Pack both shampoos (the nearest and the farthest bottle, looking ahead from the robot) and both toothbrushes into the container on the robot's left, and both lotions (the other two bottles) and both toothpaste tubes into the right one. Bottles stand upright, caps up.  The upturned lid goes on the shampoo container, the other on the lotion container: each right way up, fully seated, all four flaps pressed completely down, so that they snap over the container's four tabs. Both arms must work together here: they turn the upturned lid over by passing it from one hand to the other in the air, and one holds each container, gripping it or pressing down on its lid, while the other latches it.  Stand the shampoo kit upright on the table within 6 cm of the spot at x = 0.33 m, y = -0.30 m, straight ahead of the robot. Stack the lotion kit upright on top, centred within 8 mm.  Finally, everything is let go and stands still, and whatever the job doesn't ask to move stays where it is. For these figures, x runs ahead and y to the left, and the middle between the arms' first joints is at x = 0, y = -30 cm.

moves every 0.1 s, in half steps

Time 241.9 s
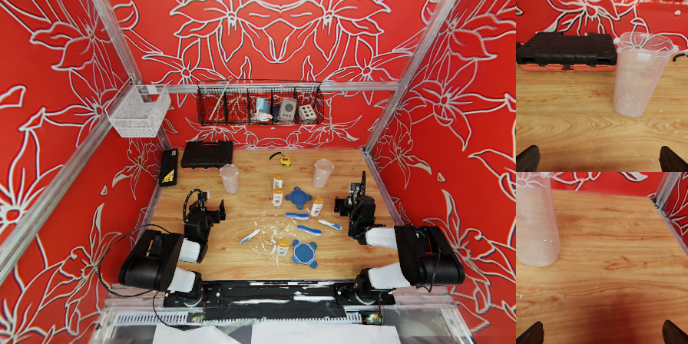C549 R598693382514545588599488490094 L448688375502526596600498498095

R485478489499498502500 L514498490499510502500
R472456478499496504500 L529496482497520503500
R460432470500496506495 L542492474496528505495
R456426466500498506495 L552490471496534507495
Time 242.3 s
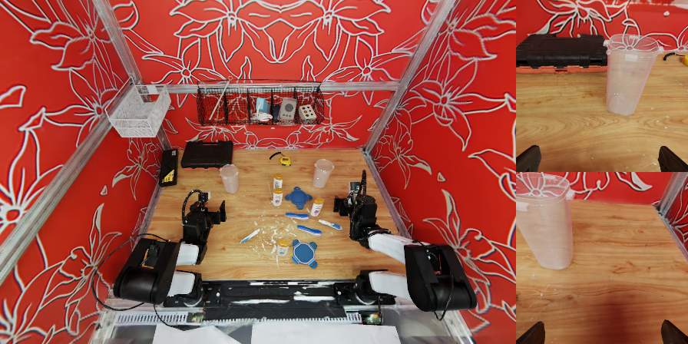C549 R593685379510543590599490494090 L451686373509526596600498492092

R461434466494500506500 L556500466493538508500
R478464471490502505500 L544512470491530508500
R470476469487502506495 L546516469489532509500
R457480464487500506495 L551512469490534509500
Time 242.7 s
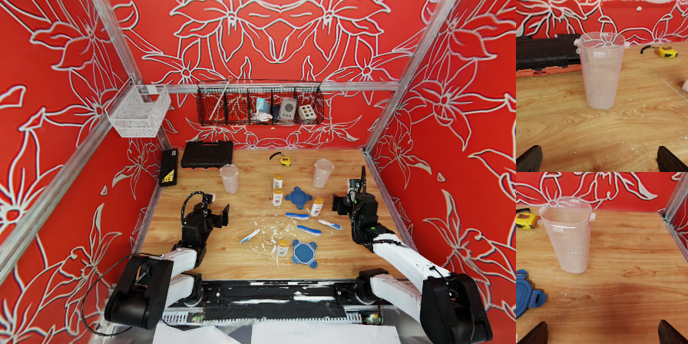C549 R587678375506545589600492497086 L457685369521528594598501478090

R439466461491498508500 L556504464492538510500
R463464473497502508500 L543502472494530506500
R461482476497504508495 L543504472493532508494
R453502476497504508495 L548504472491534508494
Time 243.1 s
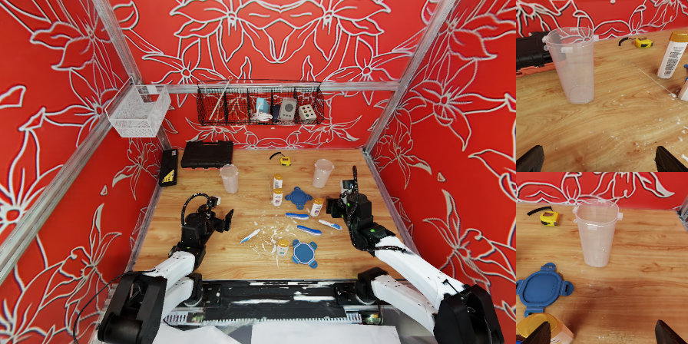C549 R577674370500547588600495502081 L462686365533532589594503465087

R431506473497500508500 L555496468493538508500
R455502483500504506500 L546488477498532506500
R463508485502508507500 L553482474498538506500
R458510486504508508500 L562482466497544508500
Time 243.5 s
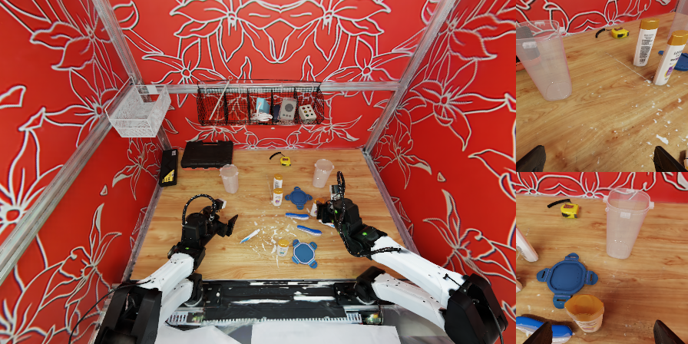C549 R566677366495549587600498507080 L469686360545536582587504451085

R465506490504506506500 L578476457497554509494
R486500497504508506500 L584474450497558509494
R509492505506512506500 L582478445494558511494
R511490506507510504500 L580482443494558511500
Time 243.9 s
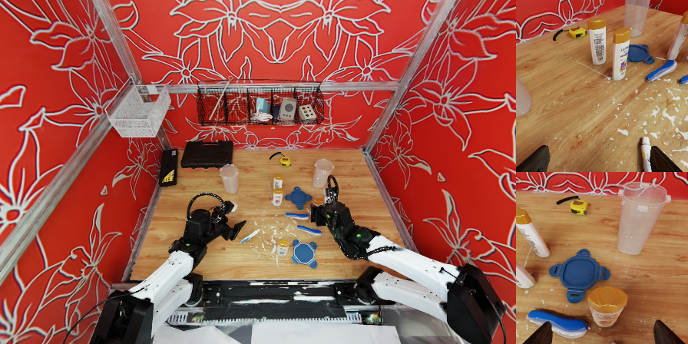C549 R562678364494549587600499507080 L480684354562541567571506430078

R509492505505508504500 L579482442494558511495
R507494504506506502500 L576480443495560509500
R505494504504506501500 L576482443495560509495
R504496501 L577480441495560509500
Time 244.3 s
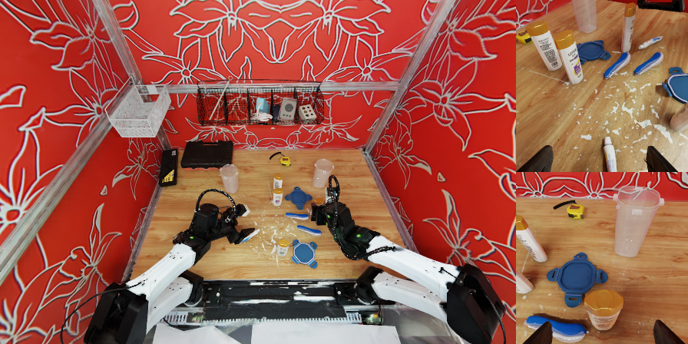C549 R563677365496547588600500505080 L490682347574546549552506415073

L575480439495560509495
L575478439496558507500
L571478440494558506495
L567480440494556506500
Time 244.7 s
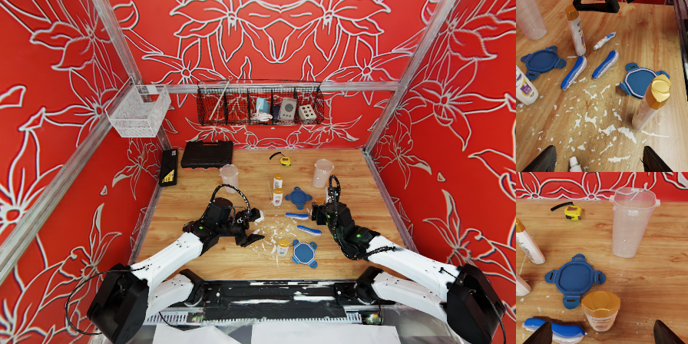C549 R563677365497547588600500503080 L503680338583552522523504403067

L549480455496542505500
L541482459497536503500
L536484462497534501500
L536484463496532501500
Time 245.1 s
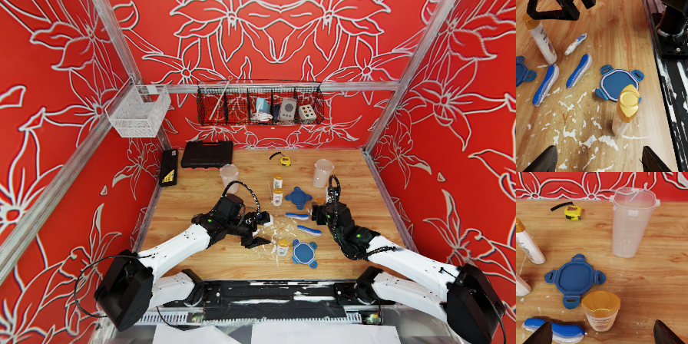C549 R563677365497547588600500503080 L509679333583555507506503400066

L532482468496530501500
L523482474498522499500
L522482478499520497495
L520484477497520497495
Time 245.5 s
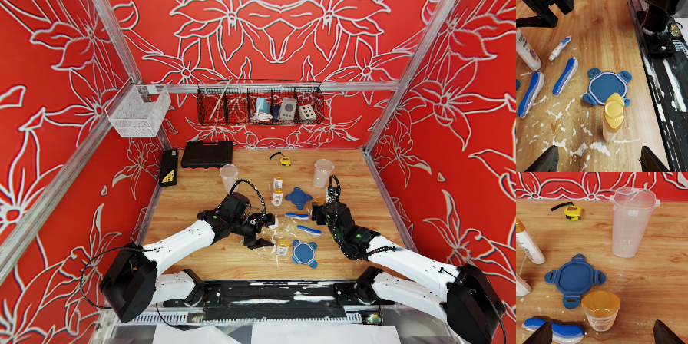C549 R563677365497547588600500503080 L512679330582557499497502400063

L522484480497520497500
L522482480497520497500
L522480478497520497500
L519482481497516497500
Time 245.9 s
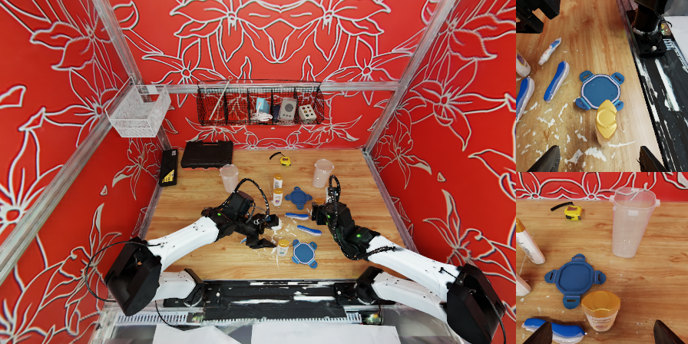C549 R563677365497547588600500503080 L515679329581558493491501400062

L513482485497512497500
L508484488497510497500
L508484490497508495500
L508484490499508496500
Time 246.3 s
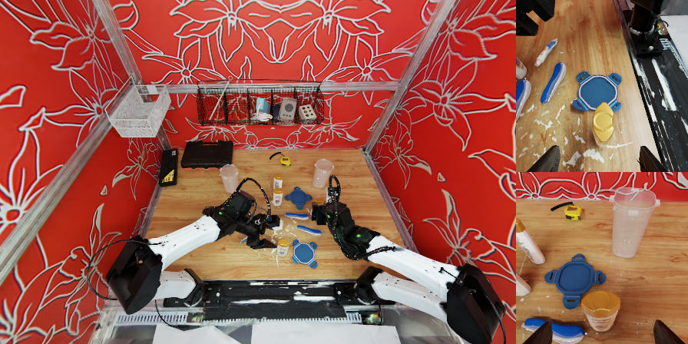C549 R563677365497547588600500503080 L515678328581558492489500401062

L508486490499508496500
L507486492499506496500
L506490496499504497500
L503496497
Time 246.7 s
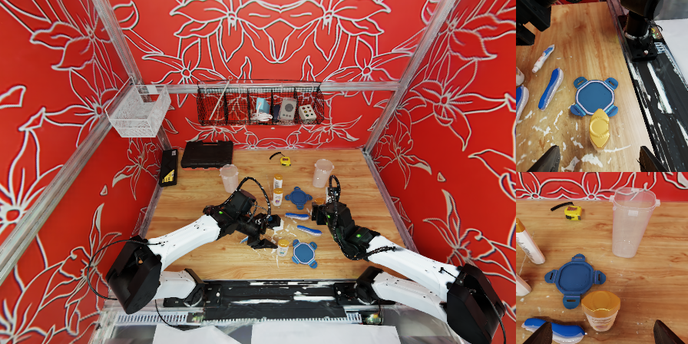C549 R563677365497547588600500503080 L516677327582557489487501401062

hold
hold
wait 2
R497510516501498503500 L512514502503502499500
R494518530503498503500 L524526504503504497500
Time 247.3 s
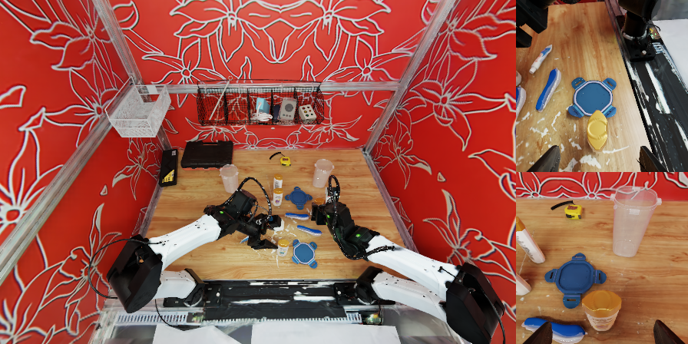C549 R563678366497547588600500503080 L517677327581557488485500401062

R492516529505498504500 L525526506503504497500
R493512527507498504500 L523524506
R494508523508498503500 L520520504
R499516523 L518522502503500497500
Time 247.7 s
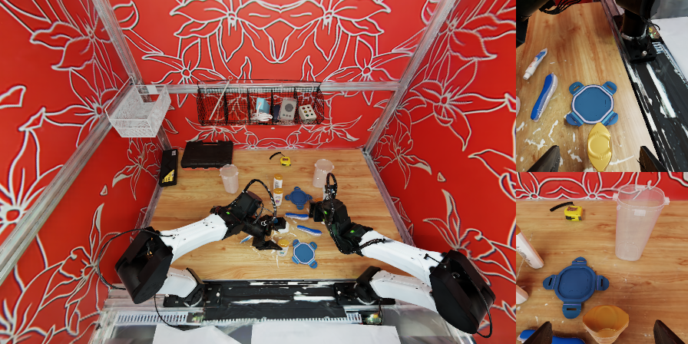C549 R562680370497547588600501503080 L521680327582556485482501402062

R501518517 L514526503
R502514513 L509526503
R502512511 L510524501499496502500
R504516512500498500500 L510522501
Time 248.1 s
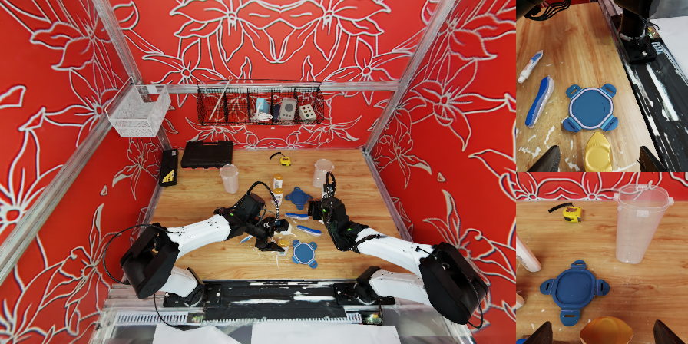C549 R562682373497546589600501503080 L523682326582555484480501402062

R505520510 L510524501
R504518508 L506522502501494503500
R501510504 L503520505501494503500
R501506503 L497518508501494504500
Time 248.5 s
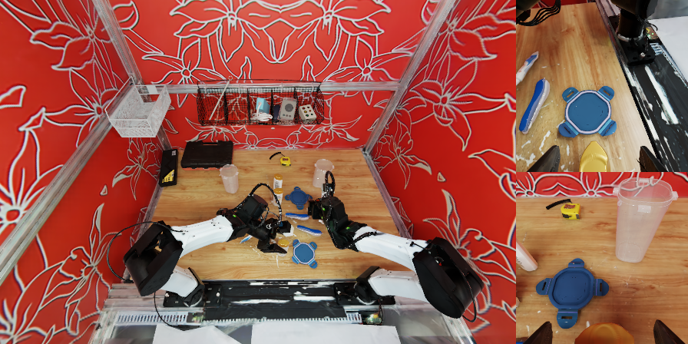C549 R562684374497547588600501503080 L525683325582555483479500402062

R502504501 L495516509501494504500
R503506499 L495514509501494503500
R503506499 L496512507501494503500
R504506499 L496512507501494503500
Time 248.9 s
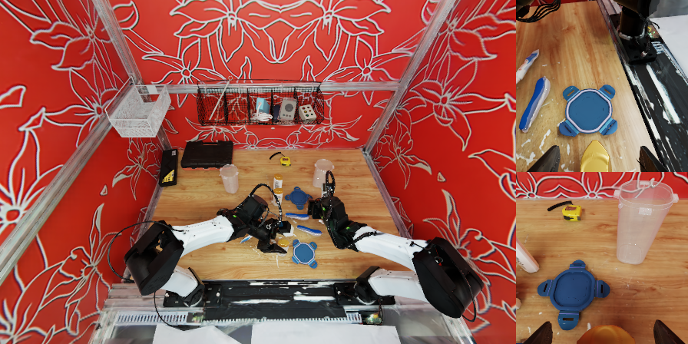C549 R562683374496546589600502503080 L525684325582556484480500402062

R505508497 L496510505
R503508497 L498506506
R501504498
hold
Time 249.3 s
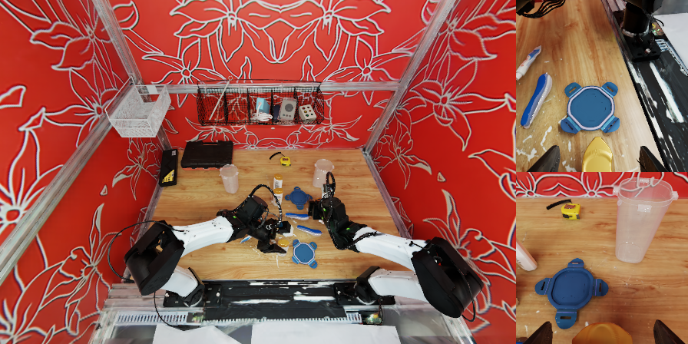C549 R562684374496547588600501504080 L525685326581556485482501402062

hold
hold
R500500500501500498460 L499500497500500500460
R500500500501500498460 L499500497500500500460
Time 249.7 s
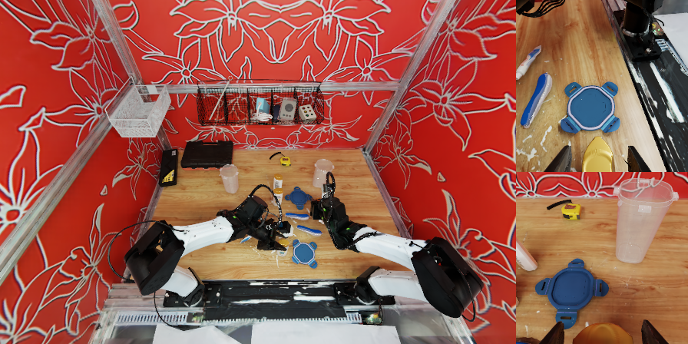C549 R562684374496546588600501504061 L525685326581556485482501402043

R500500500500500500472 L501498498500500500474
R501502498500502500491 L500498500500500500492
R501500498500502500492 L500498500500500500493
R500500500500502500492 L500498500500500500493
R502500501500502500492
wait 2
R503506497497502497490 L496500499499500502490
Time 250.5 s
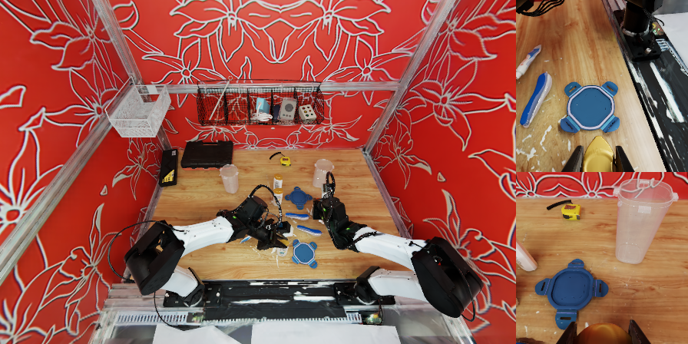C549 R562684374496546589600501504041 L525685326581556485482500402024

R506510496495502496490 L495504496497500503490
R503478497496502499490 L496476494497500503504
R503446499500500500490 L496450494
R504416508500510500490 L480420516499494502490
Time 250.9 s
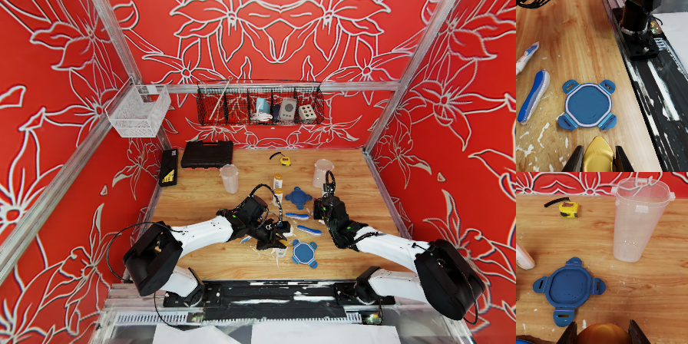C549 R563682374498548588600499503041 L524683325580558485482498402024

R506388521503518503490 L468396544504488495490
R509398528503526503490 L450408559504482495504
R514424526499532502490 L440434558501482496500
R520452522496534501490 L438456547498486499490
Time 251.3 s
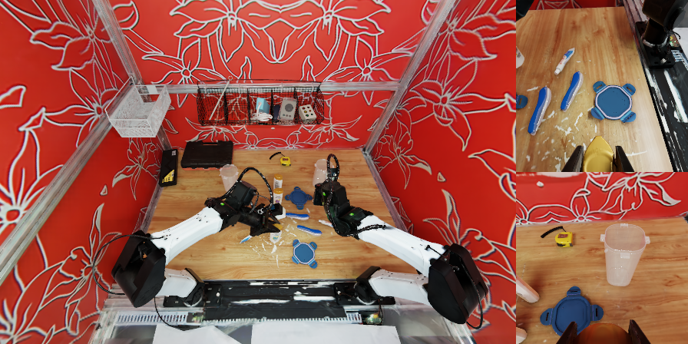C549 R563667379506544590600502493041 L518672335582557496494501400024

R517476512494526498490 L461468523
R519468513496526501490 L464458526501496496504
R518456516499530502490 L459450533503494492500
R516442527501534503490 L448442548503488492490
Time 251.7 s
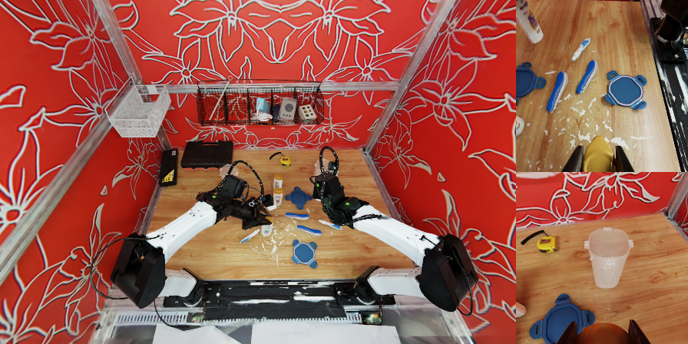C549 R566664382518547586598499480041 L510671342580559501503499400024

R513452519503526503490 L463450534504494493490
R516456514501528503490 L468450527504496493504
R520458515500530500490 L463454530503494492500
R521448524500536500490 L449450544503490492490
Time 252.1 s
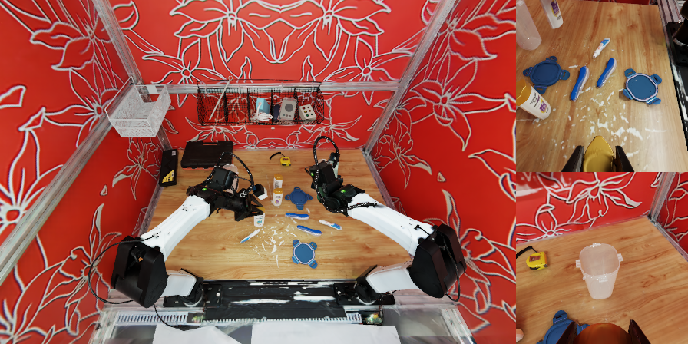C549 R567657387531547583594500465041 L501665351580559511514500401024

R520456515502528501490 L463456534503494492490
R524458510502528501490 L468460532500496494504
R527458509500530500490 L466462533498494493500
R525448519500534500490 L453458545500490494490
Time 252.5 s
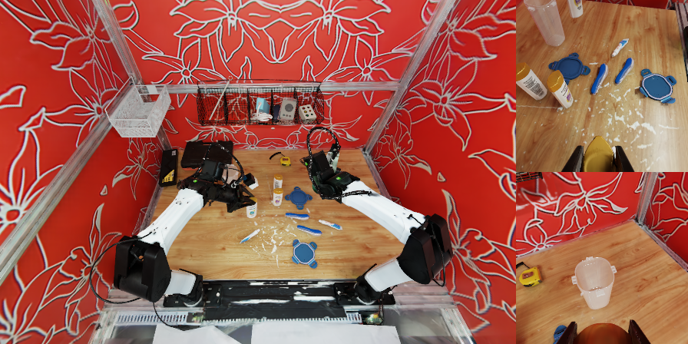C549 R568651391540547579589501454041 L494661359579559518522501402024

R523458514500528500490 L465462535502492494490
R528468505499526497490 L468462532502494494504
R530476499497526497490 L465462535500494494500
R528470505497526497490 L452456549500488494490
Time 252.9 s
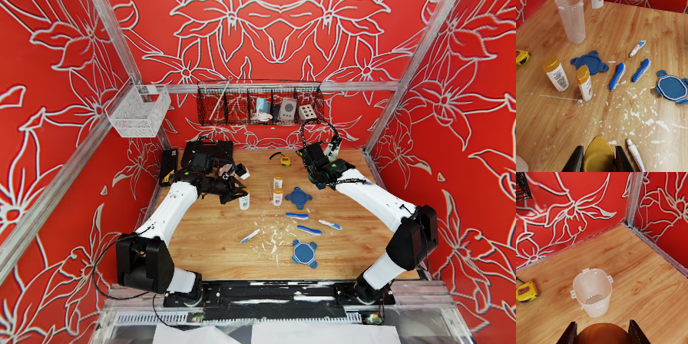C549 R569646395548547574583502445041 L486657367577559525531501405024

R525472502499520497490 L464464537501492492490
R525480494499514496490 L468464533501494492504
R523488489499510496490 L465464535500494494500
R518490491499508496490 L454456550500488494490
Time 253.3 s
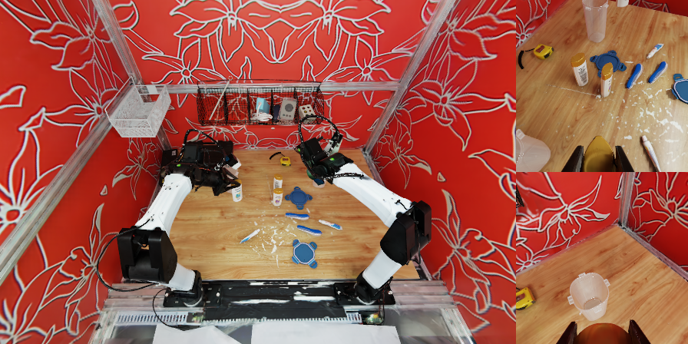C549 R570645395552548571581501441041 L479654375574559532539501408024

R517488493501506496490 L447452556502486494490
R515486494501506496490 L454458548502488494504
R512486496503506499490 L461464540500490494500
R508488496 L469470530500492494490
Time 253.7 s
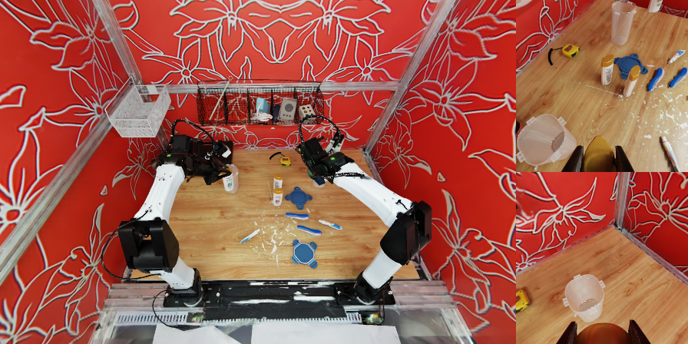C549 R572644395554547570579500439041 L470649384571558540547502412024

R504492499 L478476520498494493490
L484476516500496494504
L487478515500496494500
L486478516500498494490
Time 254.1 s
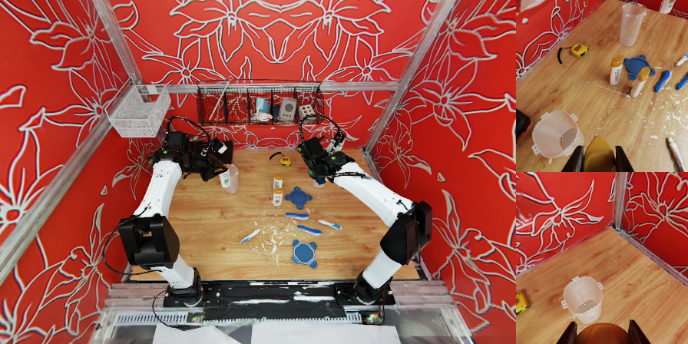C549 R572643394555547570578501438041 L467647386570558542550502414024

L489478515500498494490
L489478513500498494504
L492480510
L490480511500498494490
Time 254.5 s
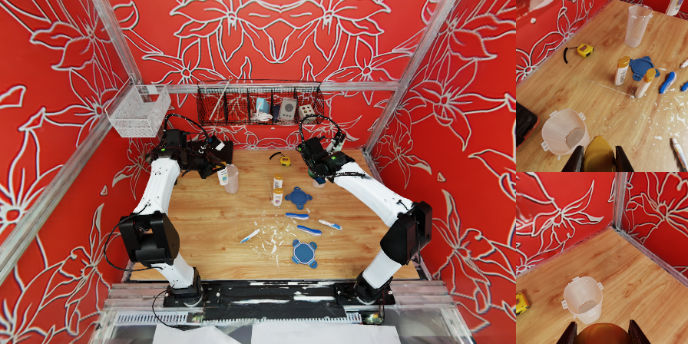C549 R572643394555547570578501438041 L465646389569558544552502415024

L492480510
L496482507
L499484502499500496504
L502486501
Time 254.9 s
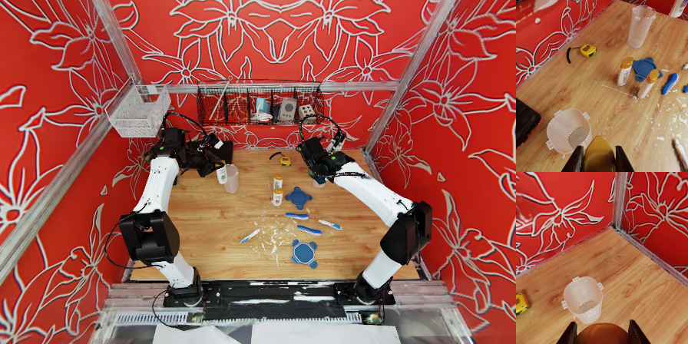C549 R572643395555547570578501438041 L464645390568558545554502416024

L502486501499502496490
L502486501
L502488501
L501494498
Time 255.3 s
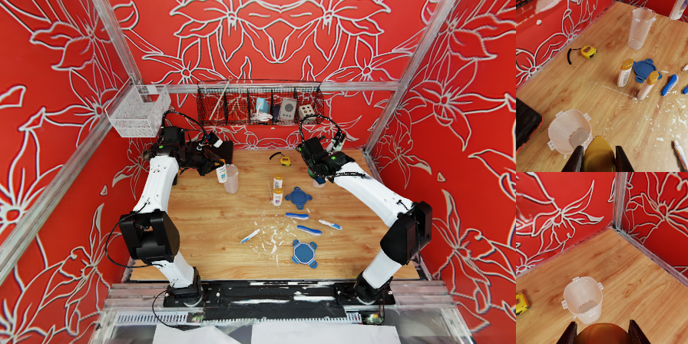C549 R572643395555546570578501438041 L464644390569557545554501416024

L503496497501502496504
hold
L503498499501502498490
hold
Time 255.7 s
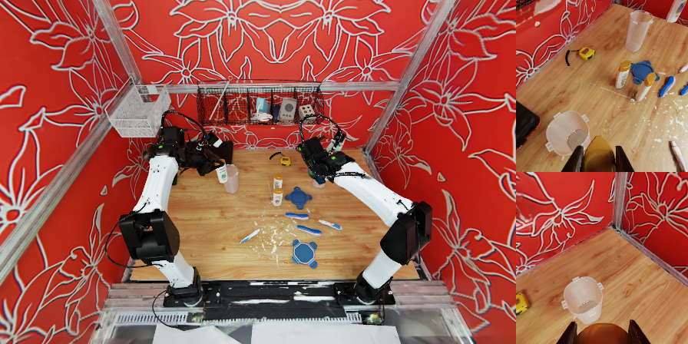C549 R572643395555546570578501438041 L464644390570556544553500415024

hold
hold
hold
R504500527500498500490 L502502524
R507500553500496500490 L507504549
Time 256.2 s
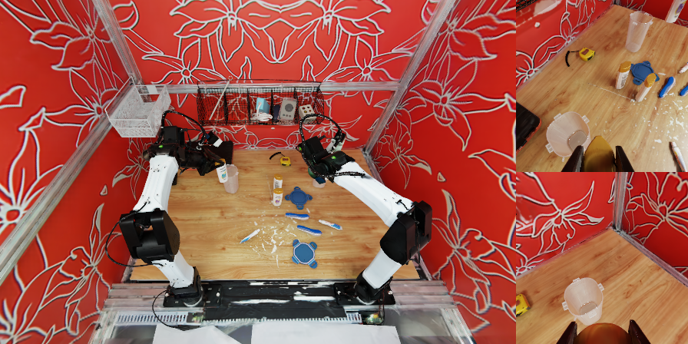C549 R573643396555546570578501438041 L464644392570556544553500415024

R514502578 L509504573
R514508589498494499490 L512506582500498500504
R505508565496492499490 L511502556499498502490
R504506565498492499490 L512498557503498503493
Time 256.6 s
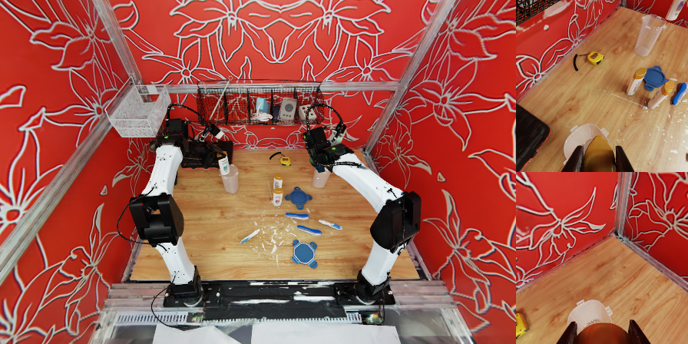C549 R577644408556546569577501436041 L464645403571556544553499415024

R504502569500492500490 L512496565505498504493
R503500560500494500490 L509498556505498504493
R505512554499494502490 L508520539
R502520549499494502490 L506534521
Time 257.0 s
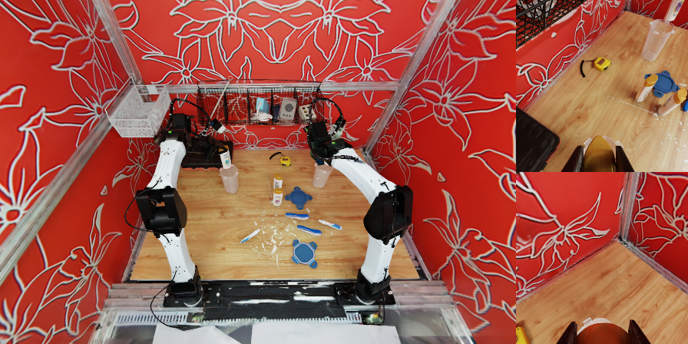C549 R579644417556545569577502436041 L465645410571555545553501415024

R498532537499494502490 L505540516
R495540526499494502490 L503554516
R492548516500494500490 L497562516
R494558513498494499490 L494556519503496505490
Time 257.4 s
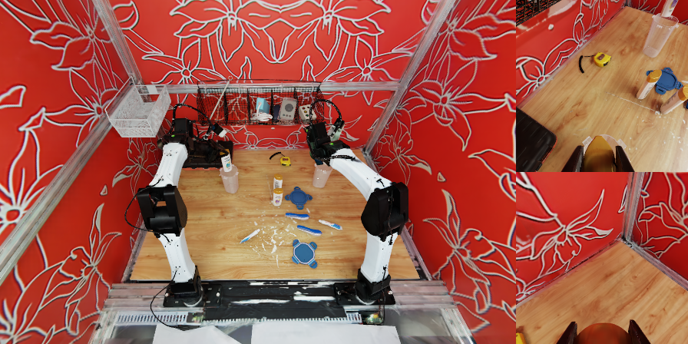C549 R579649420556545570577502437041 L465651411571555544553499415024

R496560511498494499490 L493550521507496504490
R497556514 L495554521507498504490
R497566514 L496562518506498506504
R498574512 L496568518507498504500
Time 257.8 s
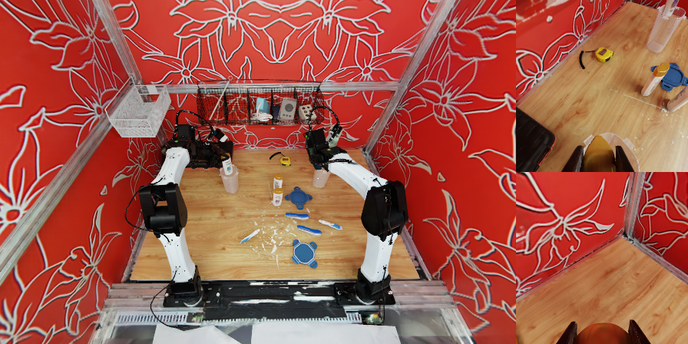C549 R580656421556545570577502437041 L465659412571555544553500415024

R495582509 L497574514504498506490
R493580508 L497568514504498506490
R493568508 L497556514507498504490
R494544506 L498538512507498504490
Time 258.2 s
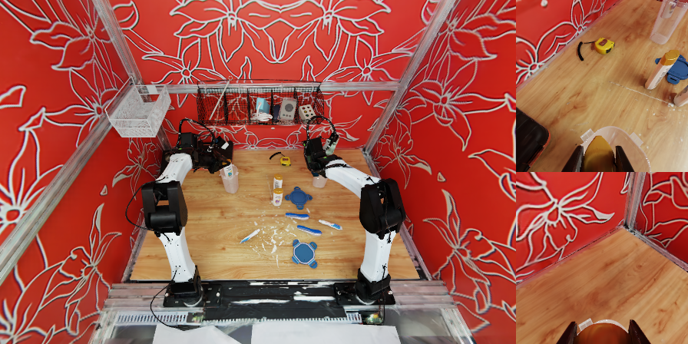C549 R580666421556545570578501437041 L465668412571555544553499415024

R494538504 L497534509504498506490
R495534503 L497530509503498505504
R496540501 L498534506
R498544499494496500490 L499540504501498504490
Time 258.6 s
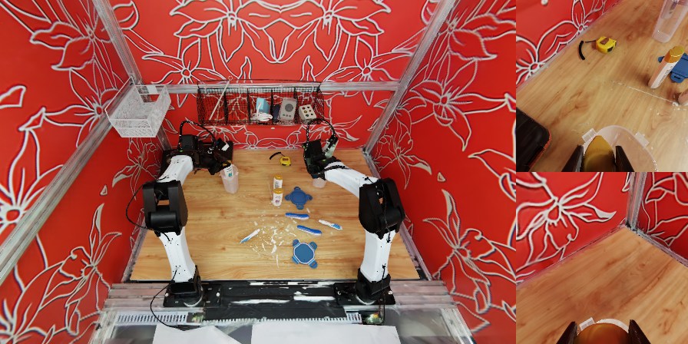C549 R580669422555544571578503437041 L465670413571554544553500415024

R498544499494496500490 L499540502
R497542497492496499490 L499536504
R497542497494496500490 L499534504499498504490
R497538497494496500490 L499530504
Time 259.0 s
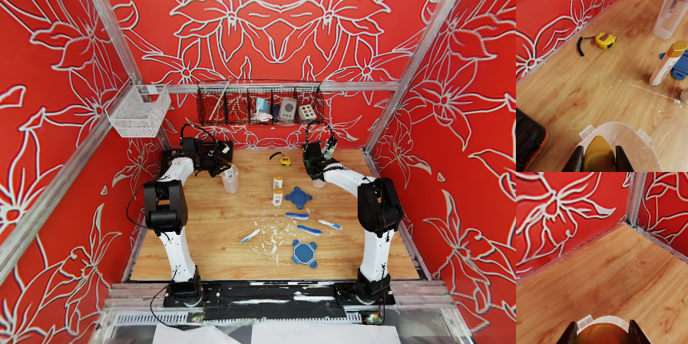C549 R580671422556545570578502437041 L465674413571555544553500415024

R497534497494496500490 L499526502
R497530497494496500490 L497522501499498504504
R497526497496496501490 L497518501
R497526497496496501490 L499518502501498504490
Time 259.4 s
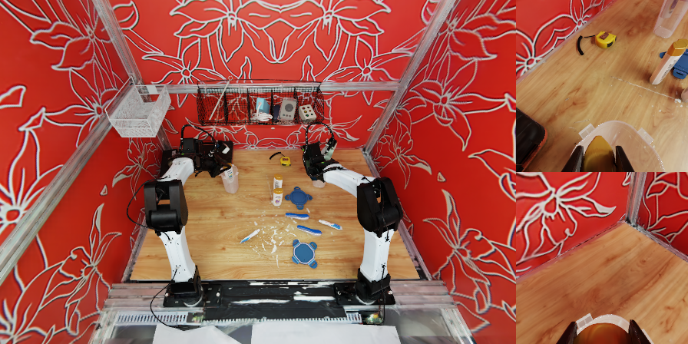C549 R580673422555545570578502437041 L465674413571555544553500415024

R497526497494496500490 L499518502
R499520497494496500490 L497516501
R498512499 L499510502
R501506498 L499506504
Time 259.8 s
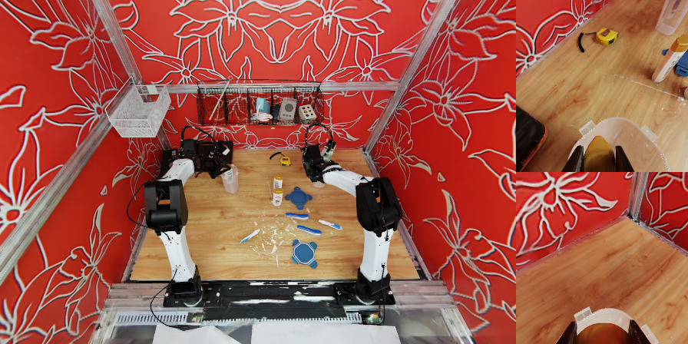C549 R579675422554547570579501438041 L465676413570555545554500416024

L499504502
hold
hold
hold
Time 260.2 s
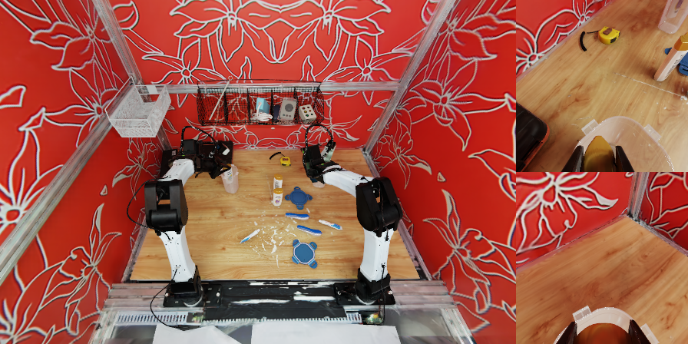C549 R580676421554547570579501439041 L464676413569556545554501416024

hold
L501500498498500499514
L501500498498500499509
L501500498498500499506
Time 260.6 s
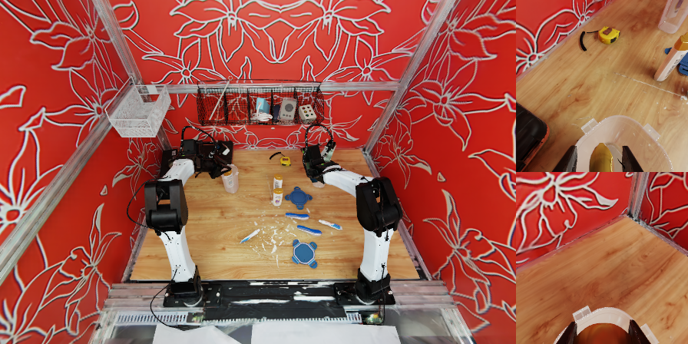C549 R580676421554547570579500439041 L464676413569556545554501416034

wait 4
L501504496
L501506492494500500500
L501478492
L501452492
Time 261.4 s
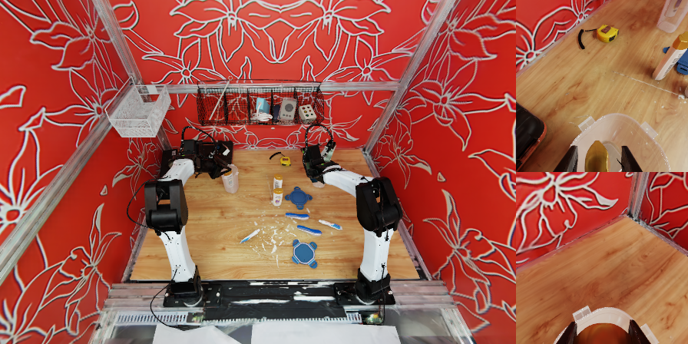C549 R580676421554547570579500439041 L465676412570557544554499416033

L516420495501506498500
L531398496507510498500
L558424479505518497506
L582454464504526495506
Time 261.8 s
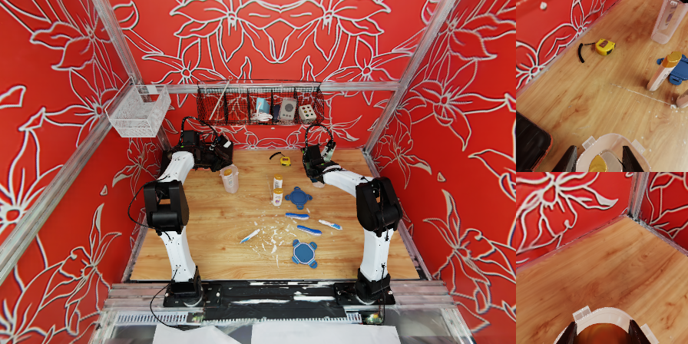C549 R580676421554547570579500439041 L467667414570556544552501415035

L596476454500532494500
L567476464503524492500
L565480469504526493507
L570484473505528491507
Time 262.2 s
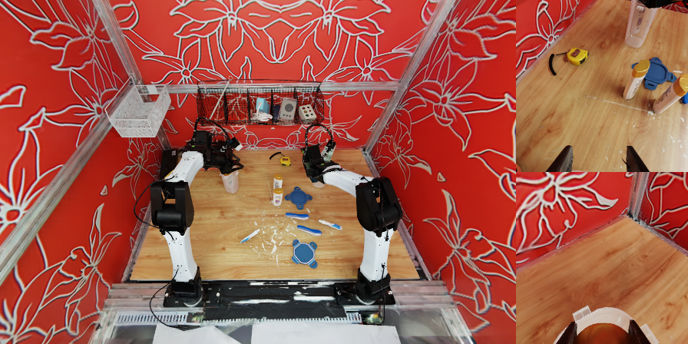C549 R580676421554547570579500439041 L481666408577555532539499408043

L584490471505532491500
L596502478504536489507
L597510480504538489507
L591514486504536489500
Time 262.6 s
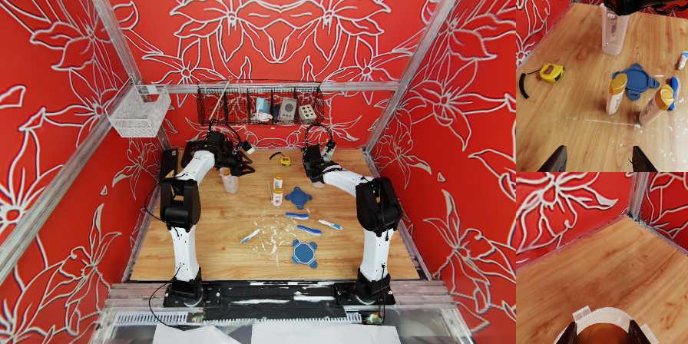C549 R580676421554547570579500439041 L495669406583553519523499403051

L584518490503536491506
L576516494503534491506
L565512495503530491500
L554510491501526490500
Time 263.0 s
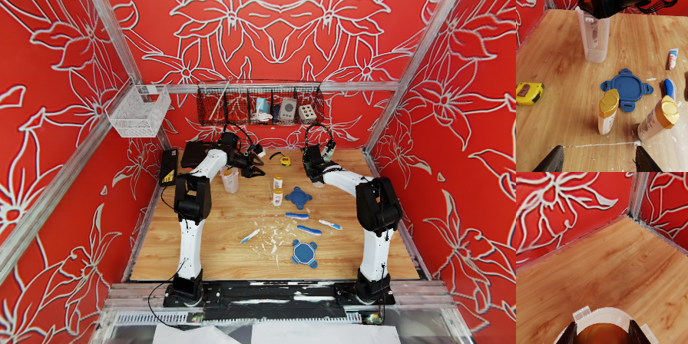C549 R580676421554547570579500439041 L506674406586551507508500400056

L537502489501520492500
L530498491501516492505
L528496491501514492505
L528496491499514491500
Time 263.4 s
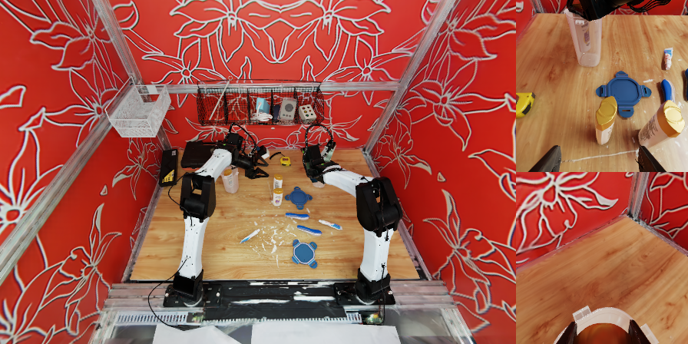C549 R580676421554547570579500439041 L510676407587549502502501400060

L528498491498514493500
L524498491498512493500
L522498491497512495500
L522498491498512493500
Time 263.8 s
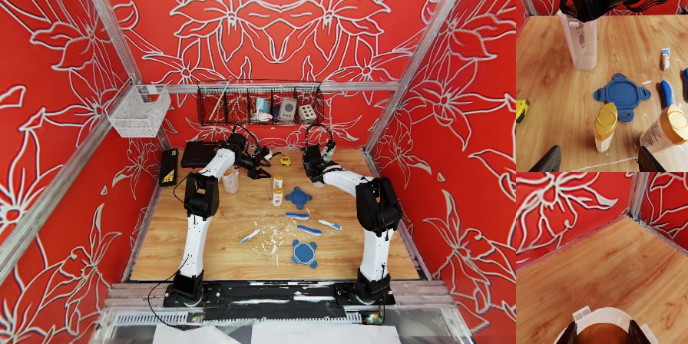C549 R580676421554547570579500439041 L513678407587548499498501400060

L520496490498510493500
L515496486497508495500
L511492487497506495500
L508490490497506495500
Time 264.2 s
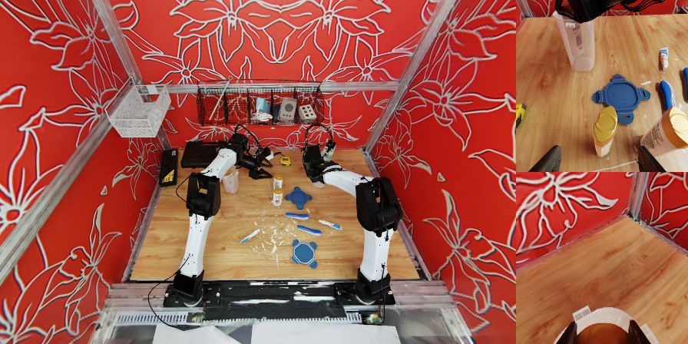C549 R580676421554547570579500439041 L514678407588548497496501400060

L508490490497504495500
L507490492497504495500
L507492492497504495500
L506494494
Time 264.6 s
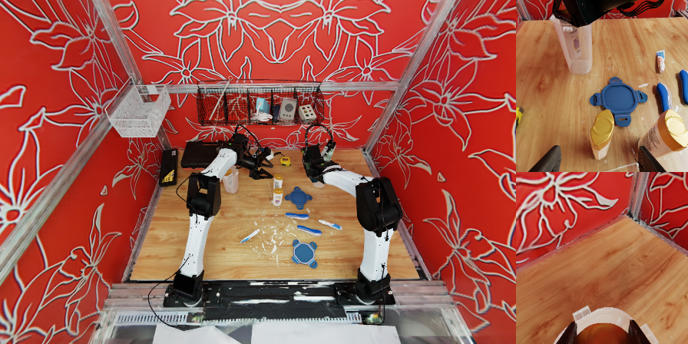C549 R580676421554547570579500439041 L515678406588546495494501400060

L503496497
hold
hold
hold
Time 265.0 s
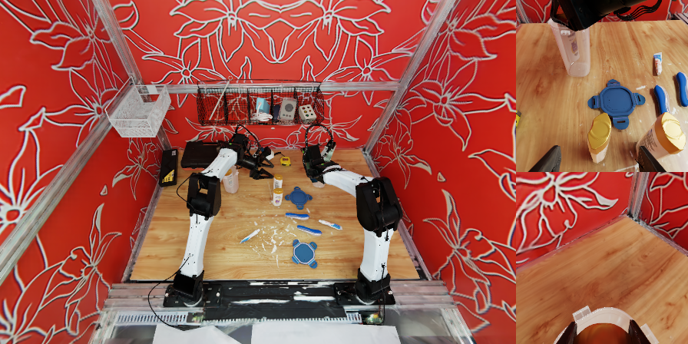C549 R580676421554547570579500439041 L516677405589545494493500400060

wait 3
L511514504502496501500
L523526506502494501500
L524528504502494501500
L526520505504494501500
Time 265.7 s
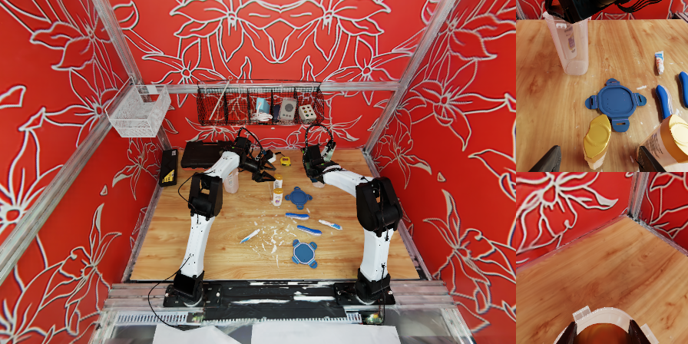C549 R580676421554547570579500439041 L518681405589545494494499400060

L521510507506494502500
L516508510506492502500
L512508508505492504500
L511506506505494504500
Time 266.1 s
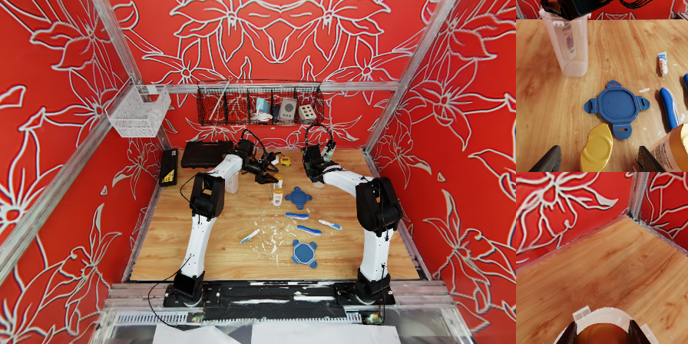C549 R580676421554547570579500439041 L521684404589544494494498400060

L511500506505494504500
L513502504505494504500
L513506504503494505500
L509506503503496505500
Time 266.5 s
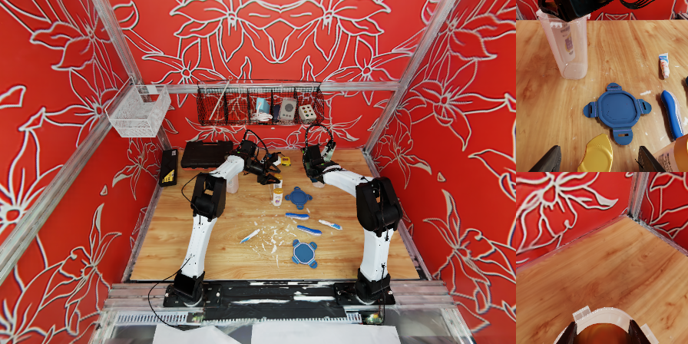C549 R580676421554547570579500439041 L524685404590544494494499400060

L504502506504496506500
L499502508504494506500
L497502509504494506500
L497502509505494504500
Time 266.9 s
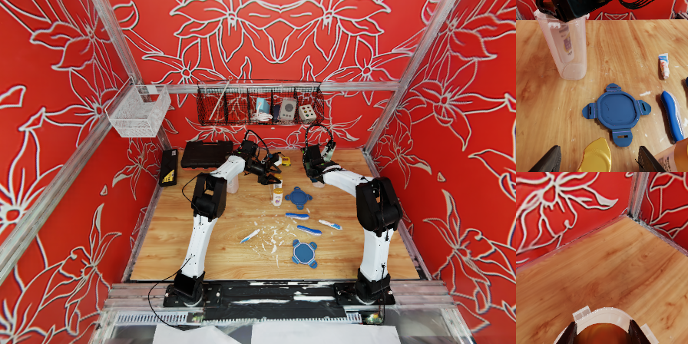C549 R580676421554547570579500439041 L525685404589544494494499400060

L497502509505494504500
L498500506503496503500
L499496504
L499492502
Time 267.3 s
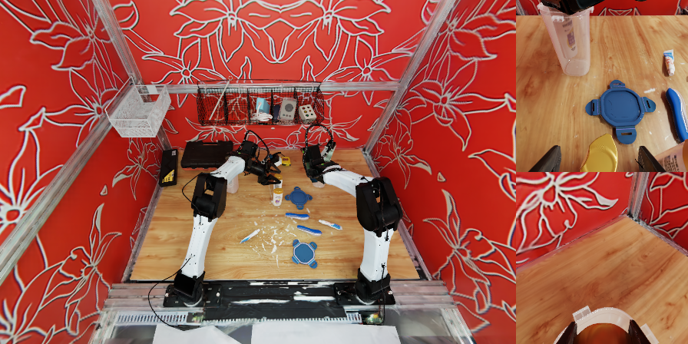C549 R580676421554547570579500439041 L524686405589546496496499400060

L500490500
L500490500
L501490498
L501490498
L501490498
R500500500500500500514 L501490498501500498460
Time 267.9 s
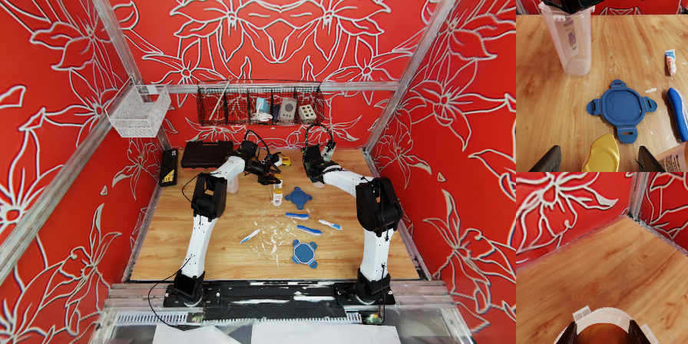C549 R580676421554547570579500439042 L524686405589546496496500400051

R500500500500500500509 L501492498501500498460
R501502498498500499505 L501494498501500498475
R501506496 L500494500501500498490
R499482496496500499500 L501496498500500500490
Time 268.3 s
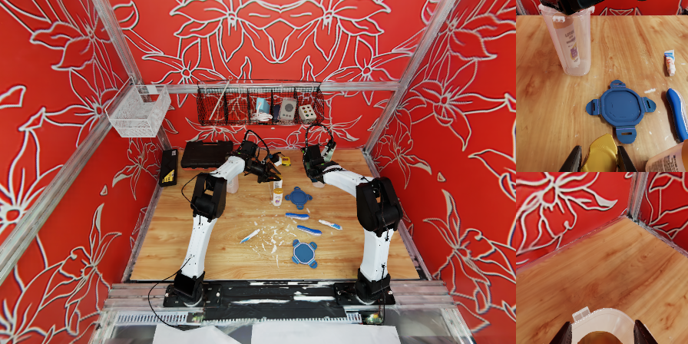C549 R580675421554547570579501438049 L524686405589546497496500400027

R499458496 L499498496497500501490
R490428492498496499500 L501470498500500500490
R476406490502492501500 L500444500
R453436471499484502505 L487424500503494499490
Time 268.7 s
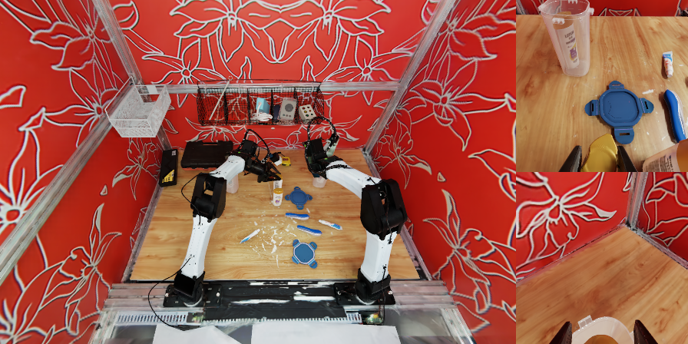C549 R580664421554545571579503438050 L524684404588547496497499400027

R434480457494478500505 L475410500504488499490
R420520450488474498500 L465416497503484499490
R413546445482470496505 L454440493498476499490
R416550449482470496505 L439464499496468501490
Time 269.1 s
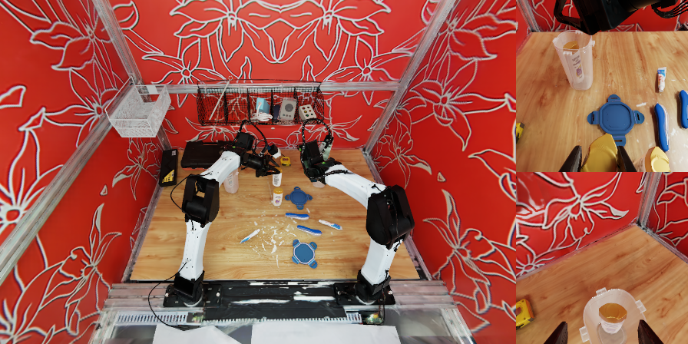C549 R569663413547546576585502447057 L521670401589545503503501400027

R418540449485470499500 L434480503495464503490
R414530450489468501500 L435472512500462500490
R412528449491468503500 L436462514504462499490
R413530452491468503500 L439460513504464499490
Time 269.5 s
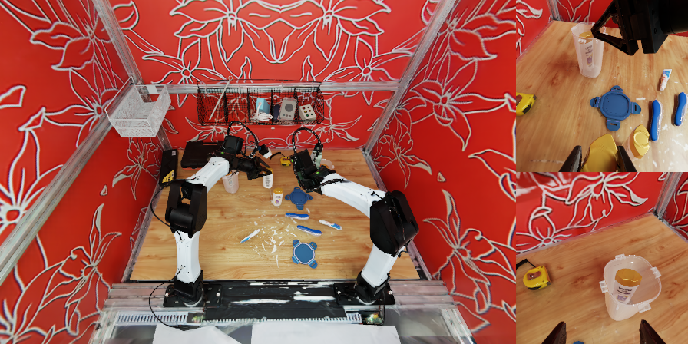C549 R558666405537549579591499458058 L511666398587547517520498402027

R411532451491468503508 L437460511506462500490
R412534449491468503508 L434462507504462499490
R412532447491468503505 L433468505504462499490
R412532447491468503505 L430466506504462499490
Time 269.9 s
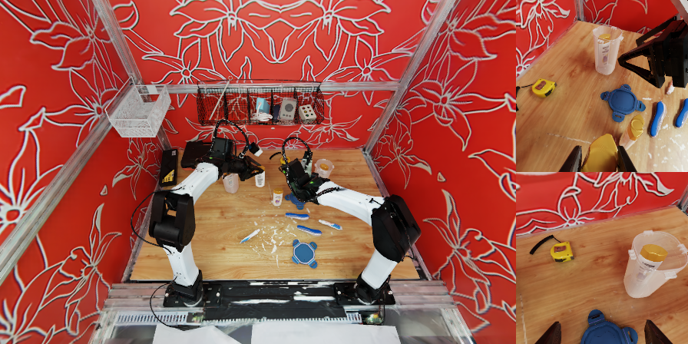C549 R546669397525551582596499471067 L501660395583547531536498407027

R412532447491468503500 L429468505504460499490
R414532448491470501500 L430468502502462501490
R413532445491470501500 L429468499502460501490
R414532443491470503500 L425468496504460501490
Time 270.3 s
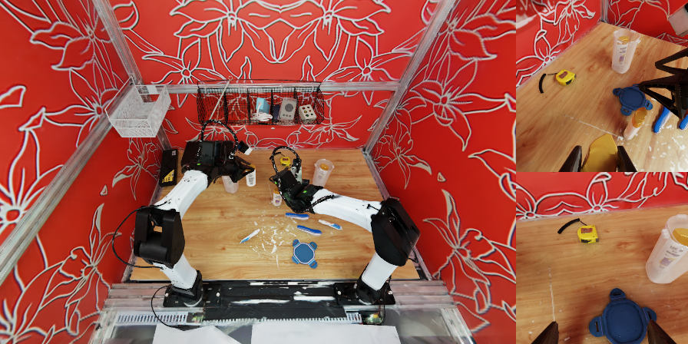C549 R534671389514553584599499484070 L491654392576547546552499415027

R419532445491470503500 L426474494502462501490
R430530451491474503507 L427474497502462501490
R442526459492478504507 L433478499502464501490
R452522467493482502500 L439486499499468502490
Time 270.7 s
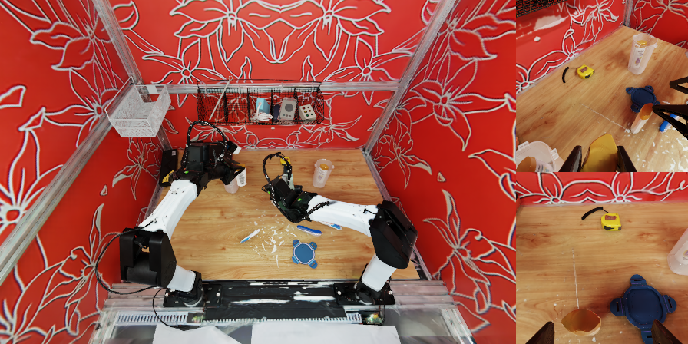C549 R526673383505554584600499494077 L483649388568546557564500423027

R459522471493484502500 L447492501497472501490
R467520478493486502500 L458498505497478501490
R474520483493490502500 L463506504495482503490
R481520487494492500500 L467508504495484503490
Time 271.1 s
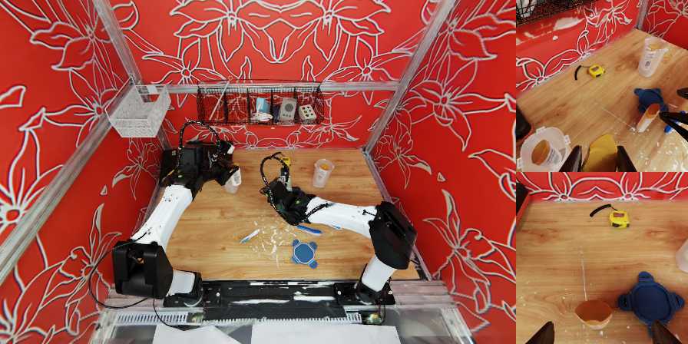C549 R523674381502555584600500498077 L477645387562545564572501430027

R483520488494492500500 L466506506495484503490
R483520488494492500500 L469504504497484501490
R483520488494492500500 L471504505497486501490
R487518489494494500500 L471504505497486501490
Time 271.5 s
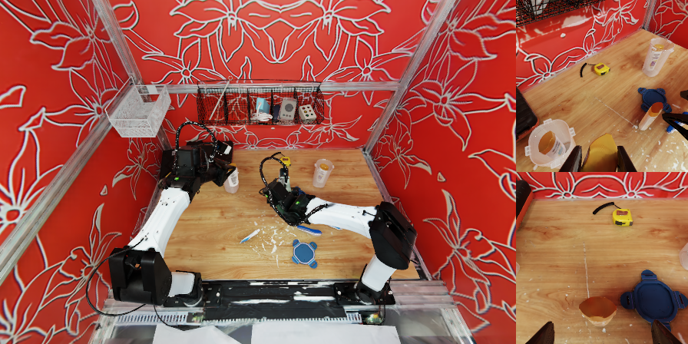C549 R521674380500556583600501500077 L474644385559545567575500434027

R492516493496496499500 L472504508497486501490
R497512497 L476508509497488503490
R498512499 L482510509497492503490
R499508502 L484512511497494503490
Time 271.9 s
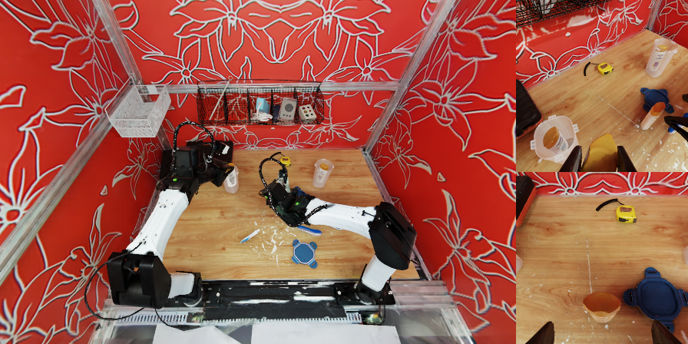C549 R521675379498556582600501501077 L473644385557546568577500436027

R499506502 L485510512497494501490
R499506502 L485510512497494501490
R499506502 L487508513499494502490
L490508511
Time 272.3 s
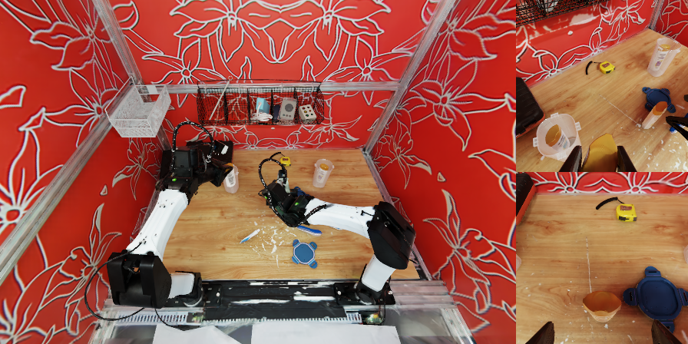C549 R521676379499557582600500501077 L471644385556546569578500437027

L494508511
L497508509
L497506508
L498504506
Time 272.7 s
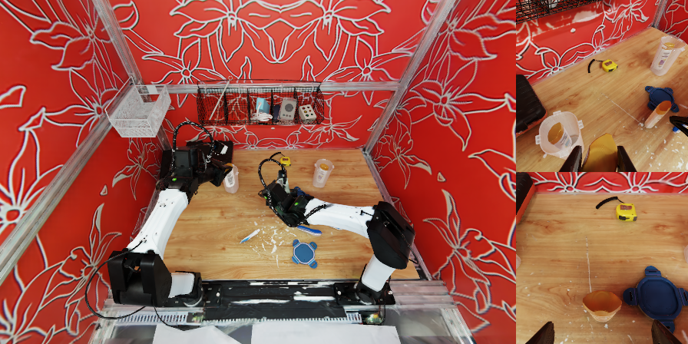C549 R521676379499557582600500501077 L471645386555547569578500438027

hold
hold
hold
hold
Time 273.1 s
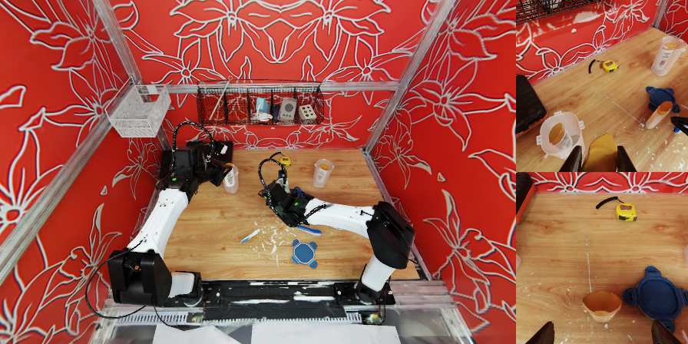C549 R521676379499557582600500501077 L471645386555547570578500438027

hold
hold
hold
R500514513500506500500 L499502521498492499490
R502528526500514500500 L499502542498484499490
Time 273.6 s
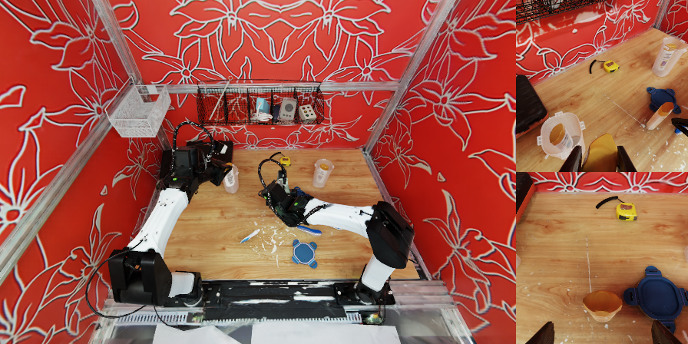C549 R520678380499557582600499501077 L470646387554547570580499439027

R501536536499516502500 L493500570500474500490
R499530540503516503500 L490486587504466499490
R507516542504514506500 L488468597511462499490
R511506542506512506500 L485460594513460500490
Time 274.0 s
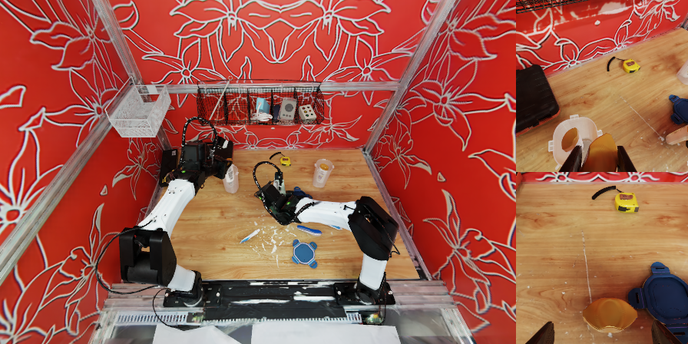C549 R519685384504559581600498497077 L468651399542550575588498452027

R512500534505510504500 L488462572511468499490
R508494522505506504500 L490472556511474499490
R504492514503504503500 L491480546511478498490
R504490512 L497480535511486499490
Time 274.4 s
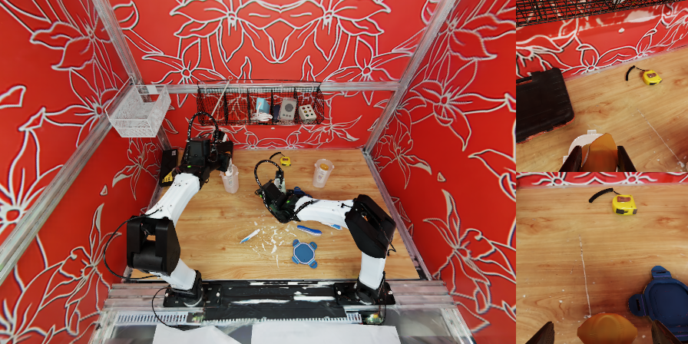C549 R520686386504558581600500495077 L466651407532549581593499464027

R507492511 L501486522511490499490
R507492511 L505490510511496499490
R506494508 L509494505509498499490
R504496506 L508500501
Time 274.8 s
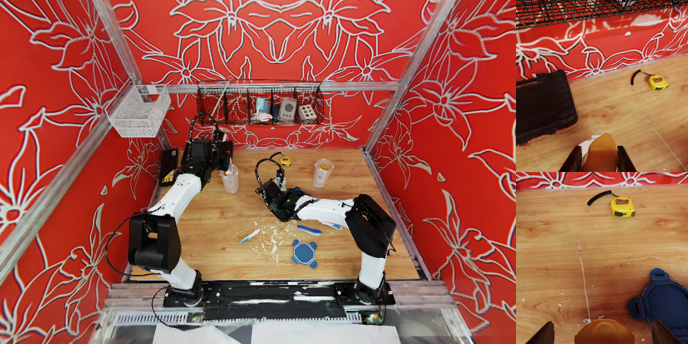C549 R520685387505557582600500494077 L466652409530548583594499467027

L511500498
L512498496
L513502494
L513502492
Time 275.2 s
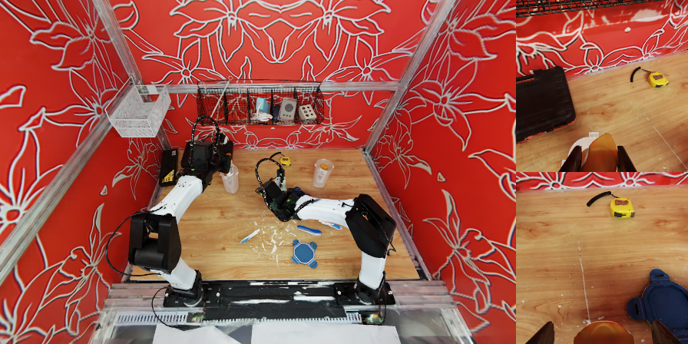C549 R520685387505557582600500494077 L467655409530548582594499467027

L513494494504500501490
L510486495
L508478496506500500490
L507478498506500500490
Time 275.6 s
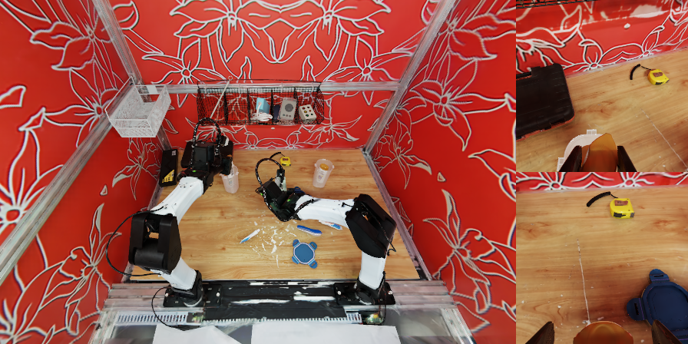C549 R520685387505557582600500494077 L467657408530549582594499467027

L505478497506500500490
L507480498
L505480497
L503480497
L501484498
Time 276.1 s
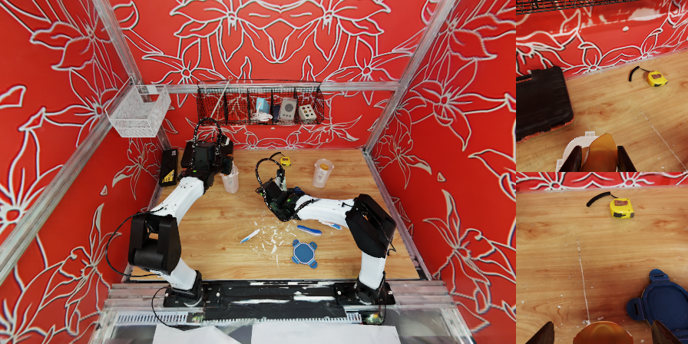C549 R520685387505557582600500493077 L468655408530547583594500467027

L501488498
hold
hold
hold
hold
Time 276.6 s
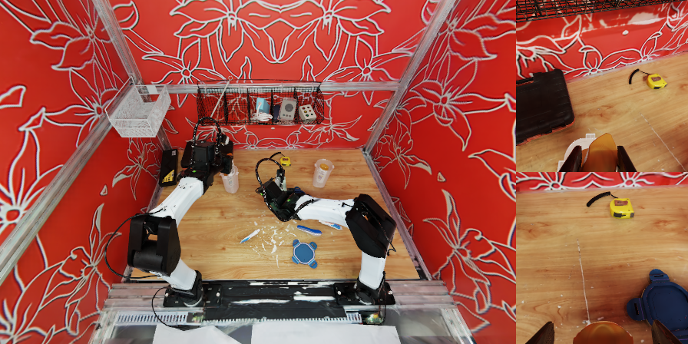C549 R520685387505557582600500493077 L468654408530546584594500467027

R500500500500500500460 L501512503
R500500500500500500460 L501522504502500501490
R500500500500500500475 L501536504
R500500500500500500492 L501548504502500501490
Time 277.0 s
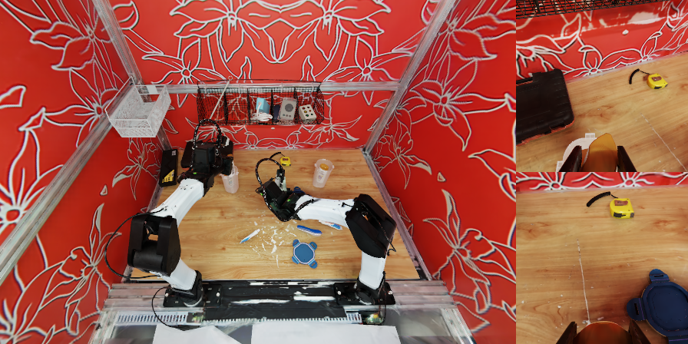C549 R520685387505557582600500493041 L468656408530545584594500467027

R501502496499500497492 L500560506
R504506495497500495492 L501568509
R506480496 L498578512
R506456496499502497490 L496586513
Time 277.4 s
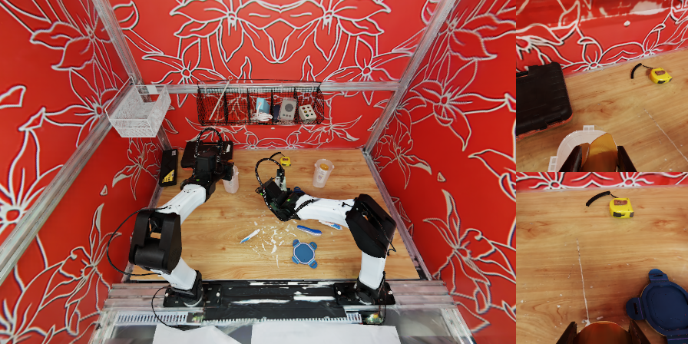C549 R520684387506558581600499493041 L468665407530545584594500467027

R516430503500506500490 L494582511497500501490
R526410511502510501490 L495576509497500501490
R532412511503512503490 L497560508
R551414517504520501490 L497542508
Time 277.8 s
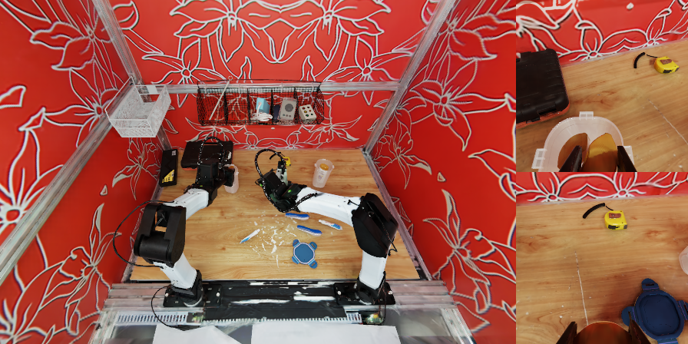C549 R522675390509558581599500489041 L468674408529546584594500467027

R566422518502524501490 L498528506
R575430521501528498490 L496520505
R581432523501530498490 L497524503
R582432521501530498490 L496526501493500502490
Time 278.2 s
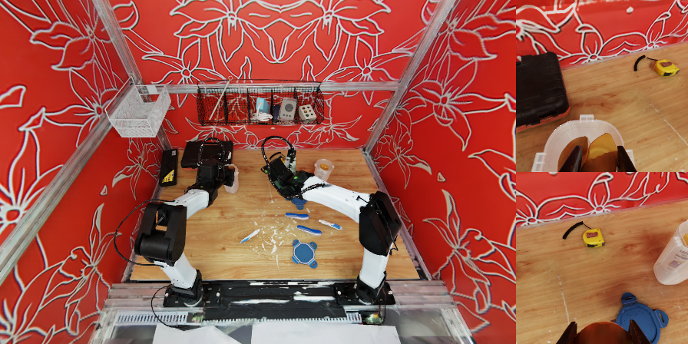C549 R532665396520557580597502475041 L468674408530544585594501467027

R576438519499530497490 L497528501493500502490
R576442519497530497490 L498528499493500502490
R578450520496530494490 L498522499494500500490
R576464519494528494490 L498512499
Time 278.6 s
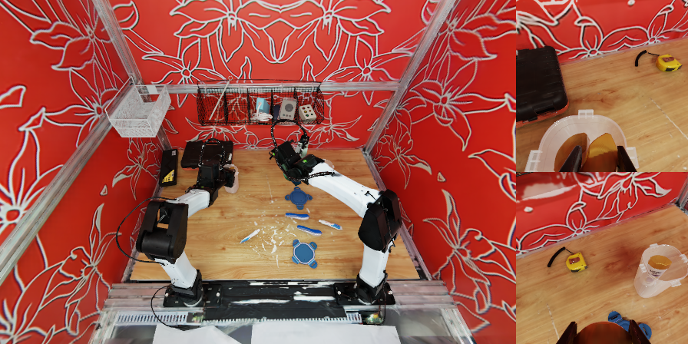C549 R542653403530556577592505460041 L468677408529546584594500467027

R575472517492528493490 L499506497
R567474514492526493490 L498506499
R556476508492522493490 L498504499
R549482504492520493490 L498504499
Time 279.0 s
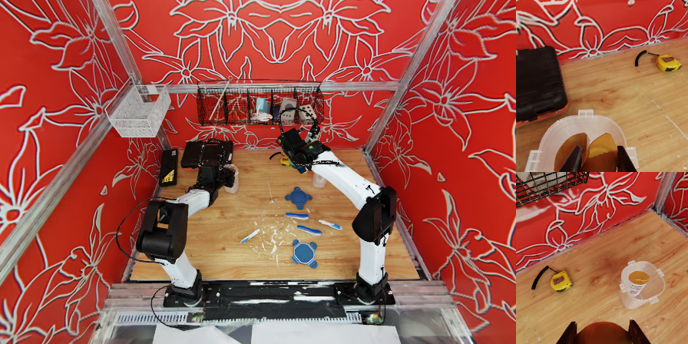C549 R552647408540556572586505448041 L468677408530546584594500467027

R537490496492514491490 L498504499
R531494496492512491490 L498504499
R529496495492510491490 L499504497
R526494498494510494490 L499504497
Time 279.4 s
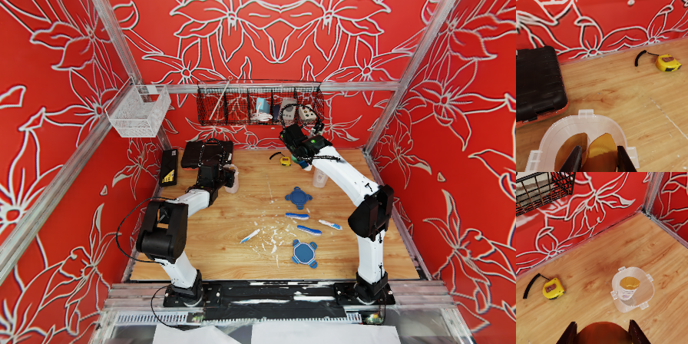C549 R555646409544557569583504444041 L468677408530546584594500467027

R527494496494510494490 L501504498
R525494496496508494490 L501504498
R523494495496508494490 L501504498
R522494497496508494490 L501504498
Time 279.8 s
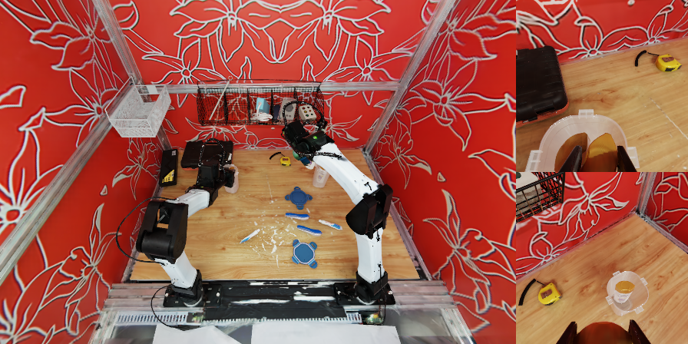C549 R558644410547557567580504440041 L468677408530546584594500467027

R518494498496506494490 L501504498
R515500494496504494490 L501504498
R511504491494502494490 L501504498
R510504491494502494490 L501504498
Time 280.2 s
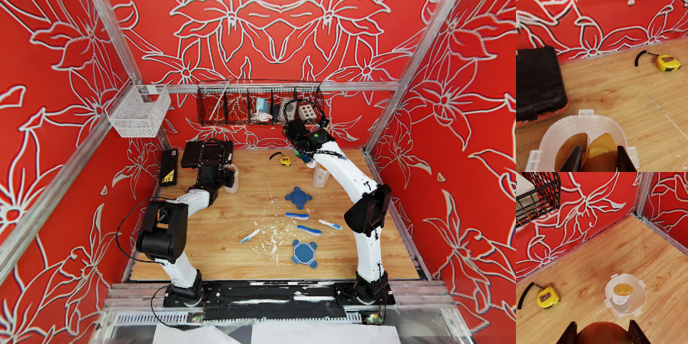C549 R559643410548558566579503439041 L468677408530546584594500467027

R507504492496502494490 L500504500
R506504494496502494490
R506502494
R503502497
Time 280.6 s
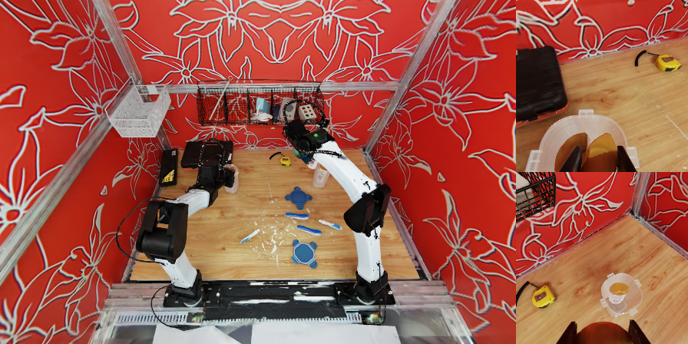C549 R560643410550558565579501439041 L468677408530546584594500467027

hold
hold
hold
hold
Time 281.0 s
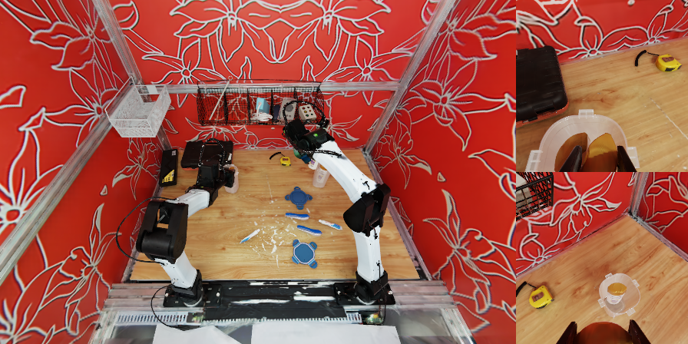C549 R560643410551558564579500438041 L468677408530546584594500467027

hold
R519500513 L500502500499500502514
R540502526502498501490 L498502499499500502509
R566502537504500501490 L499508496497500501506
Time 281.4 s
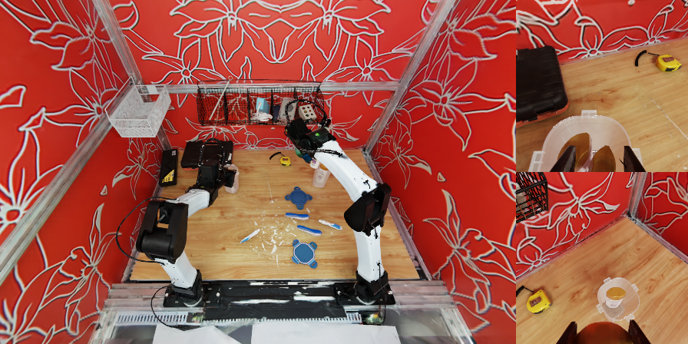C549 R564645412552557563577499437041 L468677409530546584594500467036

R578500539504500501490 L498512493496500501500
R552480526506496506490 L498512493
R530474518510494508490 L498482493
R519482513510492508490 L498454493495502503500
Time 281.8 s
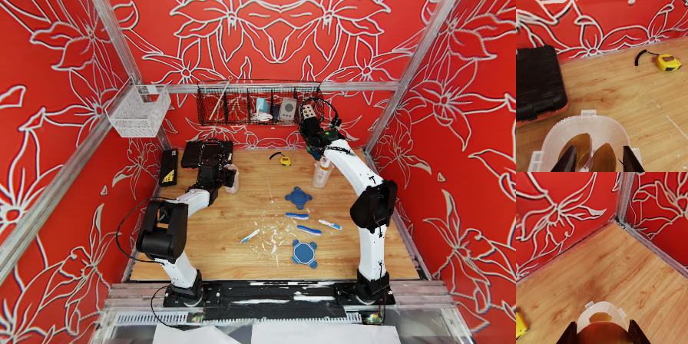C549 R576648417556557560574497433041 L468677408530546584594500467036

R503502503506492506490 L507432479494504504500
R491514497506490508490 L513410467496508505500
R485510493506492508490 L521426444497514509500
R481502487506492508490 L527452433493520515500
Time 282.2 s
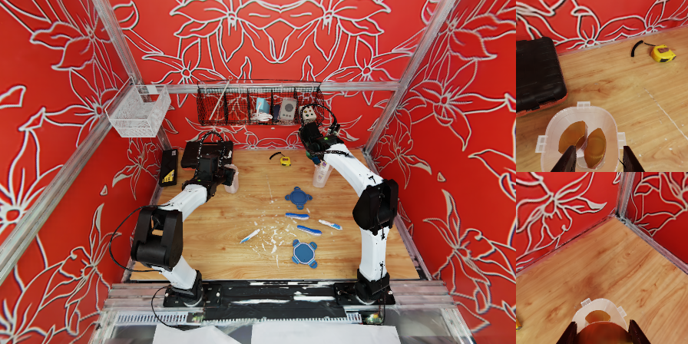C549 R576655416556558559575495434041 L468672403530556578593500465036

R479488489508492507490 L532486424490522516500
R484480490508492509490 L531508420485524518500
R484476492508492507490 L529514415485524518500
R485474493508494507490 L526514416486522516500
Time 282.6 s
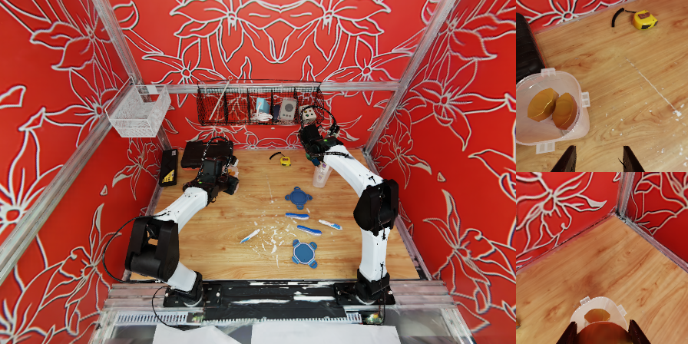C549 R576656416556558560575495434041 L473676391532568566589503454036

R485474493508494507490 L526514416486522516500
R486476491508494509490 L526516418486522516500
R486476491508494507490 L523516419488522517500
R487478494506494506490 L521518418485522518500
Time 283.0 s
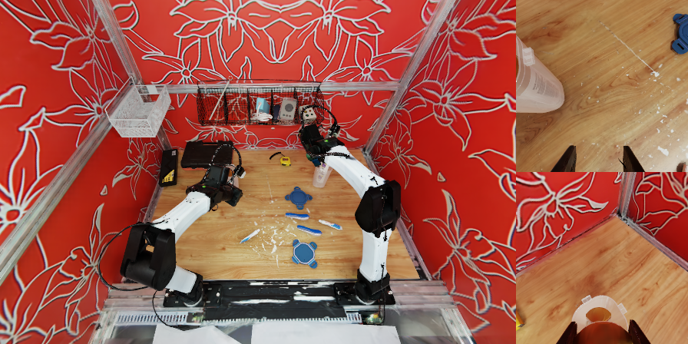C549 R575654415554557562576498435041 L478682378533578553583504444036

R490484499504496506490 L519518418485520518500
R493498502 L520518420486520516500
R497506503 L519520418486520516500
R497506501 L519522420486520516500
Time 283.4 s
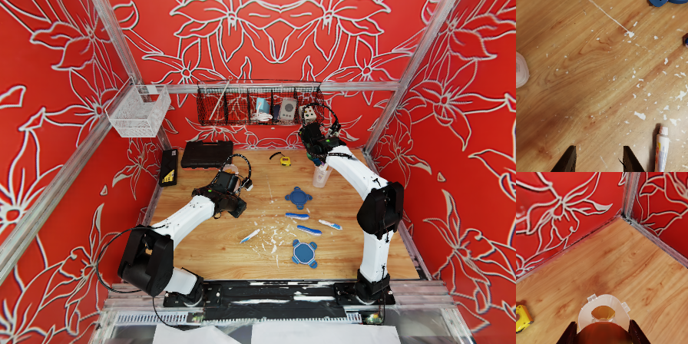C549 R574652415552557563577501436041 L482687365530587539576504435036

R499504502 L518520422486520516500
R499504502 L517520424486518516500
R499504502 L515518431489516515500
L512516439490514511500
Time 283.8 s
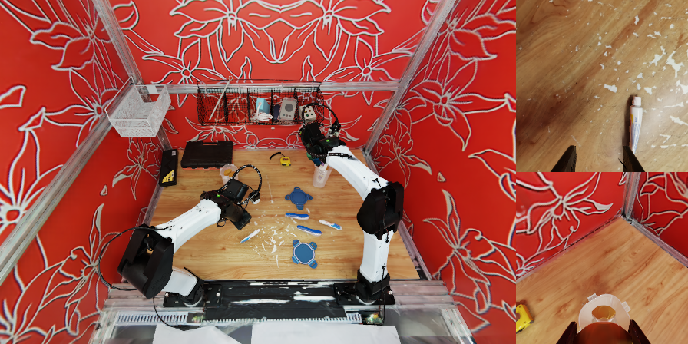C549 R574652415552557563577501436041 L485693353525593526568503426036

L508514450492510510500
L505506466496506505500
L505504474497504503500
L505504479497504501500
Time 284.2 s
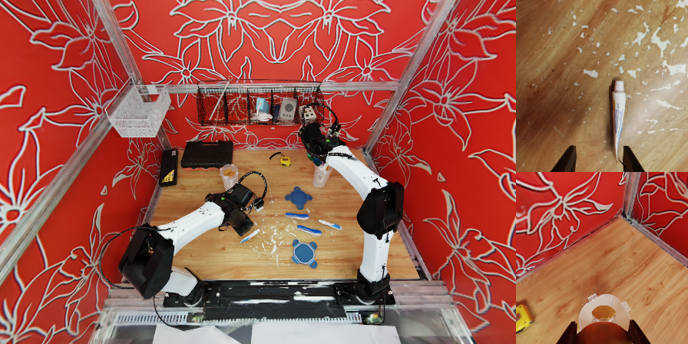C549 R574652415552557564577501436041 L486695347522595520564502423036

L507506479497504501500
R500506500 L507506479497504501500
R500506500 L506508481497502501500
R500506500 L506506481497502501500
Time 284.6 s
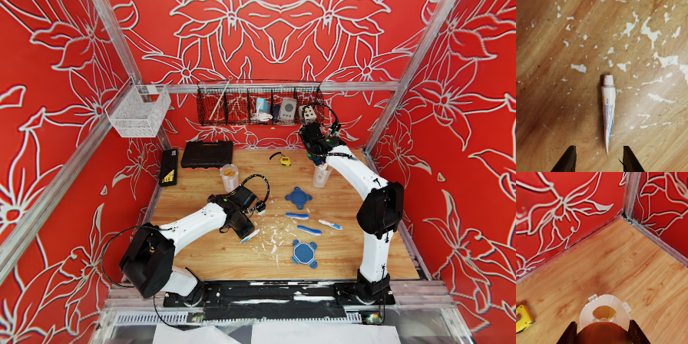C549 R574652415552557564577501436041 L487696344520596517562501421036

R502506501 L506506483499502502500
L505506485499502502500
L501502490
L499500496
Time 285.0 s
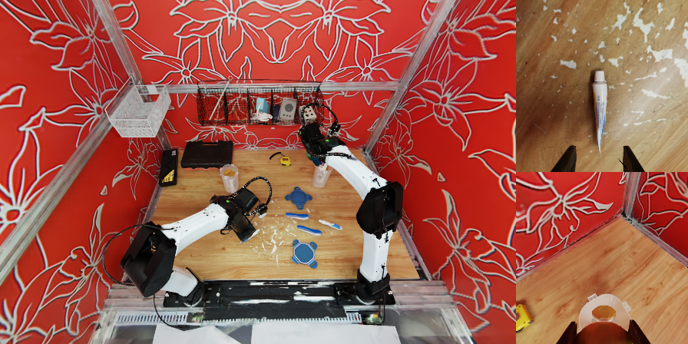C549 R574653415552557563577501436041 L488697342519597515560501420036

hold
hold
hold
R499512502 L508520507506498496500
R499524504504500501490 L514540515508496494500
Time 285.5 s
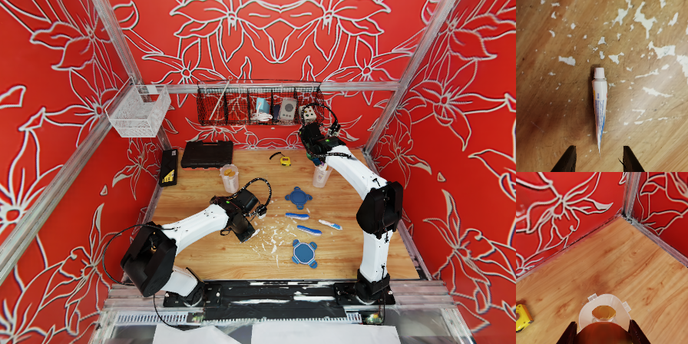C549 R574653415552557563577501436041 L487699341518597514561501421036

R498538506 L518556516508498494500
R499546504 L522558522508498494500
R503544505506500502490 L520550522509498492500
R506548508508500503490 L517542518509498492500
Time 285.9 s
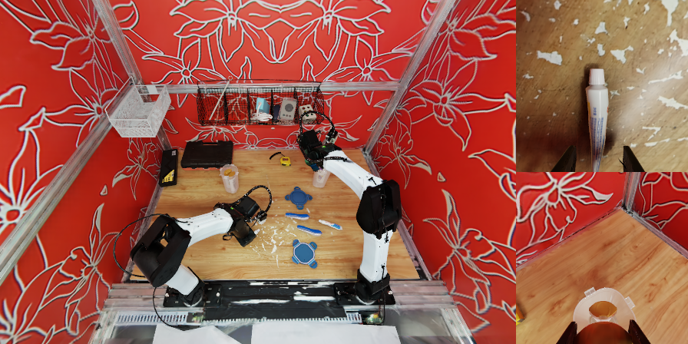C549 R574662415553558562577499436041 L487710341516598513561500421036

R506532506508500503490 L515522518509498492500
R506524508509500503490 L515506518509500492500
R501516509509500503490 L517494518509500492500
R503524505508500503490 L514494515506500494500
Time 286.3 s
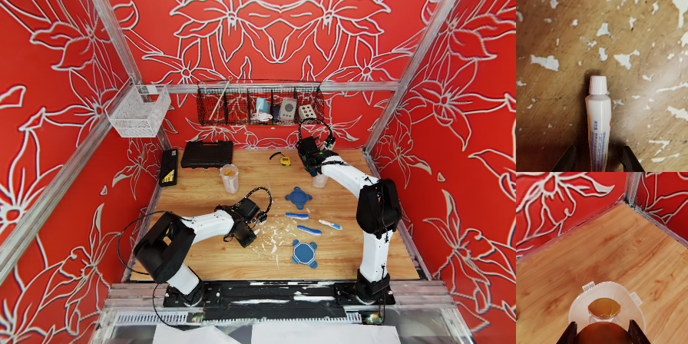C549 R574669415552558563577500436041 L488712342517597514562500421036

R503516503 L511496510506500496500
R505514504 L509496510506500496500
R505512504 L508496509
R506516500502500501490 L504496506
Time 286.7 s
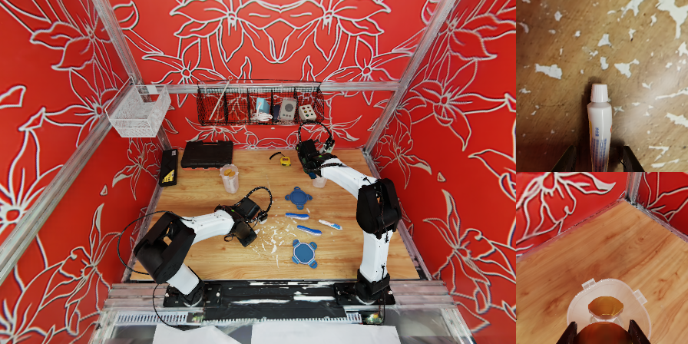C549 R574672416552557564577501436041 L489712343519597516562501421036

R507518498
R506518500
R506520500
R506520500498500499490
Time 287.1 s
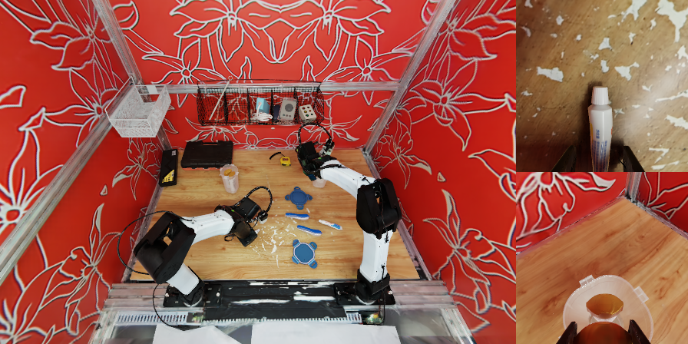C549 R574674415552557564577501436041 L489711343519597517562501421036

R506516500
R506512500
R506512500
R506512500
R506512500
R506512500
R506512500
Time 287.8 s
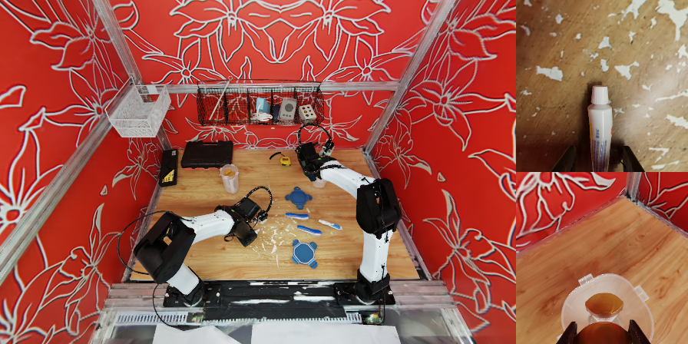C549 R574675415552557564577501436041 L489712343519597517562501421036

R506508500
R504506501
hold
hold
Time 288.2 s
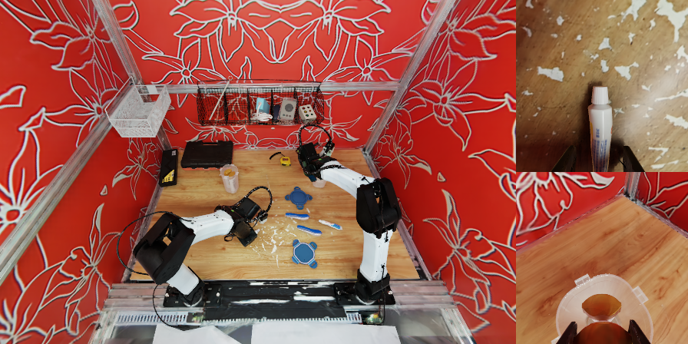C549 R575676415552557563577500436041 L489711343520597517562501421036

hold
hold
R501500498500500500514 L500502500500500500472
R501500498500500500509 L500500500500500500472
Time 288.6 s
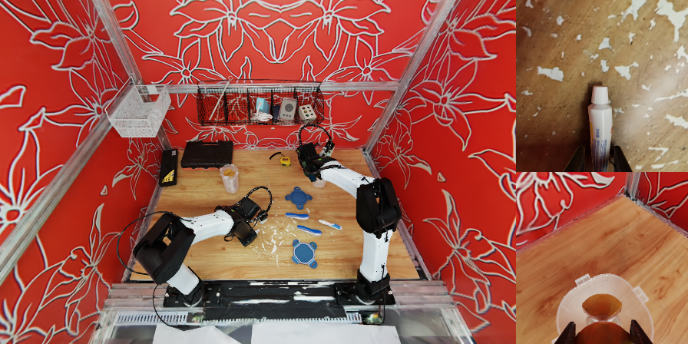C549 R575676415552557563577501436047 L489711343520597517562501421017

R500500500500500500506 L500502500500500500487
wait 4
R502502494498500499500
R503504492494500498500
R500474494496498499500 L497502495497500501500
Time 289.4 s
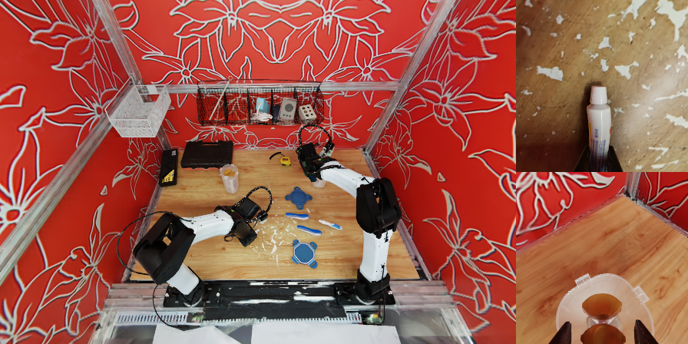C549 R575676415552557563577500436050 L489711343520597517562501421011

R499444497 L494502492495500503500
R500412494500492500500 L497474495497500501500
R501388492505488504500 L500444500
R506404477504476506500 L517422512501504492500
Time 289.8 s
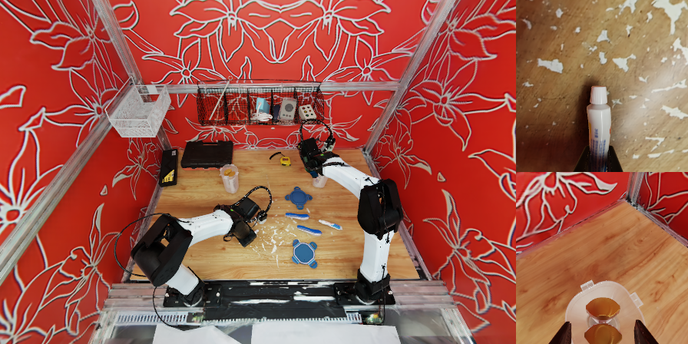C549 R575668415550558564579499439050 L489708342519597516562501421011

R510416470506466508500 L540410530506508483500
R507436473506466508500 L540428524504510482500
R501452477506462508500 L551446524501516477500
R491458484506458508500 L561454527499520472500
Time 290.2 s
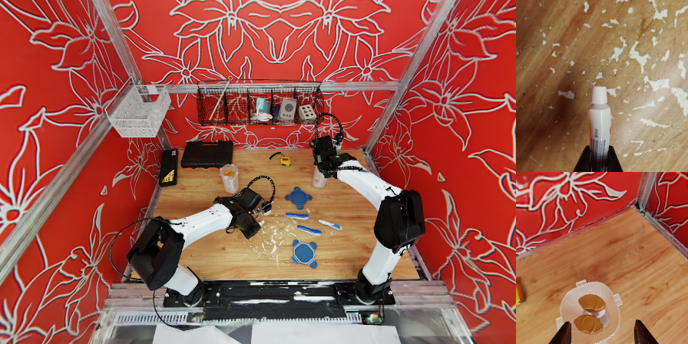C549 R578662410538560570587501451050 L495698347528594519559499419011

R489462484506460508500 L566458531501520471500
R489450484509458510495 L578456539503522465500
R489444484511456512495 L585456543505524461500
R489448482511458510500 L580456544506522464500
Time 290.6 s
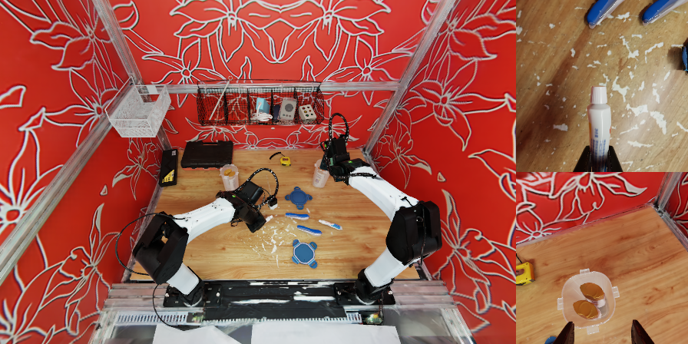C549 R579659406523562575594504467045 L504694351541590516551492415011

R487448481511458510500 L586450550507524460500
R484450478511454510500 L591446550510524459500
R484454480509456510500 L585450548509524461500
R486452478509456510500 L588448546510524459500
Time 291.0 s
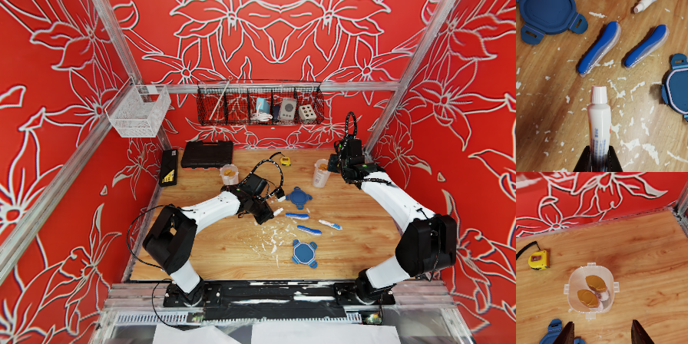C549 R580656403508562578598508484045 L514689357555582514542487410011

R485452476511452510500 L589444549510526457500
R483458475509456510500 L583446547510524459500
R484458471509454510500 L585442548510524457500
R480456470509450510500 L587440548511526455500
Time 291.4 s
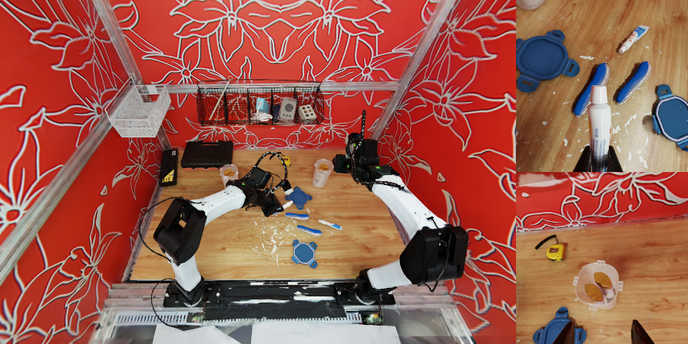C549 R581652400491561579599513501045 L525685363569572510532483407011

R482462466508454509500 L582442545510524457500
R483464463506452508495 L584442545512526458500
R480466459505450510495 L584438545513526456500
R481466462505452510500 L578440543512524458500
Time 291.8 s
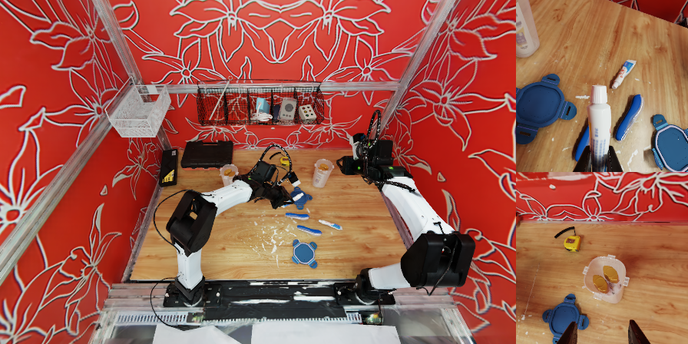C549 R583651396475560576597517519041 L536679369580560505521481404011

R482460460508452509500 L581438542513526456500
R478450459509448510500 L584436539511528455500
R481444464511452510500 L579440535510526457500
R481446462511450510500 L579438535510526457500
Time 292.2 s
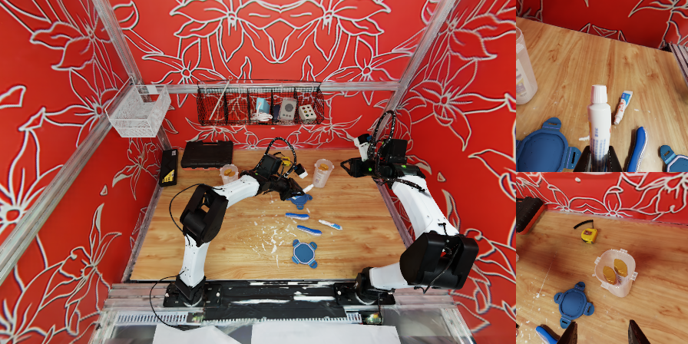C549 R584648392460558570591520536041 L546674376589545500509482402011

R482456460509448511500 L580438533508528456500
R481466462505452510500 L575440534510526459500
R482470460504450512500 L574440531510526459500
R481470458504450512500 L571442526510526459500
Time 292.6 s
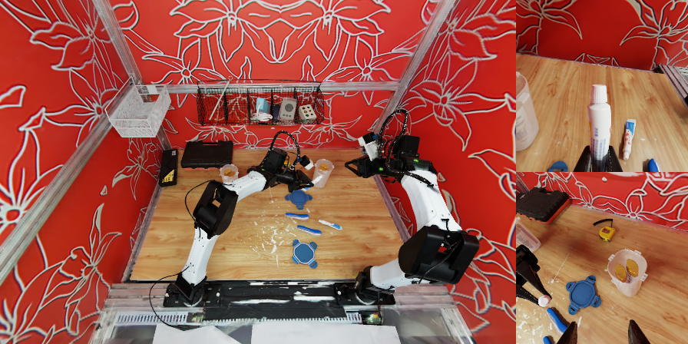C549 R586644389446556562582521552041 L557668383595530494498485401011

R482470458504452512500 L570444524509526461500
R479470457504452512495 L562450517510526465500
R475474456504454514495 L551456511508524469500
R476474458504458514500 L542460508507520473500
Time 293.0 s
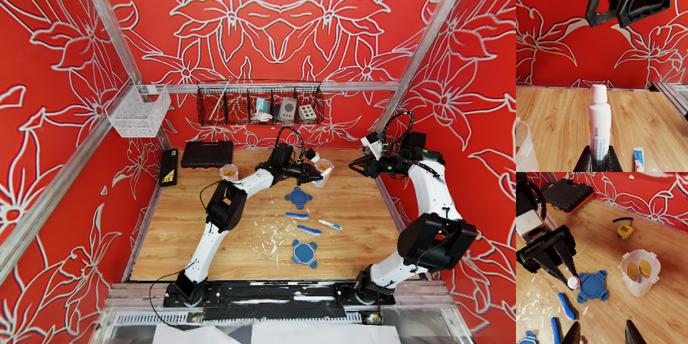C549 R586642385434555551571522567036 L566663387598516487488488401011

R477476463502468513500 L530470504507516479500
R470480471502476513500 L520480498505512485500
R465484480502484513500 L511486493505510491500
R464486488502488513500 L509490492504510493500
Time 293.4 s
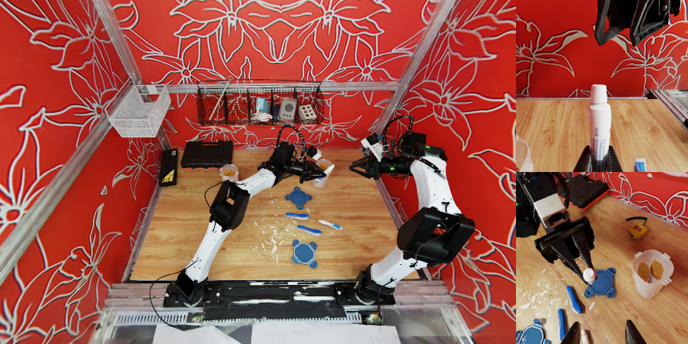C549 R585642383429554546564523573036 L568661388598511484485489402011

R467488493500490513500 L508492494504508493500
R464492494501490511500 L508492494506508494500
R461494497501490511500 L506498496504506495500
R465494497500492513500 L503502497
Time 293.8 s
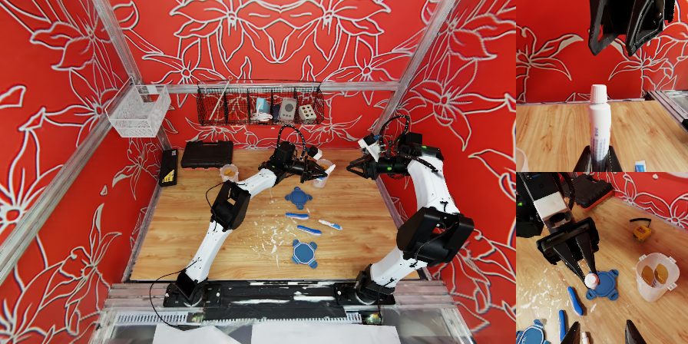C549 R583643383428553544562522575036 L569660387598509481482491402011

R472492495500494513500
R479488495500494513500
R479484493498496512500
R479484493498496512500
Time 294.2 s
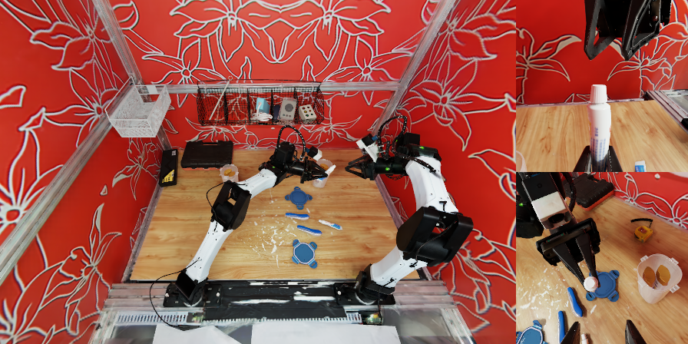C549 R582644384427553544562523575036 L569660387598509480481492402011

R479484493498496512500
R482484492499496510500
R487488494500496506500
R493492496
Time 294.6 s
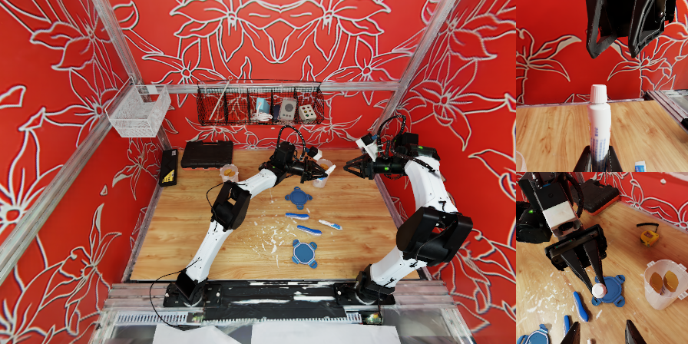C549 R580642383424550542559525576036 L569660387598509480481492402011

R497494497
R499496497
hold
hold
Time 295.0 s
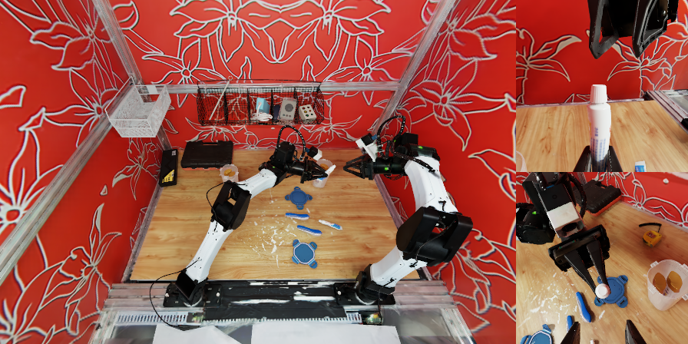C549 R580642383424550541559527576036 L569660387598509480481492402011

hold
hold
hold
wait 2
R488508511501504498500
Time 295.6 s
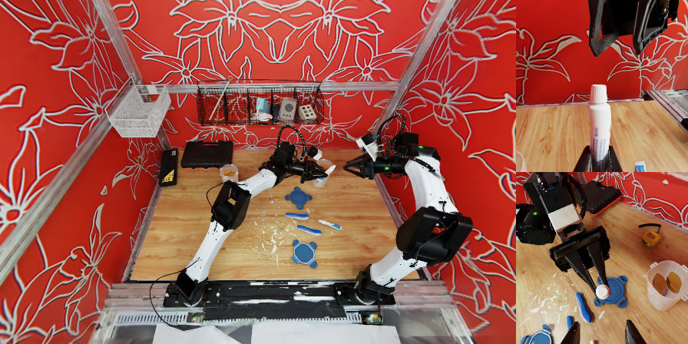C549 R579642383424549542559526577036 L569660387598509480481492402011

R477512520501508498500
R476516521501510498500
R481516519501510496500
R489512520501510496500
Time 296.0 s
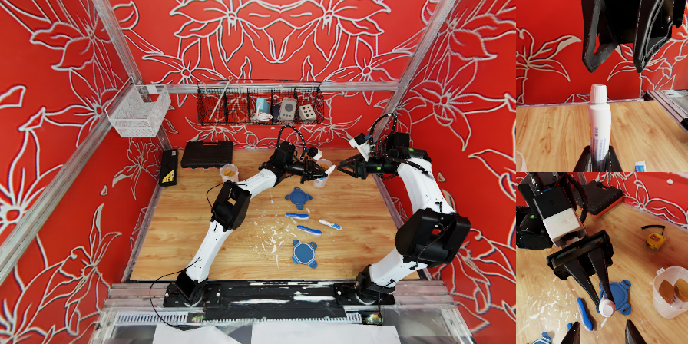C549 R574644385424549542559527576036 L569660387598509480481492402011

R490512518502510494500
R494512513501508496500
R496512511501508496500
R497510509501506496500
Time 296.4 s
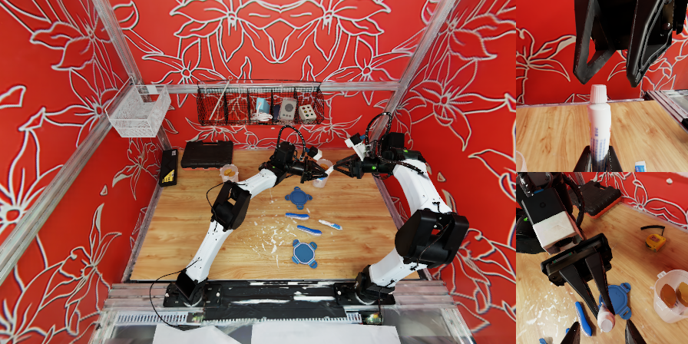C549 R572645387424550542560527575036 L569660387598509480481492402011

R495512509501506496500
R491514508
R496514507501504496500
R501508504501504496500
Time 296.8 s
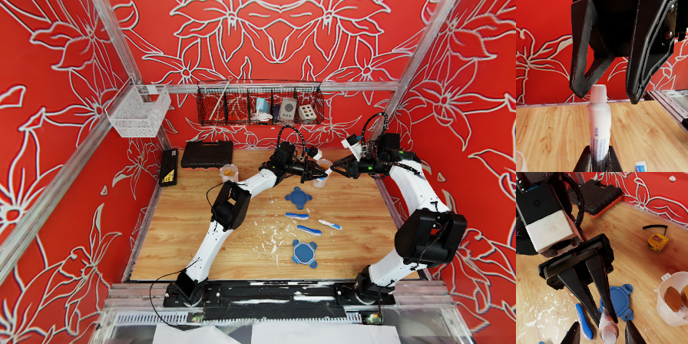C549 R570647387424550542560528575036 L569660387598509480481492402011

R505504504503504497500
R507504504501506496500
R507504504501506496500
R506506502501506496500
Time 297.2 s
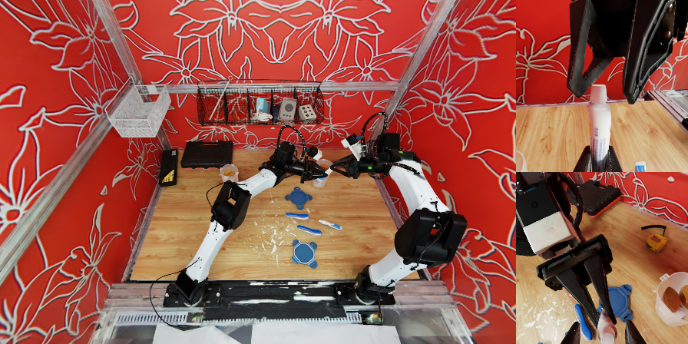C549 R570647388425550543560527575036 L569660387598509480481492402011

R506504502
R504502501
hold
hold
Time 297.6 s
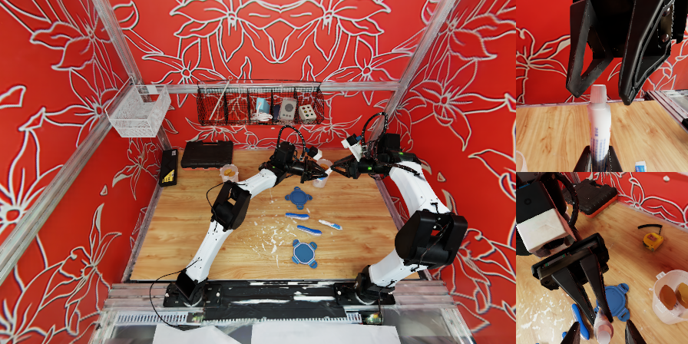C549 R571647388426551544562526574036 L569660387598509480481492402011

hold
hold
R499502497500498500471
R499500497500498500471
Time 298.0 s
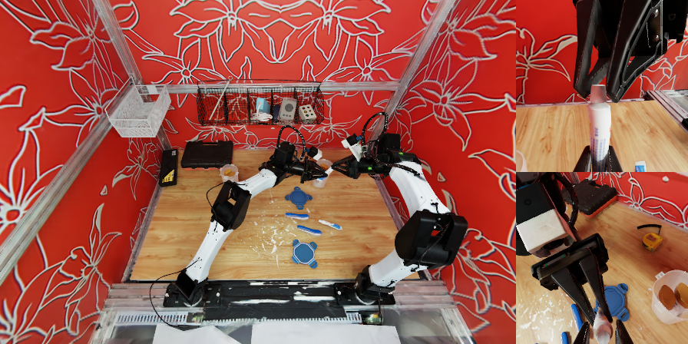C549 R571647388426551544562526574016 L569660387598509480481492402011

R499500497500498500486
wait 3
R499500497500498500504
hold
hold
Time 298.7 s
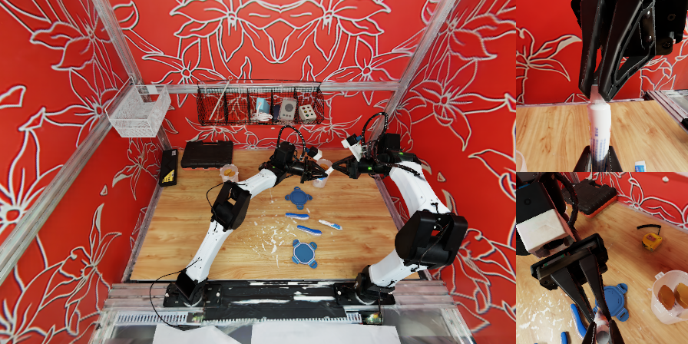C549 R571647388426551544562525574011 L569660387598509480481492402011

hold
L500498500500500500516
L500498500500500500516
L500500500500500500510
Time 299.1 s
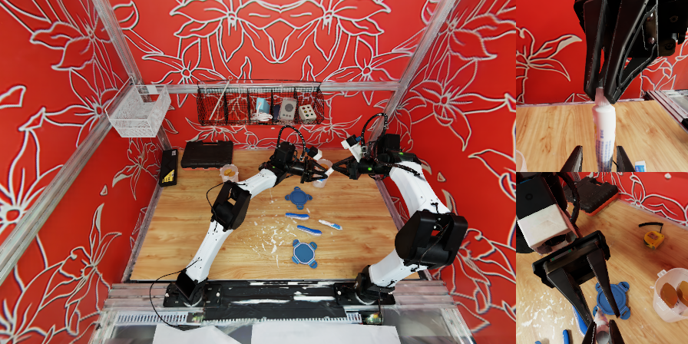C549 R570648387426552543562526574011 L569660387598509480481491402026

R501496504
R501496504
R500496506
R500496506 L501498498
R501496504 L501498496503502499500
R506496519502506494500 L473496504
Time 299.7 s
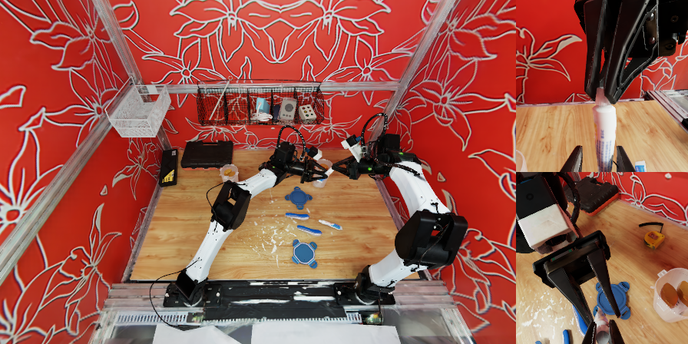C549 R570647387426551543562526574011 L569660387598509480481491402026

R514494532503510486500 L447496514
R526494555503516473500 L428494514500502500500
R532504568499522466500 L416478518503500499500
R530518554493520470500 L434456509508502494500
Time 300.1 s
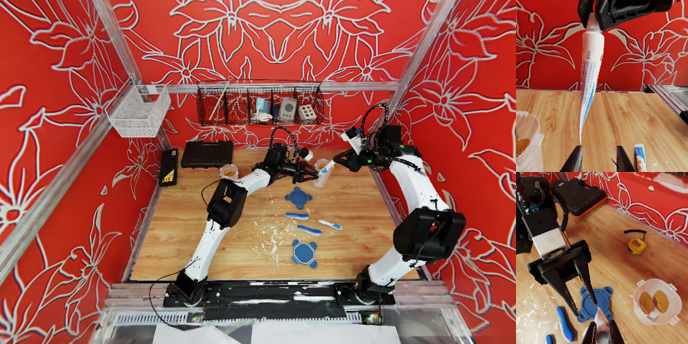C549 R572643395433555550567515573011 L560665392598511483485486402026

R533528547491522472500 L463448490511506493500
R533528539488522473500 L486456480511508493500
R530524537489522475500 L496470475508508496500
R526522534491520478500 L497476478506508496500
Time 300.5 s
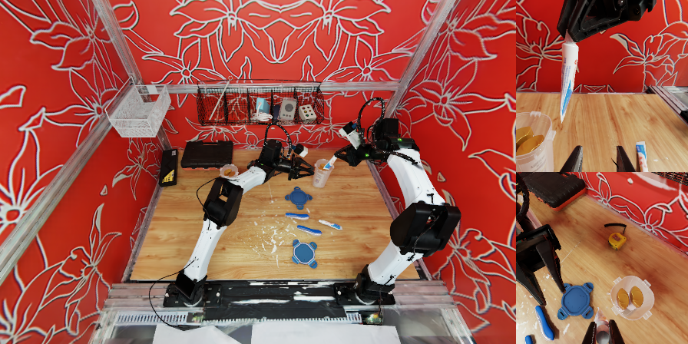C549 R575644401443563554573507568011 L557662393598510484485489402026

R523524525491516482500 L497476478506506496500
R522524522491516484500 L496476480505506497500
R520522522490514486500 L498474482508506496500
R518520523492514487500 L499474489508504496500
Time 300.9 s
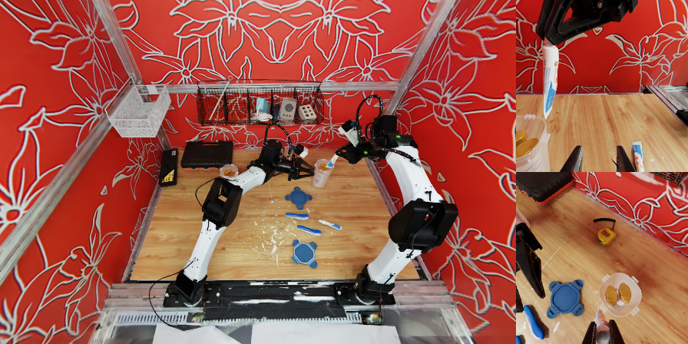C549 R577644404450566556576503565011 L556660391598509482483490402026

R518520523492514487500 L498486493
R518520521492514487500
R516520516491512489500 L499506502
R513520511492510493500 L501508503
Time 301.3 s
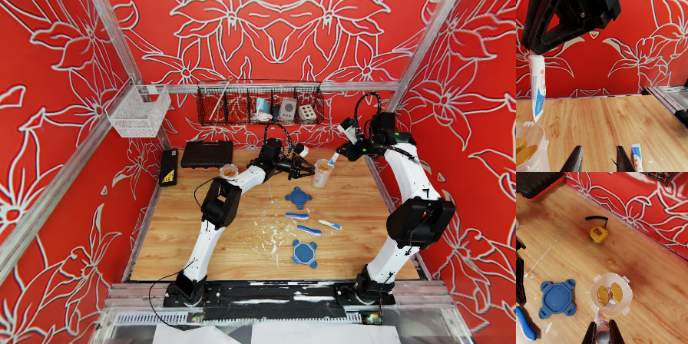C549 R578644406454568557578499563011 L556658390598509481482492402026

R512522508491508495500 L501508503
R511520506493508496500 L501508503
R508520507493508496500 L501508503
R508518507493508496500 L499506502
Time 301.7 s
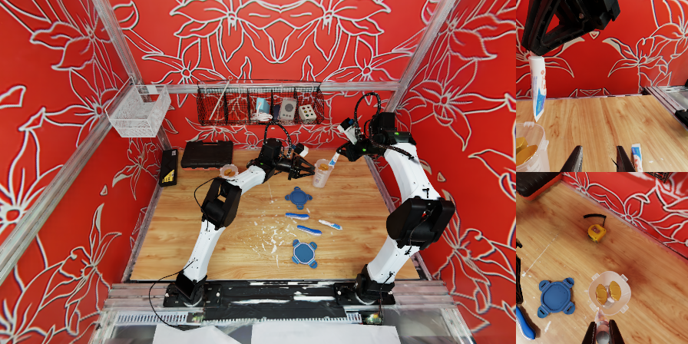C549 R579645406456569557578499562011 L556658390598509481482492402026

R506518506492506497500 L501506503
R505512504494504498500 L501506503
R504504501 L499506502
L499506502
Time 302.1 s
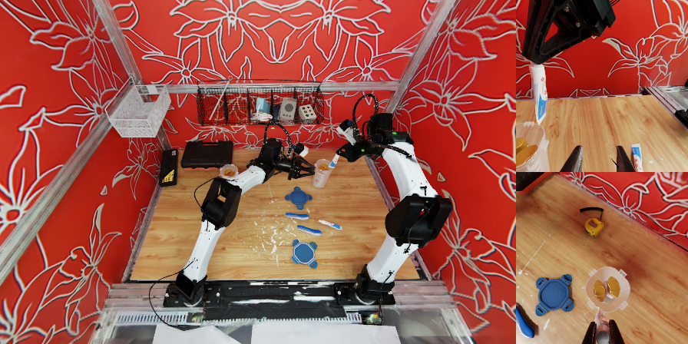C549 R580647407458572555580500560011 L556658390598509481482492402026

R500494500 L501506503
R498496499 L499506502
L499506502
L499506502
L501506503
R485500518 L499506502
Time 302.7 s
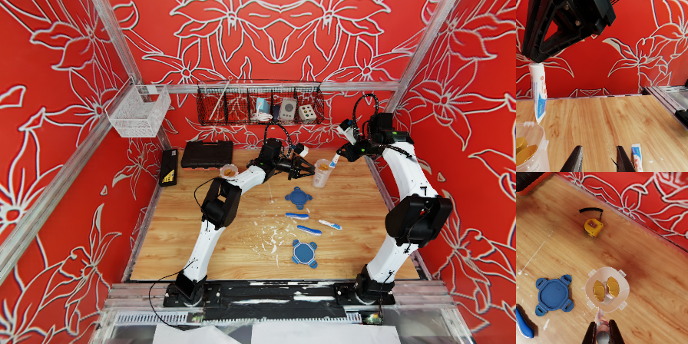C549 R580647407458572556580500560011 L556658390598509481482492402026

R473502537502502501500 L499506502
R462504557 L499506502
R461510565502502501500 L501504503
R473510556 L501504503
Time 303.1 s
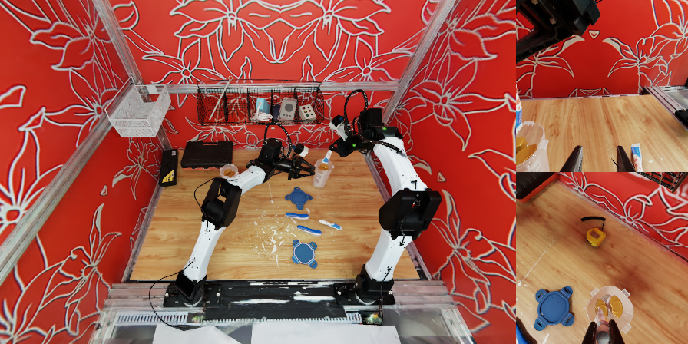C549 R573647414457571555579500561011 L556658390598509481482492402026

R485518544 L501504503
R491522533504502499500 L501504503
R495518526
R497524520
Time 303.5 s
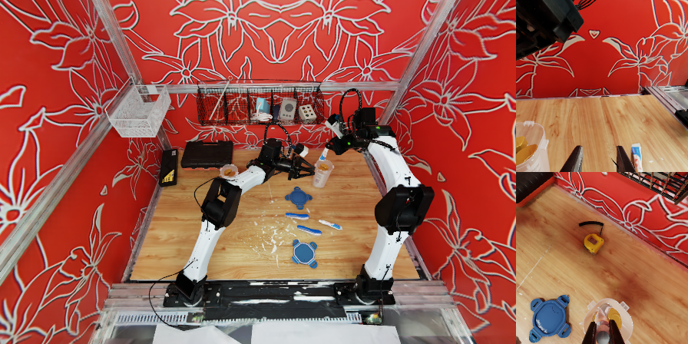C549 R571648418457570557579499561011 L556658390598509481482492402026

R499534515
R501540511
R501530509
R497522509500502500500
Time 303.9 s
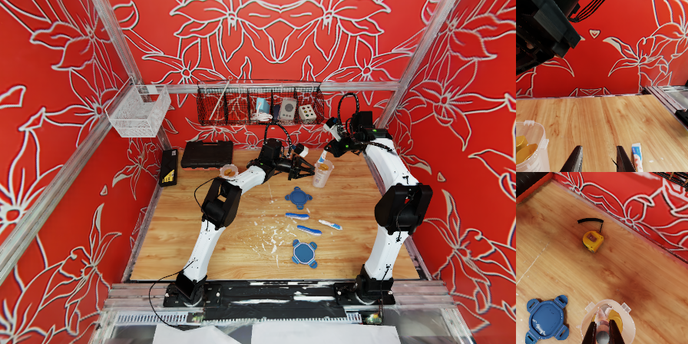C549 R571653419458571556579500561011 L556659390598509481482492402026

R494518511
R492522510
R493528508
R497526508
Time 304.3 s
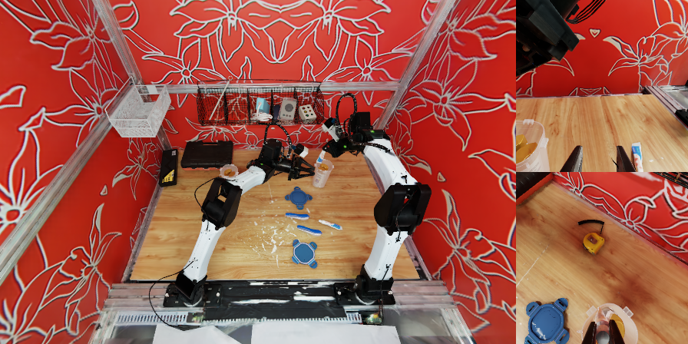C549 R569653419457570557579499561011 L556659390598509481482491402026

R500522506
R503520503
R503522503 L500496500
R503522503 L500496500
R503520503 L500496500
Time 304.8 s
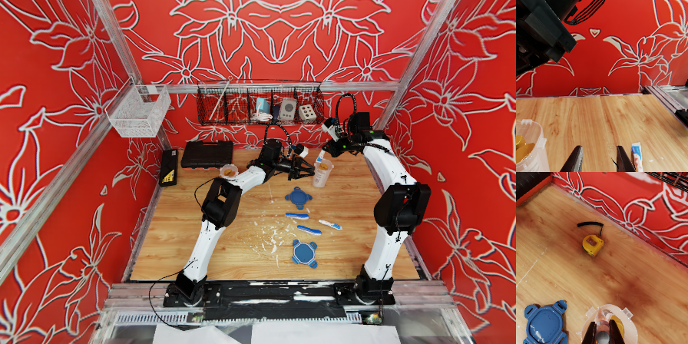C549 R569654420457570558580499561011 L556659390598509481482491402026

R504520501
R503520499
R503518497494500498500
R504516495494500498500
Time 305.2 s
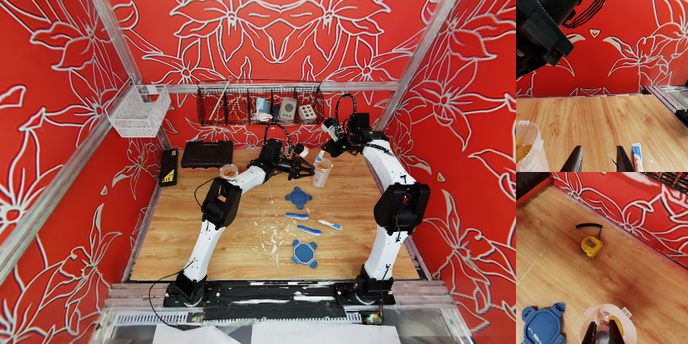C549 R569654421457569558580498561011 L556659390598509481482492402026

R504516495492500497500
R502516494492500497500
R502514494494500498500
R502514494494500500500
R502512494494500500500
R501512496
R501512496
R503510497
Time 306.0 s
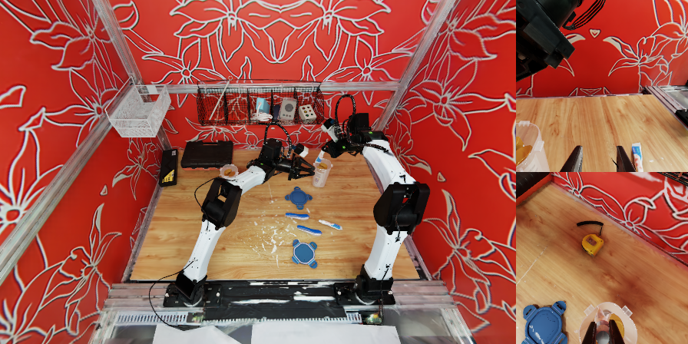C549 R569657420458572556580500560011 L556659390598509481482492402026

R503506499
R499480504508498501500
R499482504506498500500
R499482504506498500500
R498494506508498501500
R497506508510498501500
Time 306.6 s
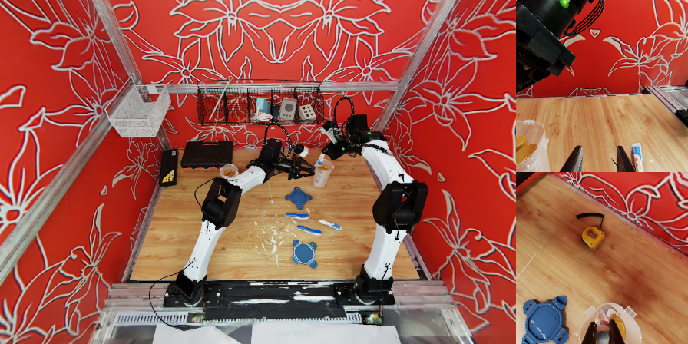C549 R569658420458572555580500560011 L556659390598509481482492402026

R499520510510498501500
R500534506506500500500
R504558506
R508580501
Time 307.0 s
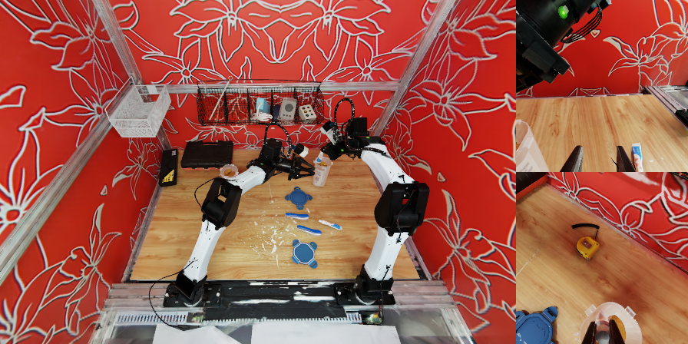C549 R569658423457566562579494561011 L556659390598509481482492402026

R508576494491502501500
R508592484483502501500
R509602473474504502500
R507610467470504501500
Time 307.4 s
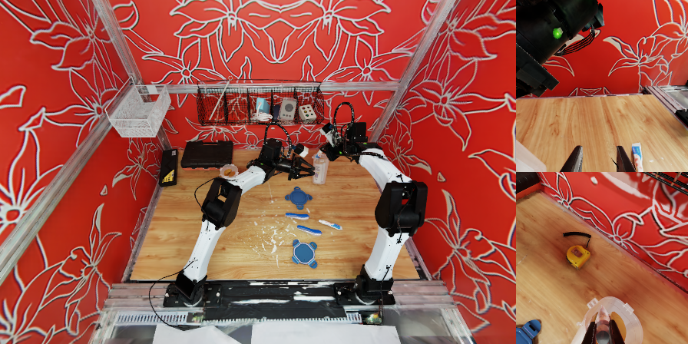C549 R570660426457560568579488561011 L556659390598509481482492402026

R505604460466504501500
R505606455461504502500
R505600455461502504500
R503572472473502504500
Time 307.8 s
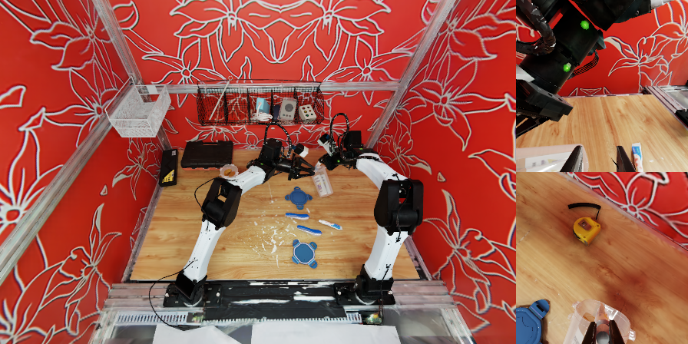C549 R570676420458571557579497562011 L556659390598509481482492402026

R503530491492504504500
R503502503503504503500
R504492512508504503500
R503488516509504503500
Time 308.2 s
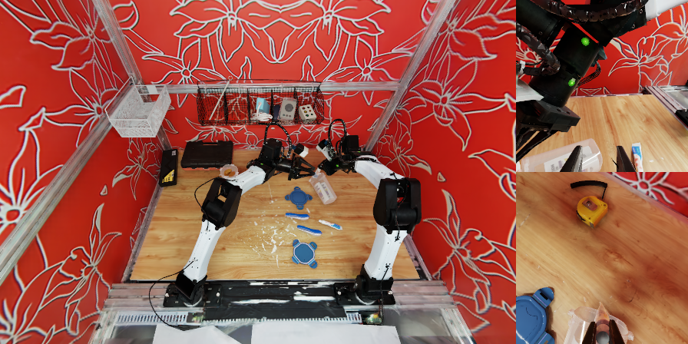C549 R570681418458574552579501562011 L556659390598509481482492402026

R503486516511502504500
R503486516511502504500
R503484516509502503500
R503480516509502503500
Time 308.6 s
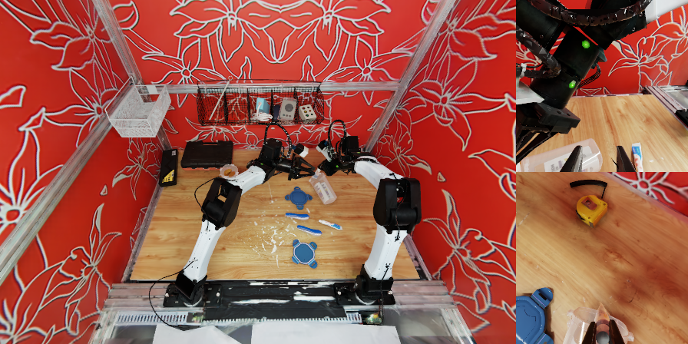C549 R570682418458574553579501562011 L556659390598509481482492402026

R503480516509502503500
R503480516509502503500
R503480516509502503500
R502482513509502503500
R499486508507502504500
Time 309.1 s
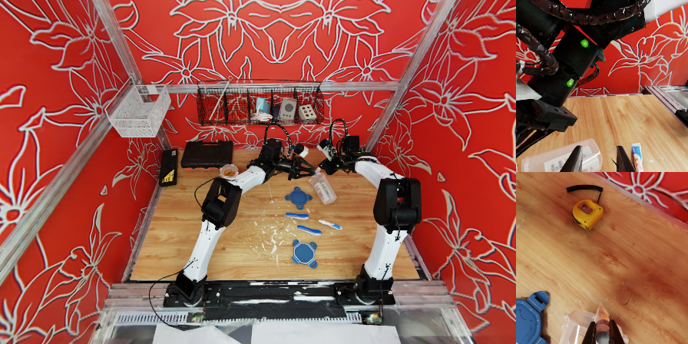C549 R571681419459572555580499561011 L556659390598509481482492402026

R498488506
R496492501
R497494497
R497496497
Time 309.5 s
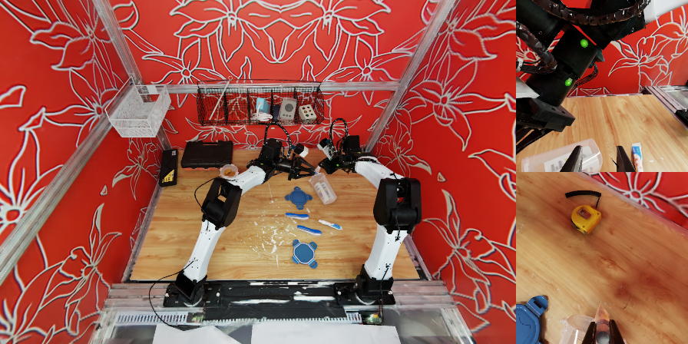C549 R571681420458571556580500560011 L556659390598509481482492402026

R499496497
R499494497
R501494498
R501494498
R501494498
R501494498
R501494498
R501494498
R499474496498500499500 L480510502504502508500
R498456493494500498500 L461520502508504513500
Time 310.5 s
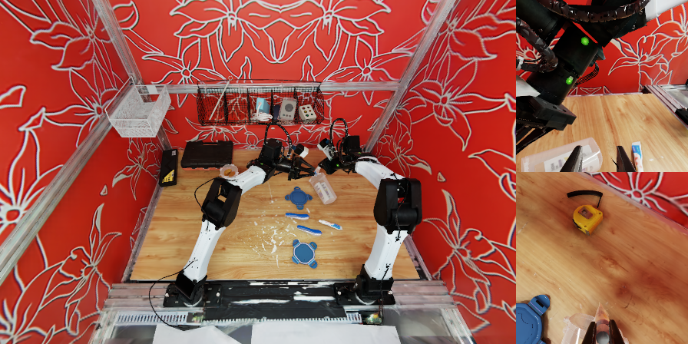C549 R571680419458572555580501560011 L556660390598511481482492402026

R496436494496498499500 L439532500512508521507
R490420499 L417536502516510527507
R489432496 L417528497515510524500
R492432491500496500500 L418540487516512529500
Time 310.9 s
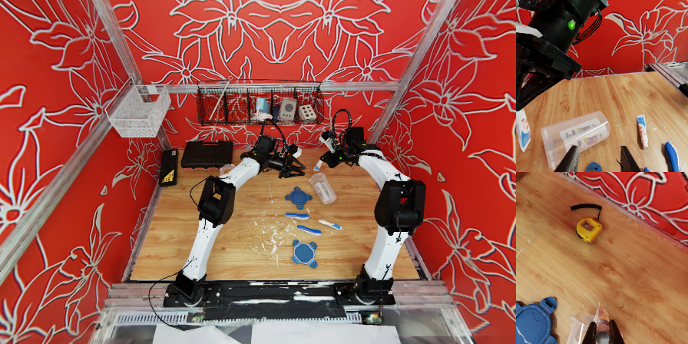C549 R571670420458571556580500560011 L547663394596522482482499402032

R501430492500496500500 L422562476512514534500
R497438465503482505500 L460566468506514527500
R489448439508468509500 L493576466499512523500
R482468416507458511500 L506576470492508518500
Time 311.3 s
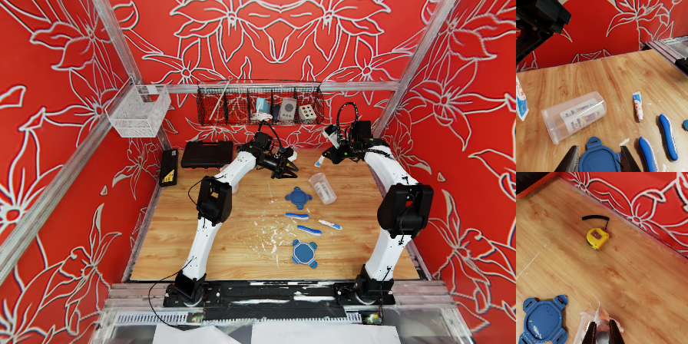C549 R570659415451568555575501566011 L540666392592534480476506403032

R472486406508452513500 L504560480492504512500
R454504411508448513500 L503540486493502508500
R443516413508448513500 L499530491492502506500
R446514429507456511500 L497528491492502504500
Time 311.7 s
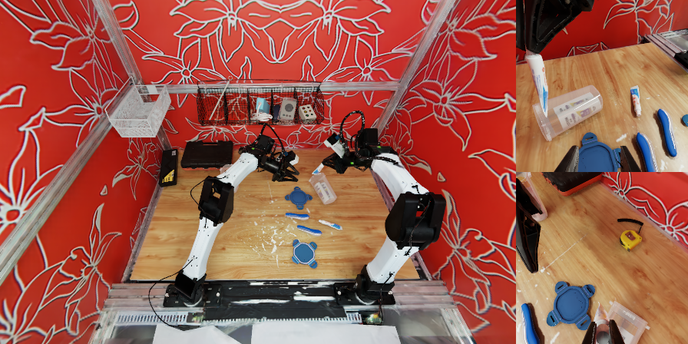C549 R566659402436562545560503580011 L541669391591537479475505403032

R445514437507462511500 L497526491492502504500
R447512444509466511500 L498526493492502504500
R446516448509468510500 L498522493492502504500
R449512457509472510500 L499518496493500502500
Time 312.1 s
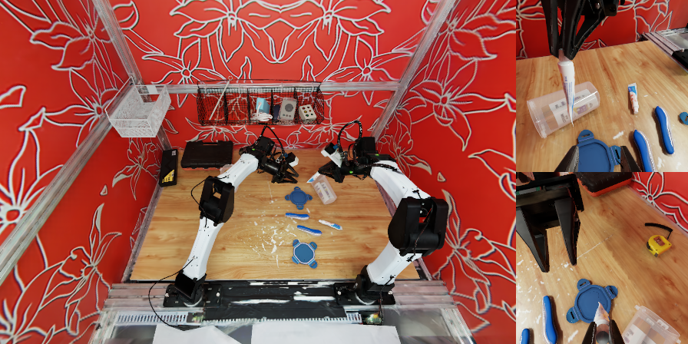C549 R560662393428558537549504587011 L540672390590538477475502403032

R459506471508478507500 L501508496
R465504478509480505500
R469504479507482504500 L502490501
R472506478505484504500 L504488501
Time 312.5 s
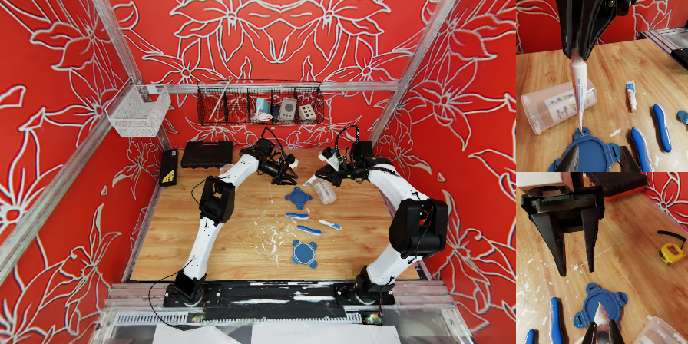C549 R557663389424556534543503590011 L540674389589538477475500403032

R474506478503486503500 L502488501
R473506480503486503500 L502490501
R473506480503486505500 L501490498
R473506480503486505500 L501490498
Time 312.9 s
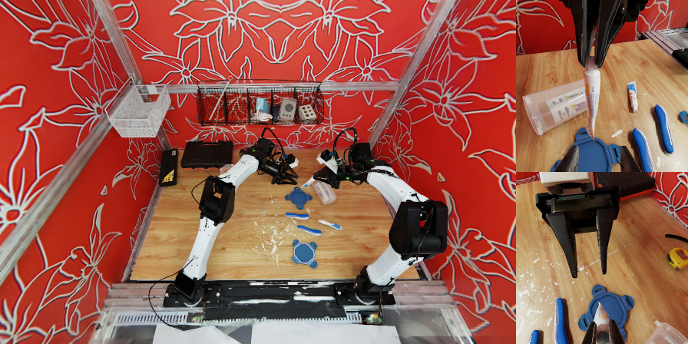C549 R555664387422554532539503592011 L541674390590538477475500403032

R478506484503488503500 L501492498
R481502487503490503500 L501490498
R484502492501492503500 L499490497
R485502493501492503500 L499490497
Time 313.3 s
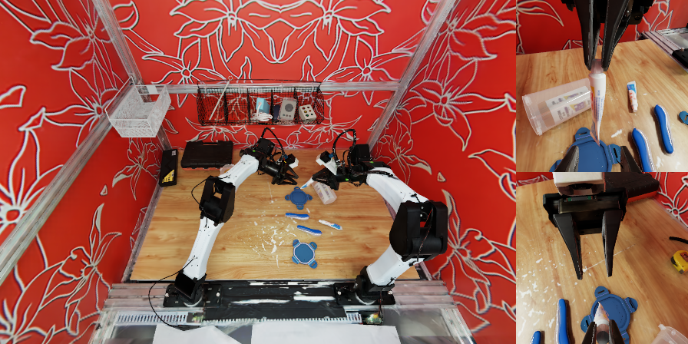C549 R554664386421553531538502593011 L541674390590538477475500403032

R487502494501492503500 L499490497
R485502493500492500500 L500488500
R489504494500494500500 L500488500
R493504496 L500488500
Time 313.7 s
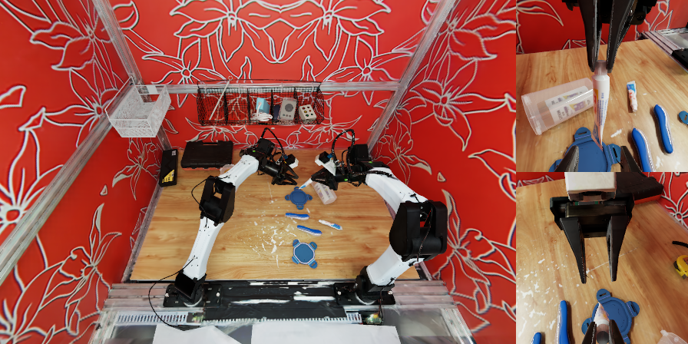C549 R553663385420552530535501594011 L541674390590538477475500403032

R498504499 L500488500
R500506500 L500490500
R500506500 L500492500
R500504500 L500496500
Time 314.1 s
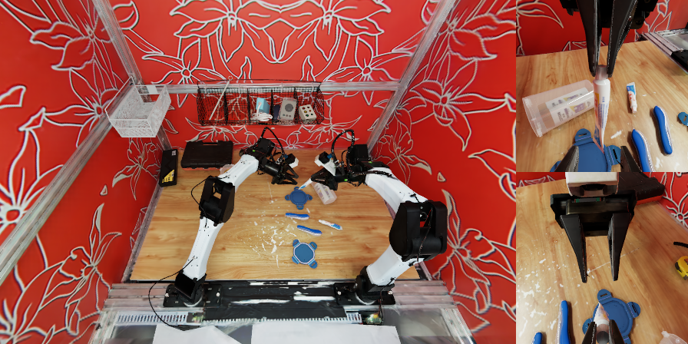C549 R552664385420552529535501594011 L541673389590537477475500403032

R499504502
R499504502
R501504503
R501504503
hold
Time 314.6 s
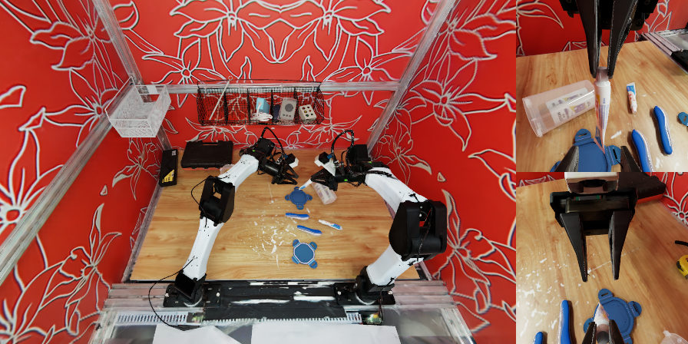C549 R552664385420553529535502594011 L541673389590537477475500403032

hold
hold
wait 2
L517504493501492503500
L532508486501484504500
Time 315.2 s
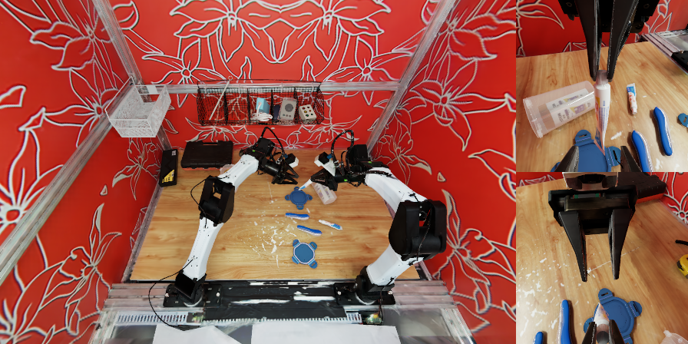C549 R552664385420553528535502594011 L541672388590537478476500403032

L532510486501484504500
L539514498505484504500
L535520516505482504500
L528530516503480505500
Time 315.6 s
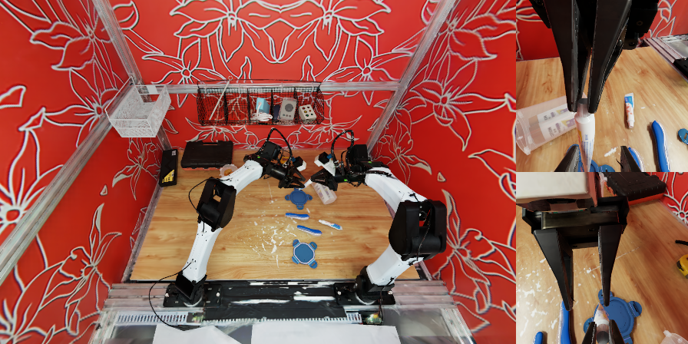C549 R552664385420553528535502594011 L547671384591537480478500402032

L520530517503482505500
L515524518503486505500
L516518514505490504500
L518520510505492504500
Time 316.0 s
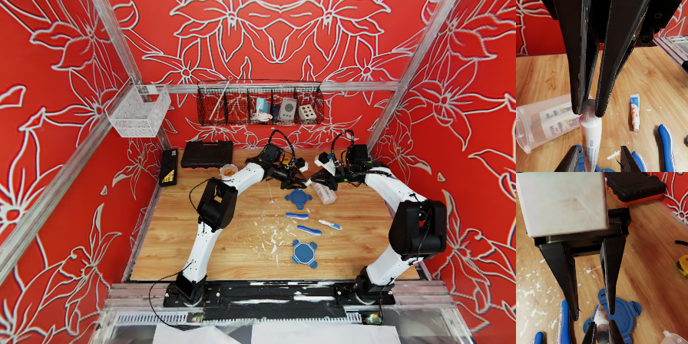C549 R552664385420553529535502594011 L550673385591538484483499401032

L518524510503492503500
L518528508503494503500
L513528511503494505500
L508530513503494505500
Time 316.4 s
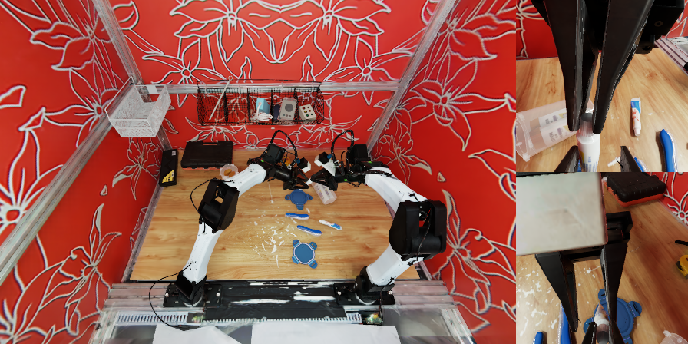C549 R552664385420553528535502594011 L552672384591538485483500401032

L504530512501494504500
L504530514501494504500
L504530514501494504500
L504530512501494504500
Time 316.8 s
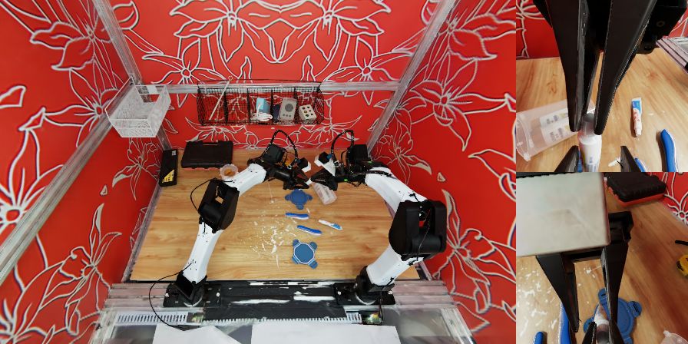C549 R552664385420553528535502594011 L552672385591538485484501401032

L504530512501494504500
L504530508499496504500
L501530504
L497530501496498505500
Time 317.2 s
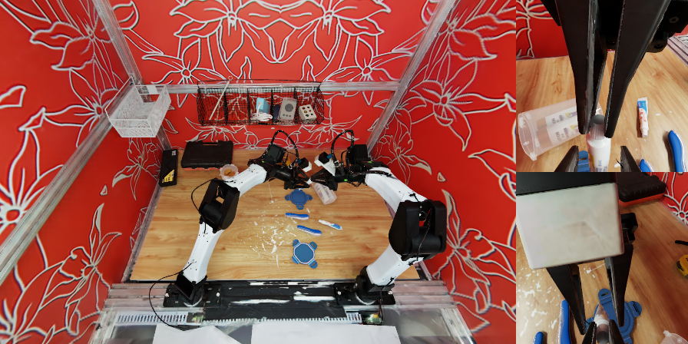C549 R552664385420553528535502594011 L553674386591539488486502401032

L496524499
L498514499
L499504497
hold
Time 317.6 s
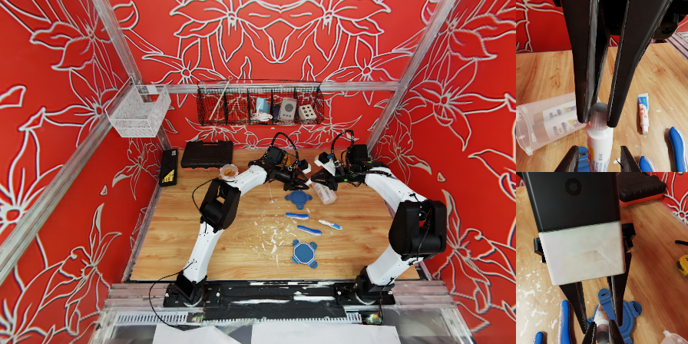C549 R552664385420553528535502594011 L552676386591540488486501401032

hold
L499498497500502500475
L499498497500502500475
L499498497500502500488
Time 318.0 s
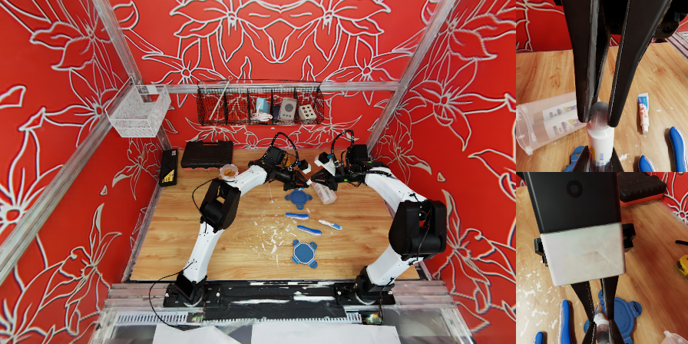C549 R552664385420553528534502594011 L552677386591540488487501401012

hold
hold
hold
hold
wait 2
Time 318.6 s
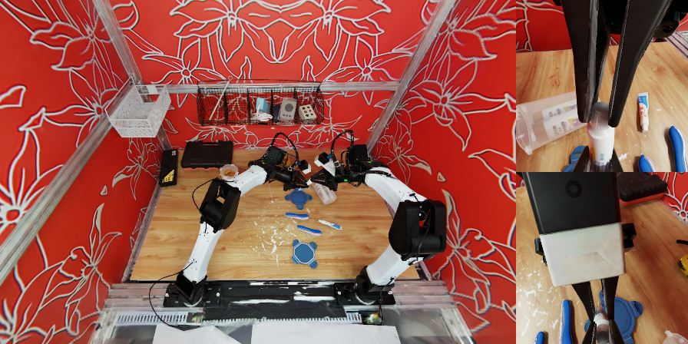C549 R552664385420553528534502594011 L552677386591540488486501401012

hold
hold
hold
hold
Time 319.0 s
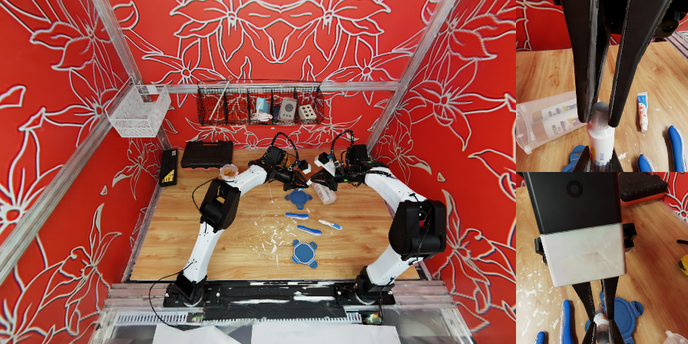C549 R552664385420553528534503594011 L552677386591541488486500401012

hold
hold
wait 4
R499498502502500501516
R499498502500500500516
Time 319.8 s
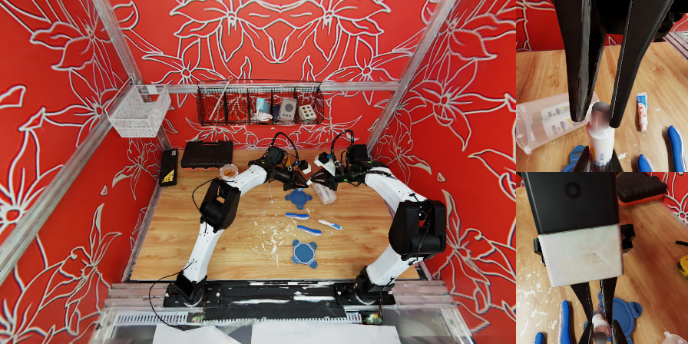C549 R552664385420552529534501594021 L552676385591540487485500401012

R499500496500498500511 L503496503501498498490
R498506487494496500500 L505494510
R526496479492500499500 L478488508503488497504
R551484475492502497500 L454482506501482496500
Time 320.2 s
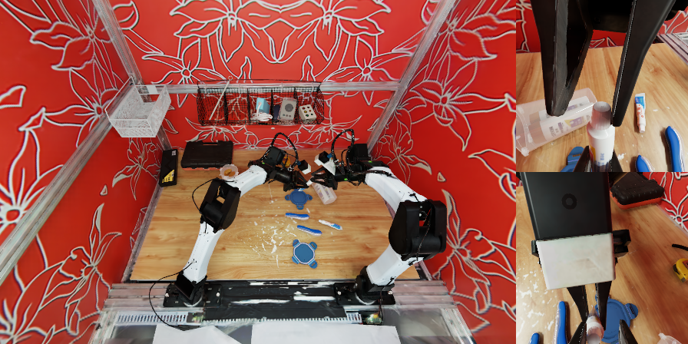C549 R552663386420552529534499594026 L552677385591540486485500401011

R560480472489504496500 L428468501501474496500
R563474477491508495500 L413438507507470492500
R544480470487504496500 L418412519516468489500
R523500468480506491510 L423406521521466488500
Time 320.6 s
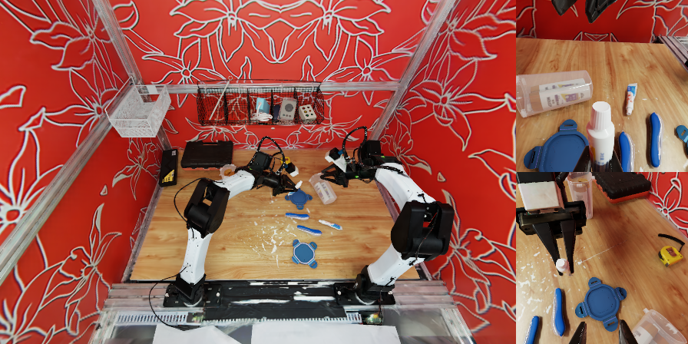C549 R562659386423555533539499592029 L539676382592539494496494400011

R515514473475512487510 L424416519518464489500
R509526480472516484505 L422432514515464492500
R512532483468520483507 L416436516513462492500
R513530487468522481507 L414436517513460492500
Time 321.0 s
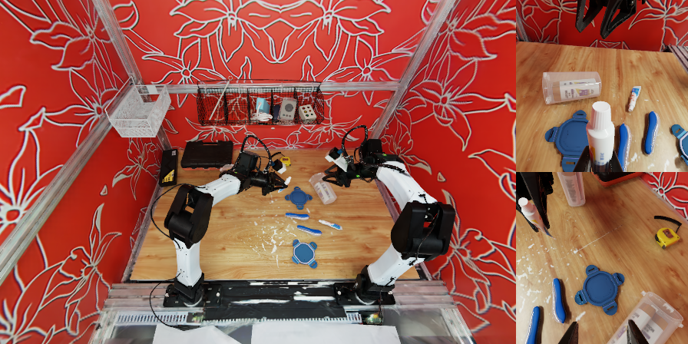C549 R565661386429562534544502590039 L528669381593536505506496400011

R510532489468522481500 L416436518513460492500
R512538489466524482507 L415434516513460494500
R512544489462524481507 L413434515513460494500
R514548490462524481500 L413440513513462494500
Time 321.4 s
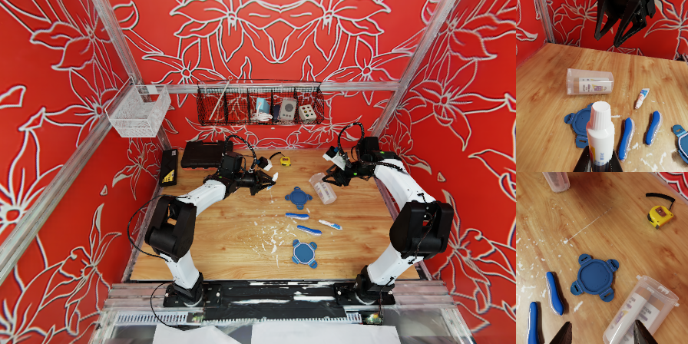C549 R567664389440572535555505583049 L514662380592532521523497403011

R514548490462526481507 L411442512513462494500
R515548486463526479507 L410446510510462495500
R515544486465526480500 L413448509510462495500
R516548489461528478507 L417448508508462494500
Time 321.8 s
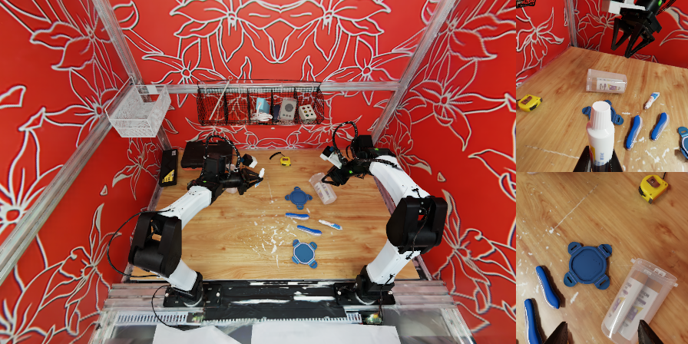C549 R569668390450580533563508577056 L503656380590530532534498406011

R518552489458532475507 L420454507508464494500
R523556489456534473511 L442466508507472498500
R524558485455536470507 L465478509506478500500
R527558482453536469510 L482488509506484500500
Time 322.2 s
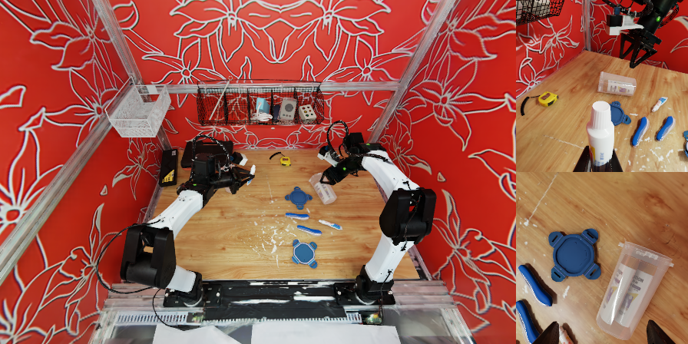C549 R571674394467590527576509564070 L494651380587527541543498410011

R527558482454538468507 L486492510504486501500
R530556480454538468511 L487492508504486501500
R529554476454536468507 L487490508506486500500
R525542470461528476500 L487490506506488500500
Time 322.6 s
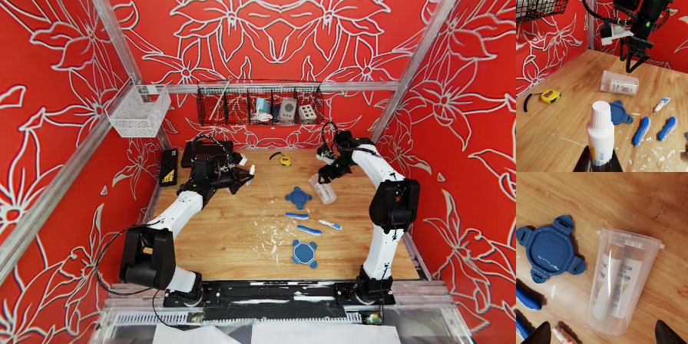C549 R574680397482597518586507551082 L494652380586528543545498411011

R522538467463524477507 L492488506506492500500
R519532462467522480507 L495490509506496500500
R515530469468520481500 L496494505
R513530467468518483500 L499496504
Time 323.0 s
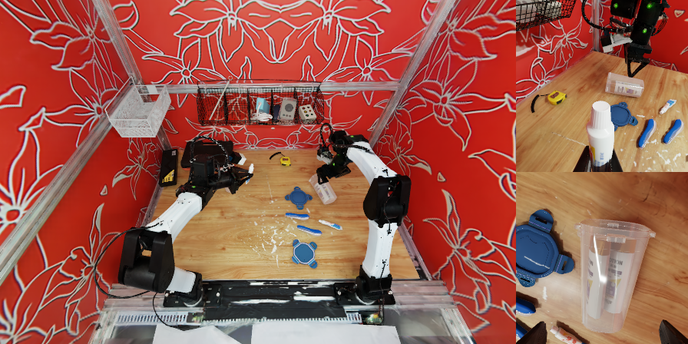C549 R576684398492599510591503540089 L493651381584527547549500413011

R515530467468516483500
R516530465468516483500
R514528465470516483500
R511522461473512487500
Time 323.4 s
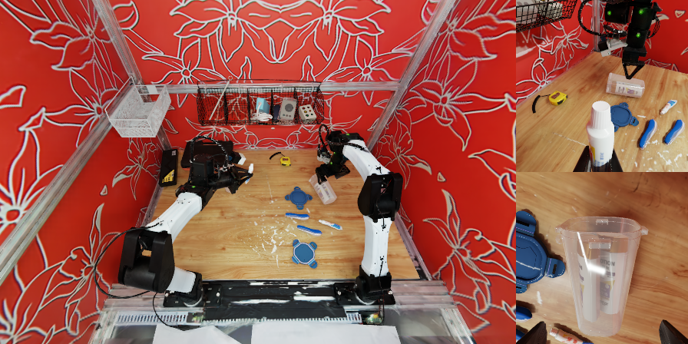C549 R578687400498600504594501534089 L493650381584526547549501413011

R507516460478506490500
R505512460479504493500
R504510463483502494500
R501510465483502494500
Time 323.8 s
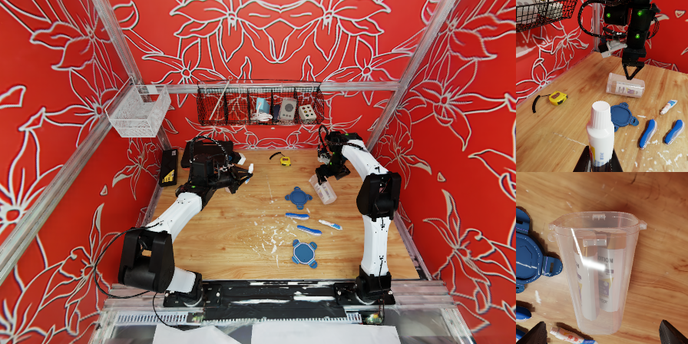C549 R578687399499600502595500532089 L493650381584526547549501413011

R501510466483500494500
R502510469485500495500
R502508475488500498500
R503506486492500497500
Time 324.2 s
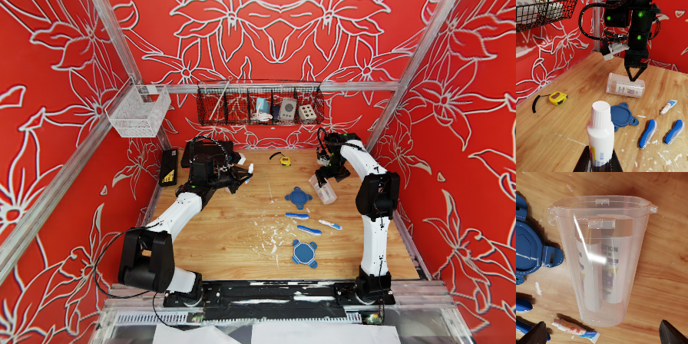C549 R578688396501600497595500532089 L493650381584526547549501413011

R503506491
R501506496
R501504498
hold
hold
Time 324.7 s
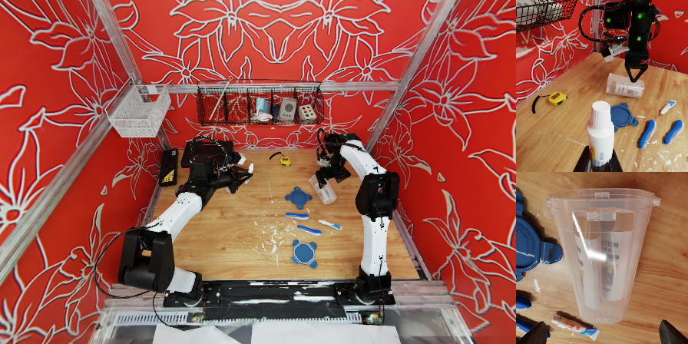C549 R578688395502600495595500532089 L493650381584526547548501413011

hold
hold
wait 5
R494516517
R490534530
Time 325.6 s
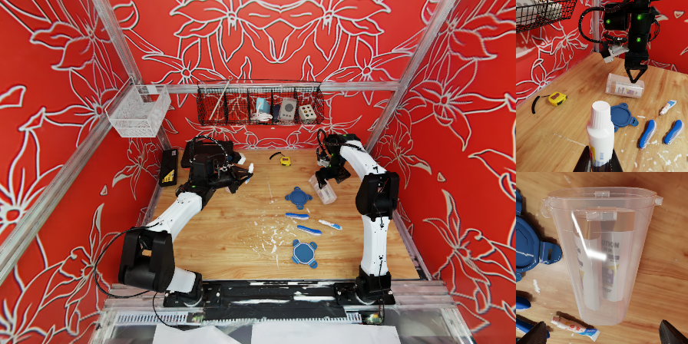C549 R578690395502600494595500532089 L493650381584526547548501412011

R487546538
R486544542
R487532538506500502500
R487522538508500503500
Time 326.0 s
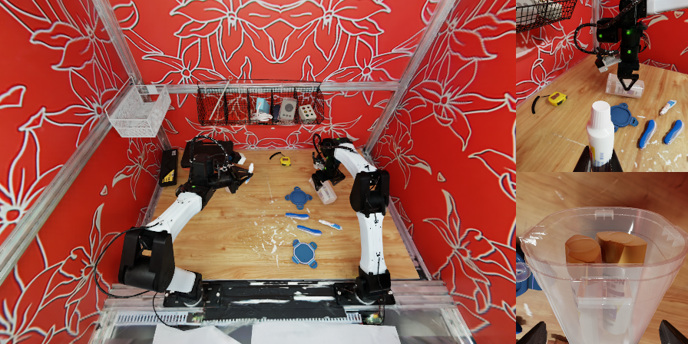C549 R577699399503600492595500532089 L493650381584526547548501412011

R490510530508500503500
R490512528508500503500
R489512526
R491514527
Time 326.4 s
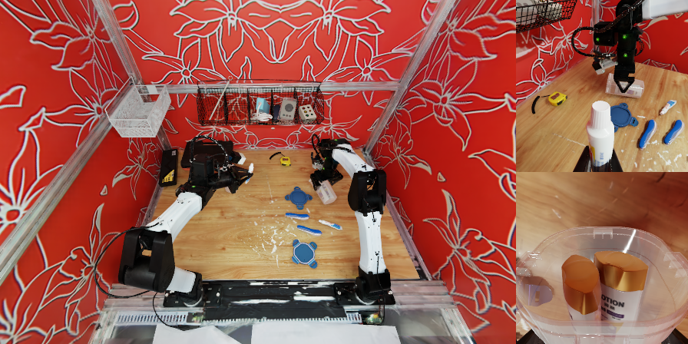C549 R576701401503600493595500533089 L493650381584526547548501412011

R492508523
R493506521
R491504520
R490506522
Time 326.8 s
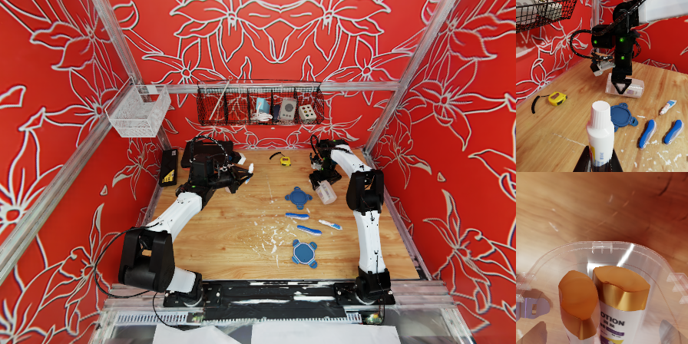C549 R575704403502600494594500533089 L493650381584526547548500412011

R491508520
R492510518
R495504515
R496498513
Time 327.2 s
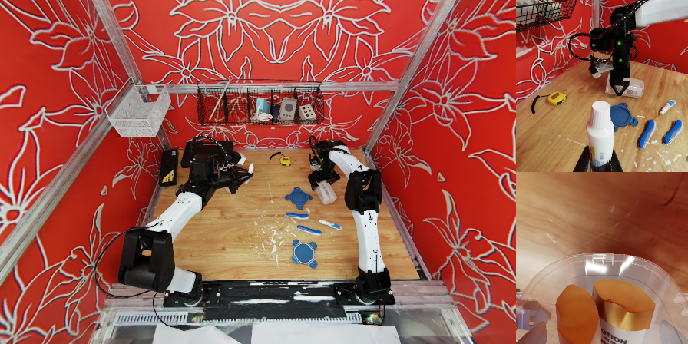C549 R575706404503600493594500533089 L493650381584526547548500412011

R496494513
R494492513
R496494511
R496496507
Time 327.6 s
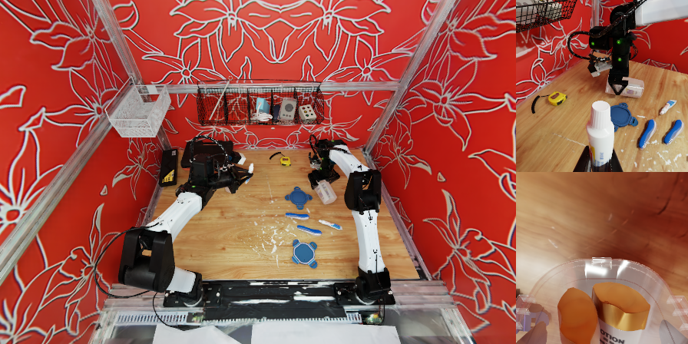C549 R575705406502600495595499533089 L493650381584526547548500412011

hold
hold
R499500502500500500474
R499500502498500499474
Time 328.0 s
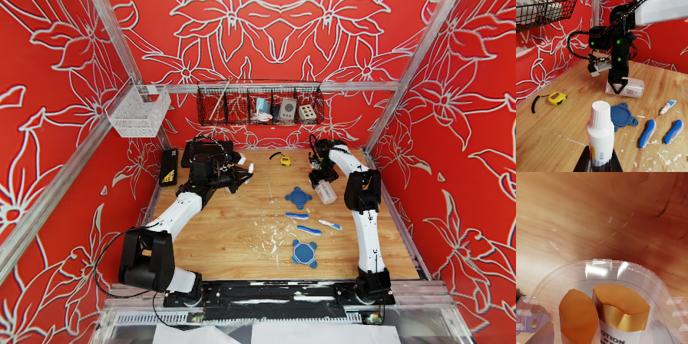C549 R574705406502600496595499532074 L493650381584526547548500412011

R500500500498500499486
R501500498498500499493
R502500494498500499493
R502500494498500499493
R501500496
R502500494
R500500494
R502500494
R509482480
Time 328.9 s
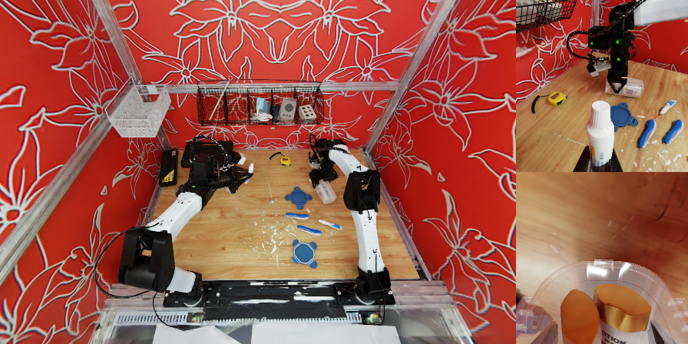C549 R574705407502600496595499532071 L493650381584526547548500412011

R517464468498502499490
R520446452
R524426449
R520408454
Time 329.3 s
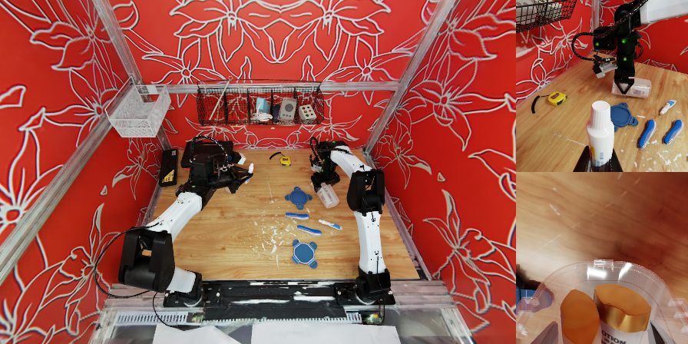C549 R576703399503599490595500532070 L493650381584526547548500412011

R520396460509500503490
R493400466521500507490
R466410463527498509490
R460430474527498509490
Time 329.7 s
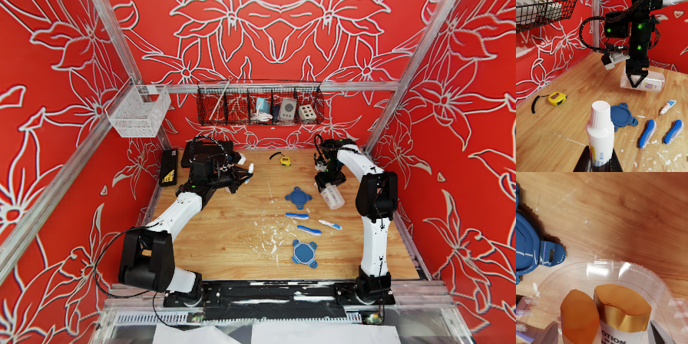C549 R575693391502600494595500532070 L493650381584526547548500412011

R437438492535498514490
R423444502540498518490
R420446500542500518490
R414438505548502520490
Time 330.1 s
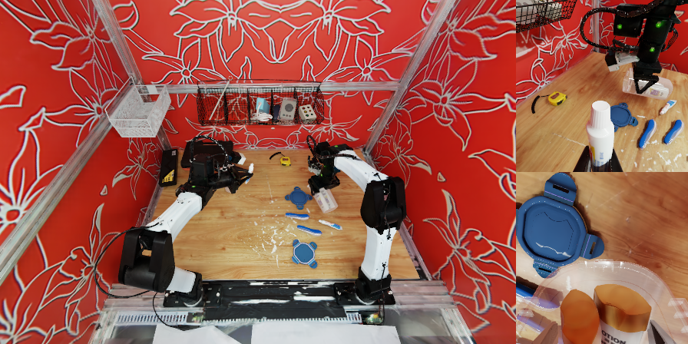C549 R565689386498600505594500535070 L493650381584526547548500412011

R411432508551502524490
R414434511551504524490
R413432513551504524490
R411432514553504524490
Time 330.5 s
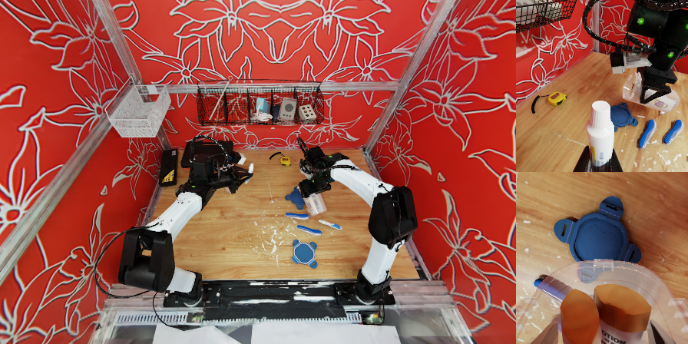C549 R553686382492598518593501537070 L493650381584526547548500412011

R415432516551504524490
R416430512555504525490
R416426510558506528490
R428430512554506527490
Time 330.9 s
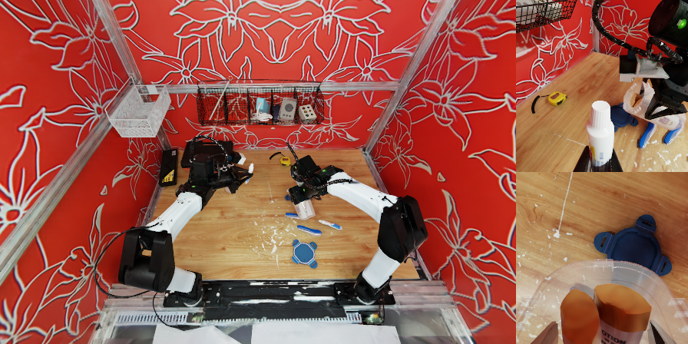C549 R539683375484593535592501540070 L493650381584526547548500412011

R428426507558506528490
R427426505563508532490
R441428507556508529490
R441426499559506532490
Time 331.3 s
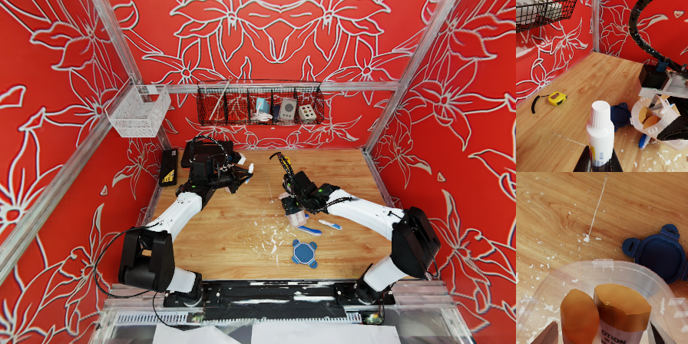C549 R531683368478585548591499542070 L493650381584526547548500412011

R439422499564508536490
R454426504556510534490
R450426492557508536490
R451424488562510542490
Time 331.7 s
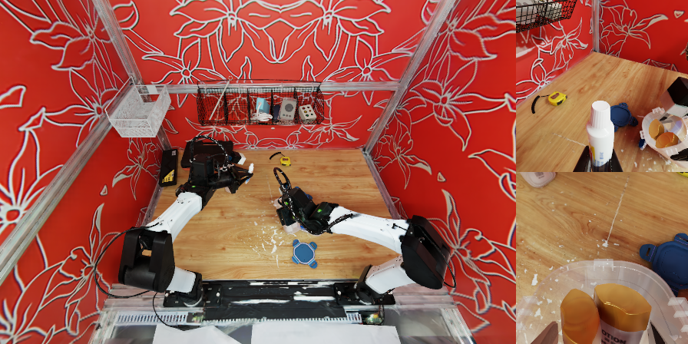C549 R525684362473576559590497544070 L493650381584526547548500412011

R465426492557510538490
R460424480558508541490
R458418482561510546490
R466418489556512546490
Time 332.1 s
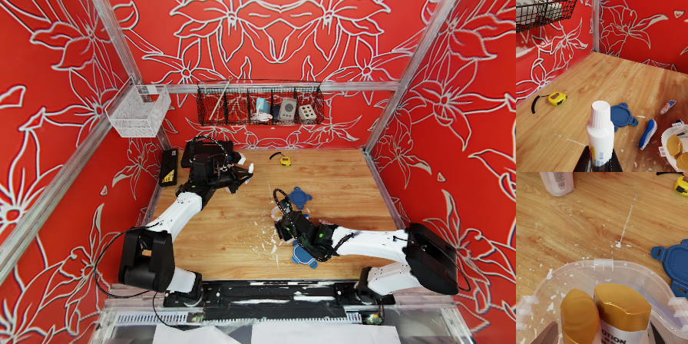C549 R522687353468562571589493546070 L493650381584526547548500412011

R464420475556510548490
R464414475557512551490
R469416479553514549490
R469424479547512548490
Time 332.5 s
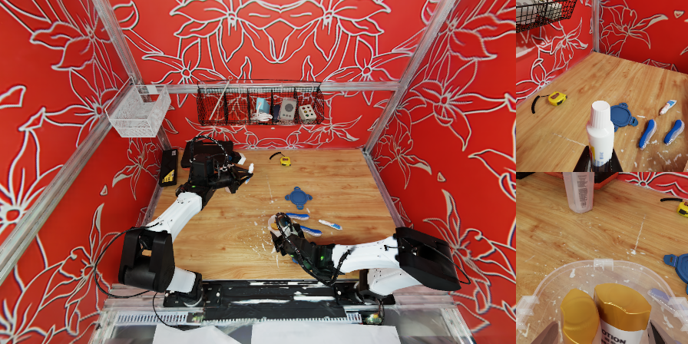C549 R517688342459543580587492548070 L493650381584526547548500412011

R477428486542514544490
R482430485538514542490
R484432486533512541490
R489434496526512536490
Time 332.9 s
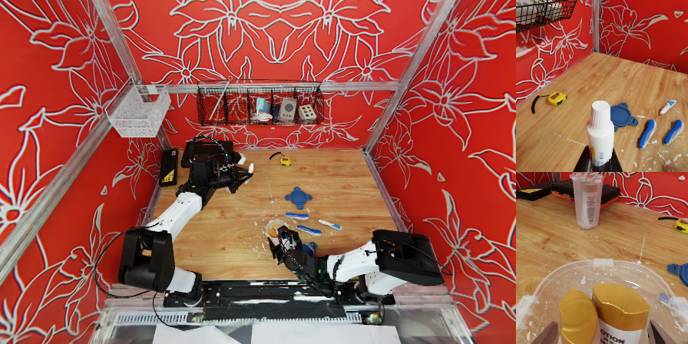C549 R515688338457530585588491548070 L493650381584526547548500412011

R494440504520512534490
R497448509517512531490
R497458508514510528490
R496464505513508525490
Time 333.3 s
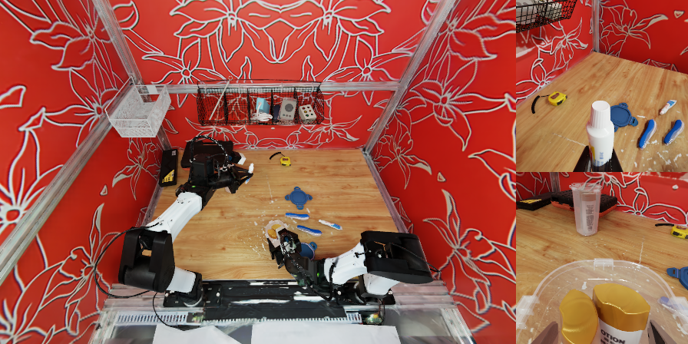C549 R514688337457524587589493545070 L493650381584526547548500412011

R496464505513506525490
R496468505511506525490
R496468505509506522490
R499466504508506520490
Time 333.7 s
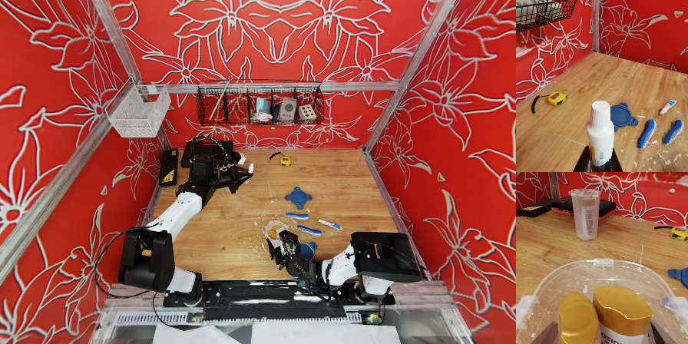C549 R514688337457520588589495544070 L493650381584526547548500412011

R499466504507504517490
R499466504505504516490
R499466504505504516490
R499466504505504516490
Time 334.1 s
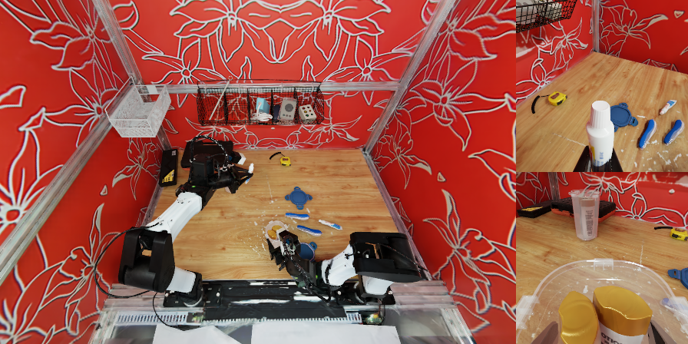C549 R514688337457519588590495544070 L493650381584526547548500412011

R499468504505504516490
R499470504506504515490
R499474504504502512490
R499482502503502509490
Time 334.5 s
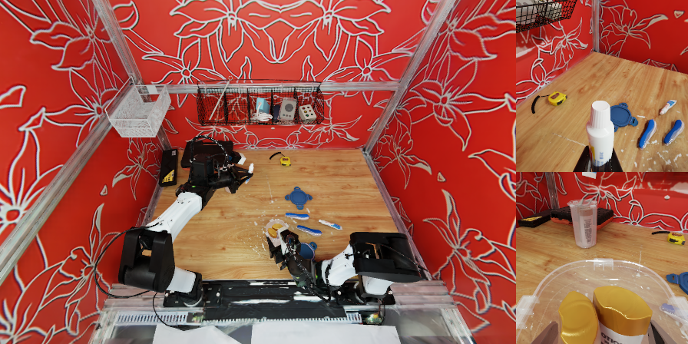C549 R514685338458515589590499543070 L493650381584526547548500412011

R497490501
R500494500
R498500499
hold
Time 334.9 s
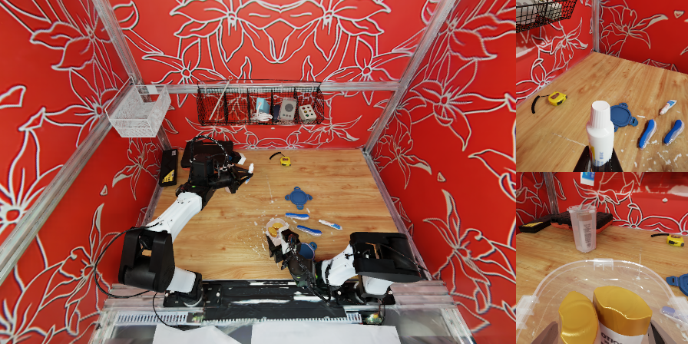C549 R514683338458514590591501542070 L493650381584526547548500412011

hold
R498510499
R498516499
R499522497499498497490
R499520497
R499520497
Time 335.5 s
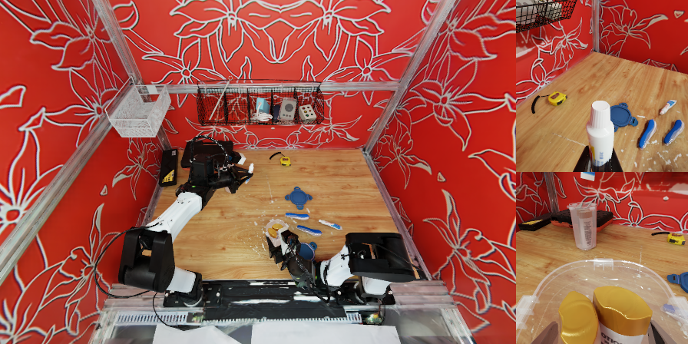C549 R514685338458514590591500542070 L493650381584526547548500412011

R498522499499498497490
R499524497
R499520497
R499512497
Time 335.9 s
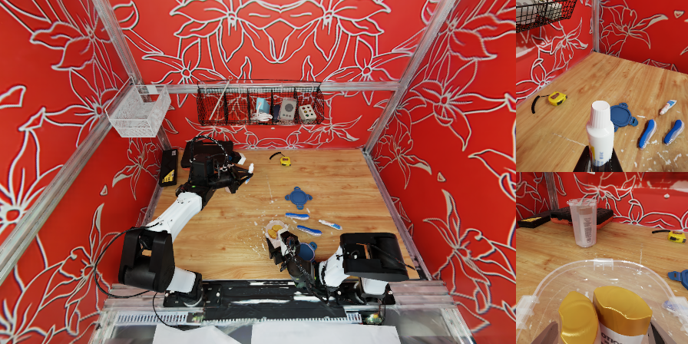C549 R514687338458514590591499542070 L493650381584526547548500412011

R498508499
R500508500
R500510500
R500510500
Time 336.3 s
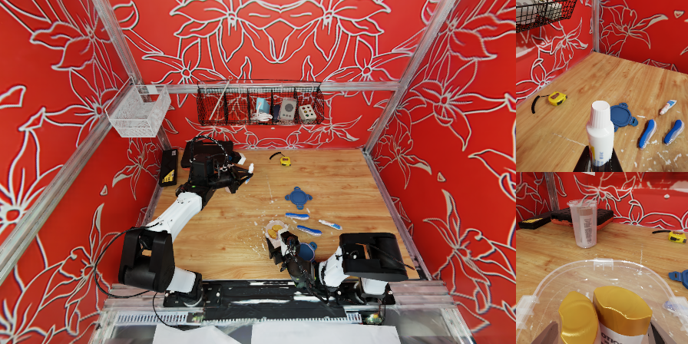C549 R514687337458514590591500542070 L493650381584526547548500412011

R500510500
R498506499
hold
hold
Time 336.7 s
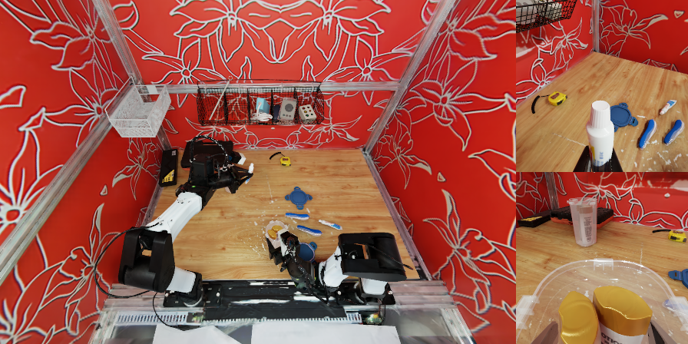C549 R514688337458514590590499543070 L493650381584526547548500412011

R498502499499500497524 L512504477506504502500
R498502499499500497524 L527508452513510504500
R502504501499502497516 L537512428521514507500
R506506502 L543510411527516509500
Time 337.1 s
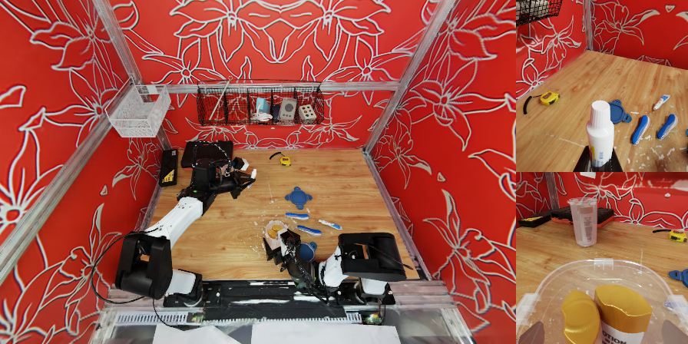C549 R514688337458514590590500543092 L496653375586527543544504410011

R508506503499504496500 L539502416531514508500
R515504486499506497500 L537502422533514507500
R522502472499504497500 L536506424533514507500
R529500459497504497500 L536512424533514509500
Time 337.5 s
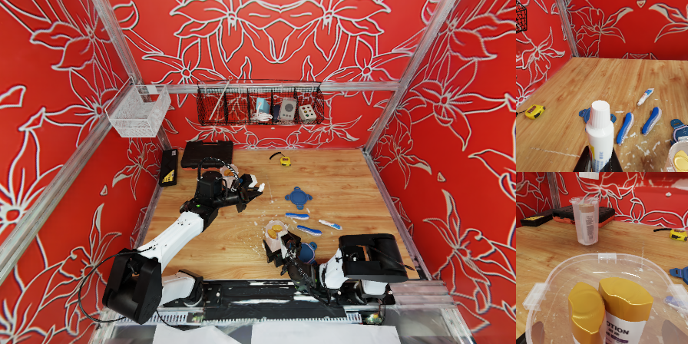C549 R514688334457515589590500544092 L503654361589525538534518408011

R537496453499506497500 L537510422533512509500
R540494450499506497500 L536508424535512508500
R542500451500506494500 L533510427533510507500
R539484452498504489495 L528510436531508508500
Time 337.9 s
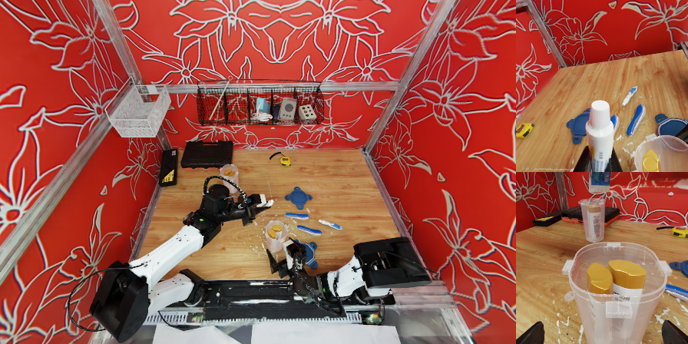C549 R517686325454515588589502546092 L510655347592523532524533409011

R535464453497500484495 L525510443527506507500
R529462463499500483500 L515508461521504505500
R521456475499498477489 L504510480514500503500
R516458484499494466489 L497508495510496501500
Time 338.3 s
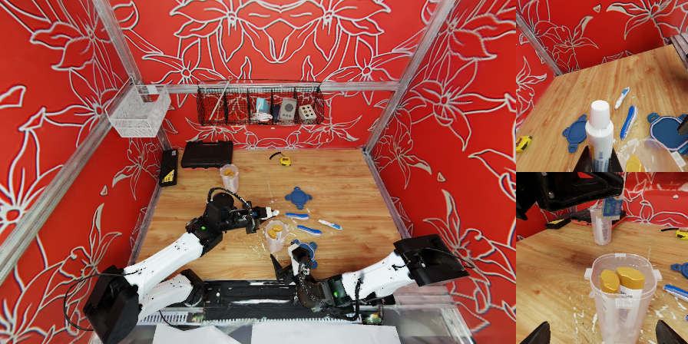C549 R518676318450517585587504550080 L513656341592523530519541411011

R514442484498488463494 L499504497506496500500
R511456487498490470500 L496502499504496499500
R511466504498486468491 L497502495
R509470518498484463491 L497502495
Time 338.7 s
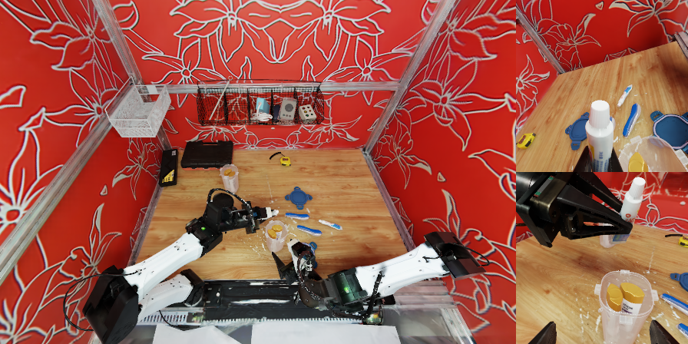C549 R518666317447523581584499555071 L513657341592523532520542412011

R506446527497482465495 L499502496
R501446522498486476500
R499454527499482477492
R500466538499480472492
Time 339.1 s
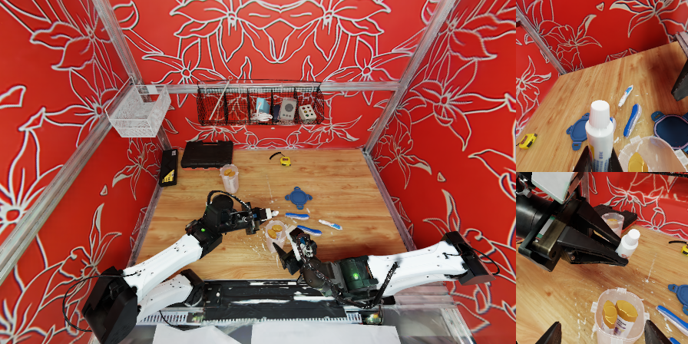C549 R517657322444529578580495559063 L512657341592522533521543412011

R498452550499480472495
R495452532500482481500
R502446520498472480489
R514452515497468478489
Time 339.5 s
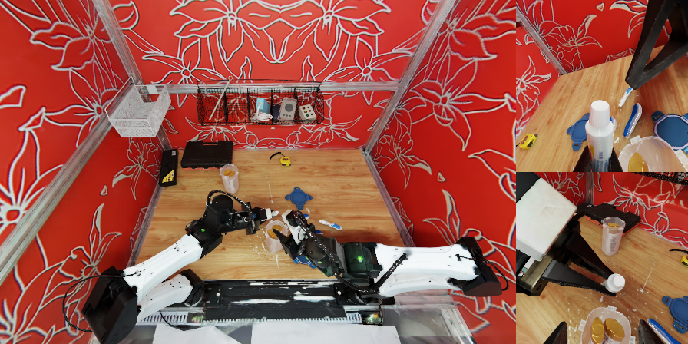C549 R516649329441534573575491565053 L512657341592522533521543412011

R521444520496468480494
R528450497498466482486
R530474474496466482486
R532492467496468480492
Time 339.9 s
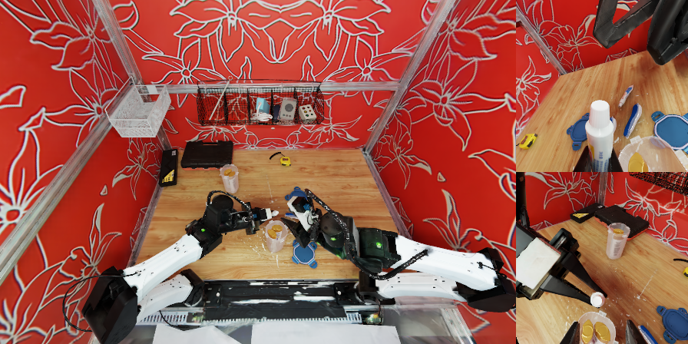C549 R520640330434538564566490574037 L512657341592522533521543412011

R533496471496474482500
R529494478496478486500
R517498487498484489500
R506502494499488491500
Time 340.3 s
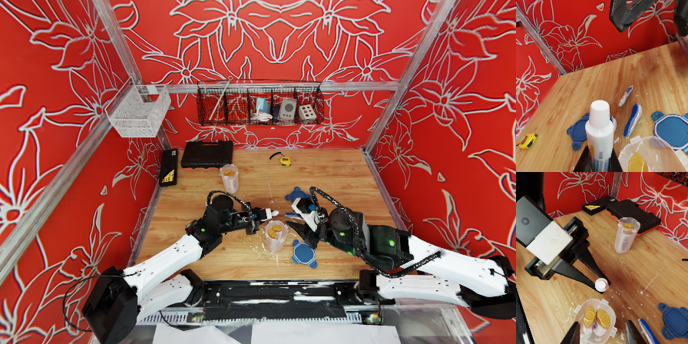C549 R522640328430543557559488580036 L512657341592522533521543412011

R497504501500492494500
R494504504501494496500
R493504508501494496500
R496498507
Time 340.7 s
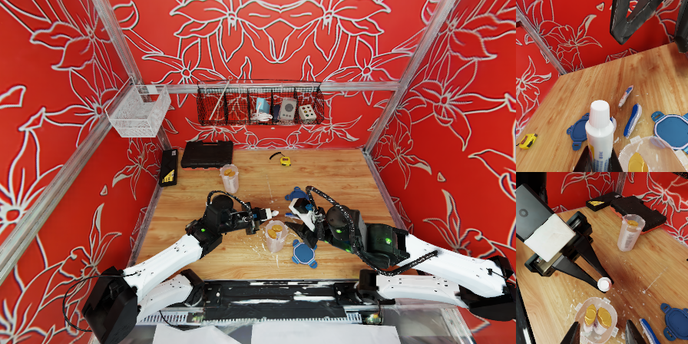C549 R521641329430545555556488582036 L512657341592522533521543412011

R499496504
R500494500
R502492501
R504492501
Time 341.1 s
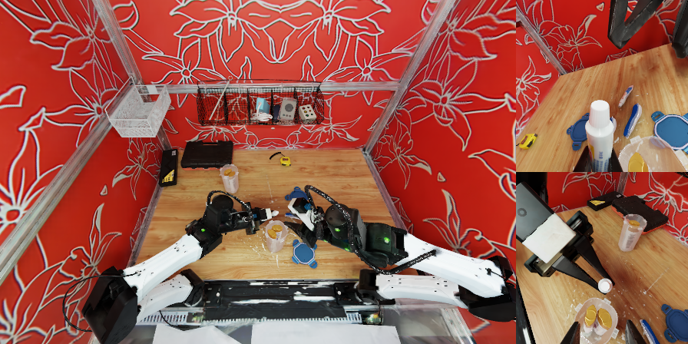C549 R521642329429545554555488583036 L512657341592522533521543412011

R504494501
R504492501
R504494501
R502494501
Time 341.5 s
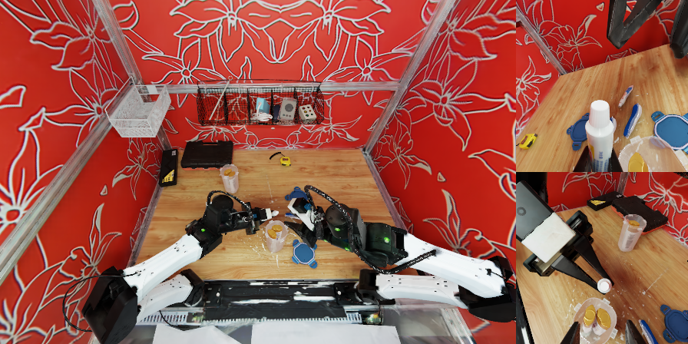C549 R521642329429545554555487583036 L512657341592522533521543412011

R502494501
R503494499
R503494499
R502494501
hold
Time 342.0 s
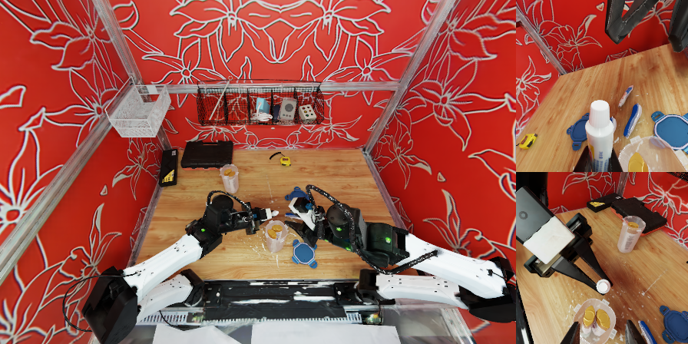C549 R521641329429544555555487582036 L512657341592522533521543412011

hold
hold
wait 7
R482506509504498501500
R468508519508496503500
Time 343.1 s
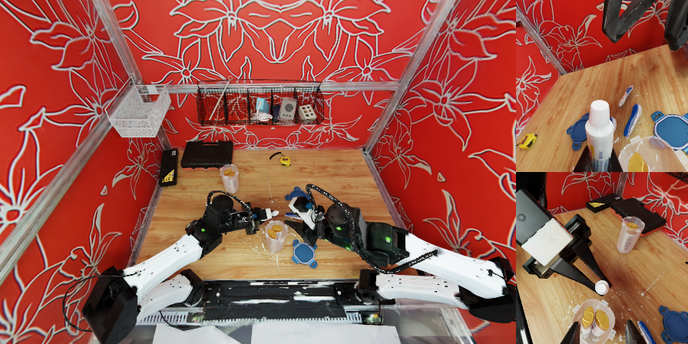C549 R521641330429544555555486582036 L512657341592522533521543412011

R466508520508494503500
R466512520507496504500
R471514516505496504500
R472518514505496504500
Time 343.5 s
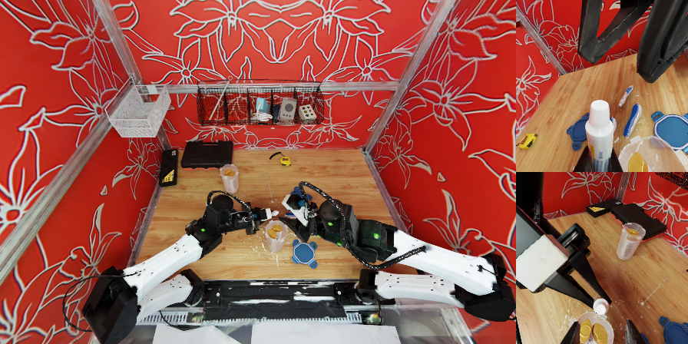C549 R517641333428542555554484583036 L512657341592522533521543412011

R479518512
R482518509
R484516509502498501500
R482520509
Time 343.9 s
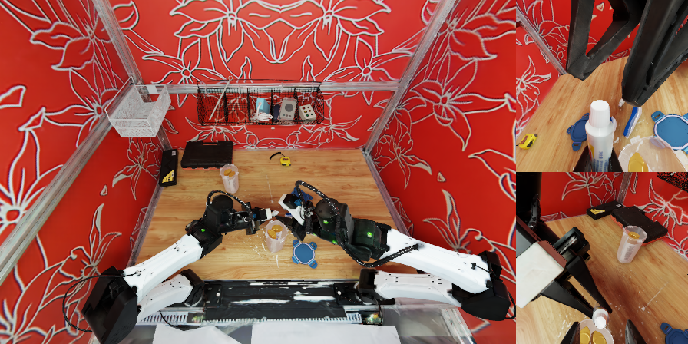C549 R514642335427541555553484583036 L512657341592522533521543412011

R482524511499500497500
R485522508
R490518505
R494510504
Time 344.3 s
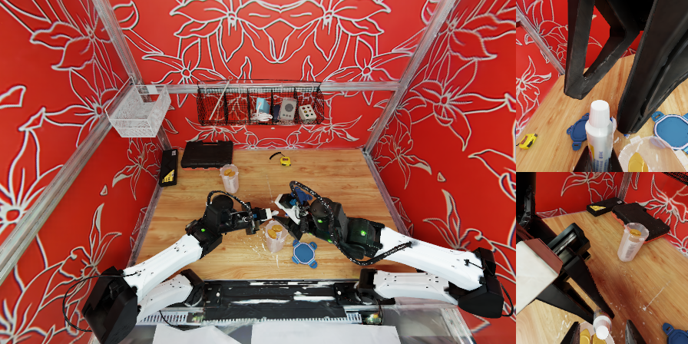C549 R513644336428542555553483583036 L512657341592522533521543412011

R497508503
R497508501
R496508501
R496510501
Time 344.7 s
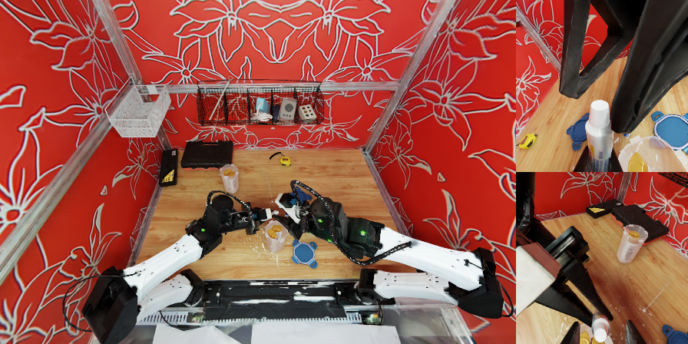C549 R512644336427541555553484583036 L512657341592522533521543412011

R498510499
R498508499
R501504498
hold
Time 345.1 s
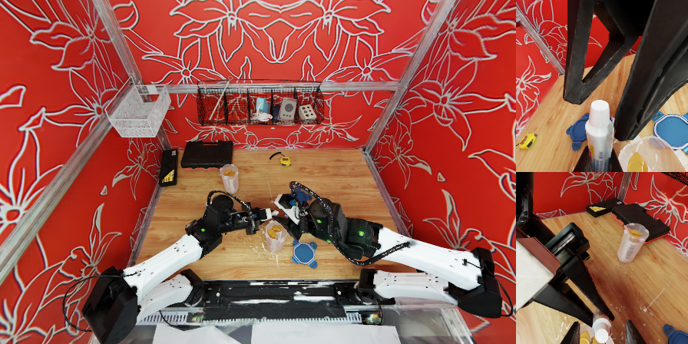C549 R512645336428542555553484583036 L512657341592522533521543412011

hold
R500500500500500500471
R500500500500500500471
R500500500500500500486
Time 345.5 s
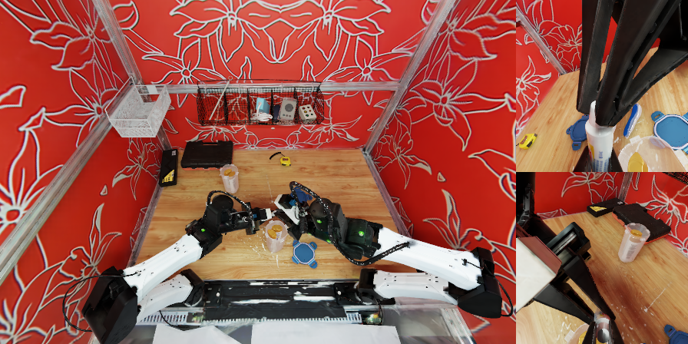C549 R512645336427542554553484583011 L512657341592523533521543412011

hold
hold
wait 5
L500498500500500500516
L500498500500502500516
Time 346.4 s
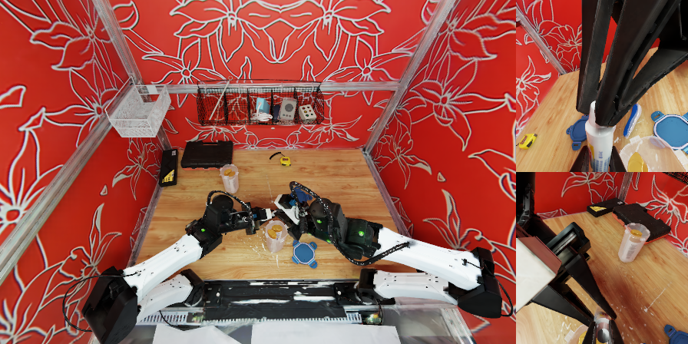C549 R512645336427542554553484583011 L513657341592522533521543412020

L500498500500500500511
hold
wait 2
R501504498499500497500 L499504497500502500500
R503510497497500497500 L500506494499504502500
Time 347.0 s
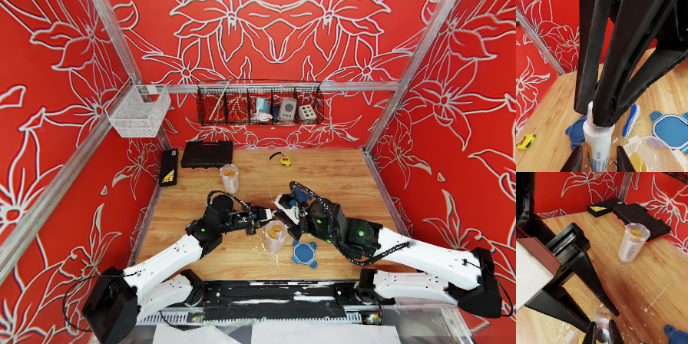C549 R512645336427542554553484583011 L513657341592523532520543412026

R506506496494500494500 L473496491500502500500
R508502494489500490500 L447486488502498501500
R513500492482500484500 L429484472
R516492491477502482500 L427496452
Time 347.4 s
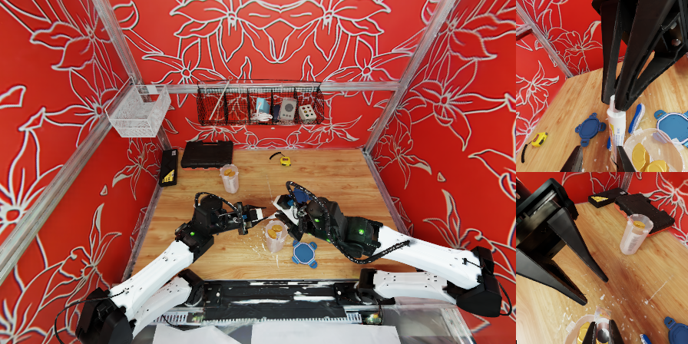C549 R513647335430548552552484584011 L505651339592518535523547415026

R520490492477502482500 L442516447492504504500
R523502489475502479500 L459530446487504506500
R526512486474502477500 L473534449485506508500
R526512486474502478500 L482534454485504508500
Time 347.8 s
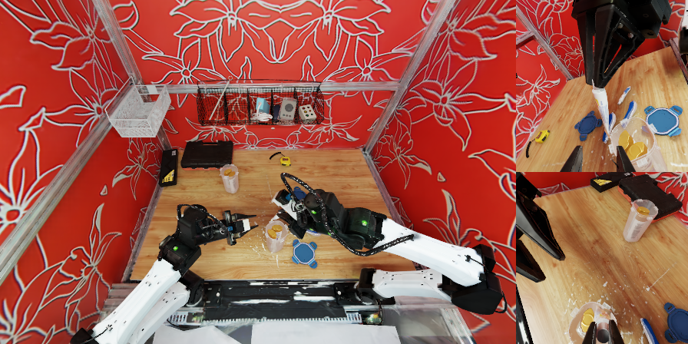C549 R515646334435559547551487585011 L498649330592517534522548415026

R523508487479504482500 L486532466487502506500
R526506486475504479500 L492530480489502507500
R529506484472504476500 L496528492490500505500
R524502485475504481500 L499524497492500506500
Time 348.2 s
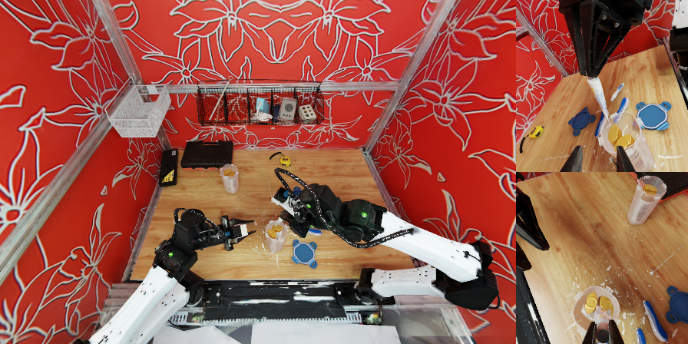C549 R517646334442570542550491586011 L496651327592520533521546414026

R529506484473504480500 L498518499492500504500
R532508481474502478500 L500516500
R529506482472502478500 L500512500
R528504480474502478500 L500510500
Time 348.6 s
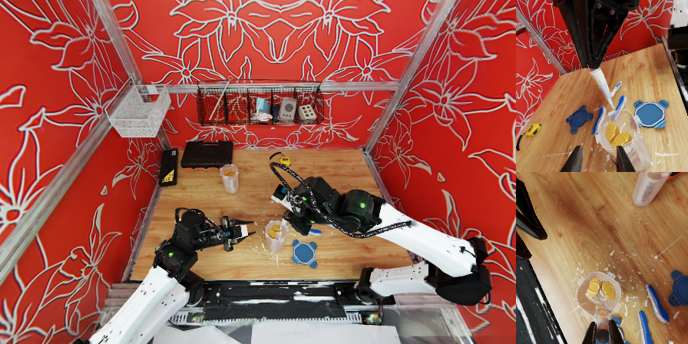C549 R519646333449579534550495586011 L496652327592521533521545413026

R529508478474502478500 L499508502
R525506481480502483500 L499506502
R522506484485502489500 L502504501
R518502489490504492500
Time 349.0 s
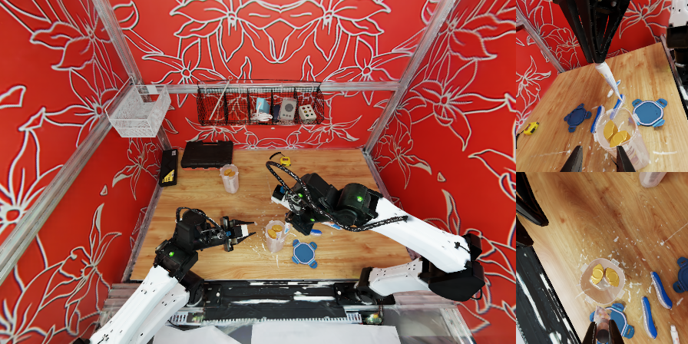C549 R521648331454584528550498587011 L496653327592522532520544412026

R513498492493504496500
R510496495494504498500
R508494496
R508494496
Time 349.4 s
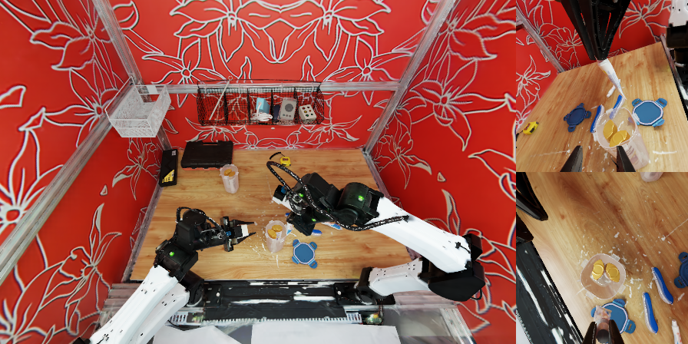C549 R522648330455585527551499586011 L496654327592522532520543412026

R505496497
hold
hold
hold
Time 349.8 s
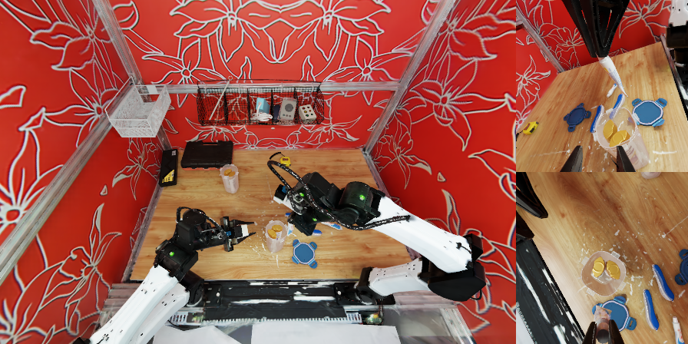C549 R523647330456586526552500586011 L496654327592522532520543412026

hold
hold
R473502512503498503500
R451504521504498506500
R449502521504498506500
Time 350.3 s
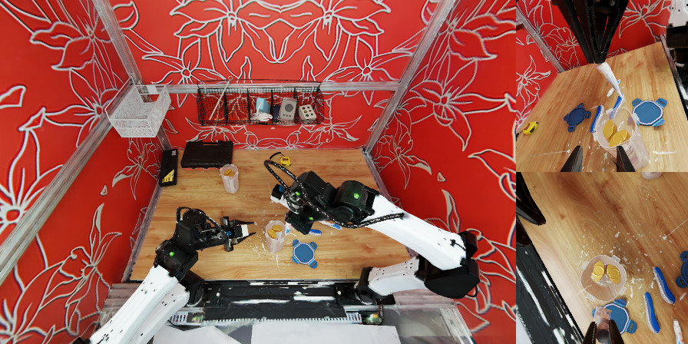C549 R520649332457586526552500586011 L496654327592522532520543412026

R451508519506498508500
R458510518508498509500
R468508513506498508500
R478522508
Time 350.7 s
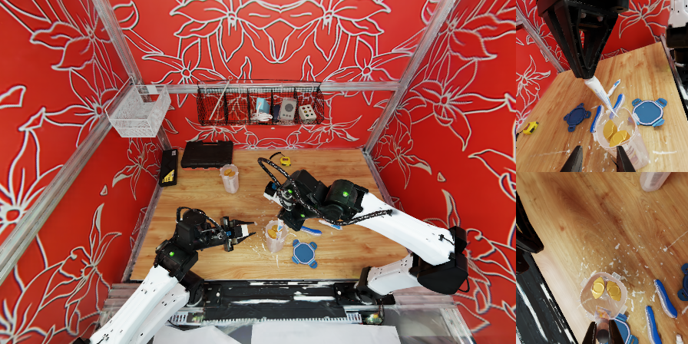C549 R515649335454584528552500586011 L496654327592522532520543412026

R489532501
R495536496
R495524496
R497514495
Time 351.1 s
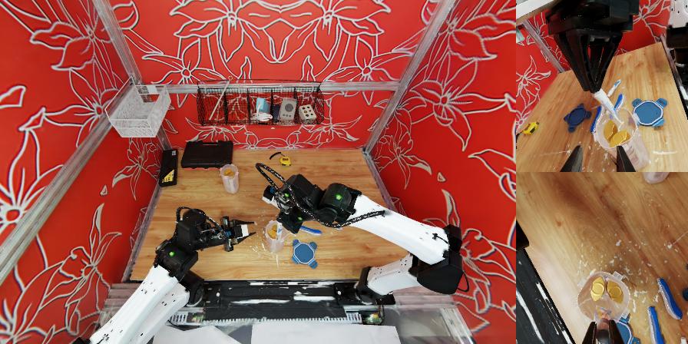C549 R515655335456585527552500586011 L496654327592522532520544412026

R500508494
R505512491
R508510490
R505504491503498503500
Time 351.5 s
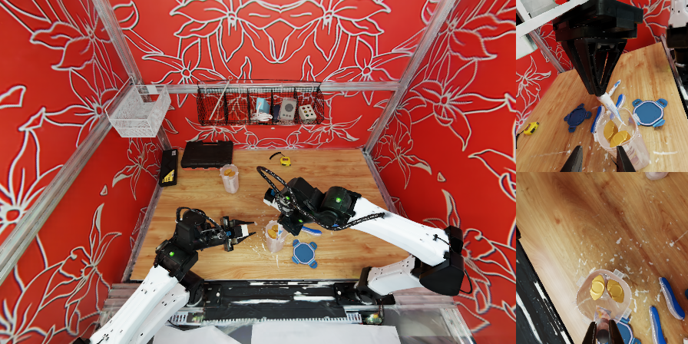C549 R516657334456586527552500586011 L496653327592522532520544412026

R502500494
R499498496
R499498496
R499498496
R499498496
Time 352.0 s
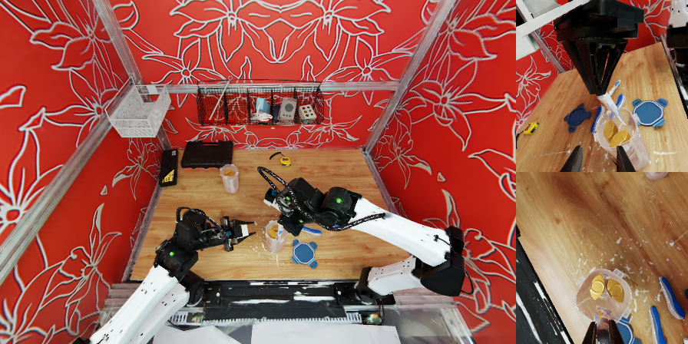C549 R516657334455585527552500586011 L496653327592522532520544412026

R499498496
R499498496
R499498496
hold
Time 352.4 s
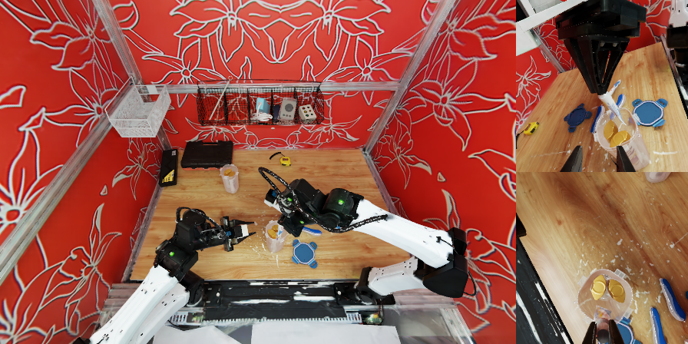C549 R516657333454584527551500586011 L496653327592522532520544412026

hold
hold
R497512501
R495524503501500503500
R494536504
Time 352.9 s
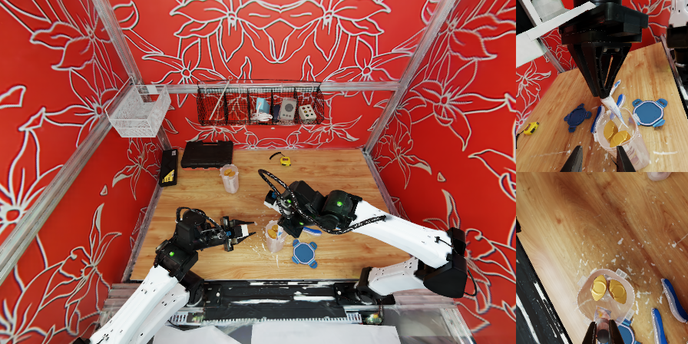C549 R516660333454585527551500586011 L496653327592522532520544412026

R492538506
R490542509503500505500
R491548514504502506500
R494550513504502506500
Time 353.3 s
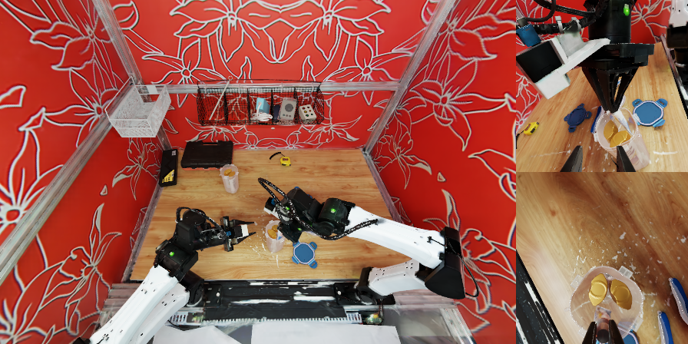C549 R516669333455585527551500586011 L496653327592522532520544412026

R493542515504502506500
R490530516504502508500
R489512513504500508500
R492510510503500505500
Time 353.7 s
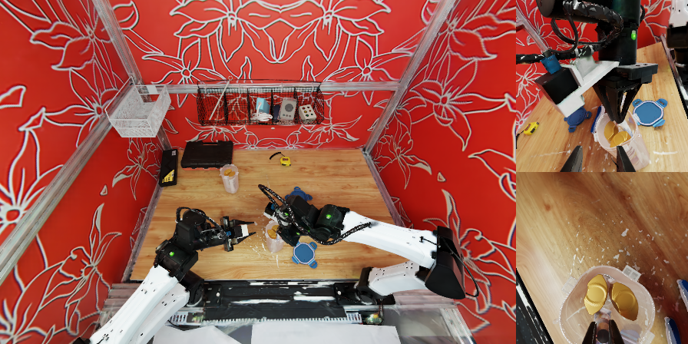C549 R516675333454584527551500586011 L496653327592522532520544412026

R495510509
R499516508
R502518507
R502518507500500500500
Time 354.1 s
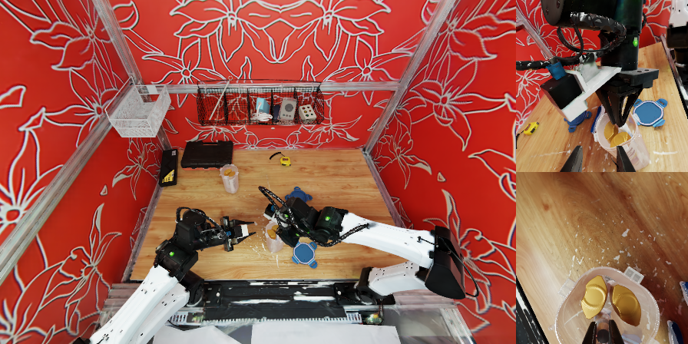C549 R516678333453584527551500586011 L496653327592522532520544412026

R502516507
R501516509
R501512509
R501506509
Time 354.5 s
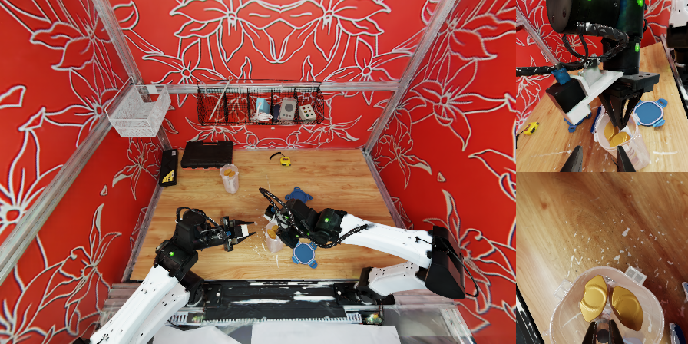C549 R516679334453584528551500586011 L496653327592522532520544412026

R502506507
R503506505
R503506505
R503506505
R503504505
R501504503
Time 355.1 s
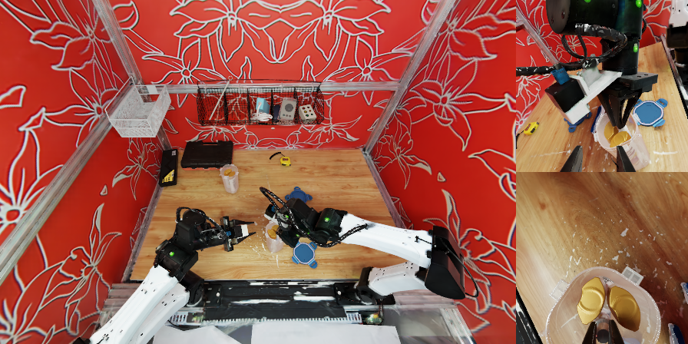C549 R516680334453584528551500586011 L496653327592522532520544412026

R500504500
R500504500
hold
R500504500
hold
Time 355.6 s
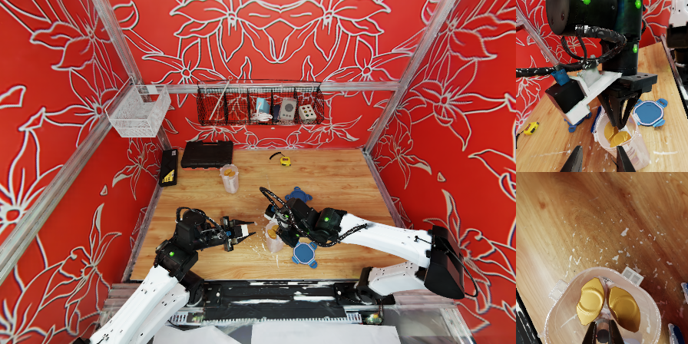C549 R516680334453584528551500586011 L496653327592522532520544412026

hold
hold
R500502500499502497509
R500502500499502497509
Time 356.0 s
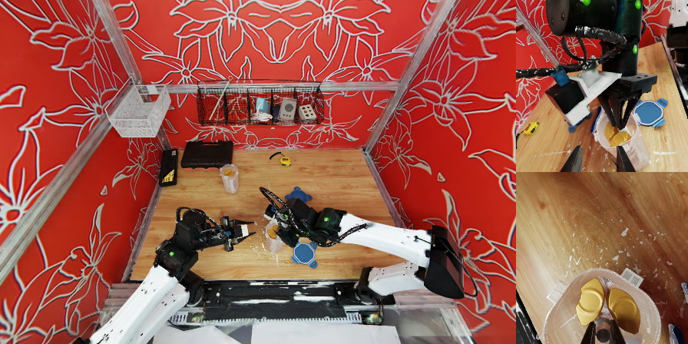C549 R516680334453584528551500586016 L496653327592522532520544412026

R502500501499502497507
hold
hold
hold
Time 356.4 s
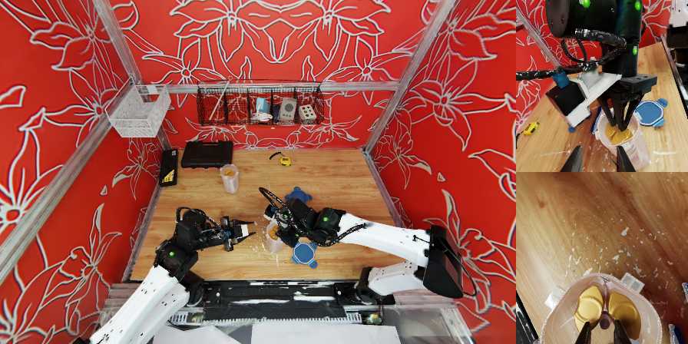C549 R516680334454584527551500586019 L496653327592522532520544412026

R505500497499500497500
R508504494497500495500
R508476494
R506448494499496496500
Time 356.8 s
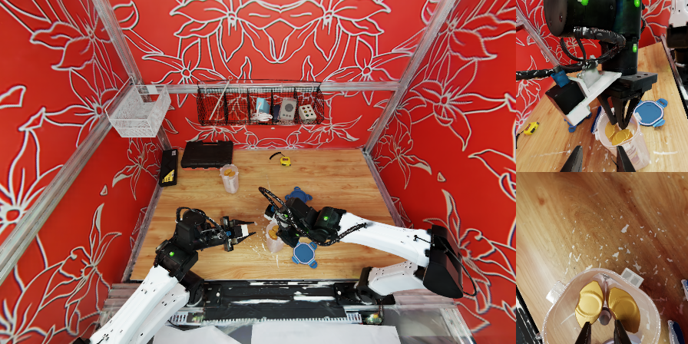C549 R516679334455585526551500586019 L496653327592522532520544412026

R513422506500496494500
R523414518501496492500
R550450534501494479507
R573492541498488468507
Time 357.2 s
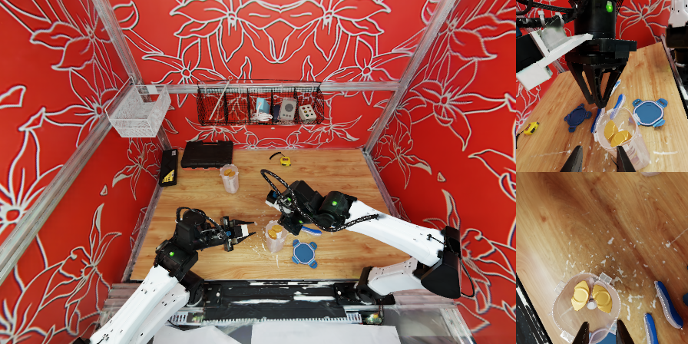C549 R519665340457585529552497585024 L496653327592522532520544412026

R579526535494484460500
R577540534490480461507
R568538538491476465507
R564536543492474468500
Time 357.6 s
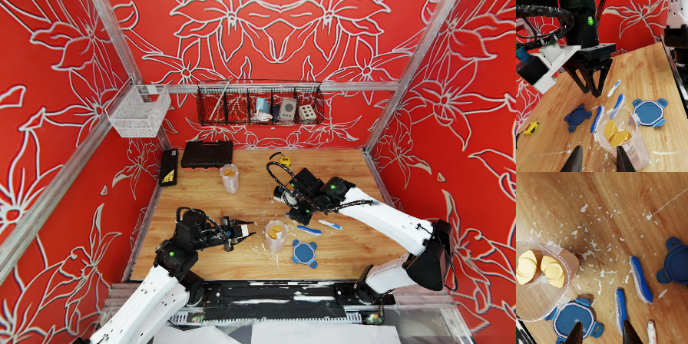C549 R531670348474593524547491588032 L496653327592522532520544412026

R552544545489474469506
R544550544489472471506
R540556545486472472500
R530542529490476480500
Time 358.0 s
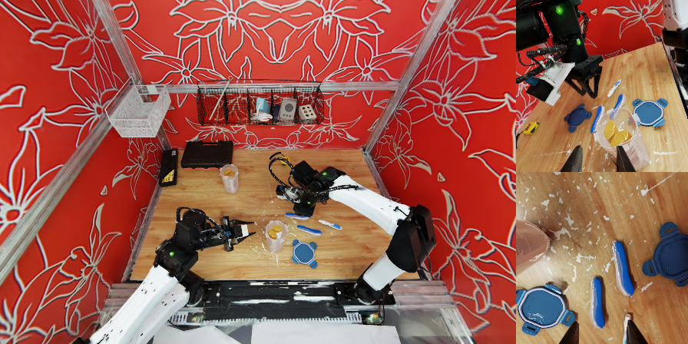C549 R538679357486598515538491592038 L496653327592522532520544412026

R520546528489478482506
R514548528489478484506
R510554533489480484500
R514552528488484485500
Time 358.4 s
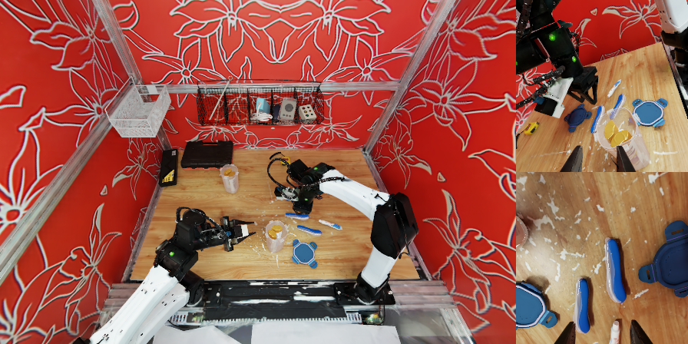C549 R540687362493599508530495595043 L496653327592522532520544412026

R511534516491486489500
R508524515494488492500
R504520514496490494500
R505522510494492494500
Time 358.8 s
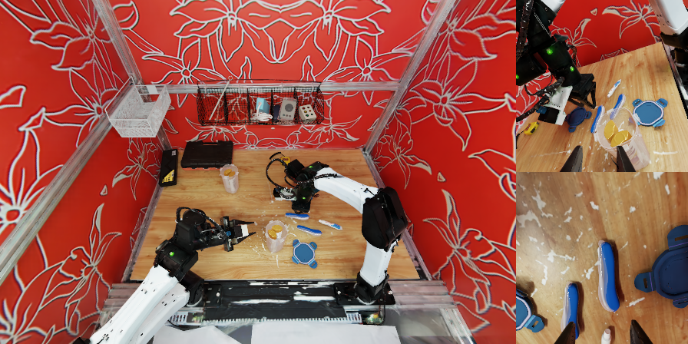C549 R540692365496600505525496597043 L496653327592522532520544412026

R508522507494492494500
R508520507494492494500
R508518507494492494500
R506518506494494494500
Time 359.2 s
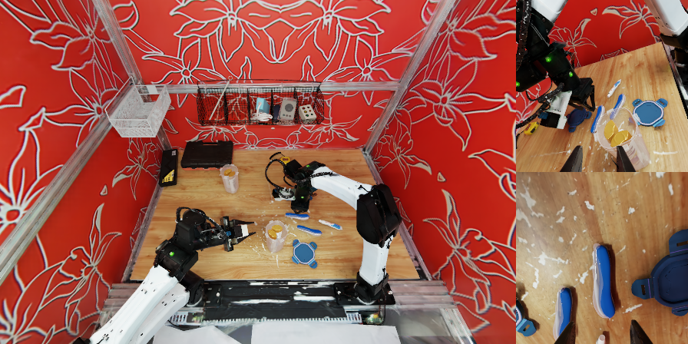C549 R540694367498600503523497597043 L496653327592522532520544412026

R508518503494494494500
R509514497494496494500
R510508495496496494500
R510504495495496496500
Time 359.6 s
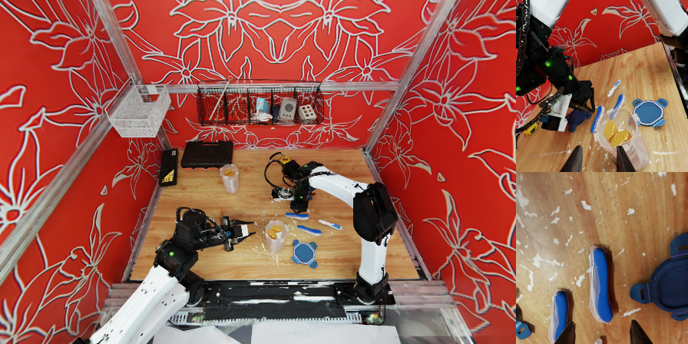C549 R540696368499600502522498597043 L496653327592522532520544412026

R508504494497496497500
R508504494495498496500
R508504494495498496500
R508504494
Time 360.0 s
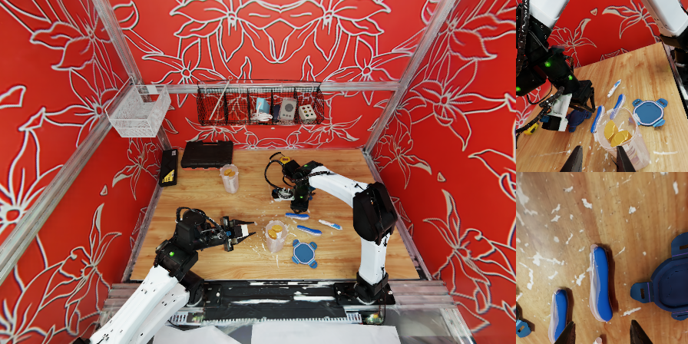C549 R540696368500600501521499598043 L496653327592522532520544412026

R506504496
R503502497
hold
hold
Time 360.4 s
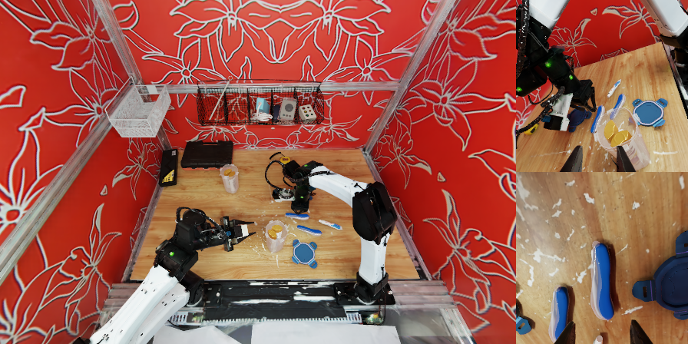C549 R541696367501600500521500598043 L496653327592522532520544412026

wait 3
R499522502502498501500
R496542505504496501500
R497544503504496501500
R499550502
R497544501503496503500
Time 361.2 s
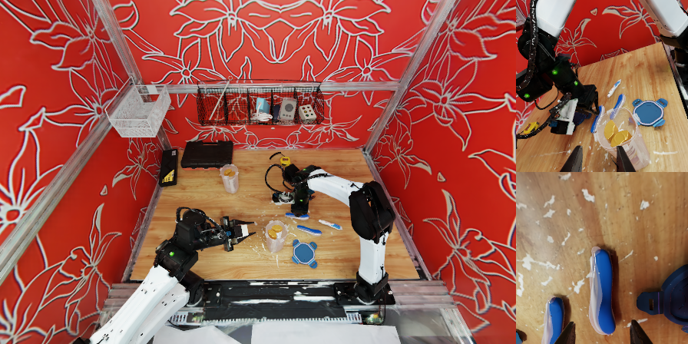C549 R541702367501600500519499598043 L496653327592522532520544412026

R497540501
R498538499
R497526501
R497522501502498501500
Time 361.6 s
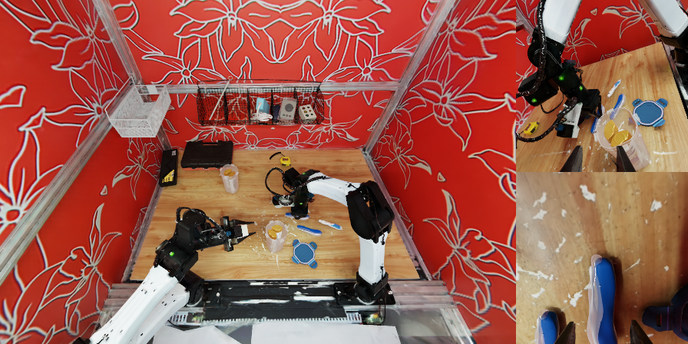C549 R541707367500600501518499598043 L496653327592522532520544412026

R500522500
R501526496
R503528492
R503528492498500499500
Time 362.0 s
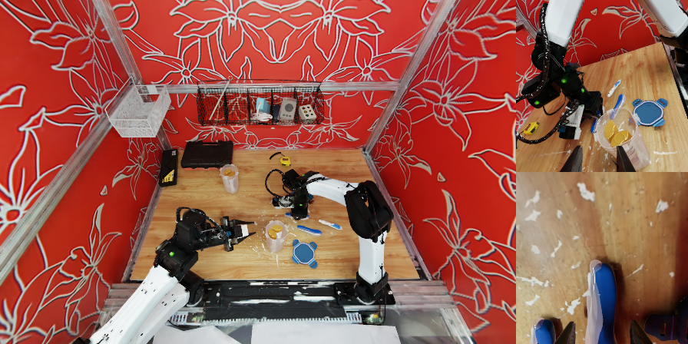C549 R541709367501600501518499598043 L496653327592522532520544412026

R501522496
R501516498
R501510496
R501508496
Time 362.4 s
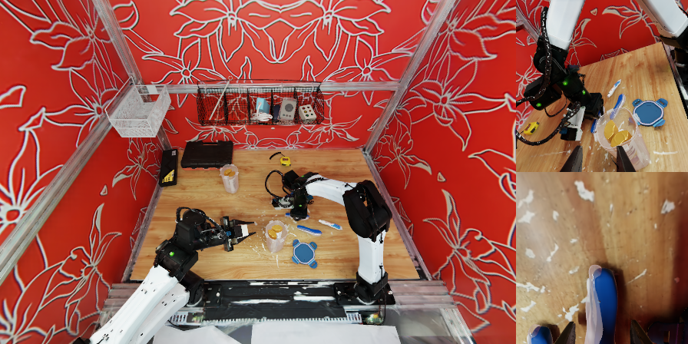C549 R541710367501600501518499598043 L496653327592522532520544412026

R501508496
R501508496
R501506496
R501504496
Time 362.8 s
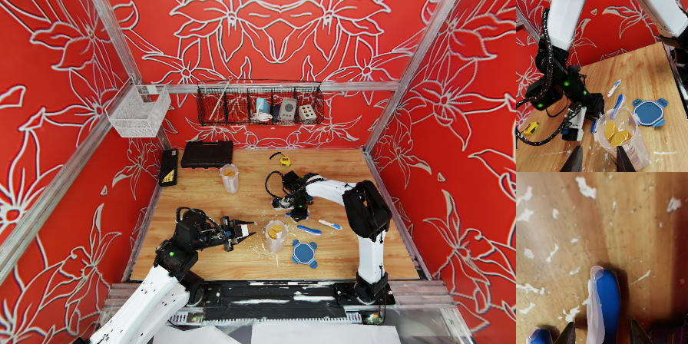C549 R541711366501600501518499598043 L496653327592522532520544412026

hold
hold
hold
hold
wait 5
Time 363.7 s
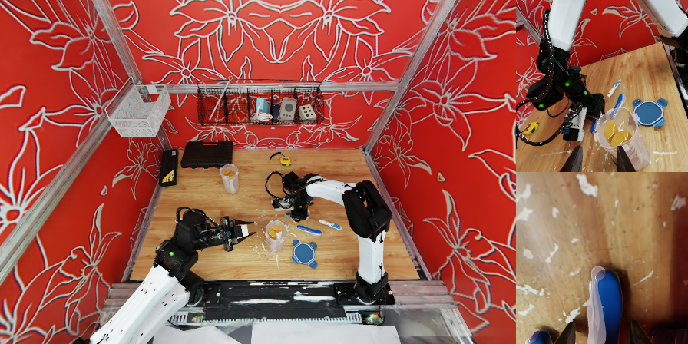C549 R542712366501600501518499598043 L496653327592522532520544412026

R498498499500500500471 L499500510497492495500
R498498499500500500471 L499500523497484491500
R498498499500500500485 L500500538491472482500
R498498499500500500492 L500502551489464477500
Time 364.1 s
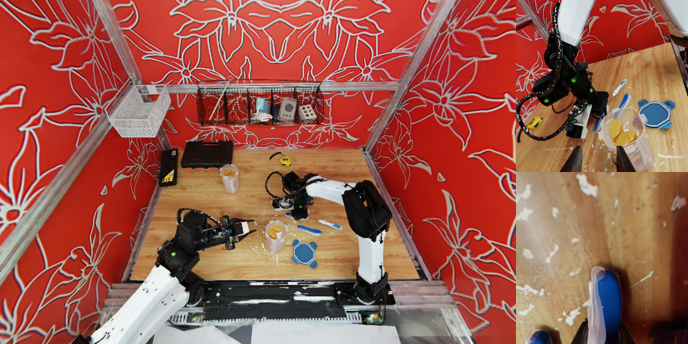C549 R542712366501600501518499598024 L496654329591521537526542413026

R501498496498500499492 L499494559488458473500
R505498491496500499492 L496488568487454468500
R501470496 L495484572488450466505
R498444499500500500490 L492484573489448465505
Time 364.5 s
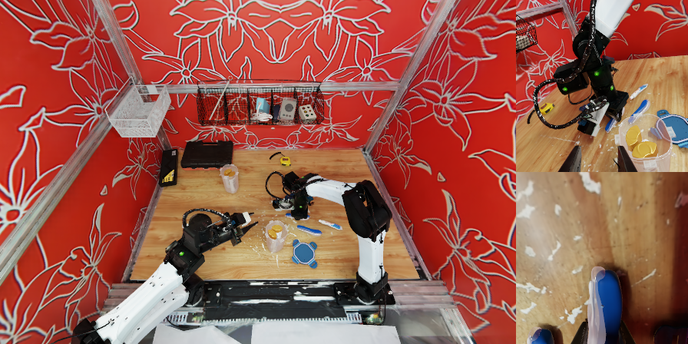C549 R542712366501600500518500598024 L497656337584516552546532417028

R494422498495506503490 L491480571489448463500
R490410499493514508490 L487478571489448463500
R489422490484526509490 L483476568491446463500
R492440480475536511490 L483476564492446461500
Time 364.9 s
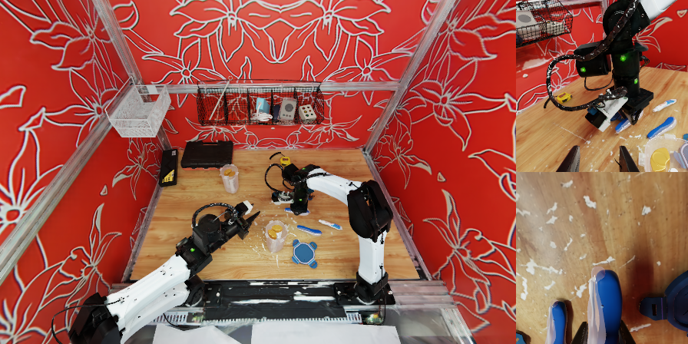C549 R540701367499600496523504597024 L498657348570511570569517429030

R492454474469544511490 L481478555492446461505
R491466470465546511490 L478480552492446461505
R489476469463546511490 L476478547492446461500
R487482468460546512490 L475476542492446461500
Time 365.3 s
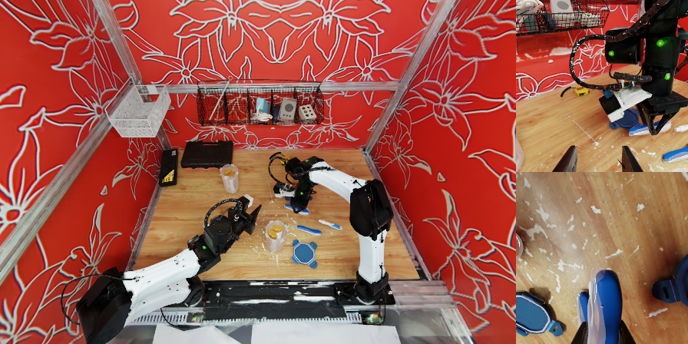C549 R538695365490598485541518589024 L497659354553510584584504446034

R484482471460548512490 L475472536493444459500
R482478473462548513490 L475464532493444458500
R481476475462548513490 L474464527493444458500
R481474475460548512490 L473470525493444458500
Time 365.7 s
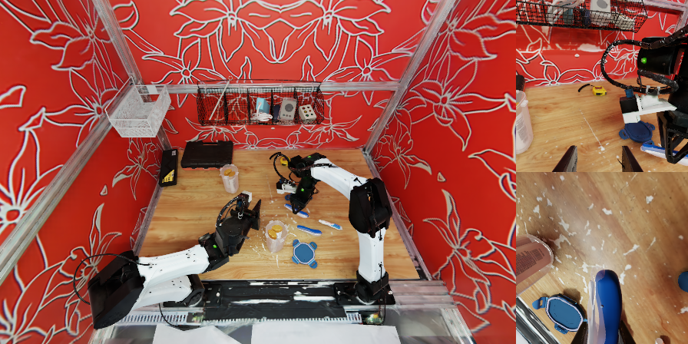C549 R537691362480594473557533575024 L496659358533509594594489467034

R479474476460548512490 L474478521491444459505
R477474480460548512490 L473484518489446463505
R472472482460548512490 L473488516489446463505
R467472491462548513490 L472498514487446468500
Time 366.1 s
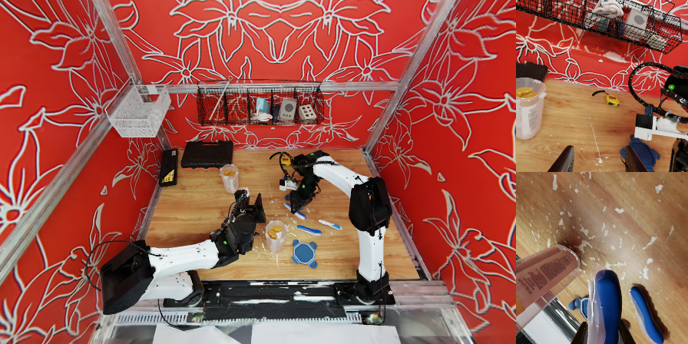C549 R534688360468588464569547555024 L495655361512510599595471491040

R460470499462548513490 L473510518484448471500
R456470506461546514490 L470514520484448473500
R448468516461546514490 L470518534487460481500
R442468521459548514490 L469524547491472490500
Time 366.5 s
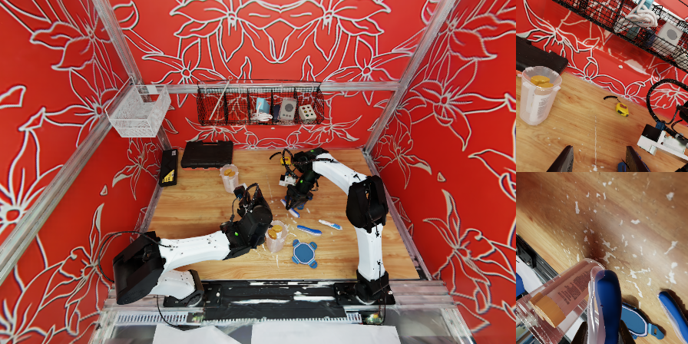C549 R528684362455580461575558532024 L494656365494516599590458512040

R434468526459548514490 L473524535494482498500
R429466529459546514490 L483514520496490501500
R425466534459546514490 L498502506
R423466535459546516490 L499498502
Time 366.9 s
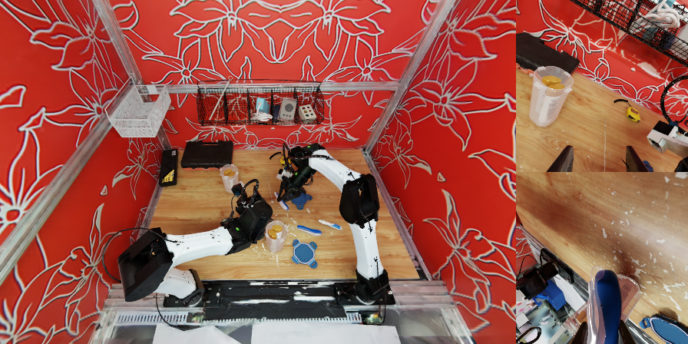C549 R520680368443572461576565509024 L491658369488518598589459518040

R424466538457546515490
R419466540459544516490
R416464543461544516490
R414464543463544517490
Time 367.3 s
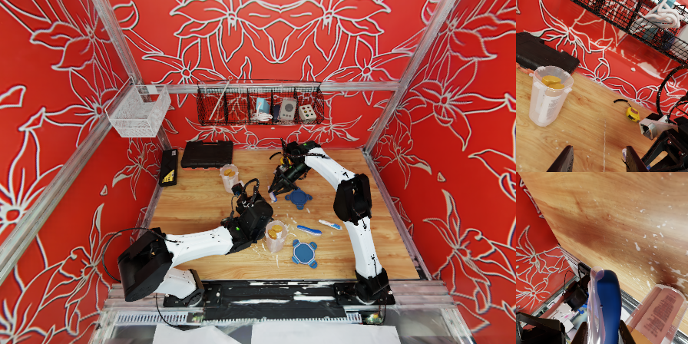C549 R510676376429561464570568478024 L491658369488518598589458519040

R415464545463544517490
R416464548465542518490
R434472539474532514490
R441476537478528514490
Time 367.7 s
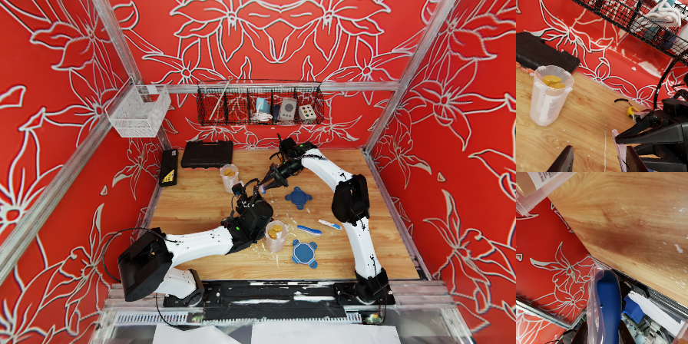C549 R501672381420553471560566455024 L491658369488518598589459519040

R447480533481524513490
R450482530481522513490
R454482525484518511490
R463484517488512511490
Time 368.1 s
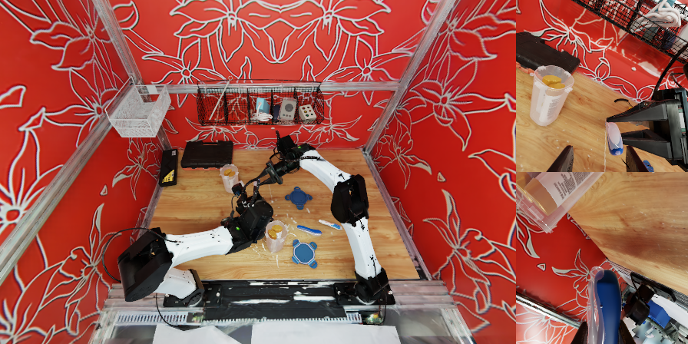C549 R496670385416548476552563443024 L491658369488518598589459519040

R468484514490510509490
R471488511493508508490
R471490511493508508490
R470488509493506508490
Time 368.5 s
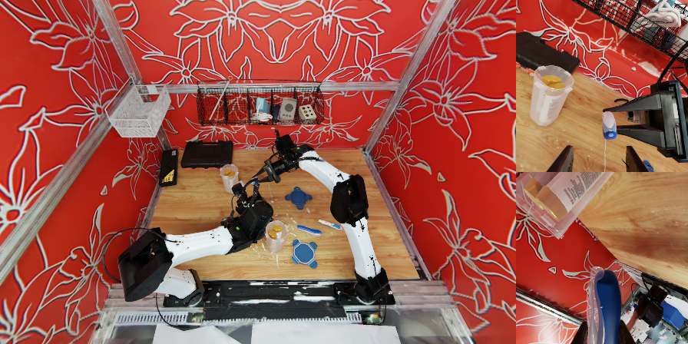C549 R493669387414546479548561437024 L491658369488518598589459519040

R469486511495506509490
R474488508496506507490
R477490505497502508490
R482494502500500506490
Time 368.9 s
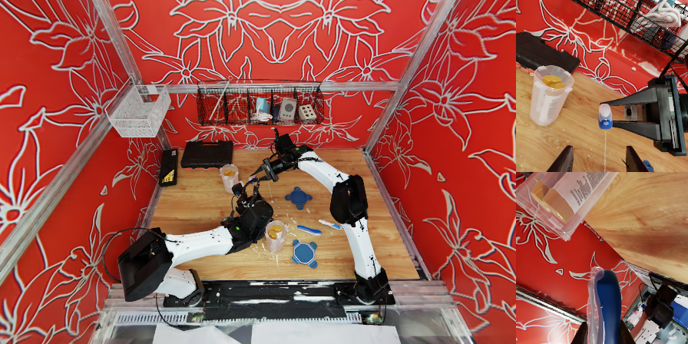C549 R492668389413545481545560434024 L491658369488518598589459519040

R485494501503498505490
R485496499503498505490
R485496499503498505490
R487496500
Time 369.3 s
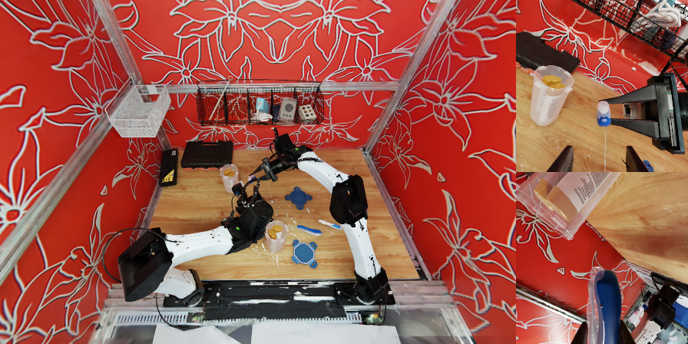C549 R490667389412544481544561434024 L491658369488518598589459519040

R492498499
R496502501
R499504502
R500506500
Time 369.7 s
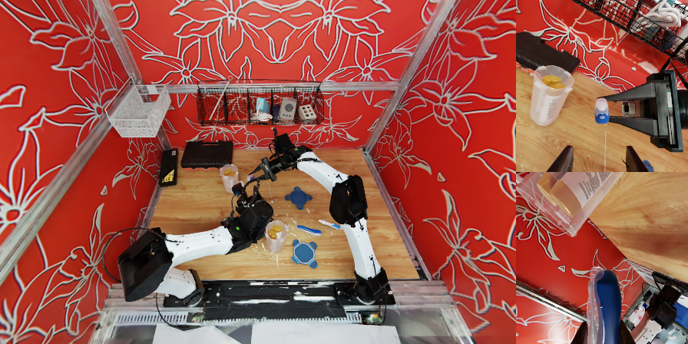C549 R490667389412542481544562435024 L491658369488518598589459519040

R500506500
R500506500
R502506501
R502504501
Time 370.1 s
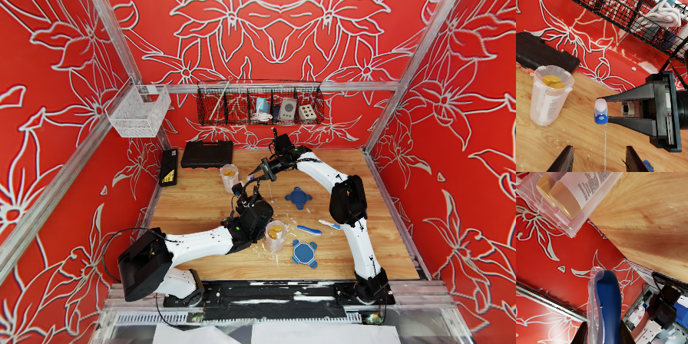C549 R489667389412542481544562435024 L491658369488518598589459519040

hold
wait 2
L499500521503498497500
L500502538506498496500
L499502540506498496500
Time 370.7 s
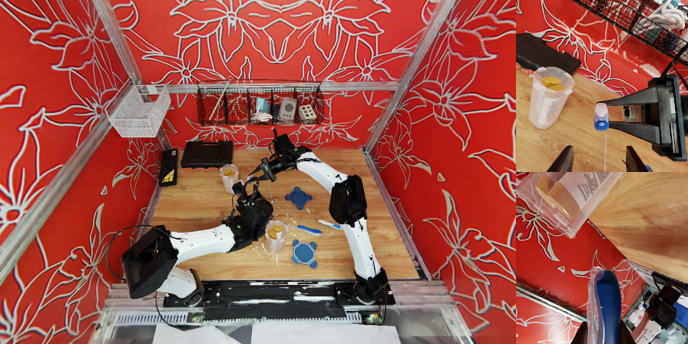C549 R489667389412543481544562435024 L490659372485517597588458521040

L500500538506500496500
L504494531504502495500
L502496530
L503498522
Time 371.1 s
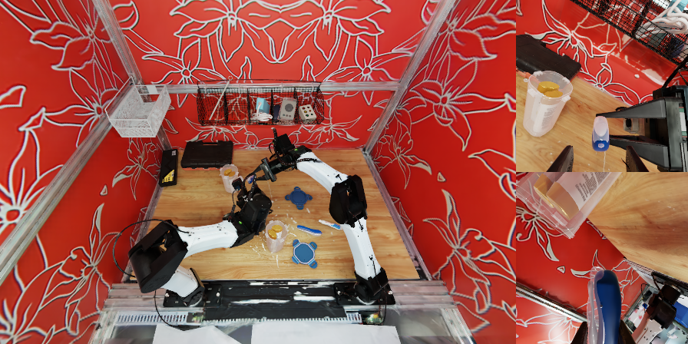C549 R490668388412543480544561434024 L490659376484516597587456521040

L502502520
L501502517
L499502521500502500500
L499502521
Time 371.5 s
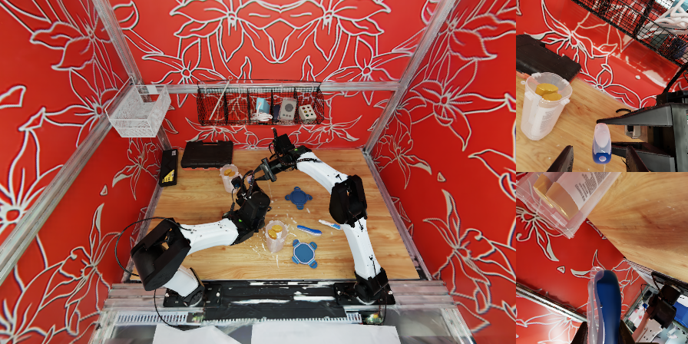C549 R490668388412543480544561434024 L489660379484516597587456522040

L502502520
L502502513
L502500507
L503498503
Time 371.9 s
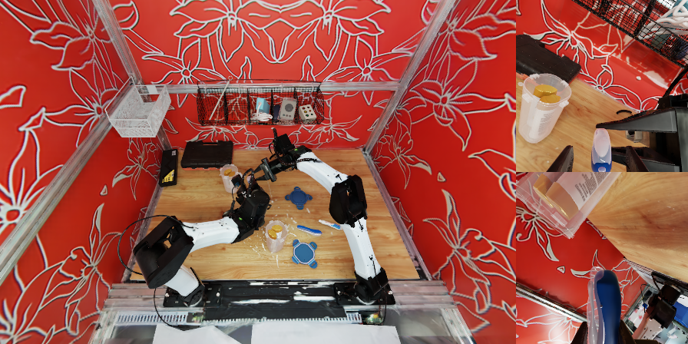C549 R490668388412543480544561434024 L489660381484516597587456522041

L503500503
L503500503
L503500503
hold
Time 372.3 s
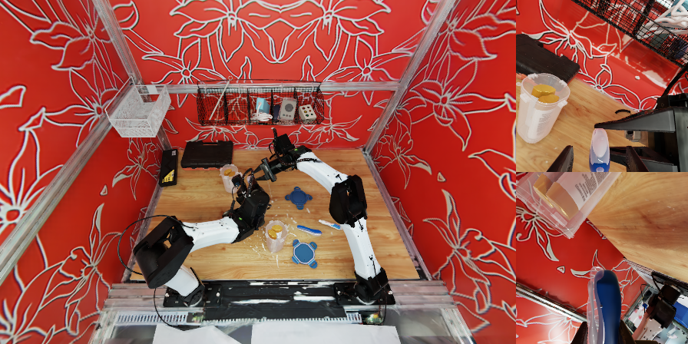C549 R490668388412543480544561434024 L489660381484516597587456521041

hold
L499500502500500500470
L500500500500500500470
L500500500500500500483
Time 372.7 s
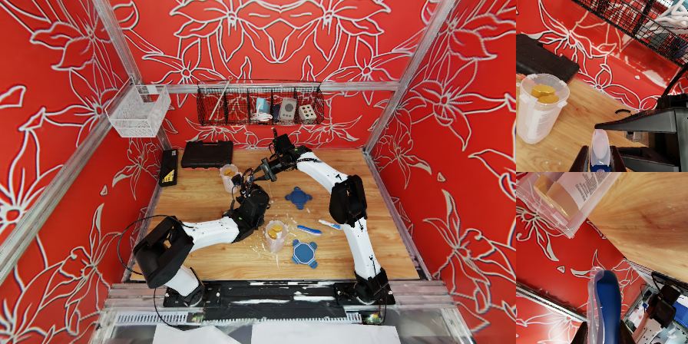C549 R490668388412543480544561434024 L489660381485516598587456521016

L500500500500500500495
L500500500500500500495
L500500500500500500495
L500500500500500500505
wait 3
R500500500500500500516
R498500499500500500516
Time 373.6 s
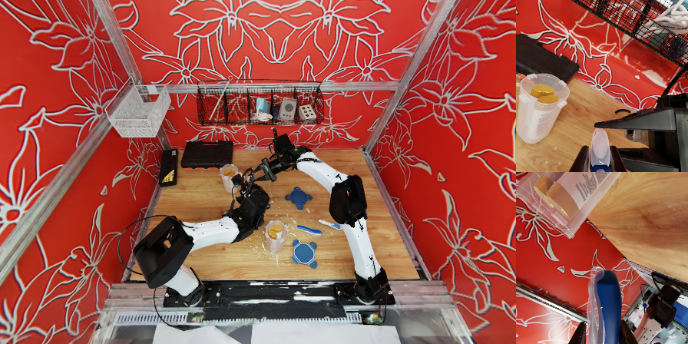C549 R490668388412543480544561434033 L489660381485516598587456521016

R501502498500498500512
R502502494
R526490505 L489492507496506505500
R552478515498502499500 L480482514491512508500
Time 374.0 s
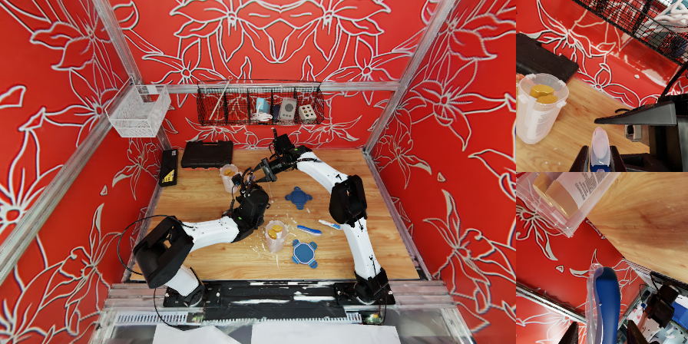C549 R490667388412543480545562435039 L489660382486517598588457520016

R549476512 L481482513491510508500
R566482510503498497500 L475464517484518511500
R573490495508490494500 L471460522477528518500
R568500472520476492500 L456456530469534523500
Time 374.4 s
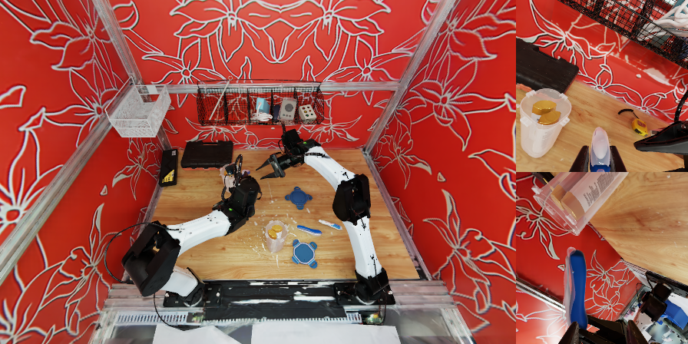C549 R500663391413545481546564439039 L483654387491522597591462517016

R562516460525468489500 L455458527466538526500
R557538450529462484500 L468474521461544529500
R554550446530460480500 L473488516458548530500
R557552450532462479500 L478500509456548531500
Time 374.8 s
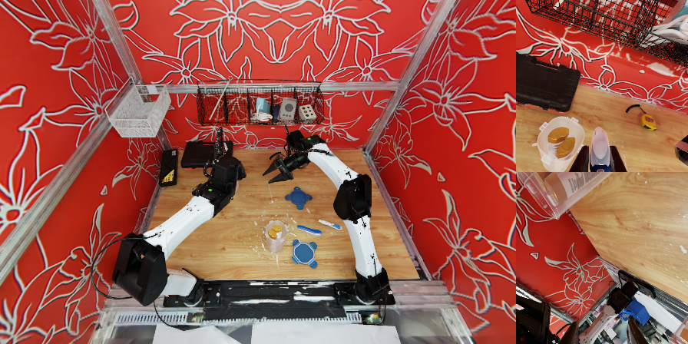C549 R507666385419552474558570458039 L473644395501534594596474508016

R560546453536462481500 L479502506456548530500
R564546454536462481500 L485512501456548530500
R567534453539462479500 L487526500454548529500
R567516453544460483500 L489536494452548528500
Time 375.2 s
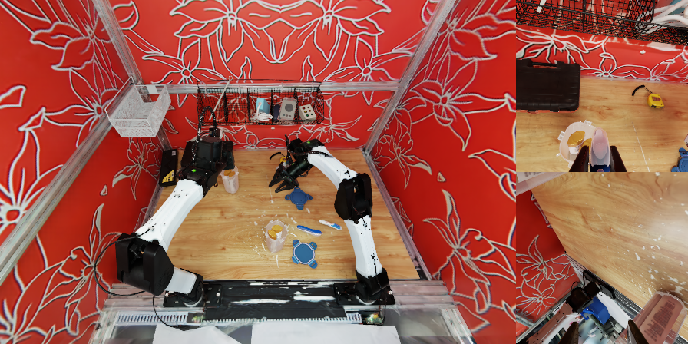C549 R514676380429563468570569481039 L467640399512550586599487494016

R567504453547460484500 L491536490453548526500
R567502453547460484500 L492536487456546525500
R565510457546460484500 L491538482456544525500
R560514459546460484500 L490540480456544525500
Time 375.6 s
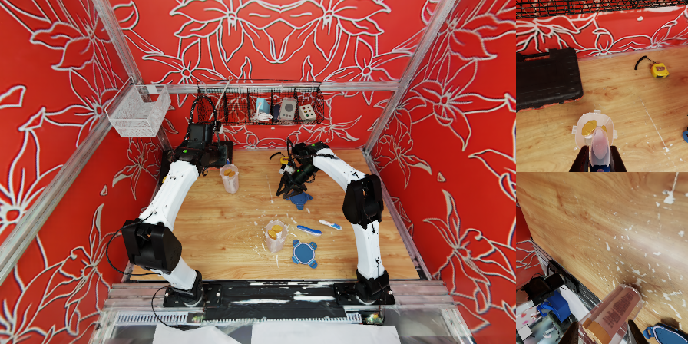C549 R522679372440574469575565509039 L464642402520566573597497477016

R558520460546460484500 L488540479456542525500
R557520462546460484505 L489536475459538520500
R556518464547460484505 L491534472463534517500
R557516469547460484500 L498530468471524511500
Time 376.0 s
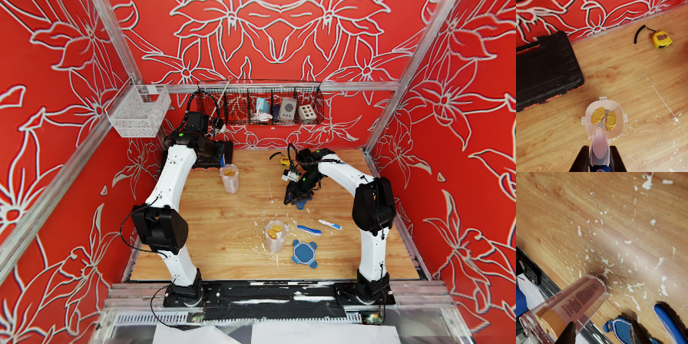C549 R529683367449582473575557532043 L461644403522577560593502463016

R555518468547458484500 L503524467479516506500
R553518467547458484500 L506520468485510501500
R554520465547458484500 L506514477490506499500
R553520467546458484500 L506510483492504499500
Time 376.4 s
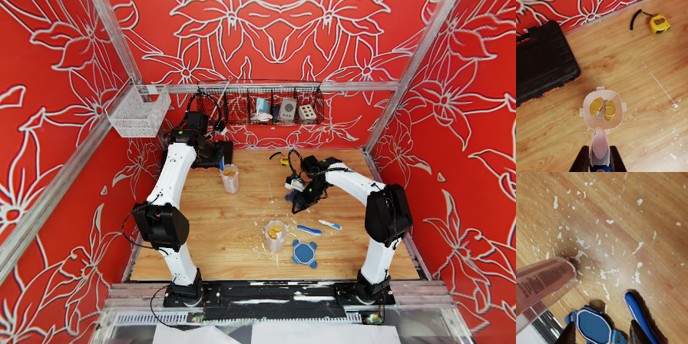C549 R537688361460589481570544556043 L461646401523581554590503457016

R553520469547460484500 L505508485492502497500
R551522473547460484500 L504508487494502498500
R549522472546462484500 L503504491
R535512484536472487500 L502502494
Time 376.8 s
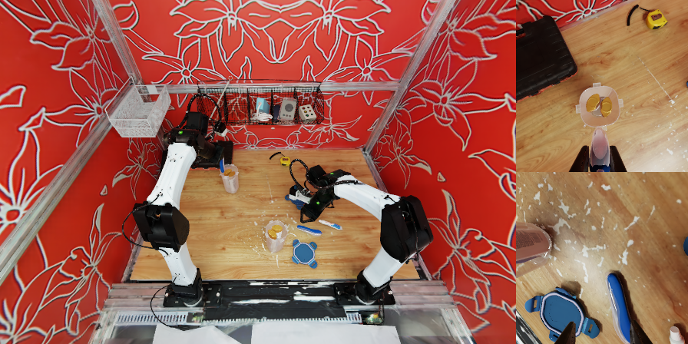C549 R545692354469595493558525577043 L461646400524582552590501456016

R529508489532474487500 L501502496
R527508490527478490500
R529510482525480489500
R527508482522482491500
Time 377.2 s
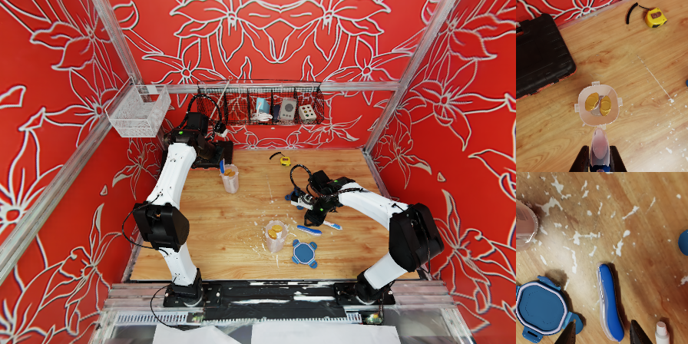C549 R549695352474596501550513586043 L461647399524582551590501456016

R519504487517488493500
R518502491515490494500 L500496500
R518504489515490494500 L500496500
R520506484515490494500 L500496500
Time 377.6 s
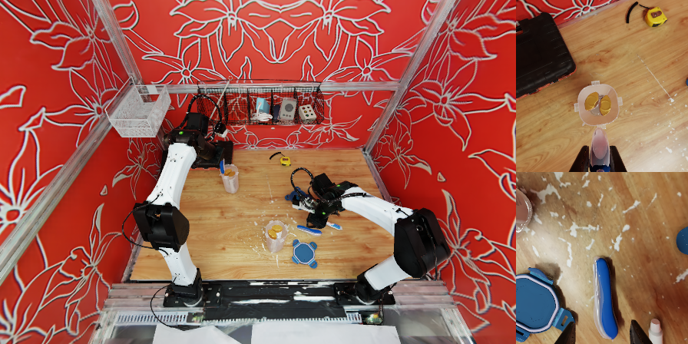C549 R551696351475597505545507589043 L461647399524583551590501456016

R521506482515490494500 L500496500
R517502487513492494500 L500494500
R511500491508494494500 L500494500
R509500492506498496500 L500494500
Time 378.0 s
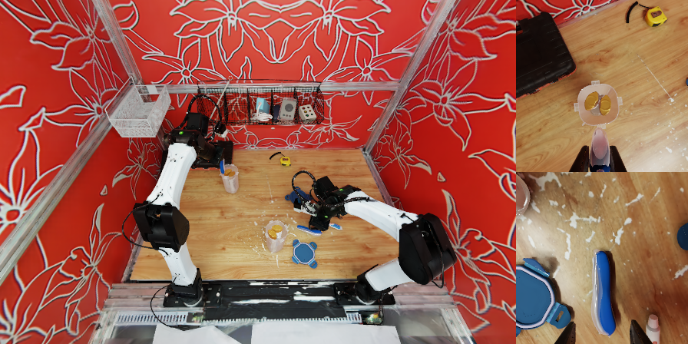C549 R552696350476597509541502591043 L461647399524583551590501456016

R507500492 L500494500
R508500490
R508500490
R505500491
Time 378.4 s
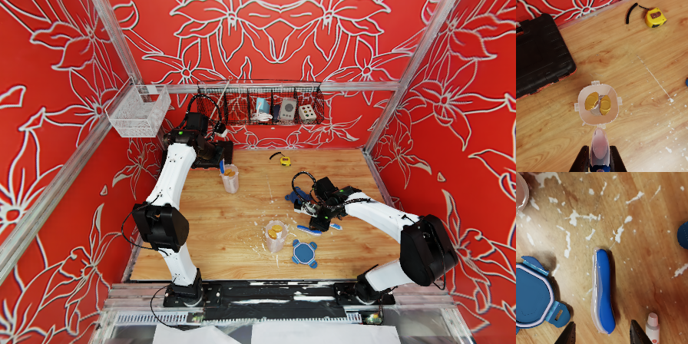C549 R553696350477597510541500591043 L461647399524582551590501456016

R504500495
R503500497
hold
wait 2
R494522504501498503500 L513502523501500498500
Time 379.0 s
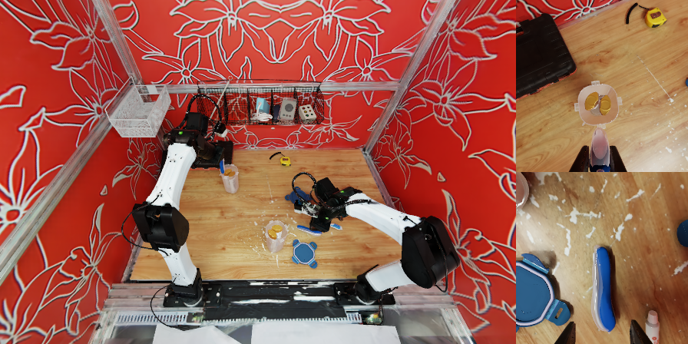C549 R553696349478597511540499591043 L461647399524582551590501456016

R488544511503494503500 L526504542501500496500
R486560510503494503500 L534504568504500493500
R483562513501492503500 L538516576503500492500
R484550511501492503500 L531522565
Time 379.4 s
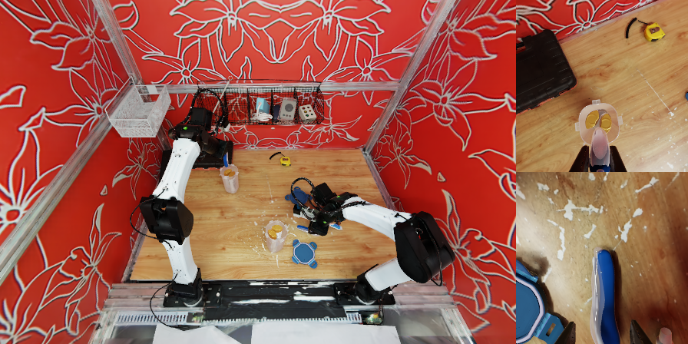C549 R553704349478597510540500592043 L465646407526580554590500456016

R486544510501494503500 L524530548
R490542505 L518530535
R491536501497496501500 L514528526501500496500
R493526502 L513536523
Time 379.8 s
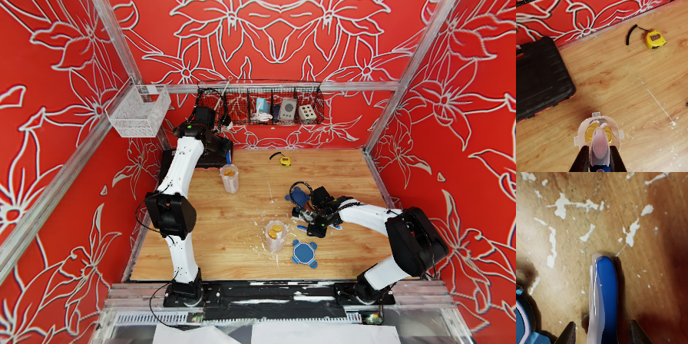C549 R553710349478597510539499592043 L466647411527579555590500456016

R491514503 L513548519
R492508504 L512544515
R493508502 L511532512
R494508500 L511522512499500497500
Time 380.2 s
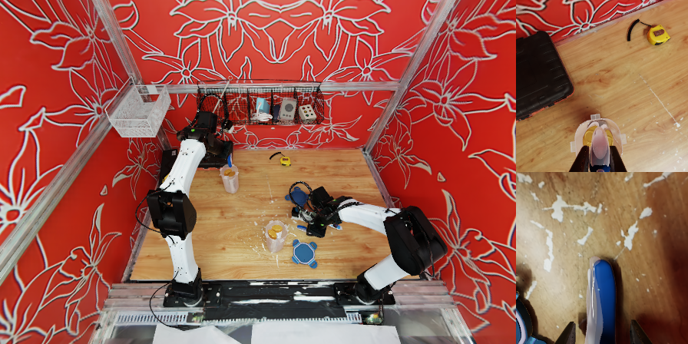C549 R552710350478597510539499592043 L467653412527580554590499456016

R494508500 L513522513
R494506500 L515522511
R494502500 L515528511
R496500501 L511528510
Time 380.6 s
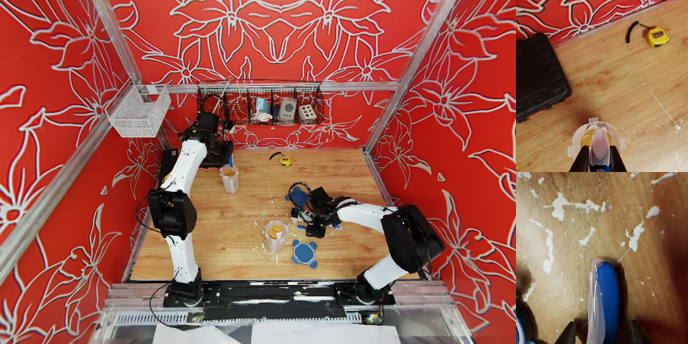C549 R552711349478597509538500593043 L468654413527579555590499456016

R495498503 L508524509
R497498503 L506520508
L506520506
R499498502 L504520506
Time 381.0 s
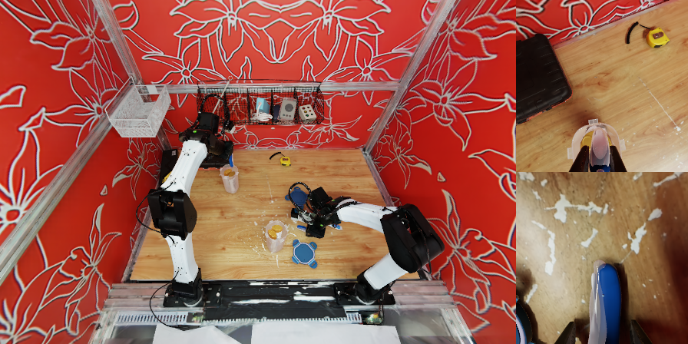C549 R552711349477597508537501593043 L468654413527579555590499456016

R499496502 L504520506
R499496502 L504520506
R499498502 L505520504
L503518503
L502512501
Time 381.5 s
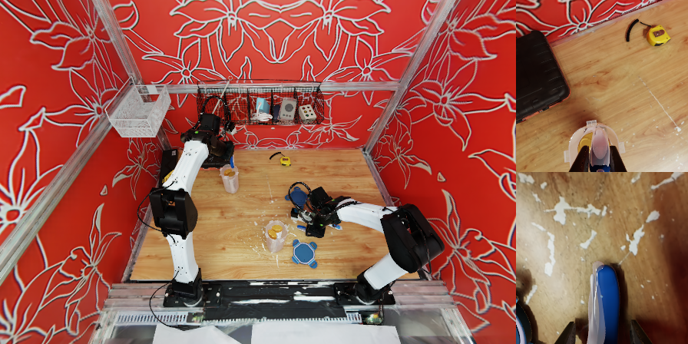C549 R552711349477597509537501593043 L469656414527580554590498456016

hold
hold
hold
hold
R500498500500500500471 L499510504
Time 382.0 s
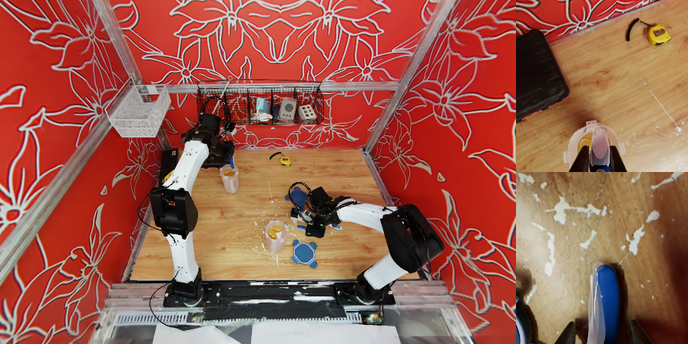C549 R552711349477597509537501593037 L469657414527580554590498456016

R500498500500500500471 L500520506504500501500
R500500500500500500485 L500534506
R500500500500500500492 L500538506
R504500495499500497492 L499534508509500499500
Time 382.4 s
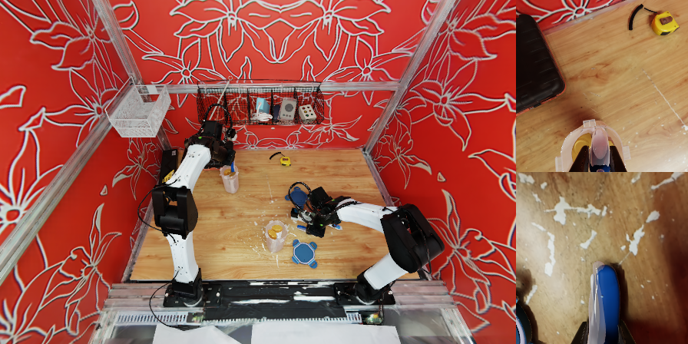C549 R552711349477597509537501593024 L469666414527582551590497457016

R505502491497500497492 L499534508511500499500
R504472495499500497490 L495532509513500500500
R502444501502500501490 L492526510515500499500
R501418511503510499490 L491522508515500499500
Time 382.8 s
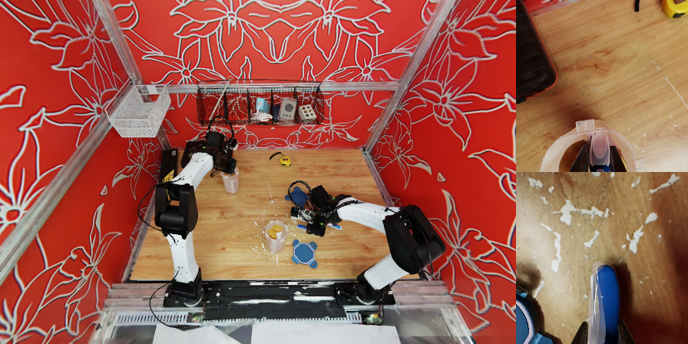C549 R551707350477597509537501593024 L469680413527583549590496457016

R502404520503520499490 L492522504513500500500
R507436511497520497490 L496498507513500500500
R512454508492532493490 L495492503506500500500
R517464512491542490490 L494494500
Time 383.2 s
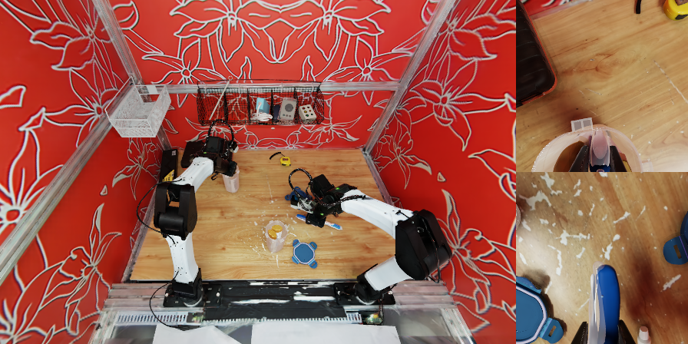C549 R549696354476596513543499590024 L469681414528580553590498456016

R514454526493552489490 L494494498
R511452537493558489490 L494494498
R513458536491560489490 L494494498
R515466530489560488490 L494494498
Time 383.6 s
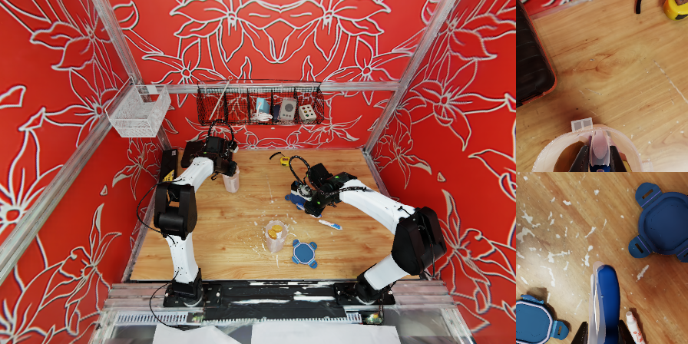C549 R548686362482597518565499576024 L469681414528580553590498456016

R518478516491548489490 L494494498
R519482513492542491490 L494494498
R520486511492538491490 L494494498
R516486516492536491490 L496494499
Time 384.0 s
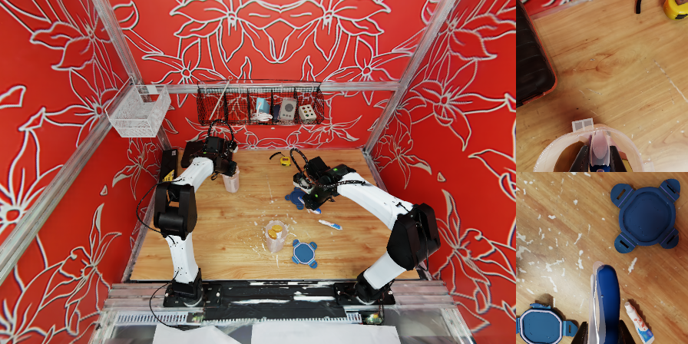C549 R549682364486597518576499564024 L469681414528580553590498456016

R513486517495532490490 L497494497
R513492511496524492490 L499494497
R515496507496522492490 L499494497
R515496507496520492490 L500494500
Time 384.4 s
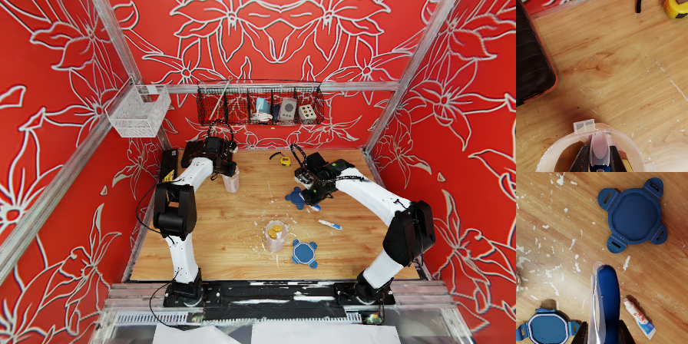C549 R549679367489598518584499555024 L468681413528580553590498456016

R513494513498520493490 L500494500
R510492514499520491490 L500494500
R511494512499520491490 L499496502
R512498508498516493490 L499496502
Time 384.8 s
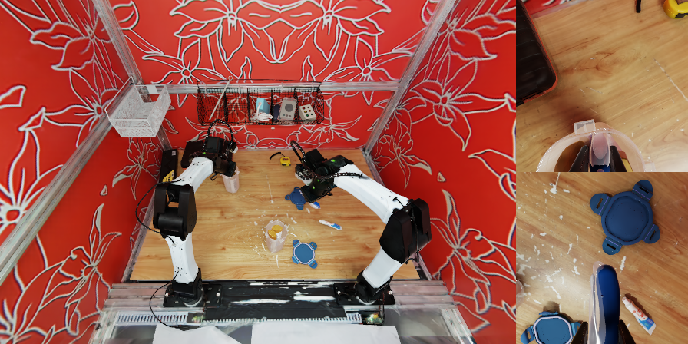C549 R549677369491598518587498550024 L468681413528580552590498456016

R514504503498512493490 L499496502
R513506500498508493490 L499496502
R512506502500506494490 L499496502
R511506504500506494490
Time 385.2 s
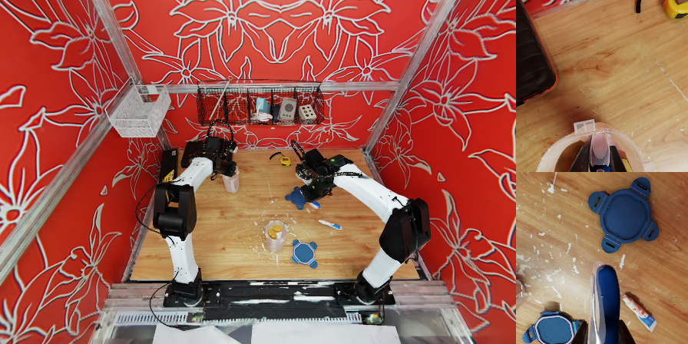C549 R549676368492598518588498548024 L468681413528580553590498456016

R511506504500506494490
R509506503499504496490
R506504502
R504502501
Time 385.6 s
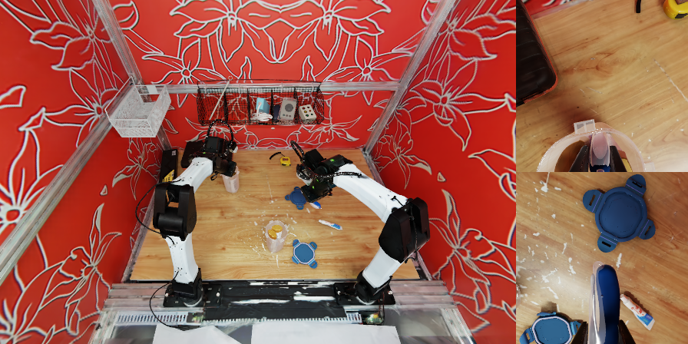C549 R550677369495598518589496546024 L468681413528580553590498456016

hold
hold
hold
hold
L499498502502500501514
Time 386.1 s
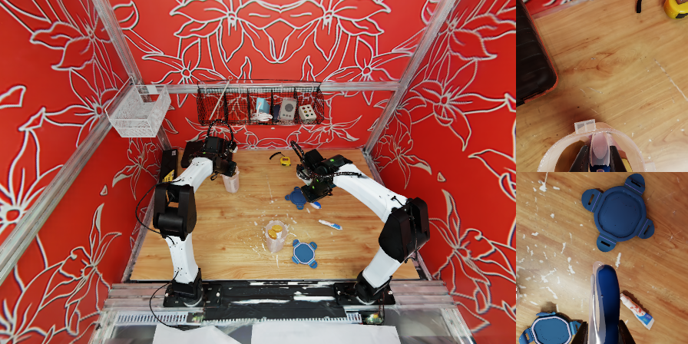C549 R550677369495598518589496546024 L468681413527580553590498456017

L499498502502500501509
L499498502502500501505
hold
hold
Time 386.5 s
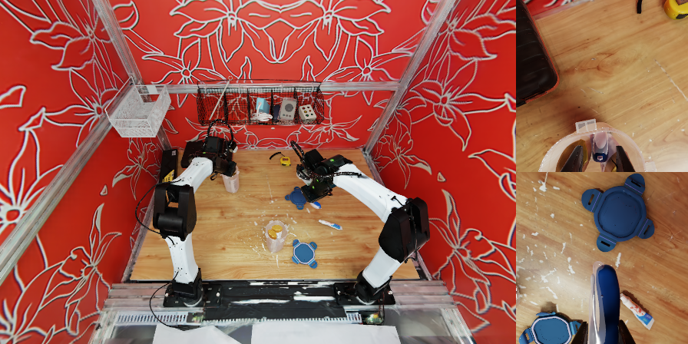C549 R550677369495598518589496546024 L468681413527580553590498456025

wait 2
L501504496498500499500
L501506492496500501500
L501476496498500499500
L502446501501500498500
L509414492503502503500
L517398480506506506500
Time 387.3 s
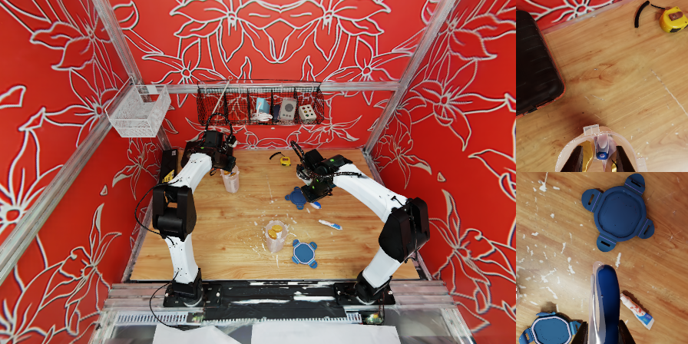C549 R550677369495598518589496546024 L468671415527578556590500456025

L529414451509512518500
L540436431512518527500
L551456418514522534500
L546472419514522539500
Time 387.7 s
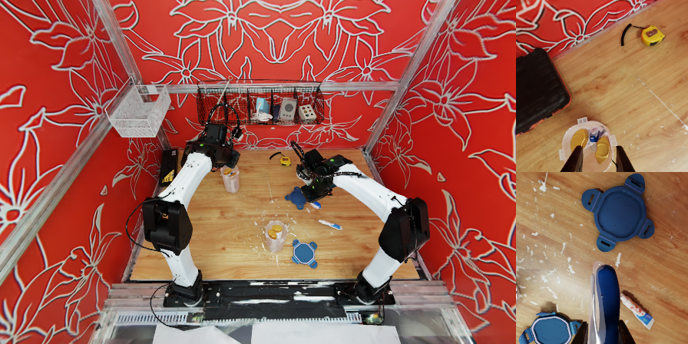C549 R550677369495598518589496546024 L475654406525573564585516449025

L538478424516520541500
L536478432518518542500
L535476434521518543504
L535474434521518543500
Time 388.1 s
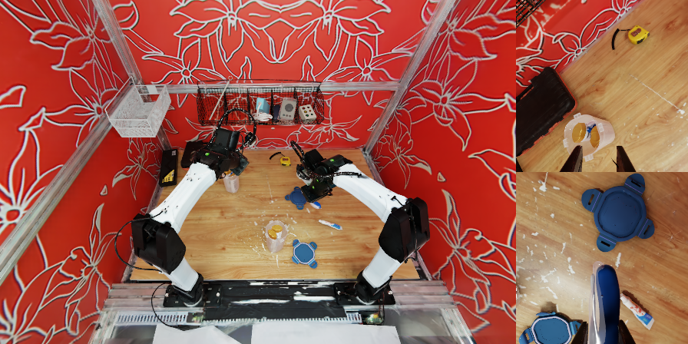C549 R550677369495598518589496546024 L482646396521568570575535444026

L537482434524516542500
L540490438525514540500
L529504453517510531500
L531512458518506529500
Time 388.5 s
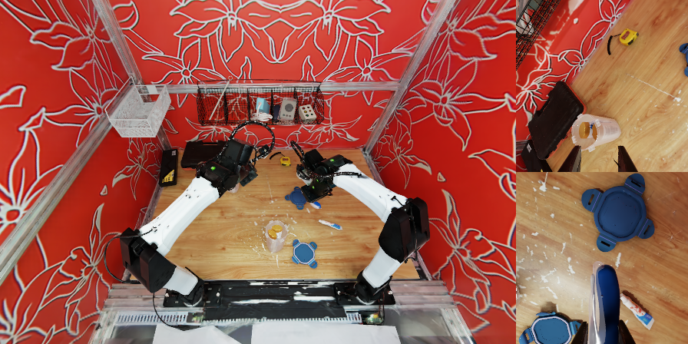C549 R550677369495598518589496546024 L490641384518562576560555442028

L538516456522506529500
L538520456521504526500
L546520450524506523505
L543518453526502522505
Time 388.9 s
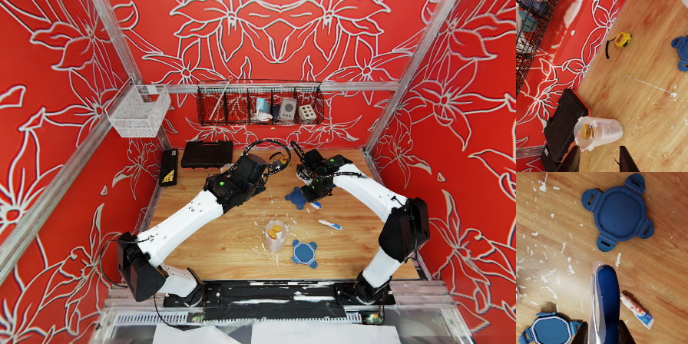C549 R550677369495598518589496546024 L497642374516555582548569445031

L545526448526502522500
L532518467520500515500
L532520468521498513500
L533522465523496514500
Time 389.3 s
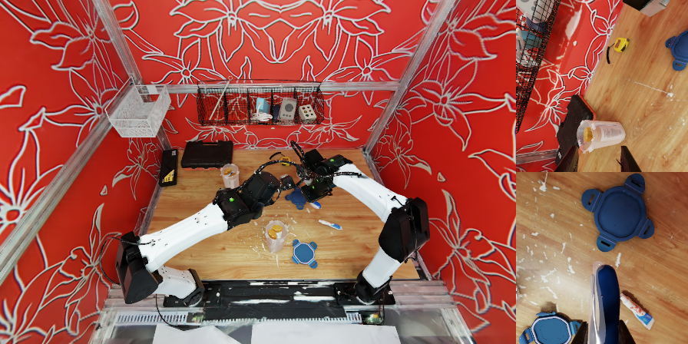C549 R550677369495598518589496546024 L504644366515547587539578451032

L547530448526500517500
L537526460518500515500
L536528468521496513500
L542532470523494514500
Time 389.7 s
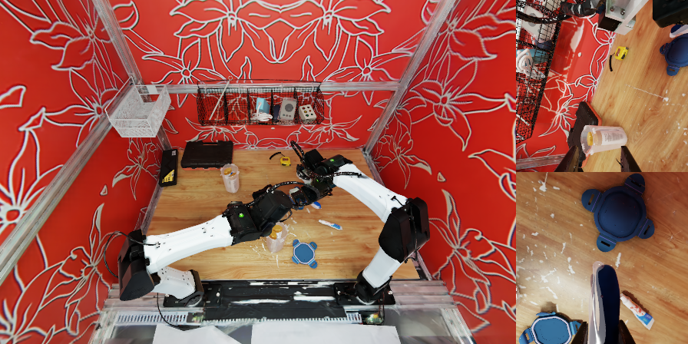C549 R550677369495598518589496546024 L511646358516539591533585458032

L556550458523498520500
L547550467517498518500
L542548474518496516505
L548546476520494515505
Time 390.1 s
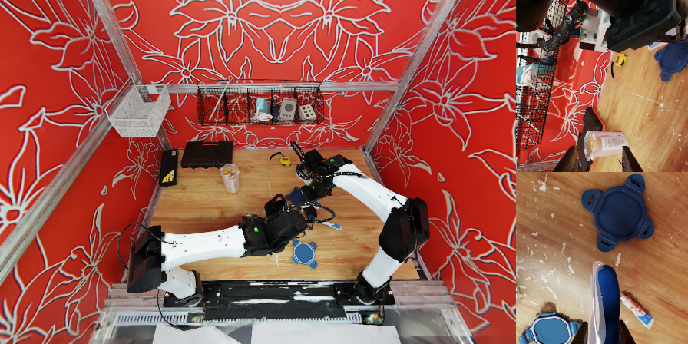C549 R550677369495598518589496546024 L519650352516533593526590464034

L563556469524496517500
L551554473518498516500
L547552480518496515500
L551546486520494511500
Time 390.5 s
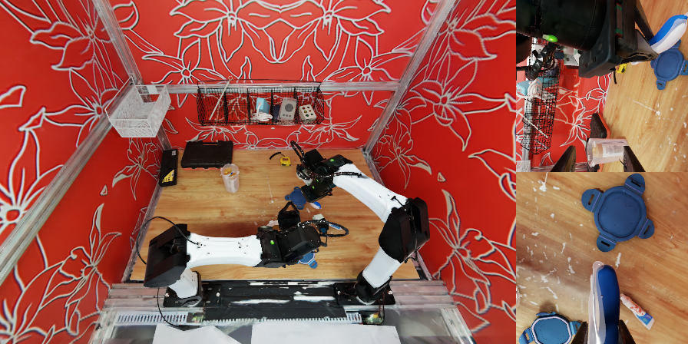C549 R550677369495598518589496546024 L528656348515524596519594473037

L567556482521494511500
L554550482515496511500
L556540483516496508500
L561530487518496504500
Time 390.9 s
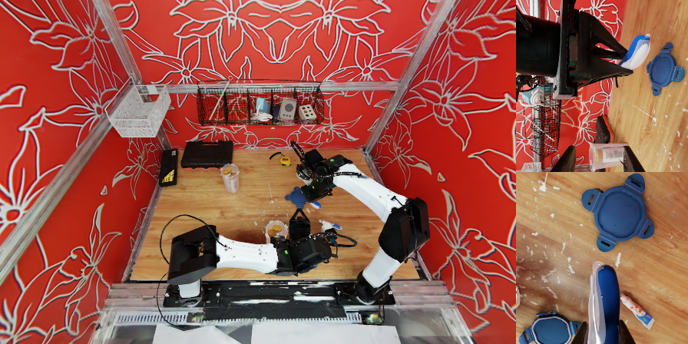C549 R550677369495598518589496546024 L536663346514519597512597479037

L577540486520496504500
L558542486515498505500
L553542488515498507506
L549534493515496505506
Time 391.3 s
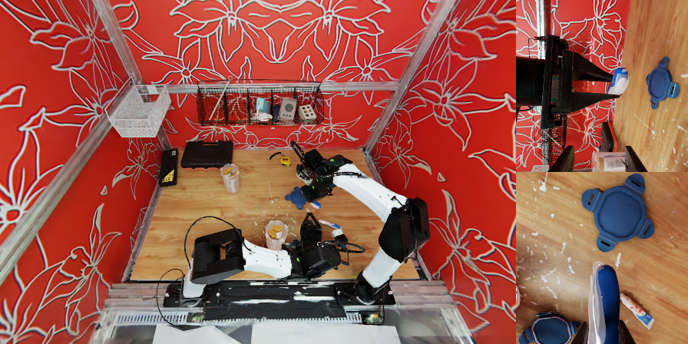C549 R550677369495598518589496546024 L546668345513511599509599488040

L555536493513496504500
L550542489513498506500
L535534489509498505500
L523526499508498503500
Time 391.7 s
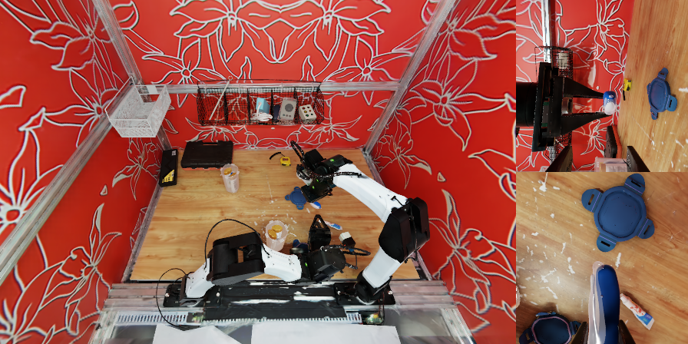C549 R550677369495598518589496546024 L553671344512505599507600494042

L515522507
L513524513
L511530512
L511534516
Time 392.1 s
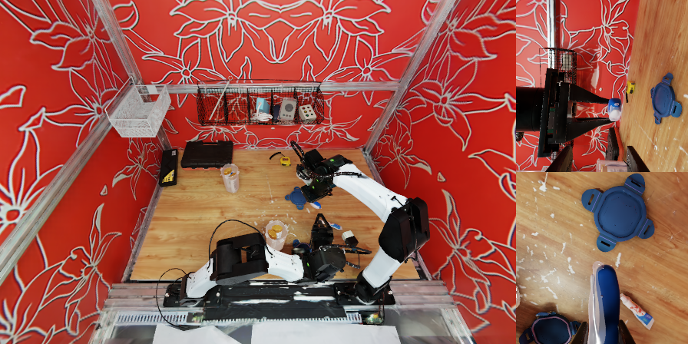C549 R550677369495598518589496546024 L555670345512503599508600496042

L511536518
L513538519
L511536512
L511536506
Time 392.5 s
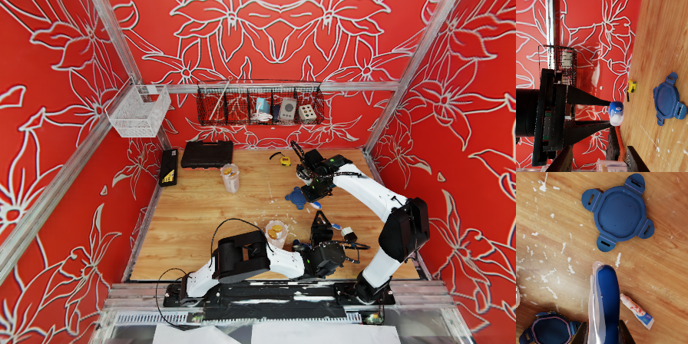C549 R550677369495598518589496546024 L555670348510503599508600496042

L511536499500502506500
L511536499
L511536499
L507532498
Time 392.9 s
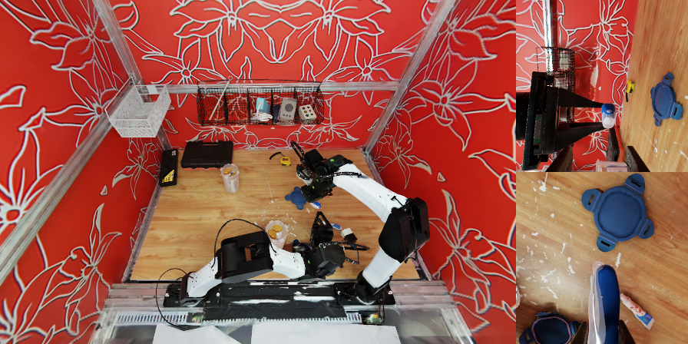C549 R550677369495598518589496546024 L556673348510503599506600496042

L505518497
L503504499
hold
hold
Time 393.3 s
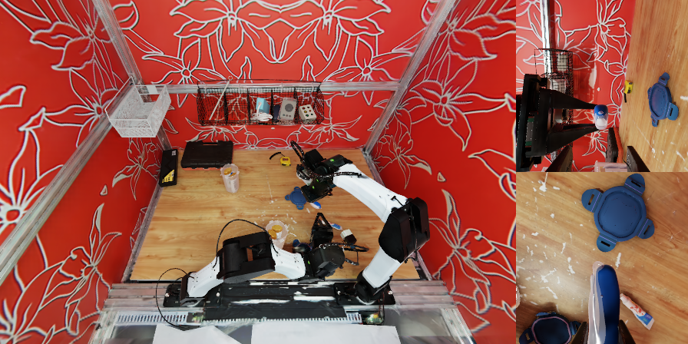C549 R550677369495598518589496546024 L556674348511503599506600496042

hold
hold
L504504518
L508504532499500502500
L509504537
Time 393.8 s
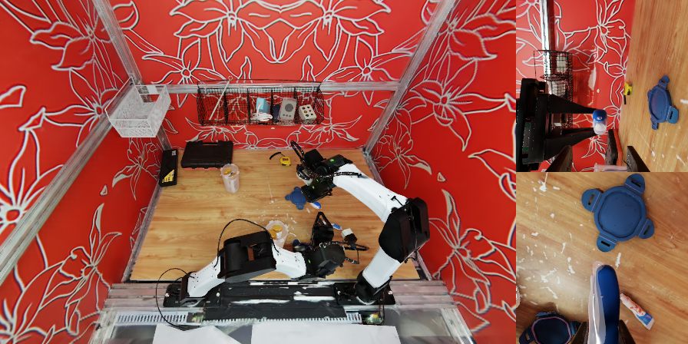C549 R550677369495598518589496546024 L557675350511503599506600496042

L505502542501498504500
L503502535
L504504531
L502502524
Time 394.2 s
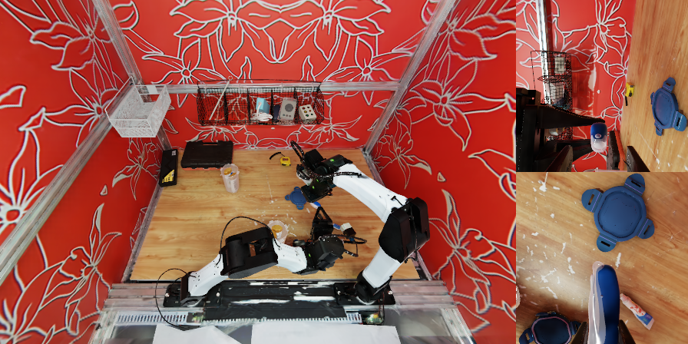C549 R550677369495598518589496546024 L558675355511503599504600496042

L501500522
L501500522500498500500
L501500523
L501500523
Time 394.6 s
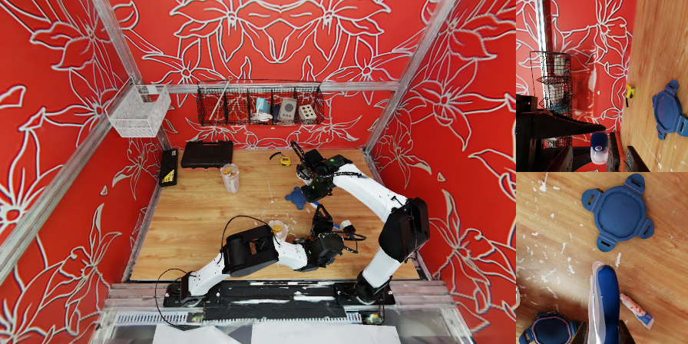C549 R550677369495598518589496546024 L558675358510503599505600496042

L497502522
L499502516
L499502510
L500502506
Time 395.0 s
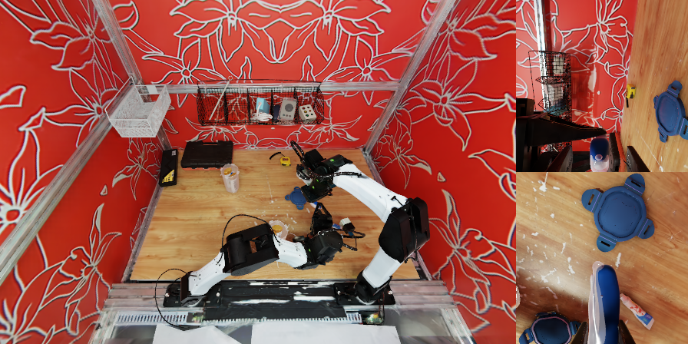C549 R550677369495598518589496546024 L558675360510503599505600496042

L498502506
L498502506
L498502506
L498502506
L499502504
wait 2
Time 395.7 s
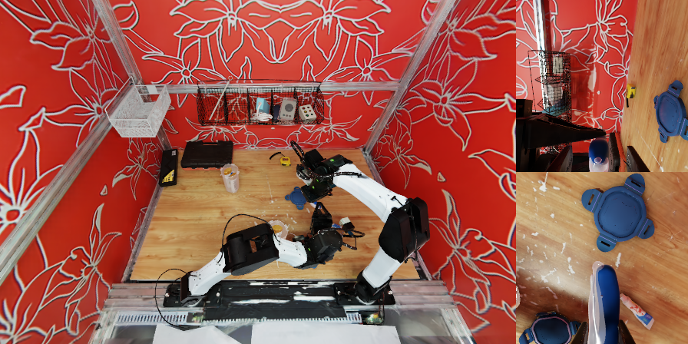C549 R550677369495598518589496546024 L558675360510503599505600496042

hold
L500500500500500500468
L500500500500500500468
L500500500500500500483
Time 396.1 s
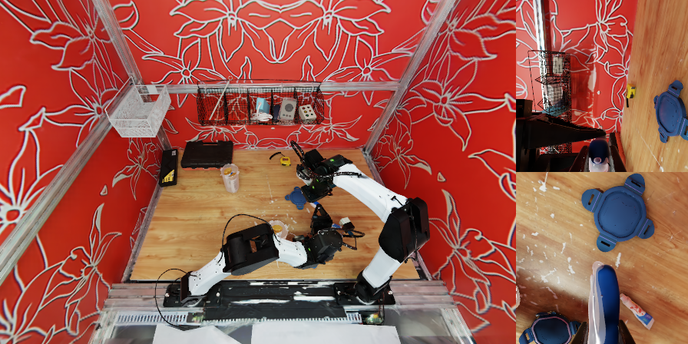C549 R550677369495598518589496546024 L558675360510503599505600496015

hold
hold
L500500500500500500495
L500500500500500500505
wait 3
R500500500500500500516
R500500500500500500516
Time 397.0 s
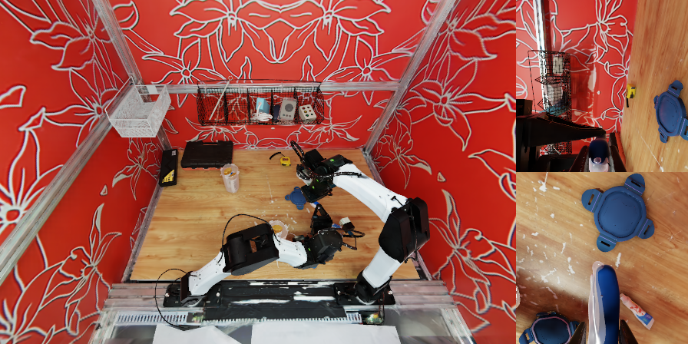C549 R550677369495598518589496546032 L558675360510503599505600496015

R500500500500500500512
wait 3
R503502497498500499500 L500502500
R505504491497500497500 L498504499498498499500
R506480487 L479490487496500501500
R506456483497498497500 L460472474492502499500
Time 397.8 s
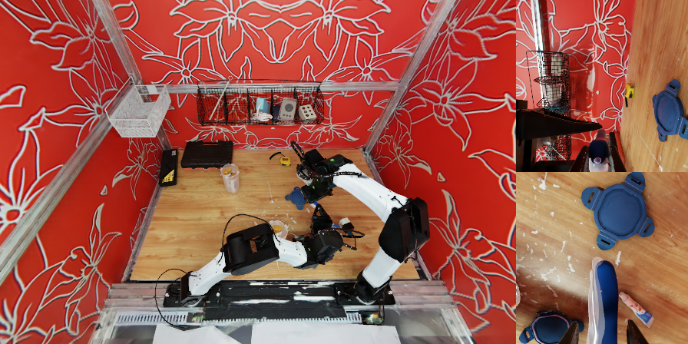C549 R550676368495598517589496546039 L557677360510505599502600495015

R511446485498496499500 L439456462489502496500
R516450484 L426430456488502492500
R523462480497494497500 L425422454487502487500
R531486477495484496500 L424436451485502489500
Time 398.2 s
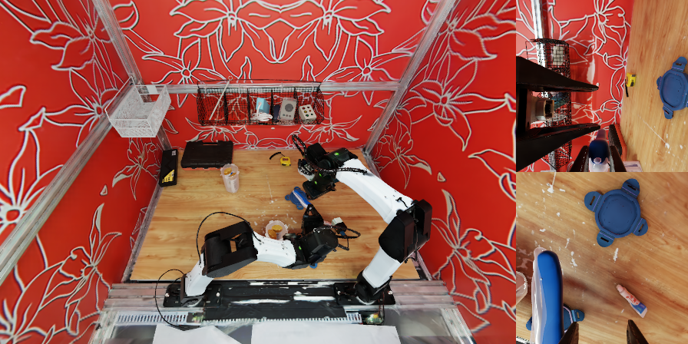C549 R551669368495598517588496548039 L547667356510510599505599490015

R539508477494478494500 L424454451483502494500
R545526473494470494500 L419464452482502498500
R534524475493476496500 L438480464487502500500
R529526478496472499500 L434480463487500500500
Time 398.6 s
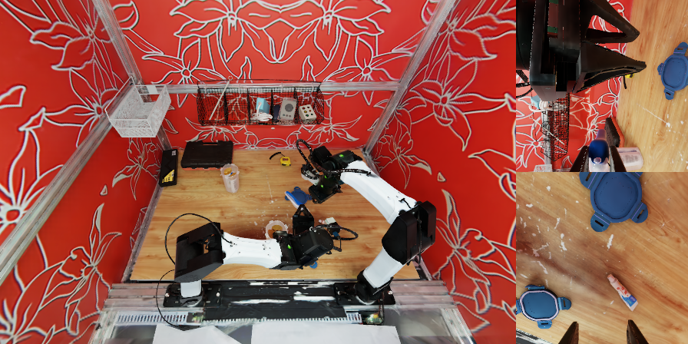C549 R557672365497599513583495555039 L538660350512516598508598483015

R529526484498470499500 L431480462487500502500
R536536481496466499500 L418470455485502501500
R526524486498474499500 L432472464487502500500
R525524487500472500500 L426472469488500498500
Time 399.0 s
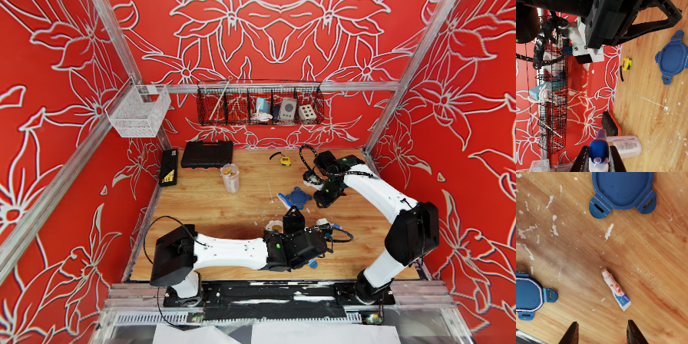C549 R562678363498600509575496566039 L529654346513522597509597477015

R526526486500470500500 L421482471485498501500
R534534482498466499500 L410476467483500501500
R526524486498474499500 L427480473487500500500
R523524487498472499500 L422480482486498497500
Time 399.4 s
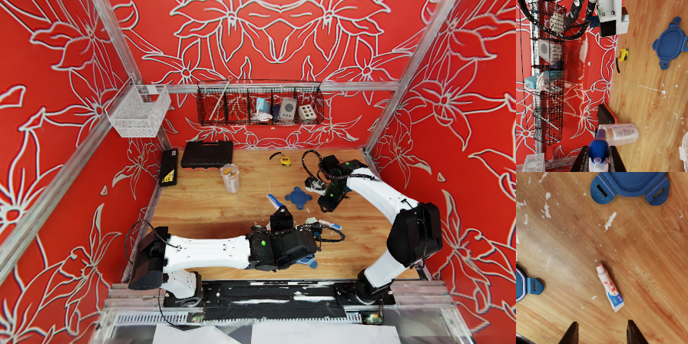C549 R566683362498600506566496575039 L519650342514529595511595470015

R526526486498470499500 L417488491484498499500
R534538480496468499500 L403484495480496497500
R527528482496474499500 L417486495484496497500
R525526483498472499505 L415492503482496496500
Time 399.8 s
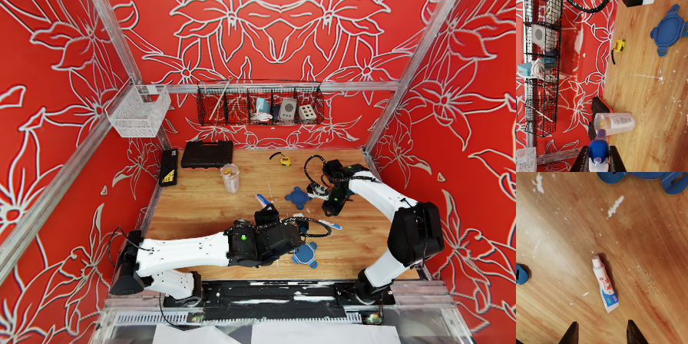C549 R571688360500600503558498581039 L510646342514535593514592463015

R527526484498470499505 L415498509480496496500
R535538478497468497500 L404494516477494492500
R528528480496474499500 L425498509483496494500
R520520484498476499500 L430502508482500496500
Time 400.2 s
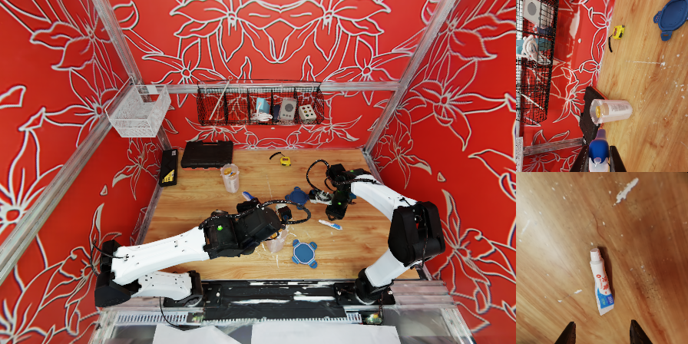C549 R575694358500600501548499588043 L497643345512542590521587456015

R519516487499478497500 L430508512480500497500
R522522484497478497500 L412504523477498494500
R521518482497484497500 L433502511483502494500
R516512484498488499500 L441502507481506494500
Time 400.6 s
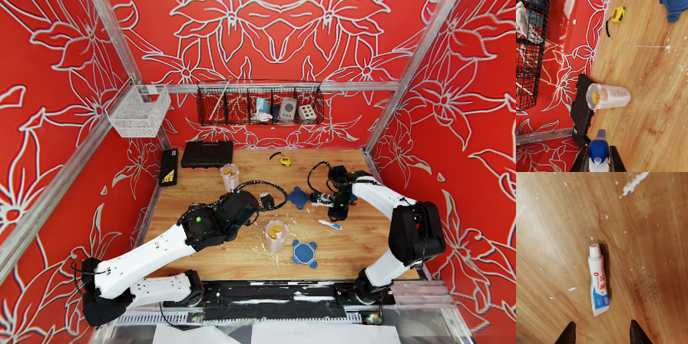C549 R577696358501600501539499592043 L484642350511551586527581448015

R509506486498492499500 L442502510479506493500
R506504487 L426498519477504492500
R507502485 L449490508484506492500
R507502485 L459486509485508487500
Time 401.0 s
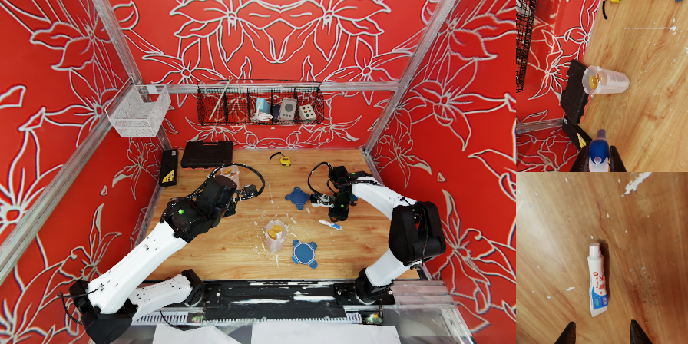C549 R577696358501600501537499593043 L473642355509559580532574442015

R504502487 L461490516482510484500
R503500491 L444490530477504482500
R502498494 L452492541474504478500
R501498496 L469498547473506474500
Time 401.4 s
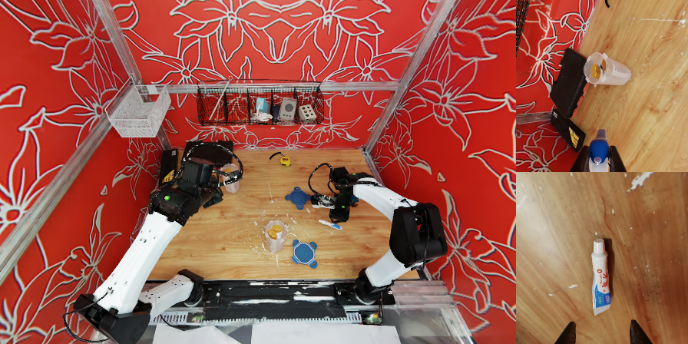C549 R578697357501600501536499593043 L461641364509567574543564436015

L489504534477508475500
L499508540475506473500
L507504547477502469500
L509500541482502473500
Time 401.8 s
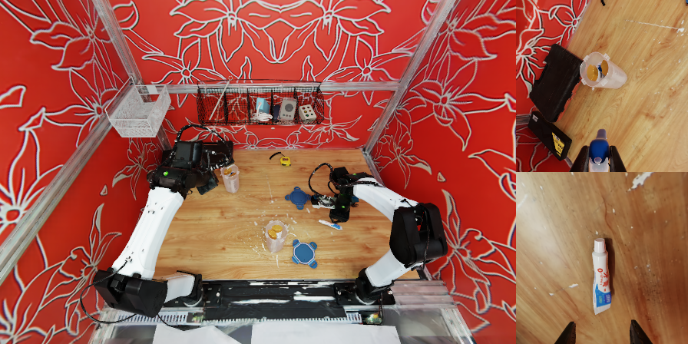C549 R578696357501600501536499593043 L458642374516574565551550430015

L507506547480494472500
L511506548479492470500
L511500544482492473500
L507504549479488470500
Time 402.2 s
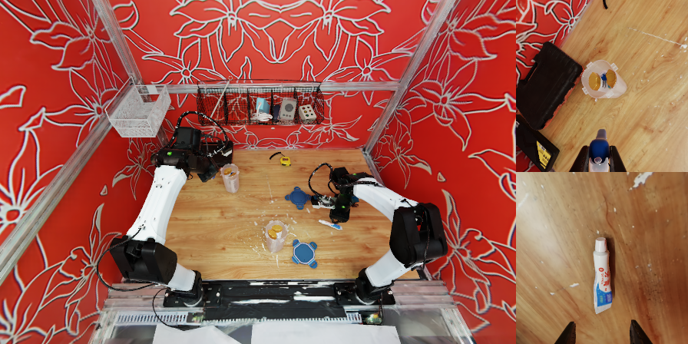C549 R578696356501600500536499593043 L458644384522578558560536428015

L509506547477488469500
L509500541480488472500
L509506537480488472500
L510506527479490474500
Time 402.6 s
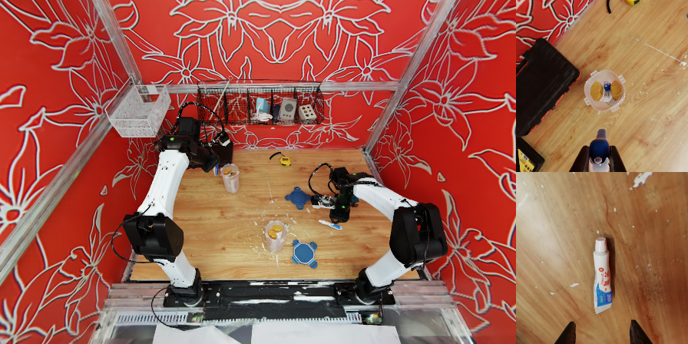C549 R578696356501600500536499593043 L458646394527581553568523430015

L508500526481490475500
L508502522482492479500
L510504508485494482500
L510502501486496485500
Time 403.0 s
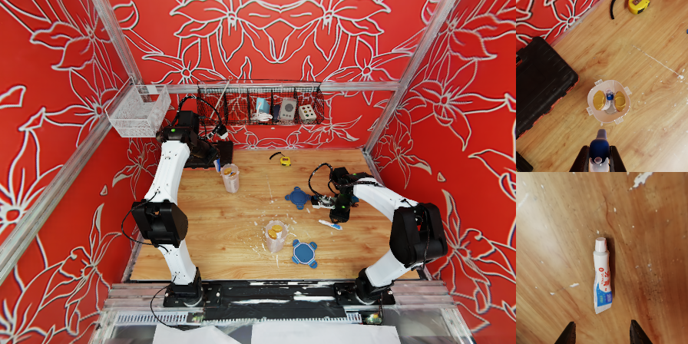C549 R578696356501600500536499593043 L458646400531582549573513432015

L509500499488496485500
L507498504489496488500
L505502504489496488500
L508502503489498488500
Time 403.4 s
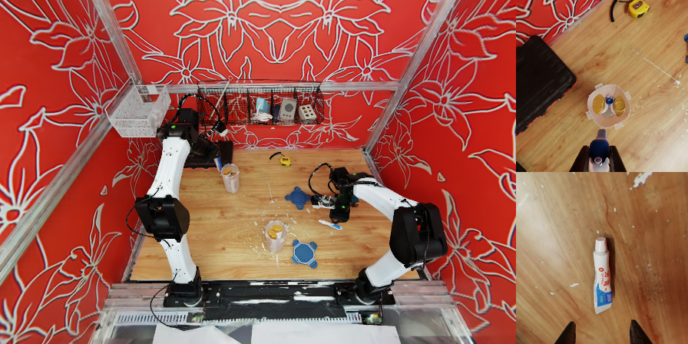C549 R578696356501600500536499593043 L458647403533582547574508434015

L506504502489498488500
L507500498491498490500
L506500494492498491500
L508498488494500494500
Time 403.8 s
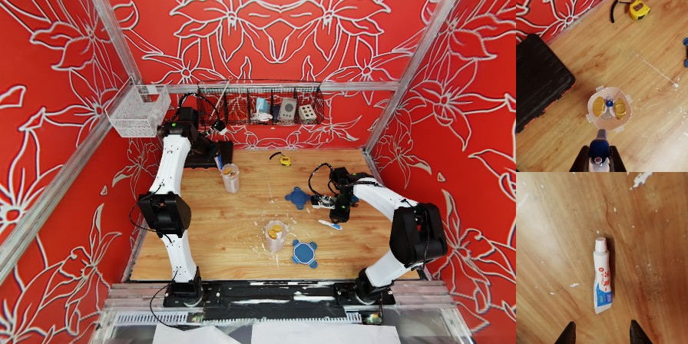C549 R578696356501600500536499593043 L458647405535582545576504435015

L506498487496500494500
L506498487496500494500
L506498489497500495500
L506498489
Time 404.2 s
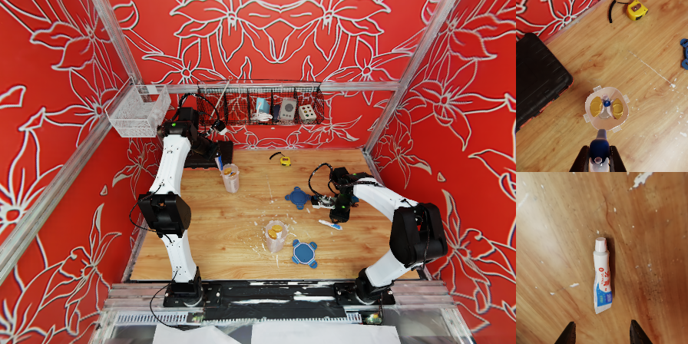C549 R578696356501600500536499593043 L458647404536582545576502435015

L503498491
L503498492
L501496492
L500494494
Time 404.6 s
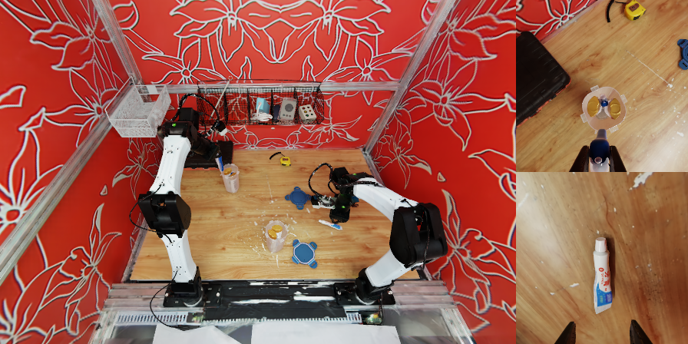C549 R578696356501600500536499593043 L459648404537582543576501435015

L499494496
L499492496
L499490497
L500494500
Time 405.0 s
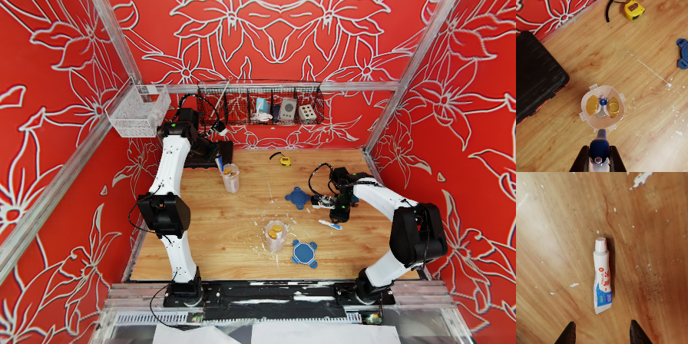C549 R578696356501600500536499593043 L459647403537582544576501435015

hold
hold
hold
R498524506502498501500 L518504521503502503500
R497546509504498501500 L536506537506502506500
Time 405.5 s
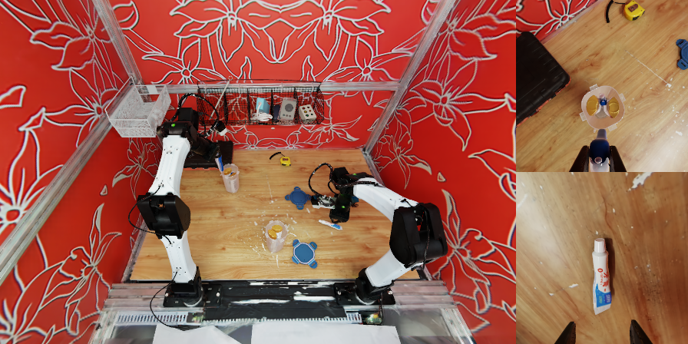C549 R578697357501600501536499593043 L459646403537582544576501435015

R497544509 L532506536506502506500
R498554506502496501500 L530524537504500506500
R498554506 L514540532
R499556502 L508544532
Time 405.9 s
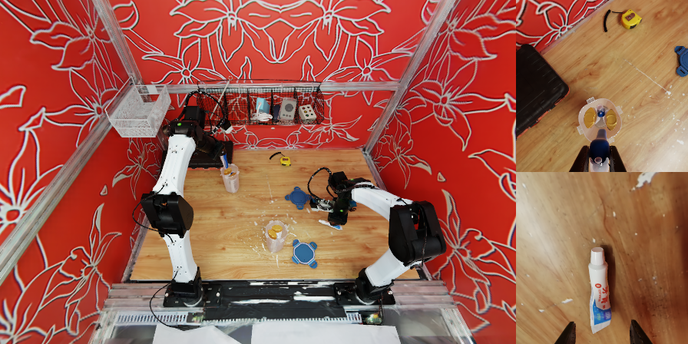C549 R578703357500600503536497593043 L464646406537581546575504433015

R498552499496496499500 L500548525
R499544502 L497542520
R500538500 L497540516
R499534496 L495524515
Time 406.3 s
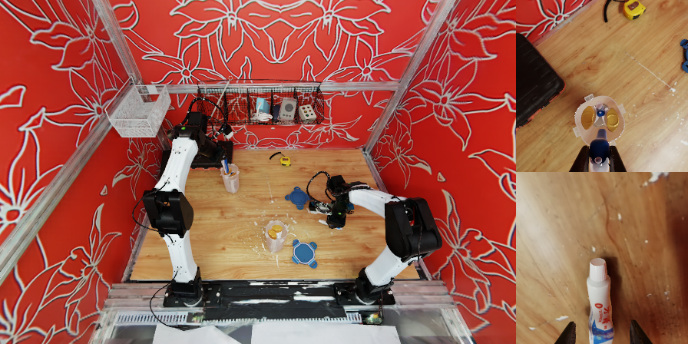C549 R578709357500600502536498593043 L463654406537583543575501434015

R499526496 L496510513507500504500
R499520497 L495504509507500504500
R499516496 L495506503505500504500
R500516494494496498500 L494508500505500504500
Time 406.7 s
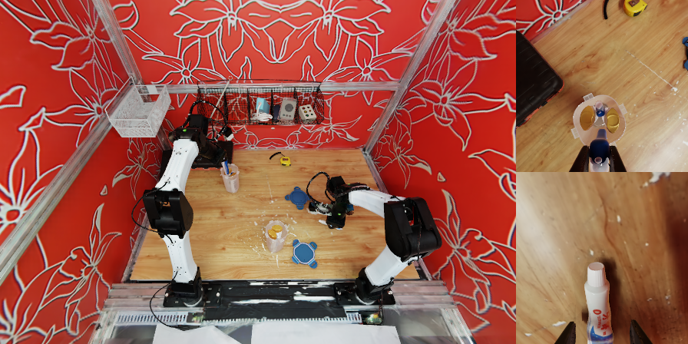C549 R578709357500600503536497593043 L463656406537583543575501434015

R500516494494496498500 L493504502505500504500
R500516494494496498500 L494498506507500504500
R499512496 L492494510507500504500
R501506498 L493494508507500504500
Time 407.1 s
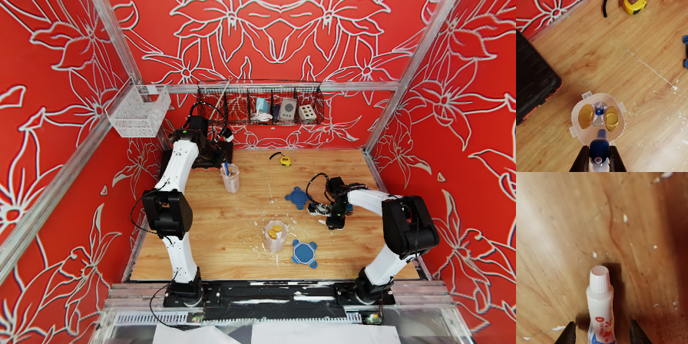C549 R578711357501600501535499594043 L463657406537583543575501434015

R501504498 L493496508505500504500
L495496509505500504500
L494496506505500504500
L496498505
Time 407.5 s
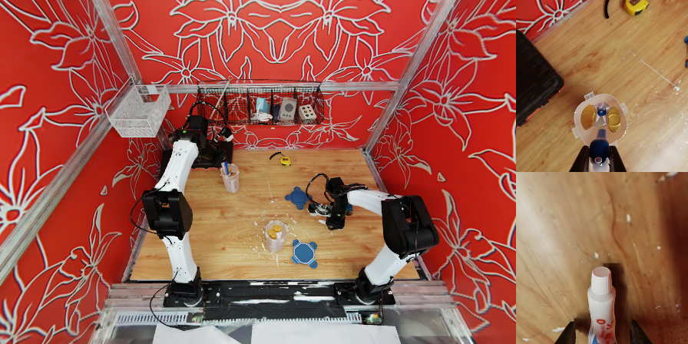C549 R578711356501600500534499594043 L463657406536582544575502434015

L497498503
hold
hold
hold
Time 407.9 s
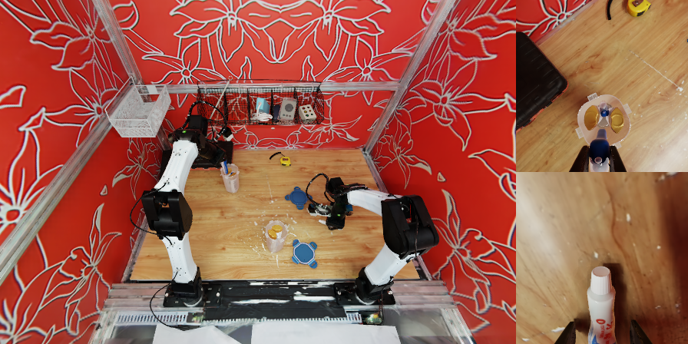C549 R578711356501600500534499594043 L462656407535582545575504434015

hold
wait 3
R500500500500500500468 L501512503502500501500
R500500500500500500469 L502524507
R500500500500500500483 L501536509504500499500
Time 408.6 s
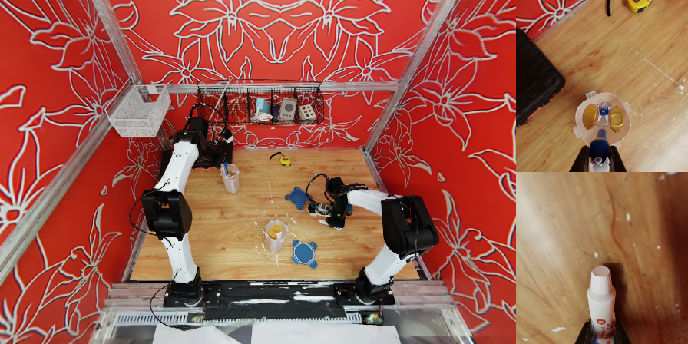C549 R578712356501600500534499594019 L462658406535583544575504434015

R500500500500500500493 L504538514
R502500494498500499493 L508544513506500500500
R502500488496500501493 L511546516507500498500
R500474494498500499490 L514552515507500498500
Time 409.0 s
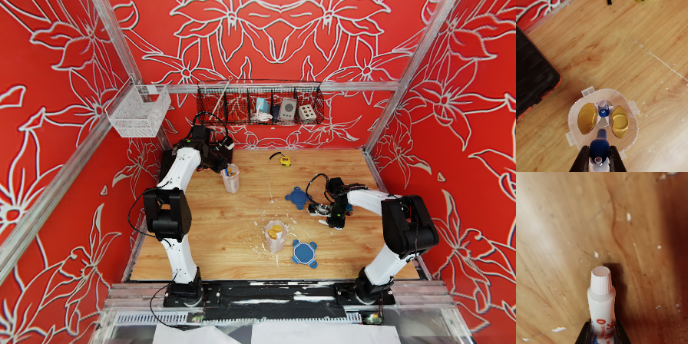C549 R578712356501600500534500594019 L462669406535583544575503434015

R498448499500500500490 L513554517507500498500
R485424501501498509504 L514552515
R470402509505496516500 L513552513504500499500
R468418506507496517490 L513534511
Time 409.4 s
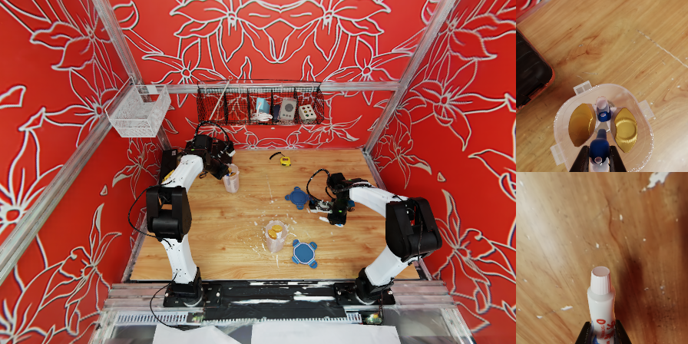C549 R577704357499600500534500594019 L462679407535583544575504434015

R451432502503492528490 L513516511
R434444497502490539504 L512506508
R417440502503486547500 L511508504
R406432509507486553490 L509508503
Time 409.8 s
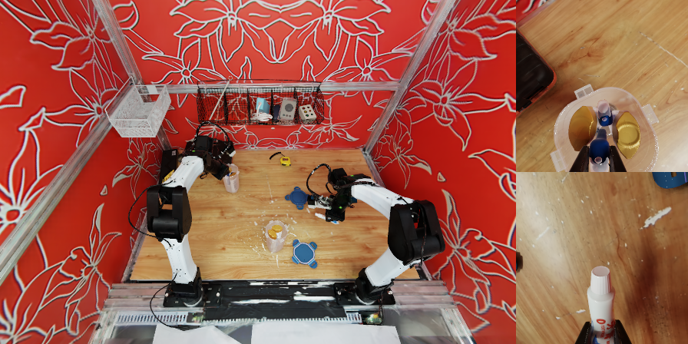C549 R570698357485599499531505595019 L463679408535582546575505434015

R401428511509486556490 L509508503
R399424512508486558504 L509508503
R399424512509484560500 L506508502
R399422512509484560490 L502510501
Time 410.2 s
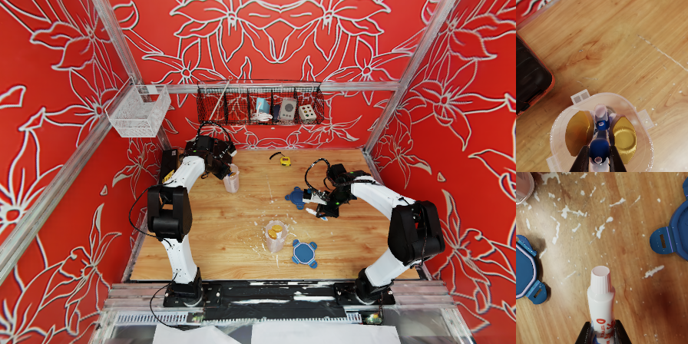C549 R558692359462593499524511596019 L464679408535581546575505434015

R399422512509484560490 L500510500
R398422514511484561504 L500510500
R397420516511486563500 L500510500
R401424517509486560490 L500508500
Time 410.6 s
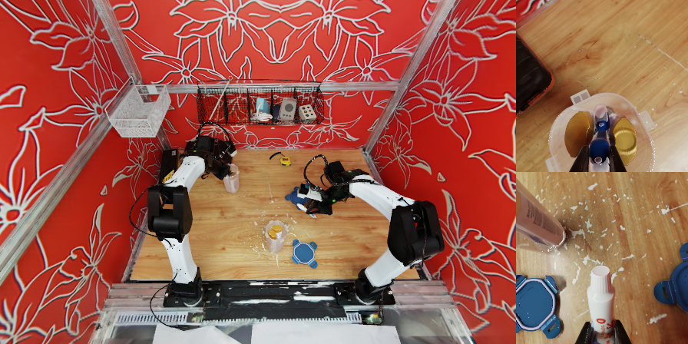C549 R546685359441581498515514598019 L464679408535582546575505434015

R421434516509490549490 L500506500
R429440516506492544504
R438444515506494540500
R441446512504494537490
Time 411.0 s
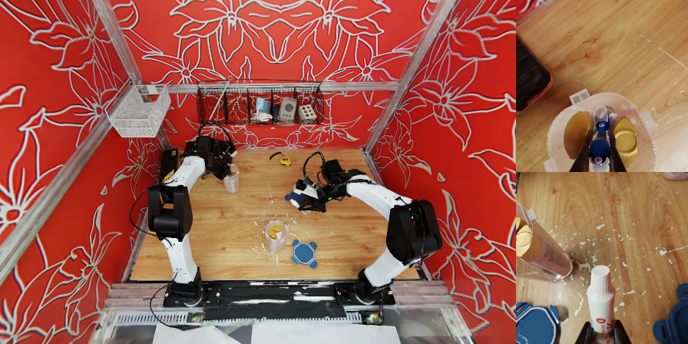C549 R538680360429570497509513599019 L464680408535582545575504434015

R447450512504494533490
R457456509503494528504
R461458508502494526500
R464460507502496524490
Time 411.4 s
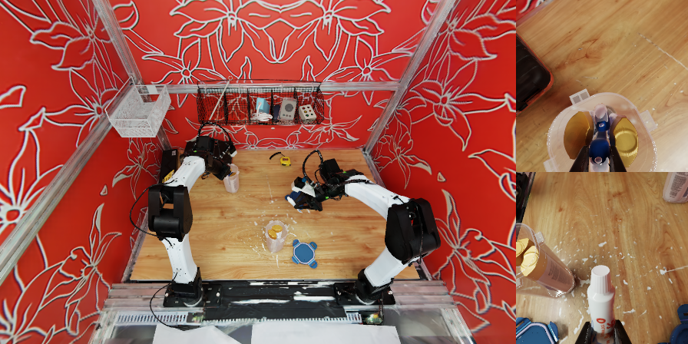C549 R534678361423564496507514599019 L464680408535582545575504434015

R464458507502496524490
R466458507505496523504
R466460506503494522500
R471464505502496520490
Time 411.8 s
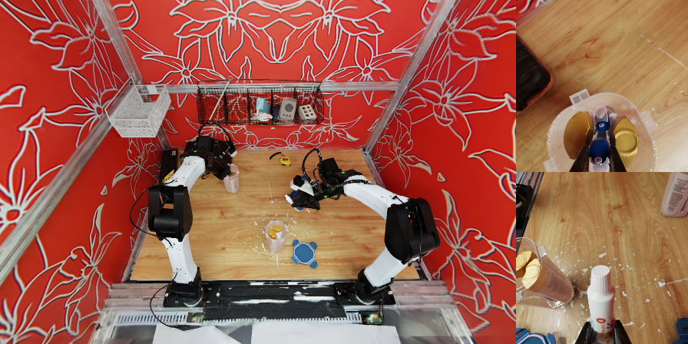C549 R531676362420560496505513599019 L464680408535582545575504434015

R476468502501496517490
R480470504501496515504
R482472502502496513500
R484474503502498511490
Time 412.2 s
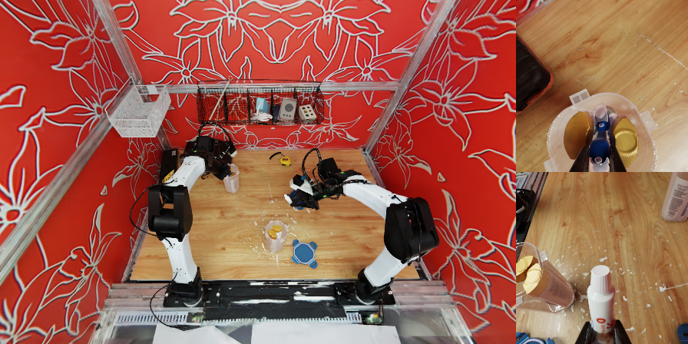C549 R530675362418557496504513599019 L464680408535582545575504434015

R484474503502498511490
R487476502503498509504
R491480501502498507500
R495484503503498505490
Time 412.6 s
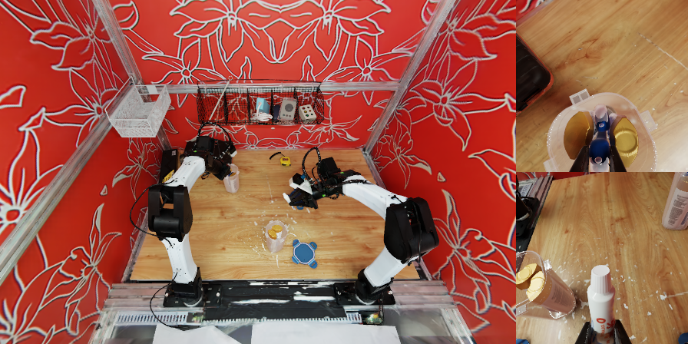C549 R529673362416554495503513599019 L464680408535582545575504434015

R497490501
R500496500502500501504
hold
R501500498501500498490
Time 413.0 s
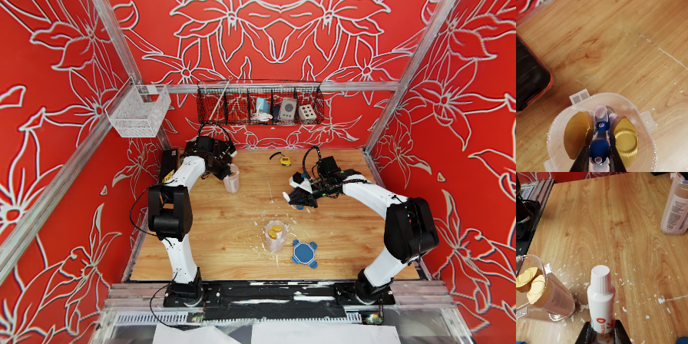C549 R528672362415553495502513599019 L464680408535582545575504434015

L500500500498500499514
R503500499501500498504 L500500500498500499509
L501500498498500499505
R503500499501500498490 L499500496
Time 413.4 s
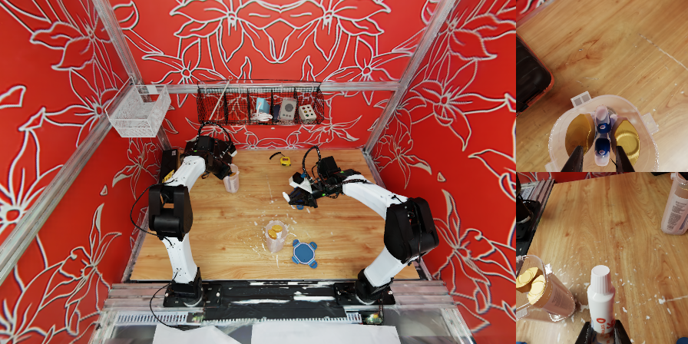C549 R528672362415553495502513599019 L464680409535582546575505434025

L499500496
R502500501501502498504 L499500496
hold
R502500501501500498490 L500500494497500501500
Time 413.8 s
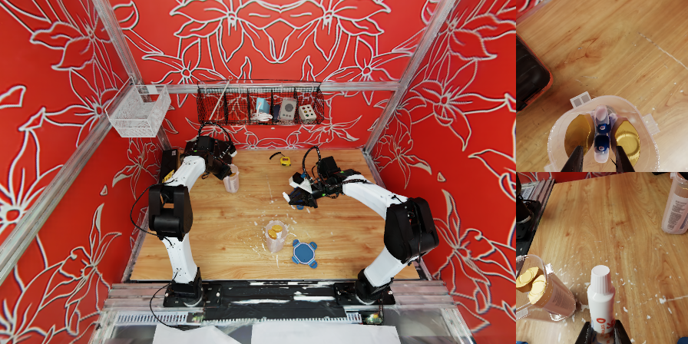C549 R528672362415553495502513599019 L464680408535582545575504434025

L499502489496500501500
R502500501500500500504 L501476492
L503448492498502499500
R501500503502500501490 L508416494503504497500
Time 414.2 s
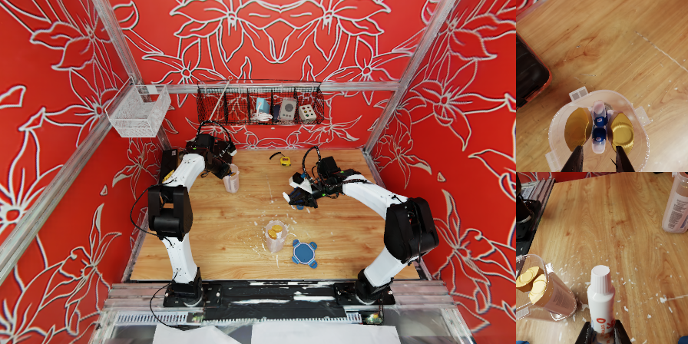C549 R528672362416554495502513599019 L464676407535583543575503434025

L515402492506508494500
R501500503502500501504 L537424466505518485500
L557446443505530479500
R499500502502500501490 L553466442504528480500
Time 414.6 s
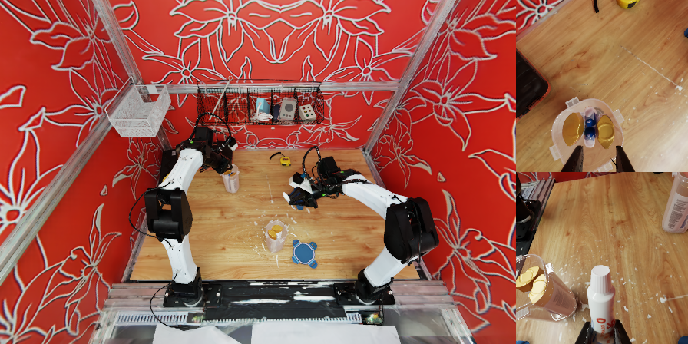C549 R528672362416554495502513599019 L468668404542581541571499430025

L561464438508534477500
R500500500502500501504 L565460438511536474500
L558464448510530476500
R500500500500500500490 L563460445513534475505
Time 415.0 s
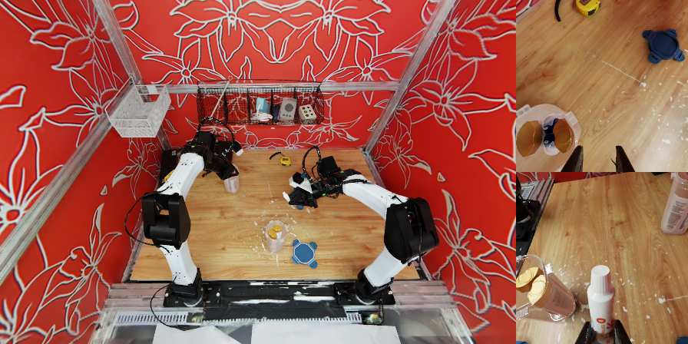C549 R528671362416553495502512599019 L476666396554577534560492421025

L567456445514536471505
R501502498498500499504 L556460453515530475500
L562456449516534472500
R501502498498500499490 L565452444517536470500
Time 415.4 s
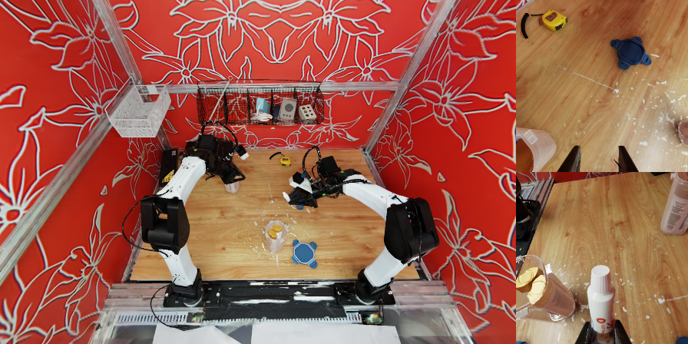C549 R528671362415553495502512599019 L483665389565571527549488414029

L556458451515532473500
R501502498498500499504 L560456446516534472500
L563454443517536468500
R501502498498500499490 L553460448516530472500
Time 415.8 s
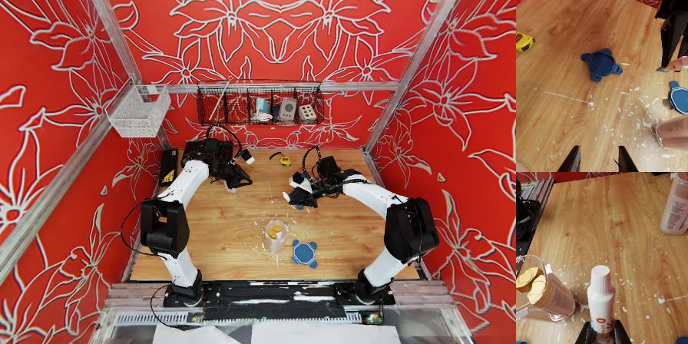C549 R528671362416553495502512599019 L492662381577562516533484407029

L559456444515532469506
R500502500500500500504 L562452441515534467506
L553456450516530472500
R500502500500500500490 L553458450516528472500
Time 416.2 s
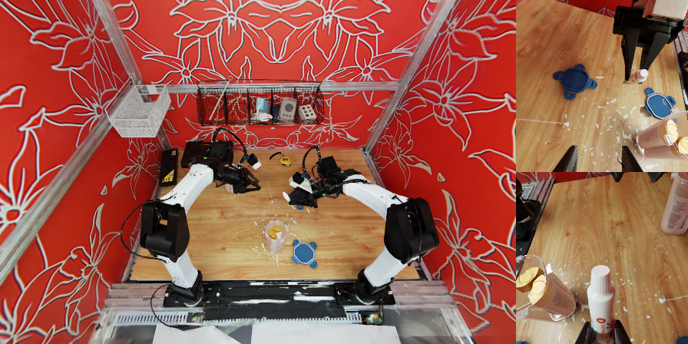C549 R528671362416553495502513599019 L501660373584553506518483403034

L546462457515526473500
R500502500500500500504 L544464456513524475500
L540466463514522477500
R500502500500500500490 L533472471513516481500
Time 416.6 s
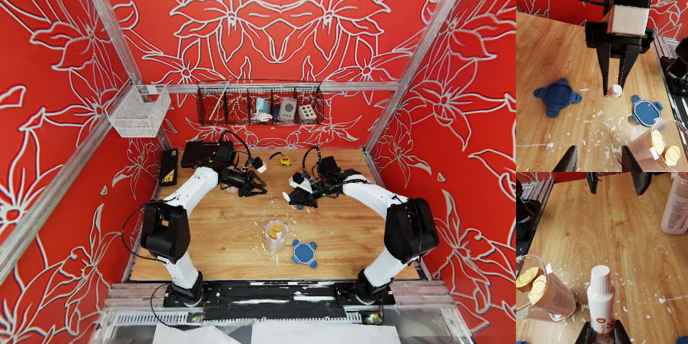C549 R528671362416553495502513599019 L507659368588547499507483402034

L528474480511510485500
R500502500500500500504 L524476485511508487500
L523478487510506489500
R500502500500500500490 L521478488508506488500
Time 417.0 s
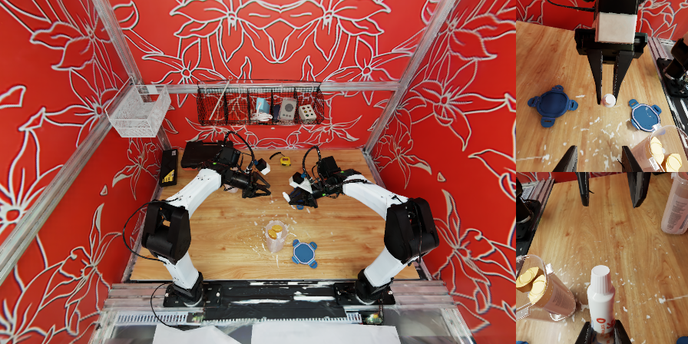C549 R528671362416553495502513599019 L510659367589545497504485401034

L521482488508504488500
R500502500500500500504 L520482490506504489500
L514482490506504489500
R500502500500500500490 L509478492508502490500
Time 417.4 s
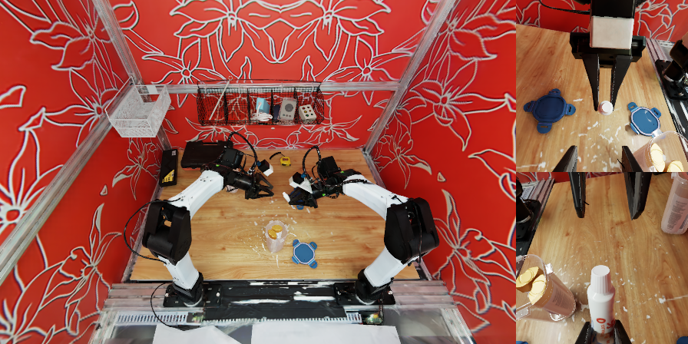C549 R528672362416553495502513599019 L513659366590544496503485401034

L504480493507502492500
R500500500500500500504 L503480491507502492500
L503478491507504492500
R500500500500500500490 L503478491507504492500
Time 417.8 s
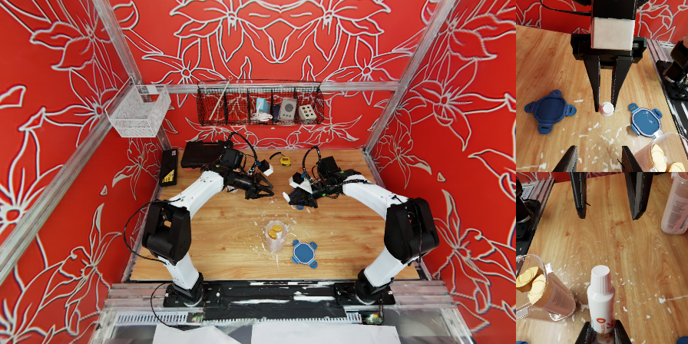C549 R528672362416553495502513599019 L513659366590543497503486401034

L503480491506504494500
R500500500500500500504 L503484492504502495500
L501492496
R500500500500500500490
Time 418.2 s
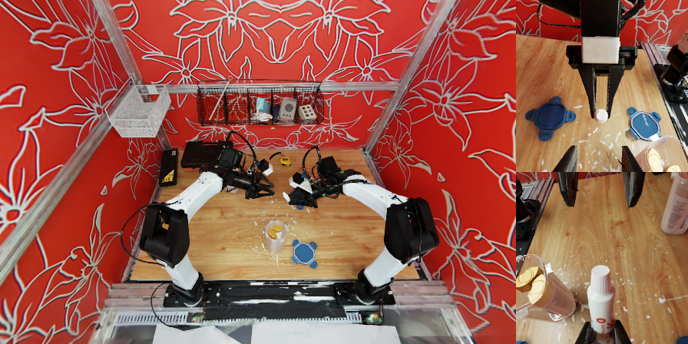C549 R528672362416553495502513599019 L513656365591541497501489401034

hold
R500500500500500500504 L499504502
L499504502
R500500500500500500490 L499504502
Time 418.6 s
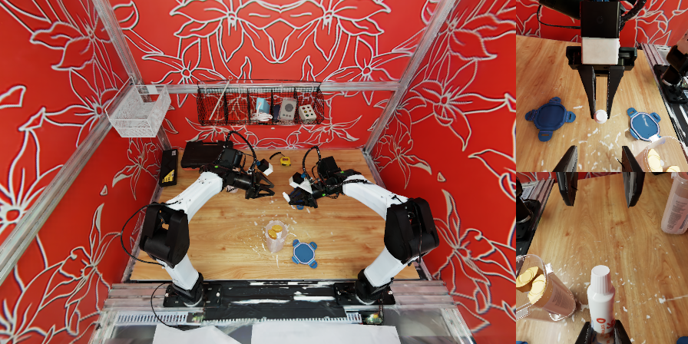C549 R528672362416553495502513599019 L514656365591540496501489401034

L499504502
R500500500500500500504 L499504502
L499504502
R500500500500500500490 L499504502
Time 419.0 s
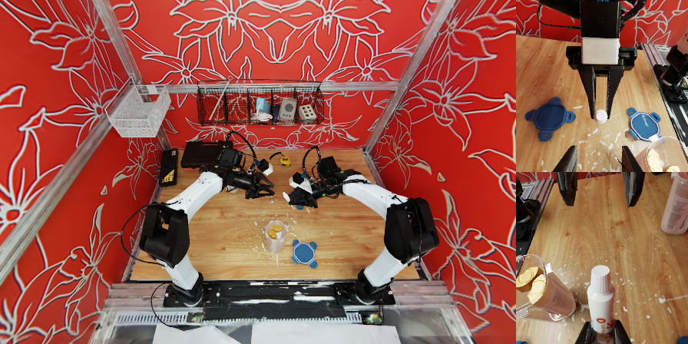C549 R528672362416553495502513599019 L514656365591540496501488401034

L499504502
R500500500500500500504 L518514498504500499500
L533522496509500499500
R500500500500500500490 L535524495511500499500
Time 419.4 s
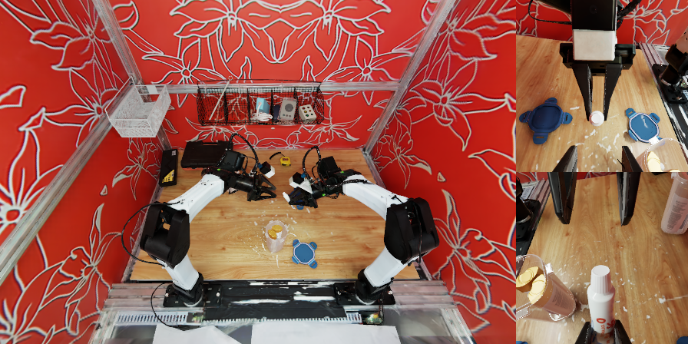C549 R528672362416553495502513599019 L516659363592540495499488401034

L536514506515498501500
R500500500500500500504 L532506517515494501500
L530506518515494501500
R500500500500500500490 L524512517510494501500
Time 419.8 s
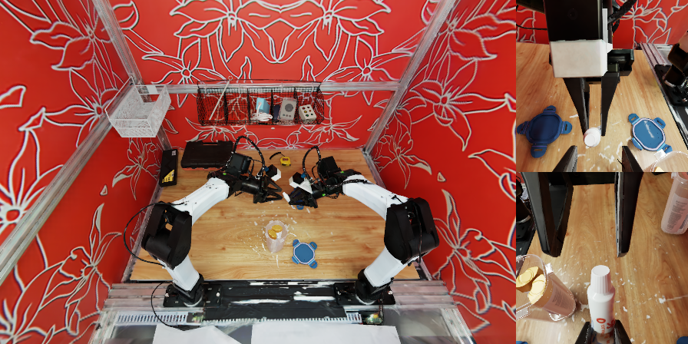C549 R528672362416553495502513599019 L521659363592539496498493400034

L518516515508494503500
R500500500500500500504 L516518514505494504500
L517520512503496505500
R500500500500500500490 L518522510501496504500
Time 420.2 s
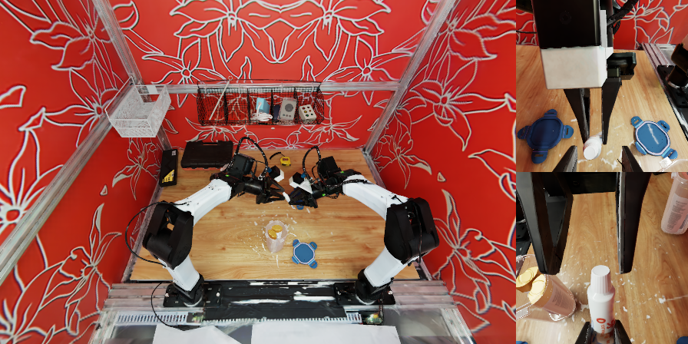C549 R528672362416553495502513599019 L524660363592539497499495400034

L518522510
R500500500500500500504 L513518511503496503500
L509516511503496503500
R500500500500500500490 L504514512503494503500
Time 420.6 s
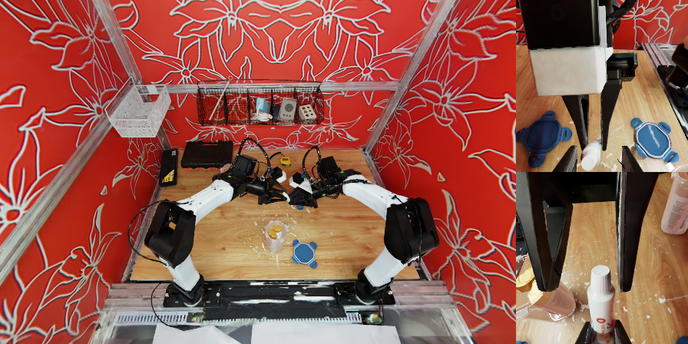C549 R528672362416553495502513599019 L525661363592539496498495400034

L502514511501494504500
R500500500500500500504 L502514511501496504500
L502512511
R500500500500500500490 L503510509
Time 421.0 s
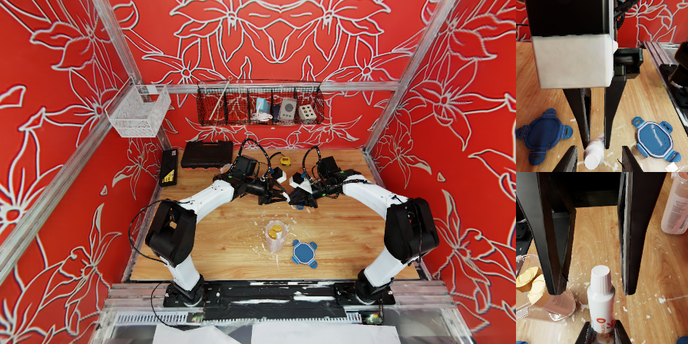C549 R528672362416553495502513599019 L525663363592540497500494400034

L502504507
R500500500500500500504 L503498505
L501494504
R500500500500500500490 L501494503
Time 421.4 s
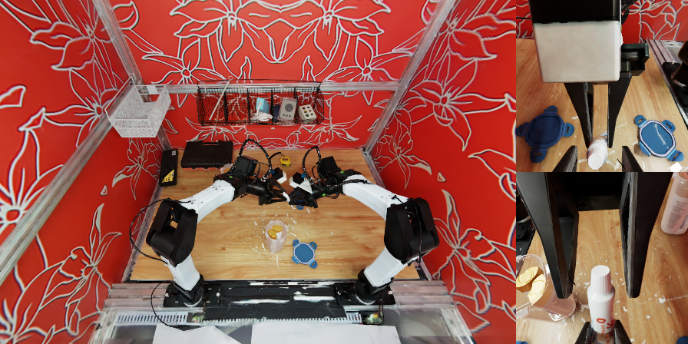C549 R528672362416553495502513599019 L525664364591541498501494400034

L501494503
R500500500500500500504 L501494503
L501494503
R500500500500500500490 L501494503
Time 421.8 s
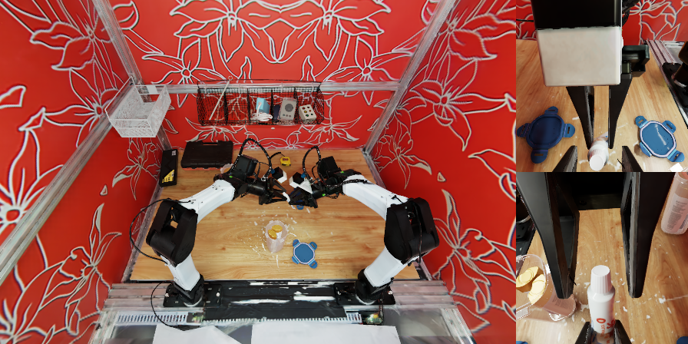C549 R528672362416553495502513599019 L526663364591541498501495400034

hold
R500500500500500500504
hold
R500500500500500500490 L499502497500500500474
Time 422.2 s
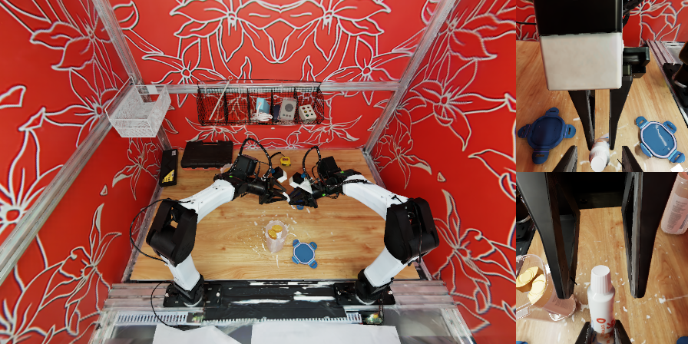C549 R528672362416553495502513599019 L526663364591541498501495400028

L501502498500500500474
R500500500500500500504 L501500498500500500486
L499500497500500500495
R500500500500500500490 L499500497500500500495
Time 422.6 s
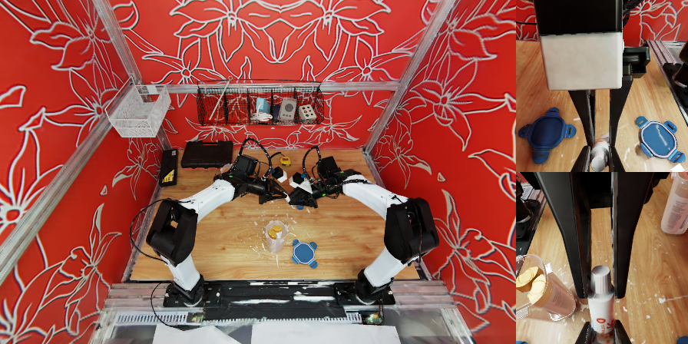C549 R528672362416553495502513599019 L526663364591541499501495400014

L499502497500500500495
R500500500500500500504
hold
R500500500500500500490
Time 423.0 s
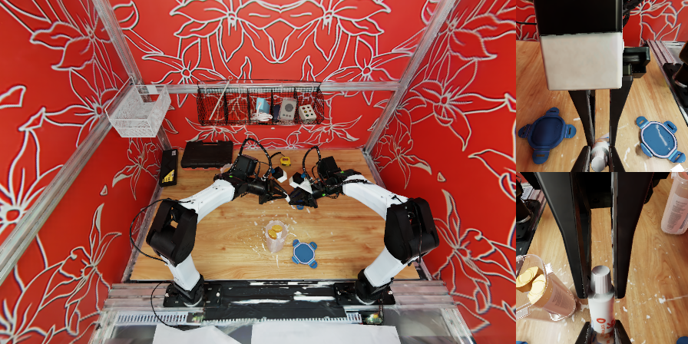C549 R528672362416553495502513599019 L526663364591541499501495400014

hold
R500500500500500500516
R500500500500500500516
R500500500500500500512
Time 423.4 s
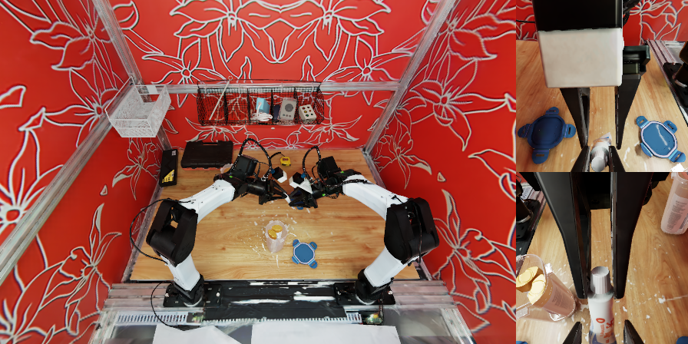C549 R528672362416553495502512599034 L526663364591541499501495400014

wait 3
R501500496
R501502492498498499500
R527490496 L491480489502502507490
R551476500499502497500 L483462475504504514490
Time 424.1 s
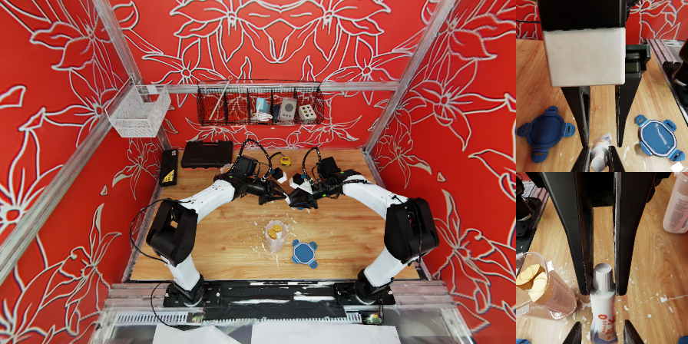C549 R530672362416554494502513599034 L525663364591542498500495400014

R562468510497506495500 L471442461506506525490
R563460519499508496500 L464424450511508531490
R544466513499506496500 L463440452507508530490
R525498519496512486512 L455460440502508537490
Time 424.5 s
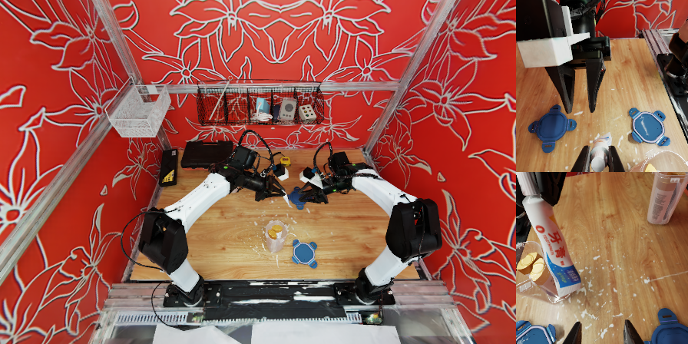C549 R538668365417556499507512599034 L523652359587550499497502400014

R512528527492520478512 L448478434497510546490
R508528526494518481506 L457490445495508539490
R507540541493526477508 L453486438499510540490
R507552547491532472508 L445494431499512542490
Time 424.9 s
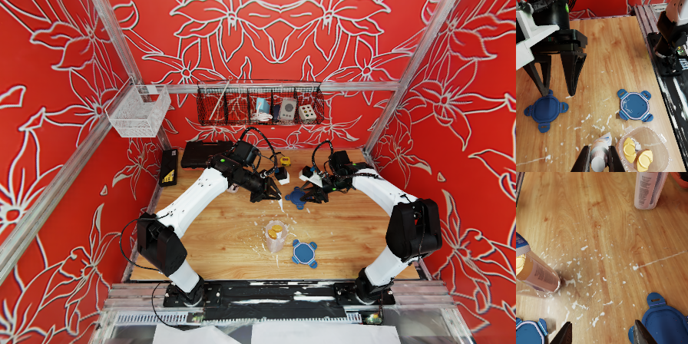C549 R540671370423563506517511598051 L517648351576565496492503400014

R508566558488538466513 L441496423501516547490
R511576563487542464509 L438494420503518547490
R516580566487544464513 L443502426502518543490
R514574570491544465509 L446508435499514540490
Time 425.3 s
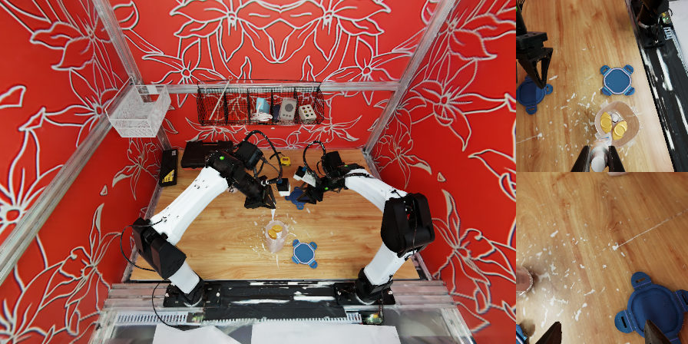C549 R541680376435574513532512594065 L513647343563577492483504402014

R516568573493546464513 L458508456499510529490
R514560577495546465508 L467504474498504518490
R514556578498546463512 L477498486499502510490
R516554577497544465509 L483494488498500506490
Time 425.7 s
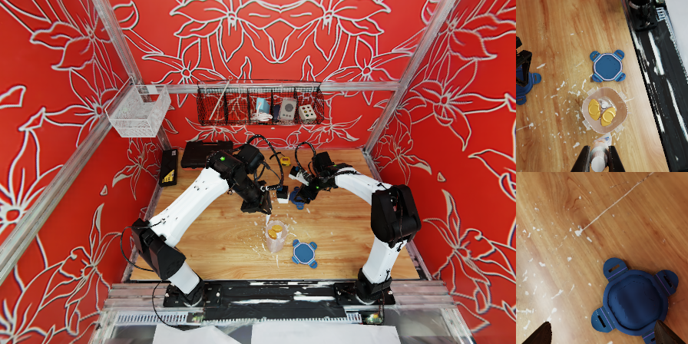C549 R543692386454587521553508585083 L509649339555583490478503402014

R514540559498534474505 L485494489
R513538549499530478508 L487492489
R512536540500526481507 L490492492
R508536539499524483500 L493494496
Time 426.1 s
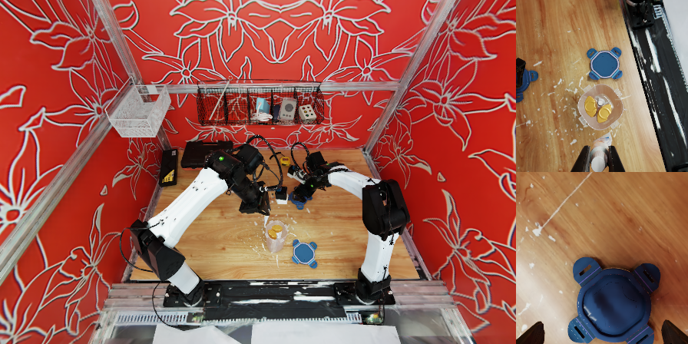C549 R545699391467591524563503577092 L507648337554584489478502402014

R504530533501520485500 L497496497
R502526524501516490500
R502520520502512494500
R499520516503508497500
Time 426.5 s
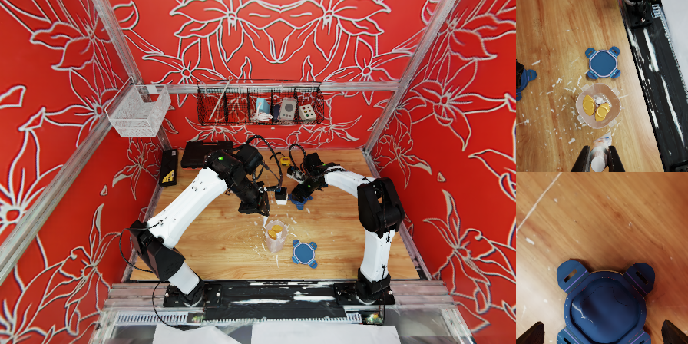C549 R545702393472593525568500574092 L507648337553584489478501402014

R500526513501506496500
R499532508501506496500
R501536503499506496500
R502536501497506497500
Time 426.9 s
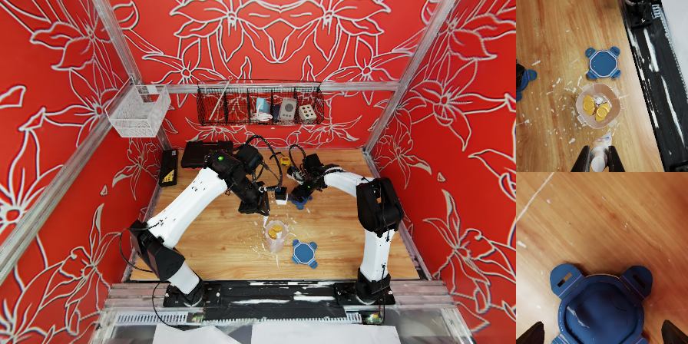C549 R545703394473592527568499573092 L507648337553584489478501402014

R499528502497506497500
R499522504
R499518502
R499518502
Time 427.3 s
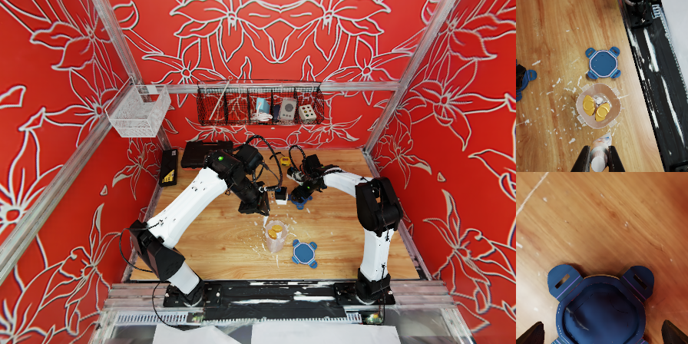C549 R546704394473593527569499573092 L507648337553584489478501402014

R499518502
R500516500
R499510502
hold
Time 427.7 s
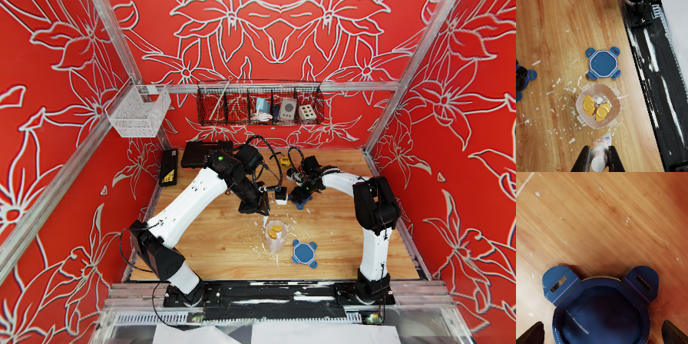C549 R546707394475593526570499571092 L507648337553584489478501402014

hold
hold
hold
R501506498 L517504499501510498490
R501512496498500499500 L535508497500518494490
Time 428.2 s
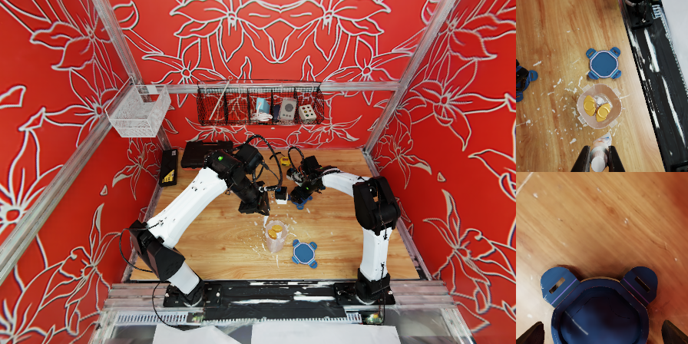C549 R546707395475593526570499571092 L507648337553584489478502403014

R502518494496500499500 L559514494499532491490
R503522491494500498500 L575526491496538488490
R503518491 L564524492493534489490
R503516492 L553528494493528489490
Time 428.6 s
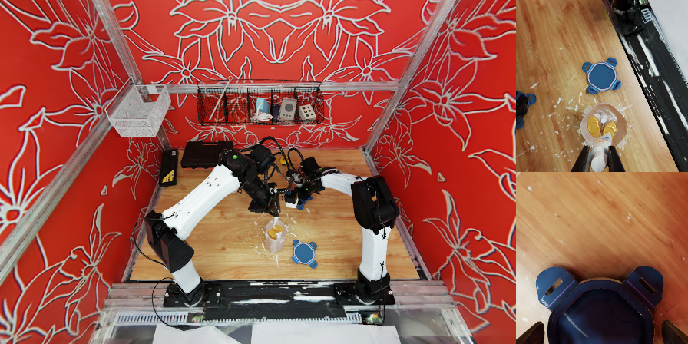C549 R546709394476594525570499571092 L516650337554582482463504407014

R503516492496500499500 L544524496496524488490
R503514492 L535520495496520488490
R503512492 L528528492494514492490
R503508492 L520534492493508496490
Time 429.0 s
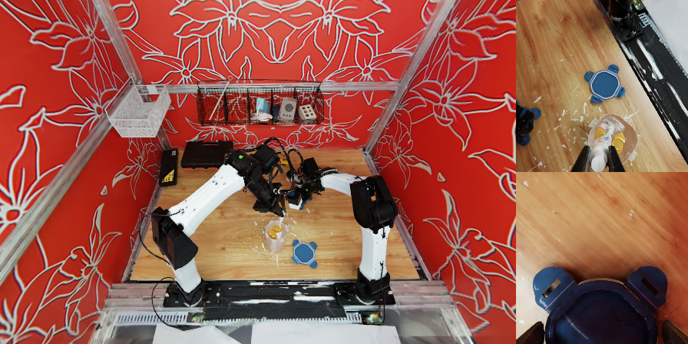C549 R546710394476594525570499571092 L520651337557580480457508410014

R502506494 L514542490490506499490
R502506494 L510538489489504501490
R502504494 L510532489492504499490
R501504496 L513530485492504499490
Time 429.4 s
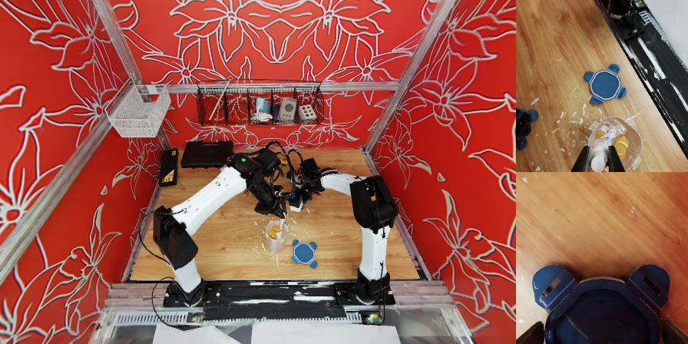C549 R546711394476594524570500571092 L521655337557580479456507411014

L512532483489504501490
L512528483489504501490
L507524485489502501490
L505520485489502501490
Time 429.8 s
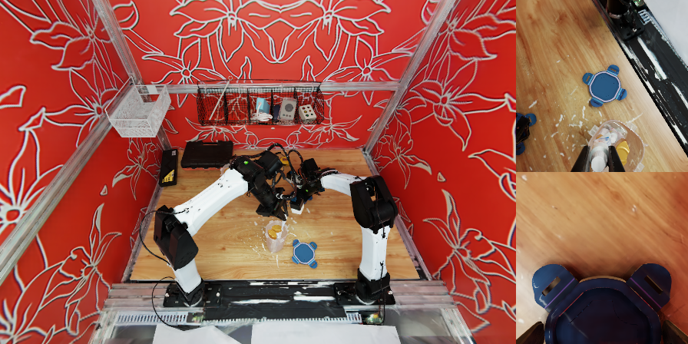C549 R546711393476594524570500571092 L522657337556580478455508411014

L504518487489502502490
L503516486489502501490
L503516486489502501490
L503516486489502501490
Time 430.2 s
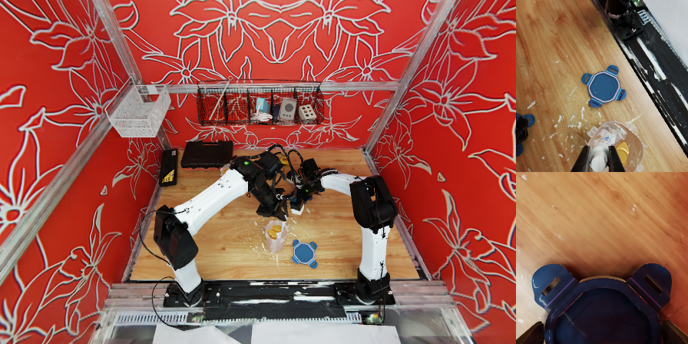C549 R546711393476594524570500571092 L522657336556579477454507411014

L502514488491502501490
L503510491493500502490
L502508494
L501508498
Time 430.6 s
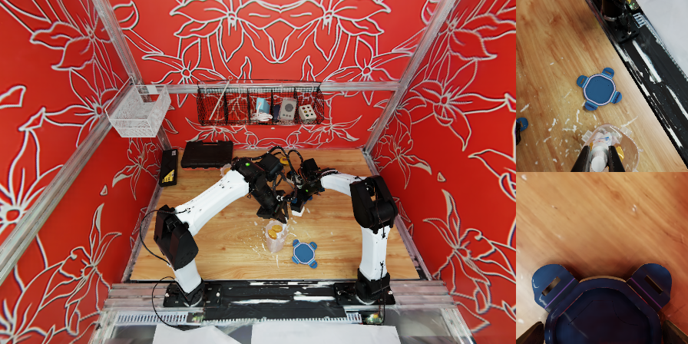C549 R546711393476594524570500571092 L523658335556579475454505411014

L499506502
L501504503
hold
hold
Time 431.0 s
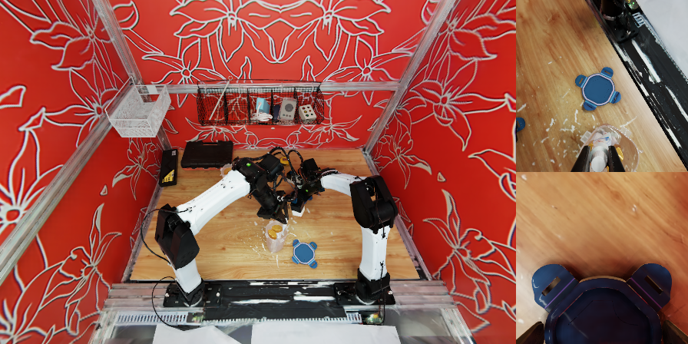C549 R546711393476594524570500571092 L523659335556579474454503411014

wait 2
L501512503
L503524505503500497490
L504538506
L504542506
L504542506506500494490
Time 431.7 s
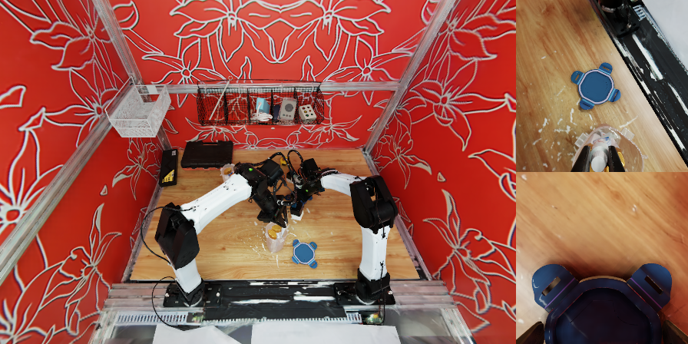C549 R546711393476594524570500571092 L523665335555579473454501411014

L504548506508500494490
L503530505508500494490
L504520506509500492490
L506514506510500491490
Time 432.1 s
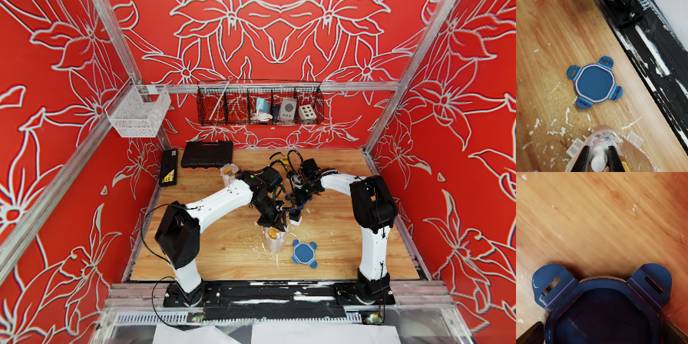C549 R546711393476594524570500571092 L523675335555579473454501411014

L501522503508500494490
L501510503508500494490
L501502503508500494490
L501500503506500494490
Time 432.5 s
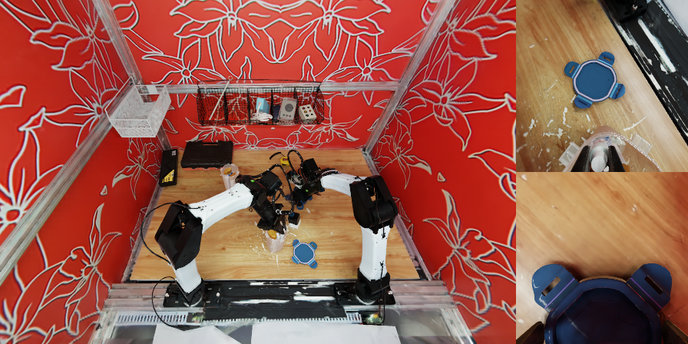C549 R546711393476594524570500571092 L522679334555579473454501411014

L498504499506500496490
L499504497506500496490
L499502497505500497490
L497502497
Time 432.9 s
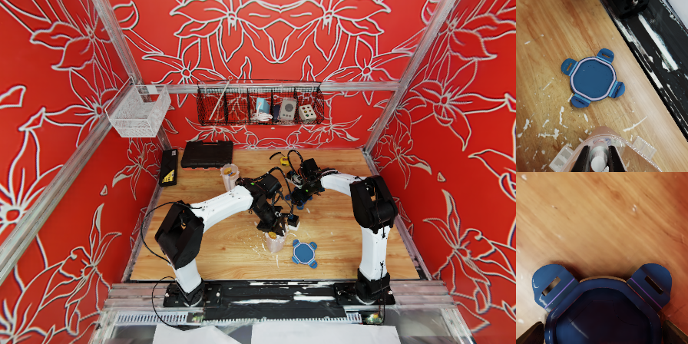C549 R546711393476594524570500571092 L522682334555579473454501411014

L496500499
L496498499
L496496499
L496494501
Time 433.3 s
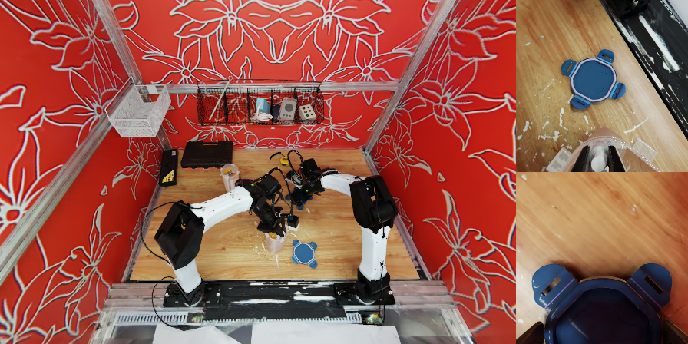C549 R546711393476594524570500571092 L523683334556579473454502411014

L494494500
L494494500
L494494498
L496494501
L496494501
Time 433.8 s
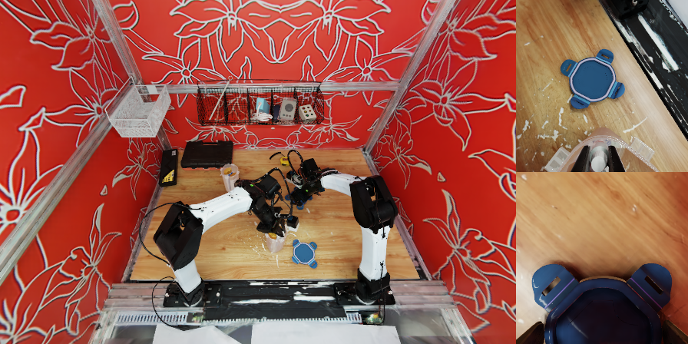C549 R546711393476594524570500571092 L522683333556579473454502411014

L497496501
hold
hold
hold
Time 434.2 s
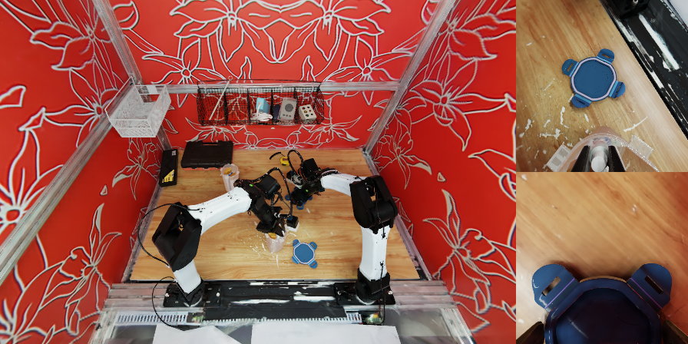C549 R546711393476594524570500571092 L522682334556579474454504411014

hold
R500500500498500499488 L499500502500500500514
R500500500498500499488 L500500500500500500509
R500498500500500500494 L500500500500500500507
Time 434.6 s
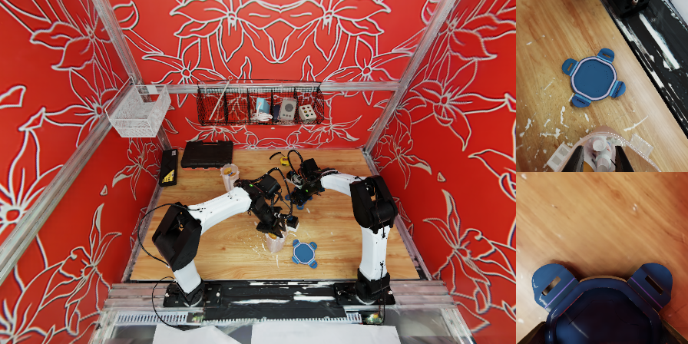C549 R546711393476594524570500571086 L522682334556579475454504411023

R500498500500500500495
R500498500500500500495
R500498500500500500495
R500498500500500500505
R501500496496500499500 L497500497497500501500
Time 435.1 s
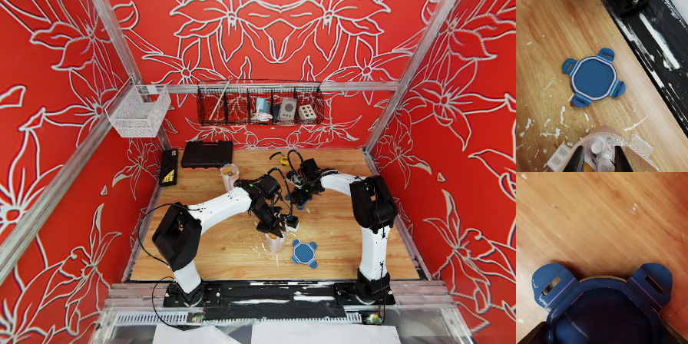C549 R546711393476594524570500571086 L522682334556579475454504411023

R503502491 L494502494495500503500
R501474496 L494478494
R499444502502500501500 L494452494
R487410487502496501500 L489422494498502499500
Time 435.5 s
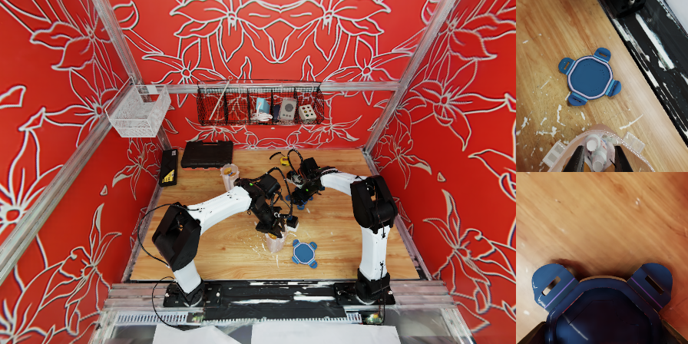C549 R546710392477595521570501571086 L521681333554580473454501411023

R473384474506490502500 L487400496503502497500
R464376456508486503500 L461424478
R460380449509484503500 L438458464
R462396445508484503500 L422490457495500503500
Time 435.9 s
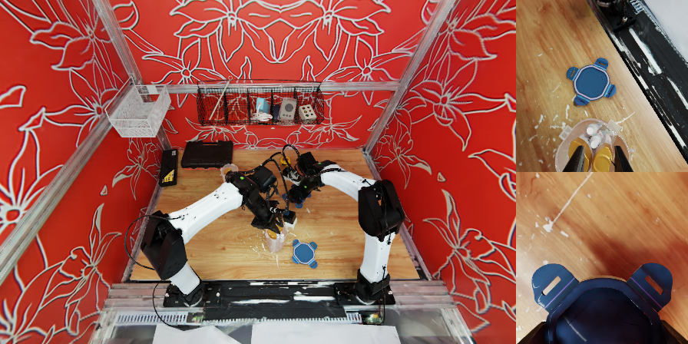C549 R540696385476595519565501576086 L516668330557579477454507411023

R477428461506490502500 L439506467492500504500
R479430461506490502500 L444508466492500504500
R480424459508490503500 L444504464494502500500
R472410452509488505500 L429504455494502500500
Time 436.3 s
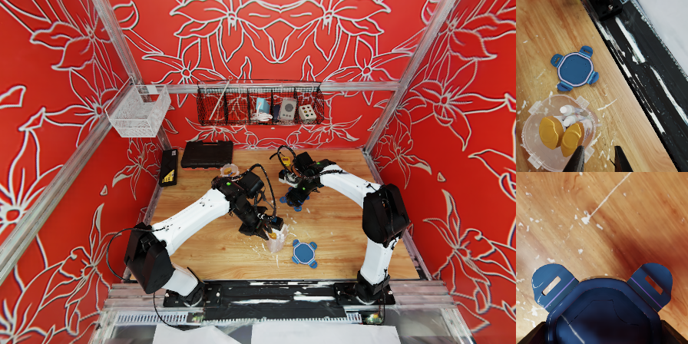C549 R536690377476596515560502580086 L506669325556580477455505411023

R475416466511490506500 L446498465
R478414465511492506500 L450496462494504498500
R480418459509492505500 L446500459494504500500
R475412447507492504500 L432504452492504499500
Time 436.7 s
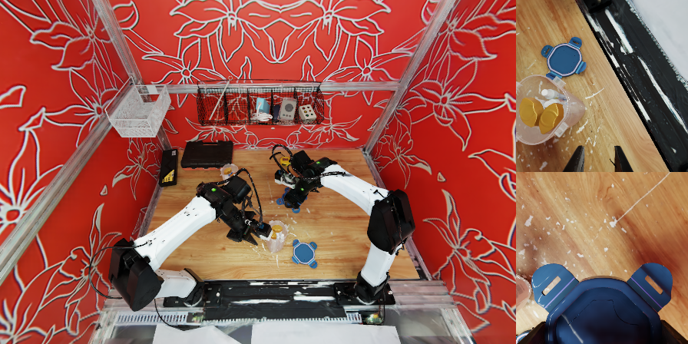C549 R532681371474595514554502584086 L497668321556580478456507411023

R481422462509494505500 L450500460492504499500
R482424458509496505500 L459500465492504499500
R483430450507496504500 L465502467490506499500
R475428437508492503500 L459502465490504499500
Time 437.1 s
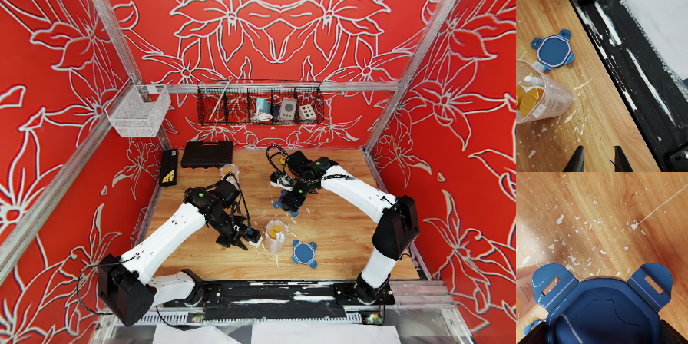C549 R528675364473595513550502587086 L491668317556580479455507411023

R480436453509494505500 L470500469490504499500
R480446453509496505500 L485498476491504497500
R478458446509496505500 L495498484491504497500
R470462433507494504500 L500500487491502497500
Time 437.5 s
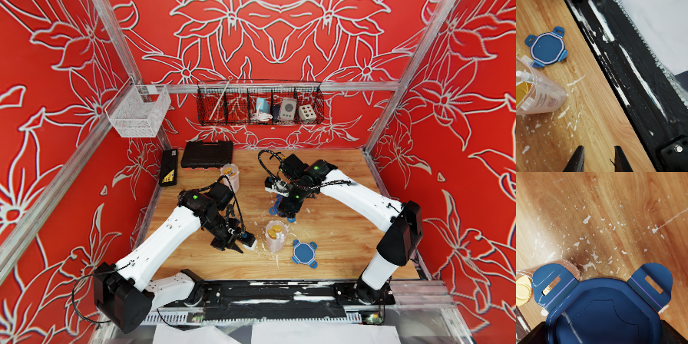C549 R522669353472595512543501590086 L487668315555580478455507411023

R478468446506494506500 L499500489491502497500
R482480447506496506500 L501500490491502497500
R484490448505498504500 L501498492492500497500
R480494447507498504500 L502500494494500500500
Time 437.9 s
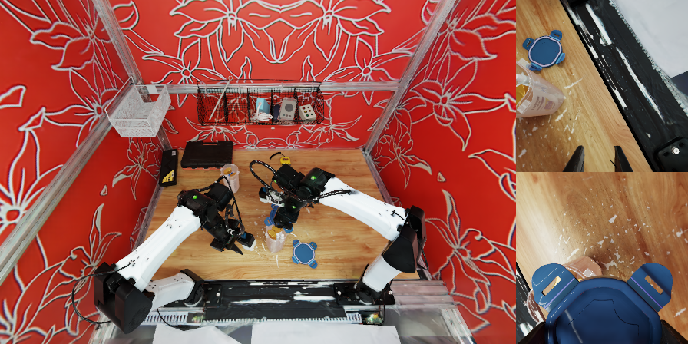C549 R518669343473596509537502593086 L487668314556579476454506411023

R475486454508496507500
R482490473509500510500
R485492489511502512500
R484498492511504512500
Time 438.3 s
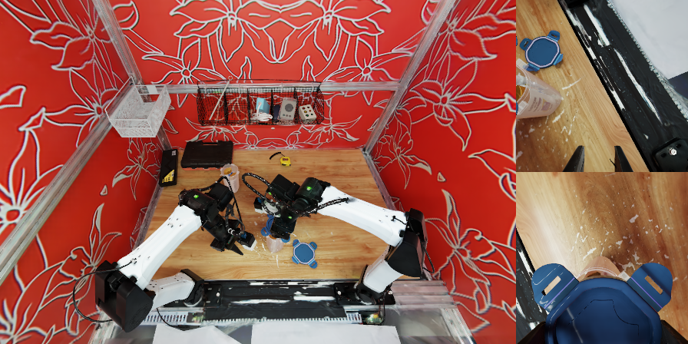C549 R515671336473596508534501594086 L487668314556579475454504411023

R485492499511504512500
R490488505511504512500
R495488509509504511500
R497492508509504511500
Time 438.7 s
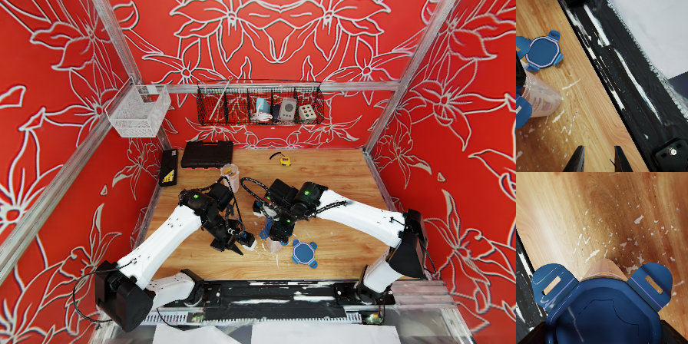C549 R514674335472596509534501594086 L487668314556579475454504411023

R497494508508504509500
R497494508508504509500
R496490507507502511500
R497488508508502509500
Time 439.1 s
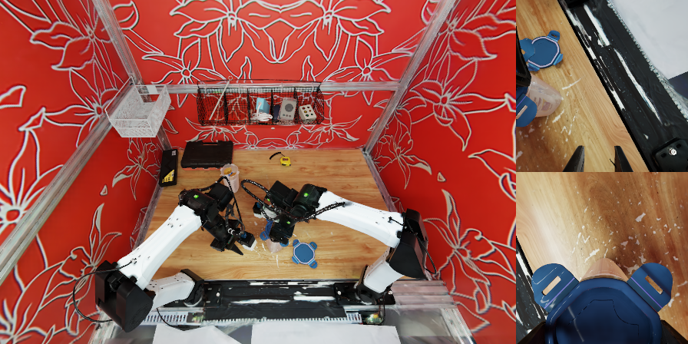C549 R514676334473596508534501594086 L487668314556579475454504411023

R497484508508502509500
R497482508508502509500
R497480508508502509500
R497480508508502509500
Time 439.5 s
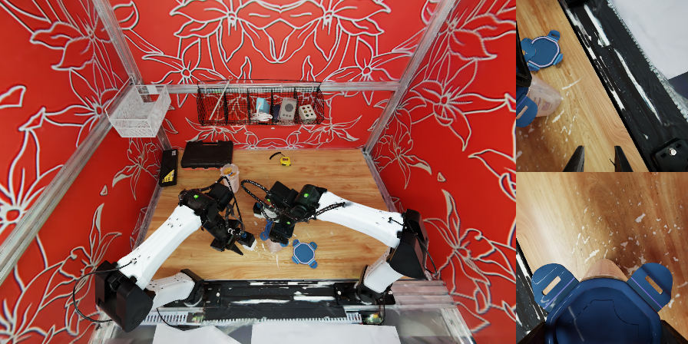C549 R514676335472596509534501594086 L487668314556579475454504411023

R498482506508502509500
R498488506506502506500
R499496504
hold
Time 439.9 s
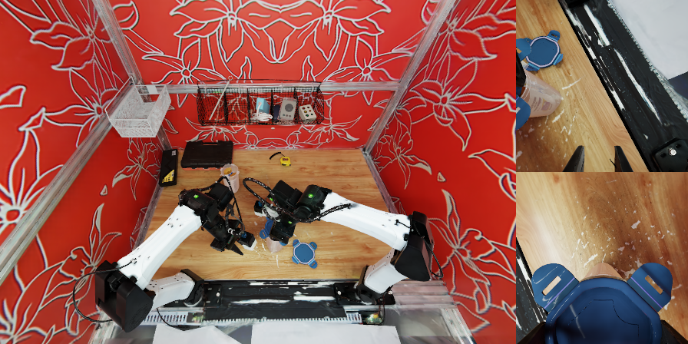C549 R514674335468594512534500594086 L487668314556579475454504411023

hold
hold
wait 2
L492504518497496491500
L484508535493494483500
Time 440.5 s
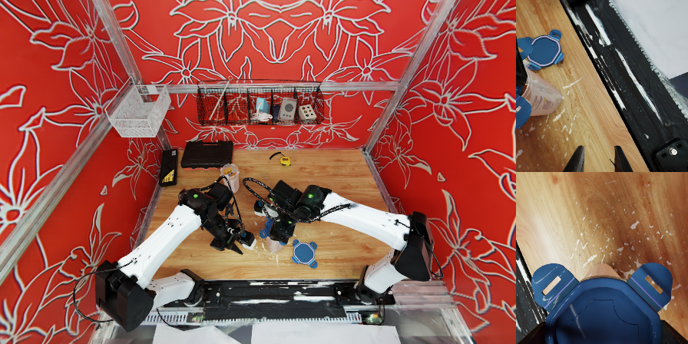C549 R514674335468594512535500594086 L486669316557578476456504410023

L480520554487490470491
L485528558482492460491
L493520533487498464495
L507520534492498461495
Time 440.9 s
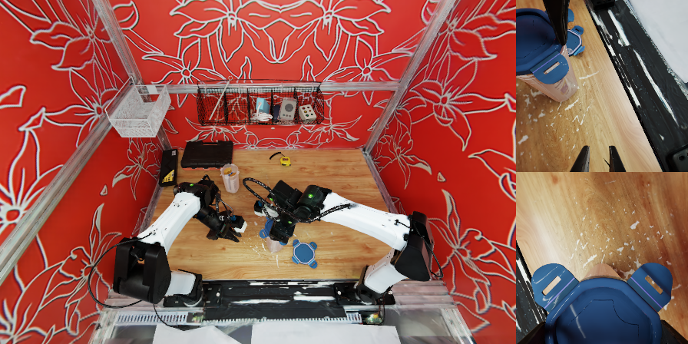C549 R514674335468594512535500594086 L482674326568568474465500406013

L518522542496496456495
L518524540494494462500
L522534548492492461500
L530528544498492463500
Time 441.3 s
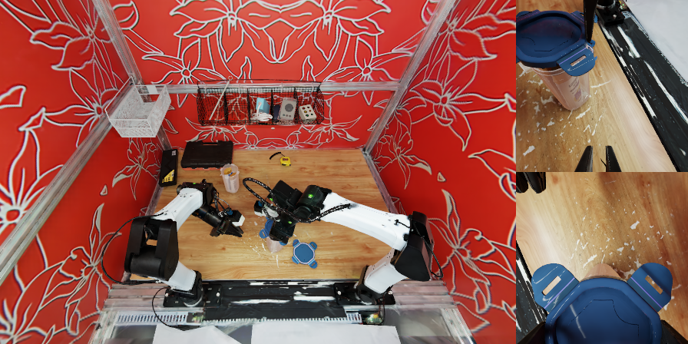C549 R514674335468594512535500594086 L485679332579556473468499405009

L530530544497490465500
L525526538498490470500
L523518533499492472491
L521514526498492476491
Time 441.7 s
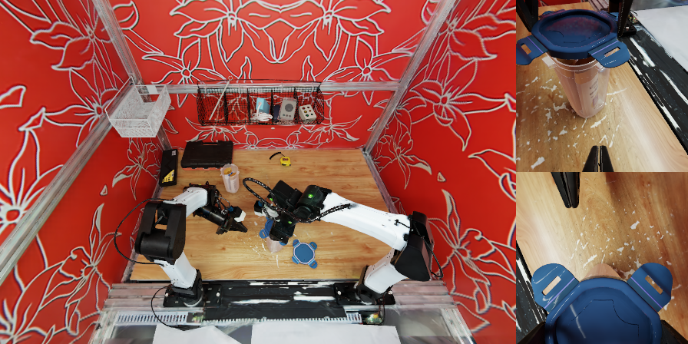C549 R514674335468594512535500594086 L488684338585546475472500404000

L517512518498494480500
L515508513498494482500
L514508509496496486500
L515510507494496487500
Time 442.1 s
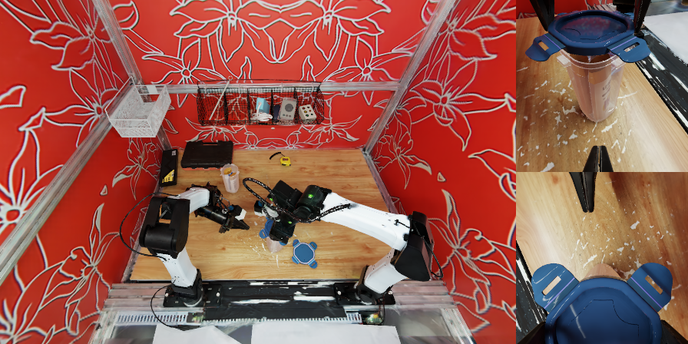C549 R514674335468594512535500594086 L490686341588541477473503404000

L513510504492496487500
L511510504492496487500
L511506499493496489500
L508500496494498492500
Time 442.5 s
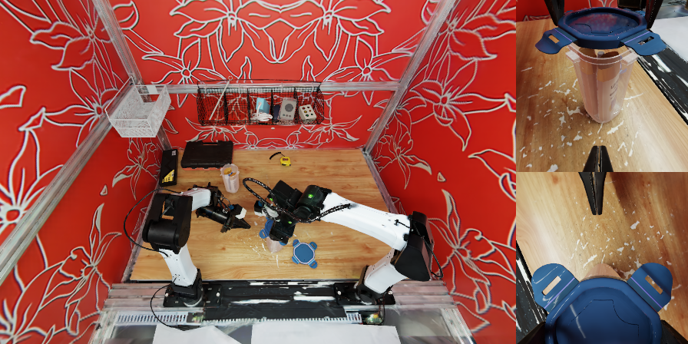C549 R514674335468594512535500594086 L491688343590538478475502403000

L506498494494498494500
L505496491496498494500
L505496491496498494500
L505496491496500494500
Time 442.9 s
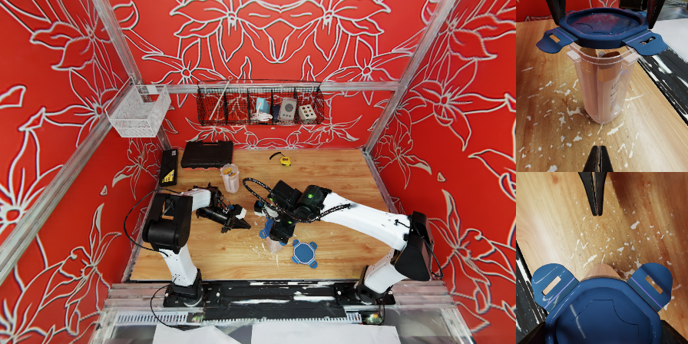C549 R514674335468594512535500594086 L491688343590537478476502403000

L504496493496500494500
L504496495
L501498496
L499500496
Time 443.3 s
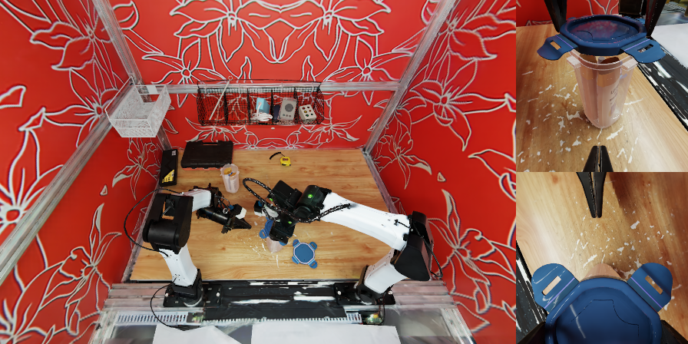C549 R514674335468594512535500594086 L491687343591535478476501403000

hold
L499502497
L499502497
hold
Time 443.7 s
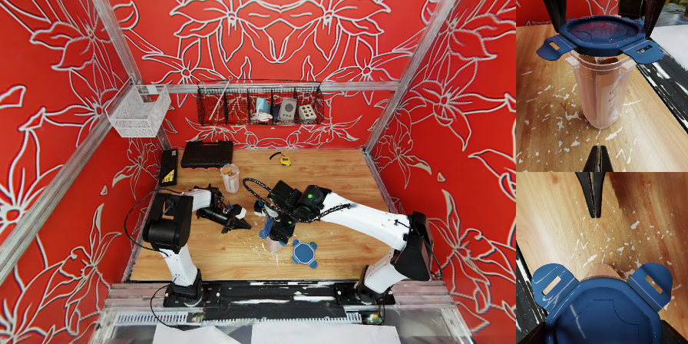C549 R514674335468594512535500594086 L491687342591534478476501403000

hold
hold
hold
R502506501
R503510499
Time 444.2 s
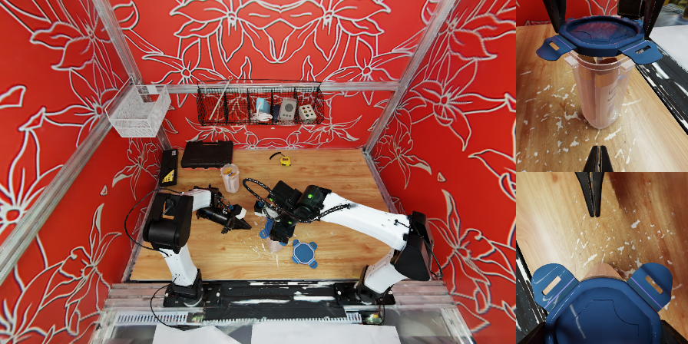C549 R514675335469594512535500594086 L491688342591534477476500403000

R503510499
R497502503
R492494506504500506500
R492496506504500506500
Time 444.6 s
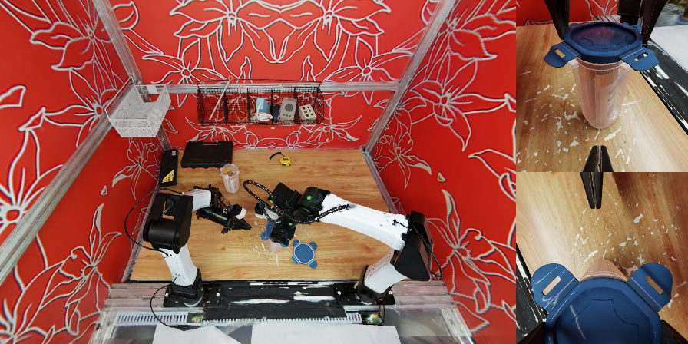C549 R515676334470595511535500594086 L491688342591534477476500403000

R492500506504500506500
R494504504
R497508503
R497508503
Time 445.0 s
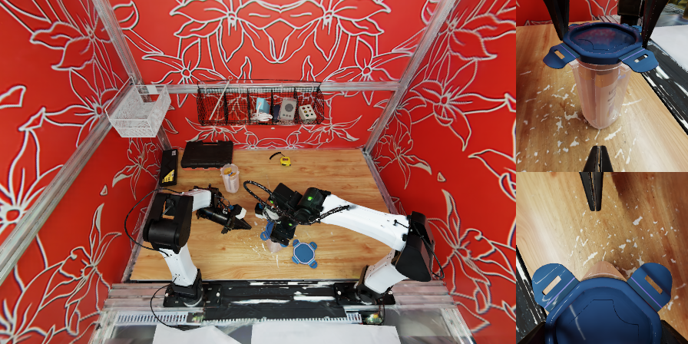C549 R514676335469594512535500594086 L491688342591534477476500403000

R497508503
R497506503
R499506502
R503504499
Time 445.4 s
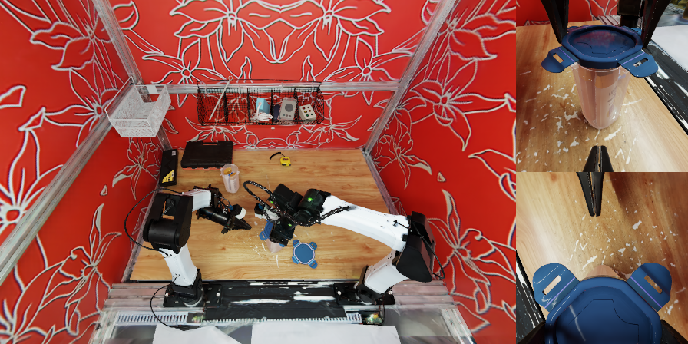C549 R514677335467594513535499594086 L491688342591534477476500403000

R504504501
R504504501
R504504499
R504504499
R504504501
R502504501
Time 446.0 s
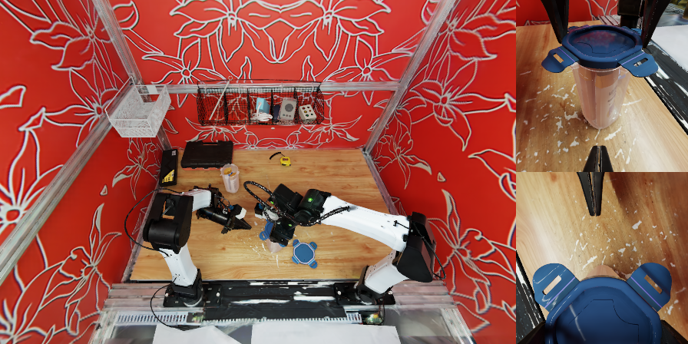C549 R514677335467594513535499594086 L491688342591534477476500403000

hold
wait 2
R502504501499500497514
R502502501499500497508
R502502501499500497506
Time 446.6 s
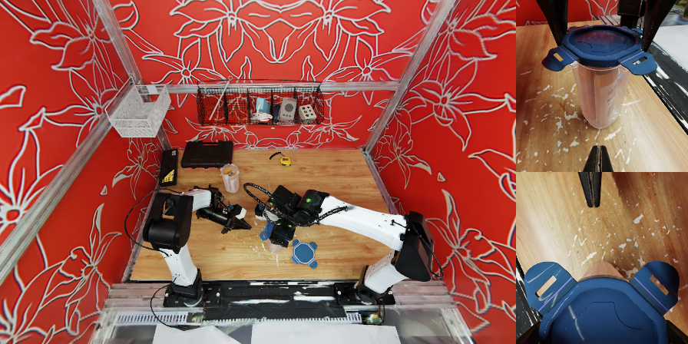C549 R515679335471595512535499594092 L491688342591534477476500403000

R496488501
R491480503502500507500
R491480503502500507500
R493480502502500507500
R493480502
R494476500
R494470500
R496464501501500504500
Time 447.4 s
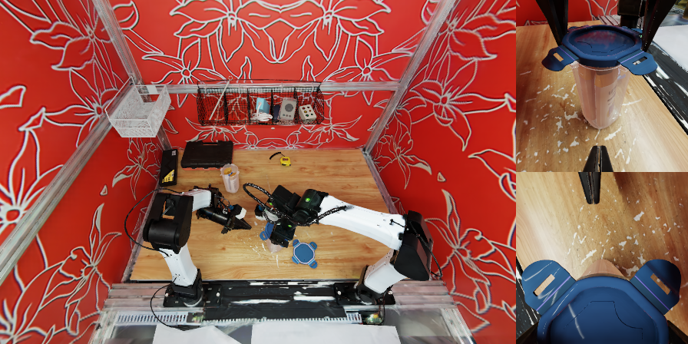C549 R515679335471595511535499594093 L491688342591534477476500403000

R500462500
R498452499
R496446499501500504500
R494454498
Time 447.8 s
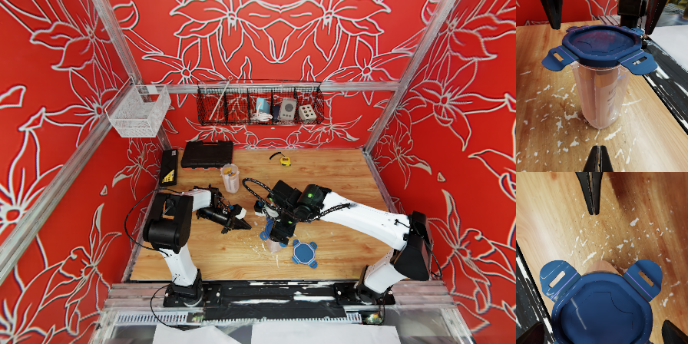C549 R514672335470594513535499594093 L491688342591534477476500403000

R499472497
R504492495
R501494496
R499492497
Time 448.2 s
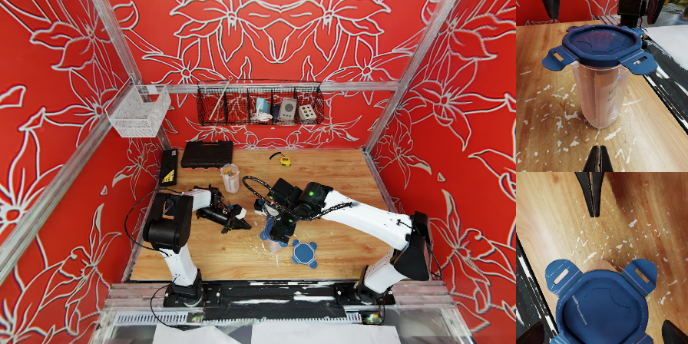C549 R514671335470595512535499594093 L491688342591534477476500403000

R498492499
R496492499
R496492499
R496492499
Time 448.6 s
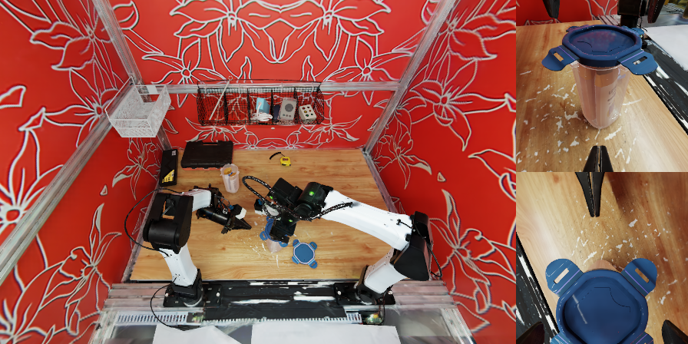C549 R514671335470595512535499594093 L491688342591534477476500403000

R498494499
R498496499
hold
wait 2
R503494505509494505491
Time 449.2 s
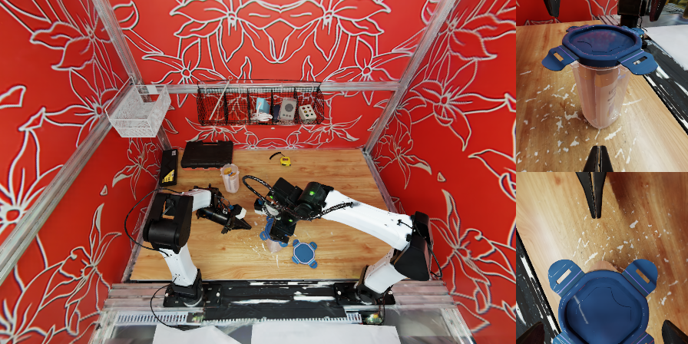C549 R514670335469594512535500594091 L491688342591534477476500403000

R504494508515488507491
R505492510523478512480
R507498511529470514484
R506502513535464516476 L503484486496496507500
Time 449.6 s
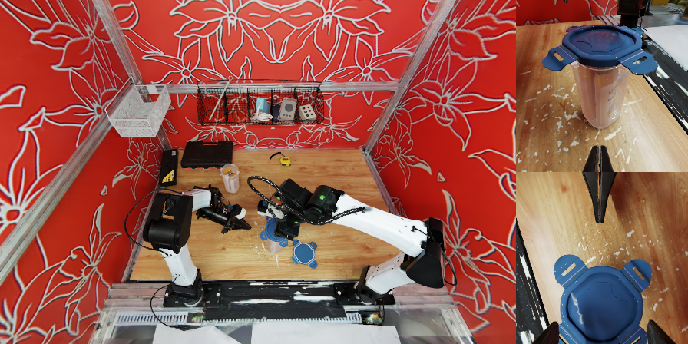C549 R516668334461590517527493596065 L491688342591535477476500403000

R503502516539462517484 L505466474489492513500
R499500515540460518476 L510442459480488523500
R496500511540458520484 L513430448473484529500
R494500511531468515492 L510452457473486525500
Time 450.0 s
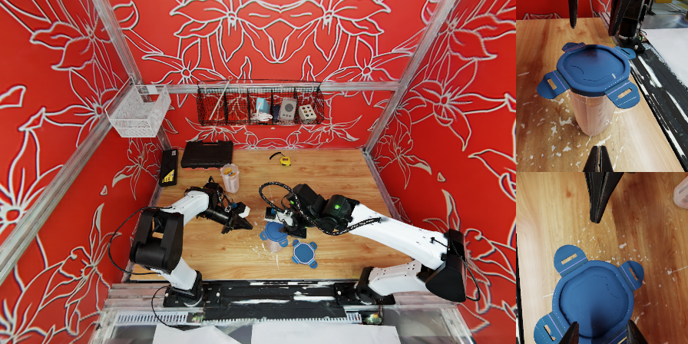C549 R518667334450583524512479597038 L493678338589542480480495402000

R496502507533468515484 L508466456465482528500
R497504503534466518484 L510472457457480534500
R506512496538462519477 L517470457456478538500
R508508494540460520485 L520462465458476538500
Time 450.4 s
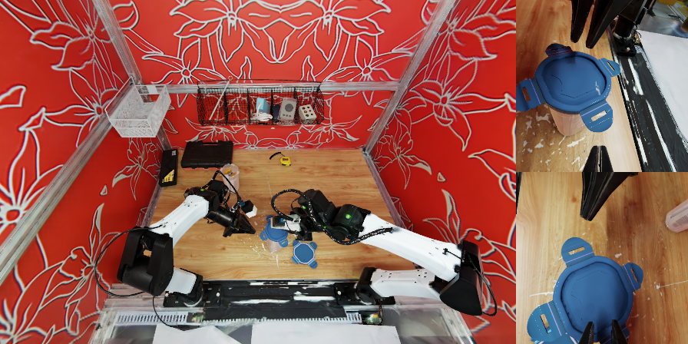C549 R520668333441576527501468595015 L496674331584550477487478403000

R494510498536464518485 L524472479459474539500
R484518503533468515493 L527484488459472539500
R475526506523476512500 L523494493467474535500
R474528508516484508500 L516500501474478527500
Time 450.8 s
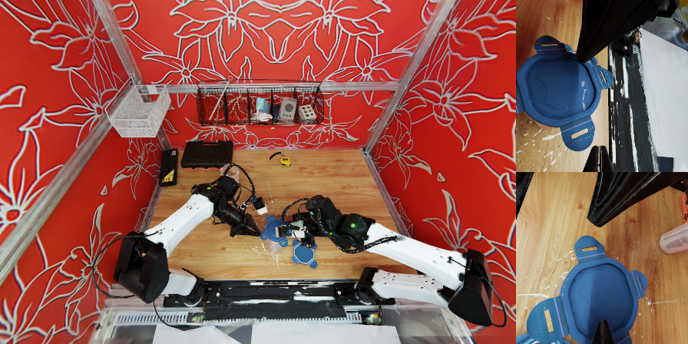C549 R520671332431567527490455589000 L501670328575561474503457410000

R475522511511490506500 L511502506482482521500
R477520511507494504500 L506504506487486515500
R485530508504496501500 L505500504493492508500
R492534504 L503498503499494504500
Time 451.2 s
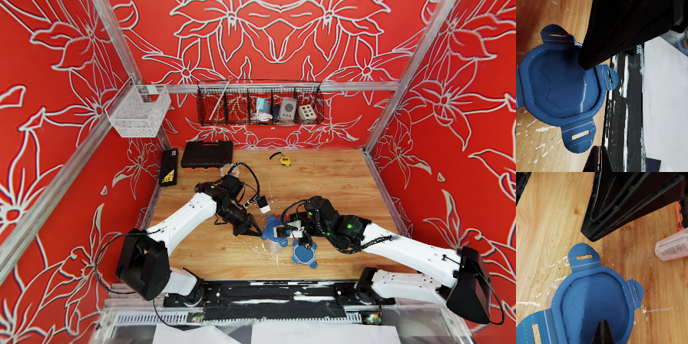C549 R518672333428564528490452587000 L501671328571565473512451414000

R497538501 L503496503
R497538501 L503496503
R497532501 L503496503
R496526501 L503494505
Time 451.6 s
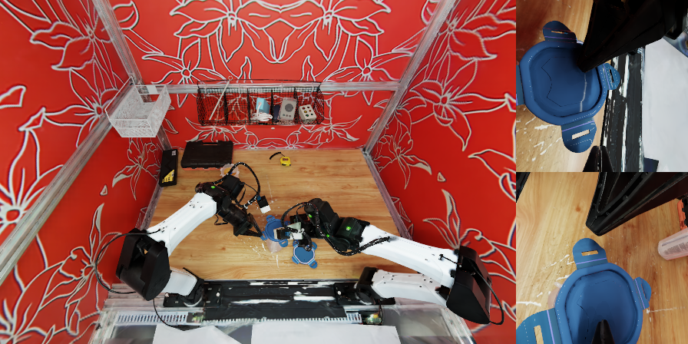C549 R518674333428564528490451587000 L501671328571565473514450415000

R496520501 L503494505
R496522501 L503494505
R497524501 L503494503
R497524501 L501494503
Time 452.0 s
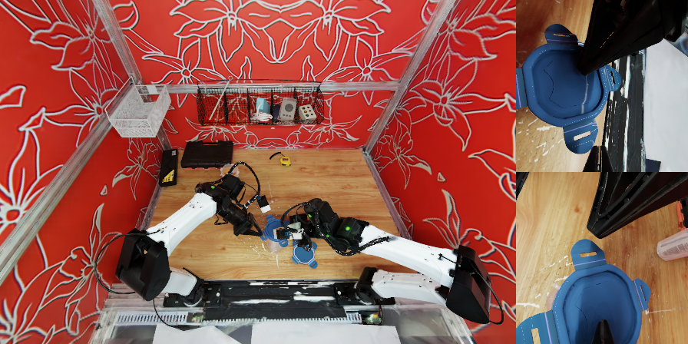C549 R518675333428564528490451587000 L502671328571565474514451414000

R500520500 L502496501
R500514500
R503514499
R503514497497500495500
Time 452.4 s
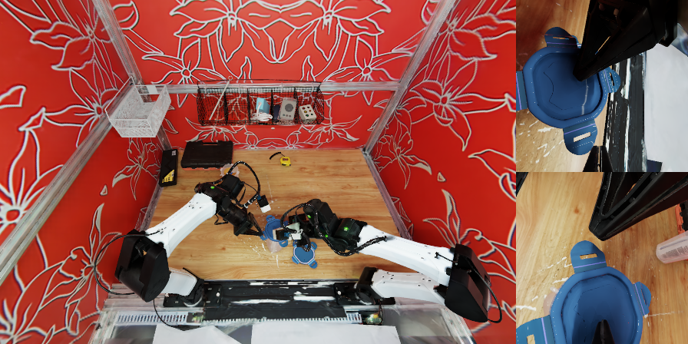C549 R517675334427562528489450586000 L502670328571565475514452414000

R506514496496500494500
R508512496496500494500
R508512496496500494500
R506512496496500494500
R506512496496500494500
R506512496496500494500
R506512496496500494500
R506512496496500494500 L499520504
R505510497 L497540508503500499500
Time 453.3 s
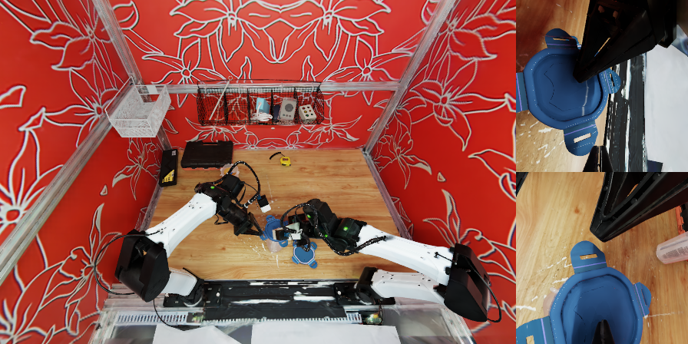C549 R517675334427563528489450586000 L502671329572565475513452413000

R505508497 L497558503
R503508497 L492566497497500501500
R505508497 L493554496
R503508497 L497540501
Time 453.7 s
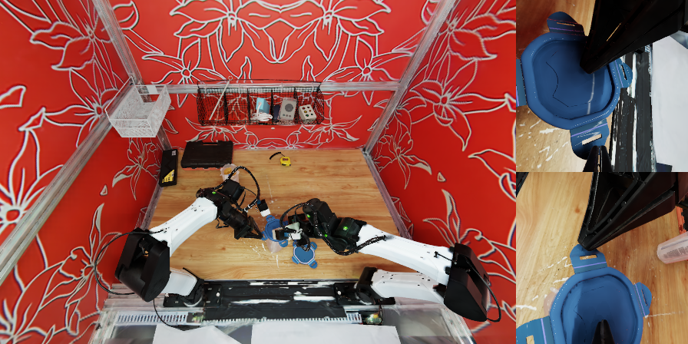C549 R517675334427563527489450586000 L502677328572565476513453413000

R503508497 L497532501
R503508497 L498530499
R503508497 L499530496495502503500
R503508497 L500530494492502504500
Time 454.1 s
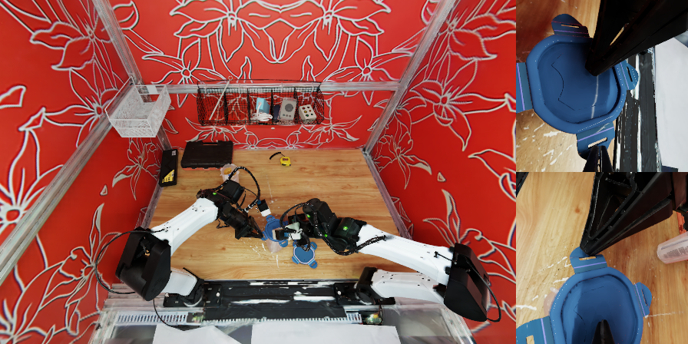C549 R517675334427563527489450586000 L502678329573565477513454412000

R503506497 L499530496492500504500
R503508497 L503528497492500504500
R503508497 L509526499492500504500
R505508497 L507526498492500504500
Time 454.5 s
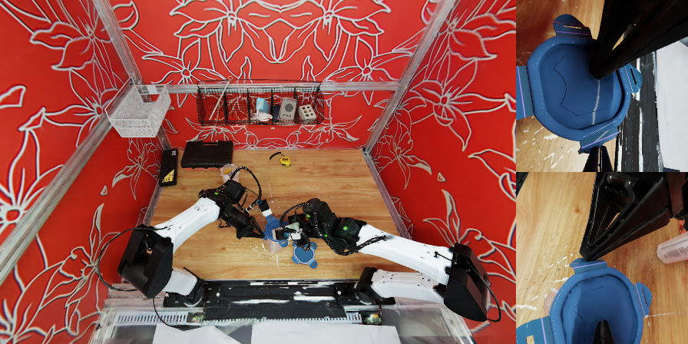C549 R517675334427563527489450586000 L504679330572565476513454412000

R503508497 L510522501492500504500
R503508497 L511518504495500503500
R503508497 L517518506
R503506497 L515514507
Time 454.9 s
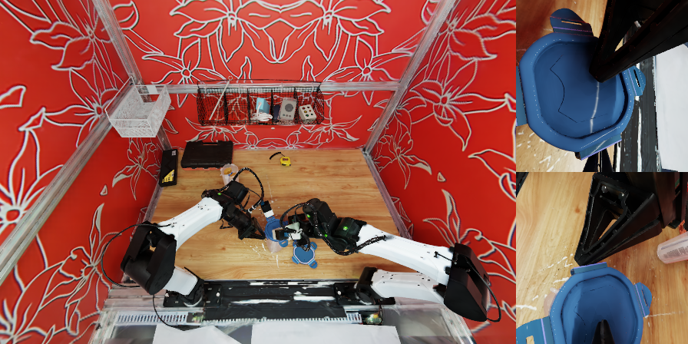C549 R517675334427563527489450586000 L505681329571565474513451414000

R503508497 L510508508
R505508497 L507506511
R503506497 L507506511
R503508497 L507506511
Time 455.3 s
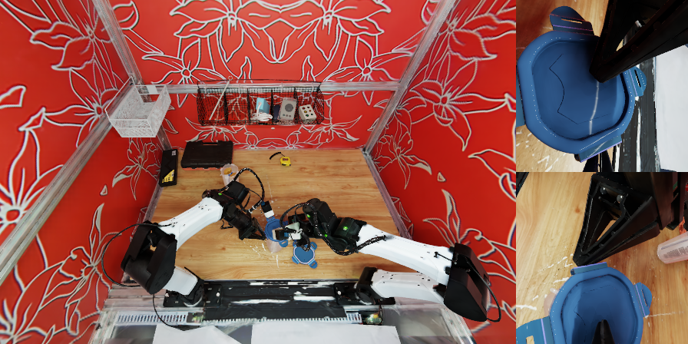C549 R517675334427563527489450586000 L505681329571565474514451414000

R503508497 L507506511
R504506499 L507504511
R504506499 L506500508
R503506497 L506496506
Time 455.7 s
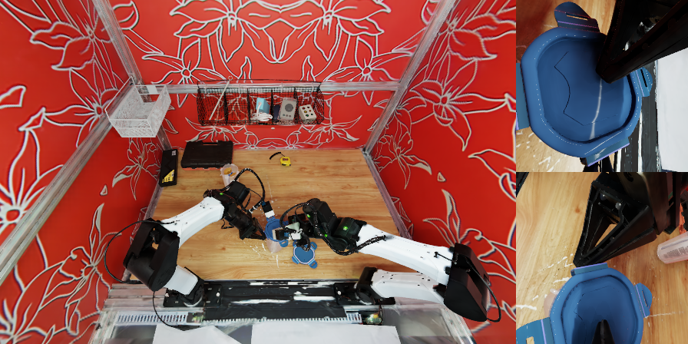C549 R517675334427563527489450586000 L505682329571566473514450414000

R503506497 L504496506
R503506497 L504496506
R504506499 L505496504
R504506499 L503496503
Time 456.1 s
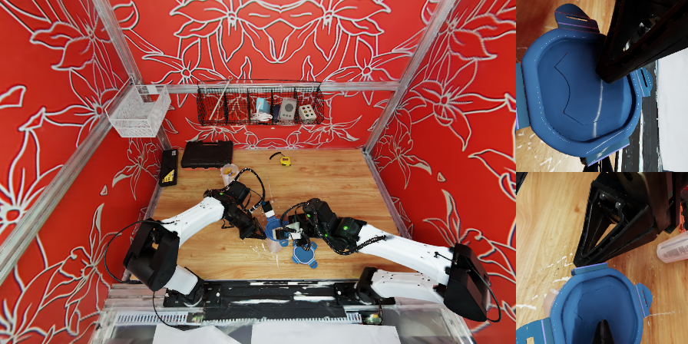C549 R517675334428563527489450586000 L505682330571565474514451414000

R504508499 L503496503
R503508497 L504496501
R503508497 L502498501
R503508497
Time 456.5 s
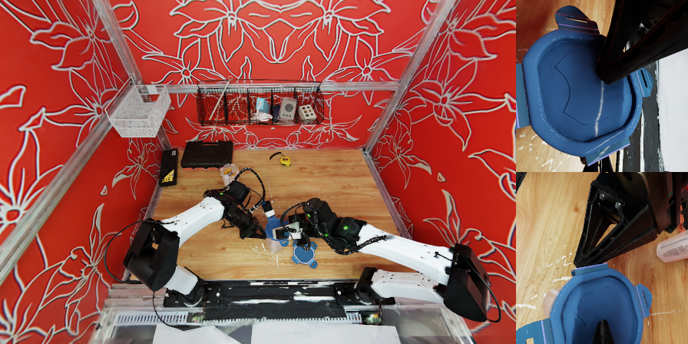C549 R517675334428563528489450586000 L506682330571565474514451414000

R503508497
R503508497
R503508497 L480492491
R503508497 L460484482497502501500
R503508497 L456450500499500502500
R503508499 L457418515
R504508499 L480430529491502503500
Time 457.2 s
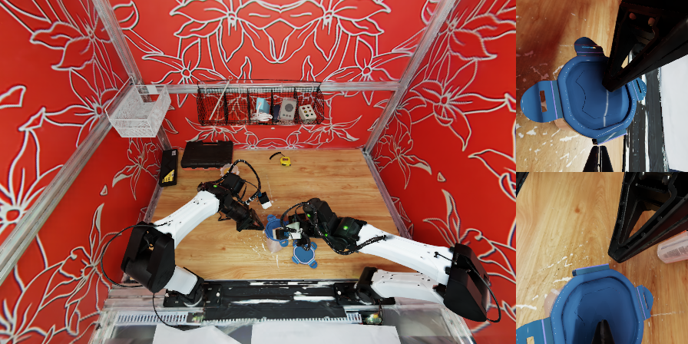C549 R517675334427563527489450586000 L504671337574565481512460409000

R504508499 L498462531483504507500
R504506499 L503508516473504512500
R504506499 L509524518472502514500
R504506499 L515518524478500509500
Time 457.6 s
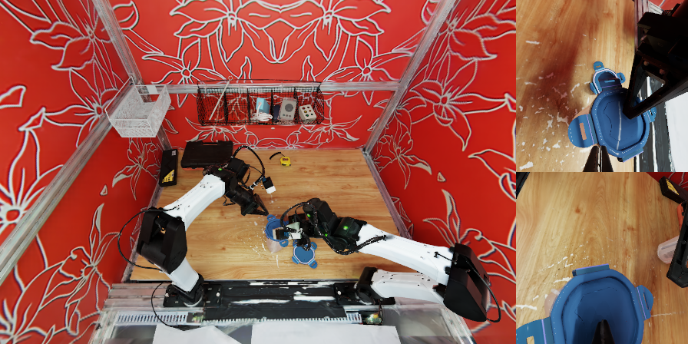C549 R517675334427563527489450586000 L507667347574564481511460409000

R504506499 L520512534482500509500
R504506499 L509538516480500508500
R504506499 L499564496478500509500
R503506499 L487562475477498511500
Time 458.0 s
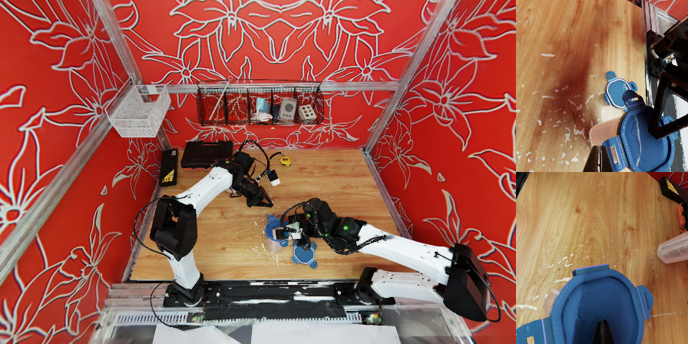C549 R517675334427563527489450586000 L512669356574564481511461409000

R503506499 L484566467475498511500
R503506499 L483566463477498511500
R504506499 L483566463477500511500
R504506499 L483556463477500511500
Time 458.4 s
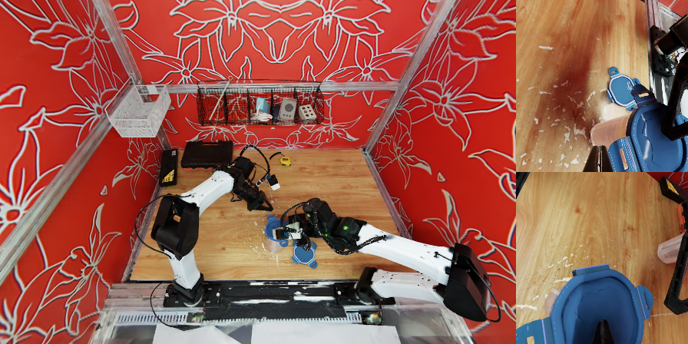C549 R517675334427563527489450586000 L512674355574564481511460409000

R503506499 L482546466478500509500
R503506499 L482540465478498509500
R504506499 L481540462477498511500
R504506499 L482540460477498511500
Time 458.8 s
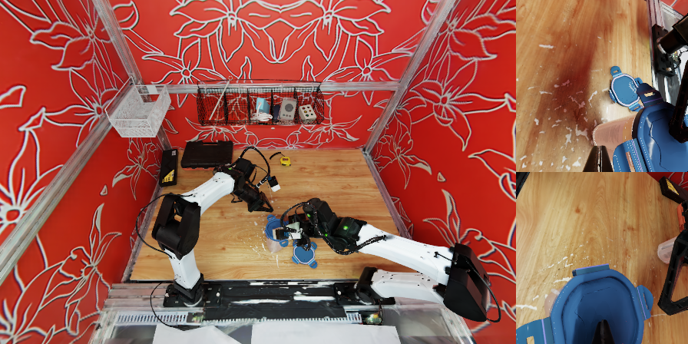C549 R517675334427563527489450586000 L513677355574564481511460409000

R503506499 L484536461477498511500
R503506499 L486534455477498511500
R503506499 L485532451477498511500
R504506499 L482530452477498511500
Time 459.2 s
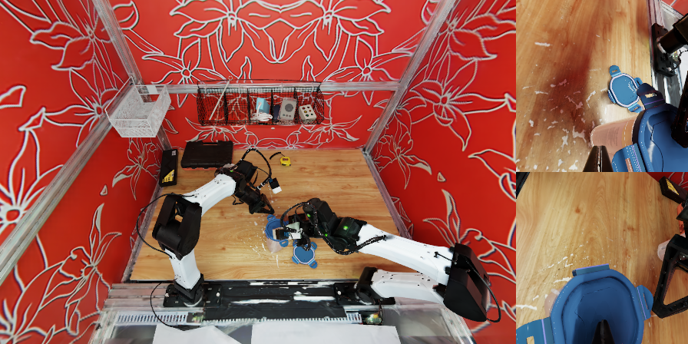C549 R517675334427563527489450586000 L514679354574564480511459410000

R504506499 L482524452480498510500
R503506499 L482518452482498511500
R503506499 L484514448482500509500
R504506499 L484512448482500509500
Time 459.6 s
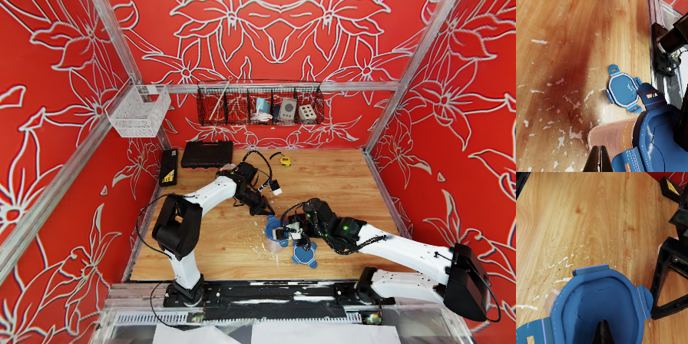C549 R517675333427563527488450586000 L514680353574564480511458410000

R504506499 L484512448482500511500
R504506501 L482514447482500511500
R504506501 L481514449479500512500
R504506501 L479514449479502512500
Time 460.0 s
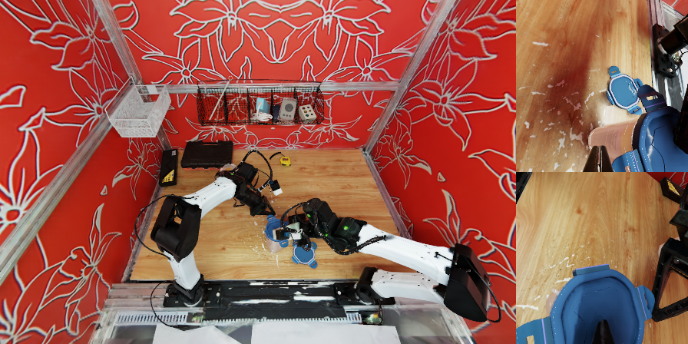C549 R517675333427563526488451586000 L515679353575564481512459409000

R503506503 L479514449479502512500
R503506503 L479514449479502512500
R503506503 L479514451480502510500
R504506506 L483512456480502510500
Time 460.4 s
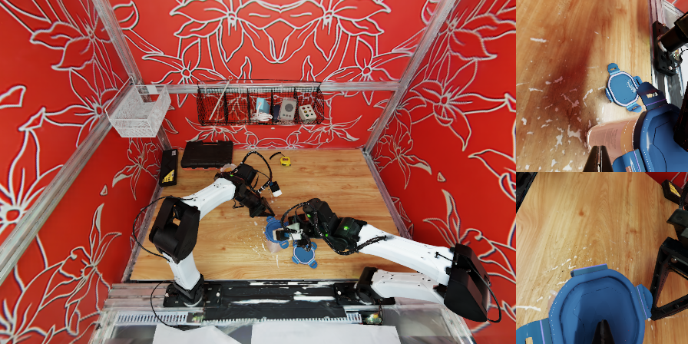C549 R517675332426563525487451586000 L514680351574565481512459410000

R506506508503506497500 L486510461480502508500
R506508508503506497500 L491506472484502505500
R505508510503506497500 L494502481489500502500
R504508512503506497500 L497498491494500500500
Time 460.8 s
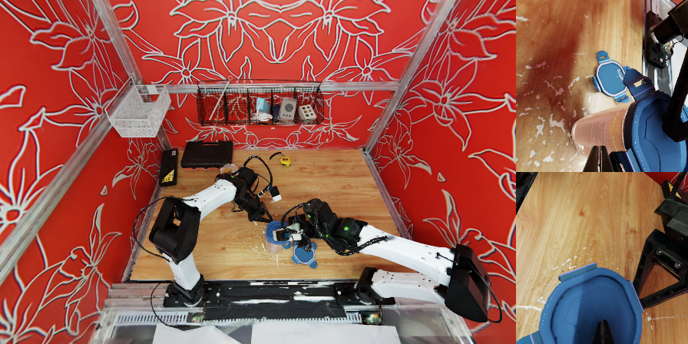C549 R517675332426563525487451586000 L512682346571566474513452413000

R505508510501506496500 L499496504
R505508510501506496500 L500496506
R505508510501506496500 L500496506
R505508510501506496500 L500496506
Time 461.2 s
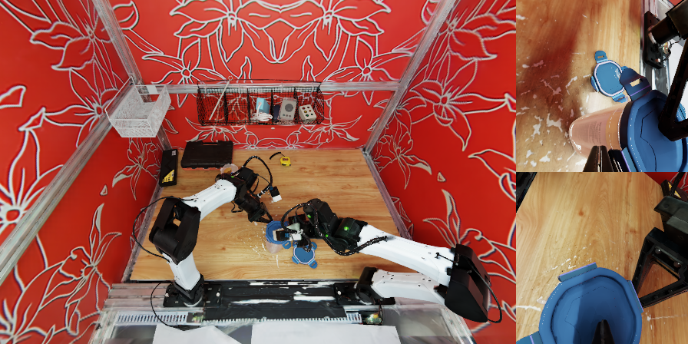C549 R517675332426563526488451586000 L512681345571565473513450414000

R505508510501504496500 L499498510
R504508506 L499502515
R504508506 L500504513
R503508503 L501502511
R504508506 L501502511
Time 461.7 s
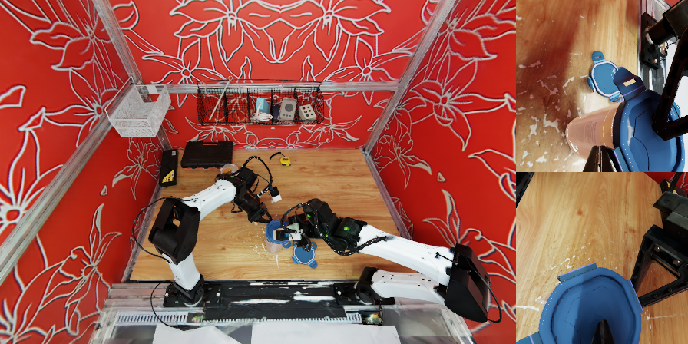C549 R517675333427563526488450586000 L512681344571564472512450415000

R505508504 L501504511
R505508504 L499504508
R505508504 L500504506
R505508504 L498504506
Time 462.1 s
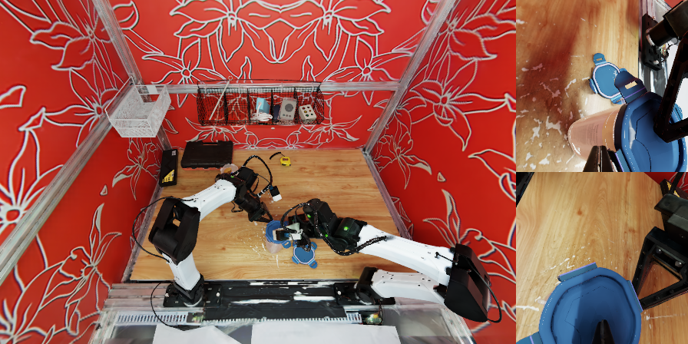C549 R517675333427563526488450586000 L513681345572564473512451414000

R505508504 L499504504
R503508503 L497504503
R505508504 L497504503
R505508504
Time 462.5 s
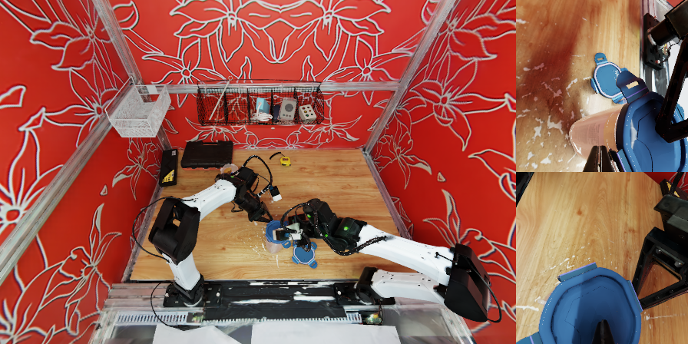C549 R517675333427563526488450586000 L513681345572565474512451414000

R505508504
R503508503
R503508503
R508484501497504495500 L489494515497500501500
R511460499496504492500 L478486528495500503500
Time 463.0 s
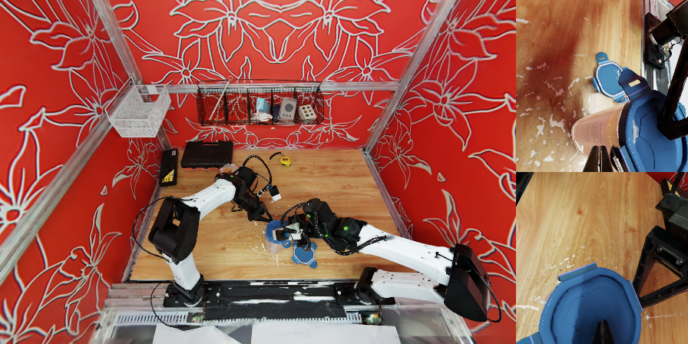C549 R517675333428564526487451586000 L512680347571565475513452413000

R508430501499504496500 L481450532497498501500
R500400506503502503500 L489420520498498499500
R488404511509500511500 L501432466
R473402518516500522500 L505454430
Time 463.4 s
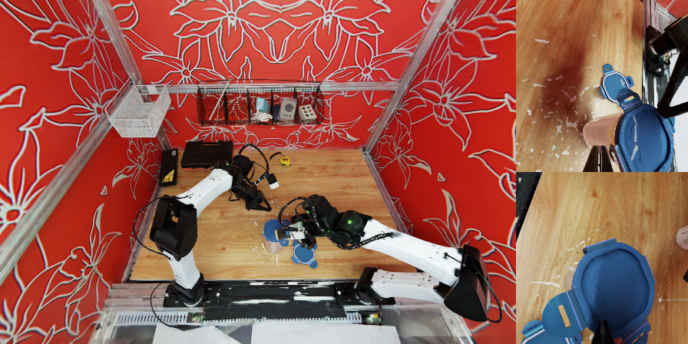C549 R522674330438575521483461590000 L510671352573565478514455412000

R467412523518500527500 L504478406493502502500
R461410527521500530500 L506488426493502502500
R456404531525498534500 L511504449
R453400533526498536500 L514518465
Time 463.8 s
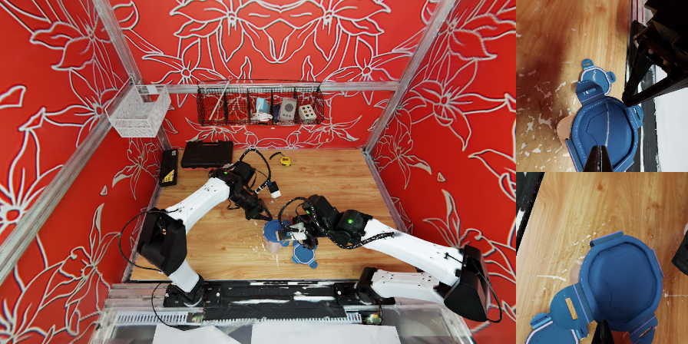C549 R523674329440577520482462591000 L511669341572565476513453413000

R453404533524498535500 L513524467
R459418528521498532500 L517520474
R468438521518498527500 L515514486501500498500
R474456514514498522500 L513514492
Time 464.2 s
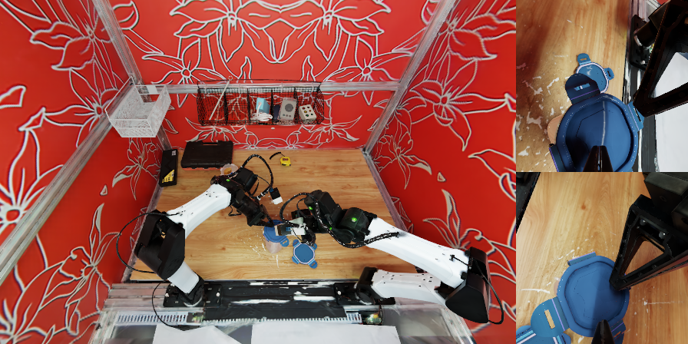C549 R520667332433571524485456589000 L512673337571565475513452413000

R480470510510498514500 L511514493
R484482509505500510500 L507518492
R491492508503500505500 L505520491
R494496504 L503522491497500501500
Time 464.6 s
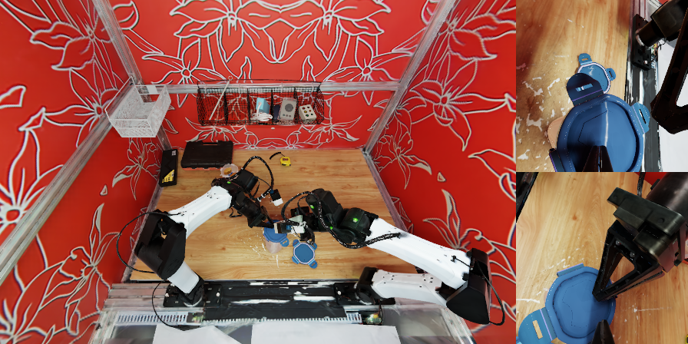C549 R518663333429565527488451586000 L513675337572565475513453413000

L503518492
L503512492
R502504501 L503512492
R502504501 L503512491
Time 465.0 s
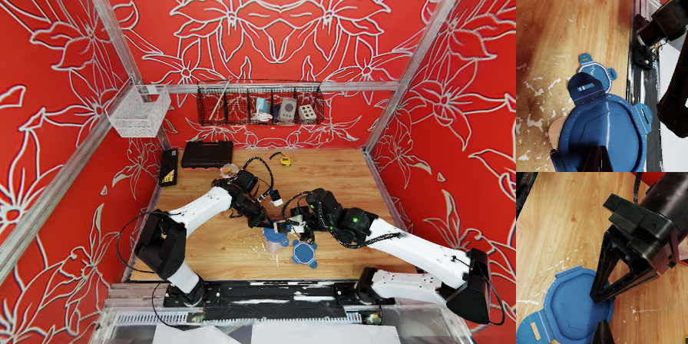C549 R518663333428564527488451586000 L513675338572565476513453413000

R500504500 L503512491
R500504500 L501512490
L501512490
L499510491494500504500
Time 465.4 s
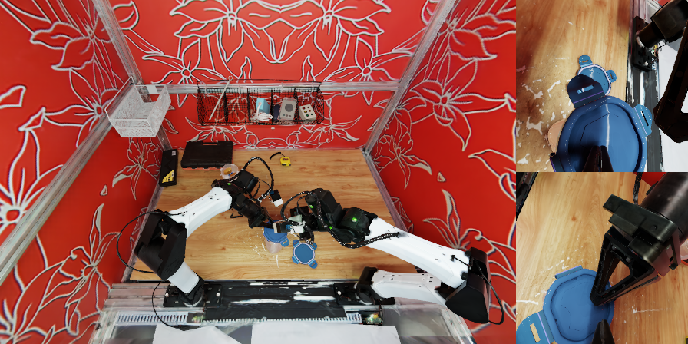C549 R517663333429565527488451586000 L514675337573564476512453413000

L497512491496500505500
L496510492496500505500
L494510494496500505500
L494510494496500505500
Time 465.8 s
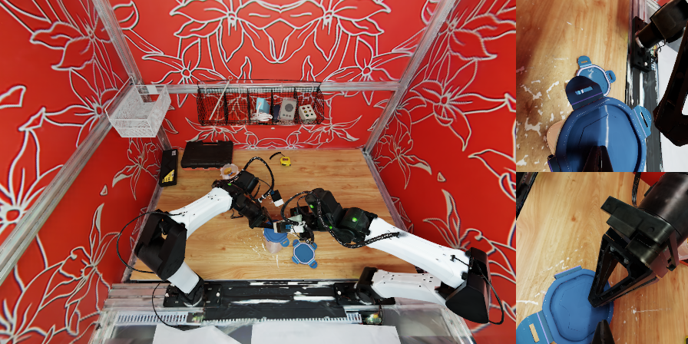C549 R517663333429565527488451586000 L514676337573564476512453413000

L494510494496500505500
L496510494496500505500
L495508496
L495508496
L495508496
L495508496
L495508496
L495508496
L495508496
L495508496
L495508496
R510512484502502501500 L495508496
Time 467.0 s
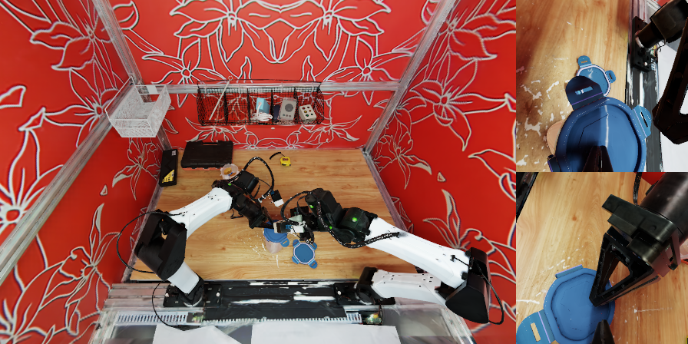C549 R518663333429565526488452587000 L514676337573564476512453413000

R518524466502506501500 L495508496
R525538443501504503500 L495508496
R526546429503500505500 L495508496
R517536449 L495508496
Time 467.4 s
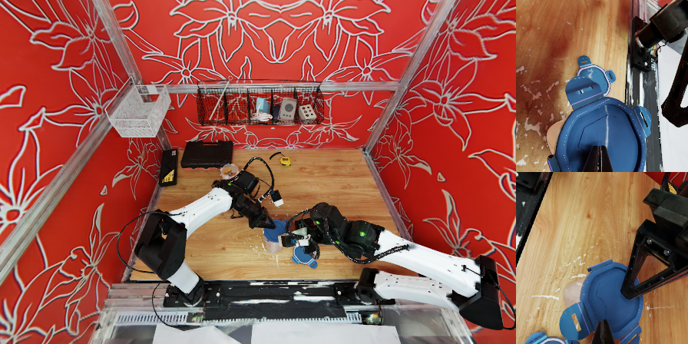C549 R521668323429565526487451586000 L514676337573564476512453413000

R511544474 L495508496
R504552493501504503500 L497508497
R503548499 L497508497
R501544496 L497508497
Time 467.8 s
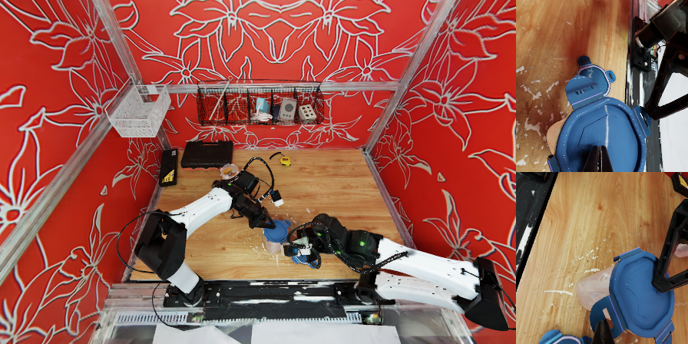C549 R523675321430566526488452587000 L514676337573564476512453413000

R499534497503500503500 L497508497
R499530497 L497508497
R499522497 L497508495
R496514501 L495508496
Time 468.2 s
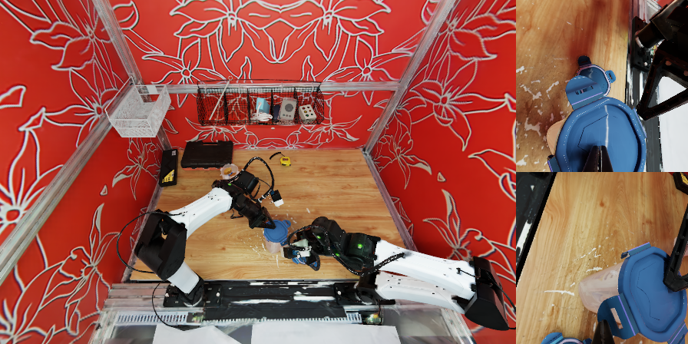C549 R523679321429565527488452587000 L514676337573564476512453413000

R497514503 L495508496
R499518504 L497508497
R499520504 L497508497
R497518501 L495508496
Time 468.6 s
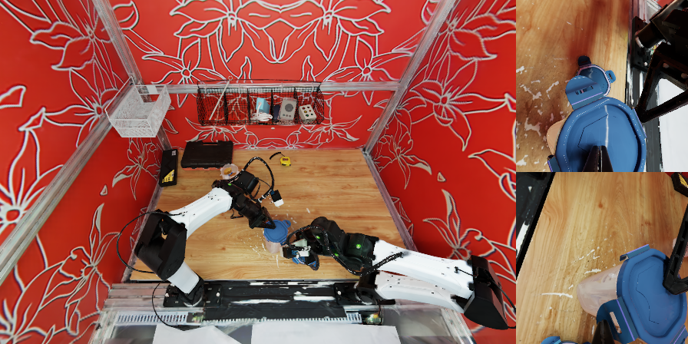C549 R522680321429565527489451587000 L514676337573564476512453413000

R494518506 L495508496
R492516510 L497508497
R492514510 L495508496
R492508510 L497508497
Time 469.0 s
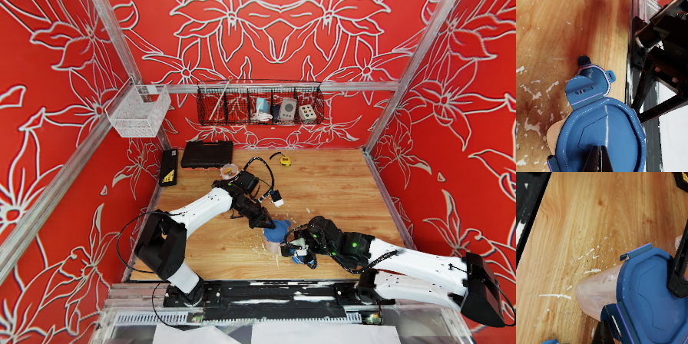C549 R522681323430566527489452587000 L514676337573564476512453413000

R492504512 L497508497
R490502516 L497508497
R490498511 L497508497
R489492507505496504500 L497506495
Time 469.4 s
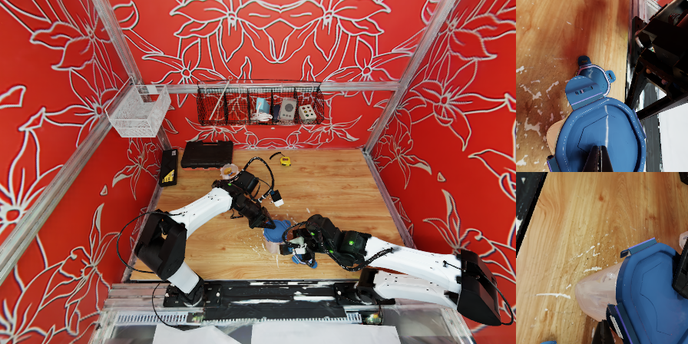C549 R521683324431567526488454588000 L514676337573564476512453413000

R490488505505498504500 L497506497
R492486506506498506500 L497508497
R492486506506498506500 L497506497
R492486506506498506500 L497508497
R492488506506498506500 L497506495
R492488506504498506500 L497506497
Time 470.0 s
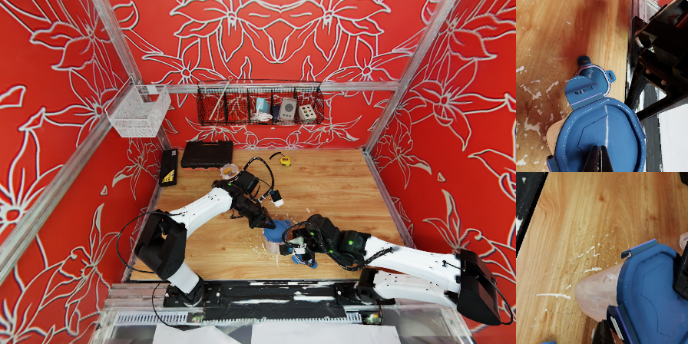C549 R521683324431567526488453588000 L514676337573564476512453413000

R492488506504498506500 L497508497
R494490506504500506500 L497506497
R496490507 L497506497
R496492507 L497506497
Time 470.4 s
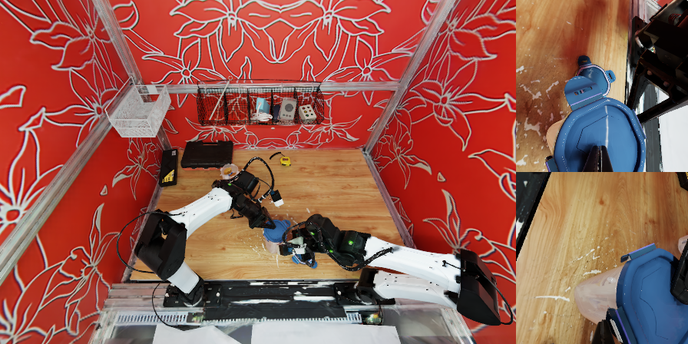C549 R521682324430566525487453587000 L514676337573564476512453413000

R498494506 L497508497
R498494506 L497506497
R498496506 L497506497
R499496504 L497508497
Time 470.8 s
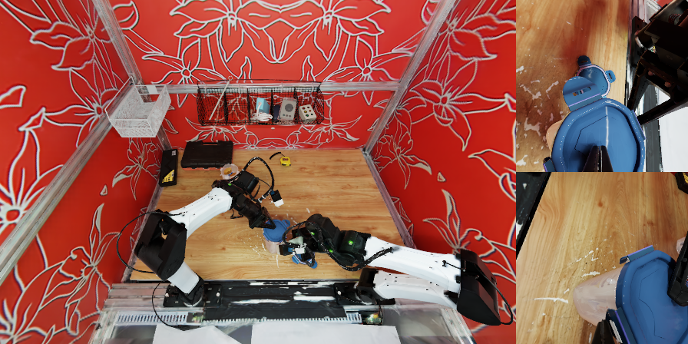C549 R520682324429566526487452587000 L514676337573564476512453413000

R501498504 L497508497
L497508497
L497508497
L497508497
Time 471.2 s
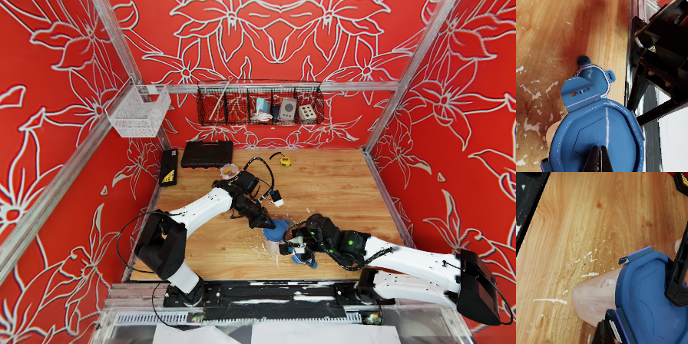C549 R520682324428565526488452587000 L514676337573564475512453413000

L497508497
R515498480499498496500 L497508497
R529494459497494495500 L497508497
R542460476497498495500 L497508497
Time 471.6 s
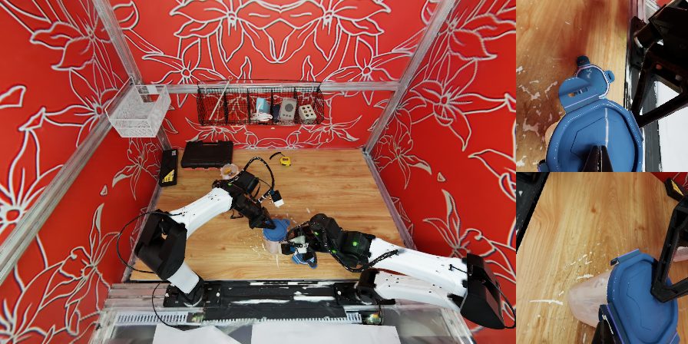C549 R521677324426560529491448585000 L514675336573564475512452413000

R553442499494502492500 L496508499
R548468527489500484500 L495508503
R538498542484494478500 L494506504
R528536530479486474500 L494506504
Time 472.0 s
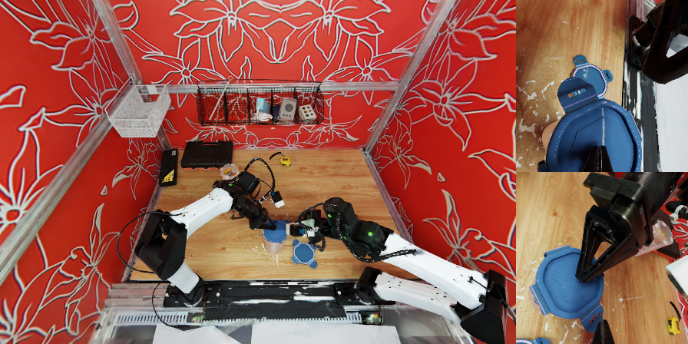C549 R526663336426555539500442582000 L514676336573563474511452413000

R515548524478482478500 L494506504
R504540525480480483500 L495506503
R499526527484480490500 L495506503
R495548509484480492500 L495506503
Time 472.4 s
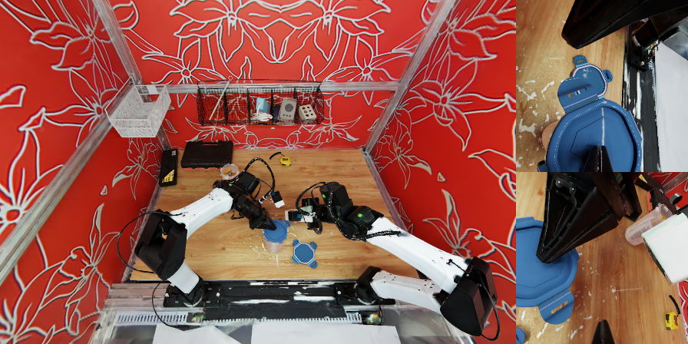C549 R528666348429559538497443582000 L514676336573563474511452413000

R494570485484482492500 L495506503
R493568466482482492500 L495506503
R496580456478484490500 L495506503
R498580455476486490500 L495506503
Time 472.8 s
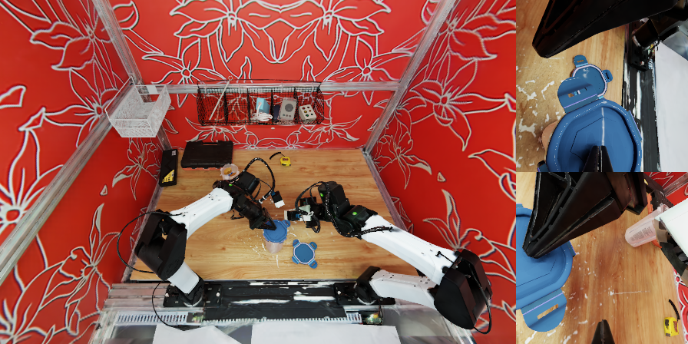C549 R527670350428558537495442581000 L514676336573563474511452413000

R499582453474488489500 L495506503
R499574453474488489500 L495506503
R498562455476488490500 L495506503
R498554455478490490500 L495506503
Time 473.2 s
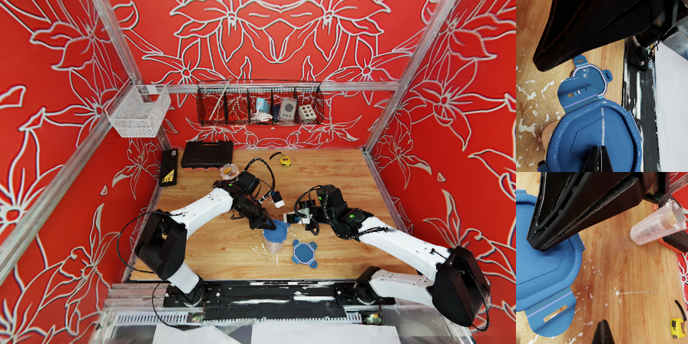C549 R527674349428558537495442581000 L514676336573563474511452413000

R498556455476490490500 L495506503
R499558453474490489500 L496506501
R499558453474492489500 L495506503
R494558449475492487500 L495506503
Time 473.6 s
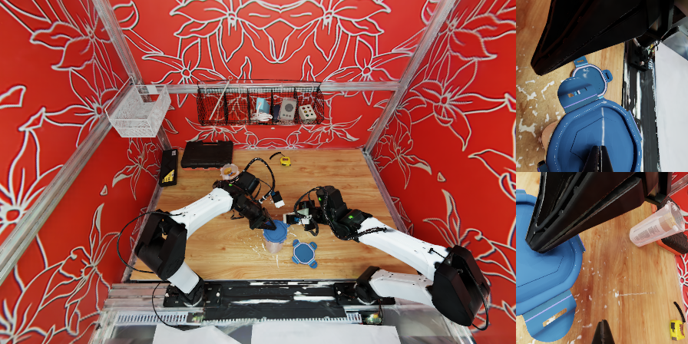C549 R526675349427557537495441581000 L514676336573563474511452413000

R491556446473492487500 L495506503
R494554449473494487500 L495506503
R497554453473494487500 L495506503
R498552451473494487500 L495506503
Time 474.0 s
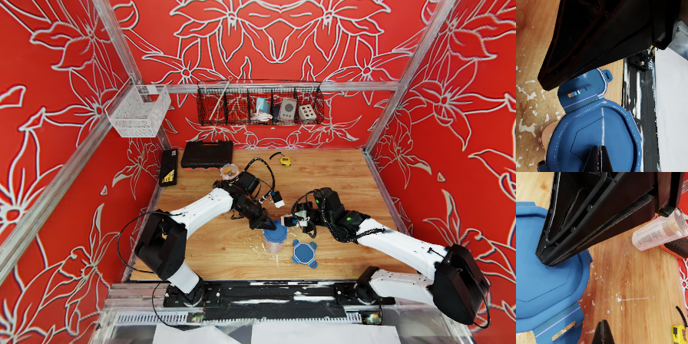C549 R524675348426557536494441581000 L514676336573563474511452413000

R494552447473494487500 L495506503
R494552449473494487500 L495506503
R499552453475494487500 L495506503
R505552460475496487500 L495506503
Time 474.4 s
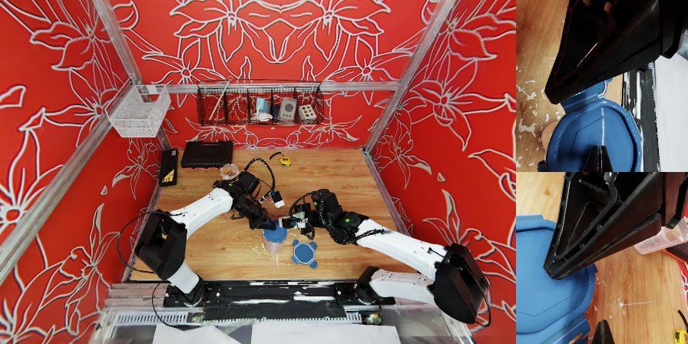C549 R522675346426557535493441581000 L514676336573563474511452413000

R507552460475496485500 L496506501
R508554458473494485500 L496506501
R508556458473494485500 L495506503
R511552461475496485500 L495506503
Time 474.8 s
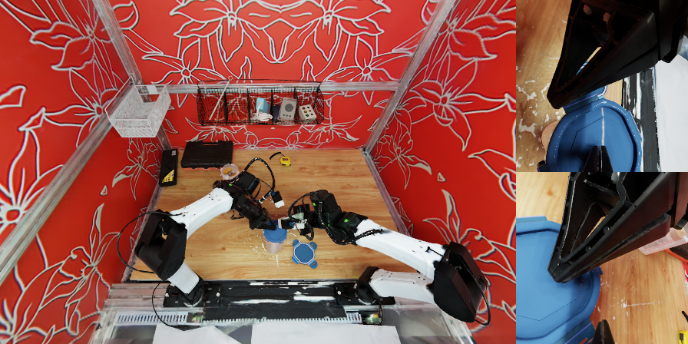C549 R521676345426559534493443582000 L514676336573563474511452413000

R511544466479496487500 L495506503
R512536470482496490500 L495506503
R511534472483496488500 L495506503
R511532472485496489500 L497506503
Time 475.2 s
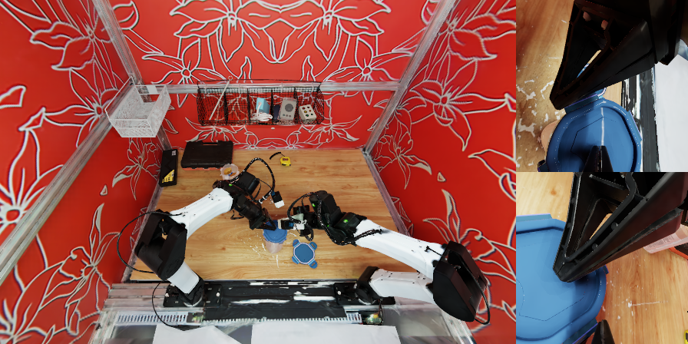C549 R521677345427559533493445583000 L514676336573563474511451413000

R511532474485496489500 L497506503
R510530476486496491500 L496506505
R510528476486496491500 L496506505
R510528478486496491500 L496506505
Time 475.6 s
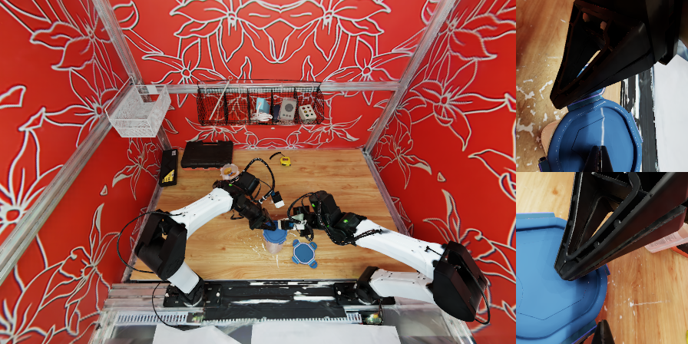C549 R522678344427561531492447584000 L514675335573563473511451414000

R510526478488496492500 L496508507
R506514489495498496500 L497508509
R504508495 L497506509
R503508497 L499506510
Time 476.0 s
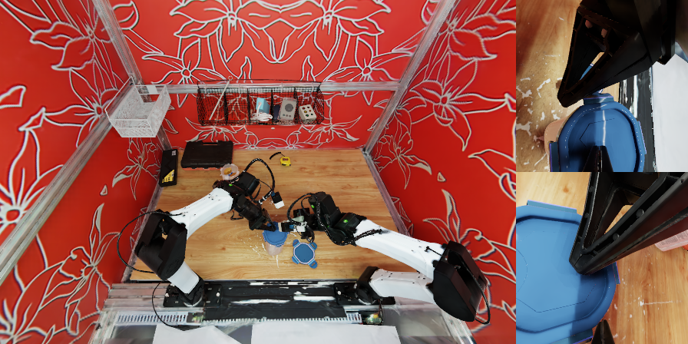C549 R522679342428563529490450586000 L514676335572563472511450414000

R503508497 L499506510
R503508497 L499506510
R503506497 L499506510
R503506499 L499506510
R503506499 L499506510
R503506499 L499506510
R503506499 L499506510
R503506499 L499506510
R503506499 L499506510
R503506499 L499506510
R499506496 L499506510
R496506494 L499506510
R497506495 L499506510
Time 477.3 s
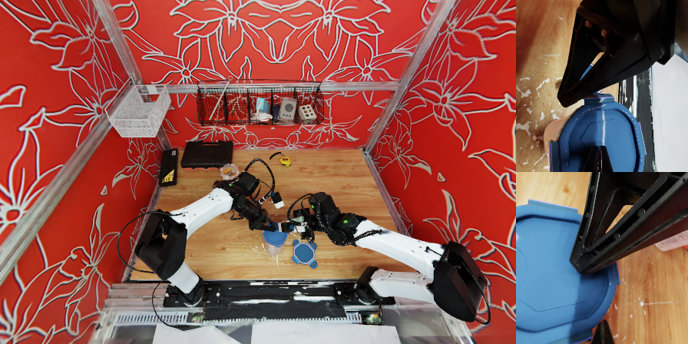C549 R522680341428563528490450586000 L514676335572563472511449414000

R497506495 L498506512506498502500
L498506512506498502500
R498496506 L499506515508498503500
R496490511 L499506515508498503500
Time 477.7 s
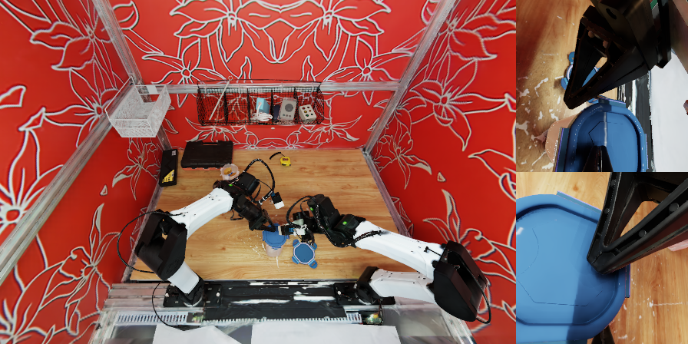C549 R523682339429565526488452587000 L514676334572563471511449415000

R496488513 L499506515508498503500
R496488513 L499506515508498503500
R496488513 L499506515508498503500
R496488513 L499506515508498503500
R496488511 L499506515508498503500
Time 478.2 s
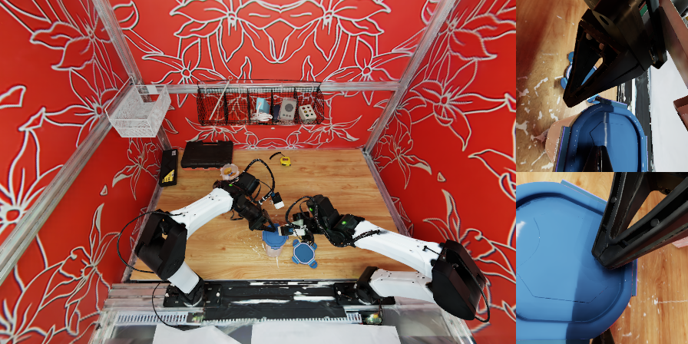C549 R523684339431568524487455588000 L514676334572563471511449415000

R492478512506500506500 L499506515508498503500
R490470518509502510500 L499506515508498503500
R489468520511502510500 L499506515508498503500
R489468520511502510500 L499506515508498503500
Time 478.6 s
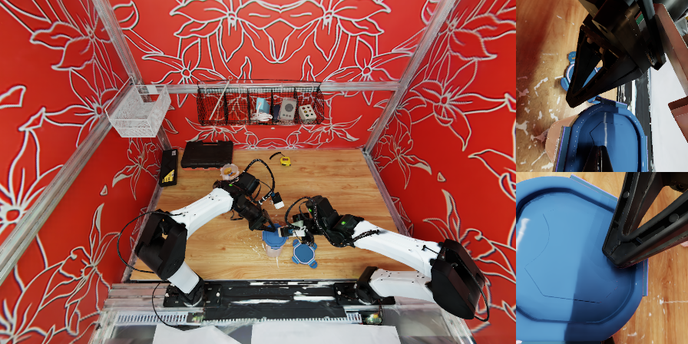C549 R523685338431569523486456589000 L514676334572563471511449415000

R489470520509502510500 L499506515508498503500
R490472518510502508500 L499506515508498503500
R491472514510500508500 L499506515508498503500
R490474511508500507500 L499506515508498503500
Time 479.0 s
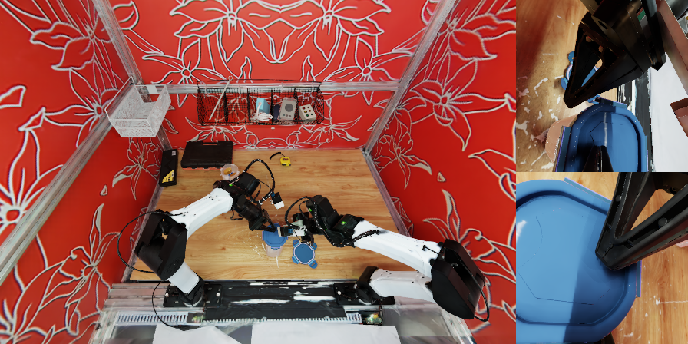C549 R523683339430567525487453588000 L514676334572563471511449415000

R492478510506500506500 L499506515508498503500
R497490503 L499506515508498503500
R506510496 L499506515508498503500
R509516492496500494500 L499506515508498503500
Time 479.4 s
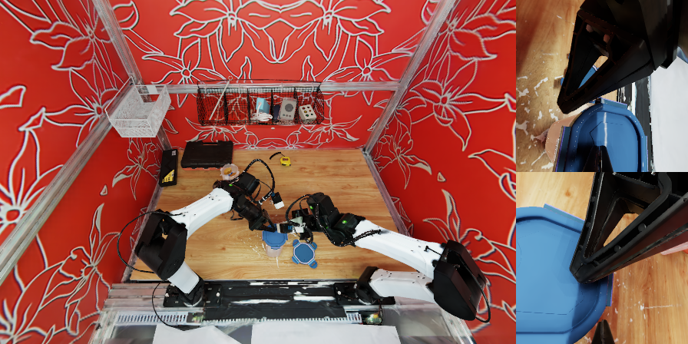C549 R521679341428563528489449585000 L514676334572563471511449415000

R509516492496500494500 L499506515508498503500
R524516491496500494500 L497482508505498504500
R542516489494500494500 L496458499505498504500
R550516483496502494500 L492442487506498502500
R547520474496500494500 L491428478508498496500
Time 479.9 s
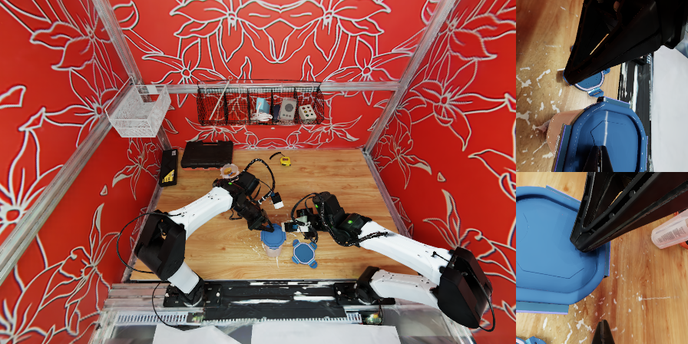C549 R526678341428563530491449586000 L511675333568568471516448416000

R533524471494498494500 L496426480510500491500
R524526466494498494500 L508426488512500483500
R518528464494498494500 L517434499511502479500
R515530461494498494500 L523438506512502477500
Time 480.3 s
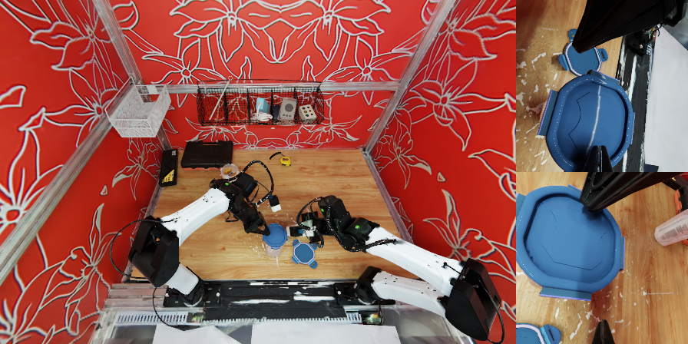C549 R529679337428563529490449586000 L508674330564571471520448417000

R512526470494500494500 L525438508512502477500
R509526473494500494500 L527436509513502475500
R510524476494502494500 L527436509513502473500
R511524474496502494500 L528438510513504475500
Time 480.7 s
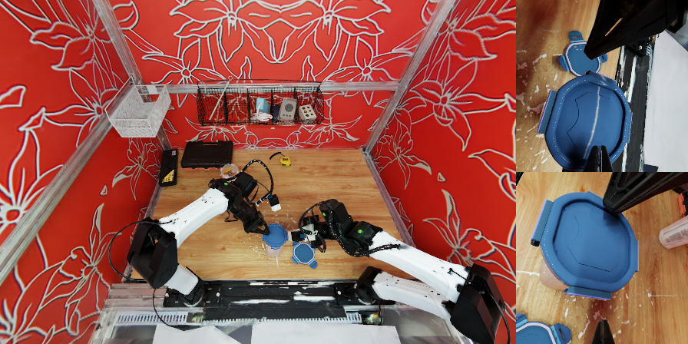C549 R529679334427563528489449585000 L509672330566570473519450416000

R511524474496502494500 L525448508510504476500
R512524477496502494500 L520466504506504483500
R512526483494504494500 L511488499501502492500
R510526489494504494500 L504496499
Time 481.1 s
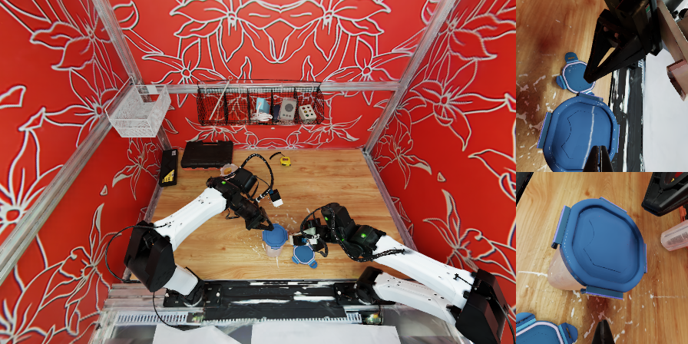C549 R530679331427562527488449585000 L511666331571566475514452414000

R509526492494504494500
R506524494494504494500
R506524494494504494500
R506522494496504494500
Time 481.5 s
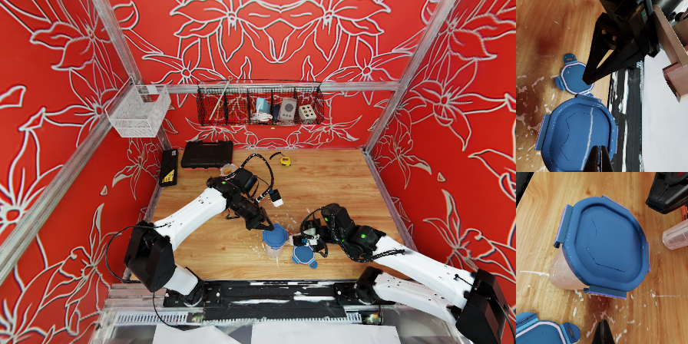C549 R530680331427563527488450586000 L512666331571565474513451414000

R508520496496504494500
R505514497
R502506501
L498504499
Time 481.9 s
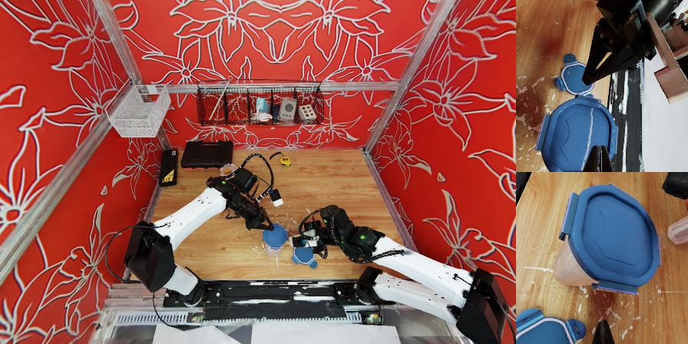C549 R531682330429565527489451587000 L512666331572565475513452413000

L498504499
L498504499
L498504499
L498504499
R506484496500508500500 L490514509500506500500
R511470493500516500500 L484522518503512499500
R511452491499528502500 L490534511502512501500
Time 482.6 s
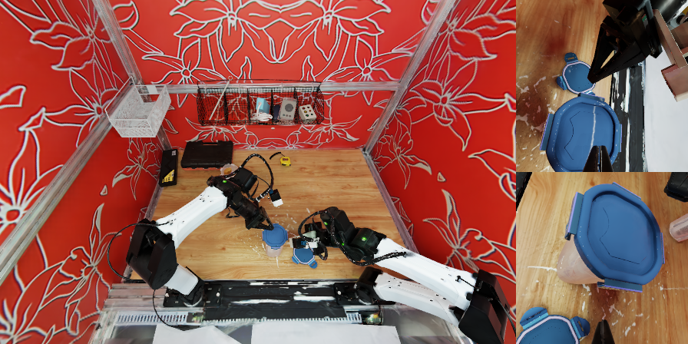C549 R532681328431566529491452587000 L511668332571566473511453413000

R509440499501536503500 L499538502500512500500
R506442506501538503500 L506532489499510497500
R503450516501540503500 L506534489499506497500
R504462520499540502500 L504534489496506499500
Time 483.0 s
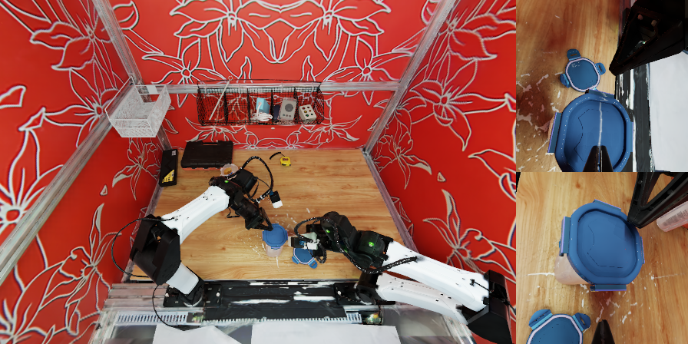C549 R531676327435566537501452588000 L511671333570566472509453412000

R499464521501538503500 L505530491
R497466522503534503500 L504524495
R495468521503532505500 L502528494
R492468523503530505500 L501530492
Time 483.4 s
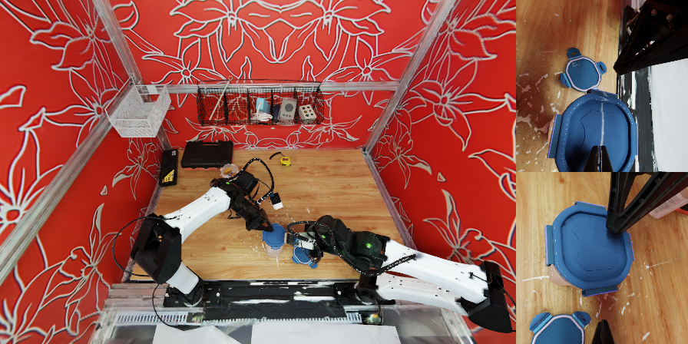C549 R530674328442567546513452587000 L511673333570566472509454412000

R488468523504528506500 L499532491
R489468521504522506500 L499528491
R494470517504516506500 L500520494
R497470516506512508500 L500516494
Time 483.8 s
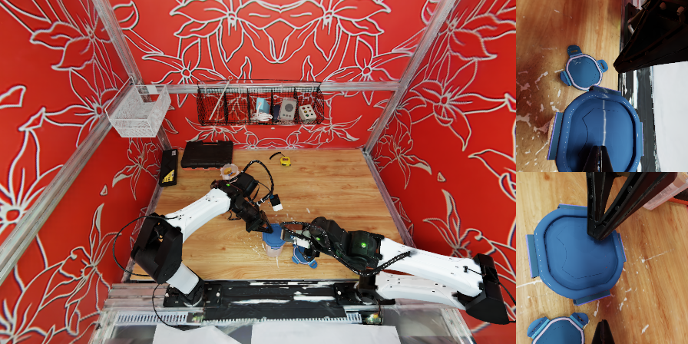C549 R529674329447568551520452585000 L511675332570566472509453412000

R496470511506508508500 L500516494
R495472509504504508500 L500516494
R495472509504504506500 L501516492
R496476507504502506500 L500512494
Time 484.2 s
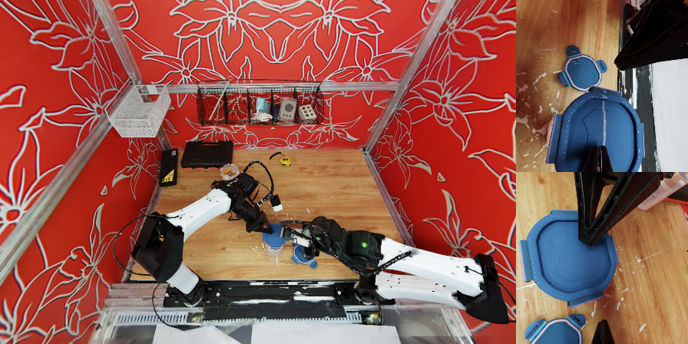C549 R529672330447567552523452585000 L512675332570565471508453412000

R496484505 L497510495
R499494502 L497510497
R499496502 L495510496
R500496500 L494510498496498505500
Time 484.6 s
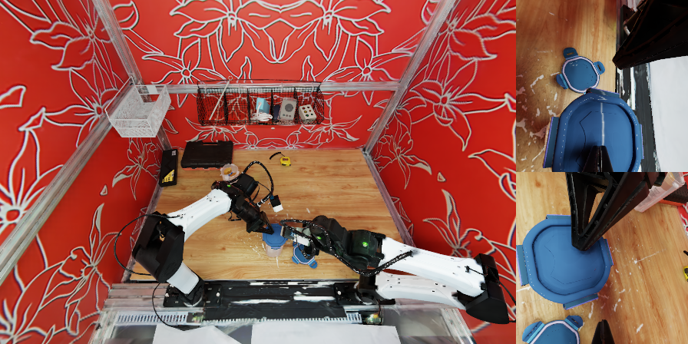C549 R529671331447566553524451584000 L512675332571564470506452412000

L494510498498498506500
L494510498498498506500
L494510498498498506500
L494508498498498506500
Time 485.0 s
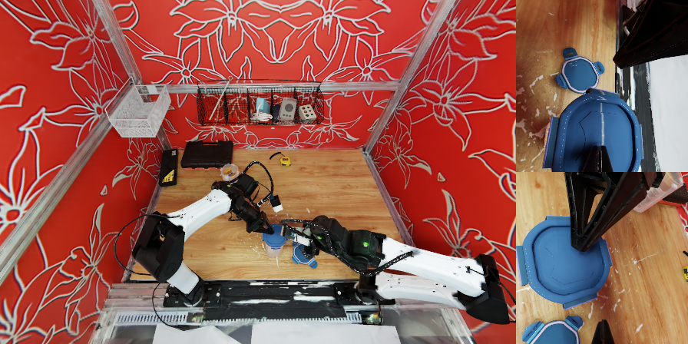C549 R529670330446565553524451584000 L512676332571563470505452412000

L494508498498498506500
L494508498498498506500
L494508498498498506500
L494508498498498506500
L496506499
L496506501
L496506499
L496506499
L496506501
L496506501
L496506499
L496506501
L496506499
L496506499
R497518501 L496506501
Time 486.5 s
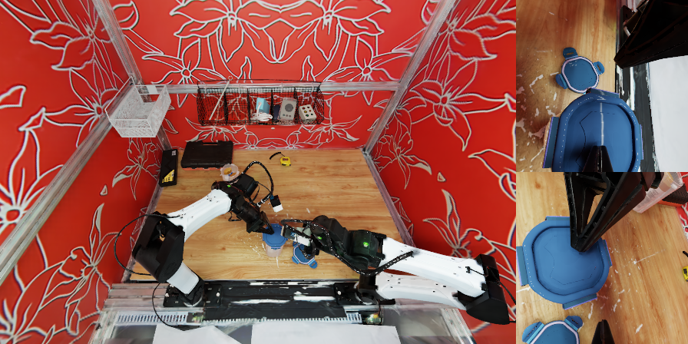C549 R528670331446565554524451584000 L512676332571563470506452413000

R497534501501500503500 L496506501
R502554501 L496506499
R508566501 L496506499
R508552501499502497500 L496506501
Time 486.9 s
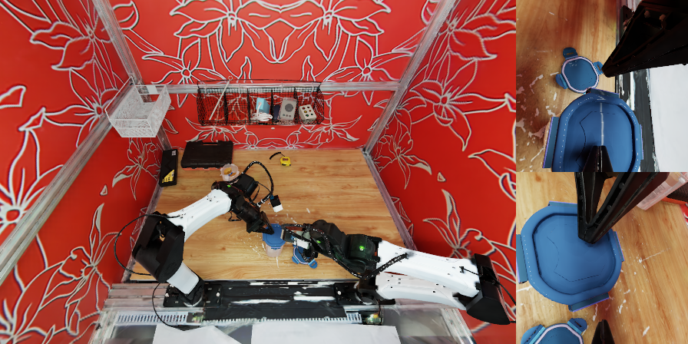C549 R529677330446565554524451584000 L512676332571563470506452413000

R502530501 L496506501
R499520502 L496506501
R500522500 L496506501
R501528496497498495500 L496506501
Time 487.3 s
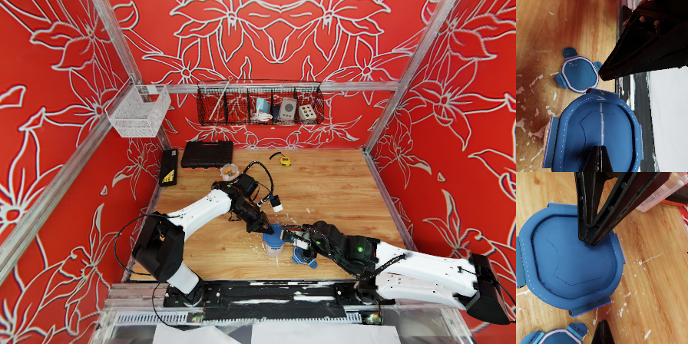C549 R528677331444563554525450583000 L512676332571563470506452413000

R501530496497500495500 L496506499
R501532498497500495500 L496506501
R495532496496500494500 L496506501
R492530497496502494500 L496506499
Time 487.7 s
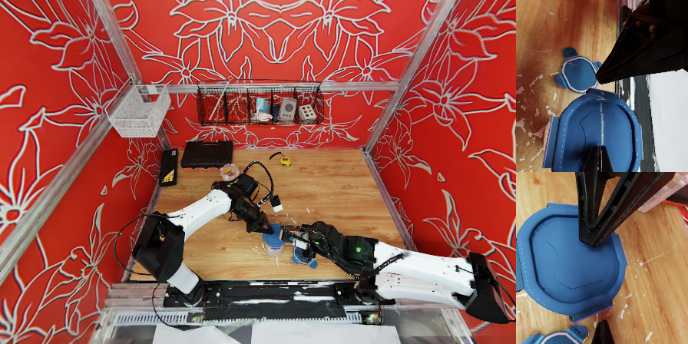C549 R527678331444563554525451583000 L512676332571563470506452413000

R492526497497502495500 L496506499
R491520497 L496506501
R488514498497502497500 L496506501
R486514497 L496506501
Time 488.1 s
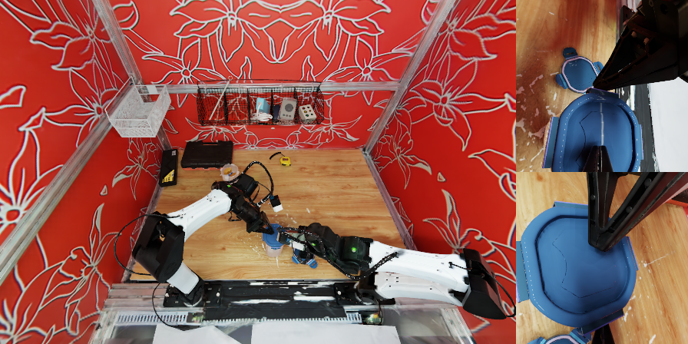C549 R526680331445564554524450583000 L512676332571563470506452413000

R488510498 L496506501
R488502498 L496506499
R490498499 L496506501
R491496497 L496506501
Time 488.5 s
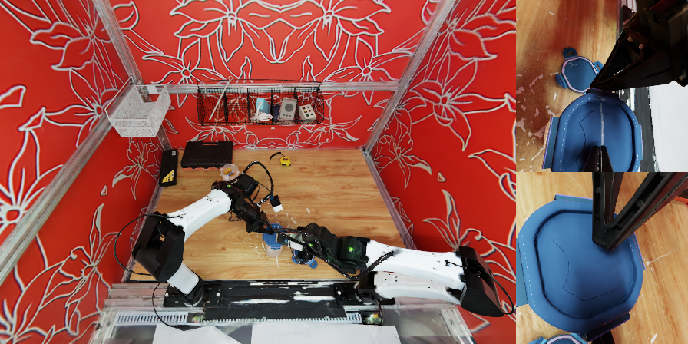C549 R525681331447565554523450584000 L512676332571563470506452413000

R491496497 L496506501
R491496497 L496506499
R491496497 L497506501
R492496499 L496506501
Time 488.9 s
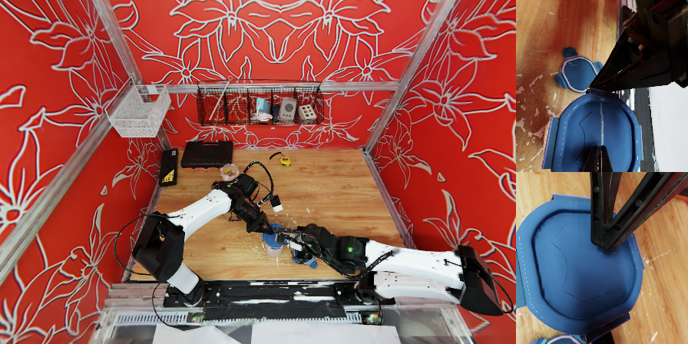C549 R525682331448566554524450583000 L512676332571563470506452413000

R492496497 L496506501
R492496497 L497506501
R492494497 L497506501
R492494497 L497506501
R494494498 L497506501
R494494498 L497506501
R494496498 L497506501
R494494498 L497506501
R494494498 L497506501
R494496498 L497506501
R496496501 L497506501
R496496501 L497506501
R496496501 L497506501
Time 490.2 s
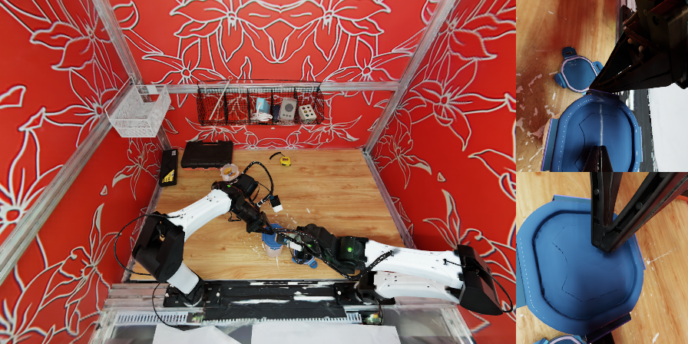C549 R525682331447566554524451584000 L512676332571563469506451413000

R496496501 L497506501
R497496501 L497506503
L497506503
L497506503
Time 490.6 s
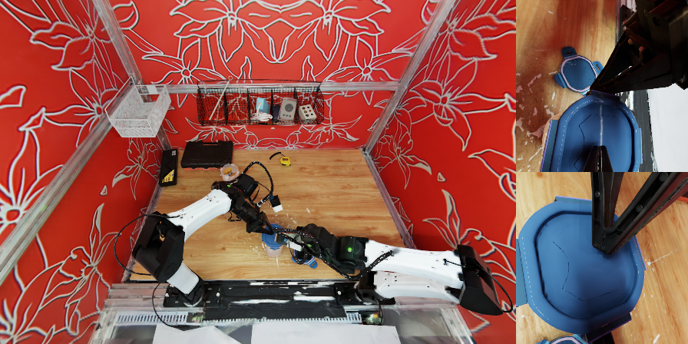C549 R525681330447566553524451584000 L512676331571563469506451413000

L497506503
L497506503
L497506503
R520498503501500498500 L496480499501500504500
R540498501499502496500 L493454496498500506500
R540498501 L494454498
R547486503499504489500 L501428503503500499500
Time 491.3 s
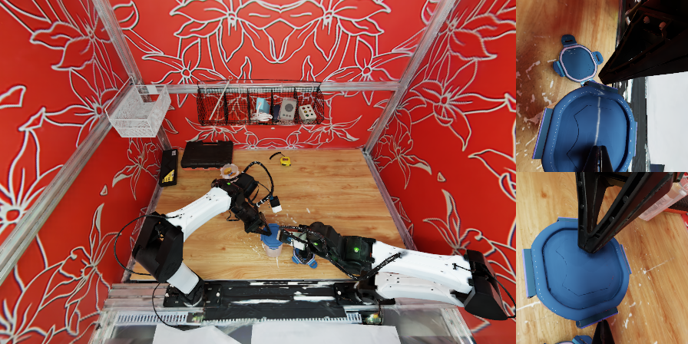C549 R524675330440560552526453584000 L509675330566568468511449415000

R550484502498506480500 L513404511508502490500
R552492503498508476500 L519406513510502484500
R552512501496508473500 L518426508510502482500
R554540501494508468500 L515452501505502485500
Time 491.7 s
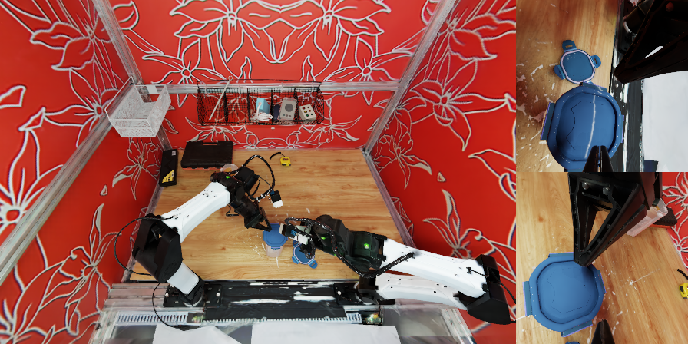C549 R523664330436555553528452583000 L509668331565569469512450414000

R554552501492510468500 L514458503505502485500
R550546502494510468500 L516456503506504483500
R548540501495510471500 L517456506508504484500
R547538503494510473500 L517456506508502484500
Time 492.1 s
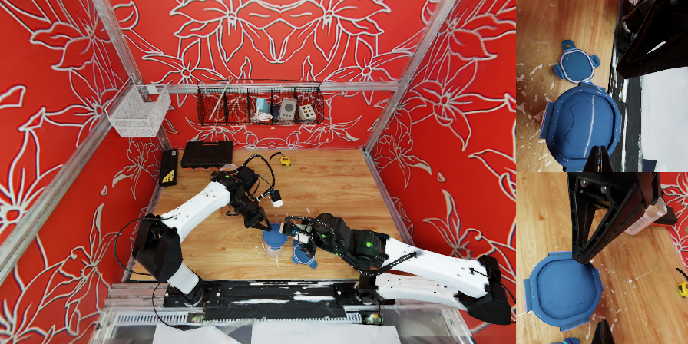C549 R524662330437556553527452583000 L510667332566569469512450414000

R548546501492510472500 L514464503505502485500
R548552501493510470500 L509474499504502489500
R547556503493510470500 L506482500503502491500
R547556503495510471500 L506488502504502493500
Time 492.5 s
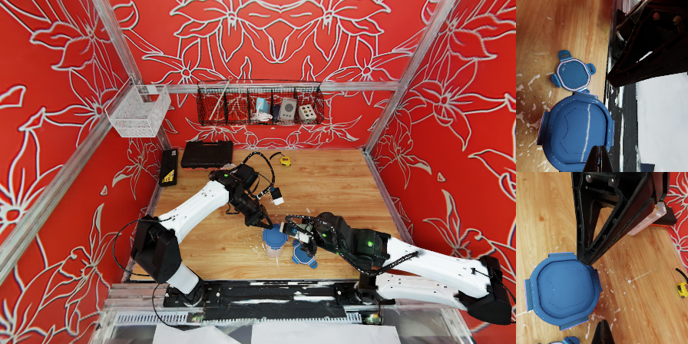C549 R524662330437557553527452584000 L511664331569566469509450414000

R547556503494510473500 L503494503
R546556503494510473500
R544554502494508473500
R538548500495506477500
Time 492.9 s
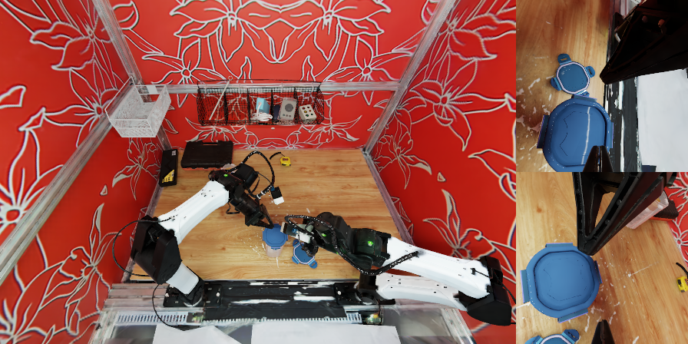C549 R526664331440560554526452583000 L511663331570565469507451413000

R530542498496504482500
R523532495496502486500
R512518496497502491500
R503506497
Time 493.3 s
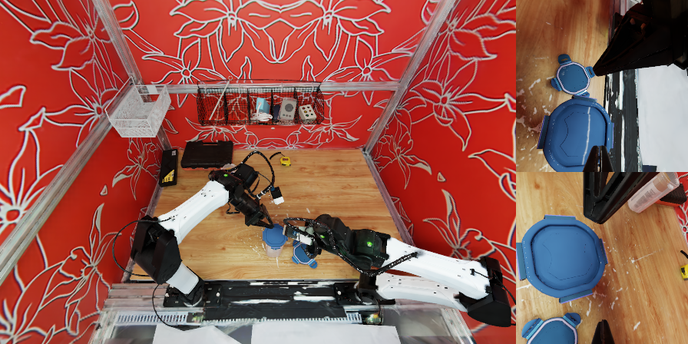C549 R530669331446565554524451584000 L511663332570565469507451413000

hold
R496496501
R496496501
R494496500
R494496500
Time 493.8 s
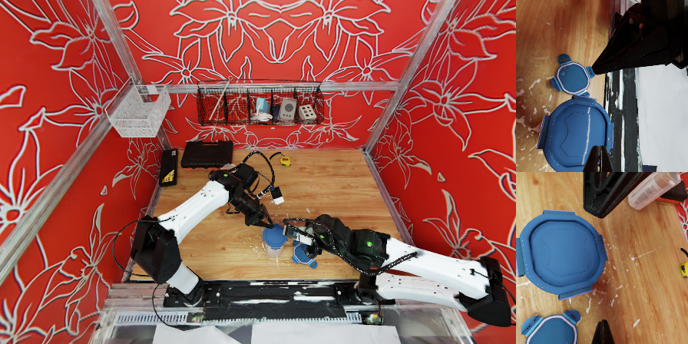C549 R531669331447566554524451584000 L511663332570565469507451413000

R496494501
R496492501
R496492501
R496492501
R496492501 L489506515504490499514
R496494501 L478510528511482499507
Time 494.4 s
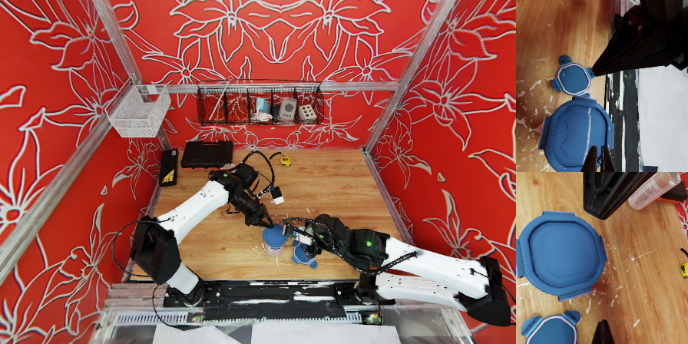C549 R530669331447566554524451584000 L512663332570565470507452413003

R498496499 L461522546517470499511
L450536561518460502500
L445546574520456503513
L445546581523454501509
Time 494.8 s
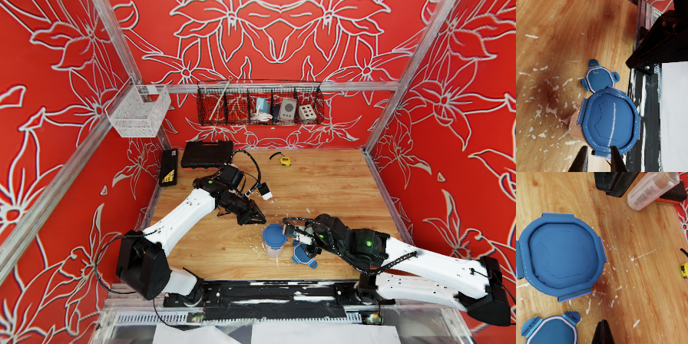C549 R530669331447566554525451584000 L505664338575565488520461410017

L446544585525452500513
L446540585526452498509
L447536588528452499514
L447534590528450497510
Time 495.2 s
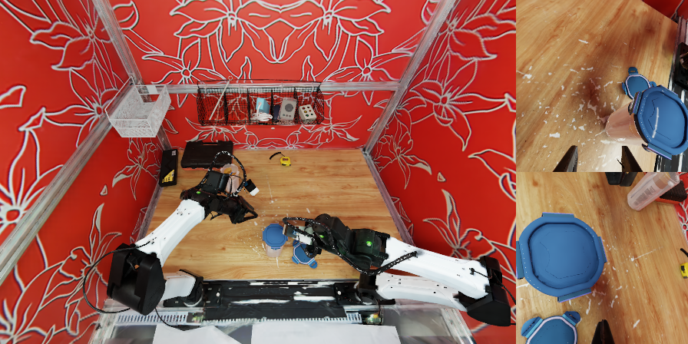C549 R530669331447566554525451584000 L495670350575564516542472413036

L445534589530450498514
L442532590530450498509
L442528592531448496513
L441524594533448496509
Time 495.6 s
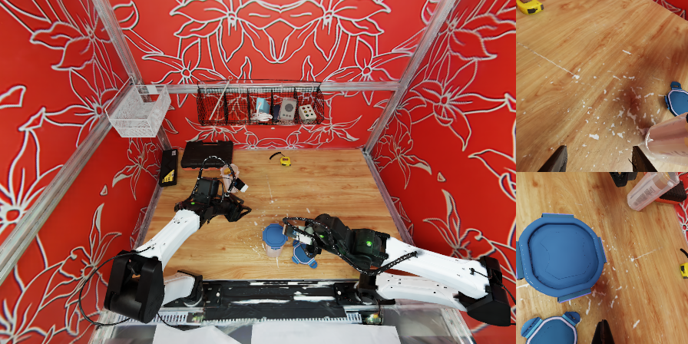C549 R530669331447565554525451584000 L487676361570559540560482422052

L439524593533448496513
L436518595535448495509
L434518596535446495514
L433522593534446494510
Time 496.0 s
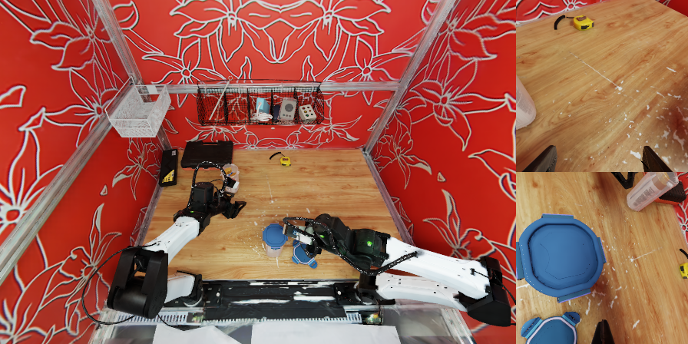C549 R530668331447565554525451584000 L479680371561552560574491434067

L431522591534444494513
L433514587534446493509
L445502568530458493505
L448496561529462495509
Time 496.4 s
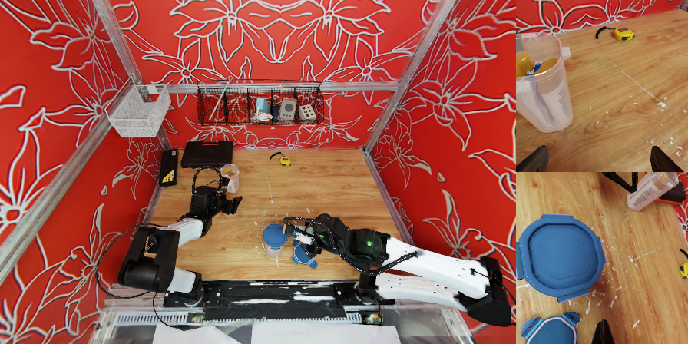C549 R530668331447565554525451584000 L471685383545543578587497451082

L453492552527466494509
L453504545523466495505
L456510536516470495500
L462506525514474496500
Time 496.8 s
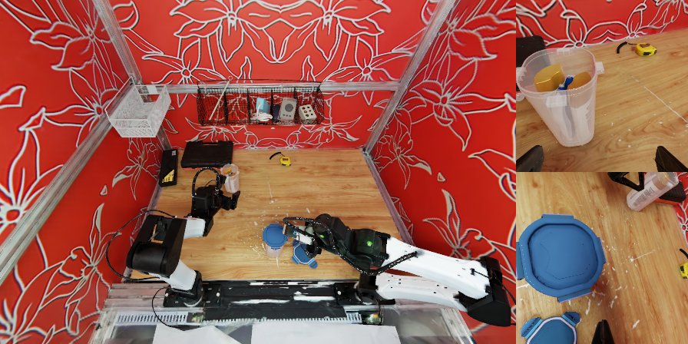C549 R530668331447565554525451584000 L467685389537535586592500461088

L466502520512478496506
L469506517512480496506
L470514515508480496500
L468518514507480498500
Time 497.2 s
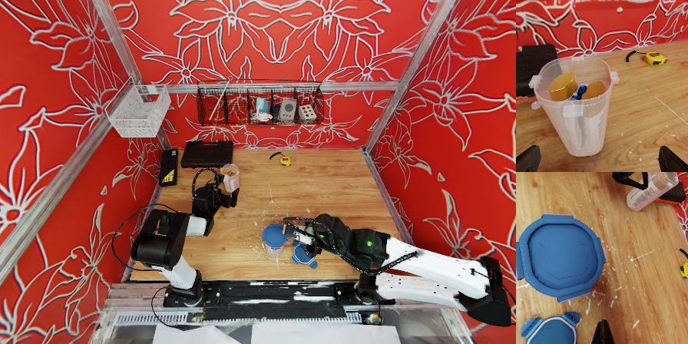C549 R530668331447565554525451584000 L465685392532530590594501466093

L468514513507480498500
L471512511508480496500
L475512506503484497500
L478510501503486497500
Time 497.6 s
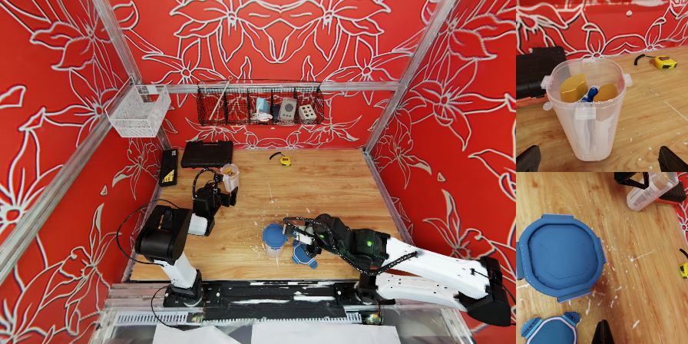C549 R530668331447565554525451584000 L464685394528527592595501470093

L482510498501490496500
L482512498501490498500
L484516497499490497500
L484516497498492499500
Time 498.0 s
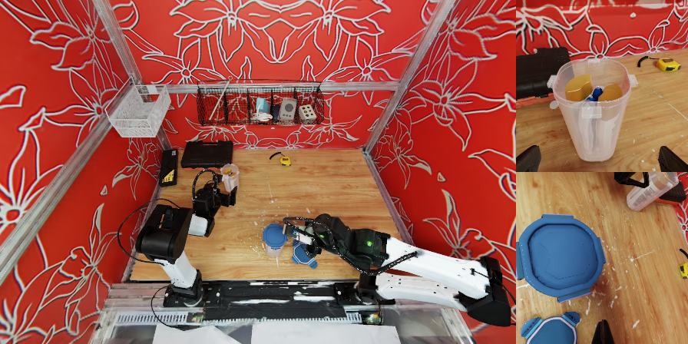C549 R530668331447565554525451584000 L463685394527526593596501472093

L490510499
L494502500
hold
hold
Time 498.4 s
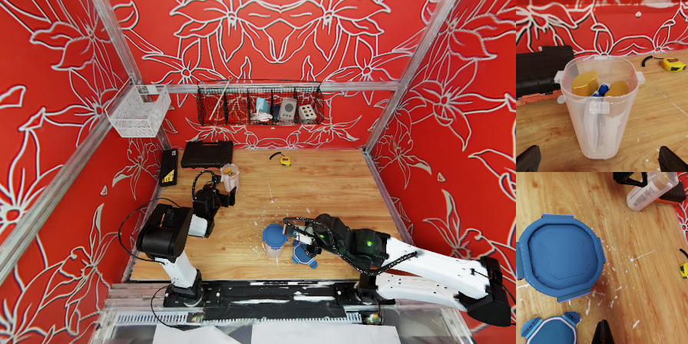C549 R530668331447565554525451584000 L461686394524526593597501475093

hold
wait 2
L508508522
L516514546
L521512562
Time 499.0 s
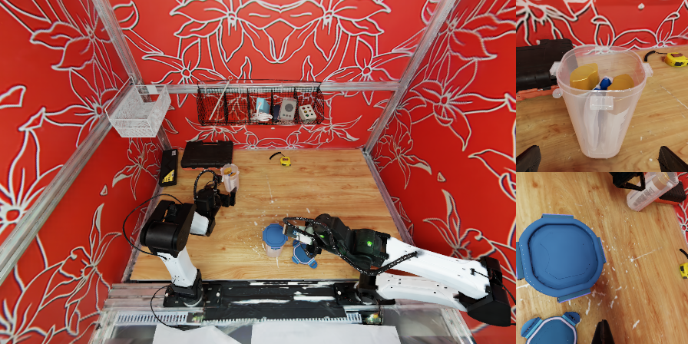C549 R530668331447565554525451584000 L461689395524529593597500475093

L522496566
L518486548
L518486540
L520488534
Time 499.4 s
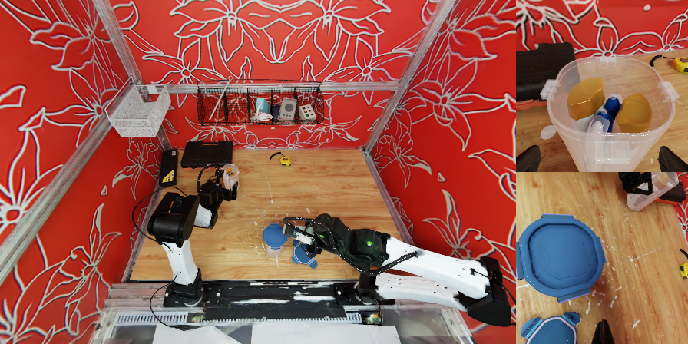C549 R530668331447565554525451584000 L462690404523528593597501476093

L519488536
L517490525
L516494520
L517500518
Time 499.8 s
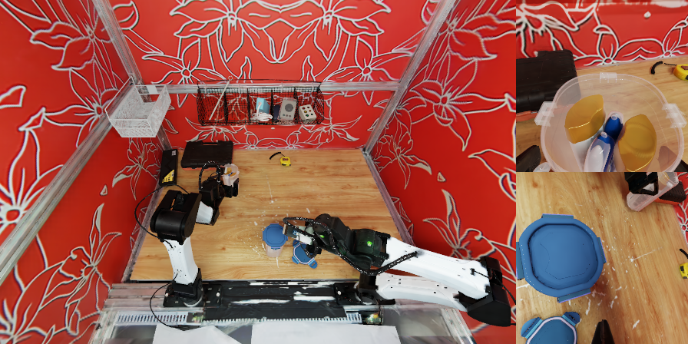C549 R530668331447565554525451584000 L463689408523526594597501476093

L518500523
L517500525
L516498522
L515500518
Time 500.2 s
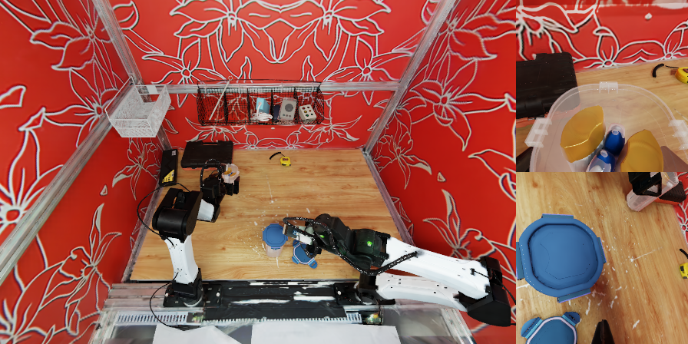C549 R530668331447565554525451584000 L464688411523525594597501476093

L515502513
L514502509
L515502507
L515500507
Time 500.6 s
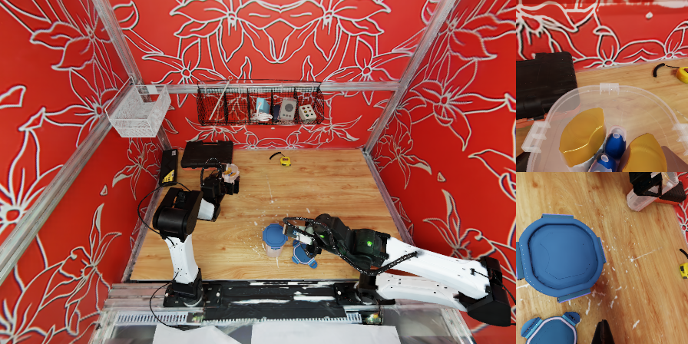C549 R530668331447565554525451584000 L464689411523526594597501476093

L515498507
L513498506
L511500506
L506502502
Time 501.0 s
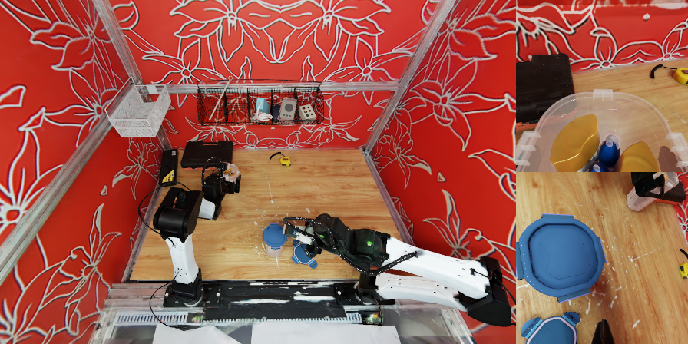C549 R530668331447565554525451584000 L466688412524526594597501475093

L502504501
hold
hold
hold
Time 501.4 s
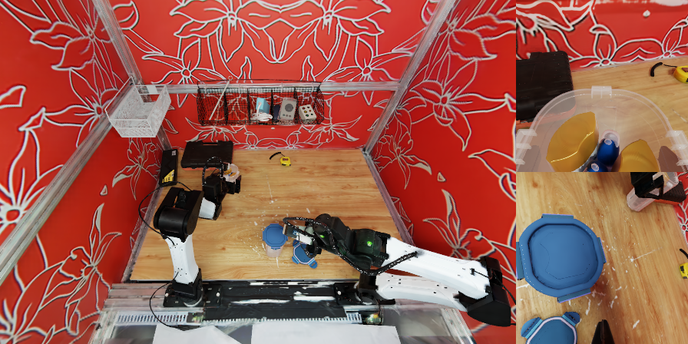C549 R530668331447565554525451584000 L466689412524527593597501475093

hold
hold
L500498500501500498474
L500498500501500498474
L500498500501500498486
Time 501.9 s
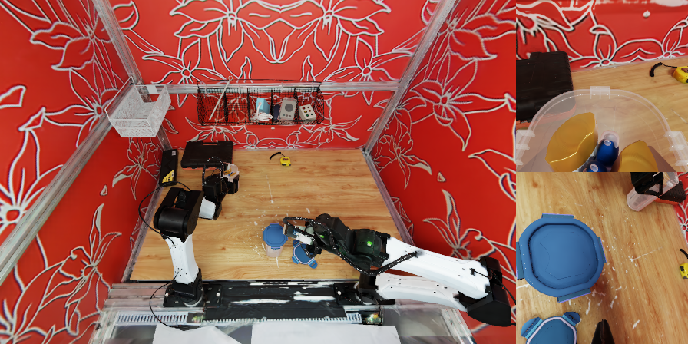C549 R530668331447565554525451584000 L466689412524527593597500475071

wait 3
L501504498498500499500
L499508497496500501500
L501484498
L501460498497500501500
L515440486500506500500
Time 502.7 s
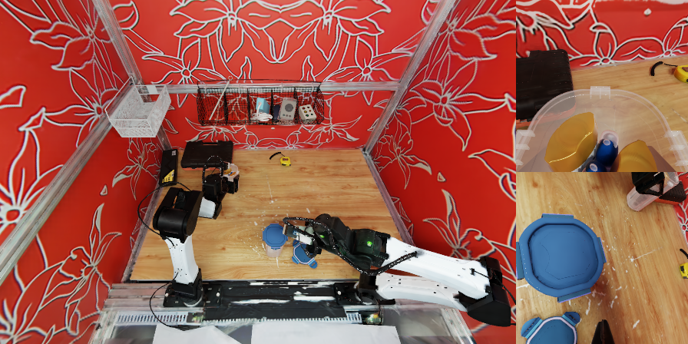C549 R530668331447565554525451584000 L466689412524530592597500475071

L532424473504512499500
L555426462509520499500
L574440451513526498500
L570460448511526499500
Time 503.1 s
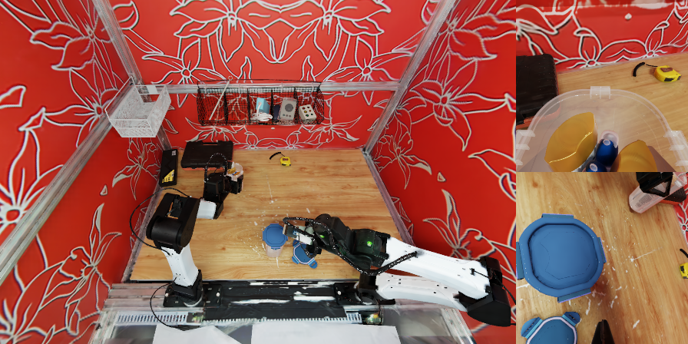C549 R530668331447565554525451584000 L472683408529531591595499470071

L572474444509528499500
L572466444511528498500
L567454451516528497500
L572448448518530496500
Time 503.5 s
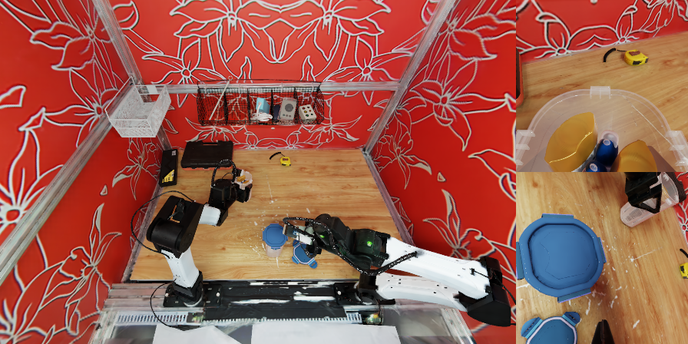C549 R530668331447565554525451584000 L483687399540535585591498458071

L572446448518530496500
L567448451520528496500
L572446448520530496500
L575446447521530494500
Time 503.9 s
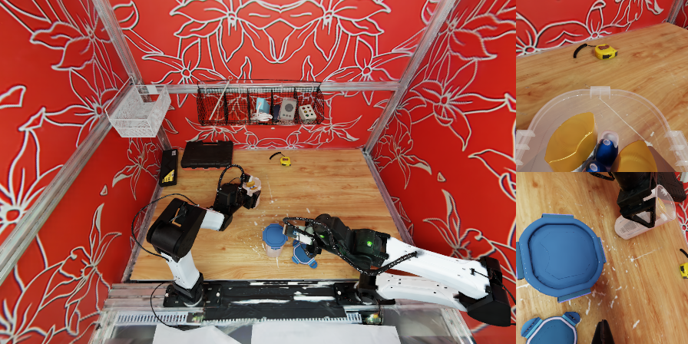C549 R530668331447565554525451584000 L494688390552536578584497445071

L569446452521528494500
L564448454522528492500
L553452461522524492500
L547454467522522492500
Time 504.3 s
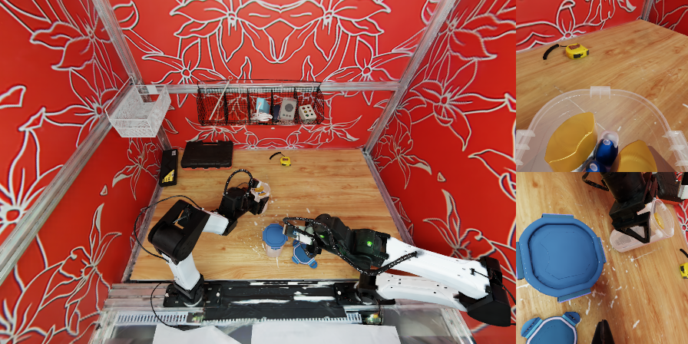C549 R530668331447565554525451584000 L503688383560535571577497436071

L539456473520518492500
L527466484520514492500
L515474492520508492500
L509482497519506494500
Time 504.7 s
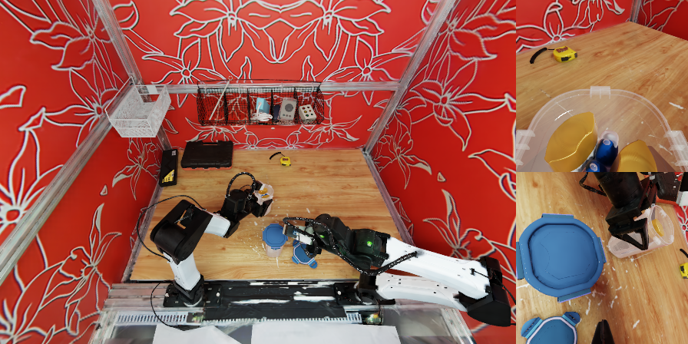C549 R530668331447565554525451584000 L506688381564534569574497433071

L509486497517506493500
L508490494514506496500
L506494494511506498500
L505502491509506499500
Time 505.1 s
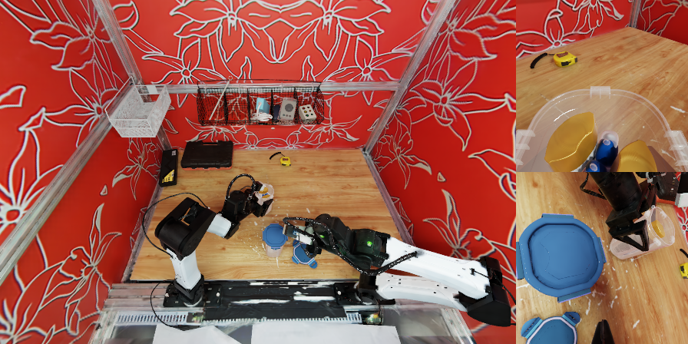C549 R530668331447565554525451584000 L507689382565529570574498433071

L504502489508506501500
L502502488506506500500
L503502486506506502500
L502502488504506501500
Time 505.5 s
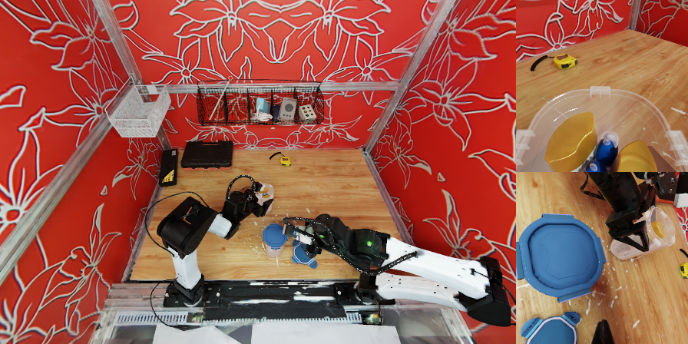C549 R530668331447565554525451584000 L507689382565528571574499433071

L502502488504506501500
L502502488504506501500
L502502488
L503502492
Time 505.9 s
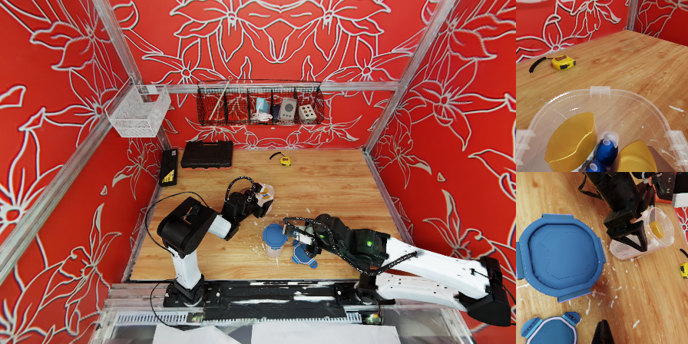C549 R530668331447565554525451584000 L507689381566527570573500431071

L502502494
hold
hold
hold
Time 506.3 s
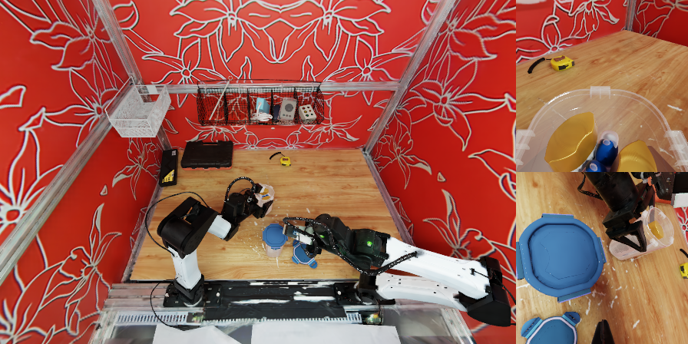C549 R530668331447565554525451584000 L507689381567527570572501431071

hold
R516494508500508500500
R533486515500516500500
R557476524498528499500
R578468531498538499500
R567468527498536499500
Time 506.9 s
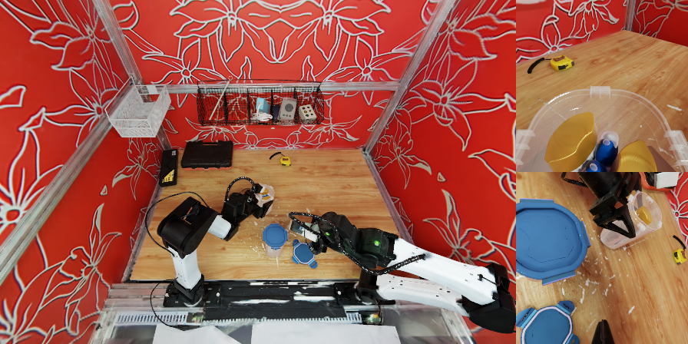C549 R537666333452565559533452581000 L508689381567527570572501431071

R572464524498538499500
R581466523497540497500
R575470521499536497500
R582466515499538497500
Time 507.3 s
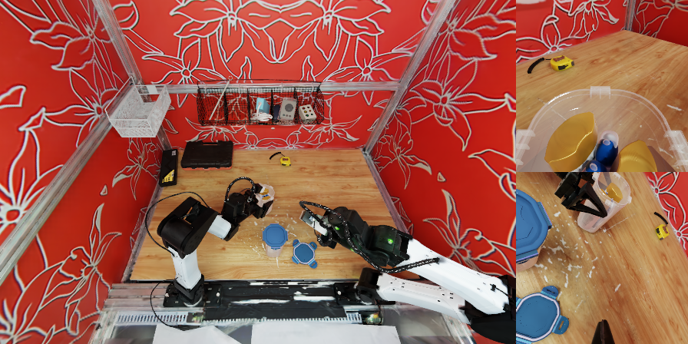C549 R546662336462566565546452575000 L508689381567527570572501431071

R587468510499540497500
R581470510499538497500
R587470506499540497500
R592470502499540497500
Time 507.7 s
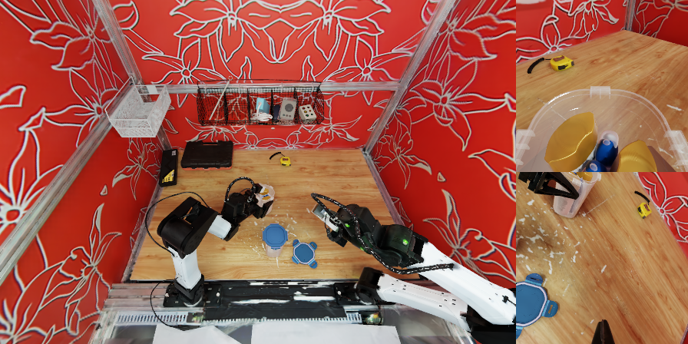C549 R555658338472566570557453568000 L508689380567527570572501431071

R582474500499536496500
R589472494501538496500
R592472489501540496500
R588472490501538496500
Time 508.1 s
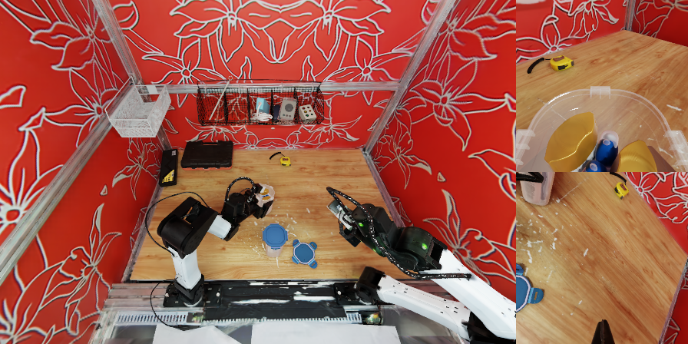C549 R569654337485565574569453555000 L508689380567527570572501431071

R585474486501536496500
R577478484499534496500
R573480483501532496500
R565480484501528496500
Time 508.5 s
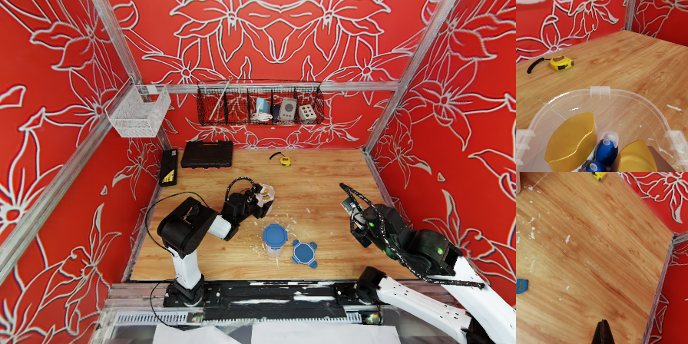C549 R578651335496565576576453545000 L508689380567527570572501431071

R551484486501522496500
R544484487501518498500
R539484490503518499500
R539482490503516499500
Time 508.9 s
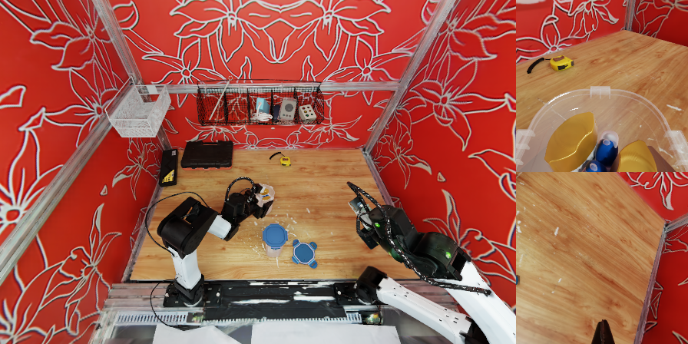C549 R583651334502566576578452540000 L508689380567527570572501431071

R533484490503514499500
R533482490503514499500
R531484489503512497500
R530484491503512497500
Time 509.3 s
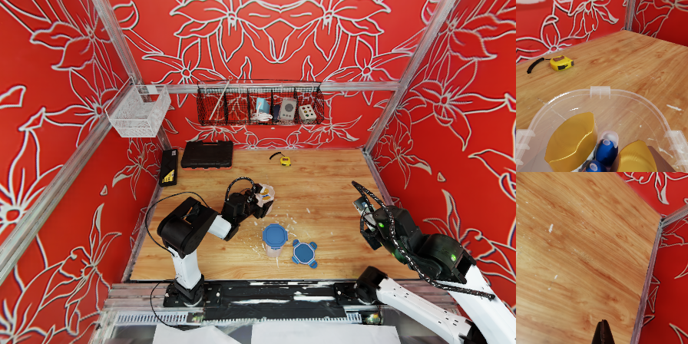C549 R586650333504565575580452537000 L508689380567527570572501431071

R525486494503512497500
R521486494503510499500
R516486495503508499500
R516486497503506499500
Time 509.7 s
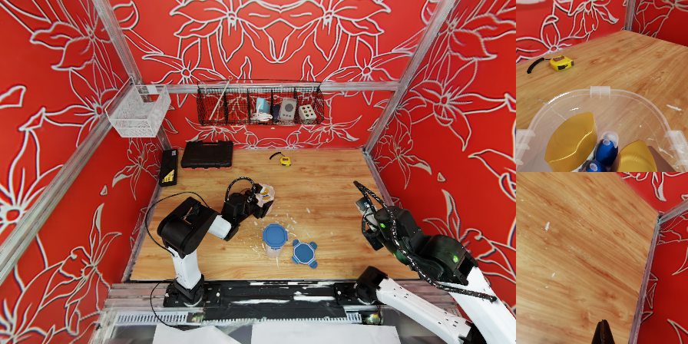C549 R587650332506565575580452535000 L508689380567527570572501431071

R513486498503506499500
R513488498503506499500
R509490497
R507496498
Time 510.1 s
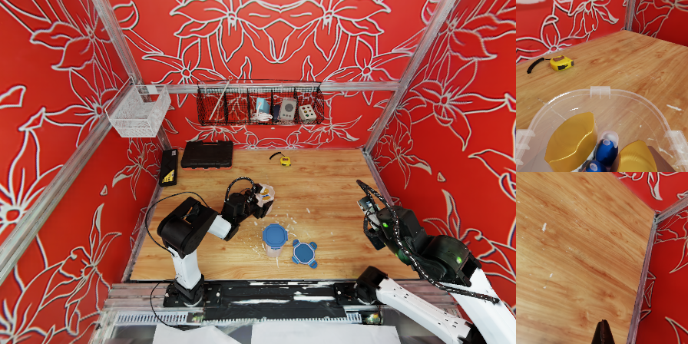C549 R588648332507565576581452533000 L508689380567527570572501431071

R504498499
hold
hold
hold
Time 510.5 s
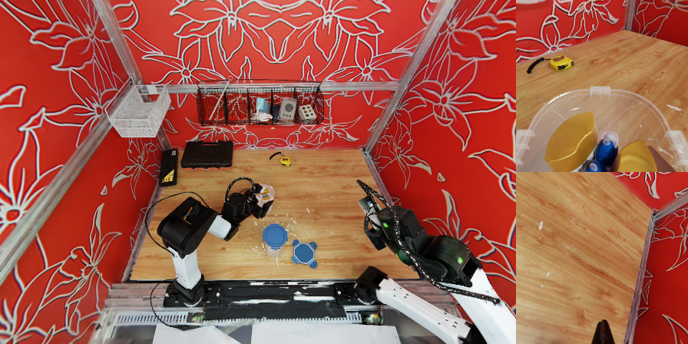C549 R589648332509564576581451532000 L508689380567527570572501431071

hold
hold
L500500500500500500523
L500500500500500500523
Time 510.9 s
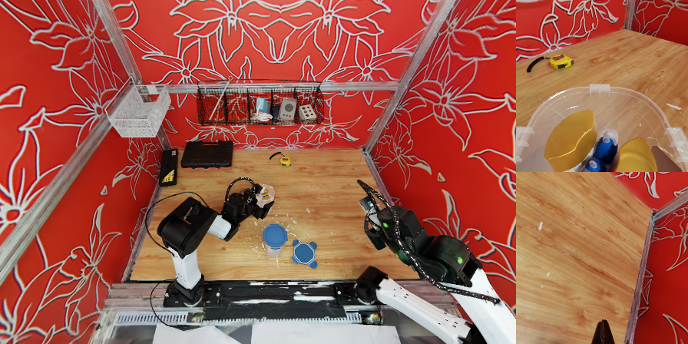C549 R589648332509564576581451532000 L508689380567527569572501431080

L501498503500500500514
L503492505
L503490505
L503488505
L503488505
L503488505
L484486486
L464484469
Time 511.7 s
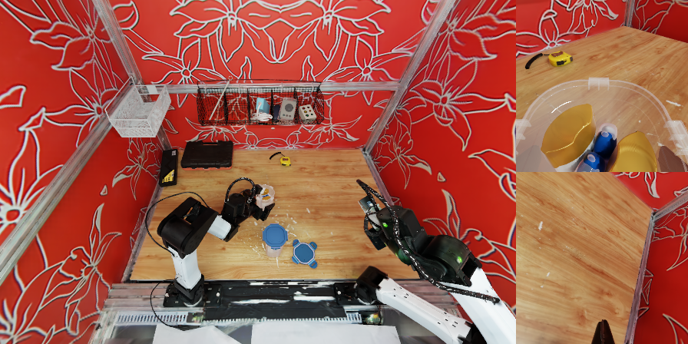C549 R589648332509565576581451532000 L507690380567529569572500430093

L443480449
L433474442
L450474462505498497500
L458472461500504506500
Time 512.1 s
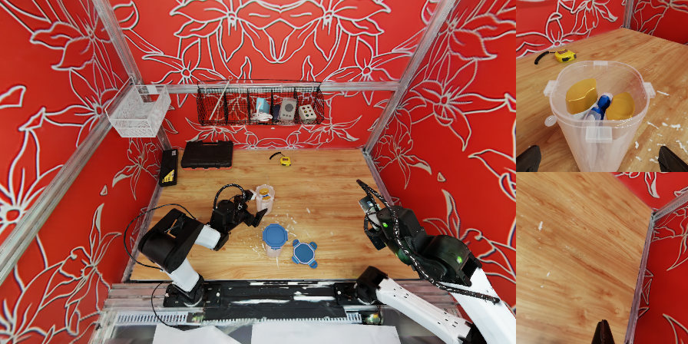C549 R589648332509565576581451532000 L499687371567527569572500430093

L462472456493508515500
L460462451485514527500
L466468451477520537500
L474484453468524546500
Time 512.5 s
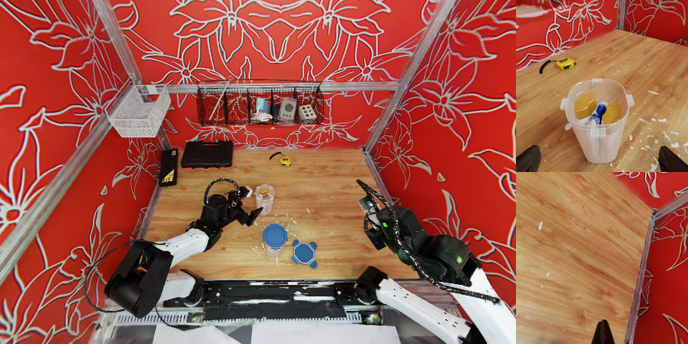C549 R589648332509565576581451532000 L495674367568532566568506427093

L473494449460526550500
L476504439457528553500
L481506430457530553500
L503506427461530552500
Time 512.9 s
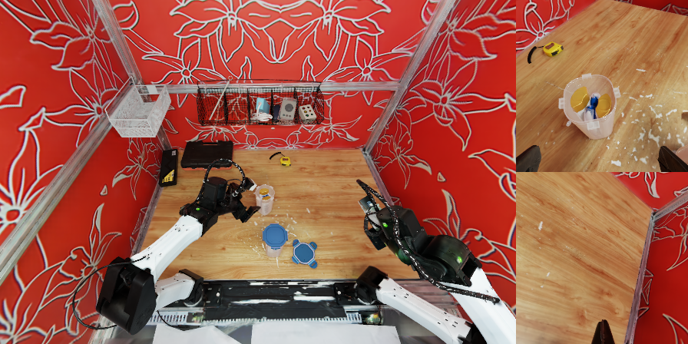C549 R589648332509565576581451532000 L493667363566552554558509419093

L522508427464530551500
L546520433468528550500
L552526446475524549500
L541524459482516542500
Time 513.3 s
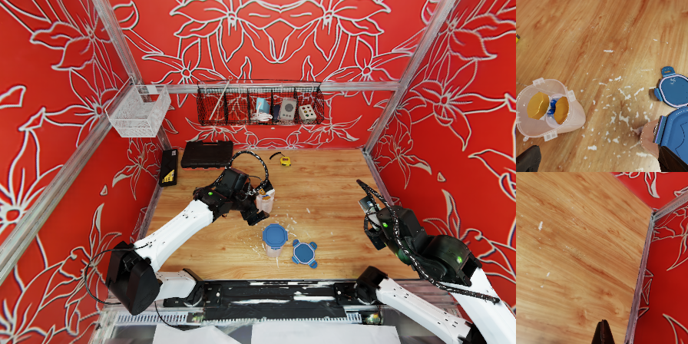C549 R589648332509565576581451532000 L505665354561573532538508408093

L542518468487512538500
L547510474490512537500
L557506475492512535500
L559506476492512535500
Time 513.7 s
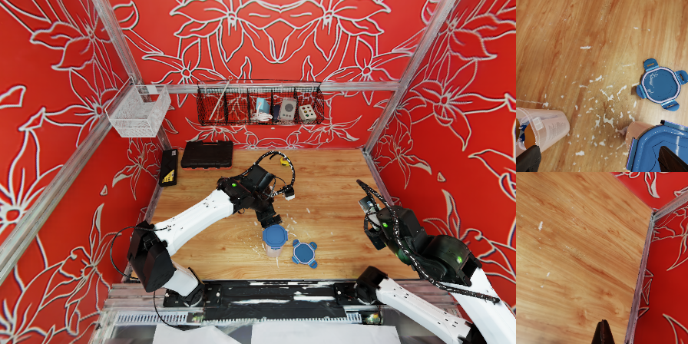C549 R589648332509565576581451532000 L516666350553582523528509404093

L556508477492512535500
L553508475492510535500
L553510475492512537500
L552512471492512537500
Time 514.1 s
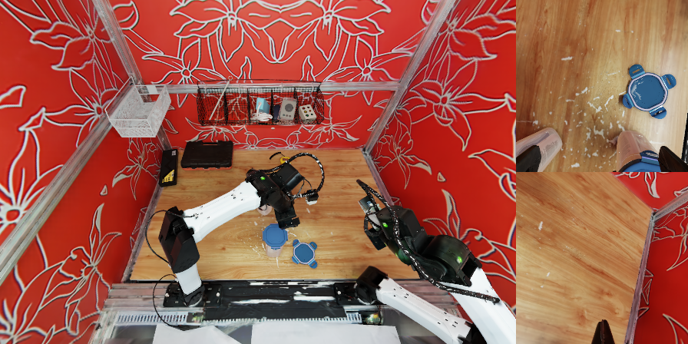C549 R589648332509565576581451532000 L532665346542589515514510402093

L548514472492512537500
L537534466491512539500
L529550463490514541500
L521560463492514542500
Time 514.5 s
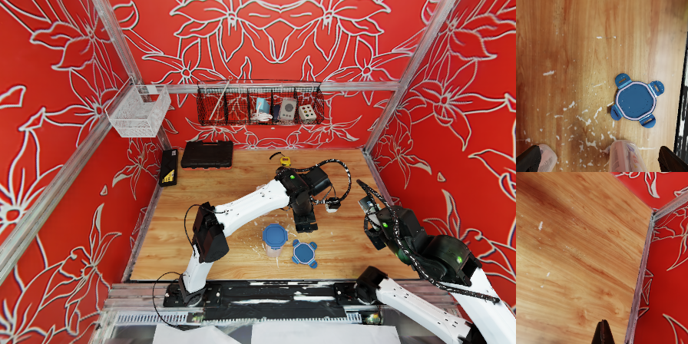C549 R589648332509565576581451532000 L544668341531595509504508400093

L506572462494512538500
L494580462495512534500
L487586464496512530500
L484568478498508525500
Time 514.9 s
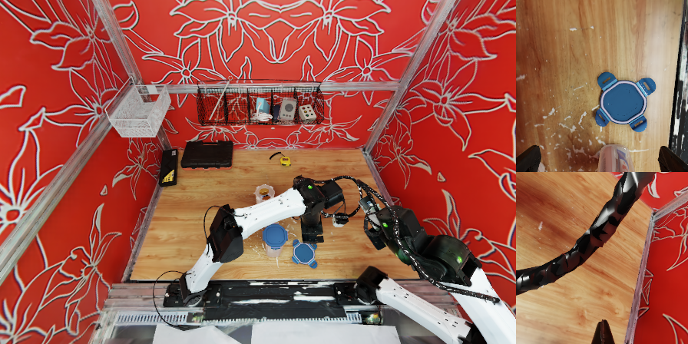C549 R589648332509565576581451532000 L547677335521598505497506400093

L486580480499508523500
L491584482502510520500
L495596477501512522500
L498578482501510517500
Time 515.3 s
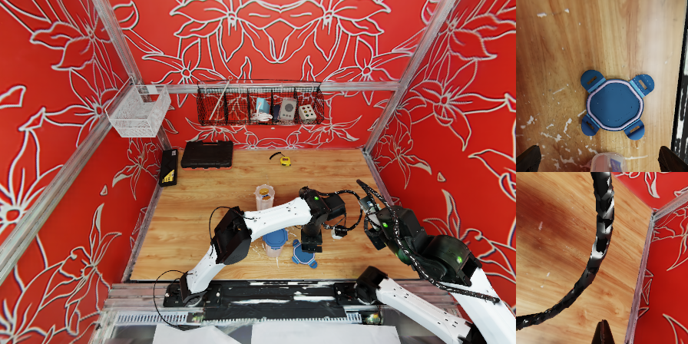C549 R589648332509565576581451532000 L547688331512599503491504400093

L498574487502508513500
L496564492503506509500
L496560494503506509500
L497558495503506509500
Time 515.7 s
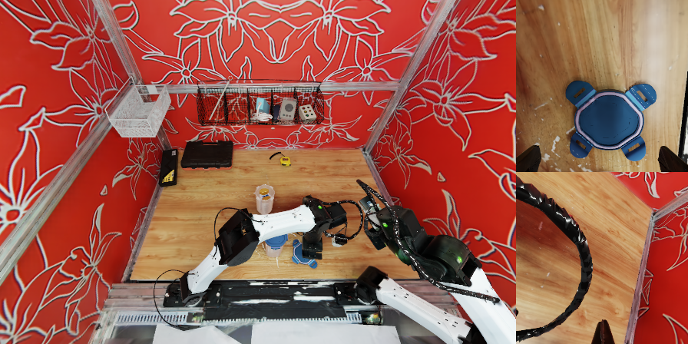C549 R589648332509565576581451532000 L549697328509600502487504401093

L495544496503504509500
L486540497501502509500
L479538499501502511500
L475538498501500511500
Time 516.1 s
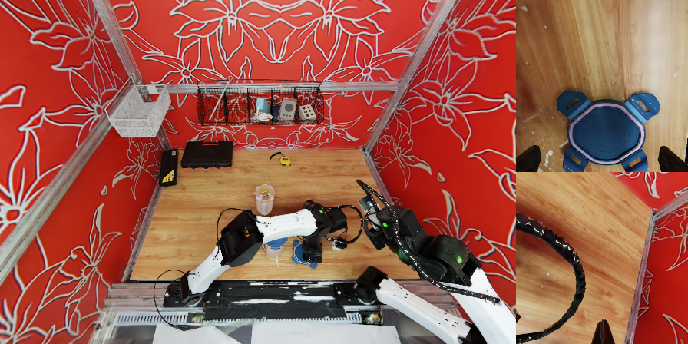C549 R589648332509565576581451532000 L549701327509600503486504401093

L477534499501500511500
L477532499501500511500
L479530499501502511500
L477534499501502511500
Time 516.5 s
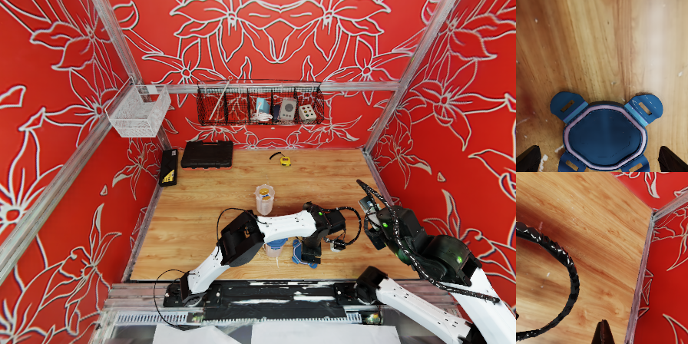C549 R589648332509565576581451532000 L549704327508600502486503401093

L477530499501502511500
L477526499501500511500
L481520500501500511500
L481518500501500509500
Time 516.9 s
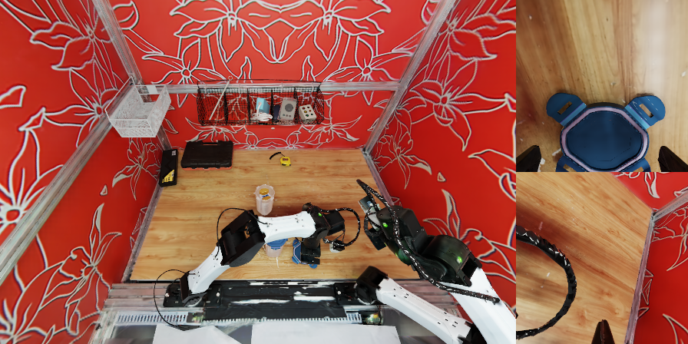C549 R589648332509565576581451532000 L548705327508600502485503401093

L479518499501500511500
L479518499501500511500
L482516498501500509500
L484512499499500508500
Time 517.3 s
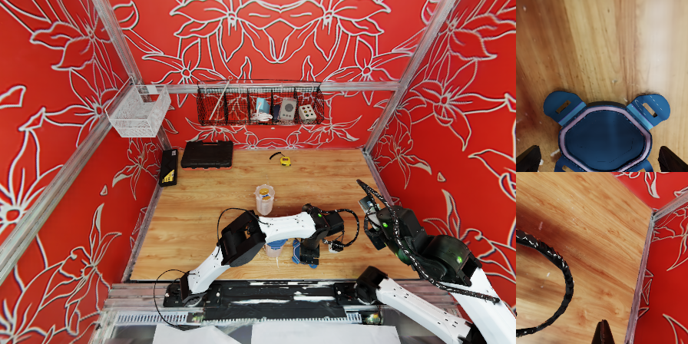C549 R589648332509565576581451532000 L547707327506600503485504401093

L488508498500500506500
L494502498
hold
hold
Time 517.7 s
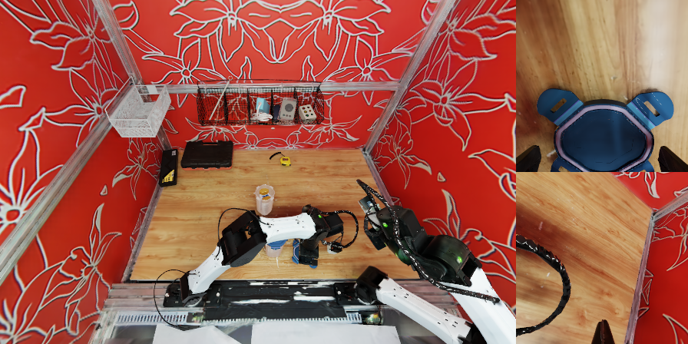C549 R589648332509565576581451532000 L546708327504600503485504401093

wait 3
L498498499500502500500
L497496497
L497496497
L496496499
L498496499
L498496499
L500496500
L500494500
L502494501
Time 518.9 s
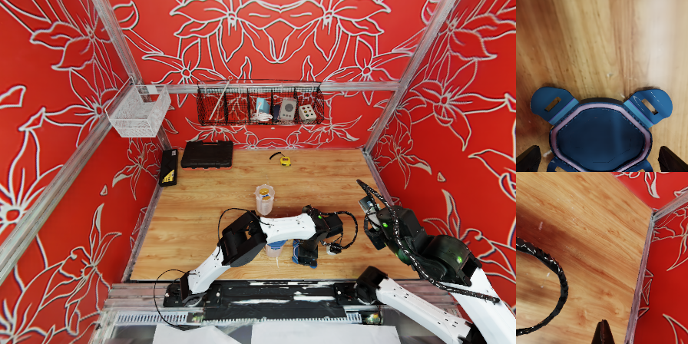C549 R589648332509565576581451532000 L545709326503600503484503401093

L502494501
L502494501
L502494501
L502494501
L502494501
L502494501
L500500500
L500506500497500501500
L500508500
L500510500
L500516500497500501500
L498520499499500504500
L496526499496500505500
L498524499496500505500
L498524499
L498524499
L498524499
L498524499
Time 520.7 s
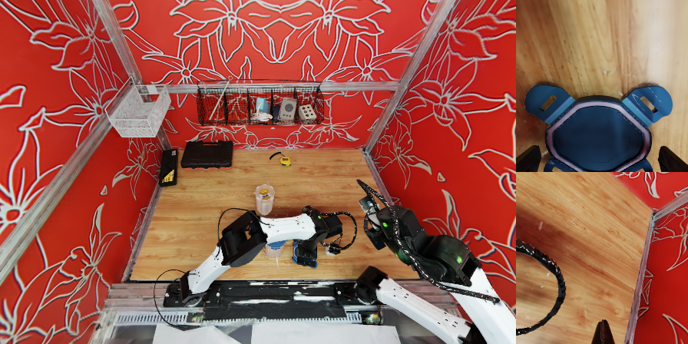C549 R589648332509565576581451532000 L544709326502600502484503401093

L501522498
L501516498
L504506499
L506496500
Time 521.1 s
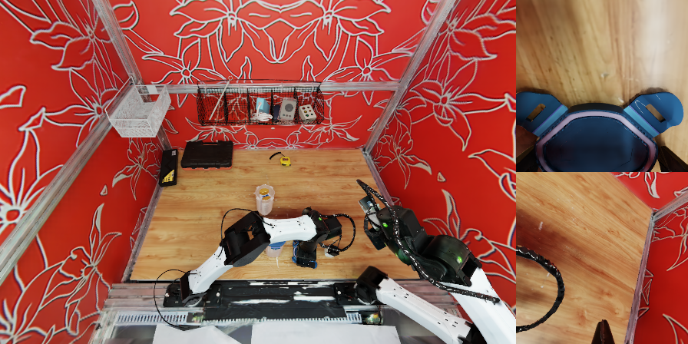C549 R589648332509565576581451532000 L544712326499600501484501401093

L506496500
L504498499
hold
hold
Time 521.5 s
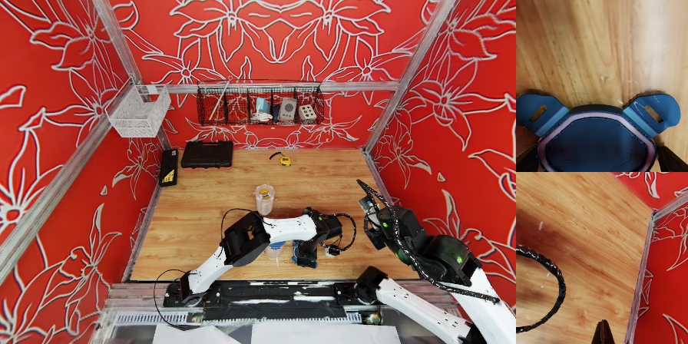C549 R589648332509565576581451532000 L544712326500600501484501401093

hold
hold
hold
L500500500502500501489
L500500500502500501489
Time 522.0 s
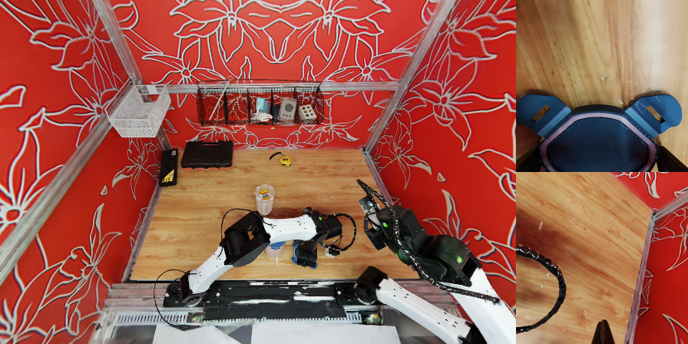C549 R589648332509565576581451532000 L544712326500600501484501401089

L499500502502500501493
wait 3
L494500500499500502506
L488500498499500504500
L494472500
L502446501501500498500
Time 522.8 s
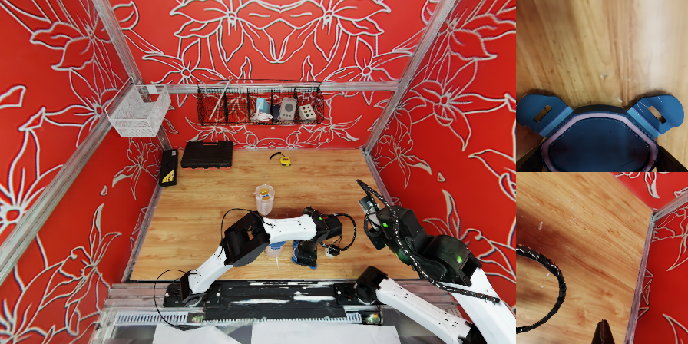C549 R589648332509565576581451532000 L544712326499600501484501401086

L510420508501498490500
L513408513502498482500
L506420508501498484500
L516410516502498469500
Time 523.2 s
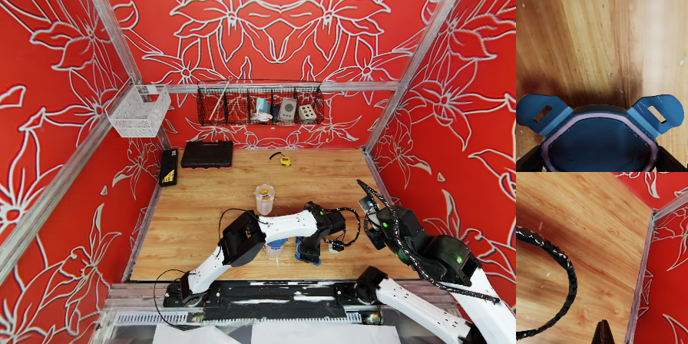C549 R589648332509565576581451532000 L546704327503600502484502401086

L531408521504498457500
L539404524503498446500
L548406527505500441500
L554410527504500438500
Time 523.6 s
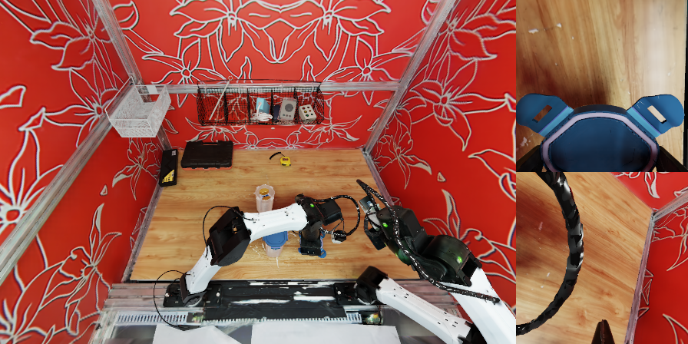C549 R589648332509565576581451532000 L550692330524597504487507401086

L560410529505502436500
R496498501497498508514 L563408527505502434500
R489496501494498517507 L562402529508502433500
R478492503490496528508 L558396528508502433500
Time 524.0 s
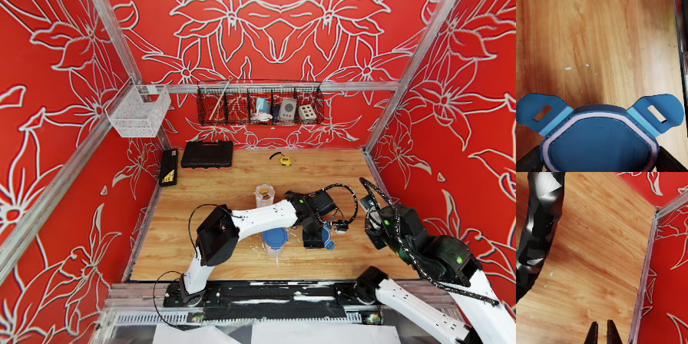C549 R589648332507566574584456532008 L556685334546588505490511401086

R465486503489494539500 L556390527508500431500
R454486506487488546510 L544388525509500429500
R446488503485486550507 L535386522507500429500
R442488502485484552511 L521384520508500427500
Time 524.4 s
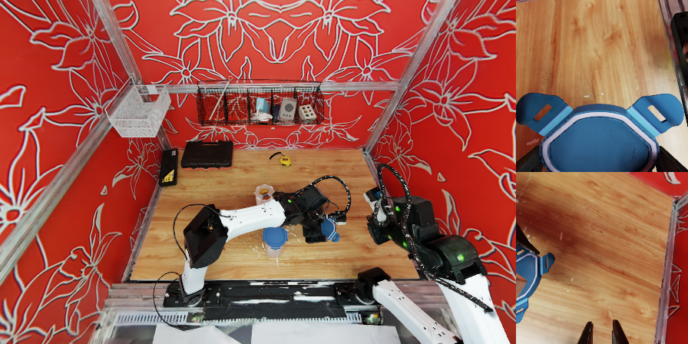C549 R586646333495571570592476531018 L560677337567574508495515401086

R437488500487480552508 L513378519510500425500
R439486500486480554511 L497376516510502425500
R442486497484482554507 L489370513511502424500
R441484495484482554511 L477368511514502422500
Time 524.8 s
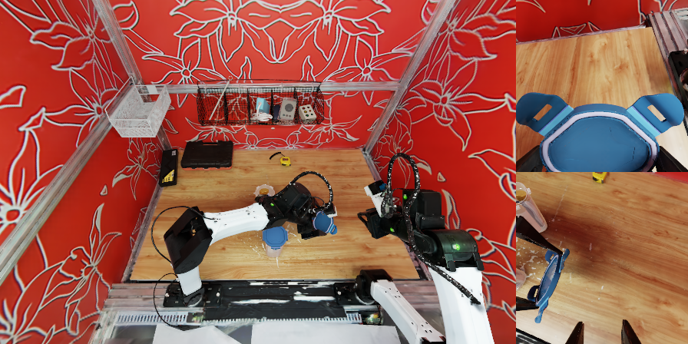C549 R580644335475572565594501535032 L557668340583554510501516401086

R440486490483482556507 L468368506514502422500
R442488489483484556511 L461366504515502423500
R445486488481486557507 L457364502515504423500
R443484487481486557511 L451362500515504423500
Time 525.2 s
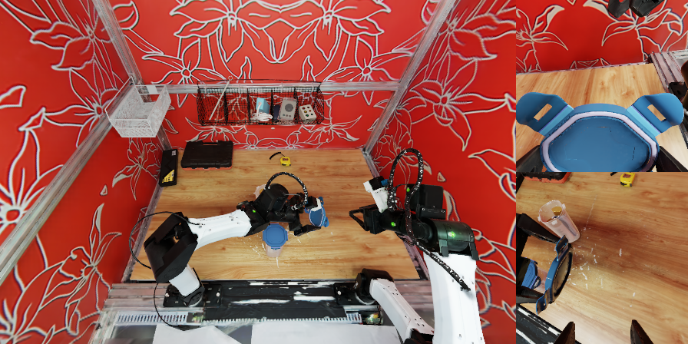C549 R575642335458569559590522538044 L551660342593533513508517402086

R445482488480488559507 L448364497517504424500
R445480488480490559511 L443364494517502424500
R448480487480492561508 L439364492519502426500
R449484487478494560511 L442372489519502432500
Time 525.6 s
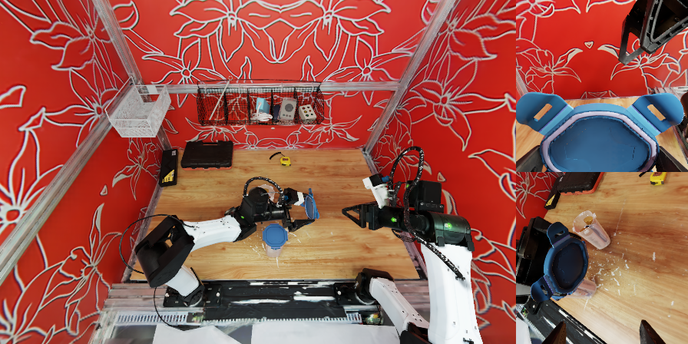C549 R568639335439560552580546540058 L543651344599506516515515402086

R453486490475494561507 L445378488519504437500
R453484495478494560511 L460400482518504453500
R454480497478494560508 L468422481516504465500
R454478497478494560511 L479444482512504477500
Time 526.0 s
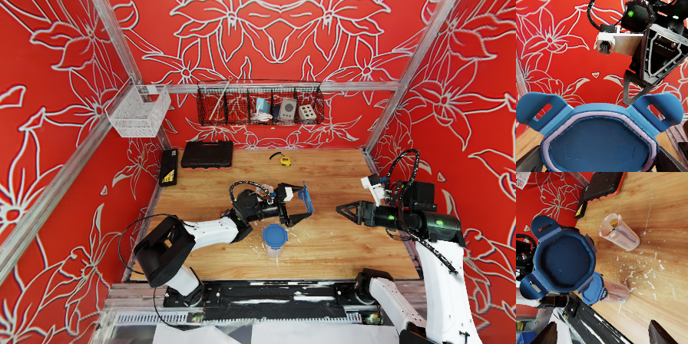C549 R562638336424546545562571533074 L539640344598485515518516403086

R457474496480494561507 L480460485510502484500
R455472495480492561511 L481468487508502488500
R458468494482492559507 L483472488508502490500
R454466497483492558511 L485472489508502490500
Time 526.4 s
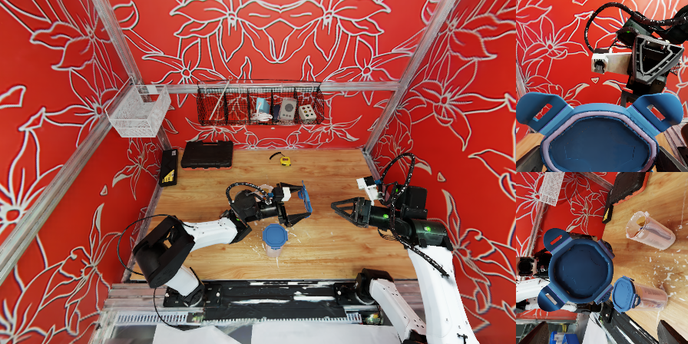C549 R556637336413528541541588526087 L538638343597482514517517403086

R457466502485492552507 L490476492507500492500
R467468504488494540500 L493486496504500495500
R476468509495496528500 L498496499
R482476511496498518500
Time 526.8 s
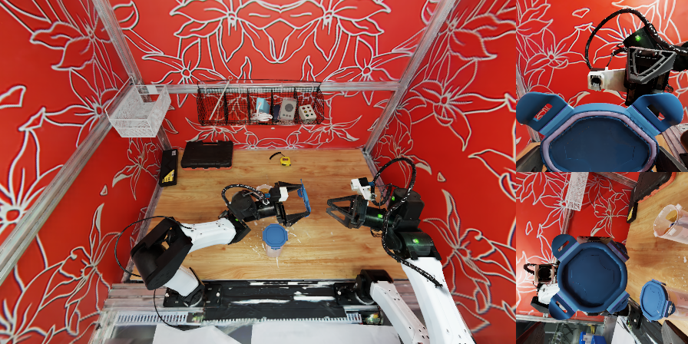C549 R551634336408514537523594523092 L537635342597478513518519403086

R480486508497500509500 L501504503
R482496511497502508500 L501504503
R485502514496504505500 L501504503
R486506516497504503500 L502504501
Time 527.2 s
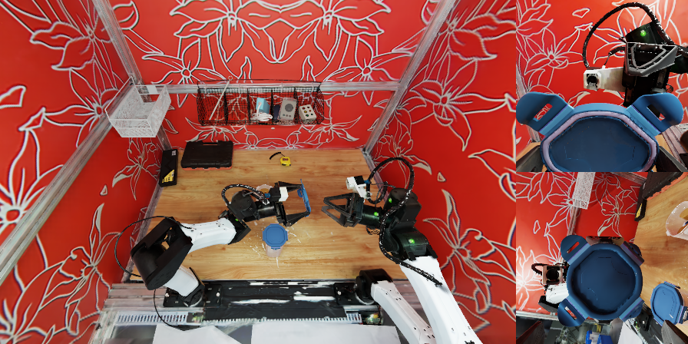C549 R548632336407511535520595523092 L537635342597478513518519403086

R489506515497504503500 L502504501
R494506513 L501504503
R499508508 L502504501
R502508507 L502504501
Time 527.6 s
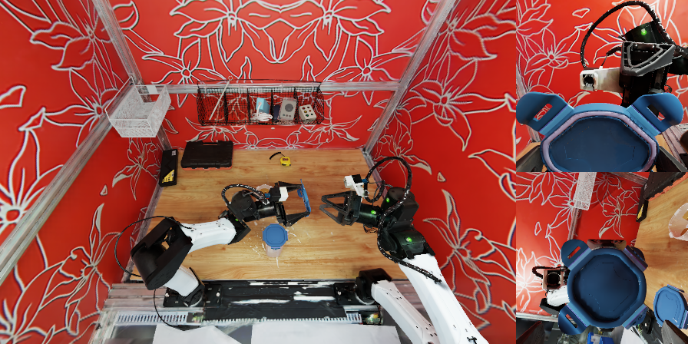C549 R547632337407510535519596523092 L537635342597478513518519403086

R501510504 L502504501
R501510503
R501508503
hold
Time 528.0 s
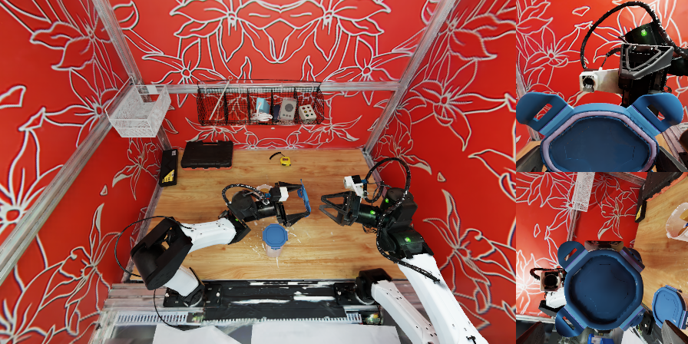C549 R547633338407510536519596521092 L537635342597478514518518403086

hold
hold
hold
R485498514502502501500
R473496525
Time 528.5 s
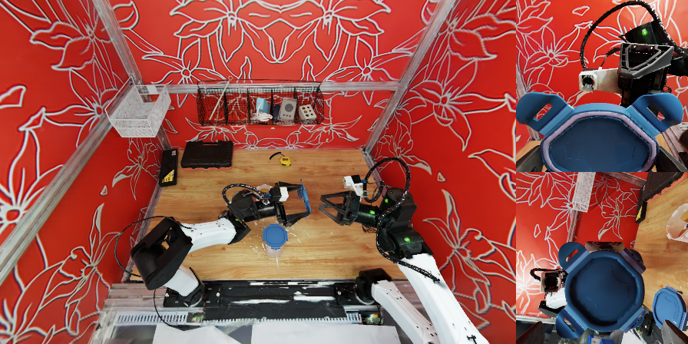C549 R545633338407510536518596522092 L537635342597478514518518403086

R472496526
R475498532
R477496526499506502500
R476494521
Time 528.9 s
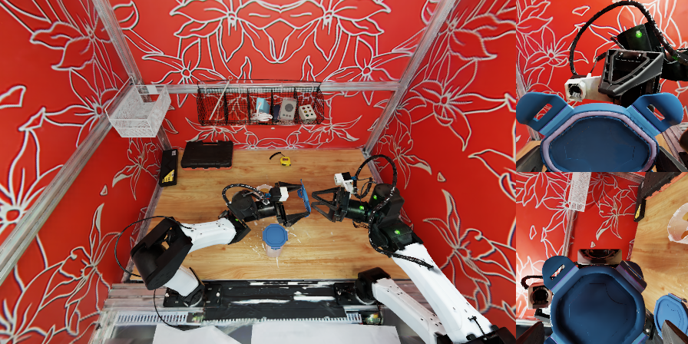C549 R540635342407511535519596519092 L537635342597478514518518403086

R484494516
R487494513
R485494508
R485496506
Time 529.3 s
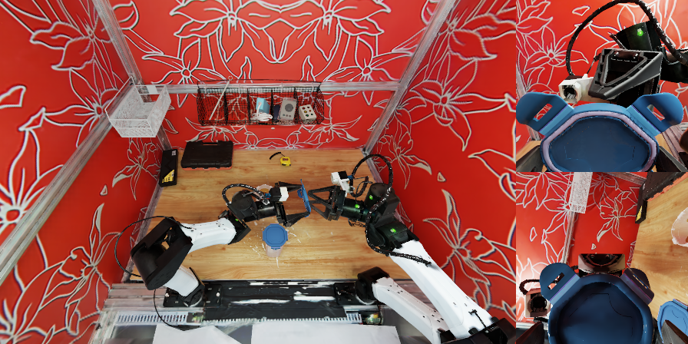C549 R538634343407511536519596520092 L537635342597478514518518403086

R486500504500500500500
R488502504
R487502500
R491502501
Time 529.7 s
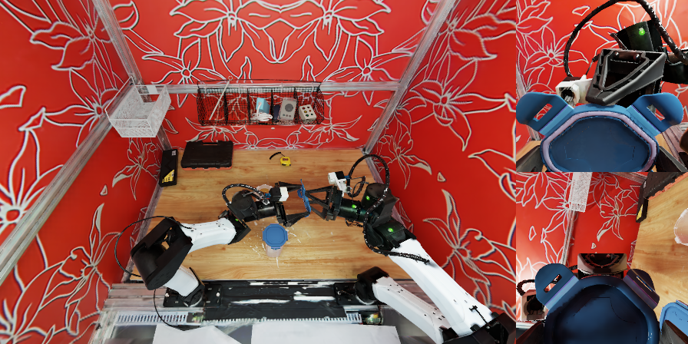C549 R536635343407511535519596520092 L537635342597478514518518403086

R495502503
R499500504
hold
hold
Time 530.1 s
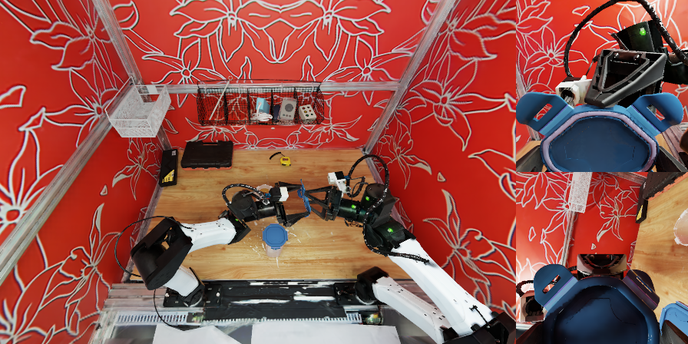C549 R536635343407511536519596520092 L537635342597478514518518403086

hold
R497500501500498500489
R497500501500498500489
R498500499500498500493
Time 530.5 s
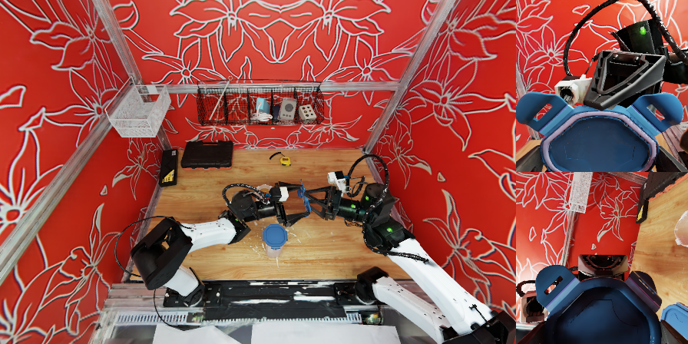C549 R536635344407510536518596520086 L537636342597479514518518403086

R498502499498498499495
R500502500498498499495
R500502500498500499495
R500500500500500500505
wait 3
L498498499501500498514
L498498499501500498508
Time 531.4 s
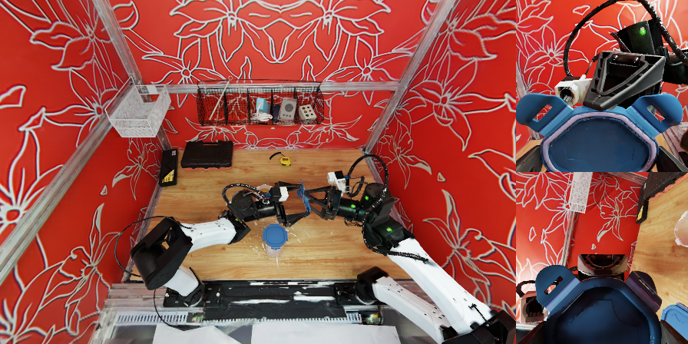C549 R535635344407511536519596520086 L537635342597478514518518403090

L500498500501500498506
R501498496
R501496496 L500506500
R501496496 L501506503
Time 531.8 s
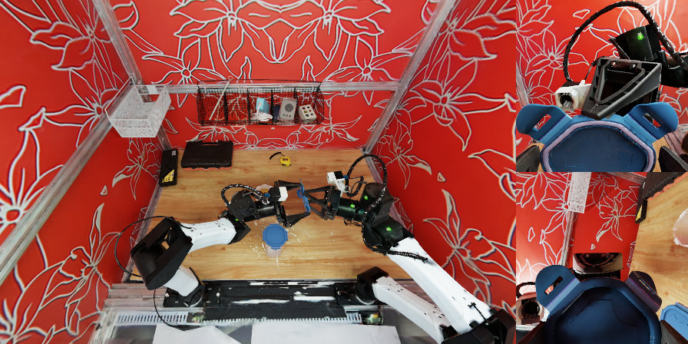C549 R535635344407511536519596519086 L536634342596477513518519404093

R501496496 L501506498
L501504496499504502500
L474512495499502502500
L446520497497500503500
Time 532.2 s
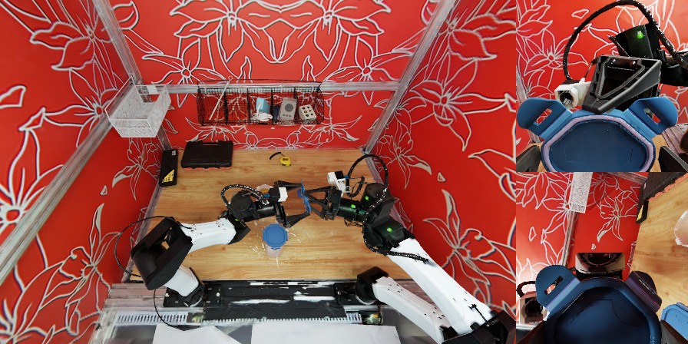C549 R536635344407510536518596520086 L535636342597478513518519403093

R494506506498502493500 L424532500496498507495
R487512515498502487500 L415528503499496508495
R485514518499504483500 L425522502502498507500
R484512528504506476500 L438538509499500515487
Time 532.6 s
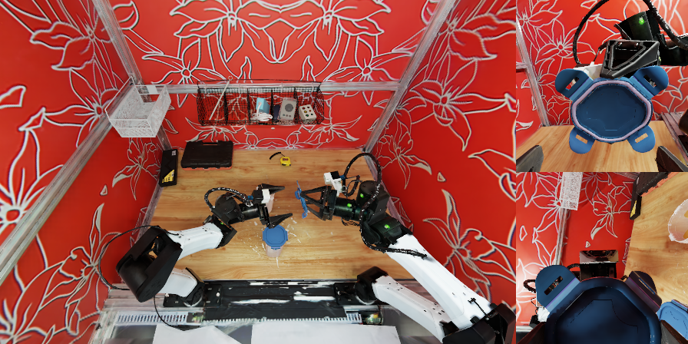C549 R534637344407516534522596517086 L524640344597481518521518404089

R483514530506508470500 L446552518496500520487
R480518535507508467500 L445564526494498525493
R486518529507508473500 L461556516493498521500
R488524530505510472500 L459560514492500523487
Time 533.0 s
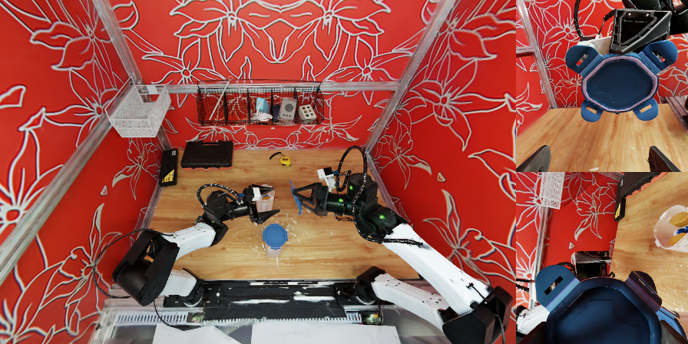C549 R530640348411529536536592517086 L514648350597491521523518404074

R487524532506510470500 L457564515494500525487
R481522538505510466500 L445572526492496529493
R487514532507508473500 L459560516492498523500
R489518532505508472500 L460562512490502522487
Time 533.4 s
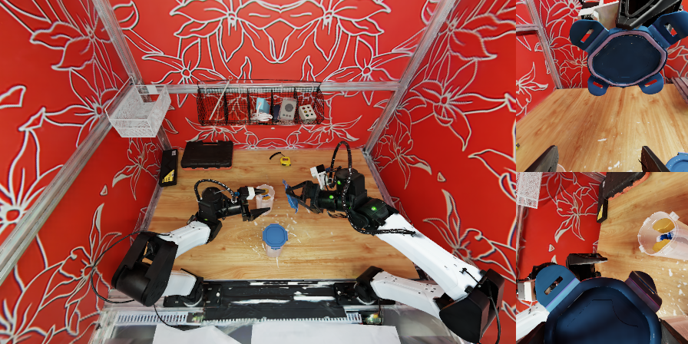C549 R526643352417540539549586516086 L507656355597502525525518405062

R489522532506510470500 L457564515490502522487
R482522536505510466500 L447572526488498523493
R488518530505508472500 L462558519489500520500
R492518531505508472500 L464558519487502519481
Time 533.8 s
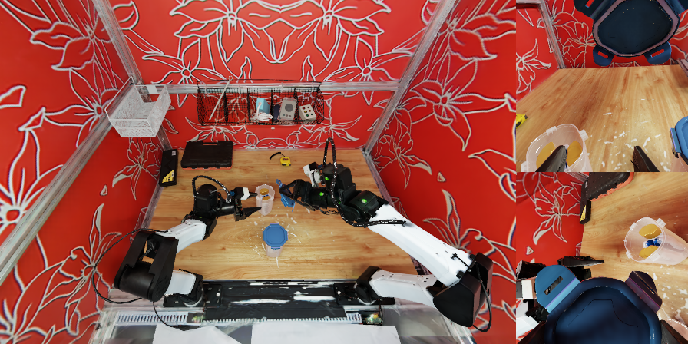C549 R523647355424551541561578515086 L499665359595513528526516405048

R491520533504508470500 L461556523488502517481
R482522536505508466500 L451564532485500518490
R486520529505506472500 L462554519487502515500
R492524531503508472500 L465554518485504514479
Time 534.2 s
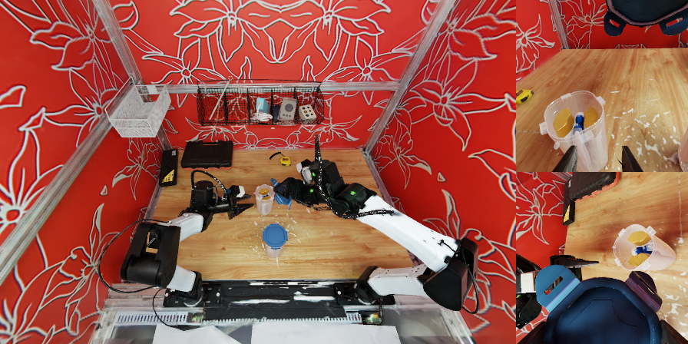C549 R520650359433560543571569514086 L492673365593522530528512405029

R493524533503510467500 L462554519484504511479
R483522539503510465500 L452562528479502512488
R488520530503508472500 L463550515482504509500
R489528532503508465500 L465548509480504508487
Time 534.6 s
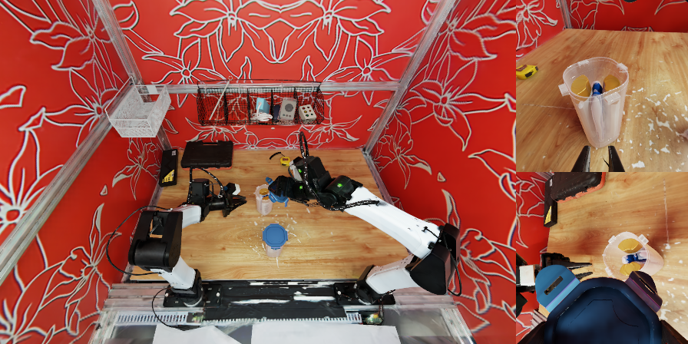C549 R517653363443569545580559511086 L485682371590531531530507405008

R487534540502510456500 L465550511481504506487
R475538551503512448500 L472538508484504503500
R476548551503512442500 L484524497487506500500
R486554548501514439500 L499504483492508497500
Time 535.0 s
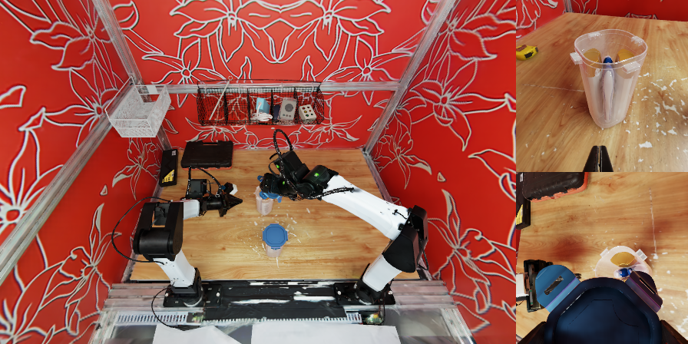C549 R510656369457577547589544509086 L481688373589536530531503405000

R490554547502514437500 L503496486495506496500
R493550546502514437500 L503494491495506496500
R497550541501514439500 L503494491495506496500
R510542527500512449500 L503494492495504496500
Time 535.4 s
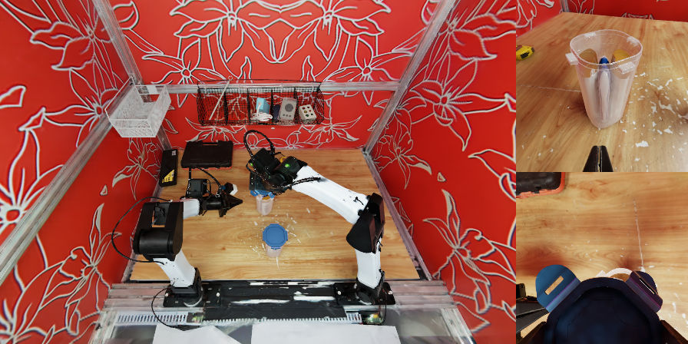C549 R502663378482585549598518505086 L481687373589536527529502404000

R520542517499510460500 L502498494
R523540512500510468500 L499500496
R516536514502508475500
R511530510502506482500
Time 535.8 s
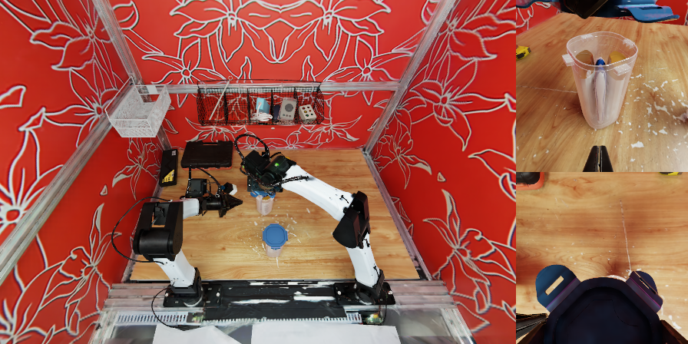C549 R503666379492586550600507503086 L482687372590535526528500404000

R511530506501504485500
R511526504500504487500
R511530504499504489500
R511536504499504489500
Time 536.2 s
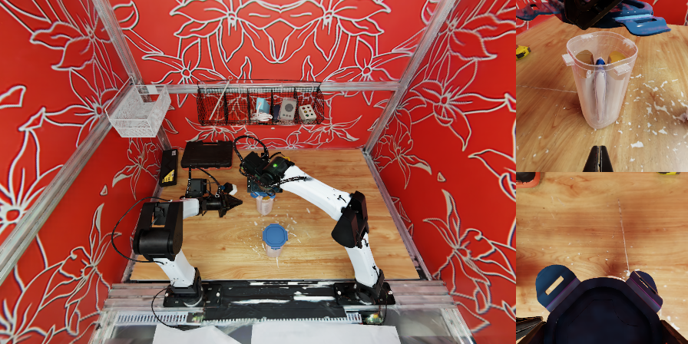C549 R503669380495587550600505502086 L482687372590535526528499404000

R512542502498504487500
R511536504499504489500
R509526505501504492500
R509526505501504492500
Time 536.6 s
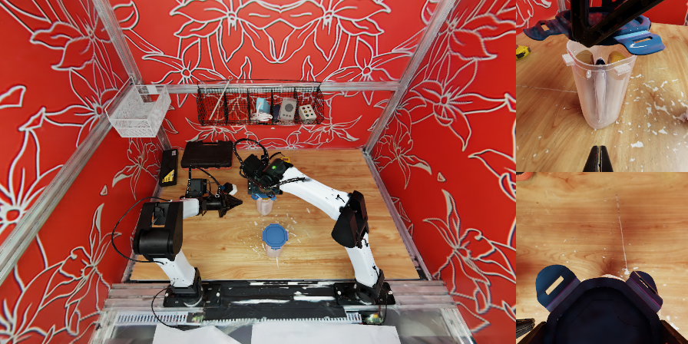C549 R504671379496587549600503502086 L481687372590535526528499404000

R507520504501504492500
R507518504501504492500
R509518505501504492500
R509518505501504492500
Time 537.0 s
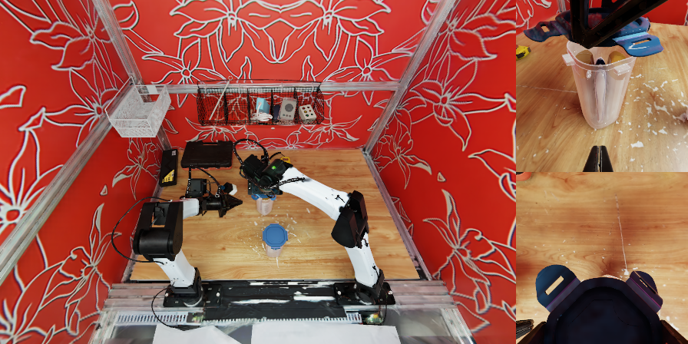C549 R504671379497587549600503502086 L481687372590535526528499404000

R507518504501504492500
R506516502500502494500
R504510499
R503502497
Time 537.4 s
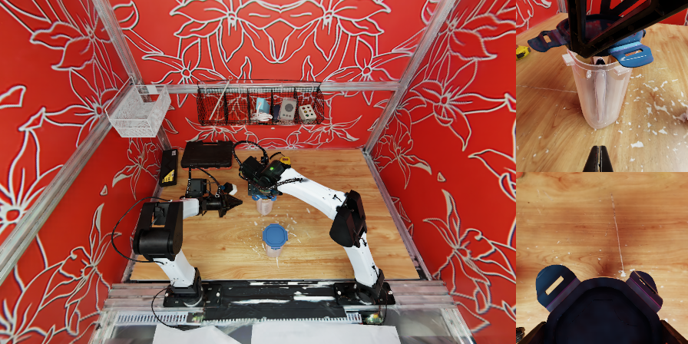C549 R505674380500587549600500501086 L481687372590535526528499404000

hold
hold
hold
hold
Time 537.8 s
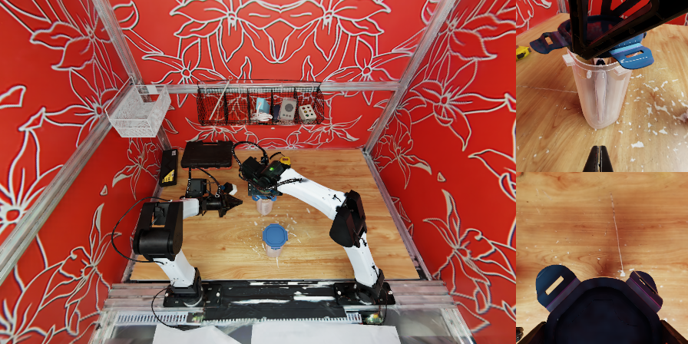C549 R505674380500587549600499501086 L481687372590535526528500404000

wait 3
R500502500
R500508500
R500506500
R497500503
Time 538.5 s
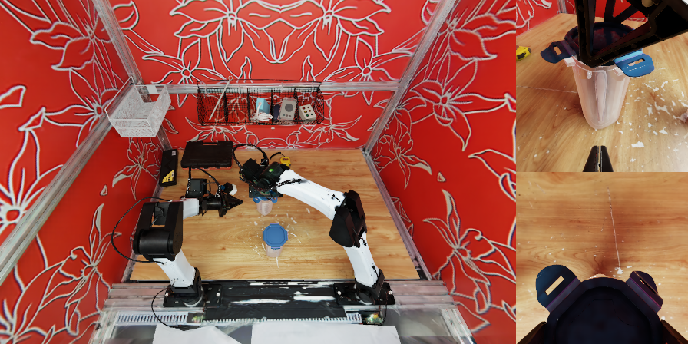C549 R506676379502588548600497501086 L481687372590535526528500404000

R492494506504500506500
R494498504504500506500
R494502504504500506500
R497504501
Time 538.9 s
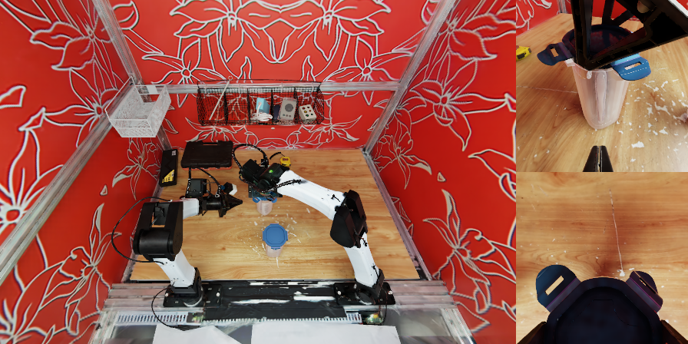C549 R505677380501587549600498501086 L481687372590535526528500404000

hold
hold
hold
hold
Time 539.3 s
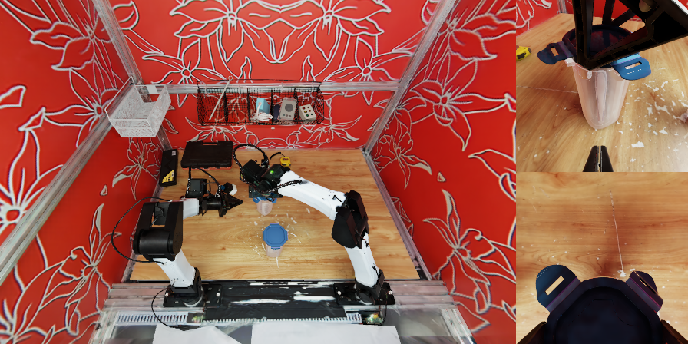C549 R505677380500586550600499501086 L481687372590535526528500404000

hold
hold
hold
hold
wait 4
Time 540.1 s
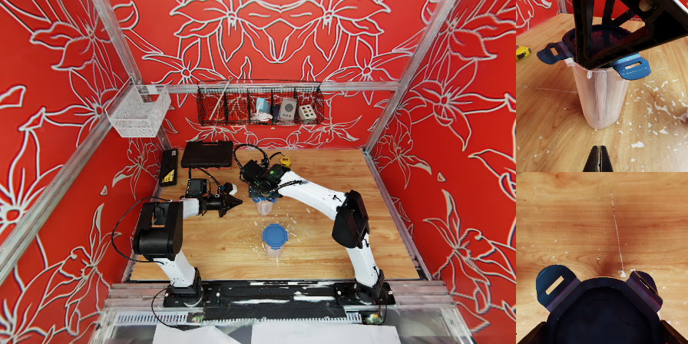C549 R505677380500586551600500501086 L481687372590535526528500404000

R498502499498500499514
R498502499498500499507
R500502500498500499506
R499500502
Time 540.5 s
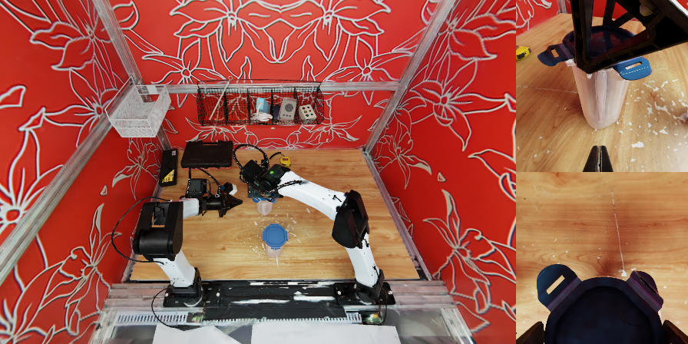C549 R505677379499587550600500501092 L481687372590535526528500404000

hold
hold
R500494500
R500490500
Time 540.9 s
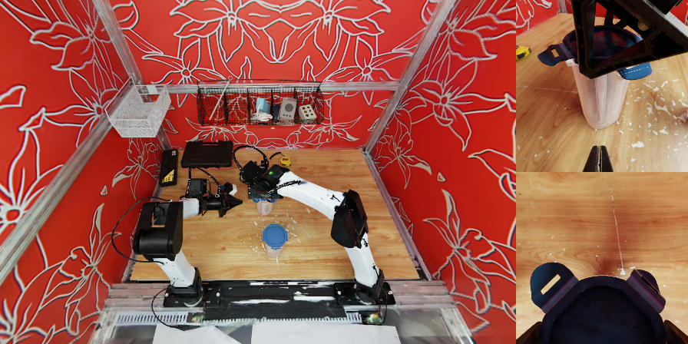C549 R505678379501587549600499501093 L481687372590535526528500404000

R499482502
R499476502
R502472501500500500500
R505472497
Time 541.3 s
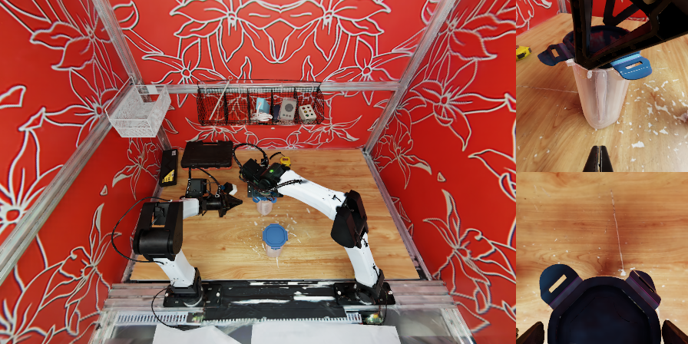C549 R505675379500587550600500501093 L481687372590535526528500404000

R503466499
R500462500500500500500
R499470502
R503484497
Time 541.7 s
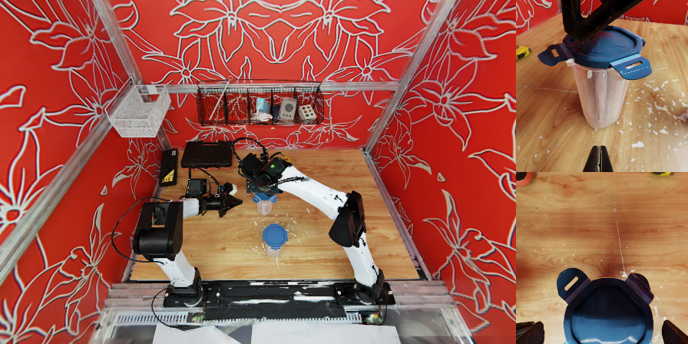C549 R504669380499586550600501501093 L481687372590535526528500404000

R506500496
R503500497
hold
hold
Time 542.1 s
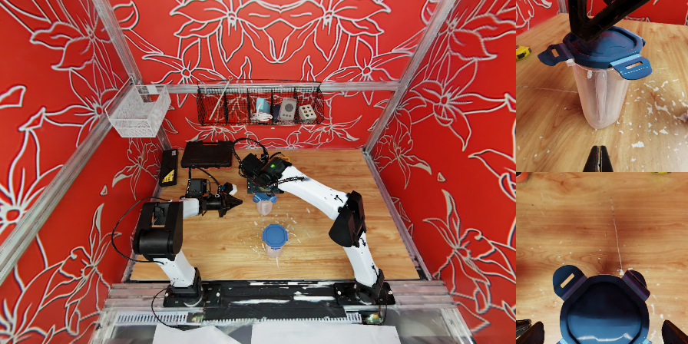C549 R505670379500587550600500501093 L481687372590535526528500404000

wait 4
R505500504503492499500
R509498505507484498500
R511498504511468498491
R511480504517456499491
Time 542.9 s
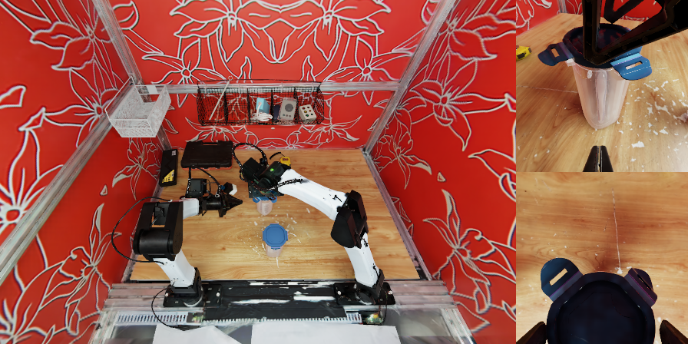C549 R506675378499587549600496509088 L481687372590535526528500404000

R507454511523448506488
R506448515528444505491
R501454515528442505486
R496456513528440505486
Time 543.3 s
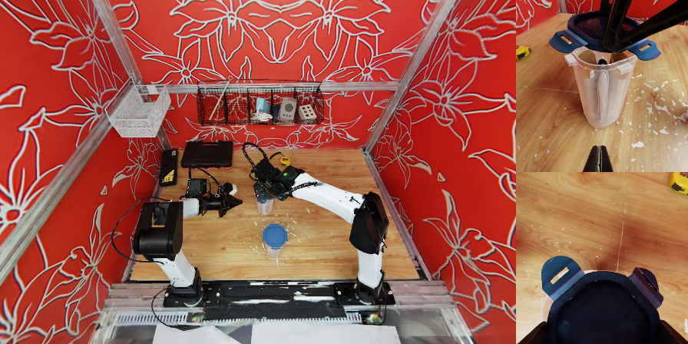C549 R509674378489585552595494529086 L481687372590535526528500404000

R493456515527440507480
R494454513529438508480
R494452511529438508474
R493452508531438508474
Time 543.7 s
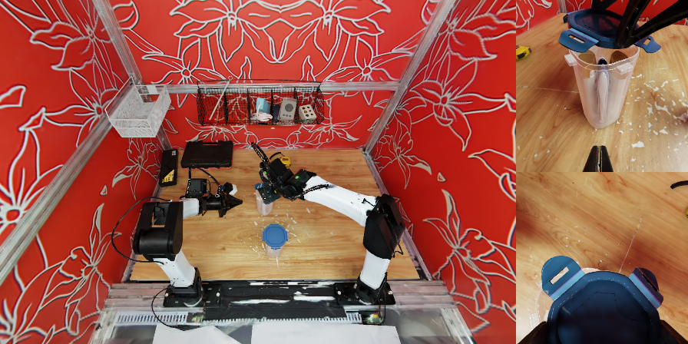C549 R510673379474581552583491556085 L481687372590535526528500404000

R491450508531438508468
R492454506531436508468
R491454503530436506462
R491456501532436506462
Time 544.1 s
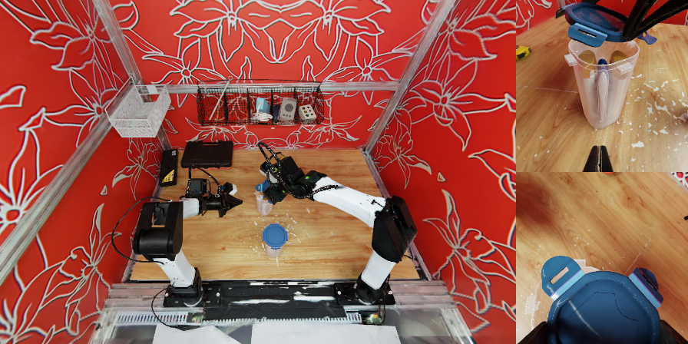C549 R512672379461577550568487573085 L481687372590535526528500404000

R489458496532436506460 L510484491491500501500
R491460495532436506490 L517468480484500505500
R489460494529436508490 L527444469470498507500
R489460494529436508490 L537422460463498511500
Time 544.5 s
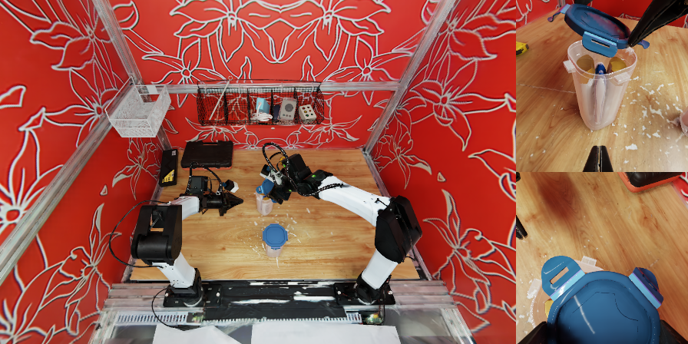C549 R512672380449574544546481587085 L482685371589538525529495404000

R488462492525450508490 L529438463466496507500
R487468487525448506490 L531452464456494511500
R487472487525446506490 L536466463447492514500
R491474489527442507490 L546464469444492517500
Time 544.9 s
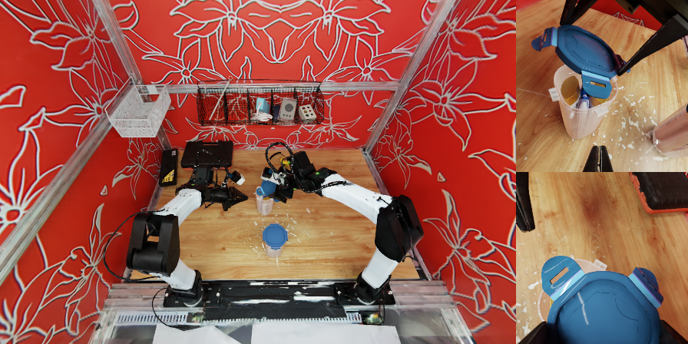C549 R511670379439571536525474593085 L488674368587545519530482406000

R492478491526438505490 L548462476443490519500
R491482490526436505490 L532484481442488523500
R489486488524436504490 L520506486439486526500
R491490484524434504490 L507524485443488525500
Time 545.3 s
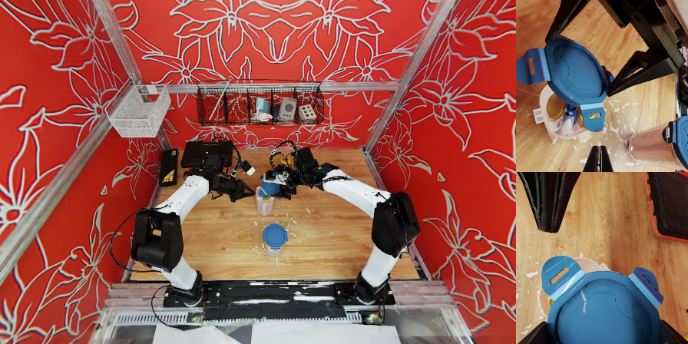C549 R512670380431568526501465594085 L495667369582556511535466413000

R494490481523434501490 L502528482450490523500
R494490481522434503490 L499520478465494518500
R496492480520436503490 L499512478477496511500
R492502474516442503490 L499506478485498506500
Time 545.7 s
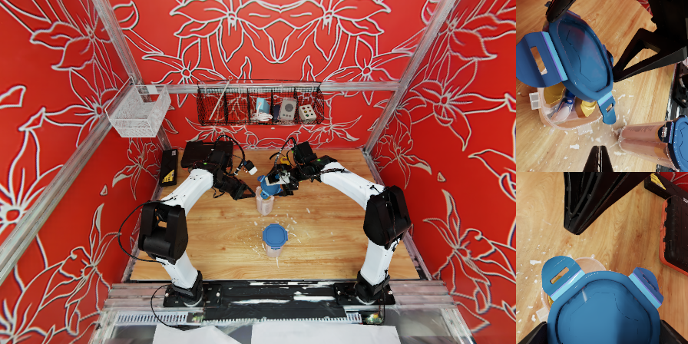C549 R511669380426567512475456587085 L495670369577564504542454422000

R485514470514450503490 L501504484491500503500
R482520471509464505490 L503502486493502502500
R482520477504476506490 L503500486
R484518484503486505490 L503500491
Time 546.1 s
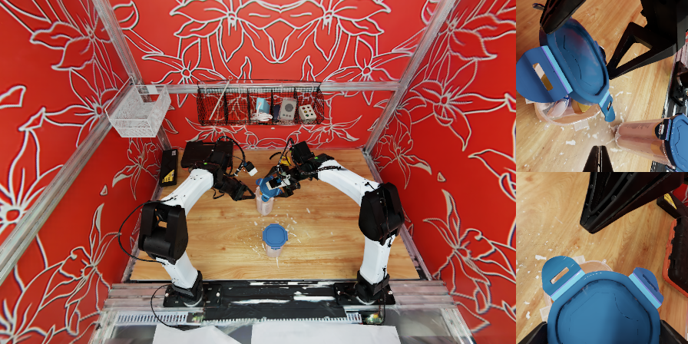C549 R510671379425566504461451578085 L495671367576565502543452424000

R484524486501488504490 L504498495
R487530487499492502490
R490536486497492501490
R494542485496494499490
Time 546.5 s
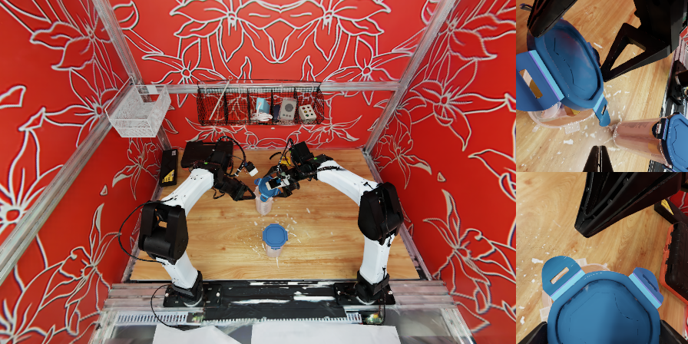C549 R509671379423564503461449577085 L495670367576565501543451424000

R499546485494494498490
R501546485495494496490
R503546484494496494490
R503546484494496492490
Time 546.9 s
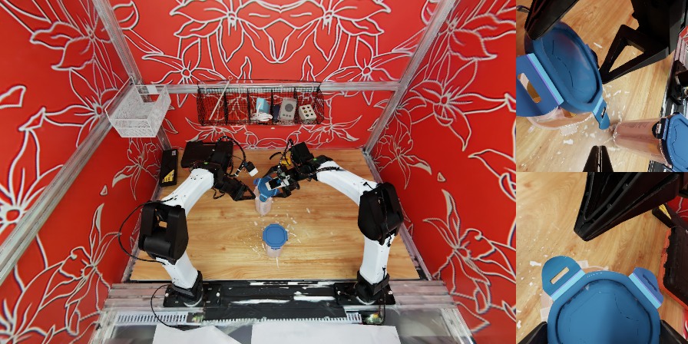C549 R508671378422562503461448576085 L495670367576565501543451424000

R505546485494496492490
R504546487494496492490
R504546487494498492490
R504544487494498492490
R505544485492498491490
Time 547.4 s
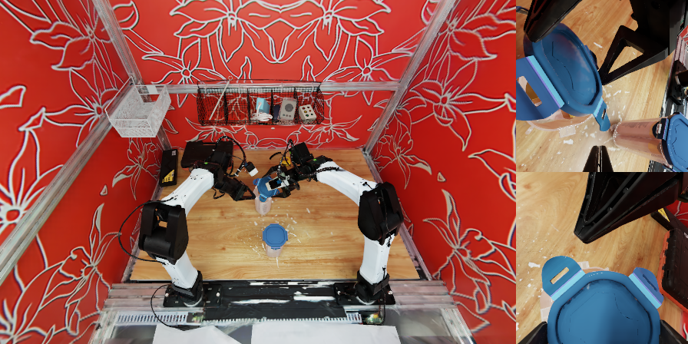C549 R508671378421561502461447576085 L495670367576565501543451424000

R507544485493498489490
R507544485493500489490
R507544485493498489490
R509544486493500489490
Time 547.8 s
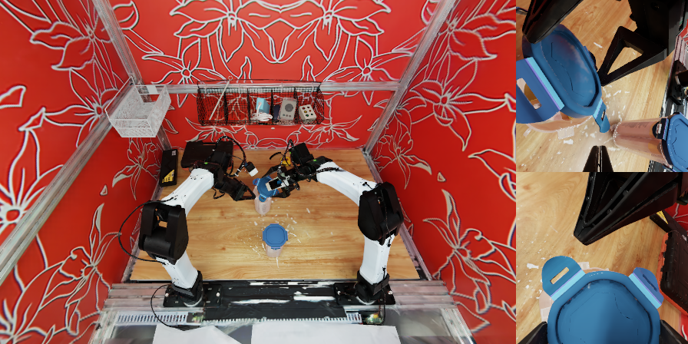C549 R507671378420560502462446575085 L495670367576565501543451424000

R508542488493500489490
R510542489492500487490
R510542489492502487490
R510542489492502487490
R510542489492502487490
R510542489492502487490
R510542489492502487490
R510542489492502487490
R510542489492502487490
R510542489492502487490
R500500500500500500490
hold
hold
R501504498
R501504498
hold
R501504498
R501504498
R501504498
R501504498
R501504498
R501504498
R501504498
hold
R501504498
R501504498
R501504498
R501504498
R501504498
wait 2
R501504498
R501504498 L472494497
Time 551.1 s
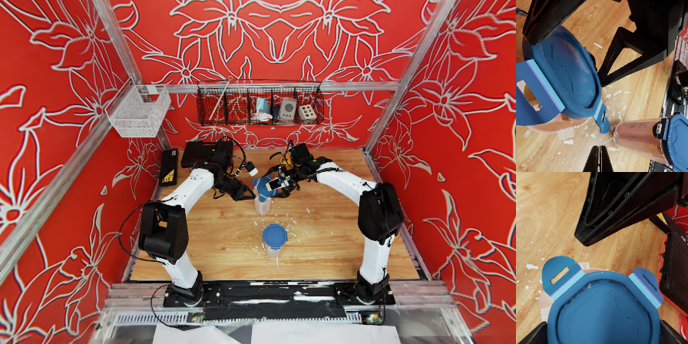C549 R507671378420559502462445574085 L495670367576565501543452424000

R501504498 L445488494503502499500
R501504498 L427494492507502498500
R501504498 L418498492510500495500
R501504498 L449514489521506488500
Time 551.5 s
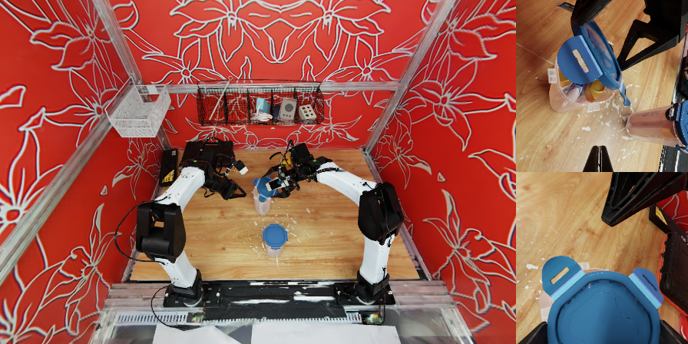C549 R507671378420559502462445574085 L485671369575565506544456422000

L479528489531510483500
R501504498 L500534494543512479500
L506528513553512475500
R501504498 L507522523559510476500
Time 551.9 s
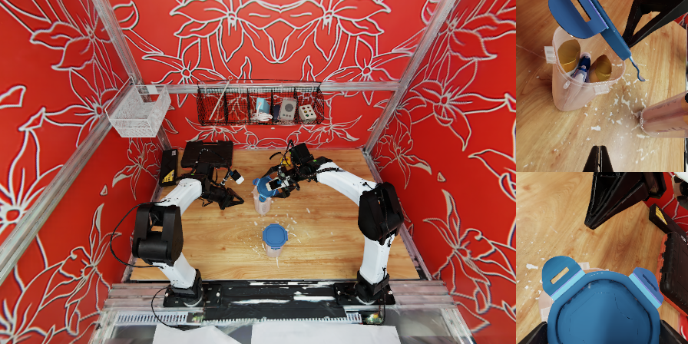C549 R507671378420559502462445574085 L483680367580559511537465414000

R501504498 L504514531559510476500
R501504498 L502502524549508481500
R501504498 L503496522544506481500
R501504498 L502500518537506483500
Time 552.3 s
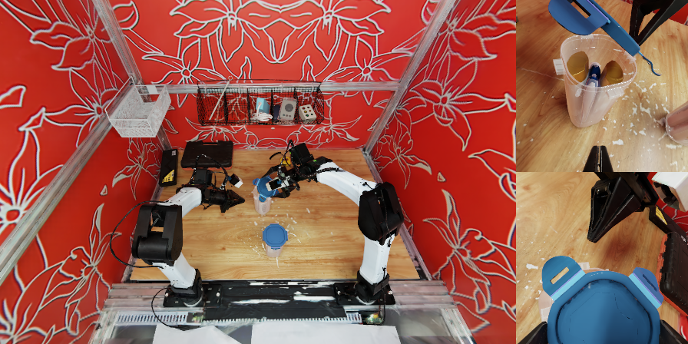C549 R507671378420559502462445574085 L484684371585549520532482407000

R501504498 L501508511533506484500
R501504498 L499508510528504486500
R501504498 L498508506521504488500
R501504498 L499508504516504489500
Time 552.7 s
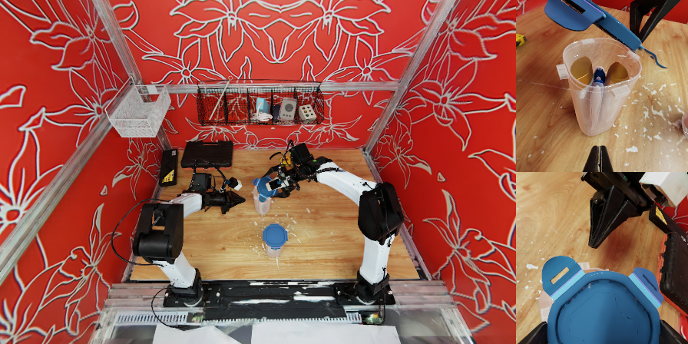C549 R507671378420559502462445574085 L484685373587543524530492405000

R501504498 L497510501516504489500
R501504498 L498514499516504489500
R501504498 L497514497514502490500
R501504498 L497508497509502492500
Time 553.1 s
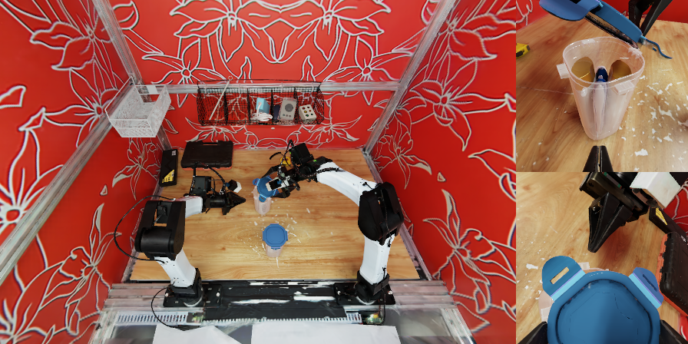C549 R507671378420559502462445574085 L485687374589538526528499404000

R501504498 L495500496506502494500
R501504498 L496500494502500494500
R501504498 L494502492
R501504498 L495504490
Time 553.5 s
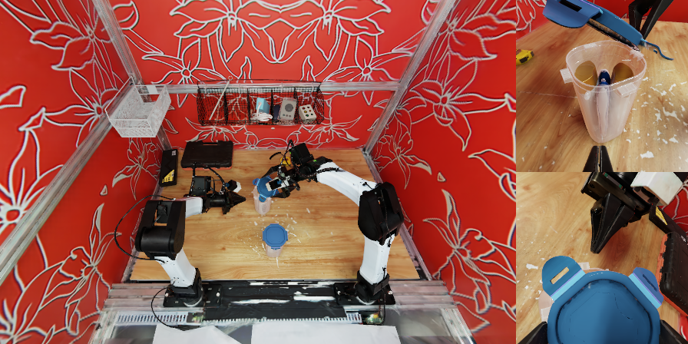C549 R507671378420559502462445574085 L485687375589536527528502404000

R501504498 L496506488495500496500
R501504498 L497504491495500496500
R501504498 L497502495
R501504498 L499500496
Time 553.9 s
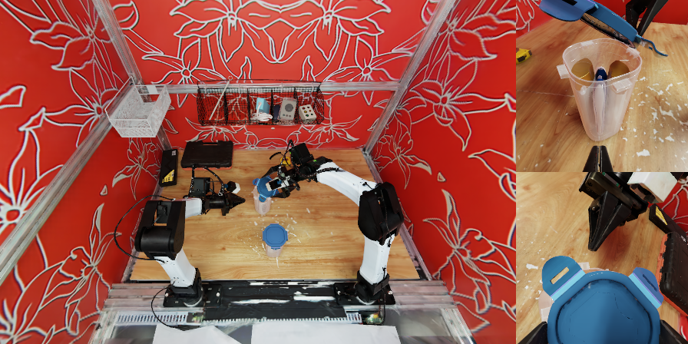C549 R507671378420559502462445574085 L484687374590535526528501404000

R501504498
R501504498
R501504498
R501504498
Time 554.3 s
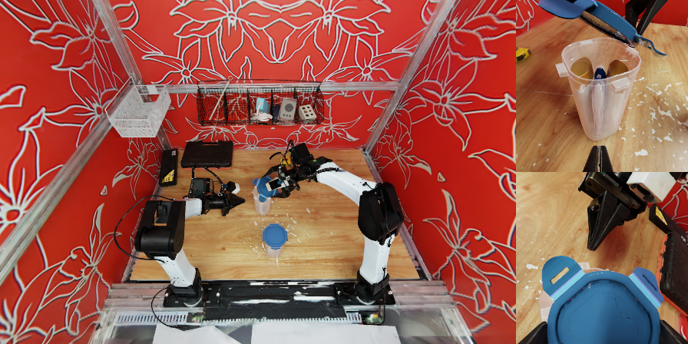C549 R507671378420559502462445574085 L484687373590535526528500404000

R504482495497500497490
R505462491495500496490
R501432496
R500404500499502502490
R496404499497508501490
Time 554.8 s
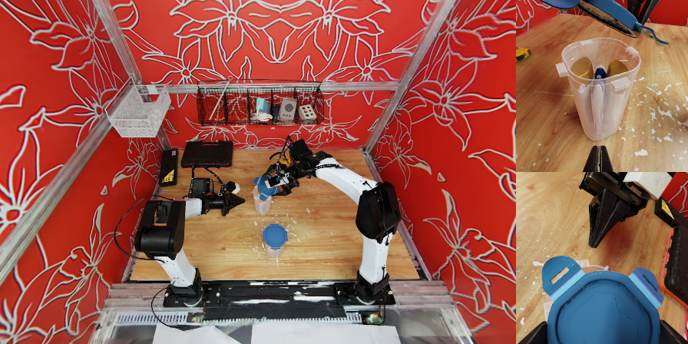C549 R508668379423564501460450577085 L484687373590535526528500404000

R497418491491516497490
R497444484480524489490
R498454482475530487490
R498460487473534487490
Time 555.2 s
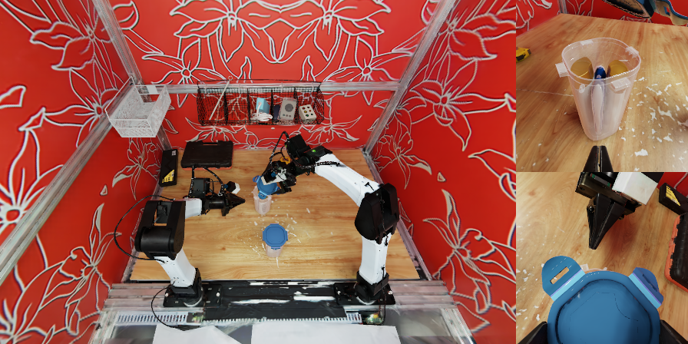C549 R507665377430572503463461584085 L484687373590535526528500404000

R499468489472536484490
R499470491472536484490
R499468489472538484490
R502468488472538484490
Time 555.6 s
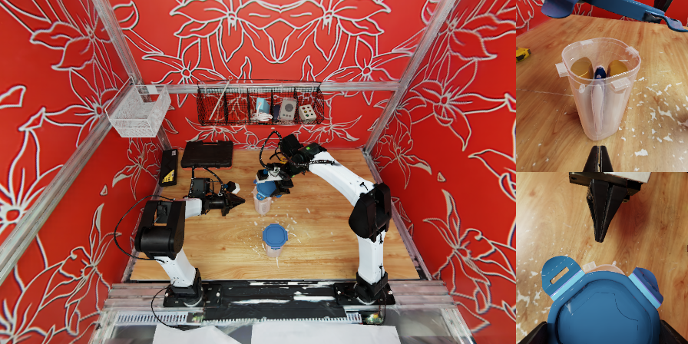C549 R507666375441581502473478594085 L484687373590535526528500404000

R503466486472538484490
R503468486472538484490
R501470484471538486490
R501470484475536487490
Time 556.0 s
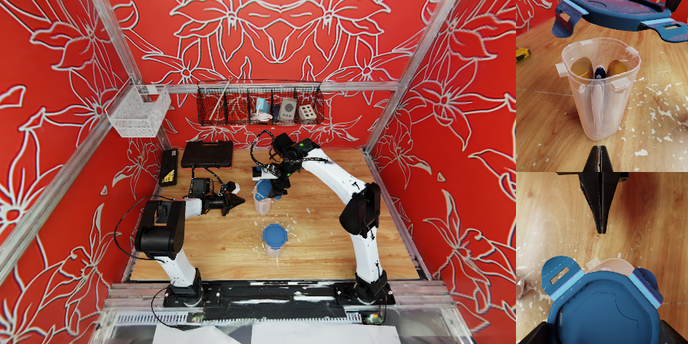C549 R507668374453588499487494599085 L484687373590535526528500404000

R503468484478532490490
R502464488486522497490
R501462492492516504490
R498460493497510508490
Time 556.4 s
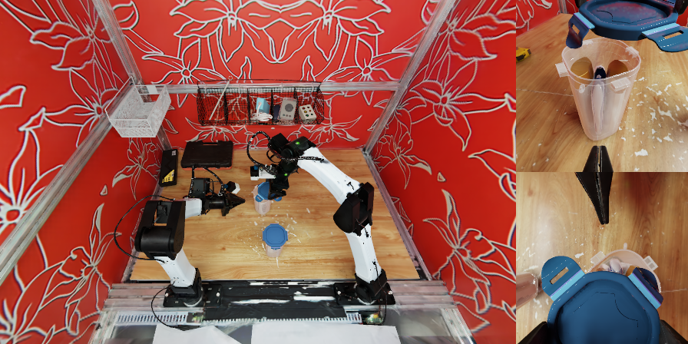C549 R508669373459591496496502600085 L484687373590535526528500404000

R494458498501506511490
R492456499502504513490
R489456501504504514490
R489460501504504514490
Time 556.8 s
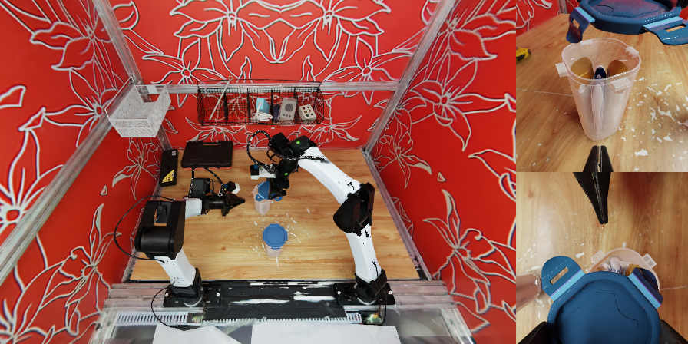C549 R508667373459591497498503600085 L484687373590535526528500404000

R492466499502502511490
R492470499503500509490
R496472501504500508490
R499480497503500505490
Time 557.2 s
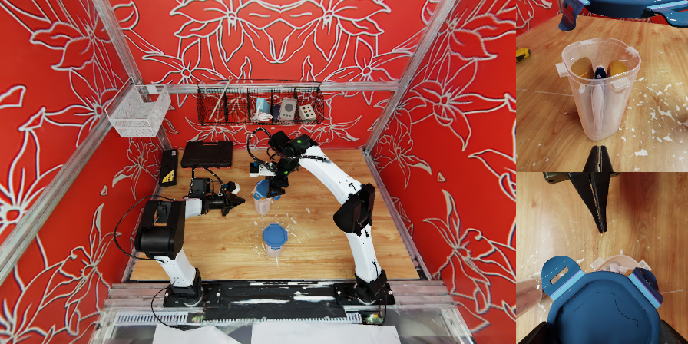C549 R507665373456590497499503600085 L484687373590535526528500404000

R503488497
R503492497
hold
R500504500
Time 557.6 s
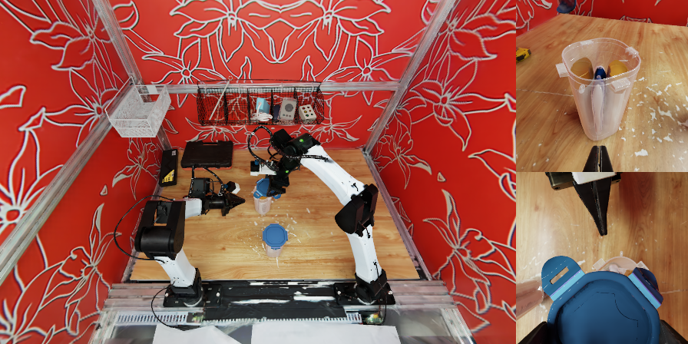C549 R507662373455589498499501600085 L484687373590535526528500404000

R500510500
R502510501
R502510501
R499508502
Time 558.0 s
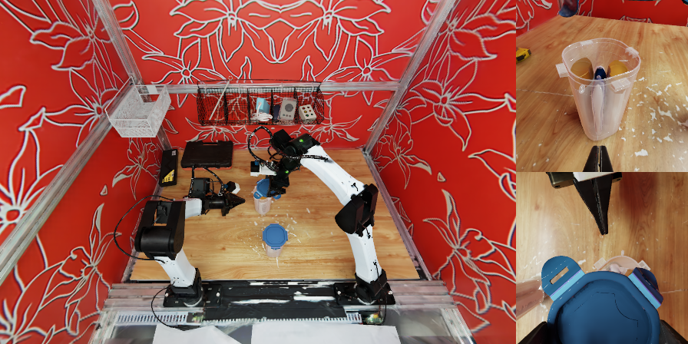C549 R507663372455589498499502600085 L484687373590535526528500404000

R499506502
R499504502
R499506502
R499504502
R488514517502500501490
R478522528504502501490
R472526533
R475534532
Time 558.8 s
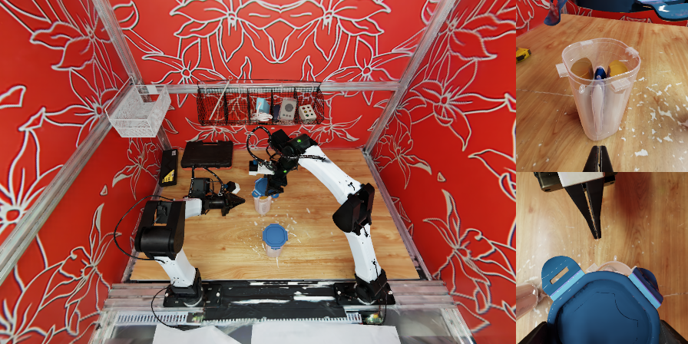C549 R505665375454589499499501600085 L484687373590535526528500404000

R479536525502502501490
R484532518
R487526513
R493528508
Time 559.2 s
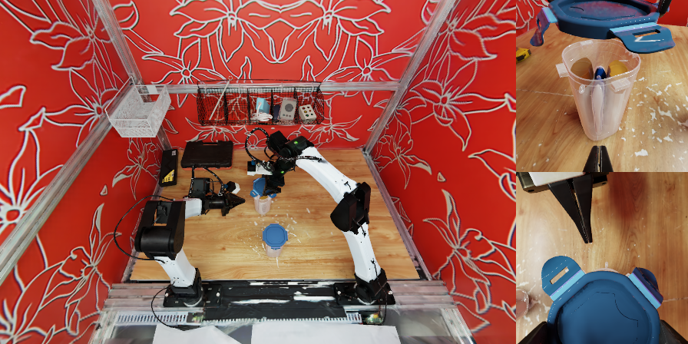C549 R503667378453588500500499600085 L484687373590535526528500404000

R494528504
R497534501
R498526499499500497490
R497518501
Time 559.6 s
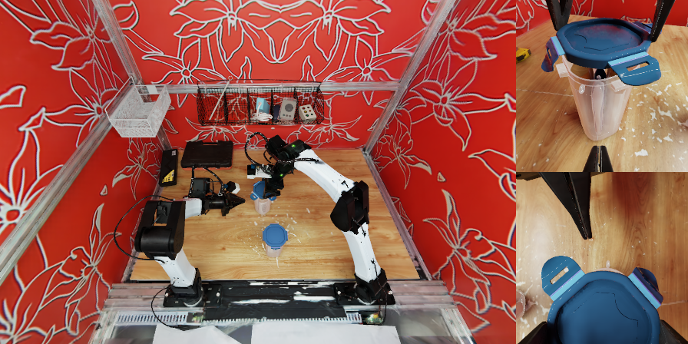C549 R503673377455589498500502600085 L484687373590535526528500404000

R497506501
hold
R498496499
R497490501
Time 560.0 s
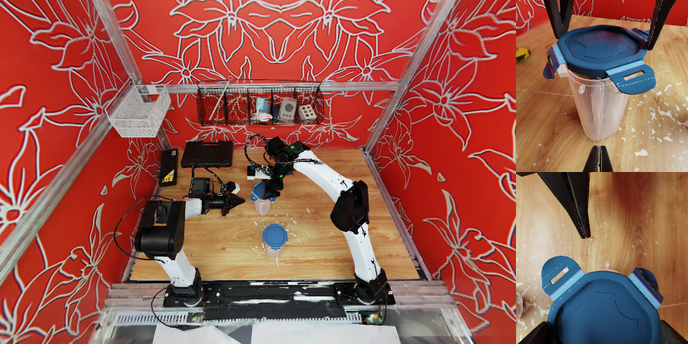C549 R503675378455589498500502600085 L484687373590535526528500404000

R498490499
R498490499
R498490499
R498492499
R500492500
R500492500
R502492501
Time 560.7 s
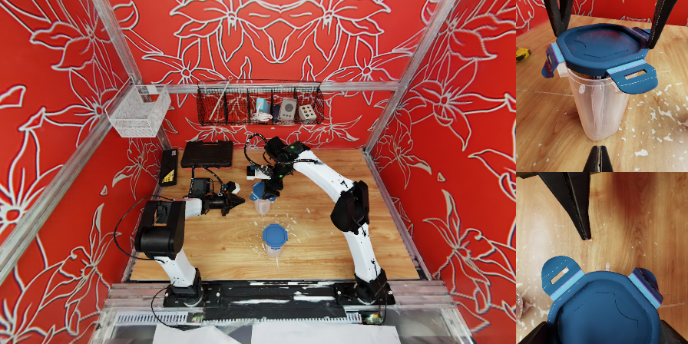C549 R503674377455589499499501600085 L484687373590535526528500404000

R502496501
R500500500
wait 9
R498508499
R497514501
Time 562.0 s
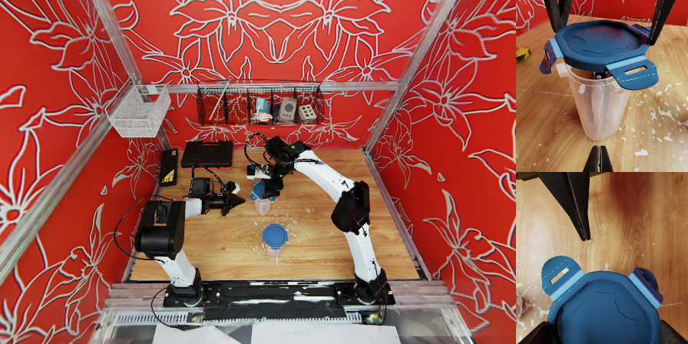C549 R503674377454589499500500600085 L484687373590535526528500404000

R496512501
R497508503
R497508503
R497512503
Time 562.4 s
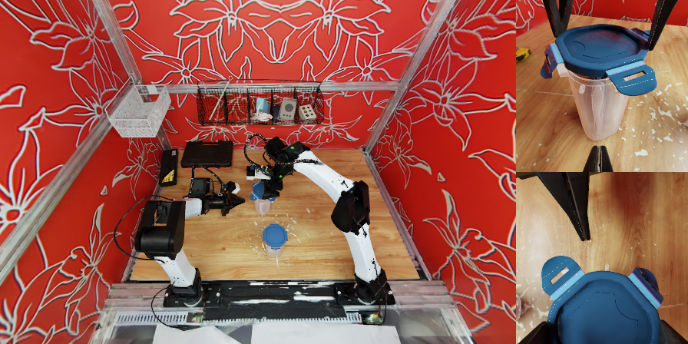C549 R503674377454589499500500600085 L484687373590535526528500404000

R499516502
R500518500
R500512500
R500506500
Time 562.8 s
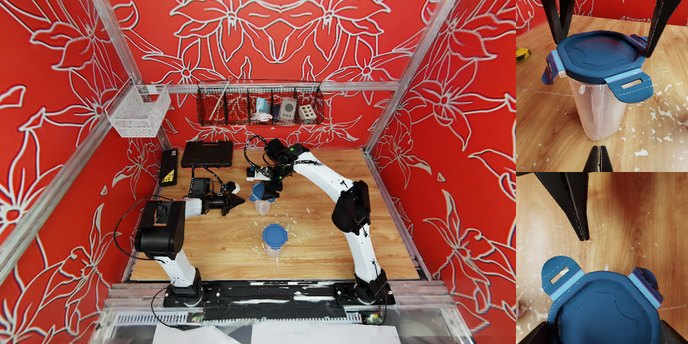C549 R503676378454589499500500600085 L484687373590535526528500404000

R500506500
R500506500
R502506501
R500506500
R500506500
R500506500
R502506501
R502506501
R500506500
R500506500
R500506500
R501506498498500499514
R503506499498500499509
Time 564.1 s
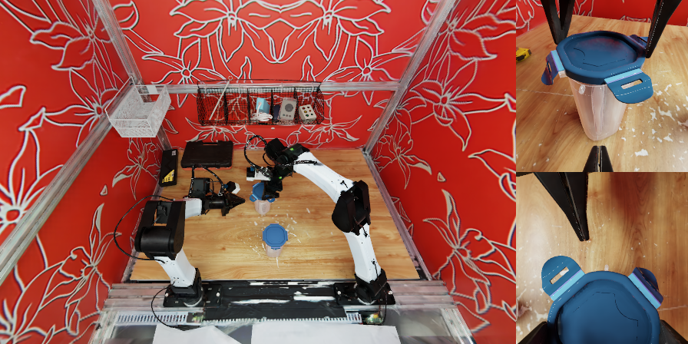C549 R503676377454589499500501600089 L484687373590535526528500404000

R502506501498500499508
hold
R497496501
R497496501
R497496501
R497496501
R500496500
R501498498498500499500
R501490498
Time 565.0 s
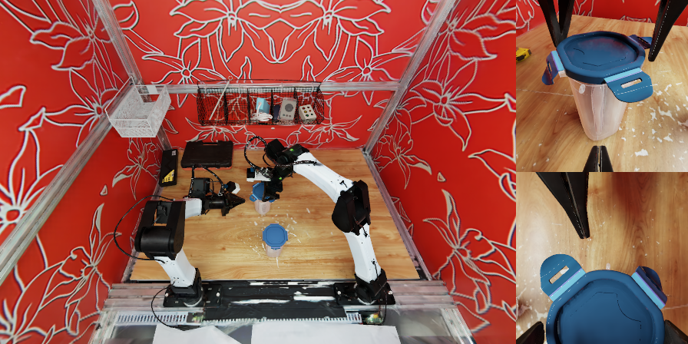C549 R503677377455589499500501600093 L484687373590535526528500404000

R501484496
R499478496
R500478494496498501500
R509466497496500507500
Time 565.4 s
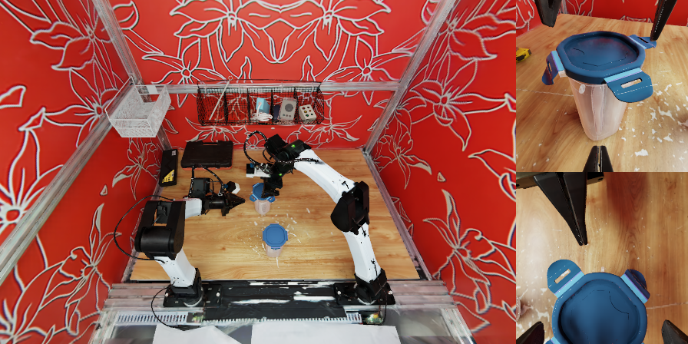C549 R502671378453588501500498600093 L484687373590535526528500404000

R520456498494502511500
R527448496499496521492
R530434499507492530492
R527438496519480532476
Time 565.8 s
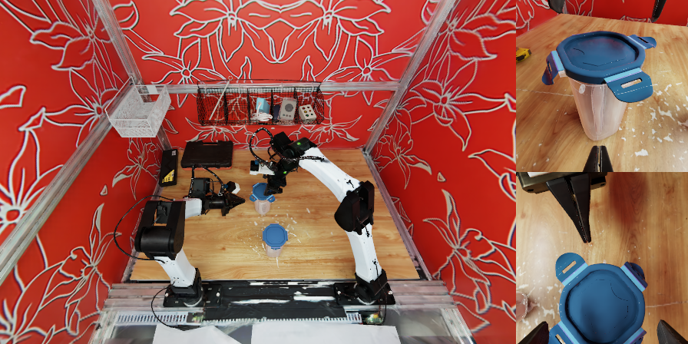C549 R504669378449586499500502600085 L484687373590535526528500404000

R516442497532470532481
R503452497538464530471
R500464500542460527481
R503466505544460525471
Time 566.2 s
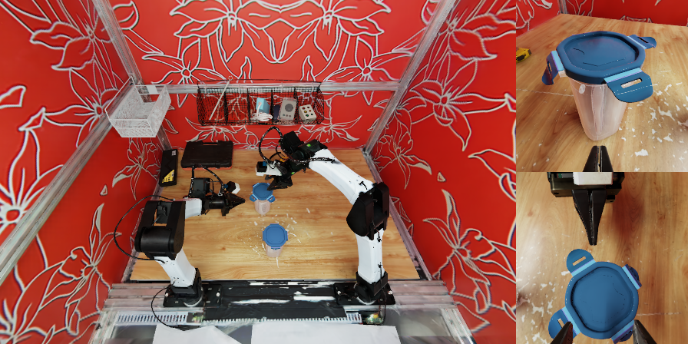C549 R507664377438579501485487598043 L484687373590535526528500404000

R506466506546460526481
R509462503548460527472
R508460501548460527481
R506460502545464524479
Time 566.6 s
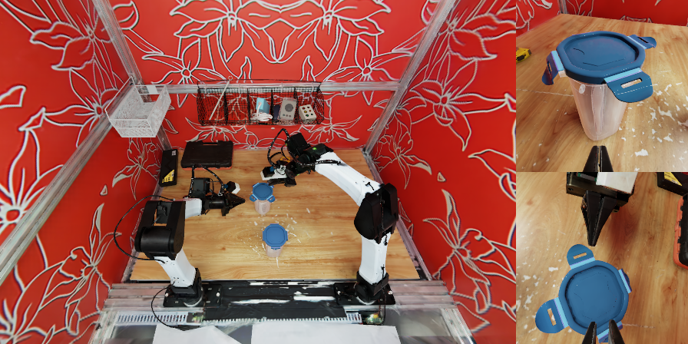C549 R509663378431572503471467590006 L484687373590535526528500404000

R504462501539468522488
R503468499528478516500
R503472497519486513500
R504476495512492508500
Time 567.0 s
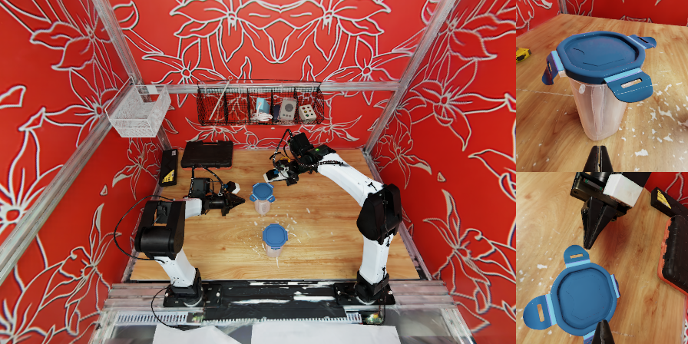C549 R508662378426568504464456582000 L484687373590535526528500404000

R506476494508494507500
R506478494506496506500
R506478494504496506500
R506482494504498506500
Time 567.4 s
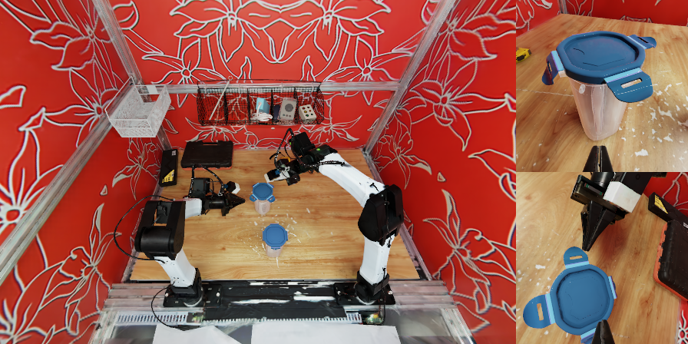C549 R509660378425566504463453580000 L484687373590535526528500404000

R505488497
hold
hold
R499504502
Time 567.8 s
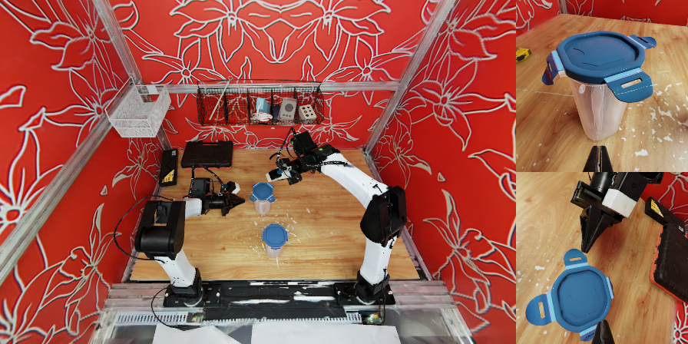C549 R509658377424565505464452580000 L484687373590535526528500404000

R499504502
R499504502
R499504502
R499504502
R499504502
R499504502
R499504502
R493530502 L494486494492500504500
R489554502502500501500 L485470487483500507500
R483574501 L482450479473498512500
R478574501 L478442471463498517500
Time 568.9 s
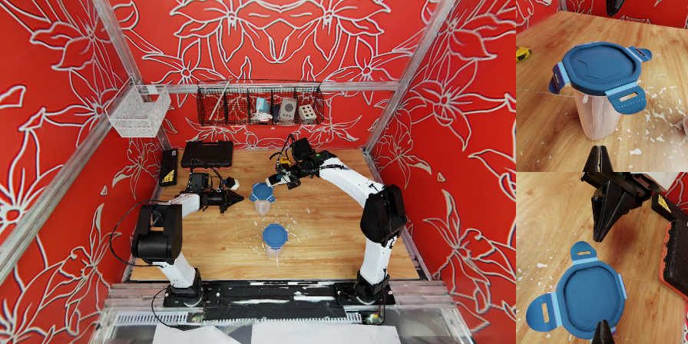C549 R509667377424565504464453580000 L483681373589539525529496404000

R475554506 L488452460449498519500
R469548504 L496466454440498520500
R476546502500500500500 L510482453436498521500
R485550501 L519488456435498523500
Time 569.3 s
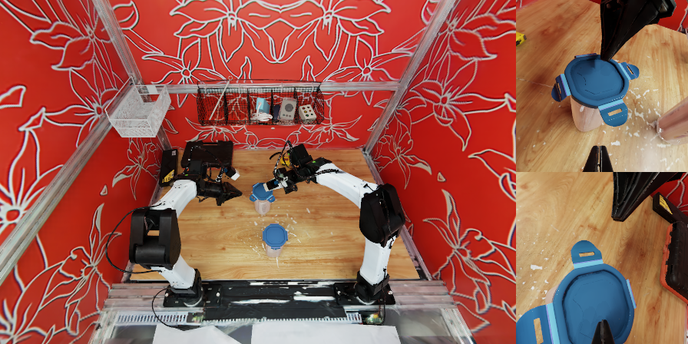C549 R507672377423563505464450579000 L482672372585549519531483406000

R493542502495502496500 L532496462438498521500
R494532500495502496500 L530510472443496519500
R494522500495502496500 L526520479448494516500
R494520498495502496500 L518522483458494513500
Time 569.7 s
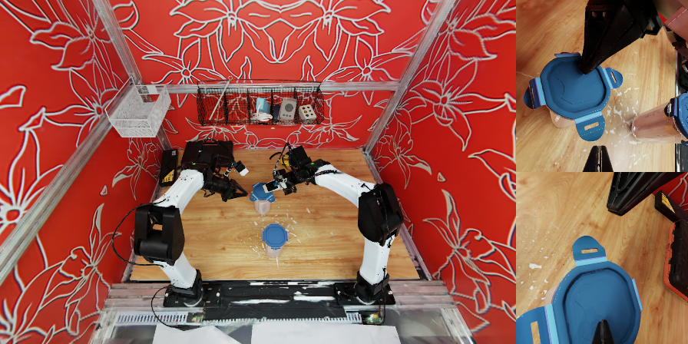C549 R506674378423563505464450578000 L488668369580560506533465412000

R496520499495502496500 L514518490465494511500
R496520499495502496500 L513516492472496509500
R496518499495502496500 L516514495474496508500
R497512497 L518516496477496507500
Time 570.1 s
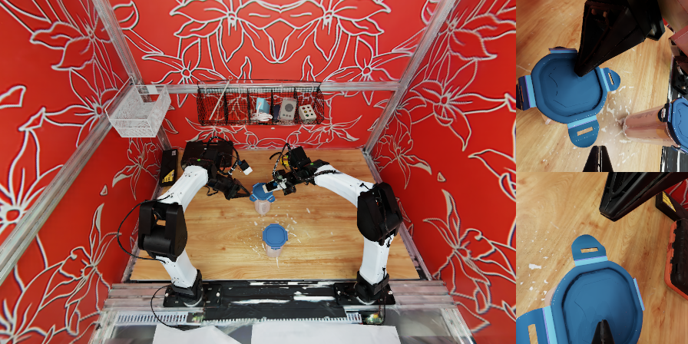C549 R506675378423563505464450579000 L490668368578563501536458417000

R499512497 L518514498477498507500
R499512496 L511514498481498506500
R501512496 L505514497486498504500
R501512496 L502516494488498504500
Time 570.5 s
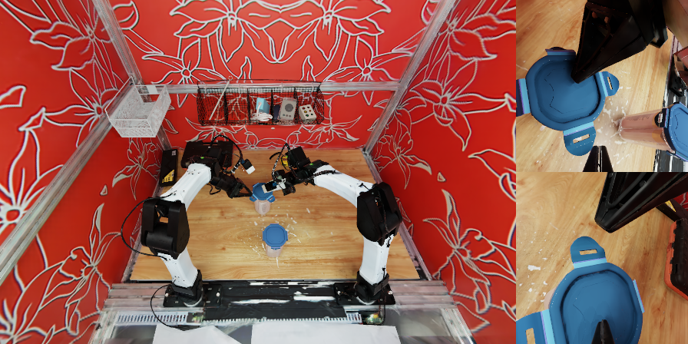C549 R506675378423563505464451579000 L492668368576564499537455419000

R503512497 L501516496489498502500
R503510497 L502514494491500503500
R503510497 L502514494491500501500
R503510497 L501514496493500502500
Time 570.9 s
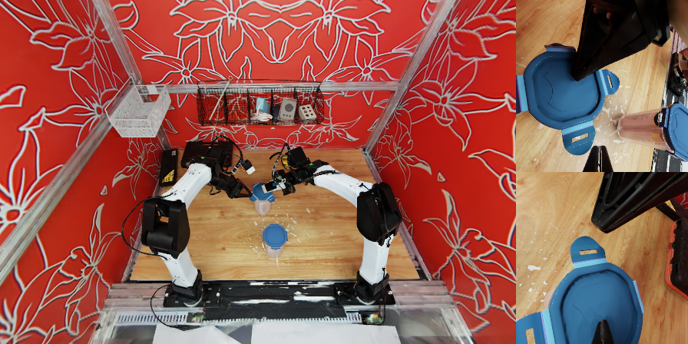C549 R506675378423563505464451579000 L492669368576565498538453420000

R503510497 L501510498
R503510497 L501506498
R503510497
R503508499
R501508498
R501506498
R501506498
R501506498
R501506498
R501506498
R501506498
R501506498
R501506498
R501506498
R501510498
R501514498
R501514498
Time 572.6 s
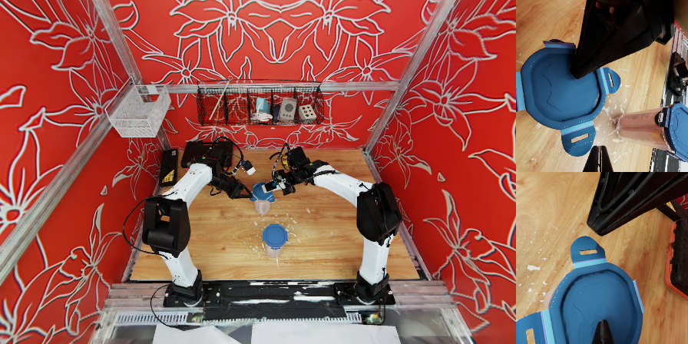C549 R505675378423563505464450579000 L492670368576565497538452421000

R501514498
R501514496
R503514497
R503514497
R503514497
R503514497
R503514497
R503514497
R503514497
R503514497
R503514497
R503514497
R503514497 L496520505
R503514497 L493542508503500499500
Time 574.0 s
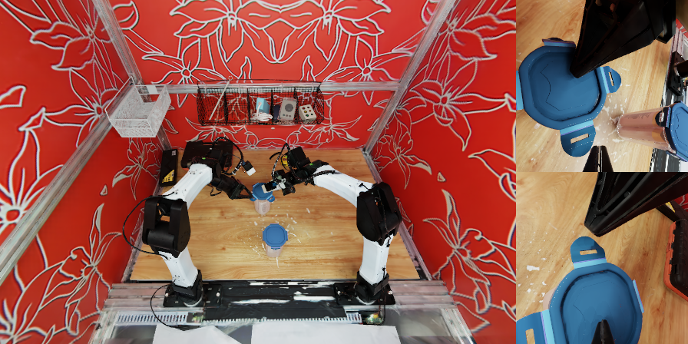C549 R505675378423563505464450579000 L492672367576565496538451422000

R503514497 L492554506
R503514497 L494554504503500499500
R503514497 L495536509
R503514497 L497520514507500498500
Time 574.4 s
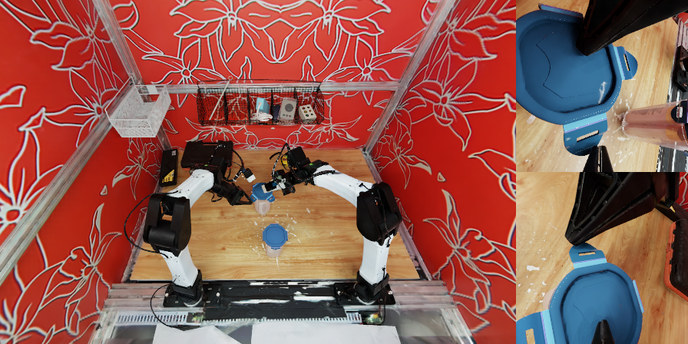C549 R505675378423563505464450579000 L492680366575566495538450422000

R503514497 L497510514507500498500
R503514497 L500508513
R503514497 L499510510
R503514497 L501510509
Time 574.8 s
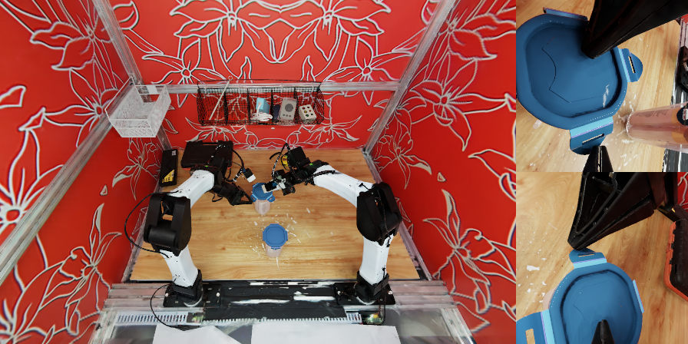C549 R505675378423563505464450579000 L492680367576565496538451421000

R503514497 L504510508
R503514497 L509508511
R503514497 L510508514
R503514497 L510506514
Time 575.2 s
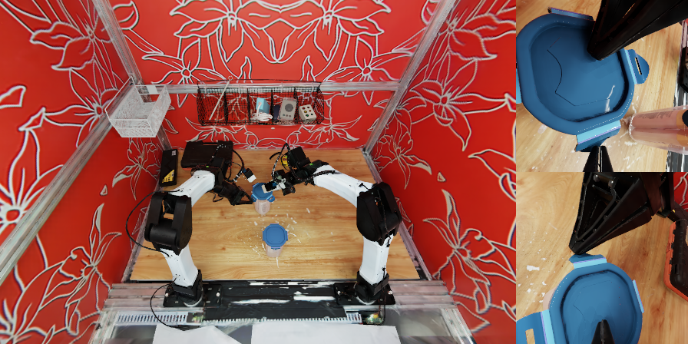C549 R505675378423563505464450579000 L493682368576565496538451421000

R503514497 L514500515
R503514497 L514496520
R503514497 L516492522
R501514496 L511490523
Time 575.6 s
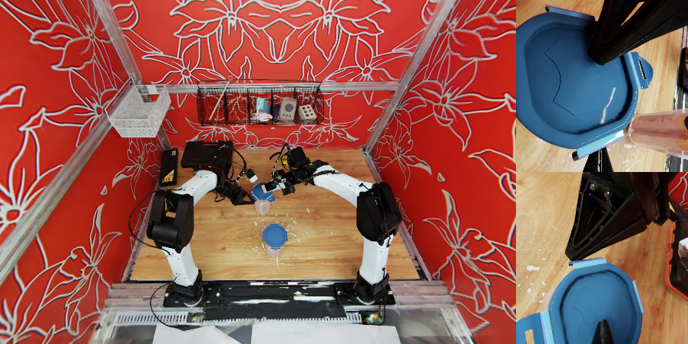C549 R505675378423563505464450579000 L494683368576565495538450422000

R503514497 L509490522
R503514497 L506490519
R503514497 L505492516
R503514497 L503490516
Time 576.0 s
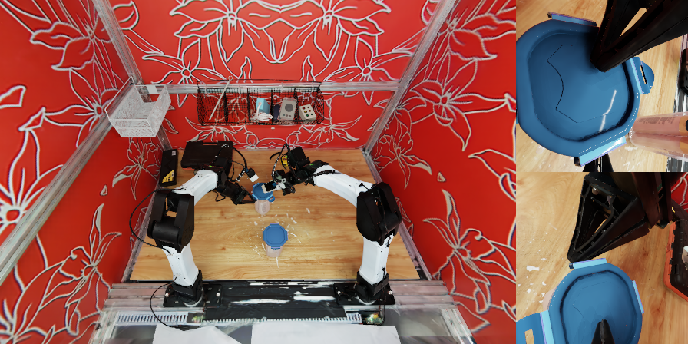C549 R505675378423563505464450579000 L495683369576565496538450422000

R503514497 L503490516
R503514497 L502492511
R503514497 L502494507
R503514497 L502494507
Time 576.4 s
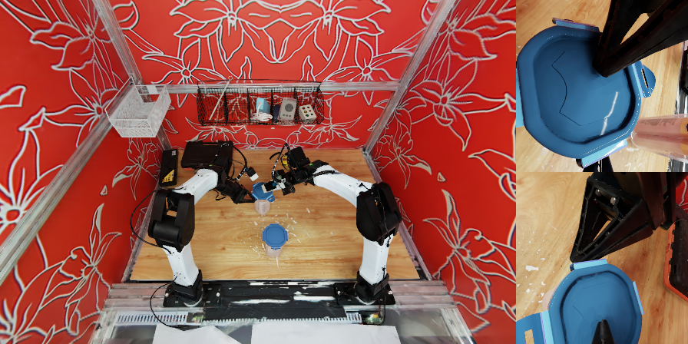C549 R505675378422563505465450579000 L495682370575566496539451422000

R504514495 L502494507
R504514495 L503494505
R504514495 L503496503
R504514495 L503496503
R504514495 L503496503
R504514495 L503496503
R504514495 L503496503
R504514495 L503496503
R504514495 L503496503
R504514495 L503496503
R504514493 L501496503
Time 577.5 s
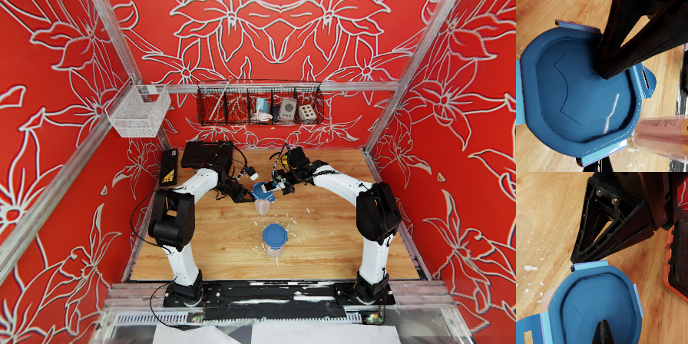C549 R505675378422563506465449579000 L495682371575566497539451422000

R504514493 L502496501
R504514493
R504514493
R504514493 L484492486498502499500
R504514493 L465484471
R504514493 L455450489
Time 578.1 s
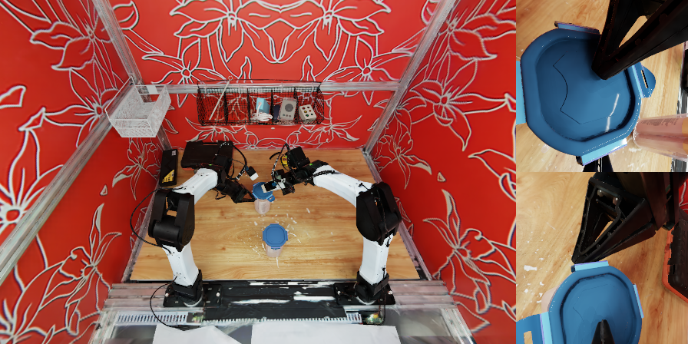C549 R505675378422563505464449579000 L494681371576565497538453420000

R504514493 L451416507
R508514496 L470420532
R509514497 L490454541489502502500
R509514499 L501508523475502504500
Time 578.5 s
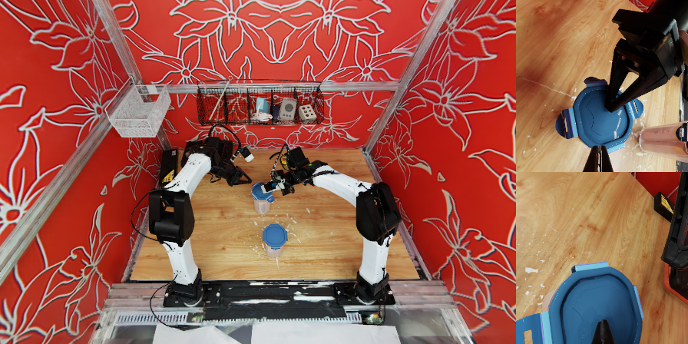C549 R504675378422562505464449578000 L491665382578563505537462415000

R509514499497502495500 L502536524470500507500
R509514499497502495500 L504530533475500506500
R509514499497502495500 L507518547480500504500
R509514499497502495500 L506540525480500504500
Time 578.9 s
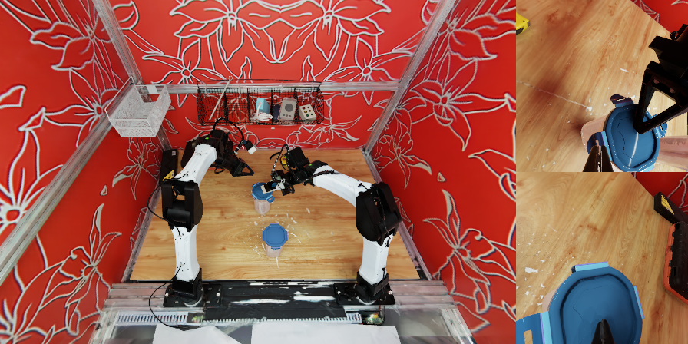C549 R504675378422562505464449578000 L494666395577563504537460416000

R509514499497502495500 L501566498477500505500
R509514499497502495500 L495584471473500506500
R509514499497502495500 L493584470475498506500
R509514499497502495500 L493578470477498507500
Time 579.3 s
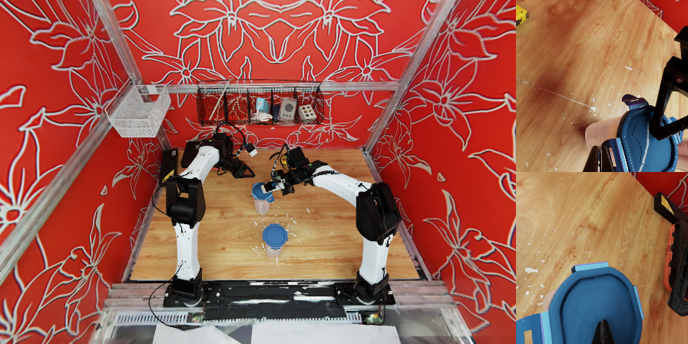C549 R504675378422562505464449578000 L494673395577564501536457417000

R509514499497502495500 L494562475479498506500
R509514499497502495500 L494548475482498504500
R509514499497502495500 L494544475482498504500
R509514499497502495500 L492544472481498506500
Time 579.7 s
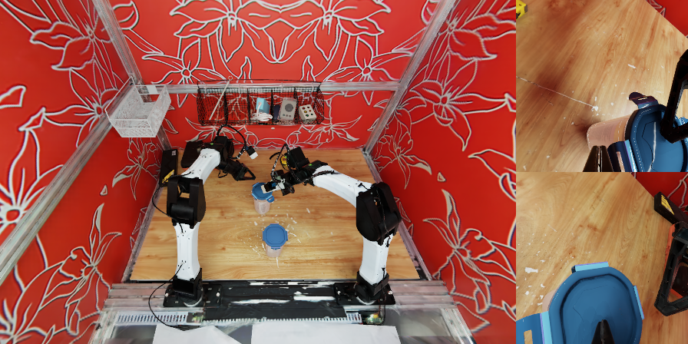C549 R504675378422562505464449578000 L495676395577563501537457417000

R509514499497502495500 L493538470481498506500
R509514499497502495500 L495536471481498506500
R509514499497502495500 L497536465481498506500
R509514499497502495500 L499532460481498506500
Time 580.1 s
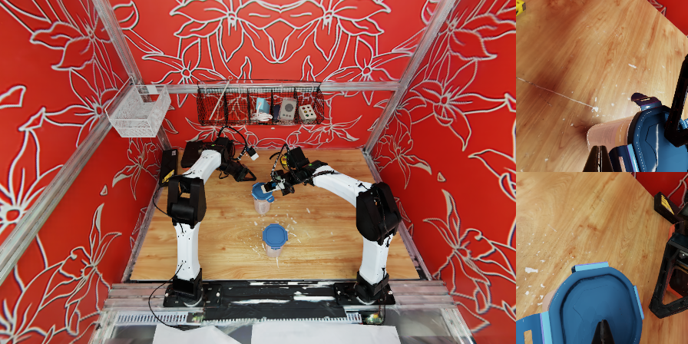C549 R504675378422562505464449578000 L496678395577563501537457417000

R509514499497502495500 L496530461481498506500
R509514499497502495500 L496518461484498505500
R509514499497502495500 L496508463485498506500
R509514499497502495500 L498508457485498506500
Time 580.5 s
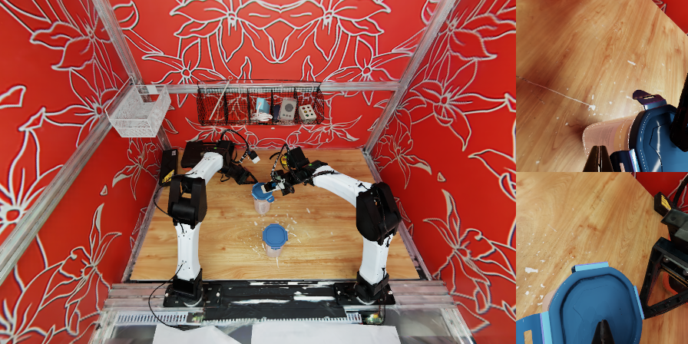C549 R504675378422562505464449578000 L497681393577564499537454419000

R509514499497502495500 L498502457487498506500
R509514499497502495500 L494500462490498505500
R509514499497502495500 L490498467490498505500
R509514499497502495500 L489502469487498506500
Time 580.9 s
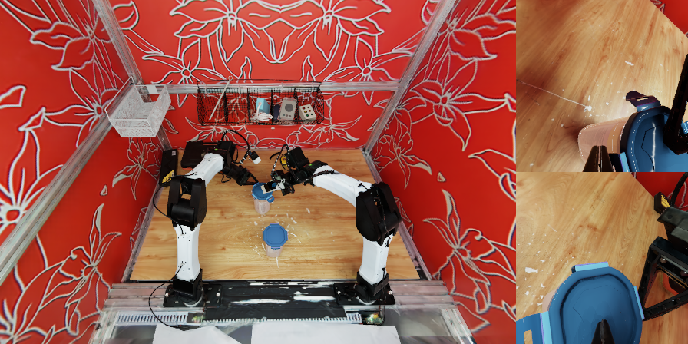C549 R504675378422562505464449578000 L498681392577563499536455419000

R509514499497502495500 L489504469487498506500
R509514499497502495500 L489504469487498506500
R509514499497502495500 L487506470487498506500
R509514499497502495500 L489506471487498506500
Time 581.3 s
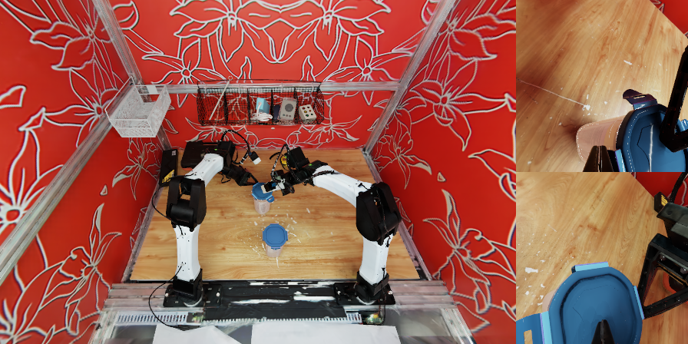C549 R504675378422562505464449578000 L498680391577564499537454419000

R509514499 L491508476487500506500
R509514499497502495500 L492506485491500503500
R509514499497502495500 L496504488493500502500
R509514499497502495500 L496502492
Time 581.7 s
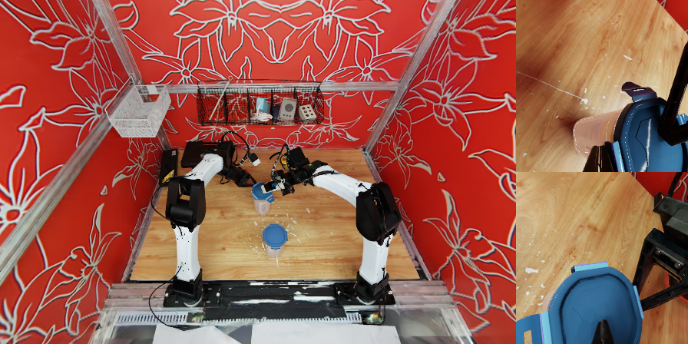C549 R504675378422562505464449578000 L497681389576565498538453421000

R509514499497502495500 L498500493
R509514499497502495500 L500500494
R509514499497502495500
R511514499497504495500
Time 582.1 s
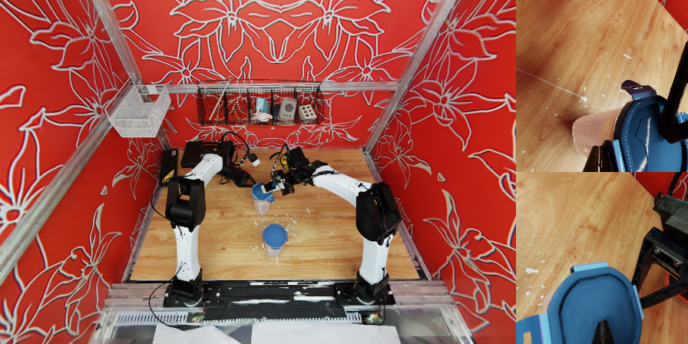C549 R504675378422562504464449578000 L497681389575566497539452421000

R509514499497504495500
R511514499497502495500
R511514499497504495500
R511514499497504495500
R512488496496504494500 L486492510498500499500
R515464492494504492500 L470486521496500501500
R512434496496504492500 L473448531498498499500
R508406503501502498500 L480422542505496497500
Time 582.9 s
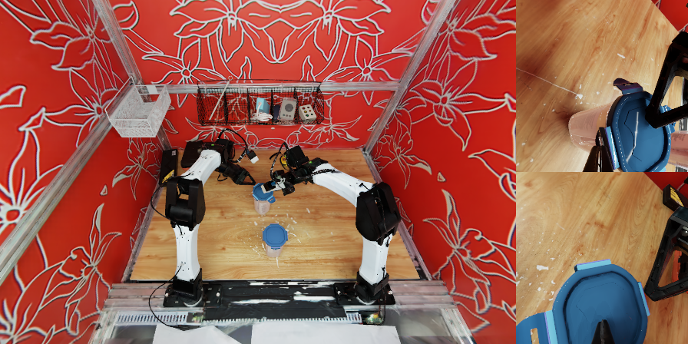C549 R506675376427568502462457582000 L495674389576565495538451422000

R502410507507500504500 L497444508506496500500
R494414511513498513500 L512476470
R493426508514498515500 L520500448499500502500
R492430512516498516500 L518494472506498502500
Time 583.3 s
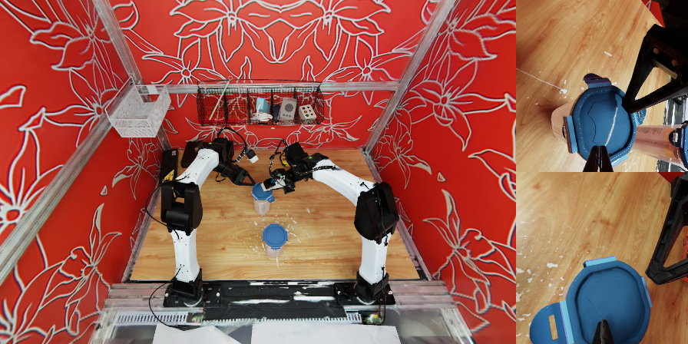C549 R508673375430571500461462584000 L496670381576565492537447424000

R489426515517498518500 L520496496515498501500
R488426517519498519500 L518510508515496499500
R486428516519498519500 L518520508513496500500
R488436511516498516500 L519522519513496500500
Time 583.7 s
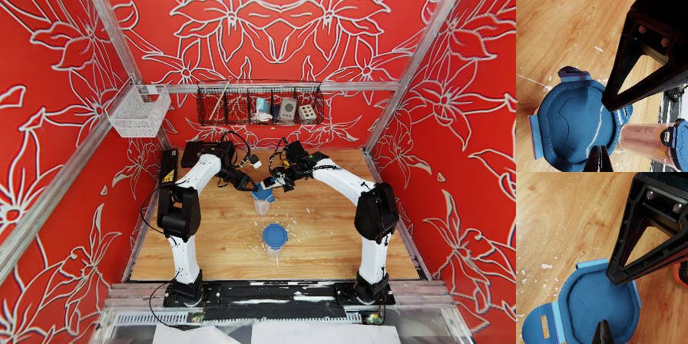C549 R507671377428570502462459583000 L498671376576565491537446424000

R492446506512498515500 L515516530517496499500
R496460501508498509500 L511516535517494499500
R498480499504498506500 L509514535516494501500
L506512534515496501500
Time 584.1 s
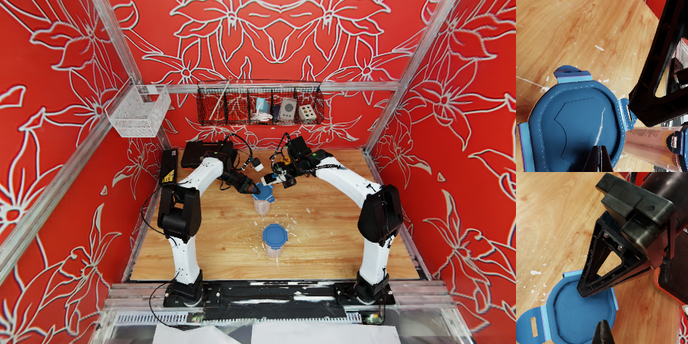C549 R505663377424565505463451579000 L500675375576564491536446424000

R503508499 L504512533515496501500
R503510499 L500516532515496501500
R503510499 L498516531512496502500
R503510499 L499510534514496503500
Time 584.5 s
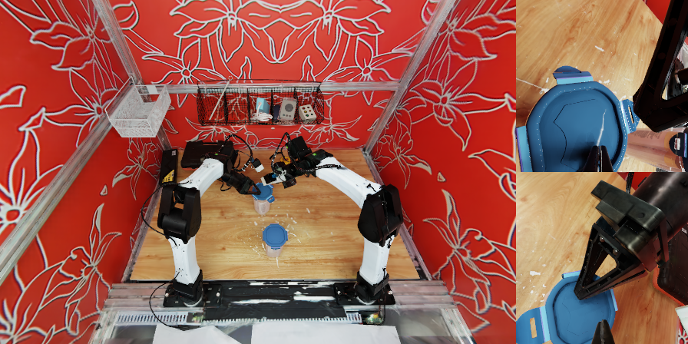C549 R505663377424564505464451579000 L500676375576564491536447423000

R503510499 L497510533512496502500
R503510499 L497510533512496502500
R503510499 L497510533511496504500
R503508499 L498510531511496504500
R502508501 L499510529511496504500
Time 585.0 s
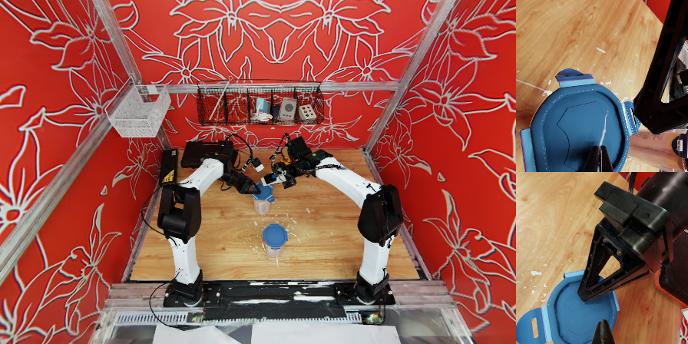C549 R505664377424565504463452579000 L501676376576564493536448422000

R502506501 L498510525508496503500
R502504501 L498510518505496504500
R502504501 L498510512
L500510506
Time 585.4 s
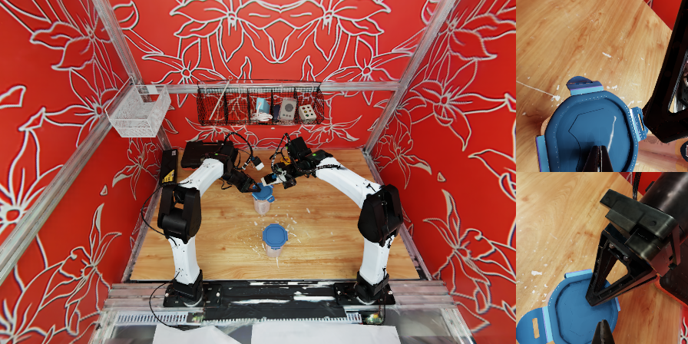C549 R505664377424565504463452580000 L501676378576564496537451421000

L499510504
L497510501
L497510501
L497508501
L497508501
L497508501
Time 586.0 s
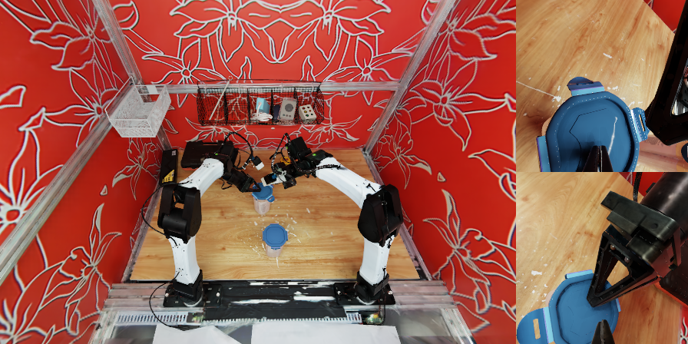C549 R505664377424565504463452579000 L501676379576564496537451421000

L498508499
L498508499
L498508499
L498506499
L499506497
L499506497
L499506497
R516512522 L496506499
R531524544 L496506499
R542534565500502500500 L496506499
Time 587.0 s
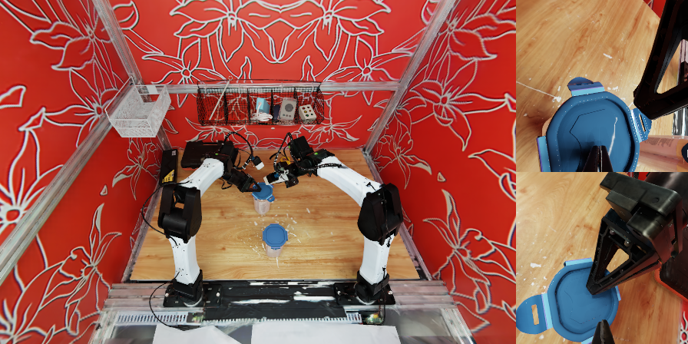C549 R509666381425566506464452580000 L501676379576564496537451421000

R539536572501500503500 L499506497
R525522557504496506500 L499506497
R510528533504492506500 L499506497
R499536515504492506500 L499506497
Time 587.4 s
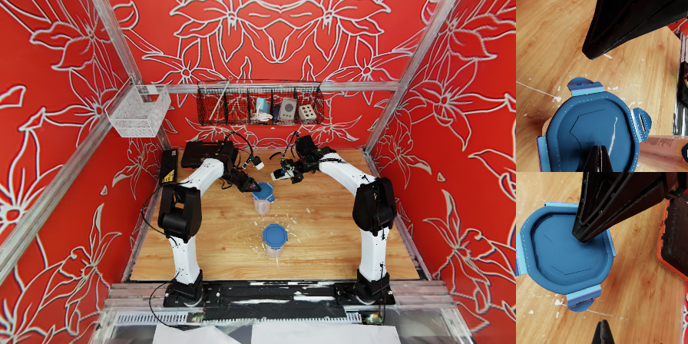C549 R516673390426567507465453581000 L501676379576564496537451421000

R490528505502492507500 L499506497
R489538501500494506500 L499506497
R491540501498496506500 L499506497
R493532502498496506500 L499506497
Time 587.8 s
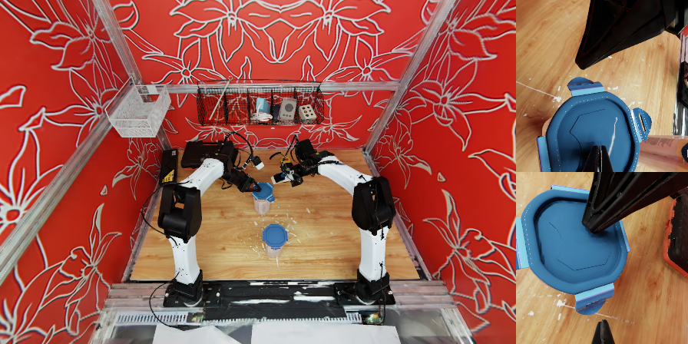C549 R516679389426567506464453581000 L501676379576564496537451421000

R491522503498496506500 L499506497
R490512505500496506500 L496506499
R485508499501496504500 L496506499
R483510494501496504500 L499506497
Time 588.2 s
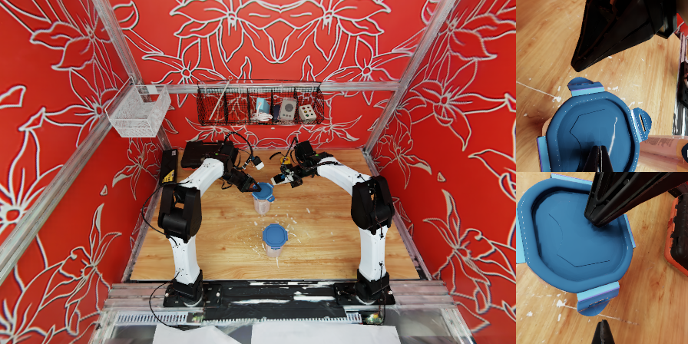C549 R516680390426566506464452580000 L501676379576564496537451421000

R482512492499496504500 L499506497
R483510494 L499506497
R479506493 L499506497
R474504489 L499506497
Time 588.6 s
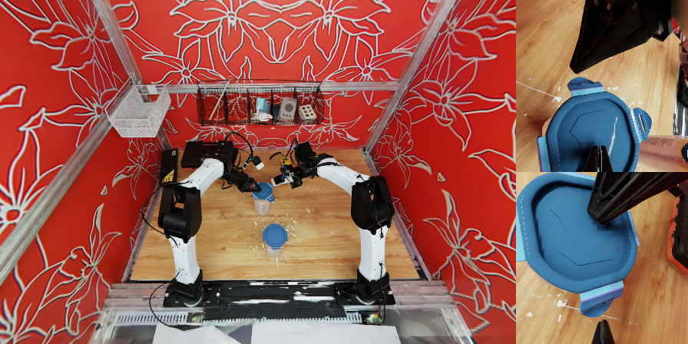C549 R516682390425566506464452580000 L501676379576564496537451421000

R475504487 L499506497
R473500485 L497506497
R473496485 L499506497
R473494485 L499506497
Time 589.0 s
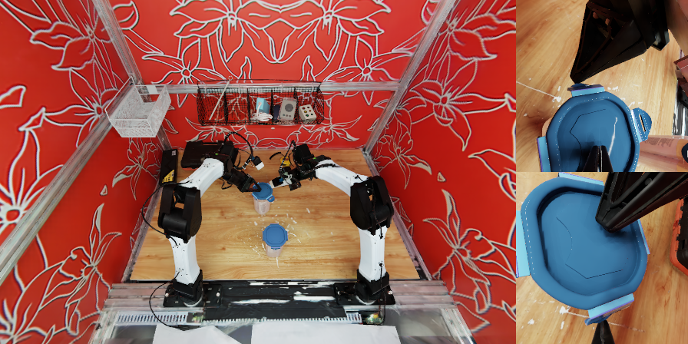C549 R514683388425566505463453580000 L501676379576564496537451421000

R475490485 L499506497
R480486491 L496506499
R483484494 L496506499
R485484495 L497506497
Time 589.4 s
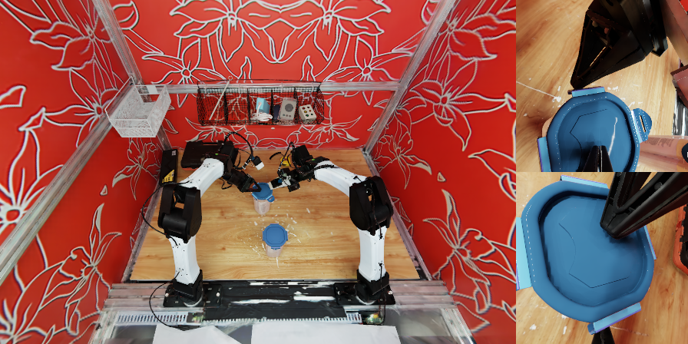C549 R513684387425567504463454581000 L501676379576564496537451421000

R485484495 L499506497
R485484495 L499506497
R485484493 L499506497
R487482494 L499506497
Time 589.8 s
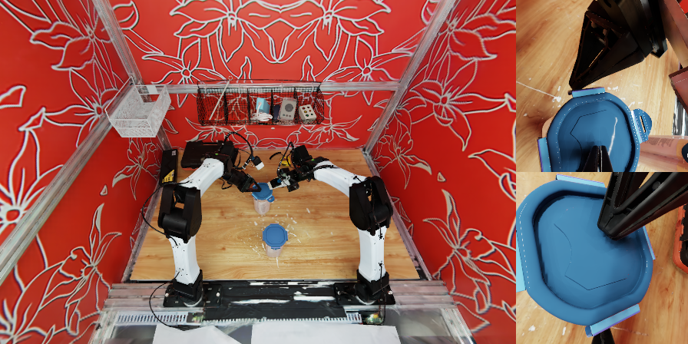C549 R512684387426567505464454581000 L501676379576564496537451421000

R489484494503496505500 L498506499
R494484498 L496506499
R500488500 L496506499
R500488500 L499506497
R500490500 L499506497
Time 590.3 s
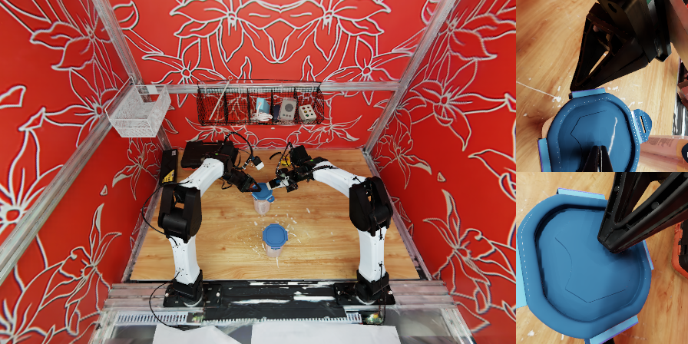C549 R511683386425566505463453580000 L501676379576564496537451421000

R500490500 L499506497
L496506499
L499506497
L499506497
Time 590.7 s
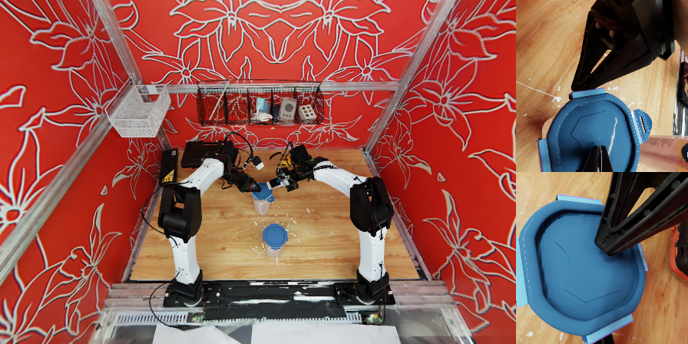C549 R511682386424565505464452580000 L501676379576564496537451421000

L499506497
L496506499
L496506499
R520496511498500499500 L496506499
R540490520496502499500 L499506497
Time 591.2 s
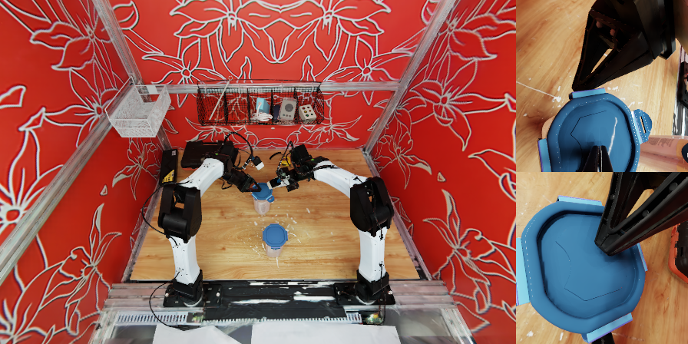C549 R511681386424565504464452580000 L501676379576564496537451421000

R543454504 L499506497
R548430489499502496500 L499506497
R527444452 L497506497
R507458424 L497506497
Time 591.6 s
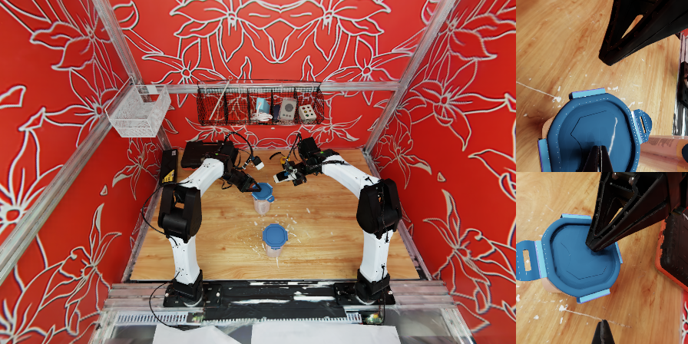C549 R516671386422563505465451580000 L501676379577564496537451421000

R496486418497500495500 L497506497
R484516415494502492500 L499506497
R477526423496506492500 L499506497
R480524440498510493500 L499506497
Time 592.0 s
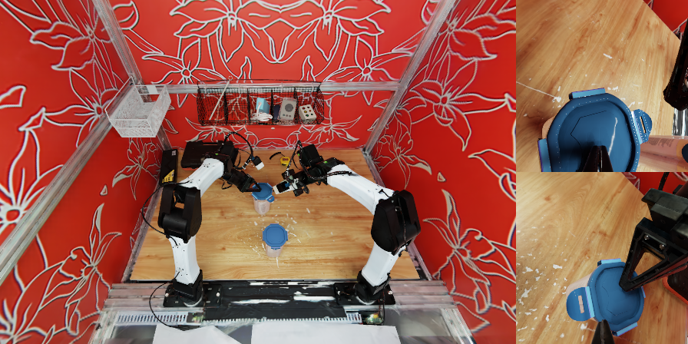C549 R514667370421562501462450578000 L501676379577564496537451421000

R489540471501512492500 L497506497
R496560499503512492500 L496506499
R504564514501512492500 L497506497
R506572515499512489500 L499506497
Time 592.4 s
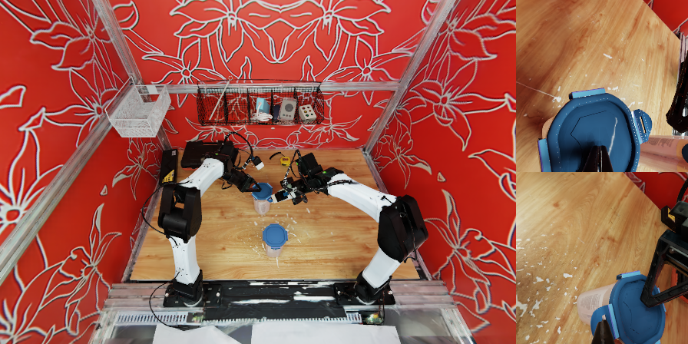C549 R512670364421561501463450578000 L501676379577564496537451421000

R503566516499510489500 L499506497
R503570516498510489500 L499506497
R504564514498510489500 L497506497
R503560516498510489500 L497506497
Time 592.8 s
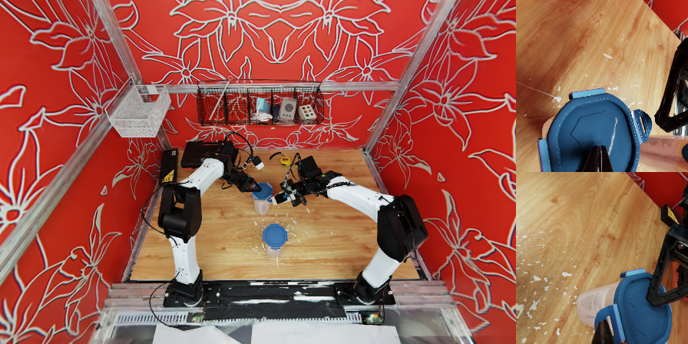C549 R512673364420560503464449578000 L501676379577564496537451421000

R503558516496510486500 L497506497
R503556516496510486500 L499506497
R501558515494510485500 L499506497
R501556515494508485500 L497506497
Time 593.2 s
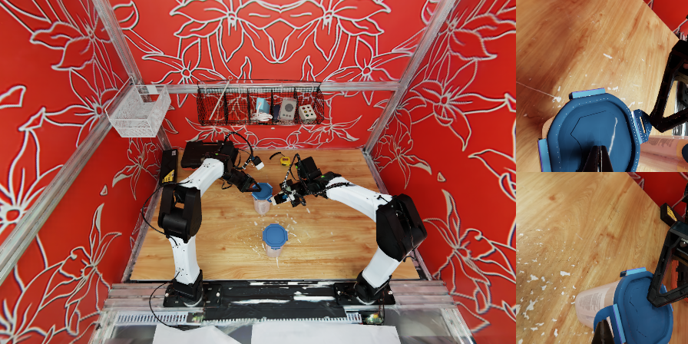C549 R512675365420560503464448577000 L501676379577564496537451421000

R498556518494508485500 L496506499
R497552522494508485500 L497506497
R497546522496508488500 L499506497
R494536525498508489500 L499506497
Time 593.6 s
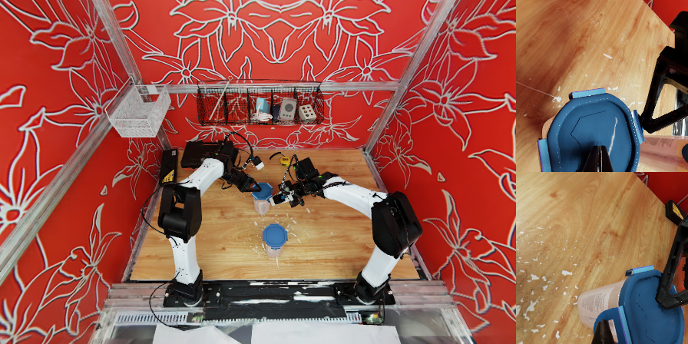C549 R511677365421561502463450578000 L501676379577564496537451421000

R491532527498508489500 L497506497
R490530530499508489500 L497506497
R492534525498510489500 L499506497
R494534523499510489500 L497506497
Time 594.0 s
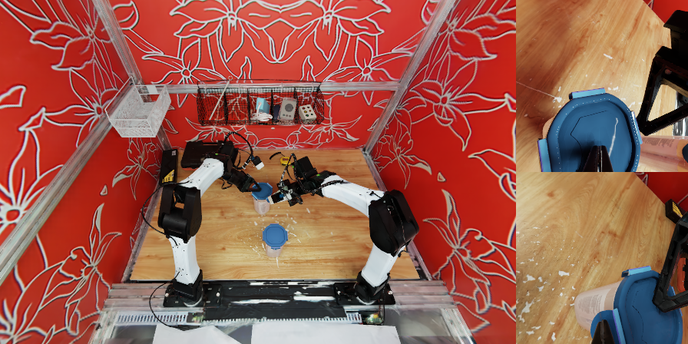C549 R510677367421561502463450579000 L501676379577564497537452421000

R497530522499510489500 L497506497
R499532521499508489500 L497506497
R499534521499508489500 L499506497
R500534519499508489500 L497506497
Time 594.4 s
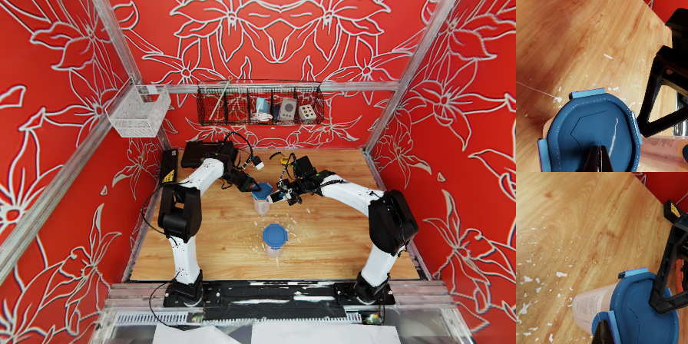C549 R509677367421561502463450579000 L501676379577564497537452421000

R502534518499508489500 L497506497
R503534516499508489500 L497506495
R503516509500506494500 L497506495
R503500505 L497506495
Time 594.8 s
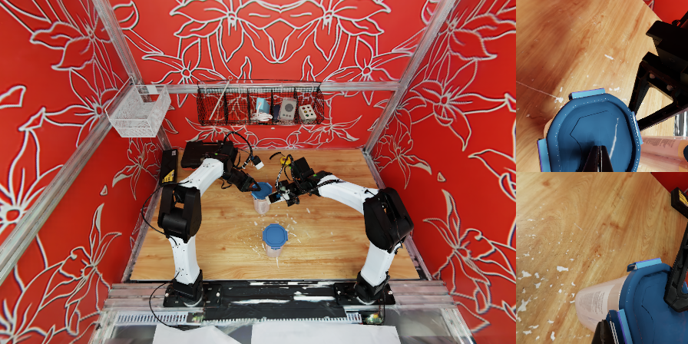C549 R509681369424565503463453580000 L501676380577564497537452421000

R503498505 L498506493
R501498504 L497506495
R501498504 L497506495
R501498504 L497506495
R501498504 L498506493
R501498503 L498506493
R501498503 L497506495
R501498503 L498506493
R501498503 L498506493
R516496489 L497480491495500503500
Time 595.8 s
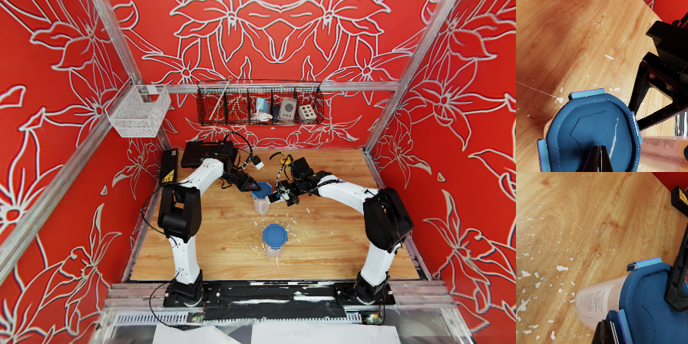C549 R509681369424565503464453581000 L501676380577564497537452421000

R529494476499502497500 L496454486493500502500
R528496474 L496452486493500502500
R520466467495496503500 L501426492497502497500
R515436467494494504500 L508400496503502491500
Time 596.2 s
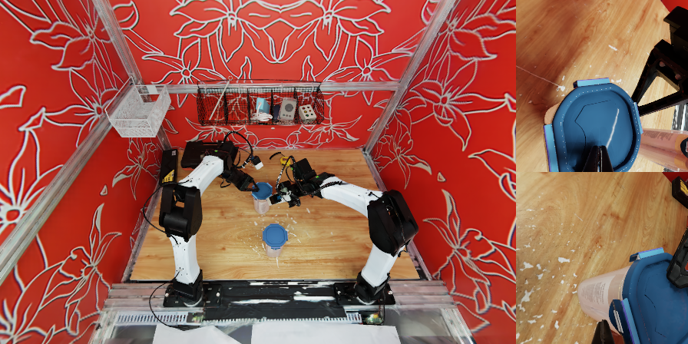C549 R512681368427568508464452580000 L498675379571570495542451424000

R513434468494494506500 L513400500506504487500
R509436473494494506500 L516410495510504484500
R509452473494492506500 L516428491508504482500
R508466475492492506500 L516438491506504481500
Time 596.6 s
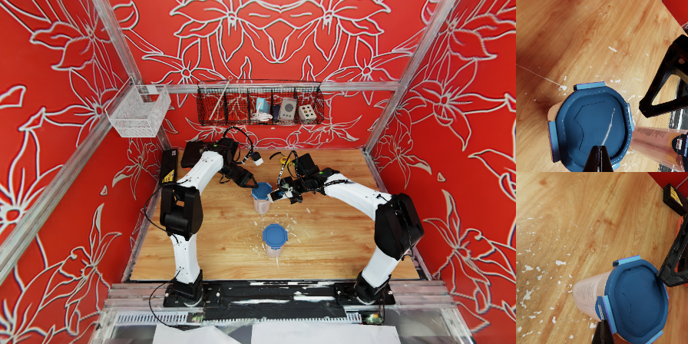C549 R512674368426567509465450579000 L498671380570571495544452424000

R508470475492492506500 L517436493509504480500
R506466477494494506500 L517436493509504480500
R506464477494492506500 L519436494509504480500
R506466477494492506500 L519438494509504480500
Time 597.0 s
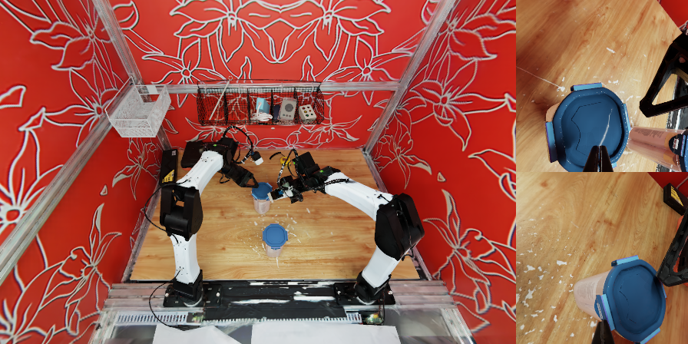C549 R512672368427567509465451580000 L498669380571570495542452424000

R506470477494492506500 L516444495508504484500
R506476477493492508500 L510462495506504487500
R506480477493492508500 L508484496503502492500
R506478477495492509500 L503502497
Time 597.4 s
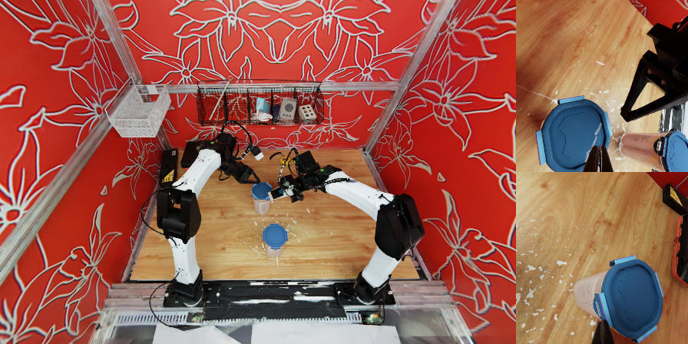C549 R513671368427567508465452580000 L500662379576565497538452421000

R503480478496492507500 L501508498
R499486478496492507500 L500510500
R497496484494494504500 L498512499
R497502491 L499510502
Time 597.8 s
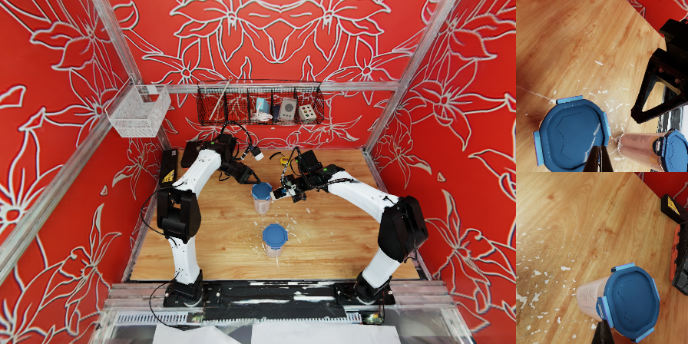C549 R513668365424565505464452580000 L500663379576565496538451421000

R499504497 L499508502
R500504500 L499504504
R499504502 L499504504
R501506503
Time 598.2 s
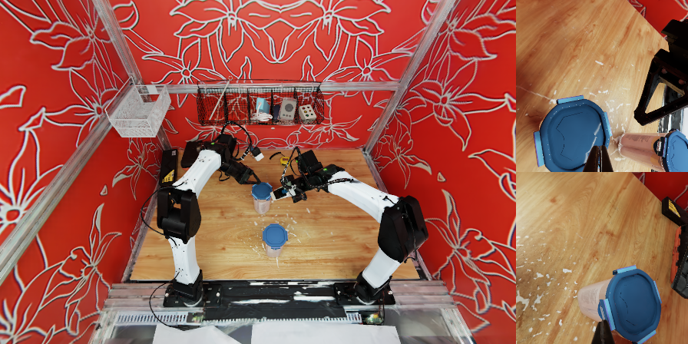C549 R513668365424565504463452580000 L500663379576565497538451421000

R501506503
R501506503
R501504503
R499504502
R499504502
R499504502
R520502492494504504514 L475508492506496502514
R537500483487506508509 L453514482512492502509
R556496470480510514521 L434516471521490501518
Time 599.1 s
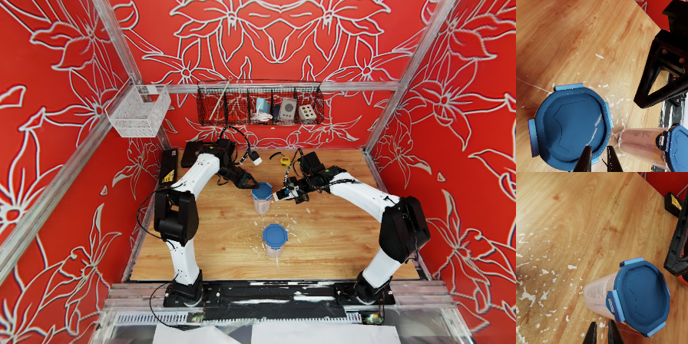C549 R517671364424565503466455583013 L497667375576565497539451422013

R560482459477510520513 L422504476534488501509
R553474455478508522508 L427500484538488500507
R548480444472508526516 L435506487544488500515
R548494434465510528516 L439516488547484499514
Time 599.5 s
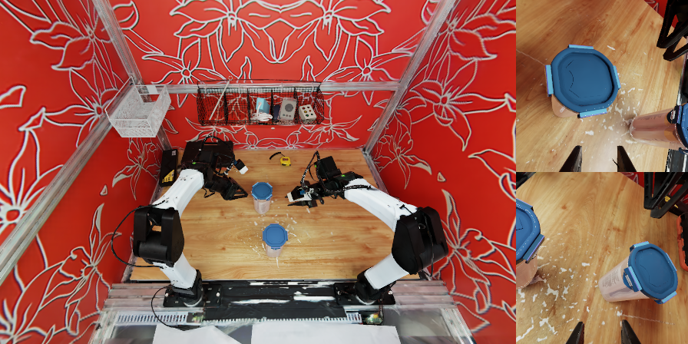C549 R526669360419559503474460588030 L486669370576565510544460420027

R541510421460512531524 L460522493549482498521
R531512420459512533516 L481518506553480494514
R512516422463512534523 L505510523553480493522
R500518426466510533516 L516508535552478490515
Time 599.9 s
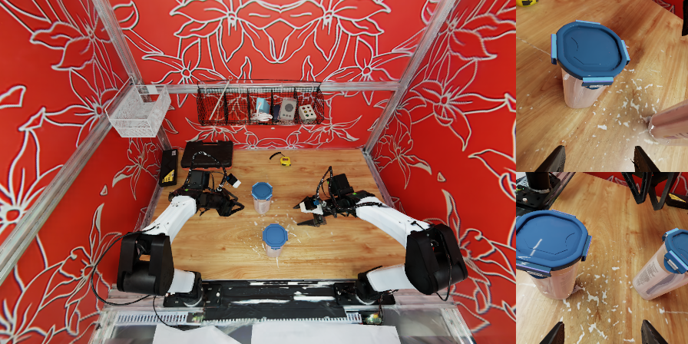C549 R534676345412547498487480597065 L481677364575559530551477417057

R491510444474508527508 L518494540543480491508
R482512452478508526516 L522492541542480489513
R477514456481508525515 L519488542541478486513
R477522450482508523508 L520494534539480486508
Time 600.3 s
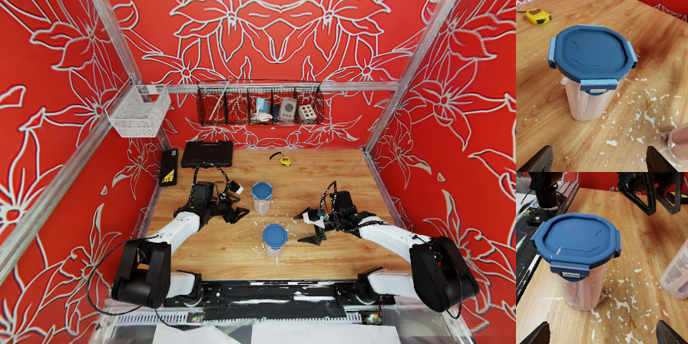C549 R533682336408538498495493600084 L485683364574551543556486418073

R477504469487506519500 L514484534532482487500
R479494482492506518509 L513478536534482488513
R479490489496506518509 L516482535532482486513
R481500481495504515505 L516494527528484486507
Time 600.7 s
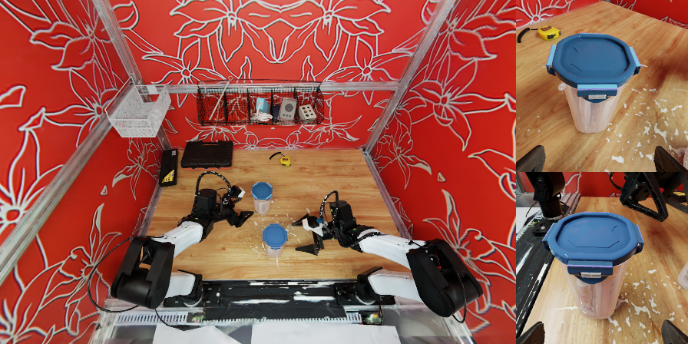C549 R531686331405532498498500600092 L487685365574543552560493420086

R483500482496504513500 L512496527523484487500
R484496490498504512500 L509484530525486489500
R488494498499504508500 L509480528525486489508
R491494501 L509484524523488489508
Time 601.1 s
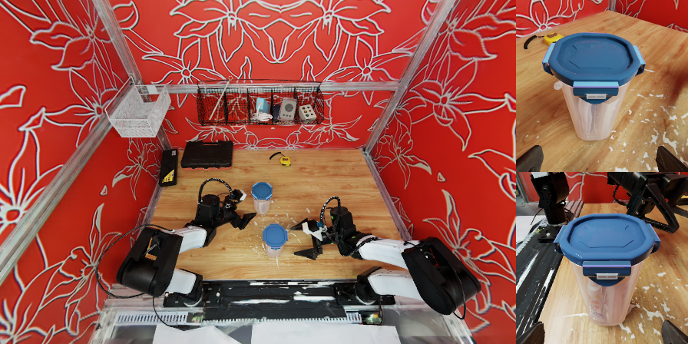C549 R530686329404528498499503600092 L489687366573536558563496423091

R492492504 L508490520520488490505
R495496503 L508490520518488489500
L506484519518488489500
L504478518516490491500
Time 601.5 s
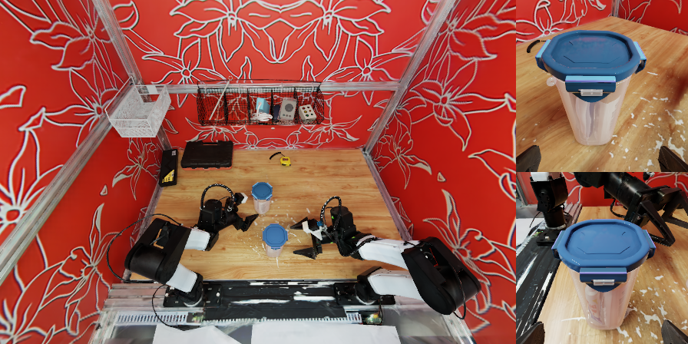C549 R530685329404527499500502600092 L491689367572533561565498424093

L501476517513492494500
L499476516510494495500
L499482515508494496500
L500484513506494496500
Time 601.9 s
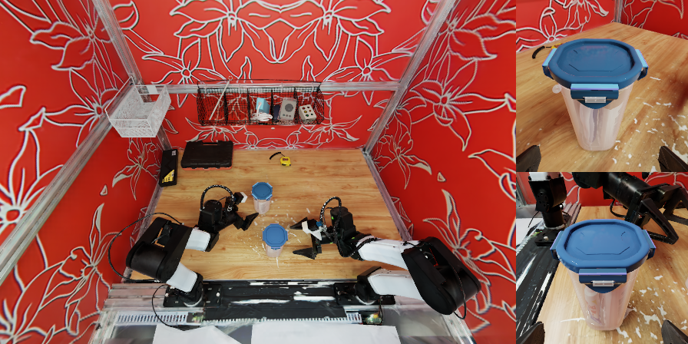C549 R529685329404527500500502600092 L491687368572529564566500425093

L501488511506496496500
L500492506
L501498504
hold
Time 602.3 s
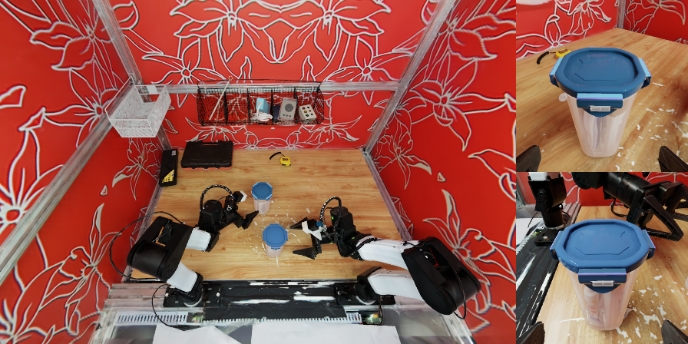C549 R529685329404527500501502600092 L491686369571526565568500426093

hold
hold
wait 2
R476504502502502501500 L518504516
R451506507 L535510535
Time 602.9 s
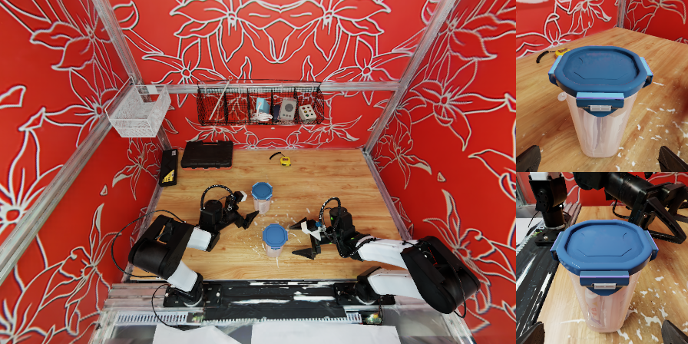C549 R527686328404527499499502600092 L492687370571527565567500426093

R436506508 L546508545
R439500518503508503500 L543500546
R458484526508510507500 L527490532
R460476531510510508500 L522490529
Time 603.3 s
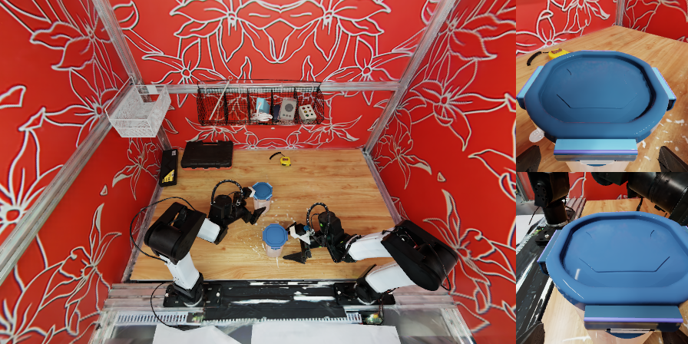C549 R520690326405530497498505600092 L498689375572528564567500425093

R463472528508510507500 L519492525
R461476523506506506500 L521494524
R474482521505506504500 L515494518
R478486520505506504500 L512494515
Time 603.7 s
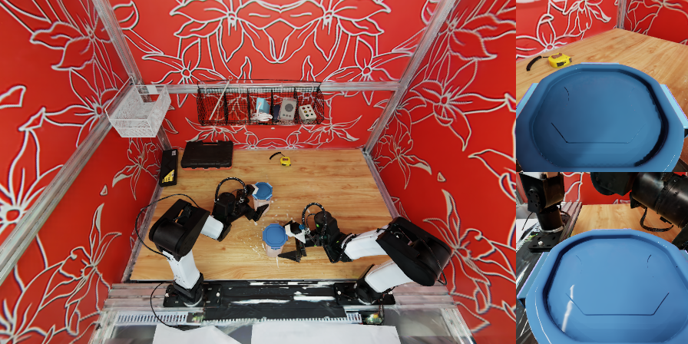C549 R516689327404529499500503600092 L501688378571527565567500426093

R478486516505504504500 L512496515
R474488514 L514498515
R472486514 L516500514
R474486514503502503500 L515502513
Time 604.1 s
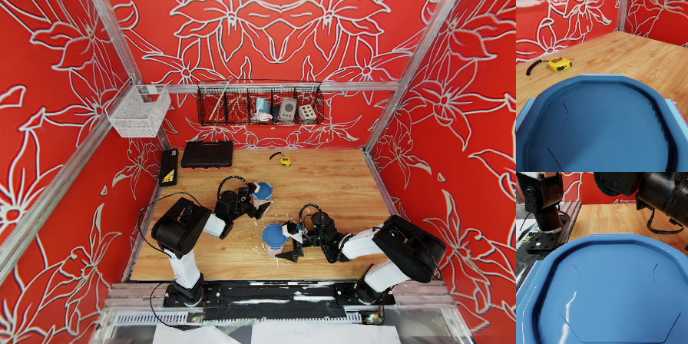C549 R513689327404529499499503600092 L503688380572526565567501426093

R478484514503502505500 L511504510
R484486516503502505500 L506504508
R489488515 L503504505
R491488514505502504500 L501504503
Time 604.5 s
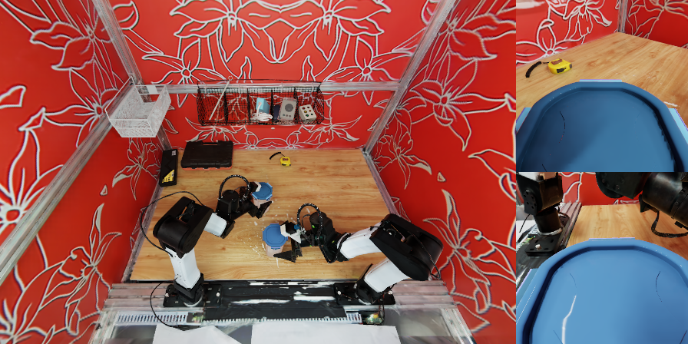C549 R512689327404529498499504600092 L504687381571525565567501426093

R489486513505502504500 L501506503
R491486514505502504500 L501506503
R492488512 L502506501
R496494507 L502506501
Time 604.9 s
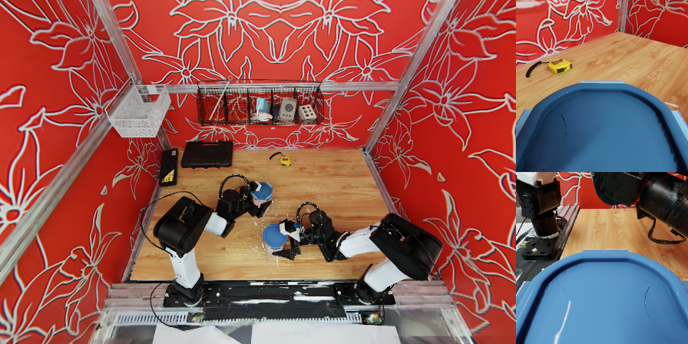C549 R511688329404527499500502600092 L504687382571526565567501426093

L501506498
hold
hold
hold
hold
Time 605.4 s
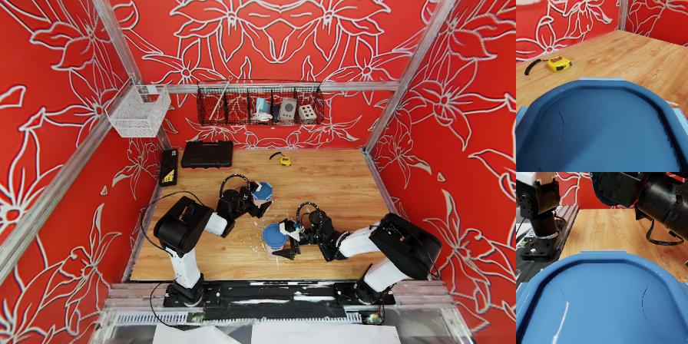C549 R511687329404527500500501600092 L505688381571527565567500426093

L500500500500500500474
L500500500500500500474
L500500500500500500486
hold
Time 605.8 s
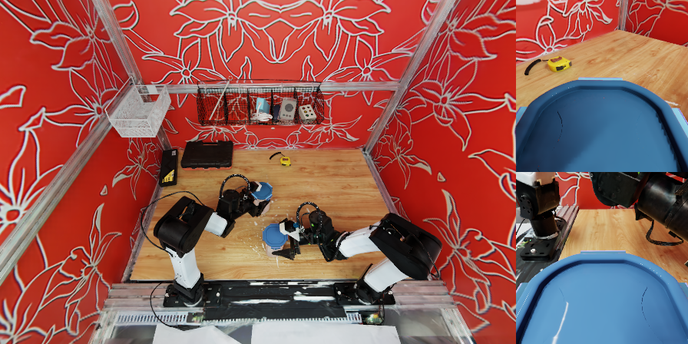C549 R511687329404527500500501600092 L505688381571527565567500426071

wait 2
L498504499497500501506
L499510497495500503500
L498486499
L496464501497498501500
L508444496500498500500
L522422492508498496500
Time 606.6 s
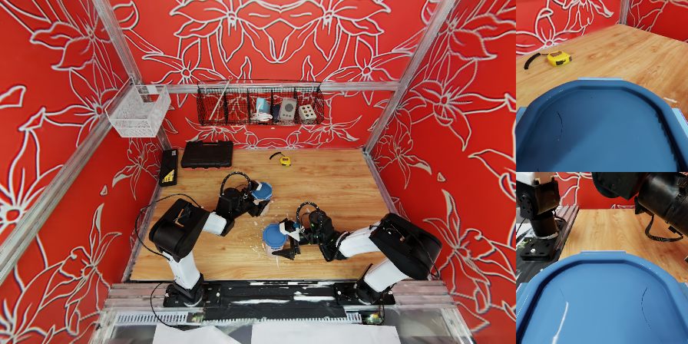C549 R511687329404527500500501600092 L505688380570532564568498427071

L539436490513500494500
L545448492516500491500
L538464494516500491500
L522474503516498491500
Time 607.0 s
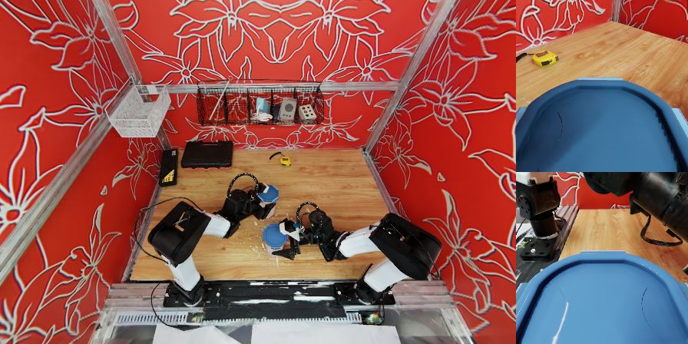C549 R511687329404527500500501600092 L511687377571533562566498425071

L511478512516496491500
L504476514516496489500
L501482509514498490500
L500484506511498493500
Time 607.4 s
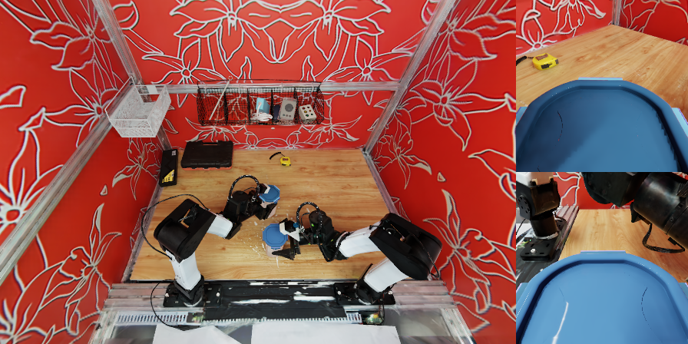C549 R511687329404527500500501600092 L512688378571530564567499426071

L499490504508498494500
L497496501508500496500
L498502499506500496500
L498502499505500497500
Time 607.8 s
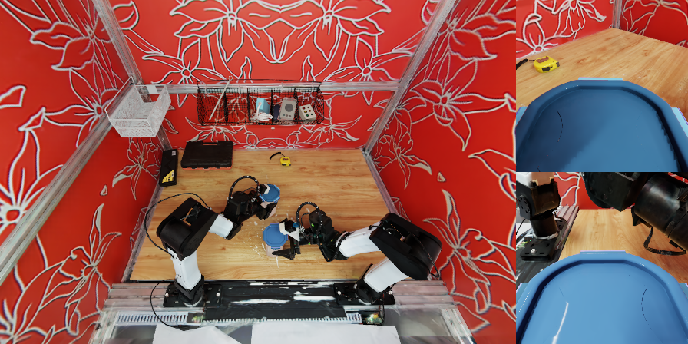C549 R511687329404527500500501600092 L512688378571528564567500426071

L497502497
L495502496
L495502496
L495502496
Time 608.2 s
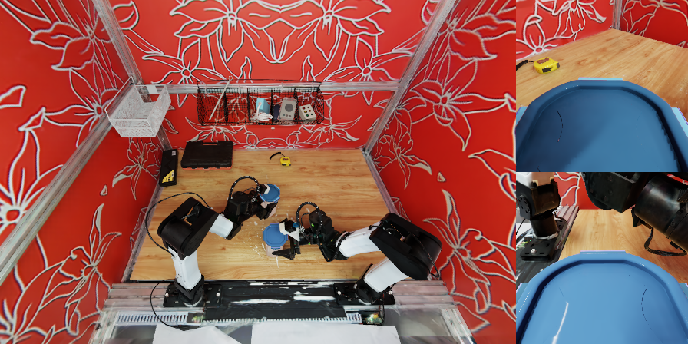C549 R511687329404527500500501600092 L512688378571528564567500426071

L495502496
L495502496
L497502497
hold
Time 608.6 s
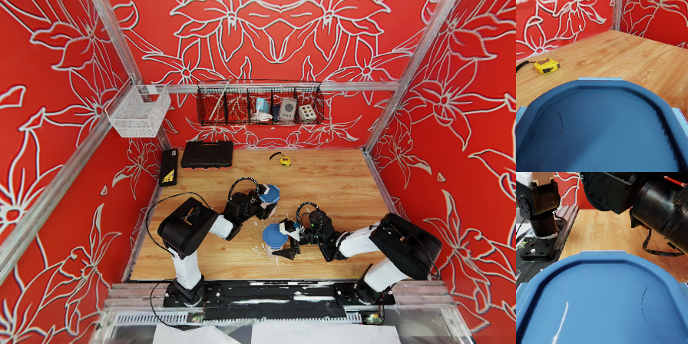C549 R511687329404527500500501600092 L512688378571527565567500426071

hold
hold
L498502499500500500523
L498500499500500500523
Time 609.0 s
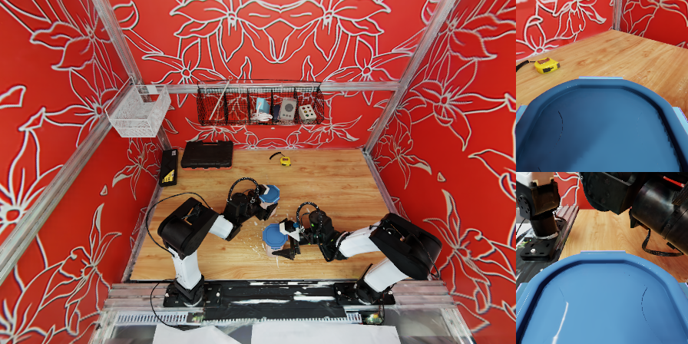C549 R511687329404527500500501600092 L512689378571527565567500426086

L500500500500500500514
L501496503
L501496503
L501496503
L502496501
L502496501
R500500500500500500474 L483494488
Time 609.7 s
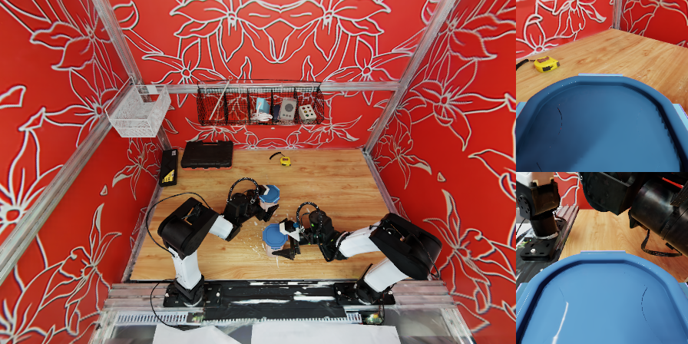C549 R511687329404527500500501600086 L512689377571528565567500426093

R500500500500500500474 L465492473
R501504498498500499486 L449490451498502499500
R503508497497500497500 L443478443501504498500
R503484499 L442466447505506497500
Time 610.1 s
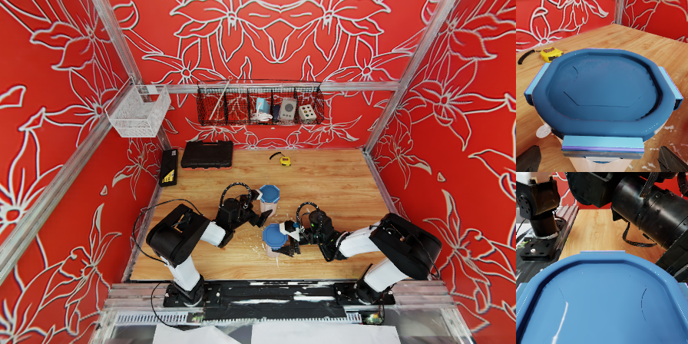C549 R511687329404527500500502600071 L504689371570529565568499427093

R502462501495502496500 L439468450504508499500
R501434504498506499506 L438474460498520506500
R495406509505506504500 L438478464492532510500
R490416509508504507500 L462492470490534511500
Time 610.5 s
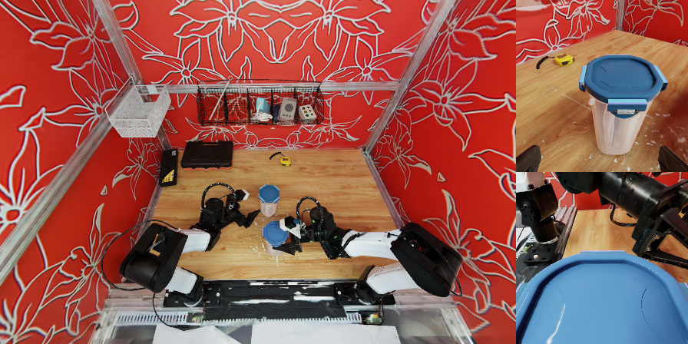C549 R511680330405530501503504600071 L491682368571527565567502425093

R485416518506512506500 L482504465488534511500
R483418524503520505500 L495508465486534510500
R479404531503526505500 L490500467489532509500
R478384541508532509500 L491490478494524504500
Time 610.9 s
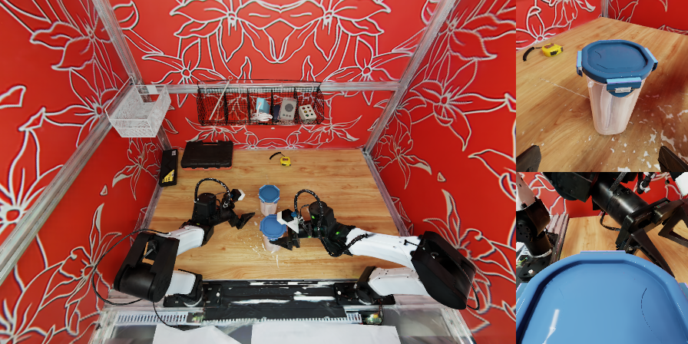C549 R509674331405532507509505599071 L488683366576534555558501419093

R478378547509534510500 L501492479497518501500
R482382549508536509500 L508496477496514499500
R489408539506528506500 L508494484498510499500
R493410546508532509500 L506492487499508497500
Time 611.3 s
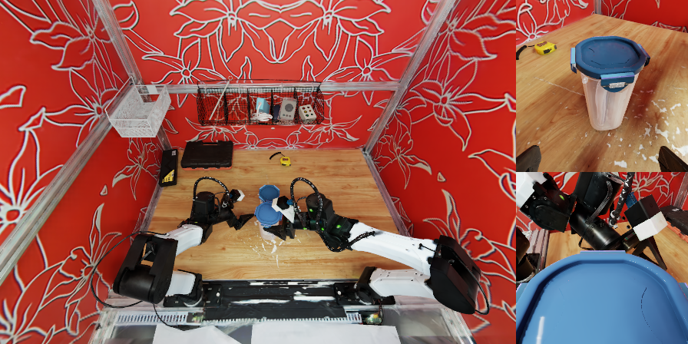C549 R505660338408533522525504597071 L488683364578536551554500416093

R495406553508536509500 L506490489501508498500
R493396559509536511500 L504488493501506498500
R496392575513540513500 L503490497
R500406589511542512500 L500492500
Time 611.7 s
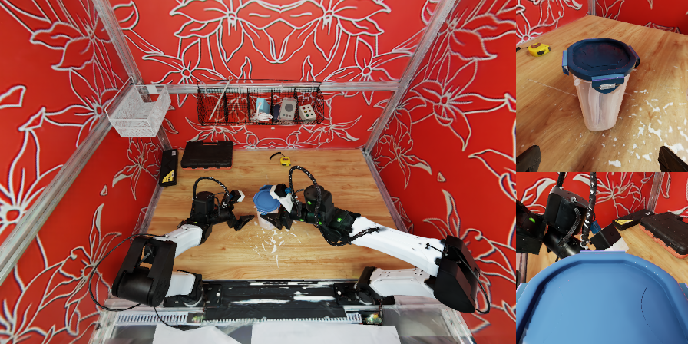C549 R503651346413533537540503592071 L488682363580535548552500414093

R504428588509542510500 L499496502
R510442594508542509500
R517446599509542510500
R520442597513540513500
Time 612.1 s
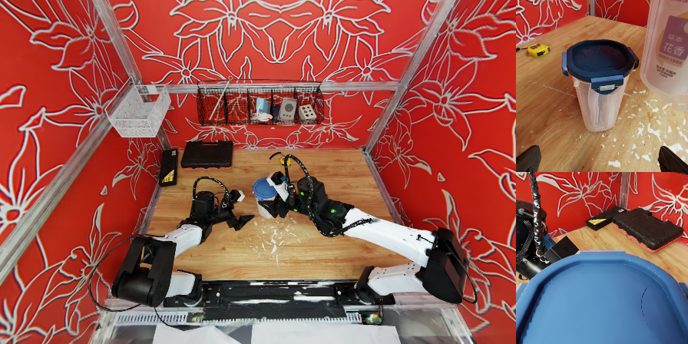C549 R504650358422537551556503583071 L488682363580535548551499414093

R521438600515540513500
R519436595516536514500
R516432590516534516500
R514432570518526516500
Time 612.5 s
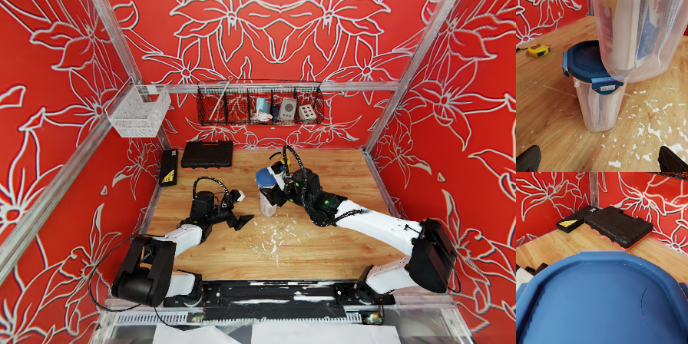C549 R506651370432538563568502573071 L488682363580535548551500414093

R511440556520522517500
R507446547519518519500
R506448544519516519500
R507454536518512516500
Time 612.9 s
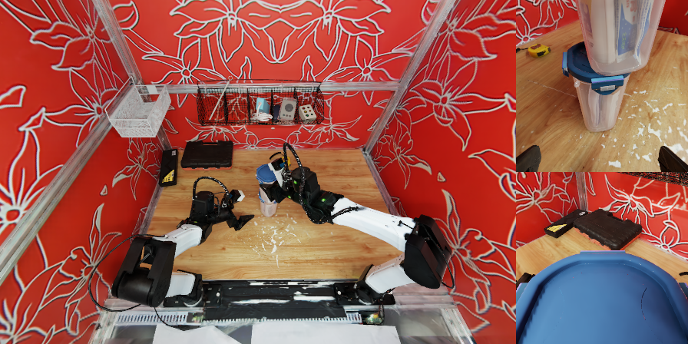C549 R506651374435536567572502569071 L488682363580535548551500414093

R507460530516510514500
R505466523516508514500
R506472519515508511500
R507478517515506511500
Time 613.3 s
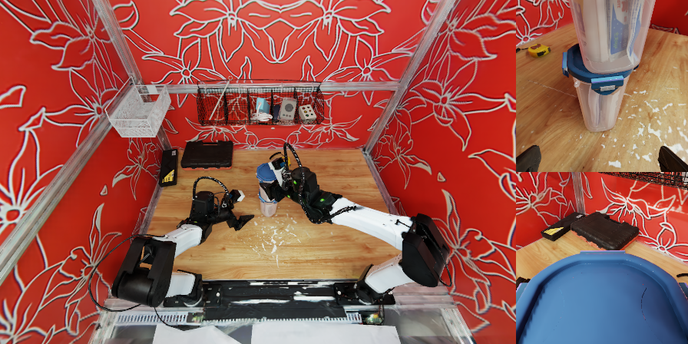C549 R506651375436535569573502568071 L488682363580535548551500414093

R508484515513506511500
R506482515512506508500
R508482515510506508500
R508482515508506507500
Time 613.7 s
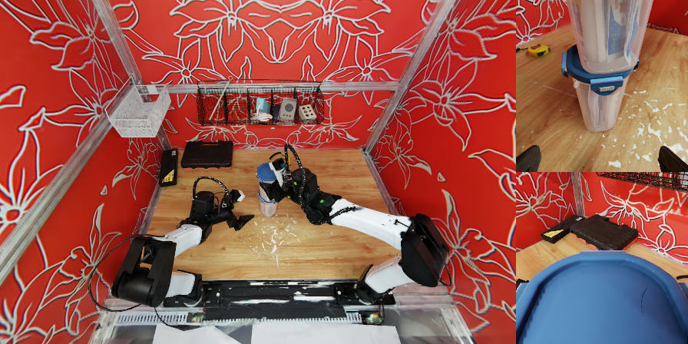C549 R506651376436533569574502568071 L488682363580535548551500414093

R506482513508504507500
R506482513508504507500
R506482513510504508500
R506482513509504505500
R505482510509504505500
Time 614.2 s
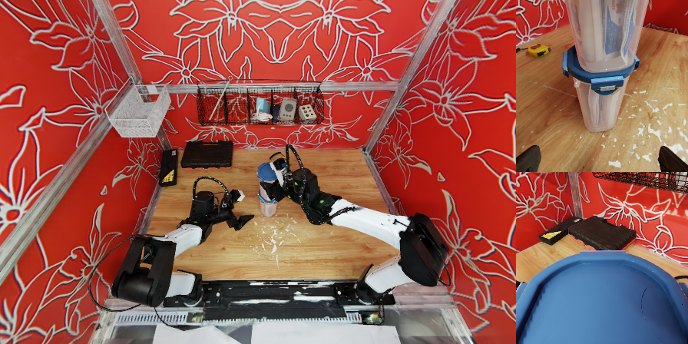C549 R507652377436532571575502566071 L488682363580535548551500414093

R502480507507502504500
R499480504507500504500
R497482501505500504500
R498484499
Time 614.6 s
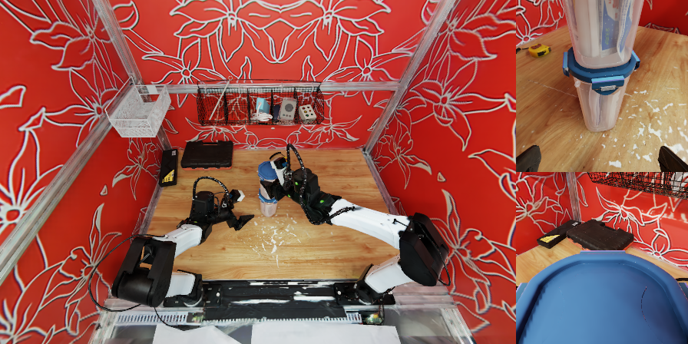C549 R507650378437529572575502566071 L488682363580535548552500414093

R498488499
R498490499
R498490499
R499492497
R499492497
R498492499
R500492500
R498492499
R500492500
R500492500
R500492500
R500496500
R501498503
R501504503
R499506502
R502510501
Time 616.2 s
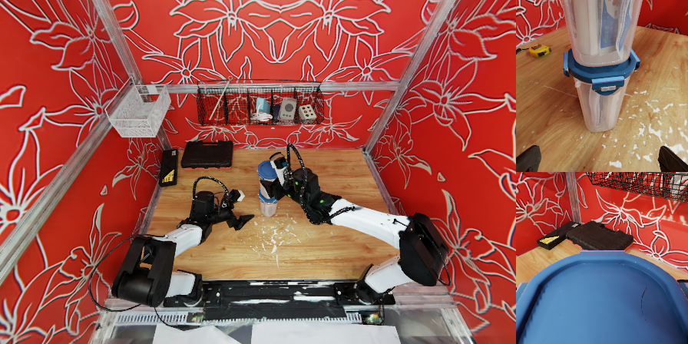C549 R507650378437529572575501566071 L488682363580535548552500414093

R502516501
R502518501
R502522501
R503524499
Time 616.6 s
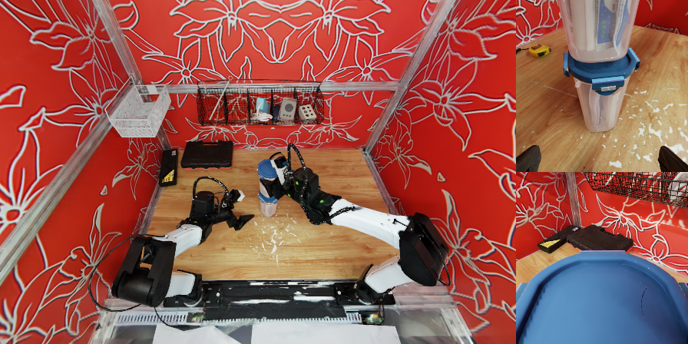C549 R507648378436527572575501566071 L488682363580535548552500414093

R503526499
R503528499
R503528499
R503526499
R503522499
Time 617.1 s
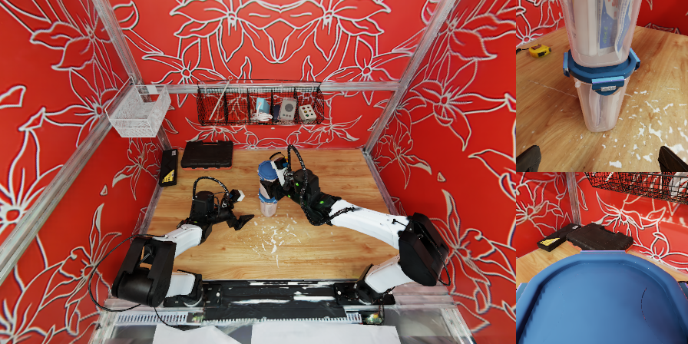C549 R507650378436527572575501566071 L488682363580535548552500414093

R502514501
R499510502
R499506502
R499504502
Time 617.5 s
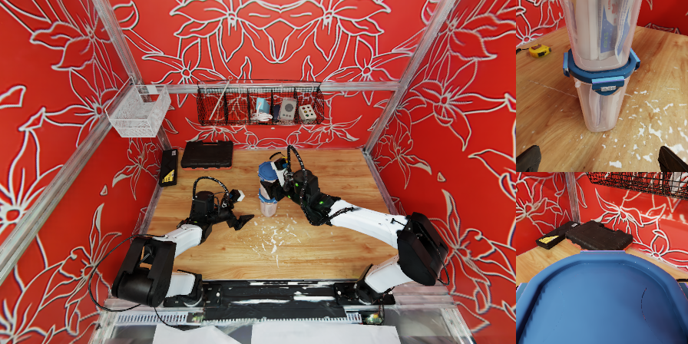C549 R507651378437528572575501566071 L488682363580535548552500414093

hold
hold
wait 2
R501500498500500500523
R500500500500500500523
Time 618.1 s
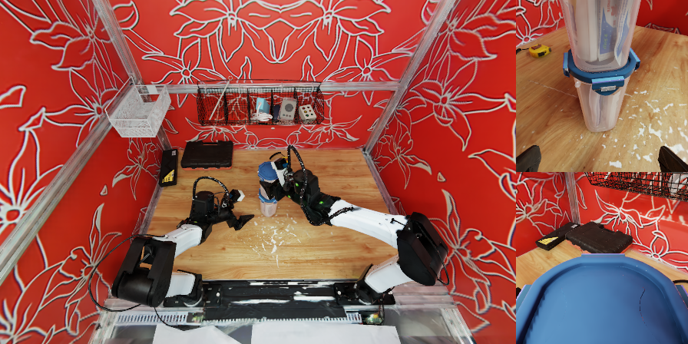C549 R507650378437526573576501566086 L488682363580535548552500414093

R501504498498500499514
R501514496
R503520497494500494500
R503520497494500494500
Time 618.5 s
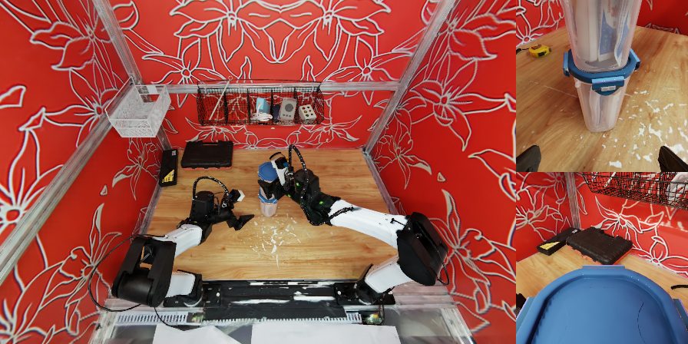C549 R507649378436525573575501566093 L488682363580535548552500414093

R503520497494500494500
R503520497494500494500
R517514476496500494500
R530508455
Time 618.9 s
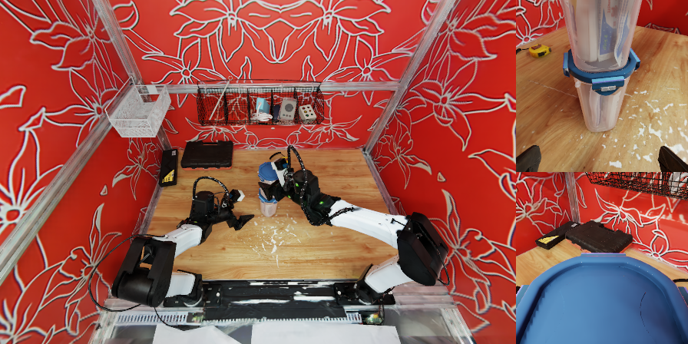C549 R508652377437529572576501566093 L488682363580535548552500414093

R549500436
R557488431
R540486450
R532494456
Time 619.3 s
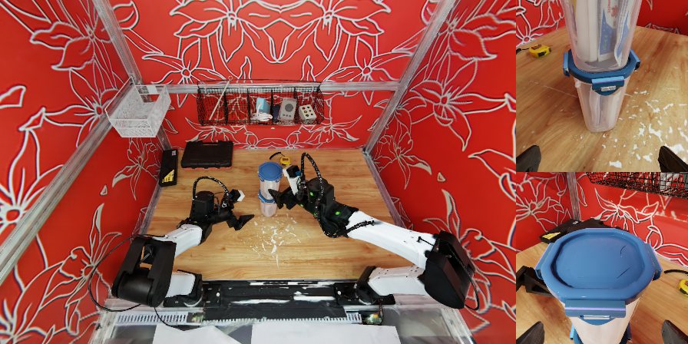C549 R517649368437527572576501566093 L488682363580535548552500414093

R529506459497500497500
R532512456
R527504463
R519502468
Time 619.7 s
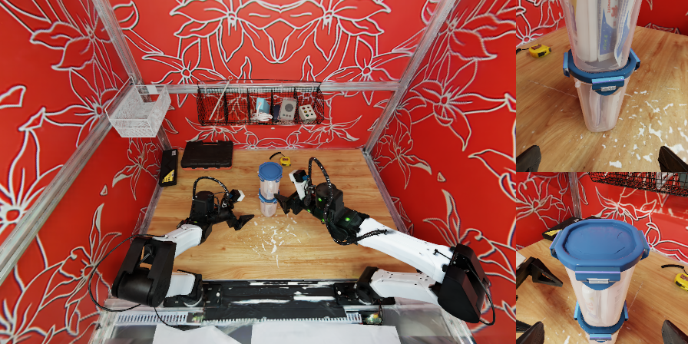C549 R521649363437528572575501566093 L488682363580535548552500414093

R515506473498500499500
R514508477
R513504479
R511500480502500501500
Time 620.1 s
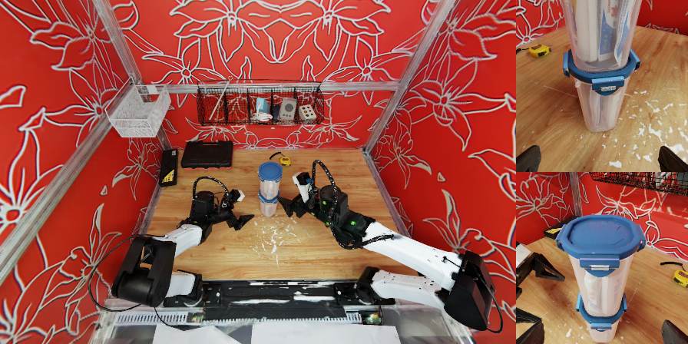C549 R524649360437528572575501566093 L488682363580535548552500414093

R511502480
R511504479
R508502484
R504502489
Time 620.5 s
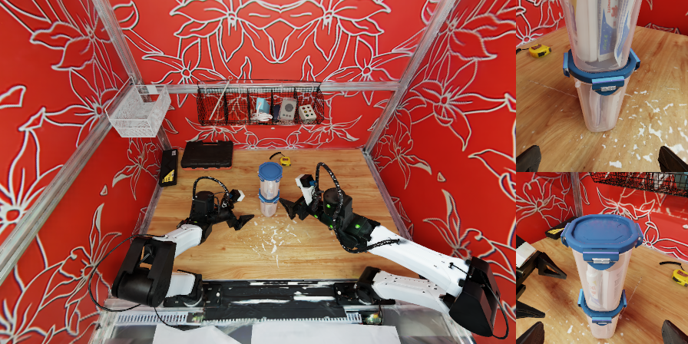C549 R525648358436528572575501566093 L488682363580535548552500414093

R503506492
R500508494
R500506494
R499502496
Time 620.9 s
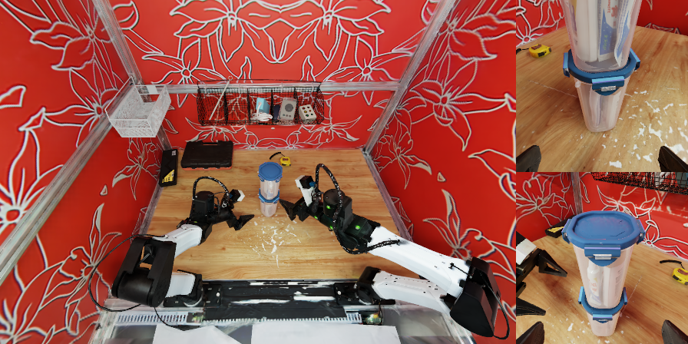C549 R525649357436528572575501566093 L488682363580535548552500414093

hold
hold
hold
hold
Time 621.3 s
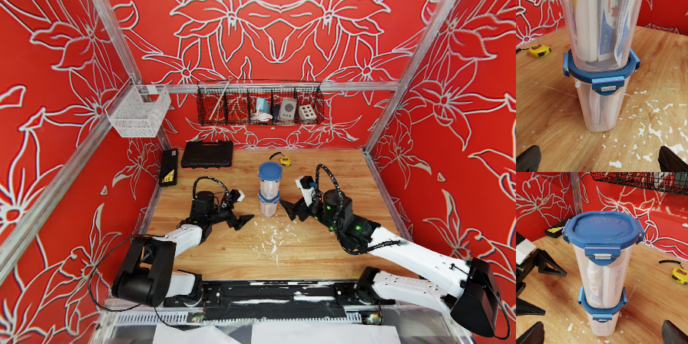C549 R526649357437528572575501566093 L488682363580535548552500414093

hold
hold
hold
hold
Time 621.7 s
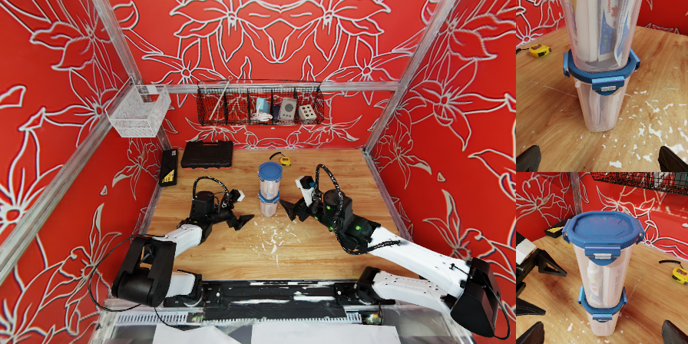C549 R526649357437528572575501566093 L488682363580535548552500414093

hold
hold
hold
hold
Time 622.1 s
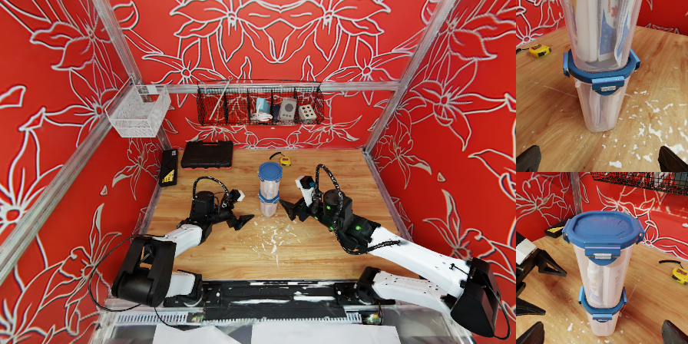C549 R526649357437528572575501566093 L488682363580535548552500414093

hold
hold
hold
hold
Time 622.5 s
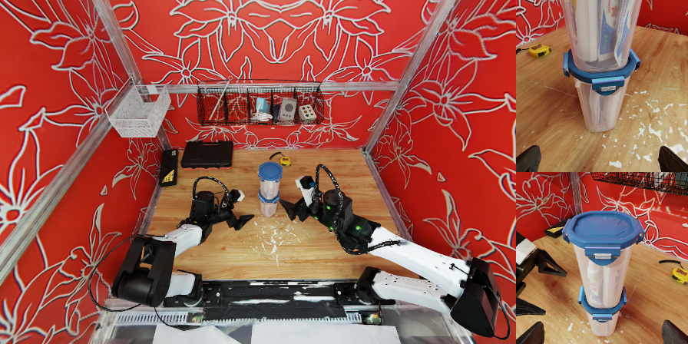C549 R526649357437528572575501566093 L488682363580535548552500414093

done
